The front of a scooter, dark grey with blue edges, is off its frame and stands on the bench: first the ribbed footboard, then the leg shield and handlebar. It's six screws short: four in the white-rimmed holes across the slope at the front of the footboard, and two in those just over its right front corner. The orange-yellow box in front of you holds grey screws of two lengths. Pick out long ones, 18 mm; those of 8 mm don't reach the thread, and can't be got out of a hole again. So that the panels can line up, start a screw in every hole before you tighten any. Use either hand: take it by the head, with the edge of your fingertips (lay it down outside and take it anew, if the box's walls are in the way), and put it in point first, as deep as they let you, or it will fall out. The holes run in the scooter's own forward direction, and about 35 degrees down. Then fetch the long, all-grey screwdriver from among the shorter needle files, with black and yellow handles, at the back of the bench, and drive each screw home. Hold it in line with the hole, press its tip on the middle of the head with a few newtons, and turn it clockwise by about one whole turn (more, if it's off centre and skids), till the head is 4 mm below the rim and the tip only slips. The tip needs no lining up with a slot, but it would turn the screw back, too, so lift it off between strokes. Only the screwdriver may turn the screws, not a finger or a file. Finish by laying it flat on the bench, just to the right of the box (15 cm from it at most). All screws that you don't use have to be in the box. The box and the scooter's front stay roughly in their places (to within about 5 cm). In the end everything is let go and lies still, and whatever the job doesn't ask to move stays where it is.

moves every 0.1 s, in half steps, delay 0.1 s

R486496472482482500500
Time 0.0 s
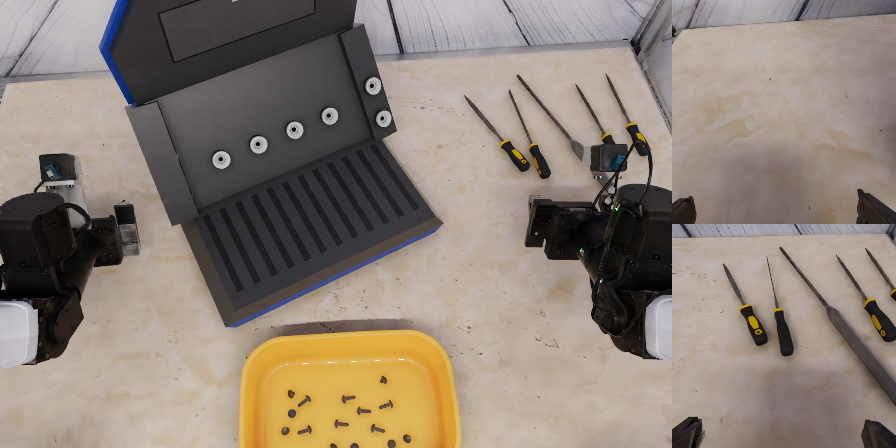C560 R579657355503551586600496499086 L417661352482550585598511514086

R471492443464462497500
R468458439465452493500
R469426449474446489500
R463430448477446486500
R458444438475446486500
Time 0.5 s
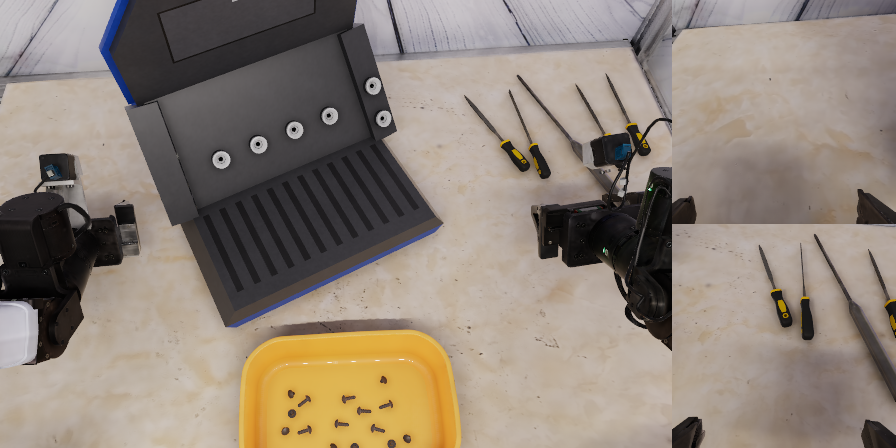C560 R575649348489562578598494519086 L417661352482550585598511514086

R444460426475444484492
R437464423478444482492
R425472418478444482489
R414476413480444481493
R407486407480444481487
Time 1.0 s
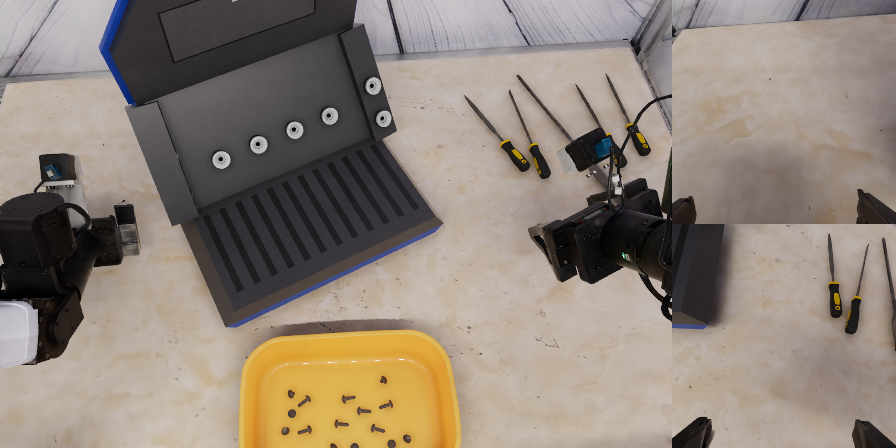C560 R566641337474573564586488549074 L417661352482550585598511514086

R407490403482446483491
R408492405482450481487
R411492408482452481491
R413490409484454482486
R415490409484456482491
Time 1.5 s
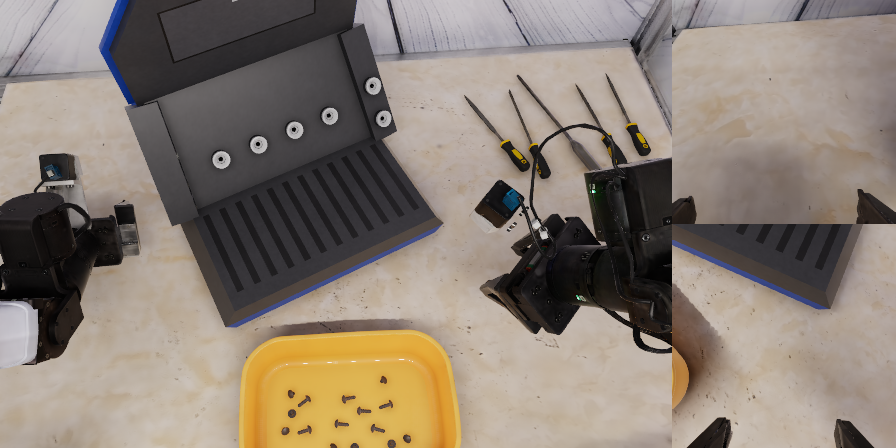C560 R544641318462583542560488579052 L417661352482550585598511514086

R415492409483456484487
R415492411483458484491
R416496413482460483486
R418496414480462483491
R415494417482462483486
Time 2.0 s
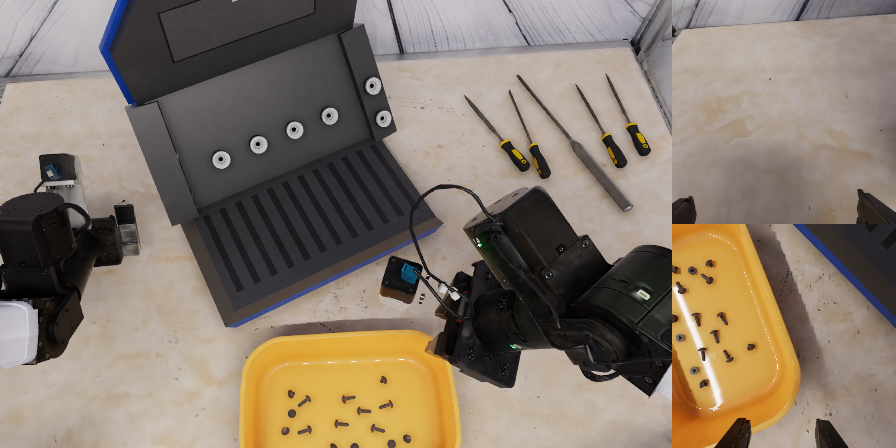C560 R524641299461590518527493596031 L417661352482550585598511514086

R410492420485462486491
R443490447490476491495
R476490473495492495500
R500488492
R502486499
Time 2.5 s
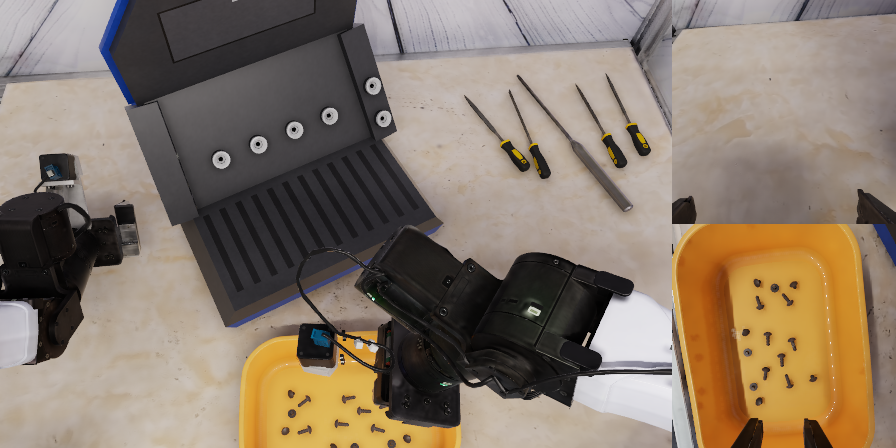C560 R511642287465594503506499600020 L417661352482550585598511514086

R502486500
R501484502
R502488500
R502492500
hold
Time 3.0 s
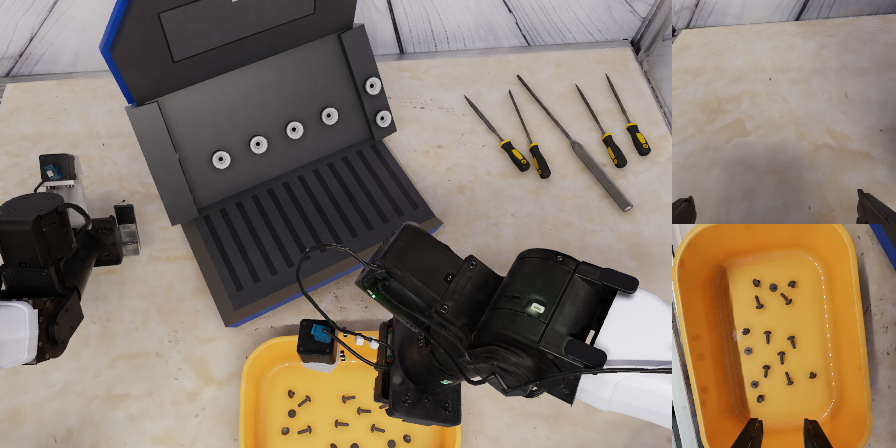C560 R511641287466594503508500600020 L417661352482550585598511514086

hold
hold
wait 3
R446528493502478507500
R395560484505458514500
R359594478505444514500
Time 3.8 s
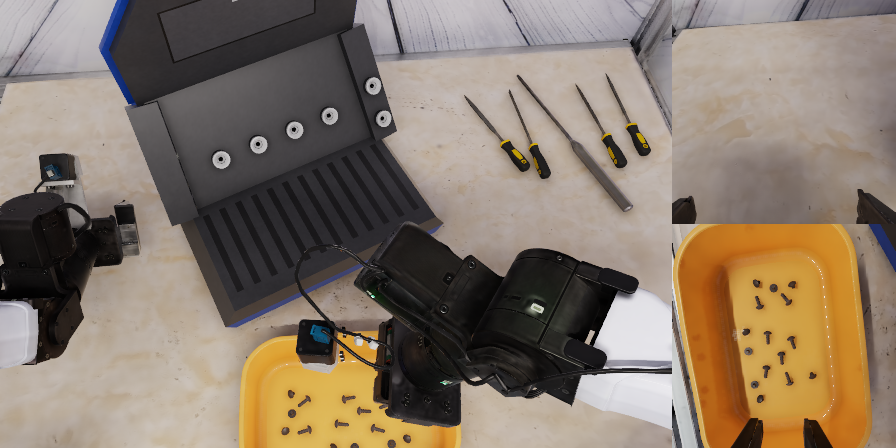C560 R509642287465594503505499600020 L417661352482550585598511514086

R348612475507438514500
R403626476502452507500
R454634476498468501500
R483594484498482501500
R498558485496488501500
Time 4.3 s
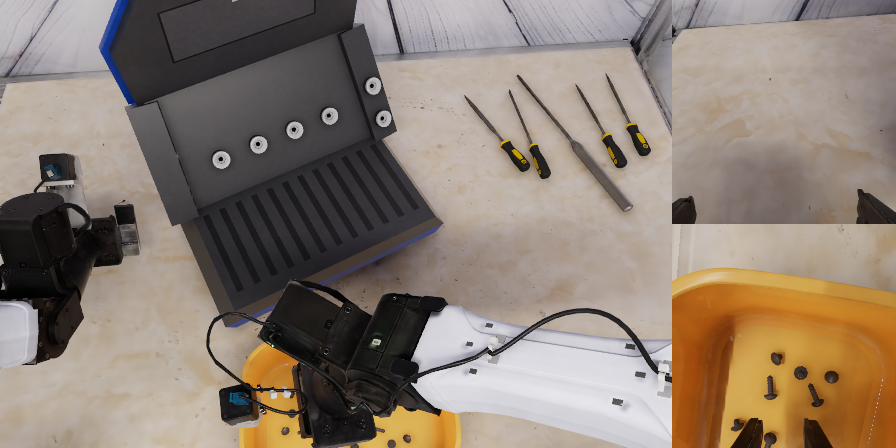C560 R492665283467594493478499598020 L417661352482550585598511514086

R491524487497490503500
R493514488497492503500
R499516485496492501500
R502518484496494501500
R504518484496494499500
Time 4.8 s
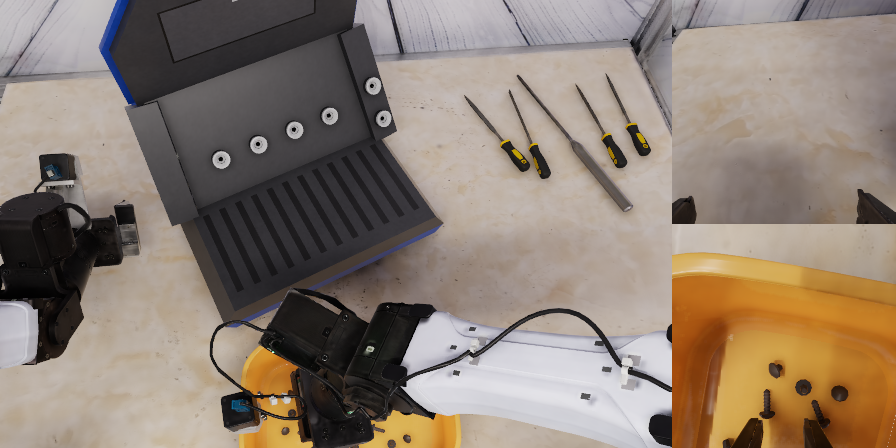C560 R490668283465594493476498597020 L417661352482550585598511514086

R507518487497496497500
R504512493
R503506497
hold
hold
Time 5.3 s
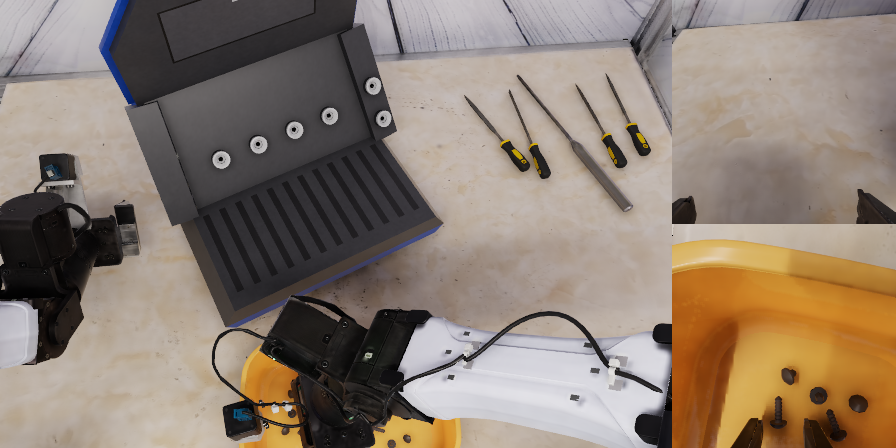C560 R491670281466594491474500596020 L417661352482550585598511514086

hold
R502502500
R500506498
R500508498500498500500
R500510498
R500510500
R498510500500498500500
R498506500
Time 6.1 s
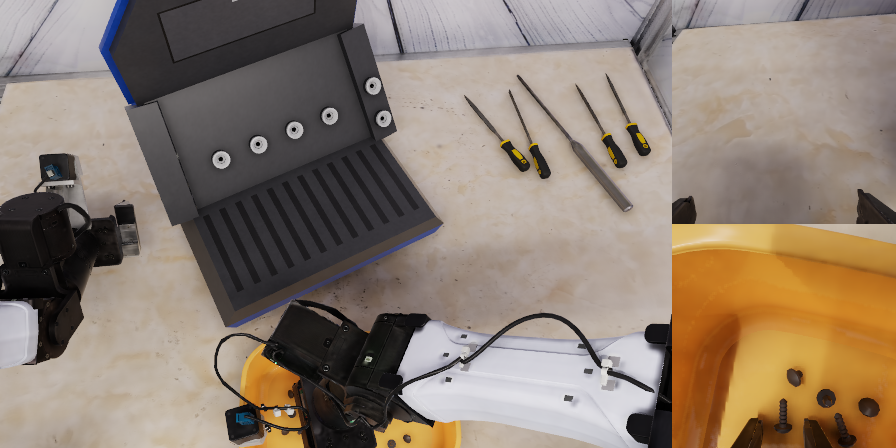C560 R491672280466594490473500596020 L417661352482550585598511514086

hold
hold
hold
hold
R500500500500498500487
R500500500500498500487
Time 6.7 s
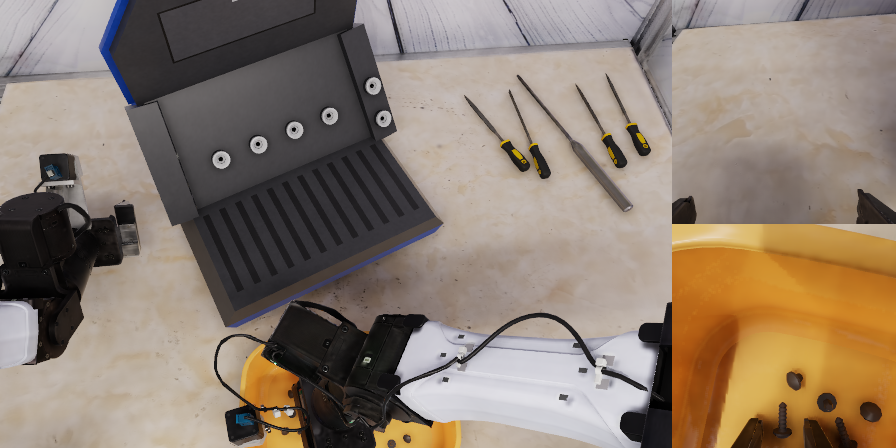C560 R491672280466594490472500596016 L417661352482550585598511514086

R500500500500500500495
hold
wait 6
R514456493496500493500
R528412488493500486500
R534372512498508493500
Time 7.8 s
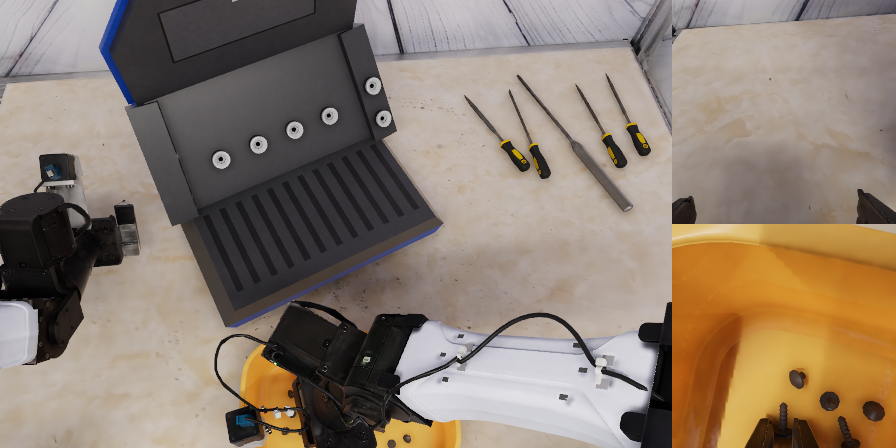C560 R492672280469594489472502596009 L417661352482550585598511514086

R533344541502514507500
R579384571502528507500
R623436596500540500500
R652476603499548496500
R655494598499548496500
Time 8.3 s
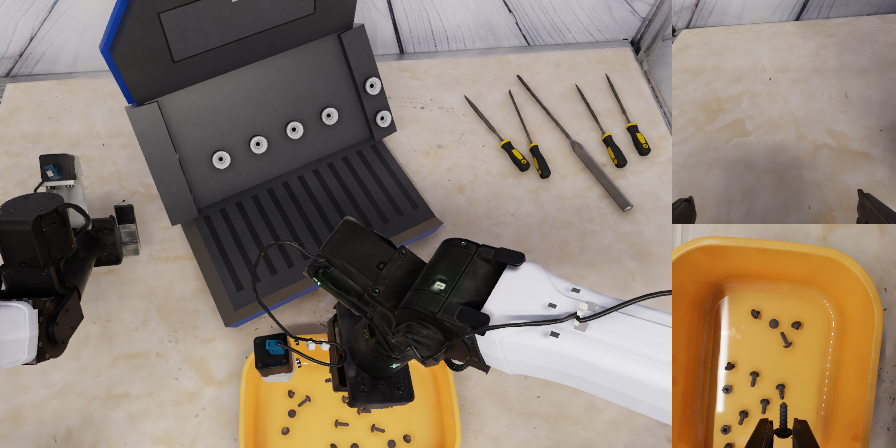C560 R503651293464593496489500599009 L417661352482550585598511514086

R643496603504548501500
R632496615509548506500
R624518609511546507500
R612540604513542505500
R576564566507526504500
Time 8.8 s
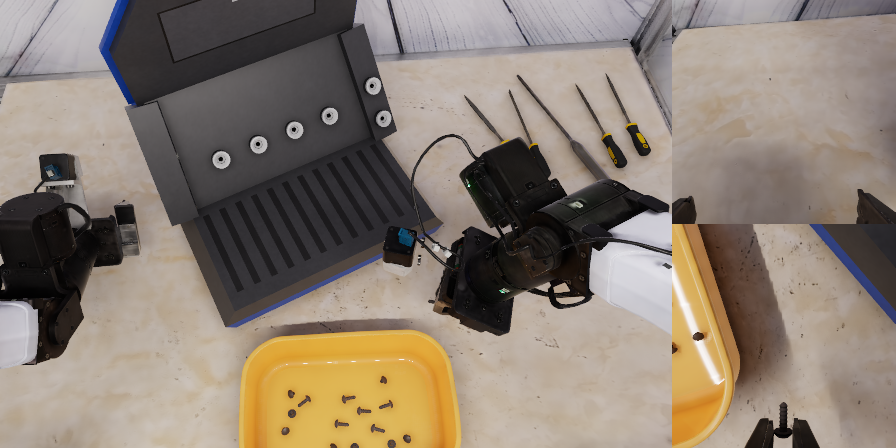C560 R532654316466593510528500596009 L417661352482550585598511514086

R546578540506512501500
R518574517502502500500
R506562508503498503500
R501536511505500503500
R501520511505500503500
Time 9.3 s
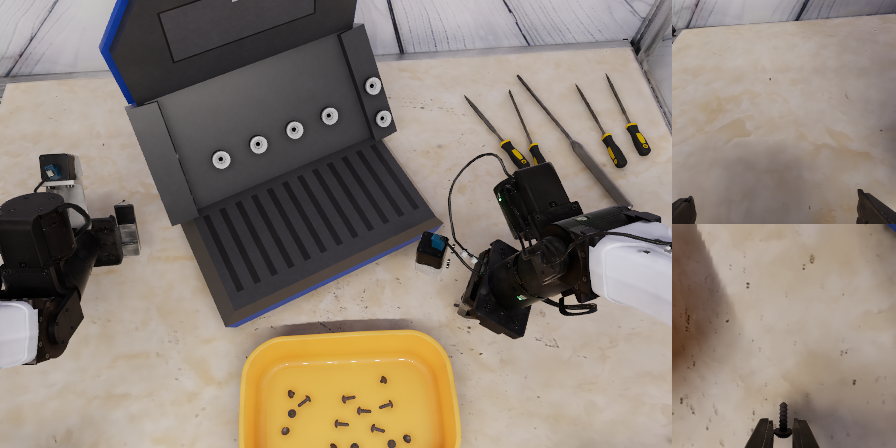C560 R541670319468594510536502593009 L417661352482550585598511514086

R501506513505500503500
R503504511
R504502507
R505500505
R505498505
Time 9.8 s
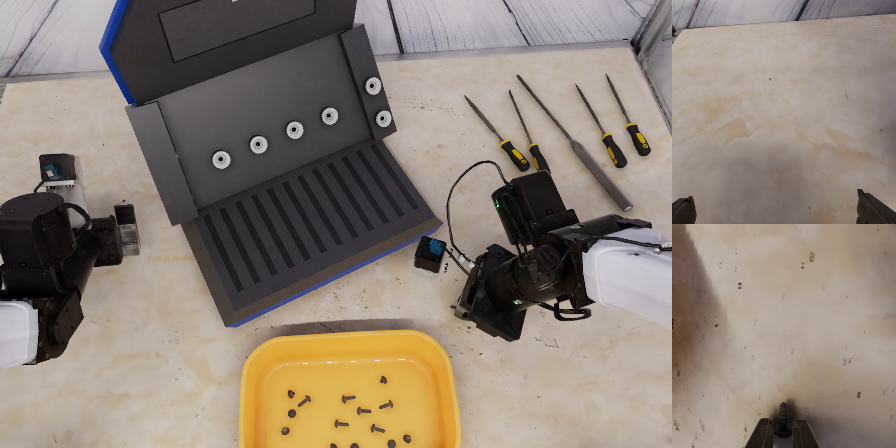C560 R541672320467594512536501593009 L417661352482550585598511514086

R505498503
R505498503
R505498503
hold
hold
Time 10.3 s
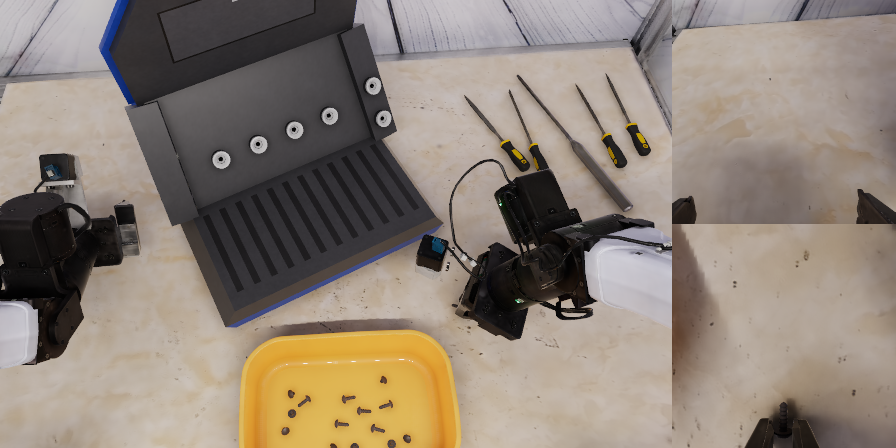C560 R541672320467593512536501593009 L417661352482550585598511514086

hold
hold
R500500500500500500511
R500500500500502500511
R500500500500502498508
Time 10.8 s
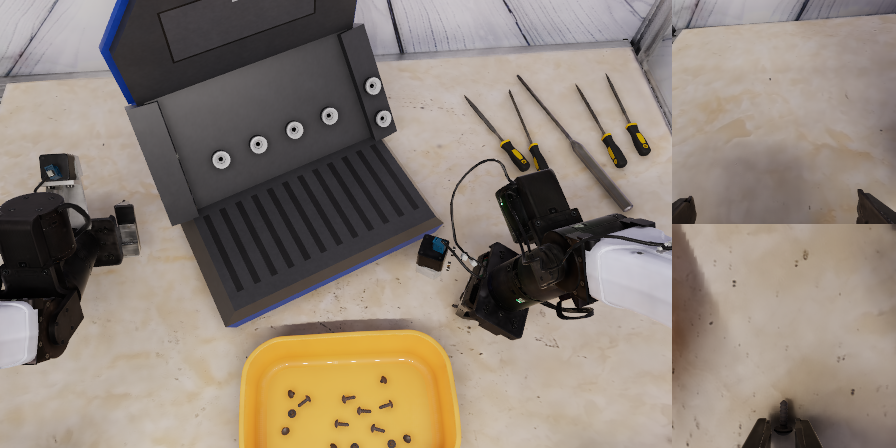C560 R541672320466593512536501593015 L417661352482550585598511514086

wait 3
R487480503502498507500
R476460506502496515500
R479450509508498533500
R482444514515500549500
R495452513521500559500
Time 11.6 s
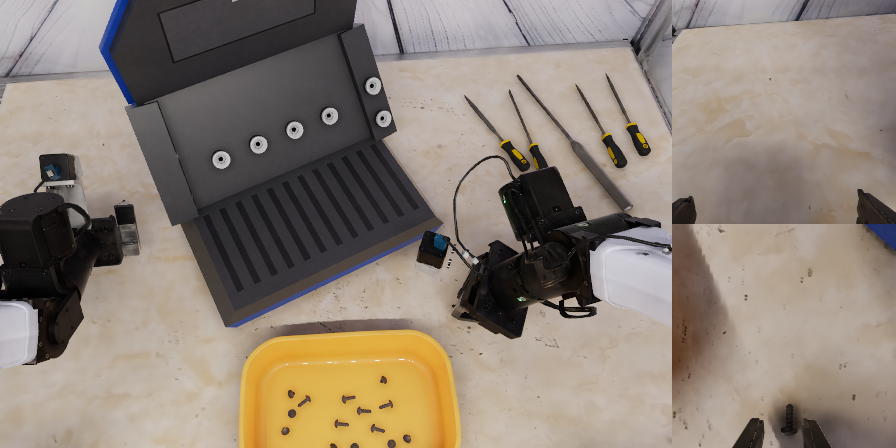C560 R540669321460590513536503593019 L417661352482550585598511514086

R499468506524498562500
R497474503532492563500
R496470509540490563500
R498468516549488559500
R502468519555488555500
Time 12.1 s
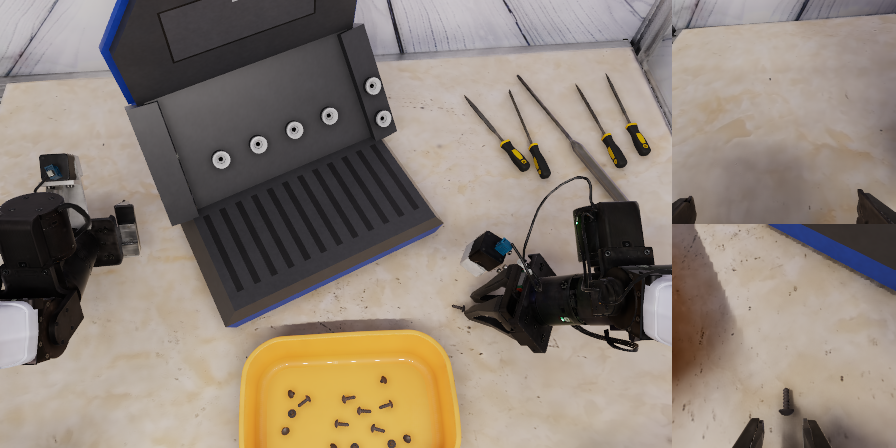C560 R544667320432569525541507591019 L417661352482550585598511514086

R500490510545490544500
R498510500532490537500
R486508499521490524500
R481502502515492516500
R482490508514494510500
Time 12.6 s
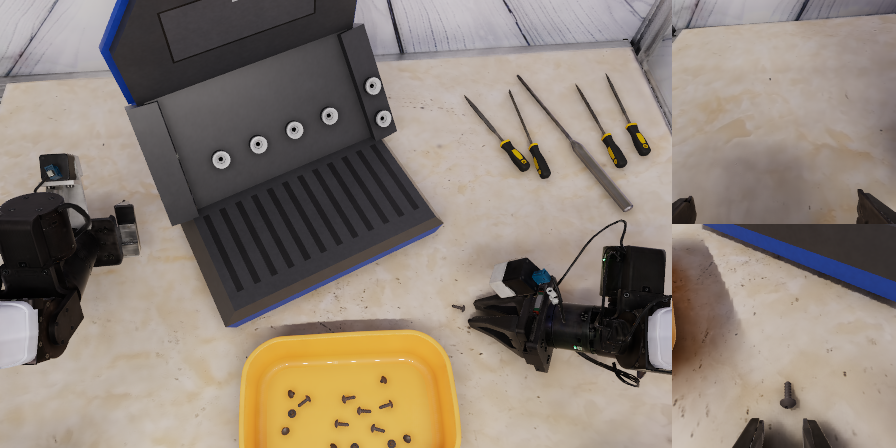C560 R545671318419548533539503592019 L417661352482550585598511514086

R488490507509496506500
R489492501505496505500
R490494498503496505500
R491494496501494506500
R491496496501494506500
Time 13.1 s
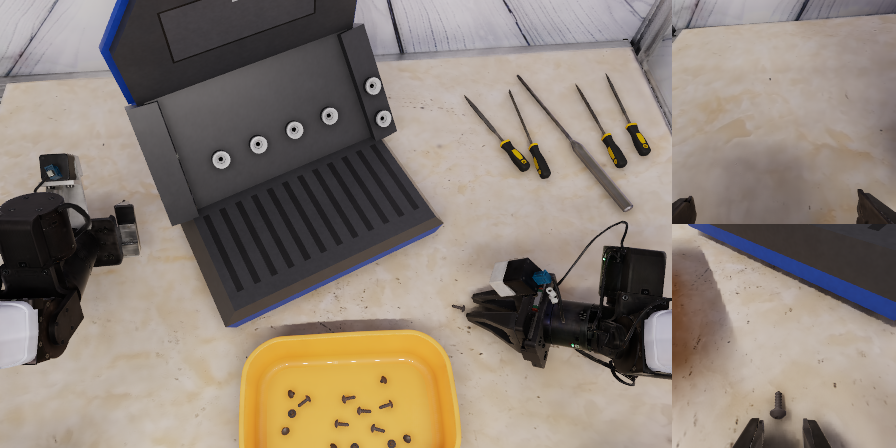C560 R545670320418545535539499592019 L417661352482550585598511514086

R493496496499496504500
R494496499
R498496501
hold
R501498502
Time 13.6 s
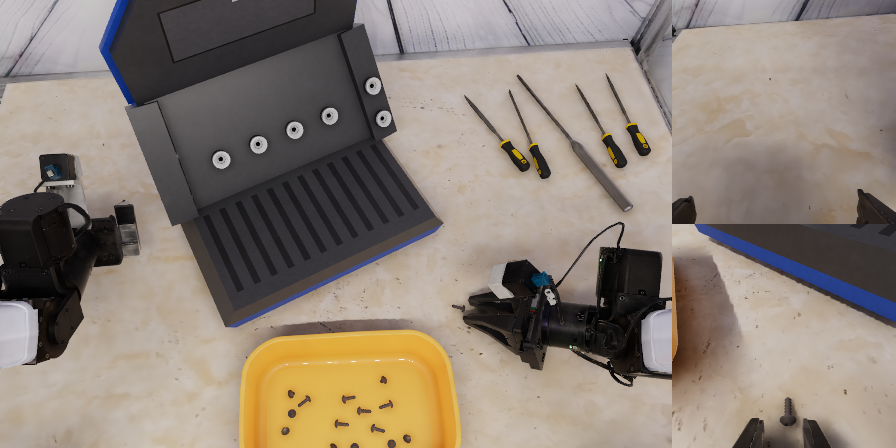C560 R543670319417544533537500593019 L417661352482550585598511514086

R501498502
R501498502
R501498504
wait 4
R499500504502500500500
R496502507504502499500
R494504509
R494506509
R495516503498502500500
R494522499494504499500
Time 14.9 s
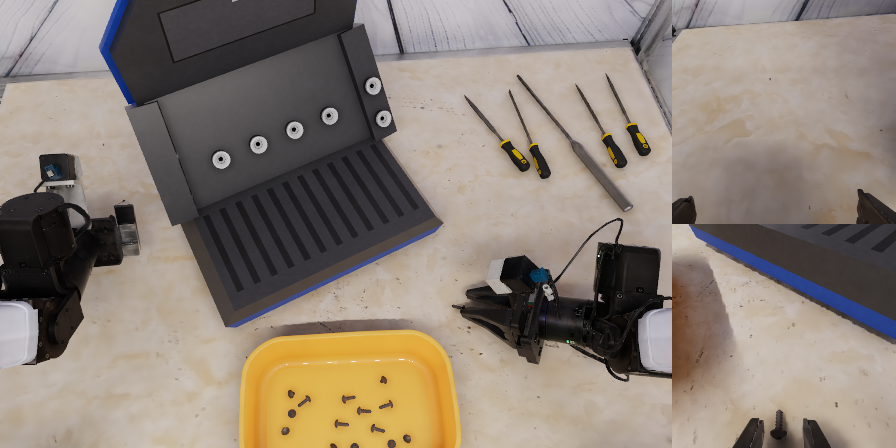C560 R543669321416542534537498593019 L417661352482550585598511514086

R497520497494502499500
R499516496
R503514497
R503514497
R503514497
R503514497
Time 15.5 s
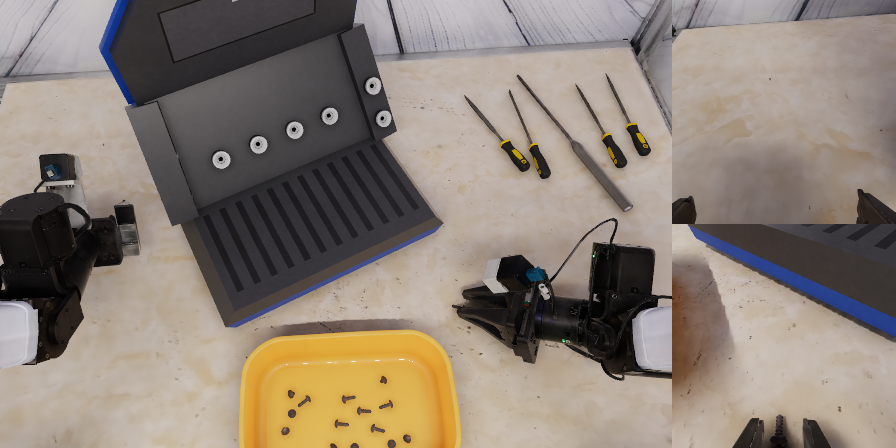C560 R542670321416542534537499593019 L417661352482550585598511514086

R503514497
R501510496
R501506496
R501504496
hold
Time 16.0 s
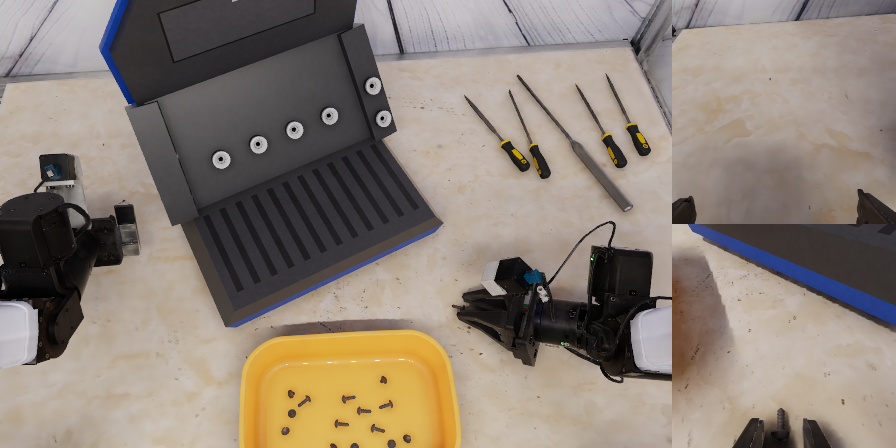C560 R542671320417543534538500593019 L417661352482550585598511514086

hold
R500500500500500500488
R500500500500500500488
R500500500500500500495
hold
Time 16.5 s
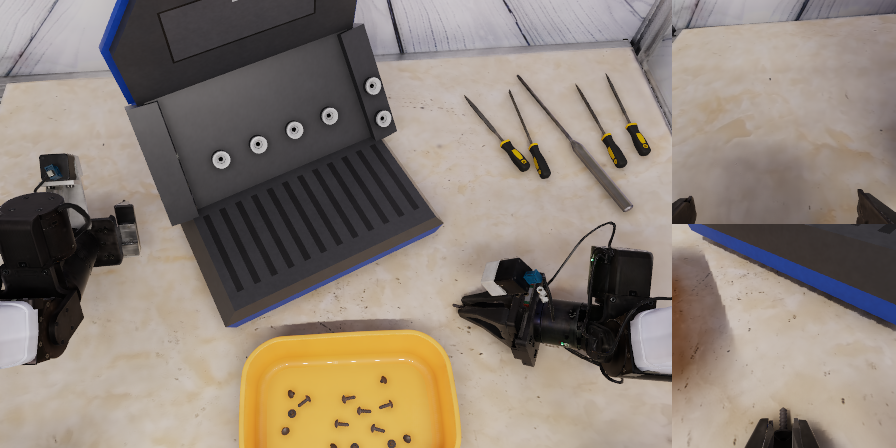C560 R542671320417544534538500593009 L417661352482550585598511514086

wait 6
R503468488487504495500
R508436477473508491500
R500396510476514480500
R489378547480518470500
R455400584470528464500
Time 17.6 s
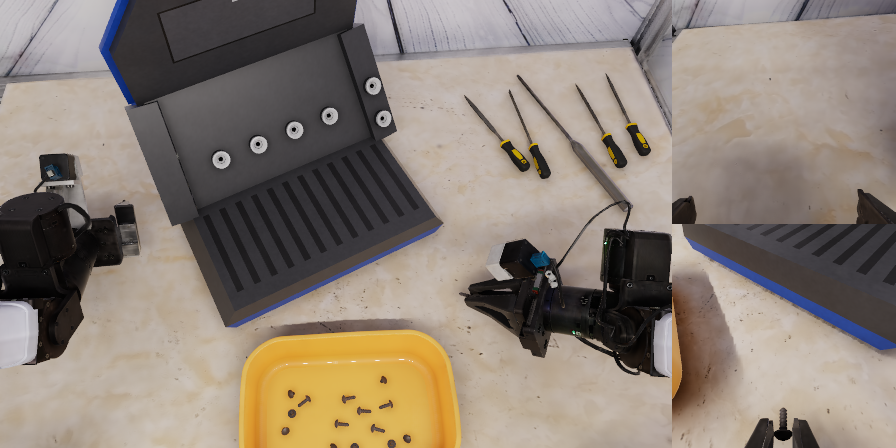C560 R542659322421549536541498591009 L417661352482550585598511514086

R437426604461540457500
R424454617461558459500
R426468626464574460500
R432468625477586470500
R437454629489594477500
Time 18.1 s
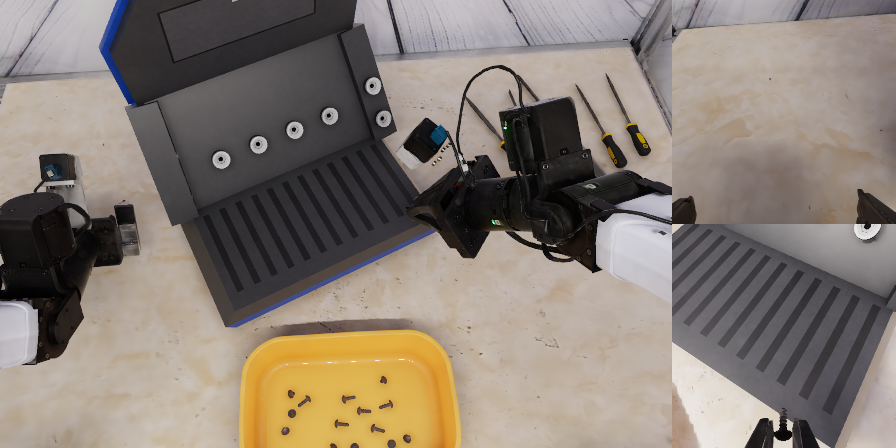C560 R521643345442571540556500583009 L417661352482550585598511514086

R427438622500590492500
R413428619505584505500
R447446582506562508500
R489468547505542505500
R522486518502526500500
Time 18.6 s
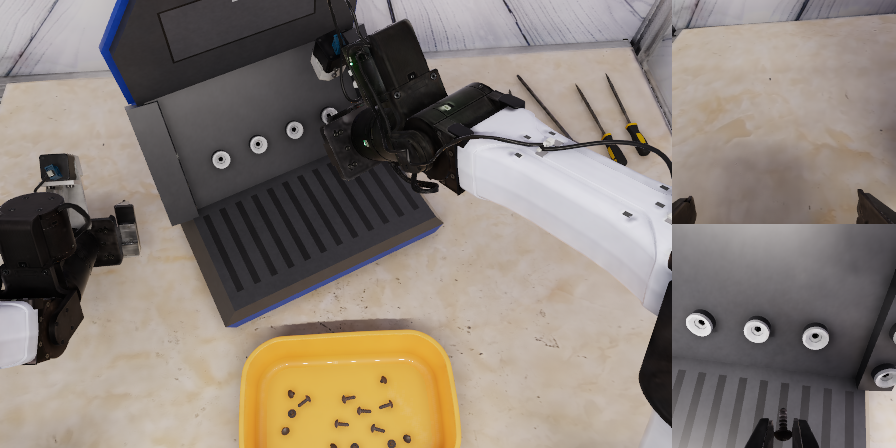C560 R500635364464574557584498555009 L417661352482550585598511514086

R525486516502518500500
R517482516504512501500
R513480515506508501500
R511480515506506501500
R507480514506504501500
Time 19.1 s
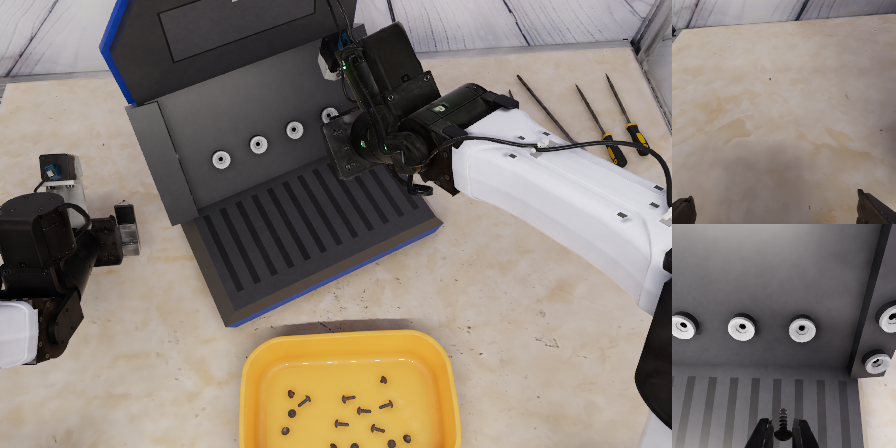C560 R503635365470575559588498548009 L417661352482550585598511514086

R501480511
R499484506
R498492501
hold
hold
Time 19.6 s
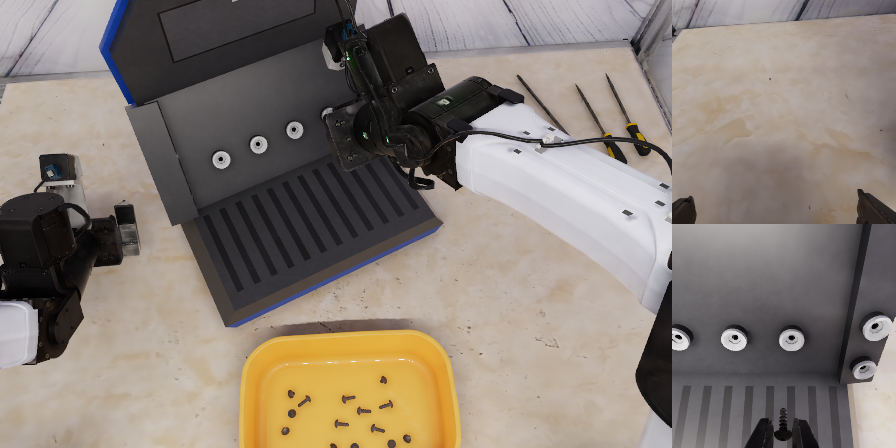C560 R503633367470573561589498546009 L417661352482550585598511514086

R494512517
R488524532
R485532544
R488536534
R489536526
R486526523
R486522525
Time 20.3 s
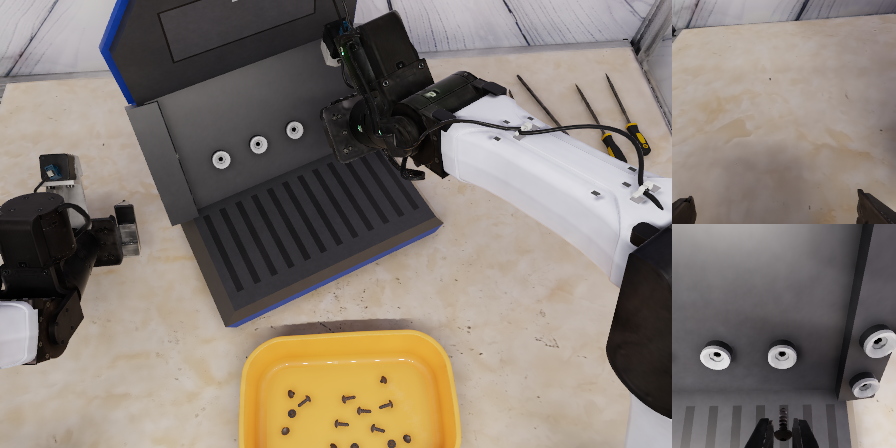C560 R503637372472574561590497544009 L417661352482550585598511514086

R486520521
R487522518
R487520518
R487520519
R487522519
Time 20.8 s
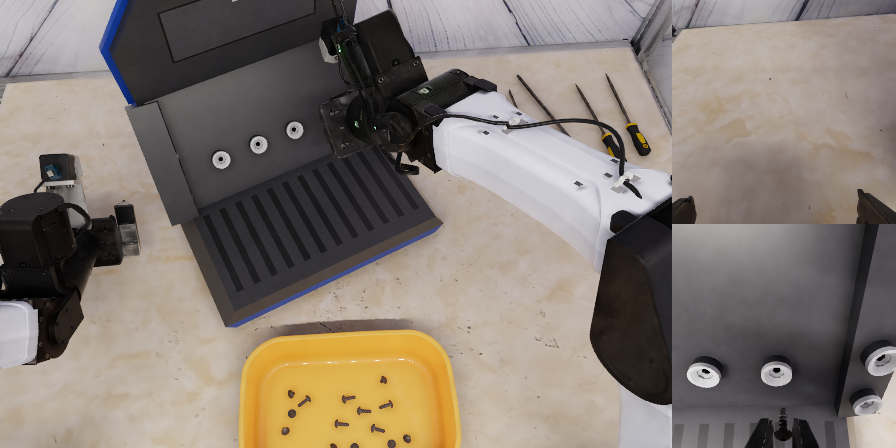C560 R502639376472573562590497544009 L417661352482550585598511514086

R487522518
R489520512
R490516508500494502500
R490512506500494502500
R491512504
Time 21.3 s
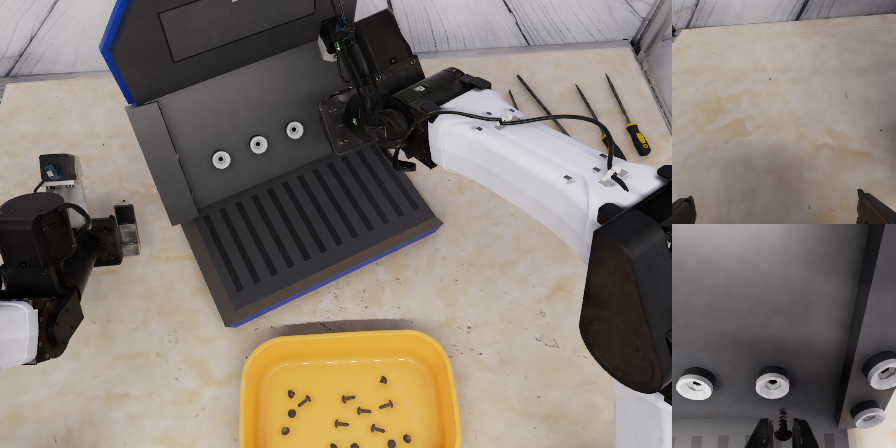C560 R502640378472573562590497544009 L417661352482550585598511514086

R491512504
R489514503
R491512504
R493508502
hold
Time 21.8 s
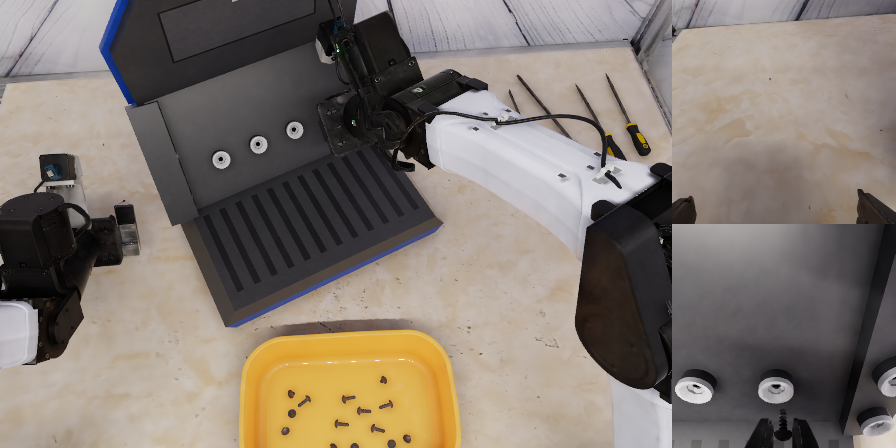C560 R501642378470573561589498546009 L417661352482550585598511514086

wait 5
R500502500
R498504500
R496504499
R496504501
R494506501
R492508500
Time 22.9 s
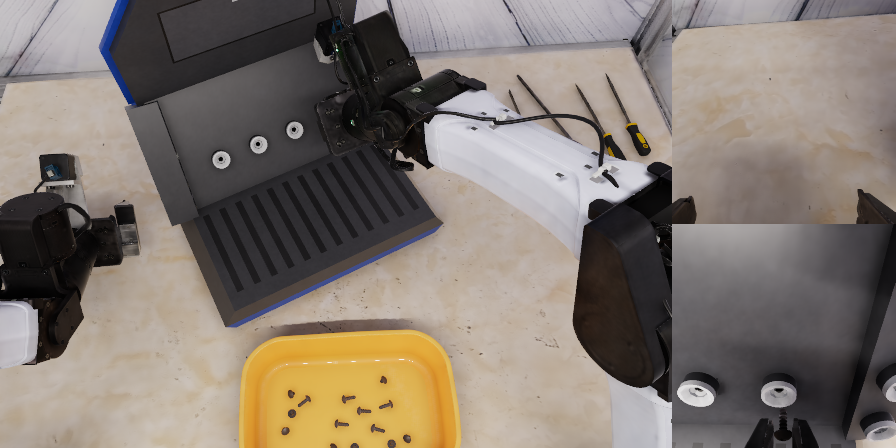C560 R500642379470573561589498546009 L417661352482550585598511514086

R492508500
R490508500
R490506500
R488506497
R490508498498498500500
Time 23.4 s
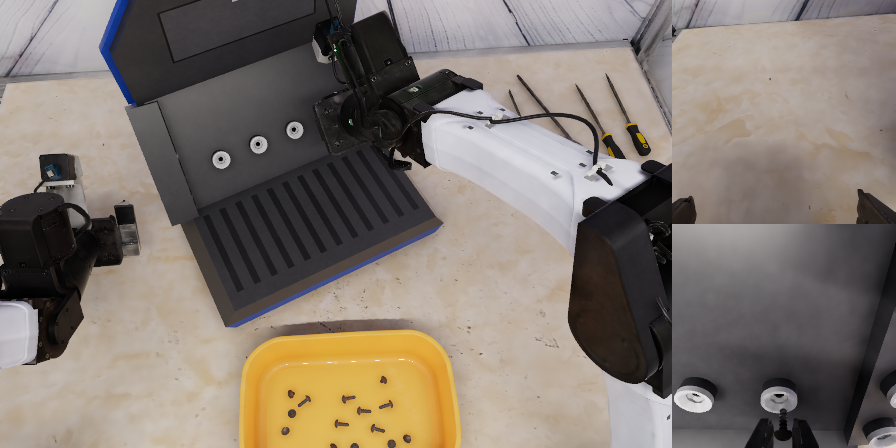C560 R500643379470573561589498546009 L417661352482550585598511514086

R490508500
R490508500
R490510498
R491510496
R493510496
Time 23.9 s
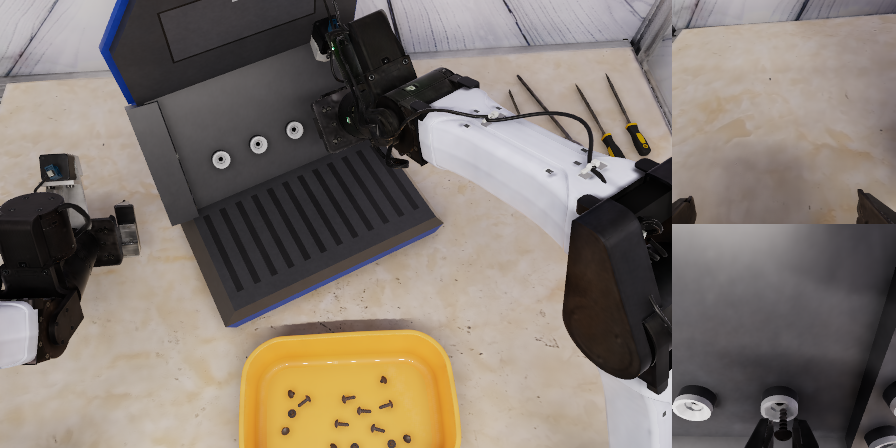C560 R499643380469573561589498546009 L417661352482550585598511514086

R492510498
R492510498
R492510498
R492510498
R493508496
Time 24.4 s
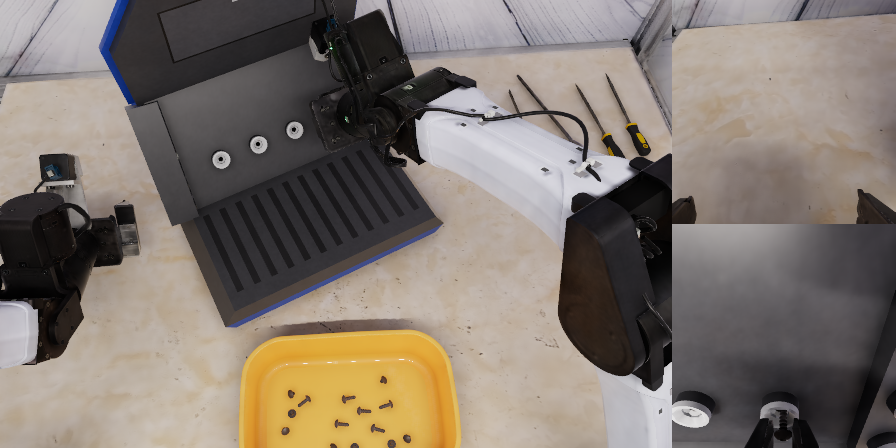C560 R499643381469573561589498546009 L417661352482550585598511514086

R493508496
R493510496
R493508496
R495508497
R497506497
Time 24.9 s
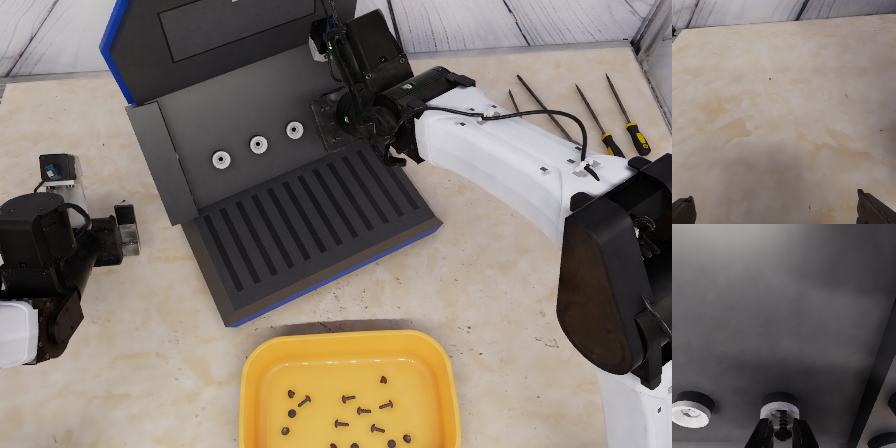C560 R499644381470573561588498547009 L417661352482550585598511514086

R498506500
R498506500
R500506500
R500506500
R500506500
R500506500
hold
R503498497
R505496495
R505496495
R503498495500502500511
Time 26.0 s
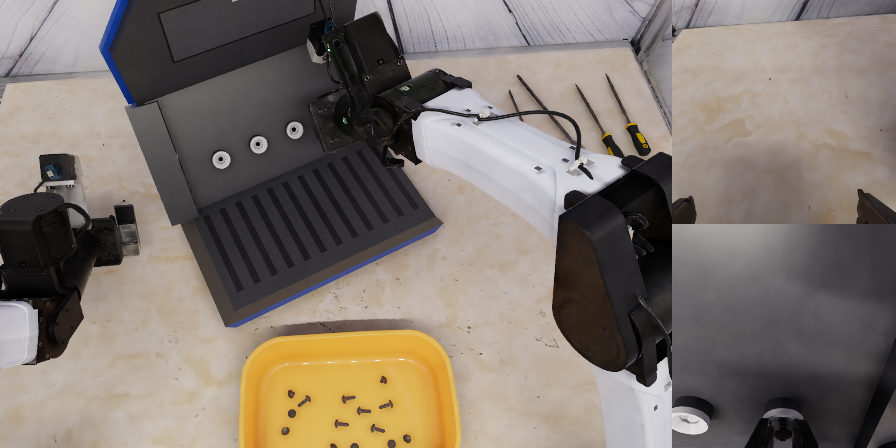C560 R498645382469573561588499547009 L417661352482550585598511514086

R503496495500502500511
R504496493500500500508
R504496493
R504492491
R504488491
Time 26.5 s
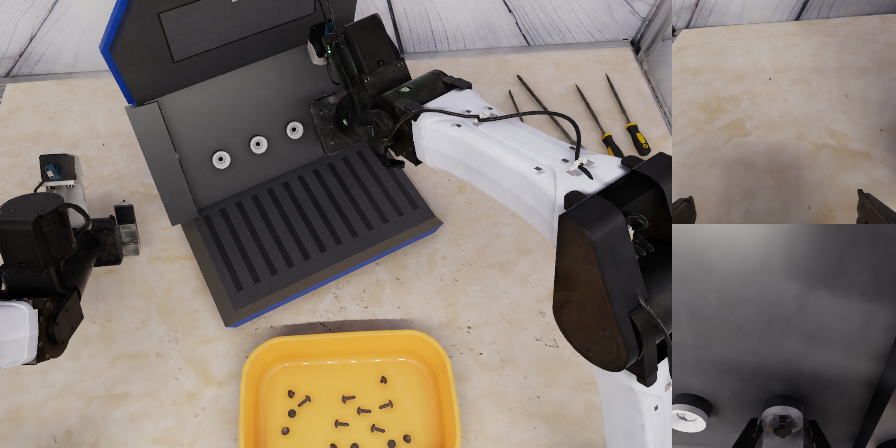C560 R498646381469574560588498547019 L417661352482550585598511514086

R513476474500500500500
R519462457498500500500
R530448419495490495500
R534438389494480490500
R531460366492464482500
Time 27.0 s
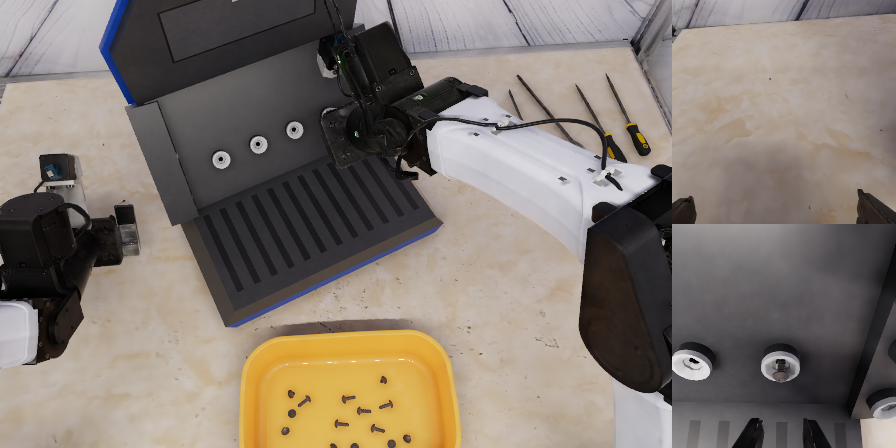C560 R503644373471577557588497548019 L417661352482550585598511514086

R523486355488450474500
R518514352483438469500
R516530350480432466500
R517530348479430468500
R519524346480428470500
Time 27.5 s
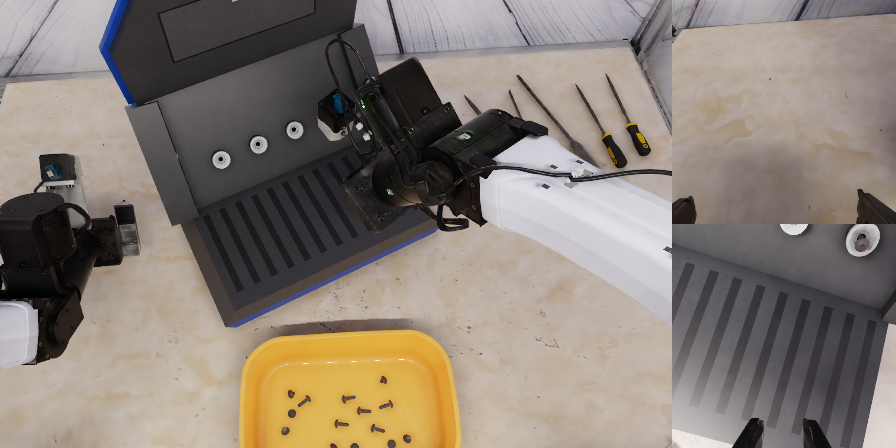C560 R508643346470586542569489572019 L417661352482550585598511514086

R519516348481426475500
R520514351481426477500
R519514354481424479500
R519516354480424481500
R516520360483424486500
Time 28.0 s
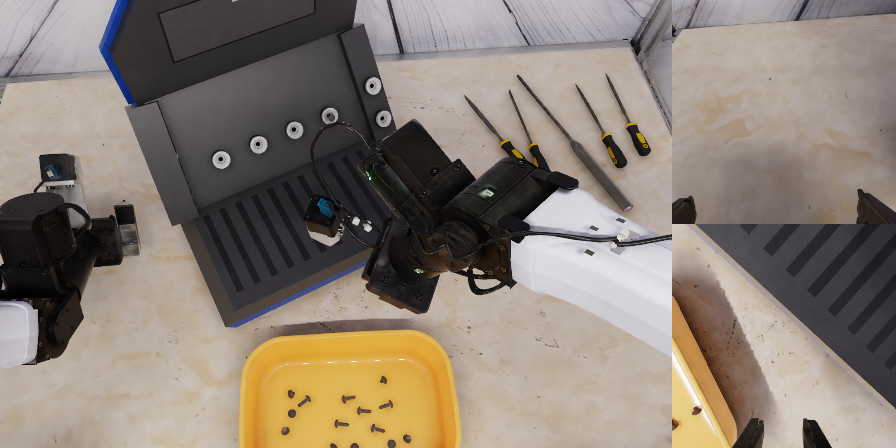C560 R512646318472594520530489595019 L417661352482550585598511514086

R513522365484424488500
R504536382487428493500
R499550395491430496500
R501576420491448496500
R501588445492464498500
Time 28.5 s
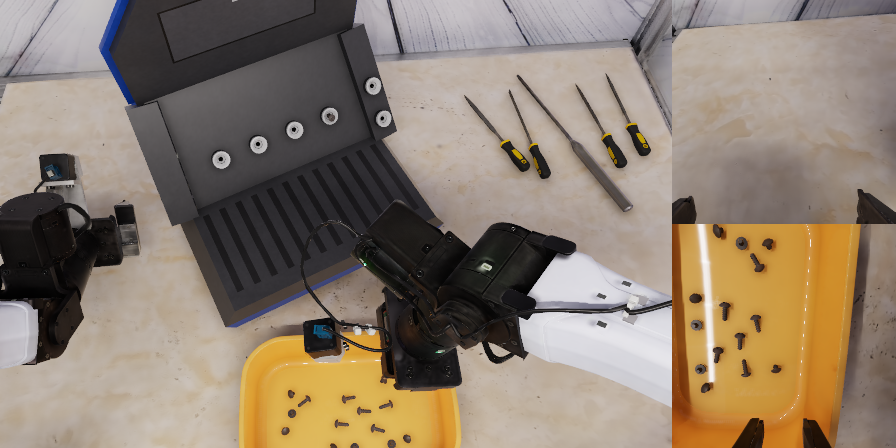C560 R515654295476597502486495599019 L417661352482550585598511514086

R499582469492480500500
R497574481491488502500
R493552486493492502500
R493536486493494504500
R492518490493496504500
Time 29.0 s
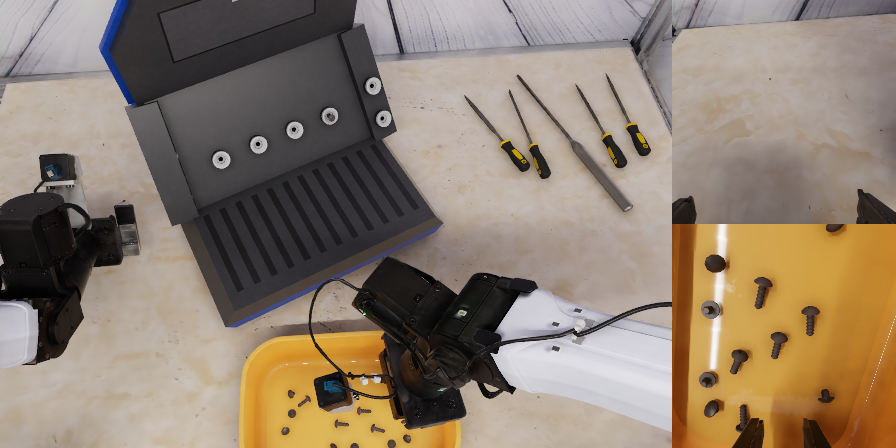C560 R518669289480598497476498597019 L417661352482550585598511514086

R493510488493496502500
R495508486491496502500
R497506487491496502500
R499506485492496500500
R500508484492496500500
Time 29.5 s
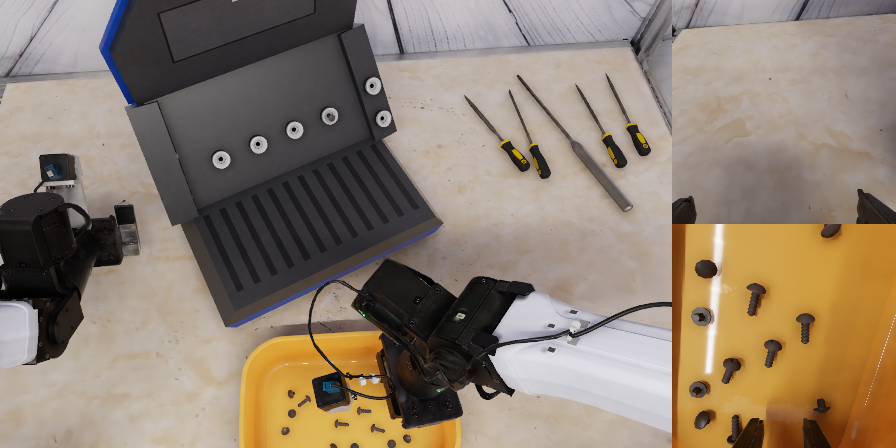C560 R517670290479598498476497597019 L417661352482550585598511514086

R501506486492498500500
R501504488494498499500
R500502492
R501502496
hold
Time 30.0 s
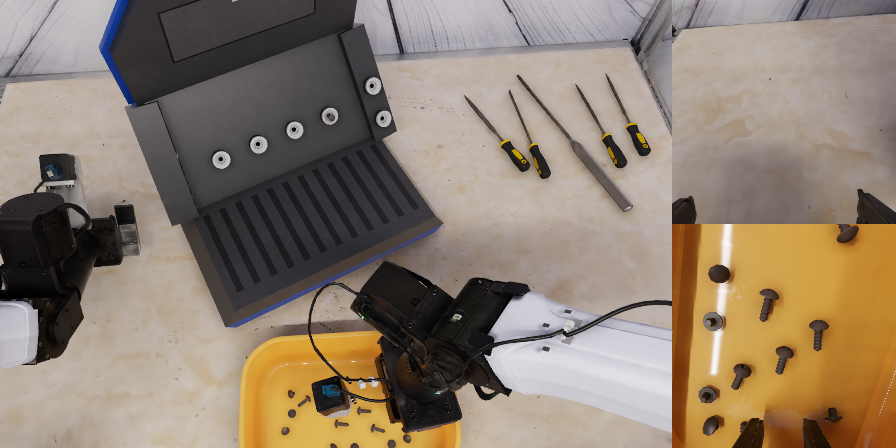C560 R516670288478597494475500597019 L417661352482550585598511514086

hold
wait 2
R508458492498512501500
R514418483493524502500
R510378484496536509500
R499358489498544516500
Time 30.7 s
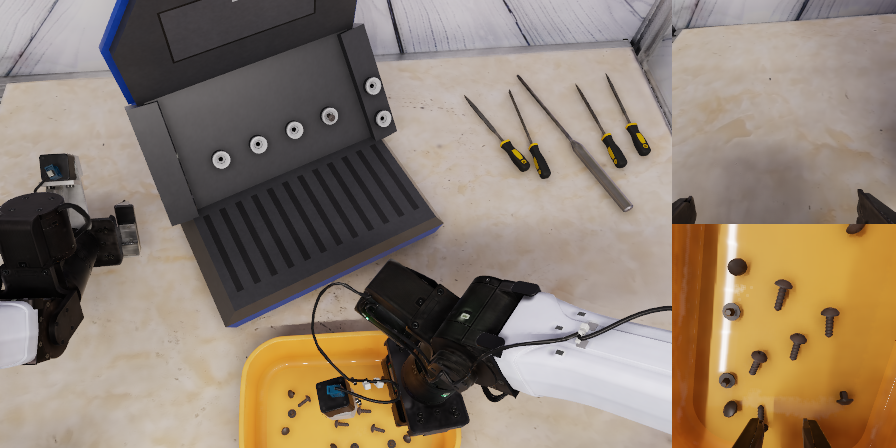C560 R518665286479598493479502598019 L417661352482550585598511514086

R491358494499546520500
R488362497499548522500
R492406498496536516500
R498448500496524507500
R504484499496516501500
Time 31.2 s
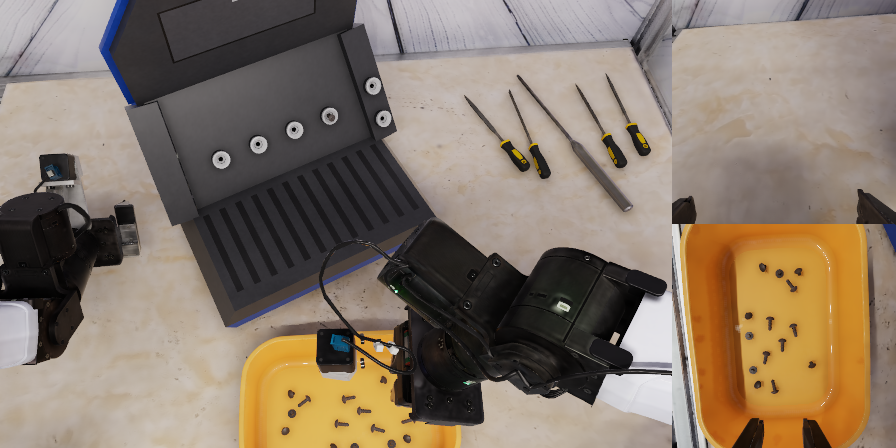C560 R515640287465594502501499600019 L417661352482550585598511514086

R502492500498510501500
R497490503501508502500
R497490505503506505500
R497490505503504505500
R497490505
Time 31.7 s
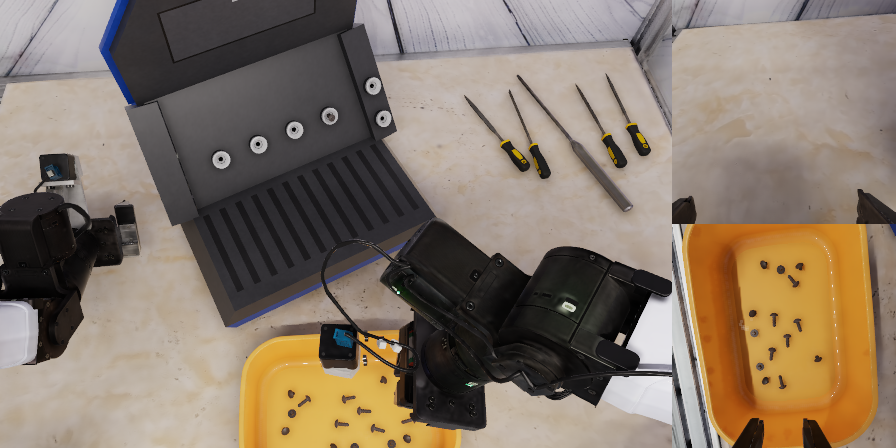C560 R516640286467594501506501600019 L417661352482550585598511514086

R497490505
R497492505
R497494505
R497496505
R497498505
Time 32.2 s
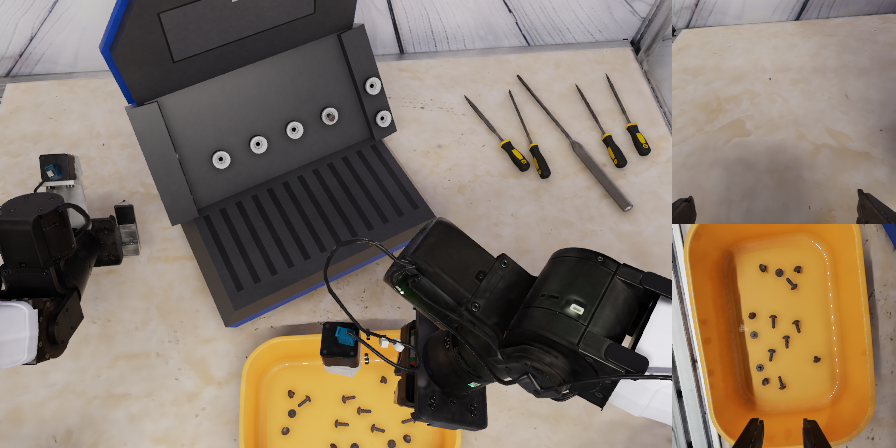C560 R516639286465594502507501600019 L417661352482550585598511514086

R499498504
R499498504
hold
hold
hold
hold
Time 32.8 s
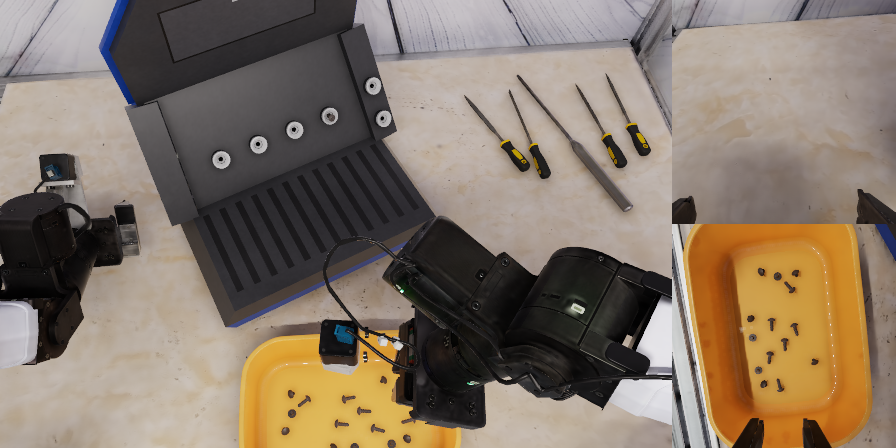C560 R515639286465593502507500600019 L417661352482550585598511514086

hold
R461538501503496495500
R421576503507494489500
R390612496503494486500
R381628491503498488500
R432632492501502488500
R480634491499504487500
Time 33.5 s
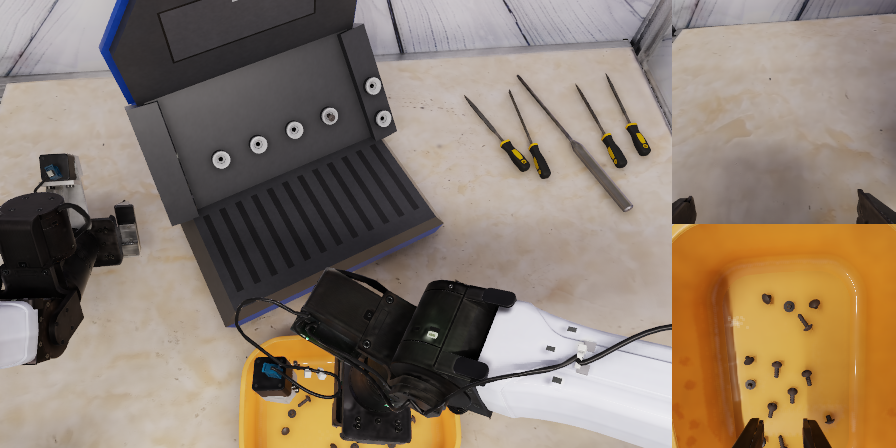C560 R500656284474596501500499600019 L417661352482550585598511514086

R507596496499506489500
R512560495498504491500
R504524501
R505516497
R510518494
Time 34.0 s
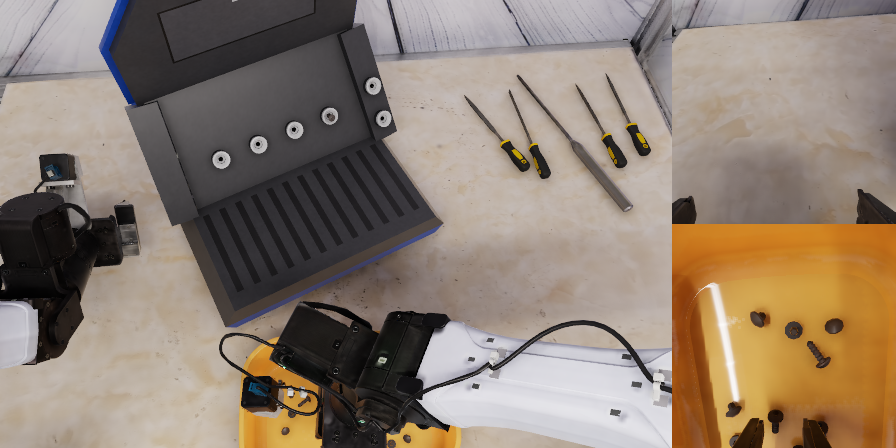C560 R498668284477597501501499600019 L417661352482550585598511514086

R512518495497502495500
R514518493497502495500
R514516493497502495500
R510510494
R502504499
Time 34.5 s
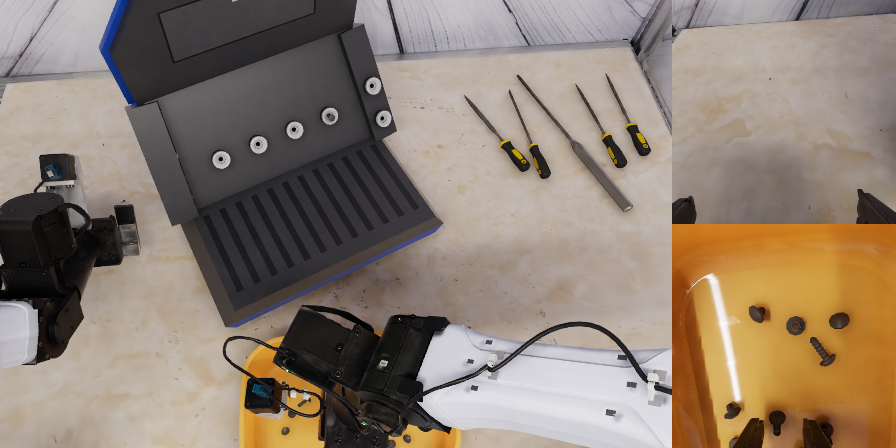C560 R499670284478598501503500600019 L417661352482550585598511514086

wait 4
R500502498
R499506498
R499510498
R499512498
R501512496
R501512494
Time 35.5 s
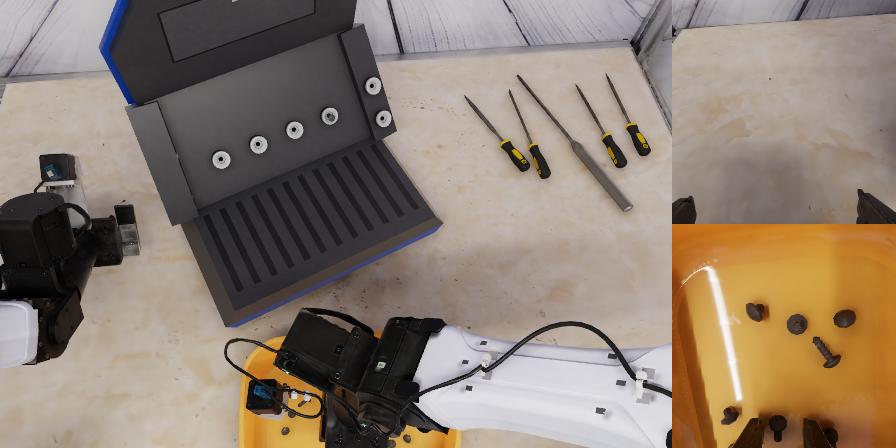C560 R500672283479598501503500600019 L417661352482550585598511514086

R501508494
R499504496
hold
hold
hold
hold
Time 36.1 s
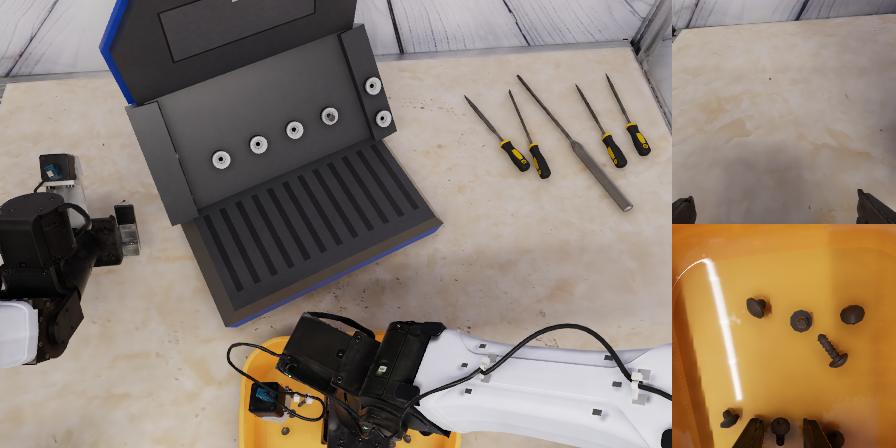C560 R500673283479598501503500600019 L417661352482550585598511514086

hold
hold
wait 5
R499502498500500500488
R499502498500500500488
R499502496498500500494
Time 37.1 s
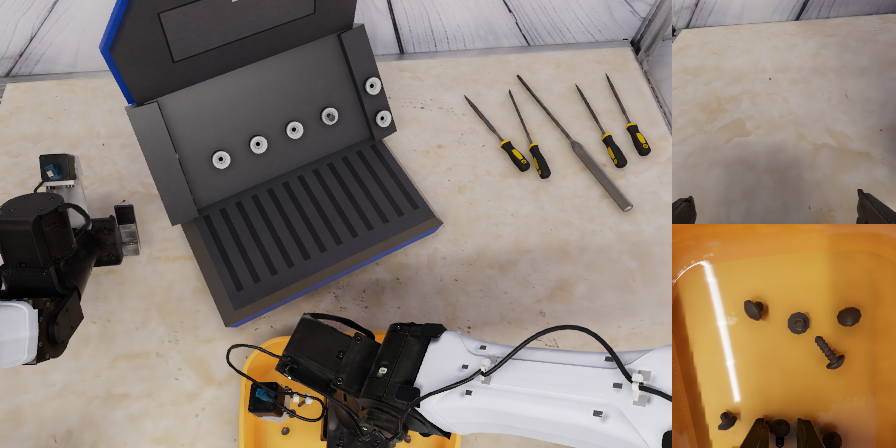C560 R500673283478598502503499600011 L417661352482550585598511514086

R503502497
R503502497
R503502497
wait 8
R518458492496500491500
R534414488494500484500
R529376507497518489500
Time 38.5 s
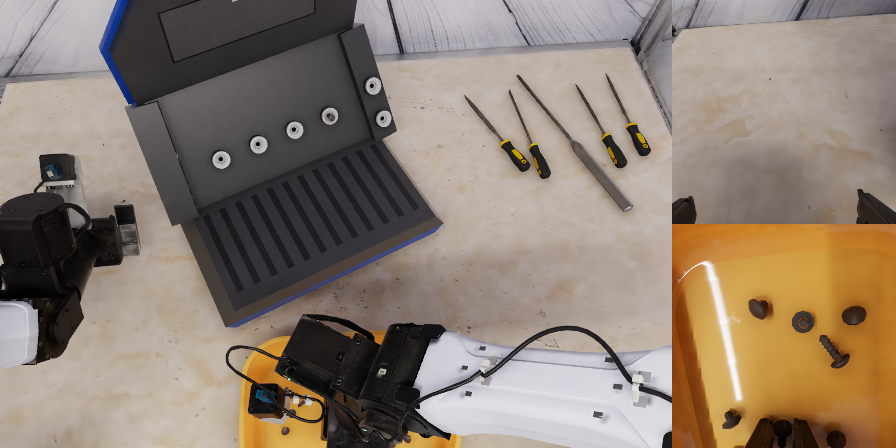C560 R501672282482598500503501600009 L417661352482550585598511514086

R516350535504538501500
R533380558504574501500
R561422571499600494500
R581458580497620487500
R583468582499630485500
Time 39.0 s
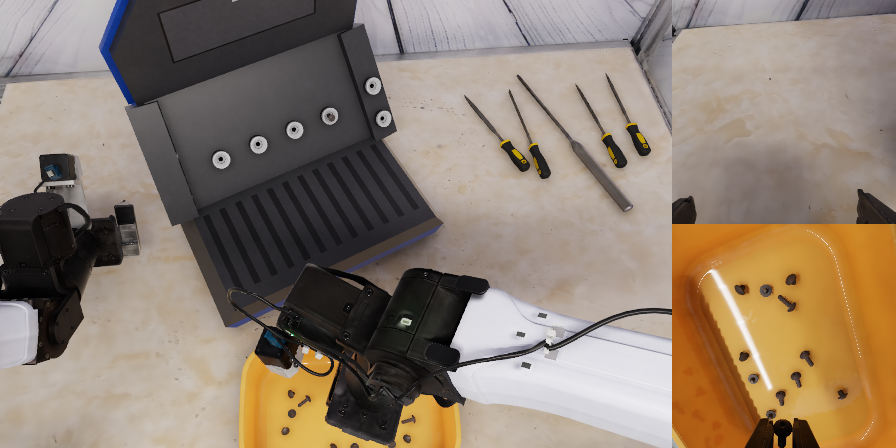C560 R506655287486599499536506593009 L417661352482550585598511514086

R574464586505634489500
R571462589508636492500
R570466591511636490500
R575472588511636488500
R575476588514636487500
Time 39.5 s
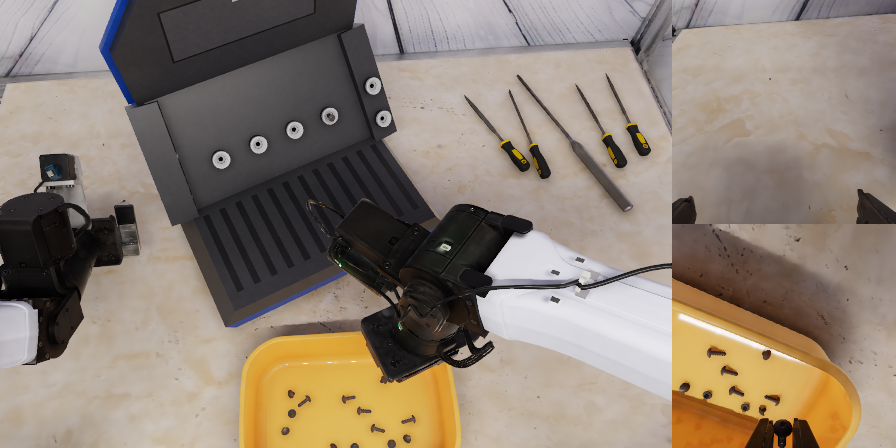C560 R520653301497600501593502538009 L417661352482550585598511514086

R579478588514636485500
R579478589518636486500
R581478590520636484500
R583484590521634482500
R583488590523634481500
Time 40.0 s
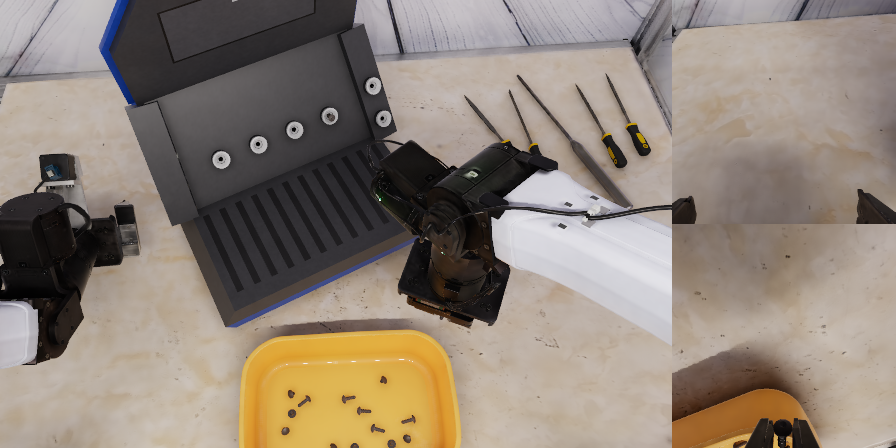C560 R534654315507600500590493457009 L417661352482550585598511514086

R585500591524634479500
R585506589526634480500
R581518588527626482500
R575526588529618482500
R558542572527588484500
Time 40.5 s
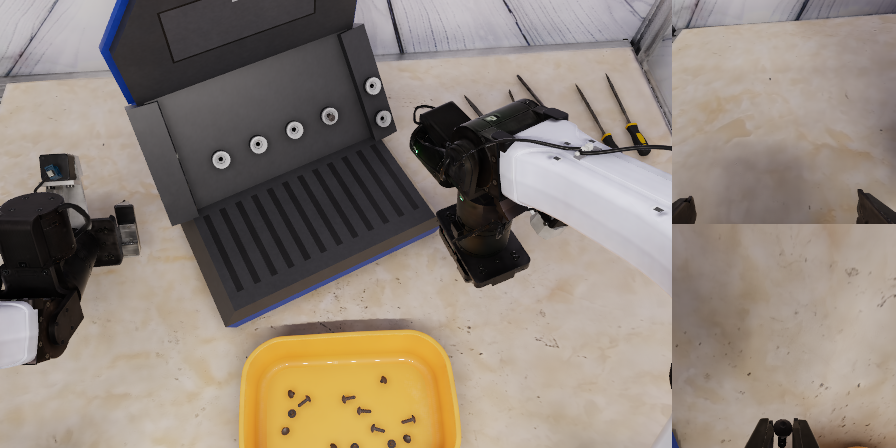C560 R548659328516599494529490405009 L417661352482550585598511514086

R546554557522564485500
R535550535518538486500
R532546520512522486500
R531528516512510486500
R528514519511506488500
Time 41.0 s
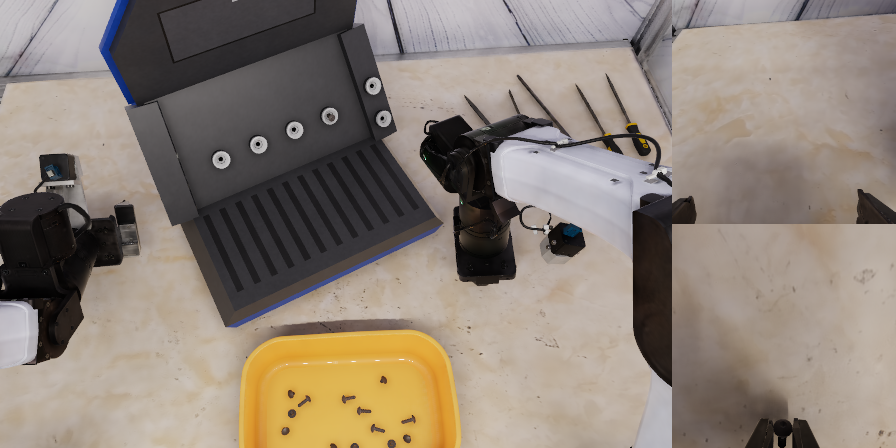C560 R553672331518598491497492400009 L417661352482550585598511514086

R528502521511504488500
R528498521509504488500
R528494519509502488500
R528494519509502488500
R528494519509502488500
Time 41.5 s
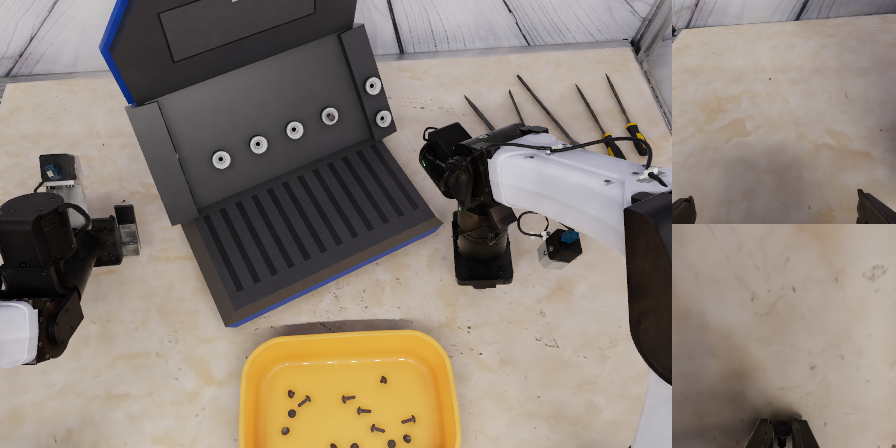C560 R553674331518598492496493400009 L417661352482550585598511514086

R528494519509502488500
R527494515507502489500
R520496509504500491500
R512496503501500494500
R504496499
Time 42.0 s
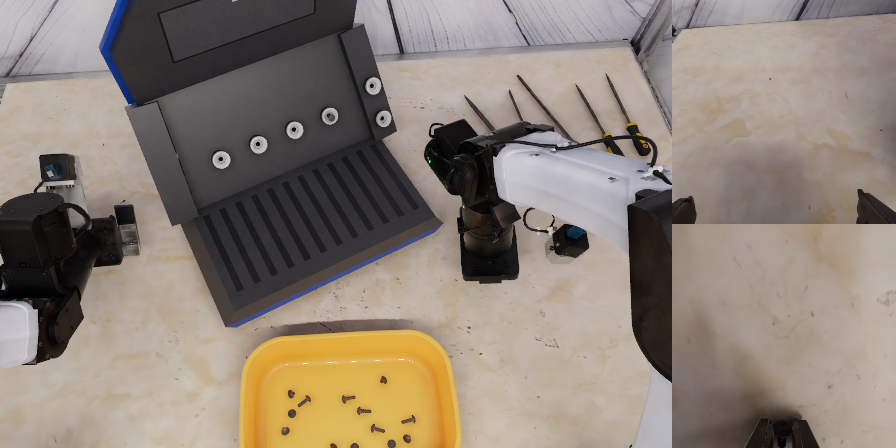C560 R556673334522597496494497400009 L417661352482550585598511514086

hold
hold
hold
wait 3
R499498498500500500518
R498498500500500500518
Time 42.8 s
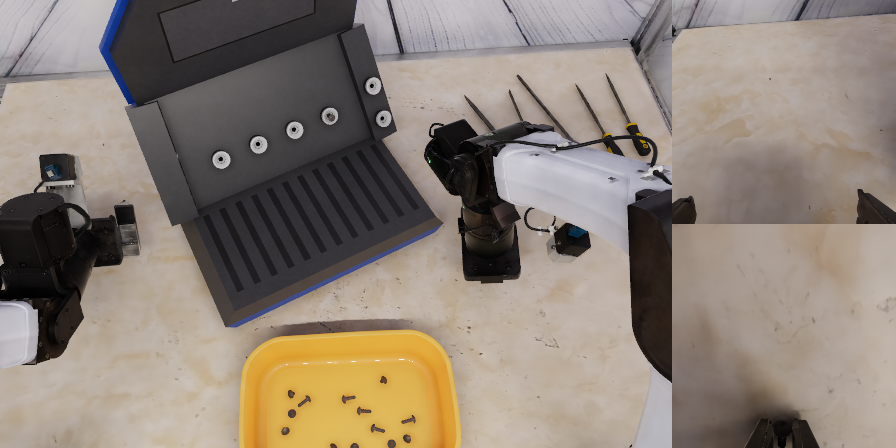C560 R556673334524597496494497400011 L417661352482550585598511514086

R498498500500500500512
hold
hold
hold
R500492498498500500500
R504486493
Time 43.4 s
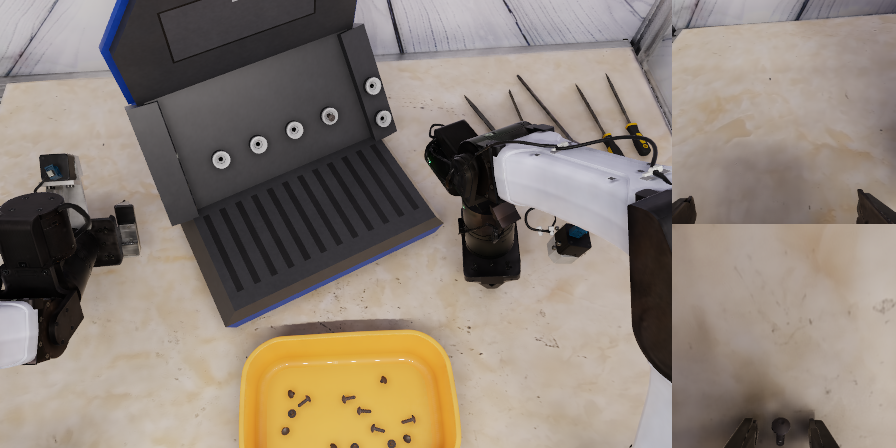C560 R557673333524597495494496400026 L417661352482550585598511514086

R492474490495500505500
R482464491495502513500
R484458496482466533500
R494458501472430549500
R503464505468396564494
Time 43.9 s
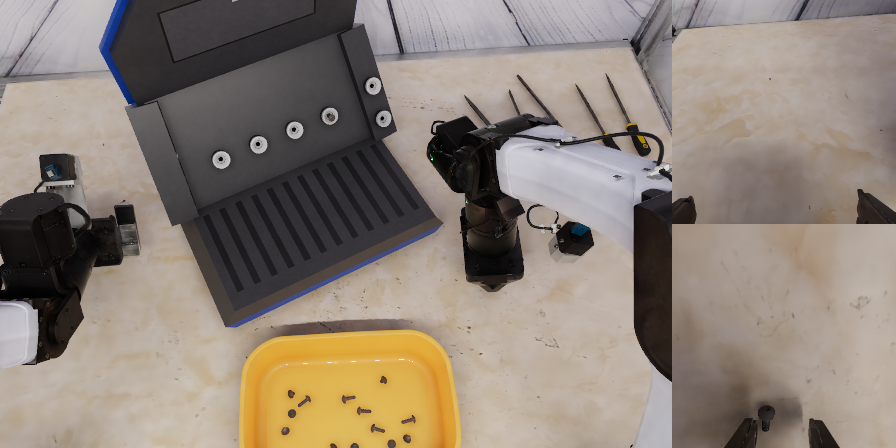C560 R556671331519598489501489401026 L417661352482550585598511514086

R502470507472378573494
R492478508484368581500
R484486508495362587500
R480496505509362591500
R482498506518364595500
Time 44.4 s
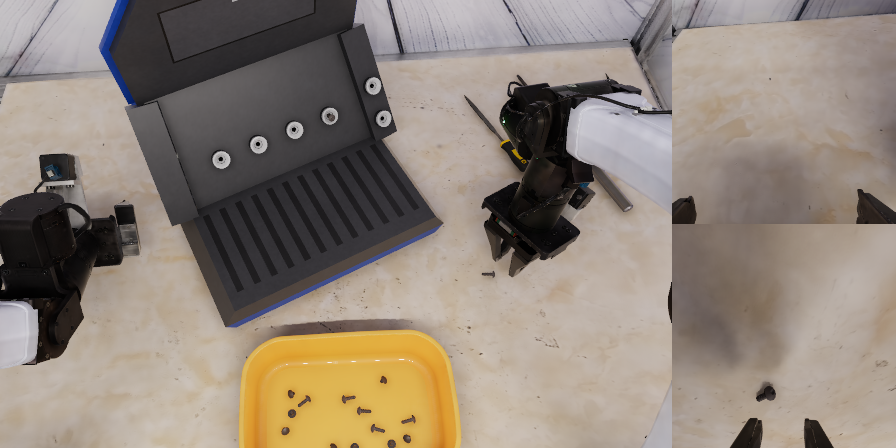C560 R559667334488597477567491426020 L417661352482550585598511514086

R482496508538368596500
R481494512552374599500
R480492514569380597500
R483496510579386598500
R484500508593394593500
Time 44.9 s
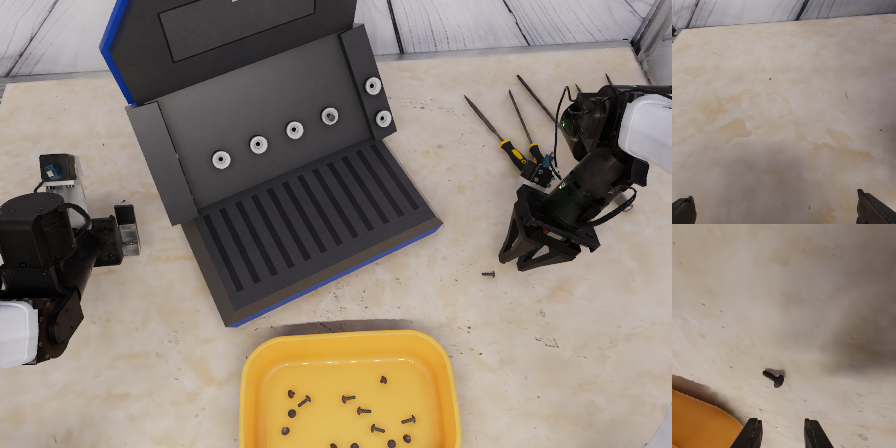C560 R559667335456586476590544492020 L417661352482550585598511514086

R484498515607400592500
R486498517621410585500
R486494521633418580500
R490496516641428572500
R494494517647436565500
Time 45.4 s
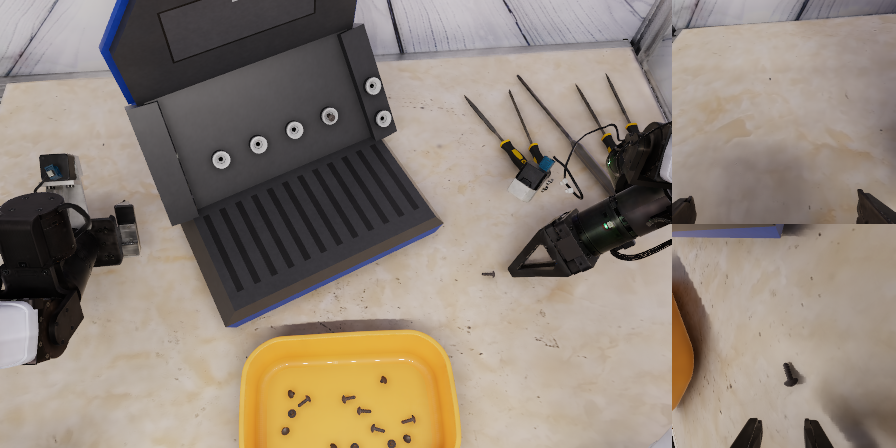C560 R560667333427568488546561565020 L417661352482550585598511514086

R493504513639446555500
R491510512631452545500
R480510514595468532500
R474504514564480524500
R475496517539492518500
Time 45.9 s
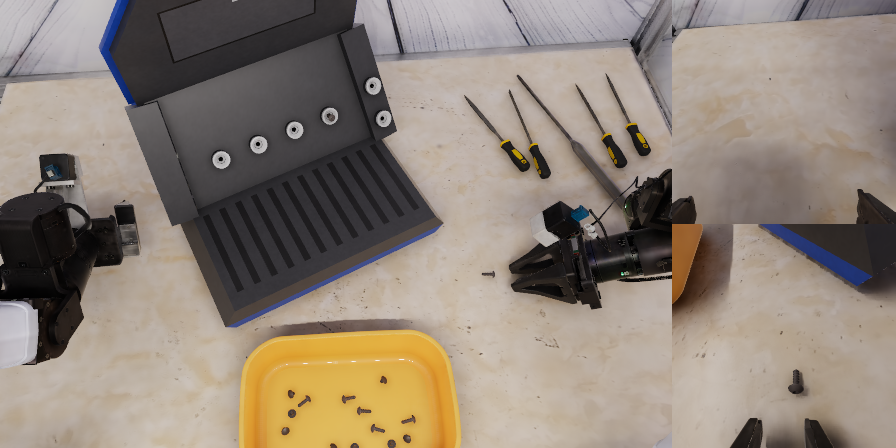C560 R560670330413550502509512599020 L417661352482550585598511514086

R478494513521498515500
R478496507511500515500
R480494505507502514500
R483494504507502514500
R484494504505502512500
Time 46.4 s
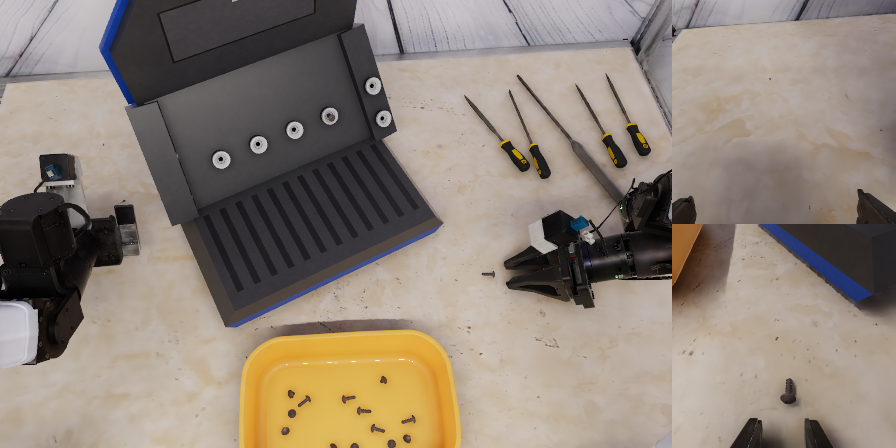C560 R559671331412548504506501600020 L417661352482550585598511514086

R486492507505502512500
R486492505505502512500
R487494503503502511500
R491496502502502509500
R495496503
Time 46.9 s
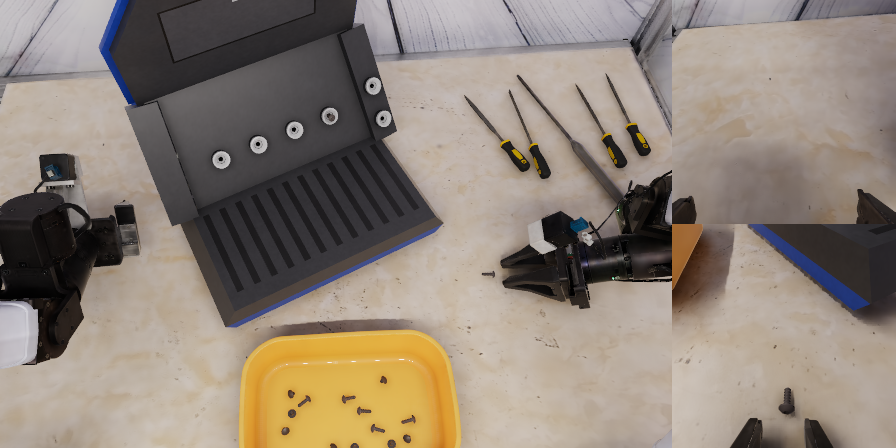C560 R557670332410544506506500600020 L417661352482550585598511514086

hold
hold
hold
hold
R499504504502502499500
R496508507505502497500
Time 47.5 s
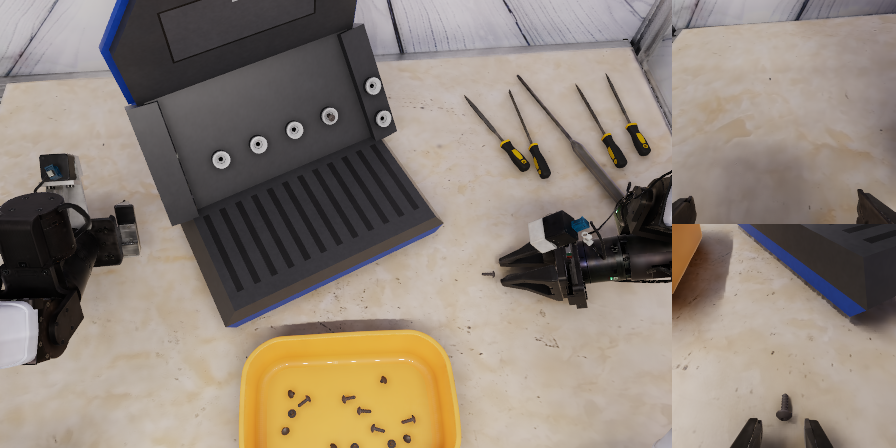C560 R557670332410542507507499600020 L417661352482550585598511514086

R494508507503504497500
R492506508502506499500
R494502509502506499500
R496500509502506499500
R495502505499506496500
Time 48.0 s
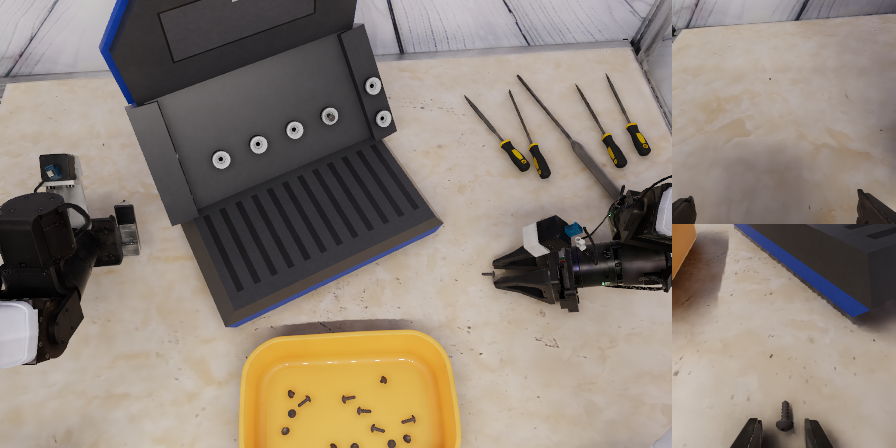C560 R555671332409540509509498600020 L417661352482550585598511514086

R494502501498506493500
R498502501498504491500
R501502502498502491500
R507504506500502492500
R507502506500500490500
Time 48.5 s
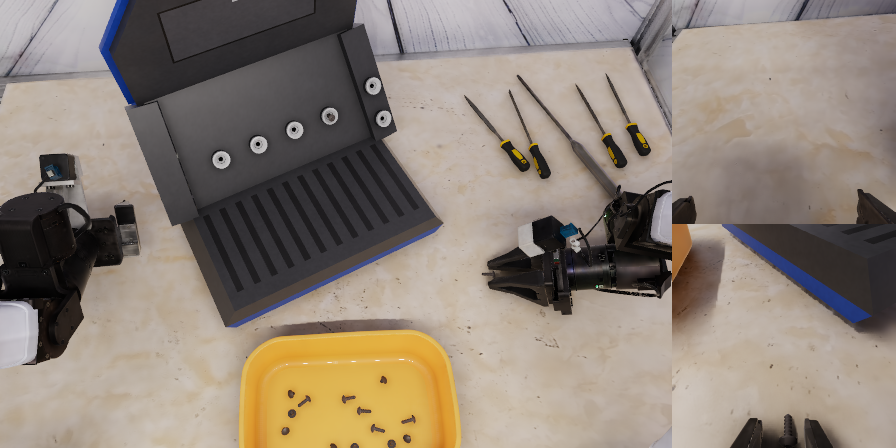C560 R553671332409539511512500599020 L417661352482550585598511514086

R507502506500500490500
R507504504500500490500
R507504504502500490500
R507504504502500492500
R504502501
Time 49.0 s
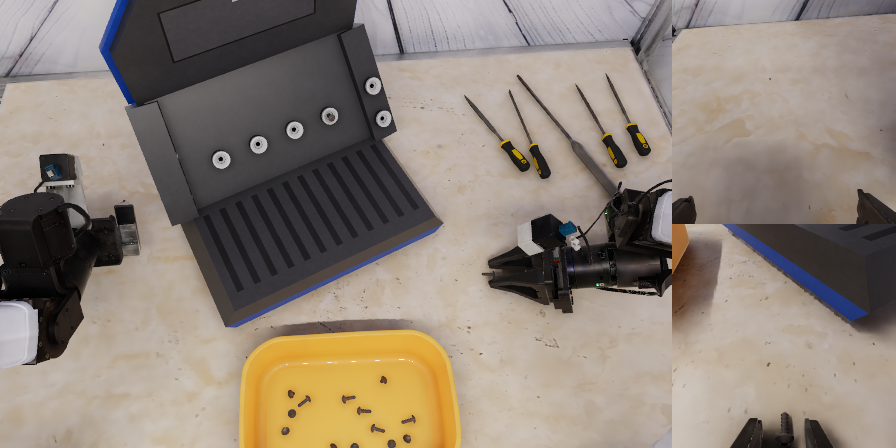C560 R553671332410541511512500599020 L417661352482550585598511514086

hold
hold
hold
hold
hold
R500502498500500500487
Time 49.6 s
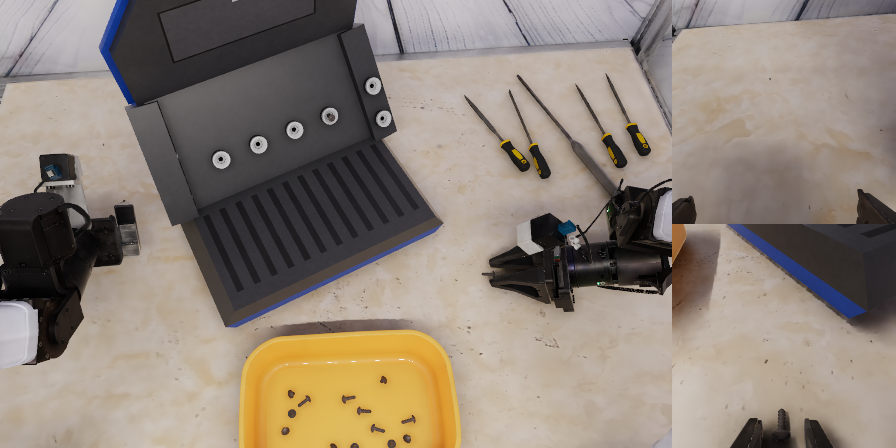C560 R554671333410543511512499599020 L417661352482550585598511514086

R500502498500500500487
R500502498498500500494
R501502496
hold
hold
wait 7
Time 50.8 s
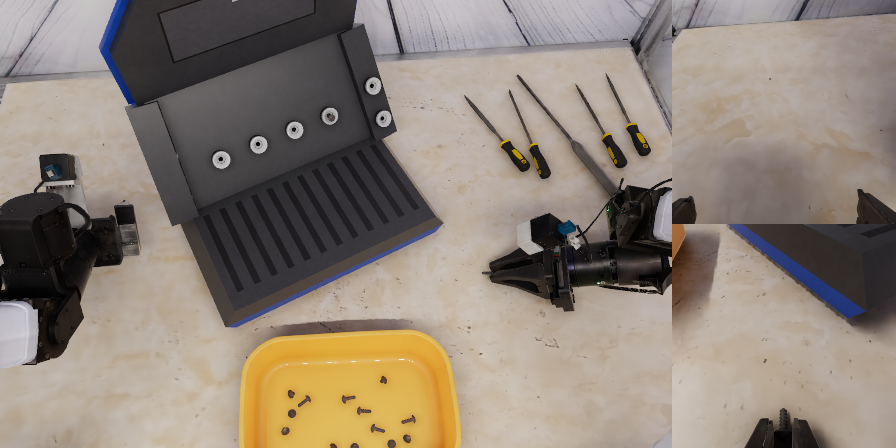C560 R554671333410543511512499599009 L417661352482550585598511514086

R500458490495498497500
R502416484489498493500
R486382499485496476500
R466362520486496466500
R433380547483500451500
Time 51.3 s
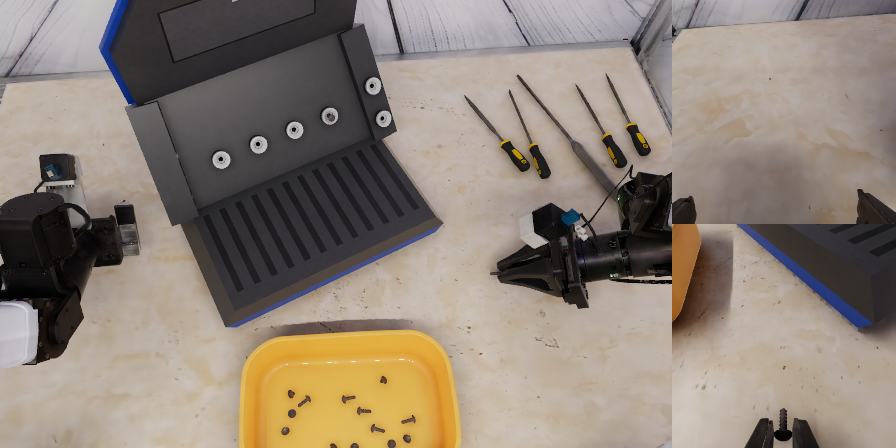C560 R554662331415552506509503600009 L417661352482550585598511514086

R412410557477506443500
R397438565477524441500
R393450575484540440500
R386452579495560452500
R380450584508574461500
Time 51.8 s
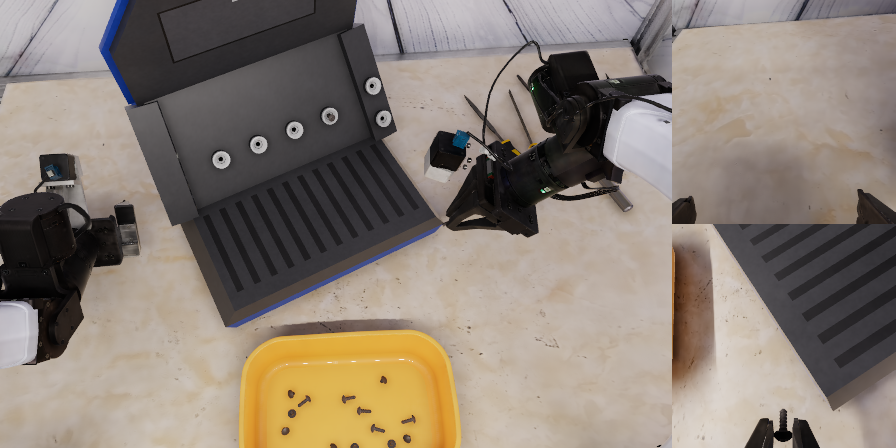C560 R533647340442582501511506599009 L417661352482550585598511514086

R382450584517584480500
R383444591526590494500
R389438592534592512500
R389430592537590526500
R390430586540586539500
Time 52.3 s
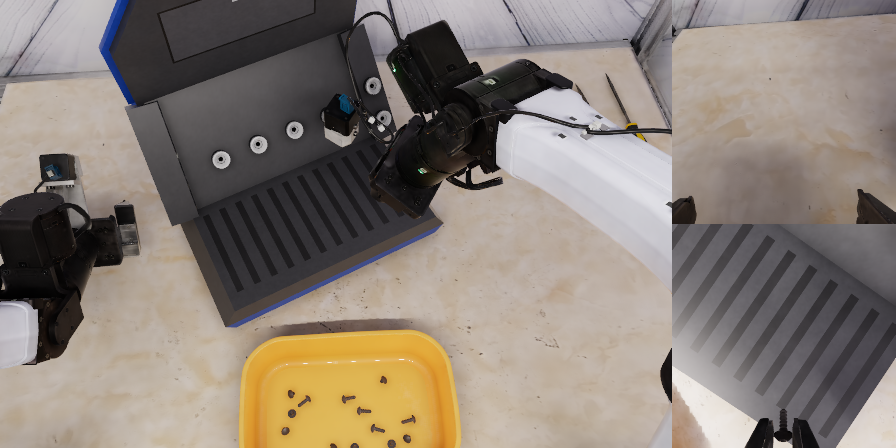C560 R511642348467590527551493585009 L417661352482550585598511514086

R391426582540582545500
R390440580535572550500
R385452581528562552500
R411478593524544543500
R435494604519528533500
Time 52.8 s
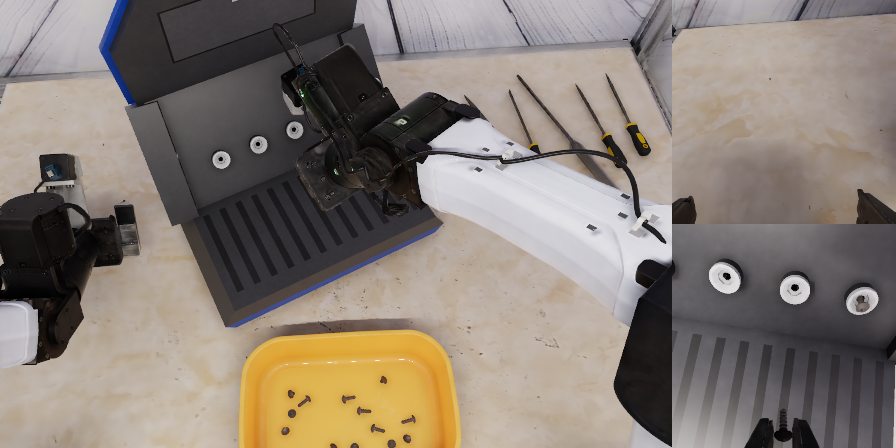C560 R495640357474581552583491555009 L417661352482550585598511514086

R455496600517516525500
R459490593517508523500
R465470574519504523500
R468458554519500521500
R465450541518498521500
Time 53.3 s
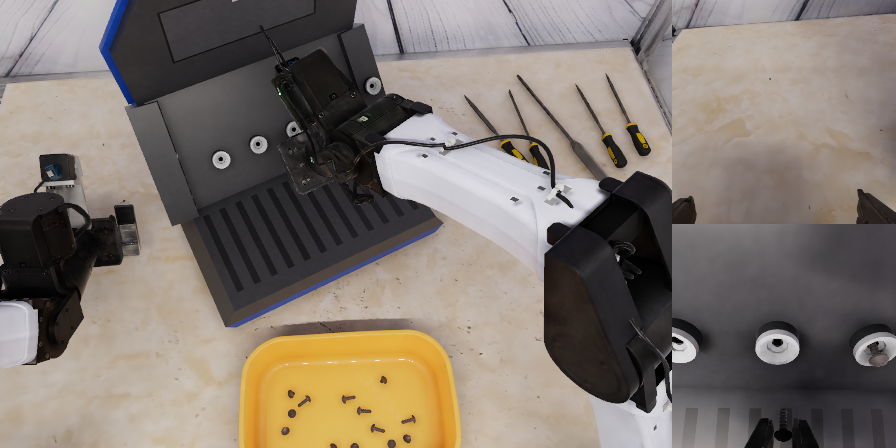C560 R491649367477580555588493547009 L417661352482550585598511514086

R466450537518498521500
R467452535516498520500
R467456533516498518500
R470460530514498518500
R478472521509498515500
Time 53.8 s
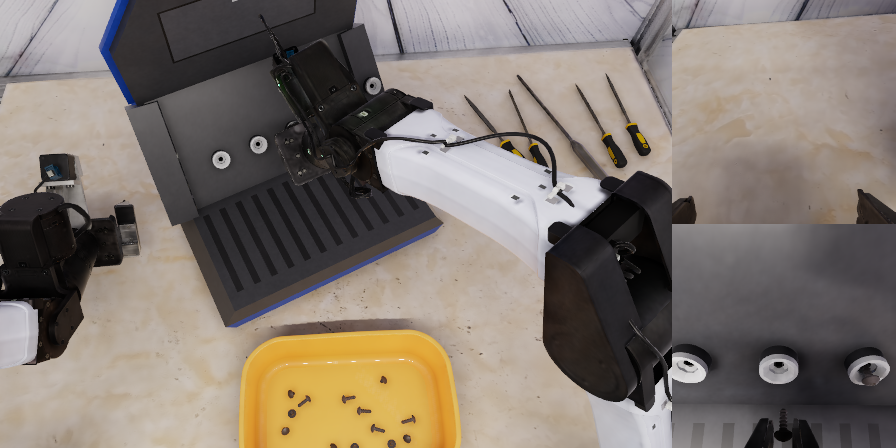C560 R489645370474577559588495547009 L417661352482550585598511514086

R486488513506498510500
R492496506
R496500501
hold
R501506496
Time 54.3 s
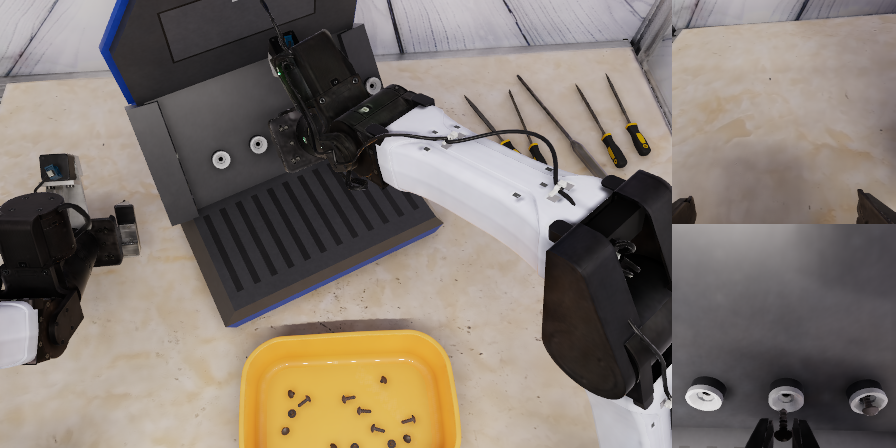C560 R487642372469572562588498547009 L417661352482550585598511514086

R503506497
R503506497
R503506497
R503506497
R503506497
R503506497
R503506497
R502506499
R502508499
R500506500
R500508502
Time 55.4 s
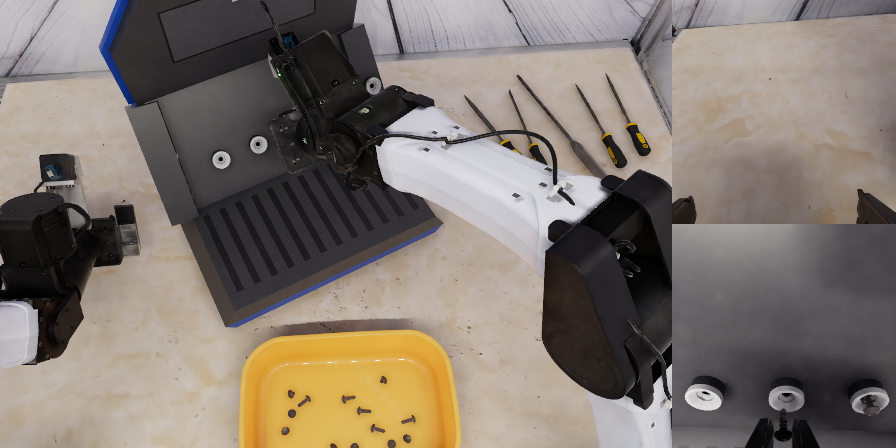C560 R487642372469573561588498547009 L417661352482550585598511514086

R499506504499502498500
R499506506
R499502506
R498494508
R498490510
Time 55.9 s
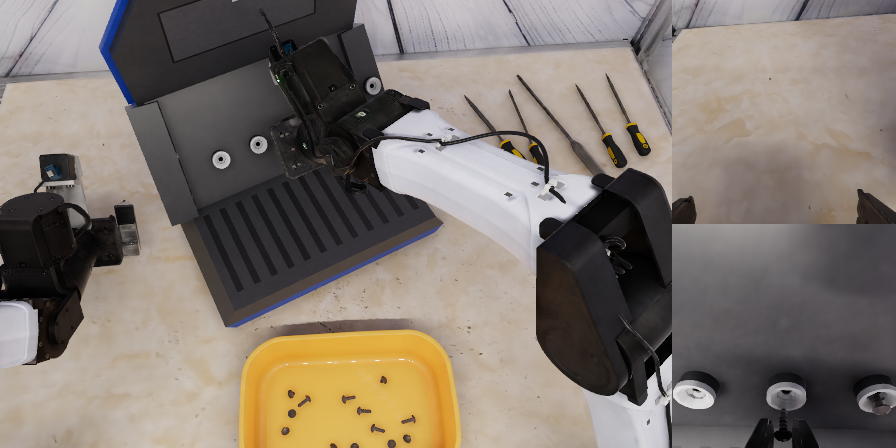C560 R487645372470574560588498547009 L417661352482550585598511514086

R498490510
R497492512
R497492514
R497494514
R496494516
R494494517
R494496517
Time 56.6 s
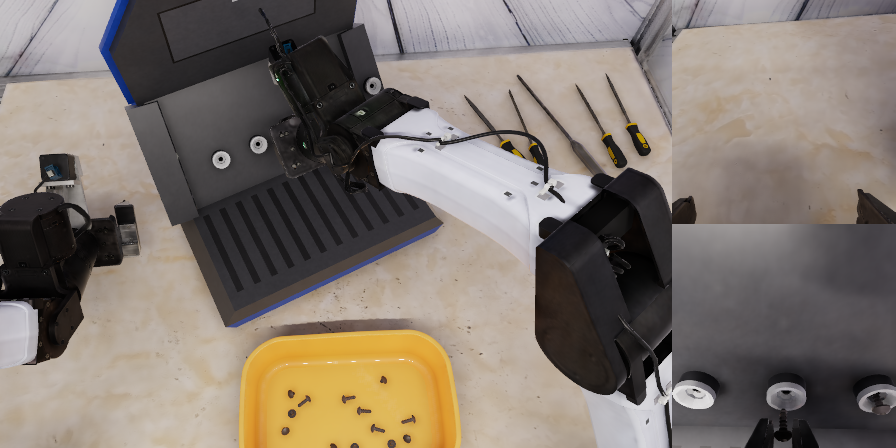C560 R487645372470575560588497547009 L417661352482550585598511514086

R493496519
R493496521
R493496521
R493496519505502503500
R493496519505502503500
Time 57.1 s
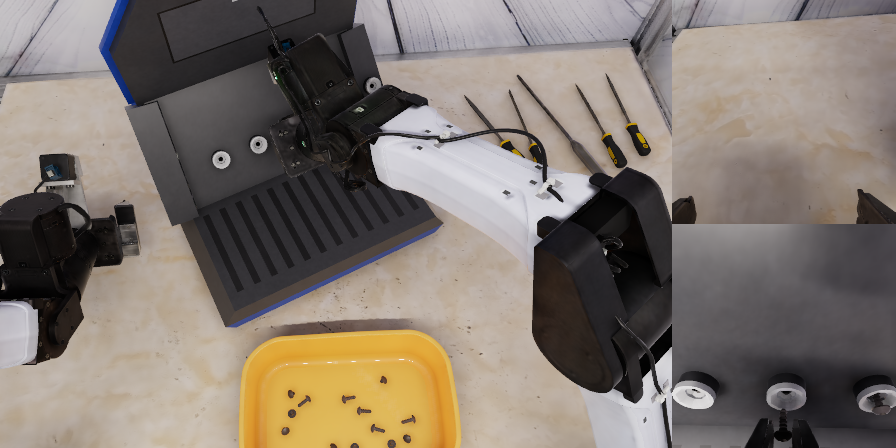C560 R487645372471575559588497547009 L417661352482550585598511514086

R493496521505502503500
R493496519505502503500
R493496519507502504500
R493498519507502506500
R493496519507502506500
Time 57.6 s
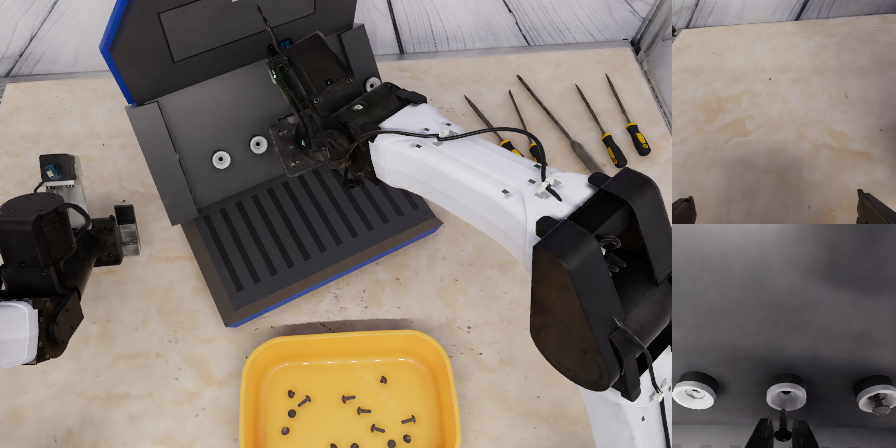C560 R487645372471576558588497547009 L417661352482550585598511514086

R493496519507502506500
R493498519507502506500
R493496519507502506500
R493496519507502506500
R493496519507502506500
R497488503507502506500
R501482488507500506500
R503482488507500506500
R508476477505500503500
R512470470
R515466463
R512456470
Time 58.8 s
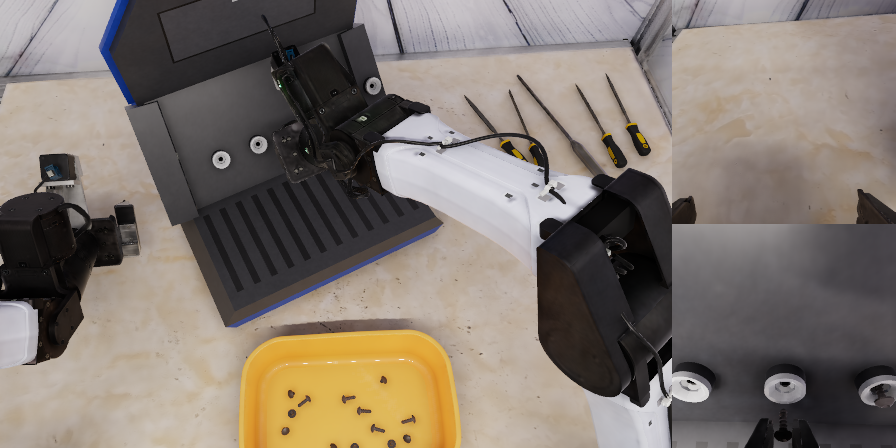C560 R488647371471575559588497547009 L417661352482550585598511514086

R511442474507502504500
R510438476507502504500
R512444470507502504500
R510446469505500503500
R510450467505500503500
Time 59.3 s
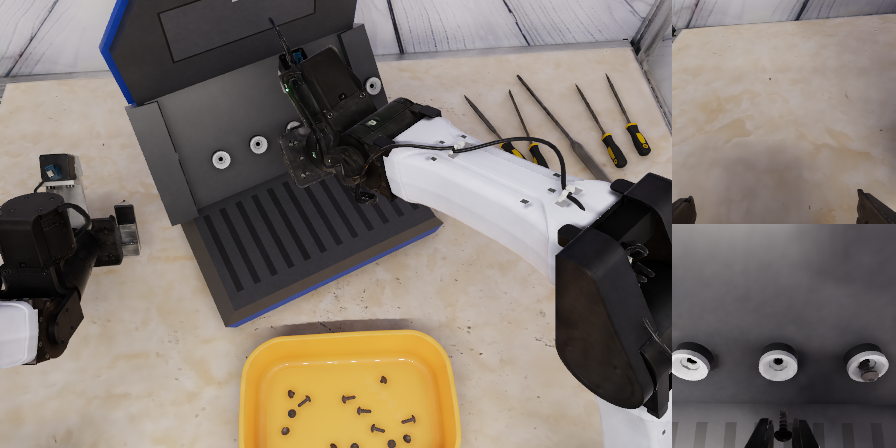C560 R490645368471575559589497546009 L417661352482550585598511514086

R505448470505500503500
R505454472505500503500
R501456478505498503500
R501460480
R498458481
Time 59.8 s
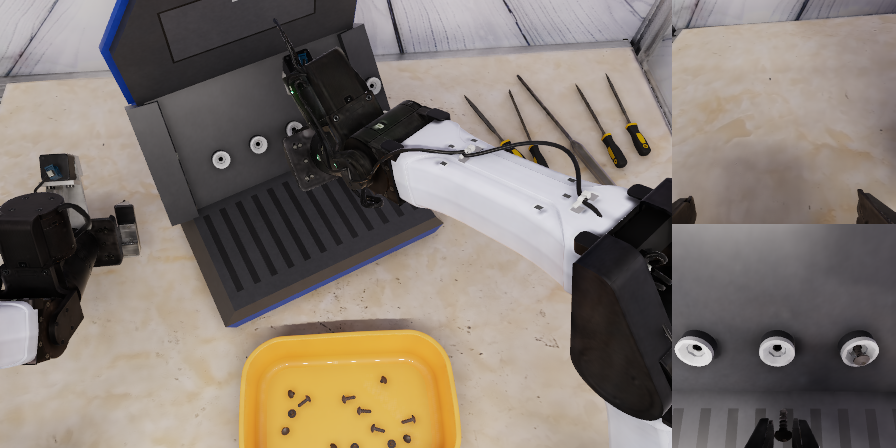C560 R491644367471575559589498546009 L417661352482550585598511514086

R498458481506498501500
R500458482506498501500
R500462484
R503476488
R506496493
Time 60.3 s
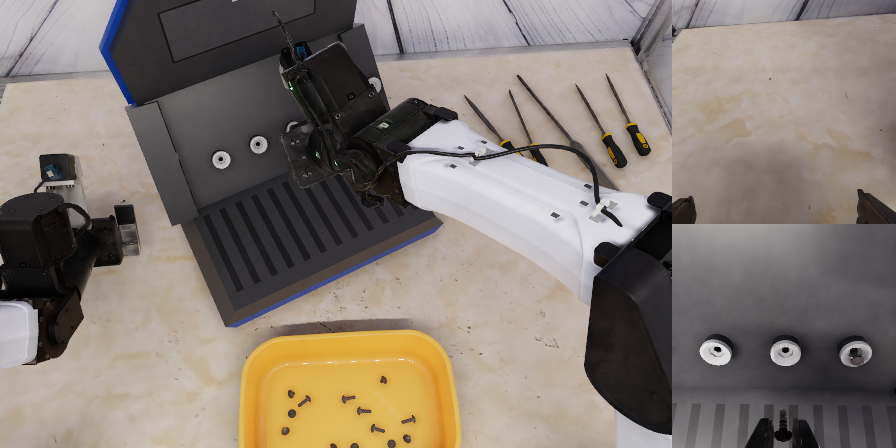C560 R491638365469573561588498547009 L417661352482550585598511514086

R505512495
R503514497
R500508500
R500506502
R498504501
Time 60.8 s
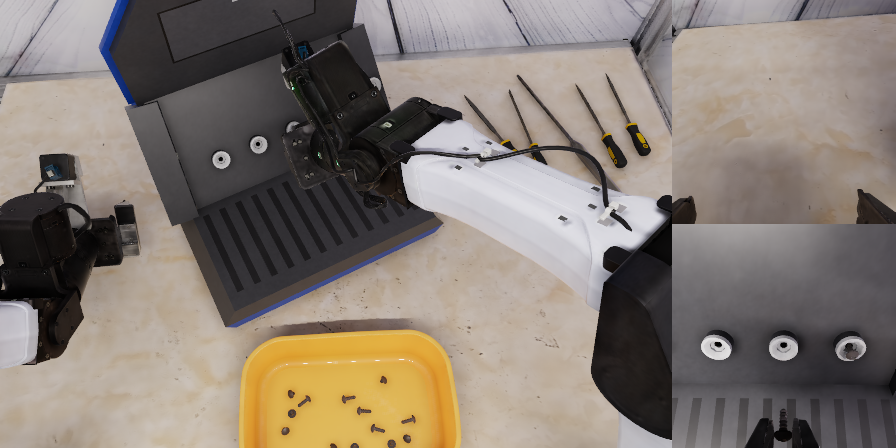C560 R492638364470573561589497546009 L417661352482550585598511514086

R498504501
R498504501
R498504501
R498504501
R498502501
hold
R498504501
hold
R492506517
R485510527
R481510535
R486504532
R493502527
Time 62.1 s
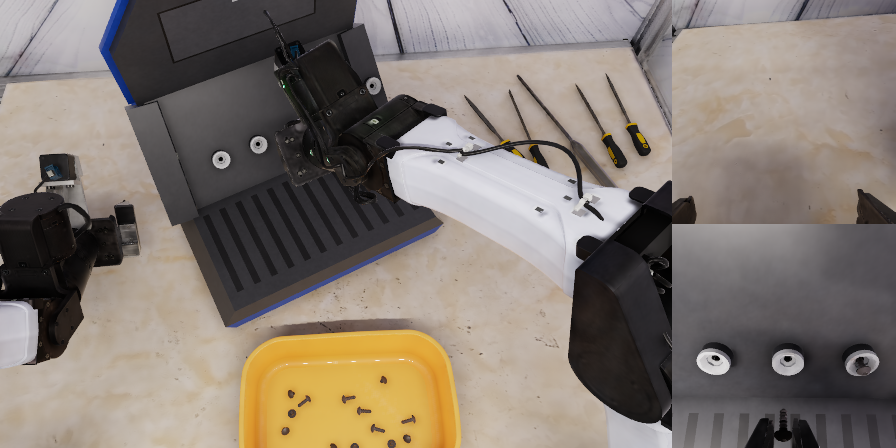C560 R489641367470574561589497546009 L417661352482550585598511514086

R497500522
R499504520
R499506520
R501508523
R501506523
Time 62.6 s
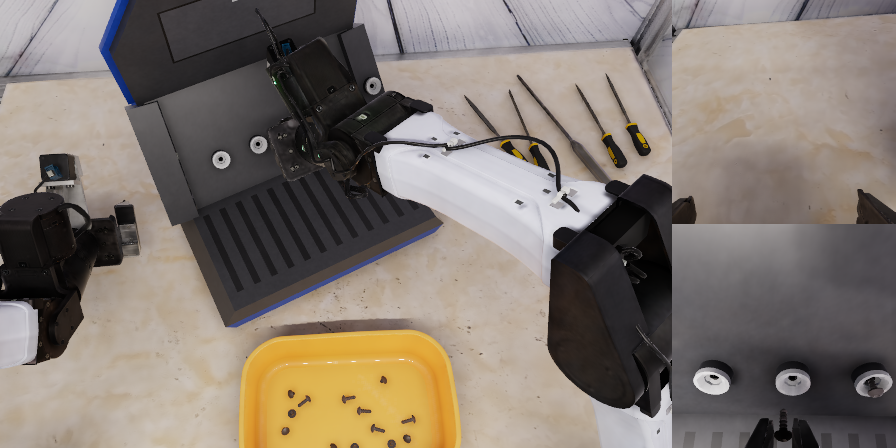C560 R487642370470573561588497547009 L417661352482550585598511514086

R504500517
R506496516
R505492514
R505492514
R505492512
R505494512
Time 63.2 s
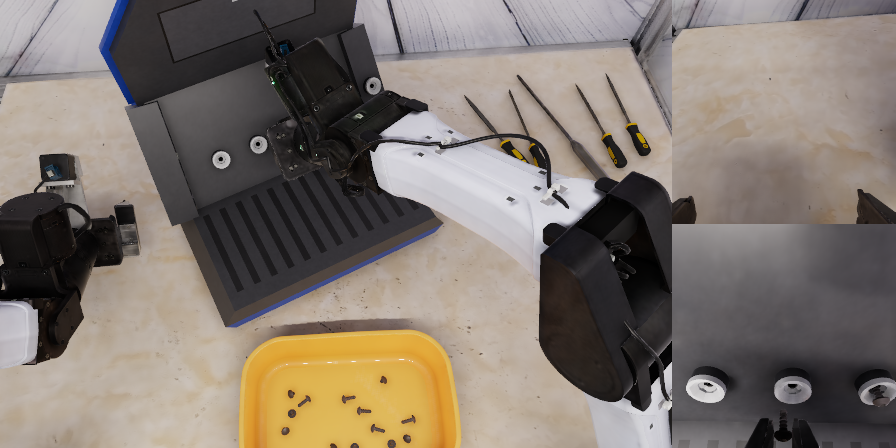C560 R486643371471574561588496547008 L417661352482550585598511514086

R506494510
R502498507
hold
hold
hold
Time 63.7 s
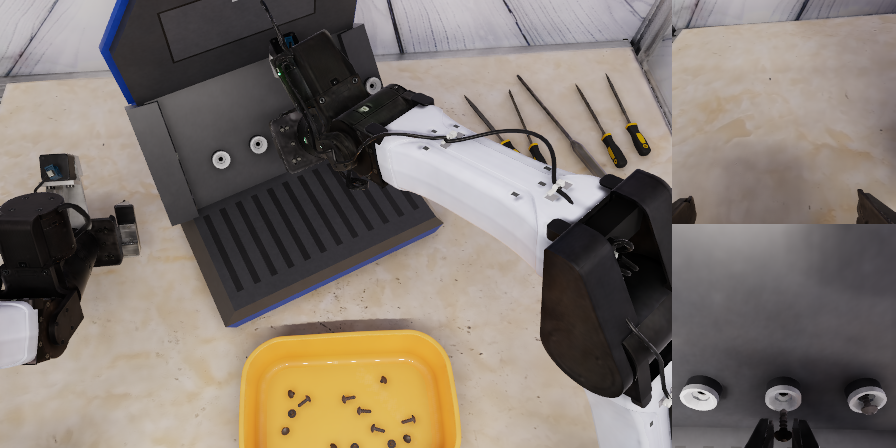C560 R487642373470573561588497547008 L417661352482550585598511514086

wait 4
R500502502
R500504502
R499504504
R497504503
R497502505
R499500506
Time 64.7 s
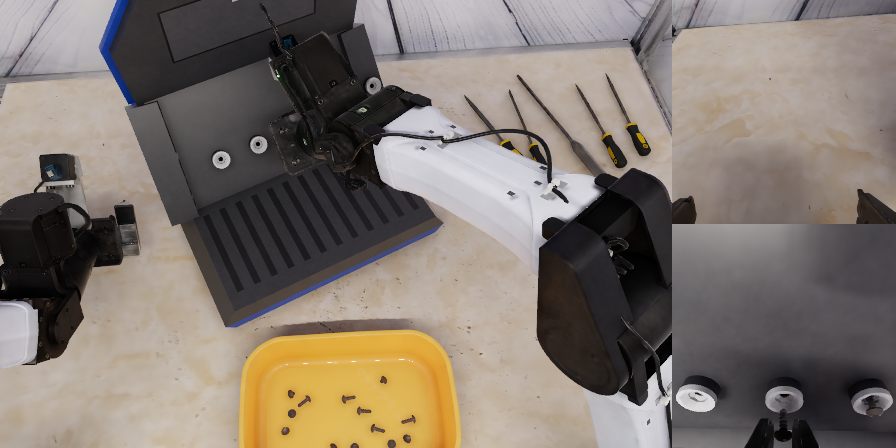C560 R487644373470574561588497547008 L417661352482550585598511514086

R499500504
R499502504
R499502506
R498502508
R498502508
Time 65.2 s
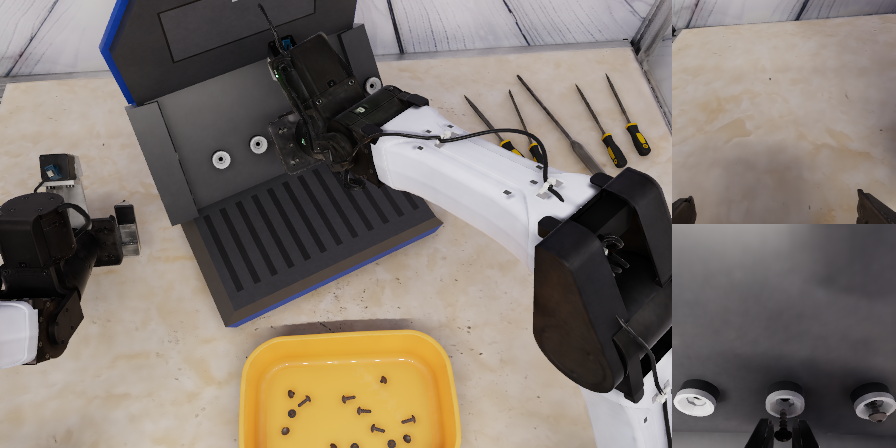C560 R487644373470574561588497547008 L417661352482550585598511514086

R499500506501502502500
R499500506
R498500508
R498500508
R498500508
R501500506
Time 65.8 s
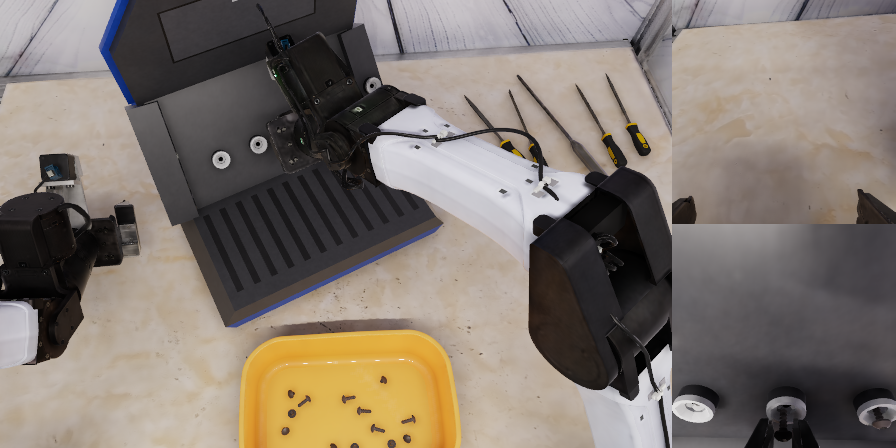C560 R486645374470574561588497547008 L417661352482550585598511514086

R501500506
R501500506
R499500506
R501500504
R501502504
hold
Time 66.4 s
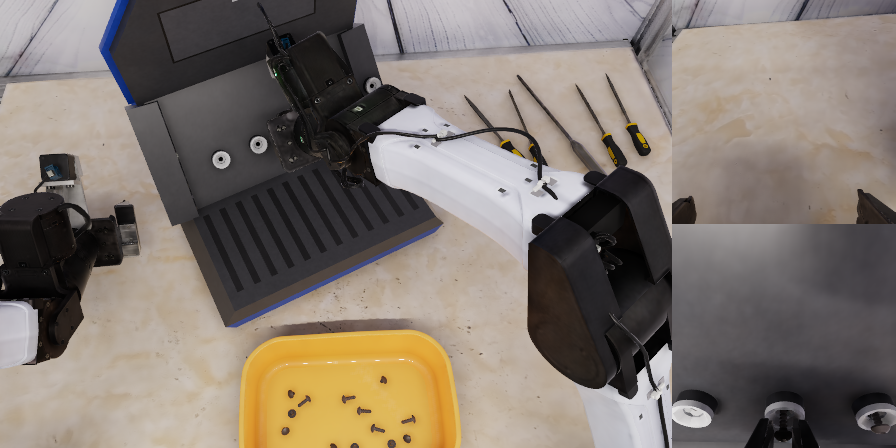C560 R486644375470573561588498547008 L417661352482550585598511514086

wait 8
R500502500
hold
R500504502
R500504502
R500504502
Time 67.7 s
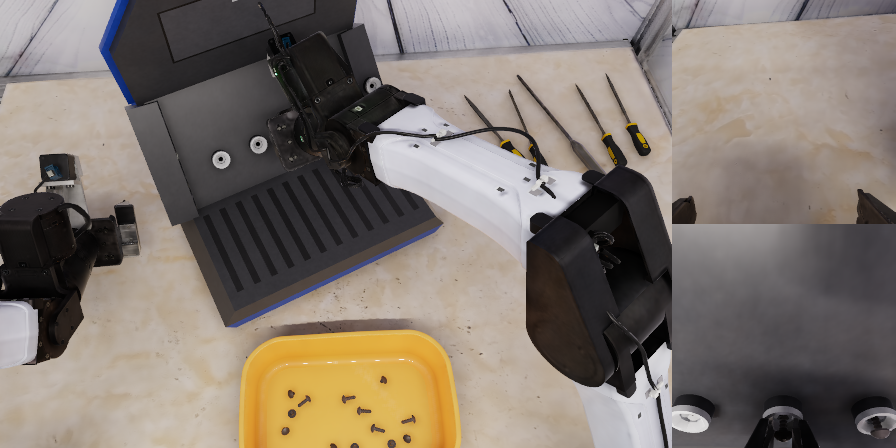C560 R486645375469573561588498547008 L417661352482550585598511514086

hold
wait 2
R500502500498500500511
R500502498499500498511
R500500498500500498508
R499498496
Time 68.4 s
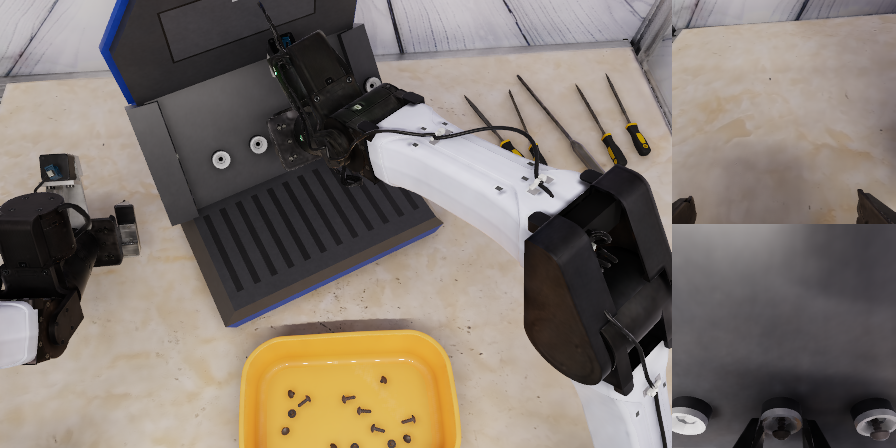C560 R486645375470573561589498546018 L417661352482550585598511514086

R498496493
R498494491
R508486469498498500500
R517476449496498499500
R525466405492486492500
R528442377493474488500
R515442362494456482500
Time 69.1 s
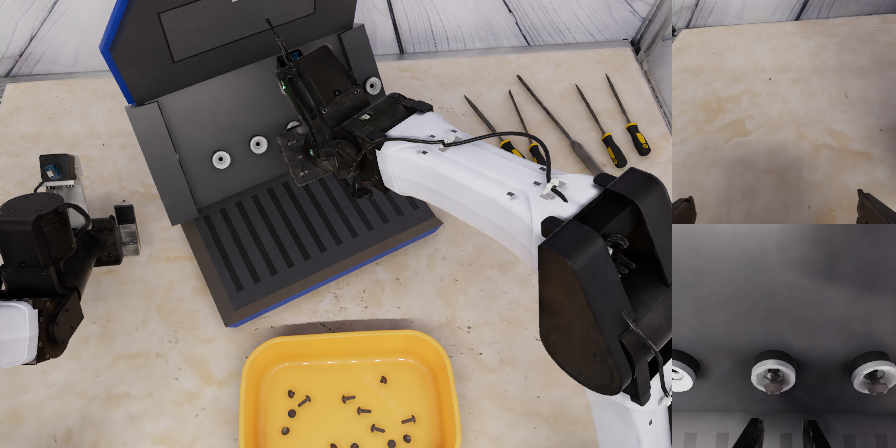C560 R491647368473578556588496547019 L417661352482550585598511514086

R500462356492442475500
R496494357489432470500
R498520355486428466500
R505526353484424465500
R505514353485422468500
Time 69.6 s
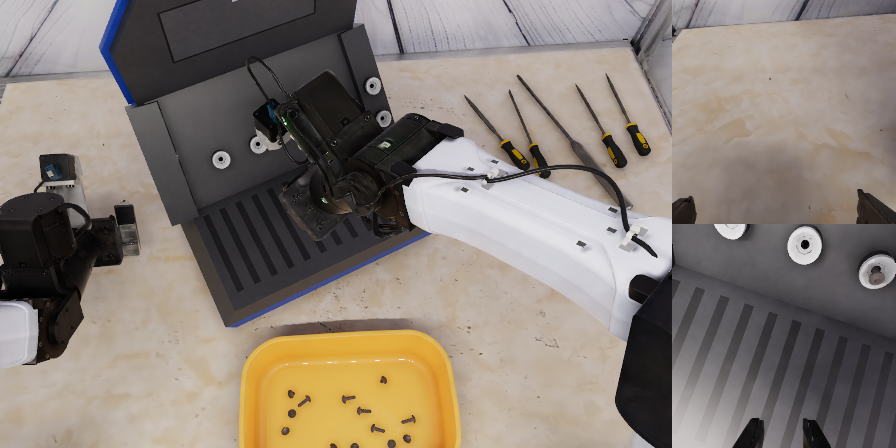C560 R491644344469586540566489574019 L417661352482550585598511514086

R505504355486422472500
R507500355488420474500
R507502355487420478500
R509504356486420480500
R506508359486420482500
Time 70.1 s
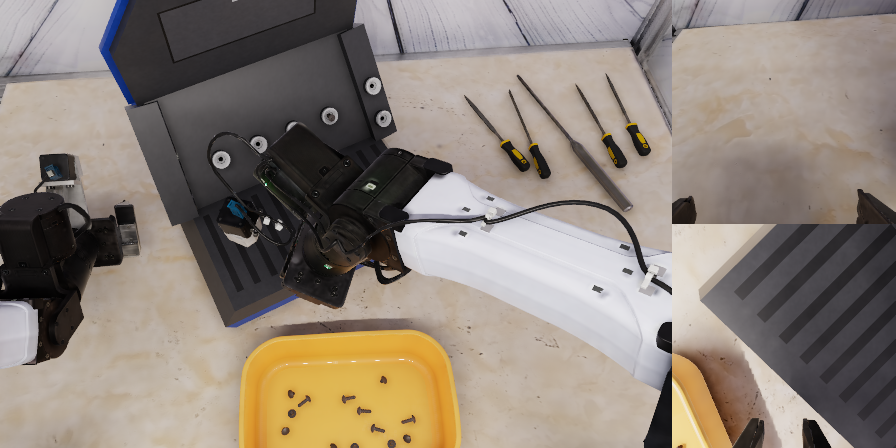C560 R490648319471594518525489596019 L417661352482550585598511514086

R503510363487418485500
R498522376490420489500
R493534385493422494500
R502564408493440494500
R507588428493454496500
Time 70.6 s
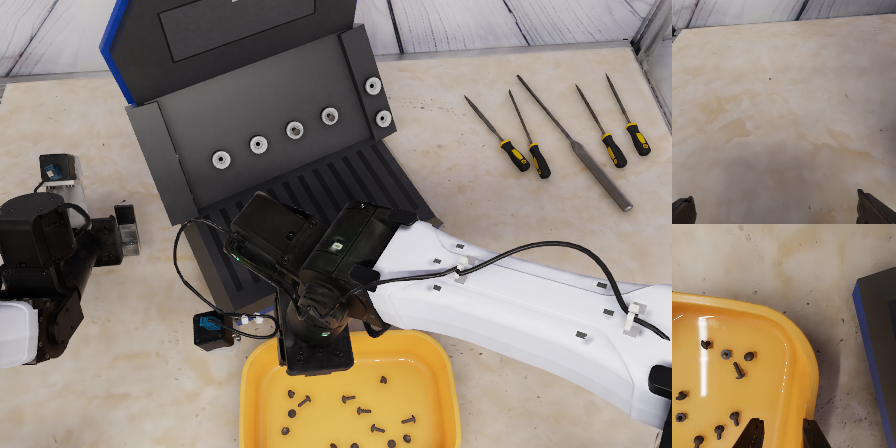C560 R488653298475597499479495598019 L417661352482550585598511514086

R512592451495472497500
R510586467495482497500
R504560476496488499500
R501538480496490501500
R501520480498492501500
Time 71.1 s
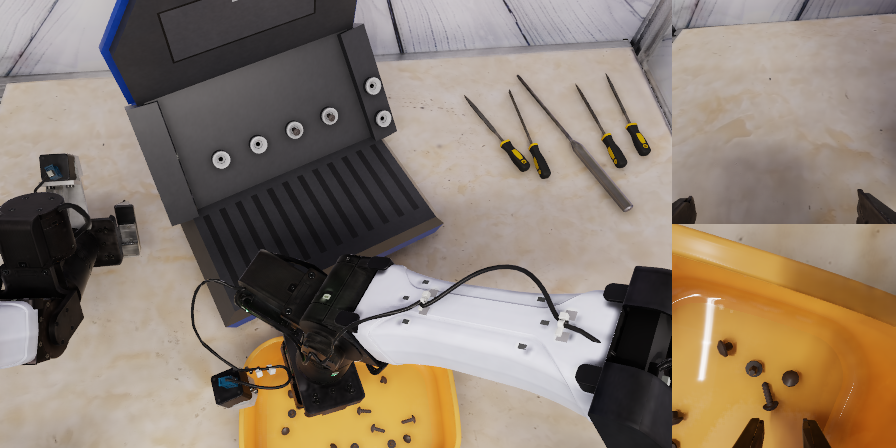C560 R491669292480598493466500594019 L417661352482550585598511514086

R503510480496492501500
R505508479496494499500
R508508477494494499500
R510508478495494497500
R510508476495494497500
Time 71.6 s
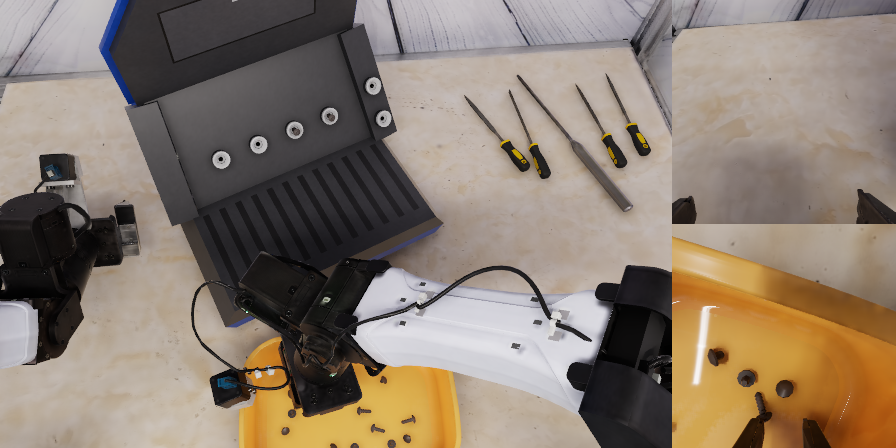C560 R490670292479597494466498594019 L417661352482550585598511514086

R509506480495494497500
R508504483497496497500
R504500491
R503498495
R502498499
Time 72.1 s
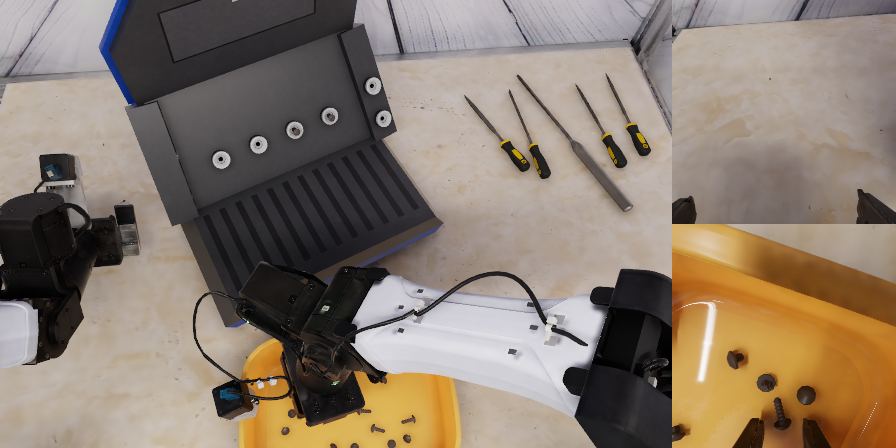C560 R491671289480598492464501593019 L417661352482550585598511514086

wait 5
R500496502
R500496502
R500496502
R500496502
R499500504
R501502504
R501504506
R503508505
R505510503
R503512503
R501508504
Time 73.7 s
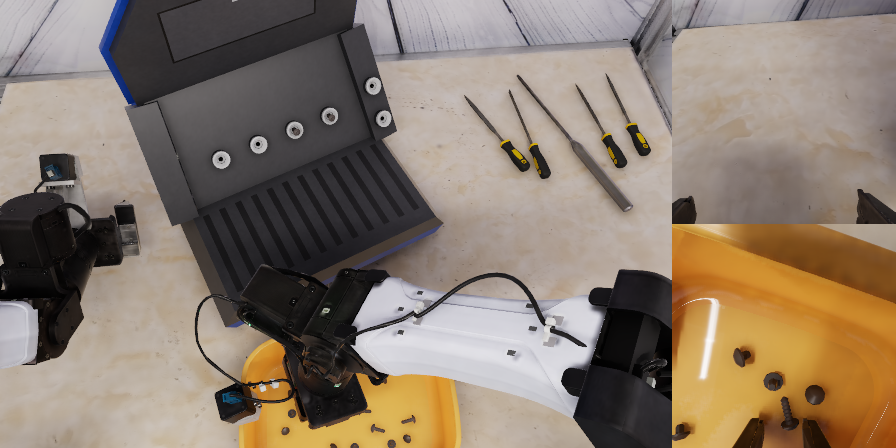C560 R492672288481598491463502593019 L417661352482550585598511514086

R497506505
R499506506
R499506506
R499506504
R499506504
R499504504
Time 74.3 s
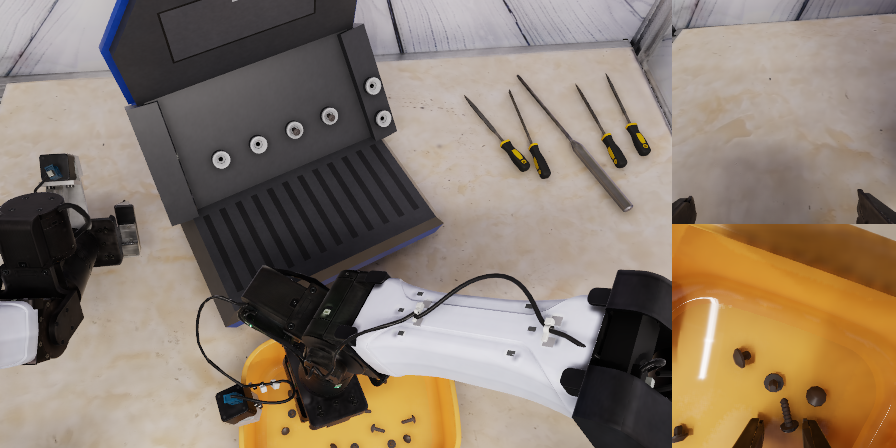C560 R492672288481598491463501593019 L417661352482550585598511514086

R499504504
R499502504
R501504502
R501504502
hold
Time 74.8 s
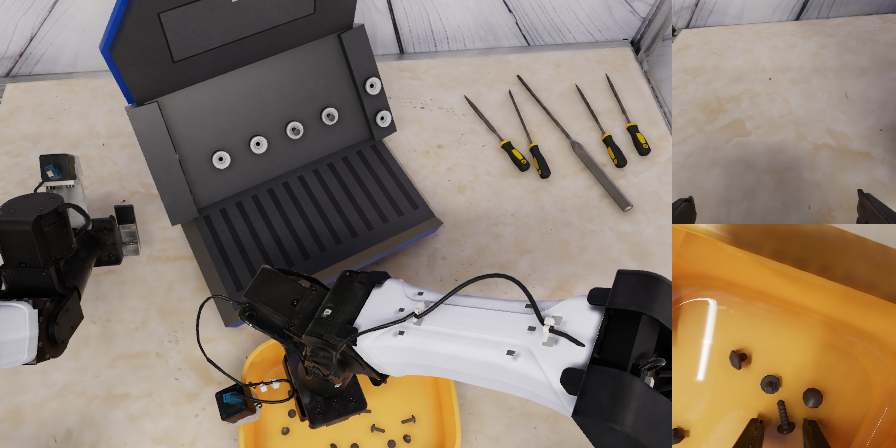C560 R491672289480598491463501593019 L417661352482550585598511514086

hold
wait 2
R500502500500498500488
R500500500500498500488
R500500500500500500495
hold
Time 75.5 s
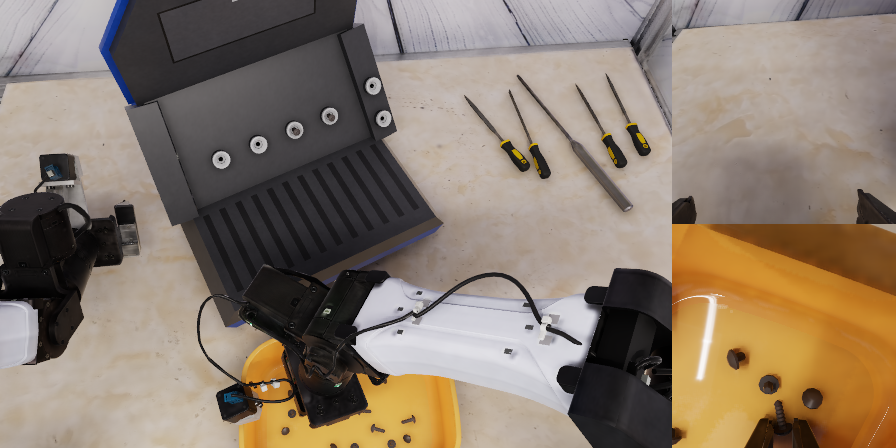C560 R491673289480598491462501593009 L417661352482550585598511514086

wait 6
R512454493497500495500
R524408487494500490500
R529368509499510498500
R529342532506520508500
R584380552506544508500
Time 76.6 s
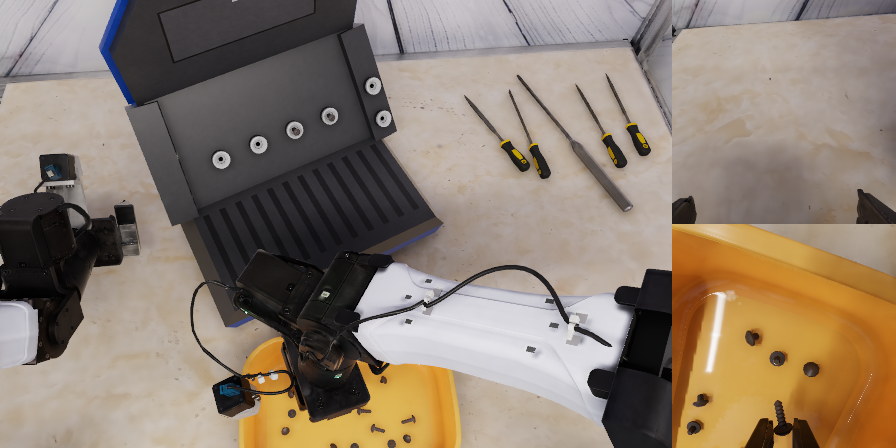C560 R493663290482598491464502593009 L417661352482550585598511514086

R631428561502562500500
R663472567499576496500
R666488572499584496500
R651496580506586501500
R642498591511590507500
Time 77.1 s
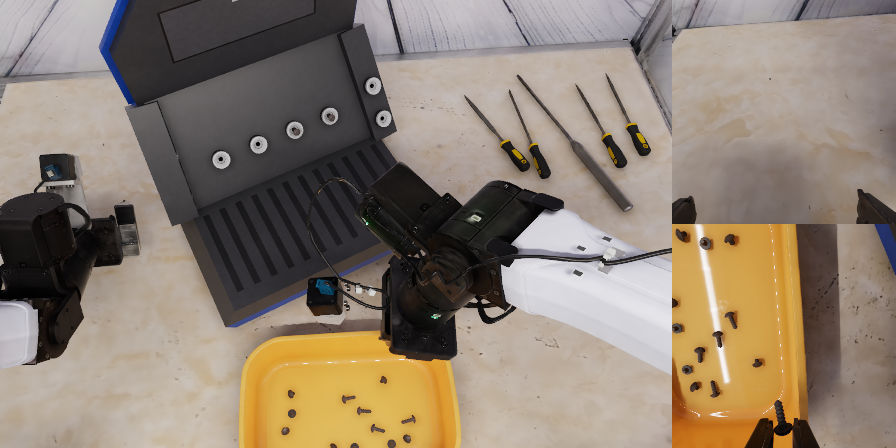C560 R519652305478598500508502600009 L417661352482550585598511514086

R629524585513584505500
R616546580514576503500
R576568552510552500500
R543574533508532500500
R516566520506514499500
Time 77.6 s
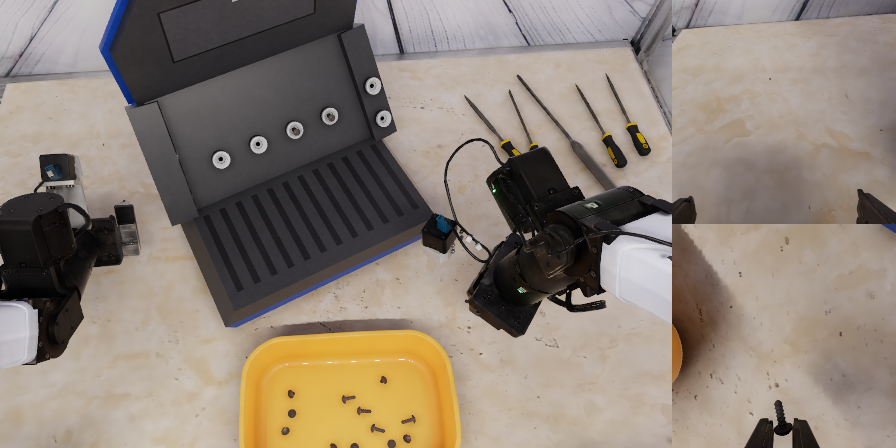C560 R544662317481598511556502583009 L417661352482550585598511514086

R505558514506506499500
R501536515508504500500
R501520515508504500500
R501508515509504498500
R501504513507502498500
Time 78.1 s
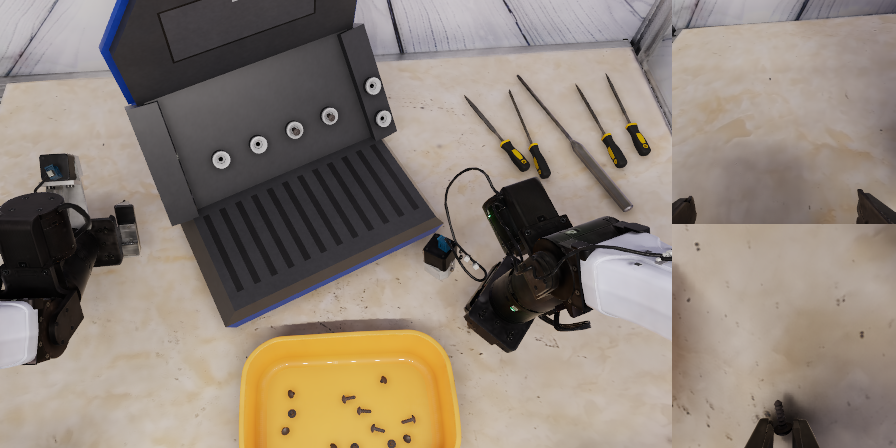C560 R545673316482598510559503581009 L417661352482550585598511514086

R504502509505502497500
R504500507
R504498507
R504498507
R504498507
R503498505
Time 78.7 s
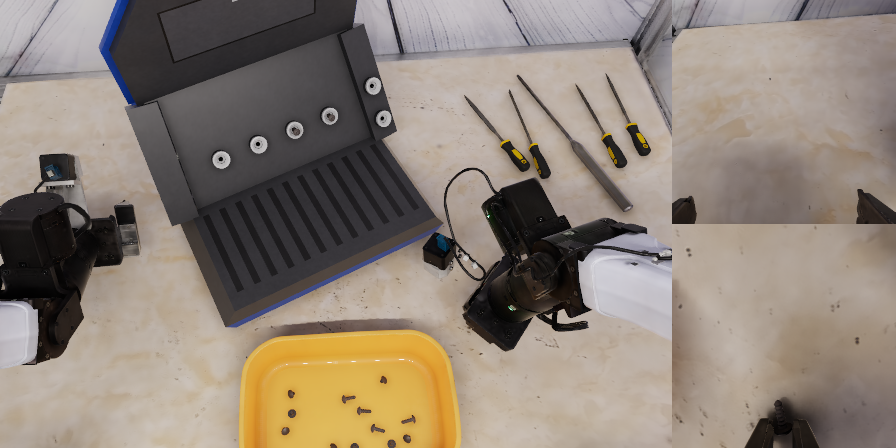C560 R545673317482598511559502581009 L417661352482550585598511514086

R503498505
hold
hold
hold
R498498500502500500511
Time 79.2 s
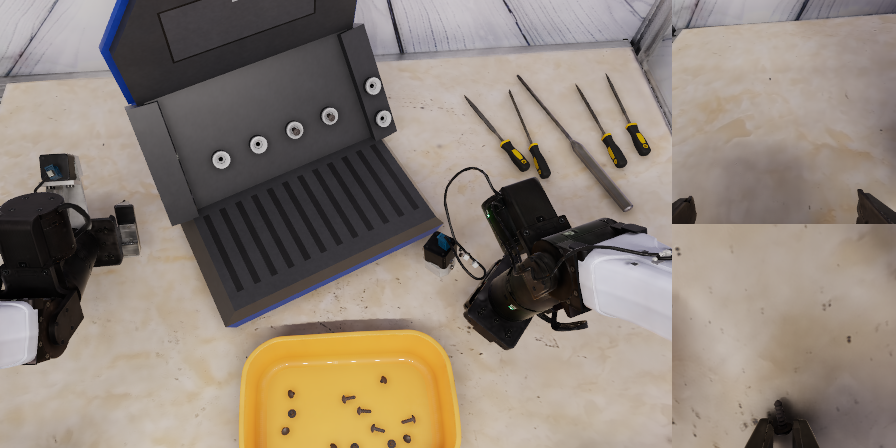C560 R546673318483598512559500580009 L417661352482550585598511514086

R498498500502500500511
R498498500500500500508
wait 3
R486480499500498510500
R472464497498496518500
R472456503504492536500
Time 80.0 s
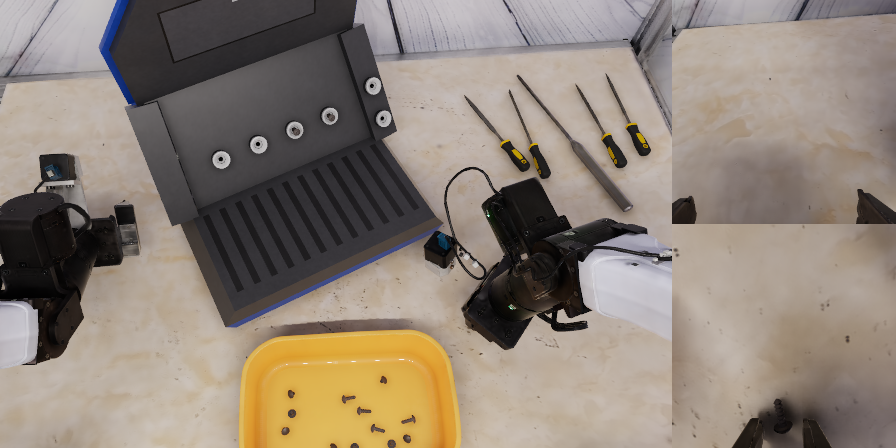C560 R545673318482598512560501580019 L417661352482550585598511514086

R476452513508488551500
R490462516516484562500
R494474509521480565500
R490482500530476563500
R485478502538474563500
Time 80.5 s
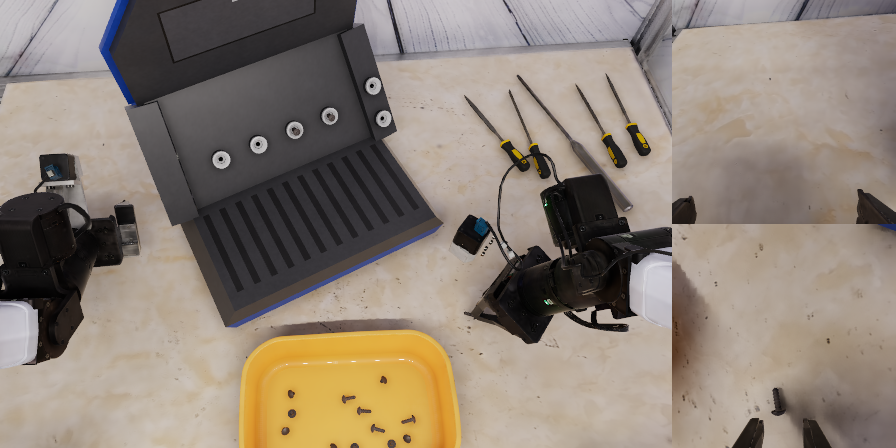C560 R547668319456588517558513580019 L417661352482550585598511514086

R485474509549472561500
R488470514556474559500
R493474513563474553500
R497480512567474545500
R495496505557478537500
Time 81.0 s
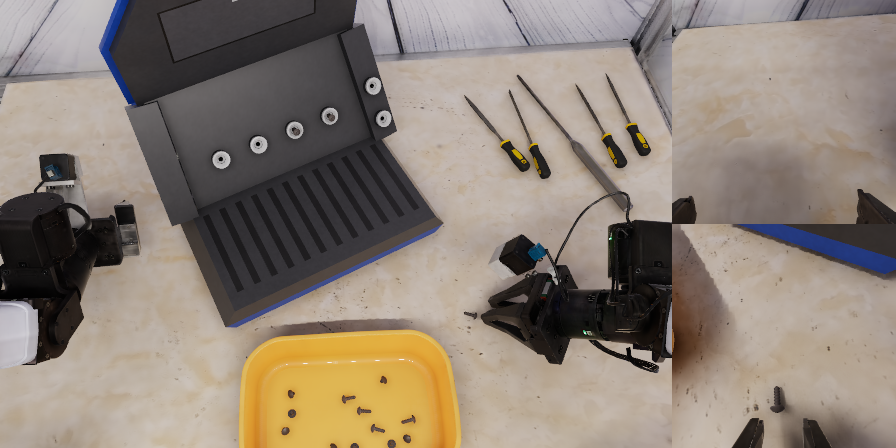C560 R549667318430564531548511587019 L417661352482550585598511514086

R494506501548482530500
R483506496534484523500
R478502497520488517500
R481492503516490512500
R485490502510494509500
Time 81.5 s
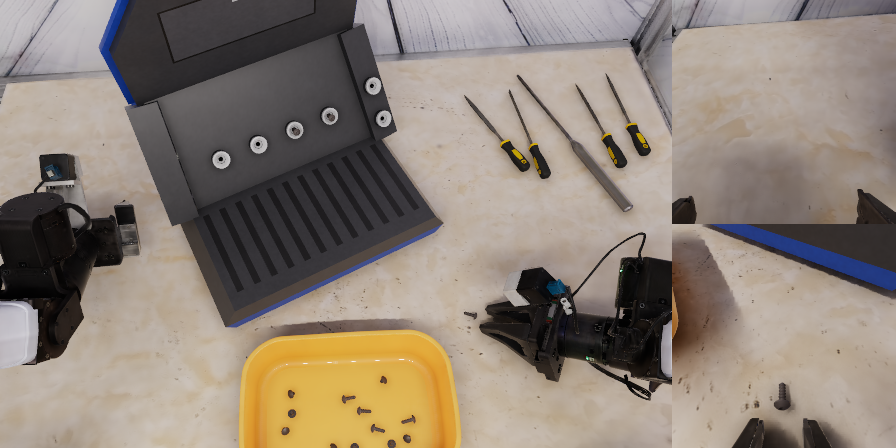C560 R549671317420548537543501590019 L417661352482550585598511514086

R486492499506494510500
R487494495502494509500
R487494493500494508500
R488494491500494508500
R490496491498494508500
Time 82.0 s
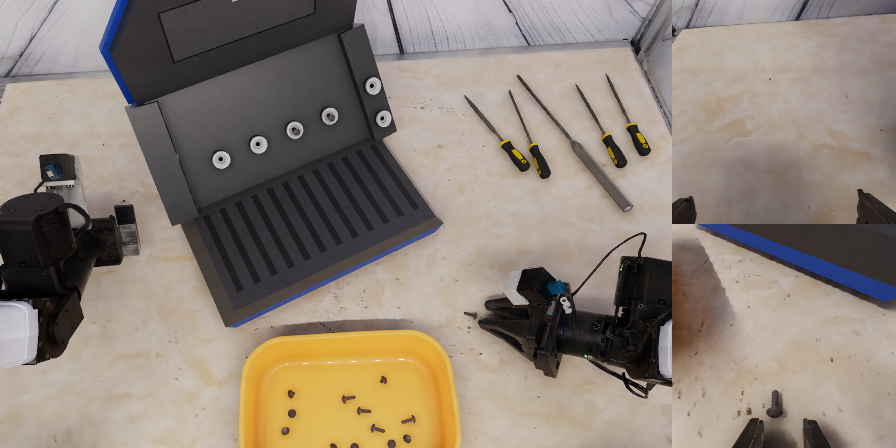C560 R548671317419546538542498591019 L417661352482550585598511514086

R493498494499496506500
R497500497
hold
hold
hold
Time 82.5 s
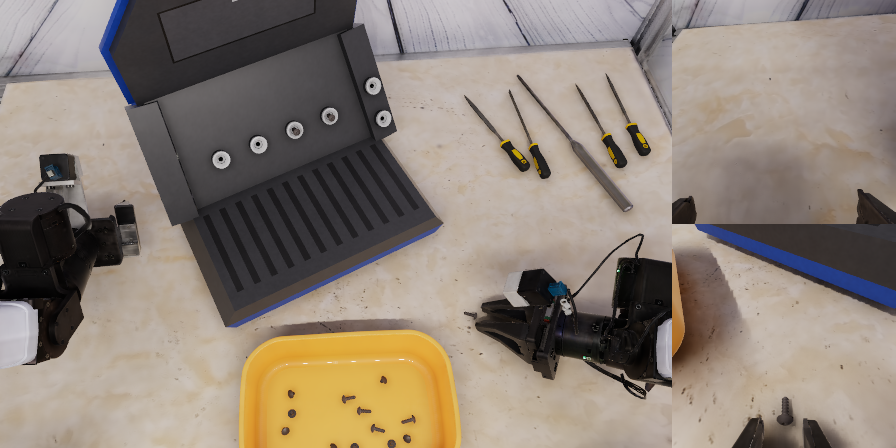C560 R547670317417543536540501592019 L417661352482550585598511514086

R499500504502500499500
R496502507505500497500
R496502509
R495506511
R496508507499504498500
R495512503496506499500
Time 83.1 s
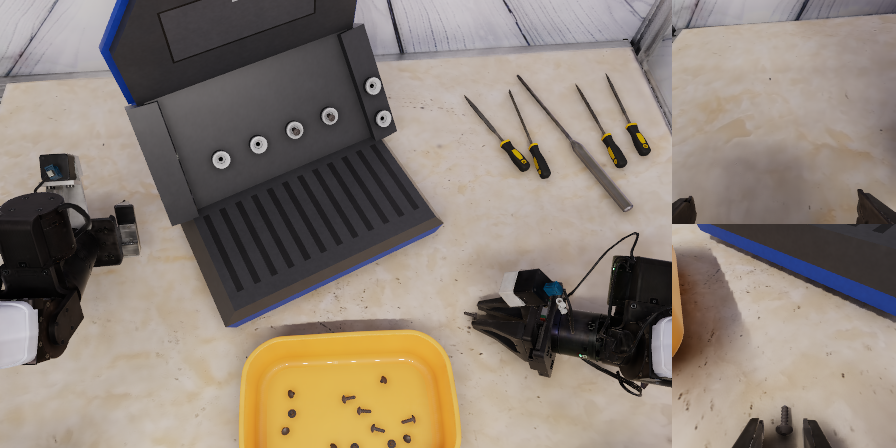C560 R546670317417542535538498592019 L417661352482550585598511514086

R500510502496506499500
R503510503497506497500
R505506505499506496500
R505506505499504496500
R505506503499504496500
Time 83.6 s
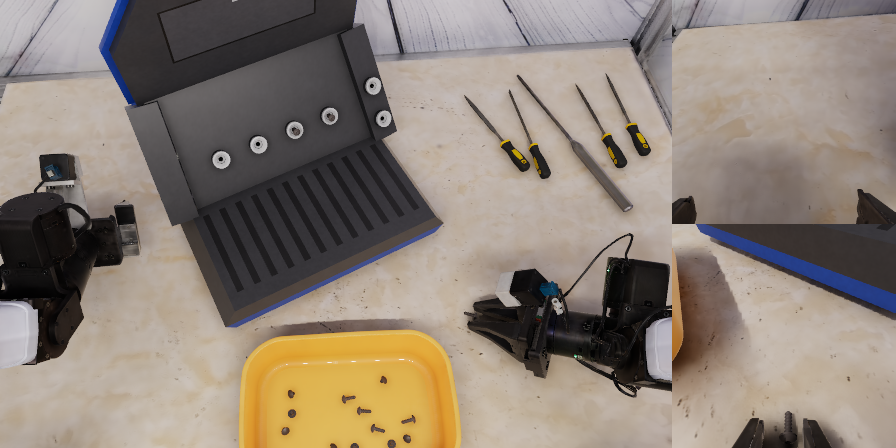C560 R545671317416542535539500592019 L417661352482550585598511514086

R505506503499504496500
R505506503499504496500
R503504503
R502504500
hold
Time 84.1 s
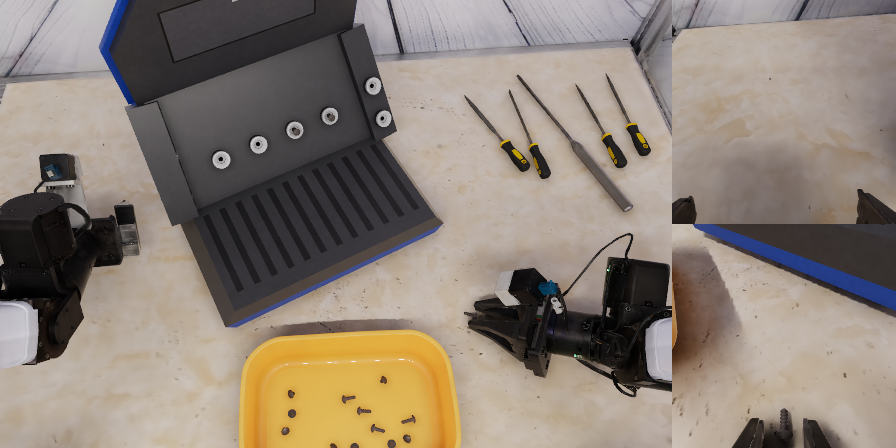C560 R545671318417543536540500592019 L417661352482550585598511514086

hold
R502502500498500500488
R502502500498500500488
R500502498498500500494
hold
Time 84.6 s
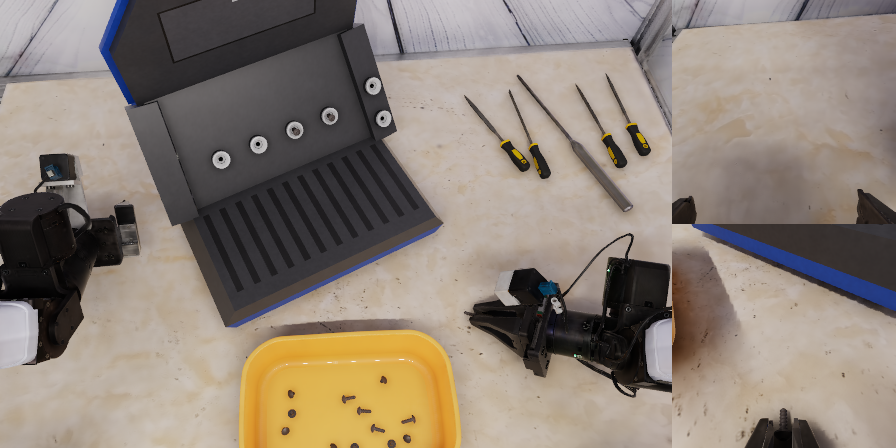C560 R546671318418543537540499592009 L417661352482550585598511514086

hold
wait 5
R503470488488504497500
R505438479477506494500
R494402499479506485500
R477386525483506477500
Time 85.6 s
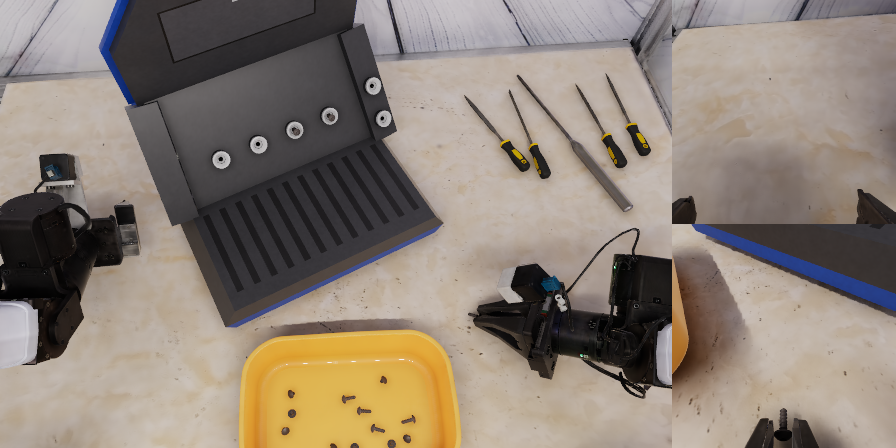C560 R546666317420547536542501591009 L417661352482550585598511514086

R436404544474508471500
R409426554463512464500
R389452565462524462500
R388464579468538461500
R389474584478552466500
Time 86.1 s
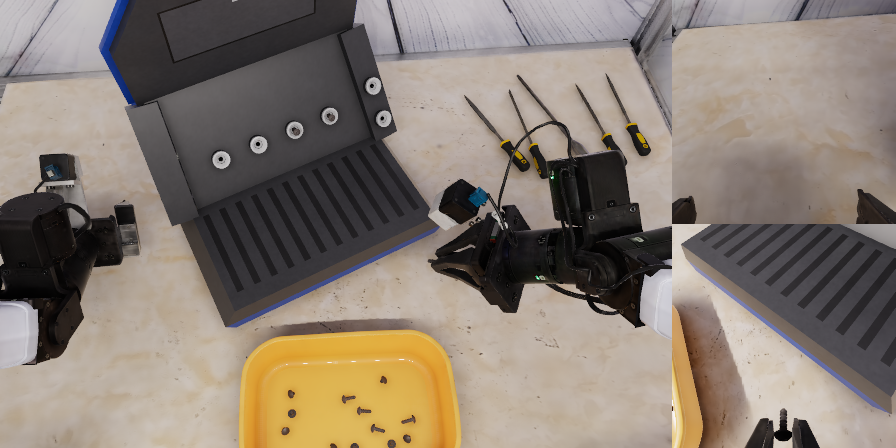C560 R527646327431567528539502592009 L417661352482550585598511514086

R387472590487562470500
R386458594501572480500
R383446597509578488500
R378438594516580502500
R373436590520580511500
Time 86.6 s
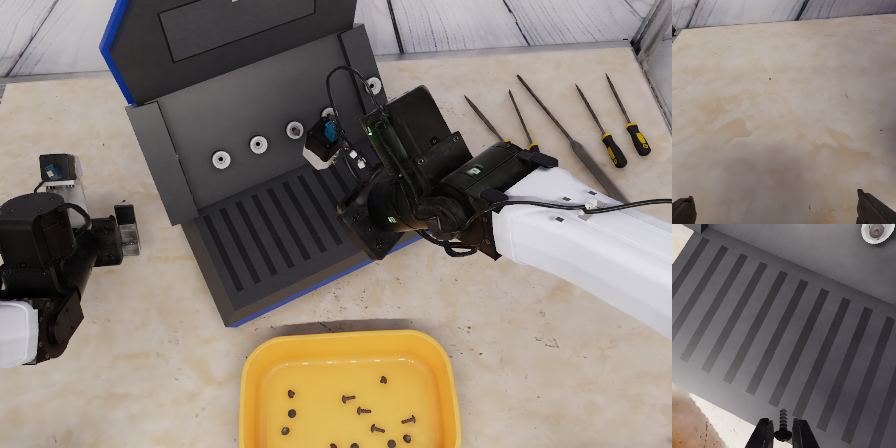C560 R499641341456581539564497577009 L417661352482550585598511514086

R381456592518570519500
R390476596515560524500
R435504597510544519500
R471522592507530512500
R493520581508518510500
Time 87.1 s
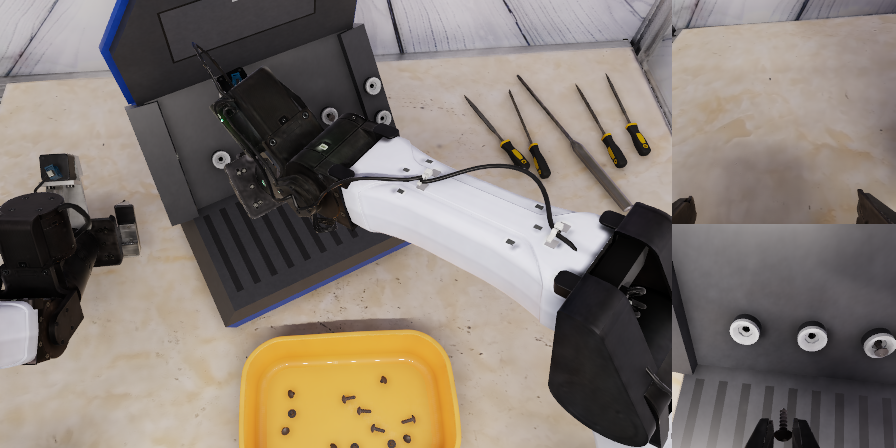C560 R476640355469576556585496553009 L417661352482550585598511514086

R495512577510512511500
R491494562512508511500
R483478545513506514500
R479470534513504514500
R480468530513504514500
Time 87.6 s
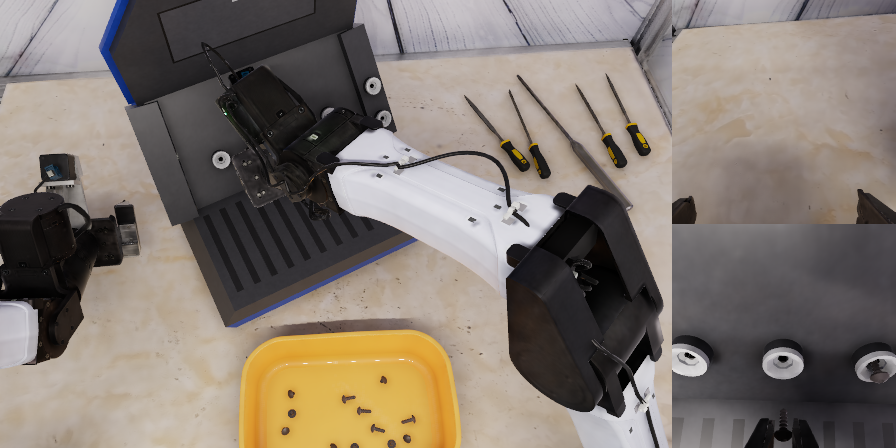C560 R478647362473578557587495548009 L417661352482550585598511514086

R482470531513504514500
R483474527511502513500
R486478525510502511500
R489482520508502508500
R494488515505502505500
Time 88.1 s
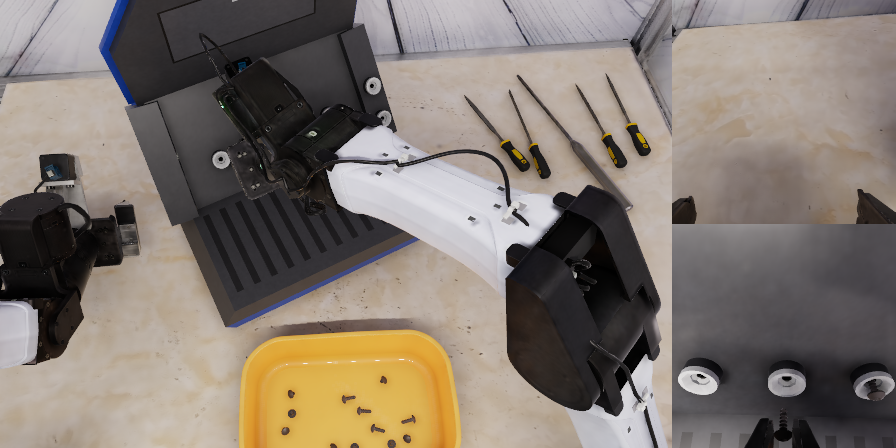C560 R476644364471575560588496548009 L417661352482550585598511514086

R500496508
R501500504
hold
hold
hold
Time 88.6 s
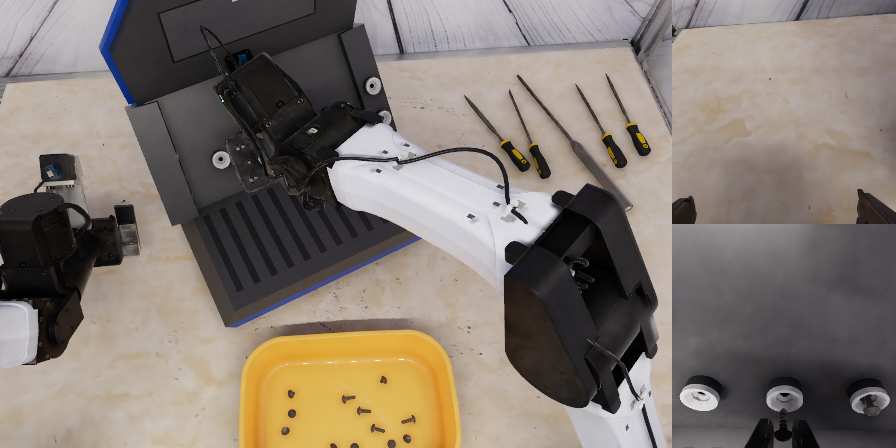C560 R475643366470573561588497547009 L417661352482550585598511514086

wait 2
R500504500
R500506500
R500506502
R500506502
R500504502
R501504502
R501504502
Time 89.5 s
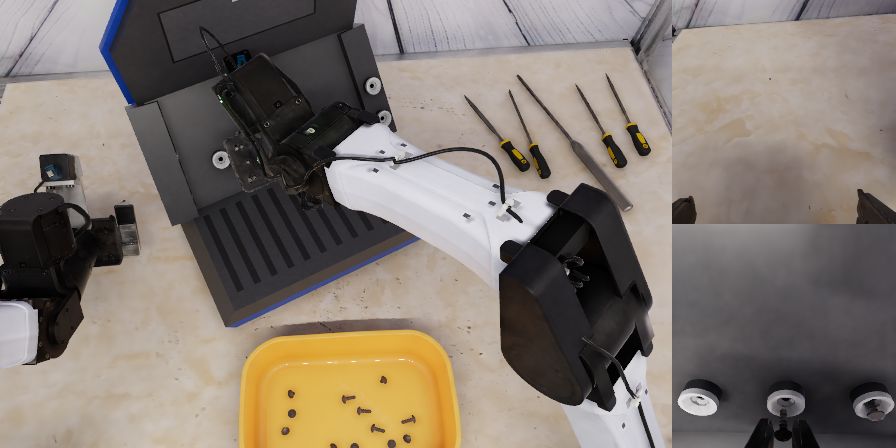C560 R475643367470573561588497547009 L417661352482550585598511514086

R501504504
R501504504
R499504504
R499504504
R499504504
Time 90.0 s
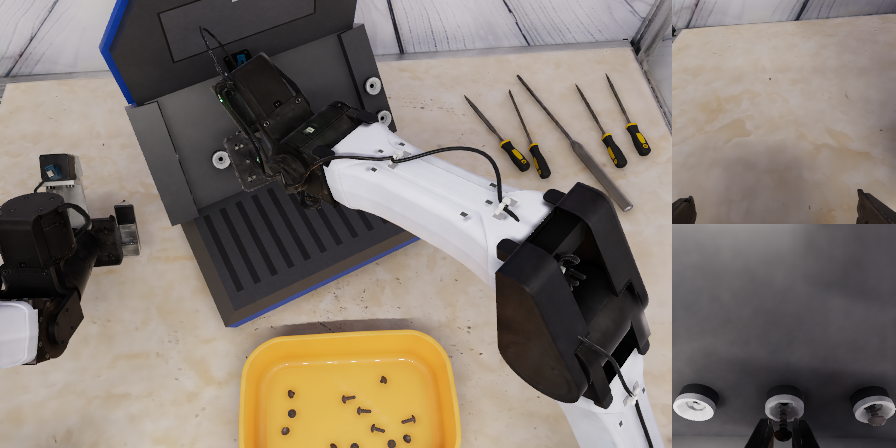C560 R474644367470573561588497547009 L417661352482550585598511514086

R499504504
R499504504500500500500
R499504504
R501504502
hold
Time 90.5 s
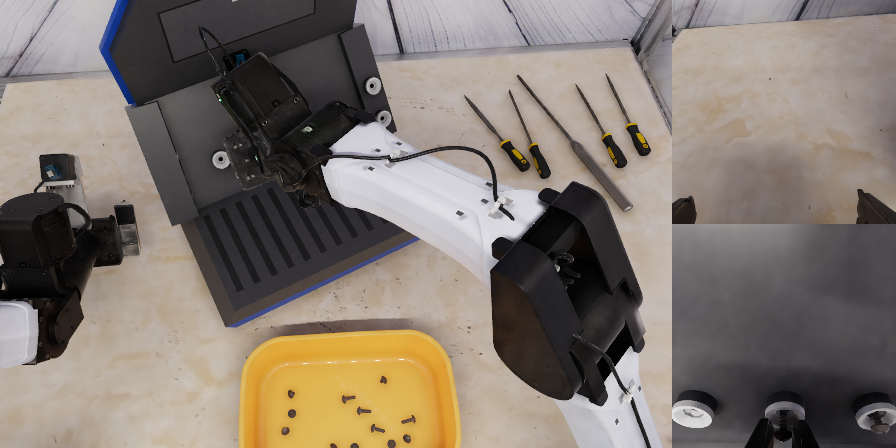C560 R474644368470573561588497547009 L417661352482550585598511514086

hold
hold
R500502502
R499504504
R497506503
R497506503
R498504501
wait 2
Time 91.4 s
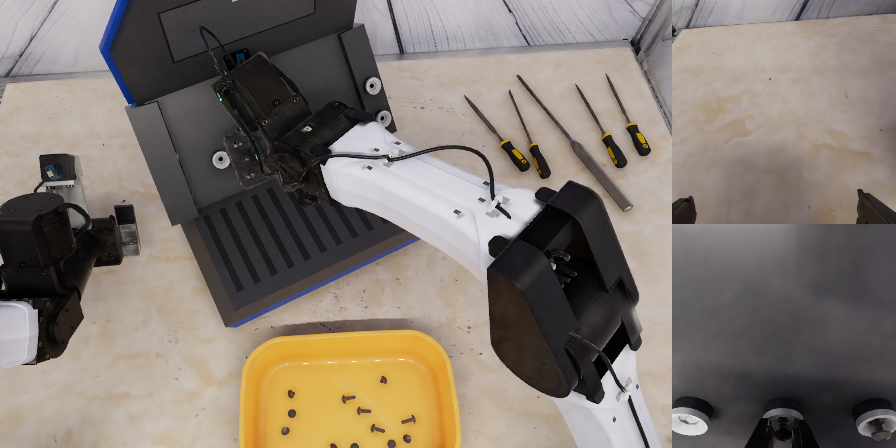C560 R474645369470573562589497546009 L417661352482550585598511514086

hold
R499502498498500500511
R499502498500500500511
R499502496500500500508
R499502494
R499500489
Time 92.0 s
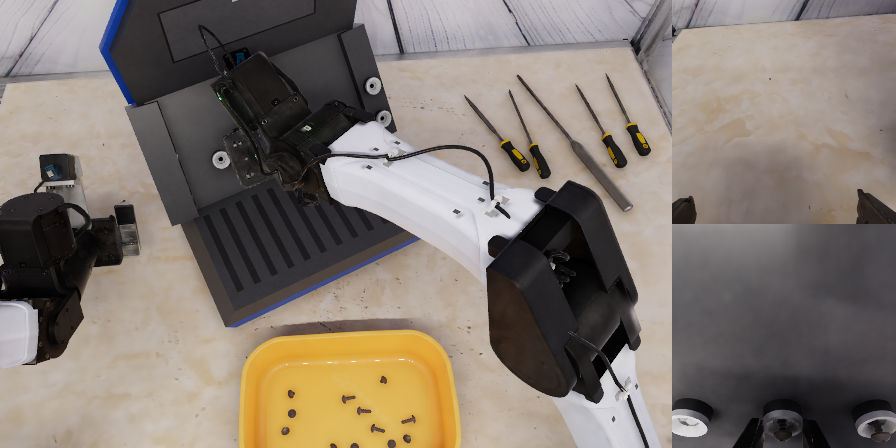C560 R474645369470573562589497546018 L417661352482550585598511514086

R499498487
R508488467496498499500
R521478449495498497500
R542470405490490491500
R553450369486482488500
R559450337482466483500
R558466325479454476500
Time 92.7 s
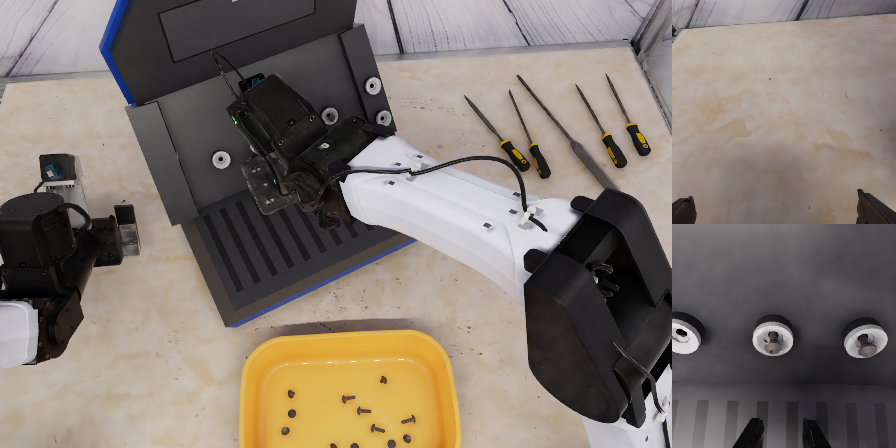C560 R481646357473579555587495549018 L417661352482550585598511514086

R565502318473446469500
R571530312468442461500
R574532310466436463500
R574522308465434465500
R568512317470432472500
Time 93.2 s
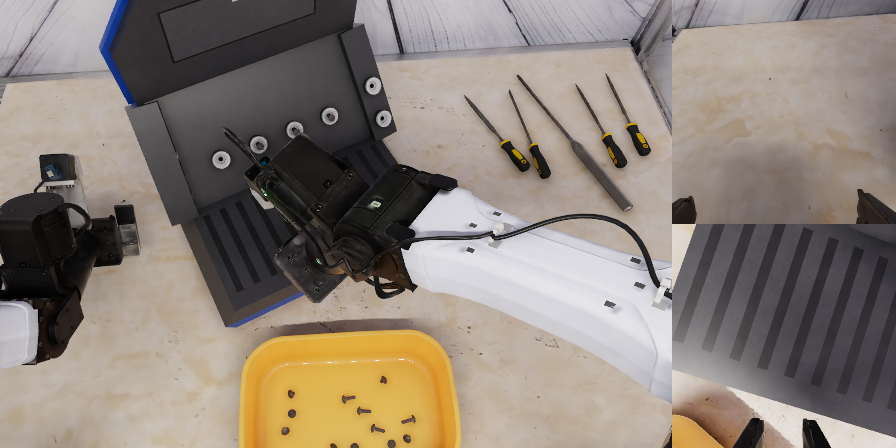C560 R493647324475591533566491574018 L417661352482550585598511514086

R562512322473432475500
R554534338477432478500
R547550353480436481500
R541578391483452486500
R536594422486466488500
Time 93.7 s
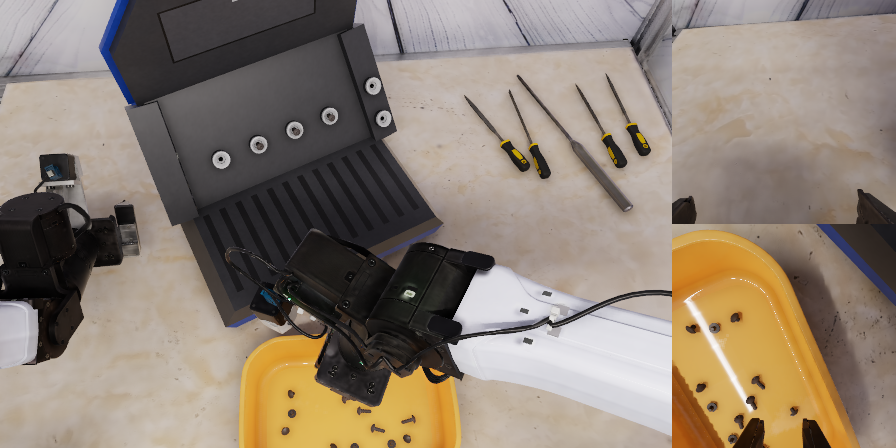C560 R502653295481597512532495595018 L417661352482550585598511514086

R524586454491480494500
R513574470494488499500
R504554476494490501500
R505540479494492499500
R503520480494492501500
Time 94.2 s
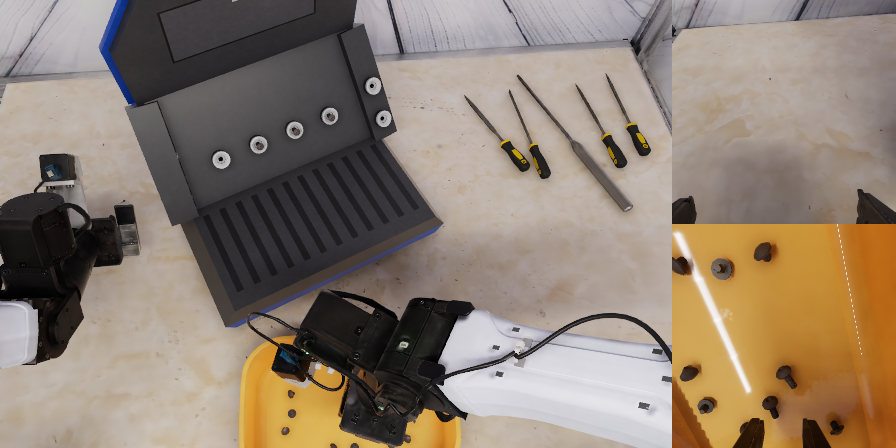C560 R507669289486599506524497597018 L417661352482550585598511514086

R505510481494494501500
R509506480494494499500
R512506478495494497500
R514508479495494497500
R514508479495494497500
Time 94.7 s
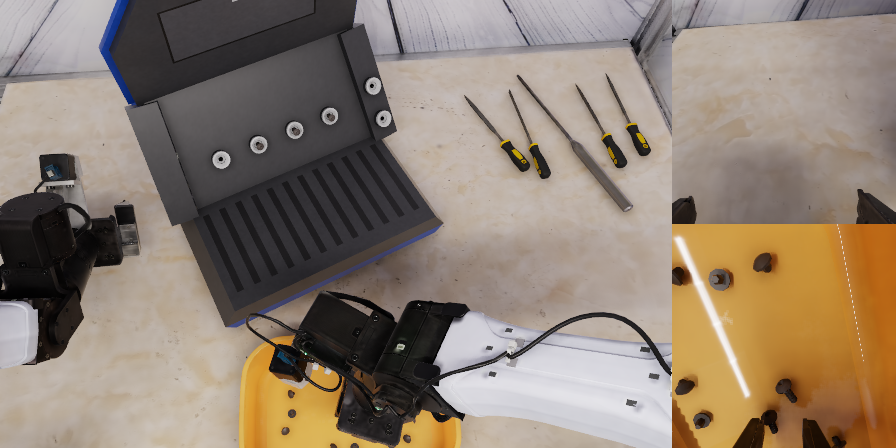C560 R506670289485599506523498597018 L417661352482550585598511514086

R511504480495494497500
R505498487
R502496492
R503496495
R502496499
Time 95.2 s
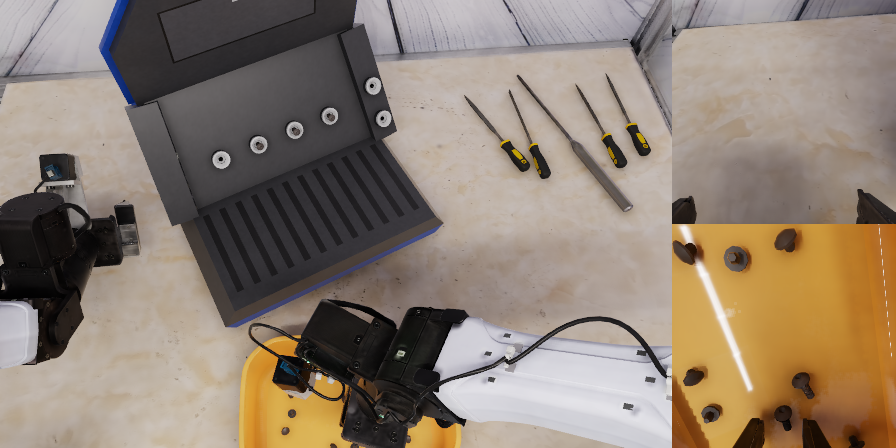C560 R508671286486599503521500598018 L417661352482550585598511514086

R502496499
R500496500
hold
hold
hold
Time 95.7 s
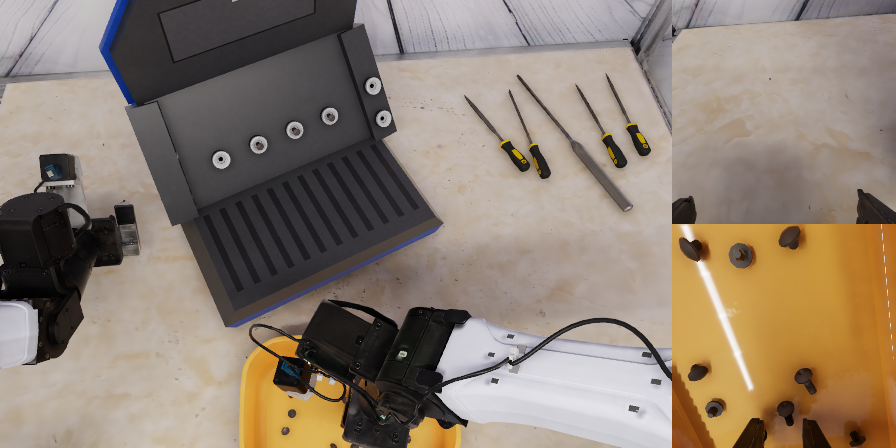C560 R508671286486599503521500598018 L417661352482550585598511514086

R498504501
R495506503
R495510505
R495512505
R495516505
R495520505
R497520503
R499518504
R499514504
R497514503
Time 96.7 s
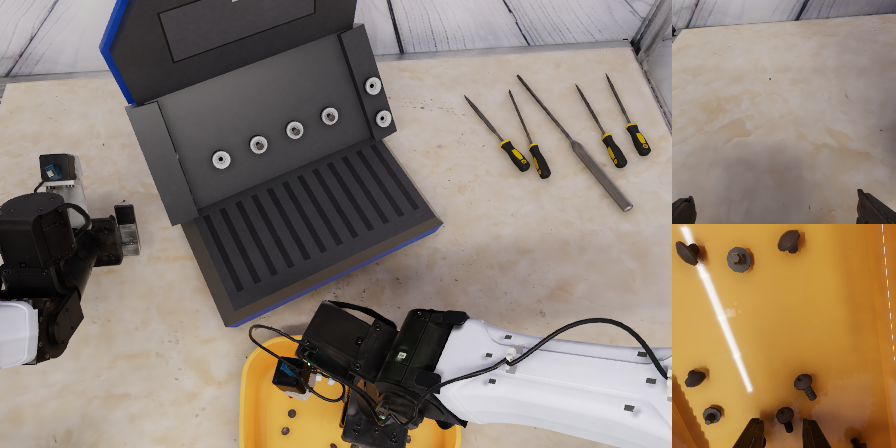C560 R507672286485599504521499598018 L417661352482550585598511514086

R497514503
R499514504
R500510502
R500506502
hold
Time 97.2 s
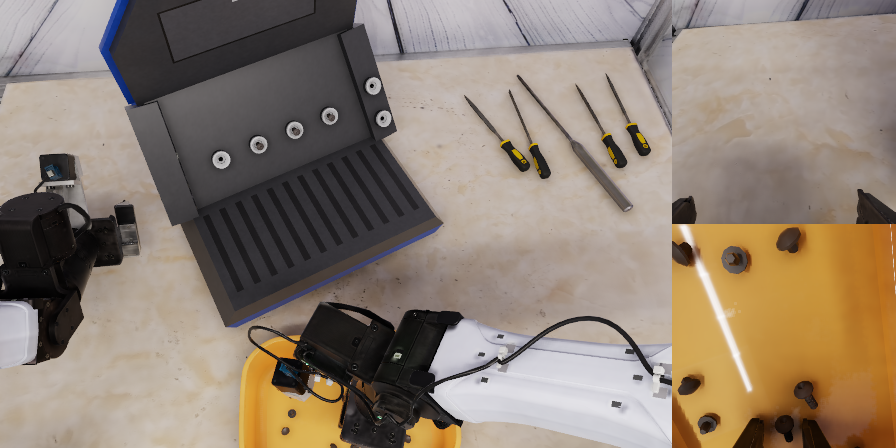C560 R507673286486599503520500598018 L417661352482550585598511514086

hold
hold
R502500500500500500488
R502500500500500500488
R502500500500500500495
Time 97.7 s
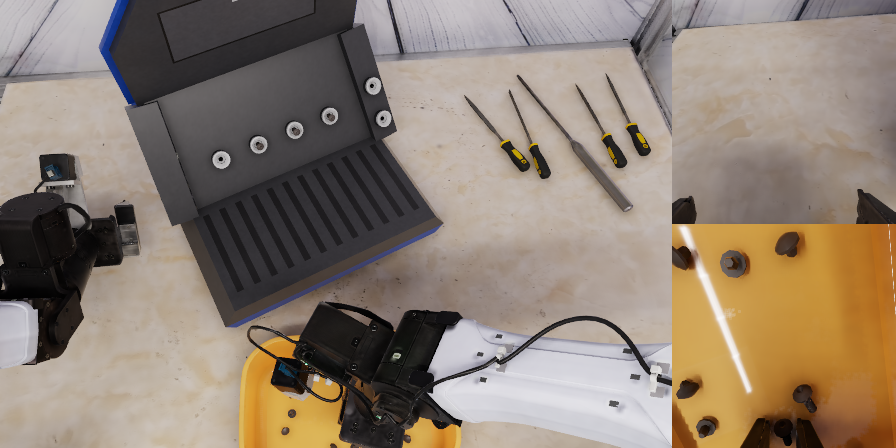C560 R507673287486599504520499598010 L417661352482550585598511514086

hold
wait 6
R517454490496500493500
R533410483491500485500
R538372503494496490500
R534350531500492502500
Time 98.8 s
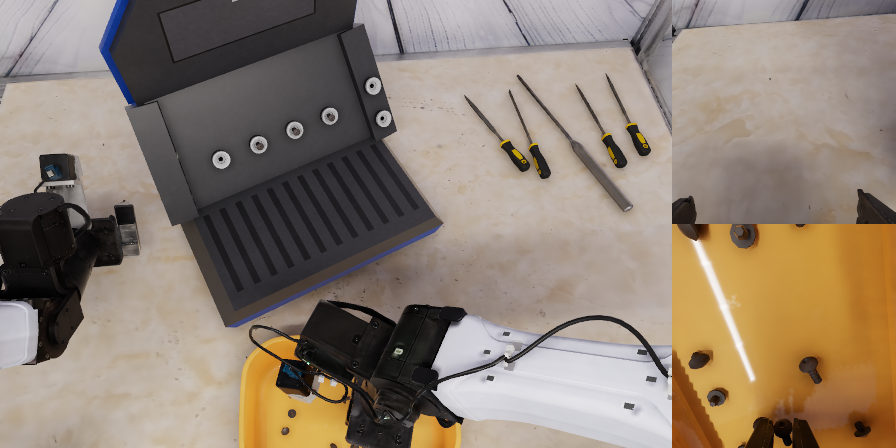C560 R509668285490600501520501598009 L417661352482550585598511514086

R578390560500484500500
R623436578499476494500
R651472582497470489500
R651484580496464491500
R645488579495460495500
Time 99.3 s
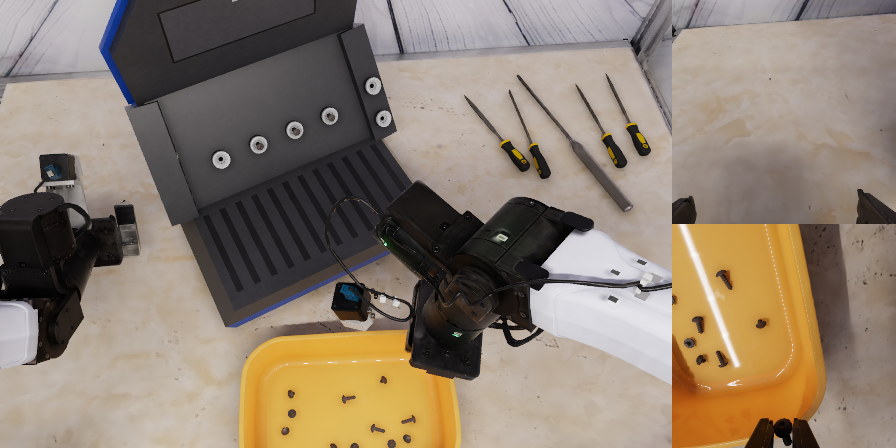C560 R527652302489599502517500599009 L417661352482550585598511514086

R641488578496458499500
R635490587497454503500
R631490596501452506500
R629502602504448507500
R632512600504446507500
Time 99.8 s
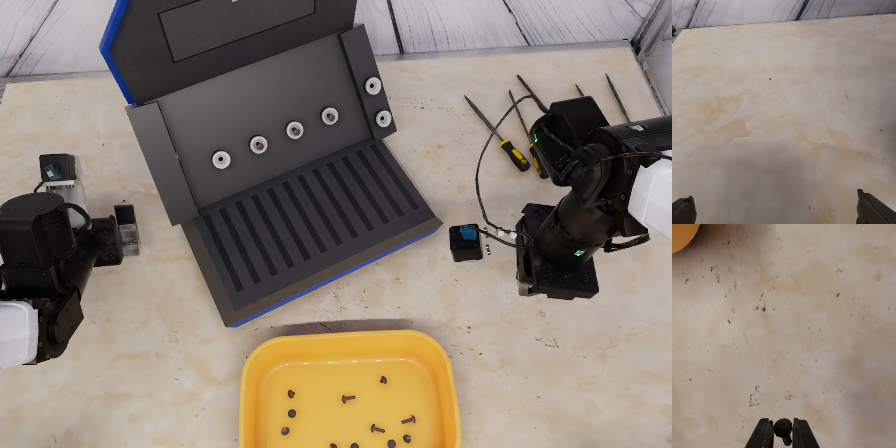C560 R558652321490599498502503600009 L417661352482550585598511514086

R623532594506444508500
R613546594510446509500
R575562564508456508500
R543570543506466508500
R514562518503476505500
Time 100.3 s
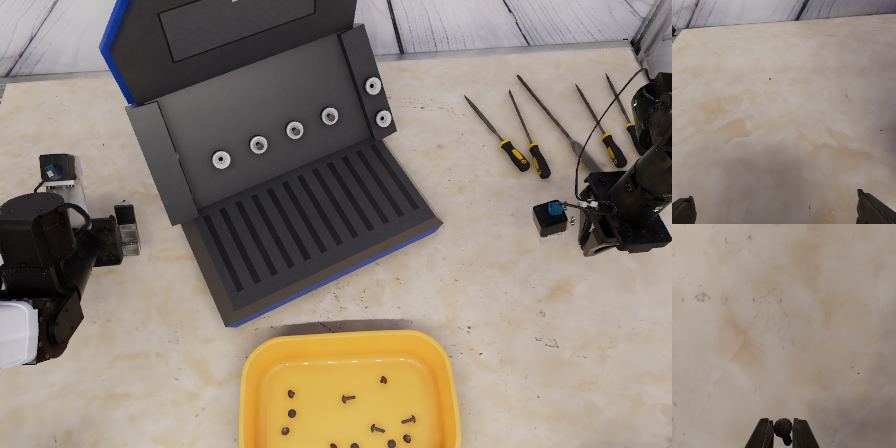C560 R583663337486599496479501598009 L417661352482550585598511514086

R499556504501486504500
R495542495497492503500
R495530497
R498518501
R498512500
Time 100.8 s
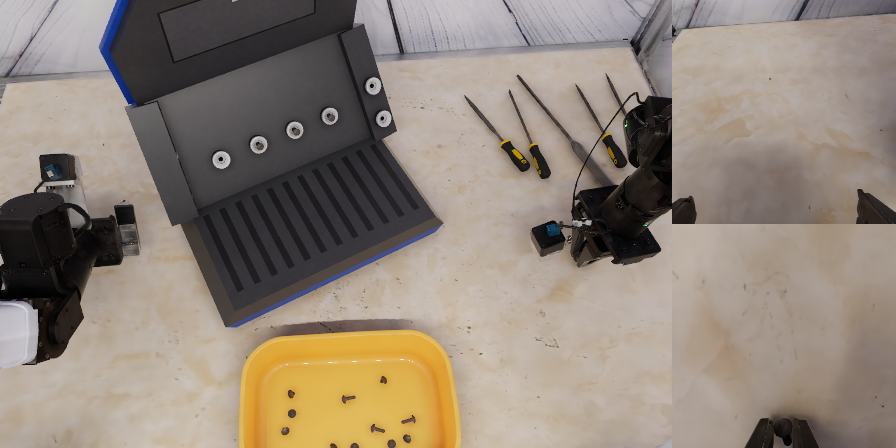C560 R584673337485599496471500596009 L417661352482550585598511514086

R496506499
R497506497
R495504495495500503500
R498504493495502503500
R497502495495502503500
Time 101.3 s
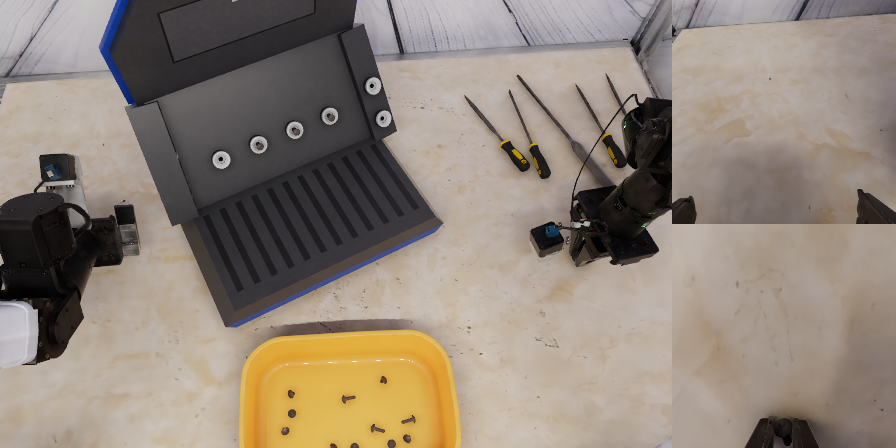C560 R584674338485599496471499596009 L417661352482550585598511514086

R497500495
R497498495
R499498498
hold
hold
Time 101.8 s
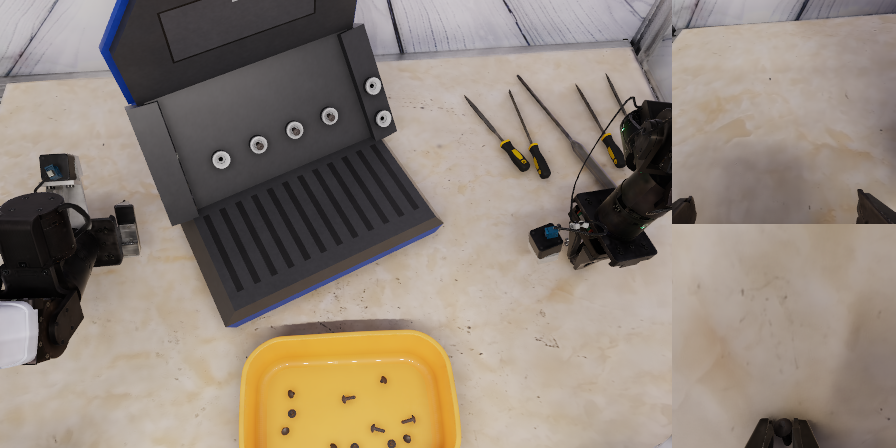C560 R583674337484598495471500596009 L417661352482550585598511514086

hold
hold
hold
hold
hold
R501498502502500500518
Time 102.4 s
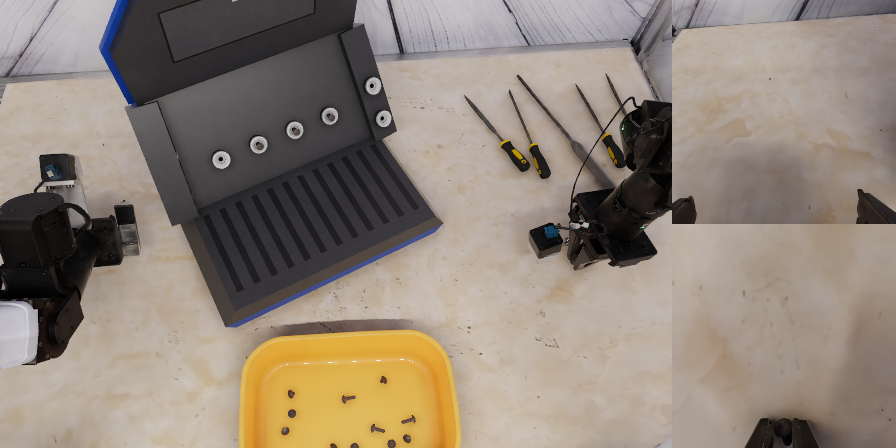C560 R583674337483598494471501596009 L417661352482550585598511514086

R501498502500500500518
R500498502500498500512
hold
hold
hold
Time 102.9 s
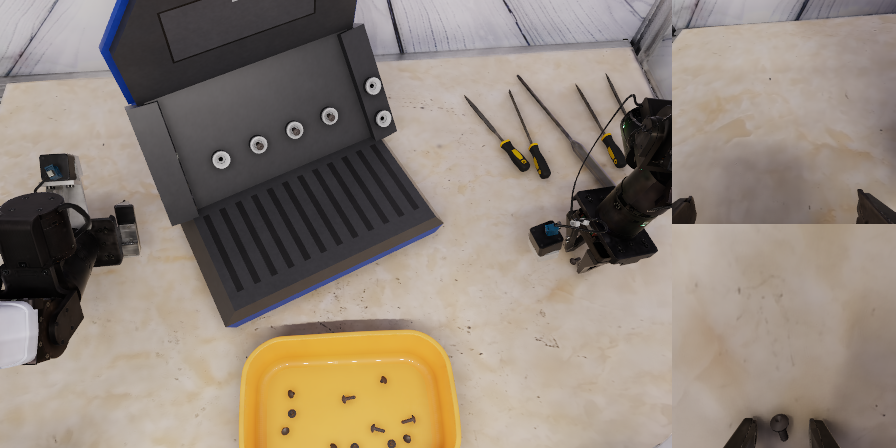C560 R583673337483598494471501596026 L417661352482550585598511514086

R500496492
R499488487496500501500
R511476490498500493500
R523466497499498485500
R512460501501536463495
R496458499501572445495
R488460499510606433495
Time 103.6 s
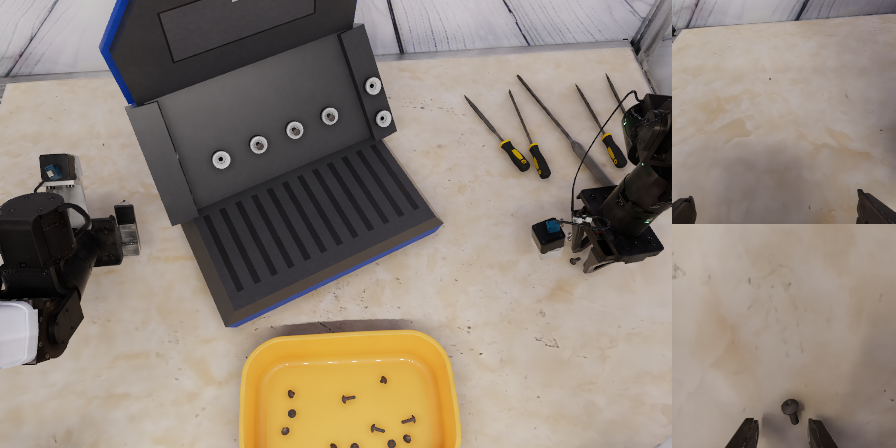C560 R584671337490599492478506597023 L417661352482550585598511514086

R485468501521624431500
R504480499537638433500
R516484504551642434500
R518484509571640439500
R514478518588636443500
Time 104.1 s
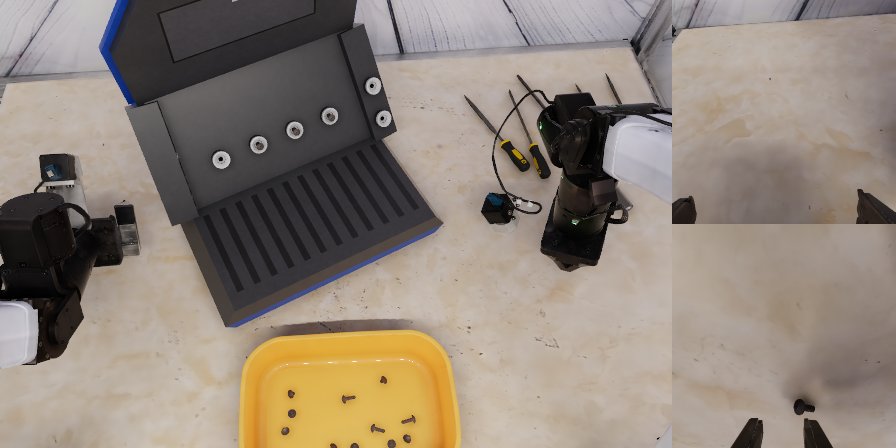C560 R578670337526596495545492589020 L417661352482550585598511514086

R512476519605630452500
R511472523618624457500
R511470523630618466500
R510468527638612474500
R508468527648602485500
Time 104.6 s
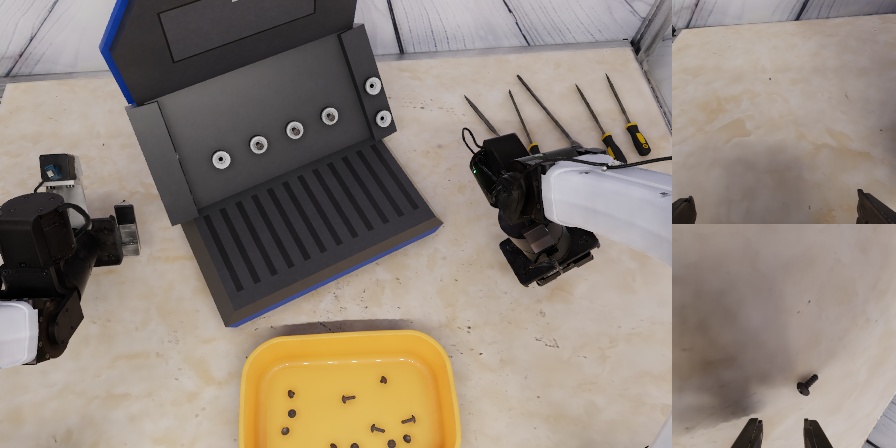C560 R578671336556582511578443524020 L417661352482550585598511514086

R504466526657594491500
R501468521661586500500
R499468522665578508500
R502478519653568515500
R506490516638560517500
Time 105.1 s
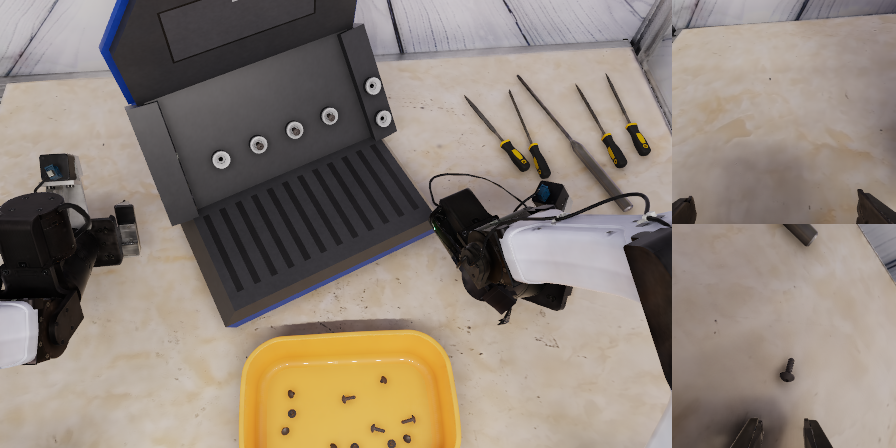C560 R578670335572561533566455440020 L417661352482550585598511514086

R515494516600542512500
R522492518569528505500
R521490515541514500500
R520492511526508496500
R518492509518506494500
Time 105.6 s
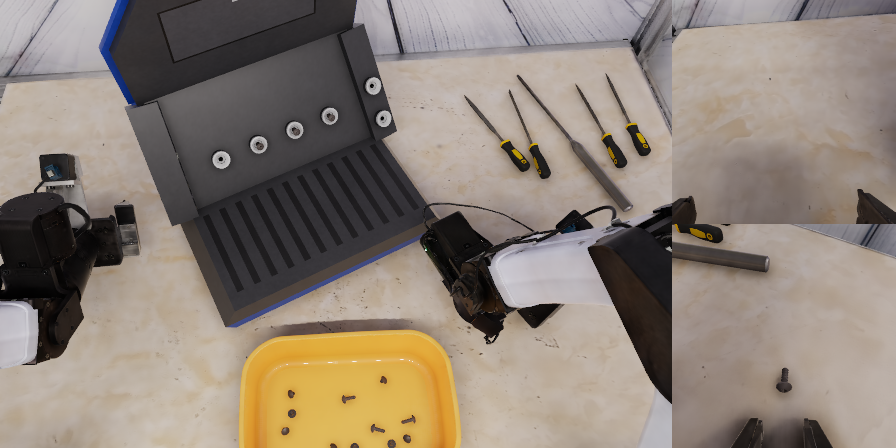C560 R579671336576549542553492415020 L417661352482550585598511514086

R517492504514504493500
R516492502510504492500
R515492499508502492500
R515492499508502492500
R513492499508502492500
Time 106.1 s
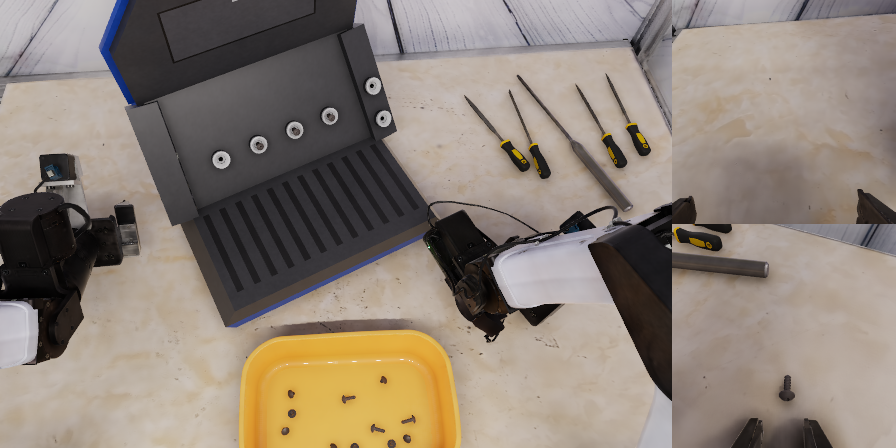C560 R580671337576548543552495414020 L417661352482550585598511514086

R511492499506502493500
R508492502503502495500
R503492503503502495500
R504494501
R500494502
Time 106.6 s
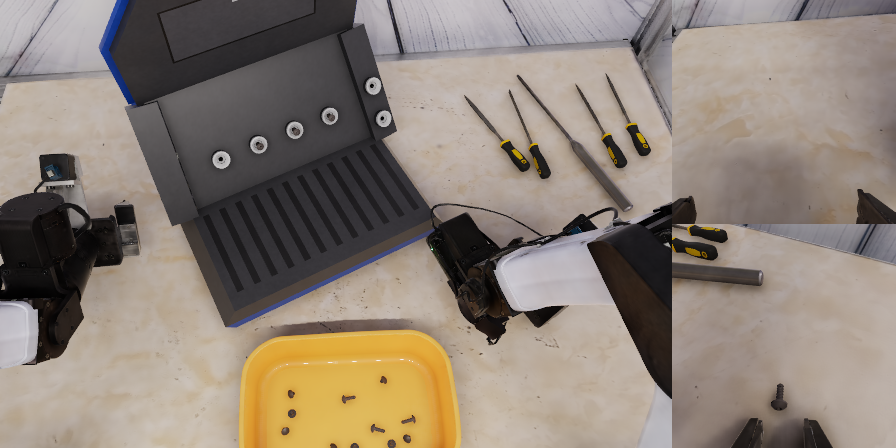C560 R582671336578545543551495414020 L417661352482550585598511514086

R500494502
R498496501
R498498501
R498498501
R497498503
R498498501
R497498503
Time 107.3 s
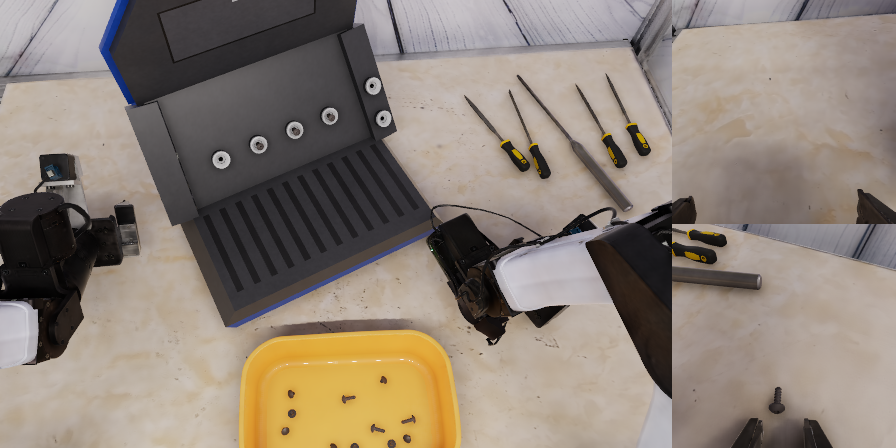C560 R582671336579543543550495414020 L417661352482550585598511514086

hold
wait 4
R501502502
R503502505
R504504507501500502500
R508504508
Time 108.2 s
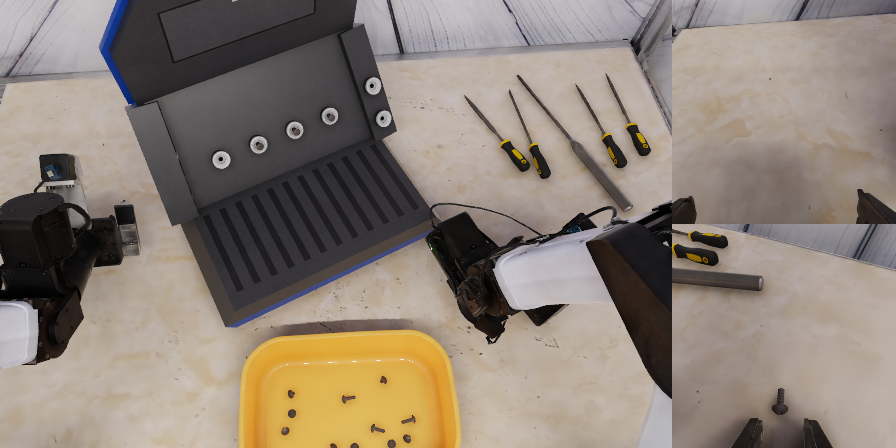C560 R582670337579543544550496414020 L417661352482550585598511514086

R510506509500502502500
R511508507
R509508506
R509510506498502500500
R509512506
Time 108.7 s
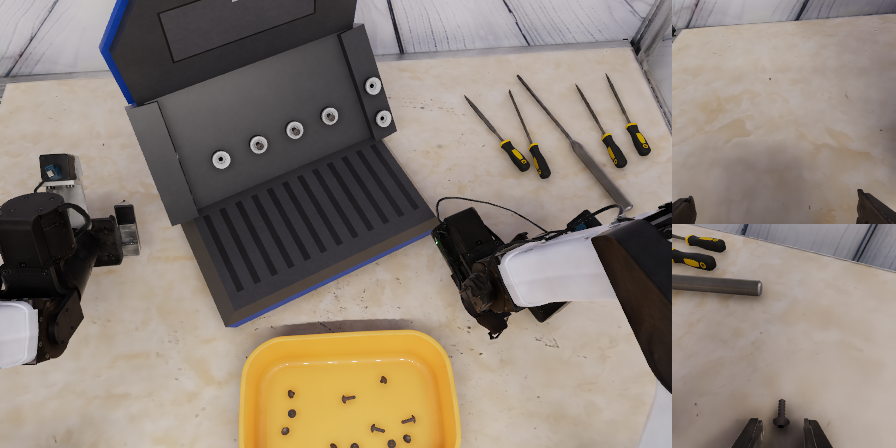C560 R583670338579543543549496413020 L417661352482550585598511514086

R511512507
R509508506
R505506505
R501506502
R502508500
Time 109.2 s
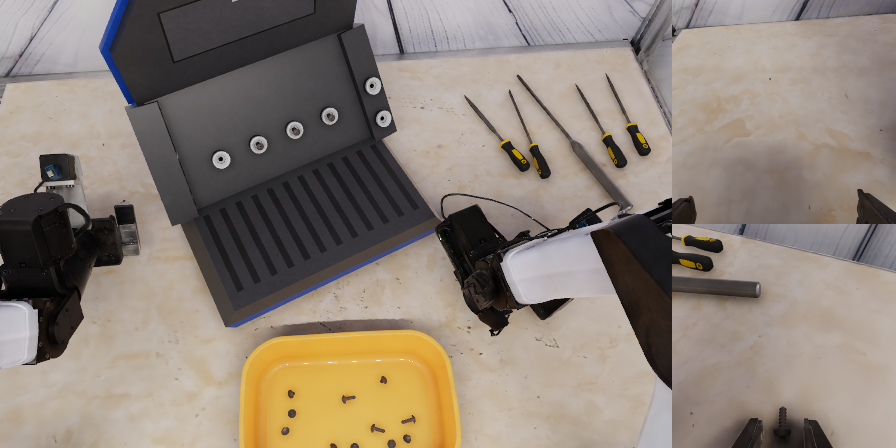C560 R584671339580543542548496412020 L417661352482550585598511514086

R502508500
R502508500
R502506500
R502504499
R502504499
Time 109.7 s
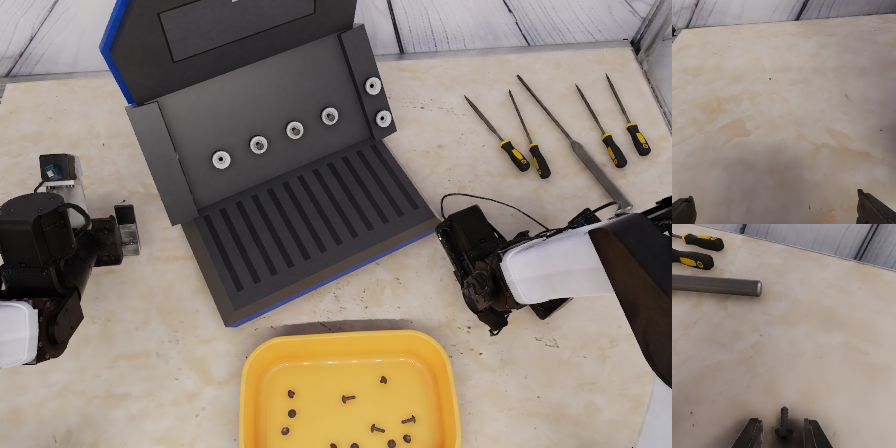C560 R584671339580543542548496413020 L417661352482550585598511514086

R500504498
R500504498
R501504496
R501502496
R501502496
R501502496
hold
R501502496
R500502498498500501487
R500502498498500501487
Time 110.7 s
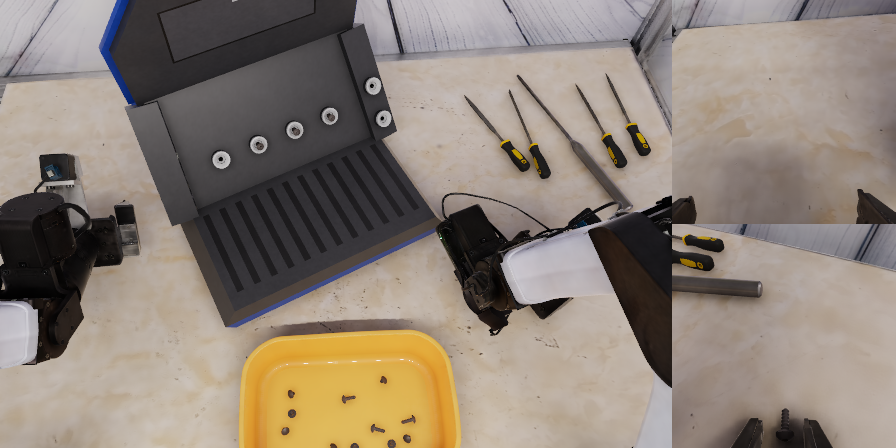C560 R585671339580543542548497413016 L417661352482550585598511514086

R500502498498500501495
hold
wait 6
R500458490490500500500
R502414482484500498500
R466380496488486505500
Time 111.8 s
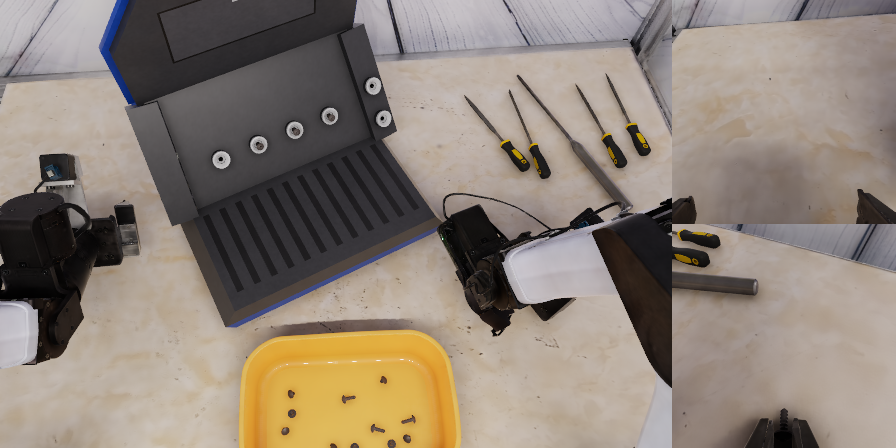C560 R585670338580545540549492413009 L417661352482550585598511514086

R428358517499474512500
R383386523494456515500
R348418522486442513500
R333446517481434512500
R329454516479430511500
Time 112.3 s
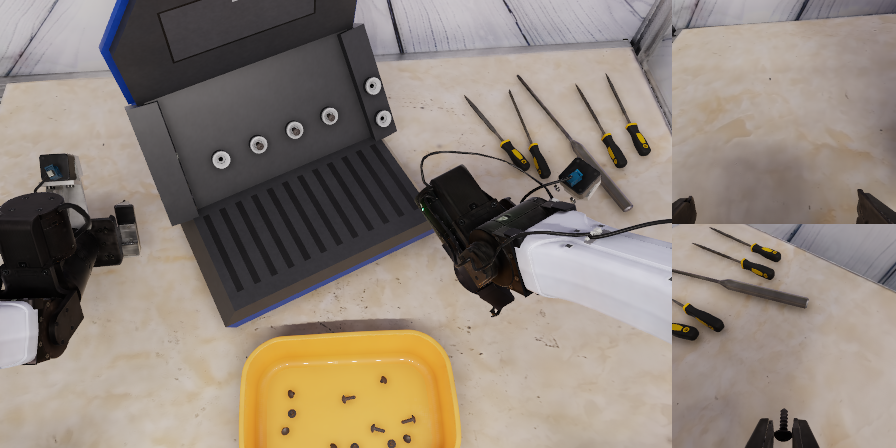C560 R567651340564556553567493426009 L417661352482550585598511514086

R323454518483428512500
R315450523486428515500
R309450523488426514500
R306456520489426512500
R304464518490426508500
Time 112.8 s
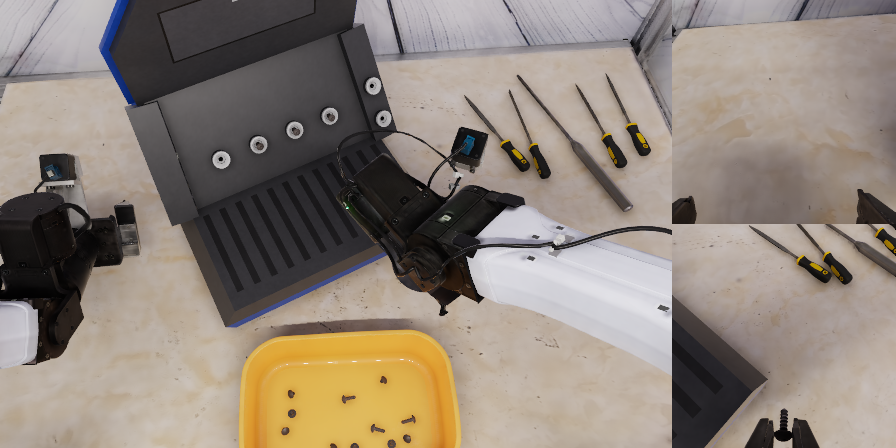C560 R534645342531570564593491465009 L417661352482550585598511514086

R302462517492426508500
R300456517498426510500
R298448516501426511500
R298448516505426512500
R294446515509426513500
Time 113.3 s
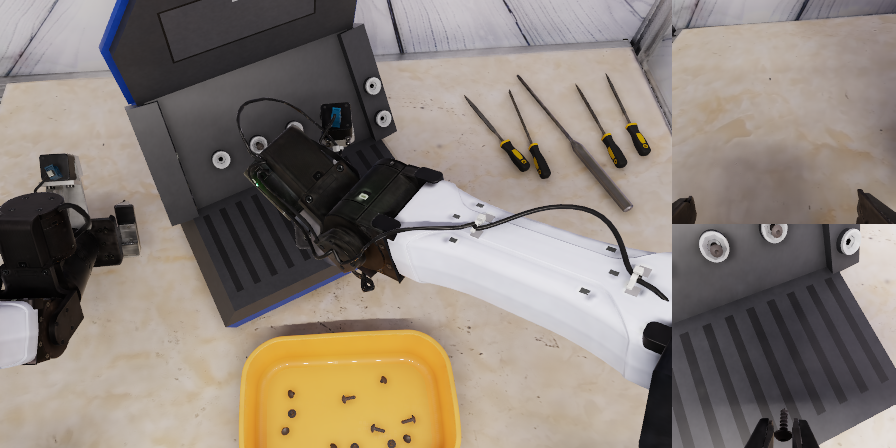C560 R499640344498577563599494511009 L417661352482550585598511514086

R311456532514434512500
R324464547518442511500
R374492562517460508500
R417514568515476506500
R449518564513488505500
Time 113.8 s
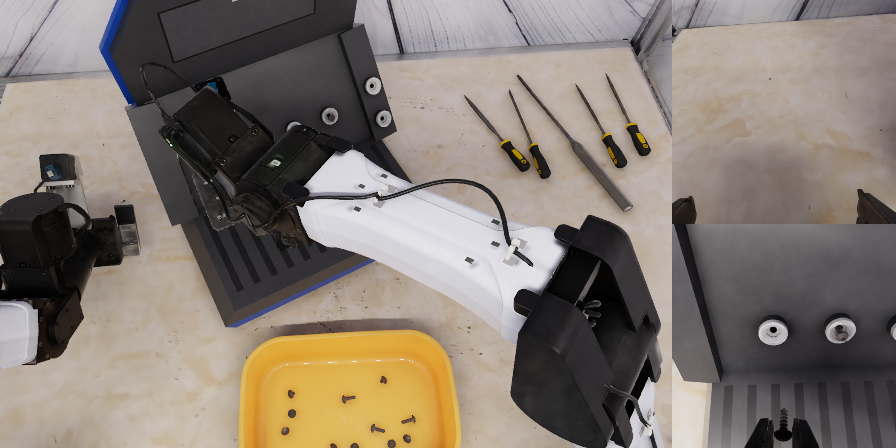C560 R469640351474577558589497545009 L417661352482550585598511514086

R462508569514496510500
R465486557516500512500
R466468539517500514500
R465460526517498514500
R466462520517498514500
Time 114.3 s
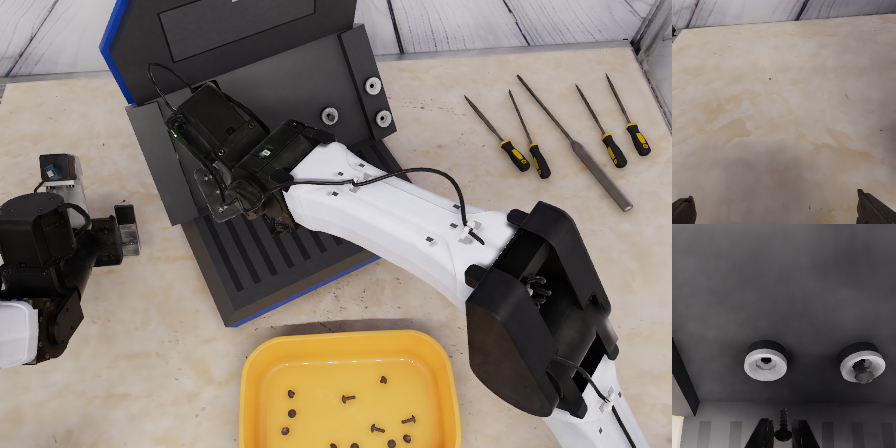C560 R468647357474579556588495547009 L417661352482550585598511514086

R466462520517500514500
R468462521515500514500
R471466518514500512500
R480476516512500509500
R489492510507502504500
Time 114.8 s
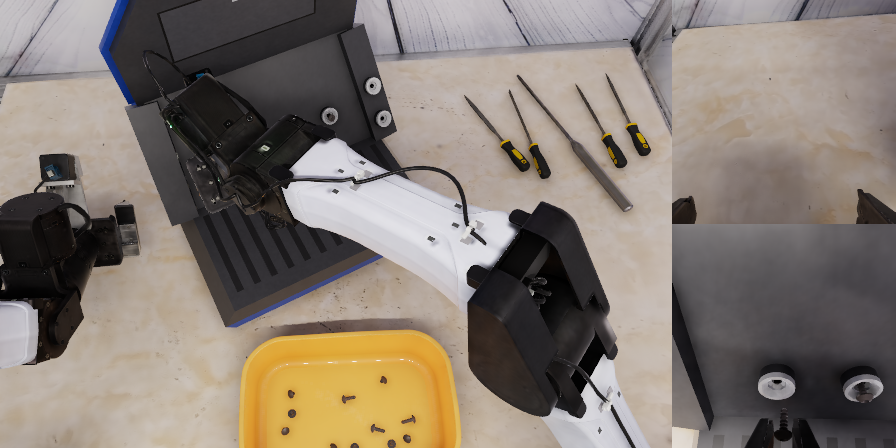C560 R465643359470575559588497548009 L417661352482550585598511514086

R499502506
R502508500
R502506499
hold
hold
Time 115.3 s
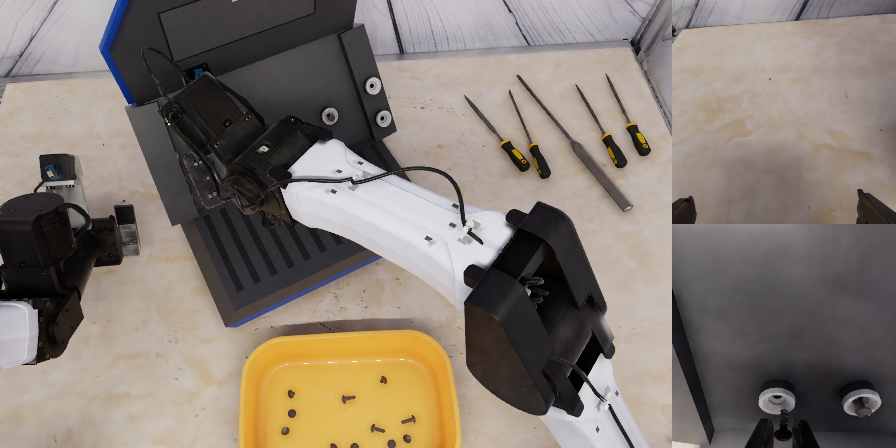C560 R464642361470573562588497547009 L417661352482550585598511514086

hold
R497502495
R495504497
R495504497
R493504496
R491502496500498502500
R491498496
R490498498
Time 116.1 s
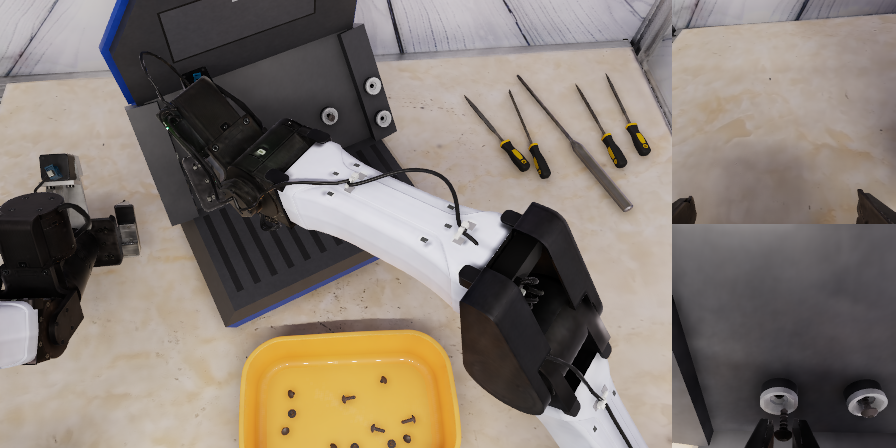C560 R464644361470573562588496547009 L417661352482550585598511514086

R488500497
R488500497
R488500499
R489498501
R491494504
R493496504
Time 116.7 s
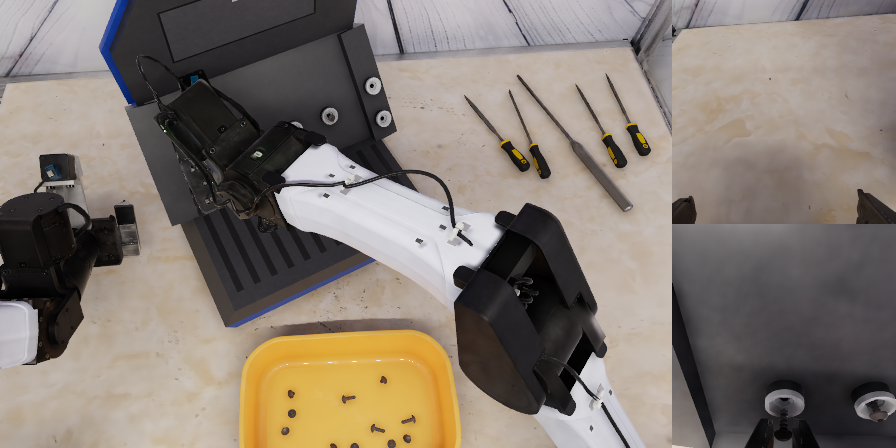C560 R463645361470573561588496547009 L417661352482550585598511514086

R494498507
R496498507
R498498510
R498498508
R497500505
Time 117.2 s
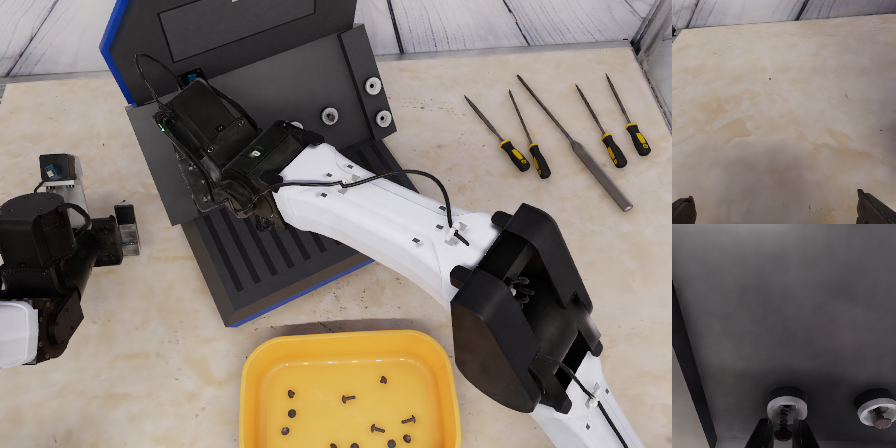C560 R462645361470573562588497547009 L417661352482550585598511514086

hold
hold
hold
hold
R496500501
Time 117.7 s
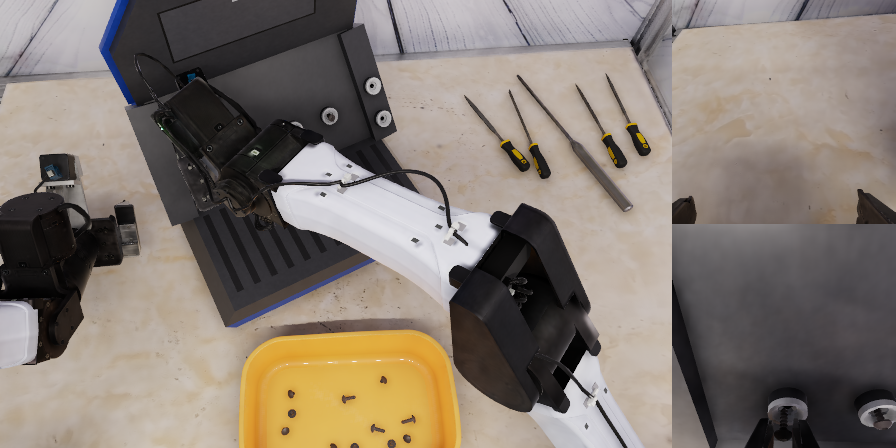C560 R462645361470573562588496547009 L417661352482550585598511514086

R496500501
R496500501
R496500501
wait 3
R498498501
R499498504
R501498504501502502500
R501498506
R501498506
R501498506
R501498506
R501498506
R501498506
R501498504
R501498504
hold
hold
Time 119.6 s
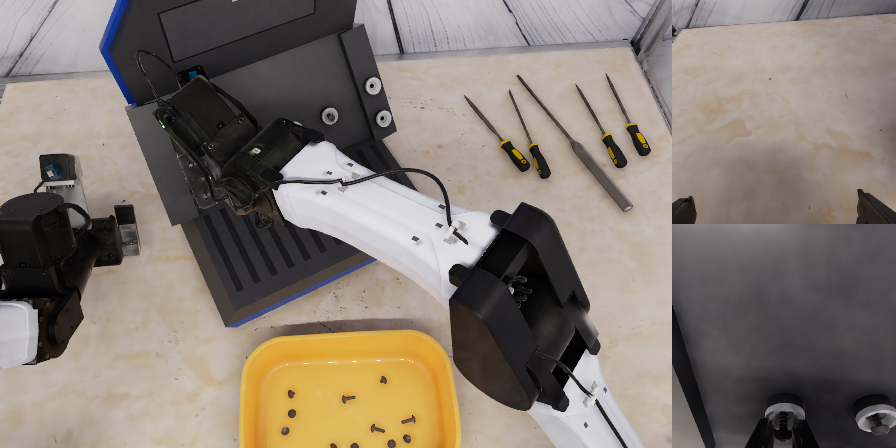C560 R462645362469572562588497547009 L417661352482550585598511514086

R501498494
R501496494
R501496494
R501496494
R502496492499500498511
R502496492499500498511
R502496492498500500508
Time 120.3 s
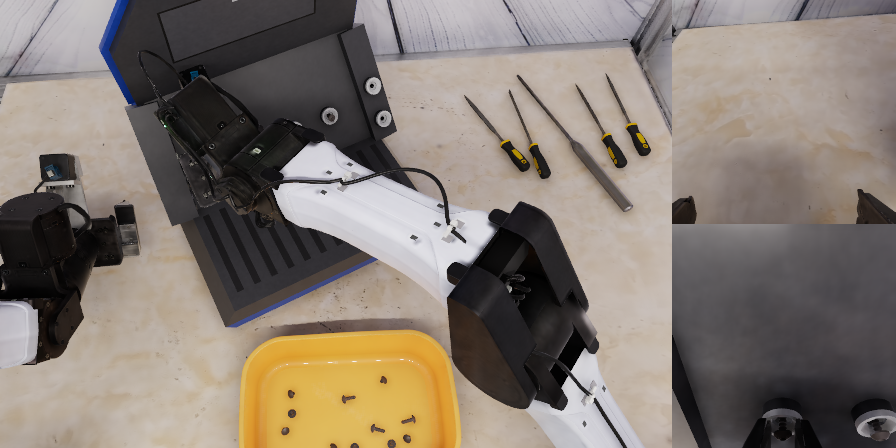C560 R462645363469572562588497547014 L417661352482550585598511514086

R504496491
R507496489
R508496485499500496500
R519484465497498495500
R530472446495498495500
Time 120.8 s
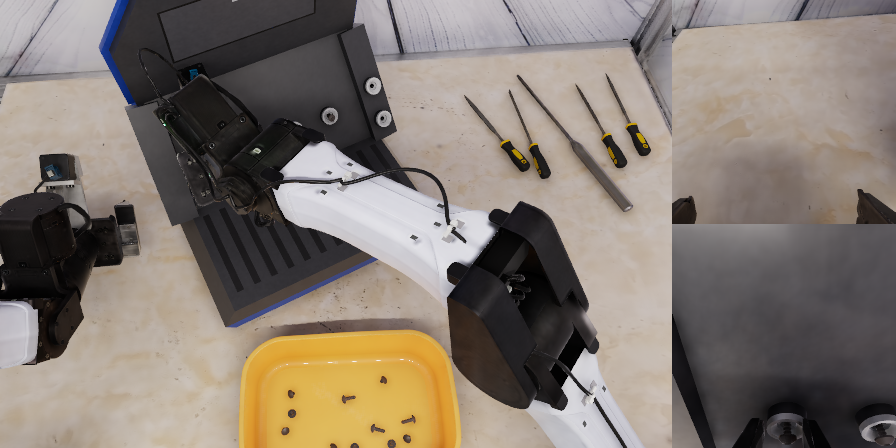C560 R461644363468571563588499547018 L417661352482550585598511514086

R553464402489488487500
R567446370487480485500
R588458344481466475500
R600484335478456466500
R612518330474448456500
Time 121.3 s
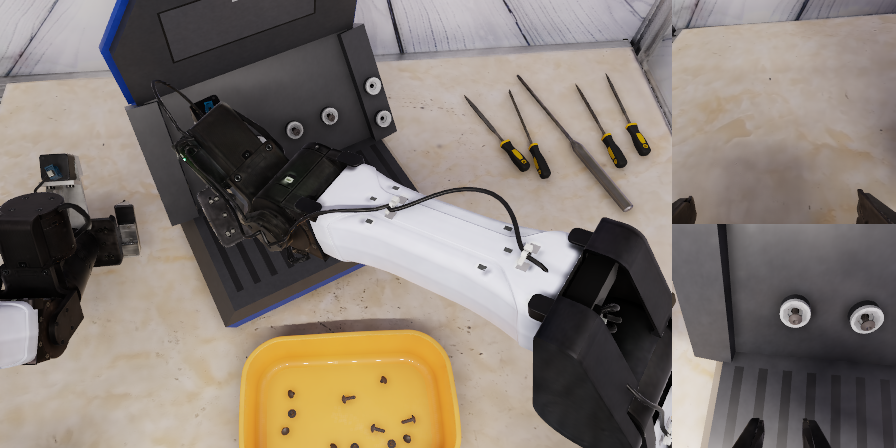C560 R471640343467578554583497556018 L417661352482550585598511514086

R619542325469442451500
R620544322469438451500
R620532322468436455500
R615524324471434460500
R612524330470432464500
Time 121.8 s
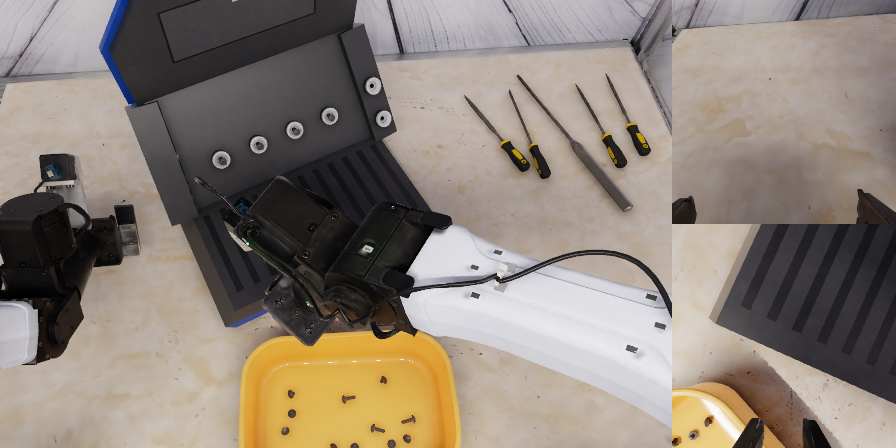C560 R490646312472591529558492581018 L417661352482550585598511514086

R600538343477432470500
R591554358480434472500
R577582389483448475500
R563600421487462478500
R549598452490478483500
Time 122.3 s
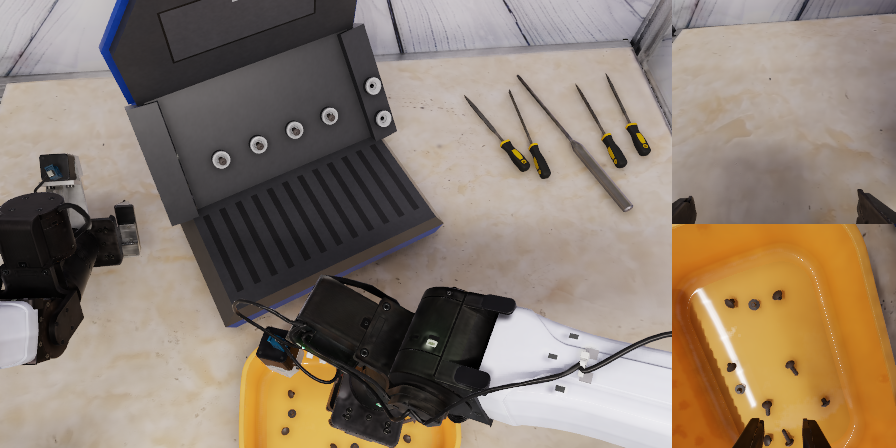C560 R504656287478597509525497597018 L417661352482550585598511514086

R536586470493486486500
R523562481494492490500
R521546482494494490500
R520526484494494490500
R522514485494494490500
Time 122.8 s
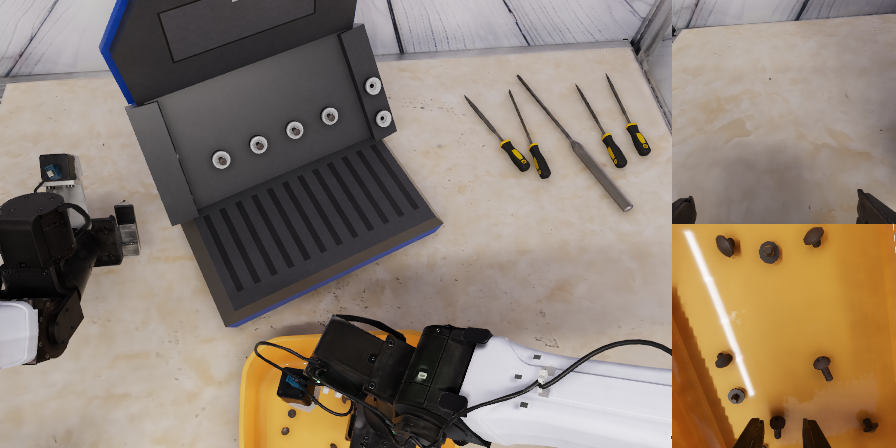C560 R508669283482598505520498598018 L417661352482550585598511514086

R525510483495494488500
R527510482495494488500
R529510482495494488500
R529510482495494488500
R529510482495496488500
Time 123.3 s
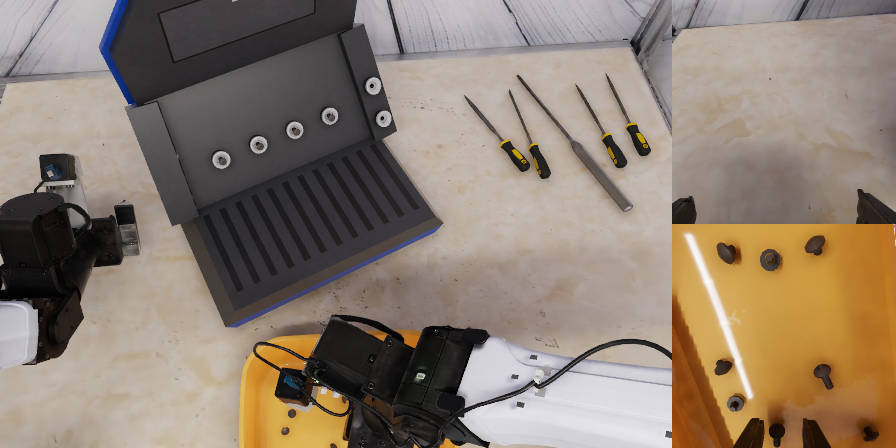C560 R508670283481598505519498598018 L417661352482550585598511514086

R522506485494498490500
R515502489498498493500
R508500494
R503500497
hold
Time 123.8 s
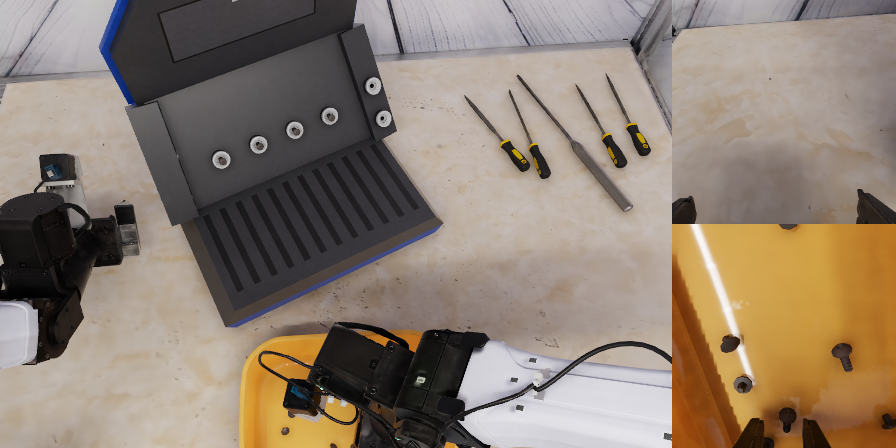C560 R511671281486599503517500599018 L417661352482550585598511514086

hold
R499498504
R499498504
R499498504
R498496501
R497496503
R497496503
R497498503
R497498503
R499500506
R496504507501504502500
R498506508
R498510510
R500514508500506500500
R501514506
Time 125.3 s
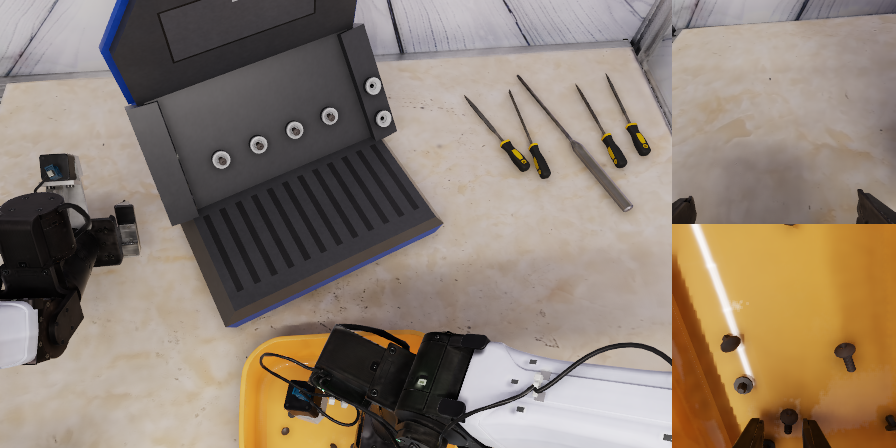C560 R511671281486599503517500599019 L417661352482550585598511514086

R501514504
R503514505
R501510504
R501510504
R503510505
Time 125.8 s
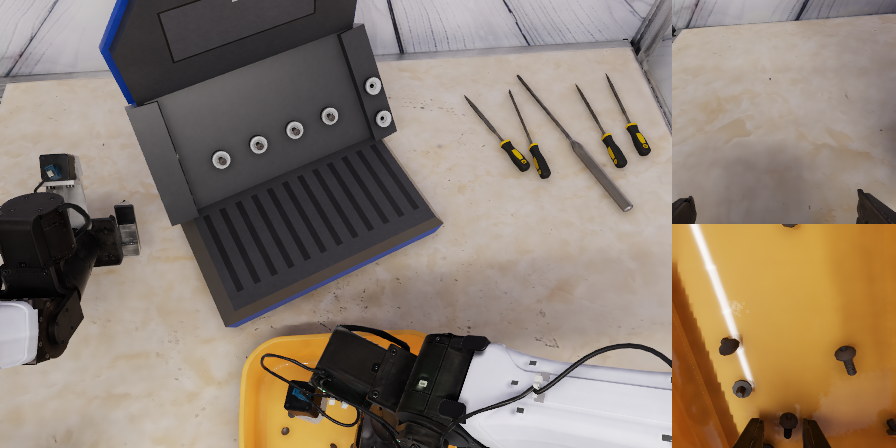C560 R511672281485599503517499599019 L417661352482550585598511514086

R503510505
R503510505
R503508505
R501504504
hold
hold
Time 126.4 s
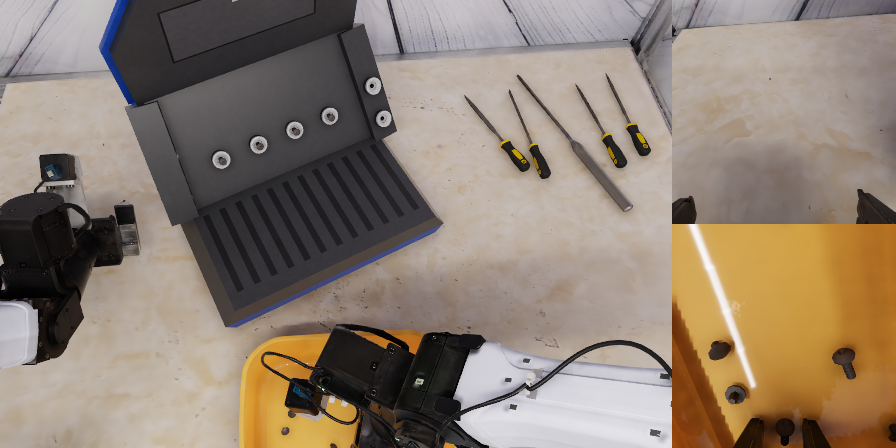C560 R511673281486599503519500598019 L417661352482550585598511514086

hold
R500500500500500500488
R500500500500500500488
R500500500500500500495
hold
hold
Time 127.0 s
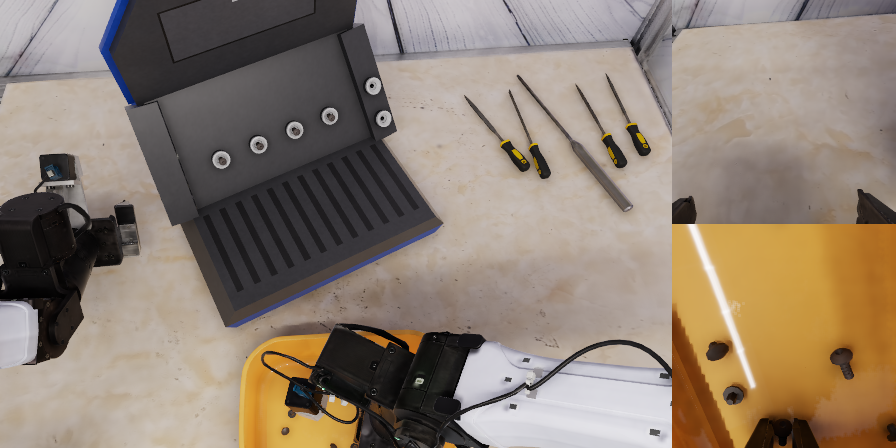C560 R511673282486599503519500598009 L417661352482550585598511514086

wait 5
R516454494498500493500
R532408487495500486500
R527372509496520491500
R515356531500540500500
R537400552499576498500
R561444560492602490500
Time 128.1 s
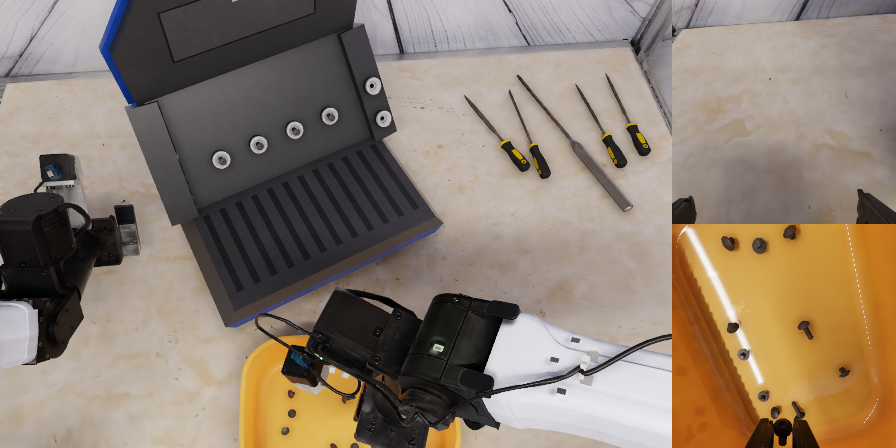C560 R511656285486599504530500595009 L417661352482550585598511514086

R575476564489620487500
R572480569490628489500
R562484573494630492500
R559486576496632493500
R559488576499634494500
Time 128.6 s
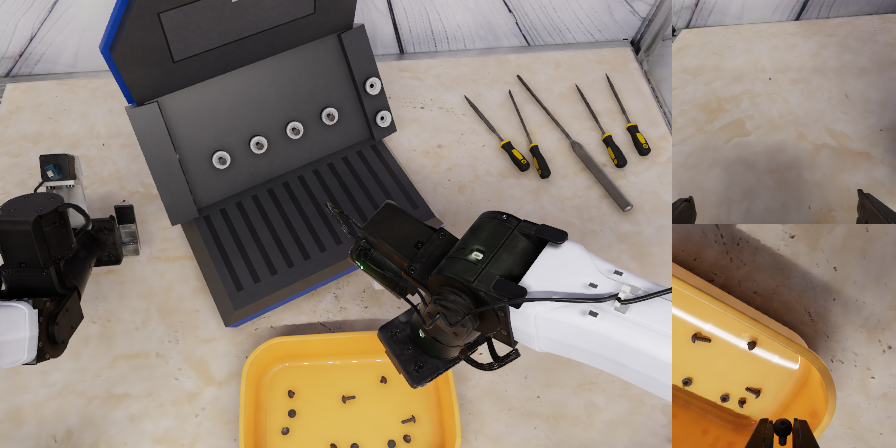C560 R524652301496600505588501548009 L417661352482550585598511514086

R559488576500634492500
R561488579502636492500
R560486581504636491500
R562490583506636491500
R562494583508634492500
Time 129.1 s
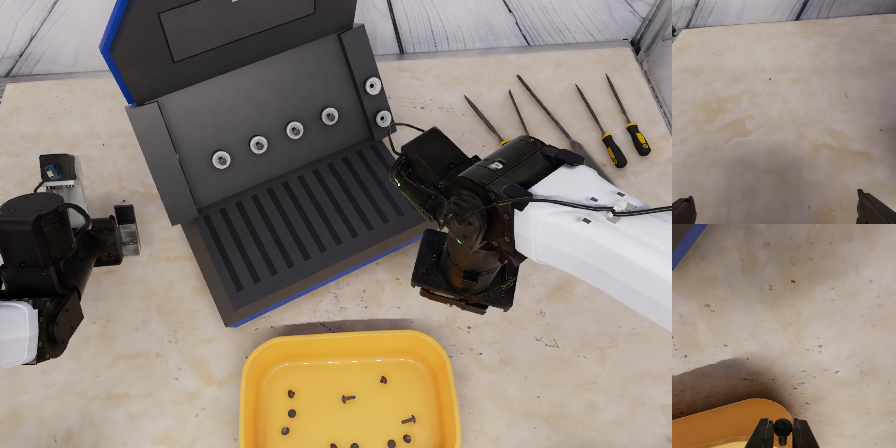C560 R537652319505600504594497465009 L417661352482550585598511514086

R563506586509636490500
R565516586509636488500
R559532587511630490500
R555542586515624491500
R542558564512596493500
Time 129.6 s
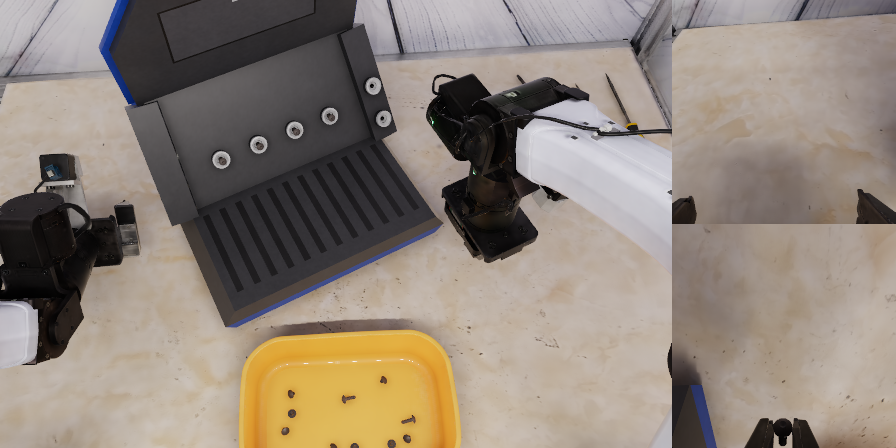C560 R550658336511599500536496407009 L417661352482550585598511514086

R530568546510570492500
R519564521506540493500
R514562503502522492500
R512546493498510491500
R512530495498504491500
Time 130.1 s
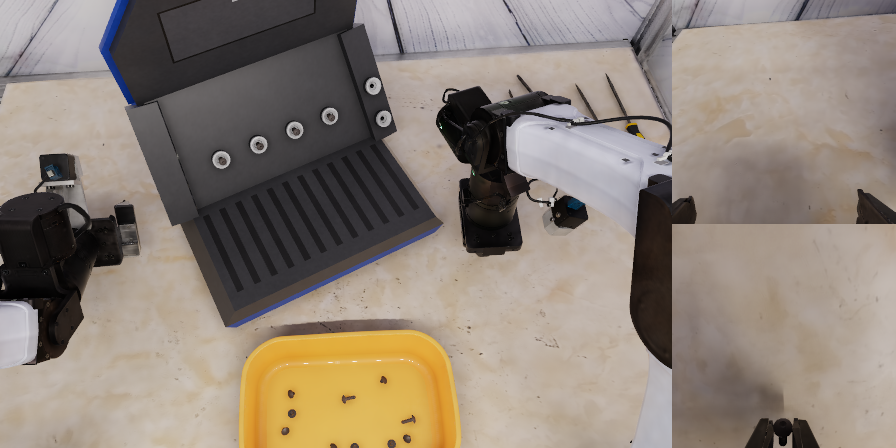C560 R554671341513599497500497400009 L417661352482550585598511514086

R511516499499502494500
R509510496499500494500
R510508494498500493500
R512504493498500493500
R512504493498500493500
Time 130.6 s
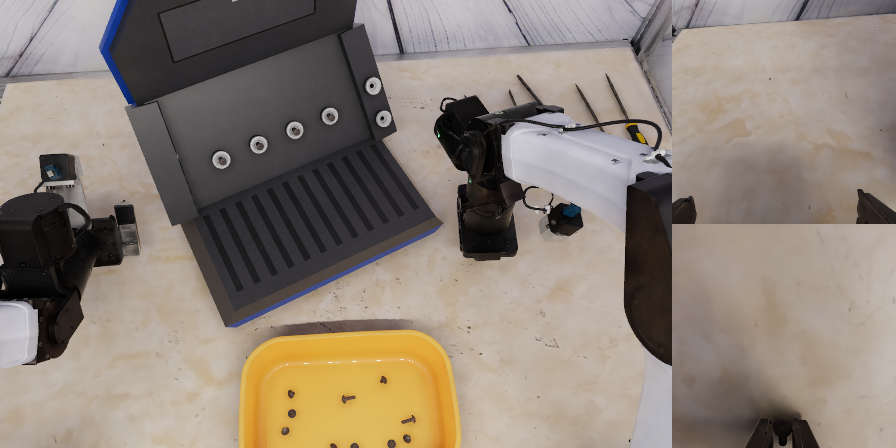C560 R554674342513599498498498400009 L417661352482550585598511514086

R513504491498500493500
R513502491496500493500
R510500492498500493500
R510502492498500493500
R506502491
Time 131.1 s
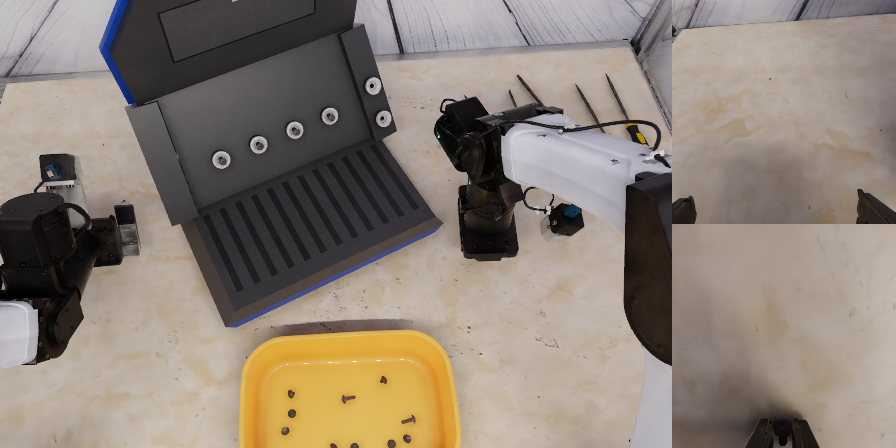C560 R555674342515599498498499400009 L417661352482550585598511514086

R504500493
R504500493
R501500494
hold
hold
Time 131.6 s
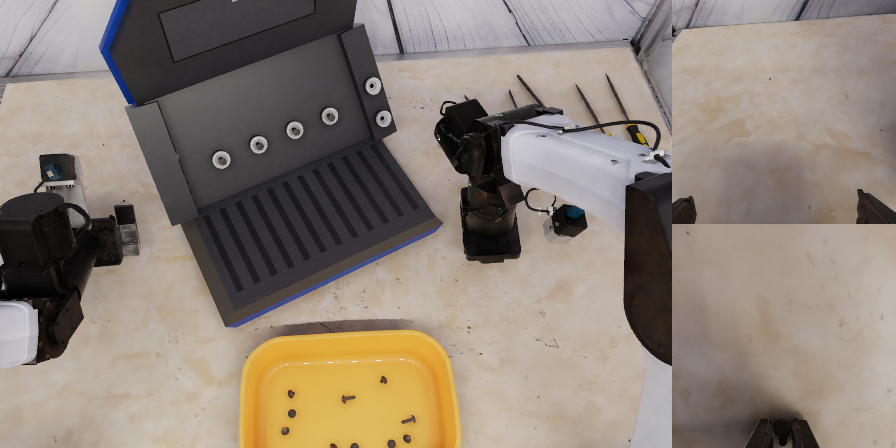C560 R556674341517598497498498400009 L417661352482550585598511514086

R496500501
R496500501
hold
R498500501500500502518
R498500501500500502518
R499494498498500501512
R499488496498500501500
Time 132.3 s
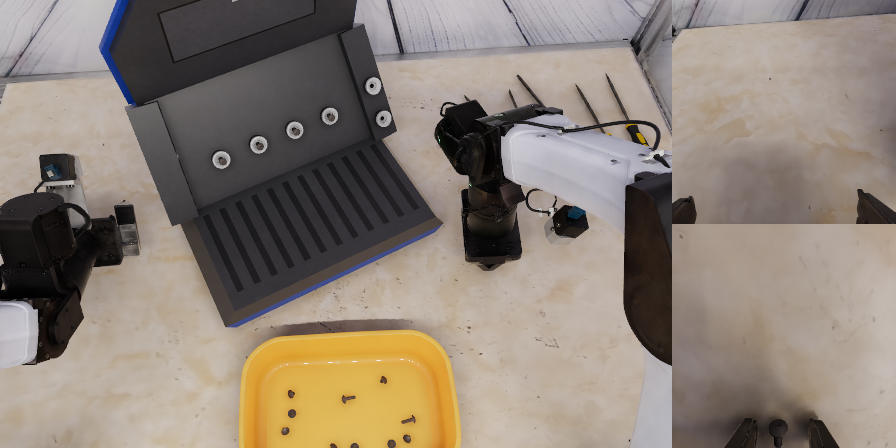C560 R556674340518598496498496400026 L417661352482550585598511514086

R489476493494500507500
R480464491495500513500
R486458497486464532496
R498460500476426546500
R507460506477394560495
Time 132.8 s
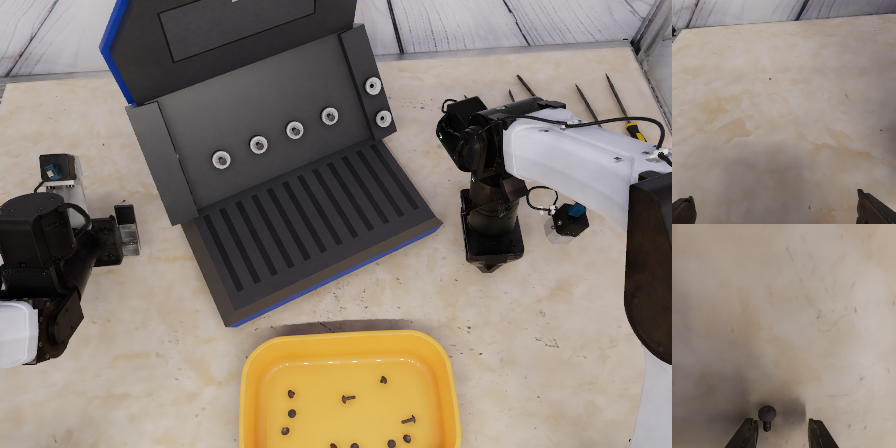C560 R555672338512599490505489401024 L417661352482550585598511514086

R508462510483378568500
R496474507494366575500
R487486503503360581500
R483488504518362585500
R483486510531364590500
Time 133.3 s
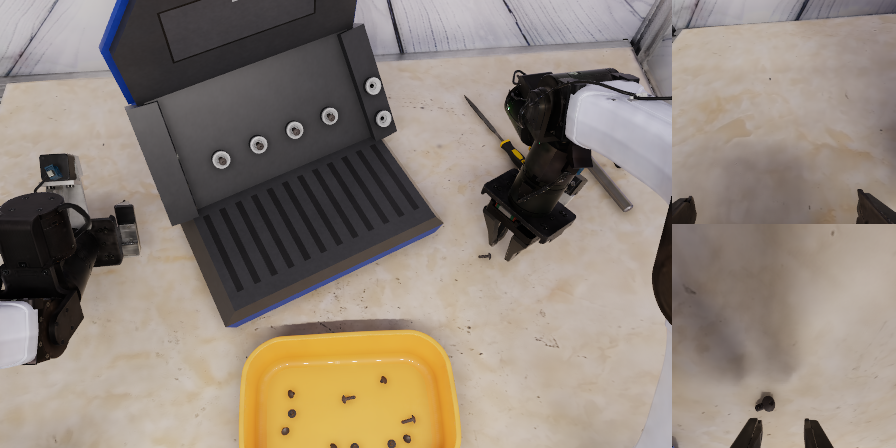C560 R559669341484596478569495428020 L417661352482550585598511514086

R483480512547370592500
R482478514560374593500
R482478514574382592500
R484480517584386593500
R485484513598394588500
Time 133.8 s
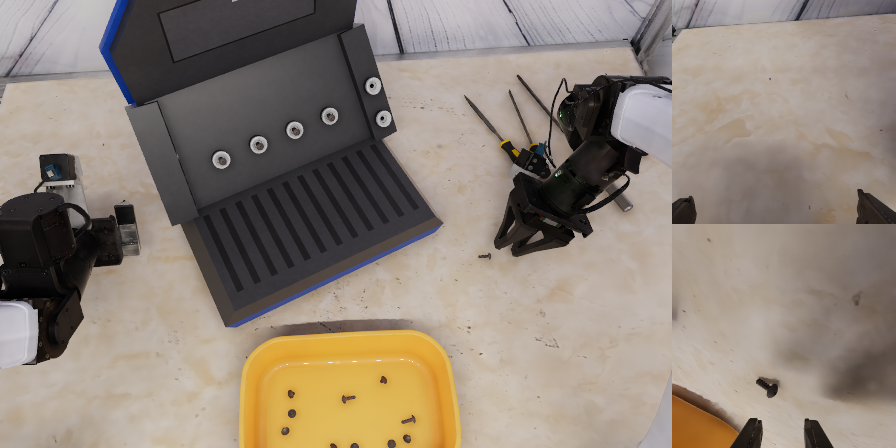C560 R559669342453585477588547495020 L417661352482550585598511514086

R487486511608402586500
R487484511620410581500
R489482520631418580500
R493484519639428571500
R494486515644436566500
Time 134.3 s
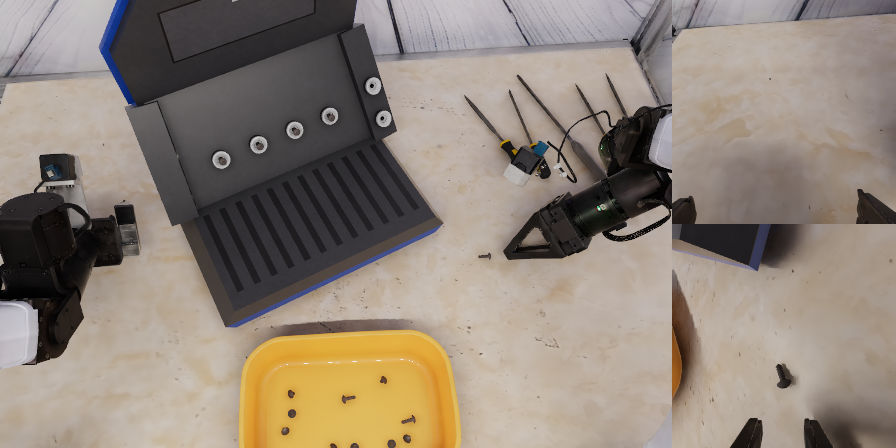C560 R559669340426567487543560567020 L417661352482550585598511514086

R493494513635446554500
R490500514627454546500
R482498514593470533500
R474494514564482524500
R476490513537492515500
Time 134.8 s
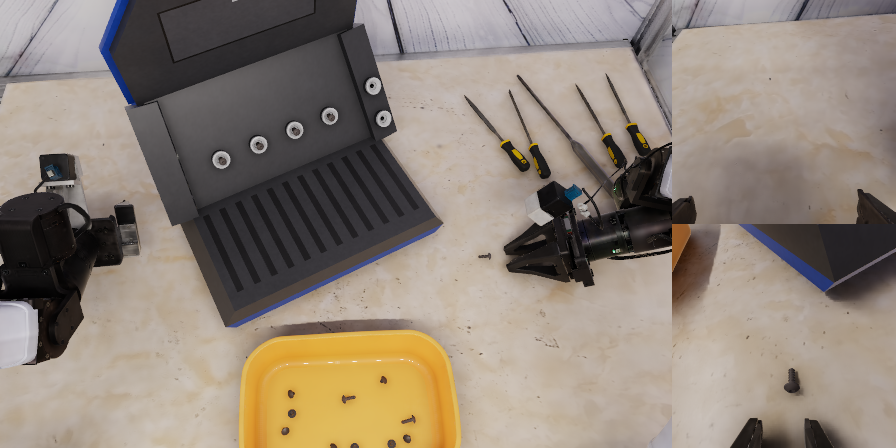C560 R559671338412548499506512599020 L417661352482550585598511514086

R481492512522498512500
R483492510514500510500
R484492508512500509500
R486492507510500509500
R488492505508500508500
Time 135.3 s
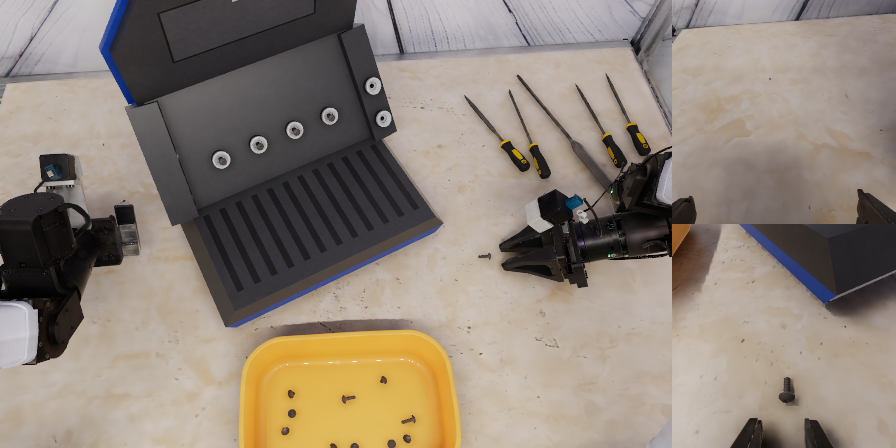C560 R558671339411545502504503600020 L417661352482550585598511514086

R488490505507500506500
R488490505507500506500
R491492504505500505500
R493492504505500505500
R497492503
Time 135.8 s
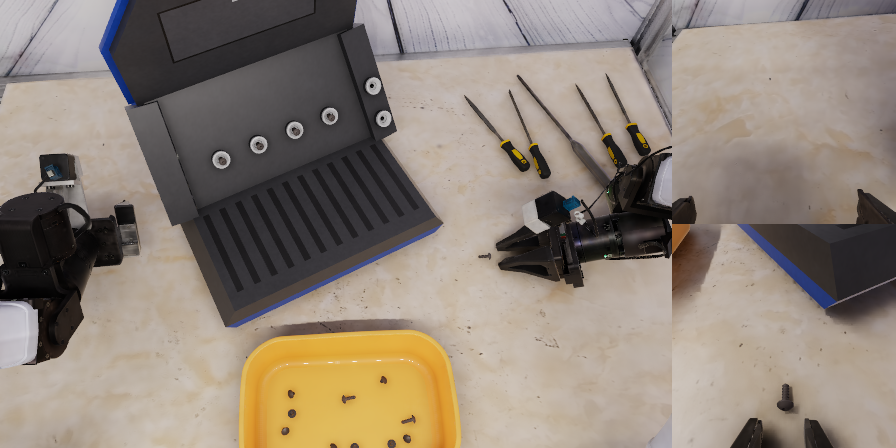C560 R557671339410544503503500600020 L417661352482550585598511514086

R498492501
R498494501
R500496500
hold
hold
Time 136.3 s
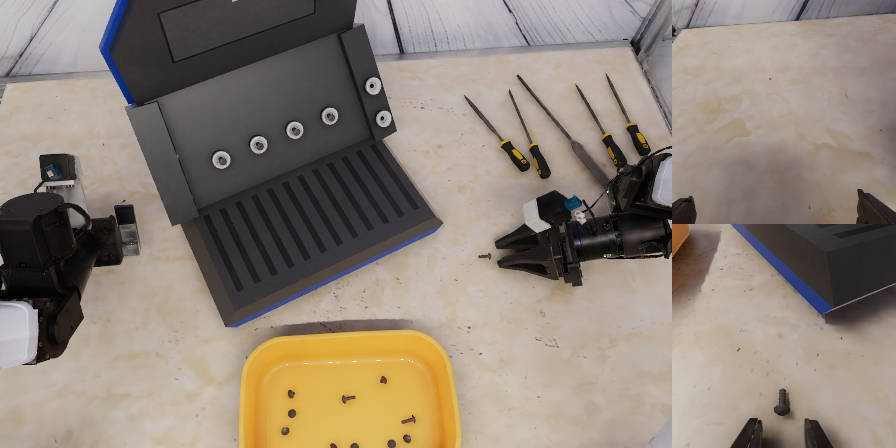C560 R557671339410543504504499600020 L417661352482550585598511514086

R498500501
R495502503500502498500
R491504502
R489504503
R490500506
R492502508
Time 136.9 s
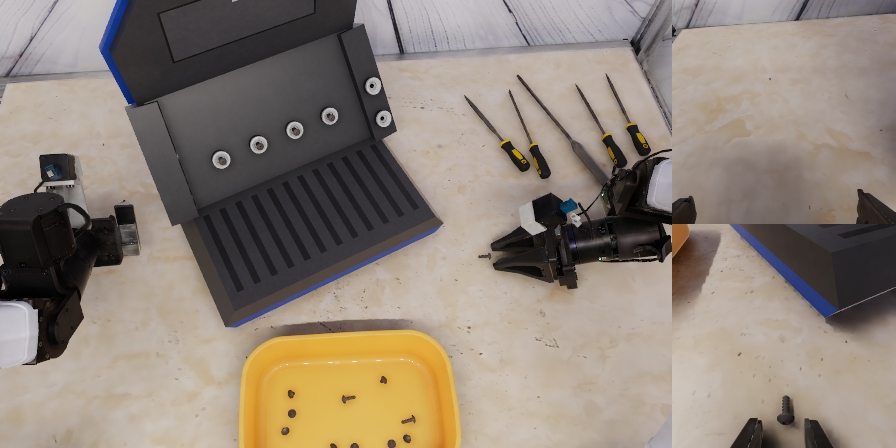C560 R555671339409541504504499600020 L417661352482550585598511514086

R493504504
R491504502499500496500
R496504501499500494500
R500504502500500492500
R502504500500500492500
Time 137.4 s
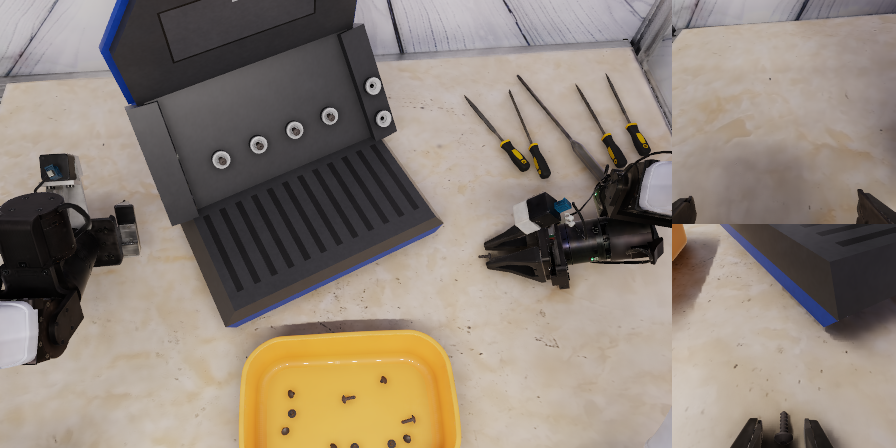C560 R553671339408539504505500600020 L417661352482550585598511514086

R504504501502500492500
R504504501502500492500
R504504501502498492500
R504504501500498492500
R504504501500498492500
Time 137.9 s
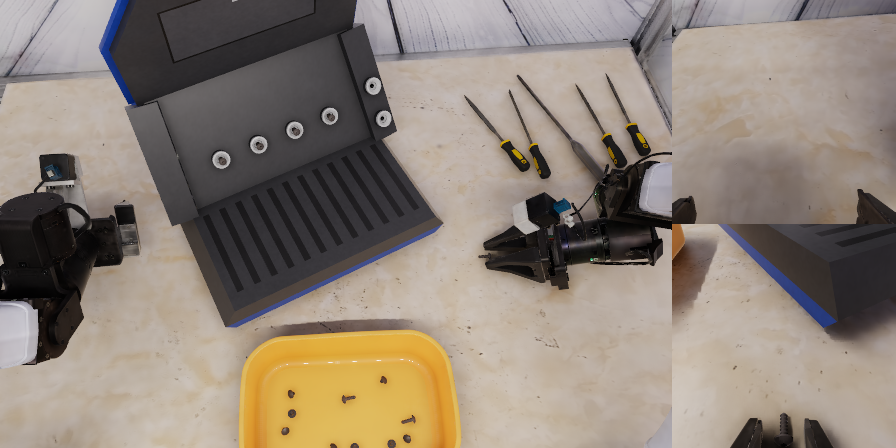C560 R553671339408540505505500600020 L417661352482550585598511514086

R504504501499498494500
R504504501
R504504501
R504504501
R504502501
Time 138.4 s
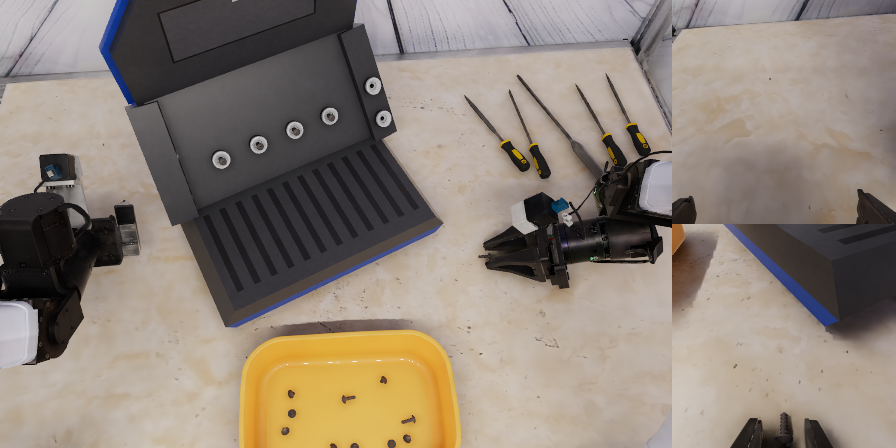C560 R553671339409542504504500600020 L417661352482550585598511514086

hold
hold
R506504499
R508504500500502500500
R508504500
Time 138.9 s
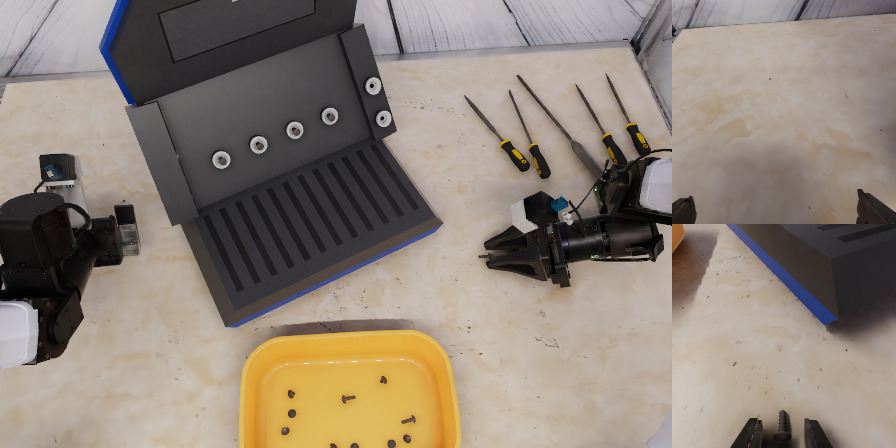C560 R553671339410543504504500600020 L417661352482550585598511514086

R504504499
R502504499
R502504499
R502504499
R502504499
R502504499
R502504499
R502504499
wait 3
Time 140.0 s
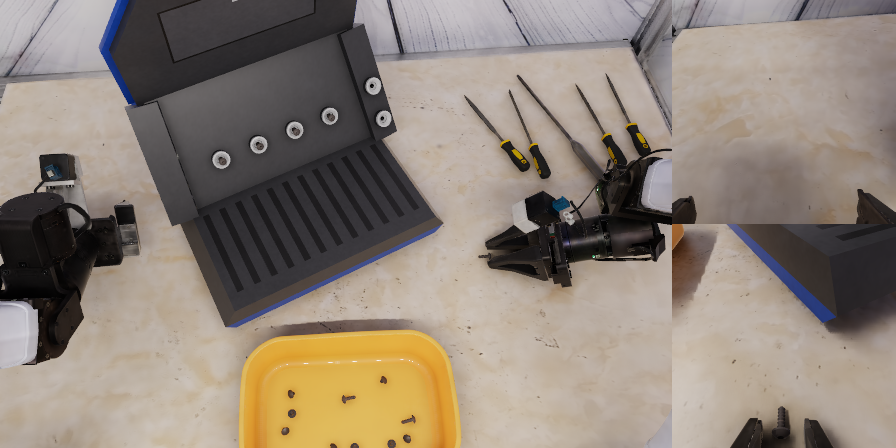C560 R554671339410543504504499600020 L417661352482550585598511514086

hold
R497502497
R497504497
R497504497
R497504497
R497504497
R497504497
R497504497
R499502498
hold
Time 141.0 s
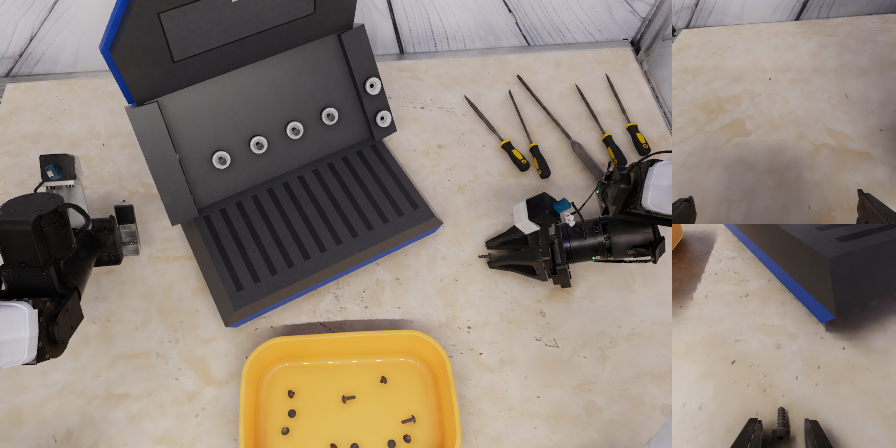C560 R554671339409542505505499600020 L417661352482550585598511514086

R500502498498500500487
R500502498498500500487
R500502498498500500494
hold
hold
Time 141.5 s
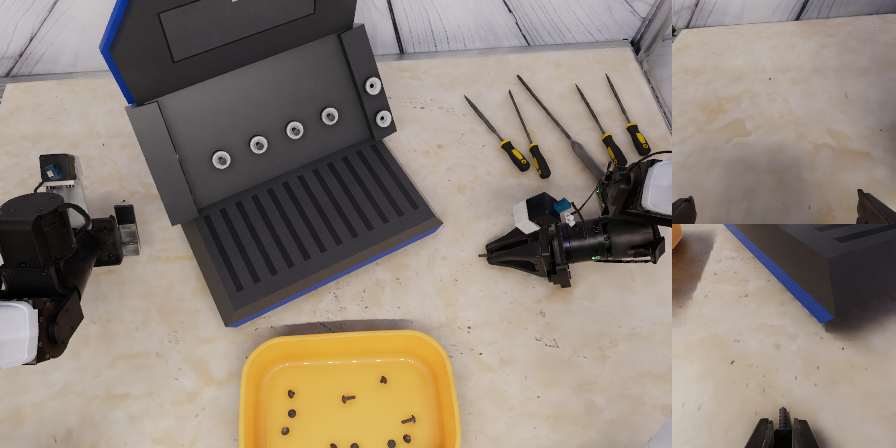C560 R554671340409542505505498600009 L417661352482550585598511514086

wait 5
R500458492495498497500
R502414484489496493500
R495378505489498477500
R487344538496502464500
R464340580501510455500
R445358598496520450500
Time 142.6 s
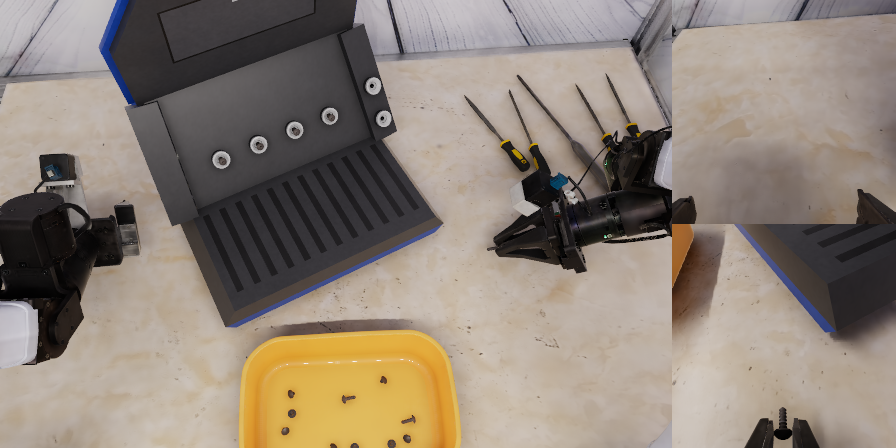C560 R554661341418557499503506600009 L417661352482550585598511514086

R434388601493540453500
R432404599494556457500
R437404598504570468500
R438386608517580480500
R440372611530584495500
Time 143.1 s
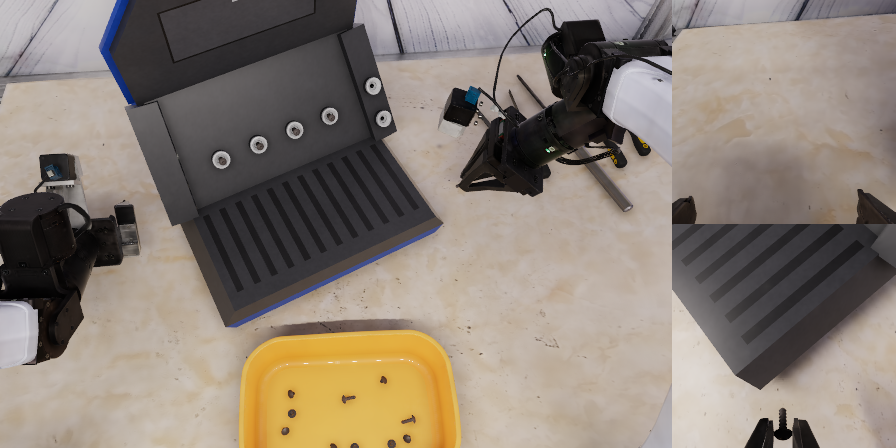C560 R541650357445583507526509596009 L417661352482550585598511514086

R438360610539586508500
R439358605543584519500
R438356600547580528500
R430374592543570535500
R421392586538560538500
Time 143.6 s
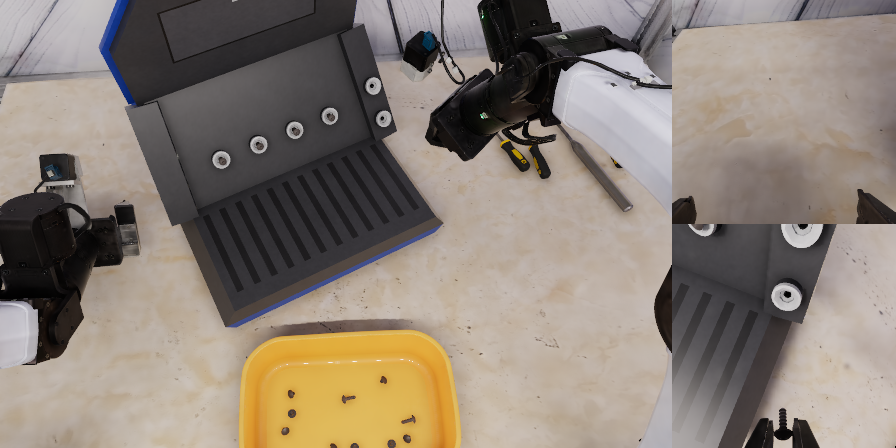C560 R531643372464585538569497572009 L417661352482550585598511514086

R419422579531538534500
R421450577526520529500
R430468575523508522500
R437470565522502520500
R447446549522496518500
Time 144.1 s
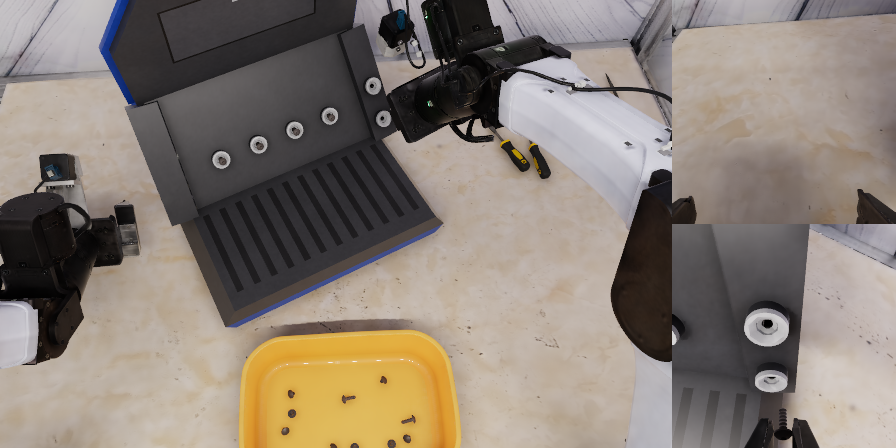C560 R521646382470581549584498554009 L417661352482550585598511514086

R454422538526494519500
R461410532526492519500
R464412528526492519500
R465414526526492519500
R465414526526492519500
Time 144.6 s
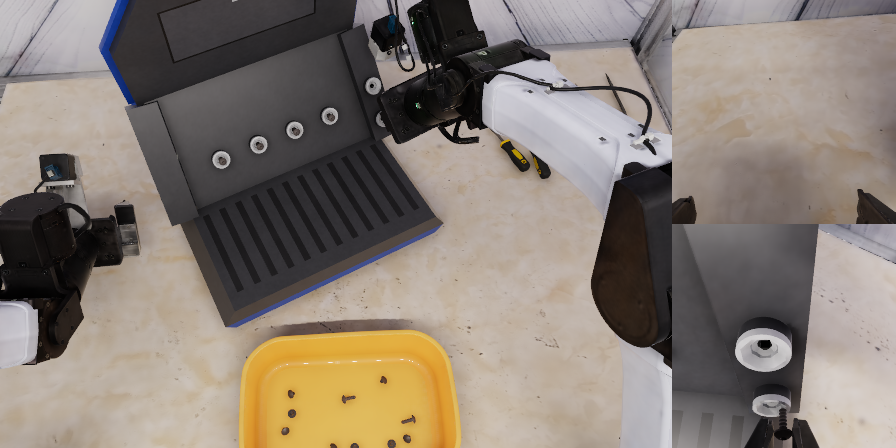C560 R519648384470581550585498553009 L417661352482550585598511514086

R469418525525492516500
R473422524523494516500
R477426525523494514500
R480430524522496512500
R480432524522496512500
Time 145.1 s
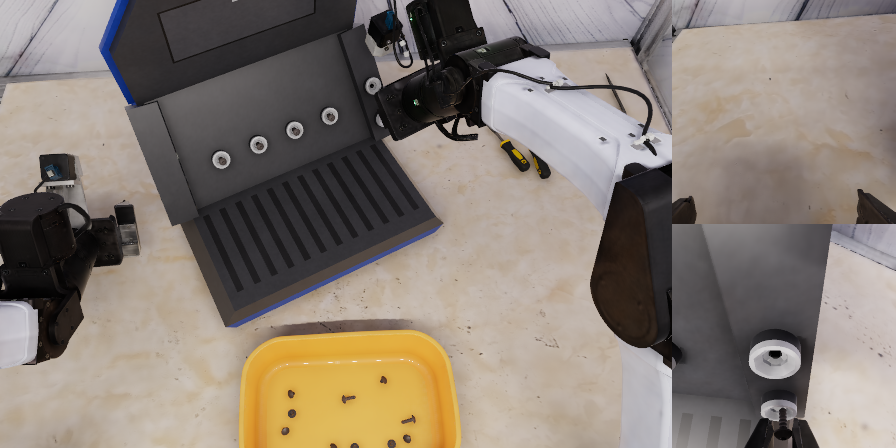C560 R518647384468581550584499554009 L417661352482550585598511514086

R480434524522496512500
R488460514515498508500
R507532487491500496500
R515590479474502487500
R518602478471502485500
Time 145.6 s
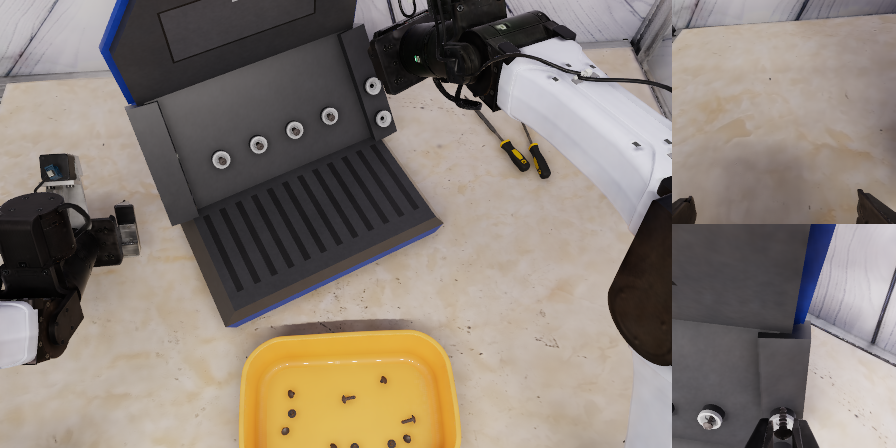C560 R513625391458563565583497556009 L417661352482550585598511514086

R517596480473502485500
R517576482478502488500
R514544487485502492500
R509510496495502495500
R505492503
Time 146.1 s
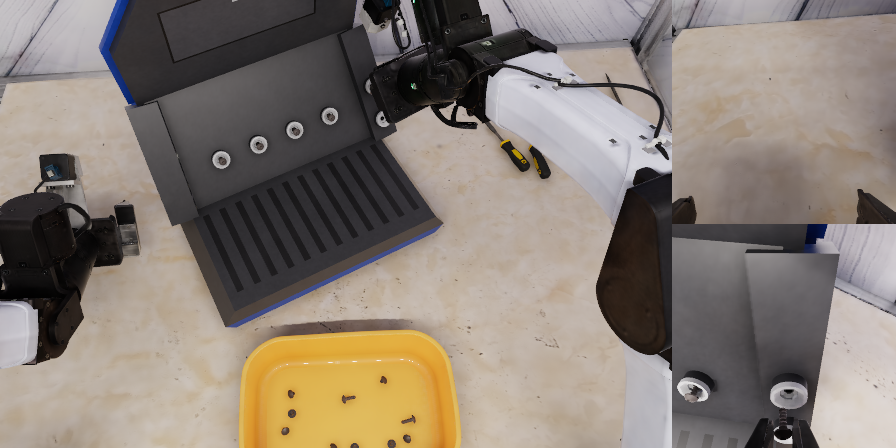C560 R514639387462573556583500556009 L417661352482550585598511514086

R503490505
R502486507
R499486506
R499486506
R497488505
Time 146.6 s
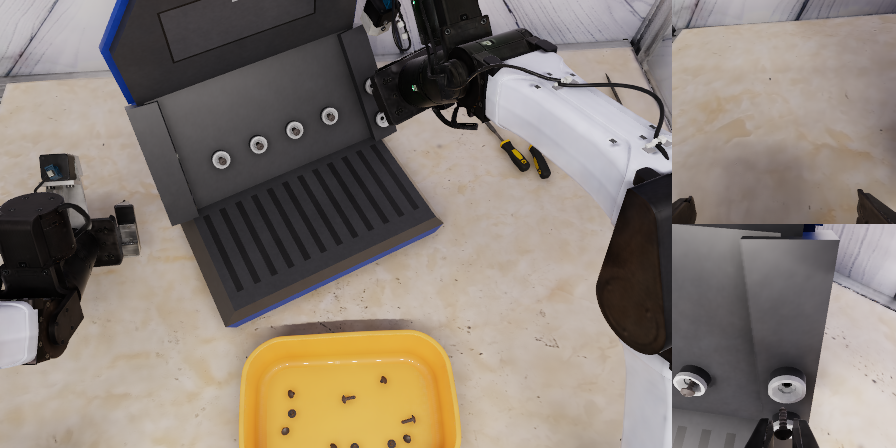C560 R515639387463574556583499556009 L417661352482550585598511514086

R499490504
R498494501
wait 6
R500498502
R499500504
R499502506
R499502506
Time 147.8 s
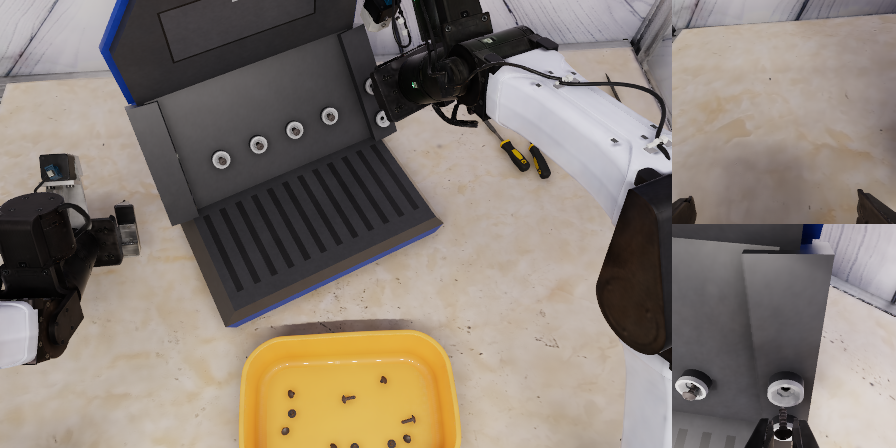C560 R515638387463573557583499556009 L417661352482550585598511514086

R499506506
R497510505
R497512505
R497512505
R497514505
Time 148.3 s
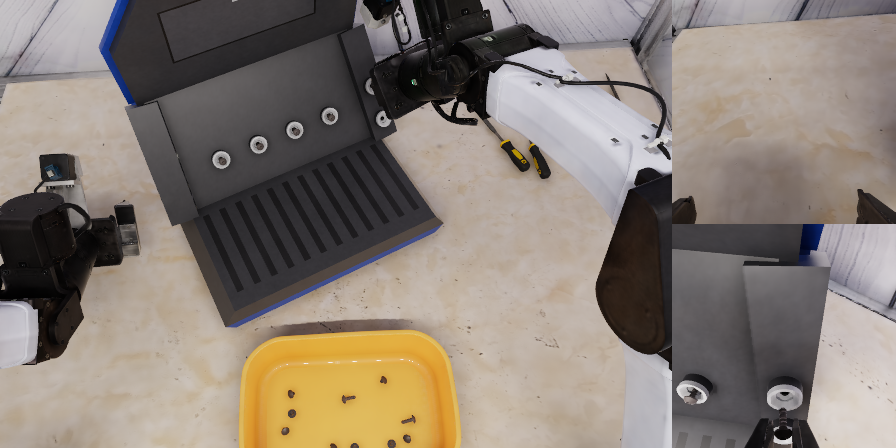C560 R515637388462573557583499556009 L417661352482550585598511514086

R497516505
R496516507
R498516508
R496516507
R497516505
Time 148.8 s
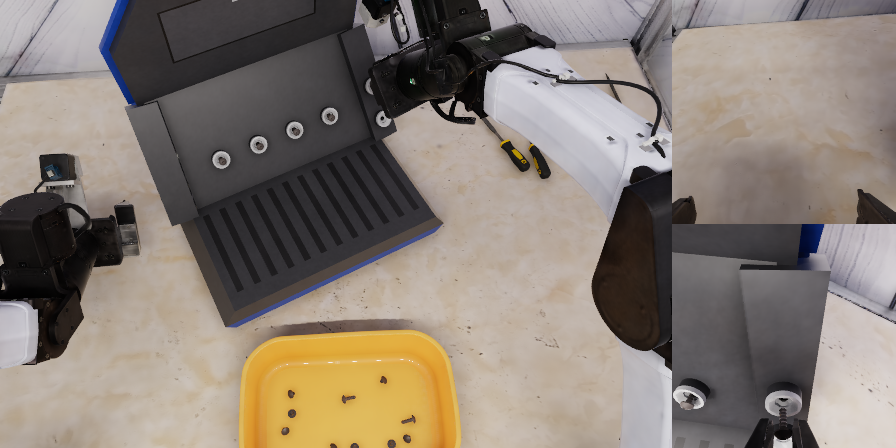C560 R514638389462573557583499556009 L417661352482550585598511514086

R497516505
R497516505
R496516507
R496514507
R497514505
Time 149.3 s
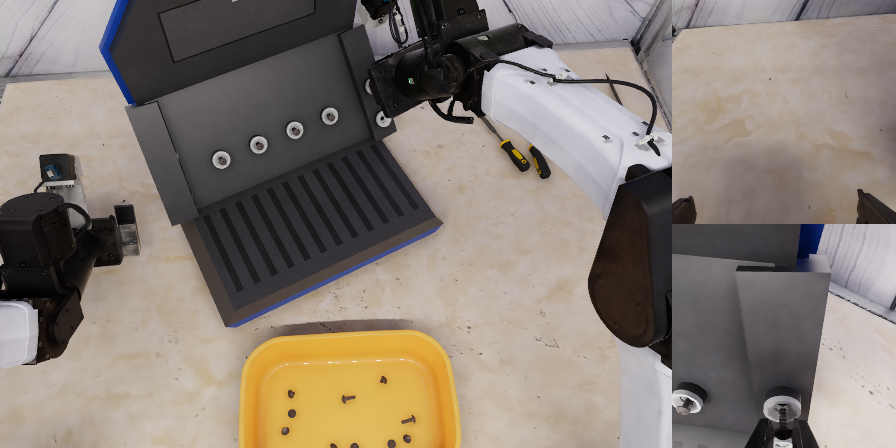C560 R514638390462573557583499556009 L417661352482550585598511514086

R497514503
R500514502
R500514502
R500514502
R500512502
R500508500
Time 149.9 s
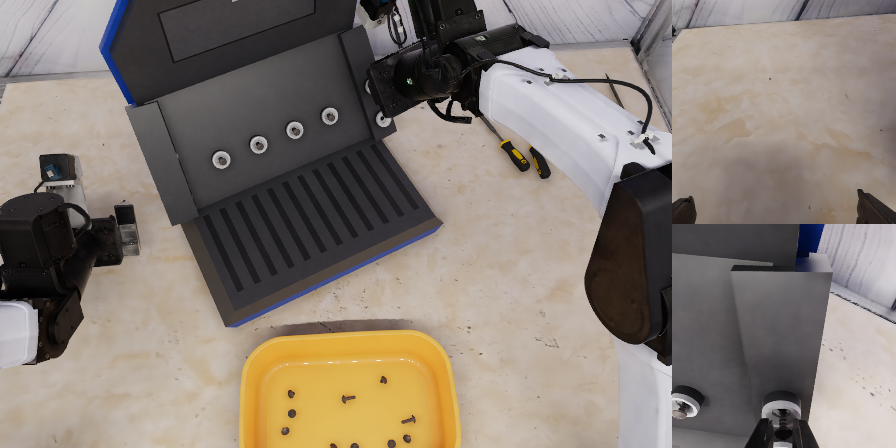C560 R514639390462573557583499556009 L417661352482550585598511514086

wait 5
R498504500
R498504500
hold
hold
hold
hold
R500504500
R500506498
R500504498
R500504498
R501504496
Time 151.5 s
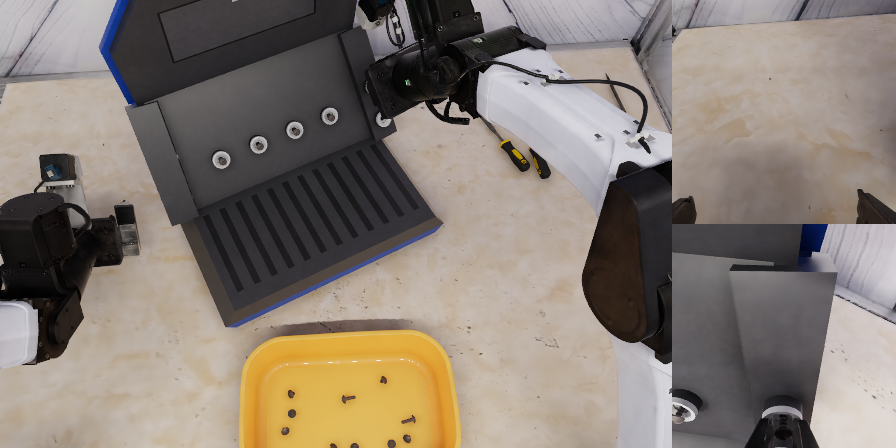C560 R513640391462573557583499556009 L417661352482550585598511514086

R501504496
R501504496
R501502496
R503502497
R503502497
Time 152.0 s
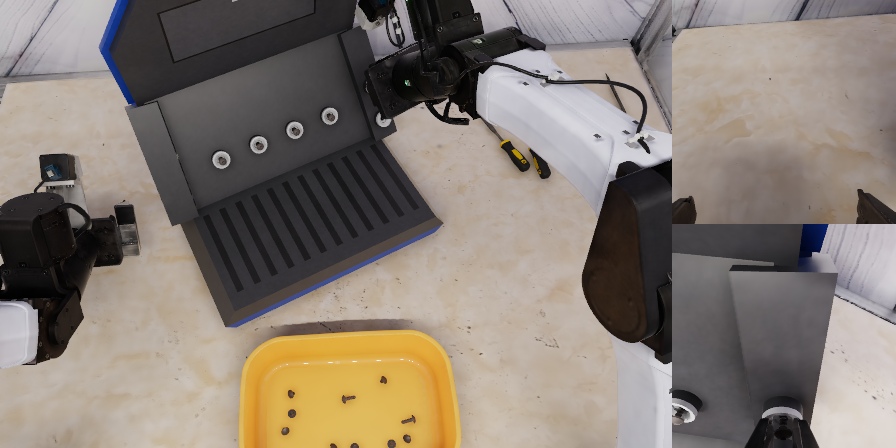C560 R513640391462572558583499556009 L417661352482550585598511514086

R503502497
R503502497
R501502496
R501502496
R503502497
R501504496
R500504498
R500506498
R500506498
R500506498
R500506498
R500506498
R500506498
R500506498
R500506500
R500506500
R500506500
R500506500
R500506500
R500506500
R500504500
R500504500
R500504498498500500511
R502504499498500500511
R502500499498500500508
R498490501
R498484501505498505500
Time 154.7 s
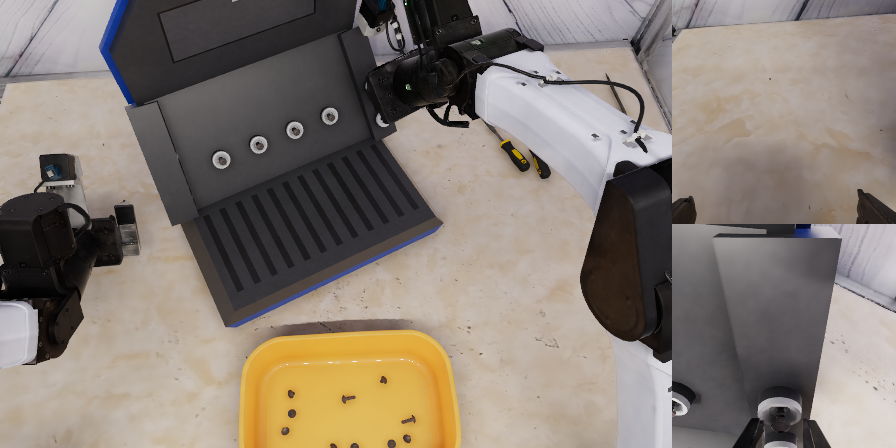C560 R514642390464575555583499555018 L417661352482550585598511514086

R499478504507498506500
R510468486505498505500
R522458468503498505500
R524444426500490500500
R519408396505482497500
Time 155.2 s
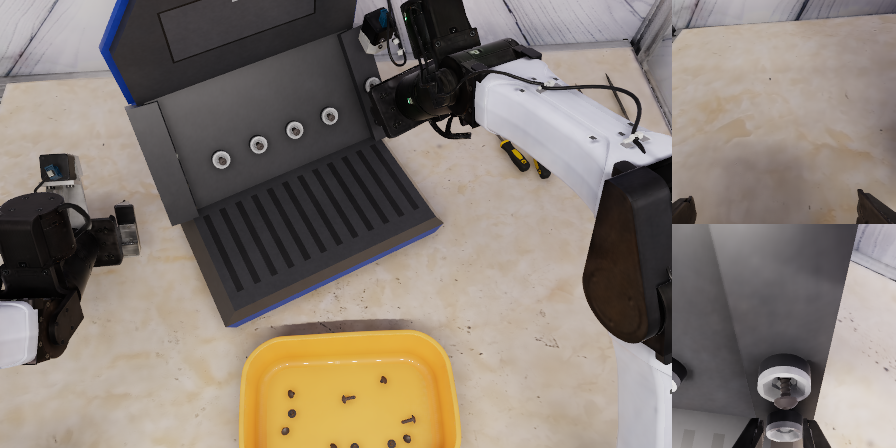C560 R516648385467580550583500556019 L417661352482550585598511514086

R499400370508466492500
R482420357507454487500
R460460344500442482500
R456492337494436476500
R464498339494434476500
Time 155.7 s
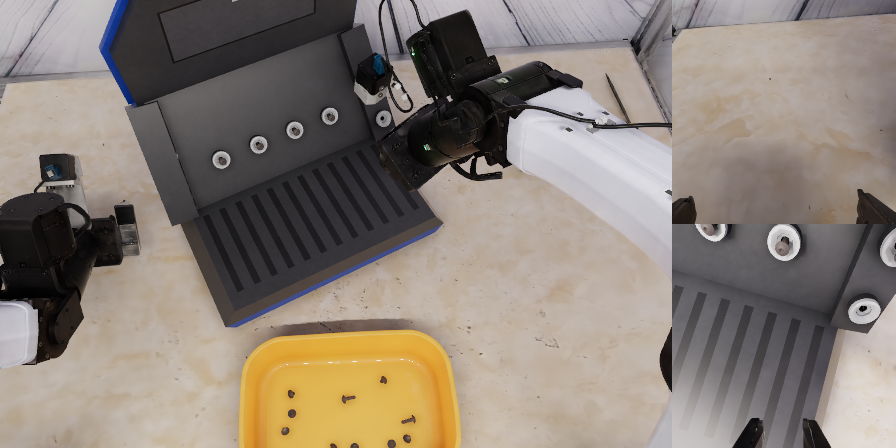C560 R516643357468587536570496572019 L417661352482550585598511514086

R468492344495432478500
R471482351498430481500
R469480357499430485500
R470486361499430485500
R473490366497430487500
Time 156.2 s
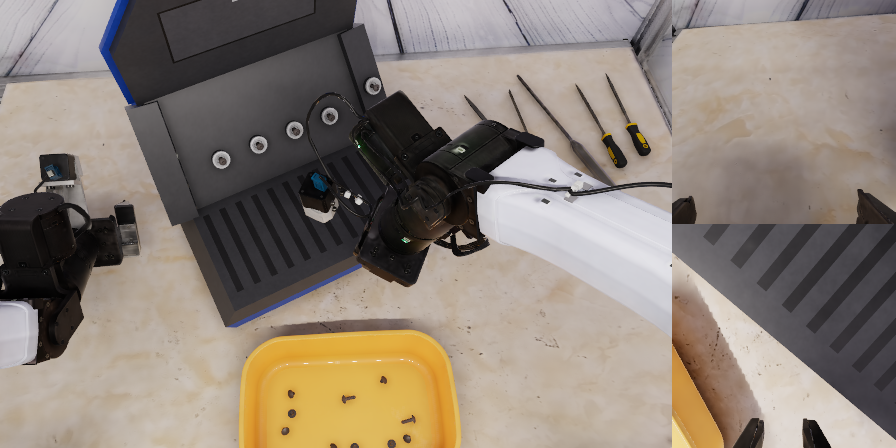C560 R509649324474596513533495594019 L417661352482550585598511514086

R469492375499428489500
R465494382500428492500
R461508391502432499500
R456524401504436501500
R470548431503452505500
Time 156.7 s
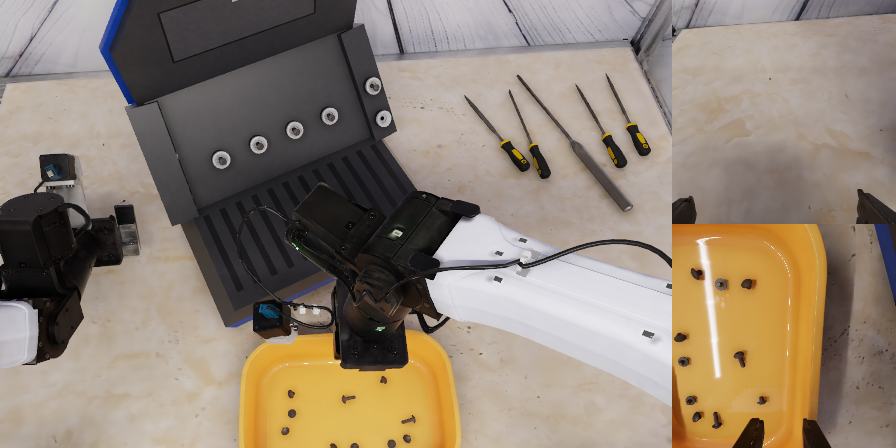C560 R504654298485599498488500599019 L417661352482550585598511514086

R477564461502468507500
R485568486502484509500
R486562497502490509500
R483534504503494513500
R478514507502496515500
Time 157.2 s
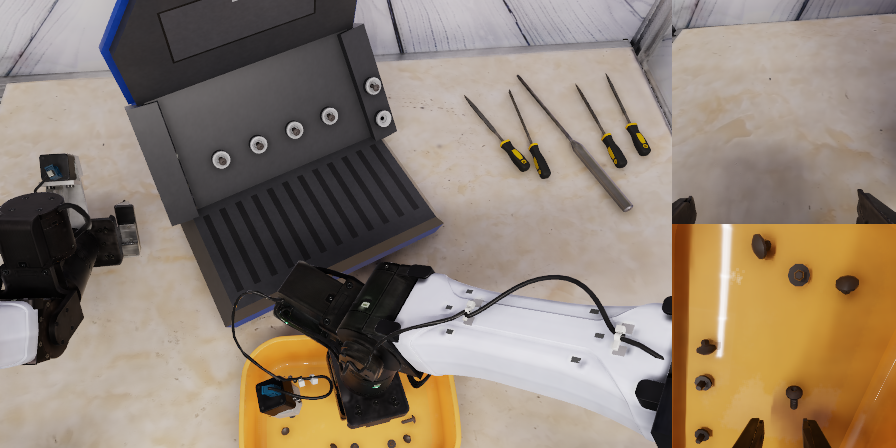C560 R505670289492599494473504596019 L417661352482550585598511514086

R476498506502496515500
R478490505503496513500
R481488503501496513500
R483488502501496513500
R485488502501496511500
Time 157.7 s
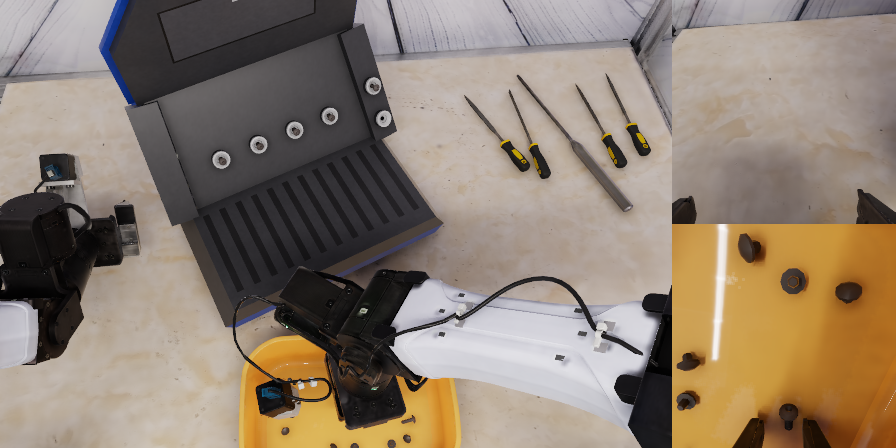C560 R504672289491599495472503596019 L417661352482550585598511514086

R485488502501496511500
R487488501500496510500
R490488500500498508500
R492488498498498508500
R493488496
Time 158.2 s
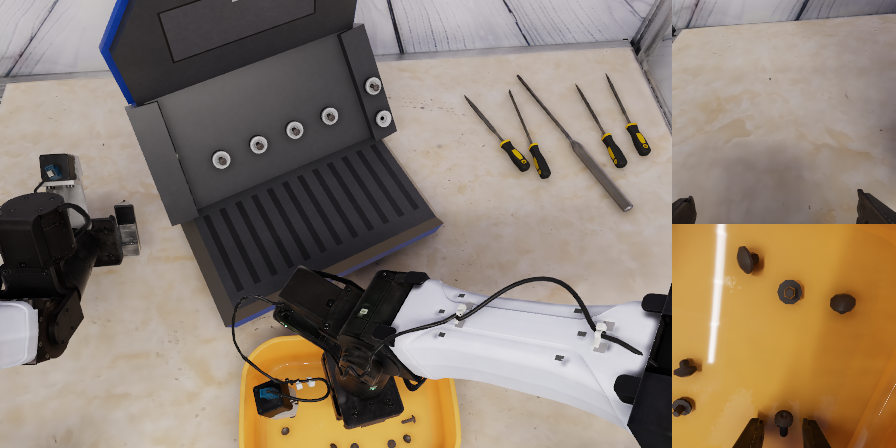C560 R503672289488599495471501596019 L417661352482550585598511514086

R494490499
R496494499
hold
hold
hold
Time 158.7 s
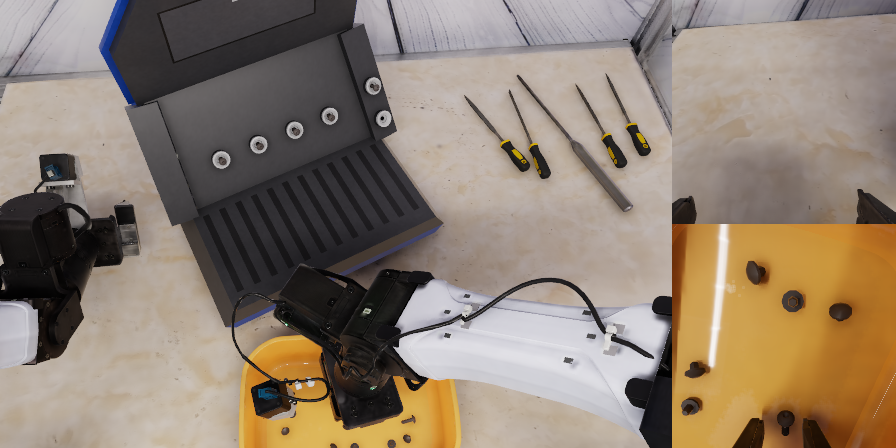C560 R502671289486599494470501595019 L417661352482550585598511514086

R501502502
R503504505
R503508505500502498500
R503510505
R505514505
R505516505
R507516506
R507514506
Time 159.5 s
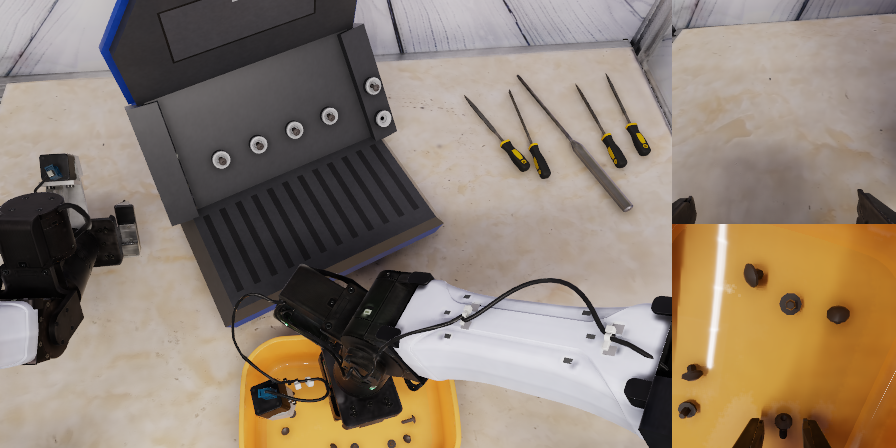C560 R502671289485599495470501595019 L417661352482550585598511514086

R507514506
R507514504
R507514504
R508514502
R506512501
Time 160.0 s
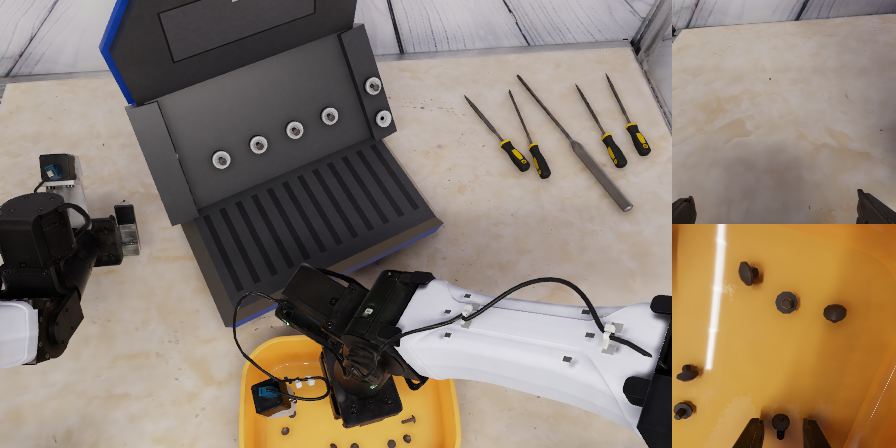C560 R502672290485599495470501595019 L417661352482550585598511514086

R504508501
hold
hold
hold
hold
R500500502502500500488
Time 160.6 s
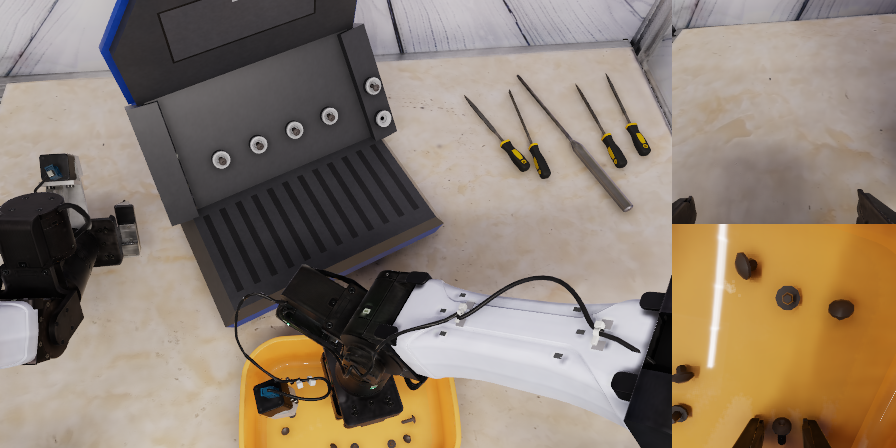C560 R503673290486599494470502596019 L417661352482550585598511514086

R500500502502500500488
R500500500502500500495
hold
hold
hold
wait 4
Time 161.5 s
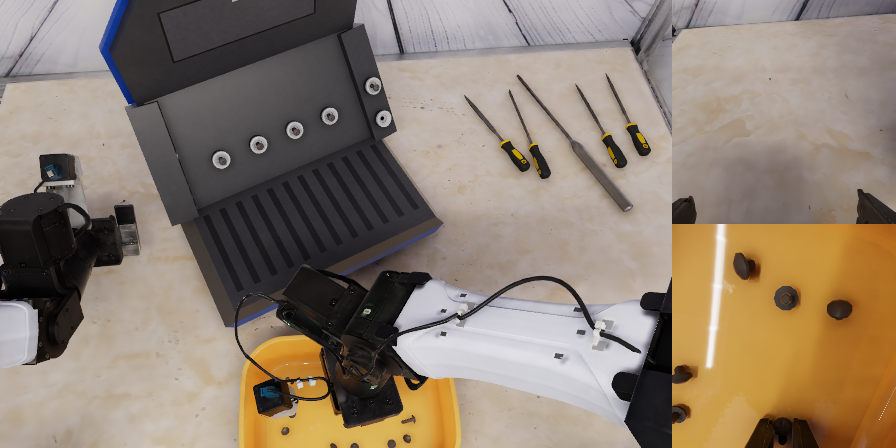C560 R503673290486599494470501596009 L417661352482550585598511514086

R514454493498500493500
R528410486493500488500
R522374501496518491500
R508352516500534500500
R524390527499568498500
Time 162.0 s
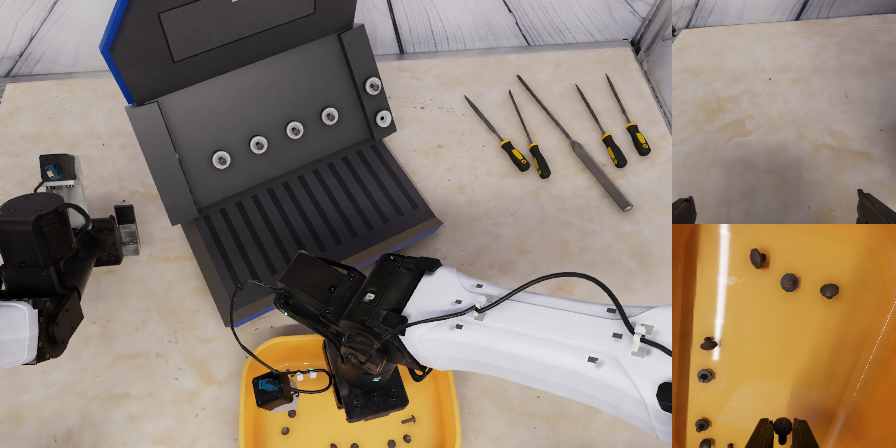C560 R504663290488599495473501596009 L417661352482550585598511514086

R548434530492596490500
R564468532487616485500
R561476536489626485500
R554474540493630488500
R552472542496632491500
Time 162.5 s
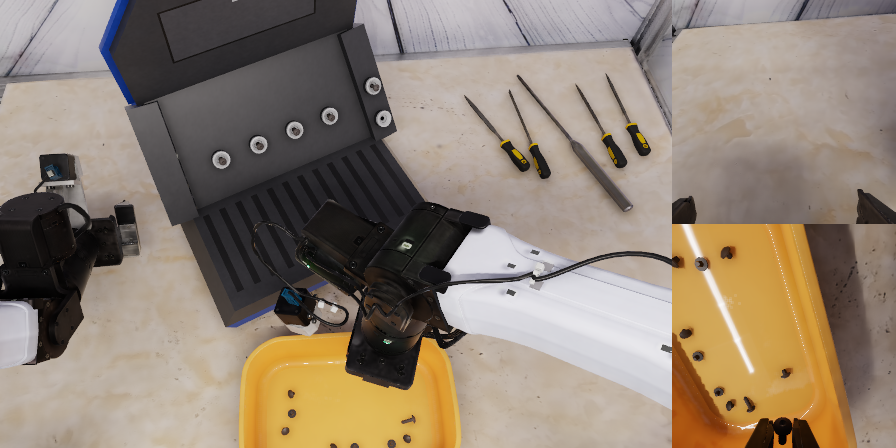C560 R511654298494600498532503595009 L417661352482550585598511514086

R549472545499632494500
R549472545502634492500
R549472545504634493500
R549474545506634493500
R548478547508634494500
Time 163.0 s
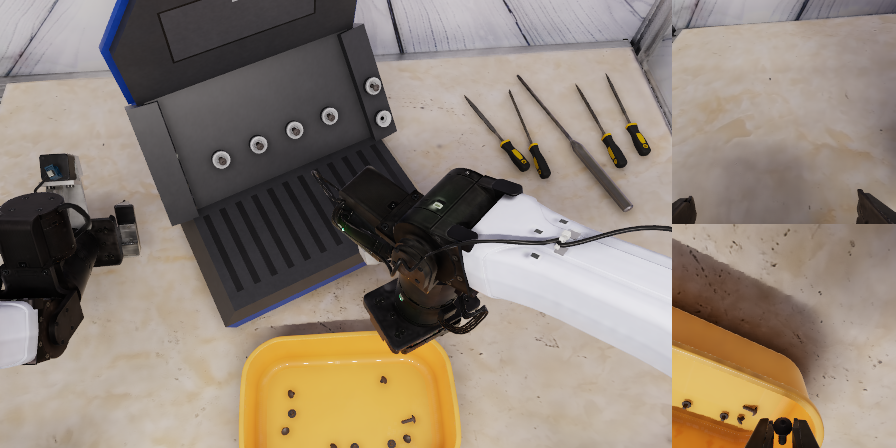C560 R522653308501600500591499542009 L417661352482550585598511514086

R548480549508634494500
R547482551510634492500
R550488549511634490500
R552500548511634490500
R554506550513634491500
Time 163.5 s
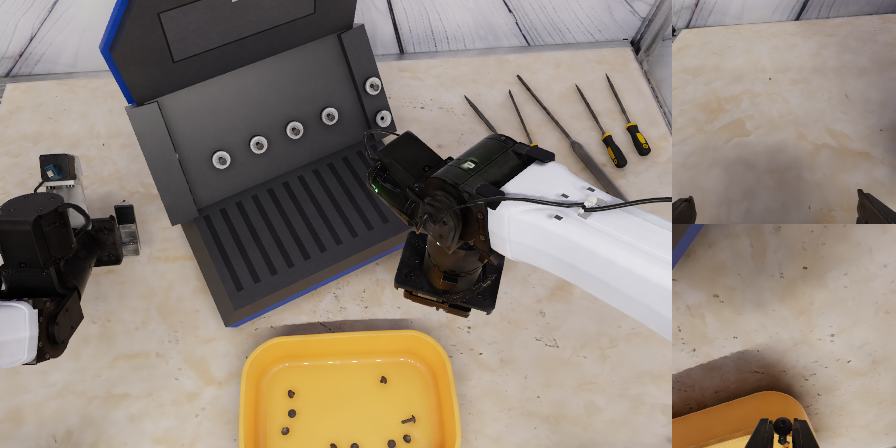C560 R533653317506600501593495463009 L417661352482550585598511514086

R551514552515634491500
R548518555518632492500
R540530557520622495500
R533538558521614497500
R527556542516584496500
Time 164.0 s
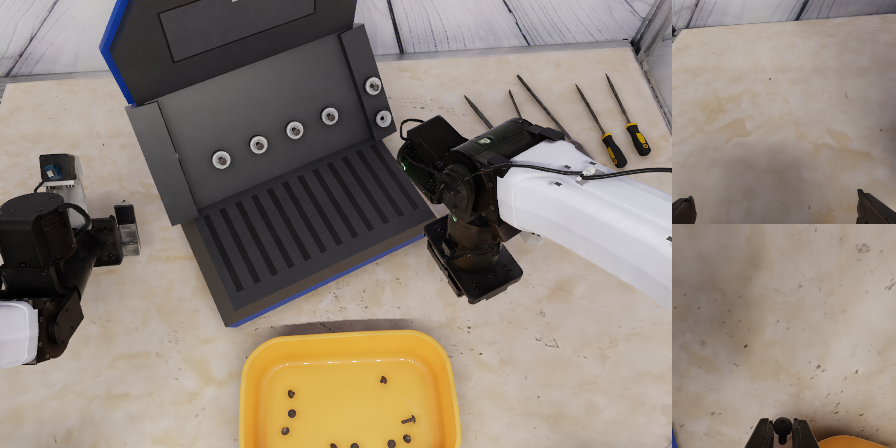C560 R543658324512599500539495408009 L417661352482550585598511514086

R524572520508560494500
R517570504502534492500
R514558501499520494500
R511536507501510494500
R511522507501506496500
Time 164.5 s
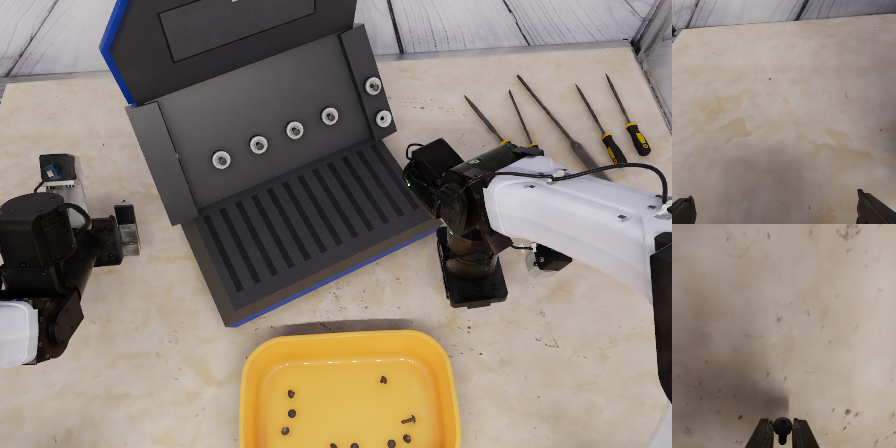C560 R547671325515599498510497401009 L417661352482550585598511514086

R509512506501504496500
R512508503499504494500
R510506502499504494500
R512504501498504493500
R513502499498502493500
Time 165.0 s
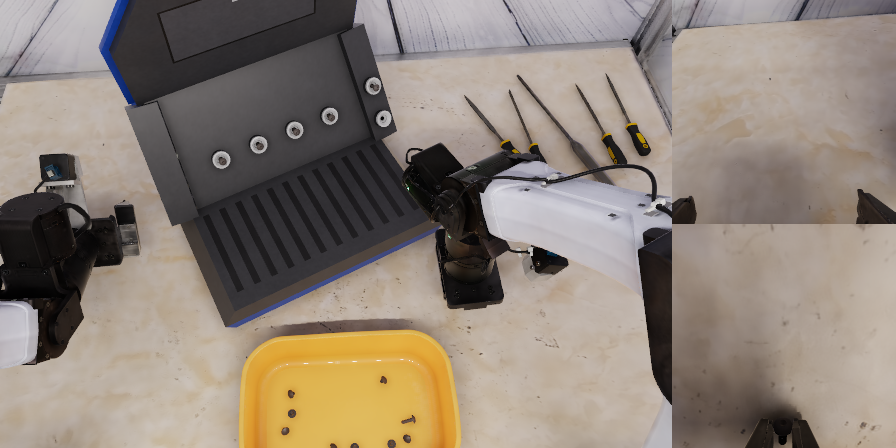C560 R546674326514599500508498400009 L417661352482550585598511514086

R511500499498502493500
R511500499498502493500
R511500499497502495500
R509498498
R509500498
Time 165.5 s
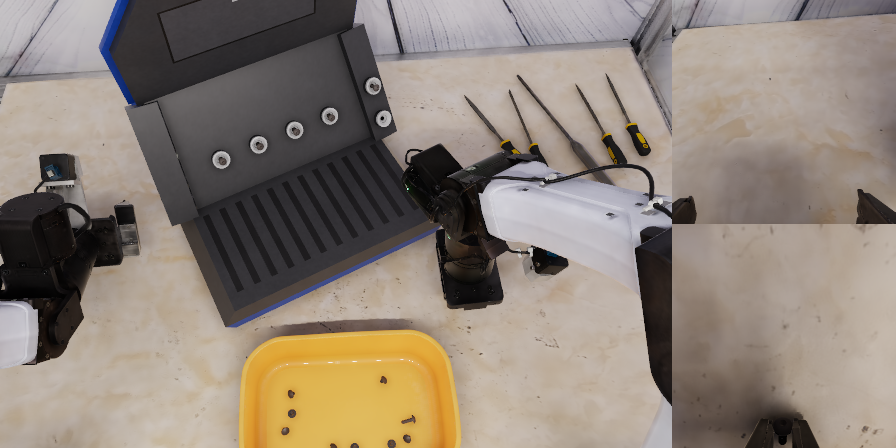C560 R547674326515599500508498400009 L417661352482550585598511514086

R507500498
R505500497
R502500499
hold
R498500500500500500518
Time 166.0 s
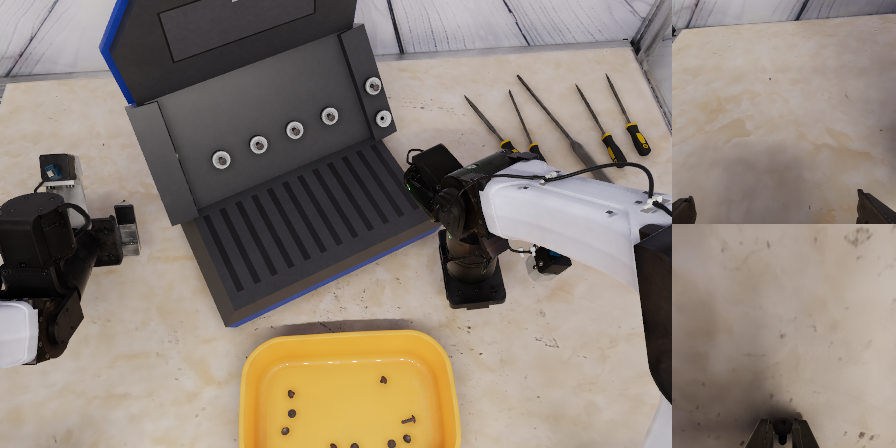C560 R548674326517599498507497400009 L417661352482550585598511514086

R498500500500500500518
R498498500500500502512
R495500503
R495500503
R495500503
R498492500500500502500
R499486494498500500500
R493474488495500505500
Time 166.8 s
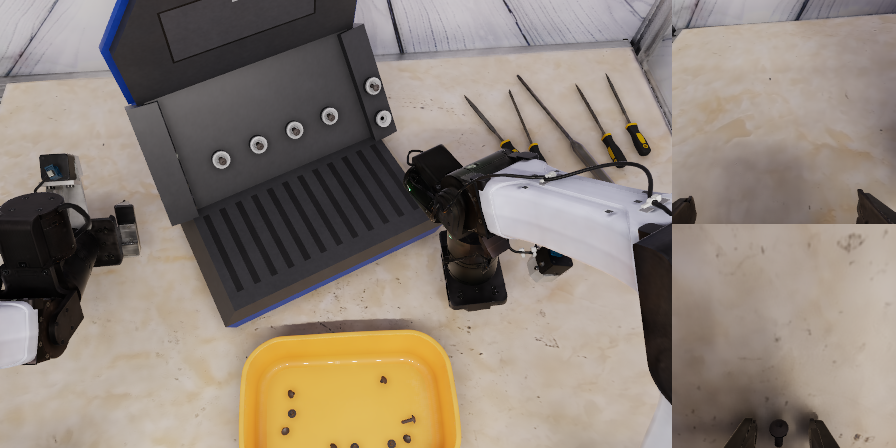C560 R549674326518598497507496400026 L417661352482550585598511514086

R483462486491500510500
R488458489479464528496
R499456494469426542500
R509462498468394556495
R504464501471374567500
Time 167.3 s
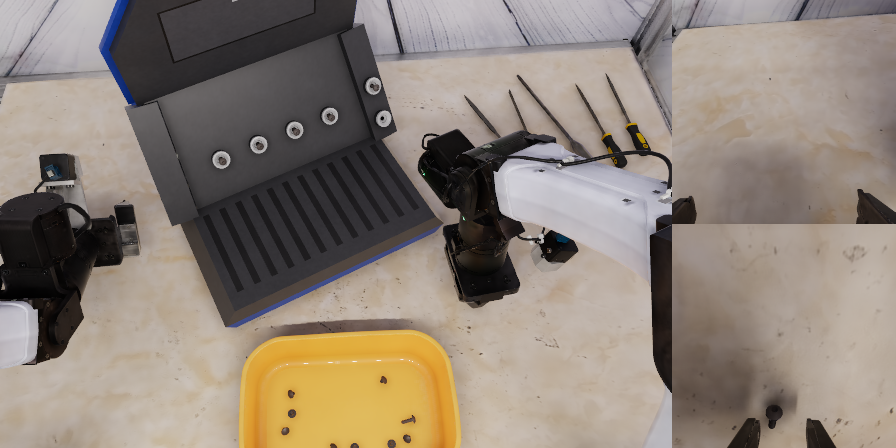C560 R550670326509599488523487404022 L417661352482550585598511514086

R490474498481362576500
R483482496490358582500
R480490491503358587500
R479490495514362592500
R478486499532368596500
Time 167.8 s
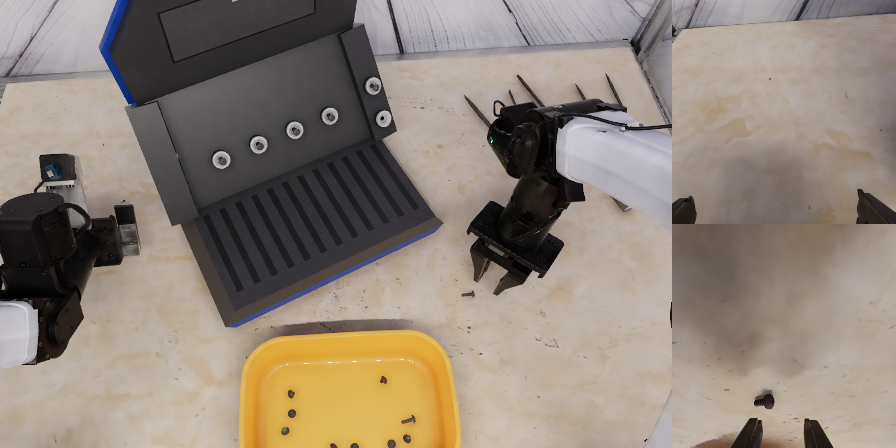C560 R552669328480594473584503447020 L417661352482550585598511514086

R477484501543374601500
R479484503560380601500
R479486503571386604500
R479486501584394601500
R479488501597400600500
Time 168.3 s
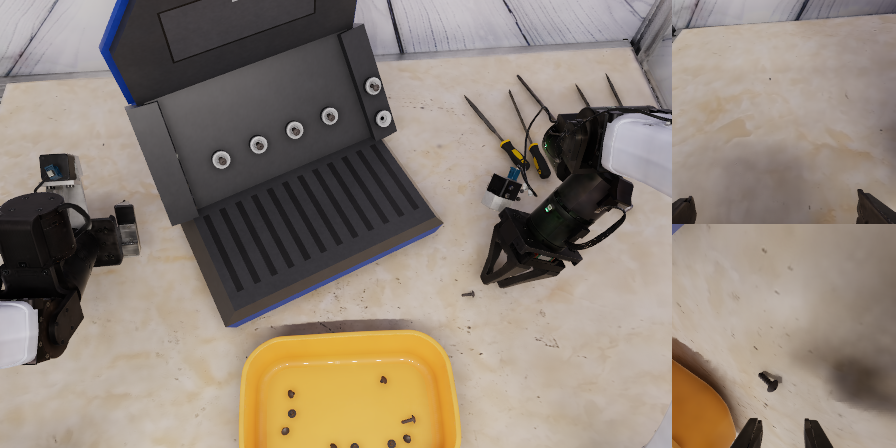C560 R552668329450582472581556517020 L417661352482550585598511514086

R481488503610410595500
R482488508622418592500
R484488506629428585500
R486488507637436579500
R485496502626450566500
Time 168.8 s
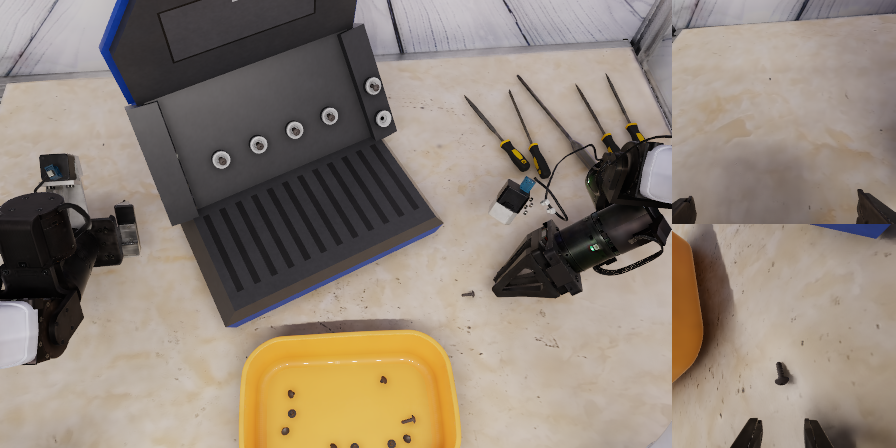C560 R553668327424562483525553581020 L417661352482550585598511514086

R483504502612460556500
R474502504581472540500
R468496506556482530500
R468488506538488522500
R473490502525492516500
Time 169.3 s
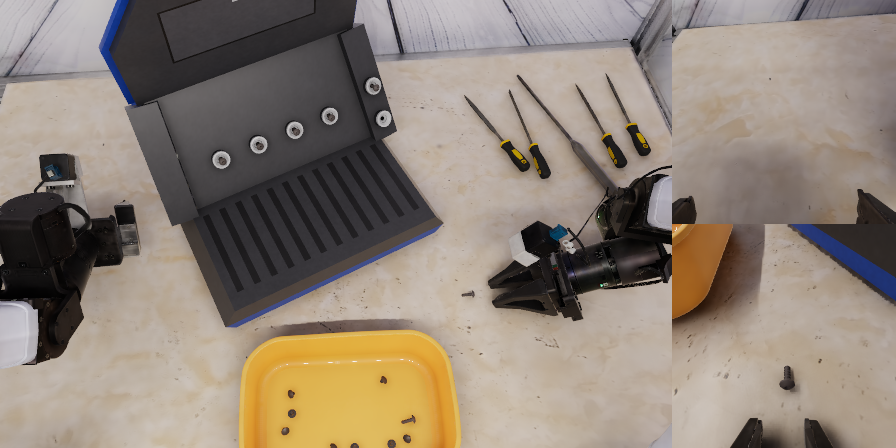C560 R553671325413548494497509600020 L417661352482550585598511514086

R473490500515496514500
R474490496509498515500
R478488497505500514500
R480488497503500511500
R481488495503500511500
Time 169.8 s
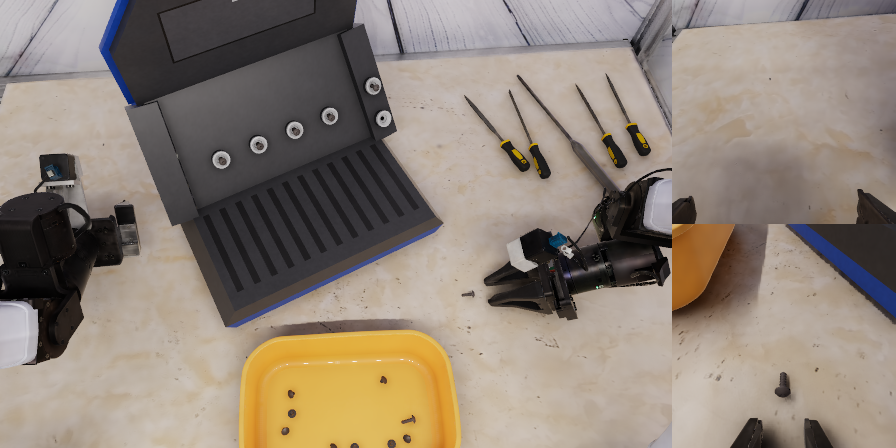C560 R552671325412547495495501600020 L417661352482550585598511514086

R481488495501500511500
R484488496502500509500
R491488502502500507500
R496492501
R498494501
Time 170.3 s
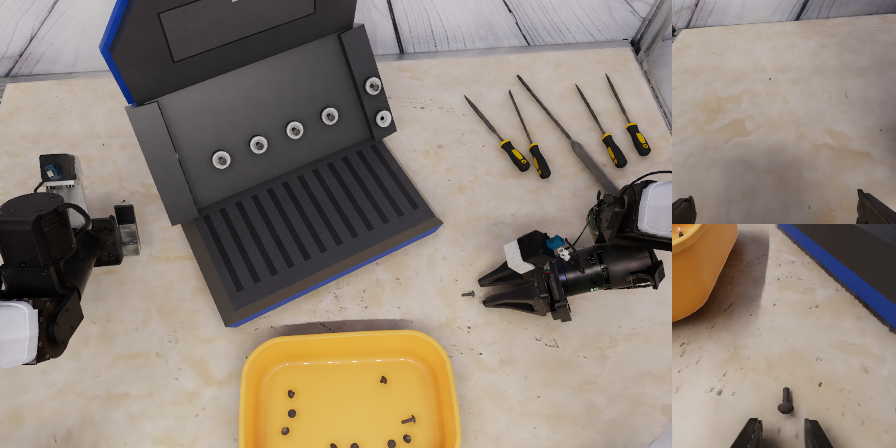C560 R549670325410543495495499600020 L417661352482550585598511514086

hold
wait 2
R498502501
R495504503502500499500
R493506504
R491508504
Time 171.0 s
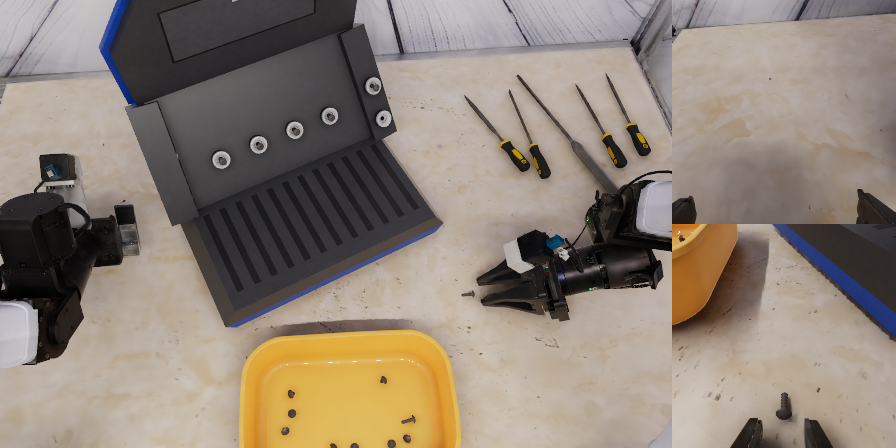C560 R549670325410543495494498600020 L417661352482550585598511514086

R490506506500504498500
R490506506
R491504504500506500500
R491502504498504500500
R495502503
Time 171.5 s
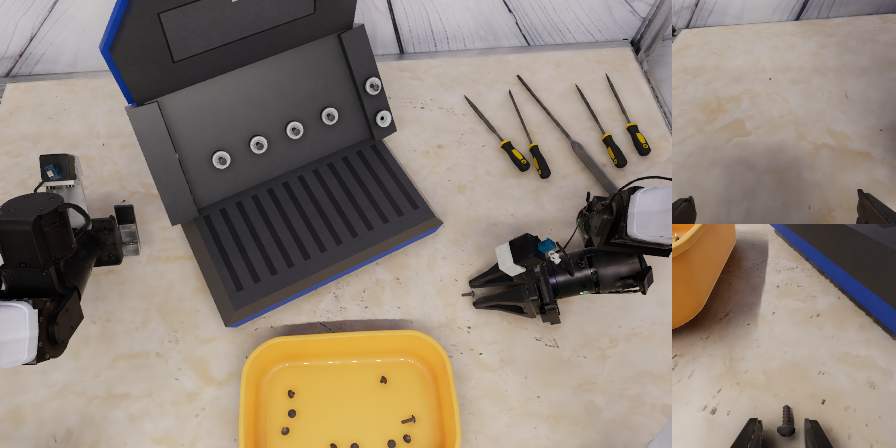C560 R546671324409541496495499600020 L417661352482550585598511514086

R499504506
R503504505
R503504505
R503504505
R503504505503502495500
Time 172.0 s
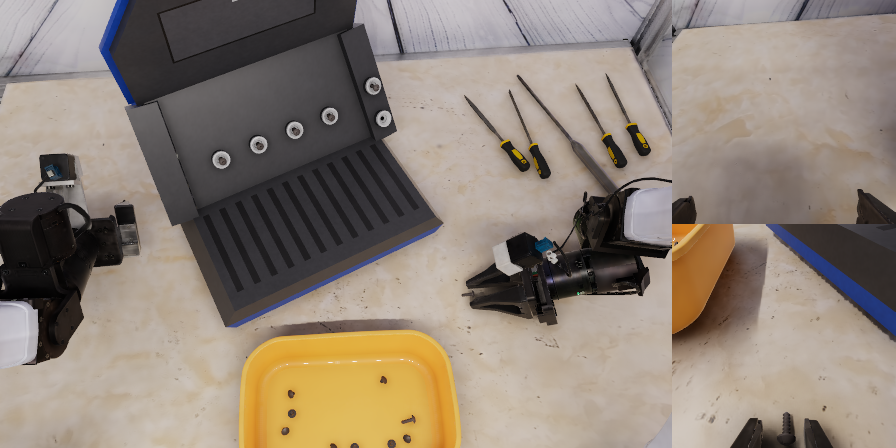C560 R545671324409541496496500600020 L417661352482550585598511514086

R503504503503502495500
R503504503
R503504503
R504502501
R502502499
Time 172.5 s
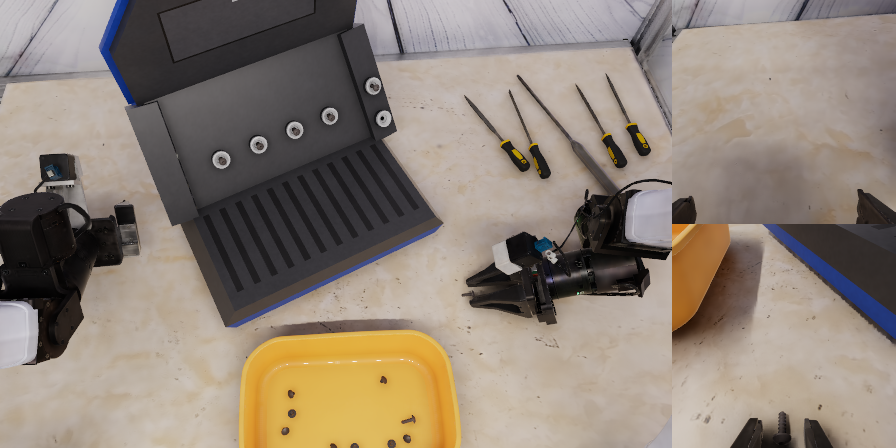C560 R545671325409541498497499600020 L417661352482550585598511514086

R502502499
hold
hold
hold
R500502498498498500487
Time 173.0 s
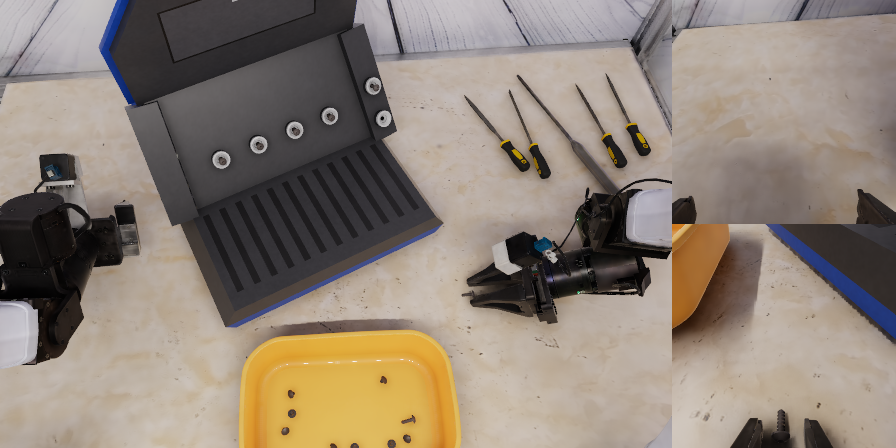C560 R546671325409542498497499600020 L417661352482550585598511514086

R500502498498498500487
R500502498498500500494
hold
hold
hold
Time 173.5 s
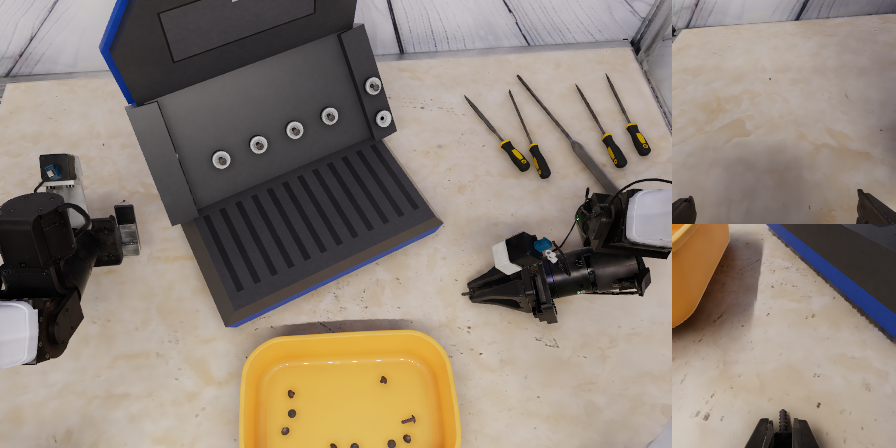C560 R546671325409542498497499600009 L417661352482550585598511514086

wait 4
R502456492495498497500
R504412483489496493500
R501376513491500477500
R494354548495504464500
R478376587493518453500
R469410608488532448500
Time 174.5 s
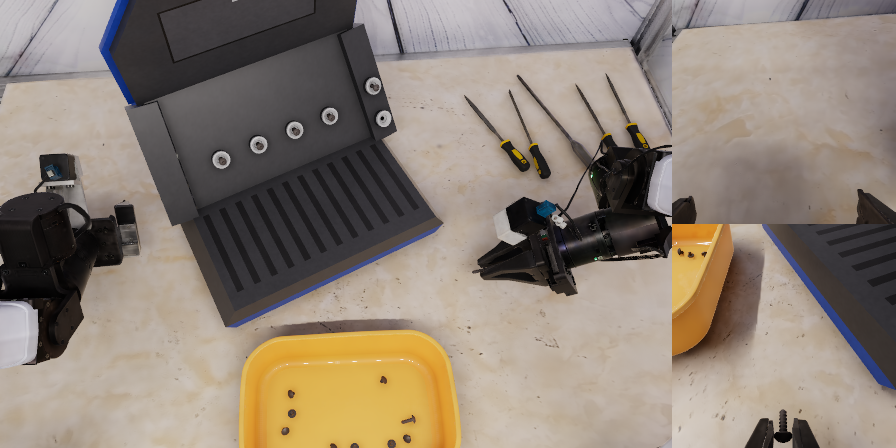C560 R546655329418557496494499600009 L417661352482550585598511514086

R465450611483552451500
R466470613486566455500
R469474616496580468500
R469468624508586477500
R469456626516590492500
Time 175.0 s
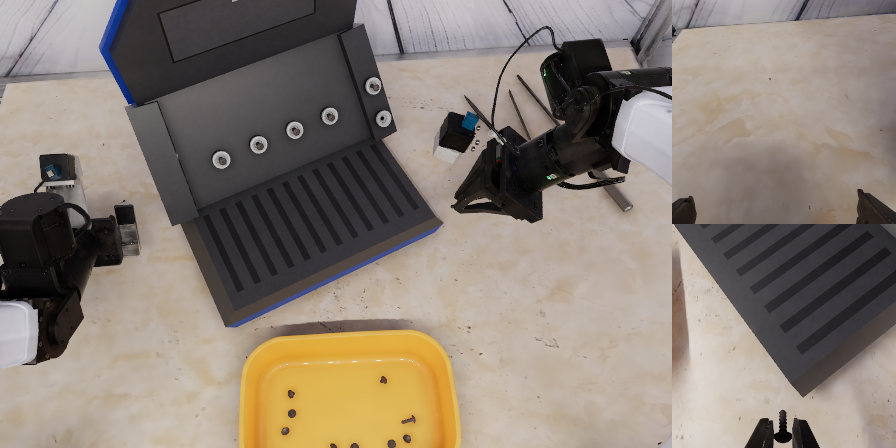C560 R538647347442581509522504598009 L417661352482550585598511514086

R466438630528592505500
R467426626535590517500
R468418620539588524500
R460432605534578531500
R449450597528570536500
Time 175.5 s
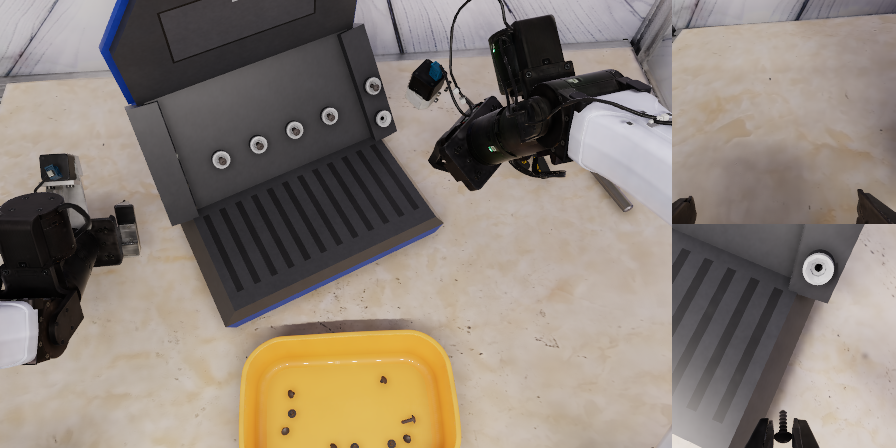C560 R532645365461583540567495574009 L417661352482550585598511514086

R439480590521548530500
R436512585517528525500
R442526578512514517500
R447512573515508514500
R458476562519504515500
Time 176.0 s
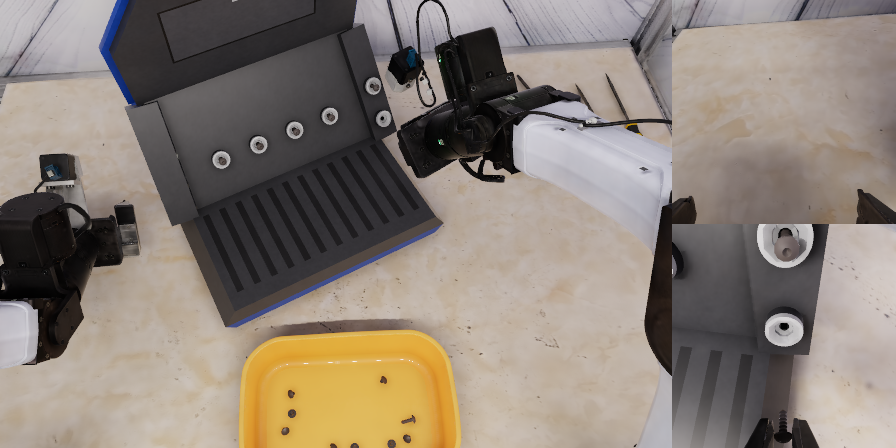C560 R524653374467580550583499556009 L417661352482550585598511514086

R465456551523502516500
R473452541521500515500
R477456535519498513500
R477458534518498513500
R477458534518498513500
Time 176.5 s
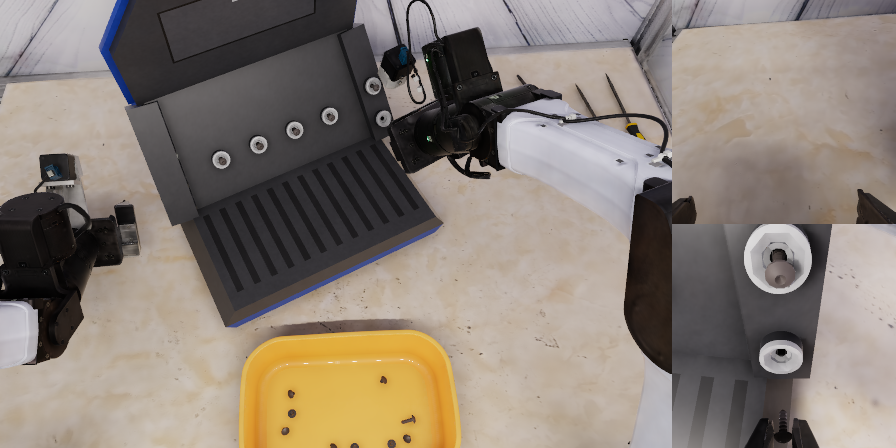C560 R522653378467579552584499554009 L417661352482550585598511514086

R478464530518498511500
R483476520512498509500
R487488511507498506500
R491496504
R496500501
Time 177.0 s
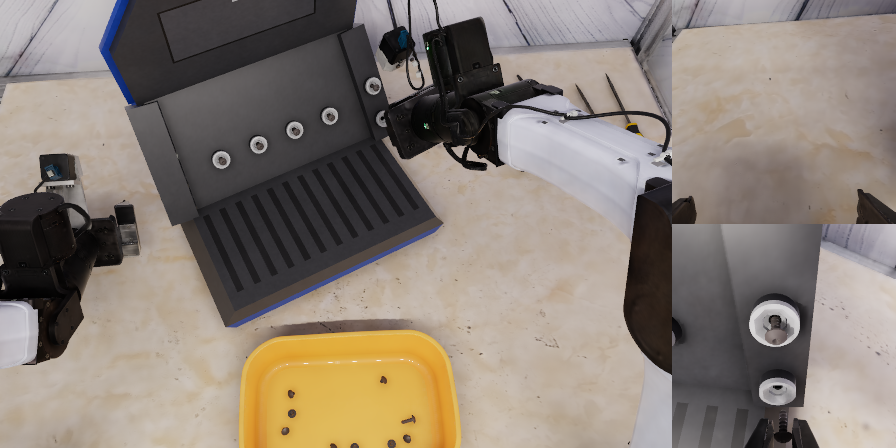C560 R520648382465573558584498554009 L417661352482550585598511514086

hold
hold
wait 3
R500504500
R498504501
R497504503
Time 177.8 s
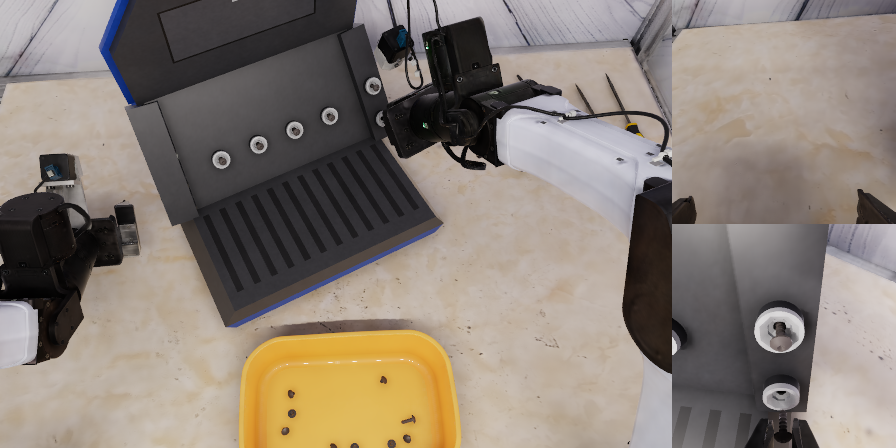C560 R519648382463573558584499555009 L417661352482550585598511514086

R497500503
R497498503
R497498503
R497500503
R495500503
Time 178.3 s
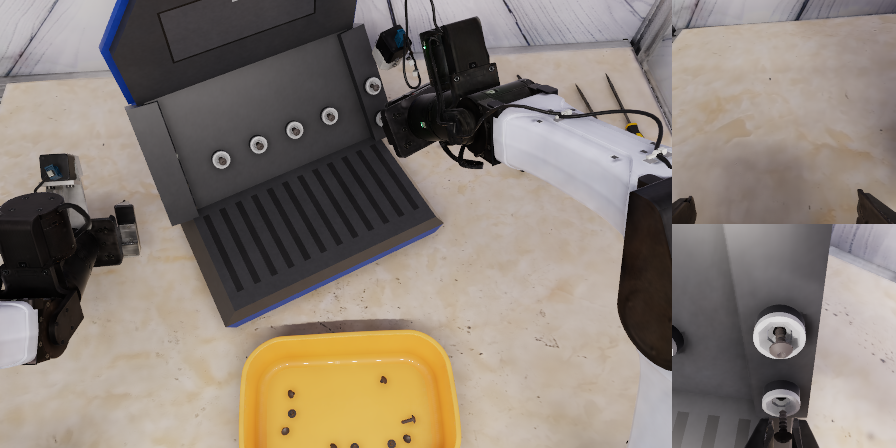C560 R519649383463573558584499555009 L417661352482550585598511514086

R498500501
R498500501
R497500503500500500500
R497500503
R497502503
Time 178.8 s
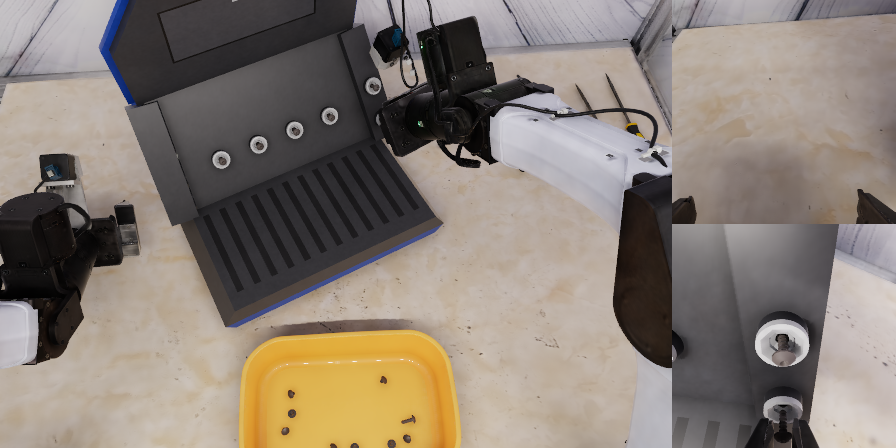C560 R518649383463573558584499555008 L417661352482550585598511514086

R497500503
R497500505
R497500505
hold
hold
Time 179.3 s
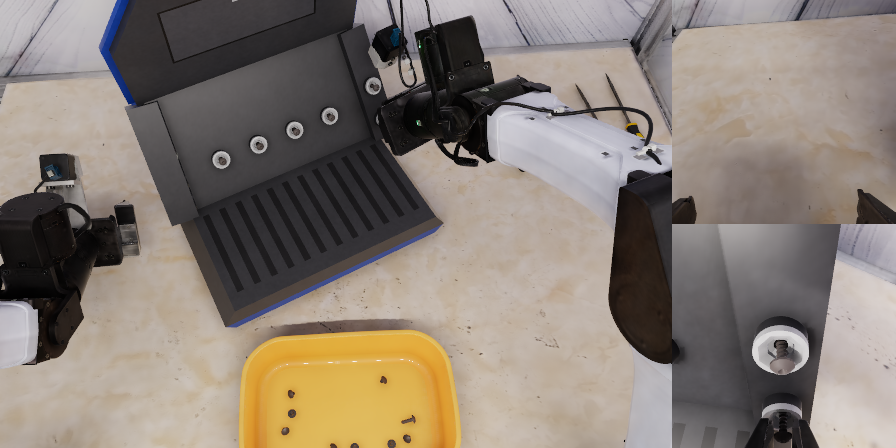C560 R517650384463573558584499555008 L417661352482550585598511514086

hold
hold
hold
R500502502
hold
R501504502
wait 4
R502502500500500500511
R502500500500500500511
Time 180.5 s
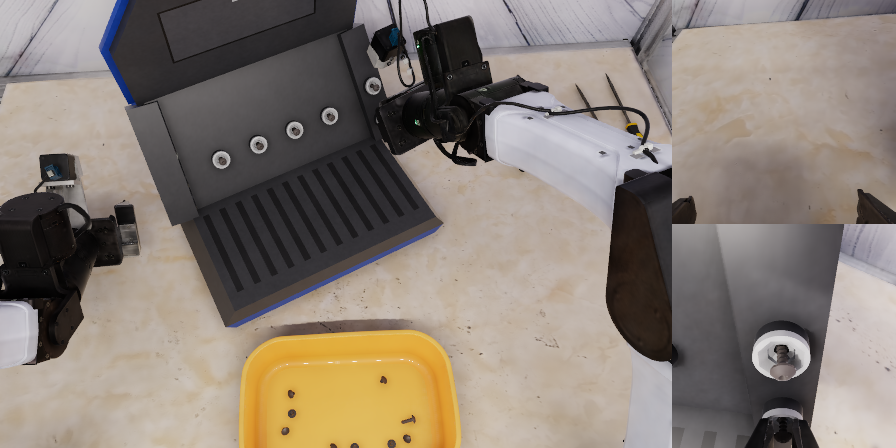C560 R517650385463573558584499555010 L417661352482550585598511514086

R504500499500500500508
R504498499
R505498495
R508498492498500500500
R516482477
R524466461498496501500
R559454443501496504510
R590436436506496508510
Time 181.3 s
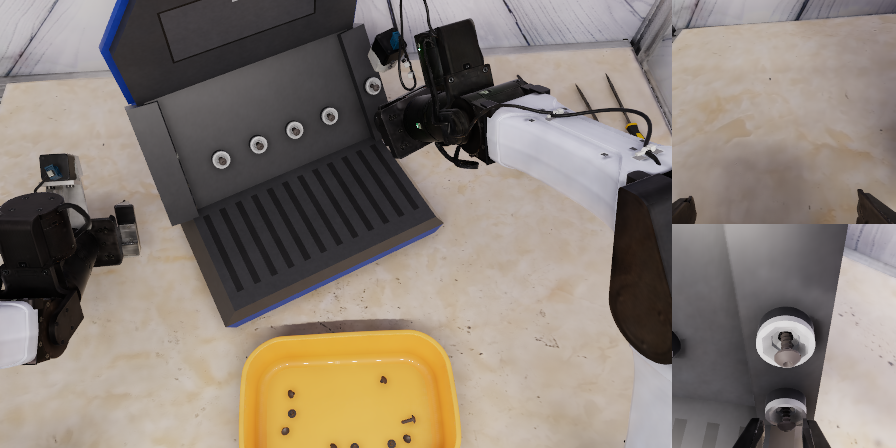C560 R518650382462574556583500556021 L417661352482550585598511514086

R635452455510500509517
R658474479513502507512
R663504491513502505506
R656520487511500505500
R648516485515498506500
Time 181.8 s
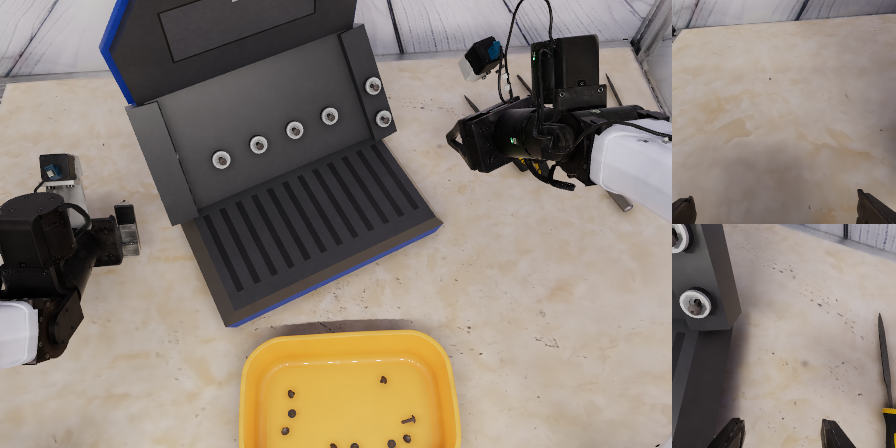C560 R547649376463572559586504550039 L417661352482550585598511514086

R645504486521498505500
R647500487524498504500
R647502487524500502500
R637508486522500501500
R625520485518500500500
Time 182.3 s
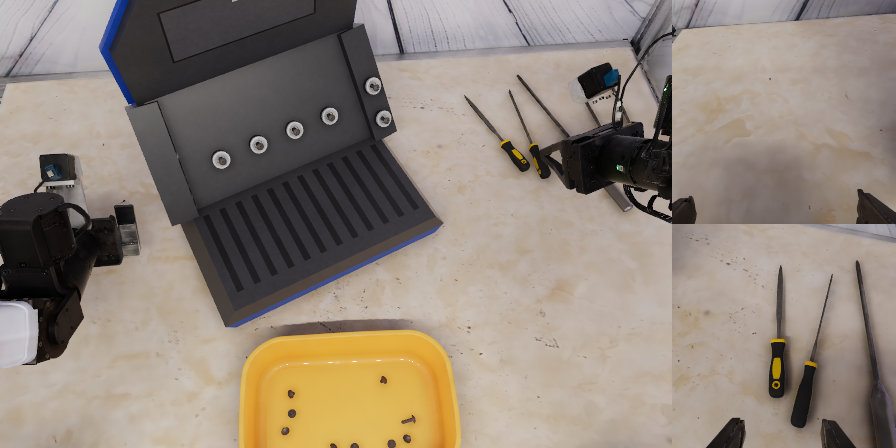C560 R581654374465566567590504543039 L417661352482550585598511514086

R599532483513498499500
R579532480508496500500
R551520484508494500500
R534510488508494500500
R514500493506494499500
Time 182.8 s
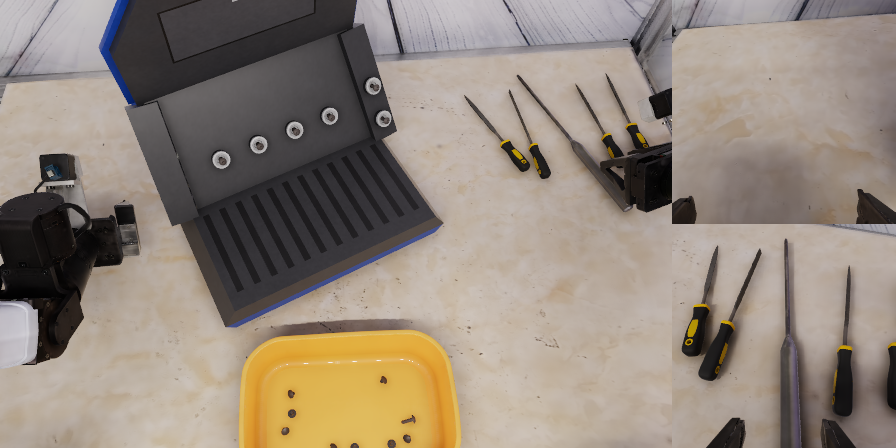C560 R601659372468561572592502539039 L417661352482550585598511514086

R503496495504494499500
R499496496
R501496496
R501496496
R501496496
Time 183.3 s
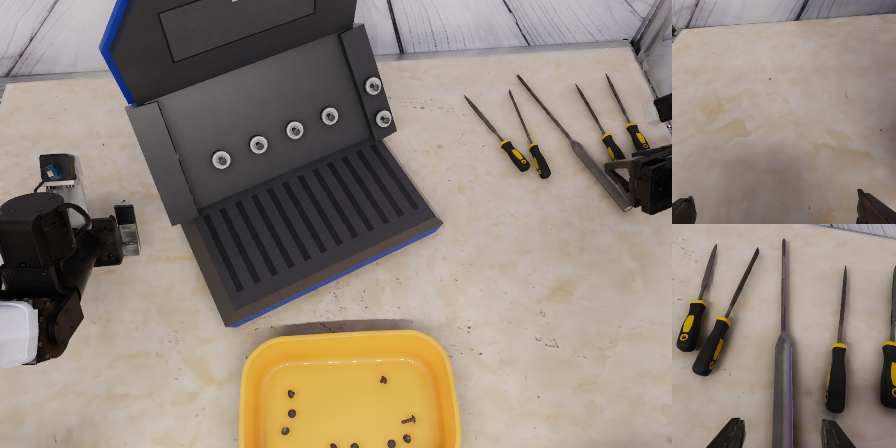C560 R602659372467560573591501541039 L417661352482550585598511514086

R501498496
R503498497
R503498497
hold
hold
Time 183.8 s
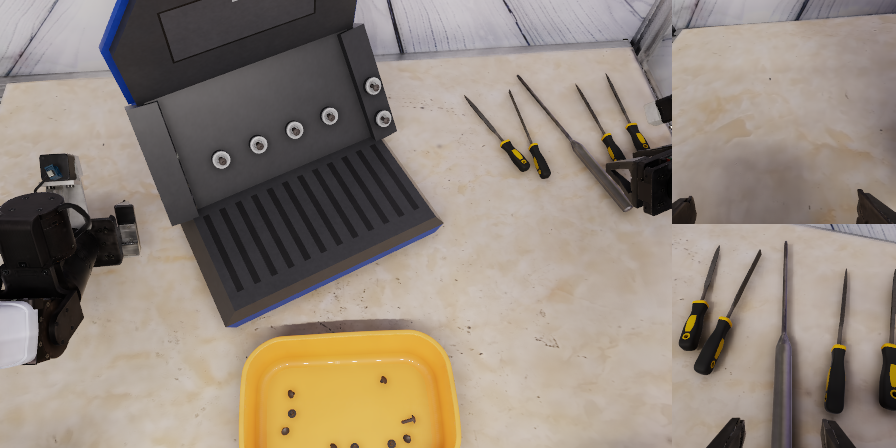C560 R602659372466560573591500542039 L417661352482550585598511514086

hold
hold
R500518502502500499500
R502534509507500498500
R502534509505500497500
R498546501
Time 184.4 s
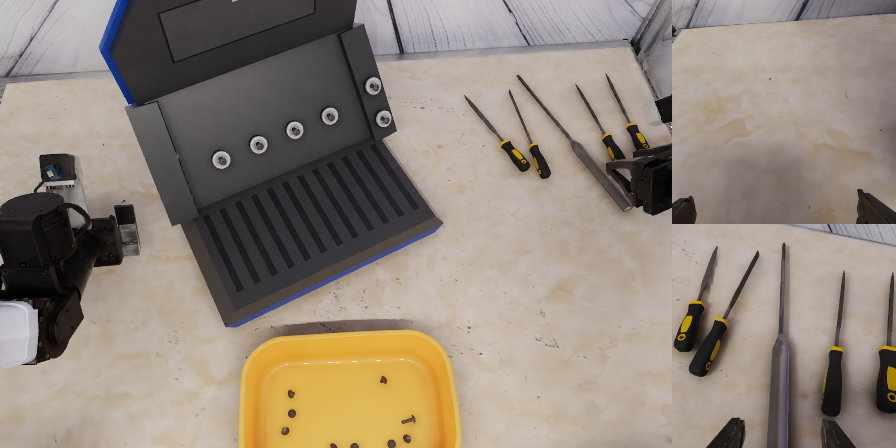C560 R603660373467559574591499542039 L417661352482550585598511514086

R497542497
R495542495
R495538495498500500500
R495534495
R495530495
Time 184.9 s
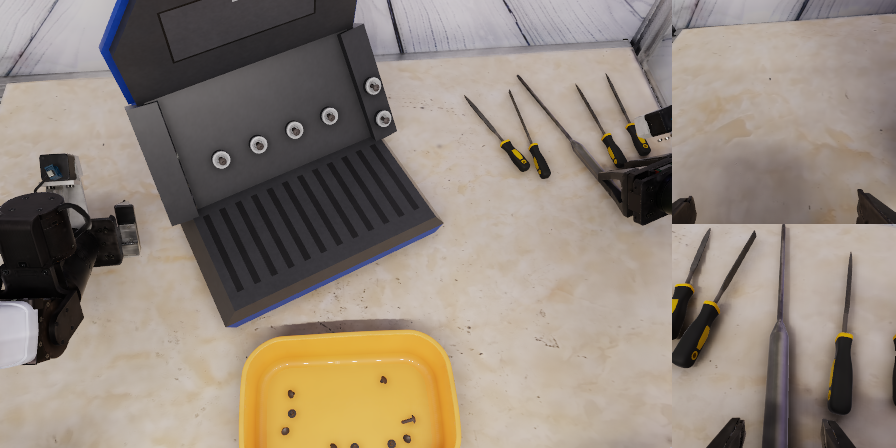C560 R603666373467559574591499542039 L417661352482550585598511514086

R495530495
R496530493
R494530492498500501500
R494532490
R494528490
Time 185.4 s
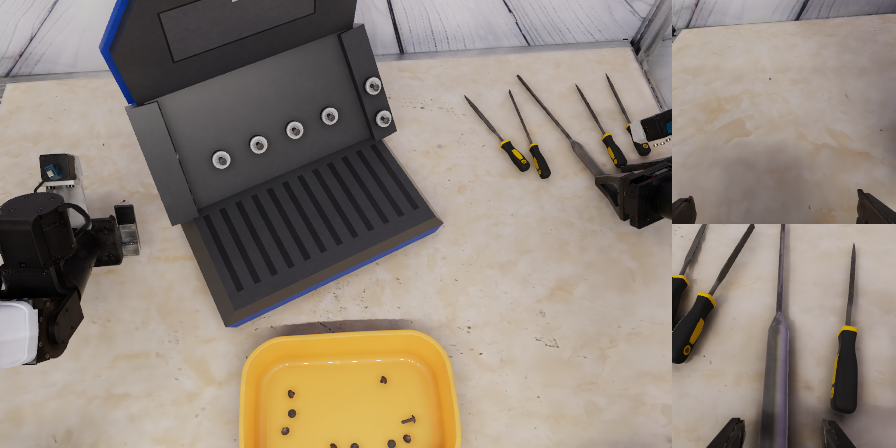C560 R603669373467559574591499542039 L417661352482550585598511514086

R494524490
R494518492
R496516493
R496514493
R497510497
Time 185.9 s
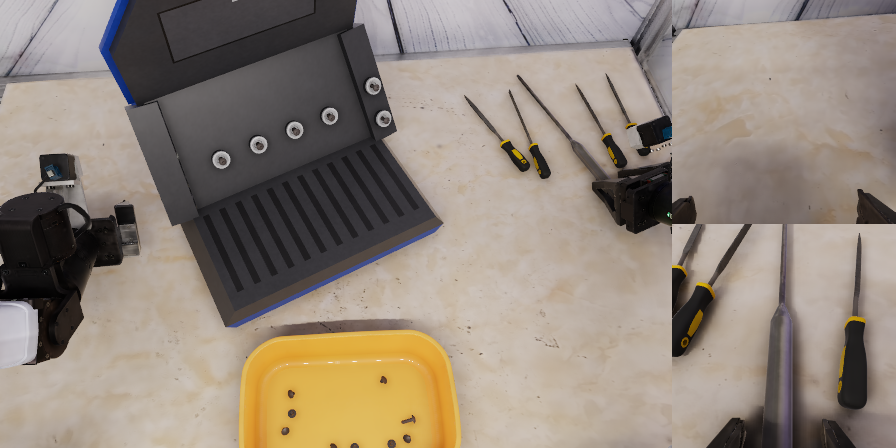C560 R602671372466559574591499542039 L417661352482550585598511514086

R499504498
R499504498
R499504498
R499504498
R499504498
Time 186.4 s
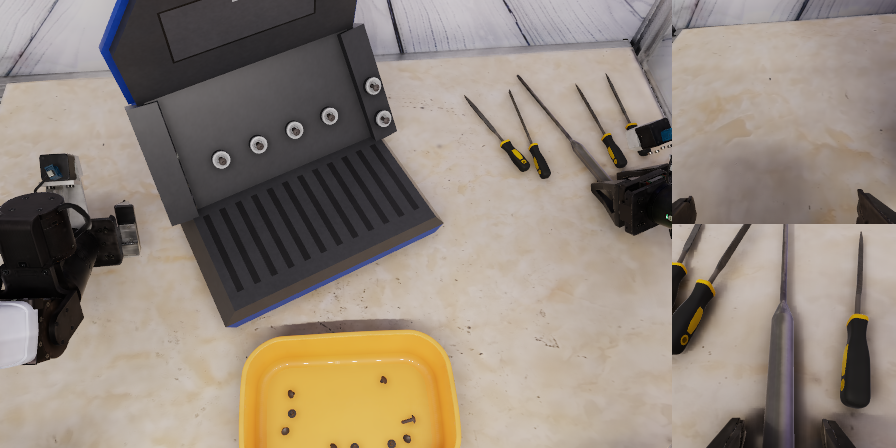C560 R602672372467559574591499542039 L417661352482550585598511514086

R499504498
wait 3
R499504498
R500502498
R502502499
R502502500498500501468
R502502500498500501468
R502502499498500501484
R502502500498502501493
R502502500498502501493
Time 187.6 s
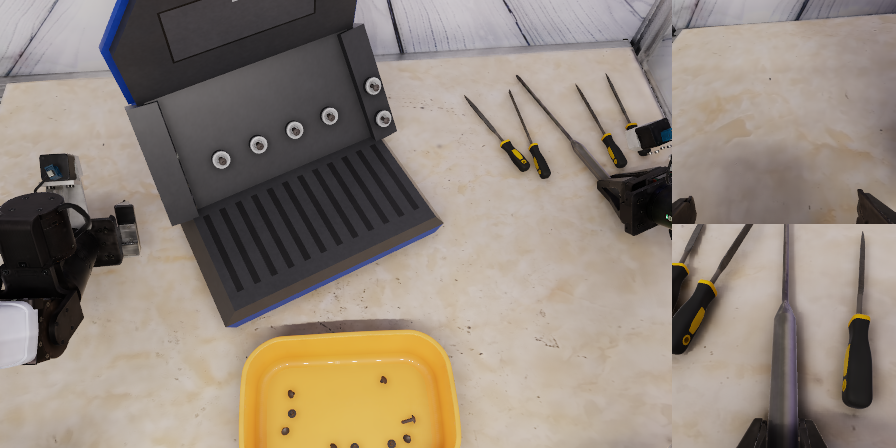C560 R602672372466558574591499542015 L417661352482550585598511514086

R502502500498502500493
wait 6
R502466492490504500490 L551496459481516479472
R500432484484508498490 L600492420459532459472
R471400466475518502490 L636456408456540444468
R443378455474528504490 L647440413456540438483
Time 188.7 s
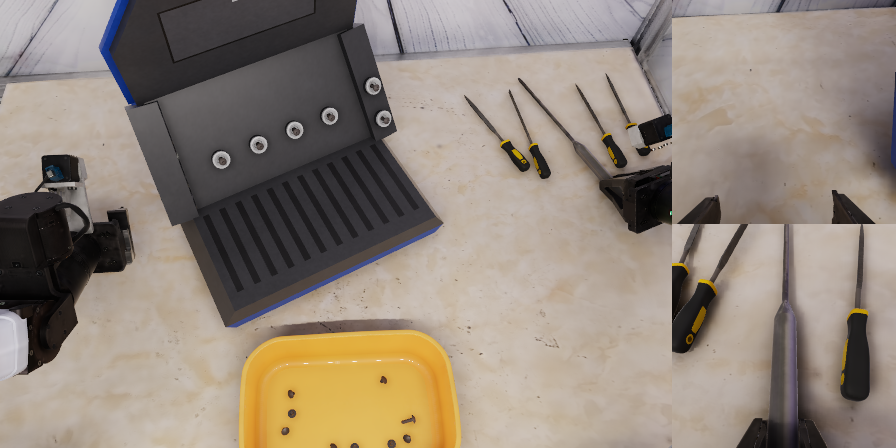C560 R602670370467563570592504540015 L425656347494556583600502506055

R408374446473536508490 L647438423450538434489
R383384440474540512490 L646440425444536435500
R380394435478544515490 L645434431440534436500
R388400435480548516490 L646424435437534437500
R395400439486550513490 L644422443432532440500
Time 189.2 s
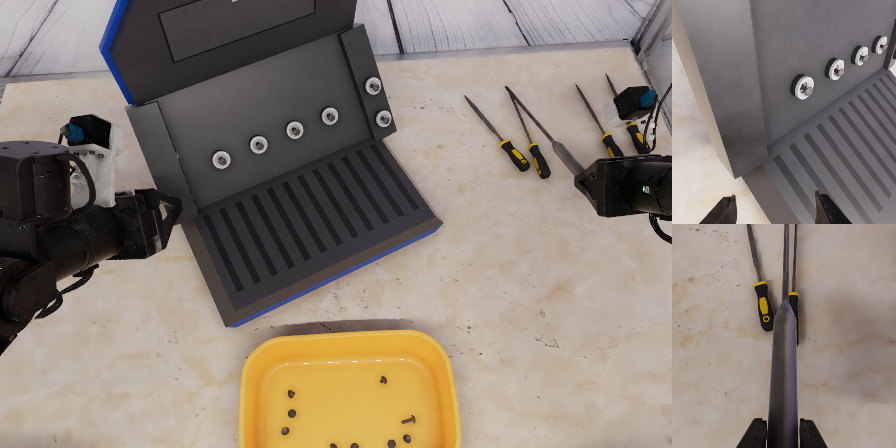C560 R582652359477578558597515519015 L453636339536565567592465484041

R396396444493550513490 L641424446426530443500
R397390448501548513490 L640424450418528447500
R397378456507546512490 L637420453416528448500
R398366464517546514490 L635414469417524453500
R397362466523546516490 L632412483418522457500
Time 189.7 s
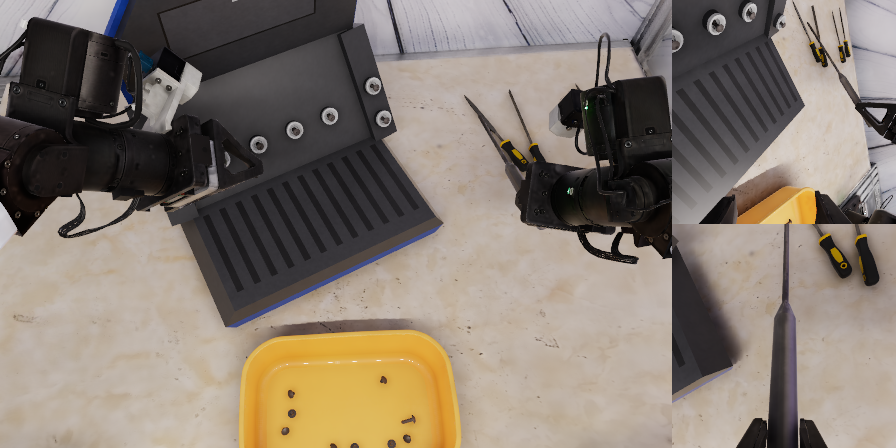C560 R557640344486586550598519496015 L480617337568565532572431488041

R394364464527544523490 L632418506431520462500
R392366463530542528490 L631426522442516467500
R397370466532540530490 L608470506454510478500
R404374470533538535490 L587504489462506489500
R422390481529534534490 L559528471468504496500
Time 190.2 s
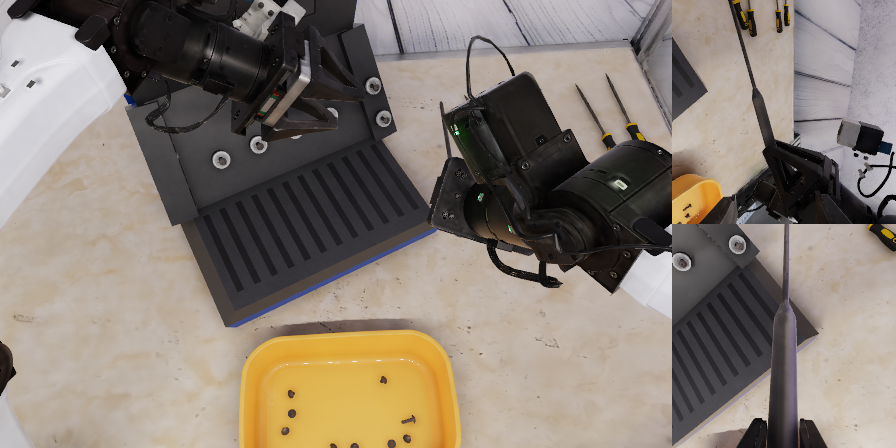C560 R531623333488582556595526482015 L506603344583556507555417504041

R435408488525532531490 L547526477476502496500
R455426499522526526490 L532520487484502496500
R468432504521520524490 L525522492488502497500
R485436511522514520490 L516518494490502500500
R492440515520510517490 L512518495490502500500
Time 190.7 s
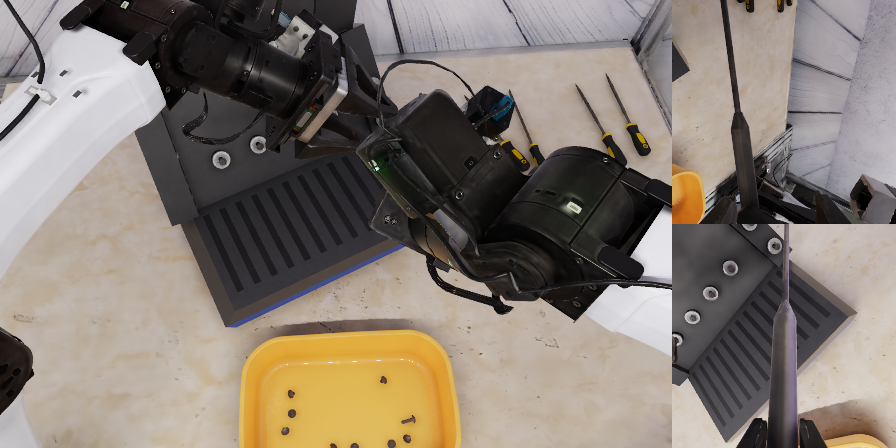C560 R520616328487578561589536472015 L513605341583555501555417511041

R494442517521508515490 L510518494492502500500
R492442517521506514490 L507516496492502500500
R492442517521504514490 L507516496492502500500
R490442516521502514490 L508516494492502500500
R490448514519502513490 L506516493494502501500
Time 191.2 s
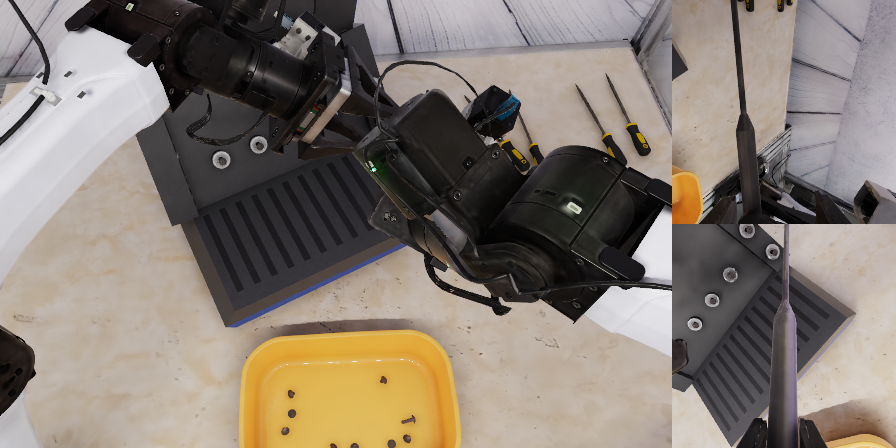C560 R520614328488577562588538470015 L513606341584555501554417512041

R493456511516502512490 L503512495494502501500
R496466507512500509490 L503504497
R497478503507500506490
R498492501 L500496498
L499494498
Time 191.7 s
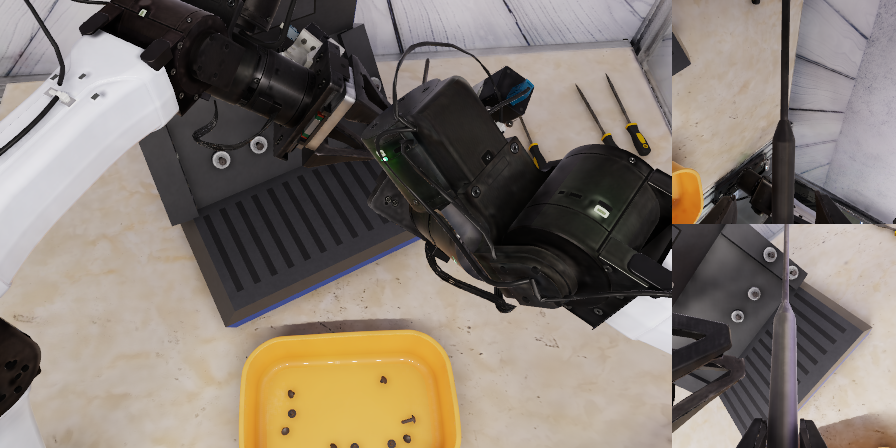C560 R519608330485571569585545472015 L514609340583555498555418515041

R498506500 L498494500
R498506500 L498494500
R499506498 L498494500
R499506498 L498494500
R498506500 L498494500
R500506500 L500494500
R500506500 L500494500
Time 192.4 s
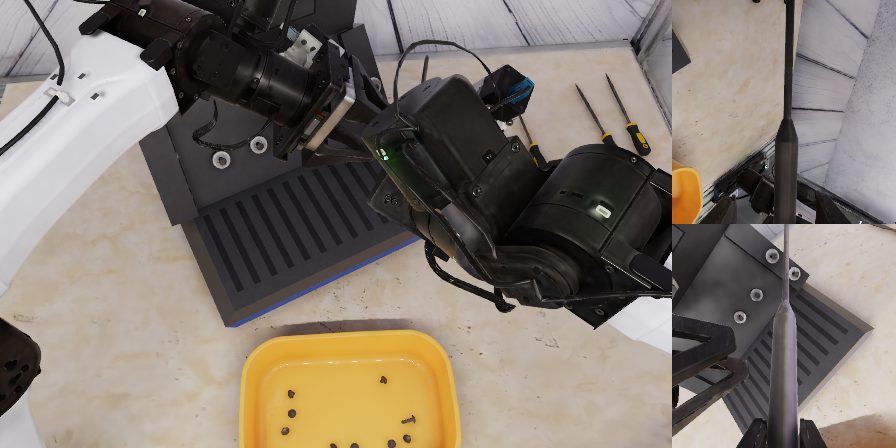C560 R519608330485571569585545472015 L514608340583555498555418515041

R500506500 L500496500
R500506500
R500506500
R500504500
R500506500 L512502503504500499500
R500504500 L524506504507500498500
R500504500 L533512502507500498500
R500504500 L533518502
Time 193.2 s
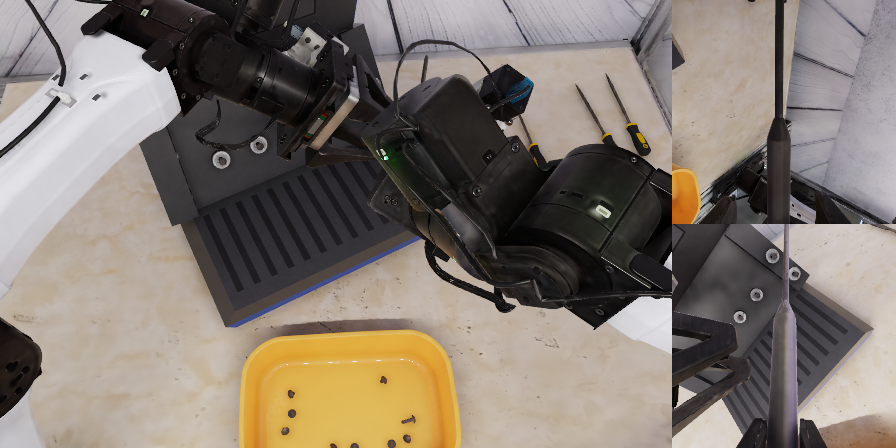C560 R519608330485571569585545473015 L516607339584554498554417513041

R500504500 L524524504
L517526506
L514526510
L515528508
L515528506499496504500
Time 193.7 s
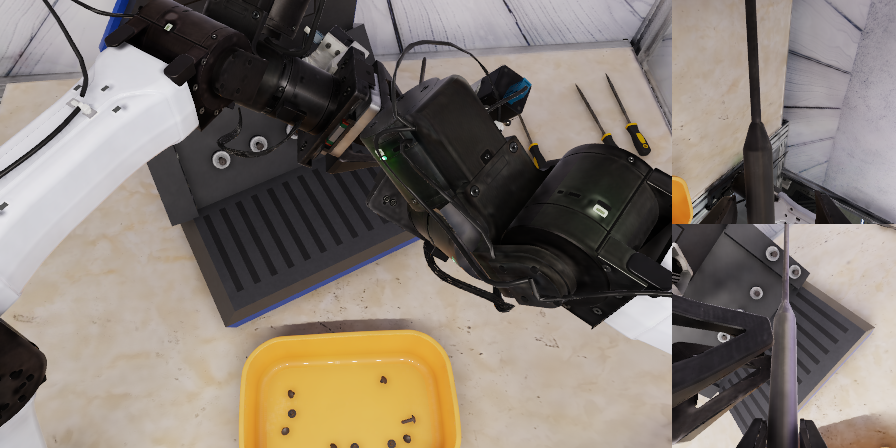C560 R519608330484571568585545473015 L521608338585553498553416511041

L515530506497496503500
L513530507497496503500
L510530511499496504500
L508532510499496506466
L505530512499496506466
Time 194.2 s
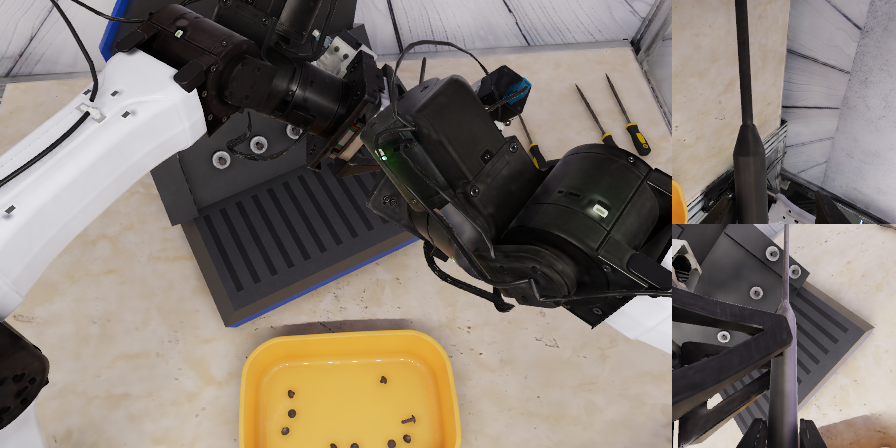C560 R519608330485571569585545472015 L522609338584554498553416512033

R497504495 L506520508500498502482
R493504494 L506510508502498500492
R493502494 L506512508502498500492
R493502494 L506510508502498500492
R493502494 L506510508
R493502496 L506510508
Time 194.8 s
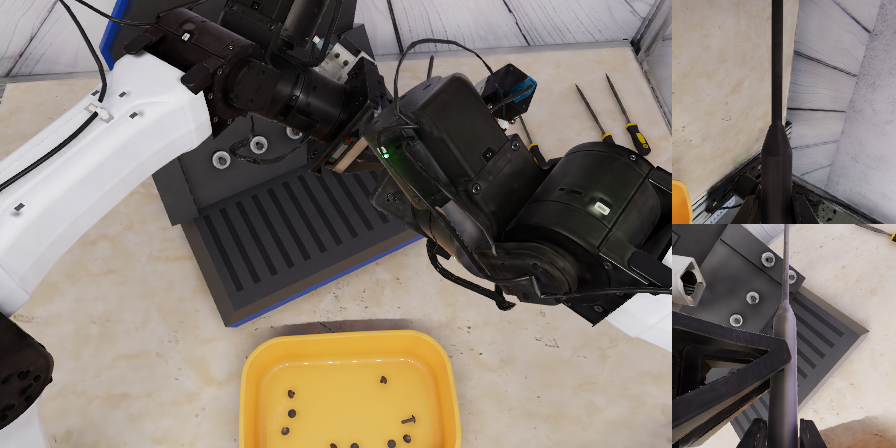C560 R520608330487571569585544471015 L522611338584555498555417513015

R495500497 L504508507
R492500498 L504508507
R492500498 L502506509
R492498498 L502506509
R492500498 L501506506
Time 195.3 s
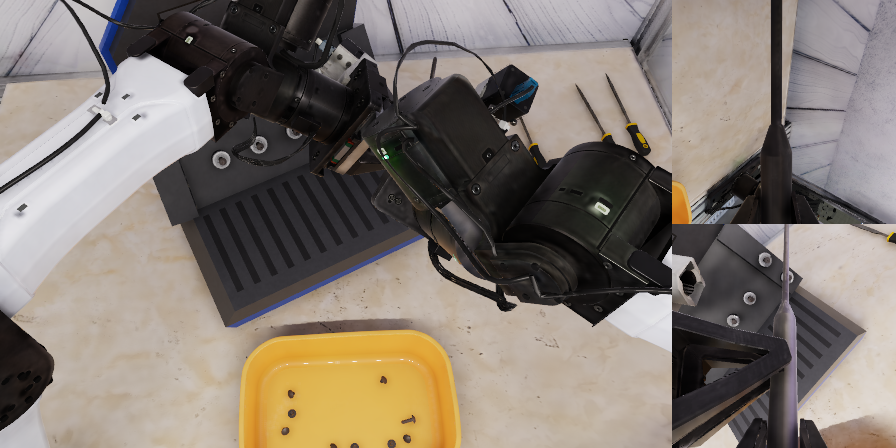C560 R521608330488571569585543471015 L523611338584554498554417513015

R492498498 L500506508
R490498498 L501506506
R490498498 L500504508
R490498498 L501504506
R490498498 L500504508
R490498498 L501504506
R490498498 L500504508
R490498498 L500504508502498500514
R490498498 L500504508502498500511
R492498500 L499504506500500500508
R509498506 L494494492
R516498510503506497490 L493484486
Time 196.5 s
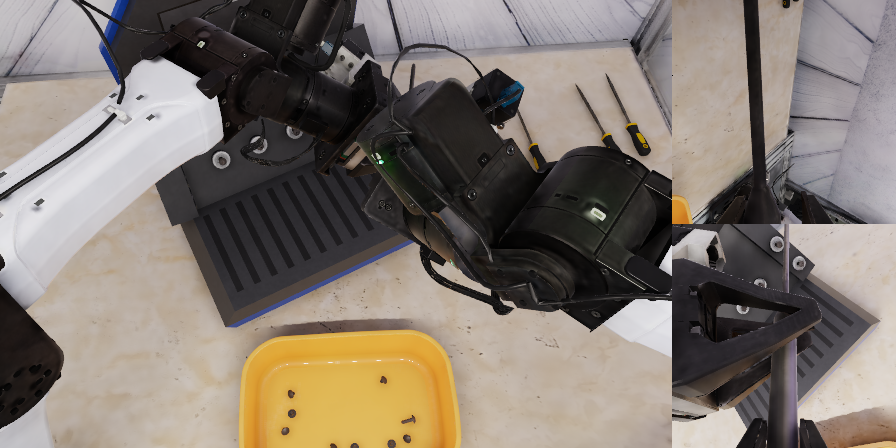C560 R517608329482572567585546474015 L524614341583556501555418513027

R517498508503506497490 L493484486
R517500508503506497490 L498486485
R513500507503506497490 L502486482
R513500505503506497490 L502488484
R511498505503506497490 L499488487
R511498505 L499488487
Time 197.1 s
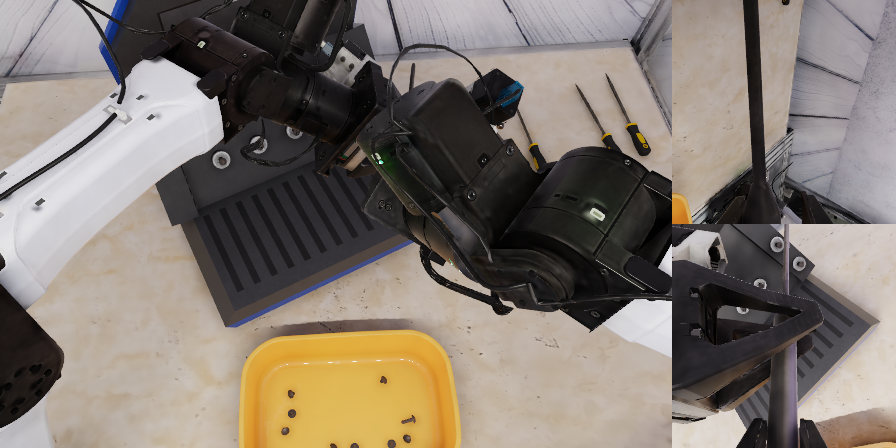C560 R517609329482572567585545474015 L524614340583555500555418514027

R509498504 L499488489
R507498504 L499490489
R506500501 L498490491
L498490491
L498490493
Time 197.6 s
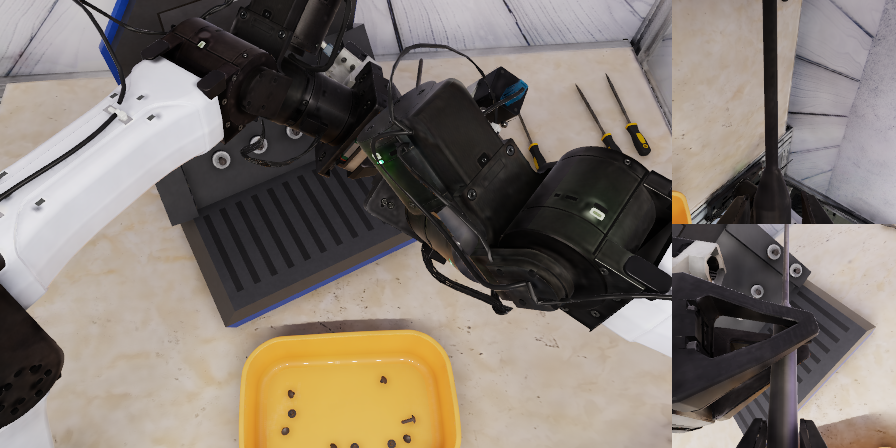C560 R518608329484571568586544473015 L524614339583555498555417514027

L499490496
L499490498
L500492500
L500496500
hold
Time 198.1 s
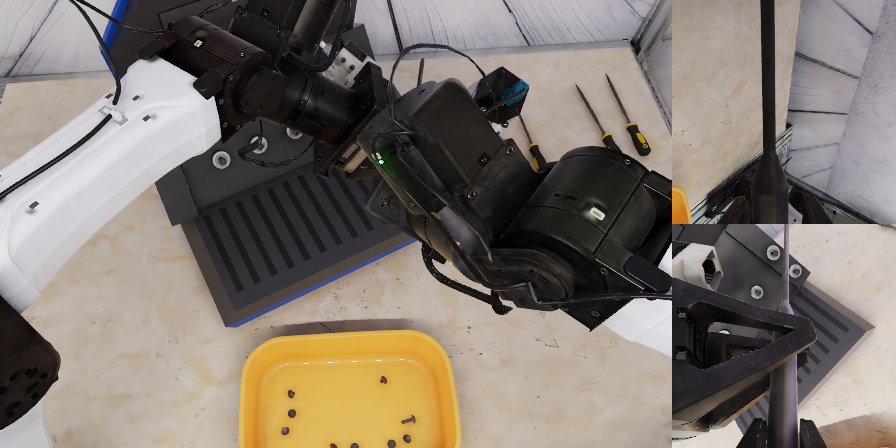C560 R518608329485571569585545473015 L524613338583555498555417513027

hold
L500500502502498500480
L498502501502498500480
L498502501502500499490
L498502501500498498492
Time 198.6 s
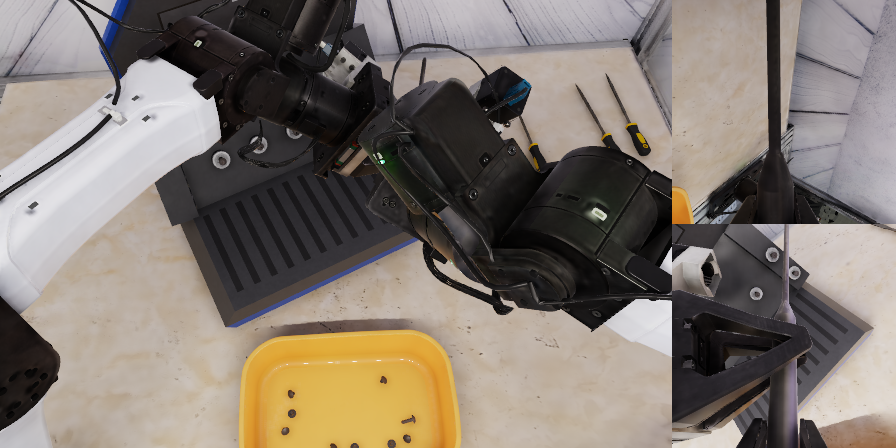C560 R519608330485571569585545473015 L524613338583555498555418513015

L498502500500498498492
L500502500500498500492
hold
hold
R498502500498498500516
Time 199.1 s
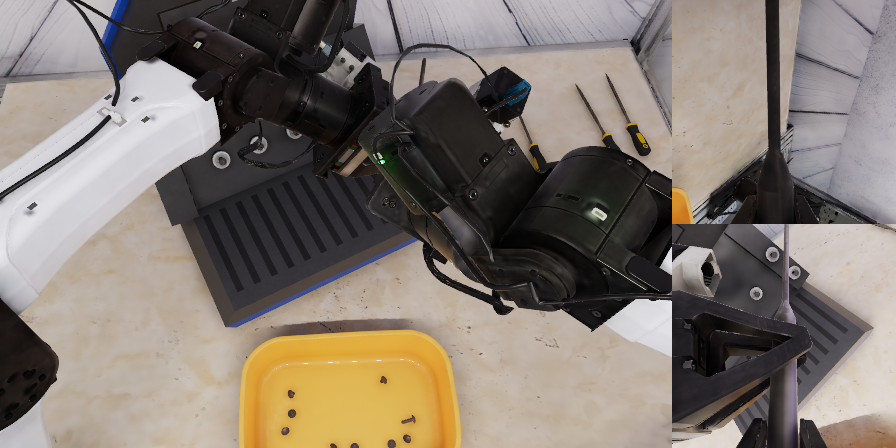C560 R519608329485571569585545473015 L524613338583555498555417513015

R498502500500498500516
R498502500500498500513
hold
L499496504
L499496504
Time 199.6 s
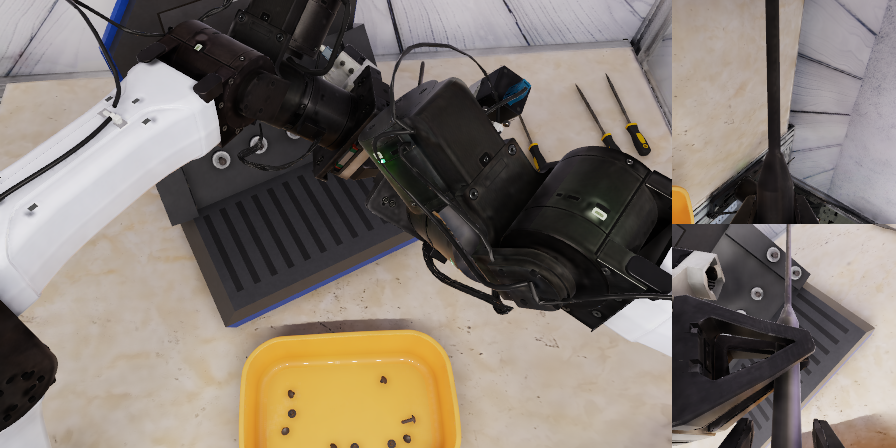C560 R519608330485571569585545473030 L524614338583556498555418514015

R505492505517510496500 L499496504
R511482515535522492500 L499496504
R511478515546530489500 L500496502
R505474512550530490500
R506474510549532492500
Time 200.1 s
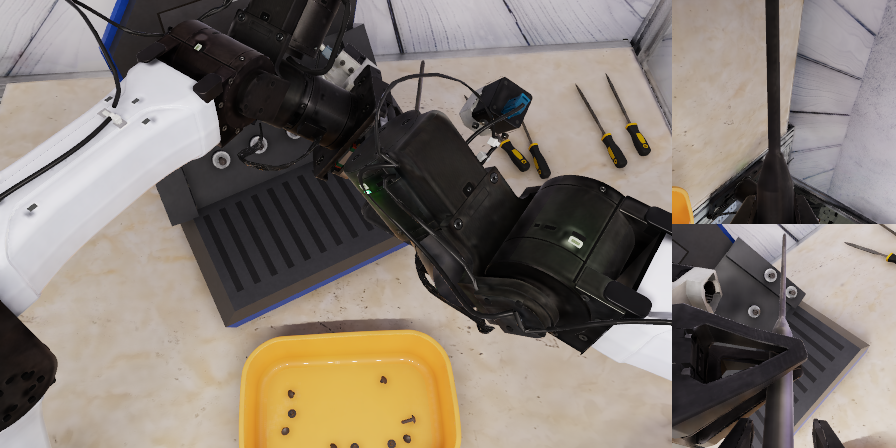C560 R520609330493562578586543473030 L524614338583556499555418513015

R508474508549534494500
R509470506550534496500
R505474505550534496500
R501492502542528490500
R498508500535522484500
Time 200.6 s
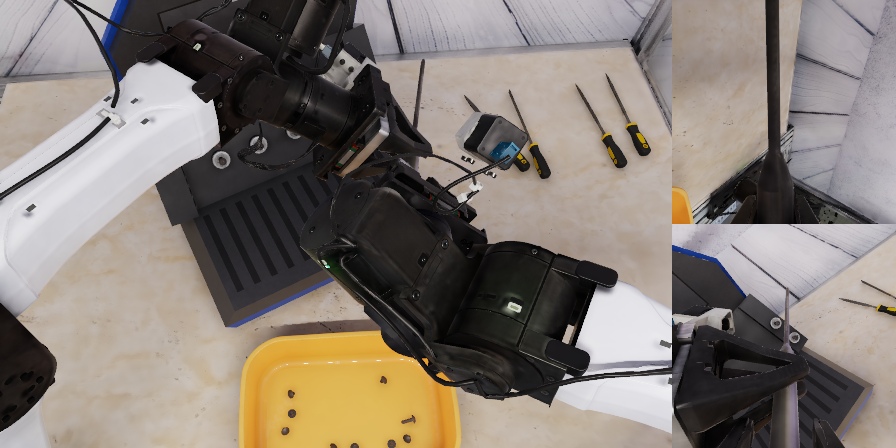C560 R520606330509539592584546473030 L524614338583555499555418513015

R499508498524516485500
R499500498515510491500
R498490500509508496500
R497494497507504496500
R495496497505504495500
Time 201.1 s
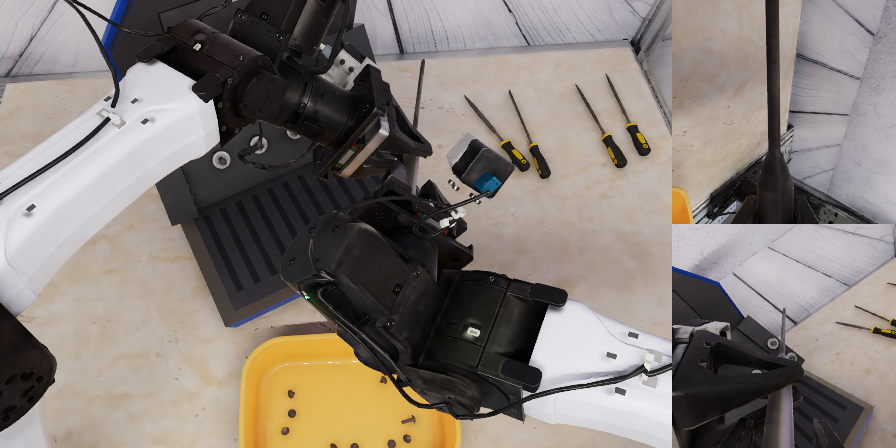C560 R520607330517528595585545472030 L524614338583555499555418513015

R495498497
R495502497
hold
hold
hold
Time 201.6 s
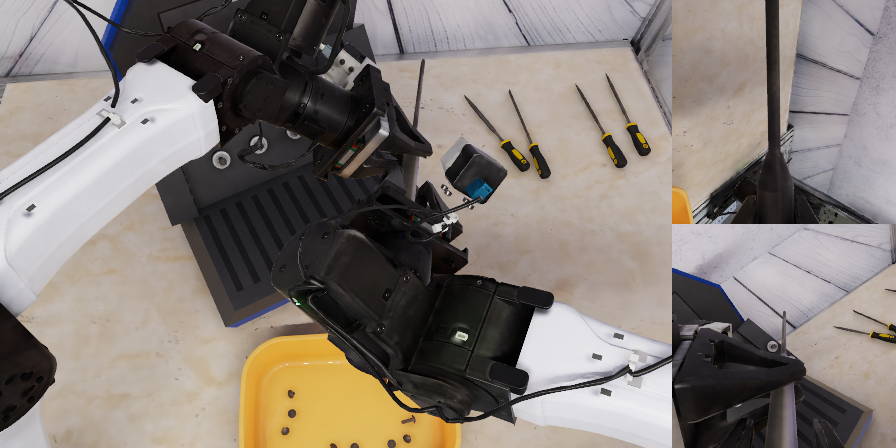C560 R520608330519525595585544471030 L524614338583555499555418513015

hold
hold
hold
hold
hold
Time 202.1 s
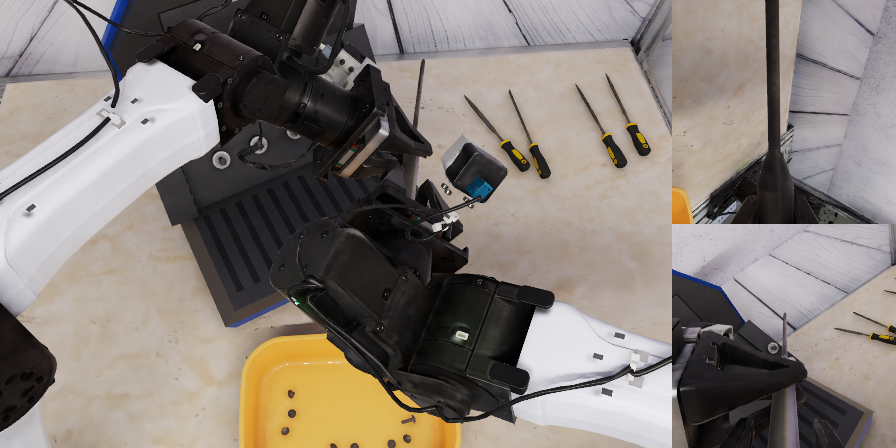C560 R520607330519525595585544471030 L524614338583555499555418513015

hold
R501500502495496503500
R503500503491494504500
R501500502491494504500
R501500502493496504500
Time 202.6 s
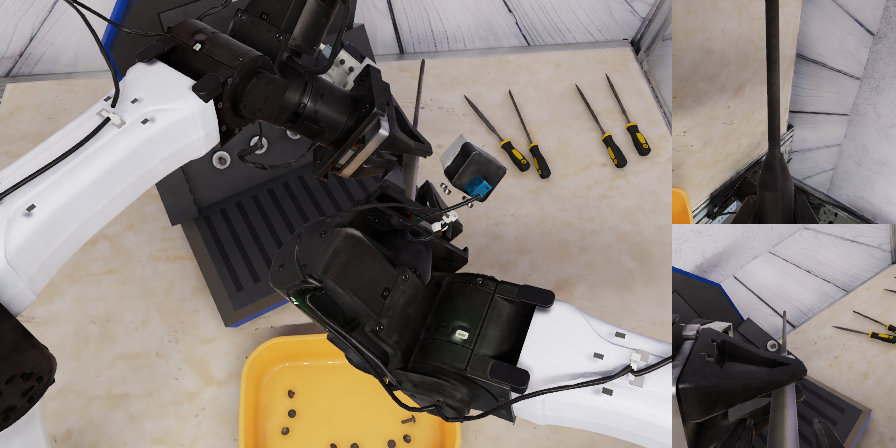C560 R519607330518527595586543472030 L524614338583555499555418513015

R502500500495496503500
hold
hold
R504498501
R506498501
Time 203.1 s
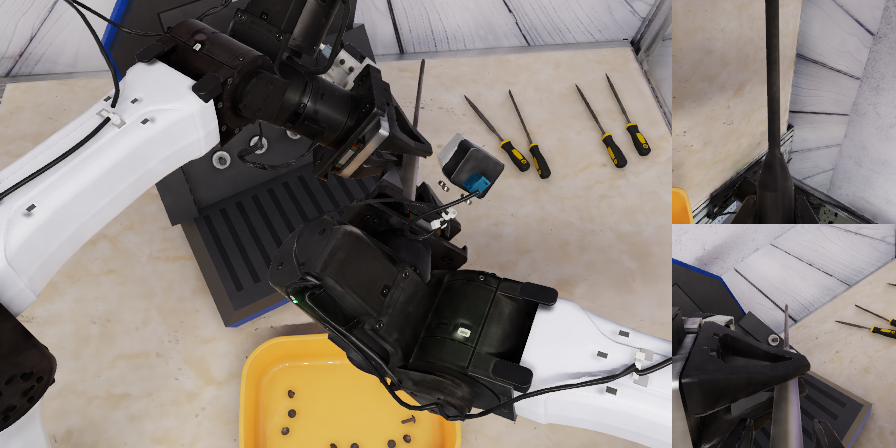C560 R519608330516529594586543472030 L524614338583555499555418513015

R506498501
R504500501
hold
hold
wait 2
R502504500500502500470
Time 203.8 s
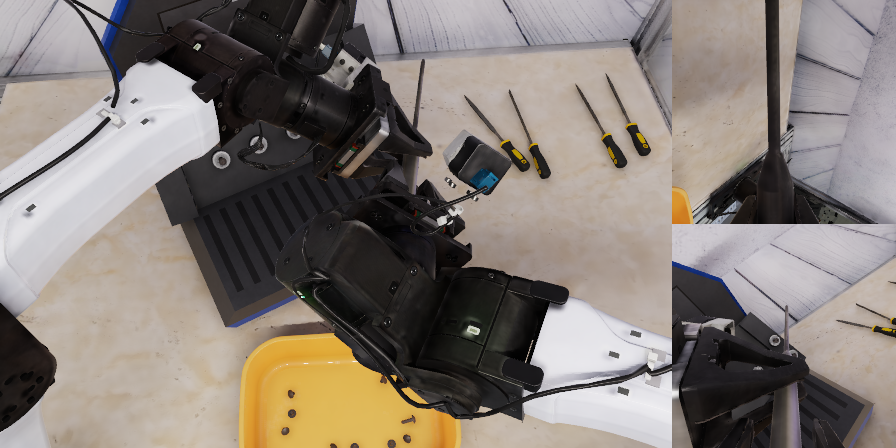C560 R519607330516529594585544472030 L524614338583555499555418513015

R500504500500502500470
R500502500500500500486
R500502500500500500486
R500502500500500500486
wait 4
L500500500500500500525
L500500500500500498525
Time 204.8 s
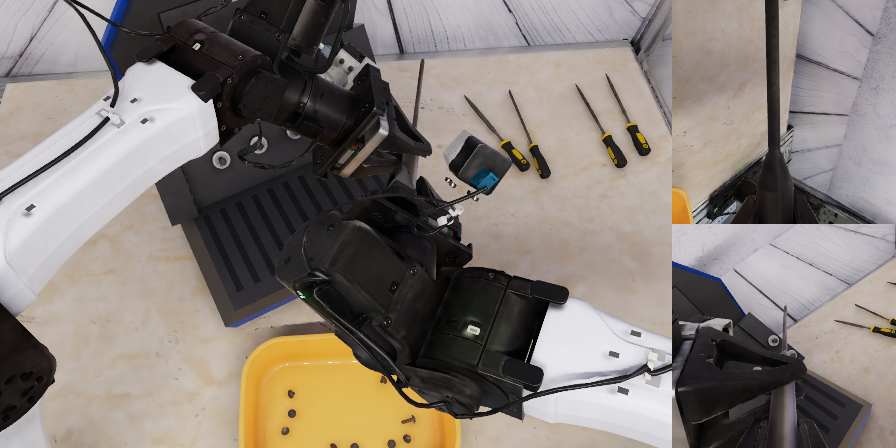C560 R519607330516530594586543472015 L524613338583555499555418513018

L500502500500500500518
R500492502 L499508498
R500490502 L499512498
R500490502 L499512498
R500490502 L475502492491502504500
R500490502 L458494488488502505500
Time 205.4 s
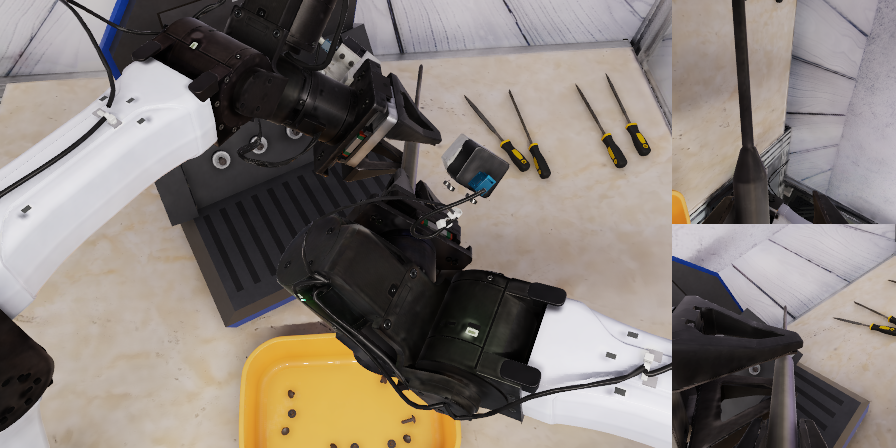C560 R519608330515530594586542472015 L524612339584554500554417512039

R500490502 L449488483486504505500
R500490502 L456486487493502504500
R500492502 L450470496500502500500
R500492502 L444458503506502499500
R500496500 L453466505506502499500
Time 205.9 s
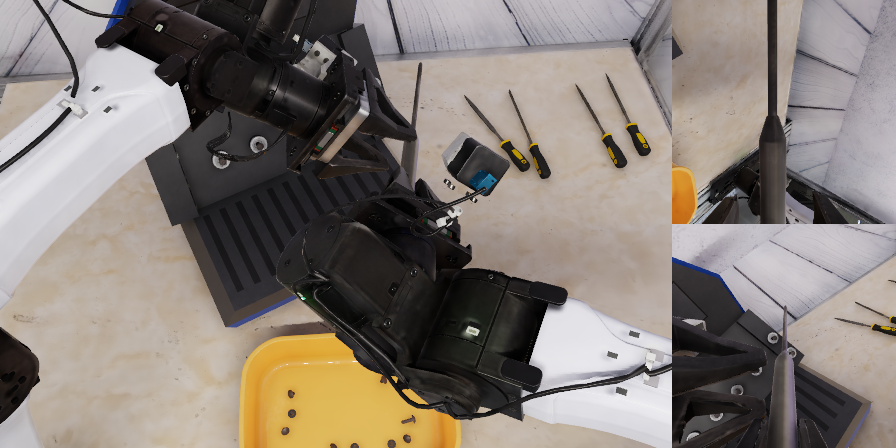C560 R519608330515530594586543472015 L516609338583555497555418515039

L469478501
L488498491
L496508491
L498508493
L498508493
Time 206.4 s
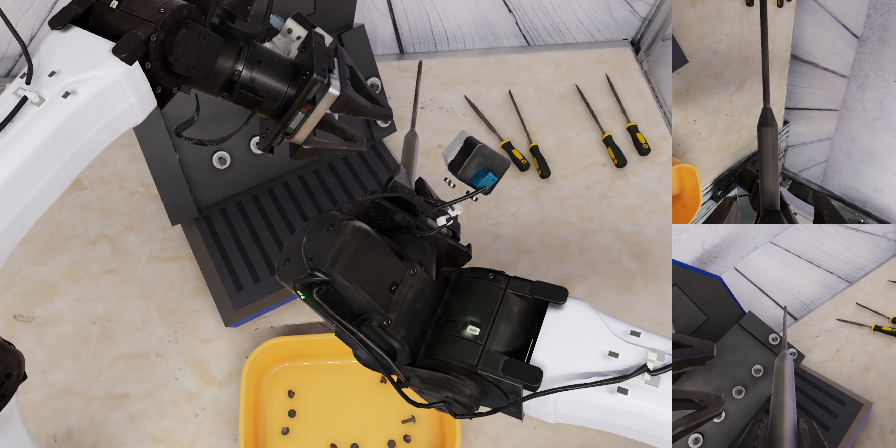C560 R519607330515530594586543472015 L511604339584554500554417513039

L499508496
L499506498
L500506500
L500504502
L501504502
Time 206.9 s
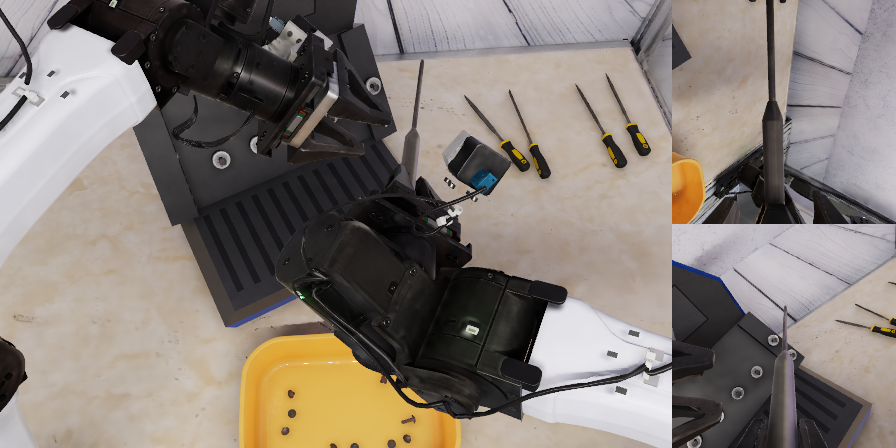C560 R519607330516530594586543472015 L511605338584555499555417513039

L501504502
L501504502
L501504502
L501504502
L501504502
L501504502
L501504502
R487502495494484476490 L488516505533508500480
R476504488485470451490 L473528508565518502480
R467504484482458432490 L459542498587526505476
R461502482478450422490 L449530498603530507487
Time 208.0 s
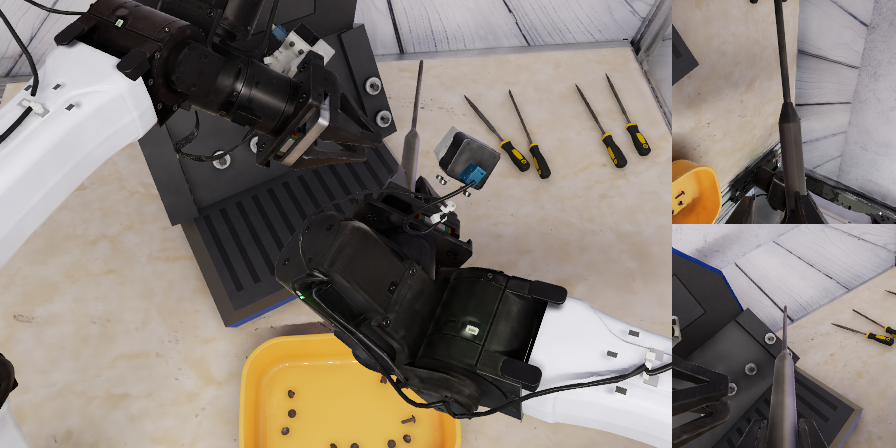C560 R519607330515530594592531475015 L510610337583556499556417500016

R458500479479446419490 L446518501612532507487
R458496479479444417490 L446518503615534510495
R458496477482442415490 L448526504614534514500
R458496477482440415490 L446532503611534517500
R458498477484438416490 L446534501610534521500
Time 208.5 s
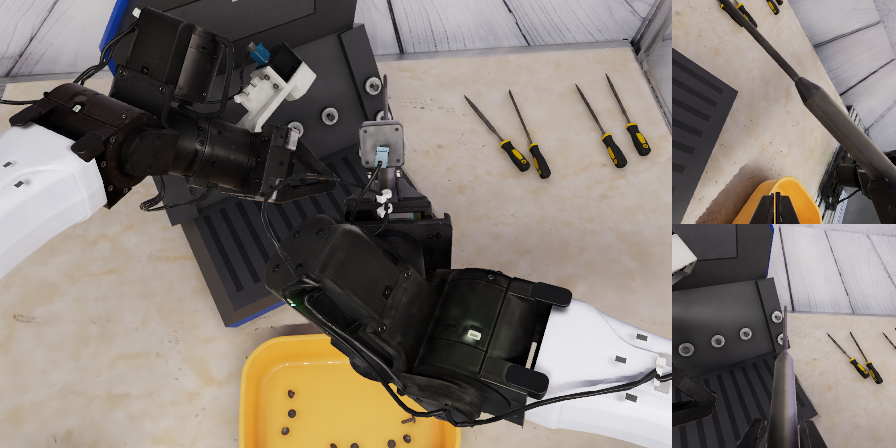C560 R512607327505536593598482501015 L500620333582556513553436445000

R456500477486438416490 L446532503611534525500
R455502474490436417490 L446530501611534527500
R455502474491434418490 L446530503610532529500
R452502476493434418490 L444532501609532533500
R452500476495434419490 L444532501606532536500
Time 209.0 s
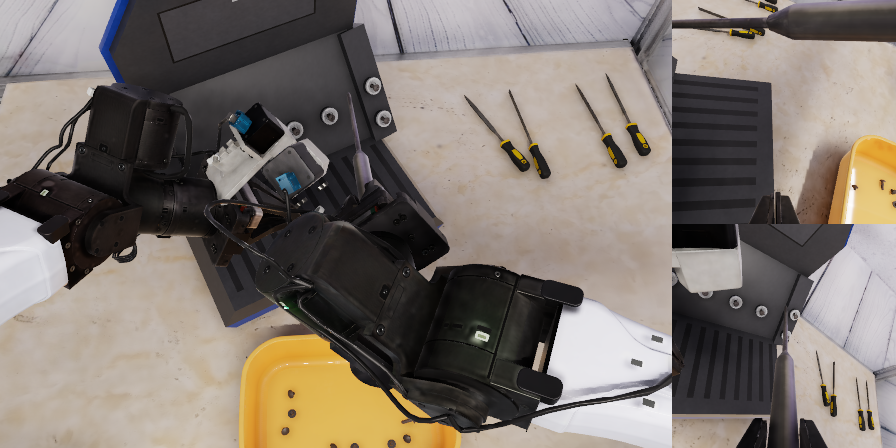C560 R506607324495543590571438533015 L489630329579555527541486410000

R450500475497432421490 L444532503605530540500
R451502474497430421490 L444532503605530542500
R453504474499428421490 L446528503604528544500
R451502474503428422490 L447524506606528545500
R451502474504426425490 L453536505595524542500
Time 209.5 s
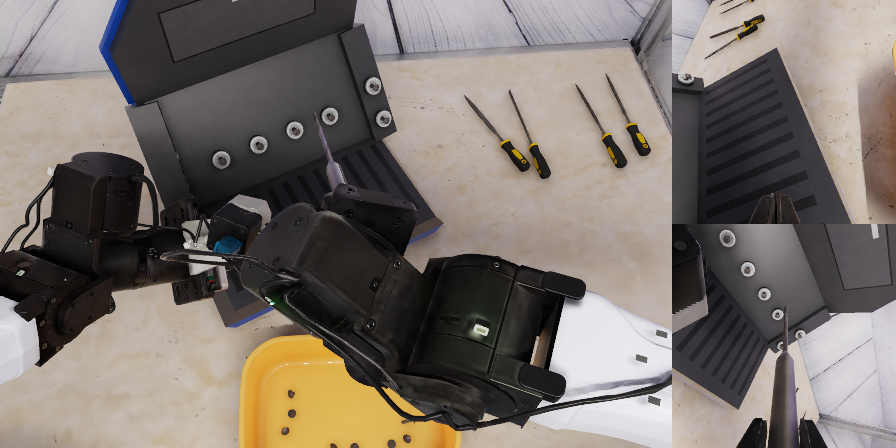C560 R500607321486548586518415550015 L479640326574553542517545412000

R449502471506426425490 L458552504581520539500
R449500471507424428490 L471566501553512527500
R449500471509424428490 L481570502531506518500
R449500471511422431490 L489552510520502509500
R451500472513422431490 L491534512516498504500
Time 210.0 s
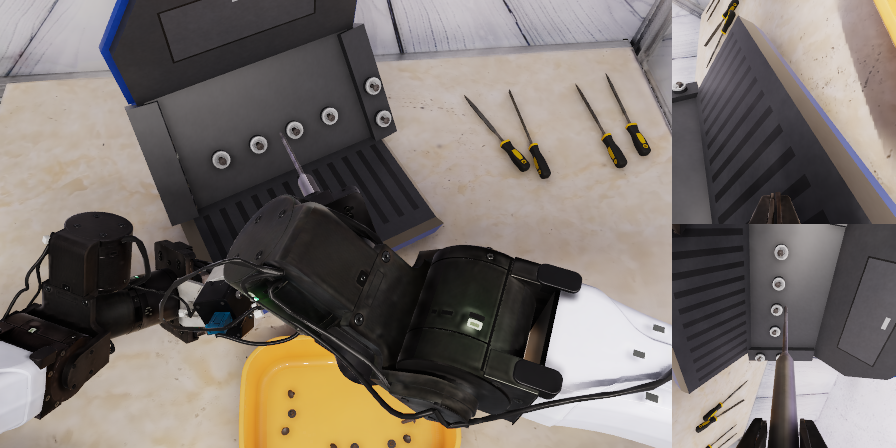C560 R495608317477554581460419542015 L474654323571552548495572430000

R453500472512426435490 L491520510512496501500
R455498473512430441490 L491522504508494502500
R459496475510438451490 L489520501504494501500
R465498477510446459490 L488516499501494502500
R468498478505456470490 L490512498
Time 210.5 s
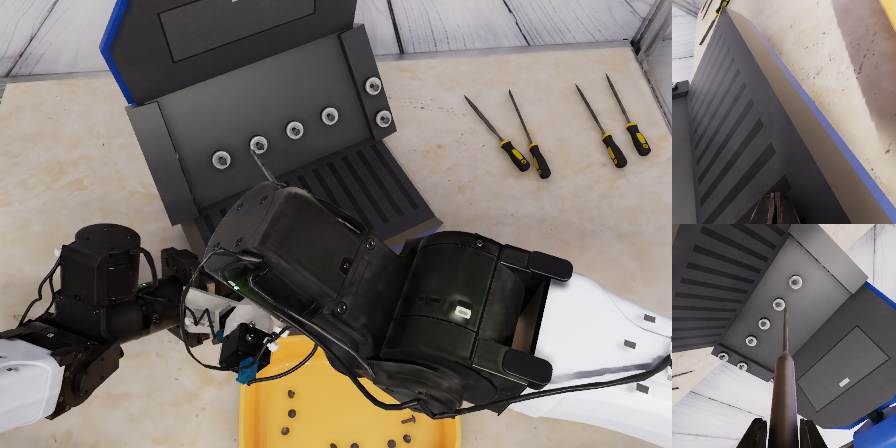C560 R491607315470558576422440515015 L474658324571550550494575434000

R472500479503466480490 L488512497
R476502482499474489490 L488512497
R478502482497480495490 L488512497
R480502483496484499490 L488512497
R479500485496486501490 L491512496
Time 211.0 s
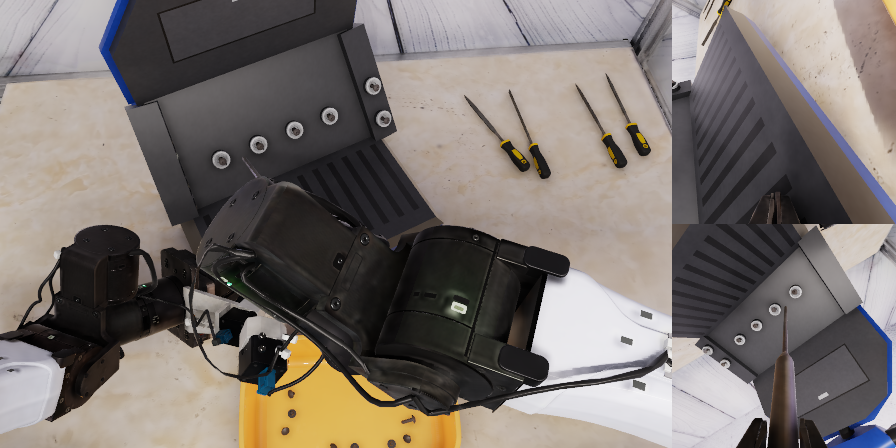C560 R490607315468559574414450503015 L474658324571549551494575435000

R479500485495488503490 L491510496
R482498487497490503490 L493510496
R488500491497494503490 L493510496
R493500496 L495510495
R496498499 L495510495
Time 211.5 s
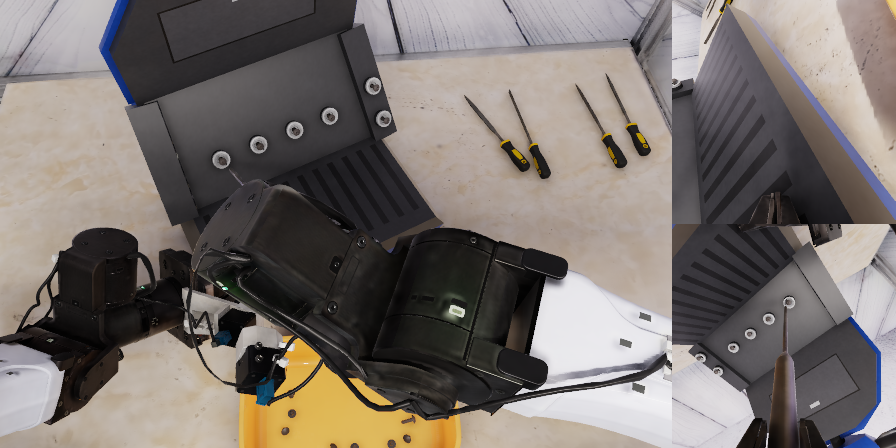C560 R488608313464561571413450500015 L473658325570549552495576435000

L497510495
R500496502 L497510495
L497510495
L497510495
L499508496
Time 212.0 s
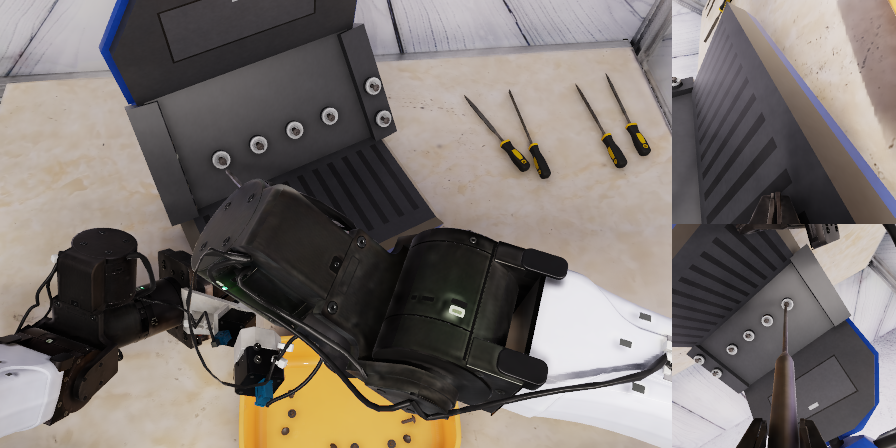C560 R487608312464561571414449499015 L473658325570549552495576435000

L499508496
L499506498
L499506498
L499506498
L499506498
L499506498
L499506498
L499506498
L499506498
L499506498
L499506498
R497504512 L499512498
R495506521501502502490 L499516498
R493506521 L499516498
R491512520 L499516498
R492520523 L499516496
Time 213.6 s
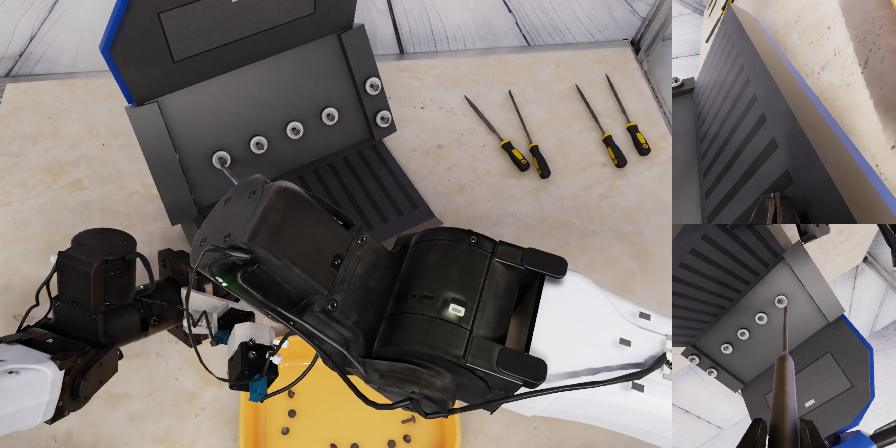C560 R486606313462559571415447499015 L473658325570548552495576436000

R492524523 L499516496
R492526523 L499516496
R493528521497500495490 L499516496
R493530519497500495490 L499516496
R494528515495500495490 L499516494
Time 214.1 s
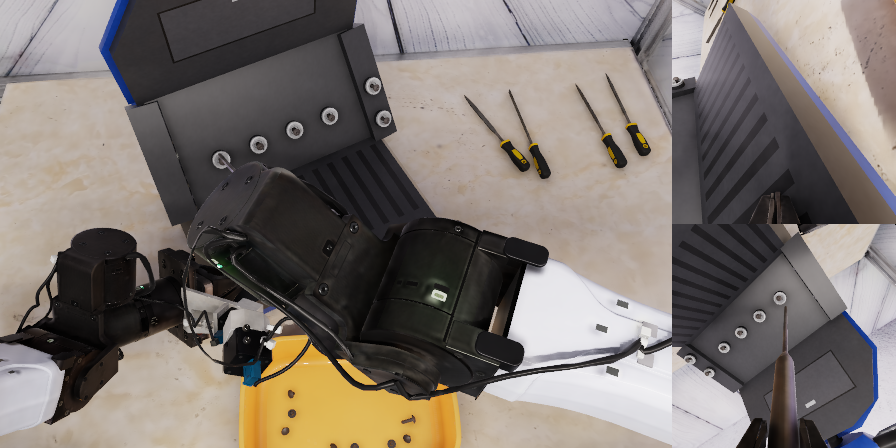C560 R485608317463558572415447499015 L473658325570548552496576436000

R497522512497500495490 L498516493
R498518510 L497516495
R500514508 L497516495
R500514508 L498516493
R500514508 L499516494
R499512506 L498516493
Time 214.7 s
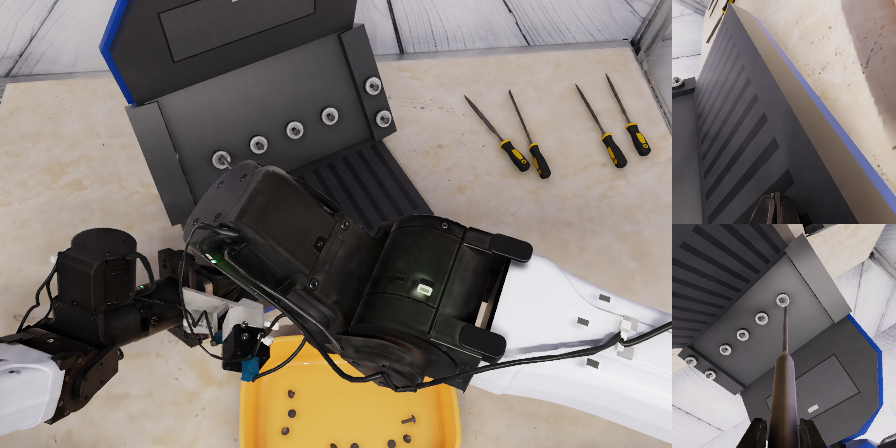C560 R485609318464559572415448500015 L473658325570548552496576436000

R500510502 L497516495
R498508500 L497516495
L499516494
L498516493
L497516495
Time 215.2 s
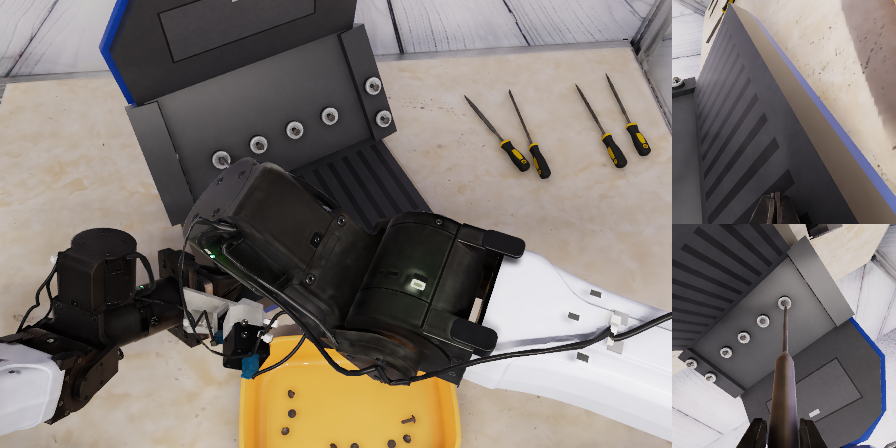C560 R484611318464560572414449500015 L473658325570548552496576436000

L499516494
L499516494
L498516493
L497516495
L497516495
R505496489 L498516493
R509490482499498498490 L498516493
R510488476 L498516493
R514486477 L498516493
R517478473 L499516496
R518470467500500500490 L497516495
R517470471 L498516493
R515462481502502507490 L498516493
R517462490502504507490 L498516493
R516464494502504507490 L498516493
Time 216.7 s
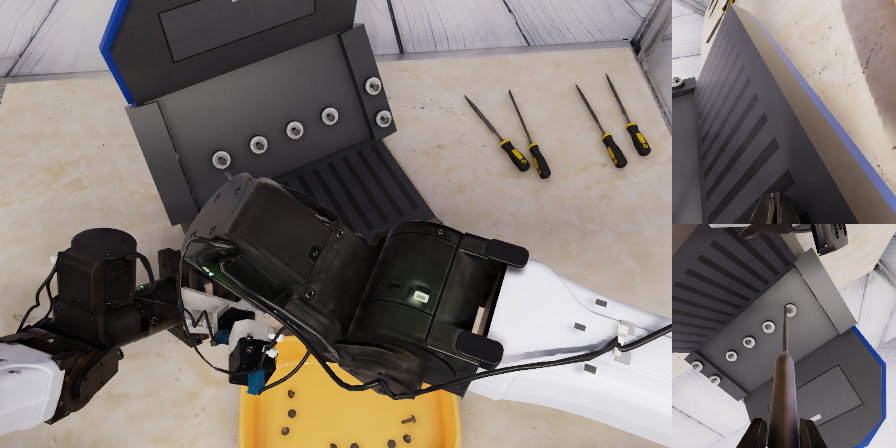C560 R485611315465562570413451500015 L473658325570548552496576436000

R516466494503504505490 L498516493
R514466495502504507490 L498516493
R514464495502502507490 L499516496
R512464495504502507490 L499516494
R510464492504502507490 L498516493
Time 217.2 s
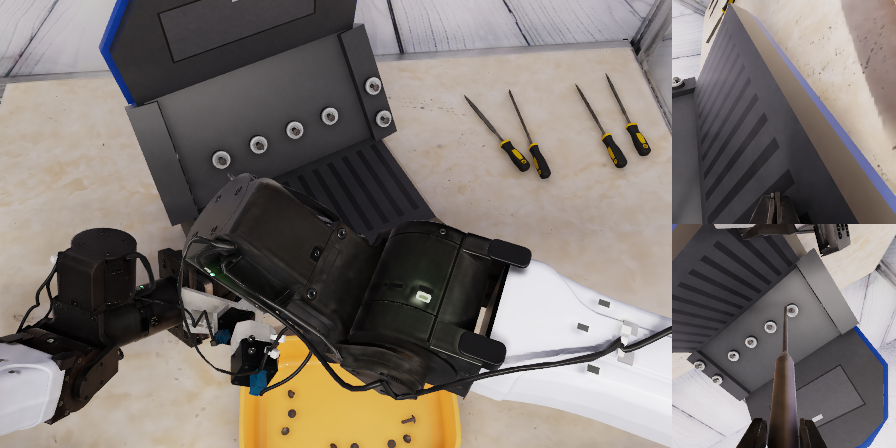C560 R486612315465563570413451500015 L473658325570548552496576436000

R510466494504502507490 L497516495
R507476498503502505490 L499516494
R502488499 L498516493
L497516495
R498504500 L498516493
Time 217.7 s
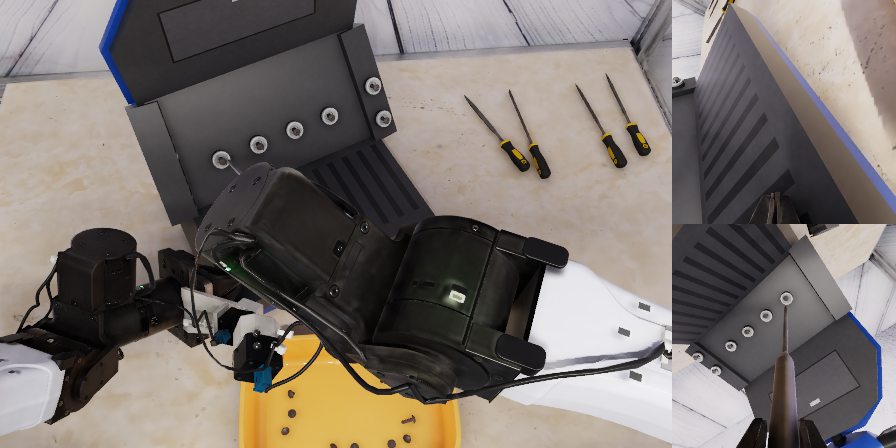C560 R488607315464560572414448500015 L473658325570548552496576436000

R498502500 L499516494
R496502499 L498516493
L497516495
L498516493
L498516493
L499516494
R494506509 L498516493
R490510514501500502490 L497516495
R487514518 L498516493
R485520519 L499516494
R486528517499500498490 L498516493
R489536520 L498516493
R493540521498500493490 L498516493
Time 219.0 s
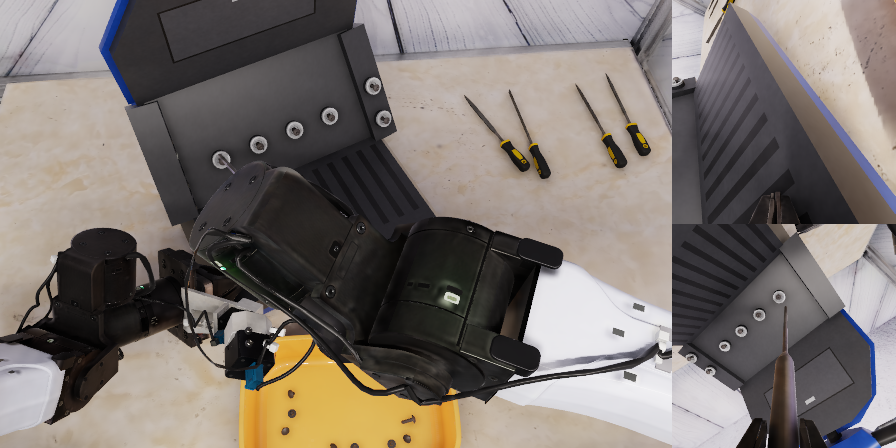C560 R486606315463558572416446500015 L473658325570548552496576436000

R495532519 L497516495
R495528513 L498516493
R496528509497498495490 L499516494
R496530509497498495490 L499516494
R496530509497498495490 L498516493
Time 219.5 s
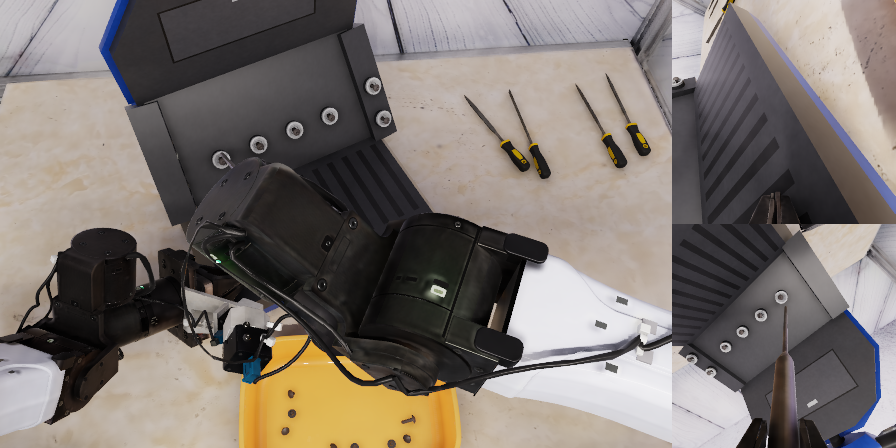C560 R485607317464558572415447500015 L473658325570548552496576436000

R496530509497498495490 L497516495
R496526507497498495490 L498516493
R497518503 L498516493
R498506500 L498516493
L497516495
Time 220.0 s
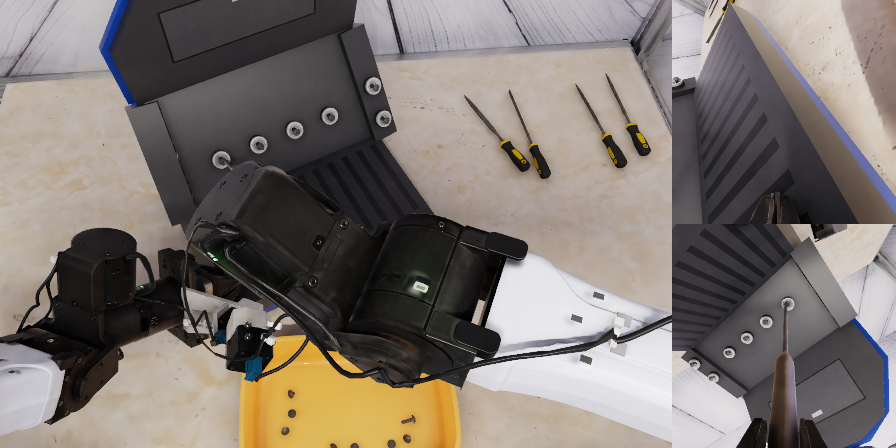C560 R485611318465560572414449500015 L473658325570548552496576436000

L497516495
L498516493
L498516493
L498516493
L498516493
R501500502 L497516495
R499500506 L498516493
R498502510 L498516493
R495504511 L498516493
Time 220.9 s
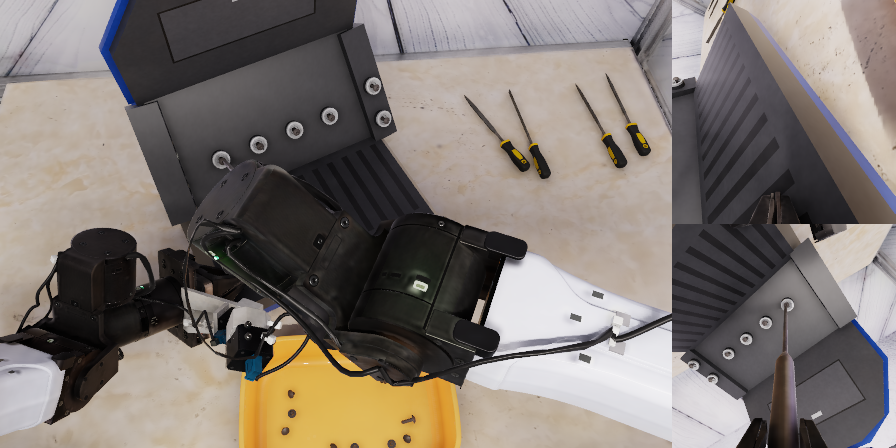C560 R485611318464560571414449500015 L473658325570548552496576436000

R493508513 L498516493
R491510512 L498516493
R490510508 L497516495
R491508504 L497516495
R493506502 L498516493
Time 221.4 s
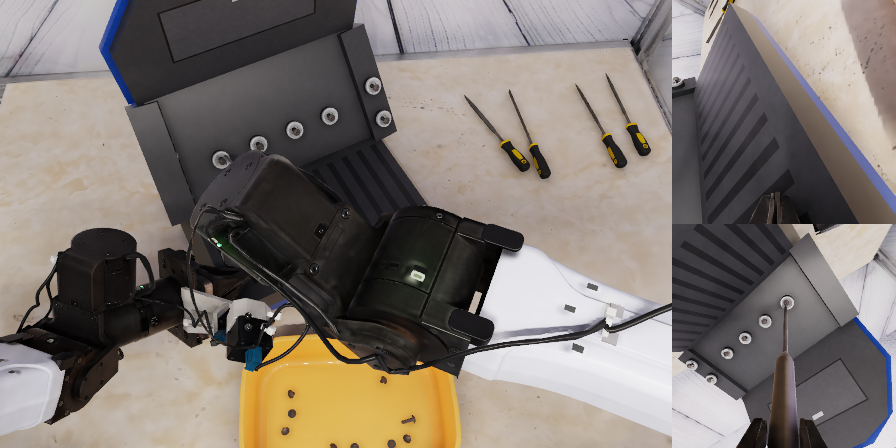C560 R485612320464560572414449501015 L473658325570548552496576436000

R493506502 L499516494
R493506502 L498516493
R493506502 L497516495
R493506502 L498516493
R493506502 L499516494
R493506502 L497516495
R493506502 L497516495
R493504502 L498516493
R493506502 L498516493
R493504502 L499516494
R500498492 L498516493
R506492483499500498490 L498516493
R510490478 L497516495
R514488477 L498516493
R517480473 L497516495
R518472467500500500490 L499516494
R515468471 L498516493
R514464479 L498516493
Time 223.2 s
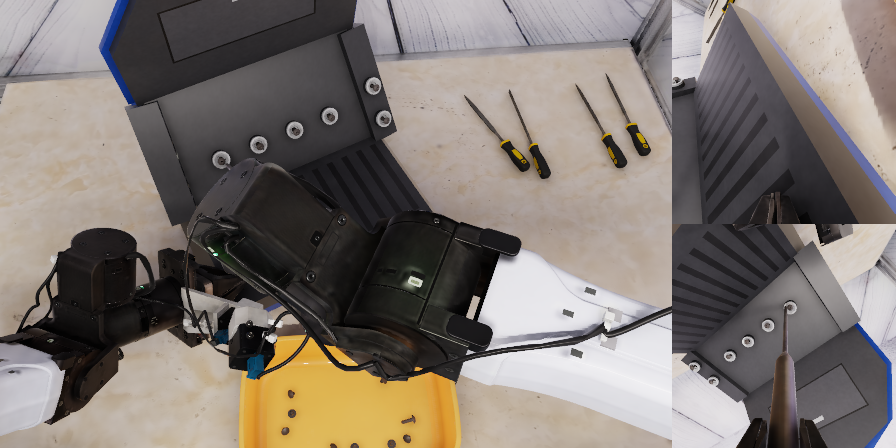C560 R485613318465562570413450500015 L473658325570548552496576436000

R514462485 L497516495
R514458487503504505490 L498516493
R512460486503502505490 L498516493
R510462486 L498516493
R512468486 L498516493
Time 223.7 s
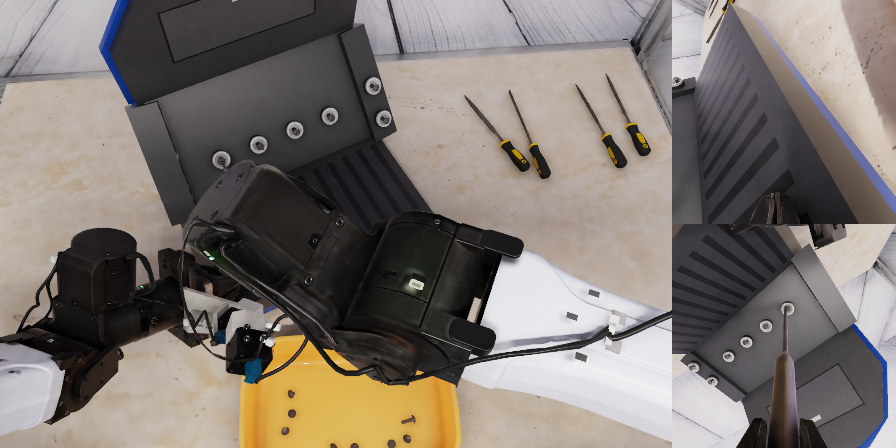C560 R485612317464562570413450500015 L473658325570548552496576436000

R512468486 L497516495
R511470488 L499516494
R511470488 L499516494
R511472488 L497516495
R511474490 L497516495
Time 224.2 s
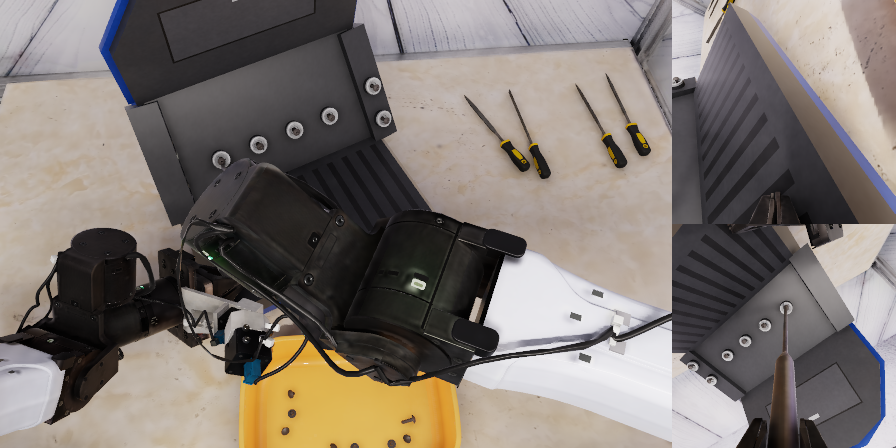C560 R484610317464562570413450500015 L473658325570548552496576436000

R512480493 L498516493
R513482497 L499516494
R509484498 L498516493
R504488499 L498516493
R500494500 L497516495
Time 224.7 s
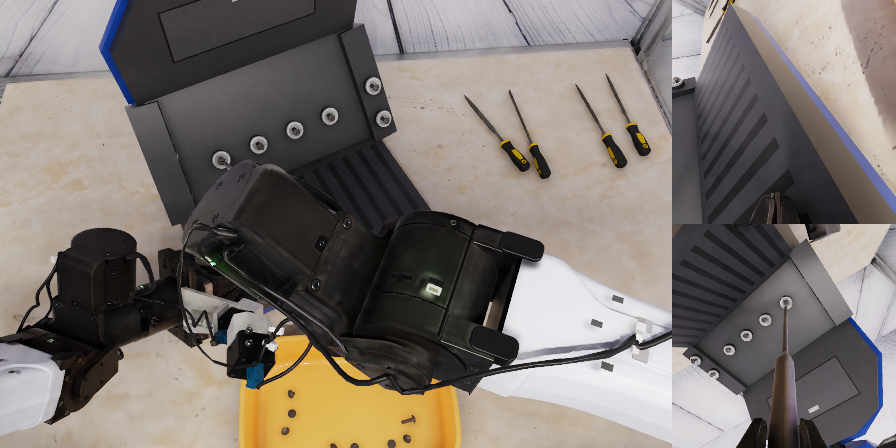C560 R486608316465561571414449500015 L473658325570548552496576436000

L498516493
L497516495
L497516495
L499516494
L498516493
L497516495
L498516493
R494506507 L498516493
R493510513502500500490 L498516493
R489512518 L498516493
R490512516 L497516495
R490522516 L499516494
R490530516 L499516494
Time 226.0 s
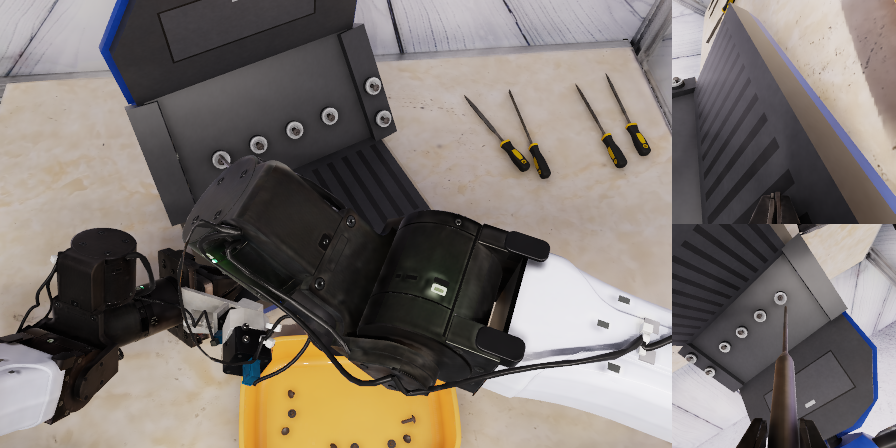C560 R485606316463559572415447500015 L473658325570548552496576436000

R489536518499500494490 L497516495
R491542518498500491490 L497516495
R494544517496500491490 L498516493
R498540516498500491490 L498516493
R499534514498500493490 L498516493
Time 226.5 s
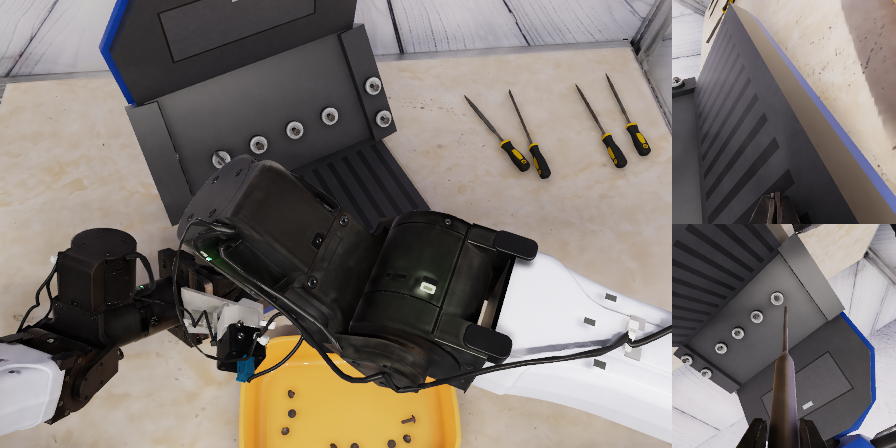C560 R484607317463558572415447499015 L473658325570548552496576436000

R499534512498500493490 L497516495
R499534512498500493490 L498516493
R499534512498500493490 L498516493
R498530510498500493490 L497516495
R497520503 L498516493
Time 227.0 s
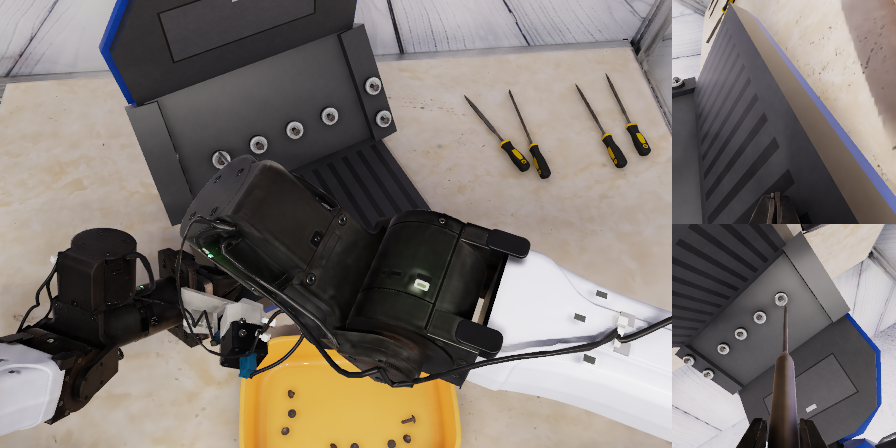C560 R484609318464559572414449500015 L473658325570548552496576436000

R496510499 L498516493
L498516493
L497516495
L497516495
L498516493
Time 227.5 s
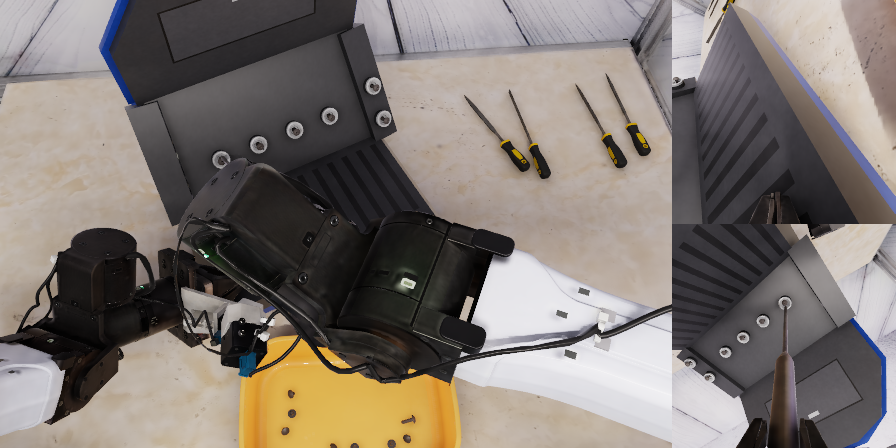C560 R484611319465560572414450500015 L473658325570548552496576436000

L499516494
R498506501 L498516493
R495510503 L498516493
R495512503 L498516493
R497510503 L497516495
R499510504 L497516495
R501508502 L499516494
R501506504 L499516494
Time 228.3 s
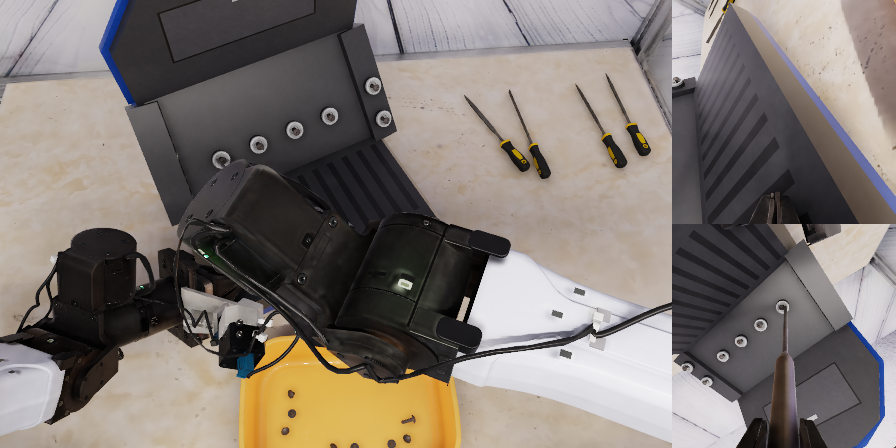C560 R483612319464560571414449499015 L473658325570548552496576436000

R503504505 L498516493
R503502505 L498516493
R503504505 L498516493
R503502505 L497516495
R503502505 L497516495
R501502504 L498516493
R501502504 L499516494
R501502504 L497516495
R501502502 L497516495
R501502502 L498516493
R506496491 L499516494
R509492482499500498490 L497516495
R513488474 L498516493
R513488474 L499516494
R515480471 L498516493
R518470467500500500490 L498516493
R514464475 L498516493
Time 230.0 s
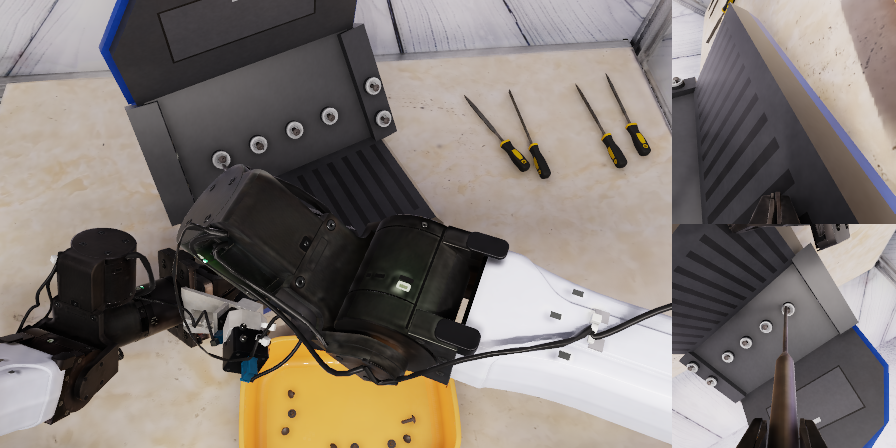C560 R484613318466561571413451500015 L473658325570548552496576436000

R512464478501500506490 L498516493
R506458483502500509490 L497516495
R504454484503500511490 L498516493
R501452486503500513490 L498516493
R501454486503498513490 L498516493
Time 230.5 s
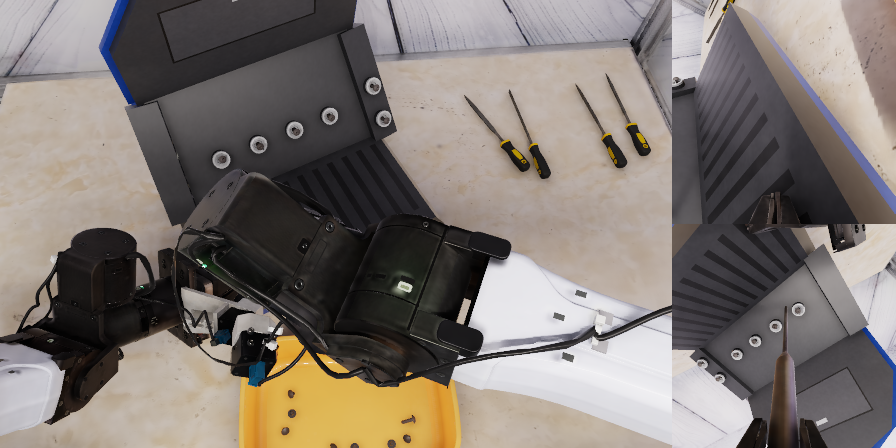C560 R486614317469563571411454502015 L473658325570548552496576436000

R499456485503498513490 L497516495
R499456485503498511490 L497516495
R500456484503498511490 L498516493
R499456485503498513490 L498516493
R499462485503498511490 L499516494
R501470488502498509490 L499516494
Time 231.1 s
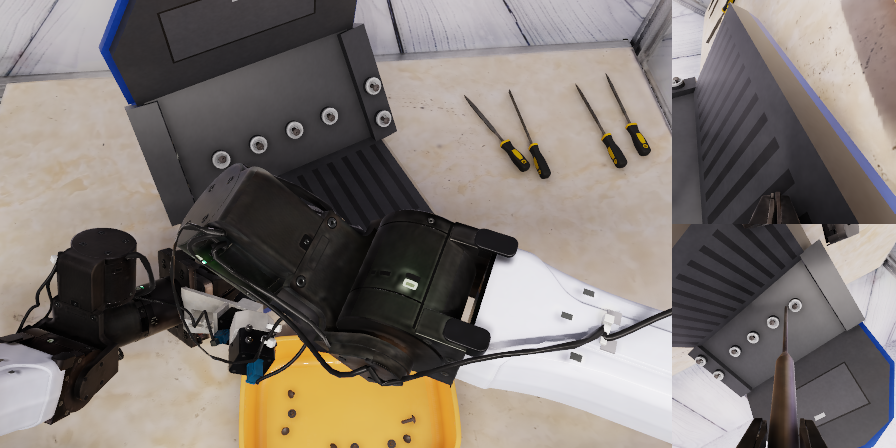C560 R486611317468562571412453502015 L473658325570548552496576436000

R500478490502498507490 L497516495
R501490496 L497516495
L498516493
R498504500 L499516494
R498506501 L499516494
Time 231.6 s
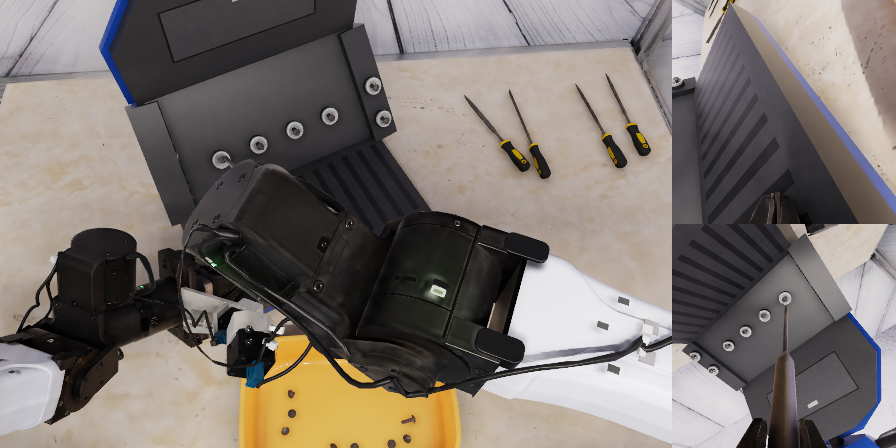C560 R486607316465560572414449500015 L473658325570548552496576436000

R498506501 L497516495
R498506501 L497516495
R498506501 L498516493
R498506501 L499516494
R498506501 L498516493
R498506500 L498516493
R498506500 L497516495
R500506500 L497516495
R500506500 L499516494
R500506500 L499516494
R496508507 L497516495
R493510513 L498516493
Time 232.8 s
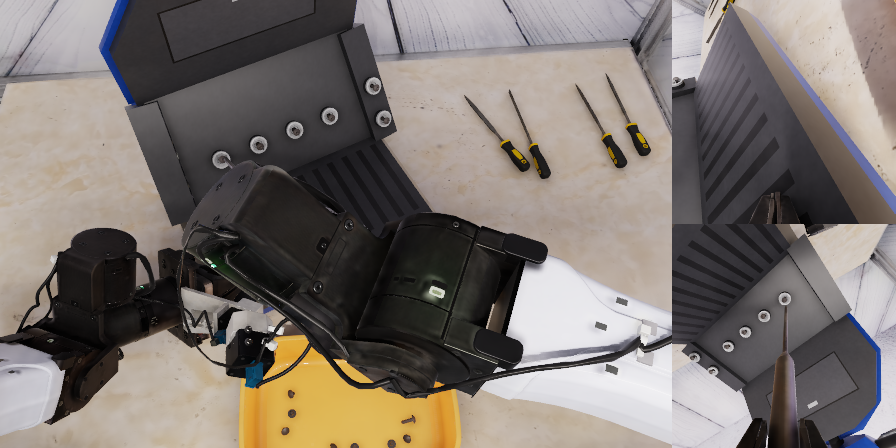C560 R486607316465560572414449500015 L473658325570548552496576436000

R490512514500500502490 L498516493
R492518517 L497516495
R492522515499498498490 L498516493
R494524517 L499516494
R496522517 L498516493
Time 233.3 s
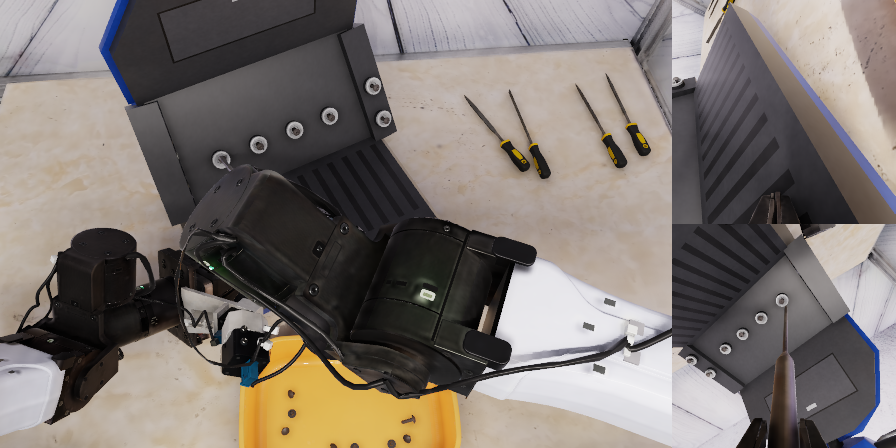C560 R485609317464559572414448500015 L473658325570548552496576436000

R497518514 L498516493
R496512509 L497516495
R494510507 L498516493
R496510507 L499516494
R497508505 L498516493
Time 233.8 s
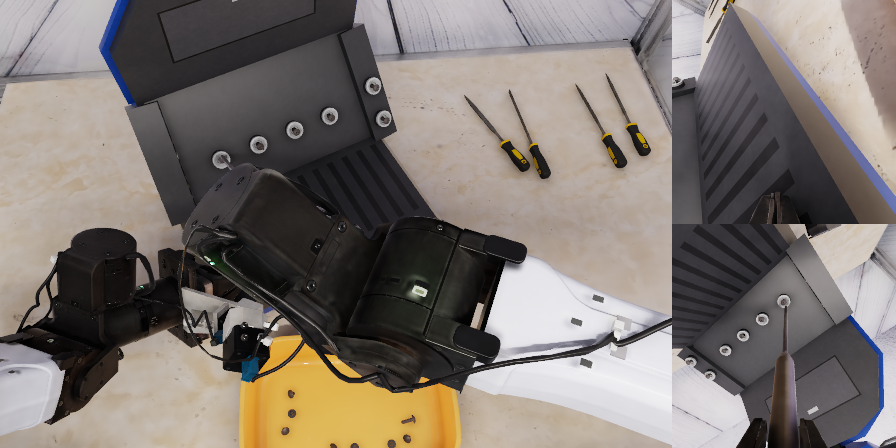C560 R484610318464559572414449500015 L473658325570548552496576436000

R499504504 L498516493
L498516493
L499516494
L498516493
L498516493
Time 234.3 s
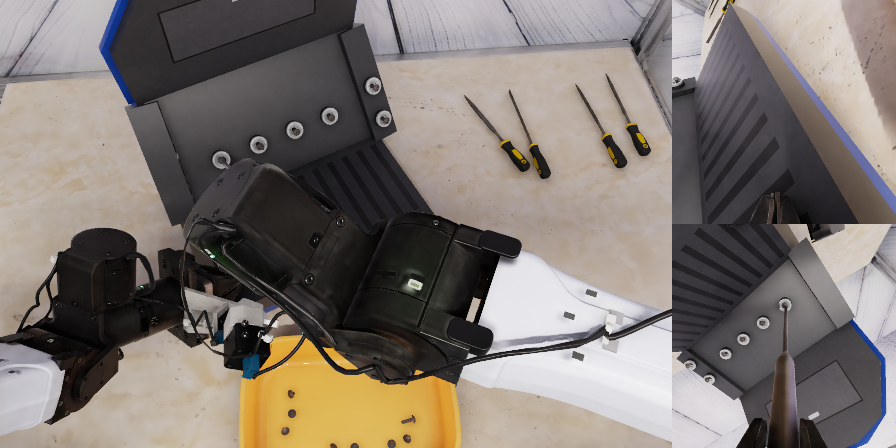C560 R484611319464560572414449499015 L473658325570548552496576436000

L498516493
L498516493
L498516493
R499502504 L498516493
R498506510 L498516493
R497508512 L498516493
R498506508 L497516495
R499506504 L498516493
R499506504 L499516494
R499506504 L498516493
R499506504 L497516495
R499506504 L498516493
R499506504 L498516493
R499506504 L498516493
R499506504 L498516493
R499504504 L499516494
R499504504 L498516493
R499504504 L497516495
R499504504 L498516493
R503512505495506503490 L499516494
R504520507492512506490 L498516493
R504520507473540541490 L497516495
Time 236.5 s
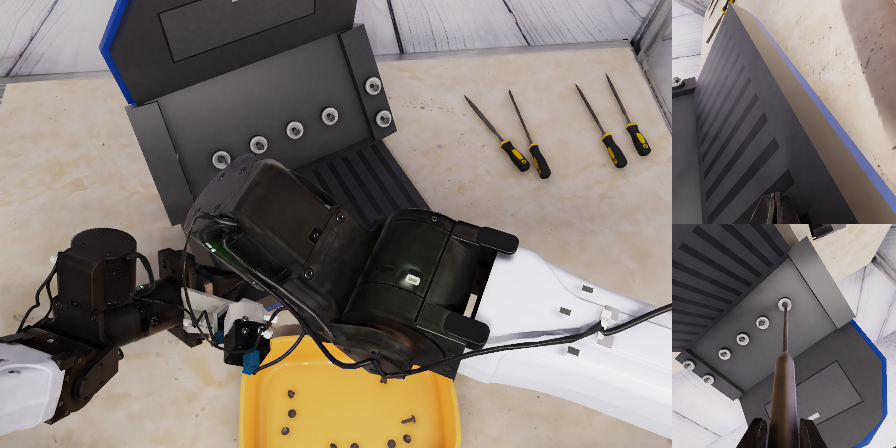C560 R484612319464560572414449500015 L473658325570548552496576436000

R505520505457568574490 L498516493
R505520505445590600490 L498516493
R506522501439600613490 L498516493
R504522501436604618490 L498516493
R502522500433606622490 L498516493
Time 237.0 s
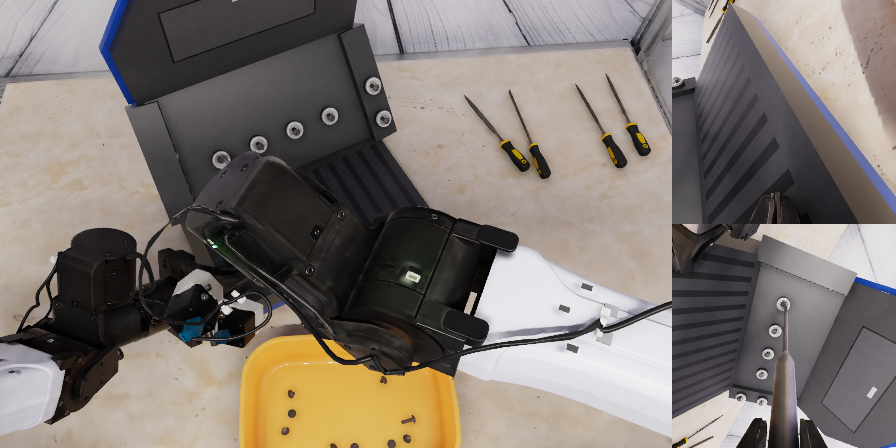C560 R483611320465560572455422543015 L473658325570548552496576436000

R502522500433608623490 L498516493
R502522500432610625490 L498516493
R500522502432610625490 L498516493
R500522502432610627490 L498516493
R500520502432612627490 L498516493
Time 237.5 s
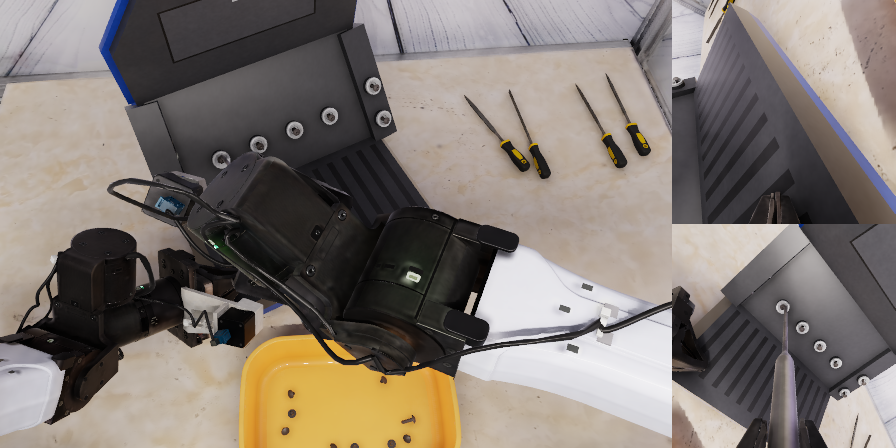C560 R483610321465561571548446569015 L473658325570548552496576436000

R500520502432612627490 L497516495
R500520502432612627490 L498516493
R497520503431612629490 L498516493
R499520504431612629490 L498516493
R499520504431612629490 L498516493
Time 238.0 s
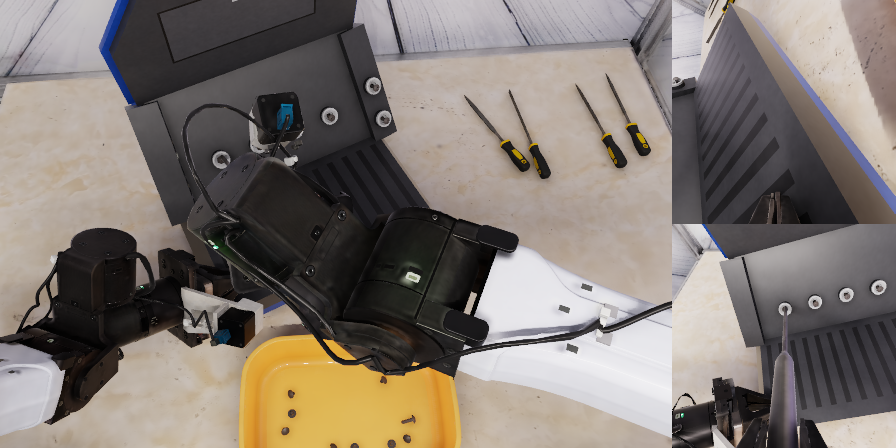C560 R484609322465562570593525525015 L473658325570548552496576436000

R499520504432612627490 L498516493
R499520504432612627490 L499516494
R499520504451582591490 L498516493
R499520504468554556490 L498516493
R499520504481530526490 L498516493
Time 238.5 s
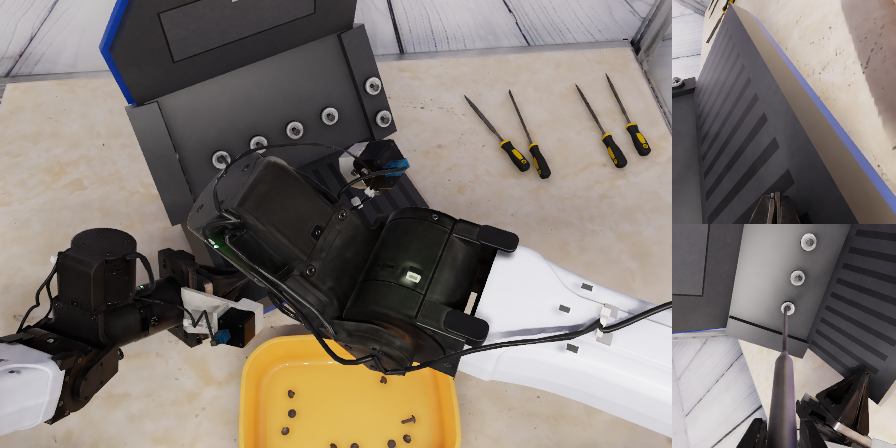C560 R485610323463561570550576459015 L473658325570548552496576436000

R499520504489518512490 L499516494
R499520504493510502490 L499516494
R499520504496506499490 L498516493
R499520504497504497490 L498516493
R499520504497504495490 L498516493
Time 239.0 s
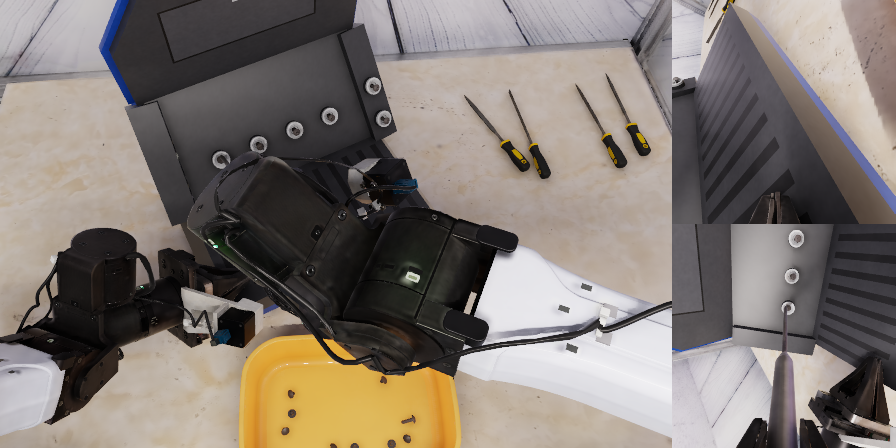C560 R485610323463561570538578451015 L473658325570548552496576436000

R499520504497504495490 L498516493
R499520504497504495490 L498516493
R499520504497504495490 L498516493
R499520504497504495490 L498516493
R499520504497504495490 L498516493
R505504489499502496490 L498516493
R511488472499498498490 L498516493
R514480468 L498516493
R515474463500500500490 L499516494
R519472465 L498516493
R521472466 L498516493
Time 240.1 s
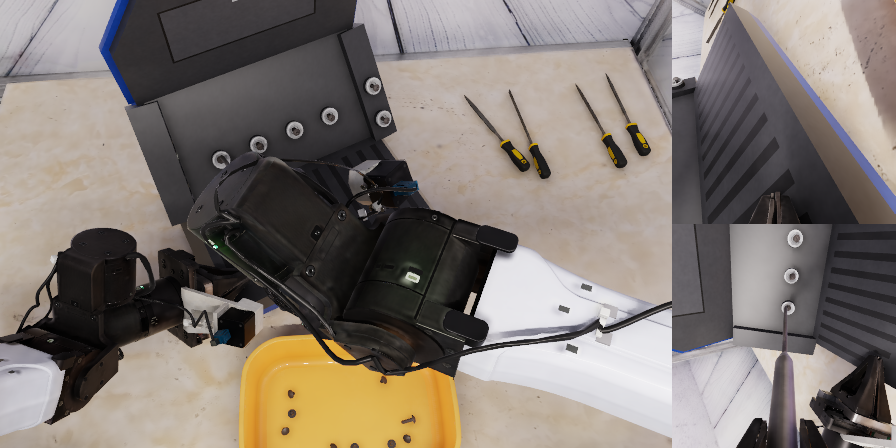C560 R485610322463561570537579450015 L473658325570548552496576436000

R520474468520470462490 L498516493
R521474472539442427490 L498516493
R523472475556416398490 L498516493
R524472477564404384490 L498516493
R526472480567398377490 L498516493
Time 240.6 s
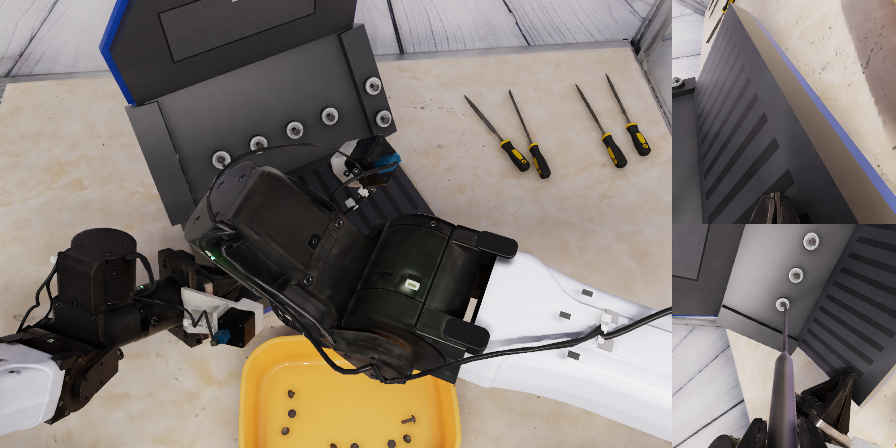C560 R485610321464563569570567475015 L473658325570548552496576436000

R525472483570396373490 L498516493
R524470485571394369490 L498516493
R524468485571392369490 L497516495
R522464487571392369490 L499516494
R522462487571392371490 L499516494
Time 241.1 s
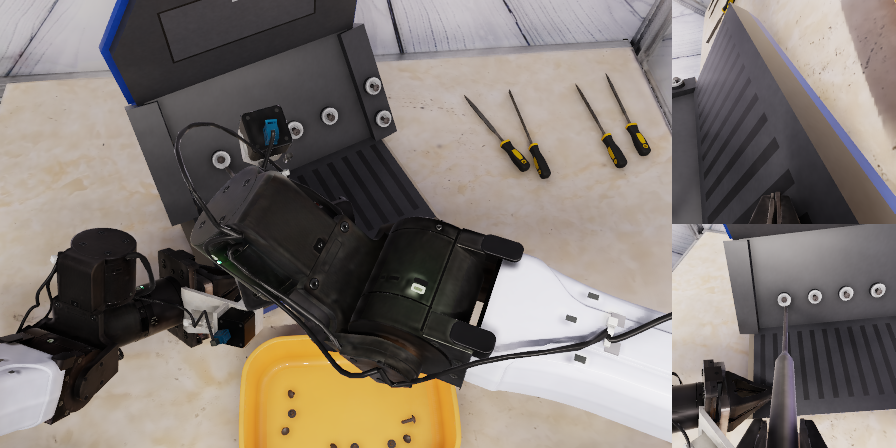C560 R484610320465563569589498546015 L473658325570548552496576436000

R519460488571392371490 L497516495
R517458488571392371490 L497516495
R515454489570392373490 L498516493
R513450491570392373490 L499516494
R509448490572392374490 L498516493
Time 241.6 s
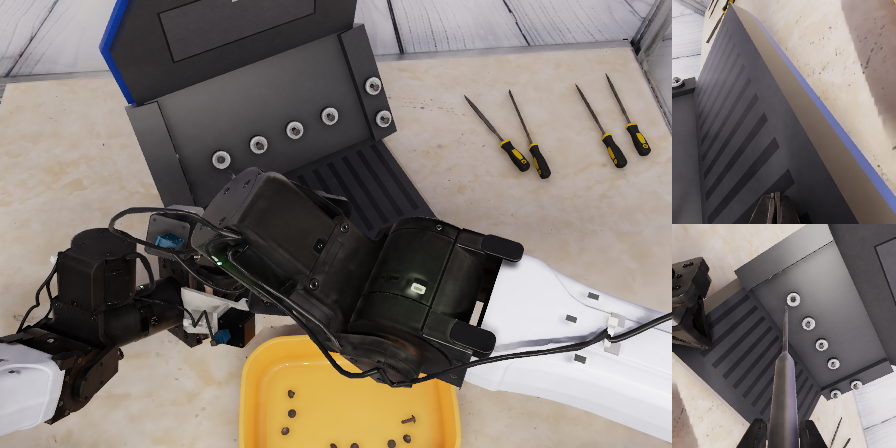C560 R484612318466563570513430570015 L473658325570548552496576436000

R503446488572392376490 L497516495
R501452488570392373490 L498516493
R499456487570394373490 L498516493
R503464488552424406490 L498516493
R507472489533454440490 L498516493
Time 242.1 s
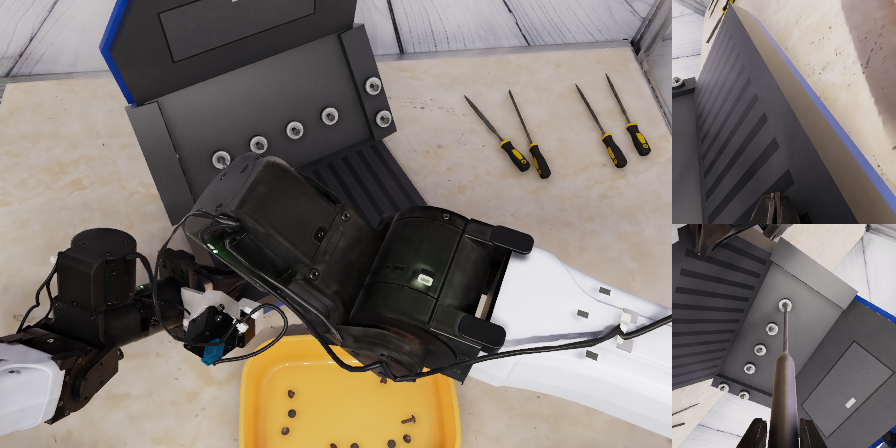C560 R484610318464561570427435519015 L473658325570548552496576436000

R509476488518476467490 L498516493
R507474487513488482490 L498516493
R507472487508494492490 L498516493
R507472487505498495490 L498516493
R505474487 L498516493
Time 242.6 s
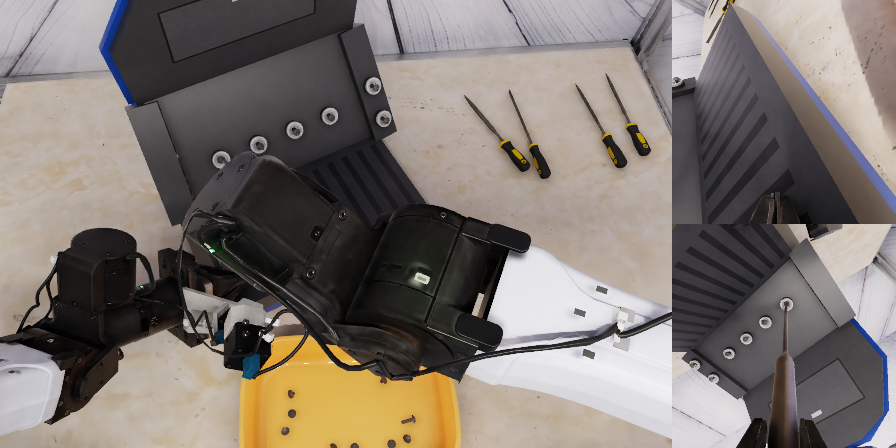C560 R485610318465561571414449501015 L473658325570548552496576436000

R504480491 L497516495
R506492493 L498516493
R507498498 L497516495
R504496499 L499516494
R502496499 L499516494
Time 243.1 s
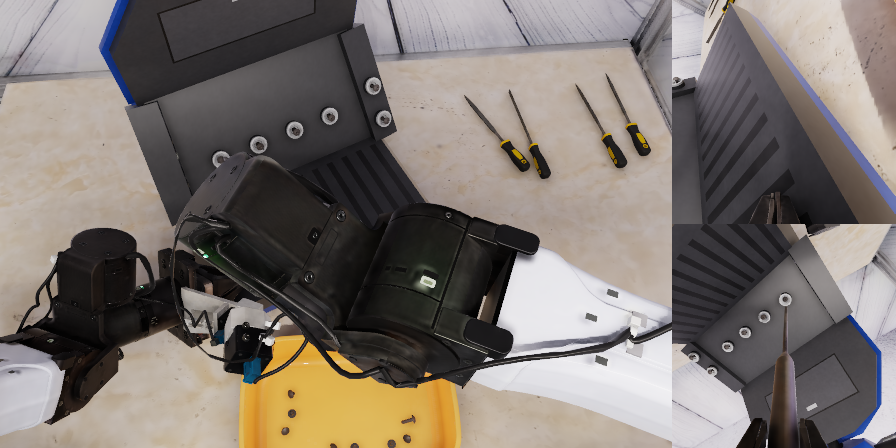C560 R485607317466561571413451500015 L473658325570548552496576436000

R502494499 L497516495
R500494498 L497516495
R500494498 L497516495
R500496500 L498516493
L498516493
L498516493
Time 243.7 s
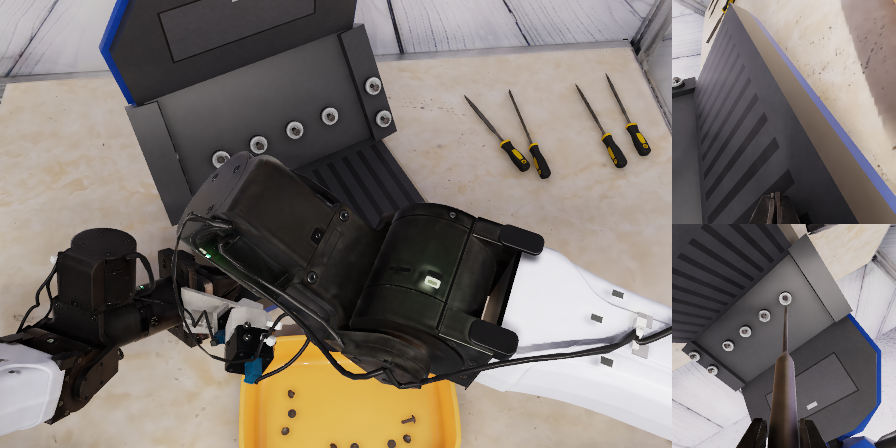C560 R486607316465561572413450500015 L473658325570548552496576436000

L497516495
L498516493
R496504507 L498516493
R494508515501500502490 L498516493
R494508515 L498516493
R490514514 L498516493
R490524514 L498516493
R492528517 L498516493
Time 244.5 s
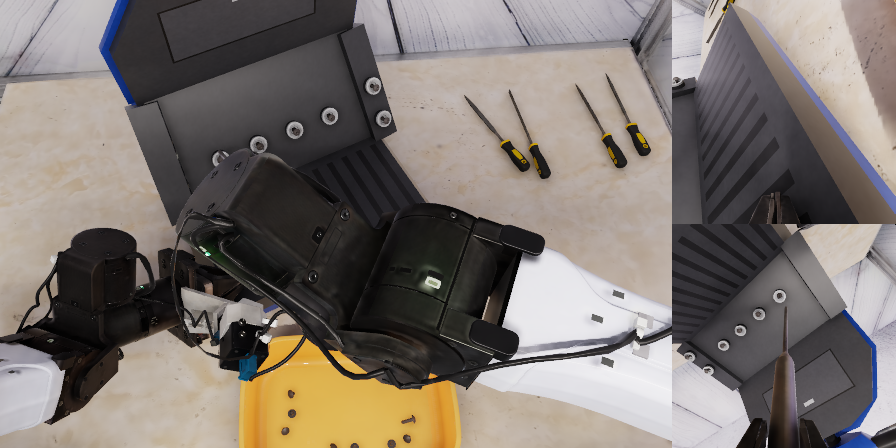C560 R485606317464559572415448500015 L473658325570548552496576436000

R494530517 L497516495
R493532519499500494490 L498516493
R491536518498498493490 L498516493
R492536517498498491490 L498516493
R492536515498498491490 L498516493
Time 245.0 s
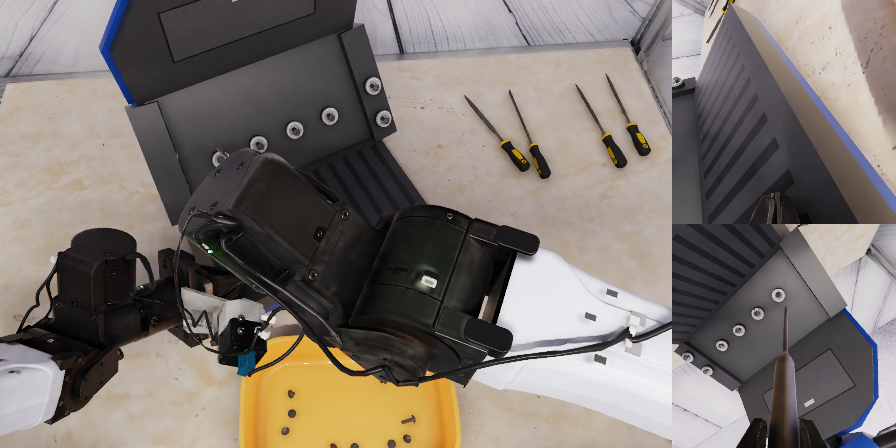C560 R484606318464558573415447500015 L473658325570548552496576436000

R493538513498498491490 L498516493
R493538511496498493490 L498516493
R493536511496498493490 L498516493
R493534511496498493490 L498516493
R494530509498498493490 L498516493
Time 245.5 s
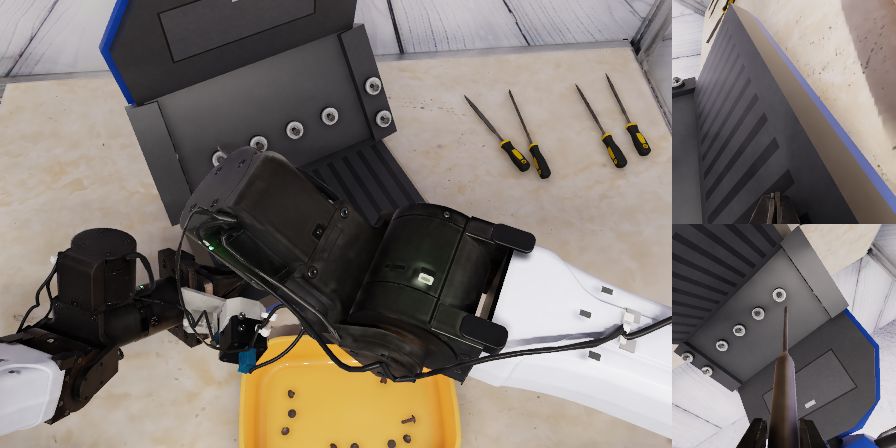C560 R484608319464558573415448500015 L473658325570548552496576436000

R495522505 L498516493
R496508501 L498516493
L499516494
L498516493
L498516493
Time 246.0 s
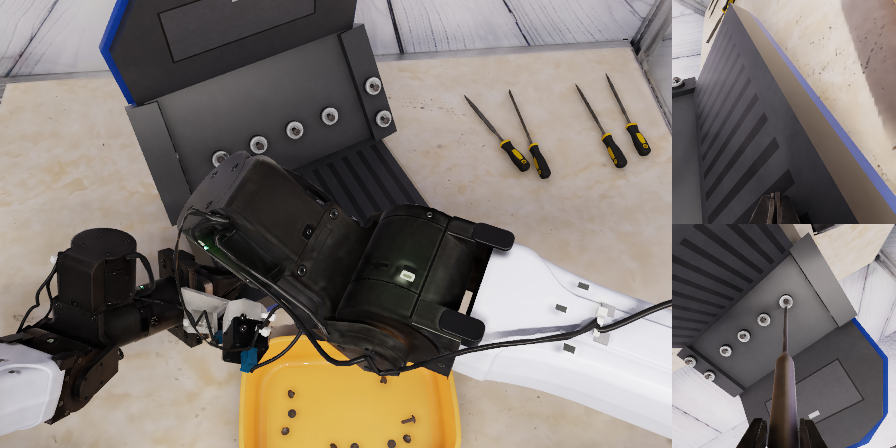C560 R484611320466560572413451500015 L473658325570548552496576436000

L499516494
R502496490 L498516493
R506492483499500498490 L498516493
R510488478 L499516494
R512488476 L498516493
R517480473 L497516495
R518472467500500500490 L498516493
R515470471 L499516494
R515466479 L498516493
R516466483 L498516493
R516466485503502505490 L498516493
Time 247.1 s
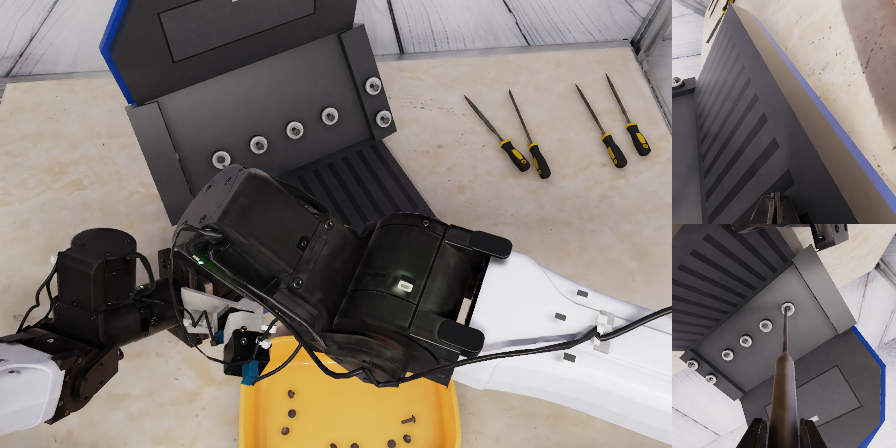C560 R484612317466562571412452499015 L473658325570548552496576436000

R514466485503502505490 L498516493
R514466485503502505490 L499516496
R513470489 L498516493
R510476492 L498516493
R510478494 L498516493
R509478496 L498516493
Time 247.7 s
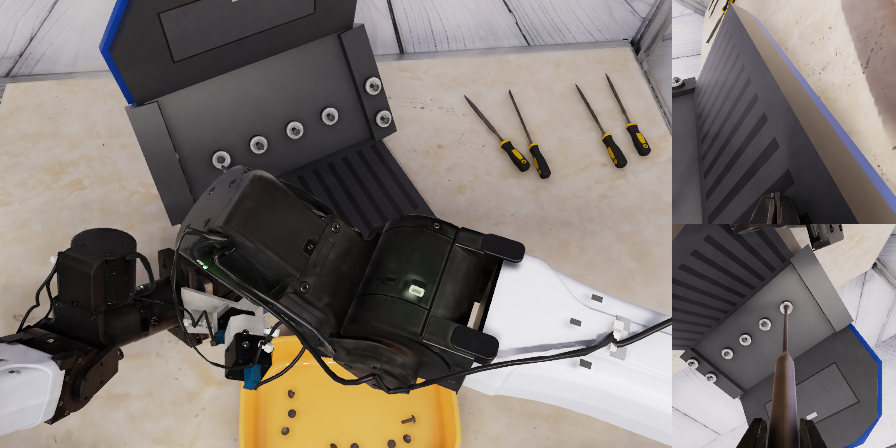C560 R484610316465562571413451499015 L473658325570548552496576436000

R507480498 L499516494
R504486501 L498516493
R502494500 L498516493
L498516493
L498516493
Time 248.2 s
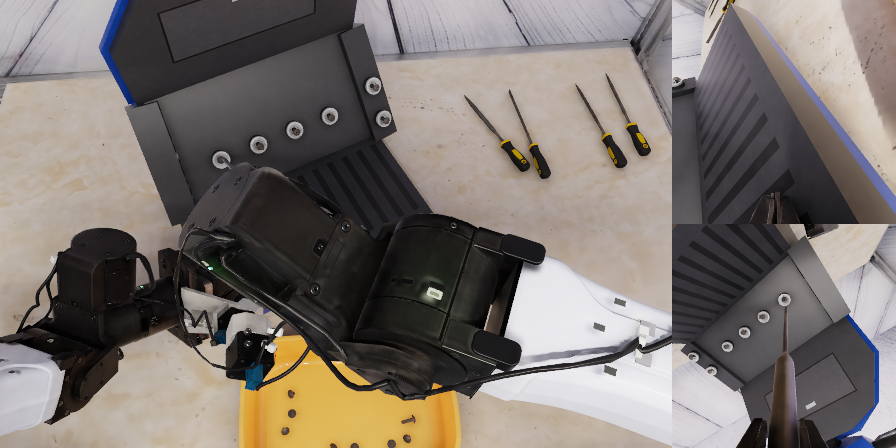C560 R486607315465560572413450499015 L473658325570548552496576436000

R498504500 L499516494
L498516493
L497516495
L498516493
L499516494
L499516494
L497516495
R494506509 L497516495
R492510517500502502490 L498516493
R492510517 L499516494
R489516518 L498516493
R487522518 L498516493
R487526519 L499516494
R489532520 L497516495
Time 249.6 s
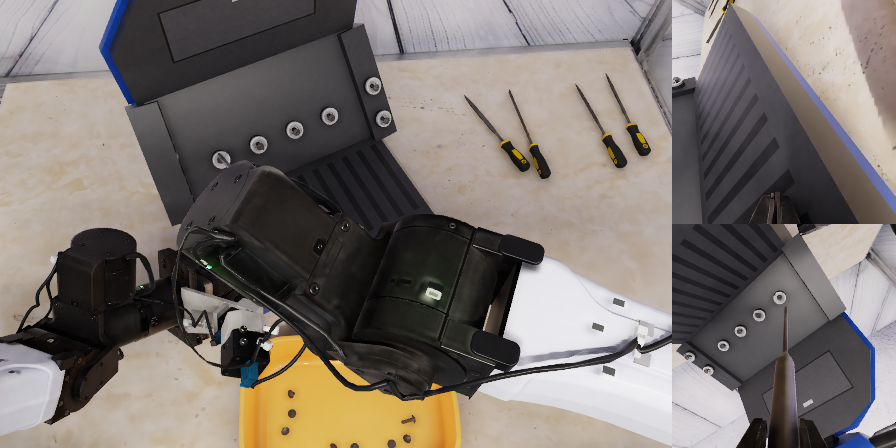C560 R485607316464559572414448499015 L473658325570548552496576436000

R491538520497500495490 L497516495
R493540521498500493490 L498516493
R494540517498498493490 L499516494
R495536513496498493490 L498516493
R495532511496498493490 L498516493
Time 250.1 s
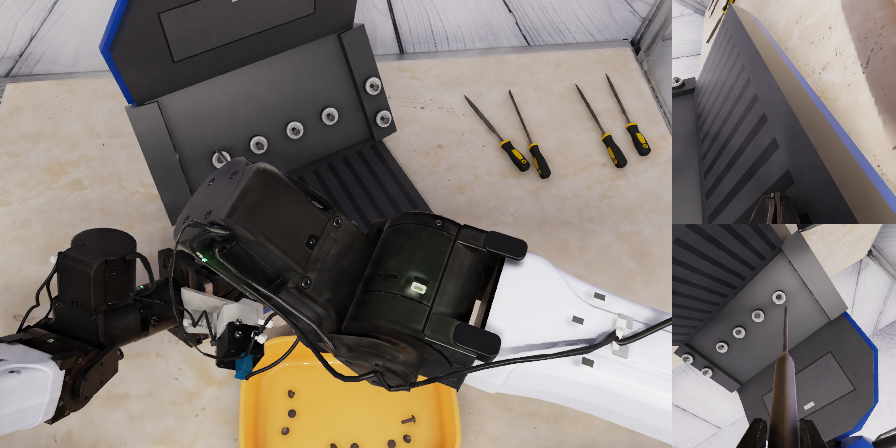C560 R484608318464558573415448499015 L473658325570548552496576436000

R496528509497498495490 L497516495
R496528509497498495490 L497516495
R496526509497498495490 L498516493
R498524508497498495490 L498516493
R497520503 L498516493
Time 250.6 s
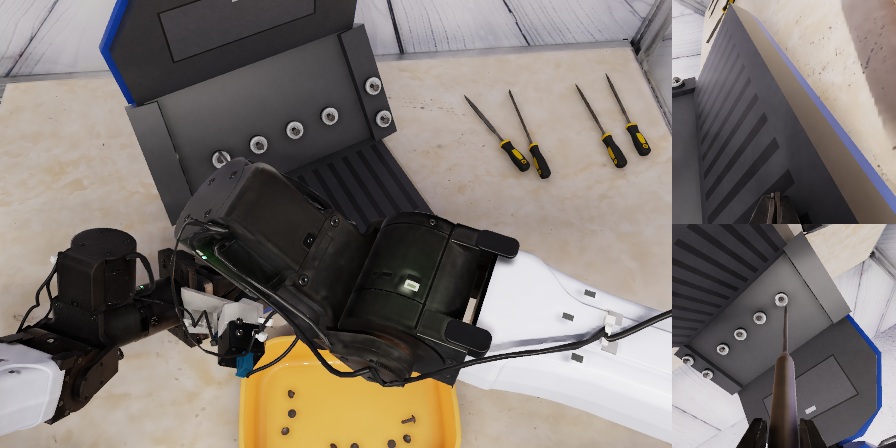C560 R483610319465559573414449500015 L473658325570548552496576436000

R498510500 L498516493
L497516495
L497516495
L498516493
L498516493
R499502504 L498516493
R499504506 L498516493
R499504506 L498516493
R499504506 L497516495
R499504506 L498516493
R499504506 L498516493
R497504503 L498516493
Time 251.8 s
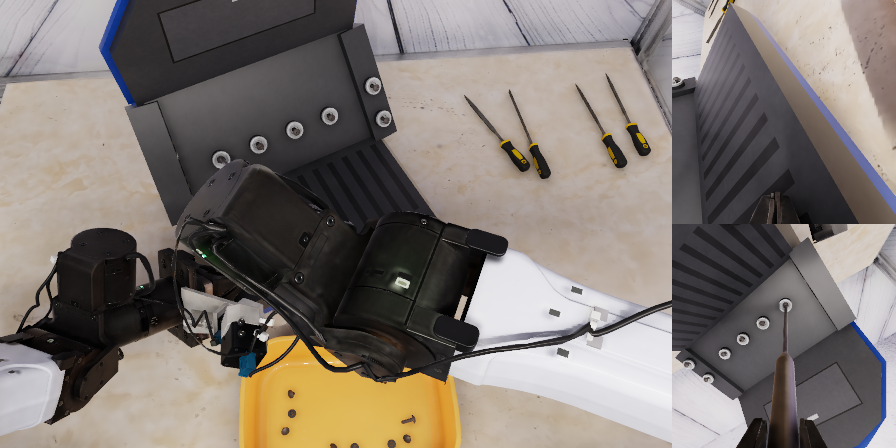C560 R483612319465560572413451499015 L473658325570548552496576436000

R497504503 L498516493
R499504504 L498516493
R499504504 L498516493
R497504503 L498516493
R497504503 L498516493
R497504503 L499516494
R497504503 L498516493
R497504503 L497516495
R501512504495506503490 L497516495
R504520507492512506490 L498516493
R504520507481530528490 L499516494
R504520507472546549490 L498516493
R504522507464560563490 L497516495
R505522505460566572490 L498516493
R505522505459570576490 L499516494
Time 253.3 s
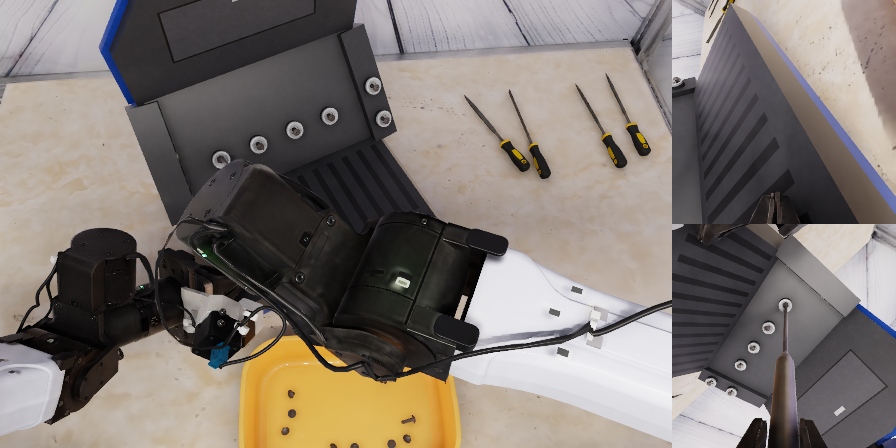C560 R483612319465560572428434521015 L473658325570548552496576436000

R505522505456572578490 L498516493
R505522505456572580490 L498516493
R505522505456572580490 L498516493
R503524505456572580490 L499516494
R503522505456574580490 L499516494
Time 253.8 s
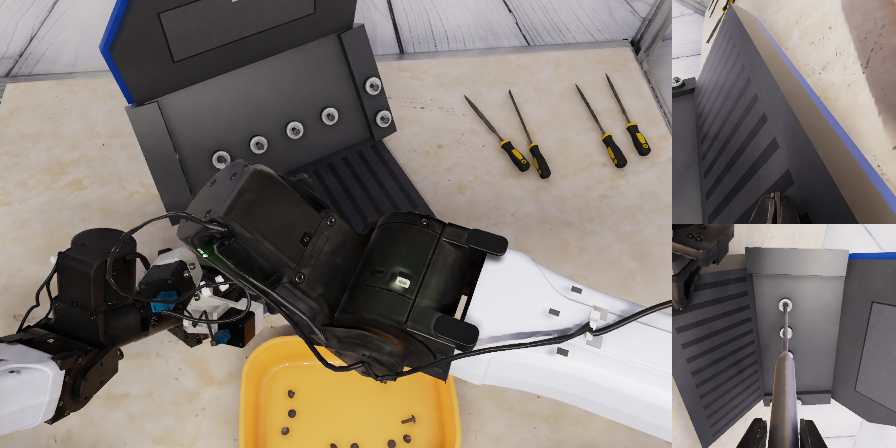C560 R482611320466561572480421558015 L473658325570548552496576436000

R503522505455574582490 L498516493
R501522504455574582490 L498516493
R501522504455572582490 L498516493
R501522504455572582490 L498516493
R501522504455572582490 L497516495
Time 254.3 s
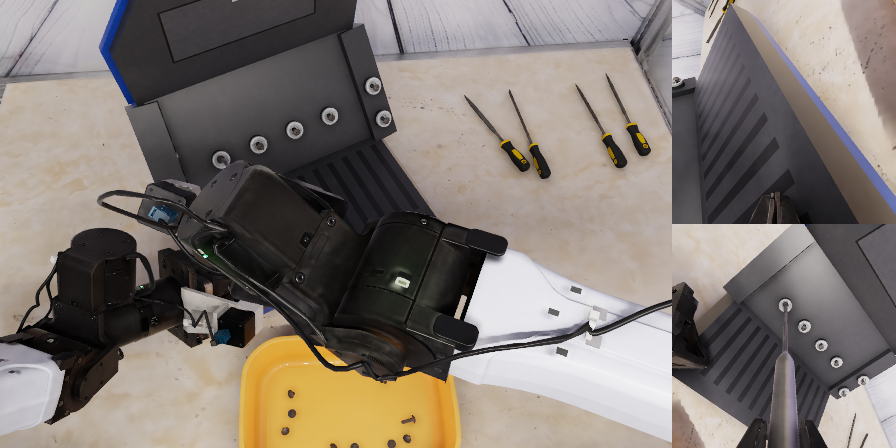C560 R482611320467562571543442570015 L473658325570548552496576436000

R501522504455574582490 L499516494
R499522504455574582490 L498516493
R499520504455574582490 L498516493
R499520504455572582490 L498516493
R499520504456572580490 L498516493
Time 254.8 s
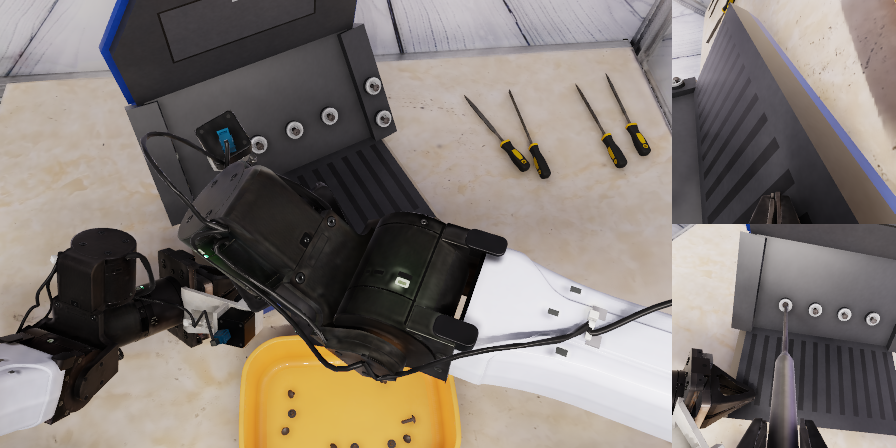C560 R482610321466562570586491550015 L473658325570548552496576436000

R499520506456572580490 L498516493
R499520506456574580490 L498516493
R497520505455574582490 L498516493
R497518505455574582490 L498516493
R497518505456572580490 L499516494
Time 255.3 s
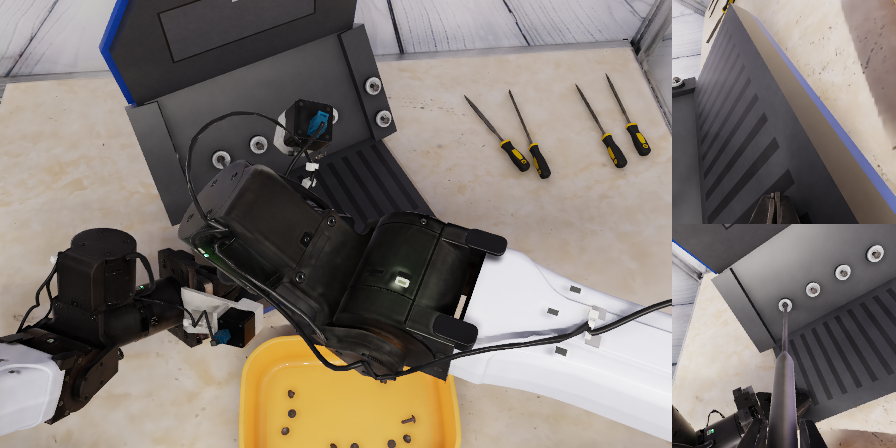C560 R483610322465563570590543507015 L473658325570548552496576436000

R499518506456572580490 L497516495
R499518506456572580490 L498516493
R499518506456572580490 L498516493
R499518506468554556490 L498516493
R499518506479536534490 L498516493
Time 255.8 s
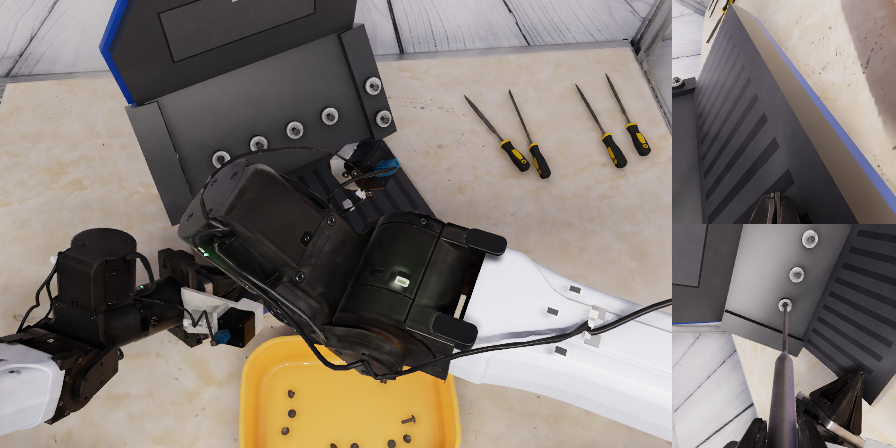C560 R484611322464562569554575461015 L473658325570548552496576436000

R499518506488520516490 L498516493
R499518506492512506490 L498516493
R499520506496508501490 L497516495
R499520506496506499490 L498516493
R499520506497504497490 L498516493
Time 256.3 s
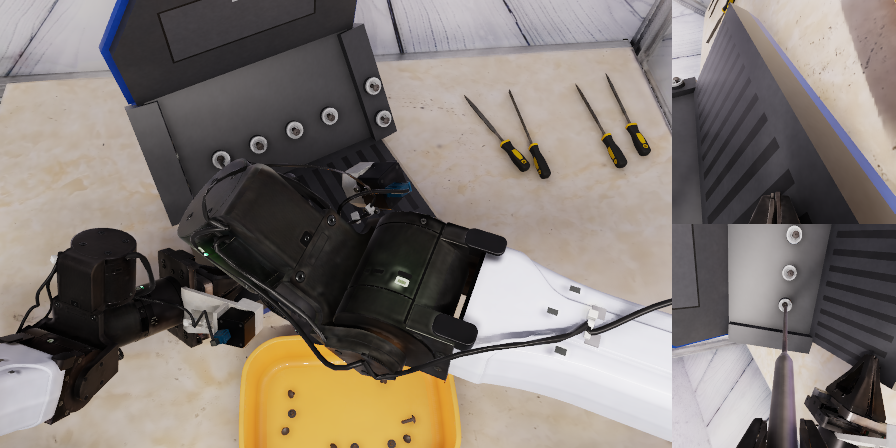C560 R484611322464562569540578451015 L473658325570548552496576436000

R501520506497504497490 L498516493
R499520506497504495490 L498516493
R499520506497504495490 L498516493
R501518506 L498516493
R501518506 L498516493
R499518506 L498516493
R505502489499500496490 L498516493
R513488472 L498516493
R514480468499500498490 L498516493
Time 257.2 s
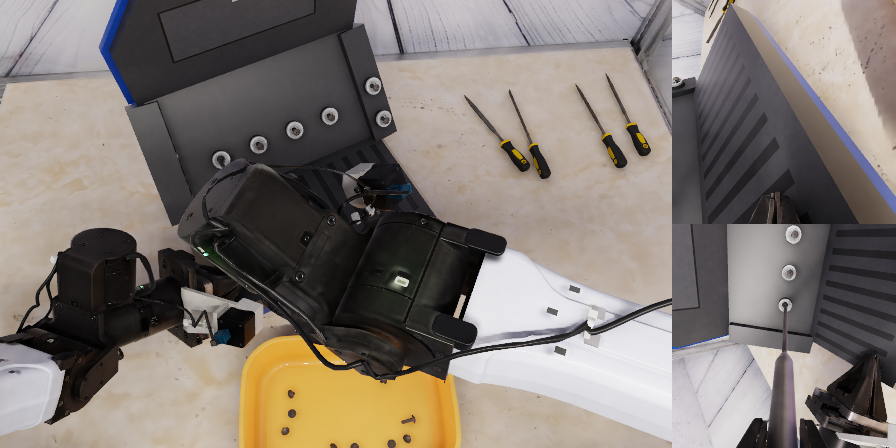C560 R484611322464562569539578451015 L473658325570548552496576436000

R515474463500500500490 L498516493
R521472466 L498516493
R520472468 L498516493
R522472468520468462490 L497516495
R524474469539438425490 L497516495
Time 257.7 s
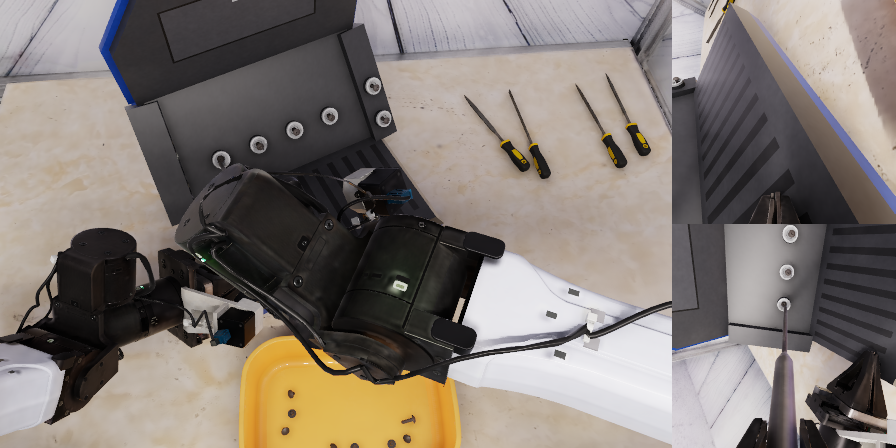C560 R484611321464562570539578450015 L473658325570548552496576436000

R526474471554414396490 L498516493
R525474475562402381490 L499516494
R526472478566396374490 L497516495
R528472480569392371490 L498516493
R527472482569392369490 L498516493
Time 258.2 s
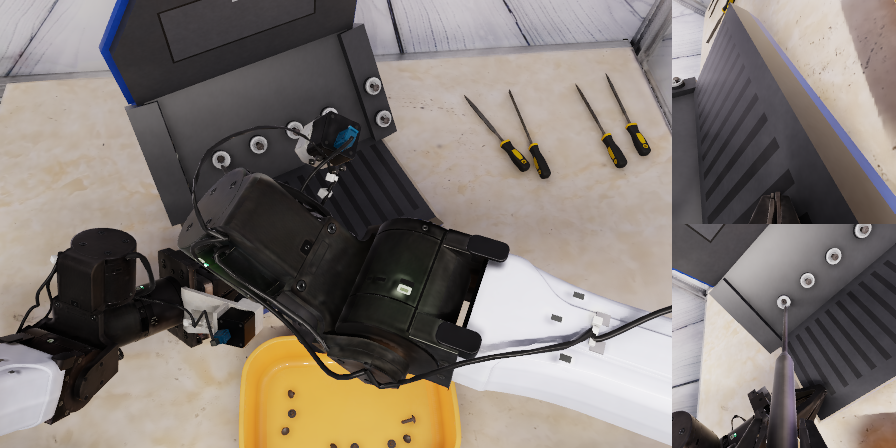C560 R484610320465563569589546503015 L473658325570548552496576436000

R527470484570390367490 L498516493
R523468483569390369490 L497516495
R522464485569390369490 L498516493
R518462484569390369490 L499516494
R518460484571390371490 L498516493
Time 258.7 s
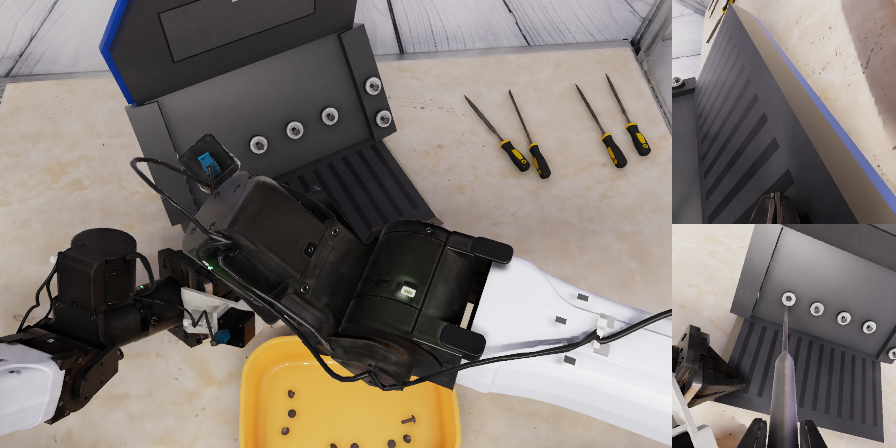C560 R483611319466563570567464565015 L473658325570548552496576436000

R516456485571390371490 L498516493
R514454485570390373490 L498516493
R510452484570390373490 L498516493
R508450483570390373490 L498516493
R506450483570390373490 L499516494
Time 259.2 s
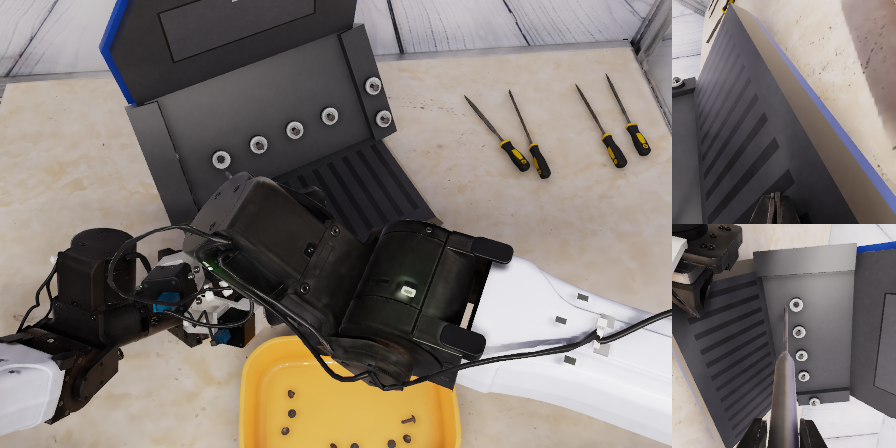C560 R483613317466563570472422557015 L473658325570548552496576436000

R504452484570392373490 L499516494
R508458485554422408490 L498516493
R510464486535452441490 L498516493
R510466486520474468490 L498516493
R510466486513488482490 L498516493
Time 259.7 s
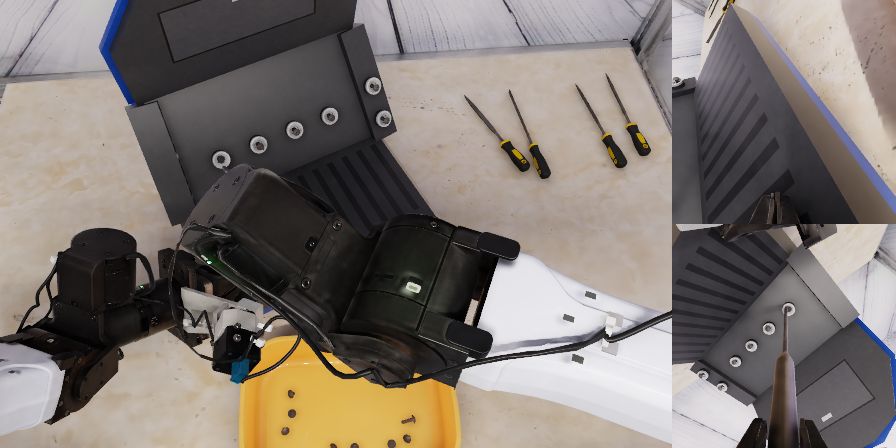C560 R484612317465562570416446506015 L473658325570548552496576436000

R510466486509494490490 L498516493
R508466485507496496490 L498516493
R507474487505498497490 L499516494
R509484490 L498516493
R510486494 L498516493
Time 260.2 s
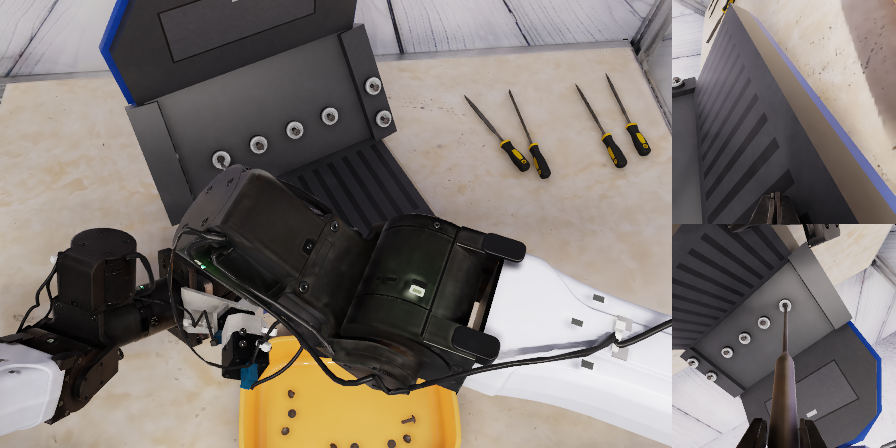C560 R484610316465561571413451500015 L473658325570548552496576436000

R507486498 L498516493
R504486499 L498516493
R502488499 L498516493
R500492498 L498516493
L498516493
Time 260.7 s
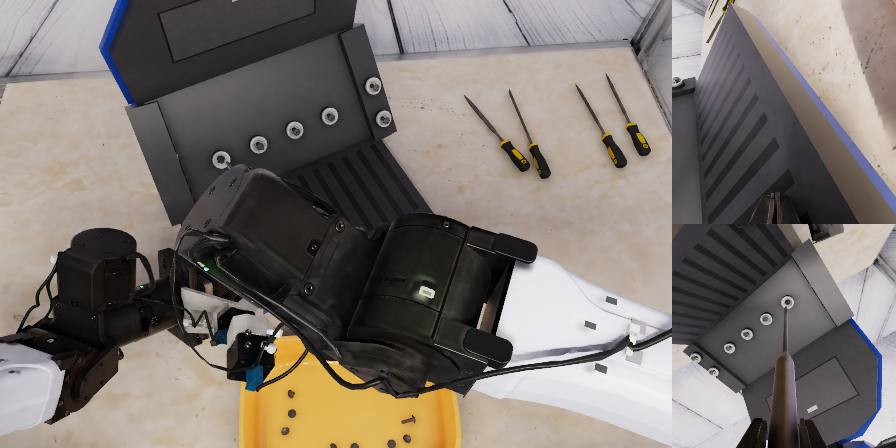C560 R486608315466561572413451499015 L473658325570548552496576436000

L497516495
L498516493
L499516494
L498516493
L499516494
L497516495
L497516495
L498516493
L498516493
R494506509501500502490 L498516493
R492510517 L498516493
R492512515 L498516493
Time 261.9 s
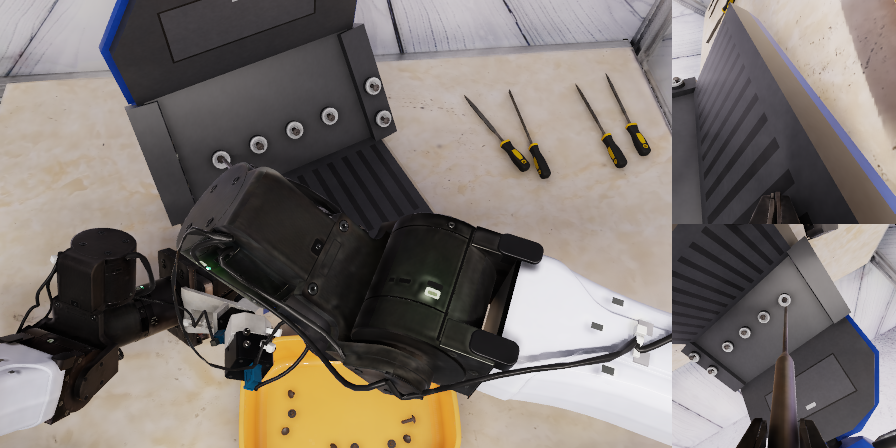C560 R485607316464560572414449499015 L473658325570548552496576436000

R494522517 L498516493
R492532515 L498516493
R494536517498500493490 L499516494
R493540519498500491490 L498516493
R495544519496500491490 L498516493
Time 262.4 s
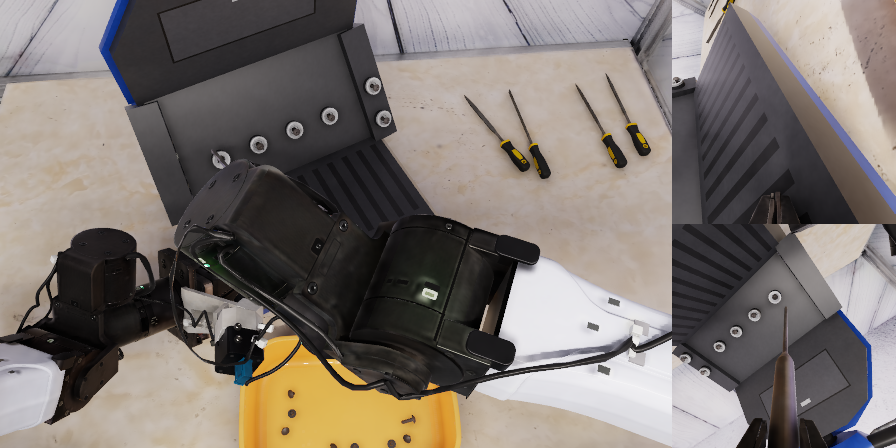C560 R483606316463557573416446499015 L473658325570548552496576436000

R495548519497500489490 L498516493
R498544518497500489490 L498516493
R497538514496498491490 L498516493
R499534512496498491490 L498516493
R500532510496498491490 L497516495
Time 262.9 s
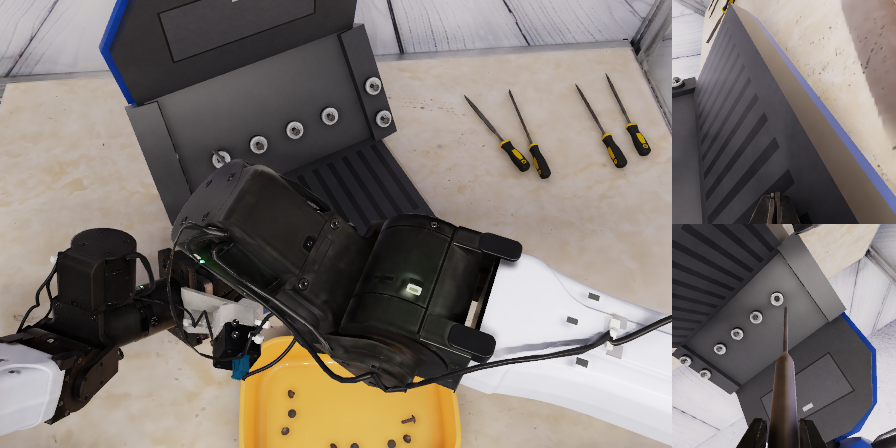C560 R483608318464558573415447499015 L473658325570548552496576436000

R500532510496498491490 L498516493
R500534510496498491490 L499516494
R500530508496498493490 L497516495
R499522504497498495490 L498516493
R498508500 L498516493
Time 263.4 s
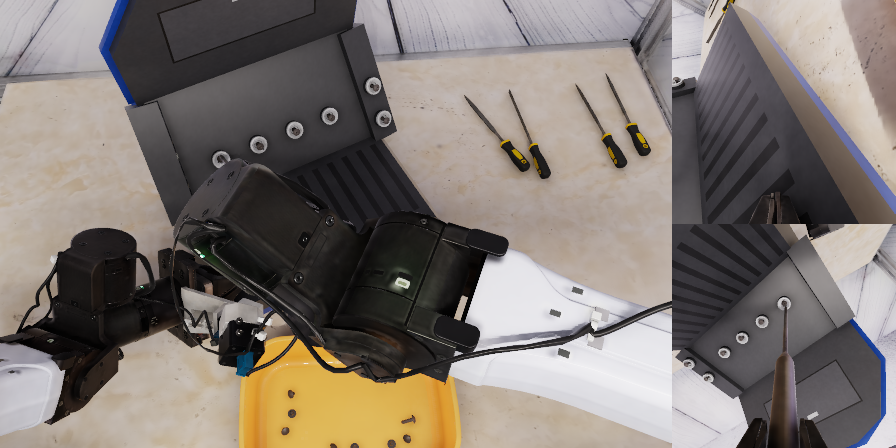C560 R483612319465560572413450500015 L473658325570548552496576436000

L498516493
L498516493
L498516493
L498516493
L498516493
R498500501 L498516493
R497502505 L498516493
R497502505 L498516493
R497502505 L498516493
R497502503 L498516493
R497502503 L497516495
R497502503 L498516493
R497502503 L499516494
R497502503 L497516495
R497502503 L497516495
R497502503 L498516493
R499502504 L498516493
R499500504 L497516495
R499500504 L498516493
R499500504 L499516494
R501508506497508503490 L498516493
R504516509492512506490 L497516495
R504516509480534532490 L498516493
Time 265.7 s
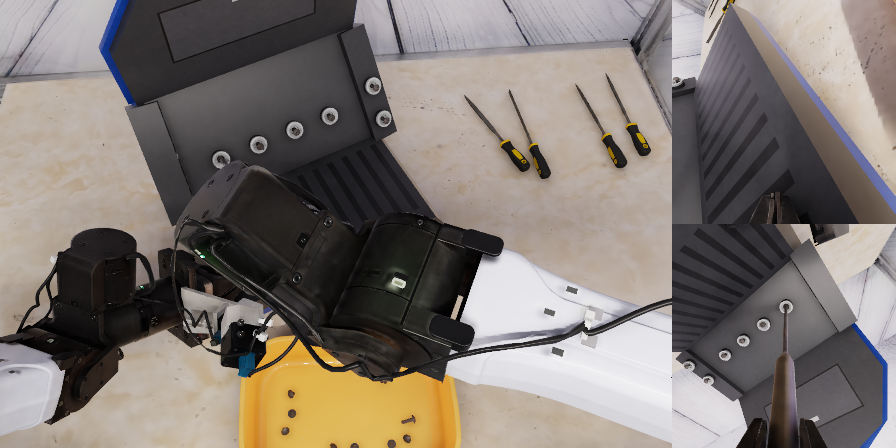C560 R483613319465560572413450500015 L473658325570548552496576436000

R504516507469554558490 L499516494
R504518507459570576490 L497516495
R504518507454576586490 L498516493
R504520507451580589490 L499516494
R505520505451582591490 L498516493
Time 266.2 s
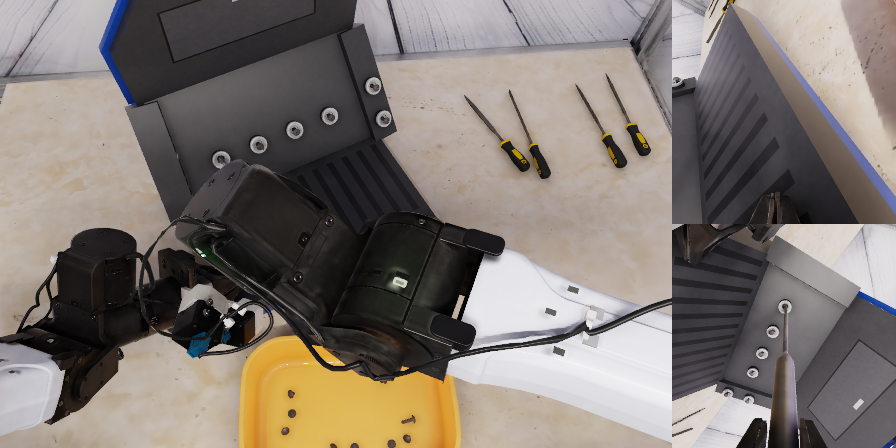C560 R482612319465560572441426533015 L473658325570548552496576436000

R505522505450584593490 L498516493
R505522505448586592490 L498516493
R505524505448586592490 L498516493
R505524503448586592490 L498516493
R505524503448584592490 L498516493
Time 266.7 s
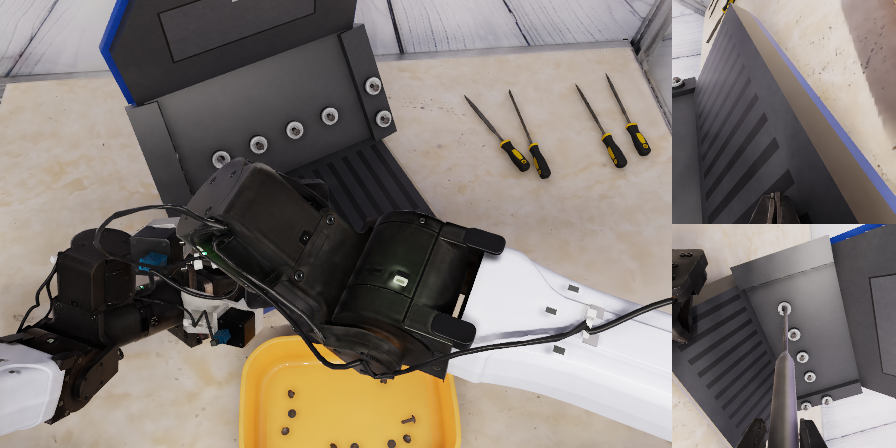C560 R481611320465561572511427567015 L473658325570548552496577436000

R505524503448584592490 L497516495
R503524503448584592490 L498516493
R504524501448584592490 L499516494
R504524501446584592490 L499516496
R503524503446584592490 L497516495
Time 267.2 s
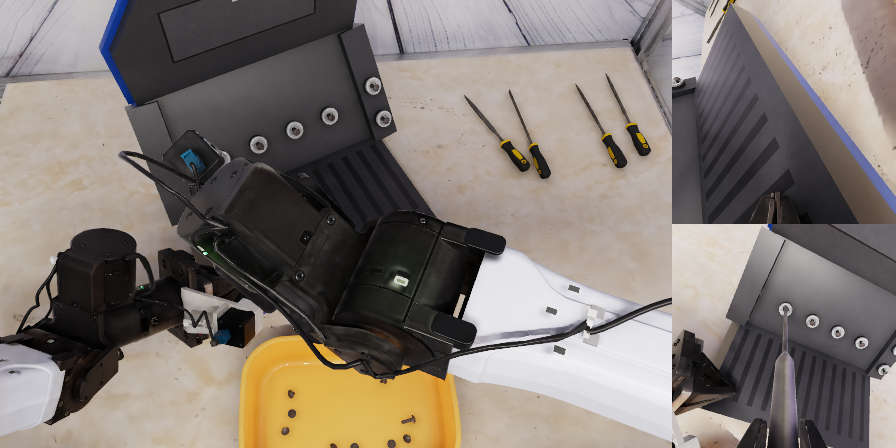C560 R481610321465561571574471561015 L473658325570548553496577436000

R502524500446584592490 L498516493
R502524500446584592490 L498516493
R501524502446584592490 L498516493
R500524502448584592490 L498516493
R500522502448584592490 L498516493
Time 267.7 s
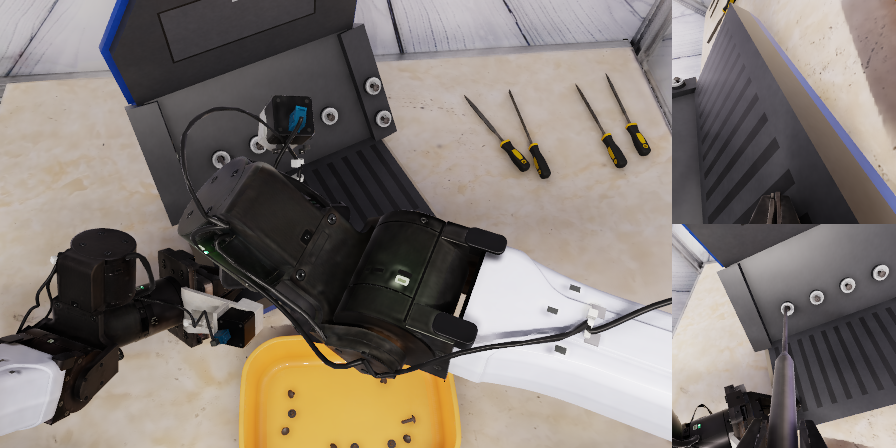C560 R483609322465562570593534517015 L473658325570548553496577436000

R500522502448584592490 L498516493
R500522502448584592490 L498516493
R500522502448584592490 L498516493
R500522502461562565490 L498516493
R500522502474538539490 L498516493
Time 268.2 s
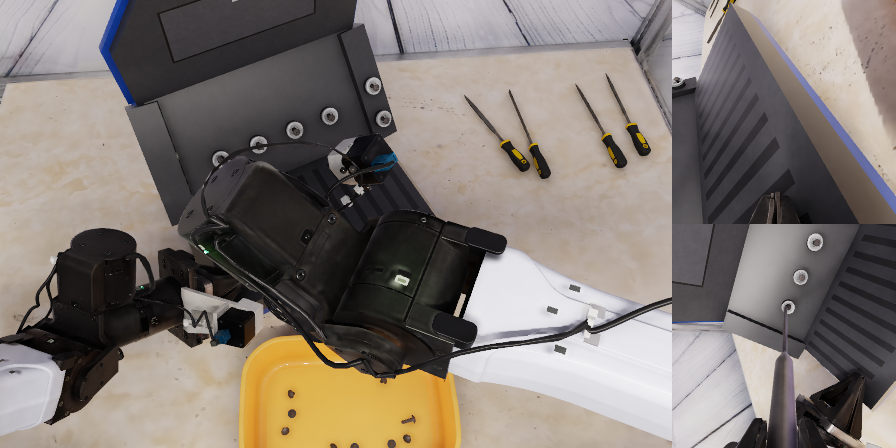C560 R484610322464561570555575463015 L473658325570548553496577436000

R500522502486522517490 L498516493
R500522502490512506490 L498516493
R500522502494508501490 L498516493
R500522502495504497490 L498516493
R500520502497502495490 L498516493
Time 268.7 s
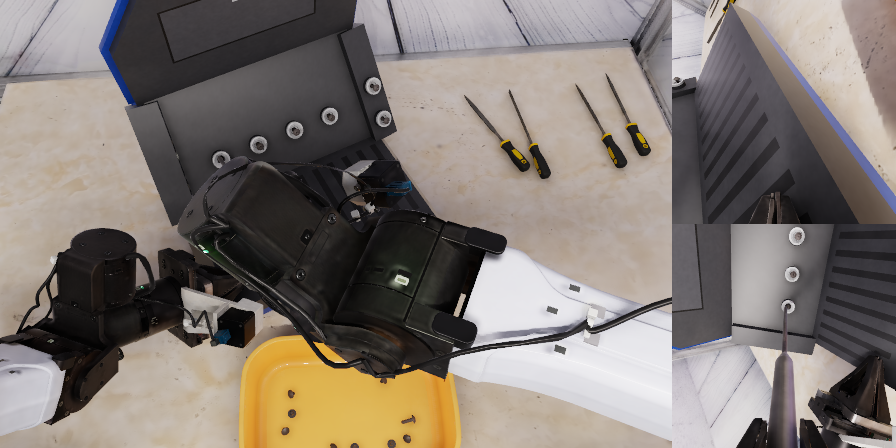C560 R484610322464561570538578451015 L473658325570548553496577436000

R500522502498502493490 L498516493
R500522502498502493490 L498516493
R500520502498502493490 L498516493
R500520502498502493490 L498516493
R500520502498500493490 L498516493
R500520502498500493490 L498516493
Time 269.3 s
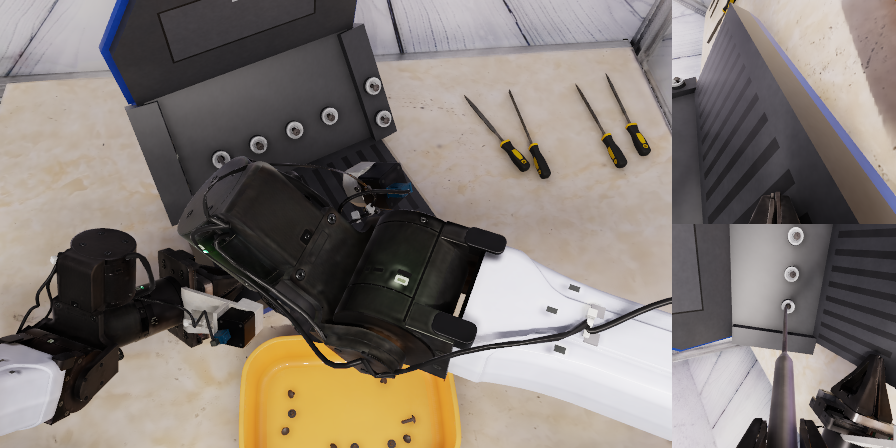C560 R484610322464561570537579451015 L473658325570548553496577436000

R505504487497500495490 L498516493
R511486472499498498490 L498516493
R512480468 L498516493
R515472463500498498490 L498516493
R519472465 L498516493
R519472465 L498516493
R522470470520470462490 L498516493
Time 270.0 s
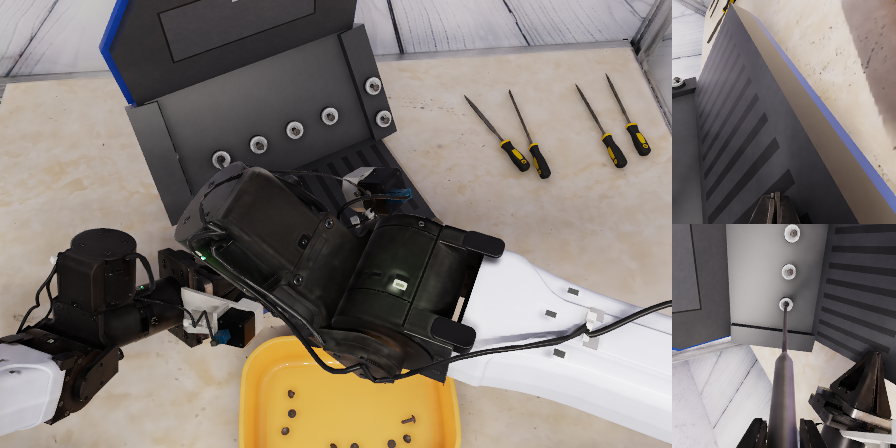C560 R484611321464562570536578450015 L473658325570548553496577436000

R523470473539440427490 L498516493
R525470475556416396490 L498516493
R526472478565402380490 L498516493
R528472480569396371490 L498516493
R527472484570394367490 L498516493
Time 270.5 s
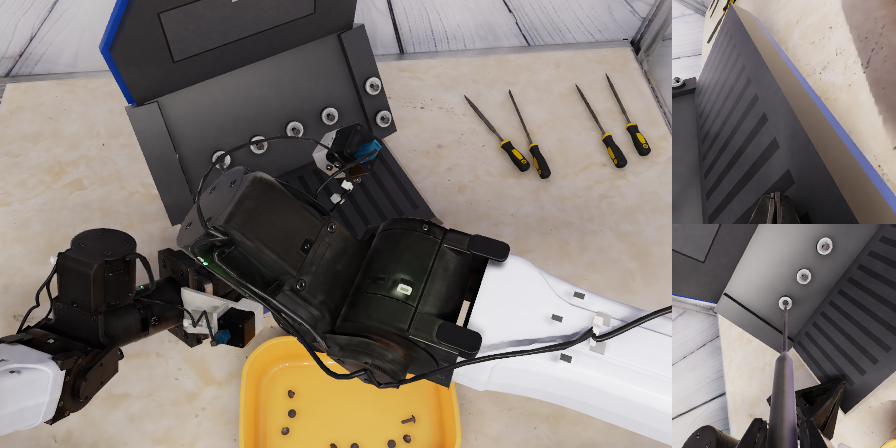C560 R484610321464562570580559488015 L473658325570548553496577436000

R527472484570392365490 L498516493
R527470484572392365490 L498516493
R526468486572392365490 L498516493
R526468486572392365490 L498516493
R524466487572392365490 L498516493
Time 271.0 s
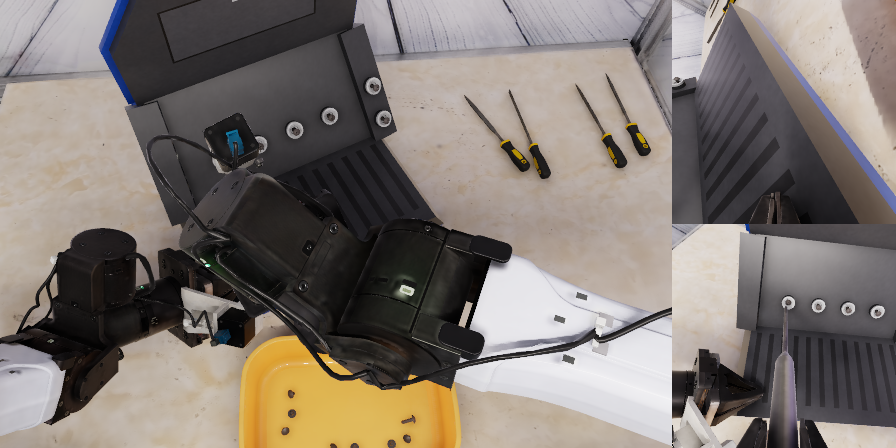C560 R482610319465562570581482556015 L473658325570548553496577436000

R522466485572392365490 L498516493
R520464484570392367490 L498516493
R518462484572392367490 L498516493
R516460483572392367490 L498516493
R514458485571390369490 L498516493
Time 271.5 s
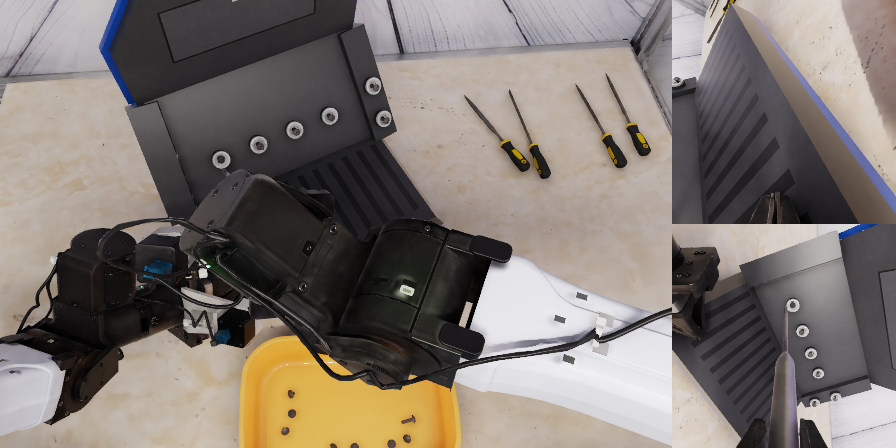C560 R482612318466562570494424565015 L473658325570548553496577436000

R512456484571390369490 L498516493
R510456484571390369490 L498516493
R510458484554420404490 L498516493
R510464484536450439490 L498516493
R512466484520474468490 L498516493
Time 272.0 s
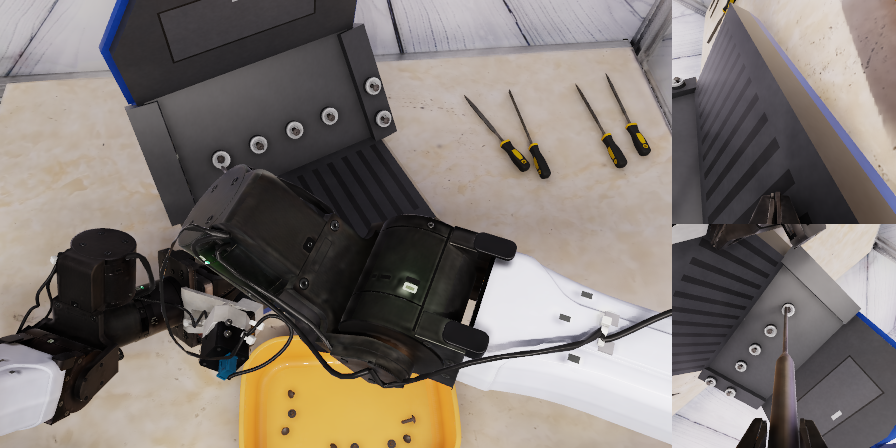C560 R484612317465562570420441511015 L473658325570548553496577436000

R512466484513488482490 L498516493
R512466484511494490490 L498516493
R512466484508496492490 L498516493
R511470488507498496490 L498516493
R514476493 L498516493
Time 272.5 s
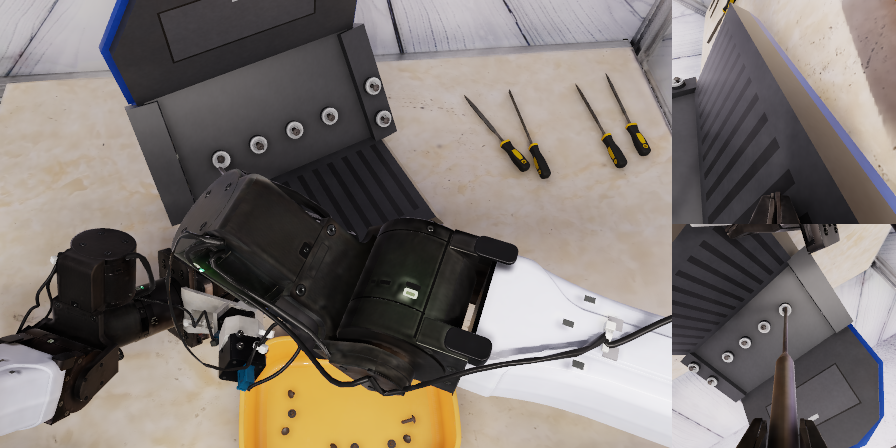C560 R483611316464561571414450500015 L473658325570548553496577436000

R513486499 L498516493
R509490498 L498516493
R502496499 L498516493
L498516493
L498516493
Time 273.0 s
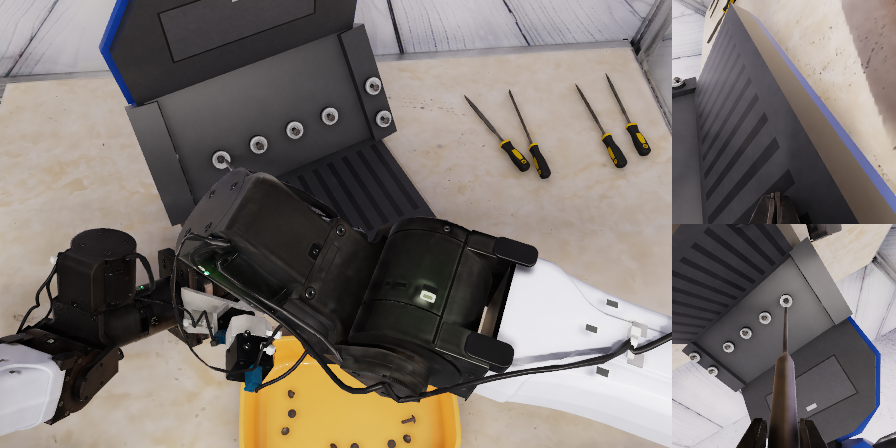C560 R485608315466560572413451499015 L473658325570548553496577436000

L498516493
R494504507 L498516493
R492508515 L498516493
R489510520501502504490 L498516493
R487510518 L498516493
R486518517 L498516493
R489526518498500500490 L498516493
R491534520 L498516493
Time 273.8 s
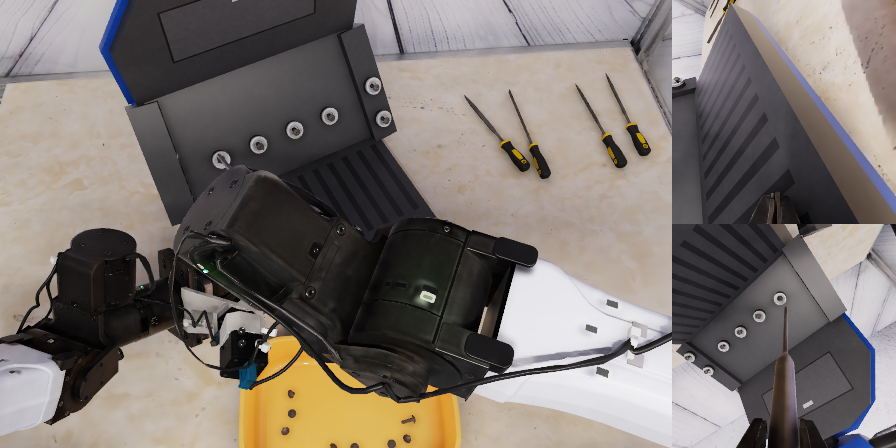C560 R484607316464558573414448499015 L473658325570548553496577436000

R490540522496500493490 L498516493
R491542520496500493490 L498516493
R490542516496498493490 L498516493
R489536512495498495490 L498516493
R489534510495498497490 L498516493
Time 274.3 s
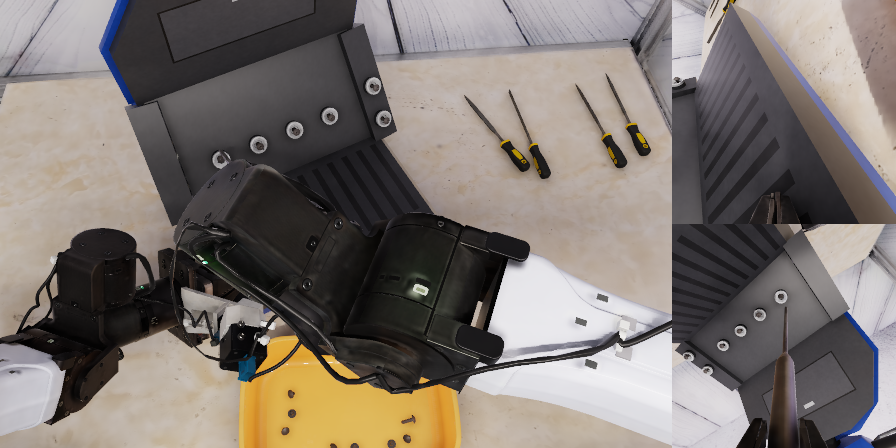C560 R484608317465558573414449499015 L473658325570548553496577436000

R491534510495498497490 L498516493
R491534510495498497490 L498516493
R492532508495500495490 L498516493
R493524504 L498516493
R496512501 L498516493
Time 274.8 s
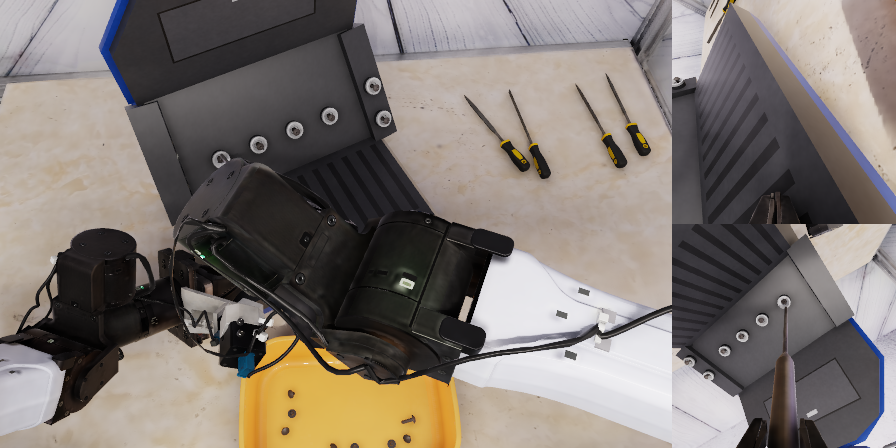C560 R483611319466560572413451500015 L473658325570548553496577436000

L498516493
R502494499 L498516493
R502496499 L498516493
R504494501 L498516493
R502494500 L498516493
R502496500 L498516493
R502496499 L498516493
R502496499 L498516493
R502496499 L498516493
R502496499 L498516493
R501498502 L498516493
R502498509 L498516493
R502500507 L498516493
R501498506 L498516493
L498516493
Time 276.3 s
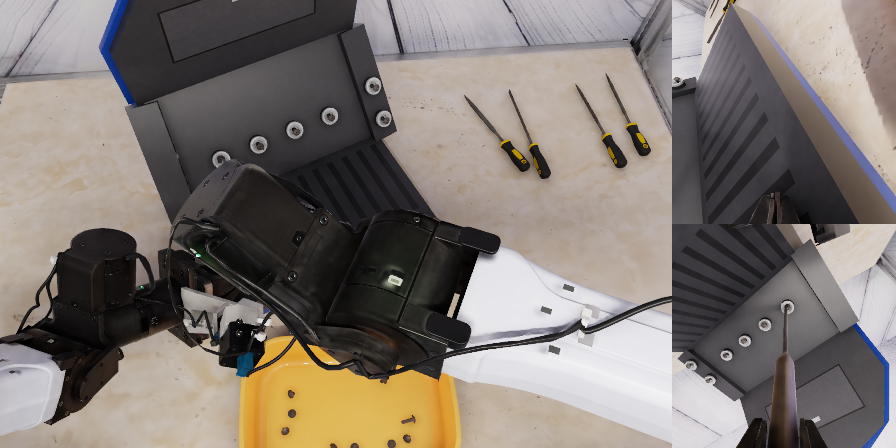C560 R483613319466561572413451500015 L473658325570548553496577436000

L498516493
L498516493
L498516493
L498516493
L498516493
L498516493
L498516493
L498516493
L498516493
L498516493
R497500503 L498516493
R495502503 L498516493
R495502503 L498516493
R495502503 L498516493
R495502503 L498516493
R495502503 L498516493
R495502503 L498516493
R495502503 L498516493
R495502503 L498516493
R495502503 L498516493
R495502503 L498516493
R495502503 L498516493
R495502503 L498516493
R495502503 L498516493
R495502503 L498516493
R497512505497504505490 L498516493
R498520508494510509490 L498516493
R498522508477538542490 L498516493
R498522508461566577490 L498516493
R500522508448588603490 L498516493
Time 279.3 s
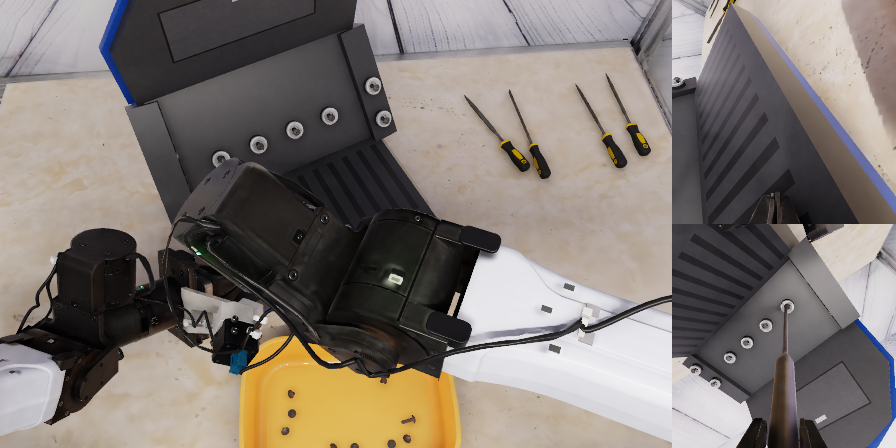C560 R483612319466561572418444509015 L473658325570548553496577436000

R501524506441600615490 L498516493
R501526506437606621490 L498516493
R501528504436610624490 L498516493
R501528504434610626490 L498516493
R503530505434612626490 L498516493
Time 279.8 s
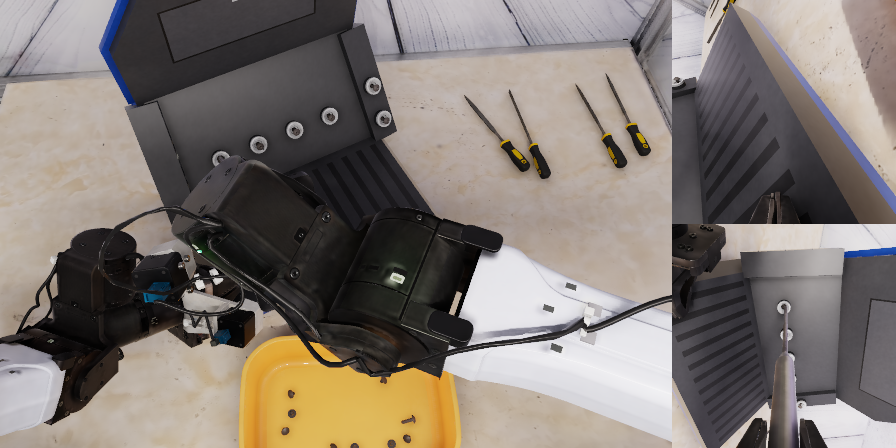C560 R481611320466561572489422561015 L473658325570548553496577436000

R503530503432612625490 L498516493
R504530501432612625490 L498516493
R504530501432612625490 L498516493
R504530501432612627490 L498516493
R502530500432612627490 L498516493
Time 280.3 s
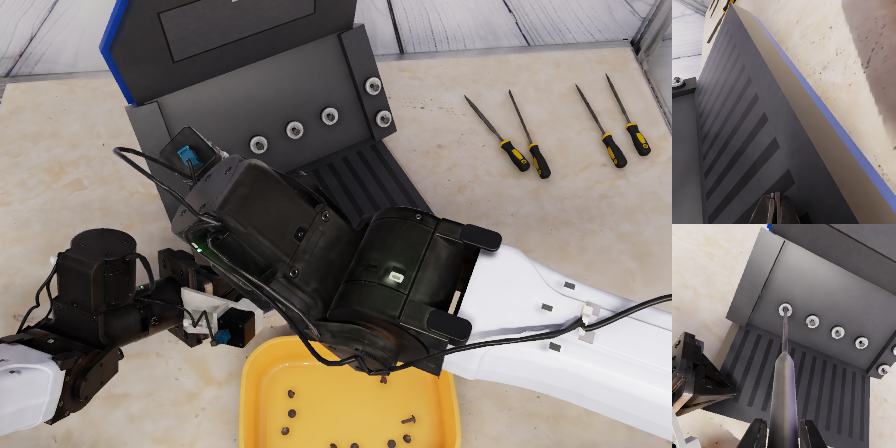C560 R481609322466562571576473559015 L473658325570548553496577436000

R502530500432612627490 L498516493
R502530500432612627490 L498516493
R501530502431612629490 L499516494
R500528502431612629490 L498516493
R500528502431612629490 L498516493
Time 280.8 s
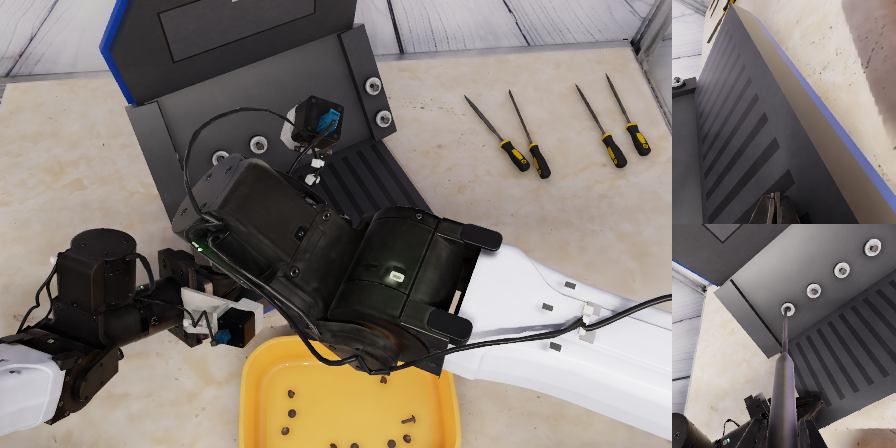C560 R483609323465562570585552496015 L473658325570548553496577436000

R500528502448582592490 L498516493
R500528502465554557490 L498516493
R498528501481528528490 L498516493
R498528501486516513490 L498516493
R498528501491508504490 L498516493
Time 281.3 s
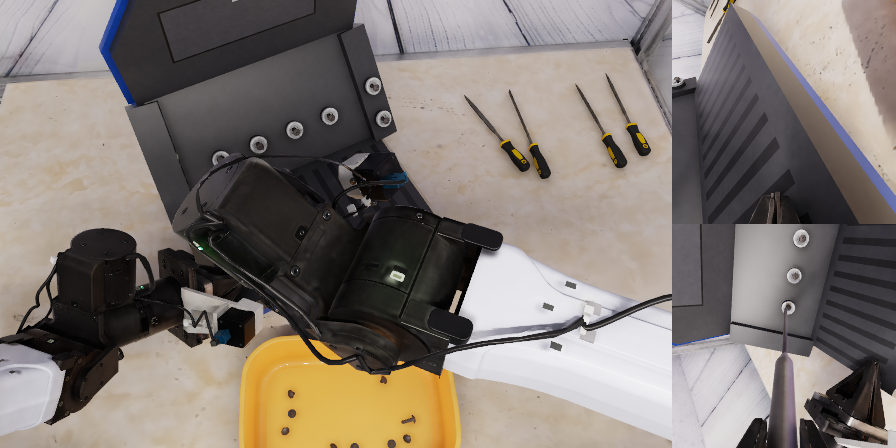C560 R484610323465562570543577453015 L473658325570548553496577436000

R498528501494506501490 L498516493
R498528501494504499490 L498516493
R500528502495502497490 L498516493
R500528502495502497490 L498516493
R498528500495502495490 L498516493
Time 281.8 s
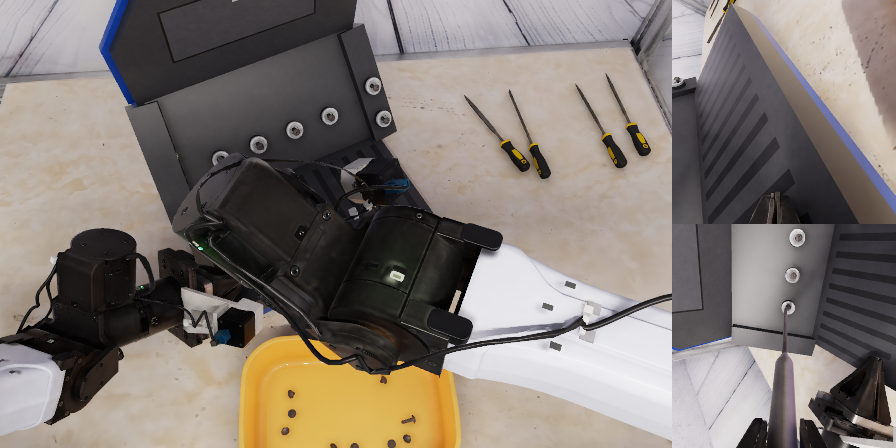C560 R484610323465562570539578451015 L473658325570548553496577436000

R498528501495502495490 L498516493
R500528502495502495490 L498516493
R500528502495502495490 L498516493
R505508487497500497490 L498516493
R511488474499498498490 L498516493
R512480468 L498516493
R515474463500500500490 L498516493
R519474465 L498516493
R519474465 L498516493
R521474466520470462490 L498516493
R524474469537440425490 L498516493
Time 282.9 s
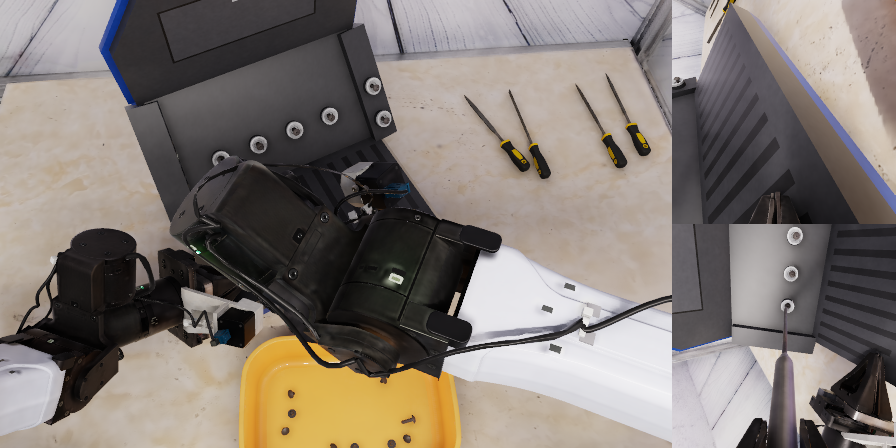C560 R484610322465562570539578451015 L473658325570548553496577436000

R526476471552416396490 L498516493
R528476472561402379490 L498516493
R529476472565396372490 L498516493
R531476475568394366490 L498516493
R533478475568392364490 L498516493
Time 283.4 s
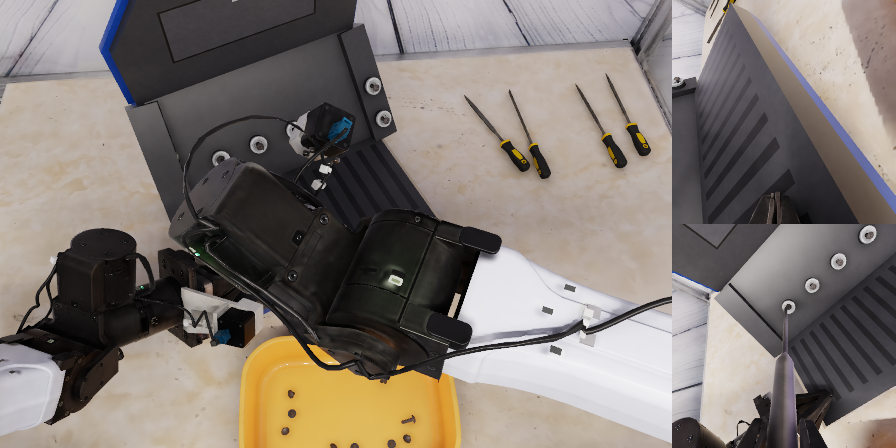C560 R482609322465562570589546503015 L473658325570548553496577436000

R533478475568392364490 L498516493
R532480477569392362490 L498516493
R532482477569392362490 L498516493
R530484477567392362490 L498516493
R530484477567394362490 L498516493
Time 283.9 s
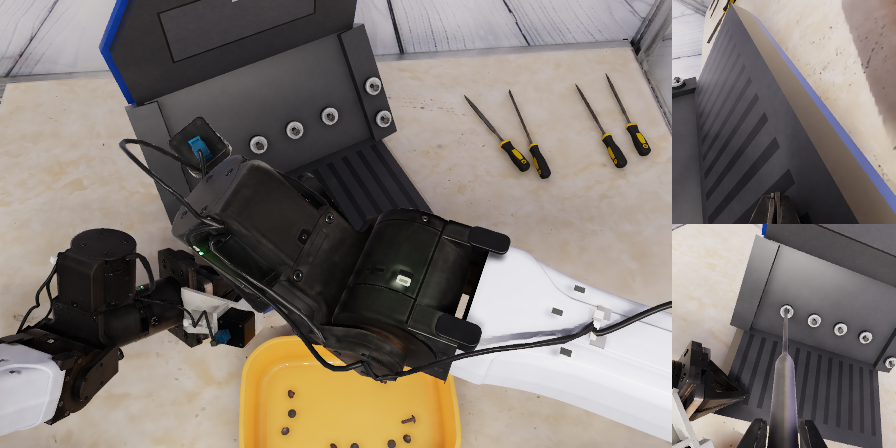C560 R481608320465561571569465564015 L473658325570548553496577436000

R527482474567392362490 L498516493
R525482473567392362490 L498516493
R525482473569392362490 L498516493
R523480473568392364490 L498516493
R523480473568394364490 L498516493
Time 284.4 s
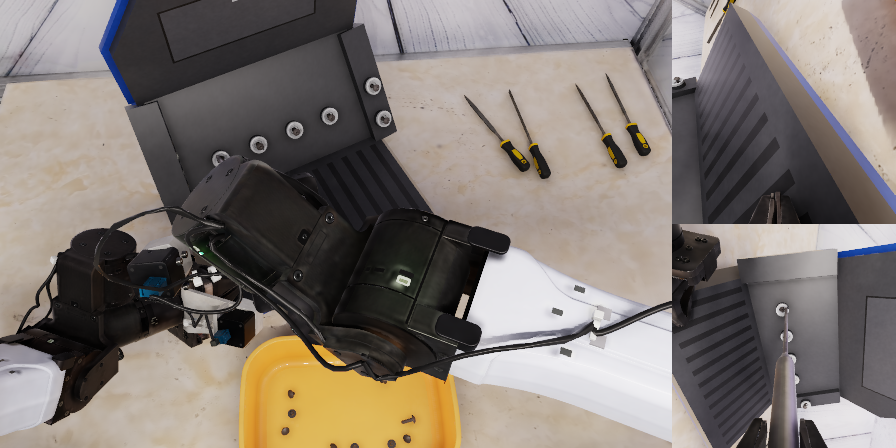C560 R481610319465560572475420555015 L473658325570548553496577436000

R521480472568394364490 L498516493
R521480472550422399490 L498516493
R521480472533452434490 L498516493
R523478475517474463490 L498516493
R525480475510486478490 L498516493
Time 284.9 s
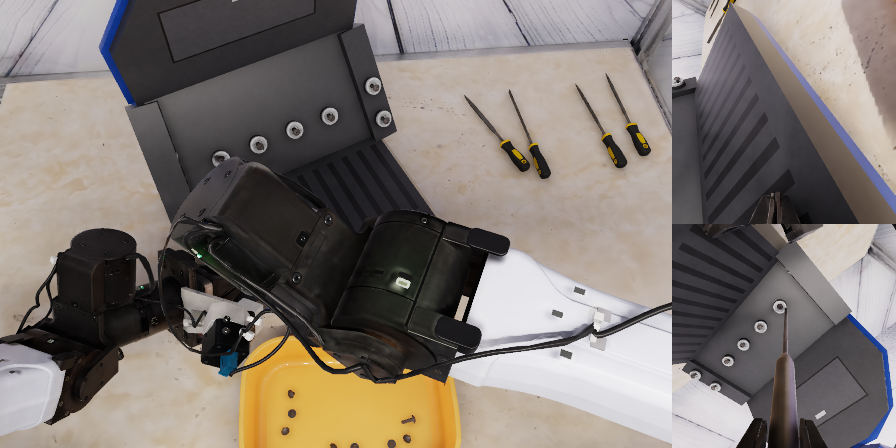C560 R482611318464560571418444505015 L473658325570548553496577436000

R525482475506494485490 L498516493
R525482475503496488490 L498516493
R524482479502498492490 L498516493
R522484485 L498516493
R518492492 L498516493
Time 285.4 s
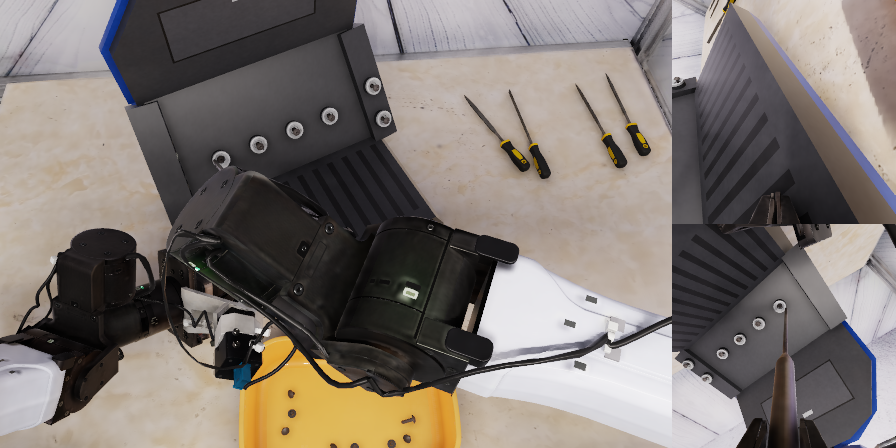C560 R483609316464560571414449499015 L473658325570548553496577436000

R511502497 L498516493
R502510499 L498516493
R498510500 L498516493
R496508501 L498516493
R496506501 L498516493
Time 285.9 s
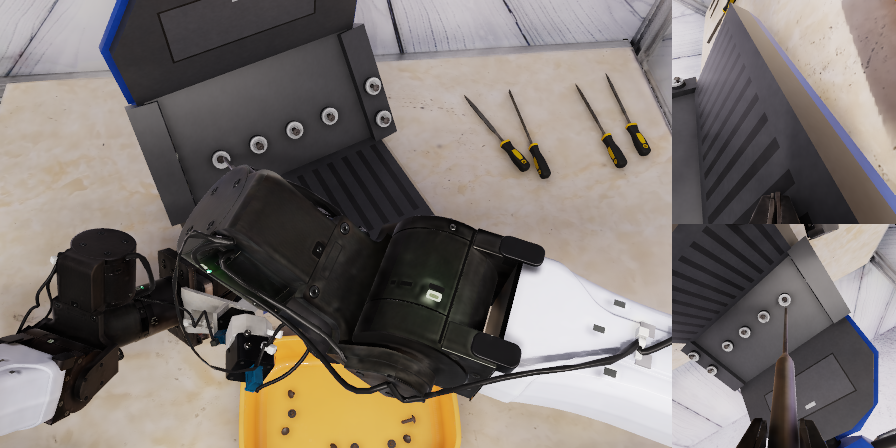C560 R486607315465560572413450499015 L473658325570548553496577436000

R496506501 L498516493
R496506501 L498516493
R496506501 L498516493
R496506501 L498516493
R496506501 L498516493
R496504501 L498516493
R496504501 L498516493
R498504501 L498516493
L498516493
L498516493
L499516494
R496504509 L498516493
R492508515501502502490 L498516493
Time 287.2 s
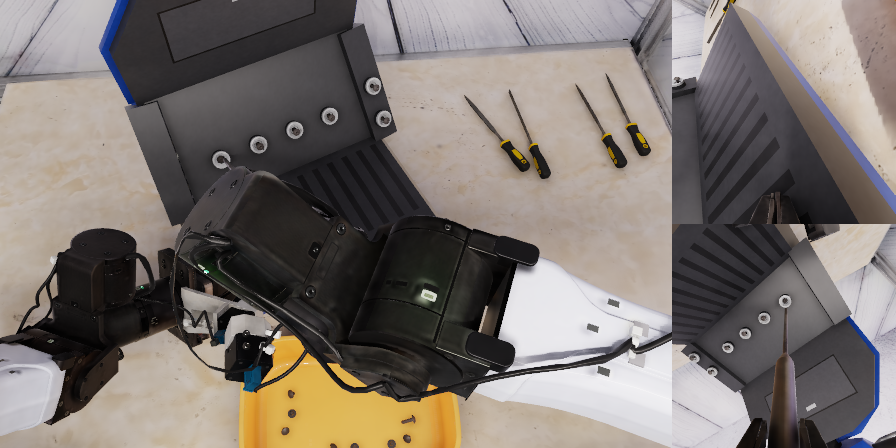C560 R485608315465560572413450499015 L473658325570548553496577436000

R491512518 L498516493
R492510515 L498516493
R497514514 L498516493
R500518516 L498516493
R502522517499500496490 L498516493
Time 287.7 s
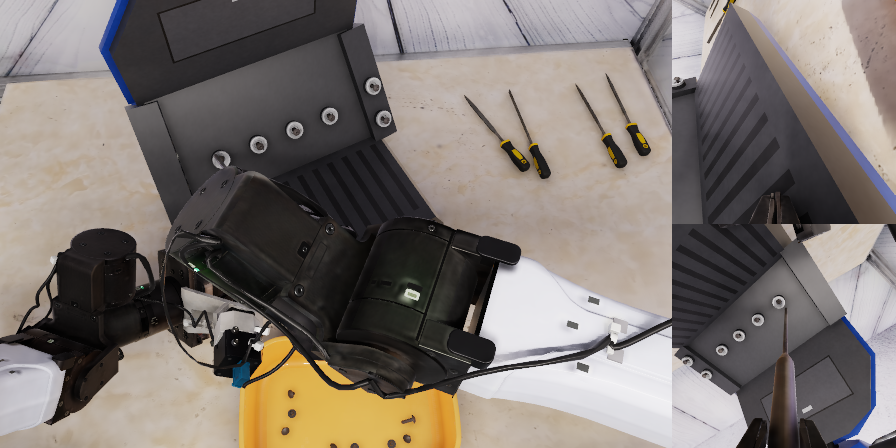C560 R483608316464559572414448499015 L473658325570548553496577436000

R502528517498500493490 L498516493
R503528513498498493490 L498516493
R504522509498498493490 L498516493
R504516507 L498516493
R504514507 L498516493
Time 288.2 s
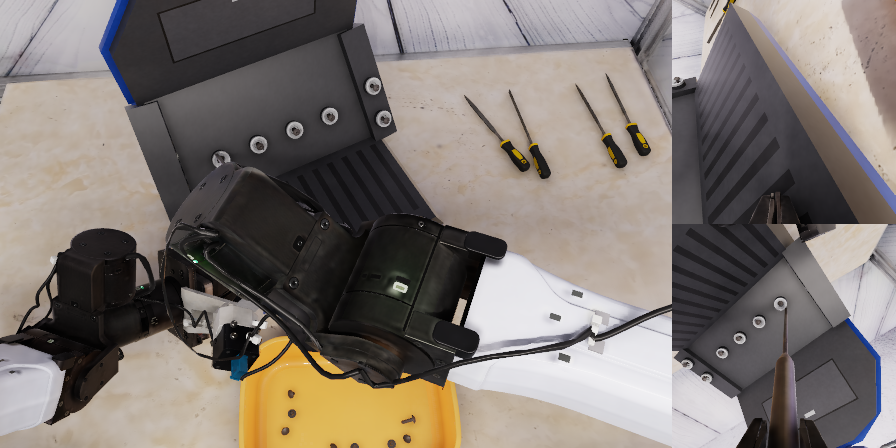C560 R482610318465559572414449500015 L473658325570548553496577436000

R504512507 L498516493
R507512506 L498516493
R505510505 L498516493
R503510503 L498516493
R502508500 L498516493
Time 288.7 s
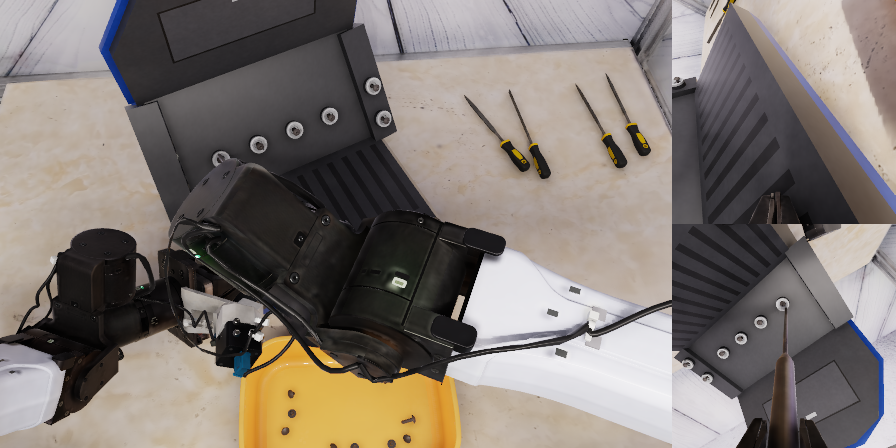C560 R483611319465560572414450500015 L473658325570548553496577436000

R502508500 L499516494
R502508500 L498516493
R502508500 L498516493
R502508500 L498516493
R502506500 L498516493
R502506500 L498516493
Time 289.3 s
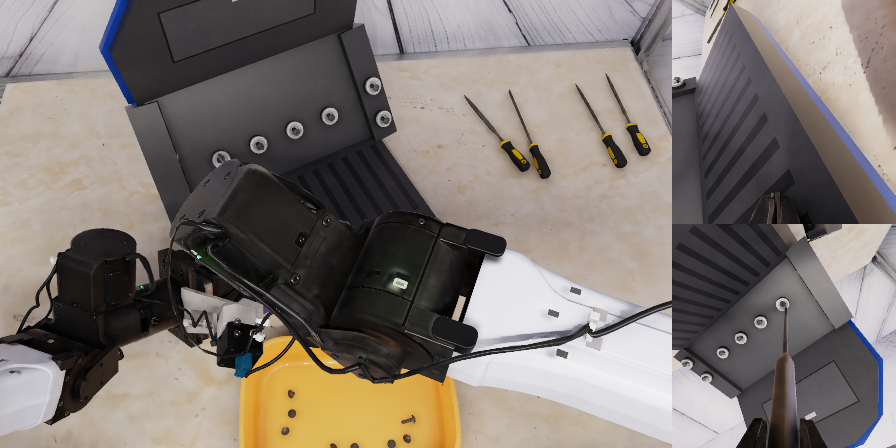C560 R483611319465560572413450499015 L473658325570548553496577436000

R502506500 L498516493
R502506500 L498516493
R502506500 L499516494
R502506500 L499516494
R502506500 L498516493
R502504500 L498516493
R502504500 L498516493
R502504500 L498516493
R502504500 L498516493
R507496487 L498516493
R511488474499498498490 L498516493
R512480468 L498516493
R513472462500498500490 L498516493
R512468470 L498516493
R507458479504500509490 L499516494
R504454483505500512490 L498516493
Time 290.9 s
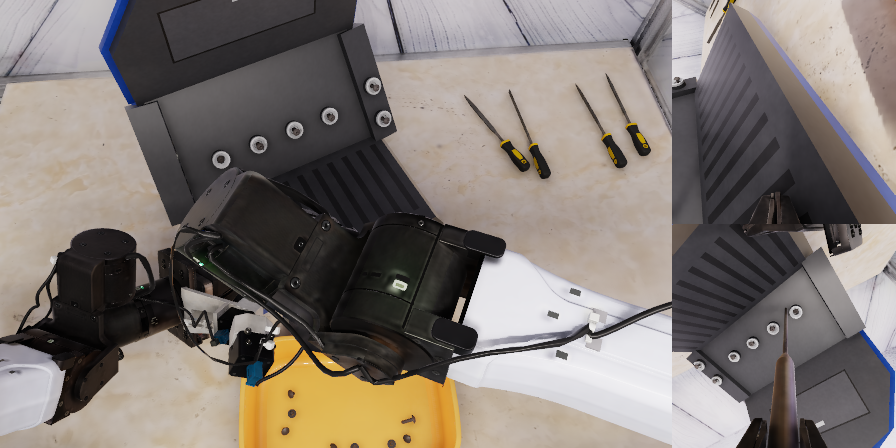C560 R485614317468564570411455501015 L473658325570548553496577436000

R504452484507502512490 L498516493
R502452484507500512490 L498516493
R503452486507500512490 L498516493
R501450486507500512490 L498516493
R501448486507500512490 L498516493
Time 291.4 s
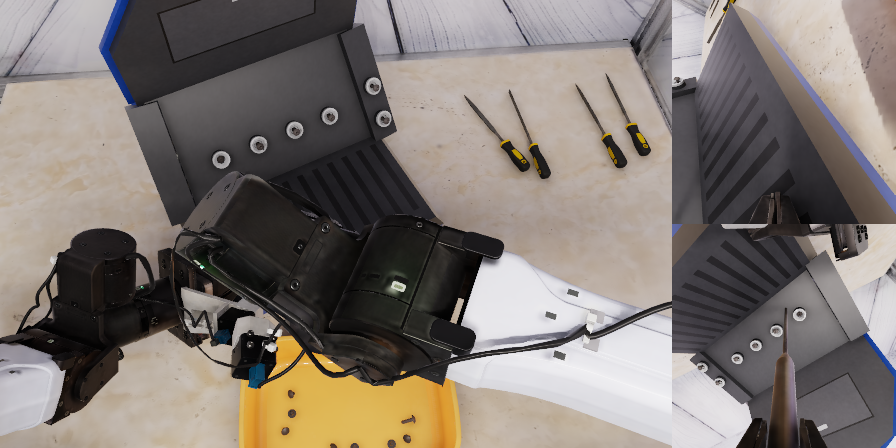C560 R485615317469564570410455501015 L473658325570548553496577436000

R501448486507500514490 L498516493
R501448486507500514490 L498516493
R501450488507500512490 L498516493
R498462491506500510490 L498516493
R497476497505502505490 L498516493
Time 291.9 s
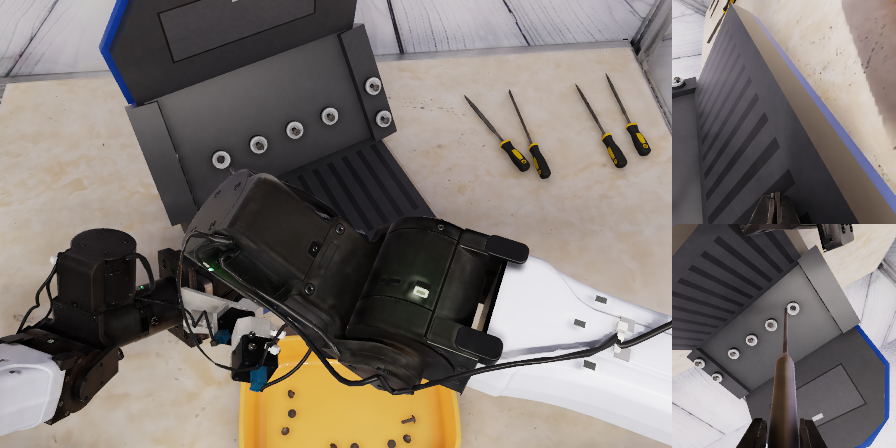C560 R486611316466562571412452500015 L473658325570548553496577436000

R497486503 L498516493
R499492504 L498516493
R499496504 L498516493
R498502501 L498516493
L498516493
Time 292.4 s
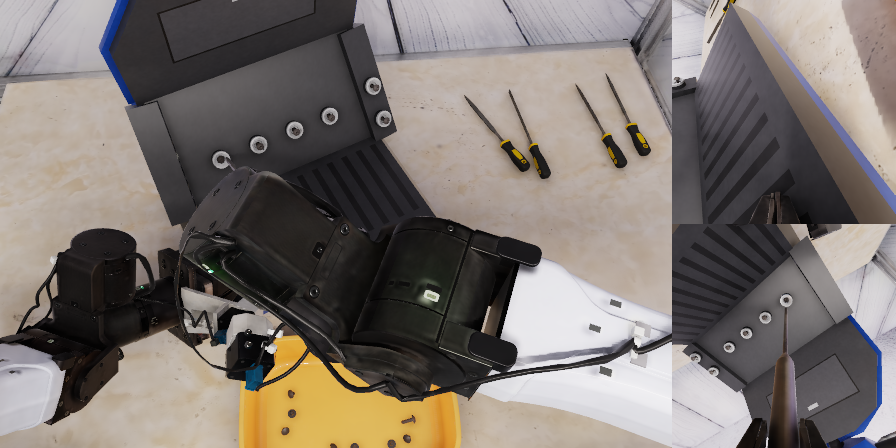C560 R486608316465560572413450500015 L473658325570548553496577436000

R498504500 L498516493
R498504500 L498516493
R498504500 L498516493
R498506500 L498516493
R498504500 L499516494
R498504500 L498516493
R498504500 L498516493
R494508509 L498516493
R490512514500500502490 L498516493
R487514518 L498516493
R489512518 L498516493
R492514517 L498516493
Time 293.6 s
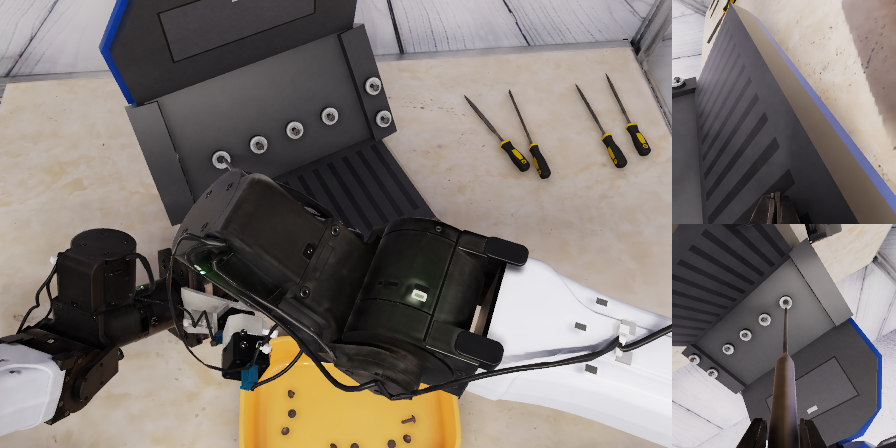C560 R484609316466560572413450500015 L473658325570548553496577436000

R496520517500498500490 L498516493
R497526520 L498516493
R496528516 L498516493
R498526510 L498516493
R498522508 L498516493
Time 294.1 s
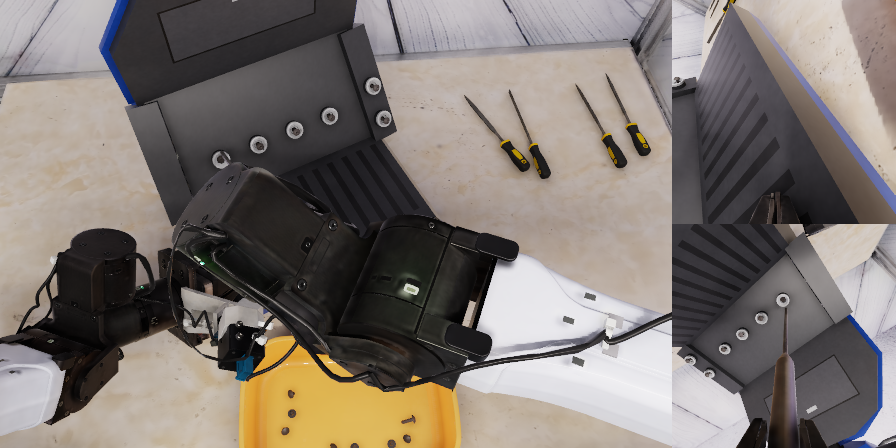C560 R484610318465559573414449500015 L473658325570548553496577436000

R499520506 L498516493
R501518506 L498516493
R501520506 L498516493
R501516504 L498516493
R500508502 L498516493
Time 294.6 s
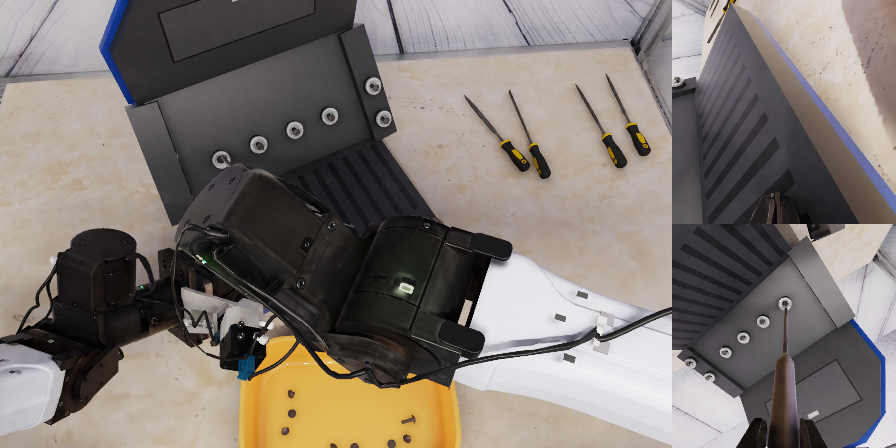C560 R484612318465560572413450500015 L473658325570548553496577436000

L498516493
L499516494
L498516493
L498516493
L498516493
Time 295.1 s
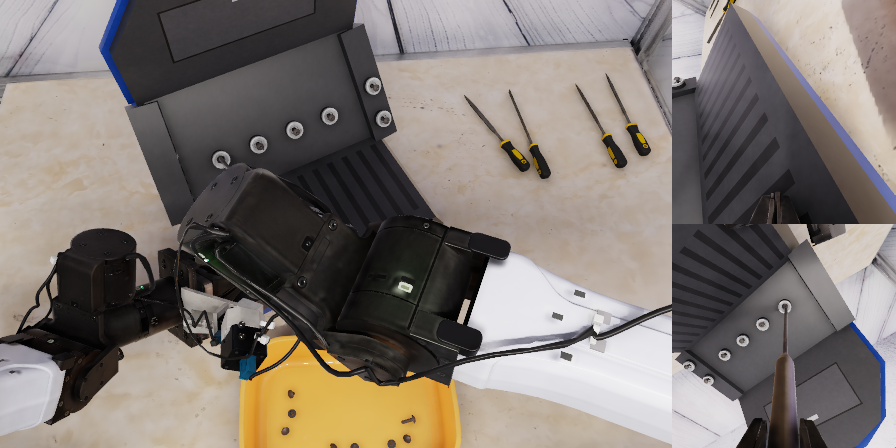C560 R483612319464560572413450499015 L473658325570548553496577436000

L498516493
R501504504 L498516493
R500508510 L498516493
R500506508 L499516494
R499504506 L498516493
R498502501 L498516493
R498502501 L498516493
L498516493
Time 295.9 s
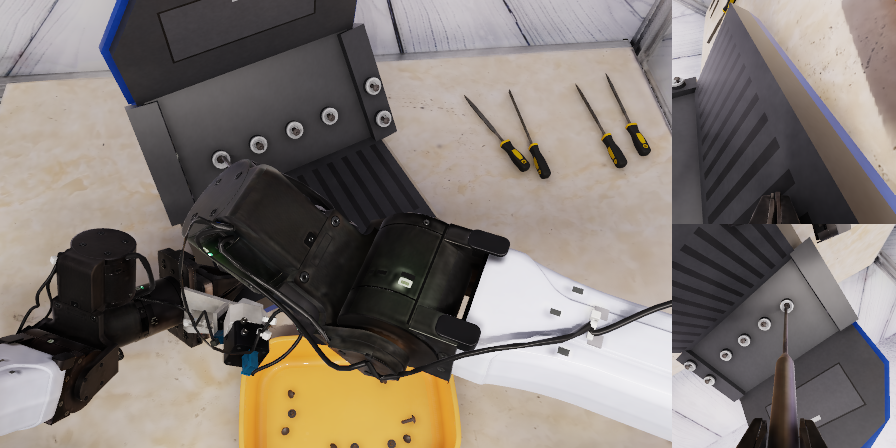C560 R484613320465560572413450499015 L473658325570548553496577436000

L498516493
L498516493
L498516493
L498516493
L498516493
L498516493
L498516493
L498516493
R500510502495506503490 L498516493
R503520505492510506490 L498516493
R503520505475540541490 L498516493
R503518505459566574490 L498516493
R503520505447588600490 L498516493
R503520503439600613490 L498516493
R503520503435604620490 L498516493
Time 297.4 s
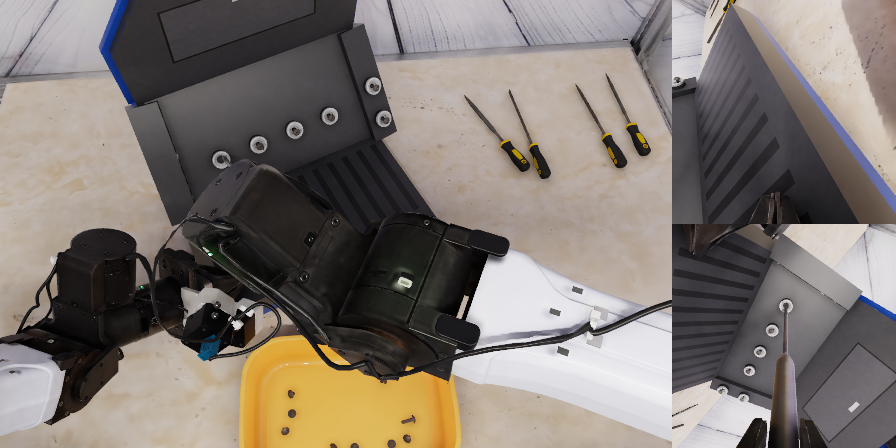C560 R483613320465560572439427531015 L473658325570548553496577436000

R503522503434608624490 L498516493
R503522503433608623490 L498516493
R503522503432610625490 L498516493
R504522501432610625490 L498516493
R502522500432610625490 L498516493
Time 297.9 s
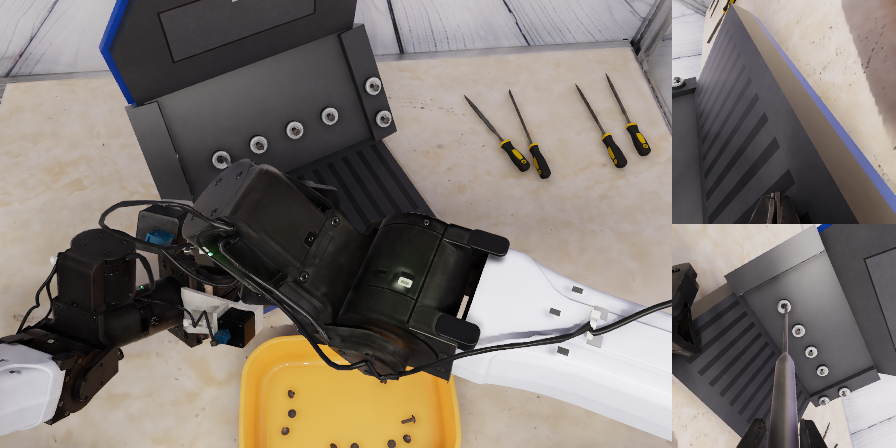C560 R482611321466561572530434569015 L473658325570548553496577436000

R502524500430610627490 L498516493
R502522500430610627490 L498516493
R500524500430610627490 L498516493
R500524500430610627490 L498516493
R500522500429610629490 L498516493
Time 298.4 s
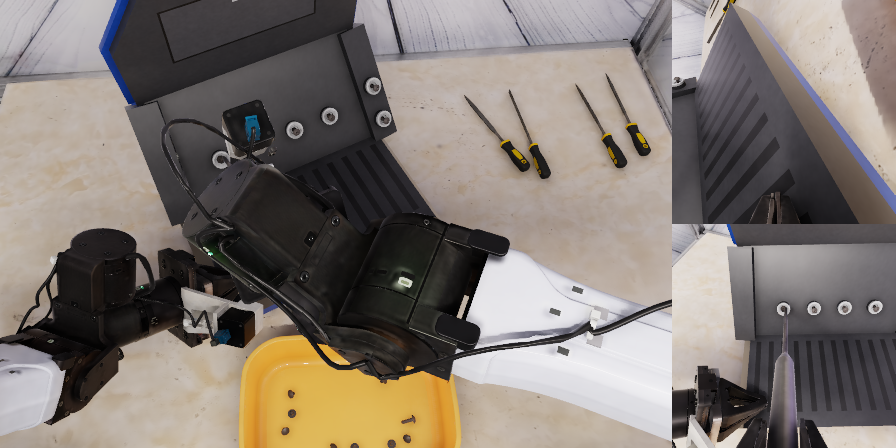C560 R483610322466561571592508538015 L473658325570548553496577436000

R498522500429610629490 L498516493
R498522500429608629490 L498516493
R498520500431608629490 L498516493
R498520500448580592490 L498516493
R496520499465550557490 L498516493
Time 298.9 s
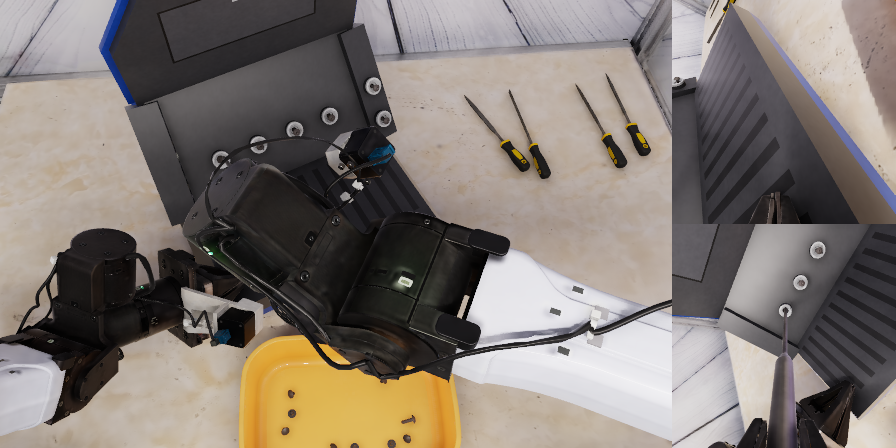C560 R485610323465561571560573467015 L473658325570548553496577436000

R496520499479526528490 L498516493
R496520499486512513490 L498516493
R496520499491506504490 L498516493
R496520499494502501490 L498516493
R496520499 L498516493
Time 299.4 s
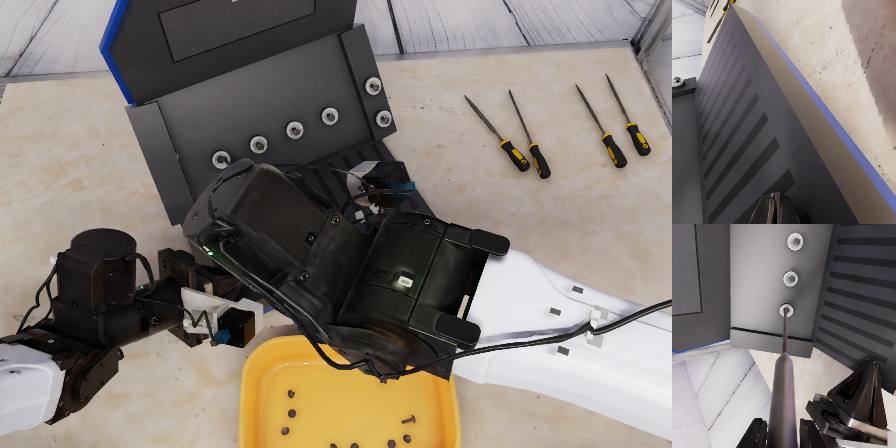C560 R485611323465561571539578452015 L473658325570548553496577436000

R496520499 L498516493
R498520500495498495490 L498516493
R498520500495498495490 L498516493
R498520500497498495490 L498516493
R498520500497498495490 L498516493
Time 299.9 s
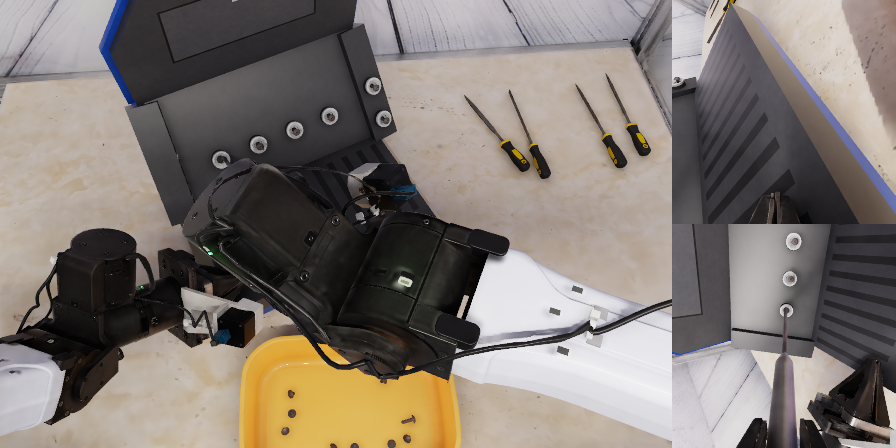C560 R485611323465561571537579451015 L473658325570548553496577436000

R498520500497498495490 L498516493
R503502486 L498516493
R511488474499498498490 L498516493
R512480468 L498516493
R517472465500498498490 L498516493
R519472465 L498516493
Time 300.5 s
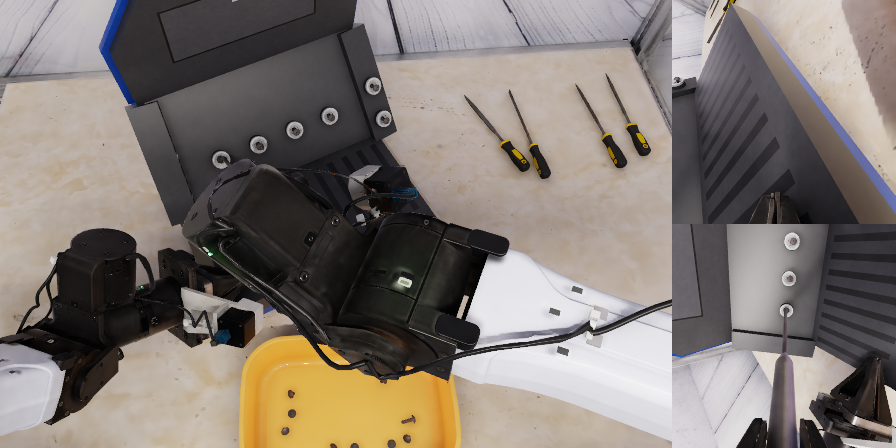C560 R486611322465561571536579449015 L473658325570548553496577436000

R518468469 L498516493
R528468478522470462490 L498516493
R537466484539442427490 L498516493
R543466486552416396490 L498516493
R546466489560404381490 L498516493
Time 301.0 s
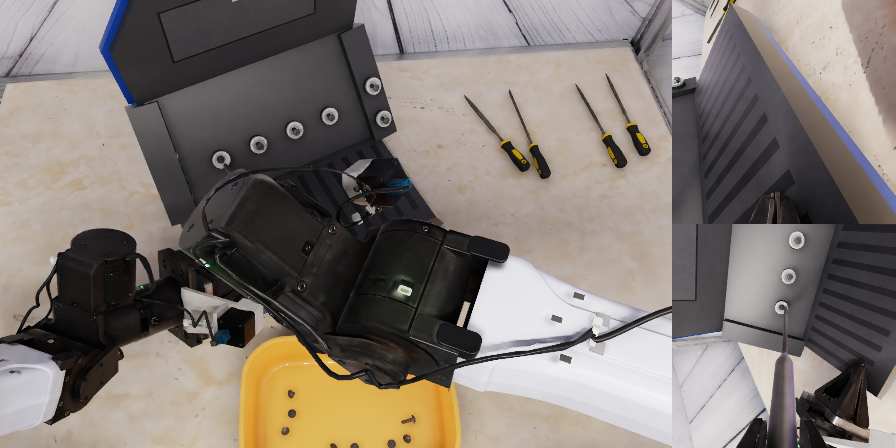C560 R486611321466563570555574461015 L473658325570548553496577436000

R544466488566396376490 L498516493
R545464493568394375490 L498516493
R544462496568394373490 L498516493
R540458497570392373490 L498516493
R538458497570392373490 L498516493
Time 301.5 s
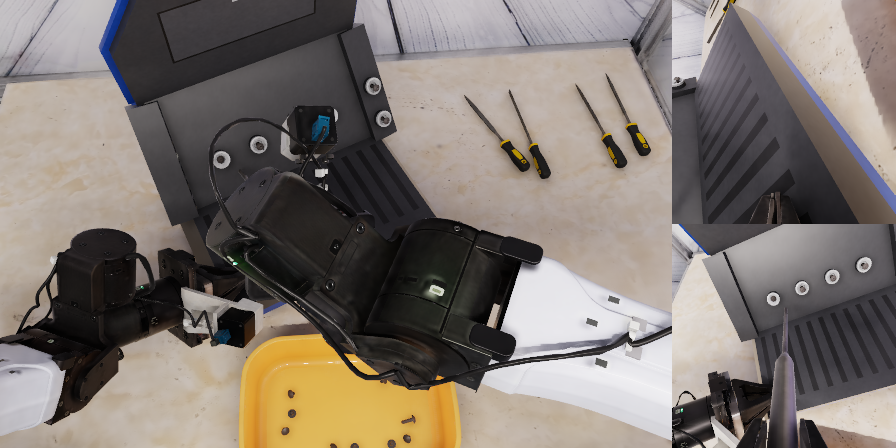C560 R488610320467564569594517529015 L473658325570548553496577436000

R538460497568392373490 L498516493
R536458496570392373490 L498516493
R536458496568390375490 L498516493
R536458495568390375490 L498516493
R534458494568390375490 L498516493
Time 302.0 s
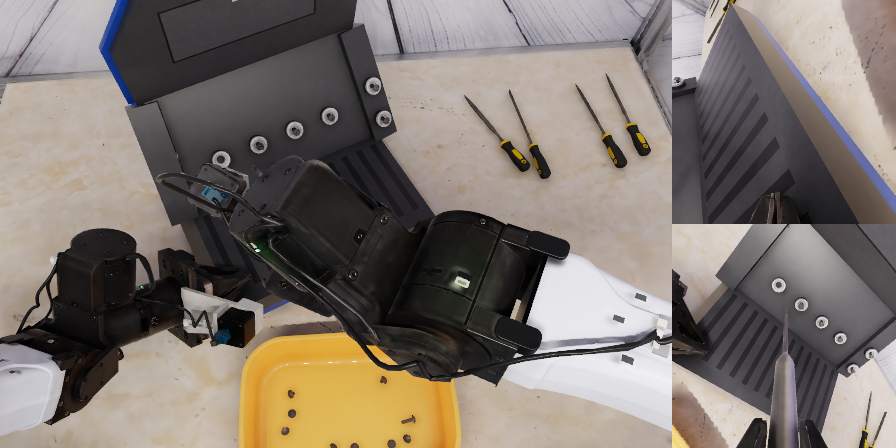C560 R490610320468564570540442571015 L473658325570548553496577436000

R533460492568390375490 L498516493
R531462491568390375490 L498516493
R533464492568390375490 L499516494
R533464492568392375490 L498516493
R529464491551420410490 L498516493
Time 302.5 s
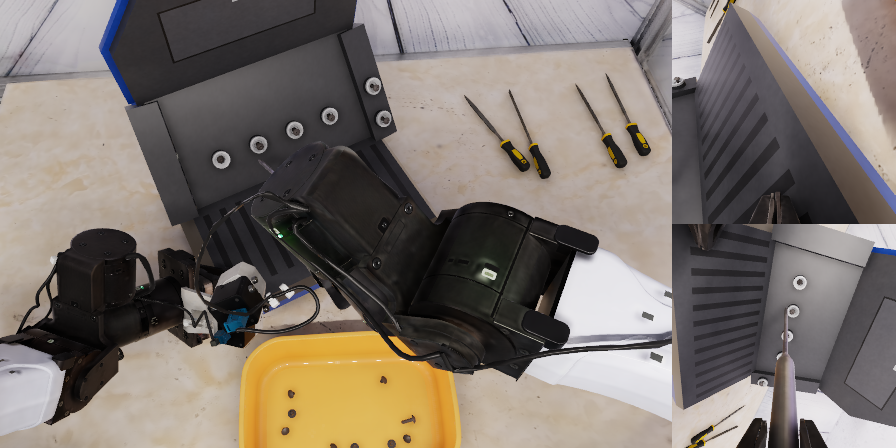C560 R494611319467563570445427539015 L473658325570548553496577436000

R523466489534450445490 L498516493
R521468489521472472490 L498516493
R519470488514486487490 L498516493
R519468490510492494490 L498516493
R519464490508494500490 L498516493
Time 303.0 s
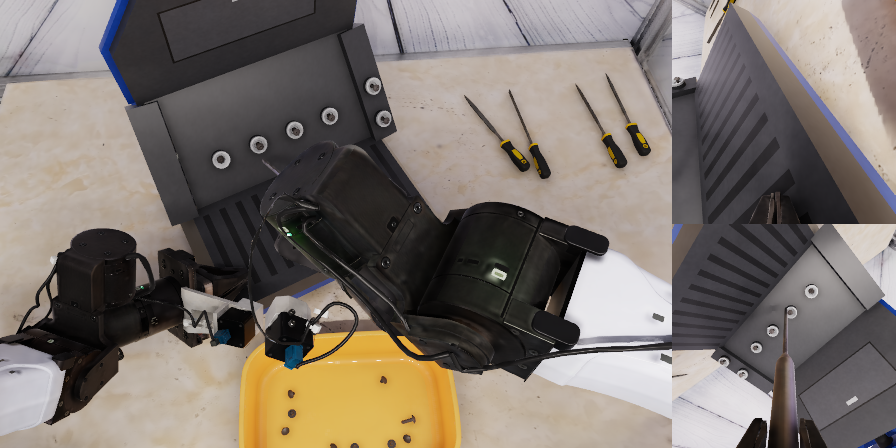C560 R496611319467563570417444510015 L473658325570548553496577436000

R516468492506498501490 L498516493
R512480495 L498516493
R505496497 L498516493
L498516493
L498516493
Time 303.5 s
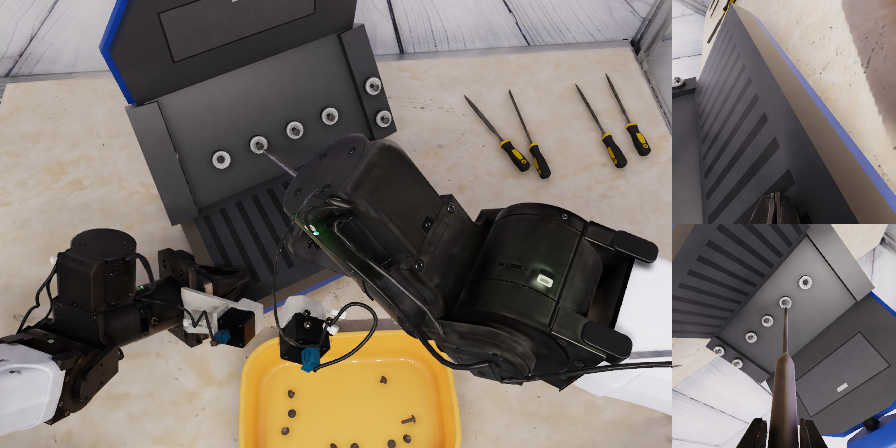C560 R498607318465560571418444507015 L473658325570548553496577436000

L498516493
L498516493
R497500503 L498516493
R497500503 L498516493
R497500503 L498516493
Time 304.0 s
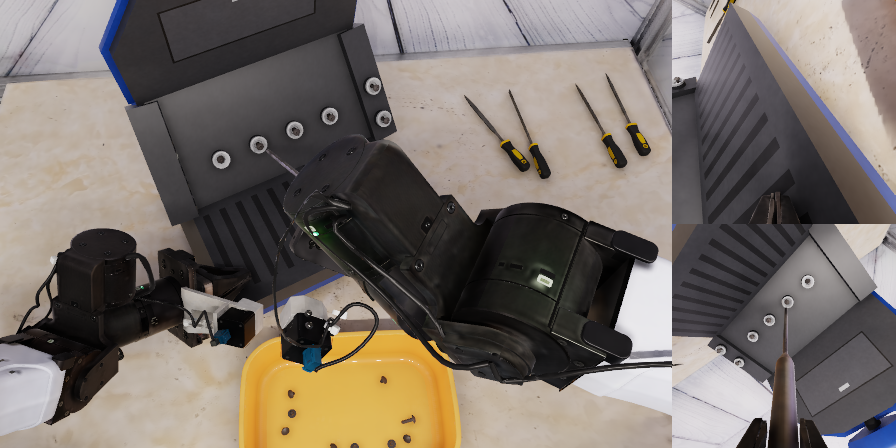C560 R499607318465561572417444507015 L473658325570548553496577436000

R497500503 L498516493
R496500501 L498516493
R496498501 L498516493
R498496501 L498516493
R500494502 L498516493
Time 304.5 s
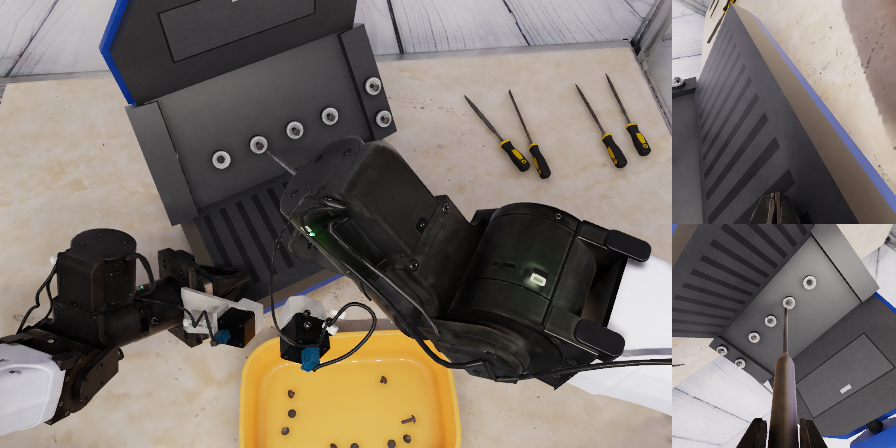C560 R499608318466561572417445508015 L473658325570548553496577436000

R500494500 L498516493
R498496500 L498516493
L498516493
R496502507 L498516493
R490504514503498503490 L498516493
R487510518 L498516493
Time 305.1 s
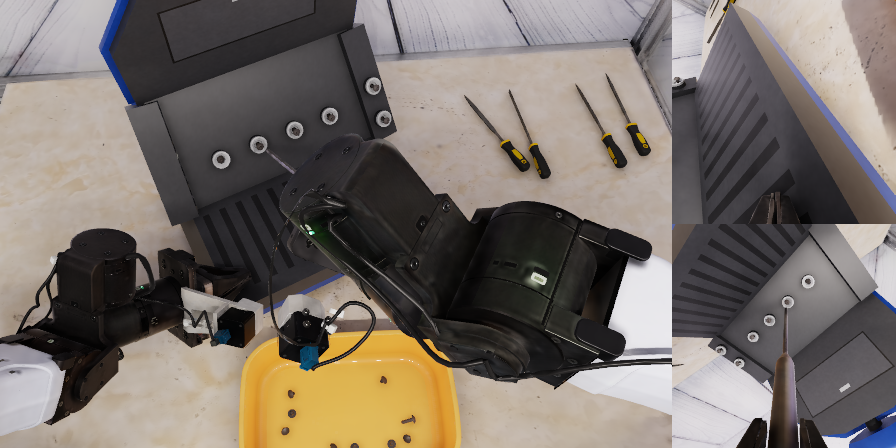C560 R498607319466561572417444508015 L473658325570548553496577436000

R489512520 L498516493
R492520517 L499516494
R493528513 L498516493
R494534509495496495490 L498516493
R494538509495496495490 L498516493
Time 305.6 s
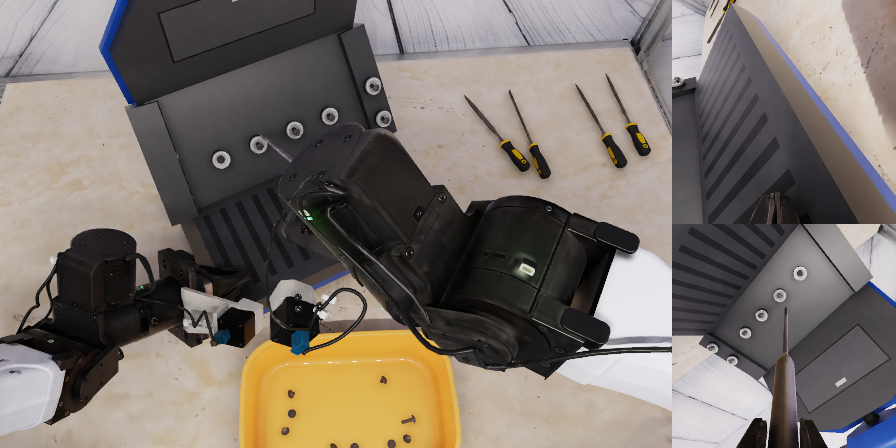C560 R497607322465558574419442507015 L473658325570548553496577436000

R496532507495496495490 L499516494
R497526503497496495490 L498516493
R498522500497494497490 L498516493
R498522500497494497490 L498516493
R498522500497494497490 L498516493
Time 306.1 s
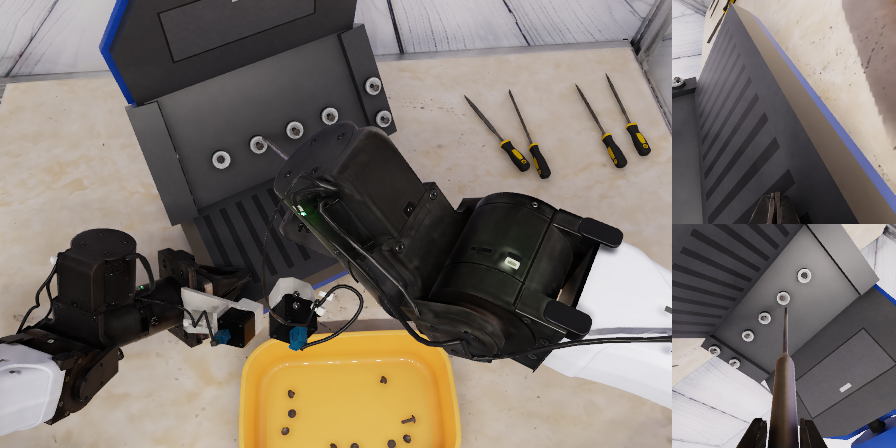C560 R497608323466559573419442508015 L473658325570548553496577436000

R498522500497496495490 L498516493
R499518498 L498516493
R499510498 L498516493
R498506500 L498516493
L498516493
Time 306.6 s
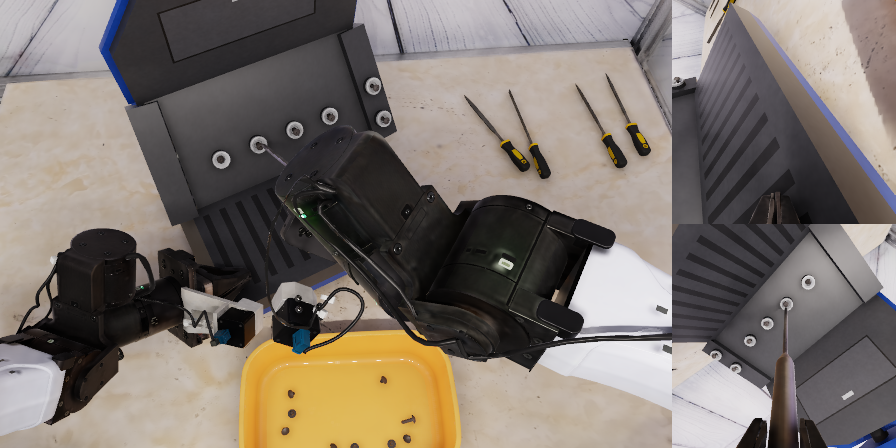C560 R496611323465560572418444507015 L473658325570548553496577436000

L498516493
L498516493
L498516493
L498516493
L498516493
R499500504 L498516493
R497502505 L498516493
R496504509 L498516493
R495504511 L498516493
R495502511 L498516493
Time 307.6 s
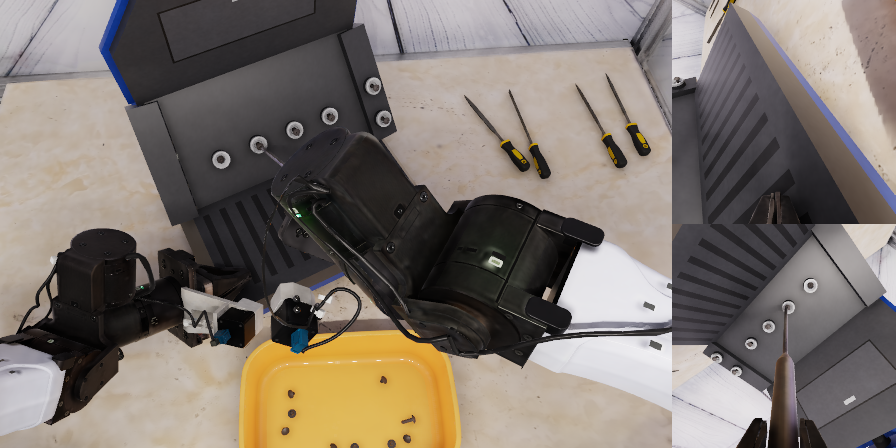C560 R496612323466561572417445507015 L473658325570548553496577436000

R493504511 L498516493
R494502507 L498516493
R495498503 L498516493
R498496501 L498516493
R498496501 L498516493
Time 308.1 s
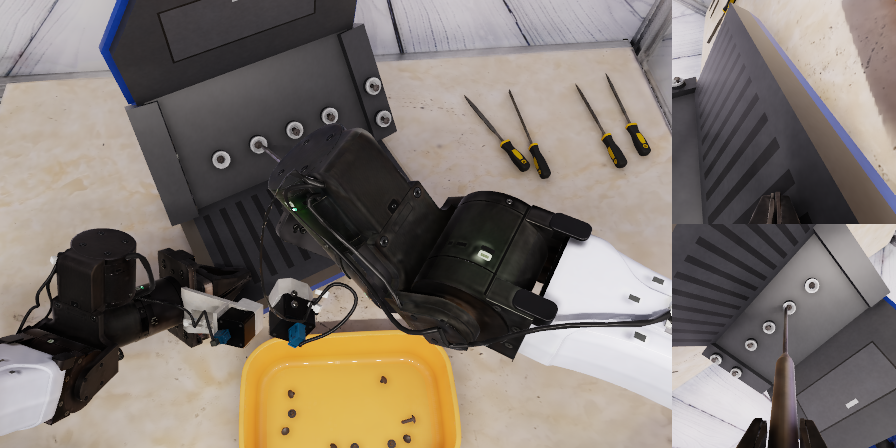C560 R495613325466561572417445508015 L473658325570548553496577436000

R498496501 L498516493
R498496501 L498516493
R498496501 L498516493
R498496501 L498516493
R498496501 L498516493
R498496501 L498516493
R498496501 L498516493
R498496501 L498516493
R498496501 L498516493
R504492491 L498516493
R509490480499500498490 L498516493
R511488474 L498516493
R512480468 L498516493
R516472467500500500490 L498516493
R516470469 L499516494
R517468473 L498516493
R515470479 L498516493
R515472481 L498516493
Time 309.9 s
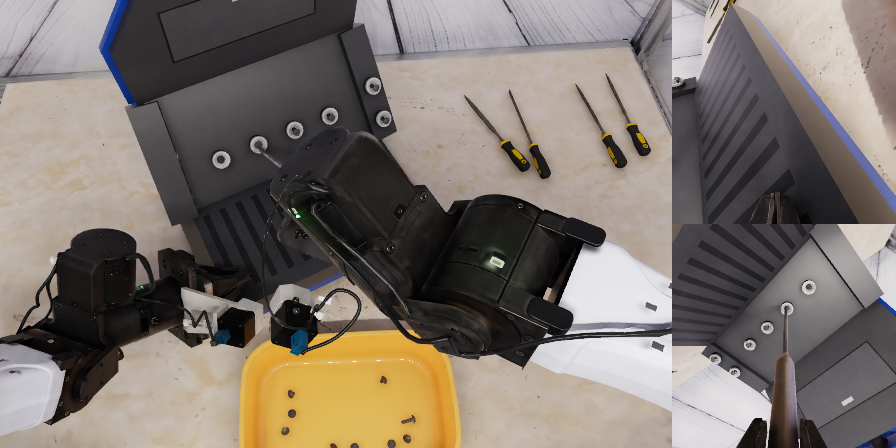C560 R496611323465561571417445507015 L473658325570548553496577436000

R515474481502502500490 L498516493
R515476481 L498516493
R515478481 L498516493
R514480483 L498516493
R514482483 L498516493
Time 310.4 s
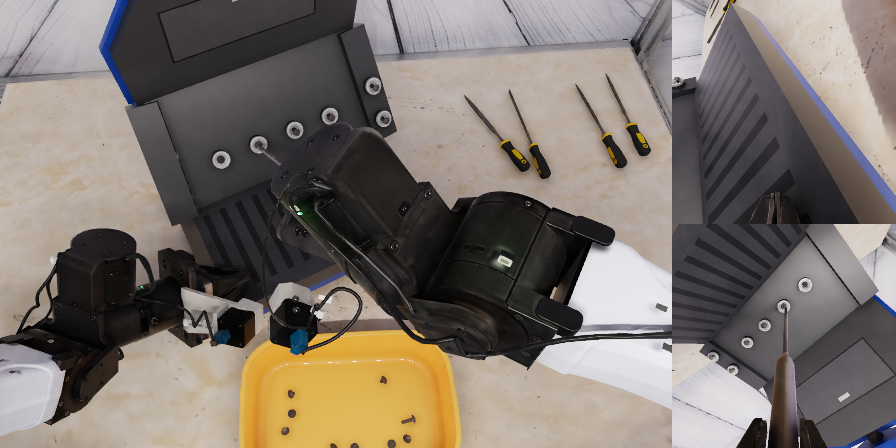C560 R496610322464561571417444506015 L473658325570548553496577436000

R514482483 L498516493
R514482483 L498516493
R514482483 L498516493
R514482487 L498516493
R512486495 L498516493
R506496499 L498516493
R502504500 L498516493
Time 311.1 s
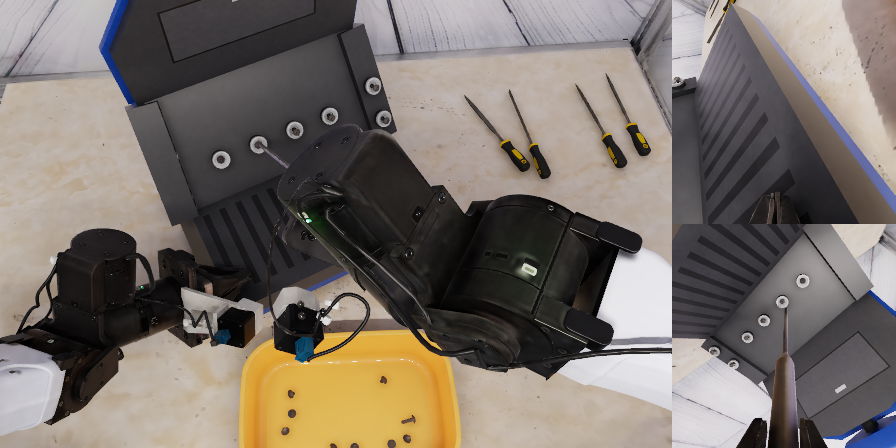C560 R497607320464560572418443506015 L473658325570548553496577436000

R500506500 L499516494
R498506500 L498516493
R498504501 L498516493
R498504501 L498516493
R498504501 L498516493
R498504501 L498516493
R498504501 L498516493
R498504500 L498516493
R498504500 L498516493
R494508509 L498516493
R492510517500500502490 L498516493
R492510517 L498516493
R490514516 L498516493
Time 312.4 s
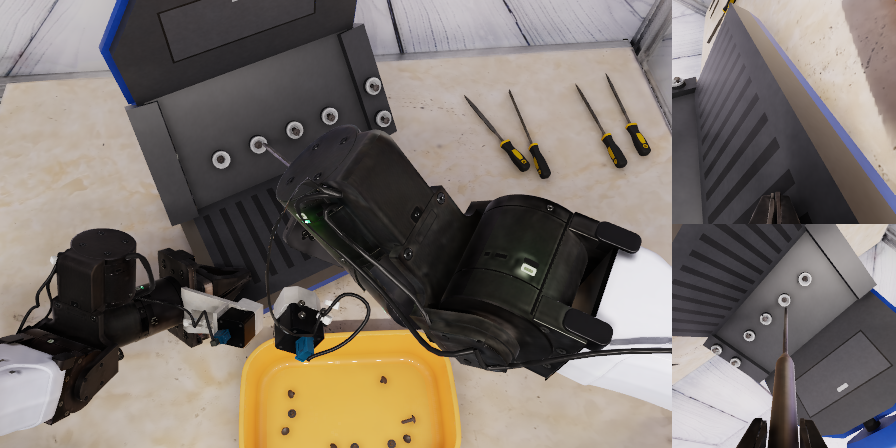C560 R497607320465560572418444507015 L473658325570548553496577436000

R489518518 L498516493
R491520518 L498516493
R493526519 L498516493
R494530515499498496490 L498516493
R494532515 L498516493
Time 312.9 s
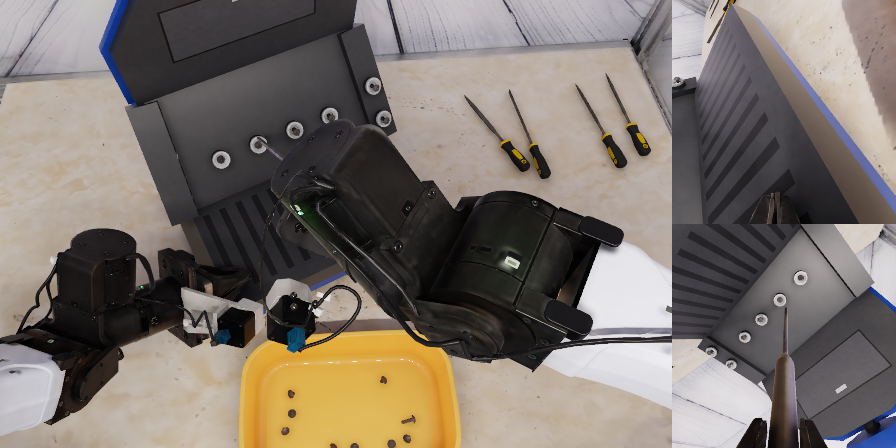C560 R496608323465559573418442507015 L473658325570548553496577436000

R495528513 L498516493
R497522512 L498516493
R500518508 L498516493
R500516508 L498516493
R501518506 L499516494
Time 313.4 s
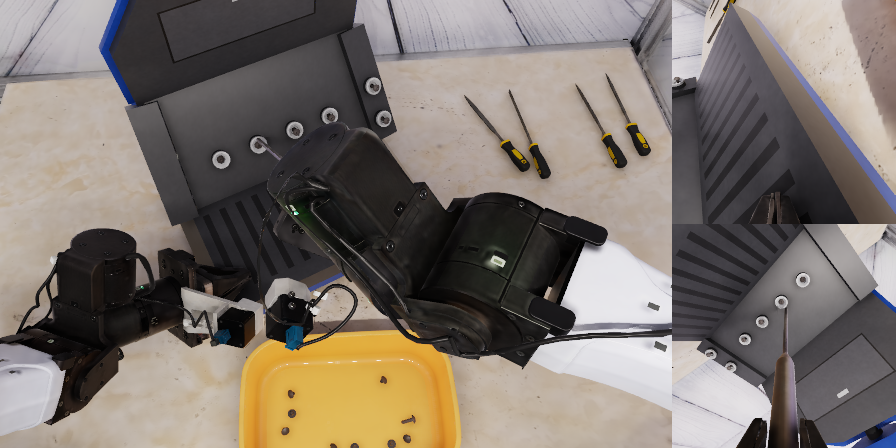C560 R495610324465559573418443506015 L473658325570548553496577436000

R501516506 L498516493
R500510502 L498516493
R498504501 L498516493
L498516493
L498516493
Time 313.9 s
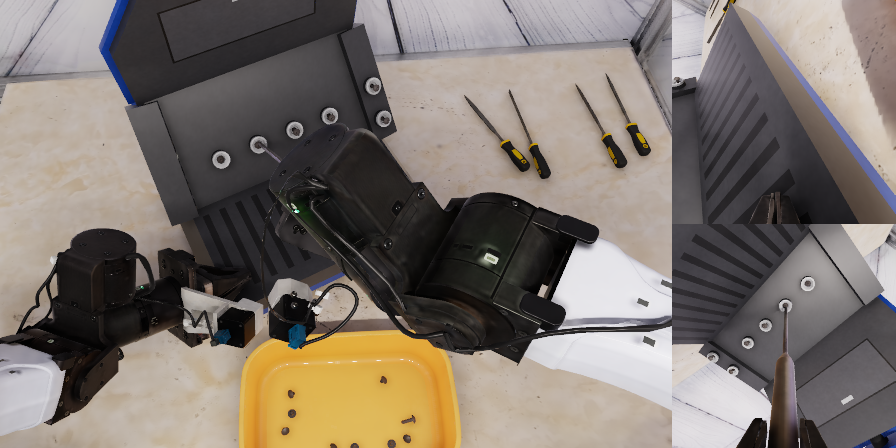C560 R495612324465560572417444506015 L473658325570548553496577436000

L498516493
L498516493
L498516493
L498516493
R500504502 L498516493
R499506504 L498516493
R499506504 L498516493
R500506502 L498516493
R500504500 L498516493
R500504500 L498516493
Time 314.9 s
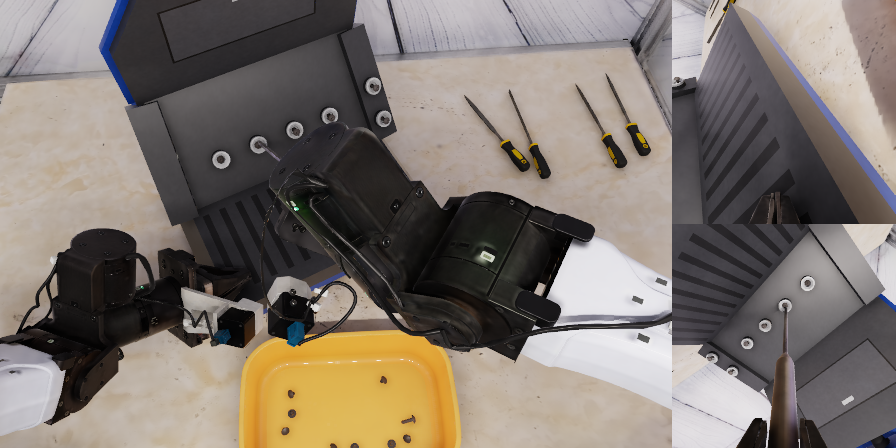C560 R495612325465560572417444506015 L473658325570548553496577436000

R500504500 L498516493
L498516493
L498516493
L498516493
L498516493
L498516493
L498516493
L498516493
L498516493
R505496487 L498516493
R511488474 L498516493
R512480468 L498516493
R518472467 L499516494
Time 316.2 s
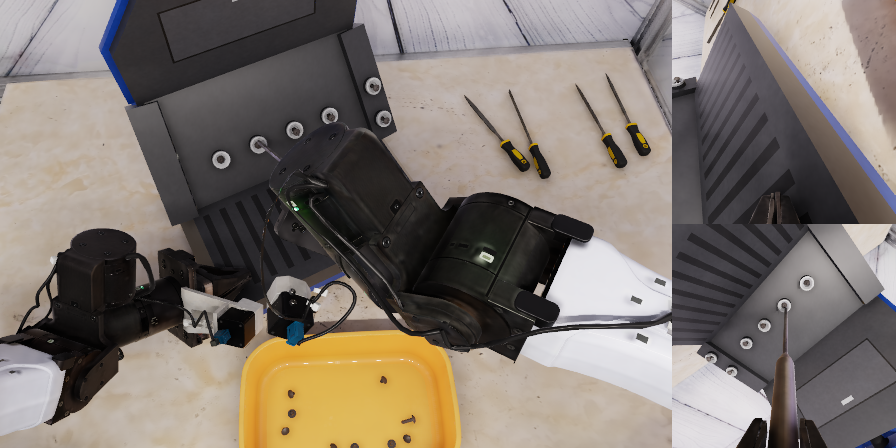C560 R495612325465560572417444506015 L473658325570548553496577436000

R515470471 L498516493
R513462481 L498516493
R512456486504504507490 L498516493
R509450490506504510490 L498516493
R506446491505502512490 L498516493
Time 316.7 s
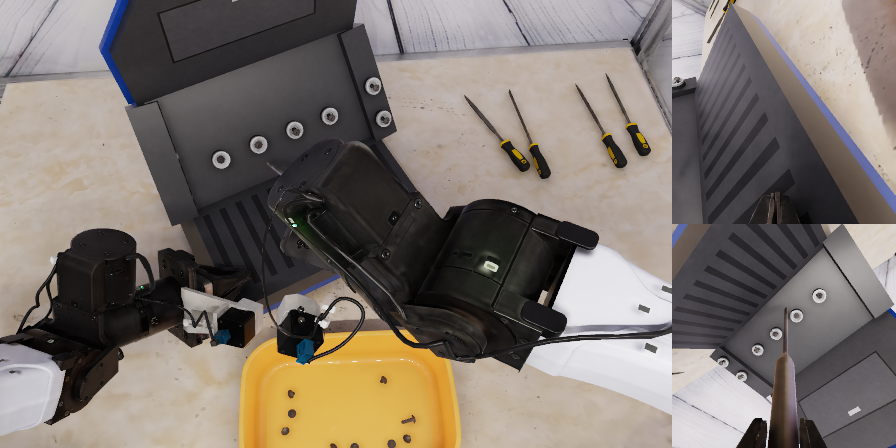C560 R497614321467564569415448507015 L473658325570548553496577436000

R504444491507502512490 L498516493
R504446491507502512490 L498516493
R502448492507502512490 L498516493
R502450492506502510490 L498516493
R502452492506502510490 L498516493
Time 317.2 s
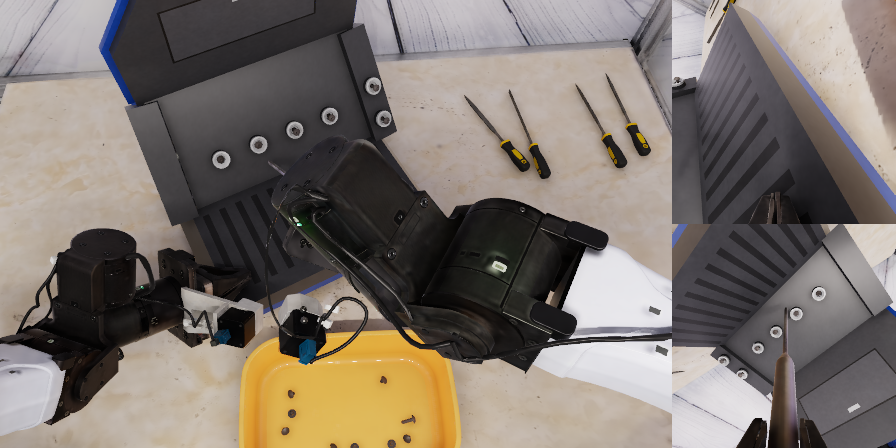C560 R497613321467564570415448507015 L473658325570548553496577436000

R502452492506502510490 L498516493
R501460494506502510490 L498516493
R505474497505504505490 L498516493
R504490501 L498516493
L498516493
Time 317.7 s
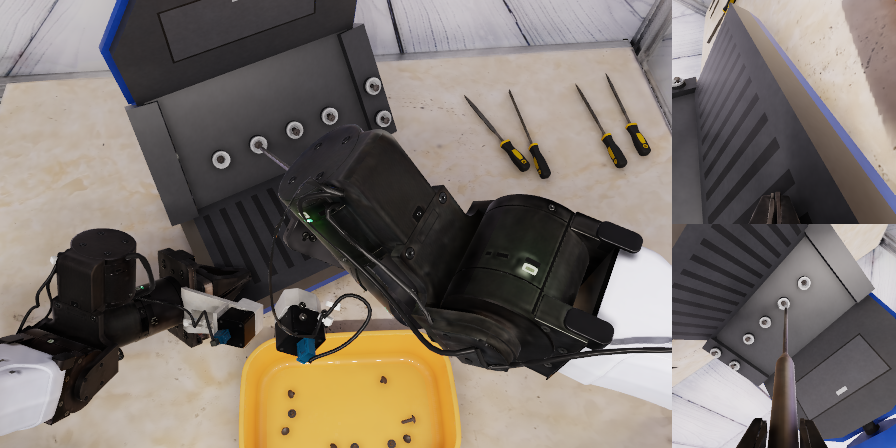C560 R497607320464560571418444506015 L473658325570548553496577436000

R500504502 L498516493
R498504501 L498516493
R498504501 L498516493
R498502501 L498516493
R498504501 L498516493
R498504501 L498516493
R498504501 L499516494
R498504501 L498516493
R498504501 L498516493
R494508509 L498516493
R492510517501500502490 L498516493
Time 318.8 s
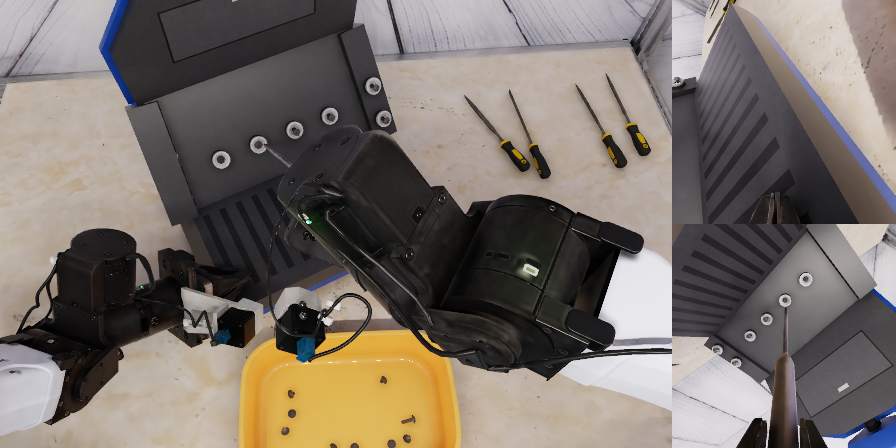C560 R498607320465560572417444507015 L473658325570548553496577436000

R492508517 L498516493
R492508517 L498516493
R494512515 L498516493
R494518517 L498516493
R496526516 L498516493
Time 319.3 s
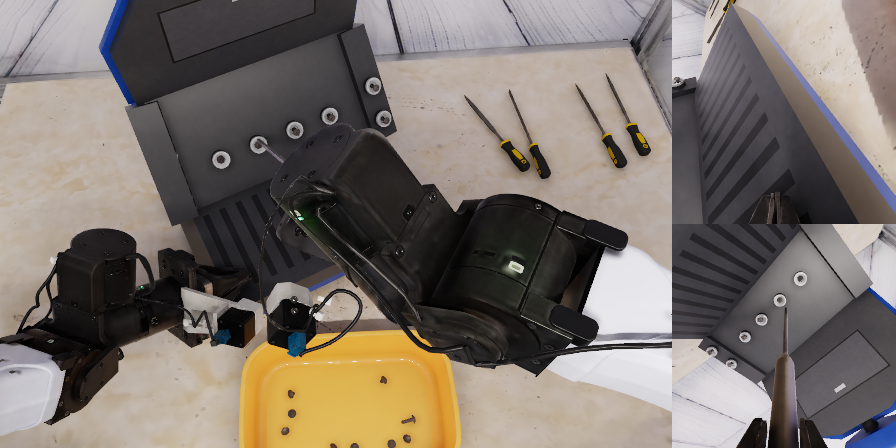C560 R496607322465559573418443507015 L473658325570548553496577436000

R496530516497498495490 L498516493
R499534514497498495490 L498516493
R499530512 L498516493
R500522508 L498516493
R501518506 L498516493
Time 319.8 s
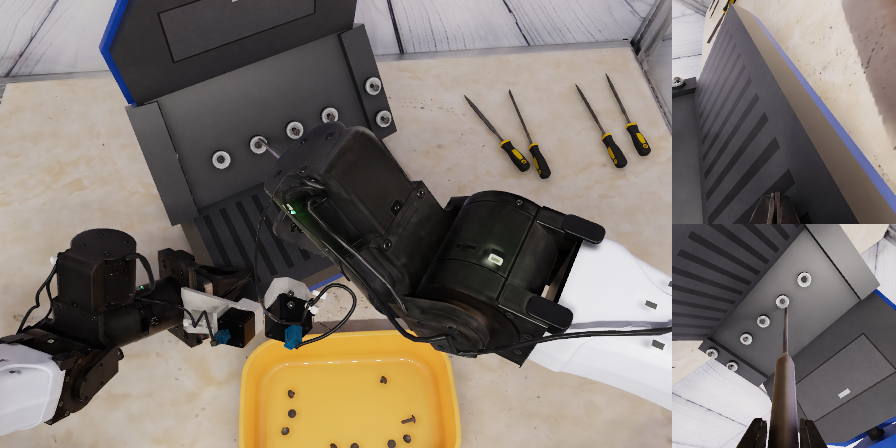C560 R495610324466559573418444507015 L473658325570548553496577436000

R501518504 L498516493
R501518504 L498516493
R501520504 L498516493
R501516502 L498516493
R500510502 L498516493
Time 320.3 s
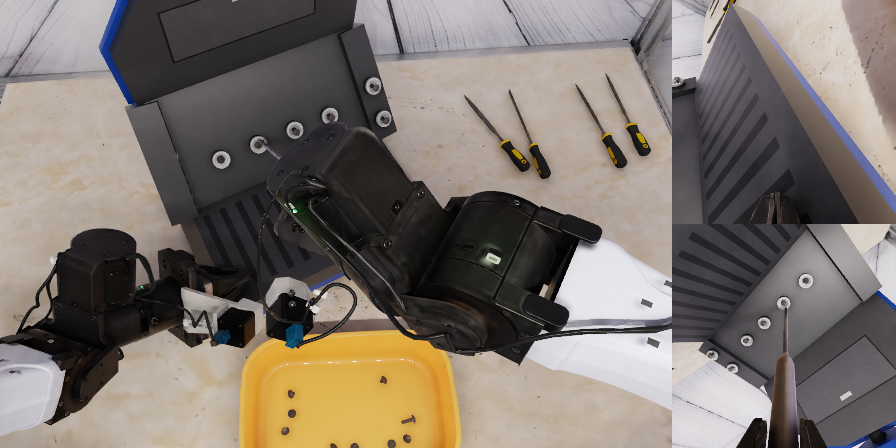C560 R495611324466560572418444507015 L473658325570548553496577436000

L498516493
L498516493
L498516493
L498516493
L498516493
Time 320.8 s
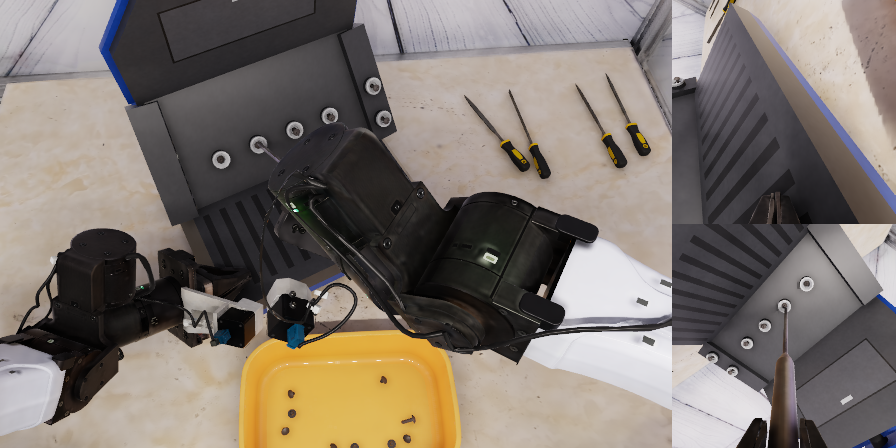C560 R495612324465560572417444507015 L473658325570548553496577436000

L498516493
R501504502 L498516493
R501508506 L498516493
R499508504 L498516493
R497504503 L498516493
L498516493
L498516493
L499516494
L498516493
L498516493
L498516493
L498516493
L498516493
L498516493
L498516493
L498516493
R500512502495504503490 L498516493
R501520504490510508490 L498516493
R501520504473538541490 L498516493
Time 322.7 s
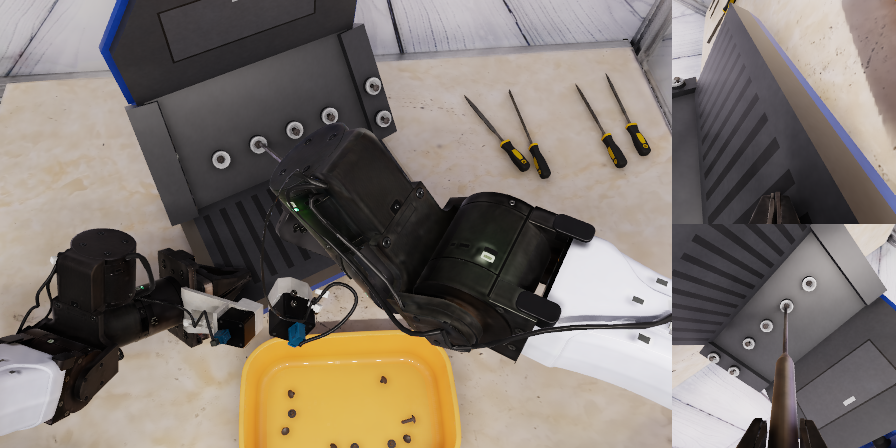C560 R495612325465560572418444507015 L473658325570548553496577436000

R501520504459566574490 L498516493
R501520504447588600490 L498516493
R501520504439600615490 L498516493
R501522504437606621490 L499516494
R501522504434608624490 L498516493
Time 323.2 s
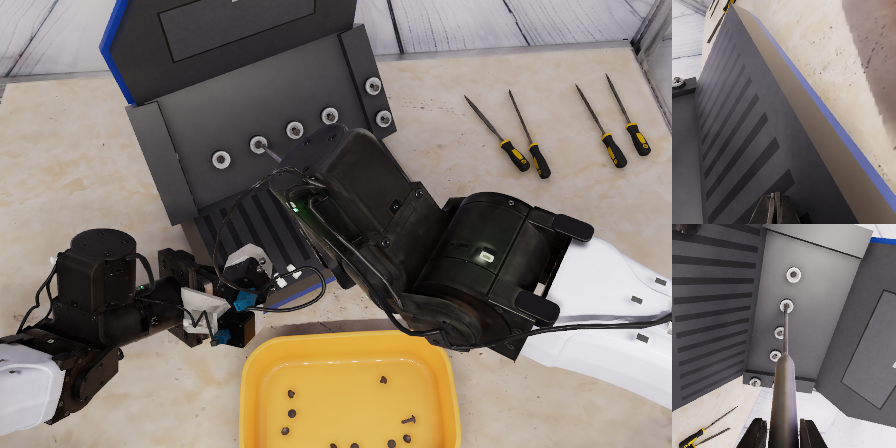C560 R494612325466560572462421548015 L473658325570548553496577436000

R501522502434610626490 L498516493
R501522502434610628490 L498516493
R501522502434610628490 L498516493
R501522502434610628490 L498516493
R501522502434612628490 L498516493
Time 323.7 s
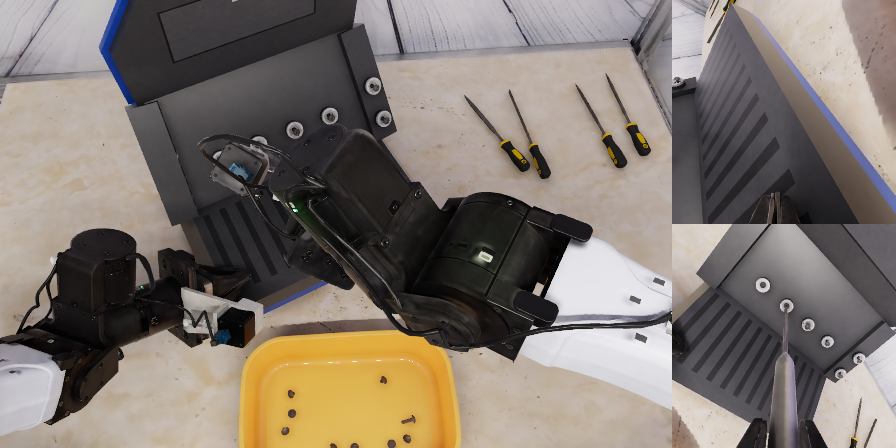C560 R494610326466561571556452568015 L473658325570548553496577436000

R501522502434612628490 L498516493
R501522502432612627490 L498516493
R501522502432612627490 L498516493
R501522502432612627490 L498516493
R501522502432610625490 L498516493
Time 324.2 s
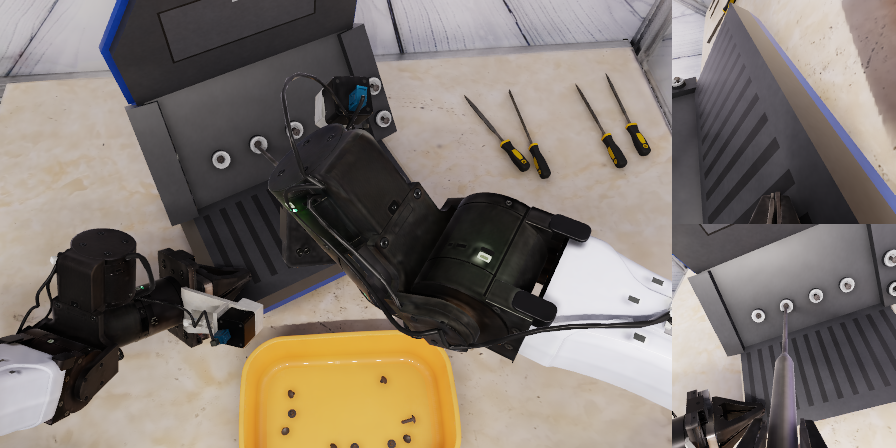C560 R495610327465562571593532517015 L473658325570548553496577436000

R501522502432610625490 L498516493
R501522502432610625490 L498516493
R501522502449580590490 L498516493
R501522502466550553490 L498516493
R501524502479526526490 L499516494
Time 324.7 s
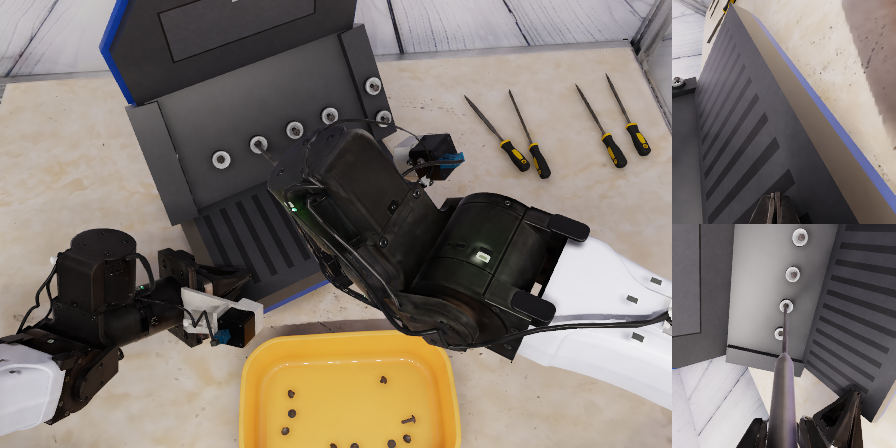C560 R496611328464561571542578453015 L473658325570548553496577436000

R501522502487514511490 L498516493
R501524502491508504490 L498516493
R501524502492506500490 L498516493
R501524502494504499490 L498516493
R501522502495502497490 L498516493
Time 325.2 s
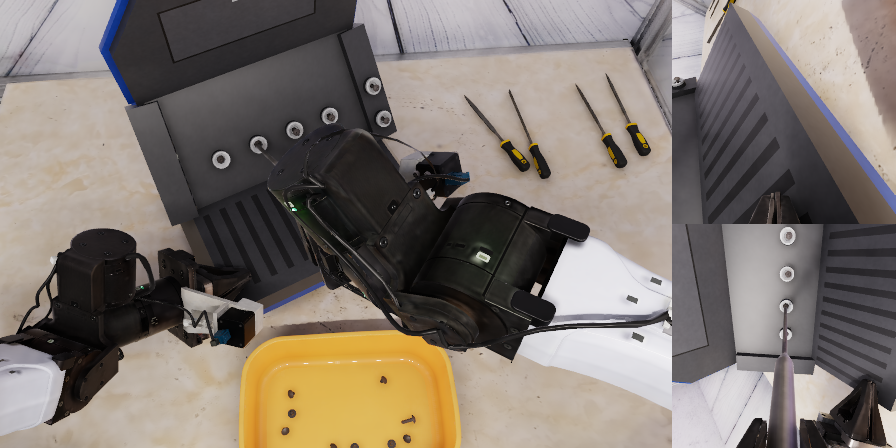C560 R496611328464561571530579447015 L473658325570548553496577436000

R501524502495502497490 L498516493
R501524502495502497490 L498516493
R501524502495502497490 L498516493
R501524502495502497490 L498516493
R501524502495502495490 L498516493
R505506487497500497490 L498516493
R511488474499498498490 L498516493
R512480468 L498516493
R517472465500500500490 L498516493
R519472465 L498516493
R522468470 L498516493
R523470475519472464490 L498516493
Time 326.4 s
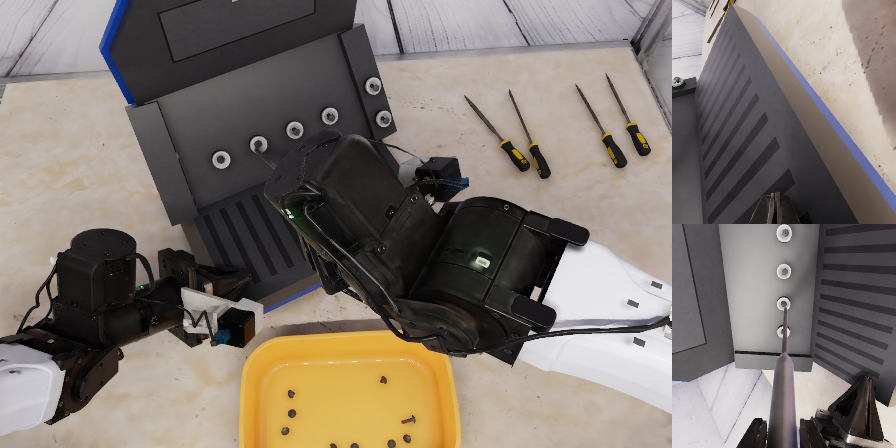C560 R496611326464562570530579446015 L473658325570548553496577436000

R526470480538444429490 L498516493
R527470482554420398490 L498516493
R527468484562406383490 L498516493
R527470484566400374490 L498516493
R527470484567396370490 L498516493
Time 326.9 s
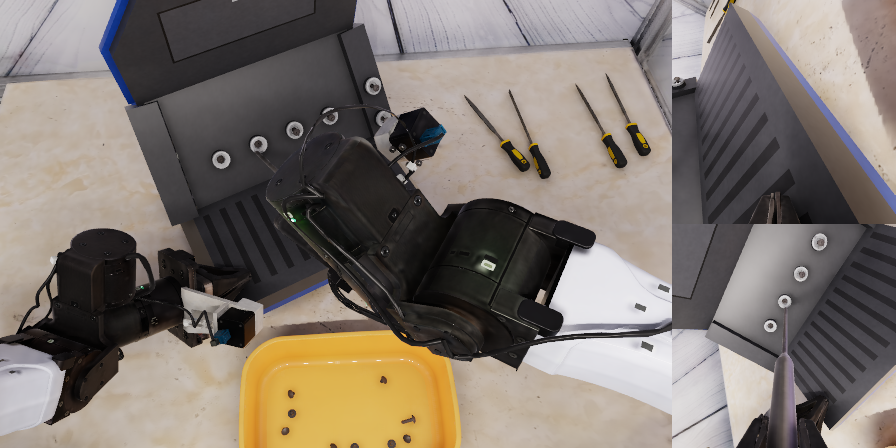C560 R496610326465562570576563482015 L473658325570548553496577436000

R528470486567396368490 L498516493
R528468486567394368490 L498516493
R524466485569394369490 L498516493
R522464485569392371490 L498516493
R520460484569392371490 L498516493
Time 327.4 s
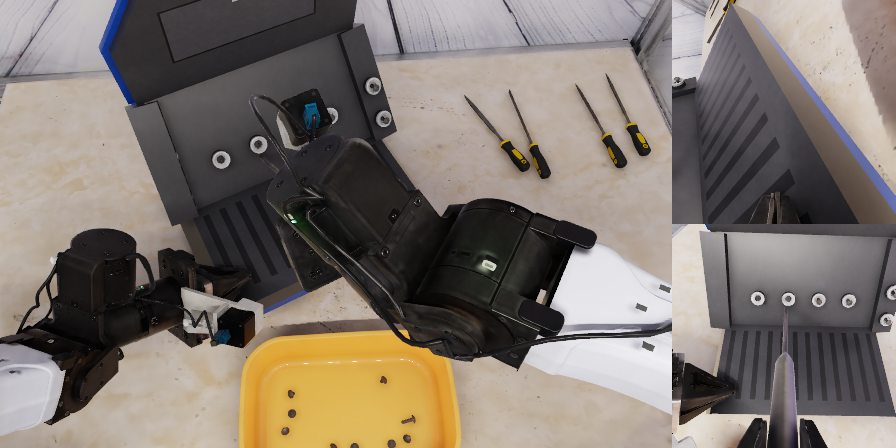C560 R494610325466563570584487552015 L473658325570548553496577436000

R522460487568392373490 L498516493
R518460484568392373490 L498516493
R516456483568392373490 L498516493
R514456483568392373490 L498516493
R514454483568392375490 L498516493
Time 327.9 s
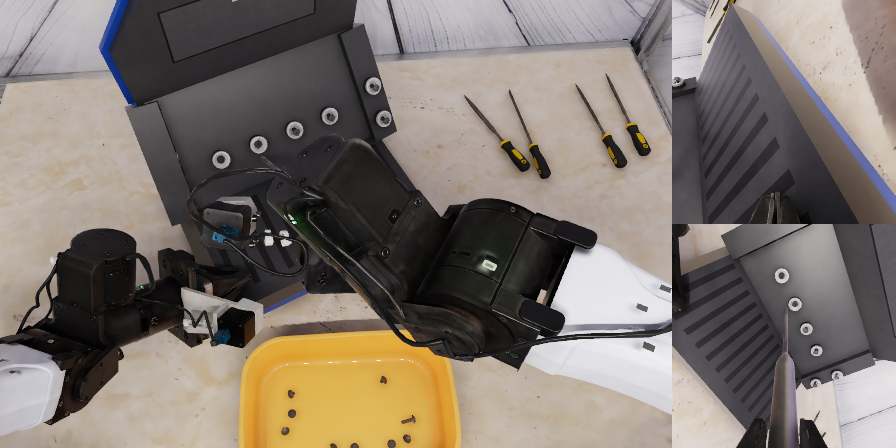C560 R494612323467563570501426567015 L473658325570548553496577436000

R514452485570392375490 L498516493
R514452487570392375490 L498516493
R514452487553422412490 L498516493
R514452487534452447490 L498516493
R514452487521476474490 L498516493
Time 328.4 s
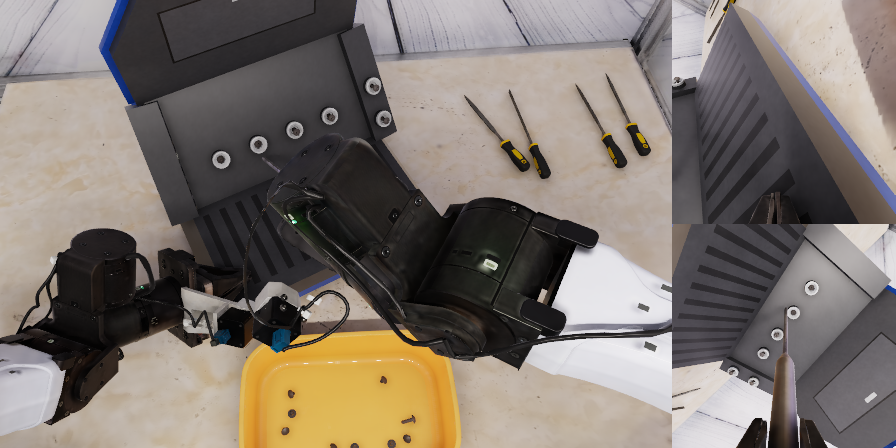C560 R496613322466563570423439518015 L473658325570548553496577436000

R514454487513488489490 L498516493
R514456485509494496490 L498516493
R514456485506498499490 L498516493
R514460487506500501490 L498516493
R512470493 L498516493
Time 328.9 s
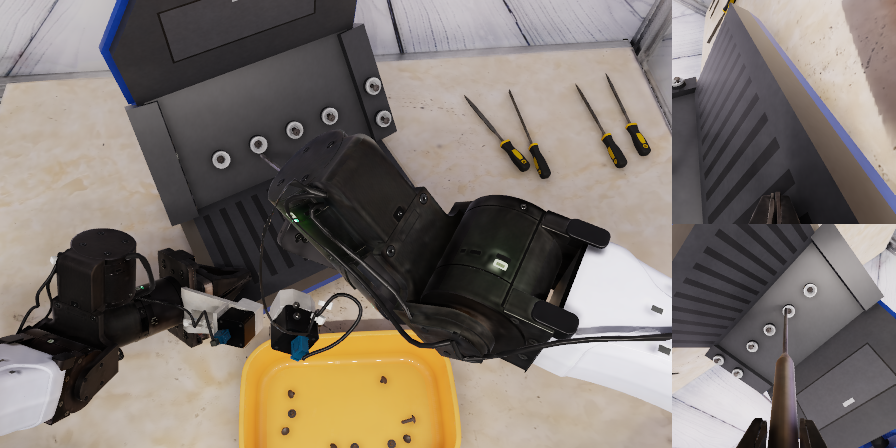C560 R496610321465562570417445507015 L473658325570548553496577436000

R509488496 L498516493
R504504499 L498516493
R500508500 L498516493
R498508501 L498516493
R496506501 L498516493
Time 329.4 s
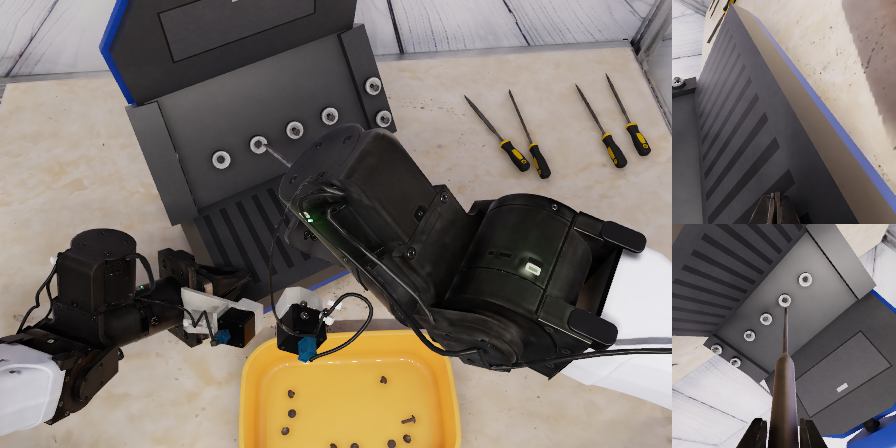C560 R498607320465560572417444507015 L473658325570548553496577436000

R496506501 L498516493
R496506501 L498516493
R498506501 L498516493
R498506501 L498516493
R498504501 L498516493
R498504501 L498516493
R493510511 L498516493
R491512518501502502490 L498516493
R491510518 L498516493
R494512517 L498516493
R496516517 L498516493
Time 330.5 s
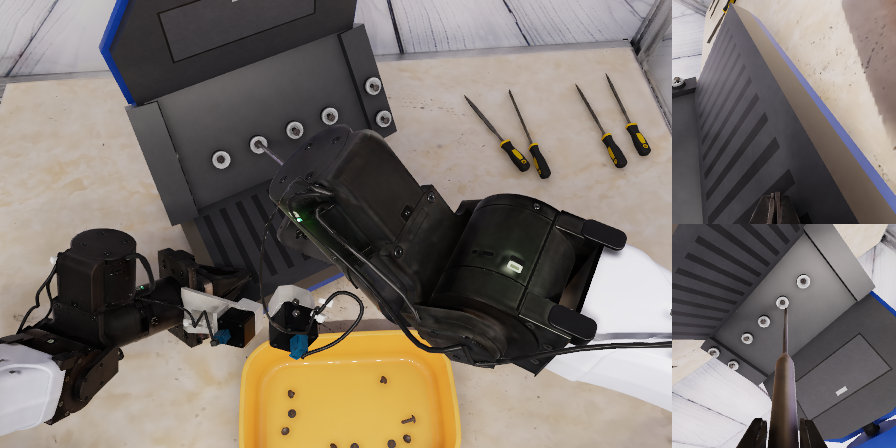C560 R496608321465560572418443507015 L473658325570548553496577436000

R498520518 L498516493
R498522518 L498516493
R500522516 L498516493
R500524516499498498490 L498516493
R501522515 L498516493
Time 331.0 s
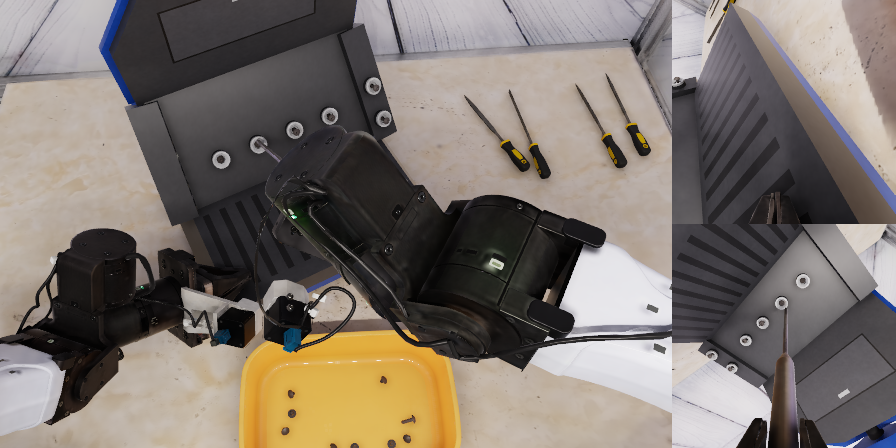C560 R495610323465559573418443507015 L473658325570548553496577436000

R500516510 L498516493
R501514506 L498516493
R501510504 L498516493
R501510504 L498516493
R501510504 L499516494
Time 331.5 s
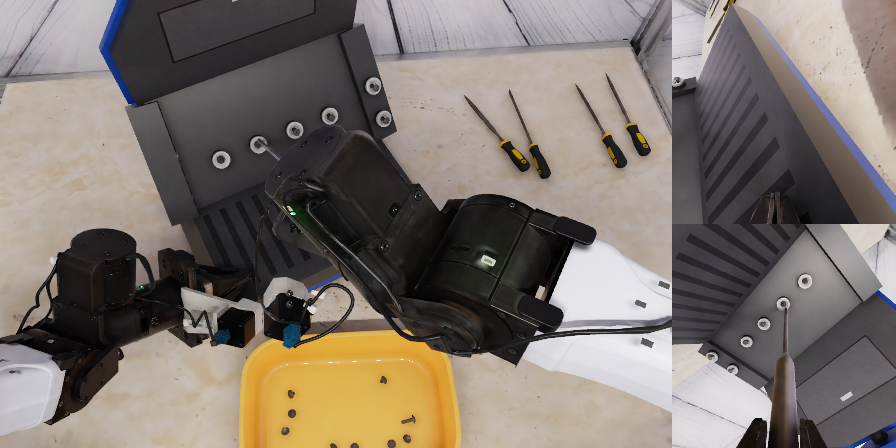C560 R495611324465559573418443507015 L473658325570548553496577436000

R501510502 L498516493
R501506502 L498516493
R500504500 L498516493
L498516493
L498516493
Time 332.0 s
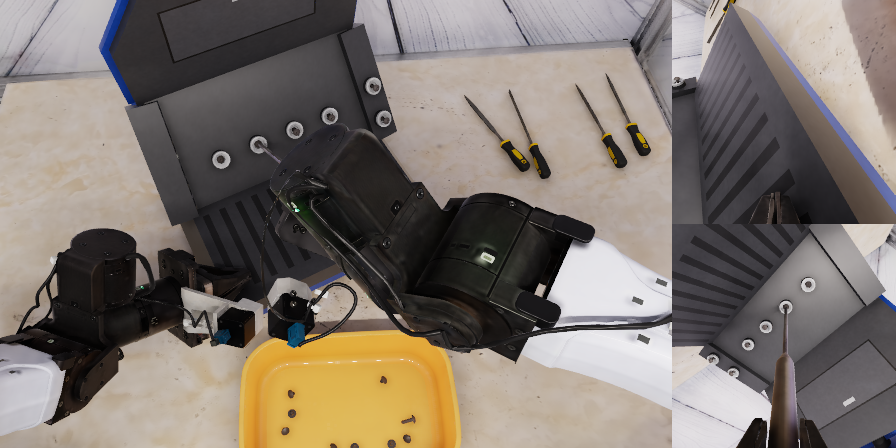C560 R495612325465560572418444507015 L473658325570548553496577436000

L498516493
L498516493
L499516494
R500502502 L498516493
R499506506 L498516493
R499506504 L498516493
R499504504 L499516494
L498516493
L498516493
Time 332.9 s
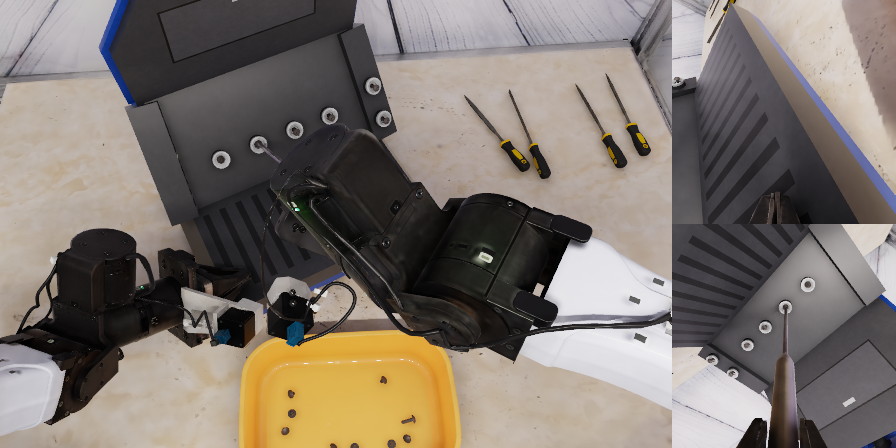C560 R495613325465560572418443507015 L473658325570548553496577436000

L498516493
L498516493
L498516493
L498516493
L498516493
L498516493
L498516493
L498516493
L498516493
R501510502495506503490 L498516493
R503520505490510506490 L498516493
R503520505473540541490 L498516493
R503520503459566574490 L498516493
R503520503447588600490 L498516493
R503520503439598613490 L498516493
R503520503435604620490 L498516493
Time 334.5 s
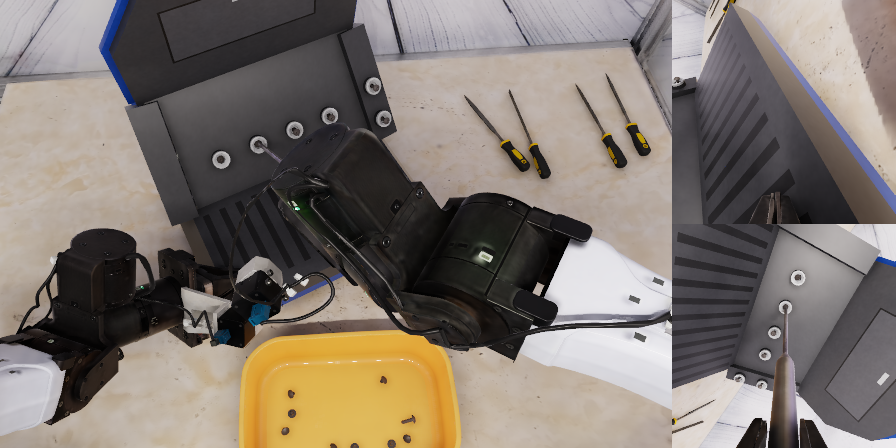C560 R494612325465560572447424537015 L473658325570548553496577436000

R503522503435608622490 L498516493
R503520503434608626490 L498516493
R504522501432610625490 L498516493
R502522500432610625490 L498516493
R502522500432610627490 L498516493
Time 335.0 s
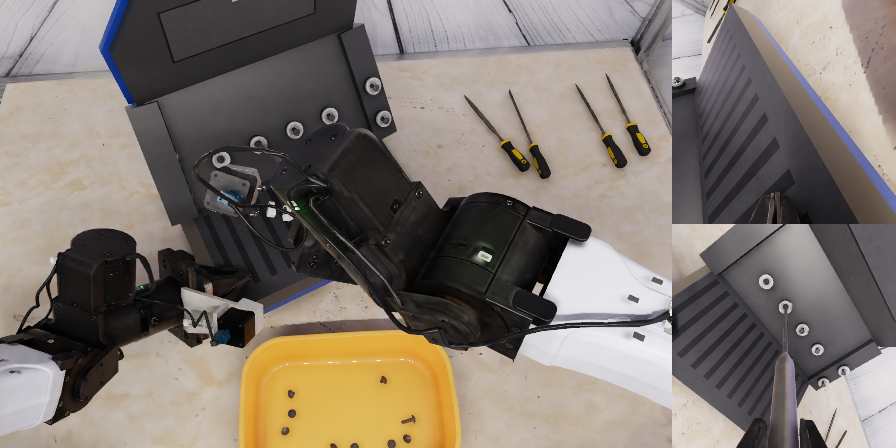C560 R493611326466561572539440569015 L473658325570548553496577436000

R502520500432610627490 L498516493
R502520500432610627490 L498516493
R500520500432610627490 L498516493
R500520500432610627490 L498516493
R500520502434610628490 L498516493
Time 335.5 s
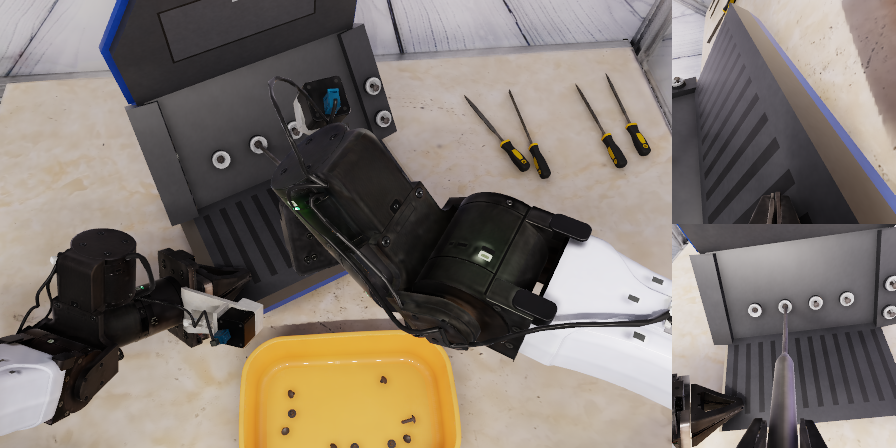C560 R495610328466562571594516531015 L473658325570548553496577436000

R500518502434610628490 L498516493
R500518502434610628490 L498516493
R500518502434610628490 L498516493
R500518502450582593490 L498516493
R500518502468552556490 L499516494
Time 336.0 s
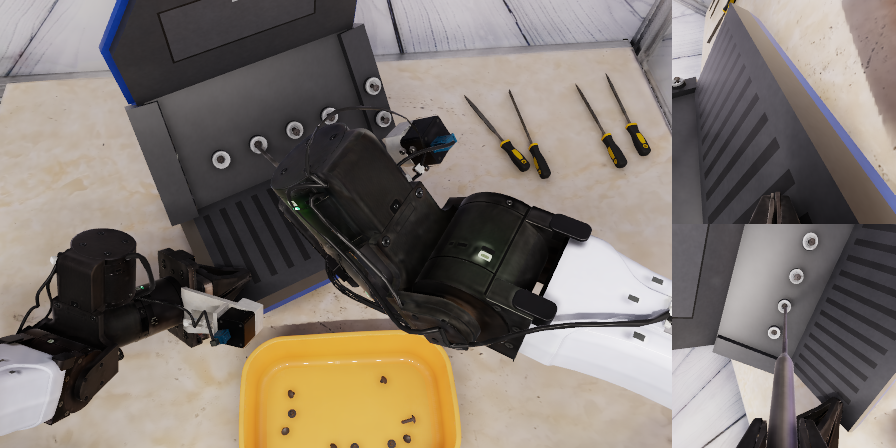C560 R497611328465562570553575460015 L473658325570548553496577436000

R500518502481528526490 L498516493
R501518502489516512490 L498516493
R501518502493510504490 L498516493
R501518502494506501490 L498516493
R501518502 L498516493
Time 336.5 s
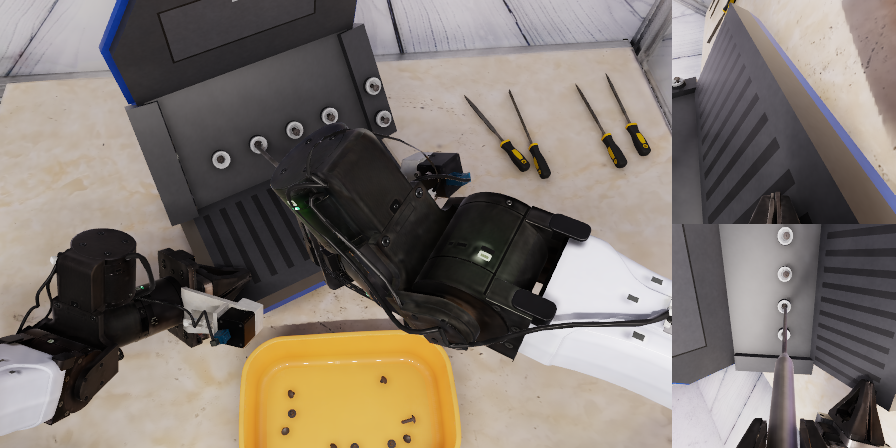C560 R497611328464562570530579446015 L473658325570548553496577436000

R501516502 L498516493
R501516502497502495490 L498516493
R501518502498500493490 L498516493
R501516502498500493490 L498516493
R501516502498500493490 L498516493
R501516502498500493490 L498516493
R505502489499500496490 L498516493
R511488474499498498490 L498516493
R512480468 L498516493
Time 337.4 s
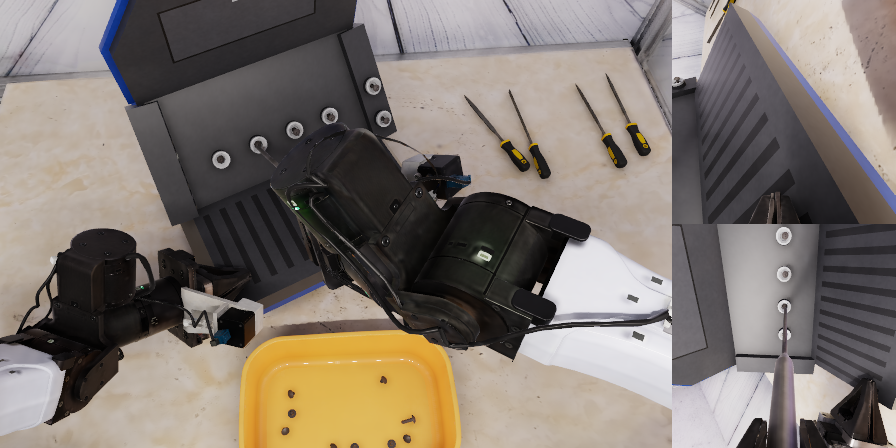C560 R497611328464562570528579445015 L473658325570548553496577436000

R515474465500498498490 L498516493
R518472467 L498516493
R518470467 L498516493
R527470476519470464490 L498516493
R533470483538442429490 L498516493
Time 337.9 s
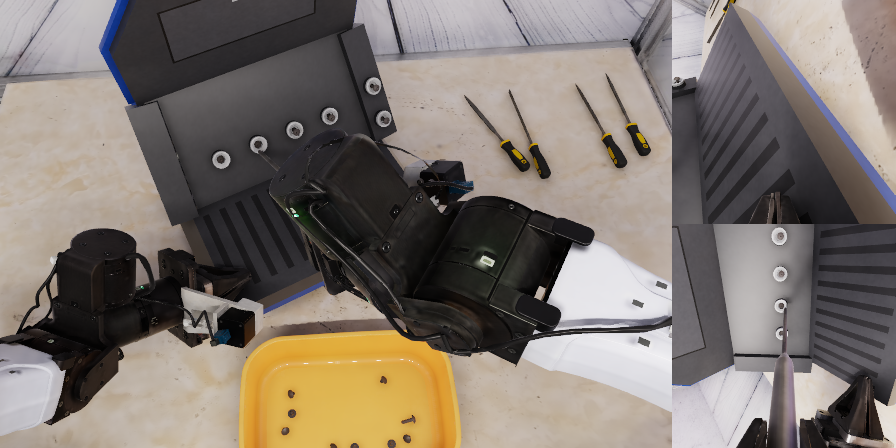C560 R497612326465563570530578445015 L473658325570548553496577436000

R534468486553416402490 L498516493
R534466488560402389490 L498516493
R537470491565398380490 L498516493
R537472493566394376490 L498516493
R535472492566392374490 L498516493
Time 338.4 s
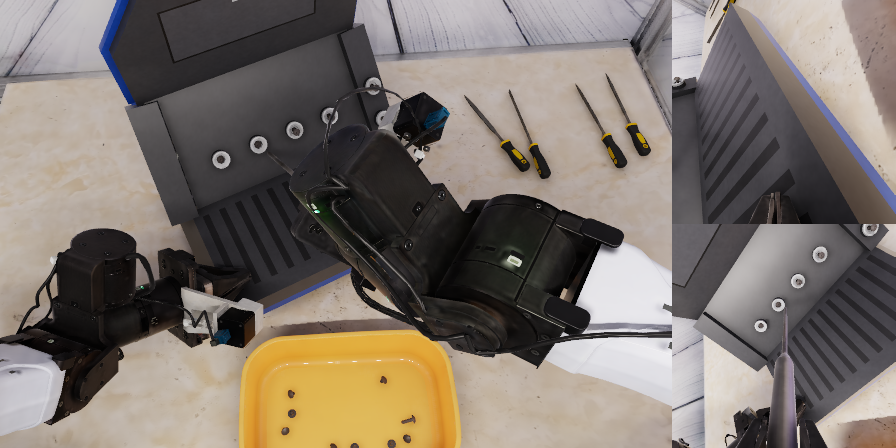C560 R500609326466563569585553493015 L473658325570548553496577436000

R533472492566392374490 L498516493
R535470492568392373490 L498516493
R535468492568392373490 L498516493
R532468494568390375490 L499516494
R531466493568390375490 L498516493
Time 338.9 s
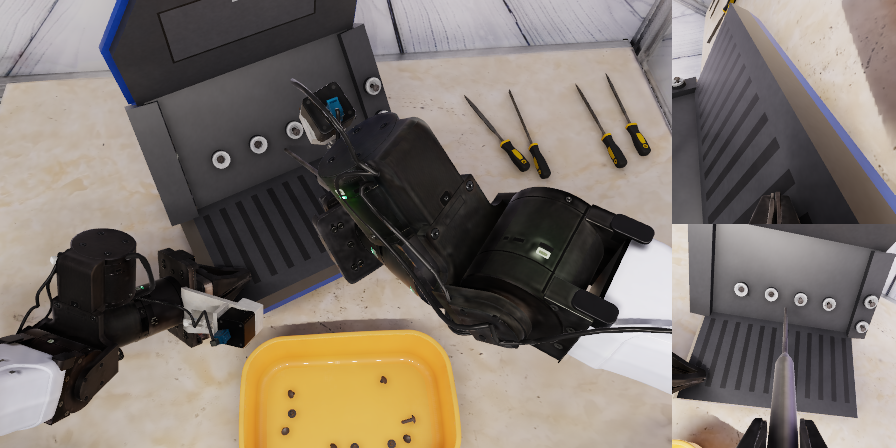C560 R502609327468564570578476558015 L473658325570548553496577436000

R529468491566390374490 L498516493
R525468490566390374490 L498516493
R525468490566390374490 L498516493
R525468490566390376490 L498516493
R526468488566390376490 L498516493
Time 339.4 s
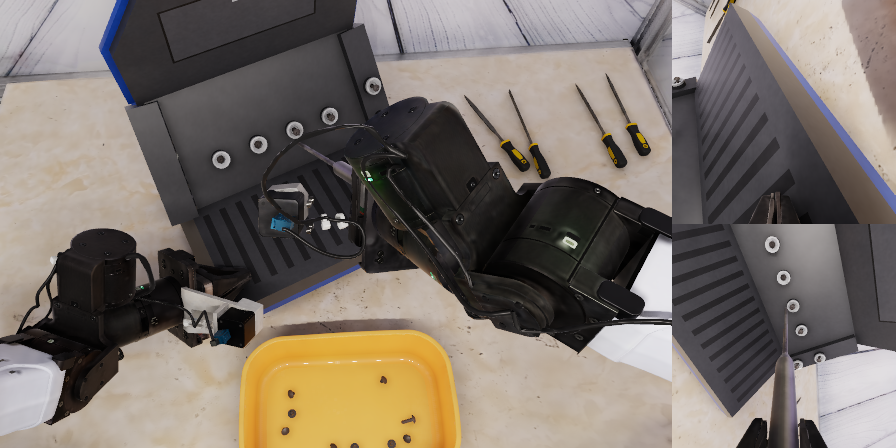C560 R505609327468563571492424564015 L473658325570548553496577436000

R526470486566390376490 L498516493
R520474484549418409490 L498516493
R514476483532448444490 L498516493
R510478484517472471490 L498516493
R510478484512484486490 L498516493
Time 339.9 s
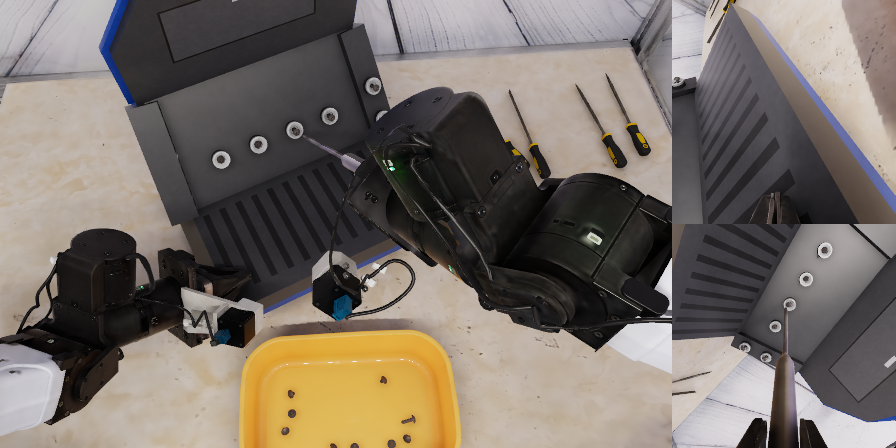C560 R509609327467562571427435522015 L473658325570548553496577436000

R510478484508490494490 L498516493
R510478484505492497490 L498516493
R508480485 L498516493
R505486489 L498516493
R501494494 L498516493
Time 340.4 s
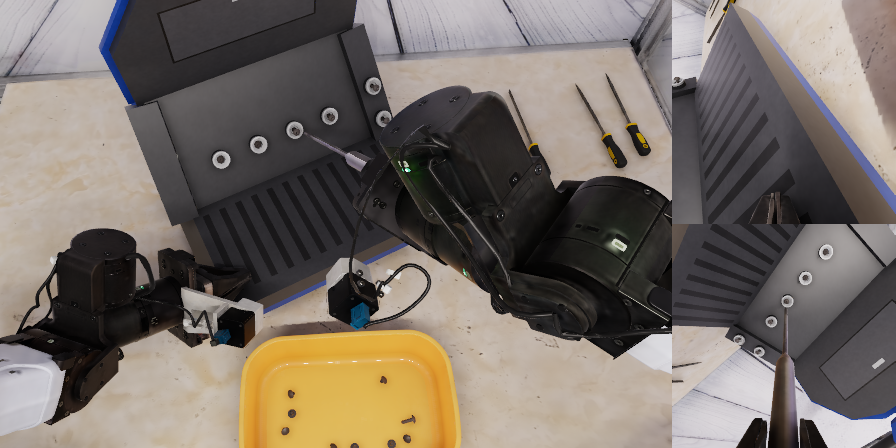C560 R510607326465561572423438515015 L473658325570548553496577436000

L498516493
L498516493
R498496501 L498516493
R498496501 L498516493
R498496501 L498516493
R498496501 L498516493
R498496501 L498516493
R498496501 L498516493
R500496502 L498516493
R500496502 L498516493
R494500509501502504490 L498516493
R490502514 L498516493
R487508519 L498516493
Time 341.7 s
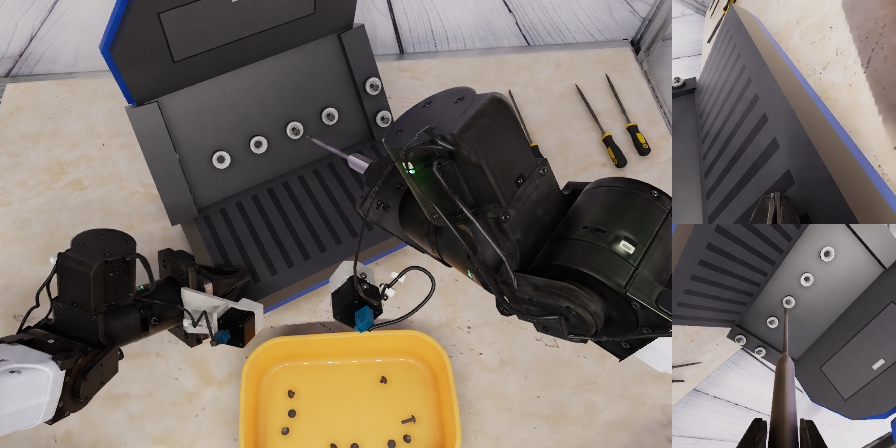C560 R511607325465561571423438515015 L473658325570548553496577436000

R485512521 L498516493
R489516520 L498516493
R491518518 L498516493
R494520517 L498516493
R494528517 L498516493
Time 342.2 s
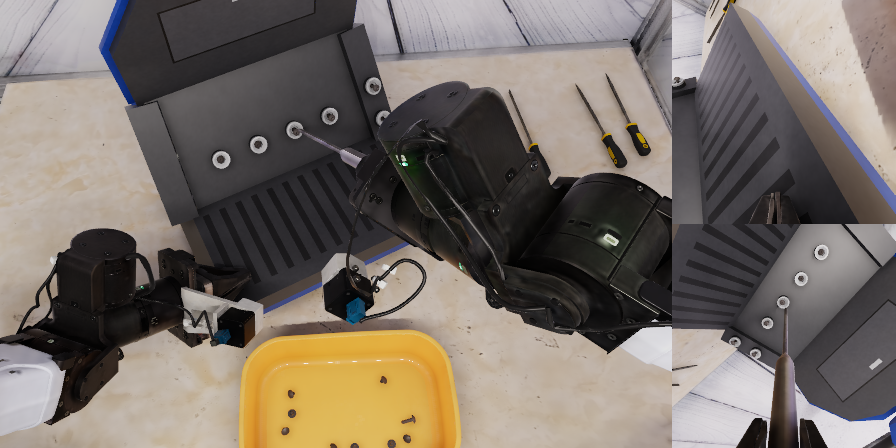C560 R509607327464560572424437515015 L473658325570548553496577436000

R496532516 L498516493
R497532512 L499516494
R498528508497500495490 L498516493
R498524508 L498516493
R499524506 L498516493
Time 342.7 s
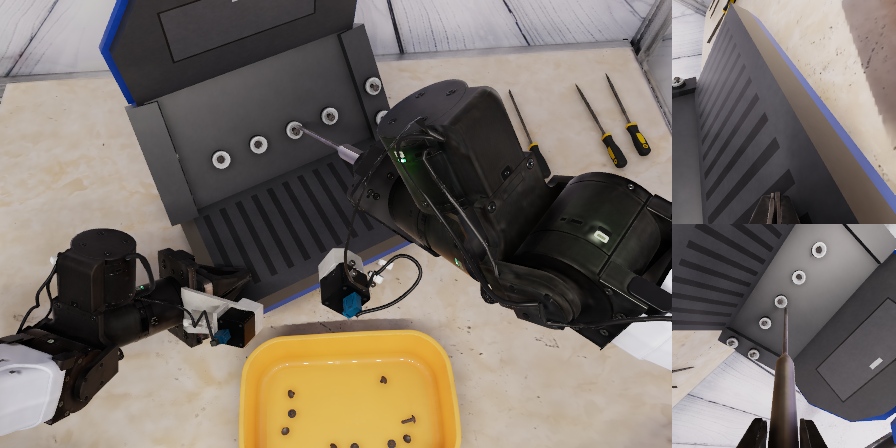C560 R508608328464559572425436515015 L473658325570548553496577436000

R499524506 L498516493
R501522504 L498516493
R501516502 L498516493
R500506502 L498516493
L498516493
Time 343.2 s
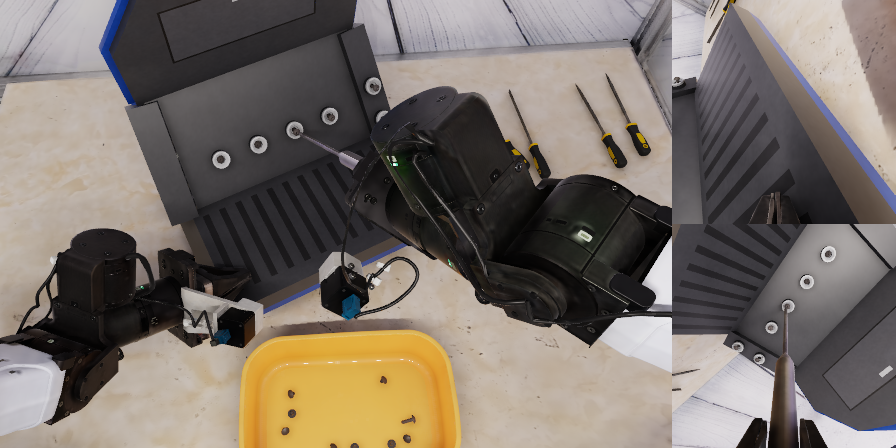C560 R509611329465561571424437516015 L473658325570548553496577436000

L498516493
L498516493
L498516493
L498516493
R499500504 L498516493
R496502507 L498516493
R496504509 L498516493
R493504511 L498516493
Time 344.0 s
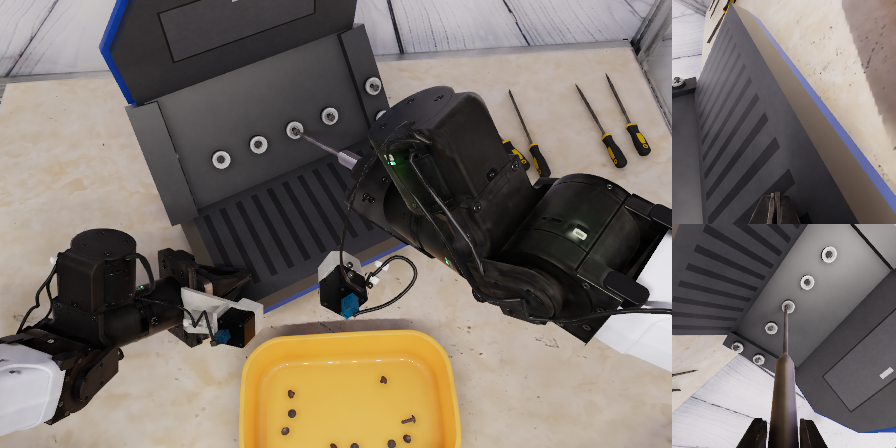C560 R508612330465561571423438516015 L473658325570548553496577436000

R493502511 L498516493
R493502511 L498516493
R496498509 L498516493
R497498505 L498516493
R497496503 L498516493
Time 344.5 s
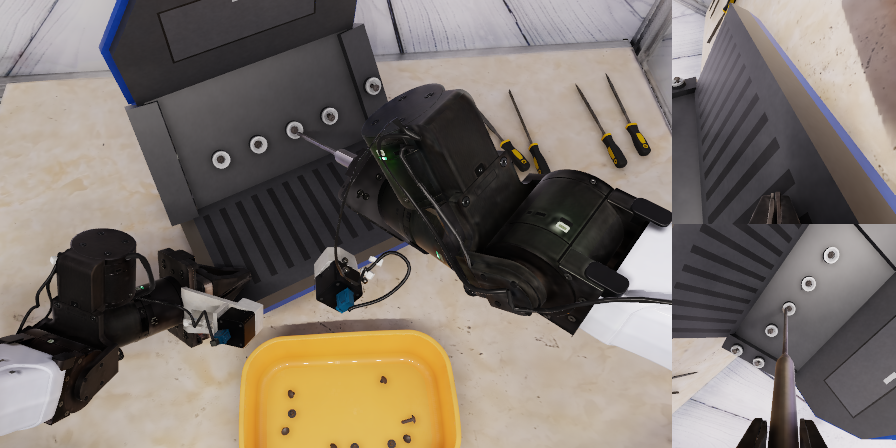C560 R507613331465561571423438516015 L473658325570548553496577436000

R497496503 L498516493
R497496503 L498516493
R497496503 L498516493
R499496504 L498516493
R497496503 L498516493
R497496503 L498516493
R497496503 L498516493
R498496501 L498516493
R498496501 L498516493
R498496501 L498516493
R504492491500500500490 L498516493
R507490479499498498490 L498516493
R511488474 L498516493
R512480470 L498516493
R516472467500500500490 L498516493
R518470467 L498516493
R516470469 L498516493
R514472475 L498516493
R514476477 L498516493
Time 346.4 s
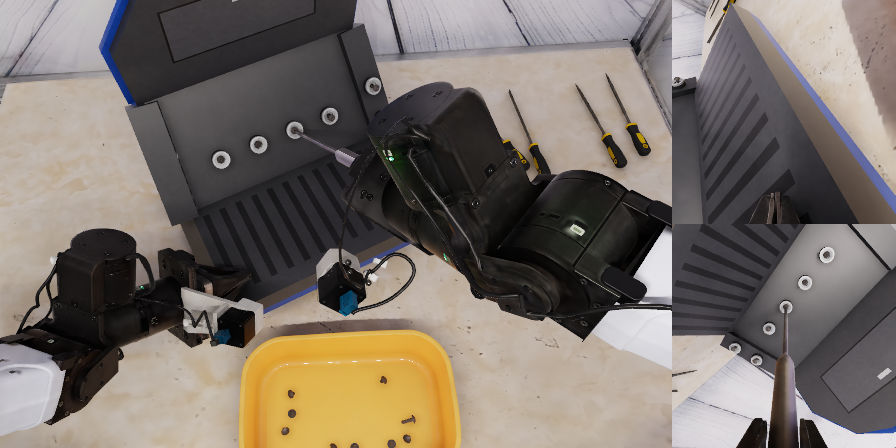C560 R508611330464561571424437515015 L473658325570548553496577436000

R514478477 L498516493
R514480477500502498490 L499516494
R514484477 L498516493
R515486479 L498516493
R515486479 L498516493
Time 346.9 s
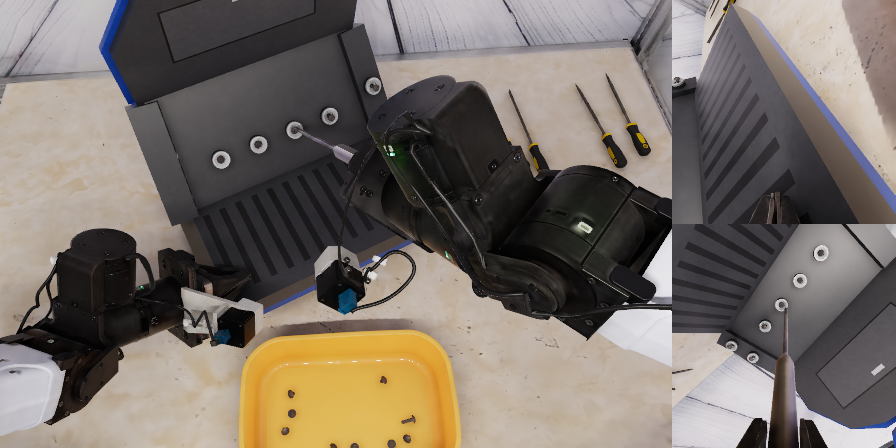C560 R507609329464560571424437515015 L473658325570548553496577436000

R515486479 L498516493
R515486479 L498516493
R515486479 L498516493
R514488483 L498516493
R511490490 L498516493
R507498496 L498516493
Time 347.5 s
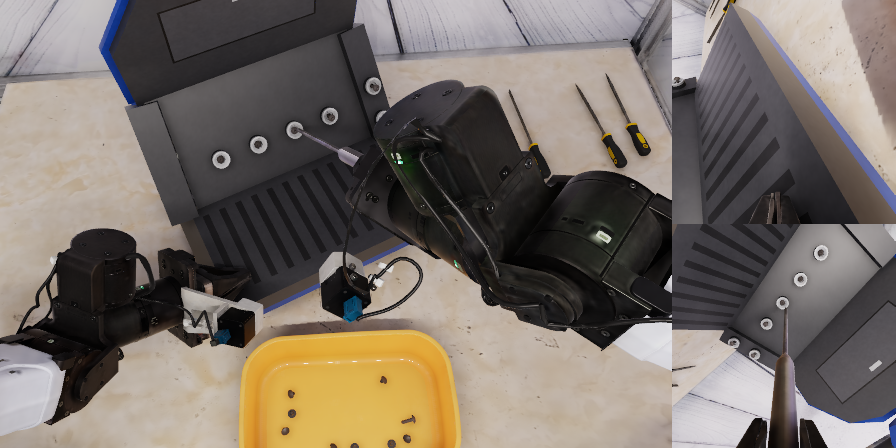C560 R509607327464560572424437515015 L473658325570548553496577436000

R502504499 L498516493
R500506500 L498516493
R498504500 L499516494
R498504500 L498516493
L498516493
L498516493
L498516493
L498516493
L498516493
L498516493
R496508509 L498516493
R494510517501500502490 L498516493
R494510517 L498516493
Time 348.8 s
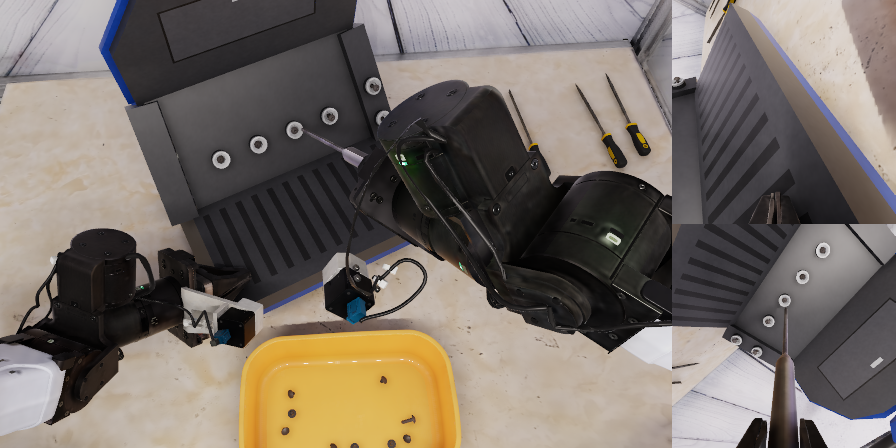C560 R509607327465560572424437515015 L473658325570548553496577436000

R491518518 L498516493
R489524518 L498516493
R489526518 L498516493
R491528518497498495490 L498516493
R493528519 L498516493
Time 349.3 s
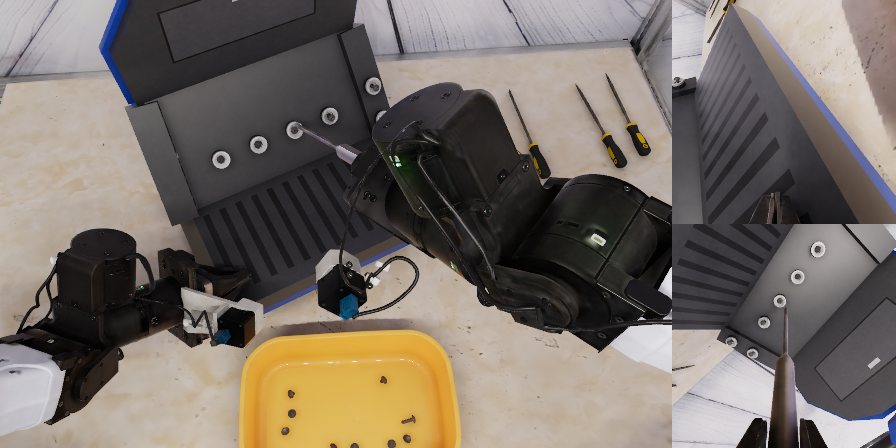C560 R508608328464559573425436515015 L473658325570548553496577436000

R495530519 L498516493
R496526516 L498516493
R497522512 L498516493
R498516510 L498516493
R498514510 L498516493
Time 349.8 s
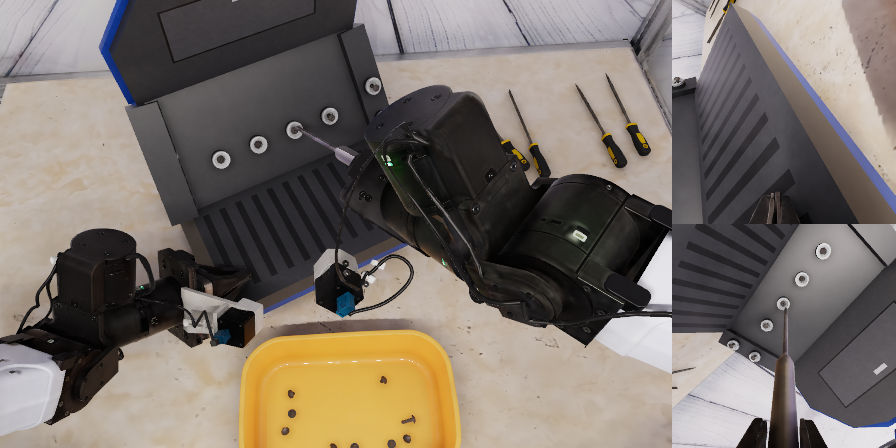C560 R507610329465559572424437515015 L473658325570548553496577436000

R498516510 L498516493
R498514508 L498516493
R499510504 L498516493
R500504502 L498516493
L498516493
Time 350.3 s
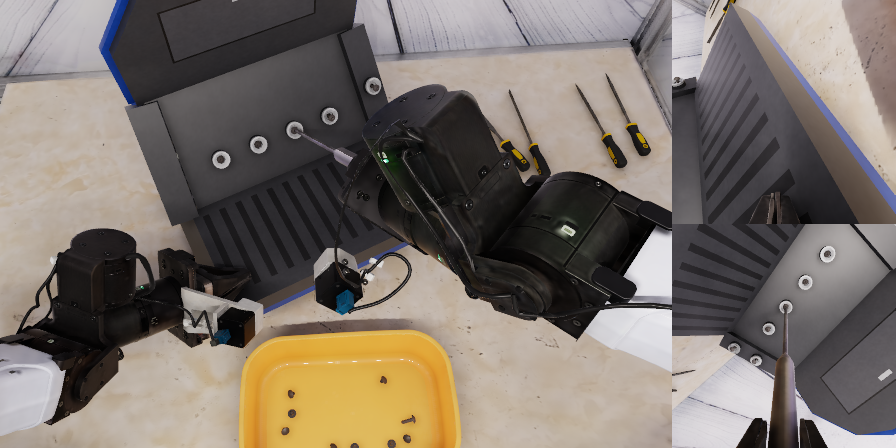C560 R507612330465560572423438515015 L473658325570548553496577436000

L499516494
L498516493
L498516493
L498516493
L498516493
R500504502 L498516493
R499508506 L498516493
R499508506 L498516493
R499506504 L498516493
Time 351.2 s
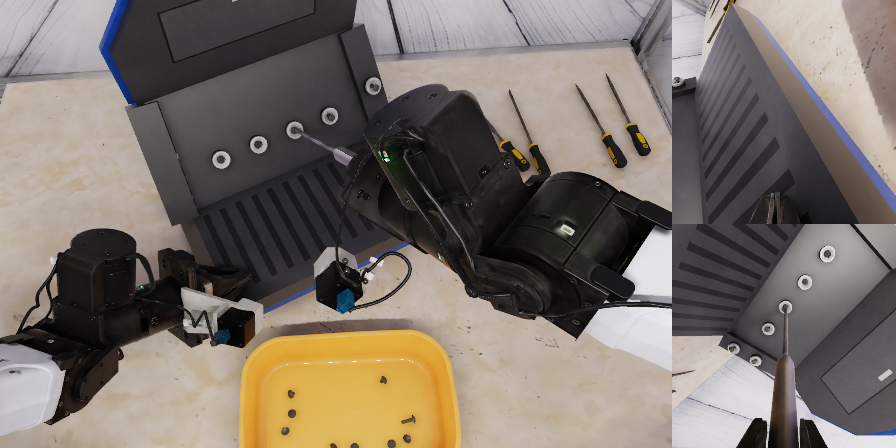C560 R507612331465560572423437515015 L473658325570548553496577436000

R497504503 L499516494
R497504503 L498516493
R498504501 L498516493
R498504501 L498516493
R498504501 L498516493
R498504501 L498516493
R498504501 L498516493
R498504501 L498516493
R498504501 L498516493
R498504501 L498516493
R498502501 L498516493
R500510502495506503490 L499516494
R501518504490510506490 L498516493
R501518504473540541490 L498516493
R501518502457566574490 L498516493
R501518502444588602490 L498516493
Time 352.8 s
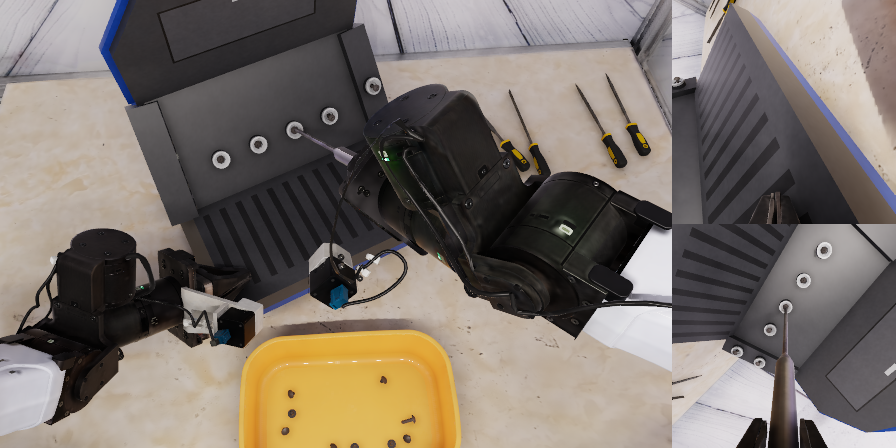C560 R507612331465560572431431524015 L473658325570548553496577436000

R501520502439600615490 L498516493
R501520502435604620490 L498516493
R503520503434608624490 L498516493
R501520502432608625490 L498516493
R501520502432610625490 L498516493
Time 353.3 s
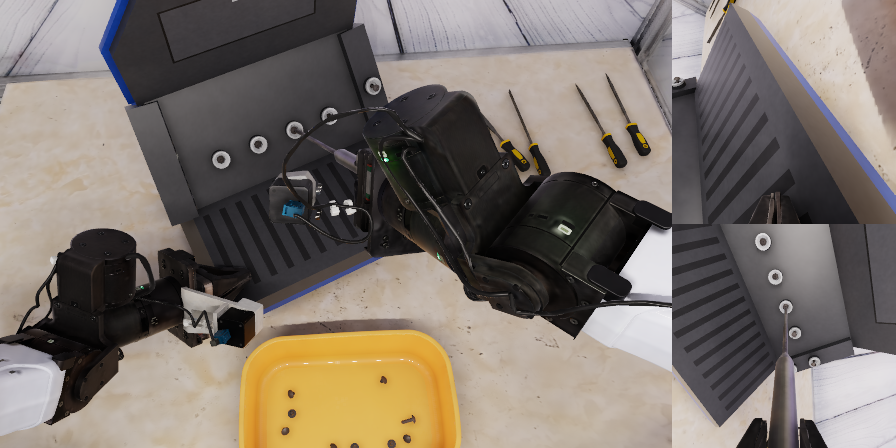C560 R506611332465561572512427567015 L473658325570548553496577436000

R501520502432610627490 L498516493
R501520502432610627490 L498516493
R501520502432610627490 L498516493
R501520502432610627490 L498516493
R501520502432610627490 L498516493
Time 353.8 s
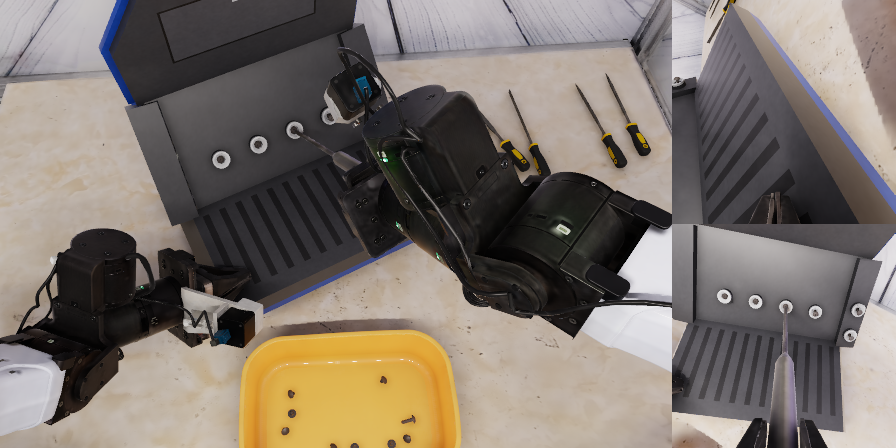C560 R506610333466561571587493549015 L473658325570548553496577436000

R500520502432610627490 L498516493
R500520502432610627490 L498516493
R500520502432610625490 L498516493
R500520502432608625490 L498516493
R500520502432608625490 L498516493
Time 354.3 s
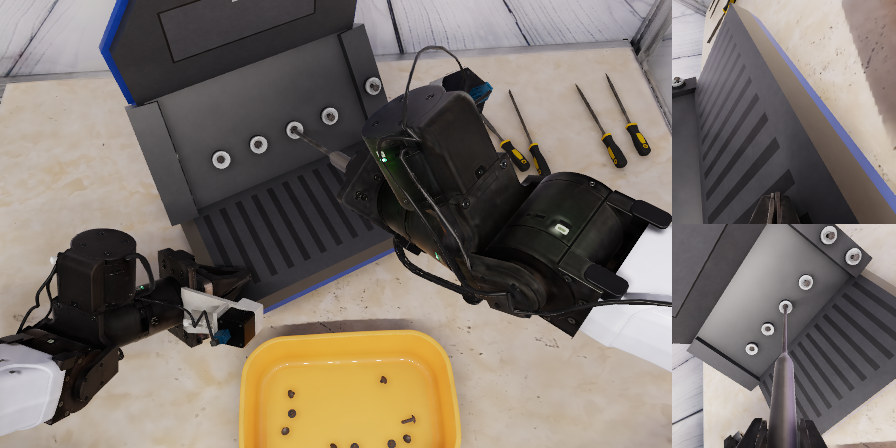C560 R508610334465562570572566478015 L473658325570548553496577436000

R500520502449580590490 L498516493
R500520502466550555490 L498516493
R500520500481526526490 L498516493
R500520500487514511490 L498516493
R500520502491508504490 L498516493
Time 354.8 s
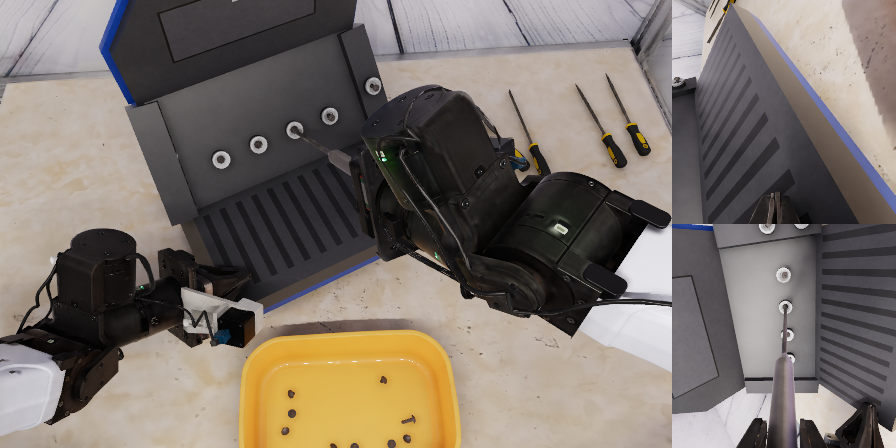C560 R509611334464561570522579443015 L473658325570548553496577436000

R500520502494504501490 L498516493
R500520502494502499490 L498516493
R500520502495502497490 L498516493
R500520500495502497490 L498516493
R500520500495502497490 L498516493
R500520502495502497490 L498516493
R500520502495502497490 L498516493
R500520500495502497490 L498516493
R505504487497500497490 L498516493
R511488474 L498516493
R512480468499498498490 L498516493
R517472465500500500490 L498516493
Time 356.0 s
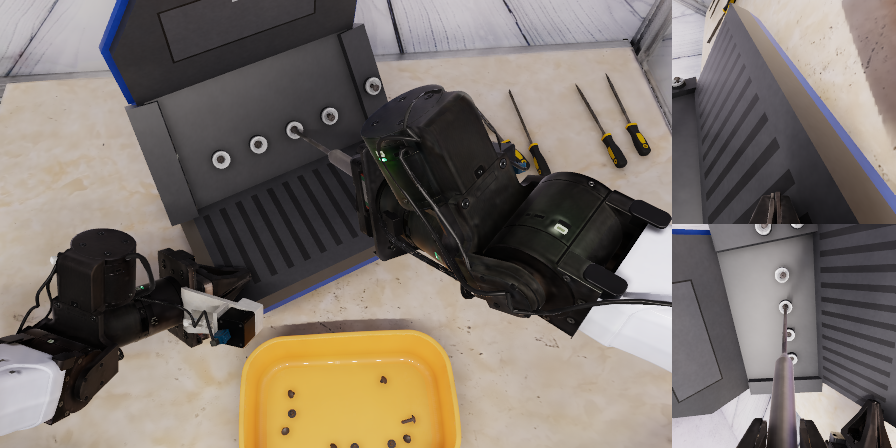C560 R509611334464561570519579441015 L473658325570548553496577436000

R518472467 L498516493
R518468469 L498516493
R520470476519472464490 L498516493
R521474481539444427490 L498516493
R521474482554420398490 L498516493
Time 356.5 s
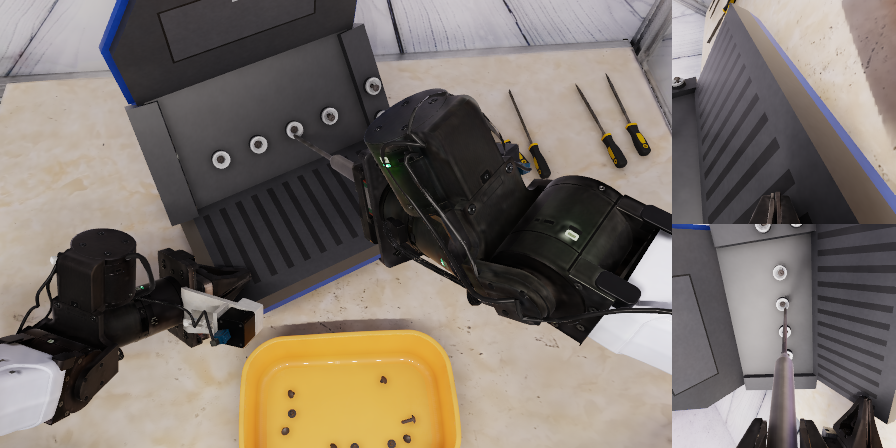C560 R510611332464562569528578444015 L473658325570548553496577436000

R521472482562406383490 L498516493
R520472484566400376490 L498516493
R520472484567396370490 L498516493
R520472484567394368490 L498516493
R520472484569394369490 L498516493
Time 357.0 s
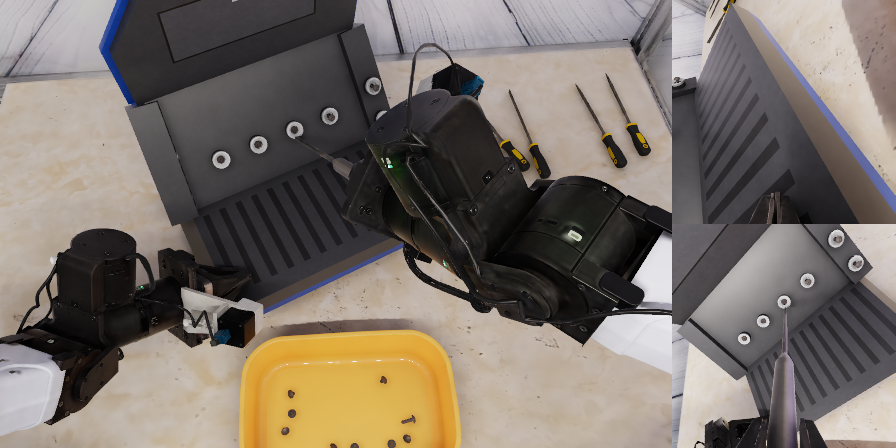C560 R508609332465563569589545504015 L473658325570548553496577436000

R518468486569394369490 L498516493
R516466485569392371490 L498516493
R516464485569392371490 L498516493
R515462487569392371490 L498516493
R512460484570392373490 L498516493
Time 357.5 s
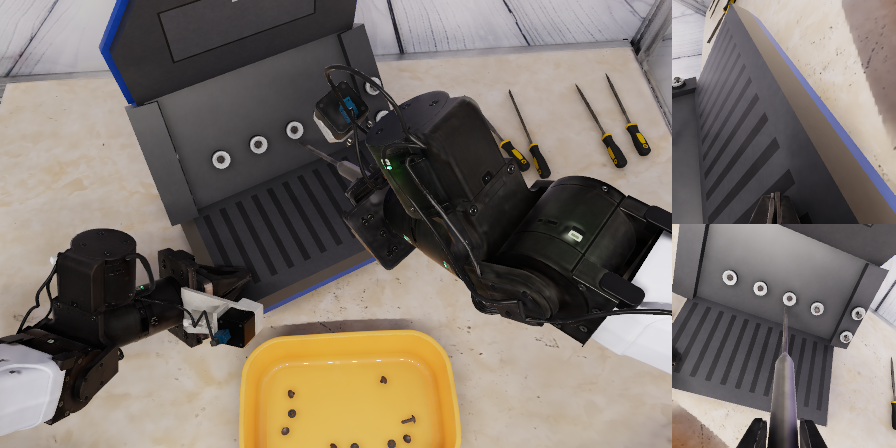C560 R507610330466563569567465565015 L473658325570548553496577436000

R510458486570392373490 L498516493
R508456485570392373490 L498516493
R508456485570392373490 L498516493
R510454486570392375490 L498516493
R509454488570392375490 L498516493
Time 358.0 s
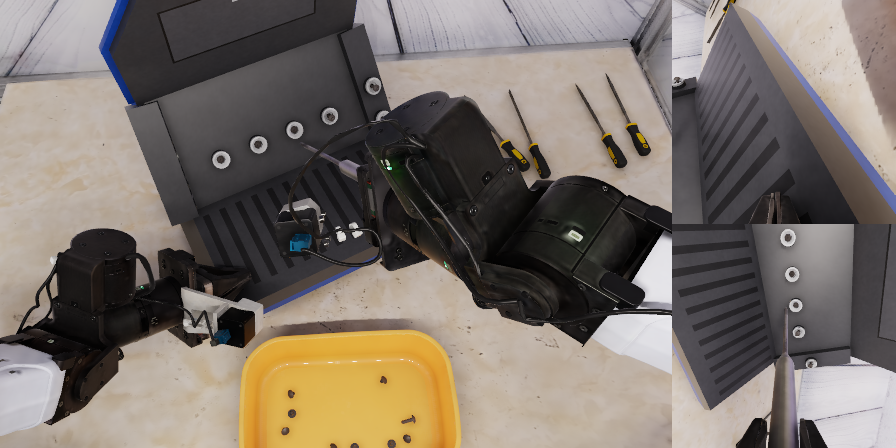C560 R507612329466563570473422557015 L473658325570548553496577436000

R509454488553422410490 L498516493
R510458486534452445490 L498516493
R510460486521476472490 L498516493
R510460486514488487490 L498516493
R510460486510494494490 L498516493
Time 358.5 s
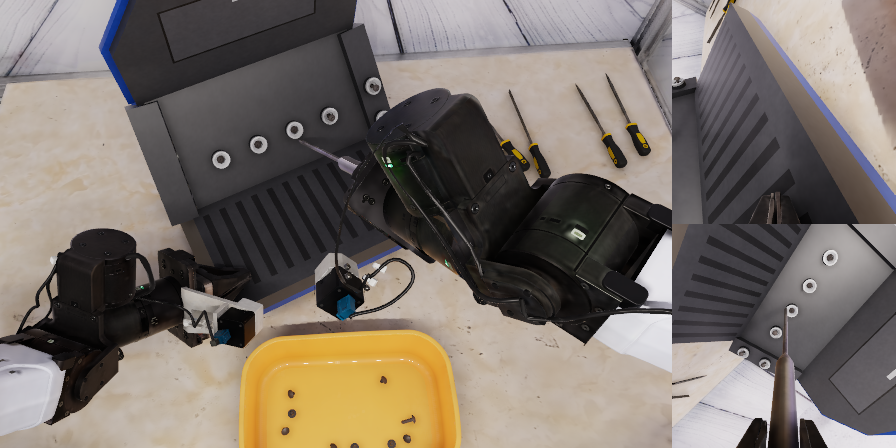C560 R508612328465562570425437519015 L473658325570548553496577436000

R510460486507498498490 L498516493
R509462488 L498516493
R508472492 L498516493
R507488496 L498516493
R502504499 L498516493
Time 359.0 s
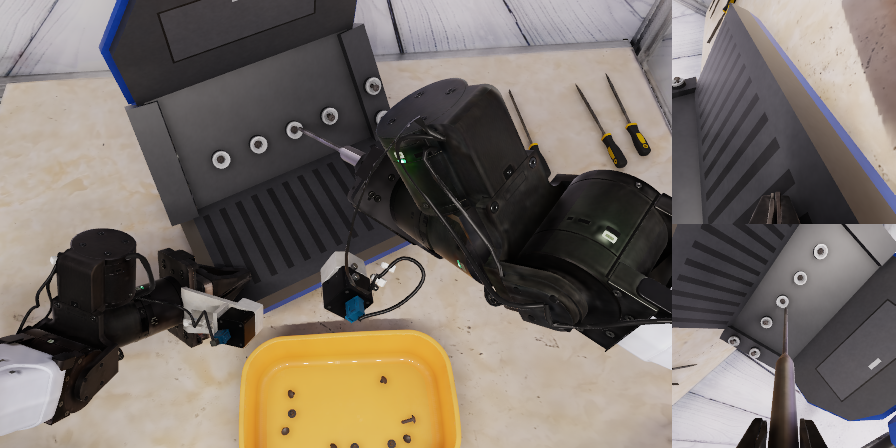C560 R509607327464560572424437515015 L473658325570548553496577436000

R500508500 L499516494
R498506501 L498516493
R498504501 L498516493
R496504501 L498516493
R496504501 L498516493
R498504501 L498516493
R498504501 L498516493
R498504501 L498516493
R498504501 L498516493
R495508511501500502490 L499516494
R491510518 L498516493
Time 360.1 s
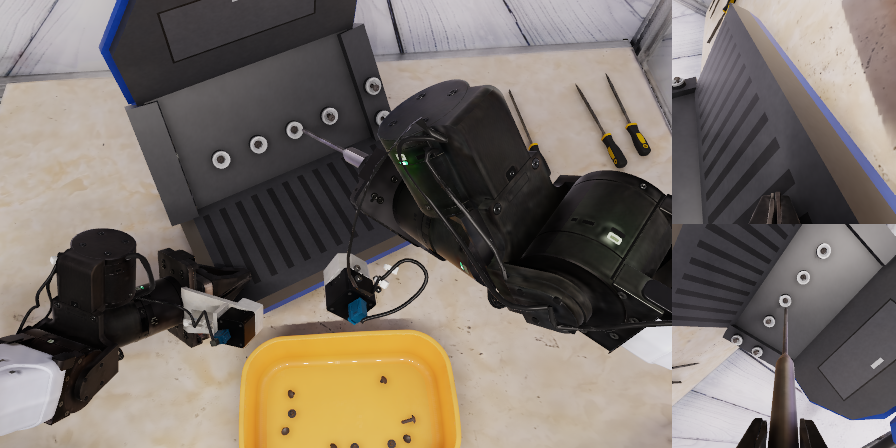C560 R510607327465561572423438515015 L473658325570548553496577436000

R494510517 L498516493
R492516517 L498516493
R494518515 L498516493
R496522516 L498516493
R498526516 L498516493
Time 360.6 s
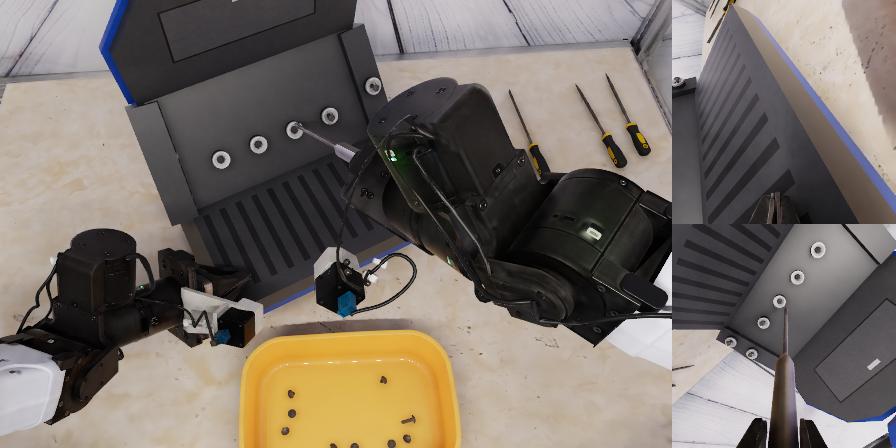C560 R507608329464559572424436515015 L473658325570548553496577436000

R499528514 L498516493
R499526514499498498490 L498516493
R499524512 L498516493
R500518510 L498516493
R502514507 L498516493
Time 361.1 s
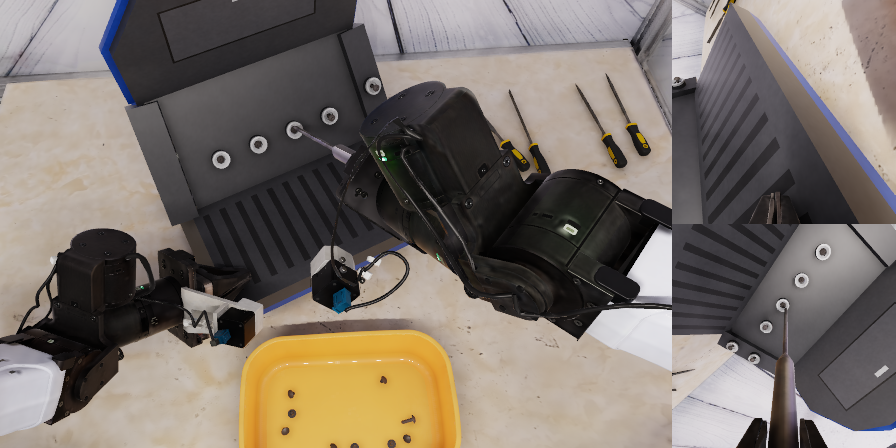C560 R507611330465560572424437515015 L473658325570548553496577436000

R503512505 L498516493
R505512505 L498516493
R505512505 L498516493
R503510503 L498516493
R500506500 L498516493
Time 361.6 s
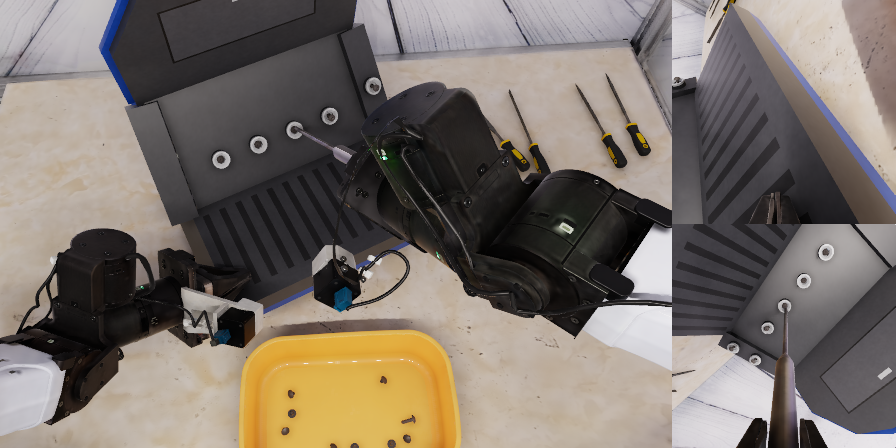C560 R507612331465560572424437515015 L473658325570548553496577436000

L498516493
L498516493
L498516493
L499516494
L498516493
L498516493
R501502502 L498516493
R501506506 L498516493
R501506506 L499516494
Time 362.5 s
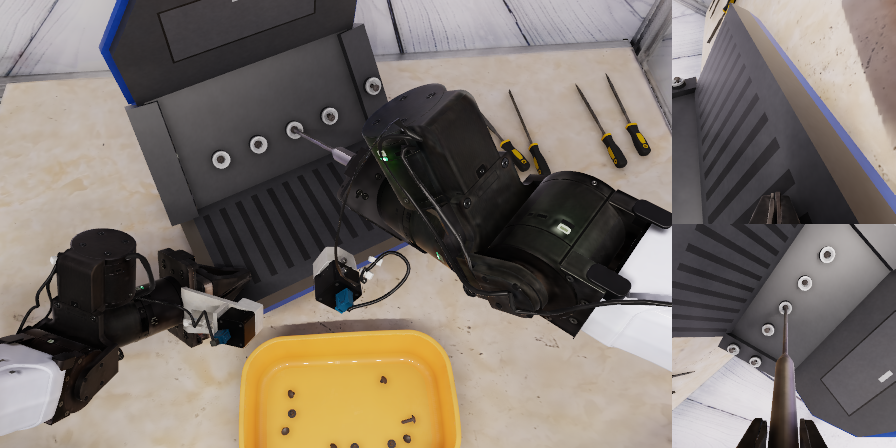C560 R507612331464560571424437515015 L473658325570548553496577436000

R499504506 L498516493
R499502504 L498516493
L498516493
R498504501 L498516493
R498504501 L498516493
R500502502 L498516493
R500502502 L498516493
L498516493
L498516493
L498516493
L498516493
L498516493
R501510502495506503490 L498516493
R501518504490512506490 L498516493
R501518502473540541490 L498516493
R501518502457566574490 L498516493
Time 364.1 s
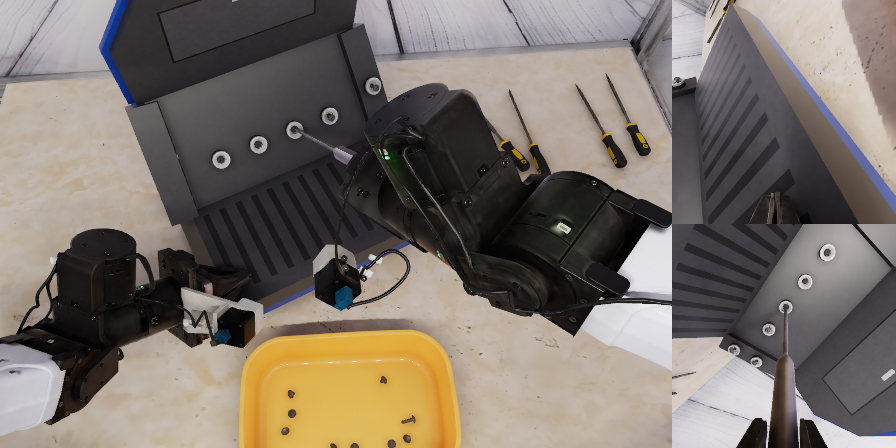C560 R507613332464560572426435518015 L473658325570548553496577436000

R501518502445588600490 L498516493
R501518502439600615490 L498516493
R501520502435604620490 L498516493
R501520502433608623490 L498516493
R501520502432608625490 L498516493
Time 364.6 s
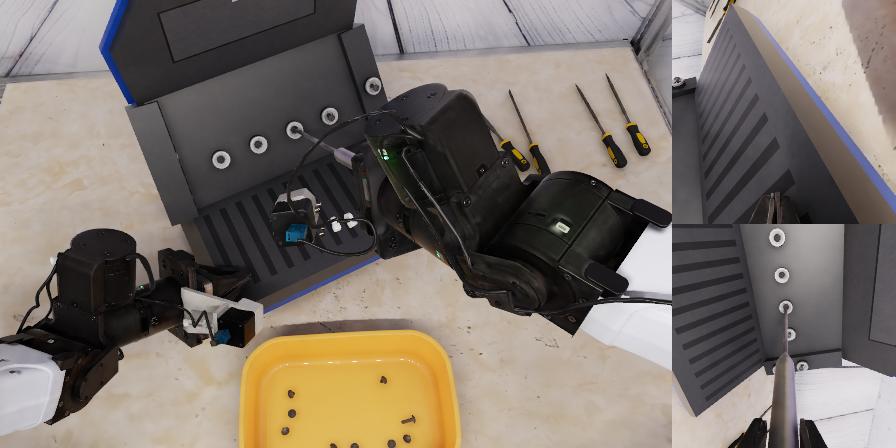C560 R506612332465560572492422562015 L473658325570548553496577436000

R501520502432610627490 L498516493
R501520502432610627490 L498516493
R502520500432610627490 L498516493
R502520500432610627490 L498516493
R502520500432610627490 L498516493
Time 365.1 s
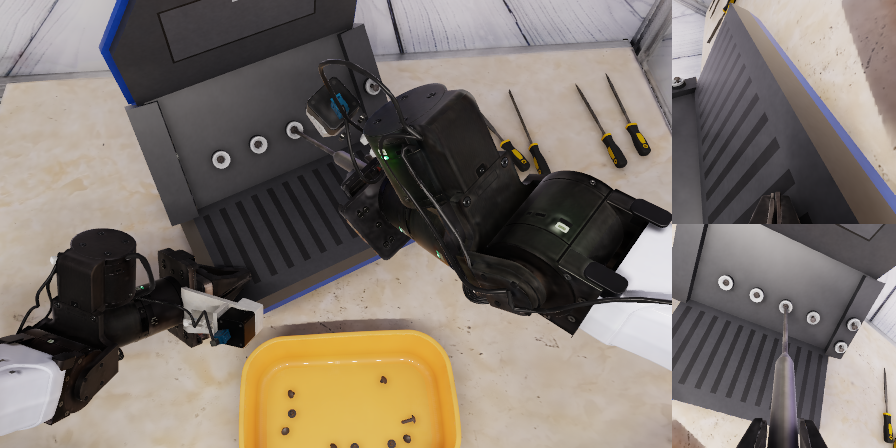C560 R506610334465561571577476559015 L473658325570548553496577436000

R500520500432610627490 L498516493
R500520500432610627490 L498516493
R500520502432610627490 L498516493
R500518502432610627490 L498516493
R500518502432610627490 L498516493
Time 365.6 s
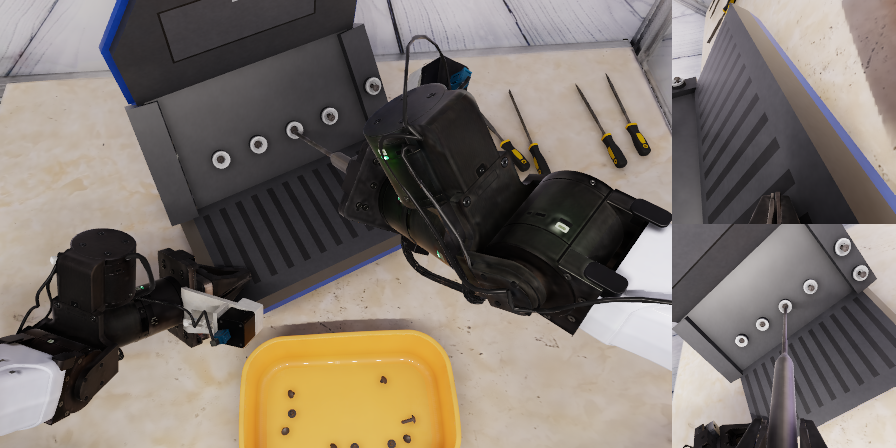C560 R508610334465562570584555494015 L473658325570548553496577436000

R500518502432610627490 L499516494
R500518502449580590490 L498516493
R500518502466552555490 L498516493
R500518502481528526490 L498516493
R501518502489516512490 L498516493
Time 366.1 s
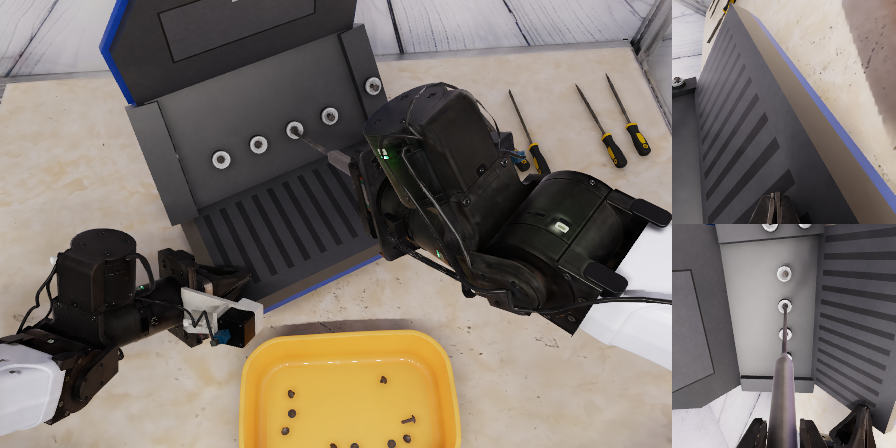C560 R509611334463562570525579444015 L473658325570548553496577436000

R501518502493508504490 L498516493
R501518502494506501490 L498516493
R501518502494504499490 L498516493
R501518502495504497490 L498516493
R501518502497502497490 L498516493
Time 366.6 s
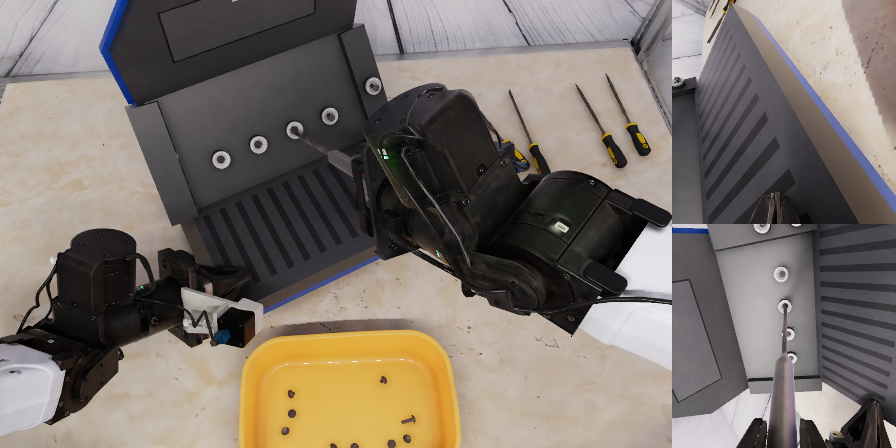C560 R509611334463562570519578441015 L473658325570548553496577436000

R501518502 L498516493
R501518502497502495490 L498516493
R501518502497502495490 L498516493
R501518502497502495490 L498516493
R505502487497500497490 L498516493
R511488474499498498490 L498516493
R512480468 L498516493
R515474465500498500490 L499516494
R516472467 L498516493
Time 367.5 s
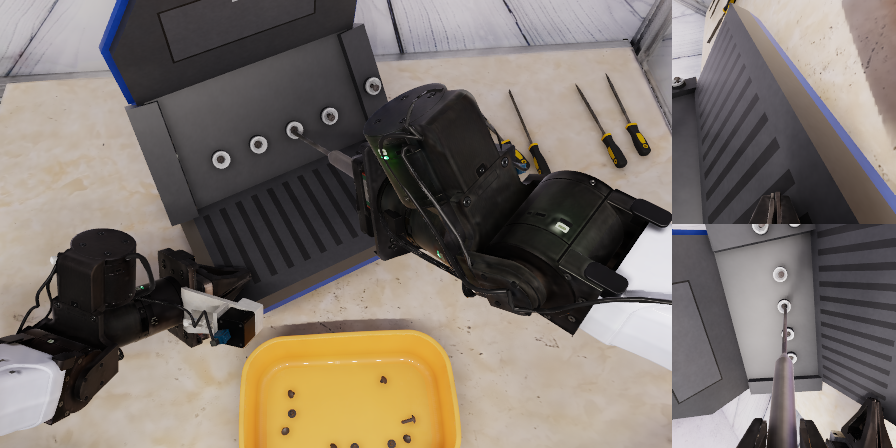C560 R509612334464562570518578440015 L473658325570548553496577436000

R514470466 L498516493
R519470474519470465490 L499516494
R527470482540442431490 L498516493
R531466485554418404490 L498516493
R532464487562404390490 L498516493
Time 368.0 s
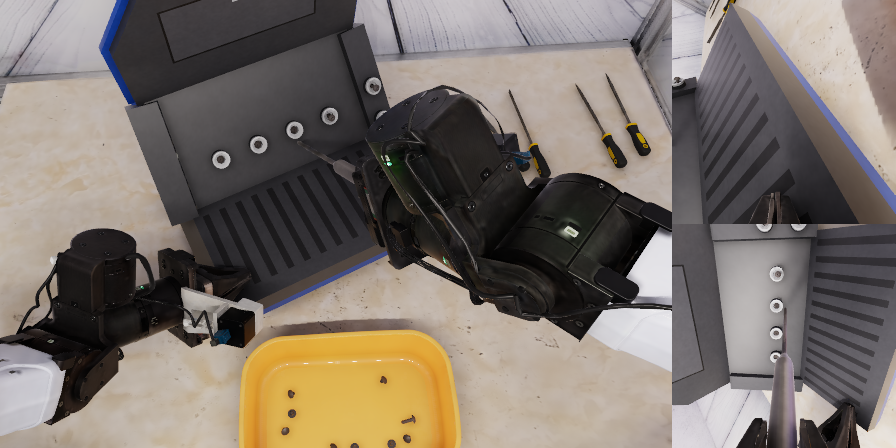C560 R510611332464564568540576449015 L473658325570548553496577436000

R535468490566398382490 L498516493
R535474490567396377490 L498516493
R531476489568394375490 L498516493
R530476487568392375490 L498516493
R530474489568392375490 L498516493
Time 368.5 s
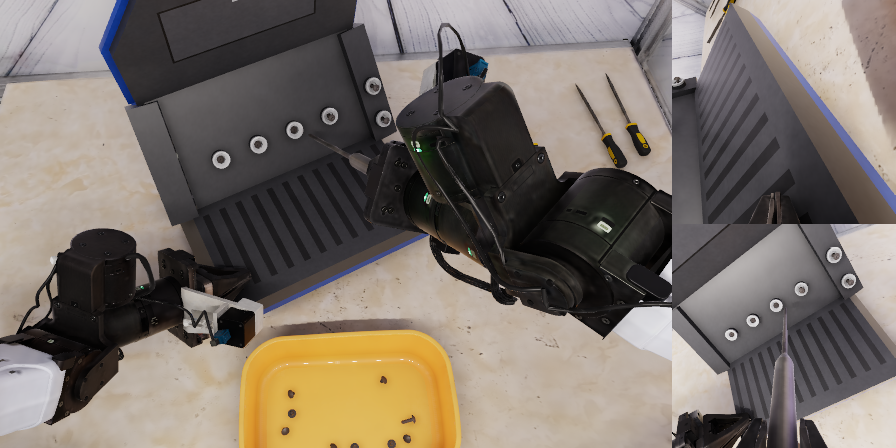C560 R513609333465563569593534515015 L473658325570548553496577436000

R530472489568392375490 L498516493
R528472488568392375490 L498516493
R526472486568392375490 L498516493
R526470486568390375490 L498516493
R526468486568390375490 L498516493
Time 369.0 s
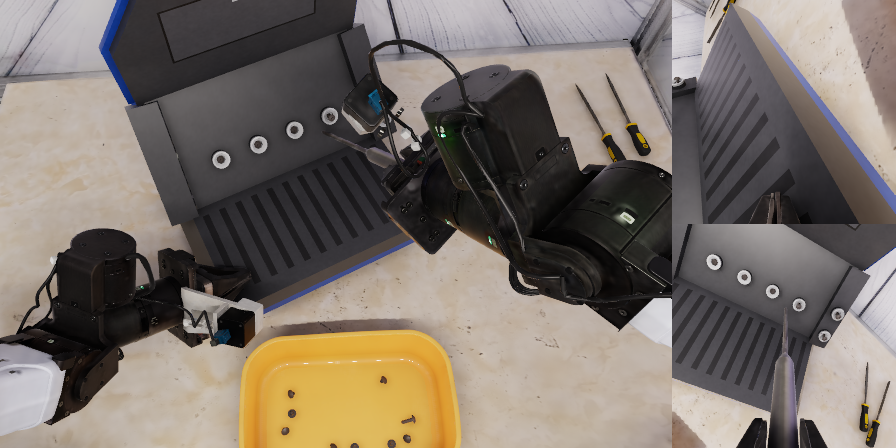C560 R515609333466563570559456568015 L473658325570548553496577436000

R526470488568392375490 L498516493
R524470487568392375490 L498516493
R524468485567392377490 L498516493
R522468485567392377490 L498516493
R518470484549420411490 L498516493
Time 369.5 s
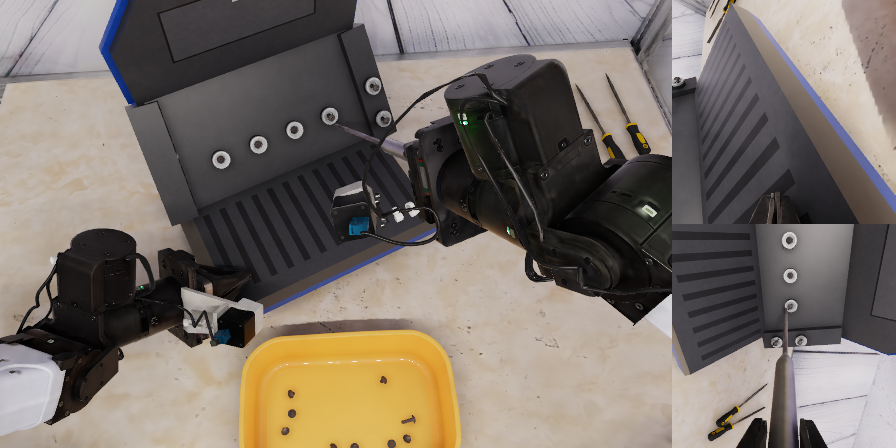C560 R519609333467562571465422552015 L473658325570548553496577436000

R513474481532448444490 L499516494
R509476480517472473490 L498516493
R507474481511484488490 L498516493
R509474482507490496490 L498516493
R509474482507494498490 L498516493
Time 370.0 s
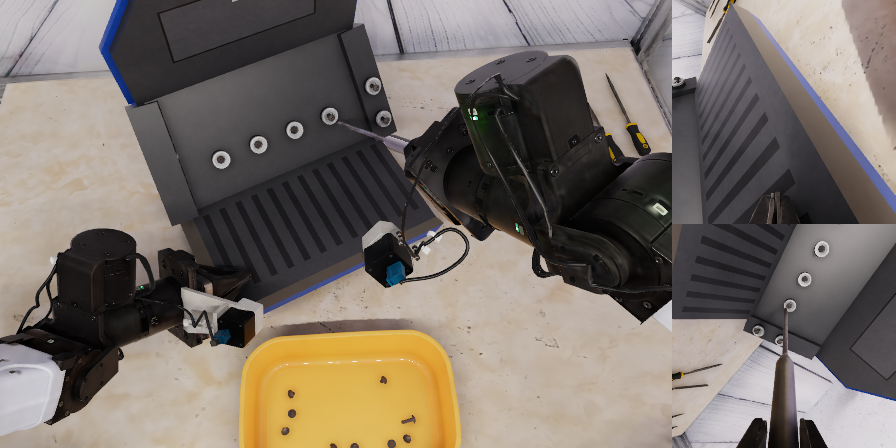C560 R520609333466562571431432527015 L473658325570548553496577436000

R506478483504496501490 L498516493
R505486489 L498516493
R499494496 L498516493
L498516493
R496498501 L498516493
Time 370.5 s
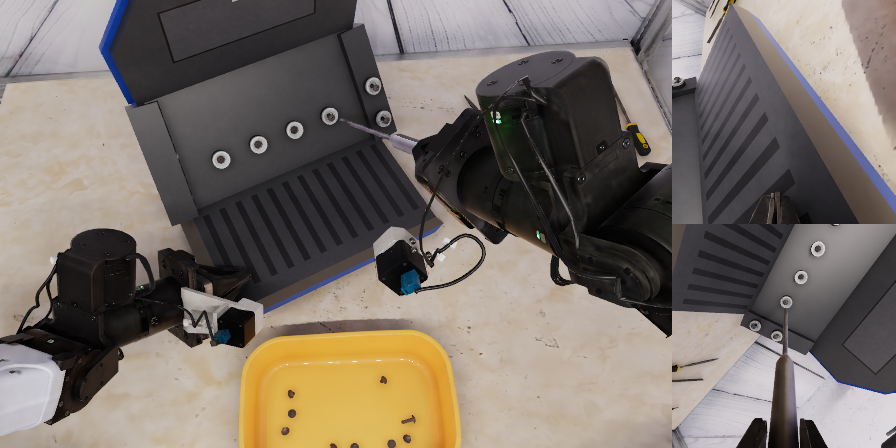C560 R522607331465561571430432524015 L473658325570548553496577436000

R497496503 L498516493
R497496503 L498516493
R497496503 L498516493
R497496503 L498516493
L498516493
L498516493
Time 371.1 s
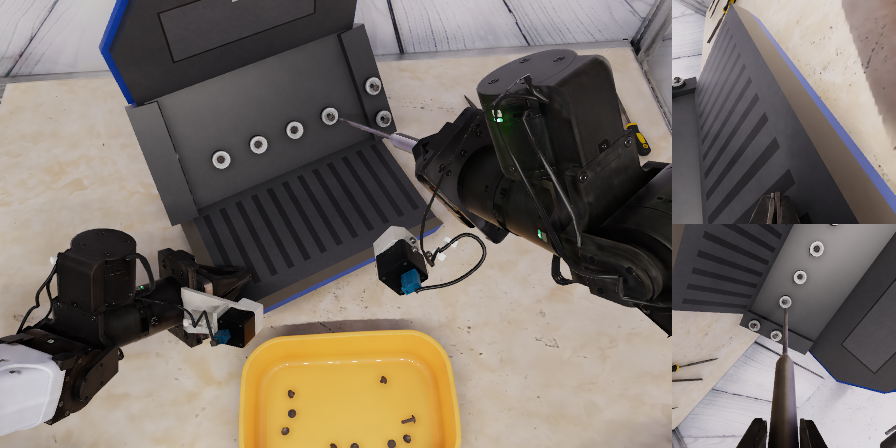C560 R522606331465560571431432523015 L473658325570548553496577436000

R498504501 L498516493
L498516493
L498516493
L498516493
L498516493
R498504508 L498516493
R494508515504500501490 L498516493
R491512518 L498516493
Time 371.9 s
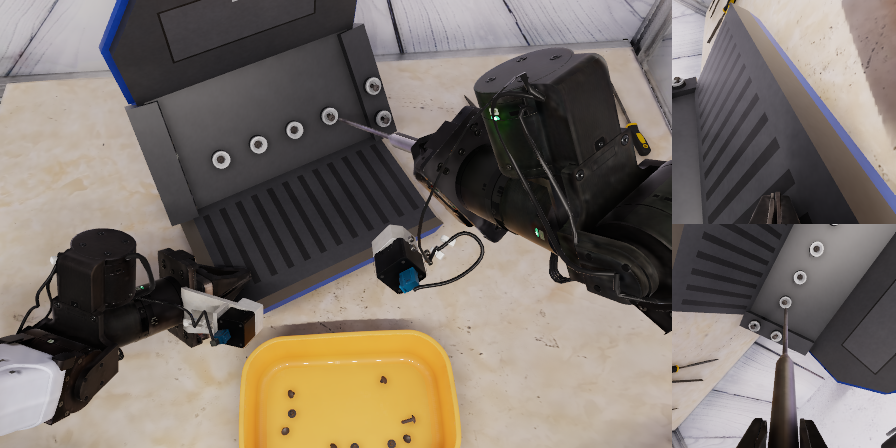C560 R522606331465561571431432524015 L473658325570548553496577436000

R491512518 L498516493
R494516515 L498516493
R499524514 L498516493
R501528515499500498490 L498516493
R501530513 L498516493
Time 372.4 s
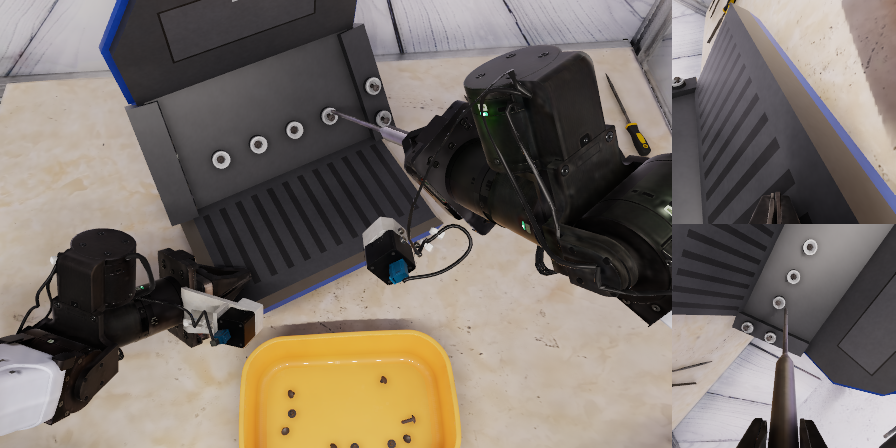C560 R520607334464559572432430523015 L473658325570548553496577436000

R500524510 L498516493
R501520506 L498516493
R503514505 L498516493
R503514503 L498516493
R503514503 L498516493
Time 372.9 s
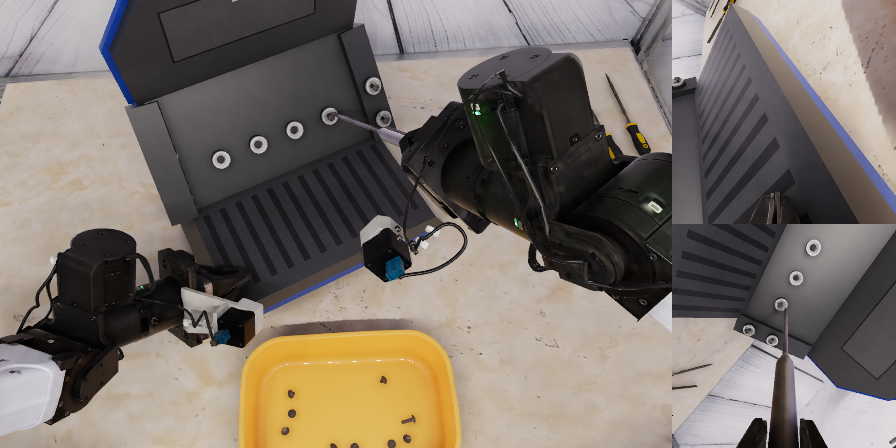C560 R519609335464559572432431523015 L473658325570548553496577436000

R503514503 L498516493
R504512501 L498516493
R502506500 L498516493
L498516493
L498516493
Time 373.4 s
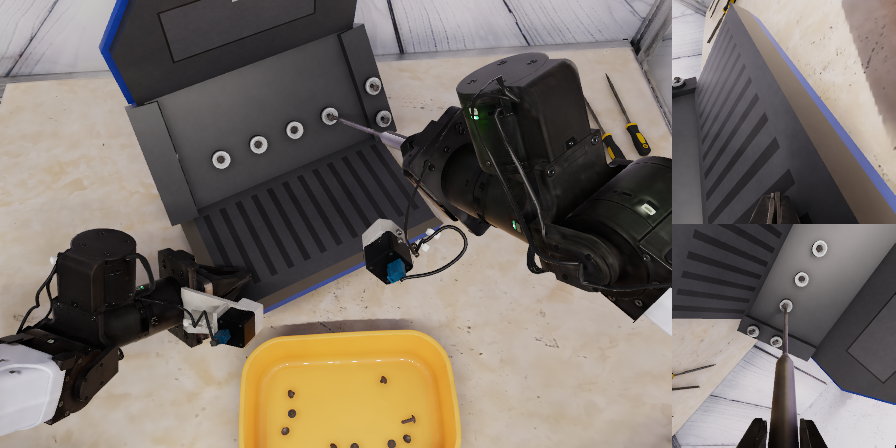C560 R520611335465560572431431524015 L473658325570548553496577436000

L498516493
L498516493
L498516493
L498516493
R500504502 L498516493
R499506506 L499516494
R496508507 L498516493
R494510509 L498516493
R493510511 L498516493
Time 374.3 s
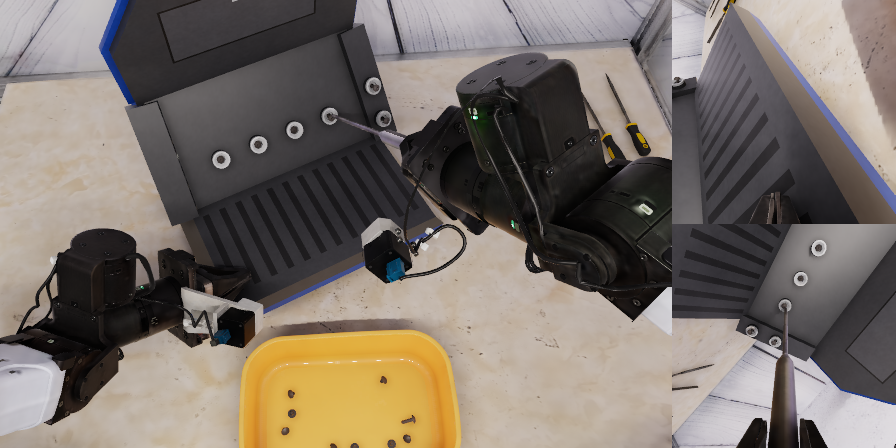C560 R520611336464560572431431523015 L473658325570548553496577436000

R493512511 L498516493
R496510507 L498516493
R497508505 L498516493
R500508502 L498516493
R500506502 L498516493
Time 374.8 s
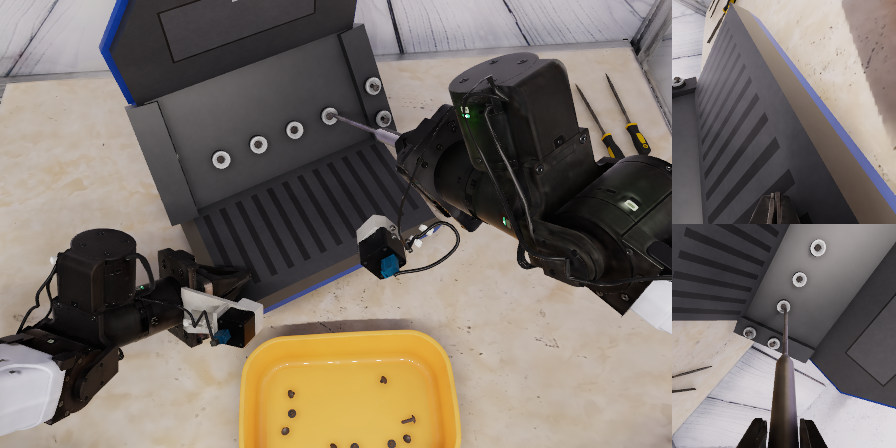C560 R519612337464559572431431523015 L473658325570548553496577436000

R500504502 L498516493
R500504502 L498516493
L498516493
L498516493
L498516493
L498516493
L498516493
L498516493
L499516494
L498516493
R505496489 L498516493
R507492481499500498490 L498516493
R510490476 L498516493
R512480470 L498516493
R515472465500498500490 L498516493
R513466470 L498516493
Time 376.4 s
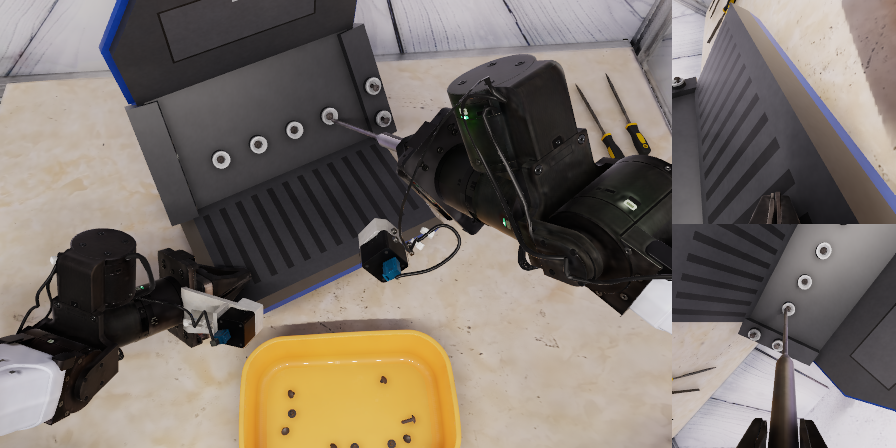C560 R519613336465561571430432524015 L473658325570548553496577436000

R509462473 L498516493
R503464478 L498516493
R499468479 L498516493
R498464481504500501490 L498516493
R497460481 L498516493
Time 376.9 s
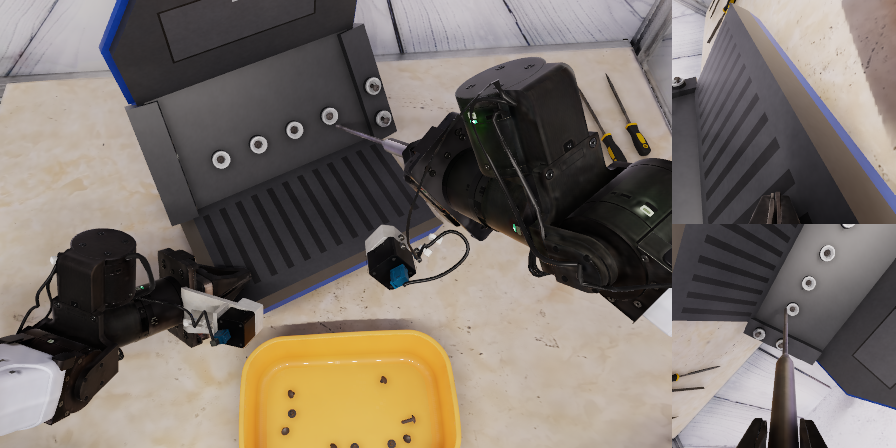C560 R520612334465562570430433525015 L473658325570548553496577436000

R499460485 L498516493
R501464488505502503490 L498516493
R505468489 L498516493
R503470488 L498516493
R503468488 L498516493
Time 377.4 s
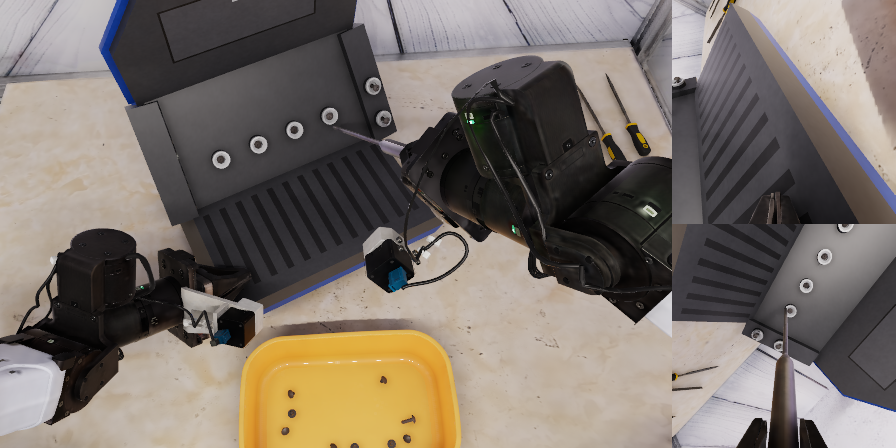C560 R520611333465562570429434524015 L473658325570548553496577436000

R502468490505502503490 L498516493
R502470490505502505490 L498516493
R504476493 L498516493
R505486495 L498516493
R502494499 L498516493
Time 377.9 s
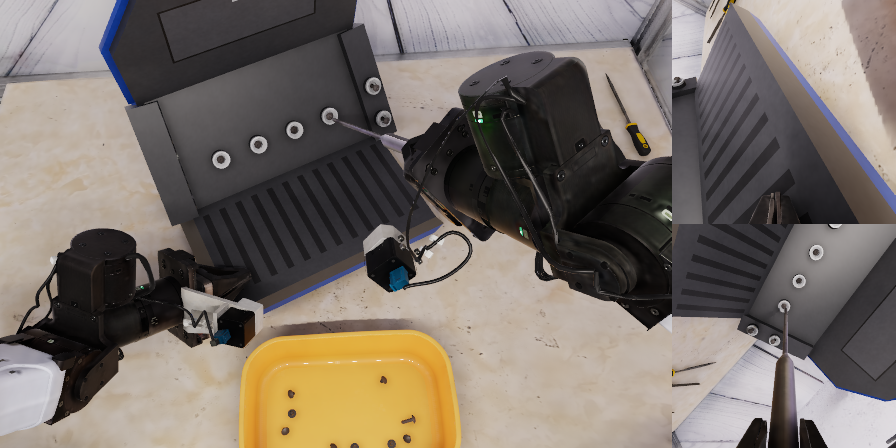C560 R520608332464560571431432523015 L473658325570548553496577436000

L498516493
L498516493
L498516493
L498516493
L498516493
R498506510 L499516494
R496510517 L498516493
R496510517 L498516493
R493514519 L498516493
R491514520502500500490 L498516493
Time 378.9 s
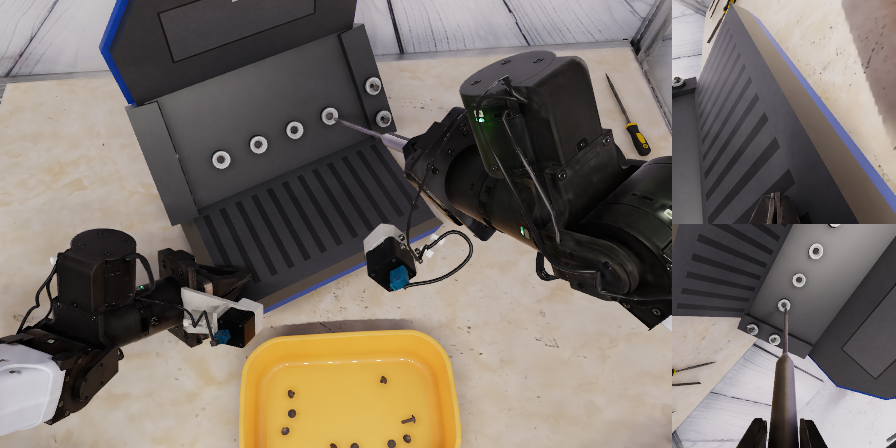C560 R520608333465561571431432524015 L473658325570548553496577436000

R493514521 L499516494
R495520521 L498516493
R497526520 L498516493
R500532518499498498490 L498516493
R501534515 L498516493
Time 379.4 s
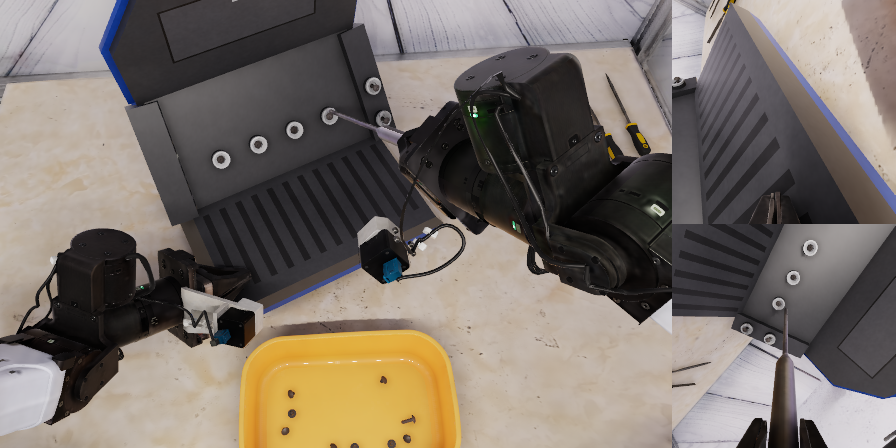C560 R519608335464559573432431523015 L473658325570548553496577436000

R499532512497498495490 L499516494
R498530508 L498516493
R498528508 L498516493
R498528508 L498516493
R499528506 L498516493
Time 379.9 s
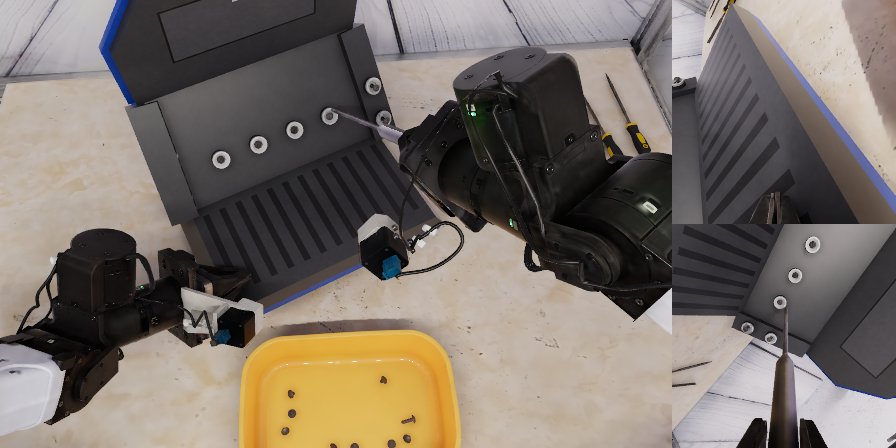C560 R519609336465559573432431523015 L473658325570548553496577436000

R499524506 L498516493
R499512504 L498516493
L498516493
L498516493
L498516493
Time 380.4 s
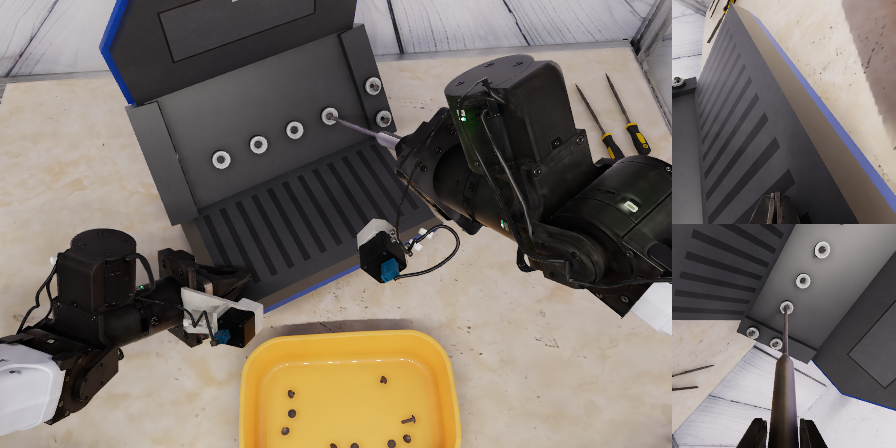C560 R519612336465560572430432523015 L473658325570548553496577436000

L498516493
L498516493
L498516493
R500504502 L498516493
R499508506 L498516493
R499508506 L498516493
R499508504 L498516493
R498506501 L498516493
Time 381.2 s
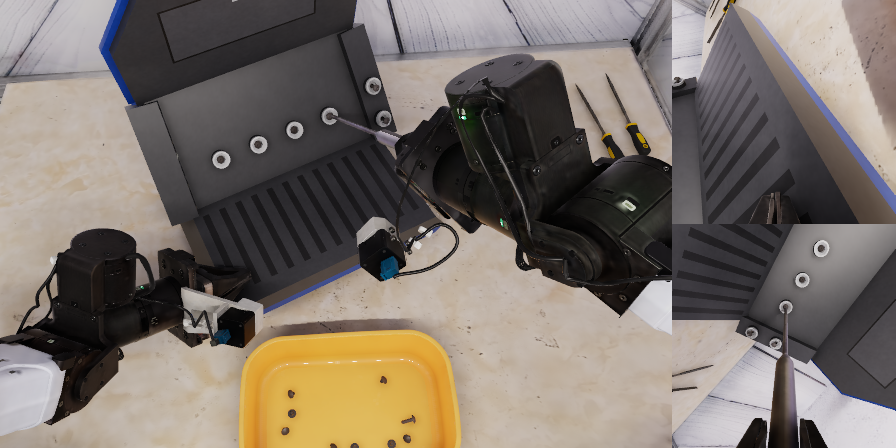C560 R519612337465560572430432523015 L473658325570548553496577436000

L498516493
R498504500 L498516493
R498504500 L498516493
R498504500 L498516493
R498504500 L498516493
L498516493
L498516493
L498516493
L498516493
L498516493
R500512502495504503490 L498516493
R500520502490510508490 L498516493
R500520502473538543490 L498516493
R500520502457566576490 L498516493
R500520502444588602490 L498516493
R500520502437598614490 L498516493
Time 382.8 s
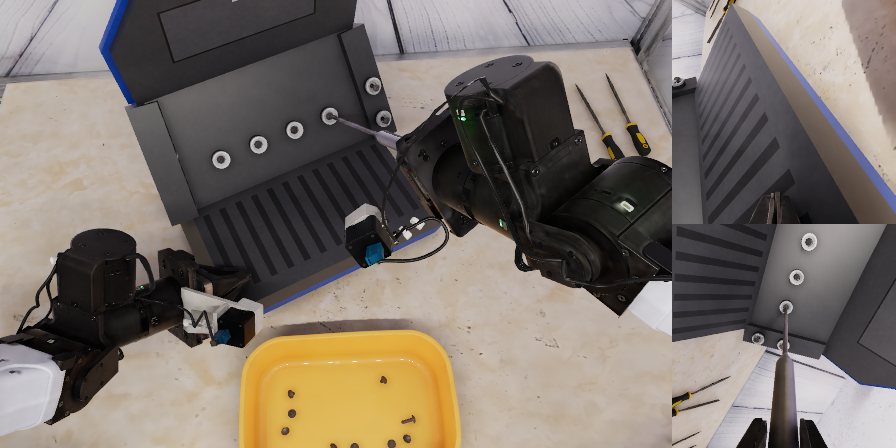C560 R518612337465560572451423541015 L473658325570548553496577436000

R500520502435604622490 L498516493
R500520502433606623490 L498516493
R501520502432608625490 L498516493
R501520502432608627490 L498516493
R501522502432610627490 L498516493
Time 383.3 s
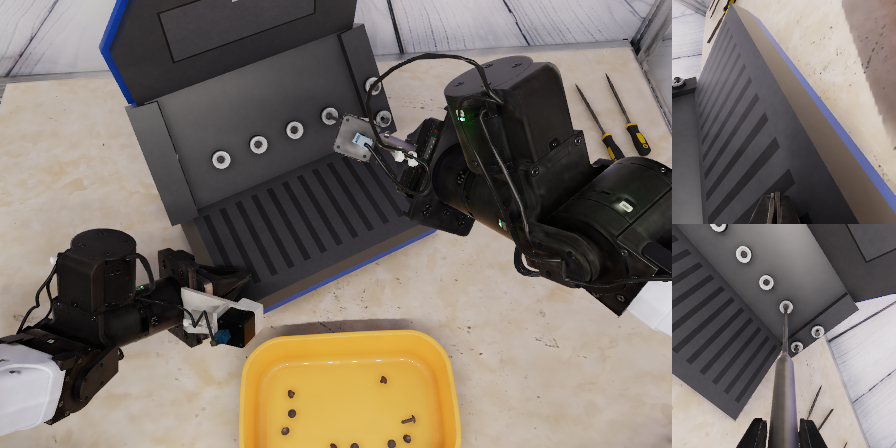C560 R517611338466561572542441569015 L473658325570548553496577436000

R501522502432610627490 L498516493
R501522502432610627490 L498516493
R500522502432608627490 L498516493
R500522502430608627490 L499516494
R500522500430608627490 L498516493
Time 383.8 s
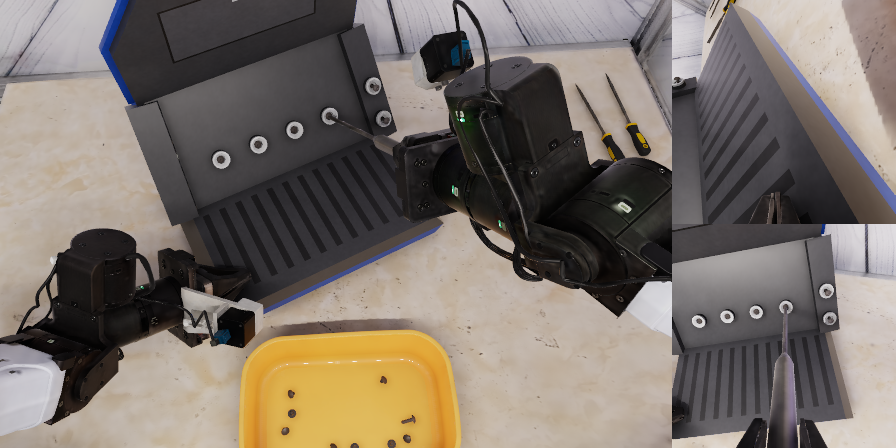C560 R519610340466561571594519529015 L473658325570548553496577436000

R498522500430608627490 L498516493
R500522500430608627490 L498516493
R498522500430608627490 L498516493
R498522500430608627490 L498516493
R498522500447578590490 L498516493
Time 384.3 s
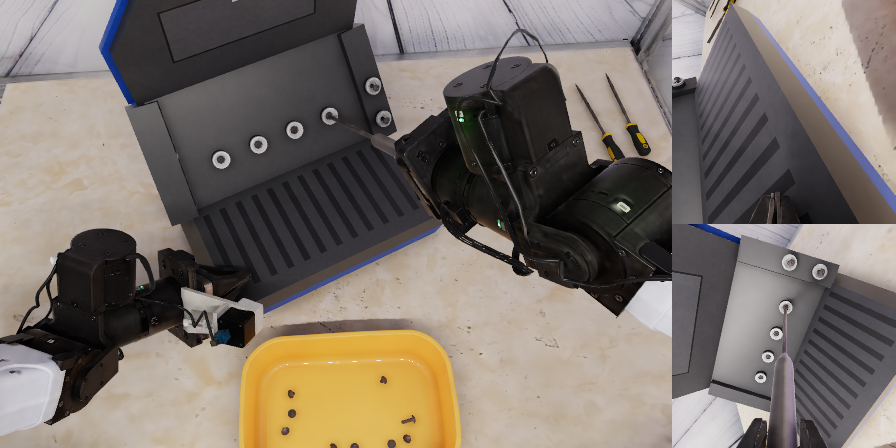C560 R521611340465561571548577458015 L473658325570548553496577436000

R498522500464548555490 L498516493
R498522500477524525490 L498516493
R498522500485512511490 L498516493
R498522500489506503490 L498516493
R498522500490504500490 L498516493
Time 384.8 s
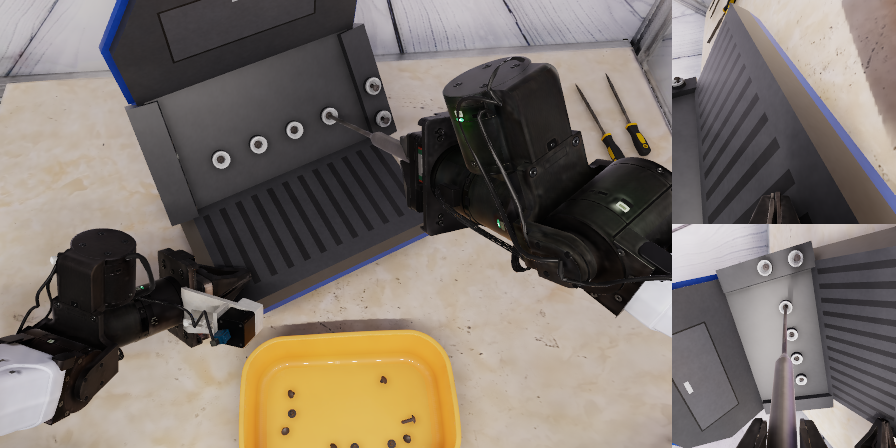C560 R521611340464561571509578438015 L473658325570548553496577436000

R498522500492502498490 L498516493
R498522500493500496490 L498516493
R500522500493500496490 L499516494
R498522500493500494490 L498516493
R498522500493498494490 L498516493
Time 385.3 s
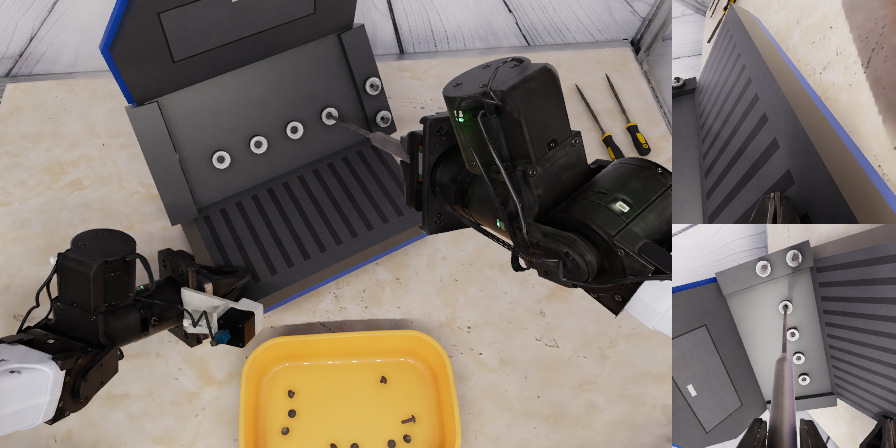C560 R521612340464561571506577437015 L473658325570548553496577436000

R498522500493498494490 L498516493
R500522500493498494490 L498516493
R503504486495498497490 L498516493
R509488473499498498490 L498516493
R512480470 L498516493
R518474467500500500490 L498516493
R516470469 L498516493
R515468471 L499516494
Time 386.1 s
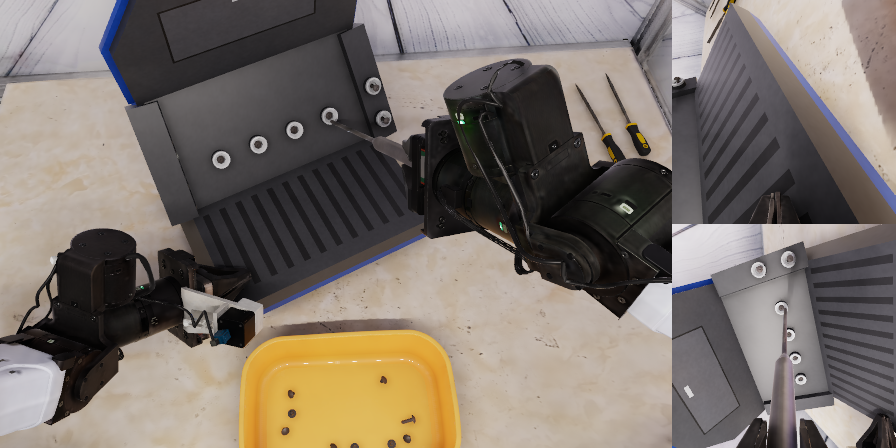C560 R522612338465562570506576435015 L473658325570548553496577436000

R514470479521470464490 L498516493
R514474485539442427490 L498516493
R514474487554416396490 L498516493
R513470489562404381490 L498516493
R513468489566396374490 L498516493
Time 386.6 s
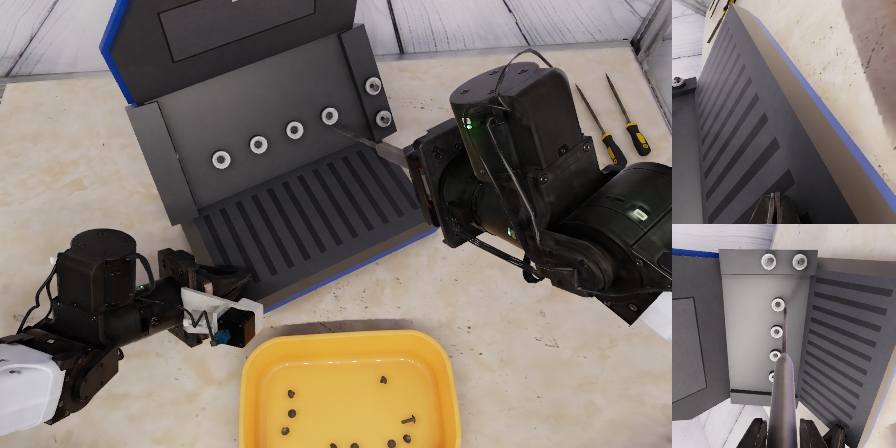C560 R522611337465563569544576453015 L473658325570548553496577436000

R513466491569394371490 L498516493
R511462490571390371490 L499516494
R508458492571390371490 L498516493
R506456491573388372490 L498516493
R504454491573388372490 L498516493
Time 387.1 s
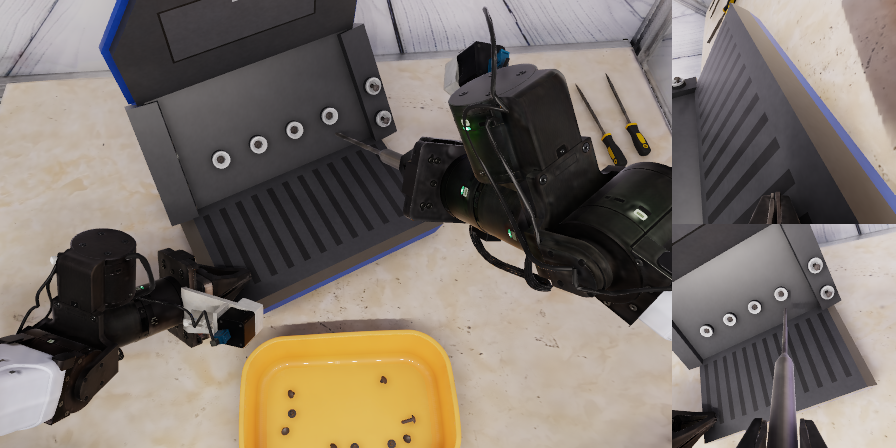C560 R520611336467565568594524523015 L473658325570548553496577436000

R504452493573388372490 L498516493
R502450492575388372490 L498516493
R502448492574388374490 L498516493
R502450492574388374490 L498516493
R500450492574388374490 L498516493
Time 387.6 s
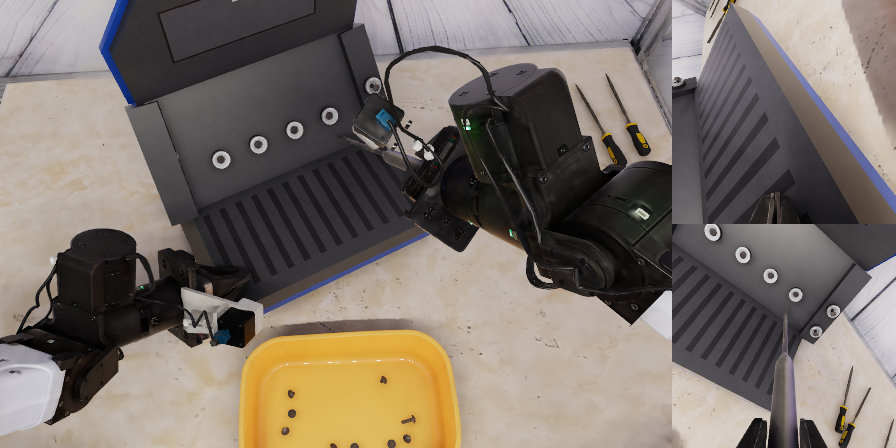C560 R519612335467565569545447572015 L473658325570548553496577436000

R500450492574388374490 L498516493
R500452490574388374490 L498516493
R500452490574388374490 L499516494
R500454490555418409490 L498516493
R502454490539450444490 L498516493
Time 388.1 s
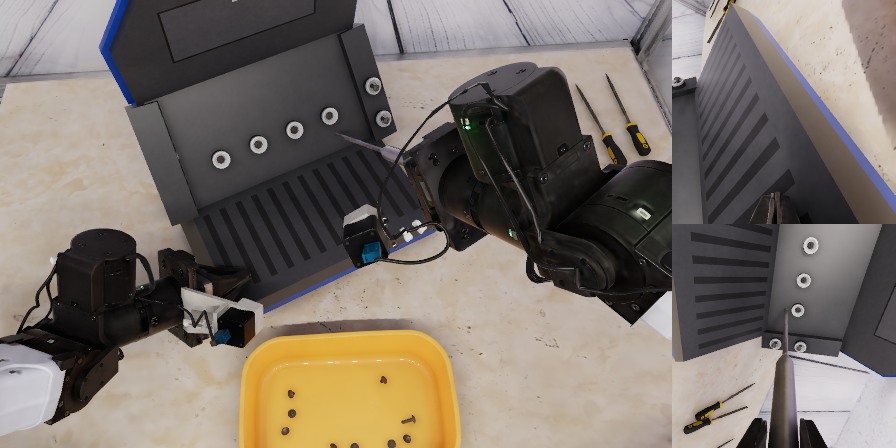C560 R519613333466564569449426543015 L473658325570548553496577436000

R504454493523474473490 L498516493
R506456493515486487490 L498516493
R506456493512494495490 L498516493
R506458493511496499490 L498516493
R505462495510498500490 L498516493
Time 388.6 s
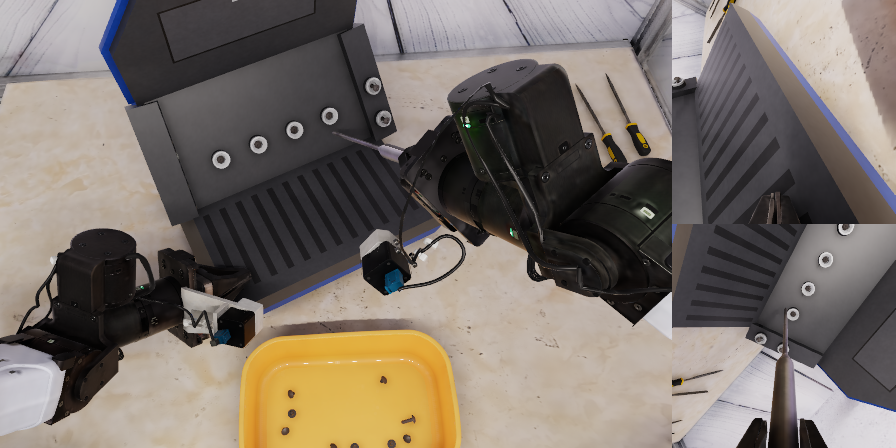C560 R519611333465563569431433526015 L473658325570548553496577436000

R505474495506500501490 L498516493
R505486497 L498516493
R502496499 L498516493
L498516493
L498516493
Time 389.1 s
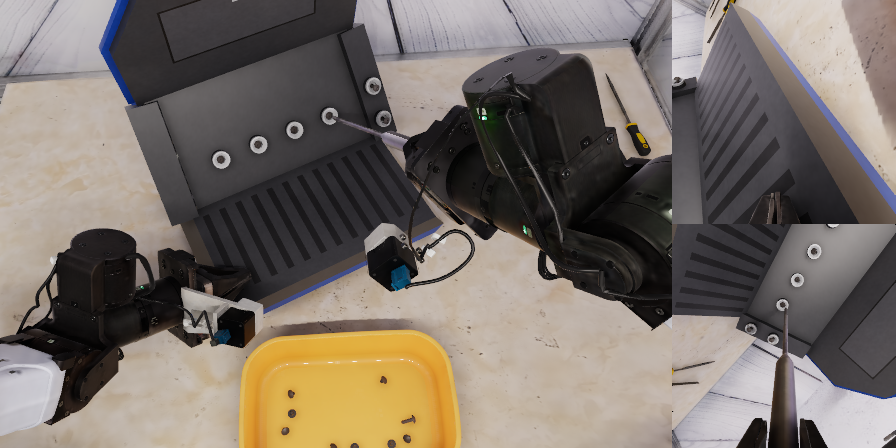C560 R520607332464560571430432523015 L473658325570548553496577436000

L498516493
L498516493
R498506508 L498516493
R496510517501502502490 L498516493
R495514521 L498516493
R494520525 L498516493
R492526525 L498516493
R492536523 L498516493
R494538523 L498516493
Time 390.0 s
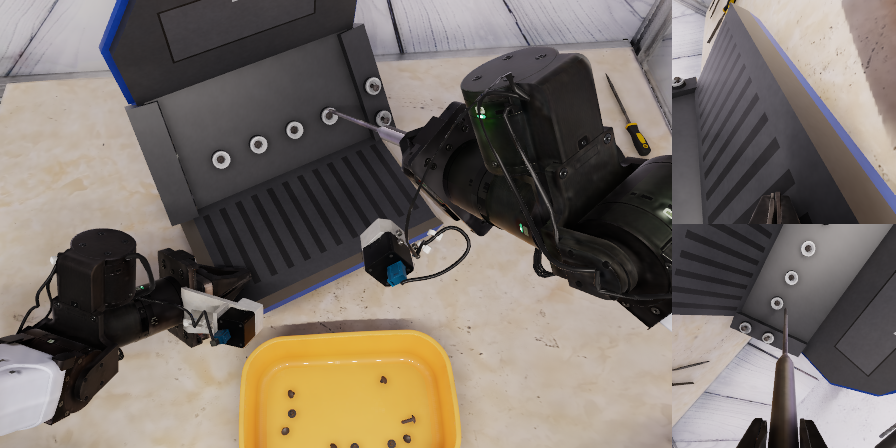C560 R519607334463559572431431522015 L473658325570548553496577436000

R497538522497500497490 L498516493
R497534520 L498516493
R498530518 L498516493
R499528514 L498516493
R499524514 L498516493
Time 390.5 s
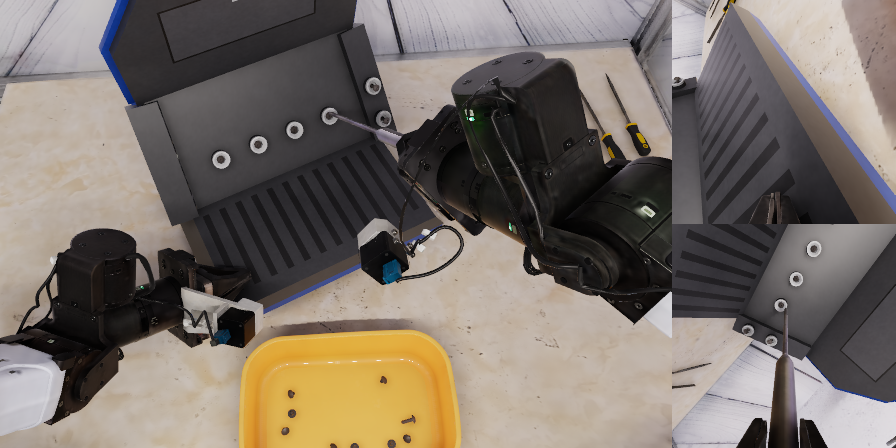C560 R519609335464559572431431522015 L473658325570548553496577436000

R499524512 L498516493
R497524512 L498516493
R499524512 L498516493
R498522510 L498516493
R499512506 L498516493
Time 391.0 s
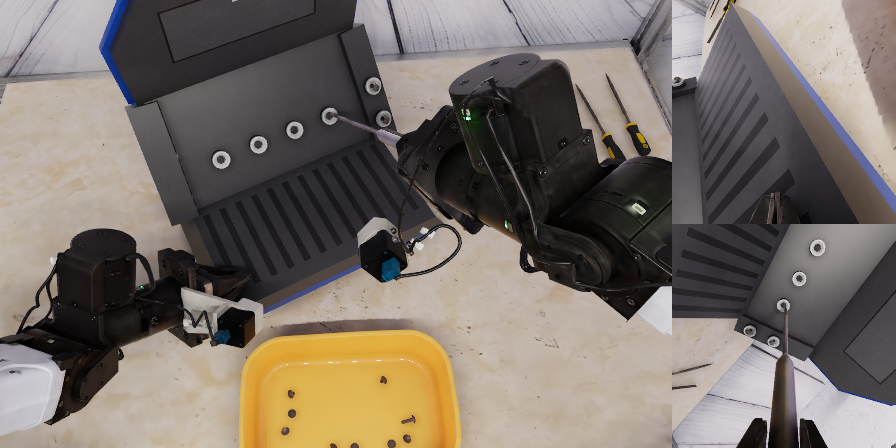C560 R519611336465560572431432523015 L473658325570548553496577436000

R498502501 L498516493
L498516493
L498516493
L498516493
L498516493
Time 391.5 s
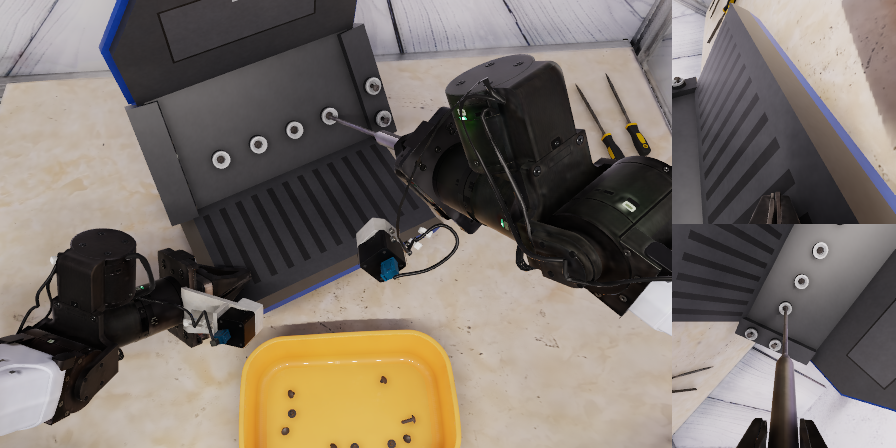C560 R518612337464560572431432523015 L473658325570548553496577436000

L499516494
R499504504 L498516493
R498508508 L498516493
R498508508 L498516493
R499508506 L498516493
R500506502 L498516493
R498504500 L498516493
R498504500 L498516493
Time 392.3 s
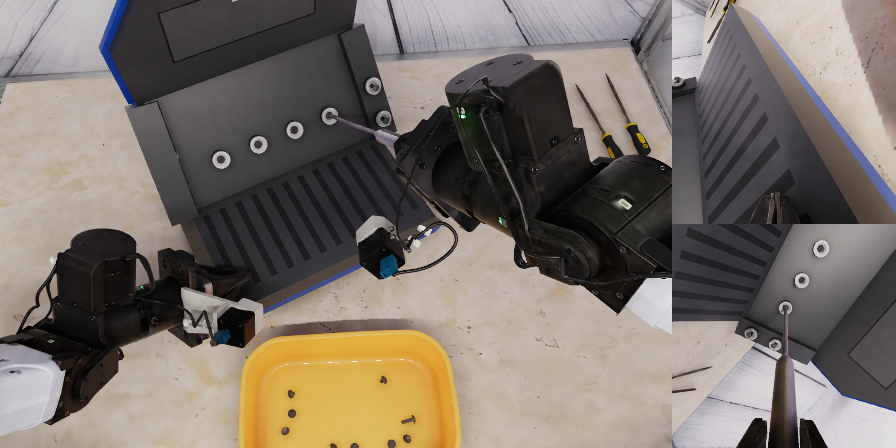C560 R518613338465560572431432523015 L473658325570548553496577436000

R498504500 L498516493
R500504500 L498516493
R500504500 L498516493
R500504500 L499516494
R500504500 L498516493
R500504500 L498516493
R500504500 L498516493
R500504500 L498516493
R500512500493506502490 L498516493
R500520502490510508490 L498516493
R500520502473538543490 L498516493
R500520502457566576490 L498516493
R500520502444588602490 L498516493
R500518502437598614490 L498516493
R501520502434604620490 L498516493
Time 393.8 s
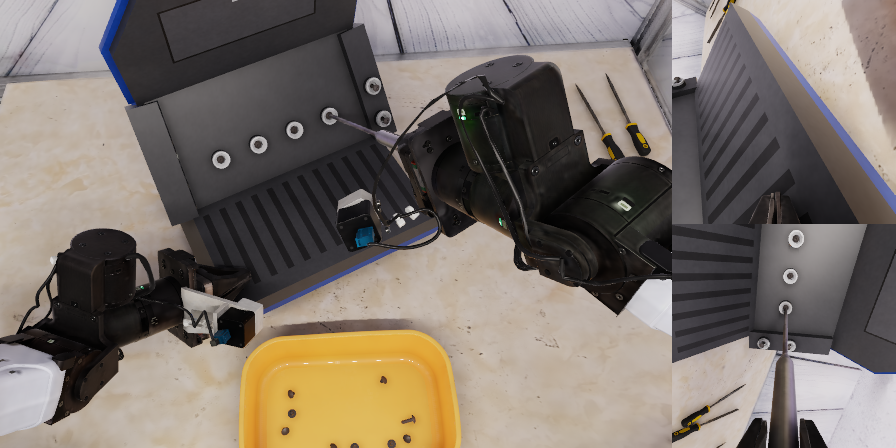C560 R518612338465560572467420550015 L473658325570548553496577436000

R501520502433606623490 L498516493
R501520502432608625490 L498516493
R501520502432608627490 L498516493
R501520502430610627490 L498516493
R502520500430610627490 L499516494
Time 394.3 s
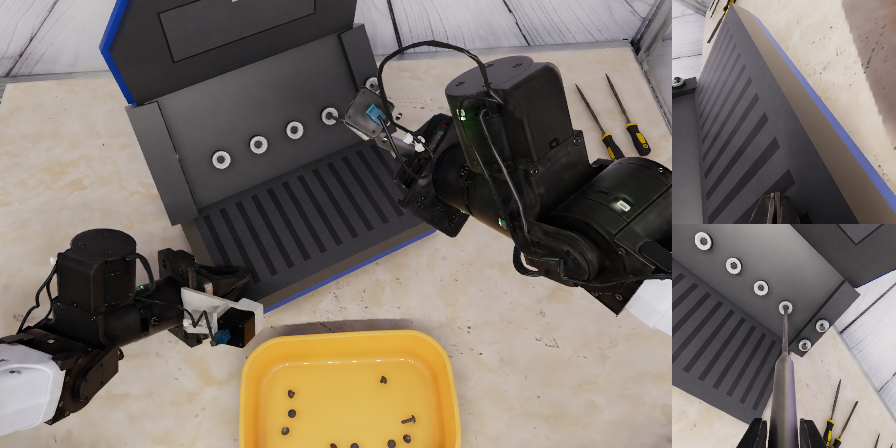C560 R518611339466561572558454567015 L473658325570548553496577436000

R502520500430610627490 L499516494
R502520500430610627490 L498516493
R502520500430610627490 L498516493
R500520500430610627490 L498516493
R500520500430610627490 L498516493
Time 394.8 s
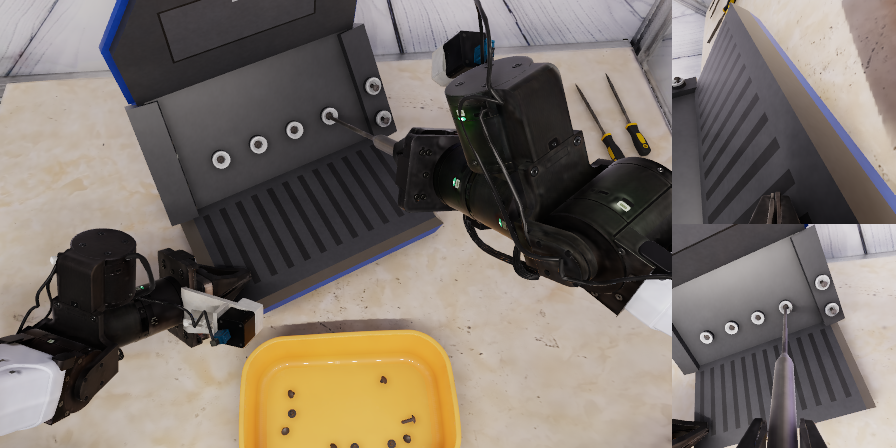C560 R519610340465561571592535515015 L473658325570548553496577436000

R500520500430610627490 L498516493
R500520500430608627490 L498516493
R500520500430608625490 L498516493
R500520500447580590490 L498516493
R500518500466550555490 L498516493
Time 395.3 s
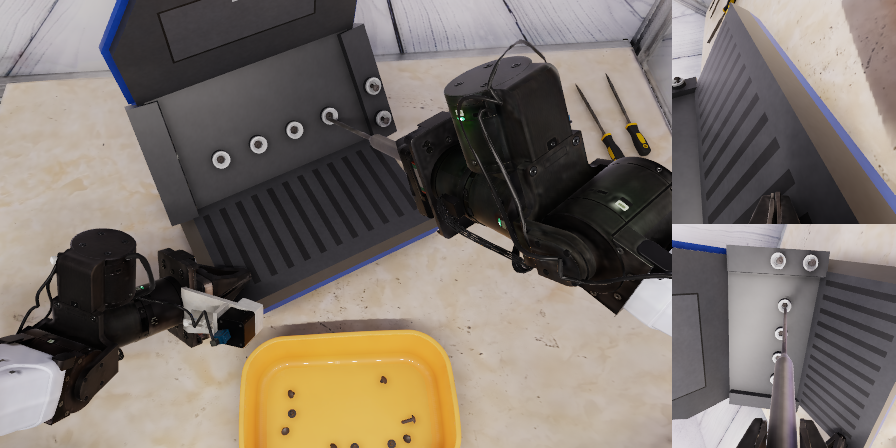C560 R521612340464561570532579448015 L473658325570548553496577436000

R500518500479528526490 L498516493
R500518500487514511490 L498516493
R500518500491508504490 L498516493
R500518500492506500490 L498516493
R500518500494504499490 L498516493
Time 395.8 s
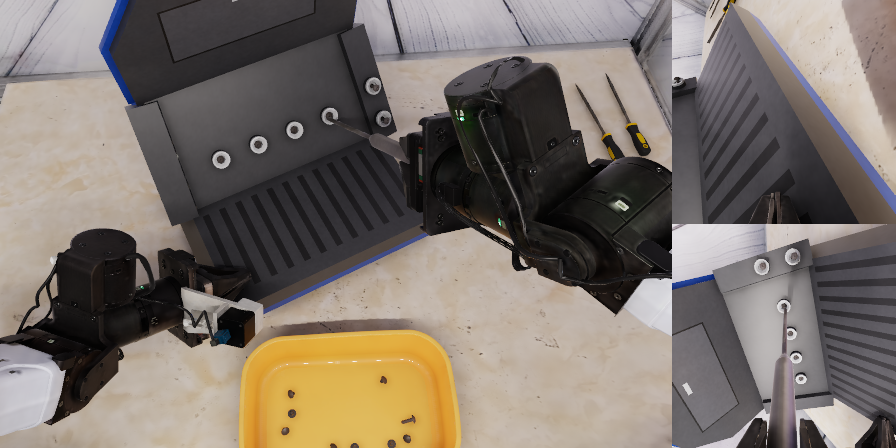C560 R521612340464561570508577437015 L473658325570548553496577436000

R500518500495502495490 L498516493
R500518500495500495490 L498516493
R502518500496500493490 L498516493
R502516500496500493490 L498516493
R500518500496500493490 L498516493
R500516500496500493490 L498516493
R505502487497498495490 L499516494
R509488473499498498490 L498516493
R512480468 L498516493
R517472465500500498490 L498516493
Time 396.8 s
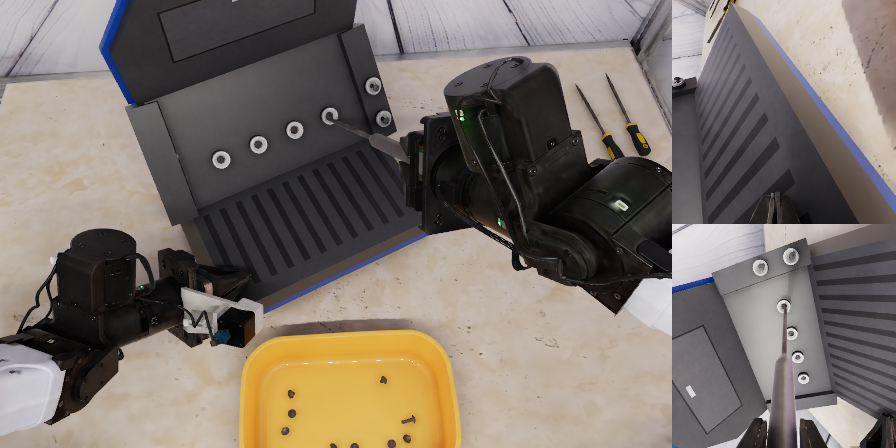C560 R521612340464561570505576436015 L473658325570548553496577436000

R519472465 L498516493
R516472467 L498516493
R514472477522470462490 L499516494
R514468483540440428490 L498516493
R514464487558414399490 L498516493
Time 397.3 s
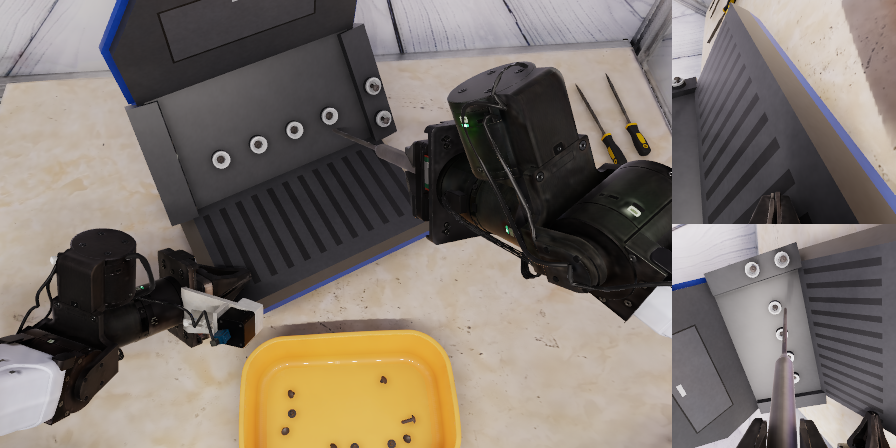C560 R522613337465564568514576436015 L473658325570548553496577436000

R513460489566400384490 L498516493
R511456488571394377490 L498516493
R509454488572390374490 L498516493
R505450489575388372490 L498516493
R507448489575386372490 L498516493
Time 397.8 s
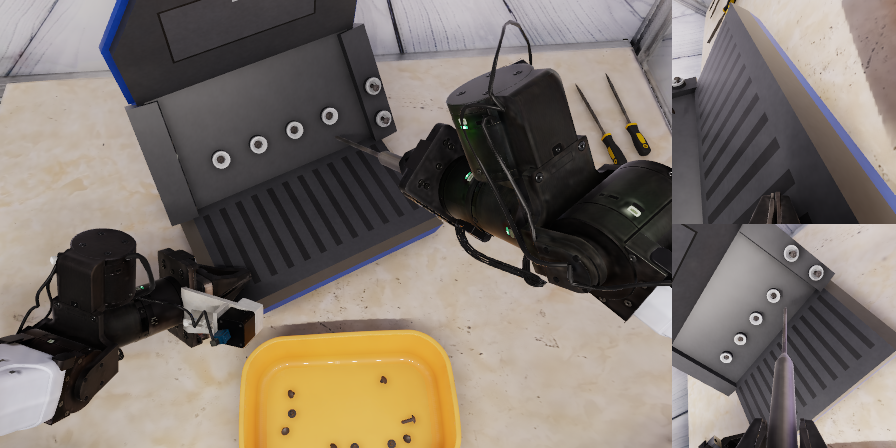C560 R521612337466566567585553491015 L473658325570548553496577436000

R504446491577386373490 L499516494
R502442490577384373490 L498516493
R500440492579384373490 L498516493
R500438492579384373490 L499516494
R500440492579384373490 L498516493
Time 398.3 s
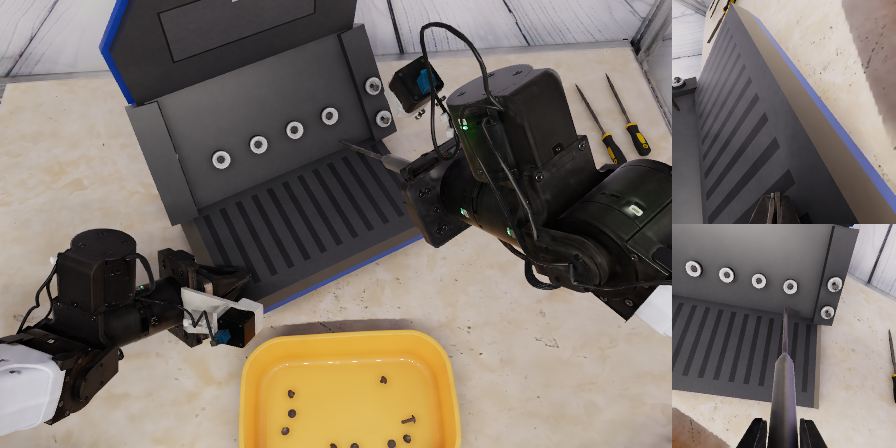C560 R520613336467566567577477560015 L473658325570548553496577436000

R499440489579384373490 L498516493
R499440489579384373490 L498516493
R499440489579384373490 L498516493
R500442490579386373490 L498516493
R502442490579386373490 L498516493
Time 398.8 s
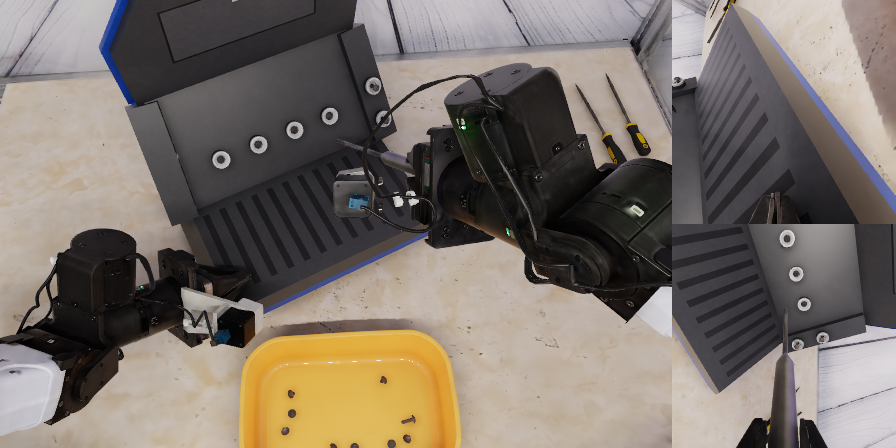C560 R519613334467565568486425565015 L473658325570548553496577436000

R502444490559416410490 L498516493
R504444491542448445490 L498516493
R504446493527472474490 L498516493
R504446493519486488490 L498516493
R502446490516492496490 L498516493
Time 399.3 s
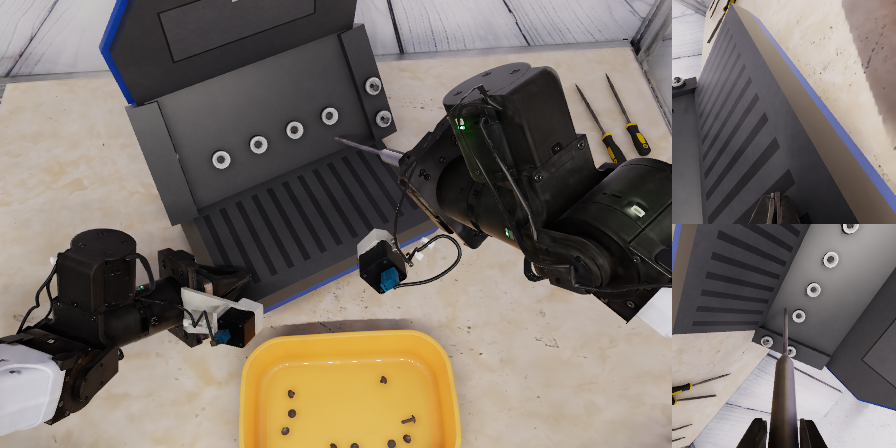C560 R519614333466565568432433530015 L473658325570548553496577436000

R504446493515494499490 L498516493
R504454493512496501490 L498516493
R506468493508500502490 L498516493
R503486497 L498516493
L498516493
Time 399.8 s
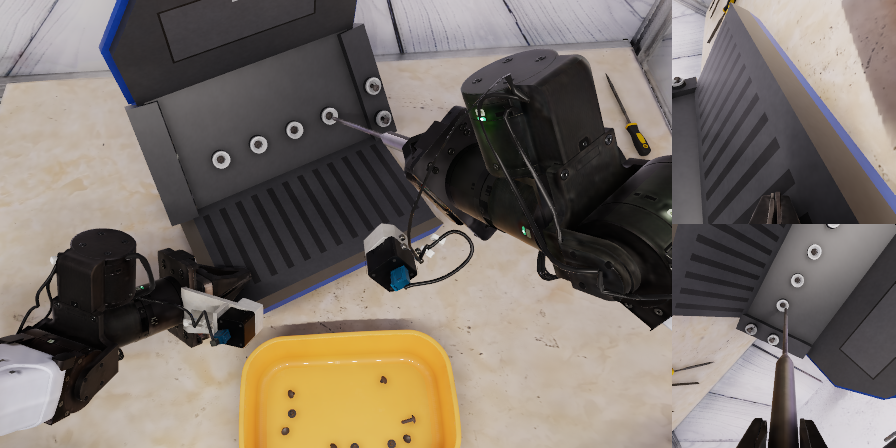C560 R520607332464560571431432523015 L473658325570548553496577436000

R500506500 L498516493
R500506500 L498516493
R498504501 L498516493
R498504501 L498516493
R498504501 L498516493
R498504501 L498516493
R498504501 L498516493
R498504501 L498516493
R500504502 L498516493
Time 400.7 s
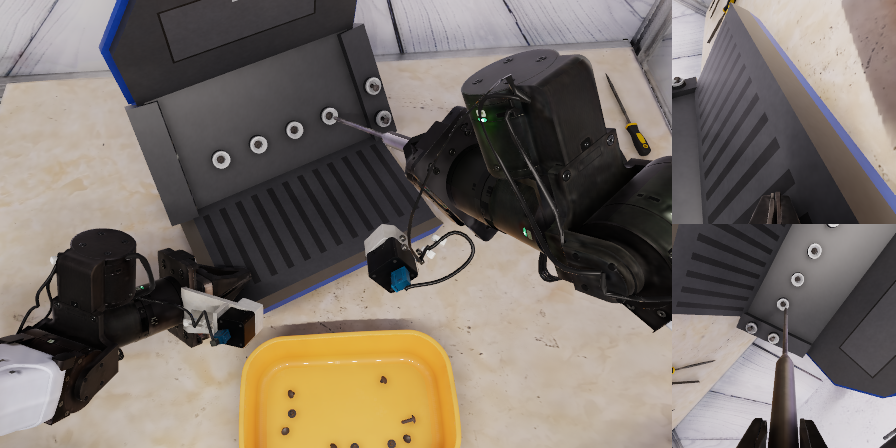C560 R520607332465560571430432523015 L473658325570548553496577436000

R497508512501500502490 L498516493
R495512519 L498516493
R494518523 L498516493
R494522523 L498516493
R497524520 L498516493
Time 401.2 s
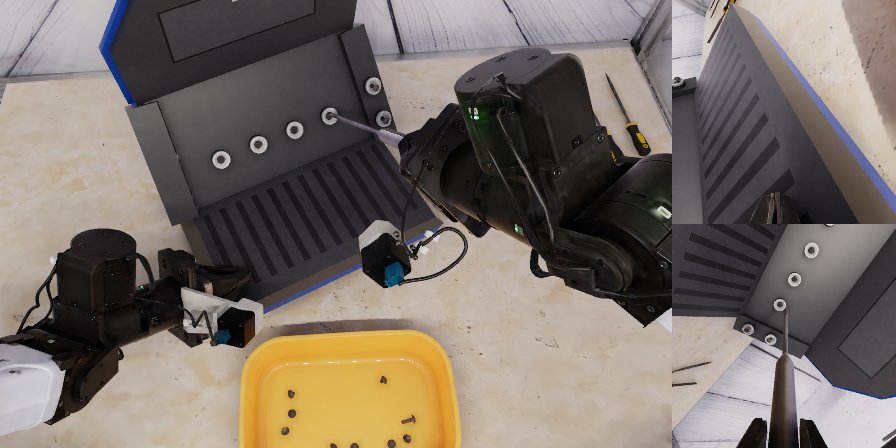C560 R519607333464560572431431523015 L473658325570548553496577436000

R500522516 L498516493
R499522514 L498516493
R499524514500498498490 L498516493
R501524515 L498516493
R501520511 L498516493
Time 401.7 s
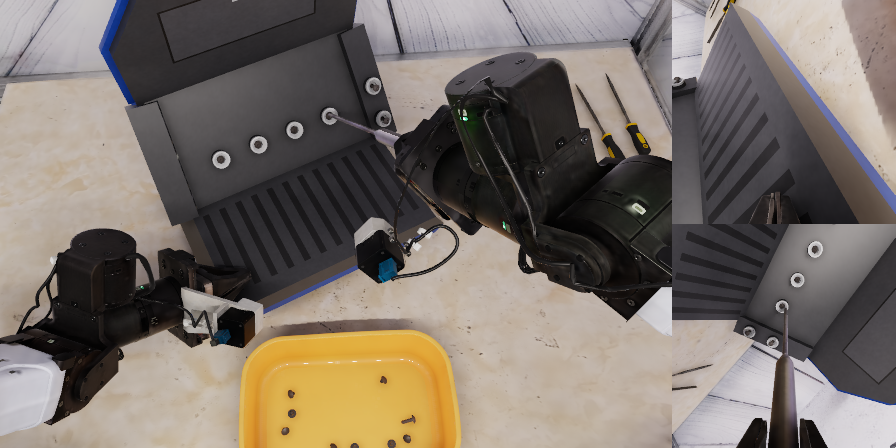C560 R518610336465560572431431523015 L473658325570548553496577436000

R504514507 L498516493
R504510507 L498516493
R505508505 L498516493
R505510505 L498516493
R503510503 L498516493
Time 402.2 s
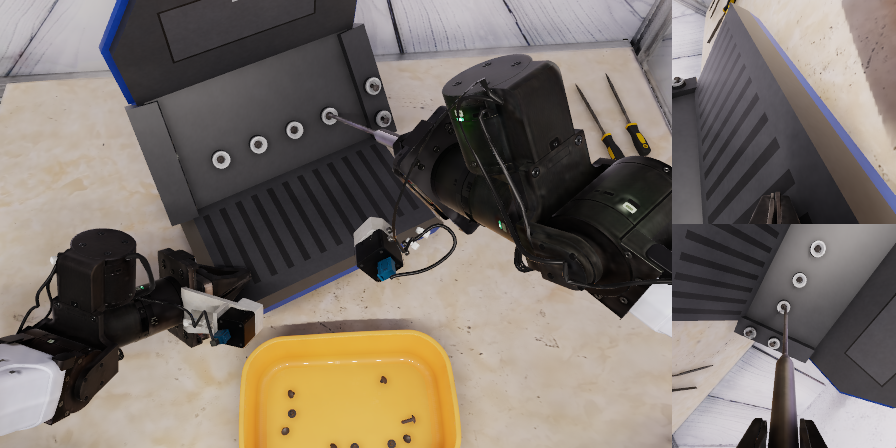C560 R518612337465560572431432523015 L473658325570548553496577436000

R500506502 L498516493
L498516493
L498516493
L498516493
L498516493
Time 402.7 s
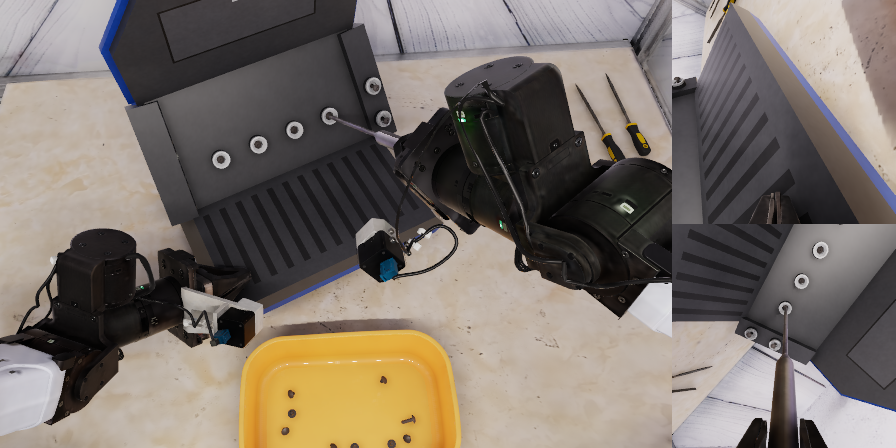C560 R518612337465560572431432523015 L473658325570548553496577436000

L498516493
L498516493
R500504502 L498516493
R499508506 L498516493
R499508506 L498516493
R499506504 L499516494
L499516494
L498516493
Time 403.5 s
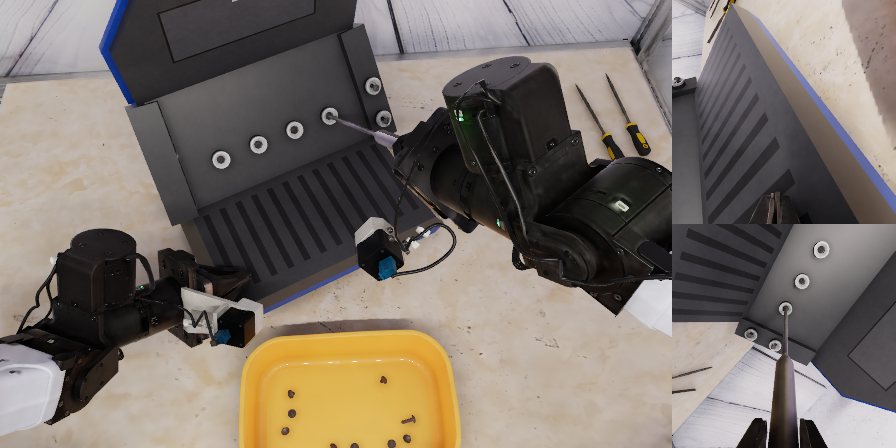C560 R518613337465560572431432523015 L473658325570548553496577436000

L498516493
L498516493
L498516493
L498516493
L498516493
L498516493
L498516493
L498516493
L498516493
R500504502 L498516493
R499506504 L498516493
R499506504 L498516493
R499506504 L498516493
R499506504 L498516493
R497506503 L498516493
R499506504 L498516493
R499506504 L498516493
R497506503 L499516494
R497506503 L498516493
R497506503 L498516493
R499506504 L498516493
R499506504 L498516493
R497506503 L498516493
R497506503 L498516493
R499510504493506502490 L498516493
R501516504490510508490 L498516493
R501516504473538543490 L498516493
R501516504457566576490 L498516493
R501516504444588604490 L498516493
R501516504436598616490 L498516493
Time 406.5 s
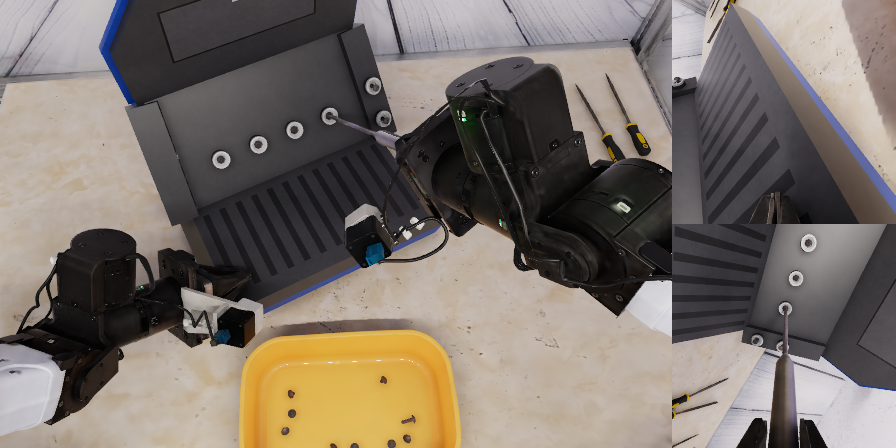C560 R518613338464560572451422540015 L473658325570548553496577436000

R501518502435604622490 L498516493
R501518502432608625490 L498516493
R501518502432608627490 L498516493
R501518502431608629490 L498516493
R500520500431608629490 L498516493
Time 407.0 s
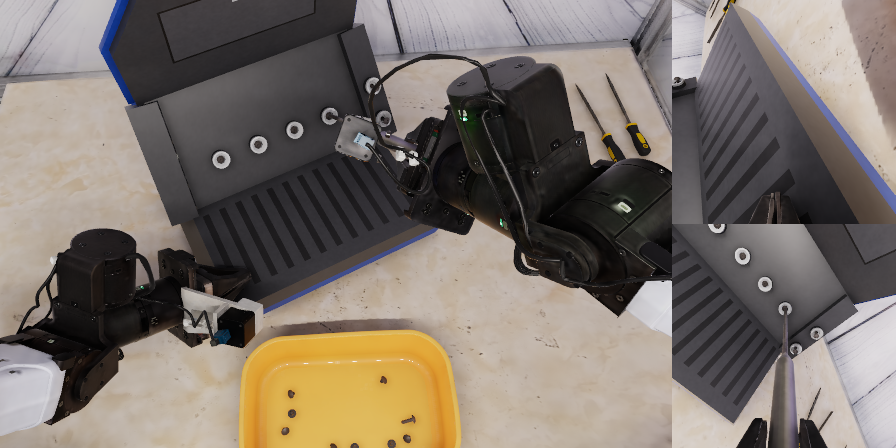C560 R517611339465560572542441569015 L473658325570548553496577436000

R500520500429608629490 L498516493
R500522500429608629490 L498516493
R500522498429608629490 L498516493
R500522498429608629490 L498516493
R501522496429608629490 L498516493
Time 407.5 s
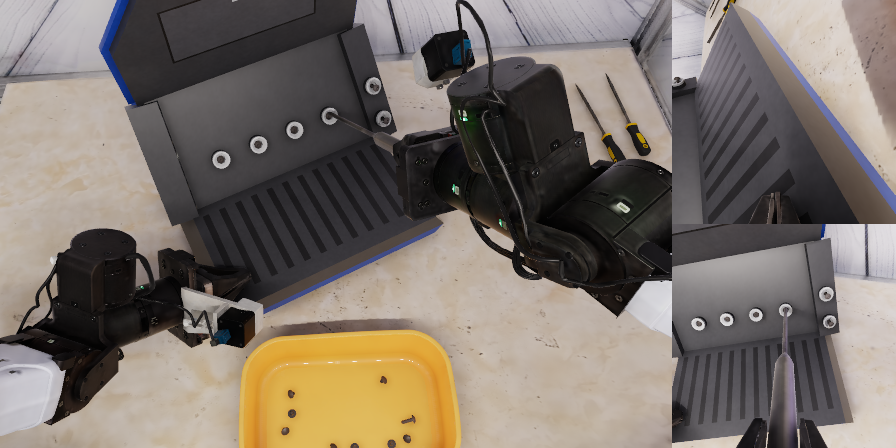C560 R519610341465560572594519529015 L473658325570548553496577436000

R499522496429608629490 L498516493
R499522496430606627490 L498516493
R497522495430606627490 L498516493
R497520495430606627490 L498516493
R497520495446576592490 L498516493
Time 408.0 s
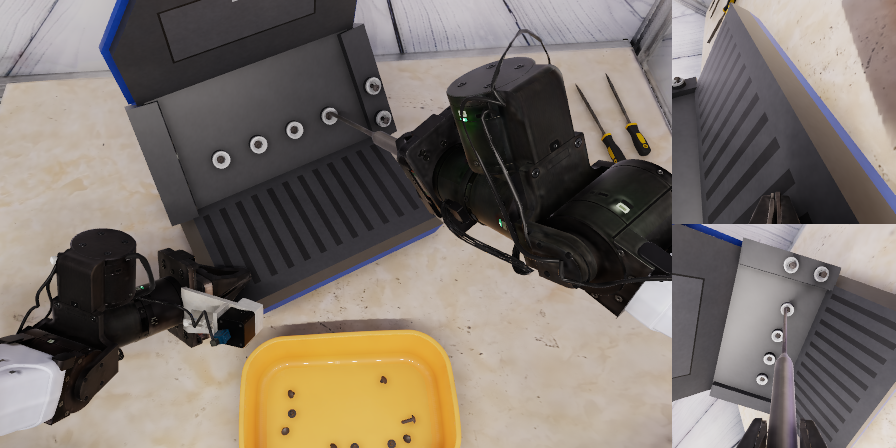C560 R521611341464560572548578458015 L473658325570548553496577436000

R497520495464548555490 L499516494
R497520495477524525490 L498516493
R497520495485512511490 L498516493
R497520495489506503490 L498516493
R497520495490504500490 L498516493
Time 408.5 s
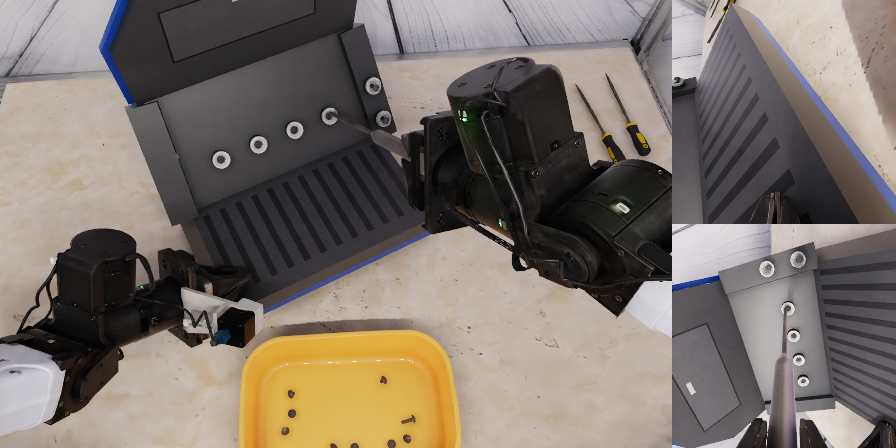C560 R521612341464560572508578438015 L473658325570548553496577436000

R497520495490502498490 L499516494
R497520495493500496490 L498516493
R497520495493498494490 L498516493
R497520495493498494490 L498516493
R497520495493498494490 L498516493
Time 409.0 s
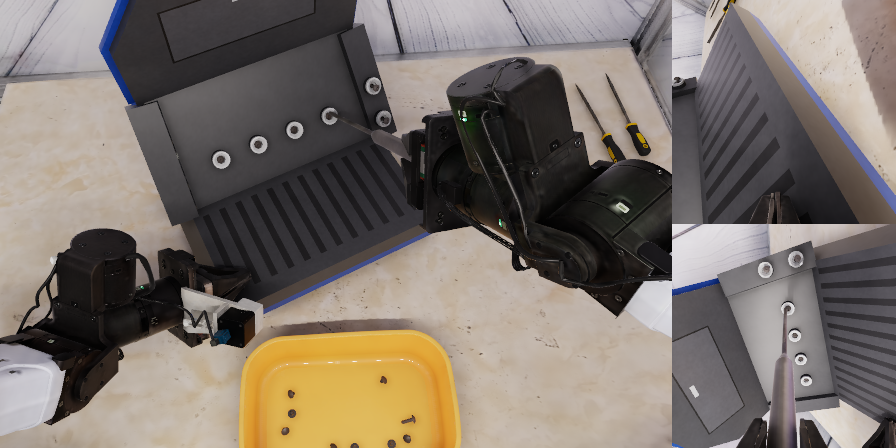C560 R521612341464560572505578437015 L473658325570548553496577436000

R497520495493498494490 L498516493
R497520495493498494490 L498516493
R504504484495498497490 L498516493
R509488473499500498490 L498516493
R512480468 L498516493
R515472465500498498490 L498516493
R515474465499498498490 L498516493
R509472465500496500490 L498516493
R516468477517470471490 L498516493
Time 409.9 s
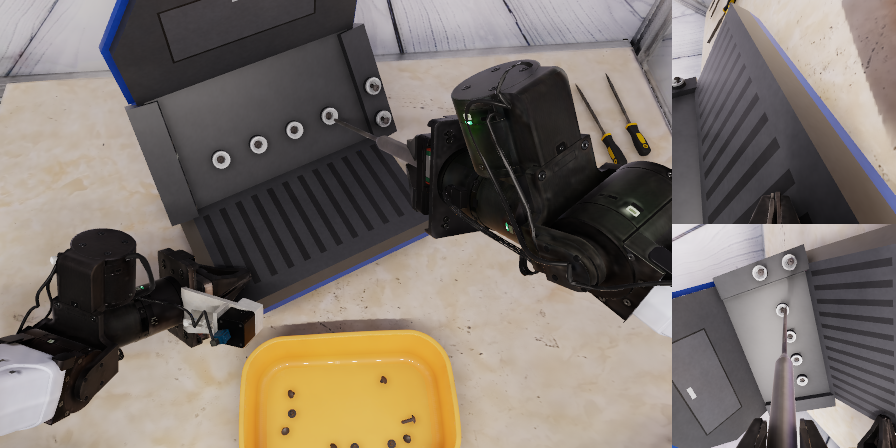C560 R523612339465562570505576436015 L473658325570548553496577436000

R524464485533446442490 L498516493
R532460494547424417490 L498516493
R538458497554414404490 L499516494
R535454498560408397490 L498516493
R530448495563402396490 L498516493
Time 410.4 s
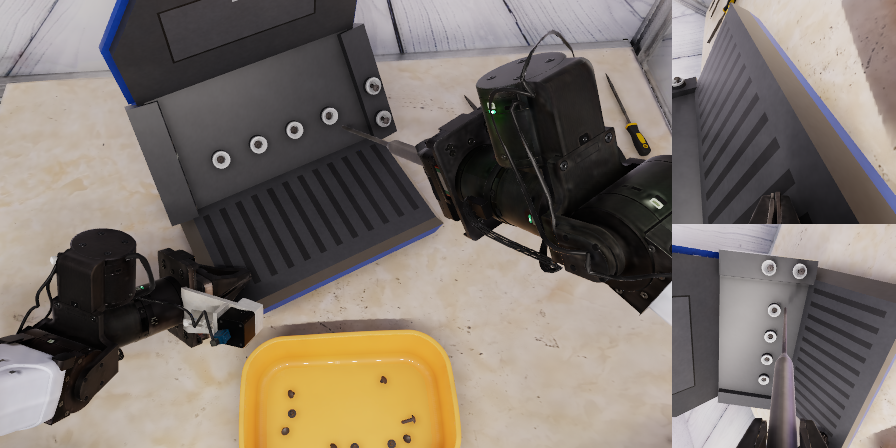C560 R526612340464564568552574457015 L473658325570548553496577436000

R528440497565400396490 L498516493
R528436497567398397490 L498516493
R525434498568398397490 L498516493
R523436497571396396490 L498516493
R524438496571396396490 L498516493
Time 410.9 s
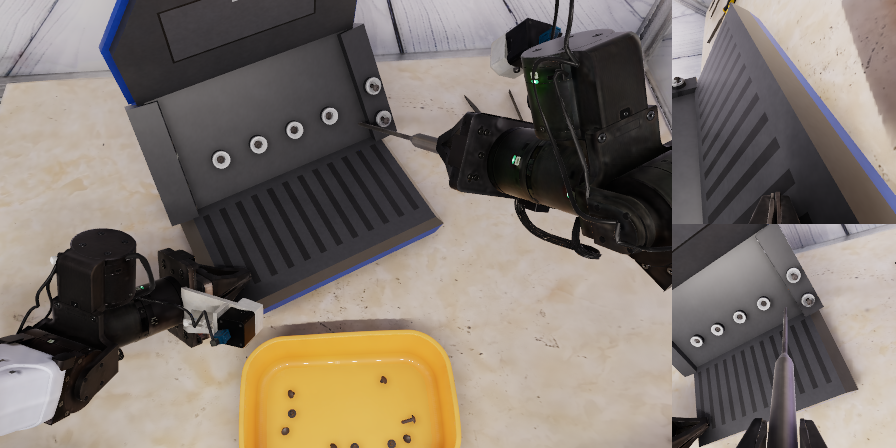C560 R531610342464566566593531520015 L473658325570548553496577436000

R522438495570396398490 L498516493
R522440495570396398490 L498516493
R519442497570396398490 L498516493
R517446496570396398490 L498516493
R517448496570396398490 L498516493
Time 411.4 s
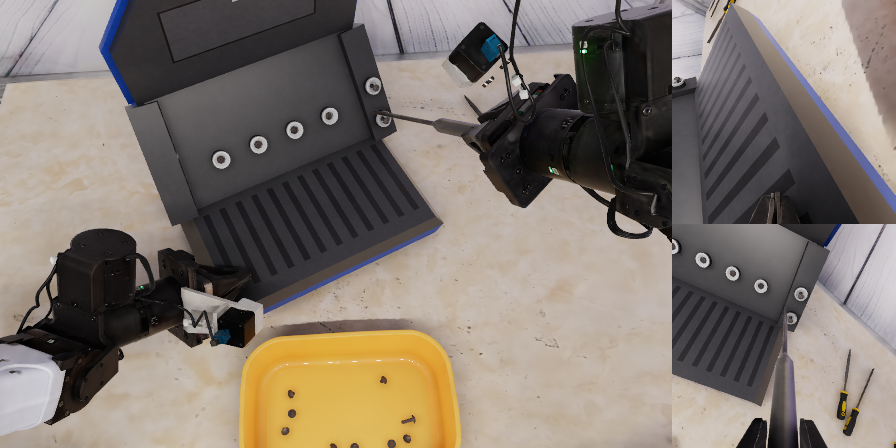C560 R535607343462564567562464570015 L473658325570548553496577436000

R516452496568396397490 L498516493
R516456494568396399490 L498516493
R517458496568398397490 L498516493
R521458497570400398490 L498516493
R512460493554426425490 L498516493
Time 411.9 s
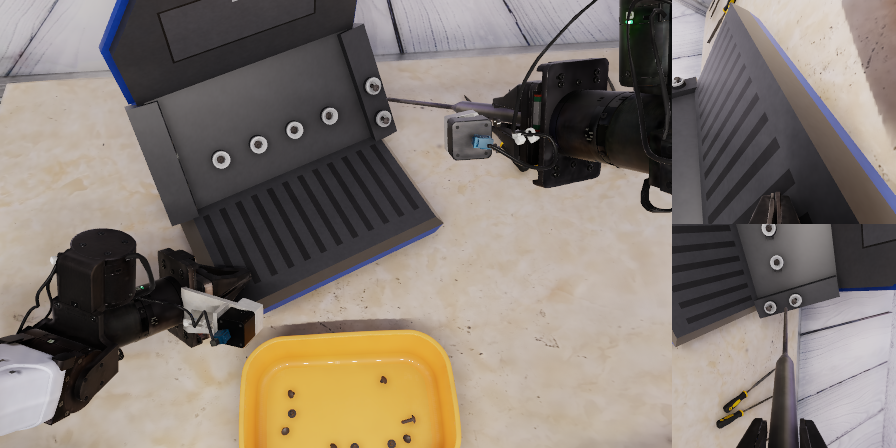C560 R541605345461563567483423562015 L473658325570548553496577436000

R501462488536450453490 L498516493
R494464484520470478490 L498516493
R492464484513482491490 L499516494
R493464486509488496490 L498516493
R495464486507492498490 L498516493
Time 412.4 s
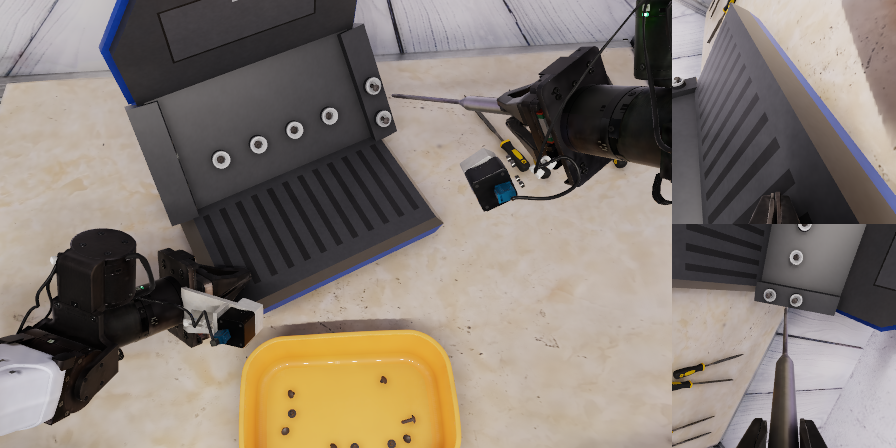C560 R543605345460562567450424541015 L473658325570548553496577436000

R495468488506494501490 L498516493
R497480489 L498516493
R497492489 L498516493
R500494492 L498516493
R499494496 L498516493
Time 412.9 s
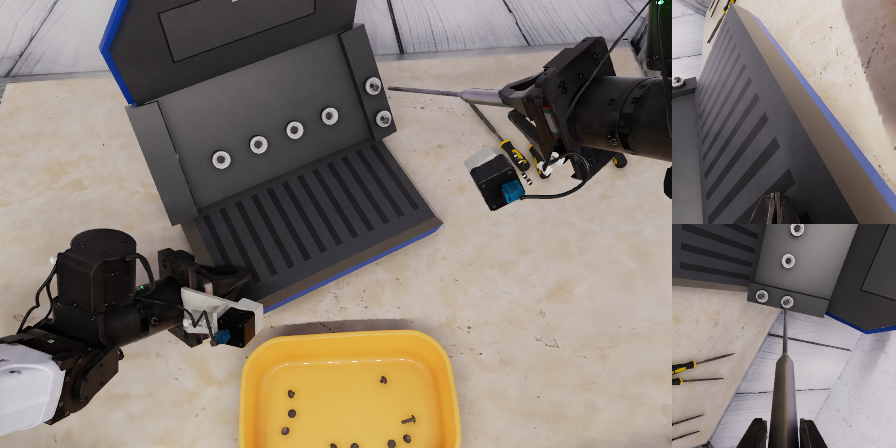C560 R542602344458561567449423538015 L473658325570548553496577436000

L498516493
L498516493
L498516493
L498516493
R496504507 L498516493
R490506514504500501490 L498516493
R490506514 L498516493
R489512518 L498516493
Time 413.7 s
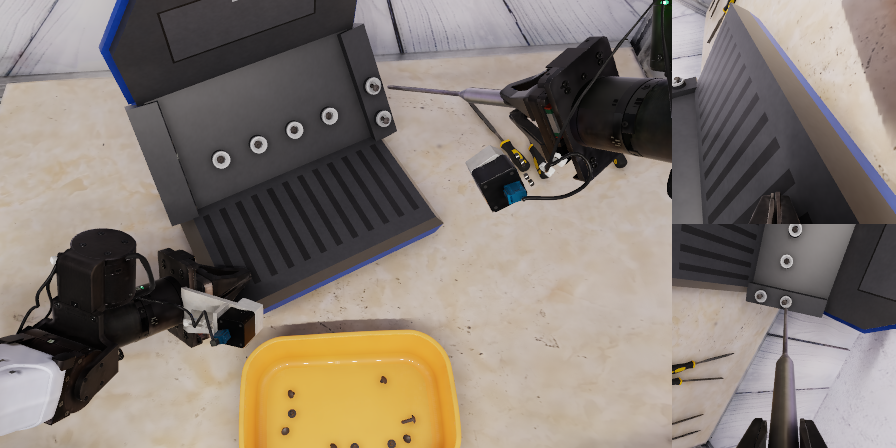C560 R542601344457560568449422537015 L473658325570548553496577436000

R489520520 L498516493
R487526519 L498516493
R489534520496500499490 L498516493
R489540518492500498490 L498516493
R489544518492500498490 L498516493
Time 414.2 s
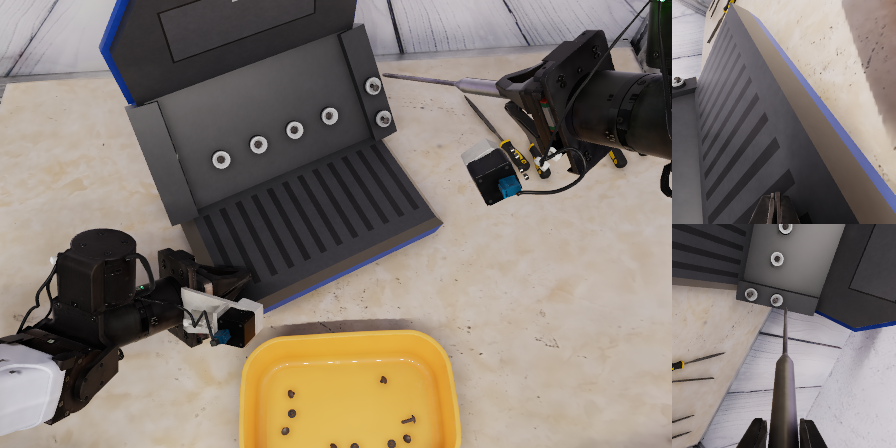C560 R541600345456558569450421535015 L473658325570548553496577436000

R490538516494500499490 L498516493
R491532512 L498516493
R491528510 L498516493
R492526508 L498516493
R494526509 L498516493
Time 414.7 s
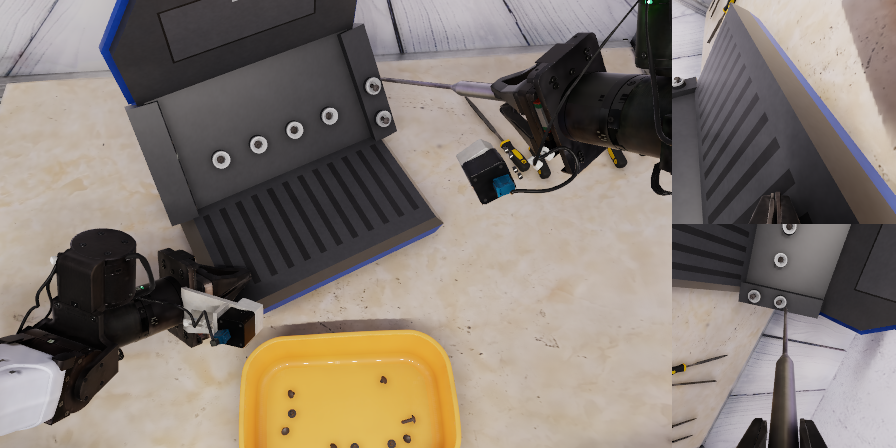C560 R541602346456559568450421536015 L473658325570548553496577436000

R494526509 L498516493
R494524507 L498516493
R497516505 L498516493
R499506504 L498516493
R503498503 L498516493
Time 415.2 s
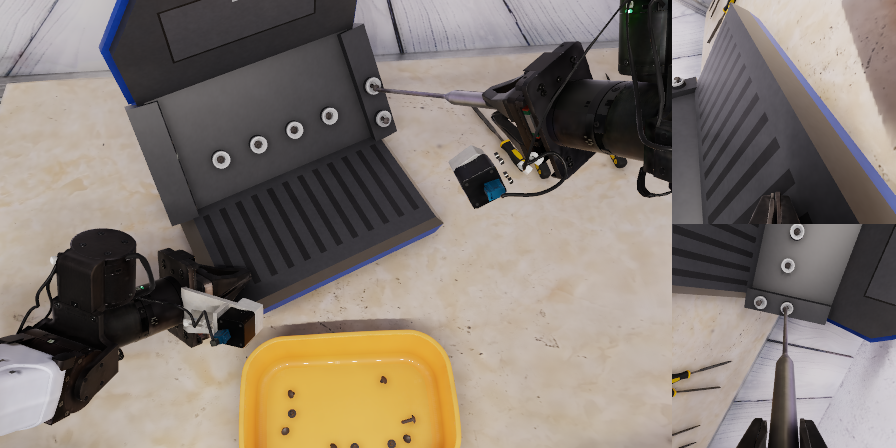C560 R539606347456560567449422537015 L473658325570548553496577436000

R503498503 L498516493
L498516493
L499516494
L498516493
R500502502 L498516493
R497504505 L498516493
R496506507 L499516494
R494506509 L498516493
R492506508 L498516493
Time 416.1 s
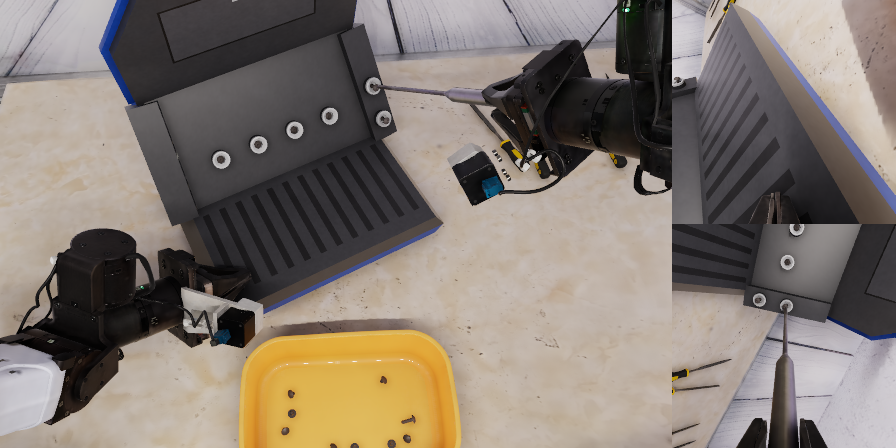C560 R539606348457560567449422537015 L473658325570548553496577436000

R491508510 L498516493
R492508506 L498516493
R495504503 L499516494
R496500501 L498516493
R496500501 L498516493
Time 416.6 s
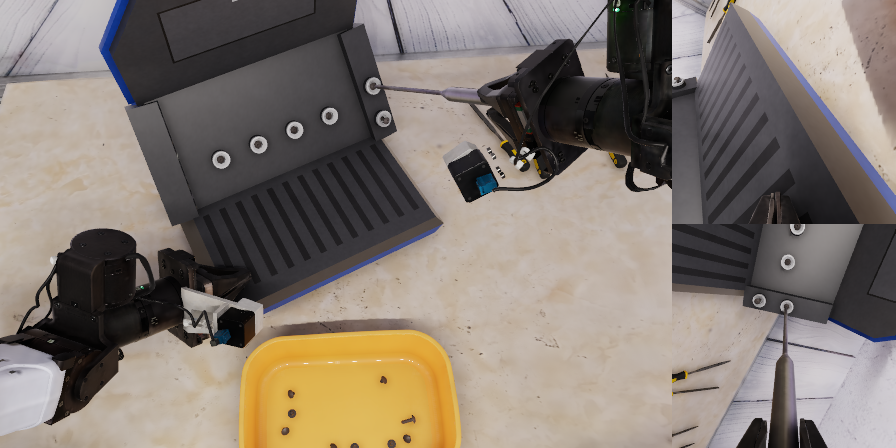C560 R539607349457560567449422537015 L473658325570548553496577436000

R496500501 L498516493
R496500501 L498516493
R496500501 L498516493
L498516493
L498516493
L498516493
L498516493
L498516493
L498516493
L498516493
L498516493
R496508501495504505490 L498516493
R494518501487508511490 L498516493
R493516502467536543490 L498516493
R495516503447562572490 L498516493
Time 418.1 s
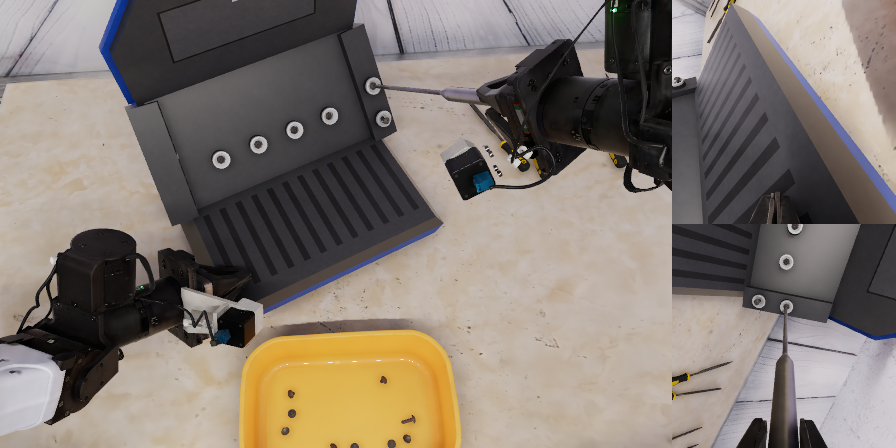C560 R538607349457560567453422541015 L473658325570548553496577436000

R495518503433584597490 L498516493
R495518503424594607490 L498516493
R495518503420600614490 L499516494
R497518503418604616490 L498516493
R497518503417606618490 L498516493
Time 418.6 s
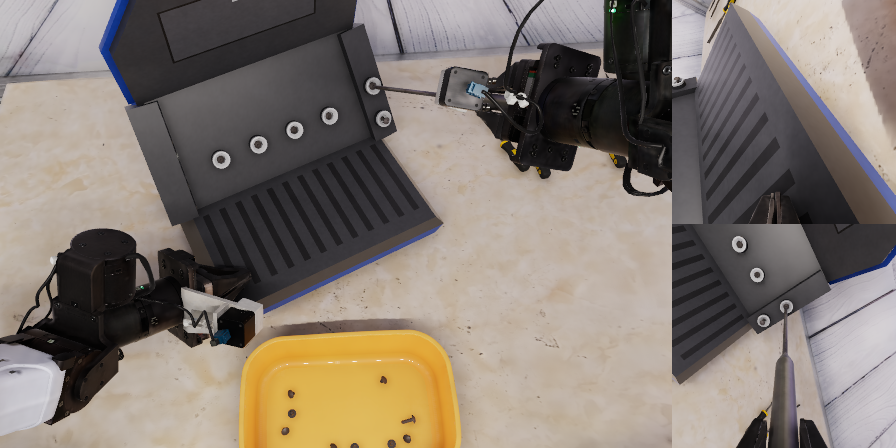C560 R538606350458561567526437573015 L473658325570548553496577436000

R499520504417606618490 L498516493
R499520504417608620490 L498516493
R500520502417608620490 L498516493
R500520502417608620490 L498516493
R500522502416606617490 L498516493
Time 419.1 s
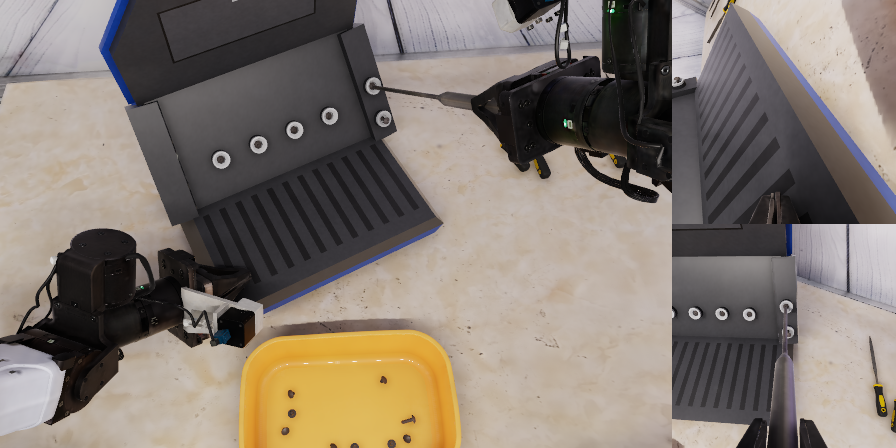C560 R538605352458562566588512545015 L473658325570548553496577436000

R500522502416606617490 L498516493
R500522502416606617490 L498516493
R500522502416606617490 L498516493
R500522502416606617490 L498516493
R500522502416606617490 L498516493
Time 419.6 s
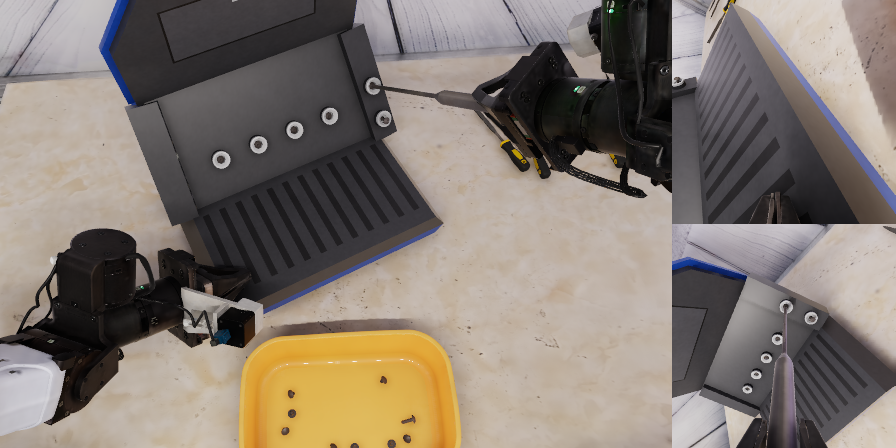C560 R540605353457562566559575469015 L473658325570548553496577436000

R498522500416606617490 L498516493
R498522500436576585490 L498516493
R498522500458546552490 L498516493
R498522500475522525490 L498516493
R498522500485510511490 L499516494
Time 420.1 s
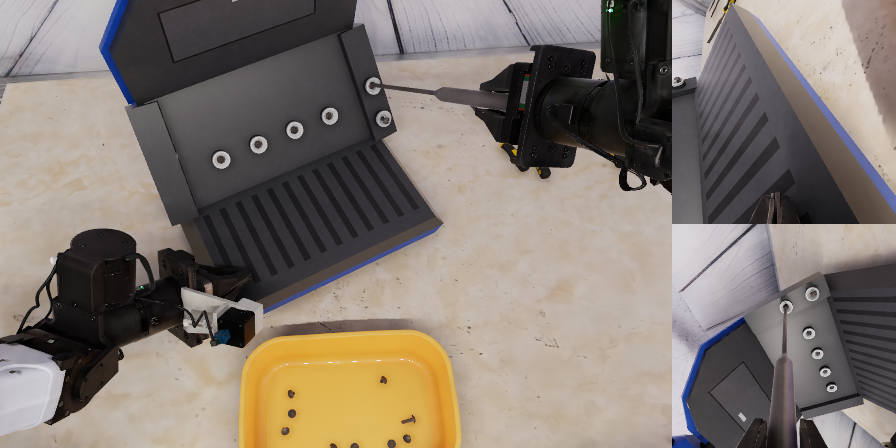C560 R541607352456561566490570429015 L473658325570548553496577436000

R498522500489504503490 L498516493
R498522500492502500490 L498516493
R498522500492500498490 L498516493
R498522500492498498490 L498516493
R498522500493498496490 L498516493
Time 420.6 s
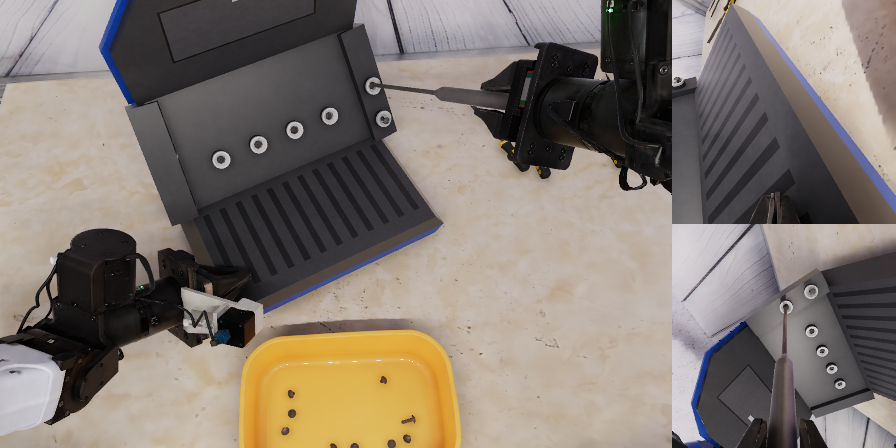C560 R541607352456561566484567428015 L473658325570548553496577436000

R498522500495498497490 L498516493
R498522500495498497490 L498516493
R498522500493498496490 L498516493
R498522500495498497490 L498516493
R509504490 L498516493
R518486478498502500490 L498516493
R521480474 L498516493
R524472469500500500490 L498516493
R524472469 L498516493
R524468471 L498516493
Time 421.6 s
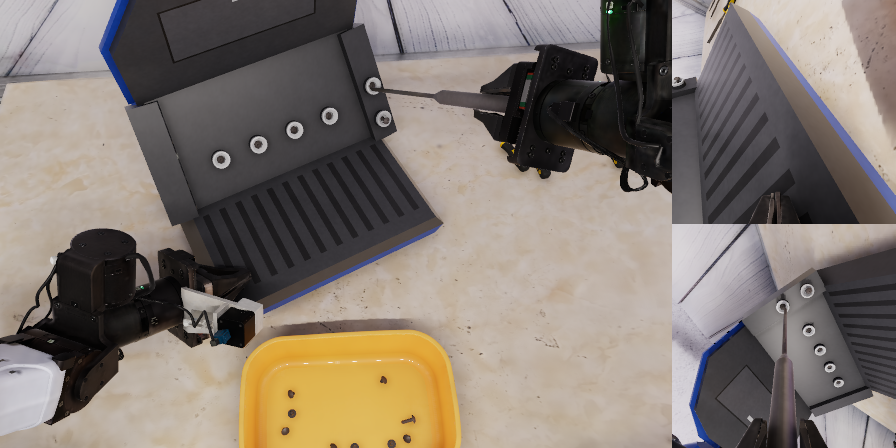C560 R541607351456562565483566426015 L473658325570548553496577436000

R523470475525472465490 L498516493
R526472480548442429490 L498516493
R527470484568418401490 L498516493
R527470484577406387490 L498516493
R526468486583400380490 L498516493
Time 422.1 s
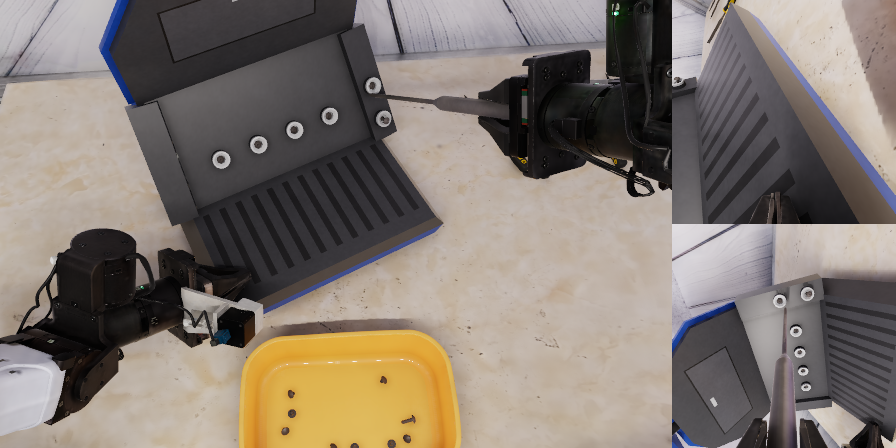C560 R541606350455563564522577440015 L473658325570548553496577436000

R526466486586396377490 L499516494
R526464486586394375490 L498516493
R526464486587392373490 L498516493
R524462487589392374490 L498516493
R523460489589390372490 L498516493
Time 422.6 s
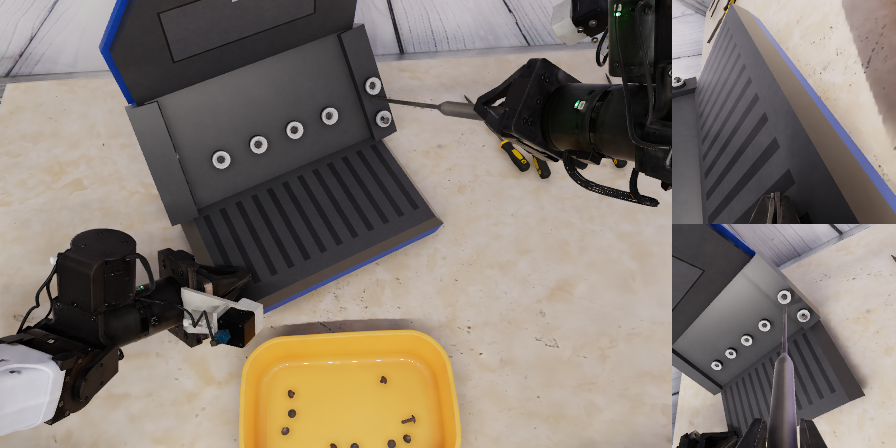C560 R540606350456564563586549510015 L473658325570548553496577436000

R523456489591388372490 L498516493
R523456489591388372490 L498516493
R521458489592386370490 L498516493
R519460488592386370490 L498516493
R518462486592386370490 L498516493
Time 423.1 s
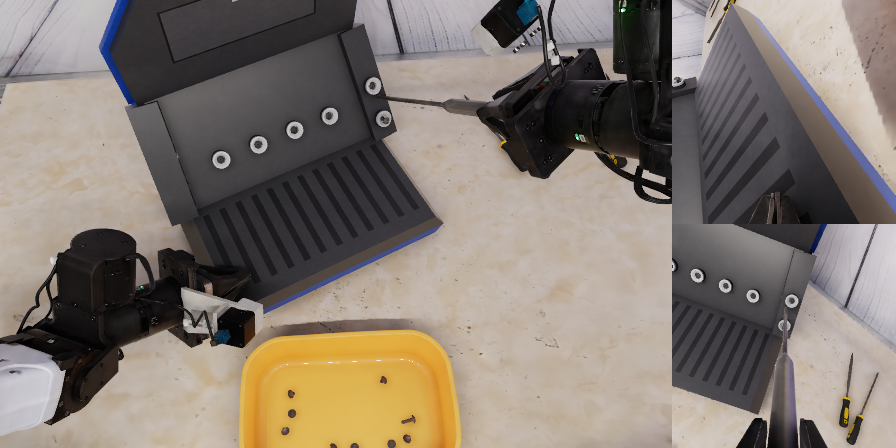C560 R539605349457563564564471571015 L473658325570548553496577436000

R516464485592384368490 L498516493
R516464485592384368490 L498516493
R516464483592384368490 L498516493
R516464483569414402490 L498516493
R516462485549444436490 L498516493
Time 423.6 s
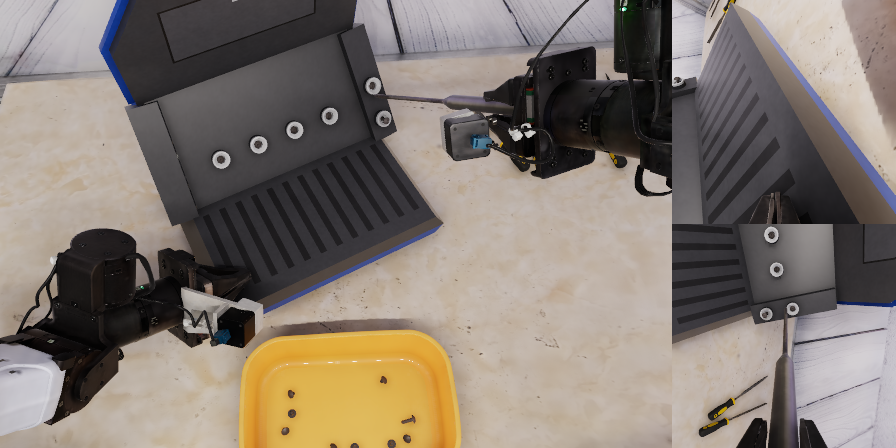C560 R539606347456562565475422558015 L473658325570548553496577436000

R516462485529470464490 L498516493
R516462485519484482490 L498516493
R516464485513492491490 L498516493
R518464486510496494490 L498516493
R516464485507498496490 L498516493
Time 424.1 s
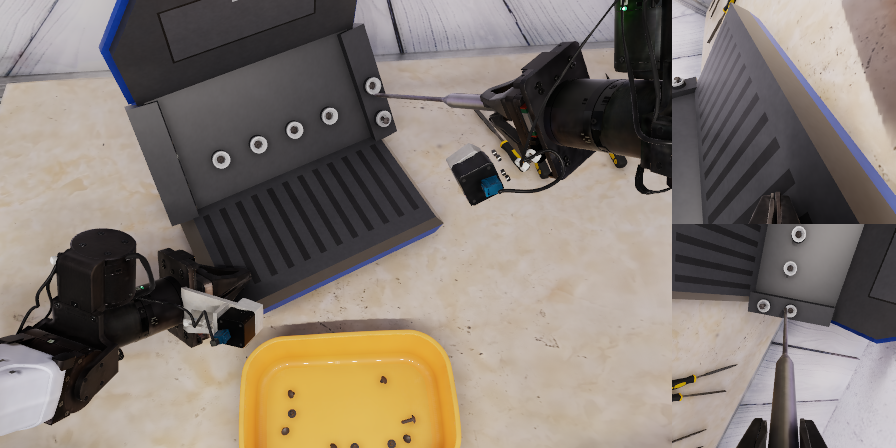C560 R539606347456562565450423540015 L473658325570548553496577436000

R516466485507500498490 L498516493
R513478489 L498516493
R508494494 L498516493
R502506499 L498516493
R500510502 L498516493
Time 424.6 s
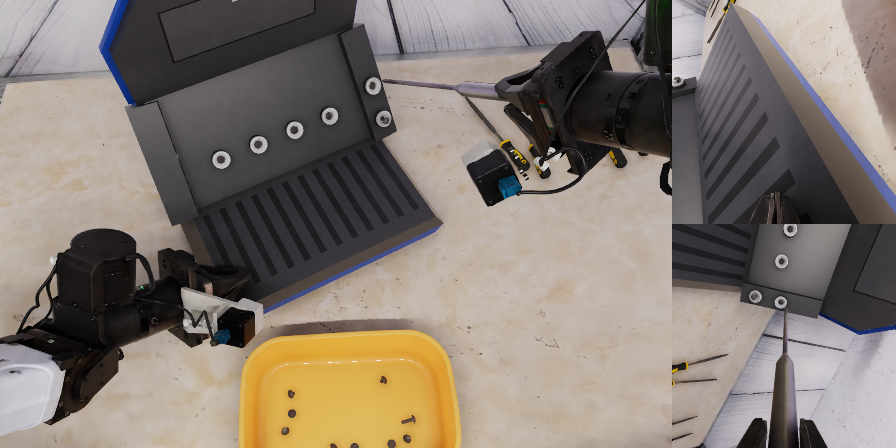C560 R541601345457560567449422536015 L473658325570548553496577436000

R499506504 L498516493
R499506504 L498516493
R499504504 L498516493
R499504504 L498516493
R499504504 L498516493
R499504504 L498516493
L498516493
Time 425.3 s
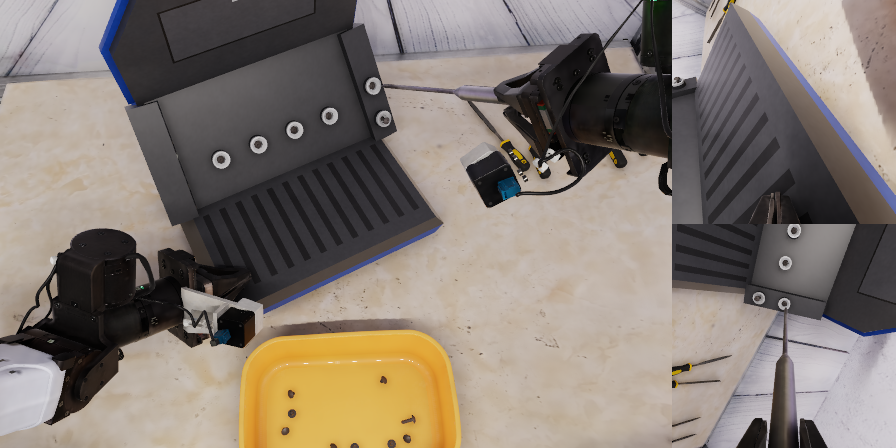C560 R541602345457561567448423537015 L473658325570548553496577436000

L498516493
L498516493
R496504509 L498516493
R492508517503500503490 L498516493
R489512520 L498516493
R487514518 L498516493
R488518514 L498516493
R489526510 L498516493
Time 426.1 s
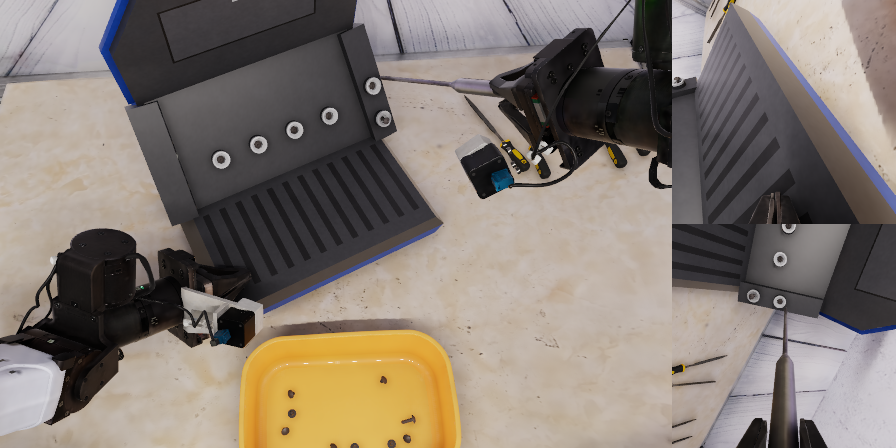C560 R540602348456559568450421536015 L473658325570548553496577436000

R490528508496500499490 L498516493
R490530506 L498516493
R490526506 L498516493
R491522502 L498516493
R494518501 L498516493
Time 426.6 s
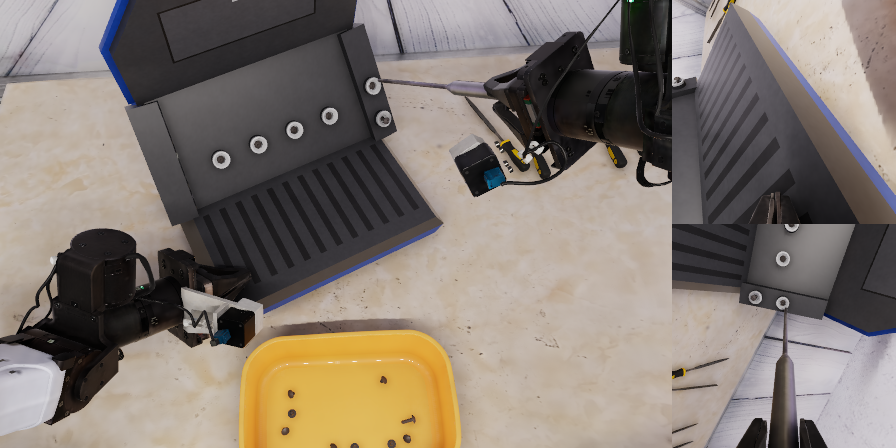C560 R540605349457560568450422537015 L473658325570548553496577436000

R494516499 L498516493
R494514499 L498516493
R492516498 L498516493
R492516498 L498516493
R495514497 L498516493
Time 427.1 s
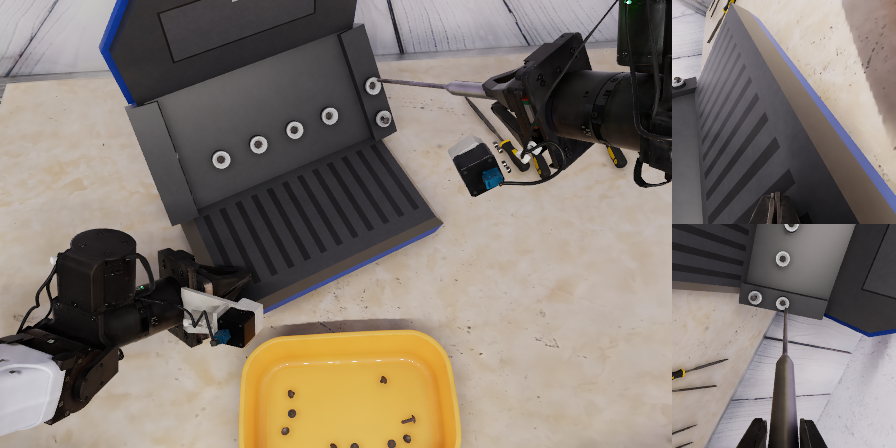C560 R539606349456560567450422537015 L473658325570548553496577436000

R498508500 L498516493
L498516493
L498516493
L498516493
L498516493
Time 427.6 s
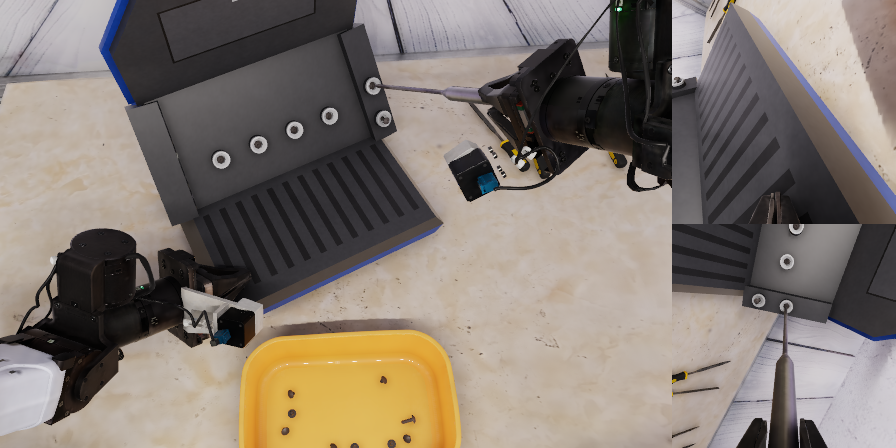C560 R539607349457560567450422537015 L473658325570548553496577436000

L498516493
R496504501 L498516493
R491506502 L498516493
R491506502 L498516493
R495506503 L498516493
R500502502 L498516493
L498516493
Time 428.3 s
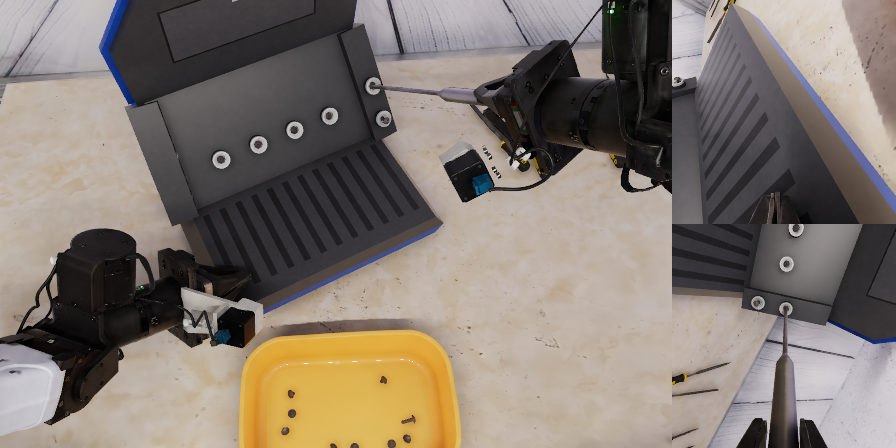C560 R538607349457560567450422537015 L473658325570548553496577436000

L498516493
L498516493
L498516493
L498516493
L498516493
L498516493
L498516493
L498516493
L498516493
R500510502493504504490 L498516493
R498520501487508509490 L498516493
R497518503467538541490 L498516493
R499518504447564572490 L498516493
R499518504431586594490 L498516493
R499520504425596605490 L498516493
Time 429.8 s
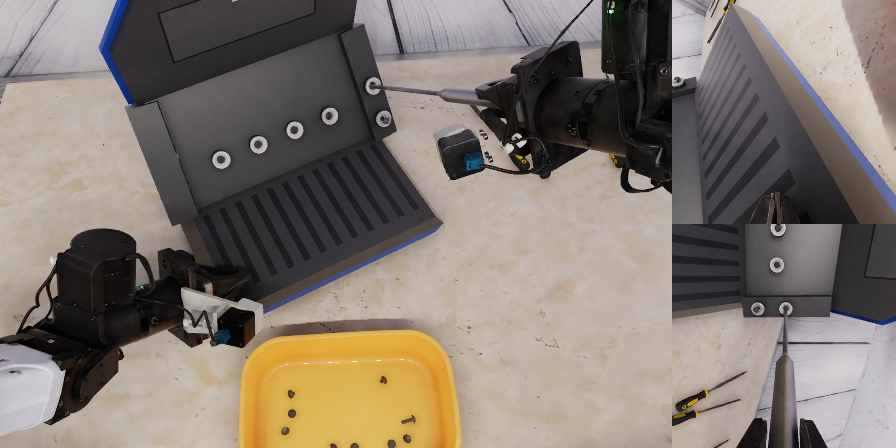C560 R537607350457560567475420555015 L473658325570548553496577436000

R499520504421602612490 L498516493
R500520502418604616490 L498516493
R500522502417606618490 L498516493
R500522502417606618490 L498516493
R500522500416606617490 L498516493
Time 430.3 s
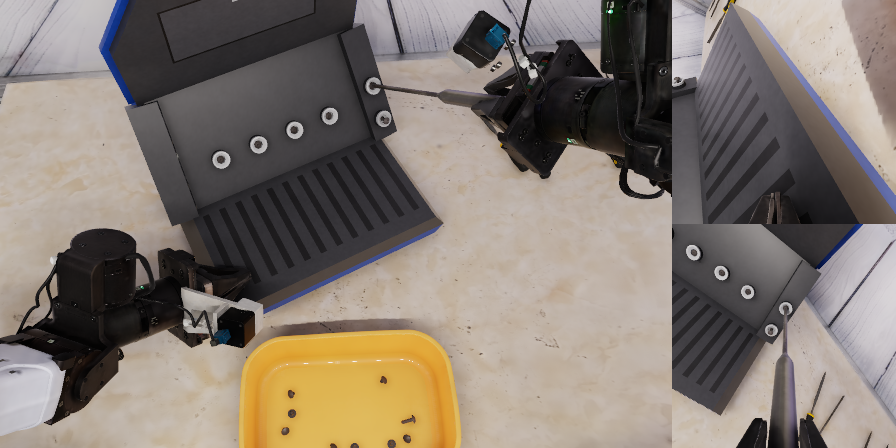C560 R537605351458561567560463571015 L473658325570548553496577436000

R500522500416606617490 L498516493
R500522500415606619490 L498516493
R500522500415606619490 L498516493
R498524500415606619490 L498516493
R499524498415606619490 L498516493
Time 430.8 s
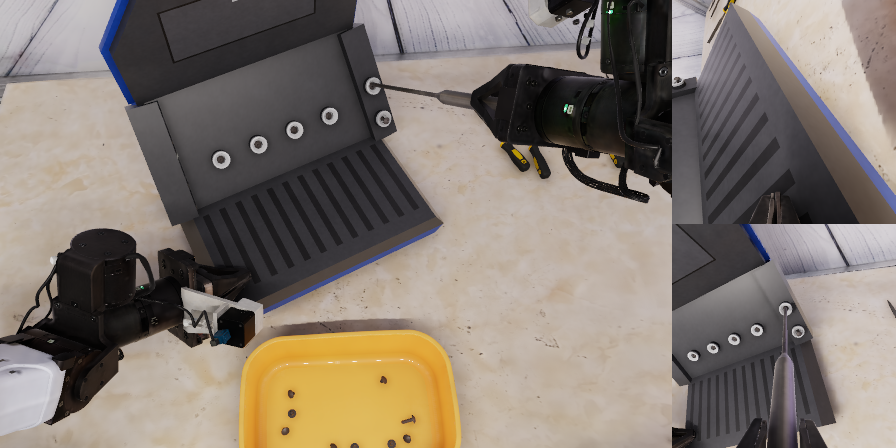C560 R539605353458561567588544516015 L473658325570548553496577436000

R499524498415606619490 L498516493
R499524498415604619490 L498516493
R497524497416604617490 L498516493
R495522497416604617490 L498516493
R495522497436574585490 L498516493
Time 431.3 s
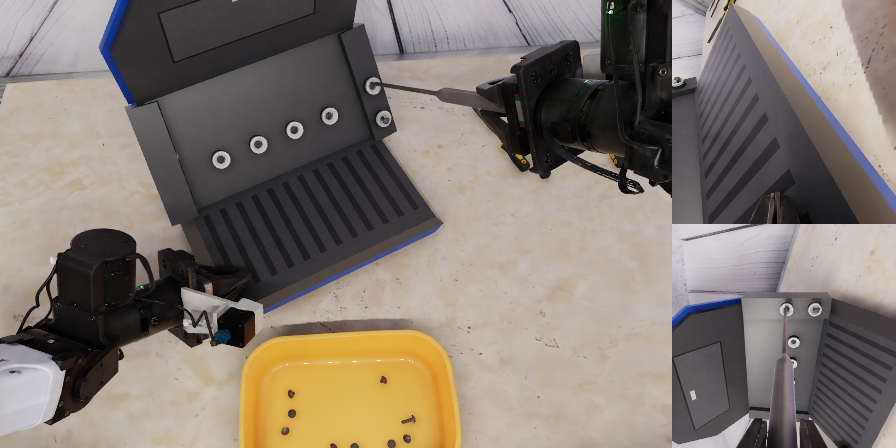C560 R541606353457561567525579444015 L473658325570548553496577436000

R495522497458544552490 L498516493
R495520495475520525490 L498516493
R495520495483508512490 L498516493
R495520495488502505490 L498516493
R495520495489500501490 L498516493
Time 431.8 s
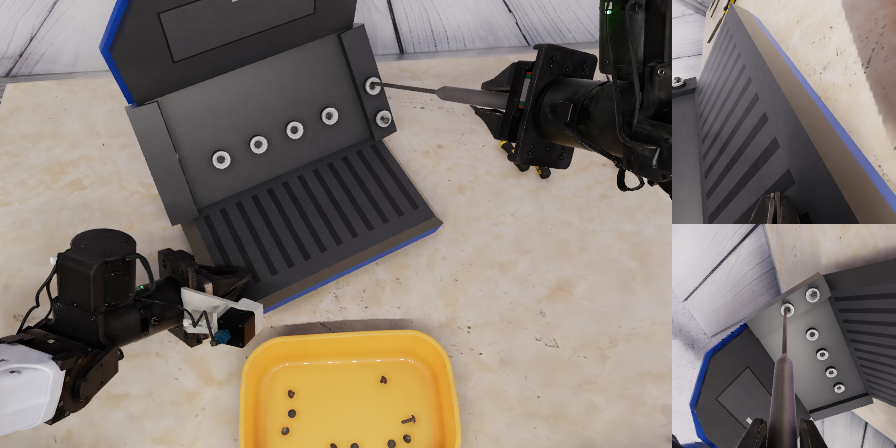C560 R541607353457561567485568428015 L473658325570548553496577436000

R495520495492498500490 L498516493
R497520495492496498490 L498516493
R497520495492496498490 L498516493
R495518495492496498490 L498516493
R495518495492496498490 L498516493
R497518495494496499490 L499516494
R495518495495496497490 L498516493
R507502487496498499490 L498516493
R517486480498502500490 L498516493
R521480474 L498516493
R524472471500500500490 L498516493
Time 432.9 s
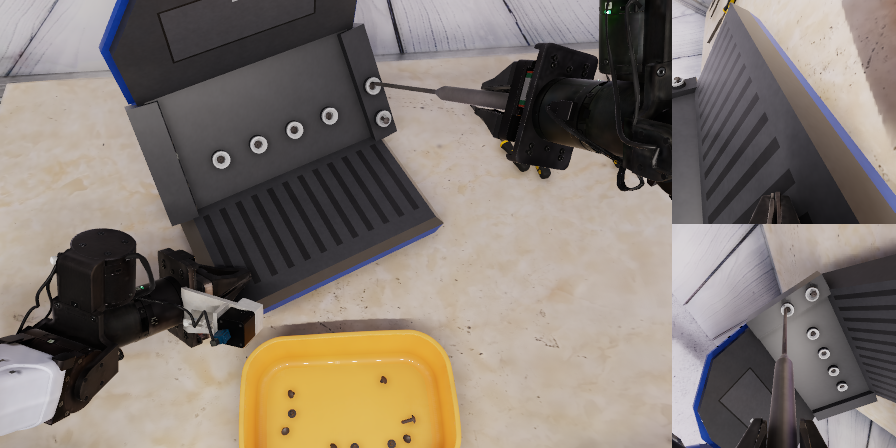C560 R541607353457561567483567428015 L473658325570548553496577436000

R524472469 L498516493
R520470468 L498516493
R522470468525470465490 L499516494
R524474469546440431490 L498516493
R528478470565416403490 L498516493
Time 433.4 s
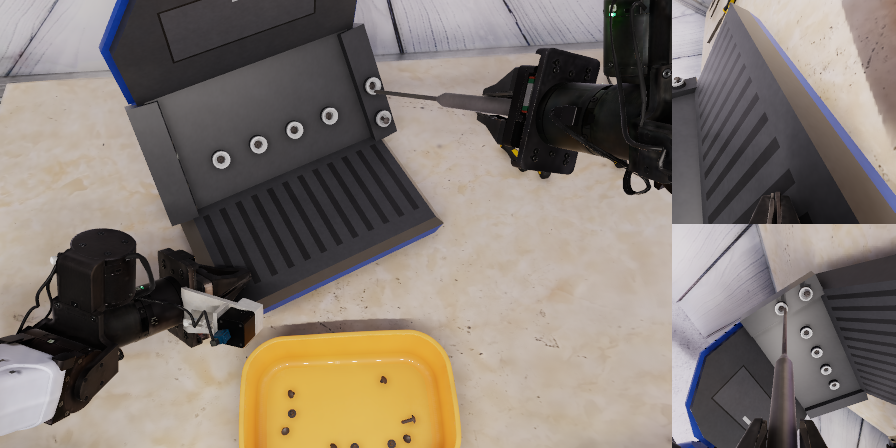C560 R542608350456562565492569428015 L473658325570548553496577436000

R529480472577404389490 L498516493
R529476476583398382490 L498516493
R526468478587392381490 L498516493
R524464479589390380490 L498516493
R526466480592388378490 L498516493
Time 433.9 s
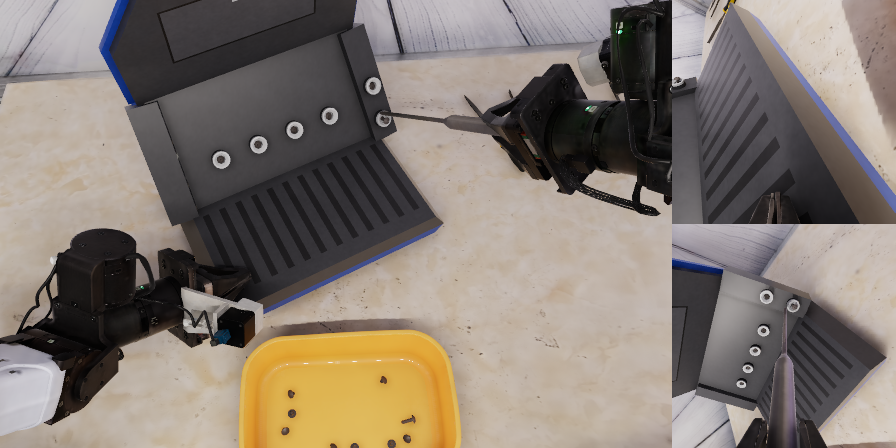C560 R543609348457566562569568475015 L473658325570548553496577436000

R524468477592388378490 L498516493
R522468479594386377490 L498516493
R519466480594384377490 L498516493
R519466480597382375490 L498516493
R519464482597382375490 L498516493
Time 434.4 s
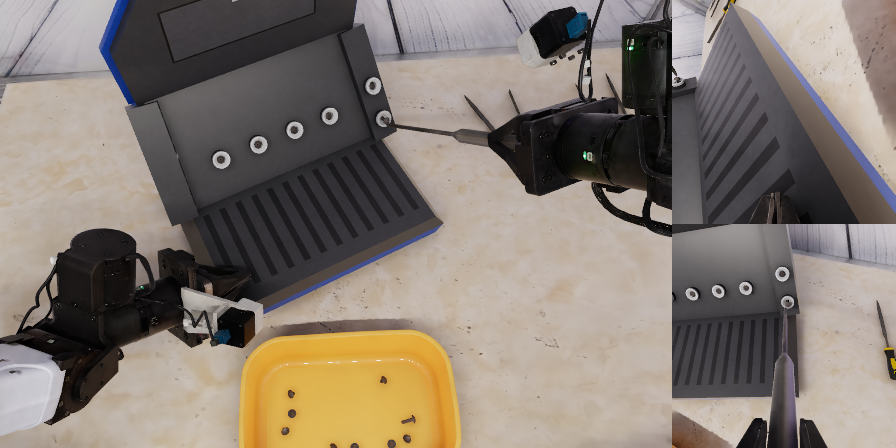C560 R543611345458566562586506551015 L473658325570548553496577436000

R517464480597382375490 L498516493
R517464482598380376490 L498516493
R517466480598380376490 L498516493
R517468480598380376490 L498516493
R515468479598380376490 L498516493
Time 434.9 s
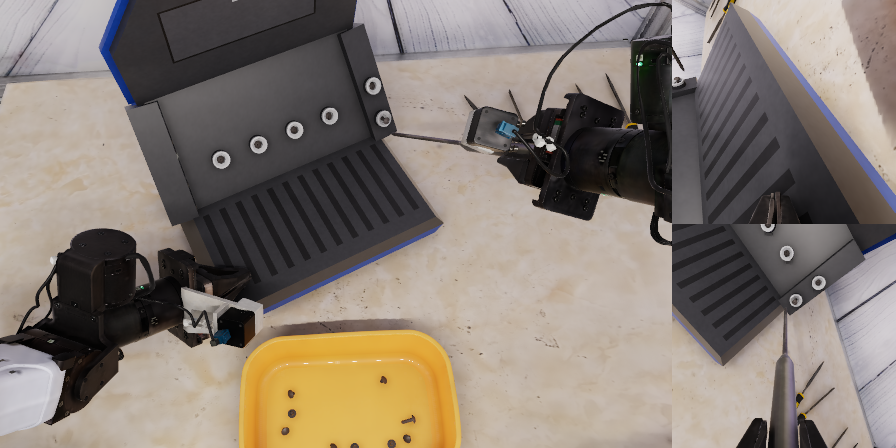C560 R544614340458566563515437576015 L473658325570548553496577436000

R512464484578410408490 L498516493
R511460490556440442490 L498516493
R510458494536466470490 L498516493
R509458496526482486490 L498516493
R509458496520490495490 L498516493
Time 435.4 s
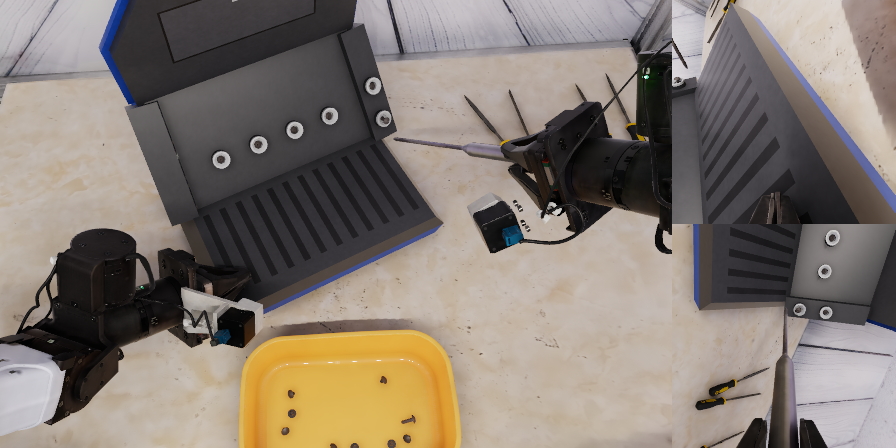C560 R545616338457565563455424547015 L473658325570548553496577436000

R509458496517494498490 L498516493
R509458496516496500490 L498516493
R507462496514498501490 L498516493
R503470497510498502490 L498516493
R500480500 L498516493
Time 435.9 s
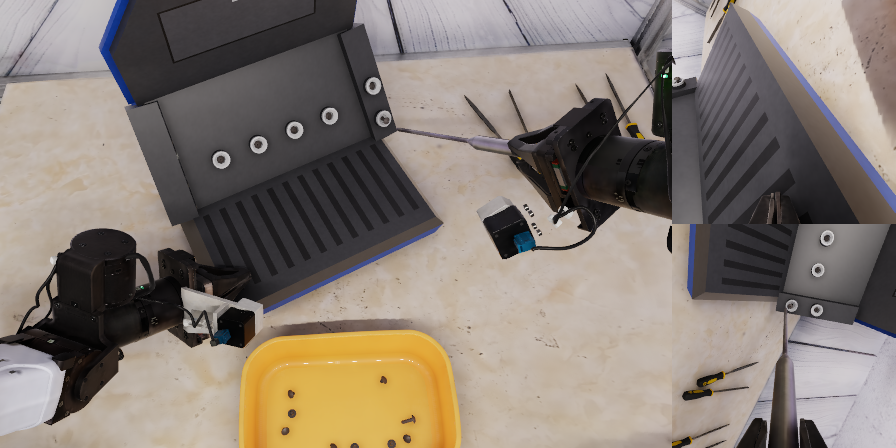C560 R546613337456562565451423541015 L473658325570548553496577436000

R500490502 L498516493
R499494504 L498516493
R501498502 L498516493
L498516493
L498516493
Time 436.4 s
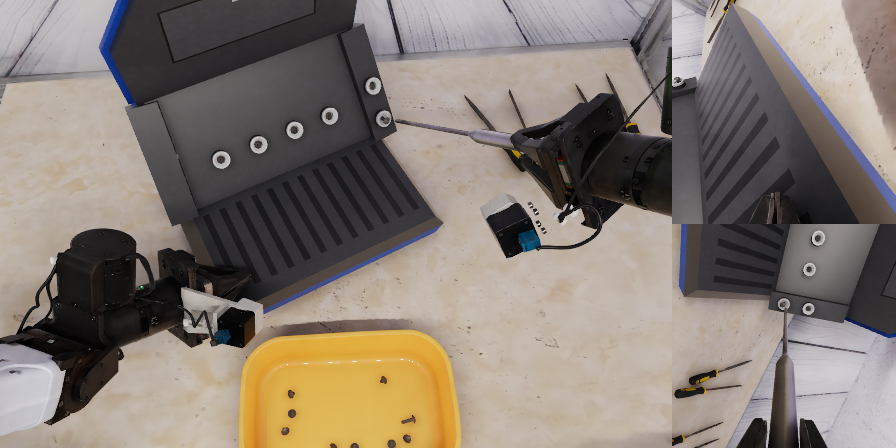C560 R546611337456560566452421539015 L473658325570548553496577436000

L498516493
L498516493
R494506509500500500490 L498516493
R488510514 L498516493
R490508514 L498516493
R490510514 L498516493
R492510515 L498516493
R491512512 L499516494
R491518512 L498516493
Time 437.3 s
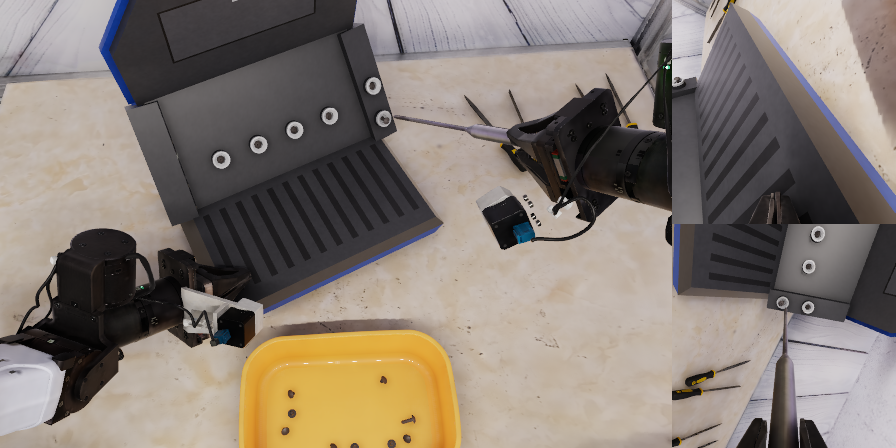C560 R546612340456560567452421539015 L473658325570548553496577436000

R489522510 L498516493
R490528508 L498516493
R491530504 L498516493
R494530501494502499490 L498516493
R494528499494502499490 L498516493
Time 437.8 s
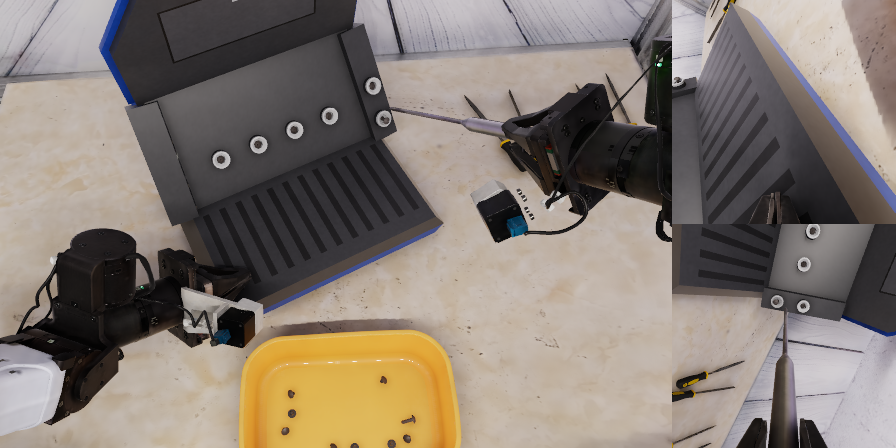C560 R545612342455558568452420537015 L473658325570548553496577436000

R495526497494502499490 L498516493
R495524497 L498516493
R495524497494502499490 L498516493
R497522497 L498516493
R500514500 L498516493
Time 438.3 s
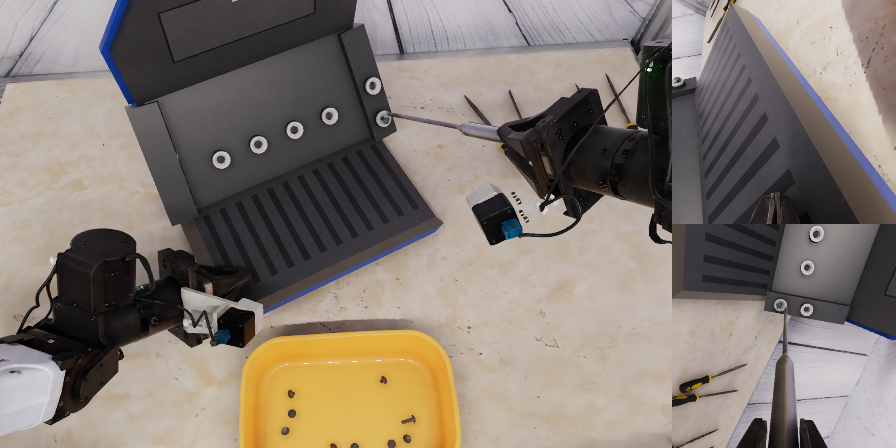C560 R544614342455559567453421538015 L473658325570548553496577436000

R502508500 L498516493
L498516493
L498516493
L498516493
L498516493
L498516493
R498500501 L498516493
R494502507 L498516493
R494504509 L498516493
R493504511 L498516493
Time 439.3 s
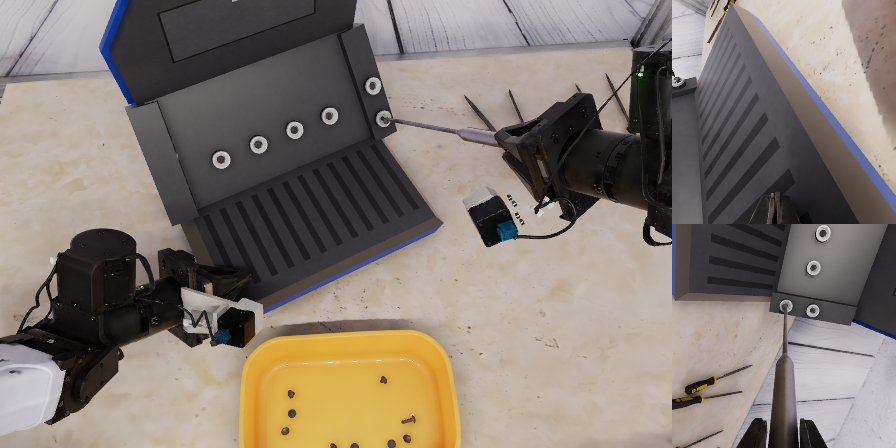C560 R544616342456560567452421540015 L473658325570548553496577436000

R494508509 L498516493
R492508508 L498516493
R495504505 L498516493
R497502503 L498516493
R499504504 L498516493
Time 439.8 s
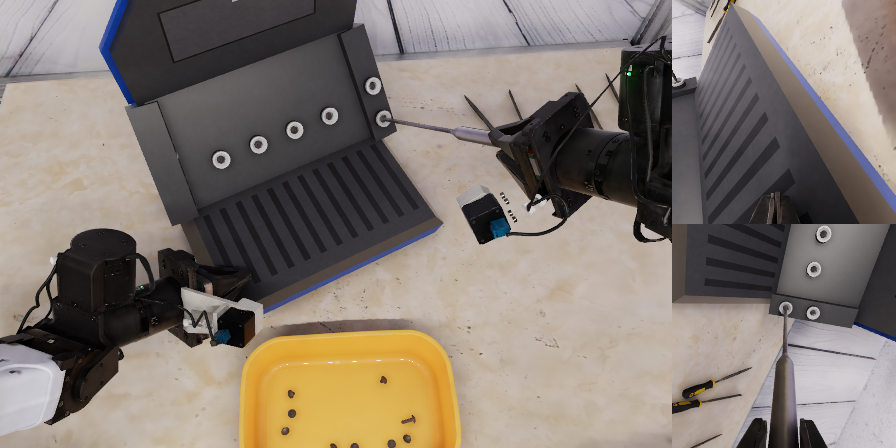C560 R543617343456560566452422540015 L473658325570548553496577436000

R499502504 L498516493
R497504503 L498516493
R499504504 L498516493
R499502504 L498516493
R499502504 L498516493
R499502504 L498516493
R499502504 L498516493
R499502504 L498516493
R499502504 L498516493
R499502504 L498516493
R497510503495504503490 L498516493
R497518503490508508490 L498516493
R497516503468538539490 L498516493
R497516503448564570490 L498516493
R499518504431586594490 L498516493
R499518504424596607490 L498516493
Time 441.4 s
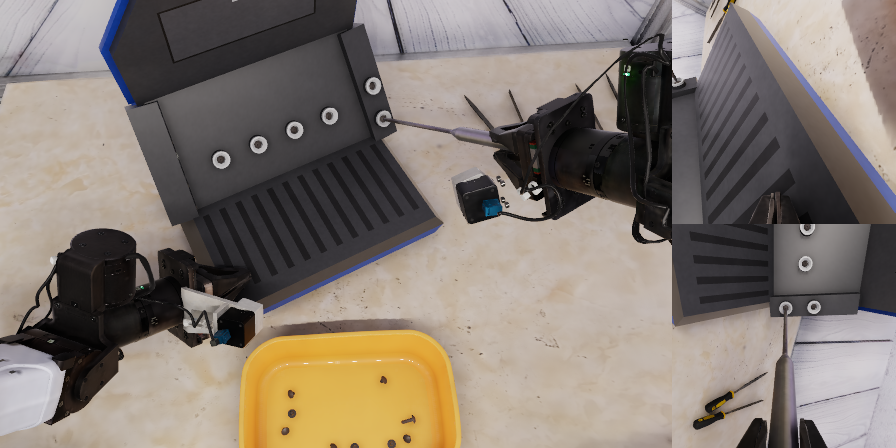C560 R542616344456560567477421557015 L473658325570548553496577436000

R499518504419602612490 L498516493
R499518504418604616490 L498516493
R499520504416606615490 L498516493
R500520502416606617490 L498516493
R500520502416606617490 L498516493
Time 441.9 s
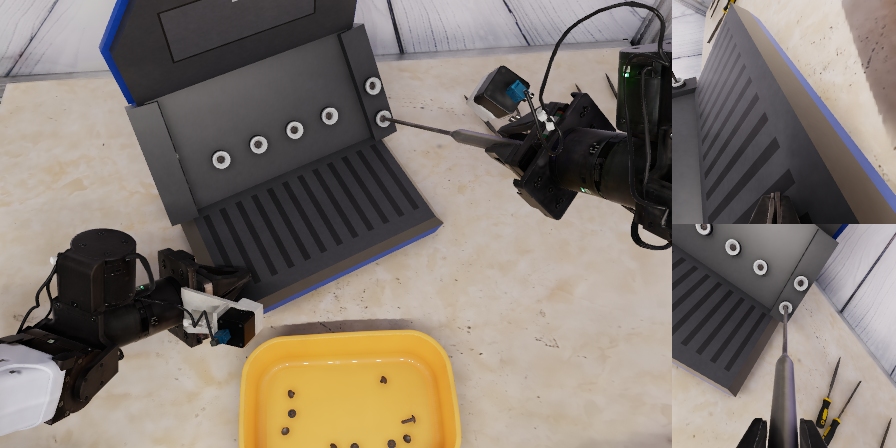C560 R542615345457561566562466571015 L473658325570548553496577436000

R500520502416606617490 L498516493
R500520502416606617490 L498516493
R500520502414606617490 L498516493
R498522500414606617490 L498516493
R498522500413606619490 L498516493
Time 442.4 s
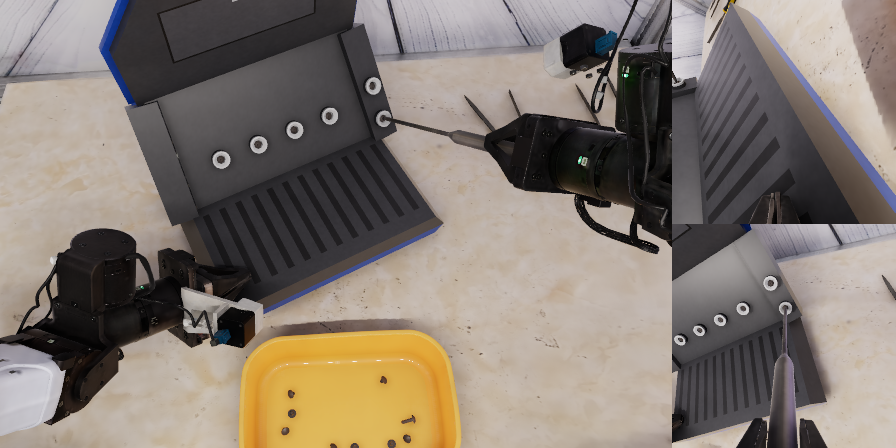C560 R544615347457561566587546514015 L473658325570548553496577436000

R498520500414606617490 L498516493
R496520499414606617490 L498516493
R496520499416604617490 L498516493
R496520499416604617490 L498516493
R496520499436574583490 L498516493
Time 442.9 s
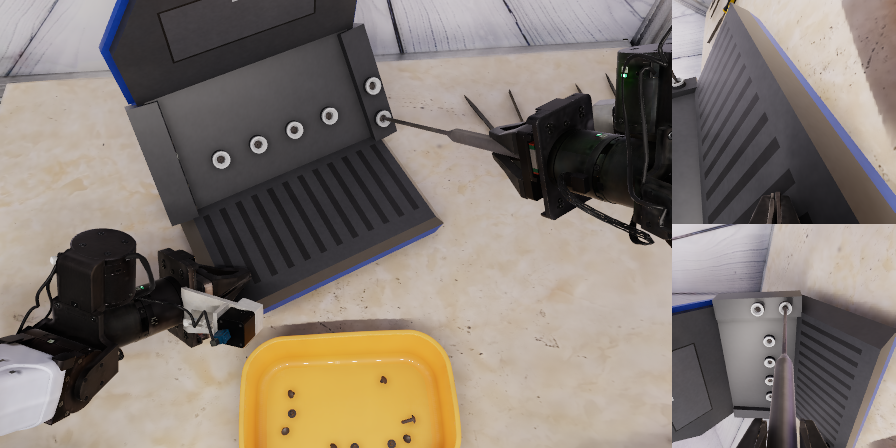C560 R546616347456561565522578442015 L473658325570548553496577436000

R496518499458546552490 L498516493
R496518499475522525490 L498516493
R496518499485510511490 L498516493
R496518499491504504490 L498516493
R496518499491500502490 L498516493
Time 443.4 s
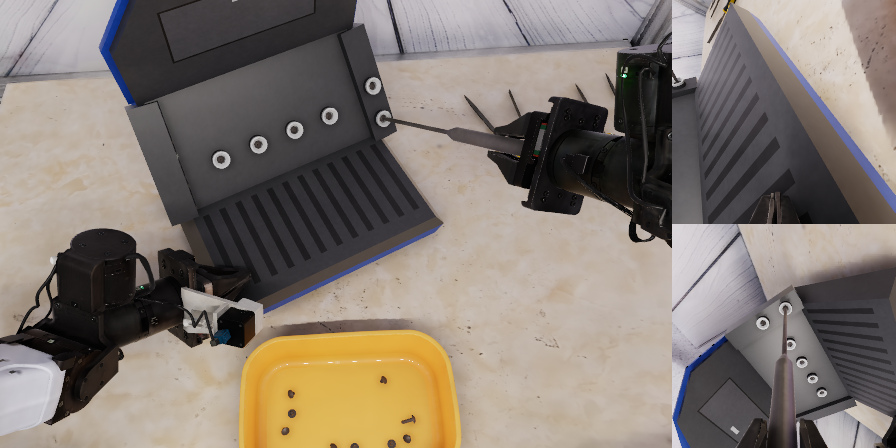C560 R546617346456561565483566427015 L473658325570548553496577436000

R496518499494498501490 L498516493
R496518499494498499490 L498516493
R496518499494498499490 L498516493
R496518499494498499490 L498516493
R496518499494498499490 L498516493
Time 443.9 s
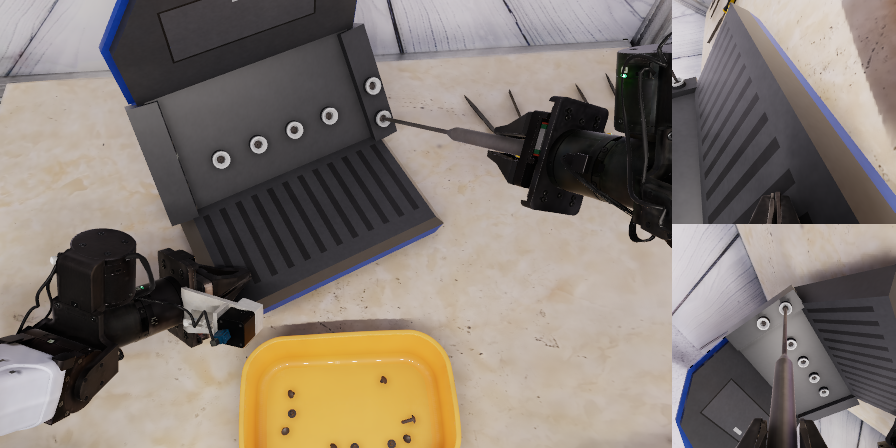C560 R546617346456561565481565426015 L473658325570548553496577436000

R496518499495498497490 L498516493
R496518501495496497490 L498516493
R507502489496498499490 L498516493
R518488478496502499490 L498516493
R521480474498502500490 L498516493
R524472469500500500490 L498516493
R520470470 L498516493
R519472474 L498516493
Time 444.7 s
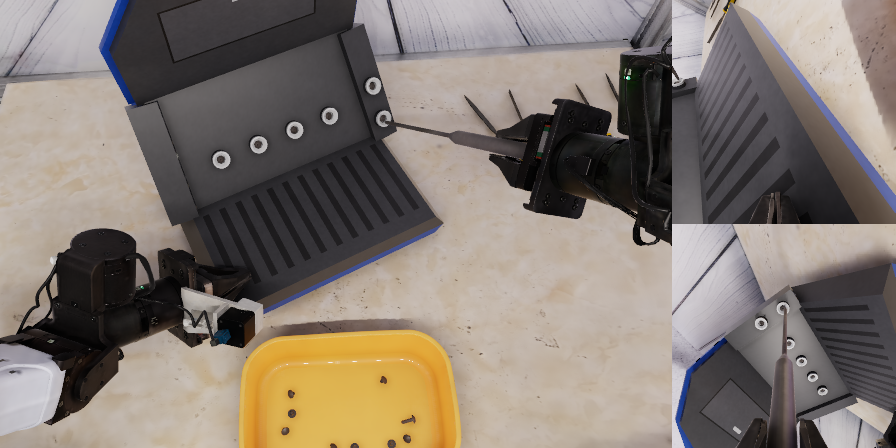C560 R547617345456562565481564426015 L473658325570548553496577436000

R515478479523470465490 L498516493
R514480483544440430490 L498516493
R514480485563416402490 L498516493
R514478487573402388490 L498516493
R515476487579396381490 L498516493
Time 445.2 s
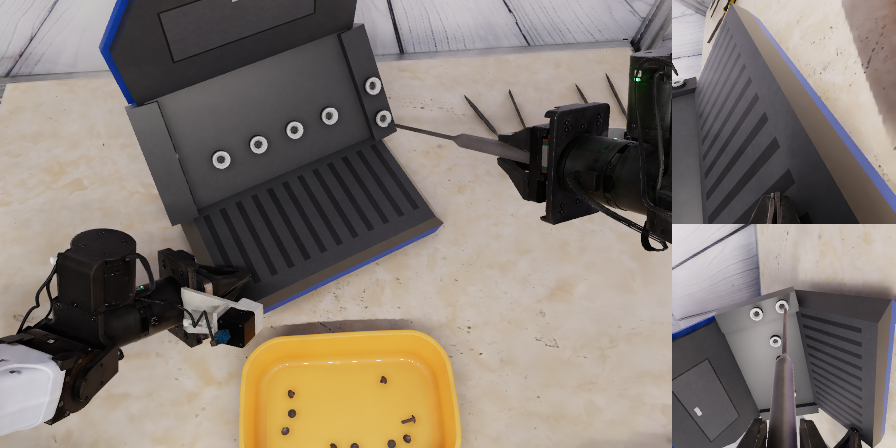C560 R547615344456562565519577439015 L473658325570548553496577436000

R515474489581392380490 L498516493
R513472489582390378490 L498516493
R511470488582388376490 L498516493
R507470489584388375490 L499516494
R507466489586386375490 L498516493
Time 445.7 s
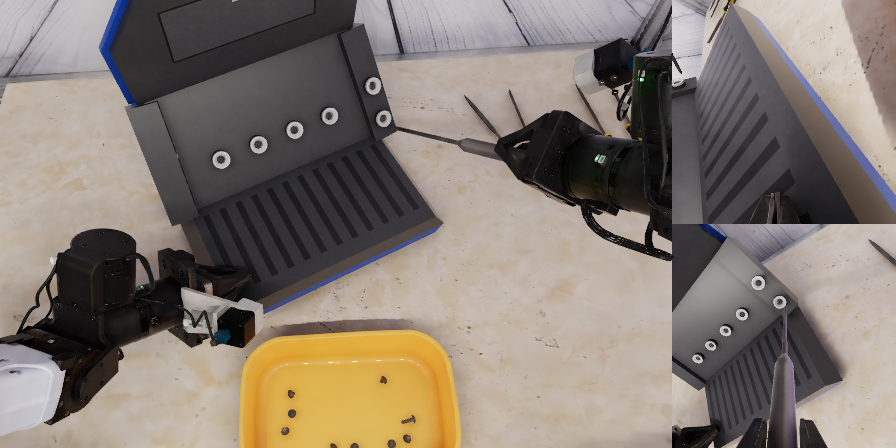C560 R546615344457563565586550507015 L473658325570548553496577436000

R504464491586386375490 L498516493
R502464490586384375490 L498516493
R502462490588384375490 L498516493
R502462490588384375490 L498516493
R502464490588384375490 L498516493
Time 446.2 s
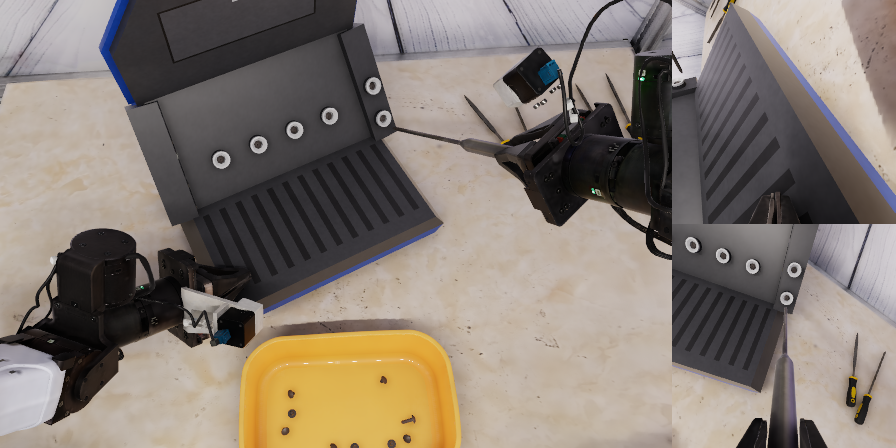C560 R545615342458563565565471570015 L473658325570548553496577436000

R501462488588384375490 L498516493
R501462488588384375490 L498516493
R501462488588384375490 L498516493
R503464488566416409490 L498516493
R505464489543446443490 L498516493
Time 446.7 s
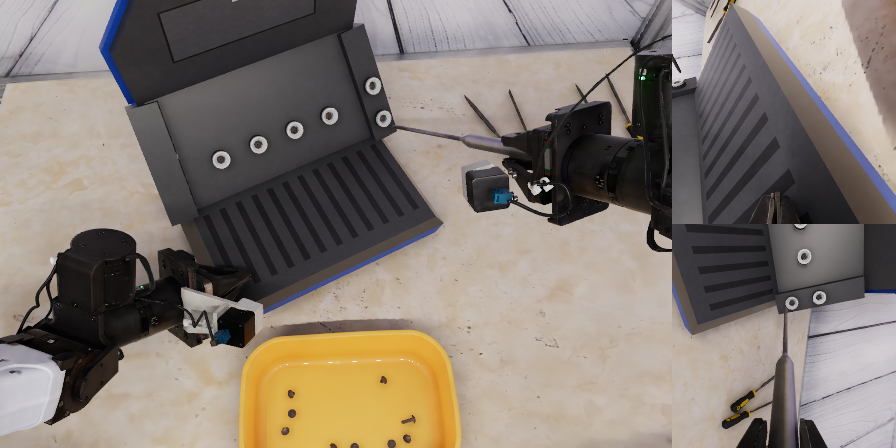C560 R545616341457562566476422558015 L473658325570548553496577436000

R505464489524470471490 L498516493
R505464489514484485490 L498516493
R505466489510490492490 L498516493
R505470487507494498490 L498516493
R503474488 L498516493
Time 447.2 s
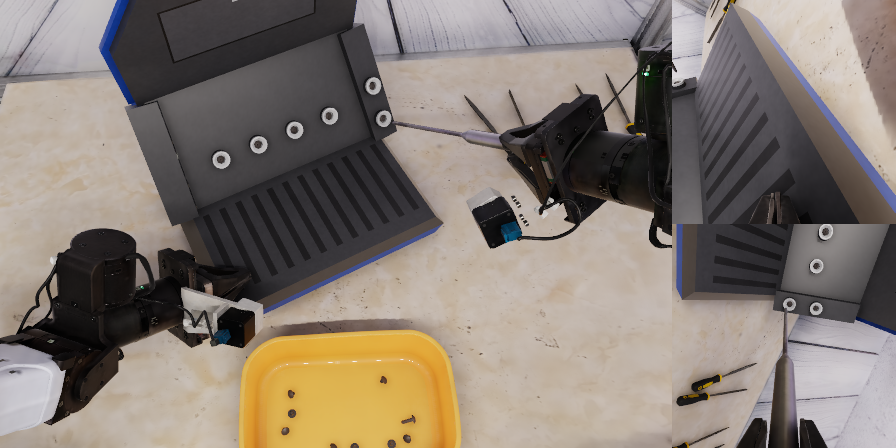C560 R545615341457561566452422541015 L473658325570548553496577436000

R500480490 L498516493
R499490494 L498516493
L498516493
R500504498 L498516493
L498516493
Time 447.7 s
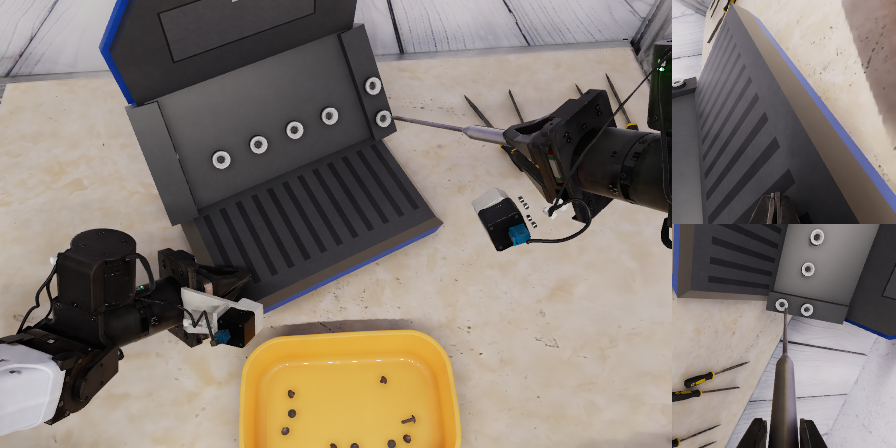C560 R545612339455560566451421538015 L473658325570548553496577436000

L498516493
L498516493
R498506508 L498516493
R494510515502502500490 L498516493
R491516518 L498516493
R488520522 L498516493
R490526522 L498516493
R491534518 L498516493
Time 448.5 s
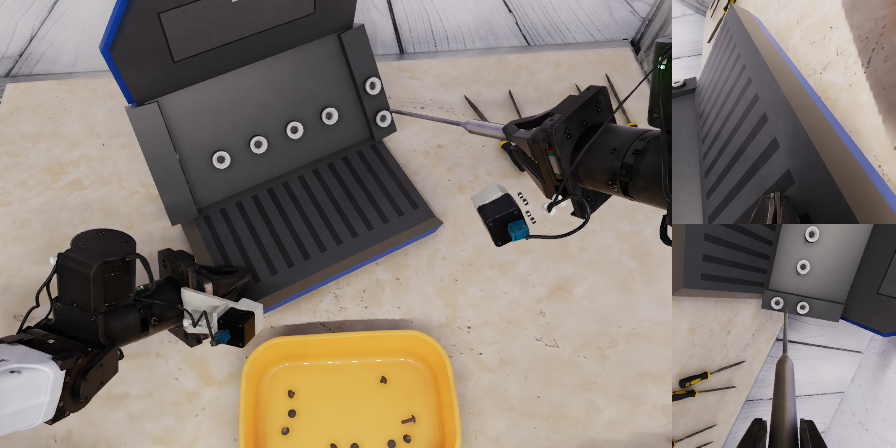C560 R545611341455558568452420537015 L473658325570548553496577436000

R492536517 L498516493
R490536514497502497490 L498516493
R490532514 L498516493
R491526512 L498516493
R494524509 L498516493
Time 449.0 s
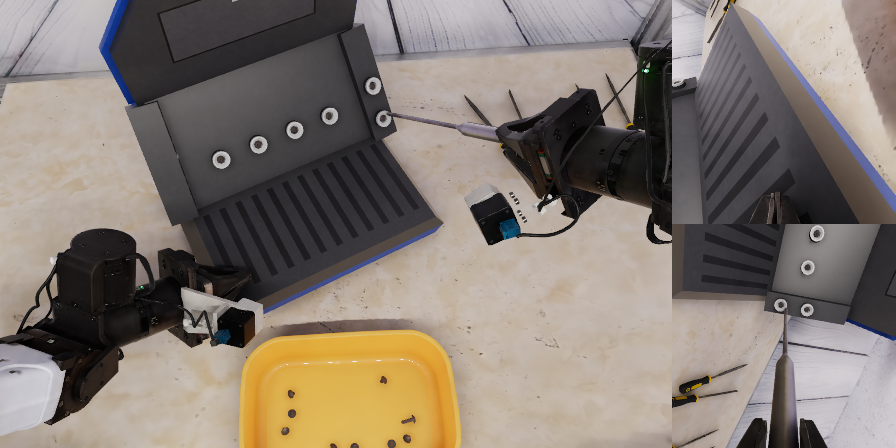C560 R544614342455559567453421538015 L473658325570548553496577436000

R494522507 L498516493
R494522507 L498516493
R494522507 L498516493
R496522507 L498516493
R497518505 L498516493
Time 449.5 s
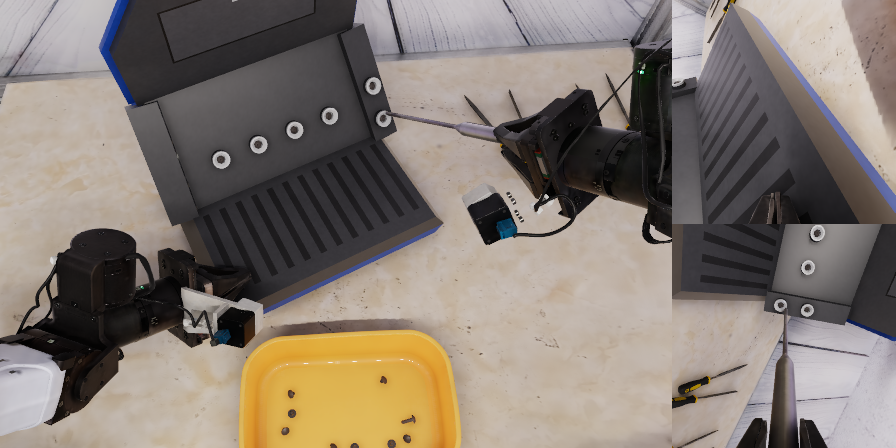C560 R543615343455559567452421538015 L473658325570548553496577436000

R499512504 L498516493
L498516493
L498516493
L498516493
L498516493
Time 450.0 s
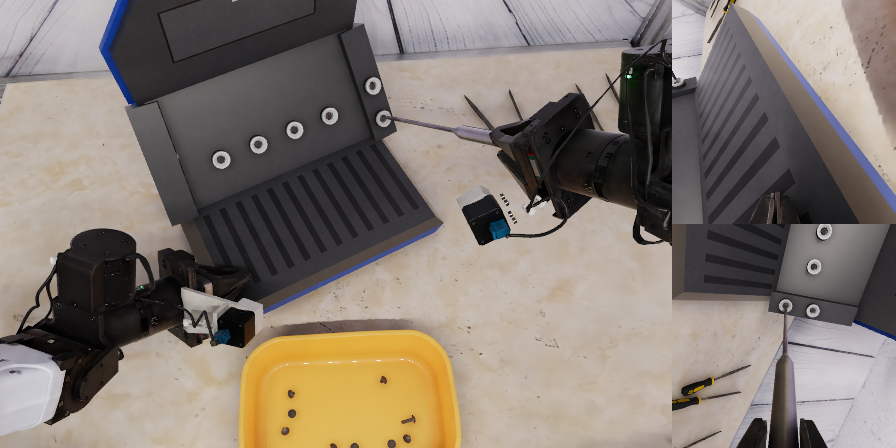C560 R543617343457560567452421539015 L473658325570548553496577436000

L498516493
R496504501 L498516493
R491508502 L498516493
R493508502 L498516493
R498506501 L498516493
L498516493
L498516493
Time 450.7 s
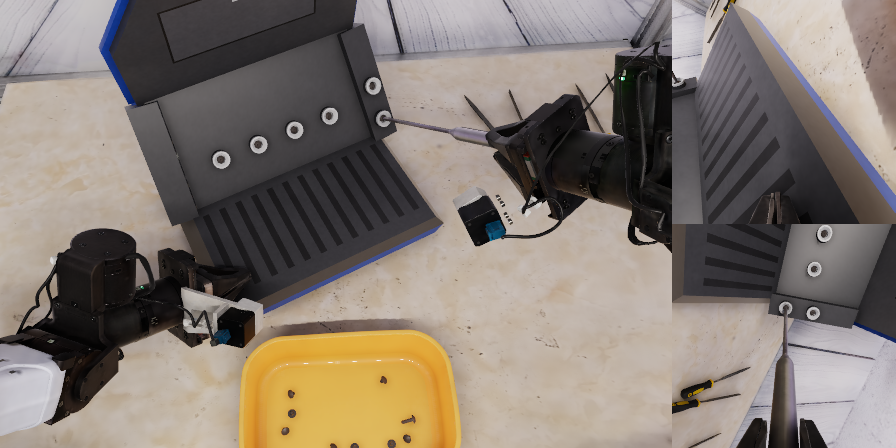C560 R542617343456560567452421539015 L473658325570548553496577436000

R500504502 L498516493
L498516493
L498516493
L498516493
L498516493
L498516493
L498516493
L498516493
L498516493
R498510501493504504490 L498516493
R498518500487508509490 L498516493
R498516501467536541490 L498516493
R498516501447564572490 L498516493
R498518501431584594490 L498516493
R498518501422596607490 L498516493
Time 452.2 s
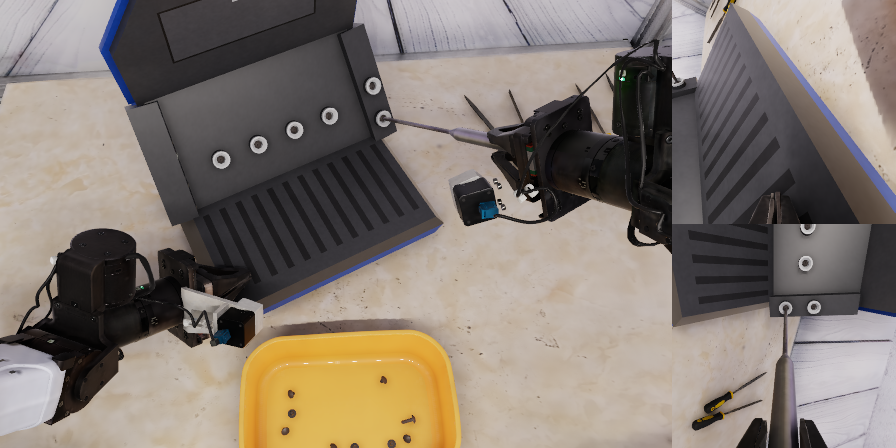C560 R542617344457560567477420556015 L473658325570548553496577436000

R500518502419600612490 L498516493
R500518502418604616490 L498516493
R500518500416606617490 L498516493
R500520500415606619490 L498516493
R500520500415606619490 L498516493
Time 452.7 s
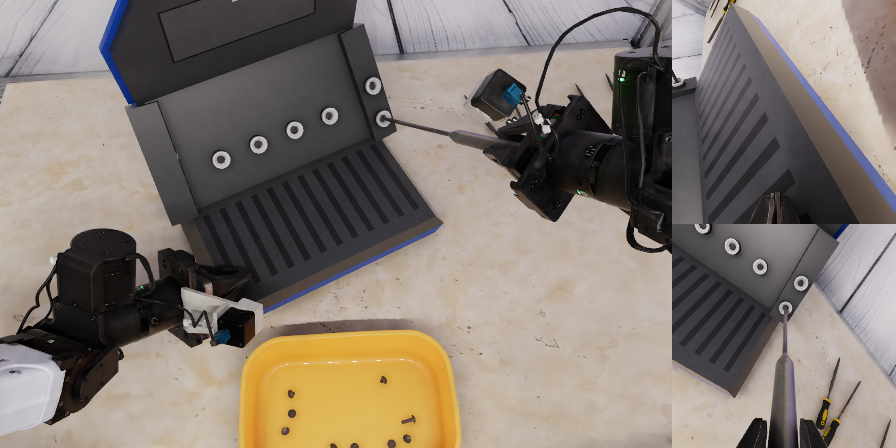C560 R542616345457561567562465571015 L473658325570548553496577436000

R500520500415606619490 L498516493
R498520500415606619490 L498516493
R498520500413606619490 L498516493
R499520498413606619490 L498516493
R499520498414604617490 L498516493
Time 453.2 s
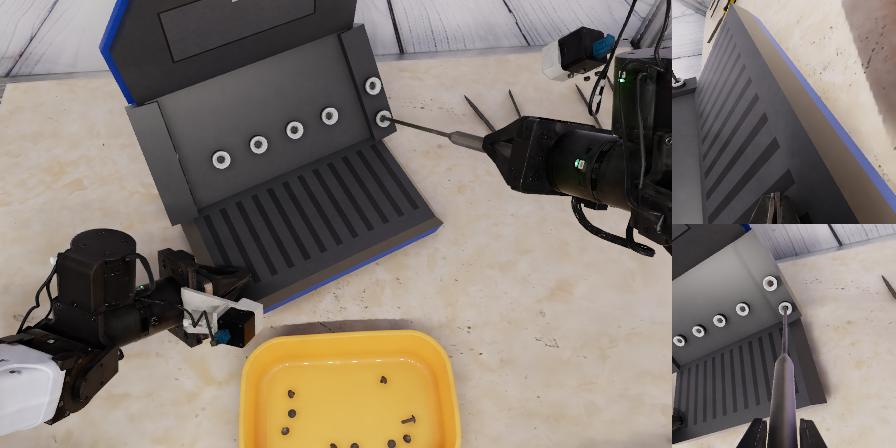C560 R544615347457561567587546514015 L473658325570548553496577436000

R497520497414604617490 L498516493
R497520497413604619490 L498516493
R497520497413604619490 L498516493
R495520497413604619490 L498516493
R495518497436574585490 L498516493
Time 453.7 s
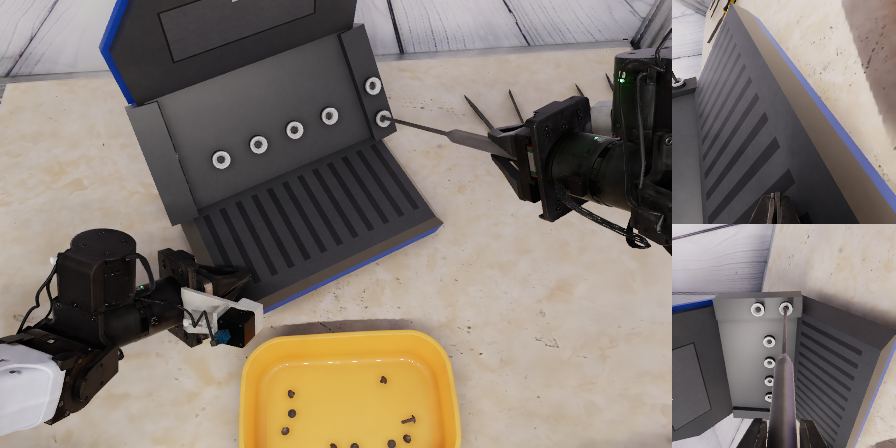C560 R545617346456561566522579443015 L473658325570548553496577436000

R495518497457546551490 L498516493
R497518497475522525490 L498516493
R497518497485510513490 L498516493
R497518497488504505490 L498516493
R495518497491500502490 L498516493
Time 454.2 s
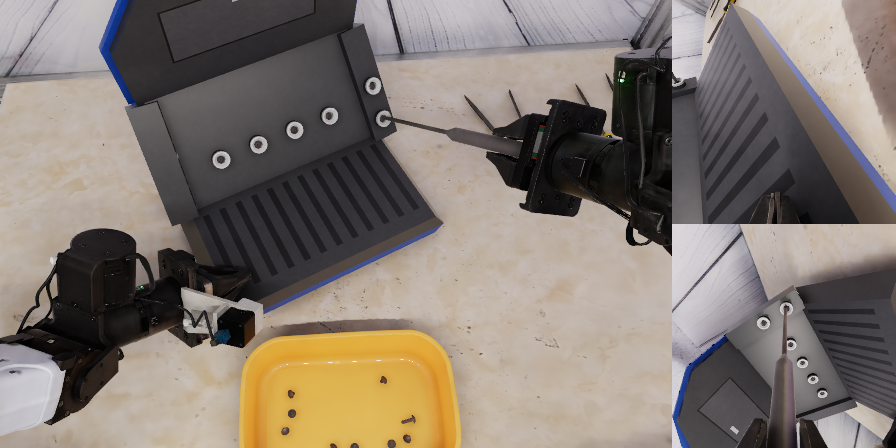C560 R546617346456560566482567428015 L473658325570548553496577436000

R497518497492498498490 L499516494
R497518497492498498490 L498516493
R495518497493496496490 L498516493
R497518497495496497490 L498516493
R497518497495496497490 L498516493
R497518497495496497490 L498516493
R497518497495496497490 L498516493
R507502487494498499490 L498516493
R518488478496502499490 L498516493
R521480474498502500490 L498516493
R522472468500500500490 L498516493
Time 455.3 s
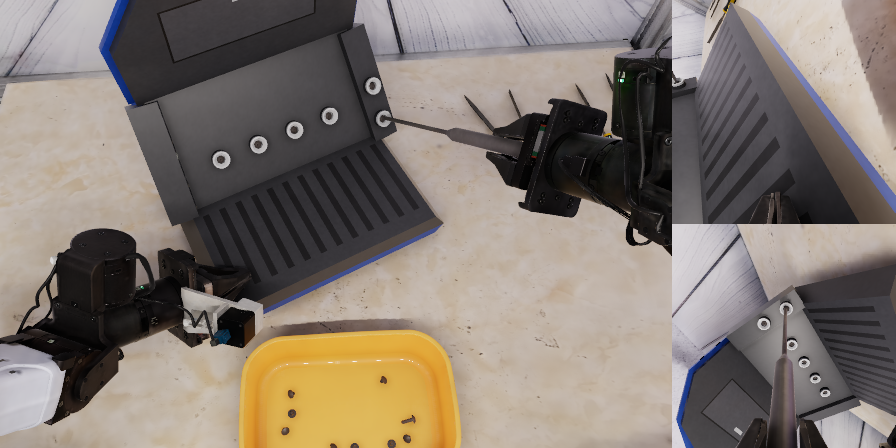C560 R546618346456561566480565427015 L473658325570548553496577436000

R532486463493504494490 L494532482486500507500
R542506455484508488490 L491546471477500509500
R539478444499488454490 L493520463473504508500
R533442434515466423490 L493494453469506507500
R532420430529444400490 L476460437472506503500
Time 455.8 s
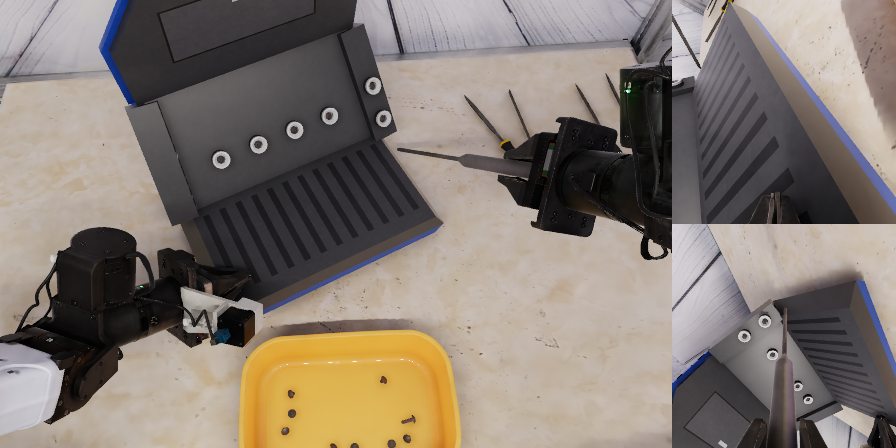C560 R549620340462570560487561422015 L472658324570550551495575434000

R528416427535430389490 L463426431482508498500
R538452423531424384490 L453400441499510494500
R543482424524424378490 L455374456515514487500
R544500429521422380490 L467368473530516487500
R541502432523418382490 L478374482535518490500
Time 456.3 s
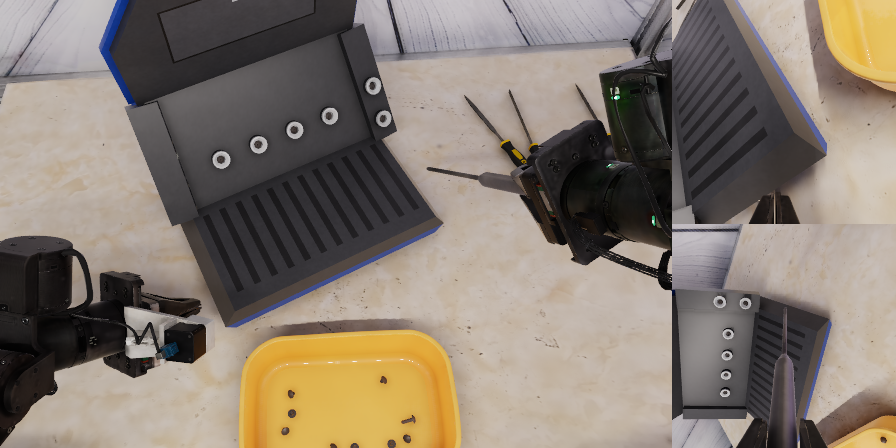C560 R548611329478577560557560444015 L458651312563562547498562421000

R537516435524416386490 L494392492537520493500
R534538436523414390490 L503402505539520493500
R540566440511426404490 L513412514539520493500
R544576447506440419490 L518416519539520493500
R541558450499462444504 L520416526541518492500
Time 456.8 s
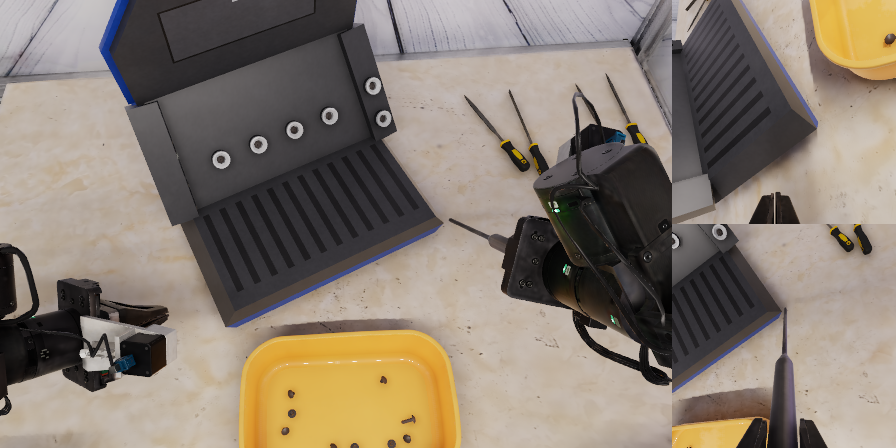C560 R547621316492581559599515494015 L453646308564562546498561421000

R531538448496480466500 L520414530541516492500
R526530443490490481508 L519416531541516492500
R527544432481496485500 L519416531541516492500
R529556425474500487500 L518424529539514493500
R528558427473502491500 L513444524530510495500
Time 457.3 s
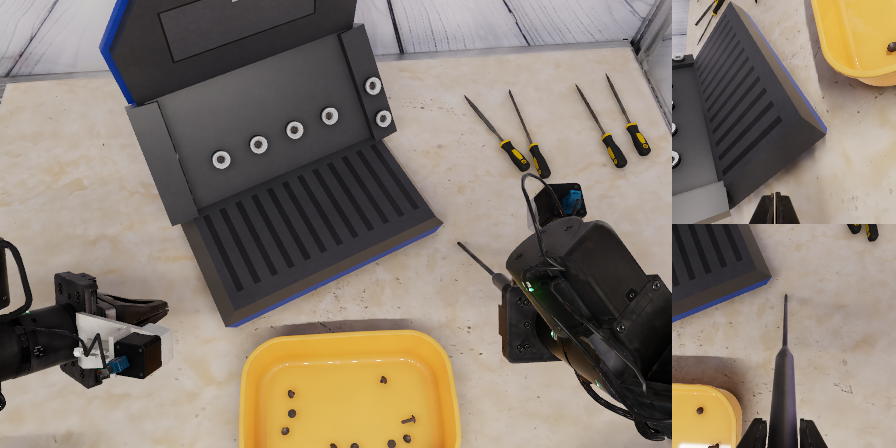C560 R547630307495583556600501508015 L454641308567558547496566425000

R528562427473502493500 L508466516521506497500
R530562429471502493500 L505480514515502498500
R525564432471502493500 L501488511508500500500
R522564435471502493500 L501496506
R521568439472500495500
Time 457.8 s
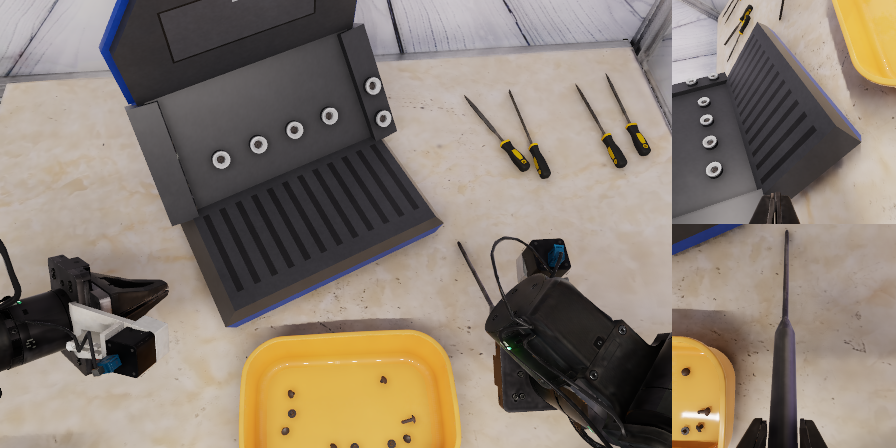C560 R548642297496590544600501508015 L455635311570550552495575434000

R520566443472500495500 L498504501
R518566453474502498500 L498506500
R514566458476502498500 L498506500
R513568464476500496500 L498506500
R514568466476500496500 L498506500
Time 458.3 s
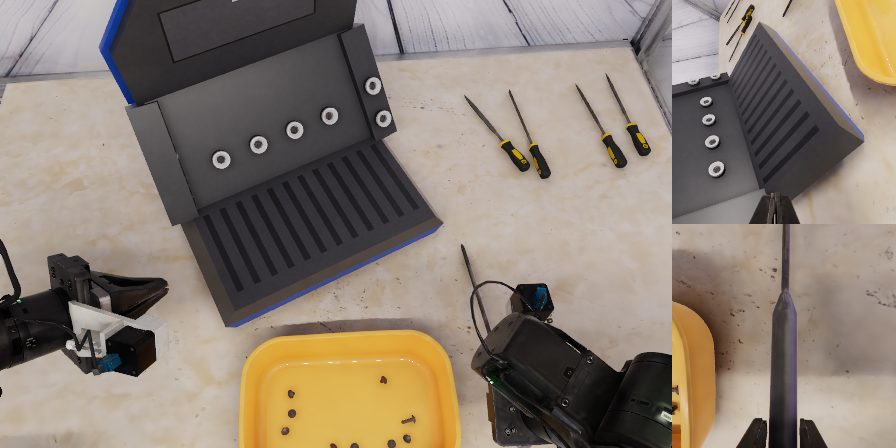C560 R549657290496595531600502507015 L455635311570550552495575434000

R517562473477500494500 L498504500
R520556476479500493500 L498504500
R521542482485500492514
R520532486487498493500
R520522486489496493494
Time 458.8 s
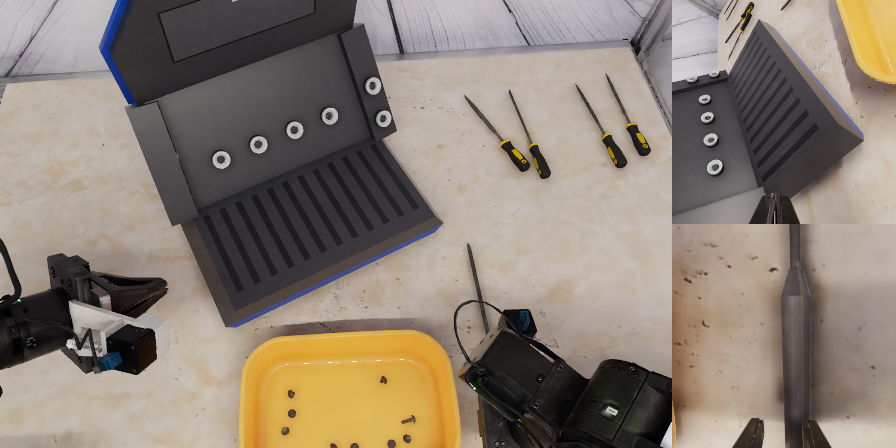C560 R550670286498598520600501506022 L455635312569550552496575434000

R522516487489496493486
R520514484490496491492
R522510485492496492500
R520508484492496492500
R522508485492496492500
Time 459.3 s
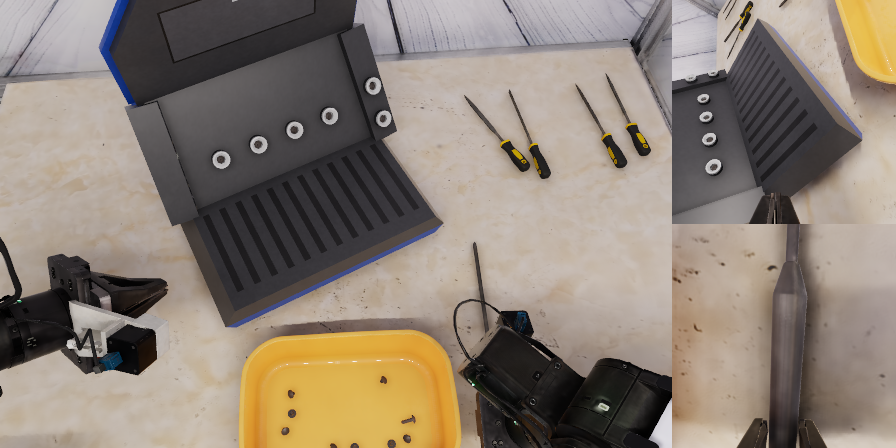C560 R550671286497598519600502506015 L455635311569551552495574433000

R522508485492498492500
R523508483492498492500
R523508483492498492500
R523508483492498492500
R523508483492498492500
R523508483492498492500
R523508483492498492500
R523508483492498492500
R523508483492498490500
R523508483492498490500
R523508483492498490500
R510502492497498495520
R496498501500498500520
R503494497499500498511
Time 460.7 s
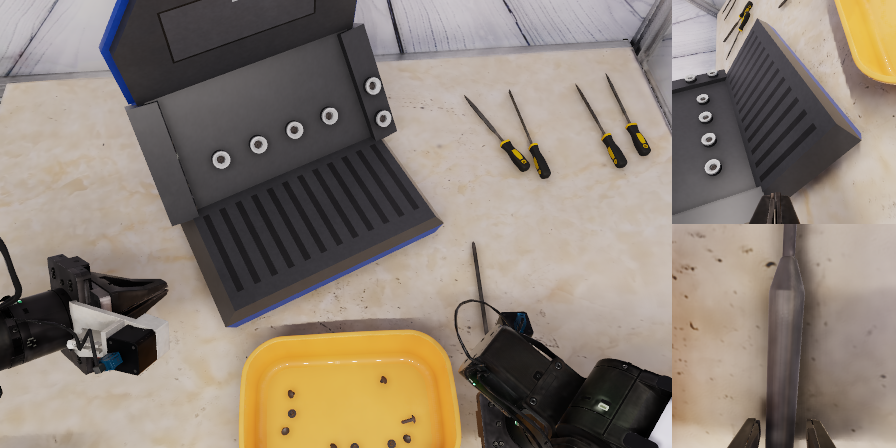C560 R550672286498598517600501506028 L455636311569551552496574433000

R508488494497500495500
R508462494
R505438495
R497412505
R493398513
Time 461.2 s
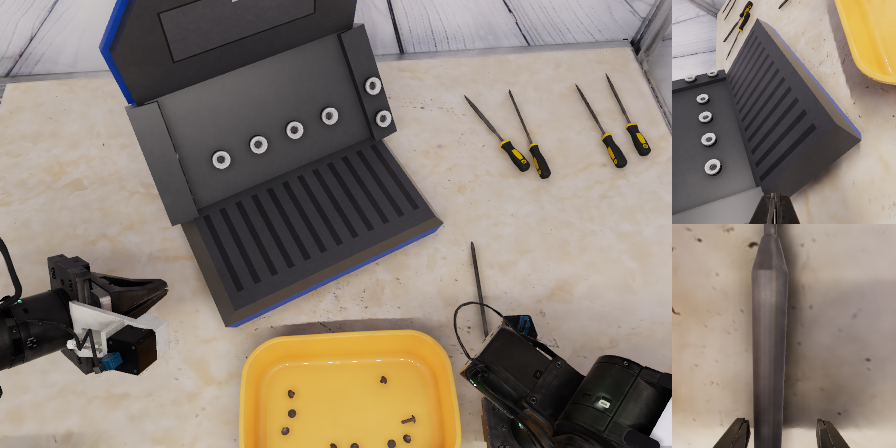C560 R551670285500599515600499506034 L455636311569551552496574433000

R487394519
R485392521499502498500
R472388532500500500500
R463386540501500502500
R477420527
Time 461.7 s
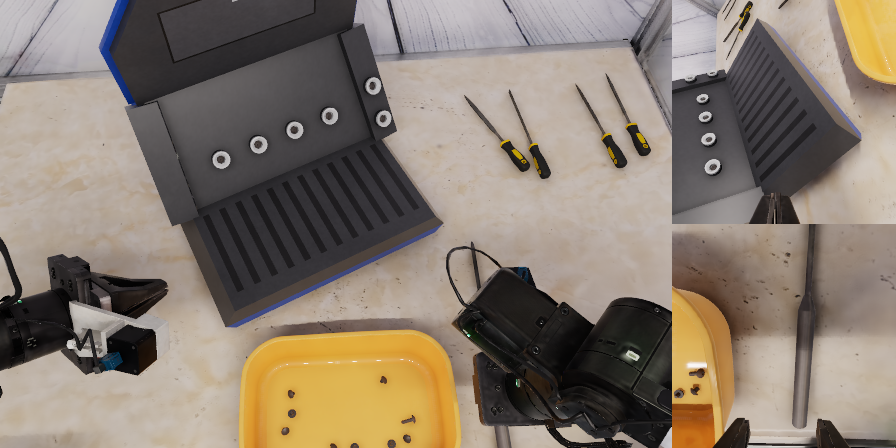C560 R544650291497598517600502506034 L455636311569551552496574433000

R495452511
R512480495
R512484495
R507484498
R504482499
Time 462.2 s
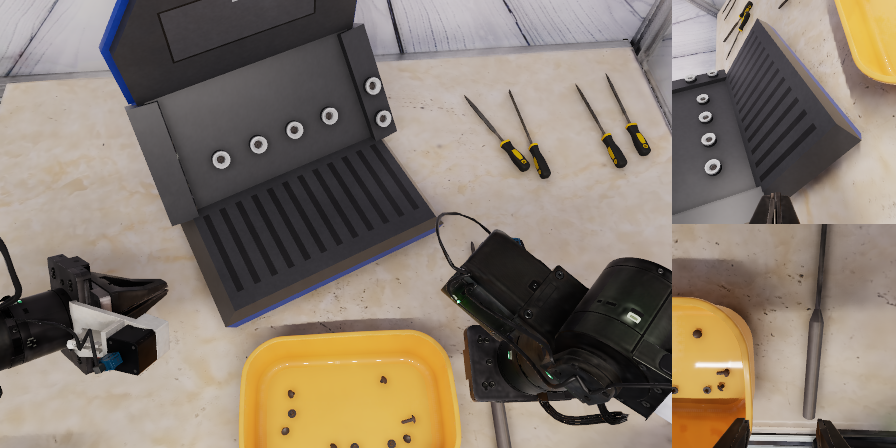C560 R542644294497599517600502506034 L455636311569551552496574433000

R502482500
R500486502
R501492502
R501496502
R500496502
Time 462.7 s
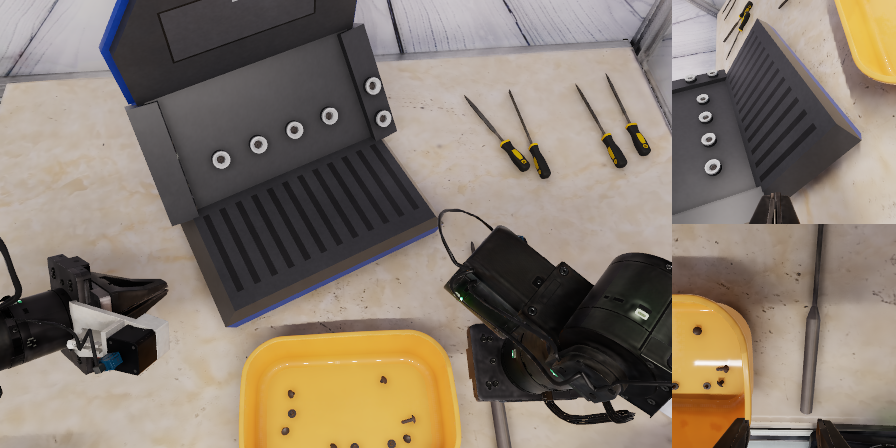C560 R543642294498599517600501506034 L455636311569551552496574433000

R498496501
hold
hold
hold
hold
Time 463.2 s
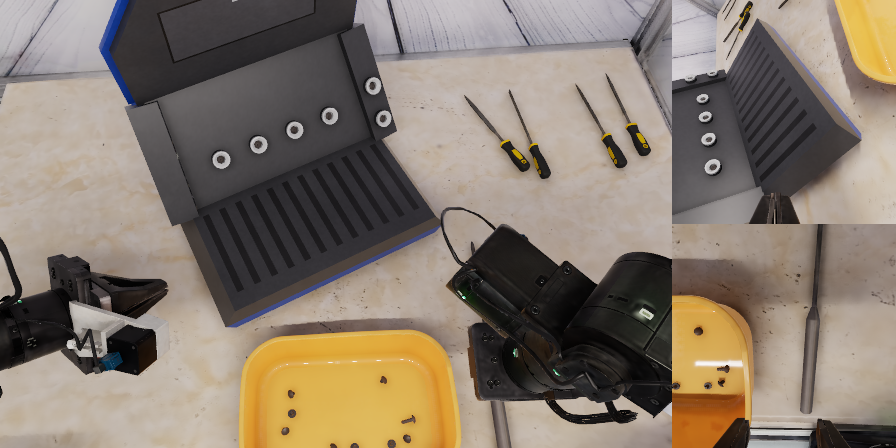C560 R543642294497598517600502506034 L455636311569551552495574433000

hold
hold
hold
hold
hold
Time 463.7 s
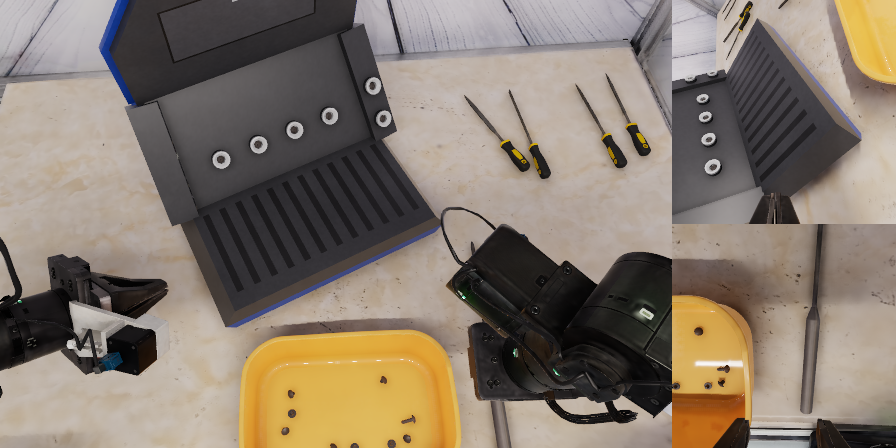C560 R543642294497598517600502506034 L455636311569551552495574433000

hold
hold
hold
hold
hold
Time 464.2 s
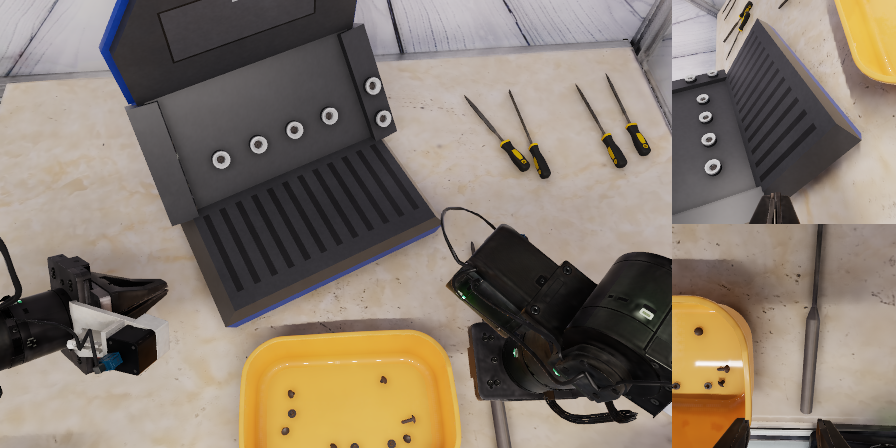C560 R543642294497598517600502506034 L455636311569551552495574433000

done
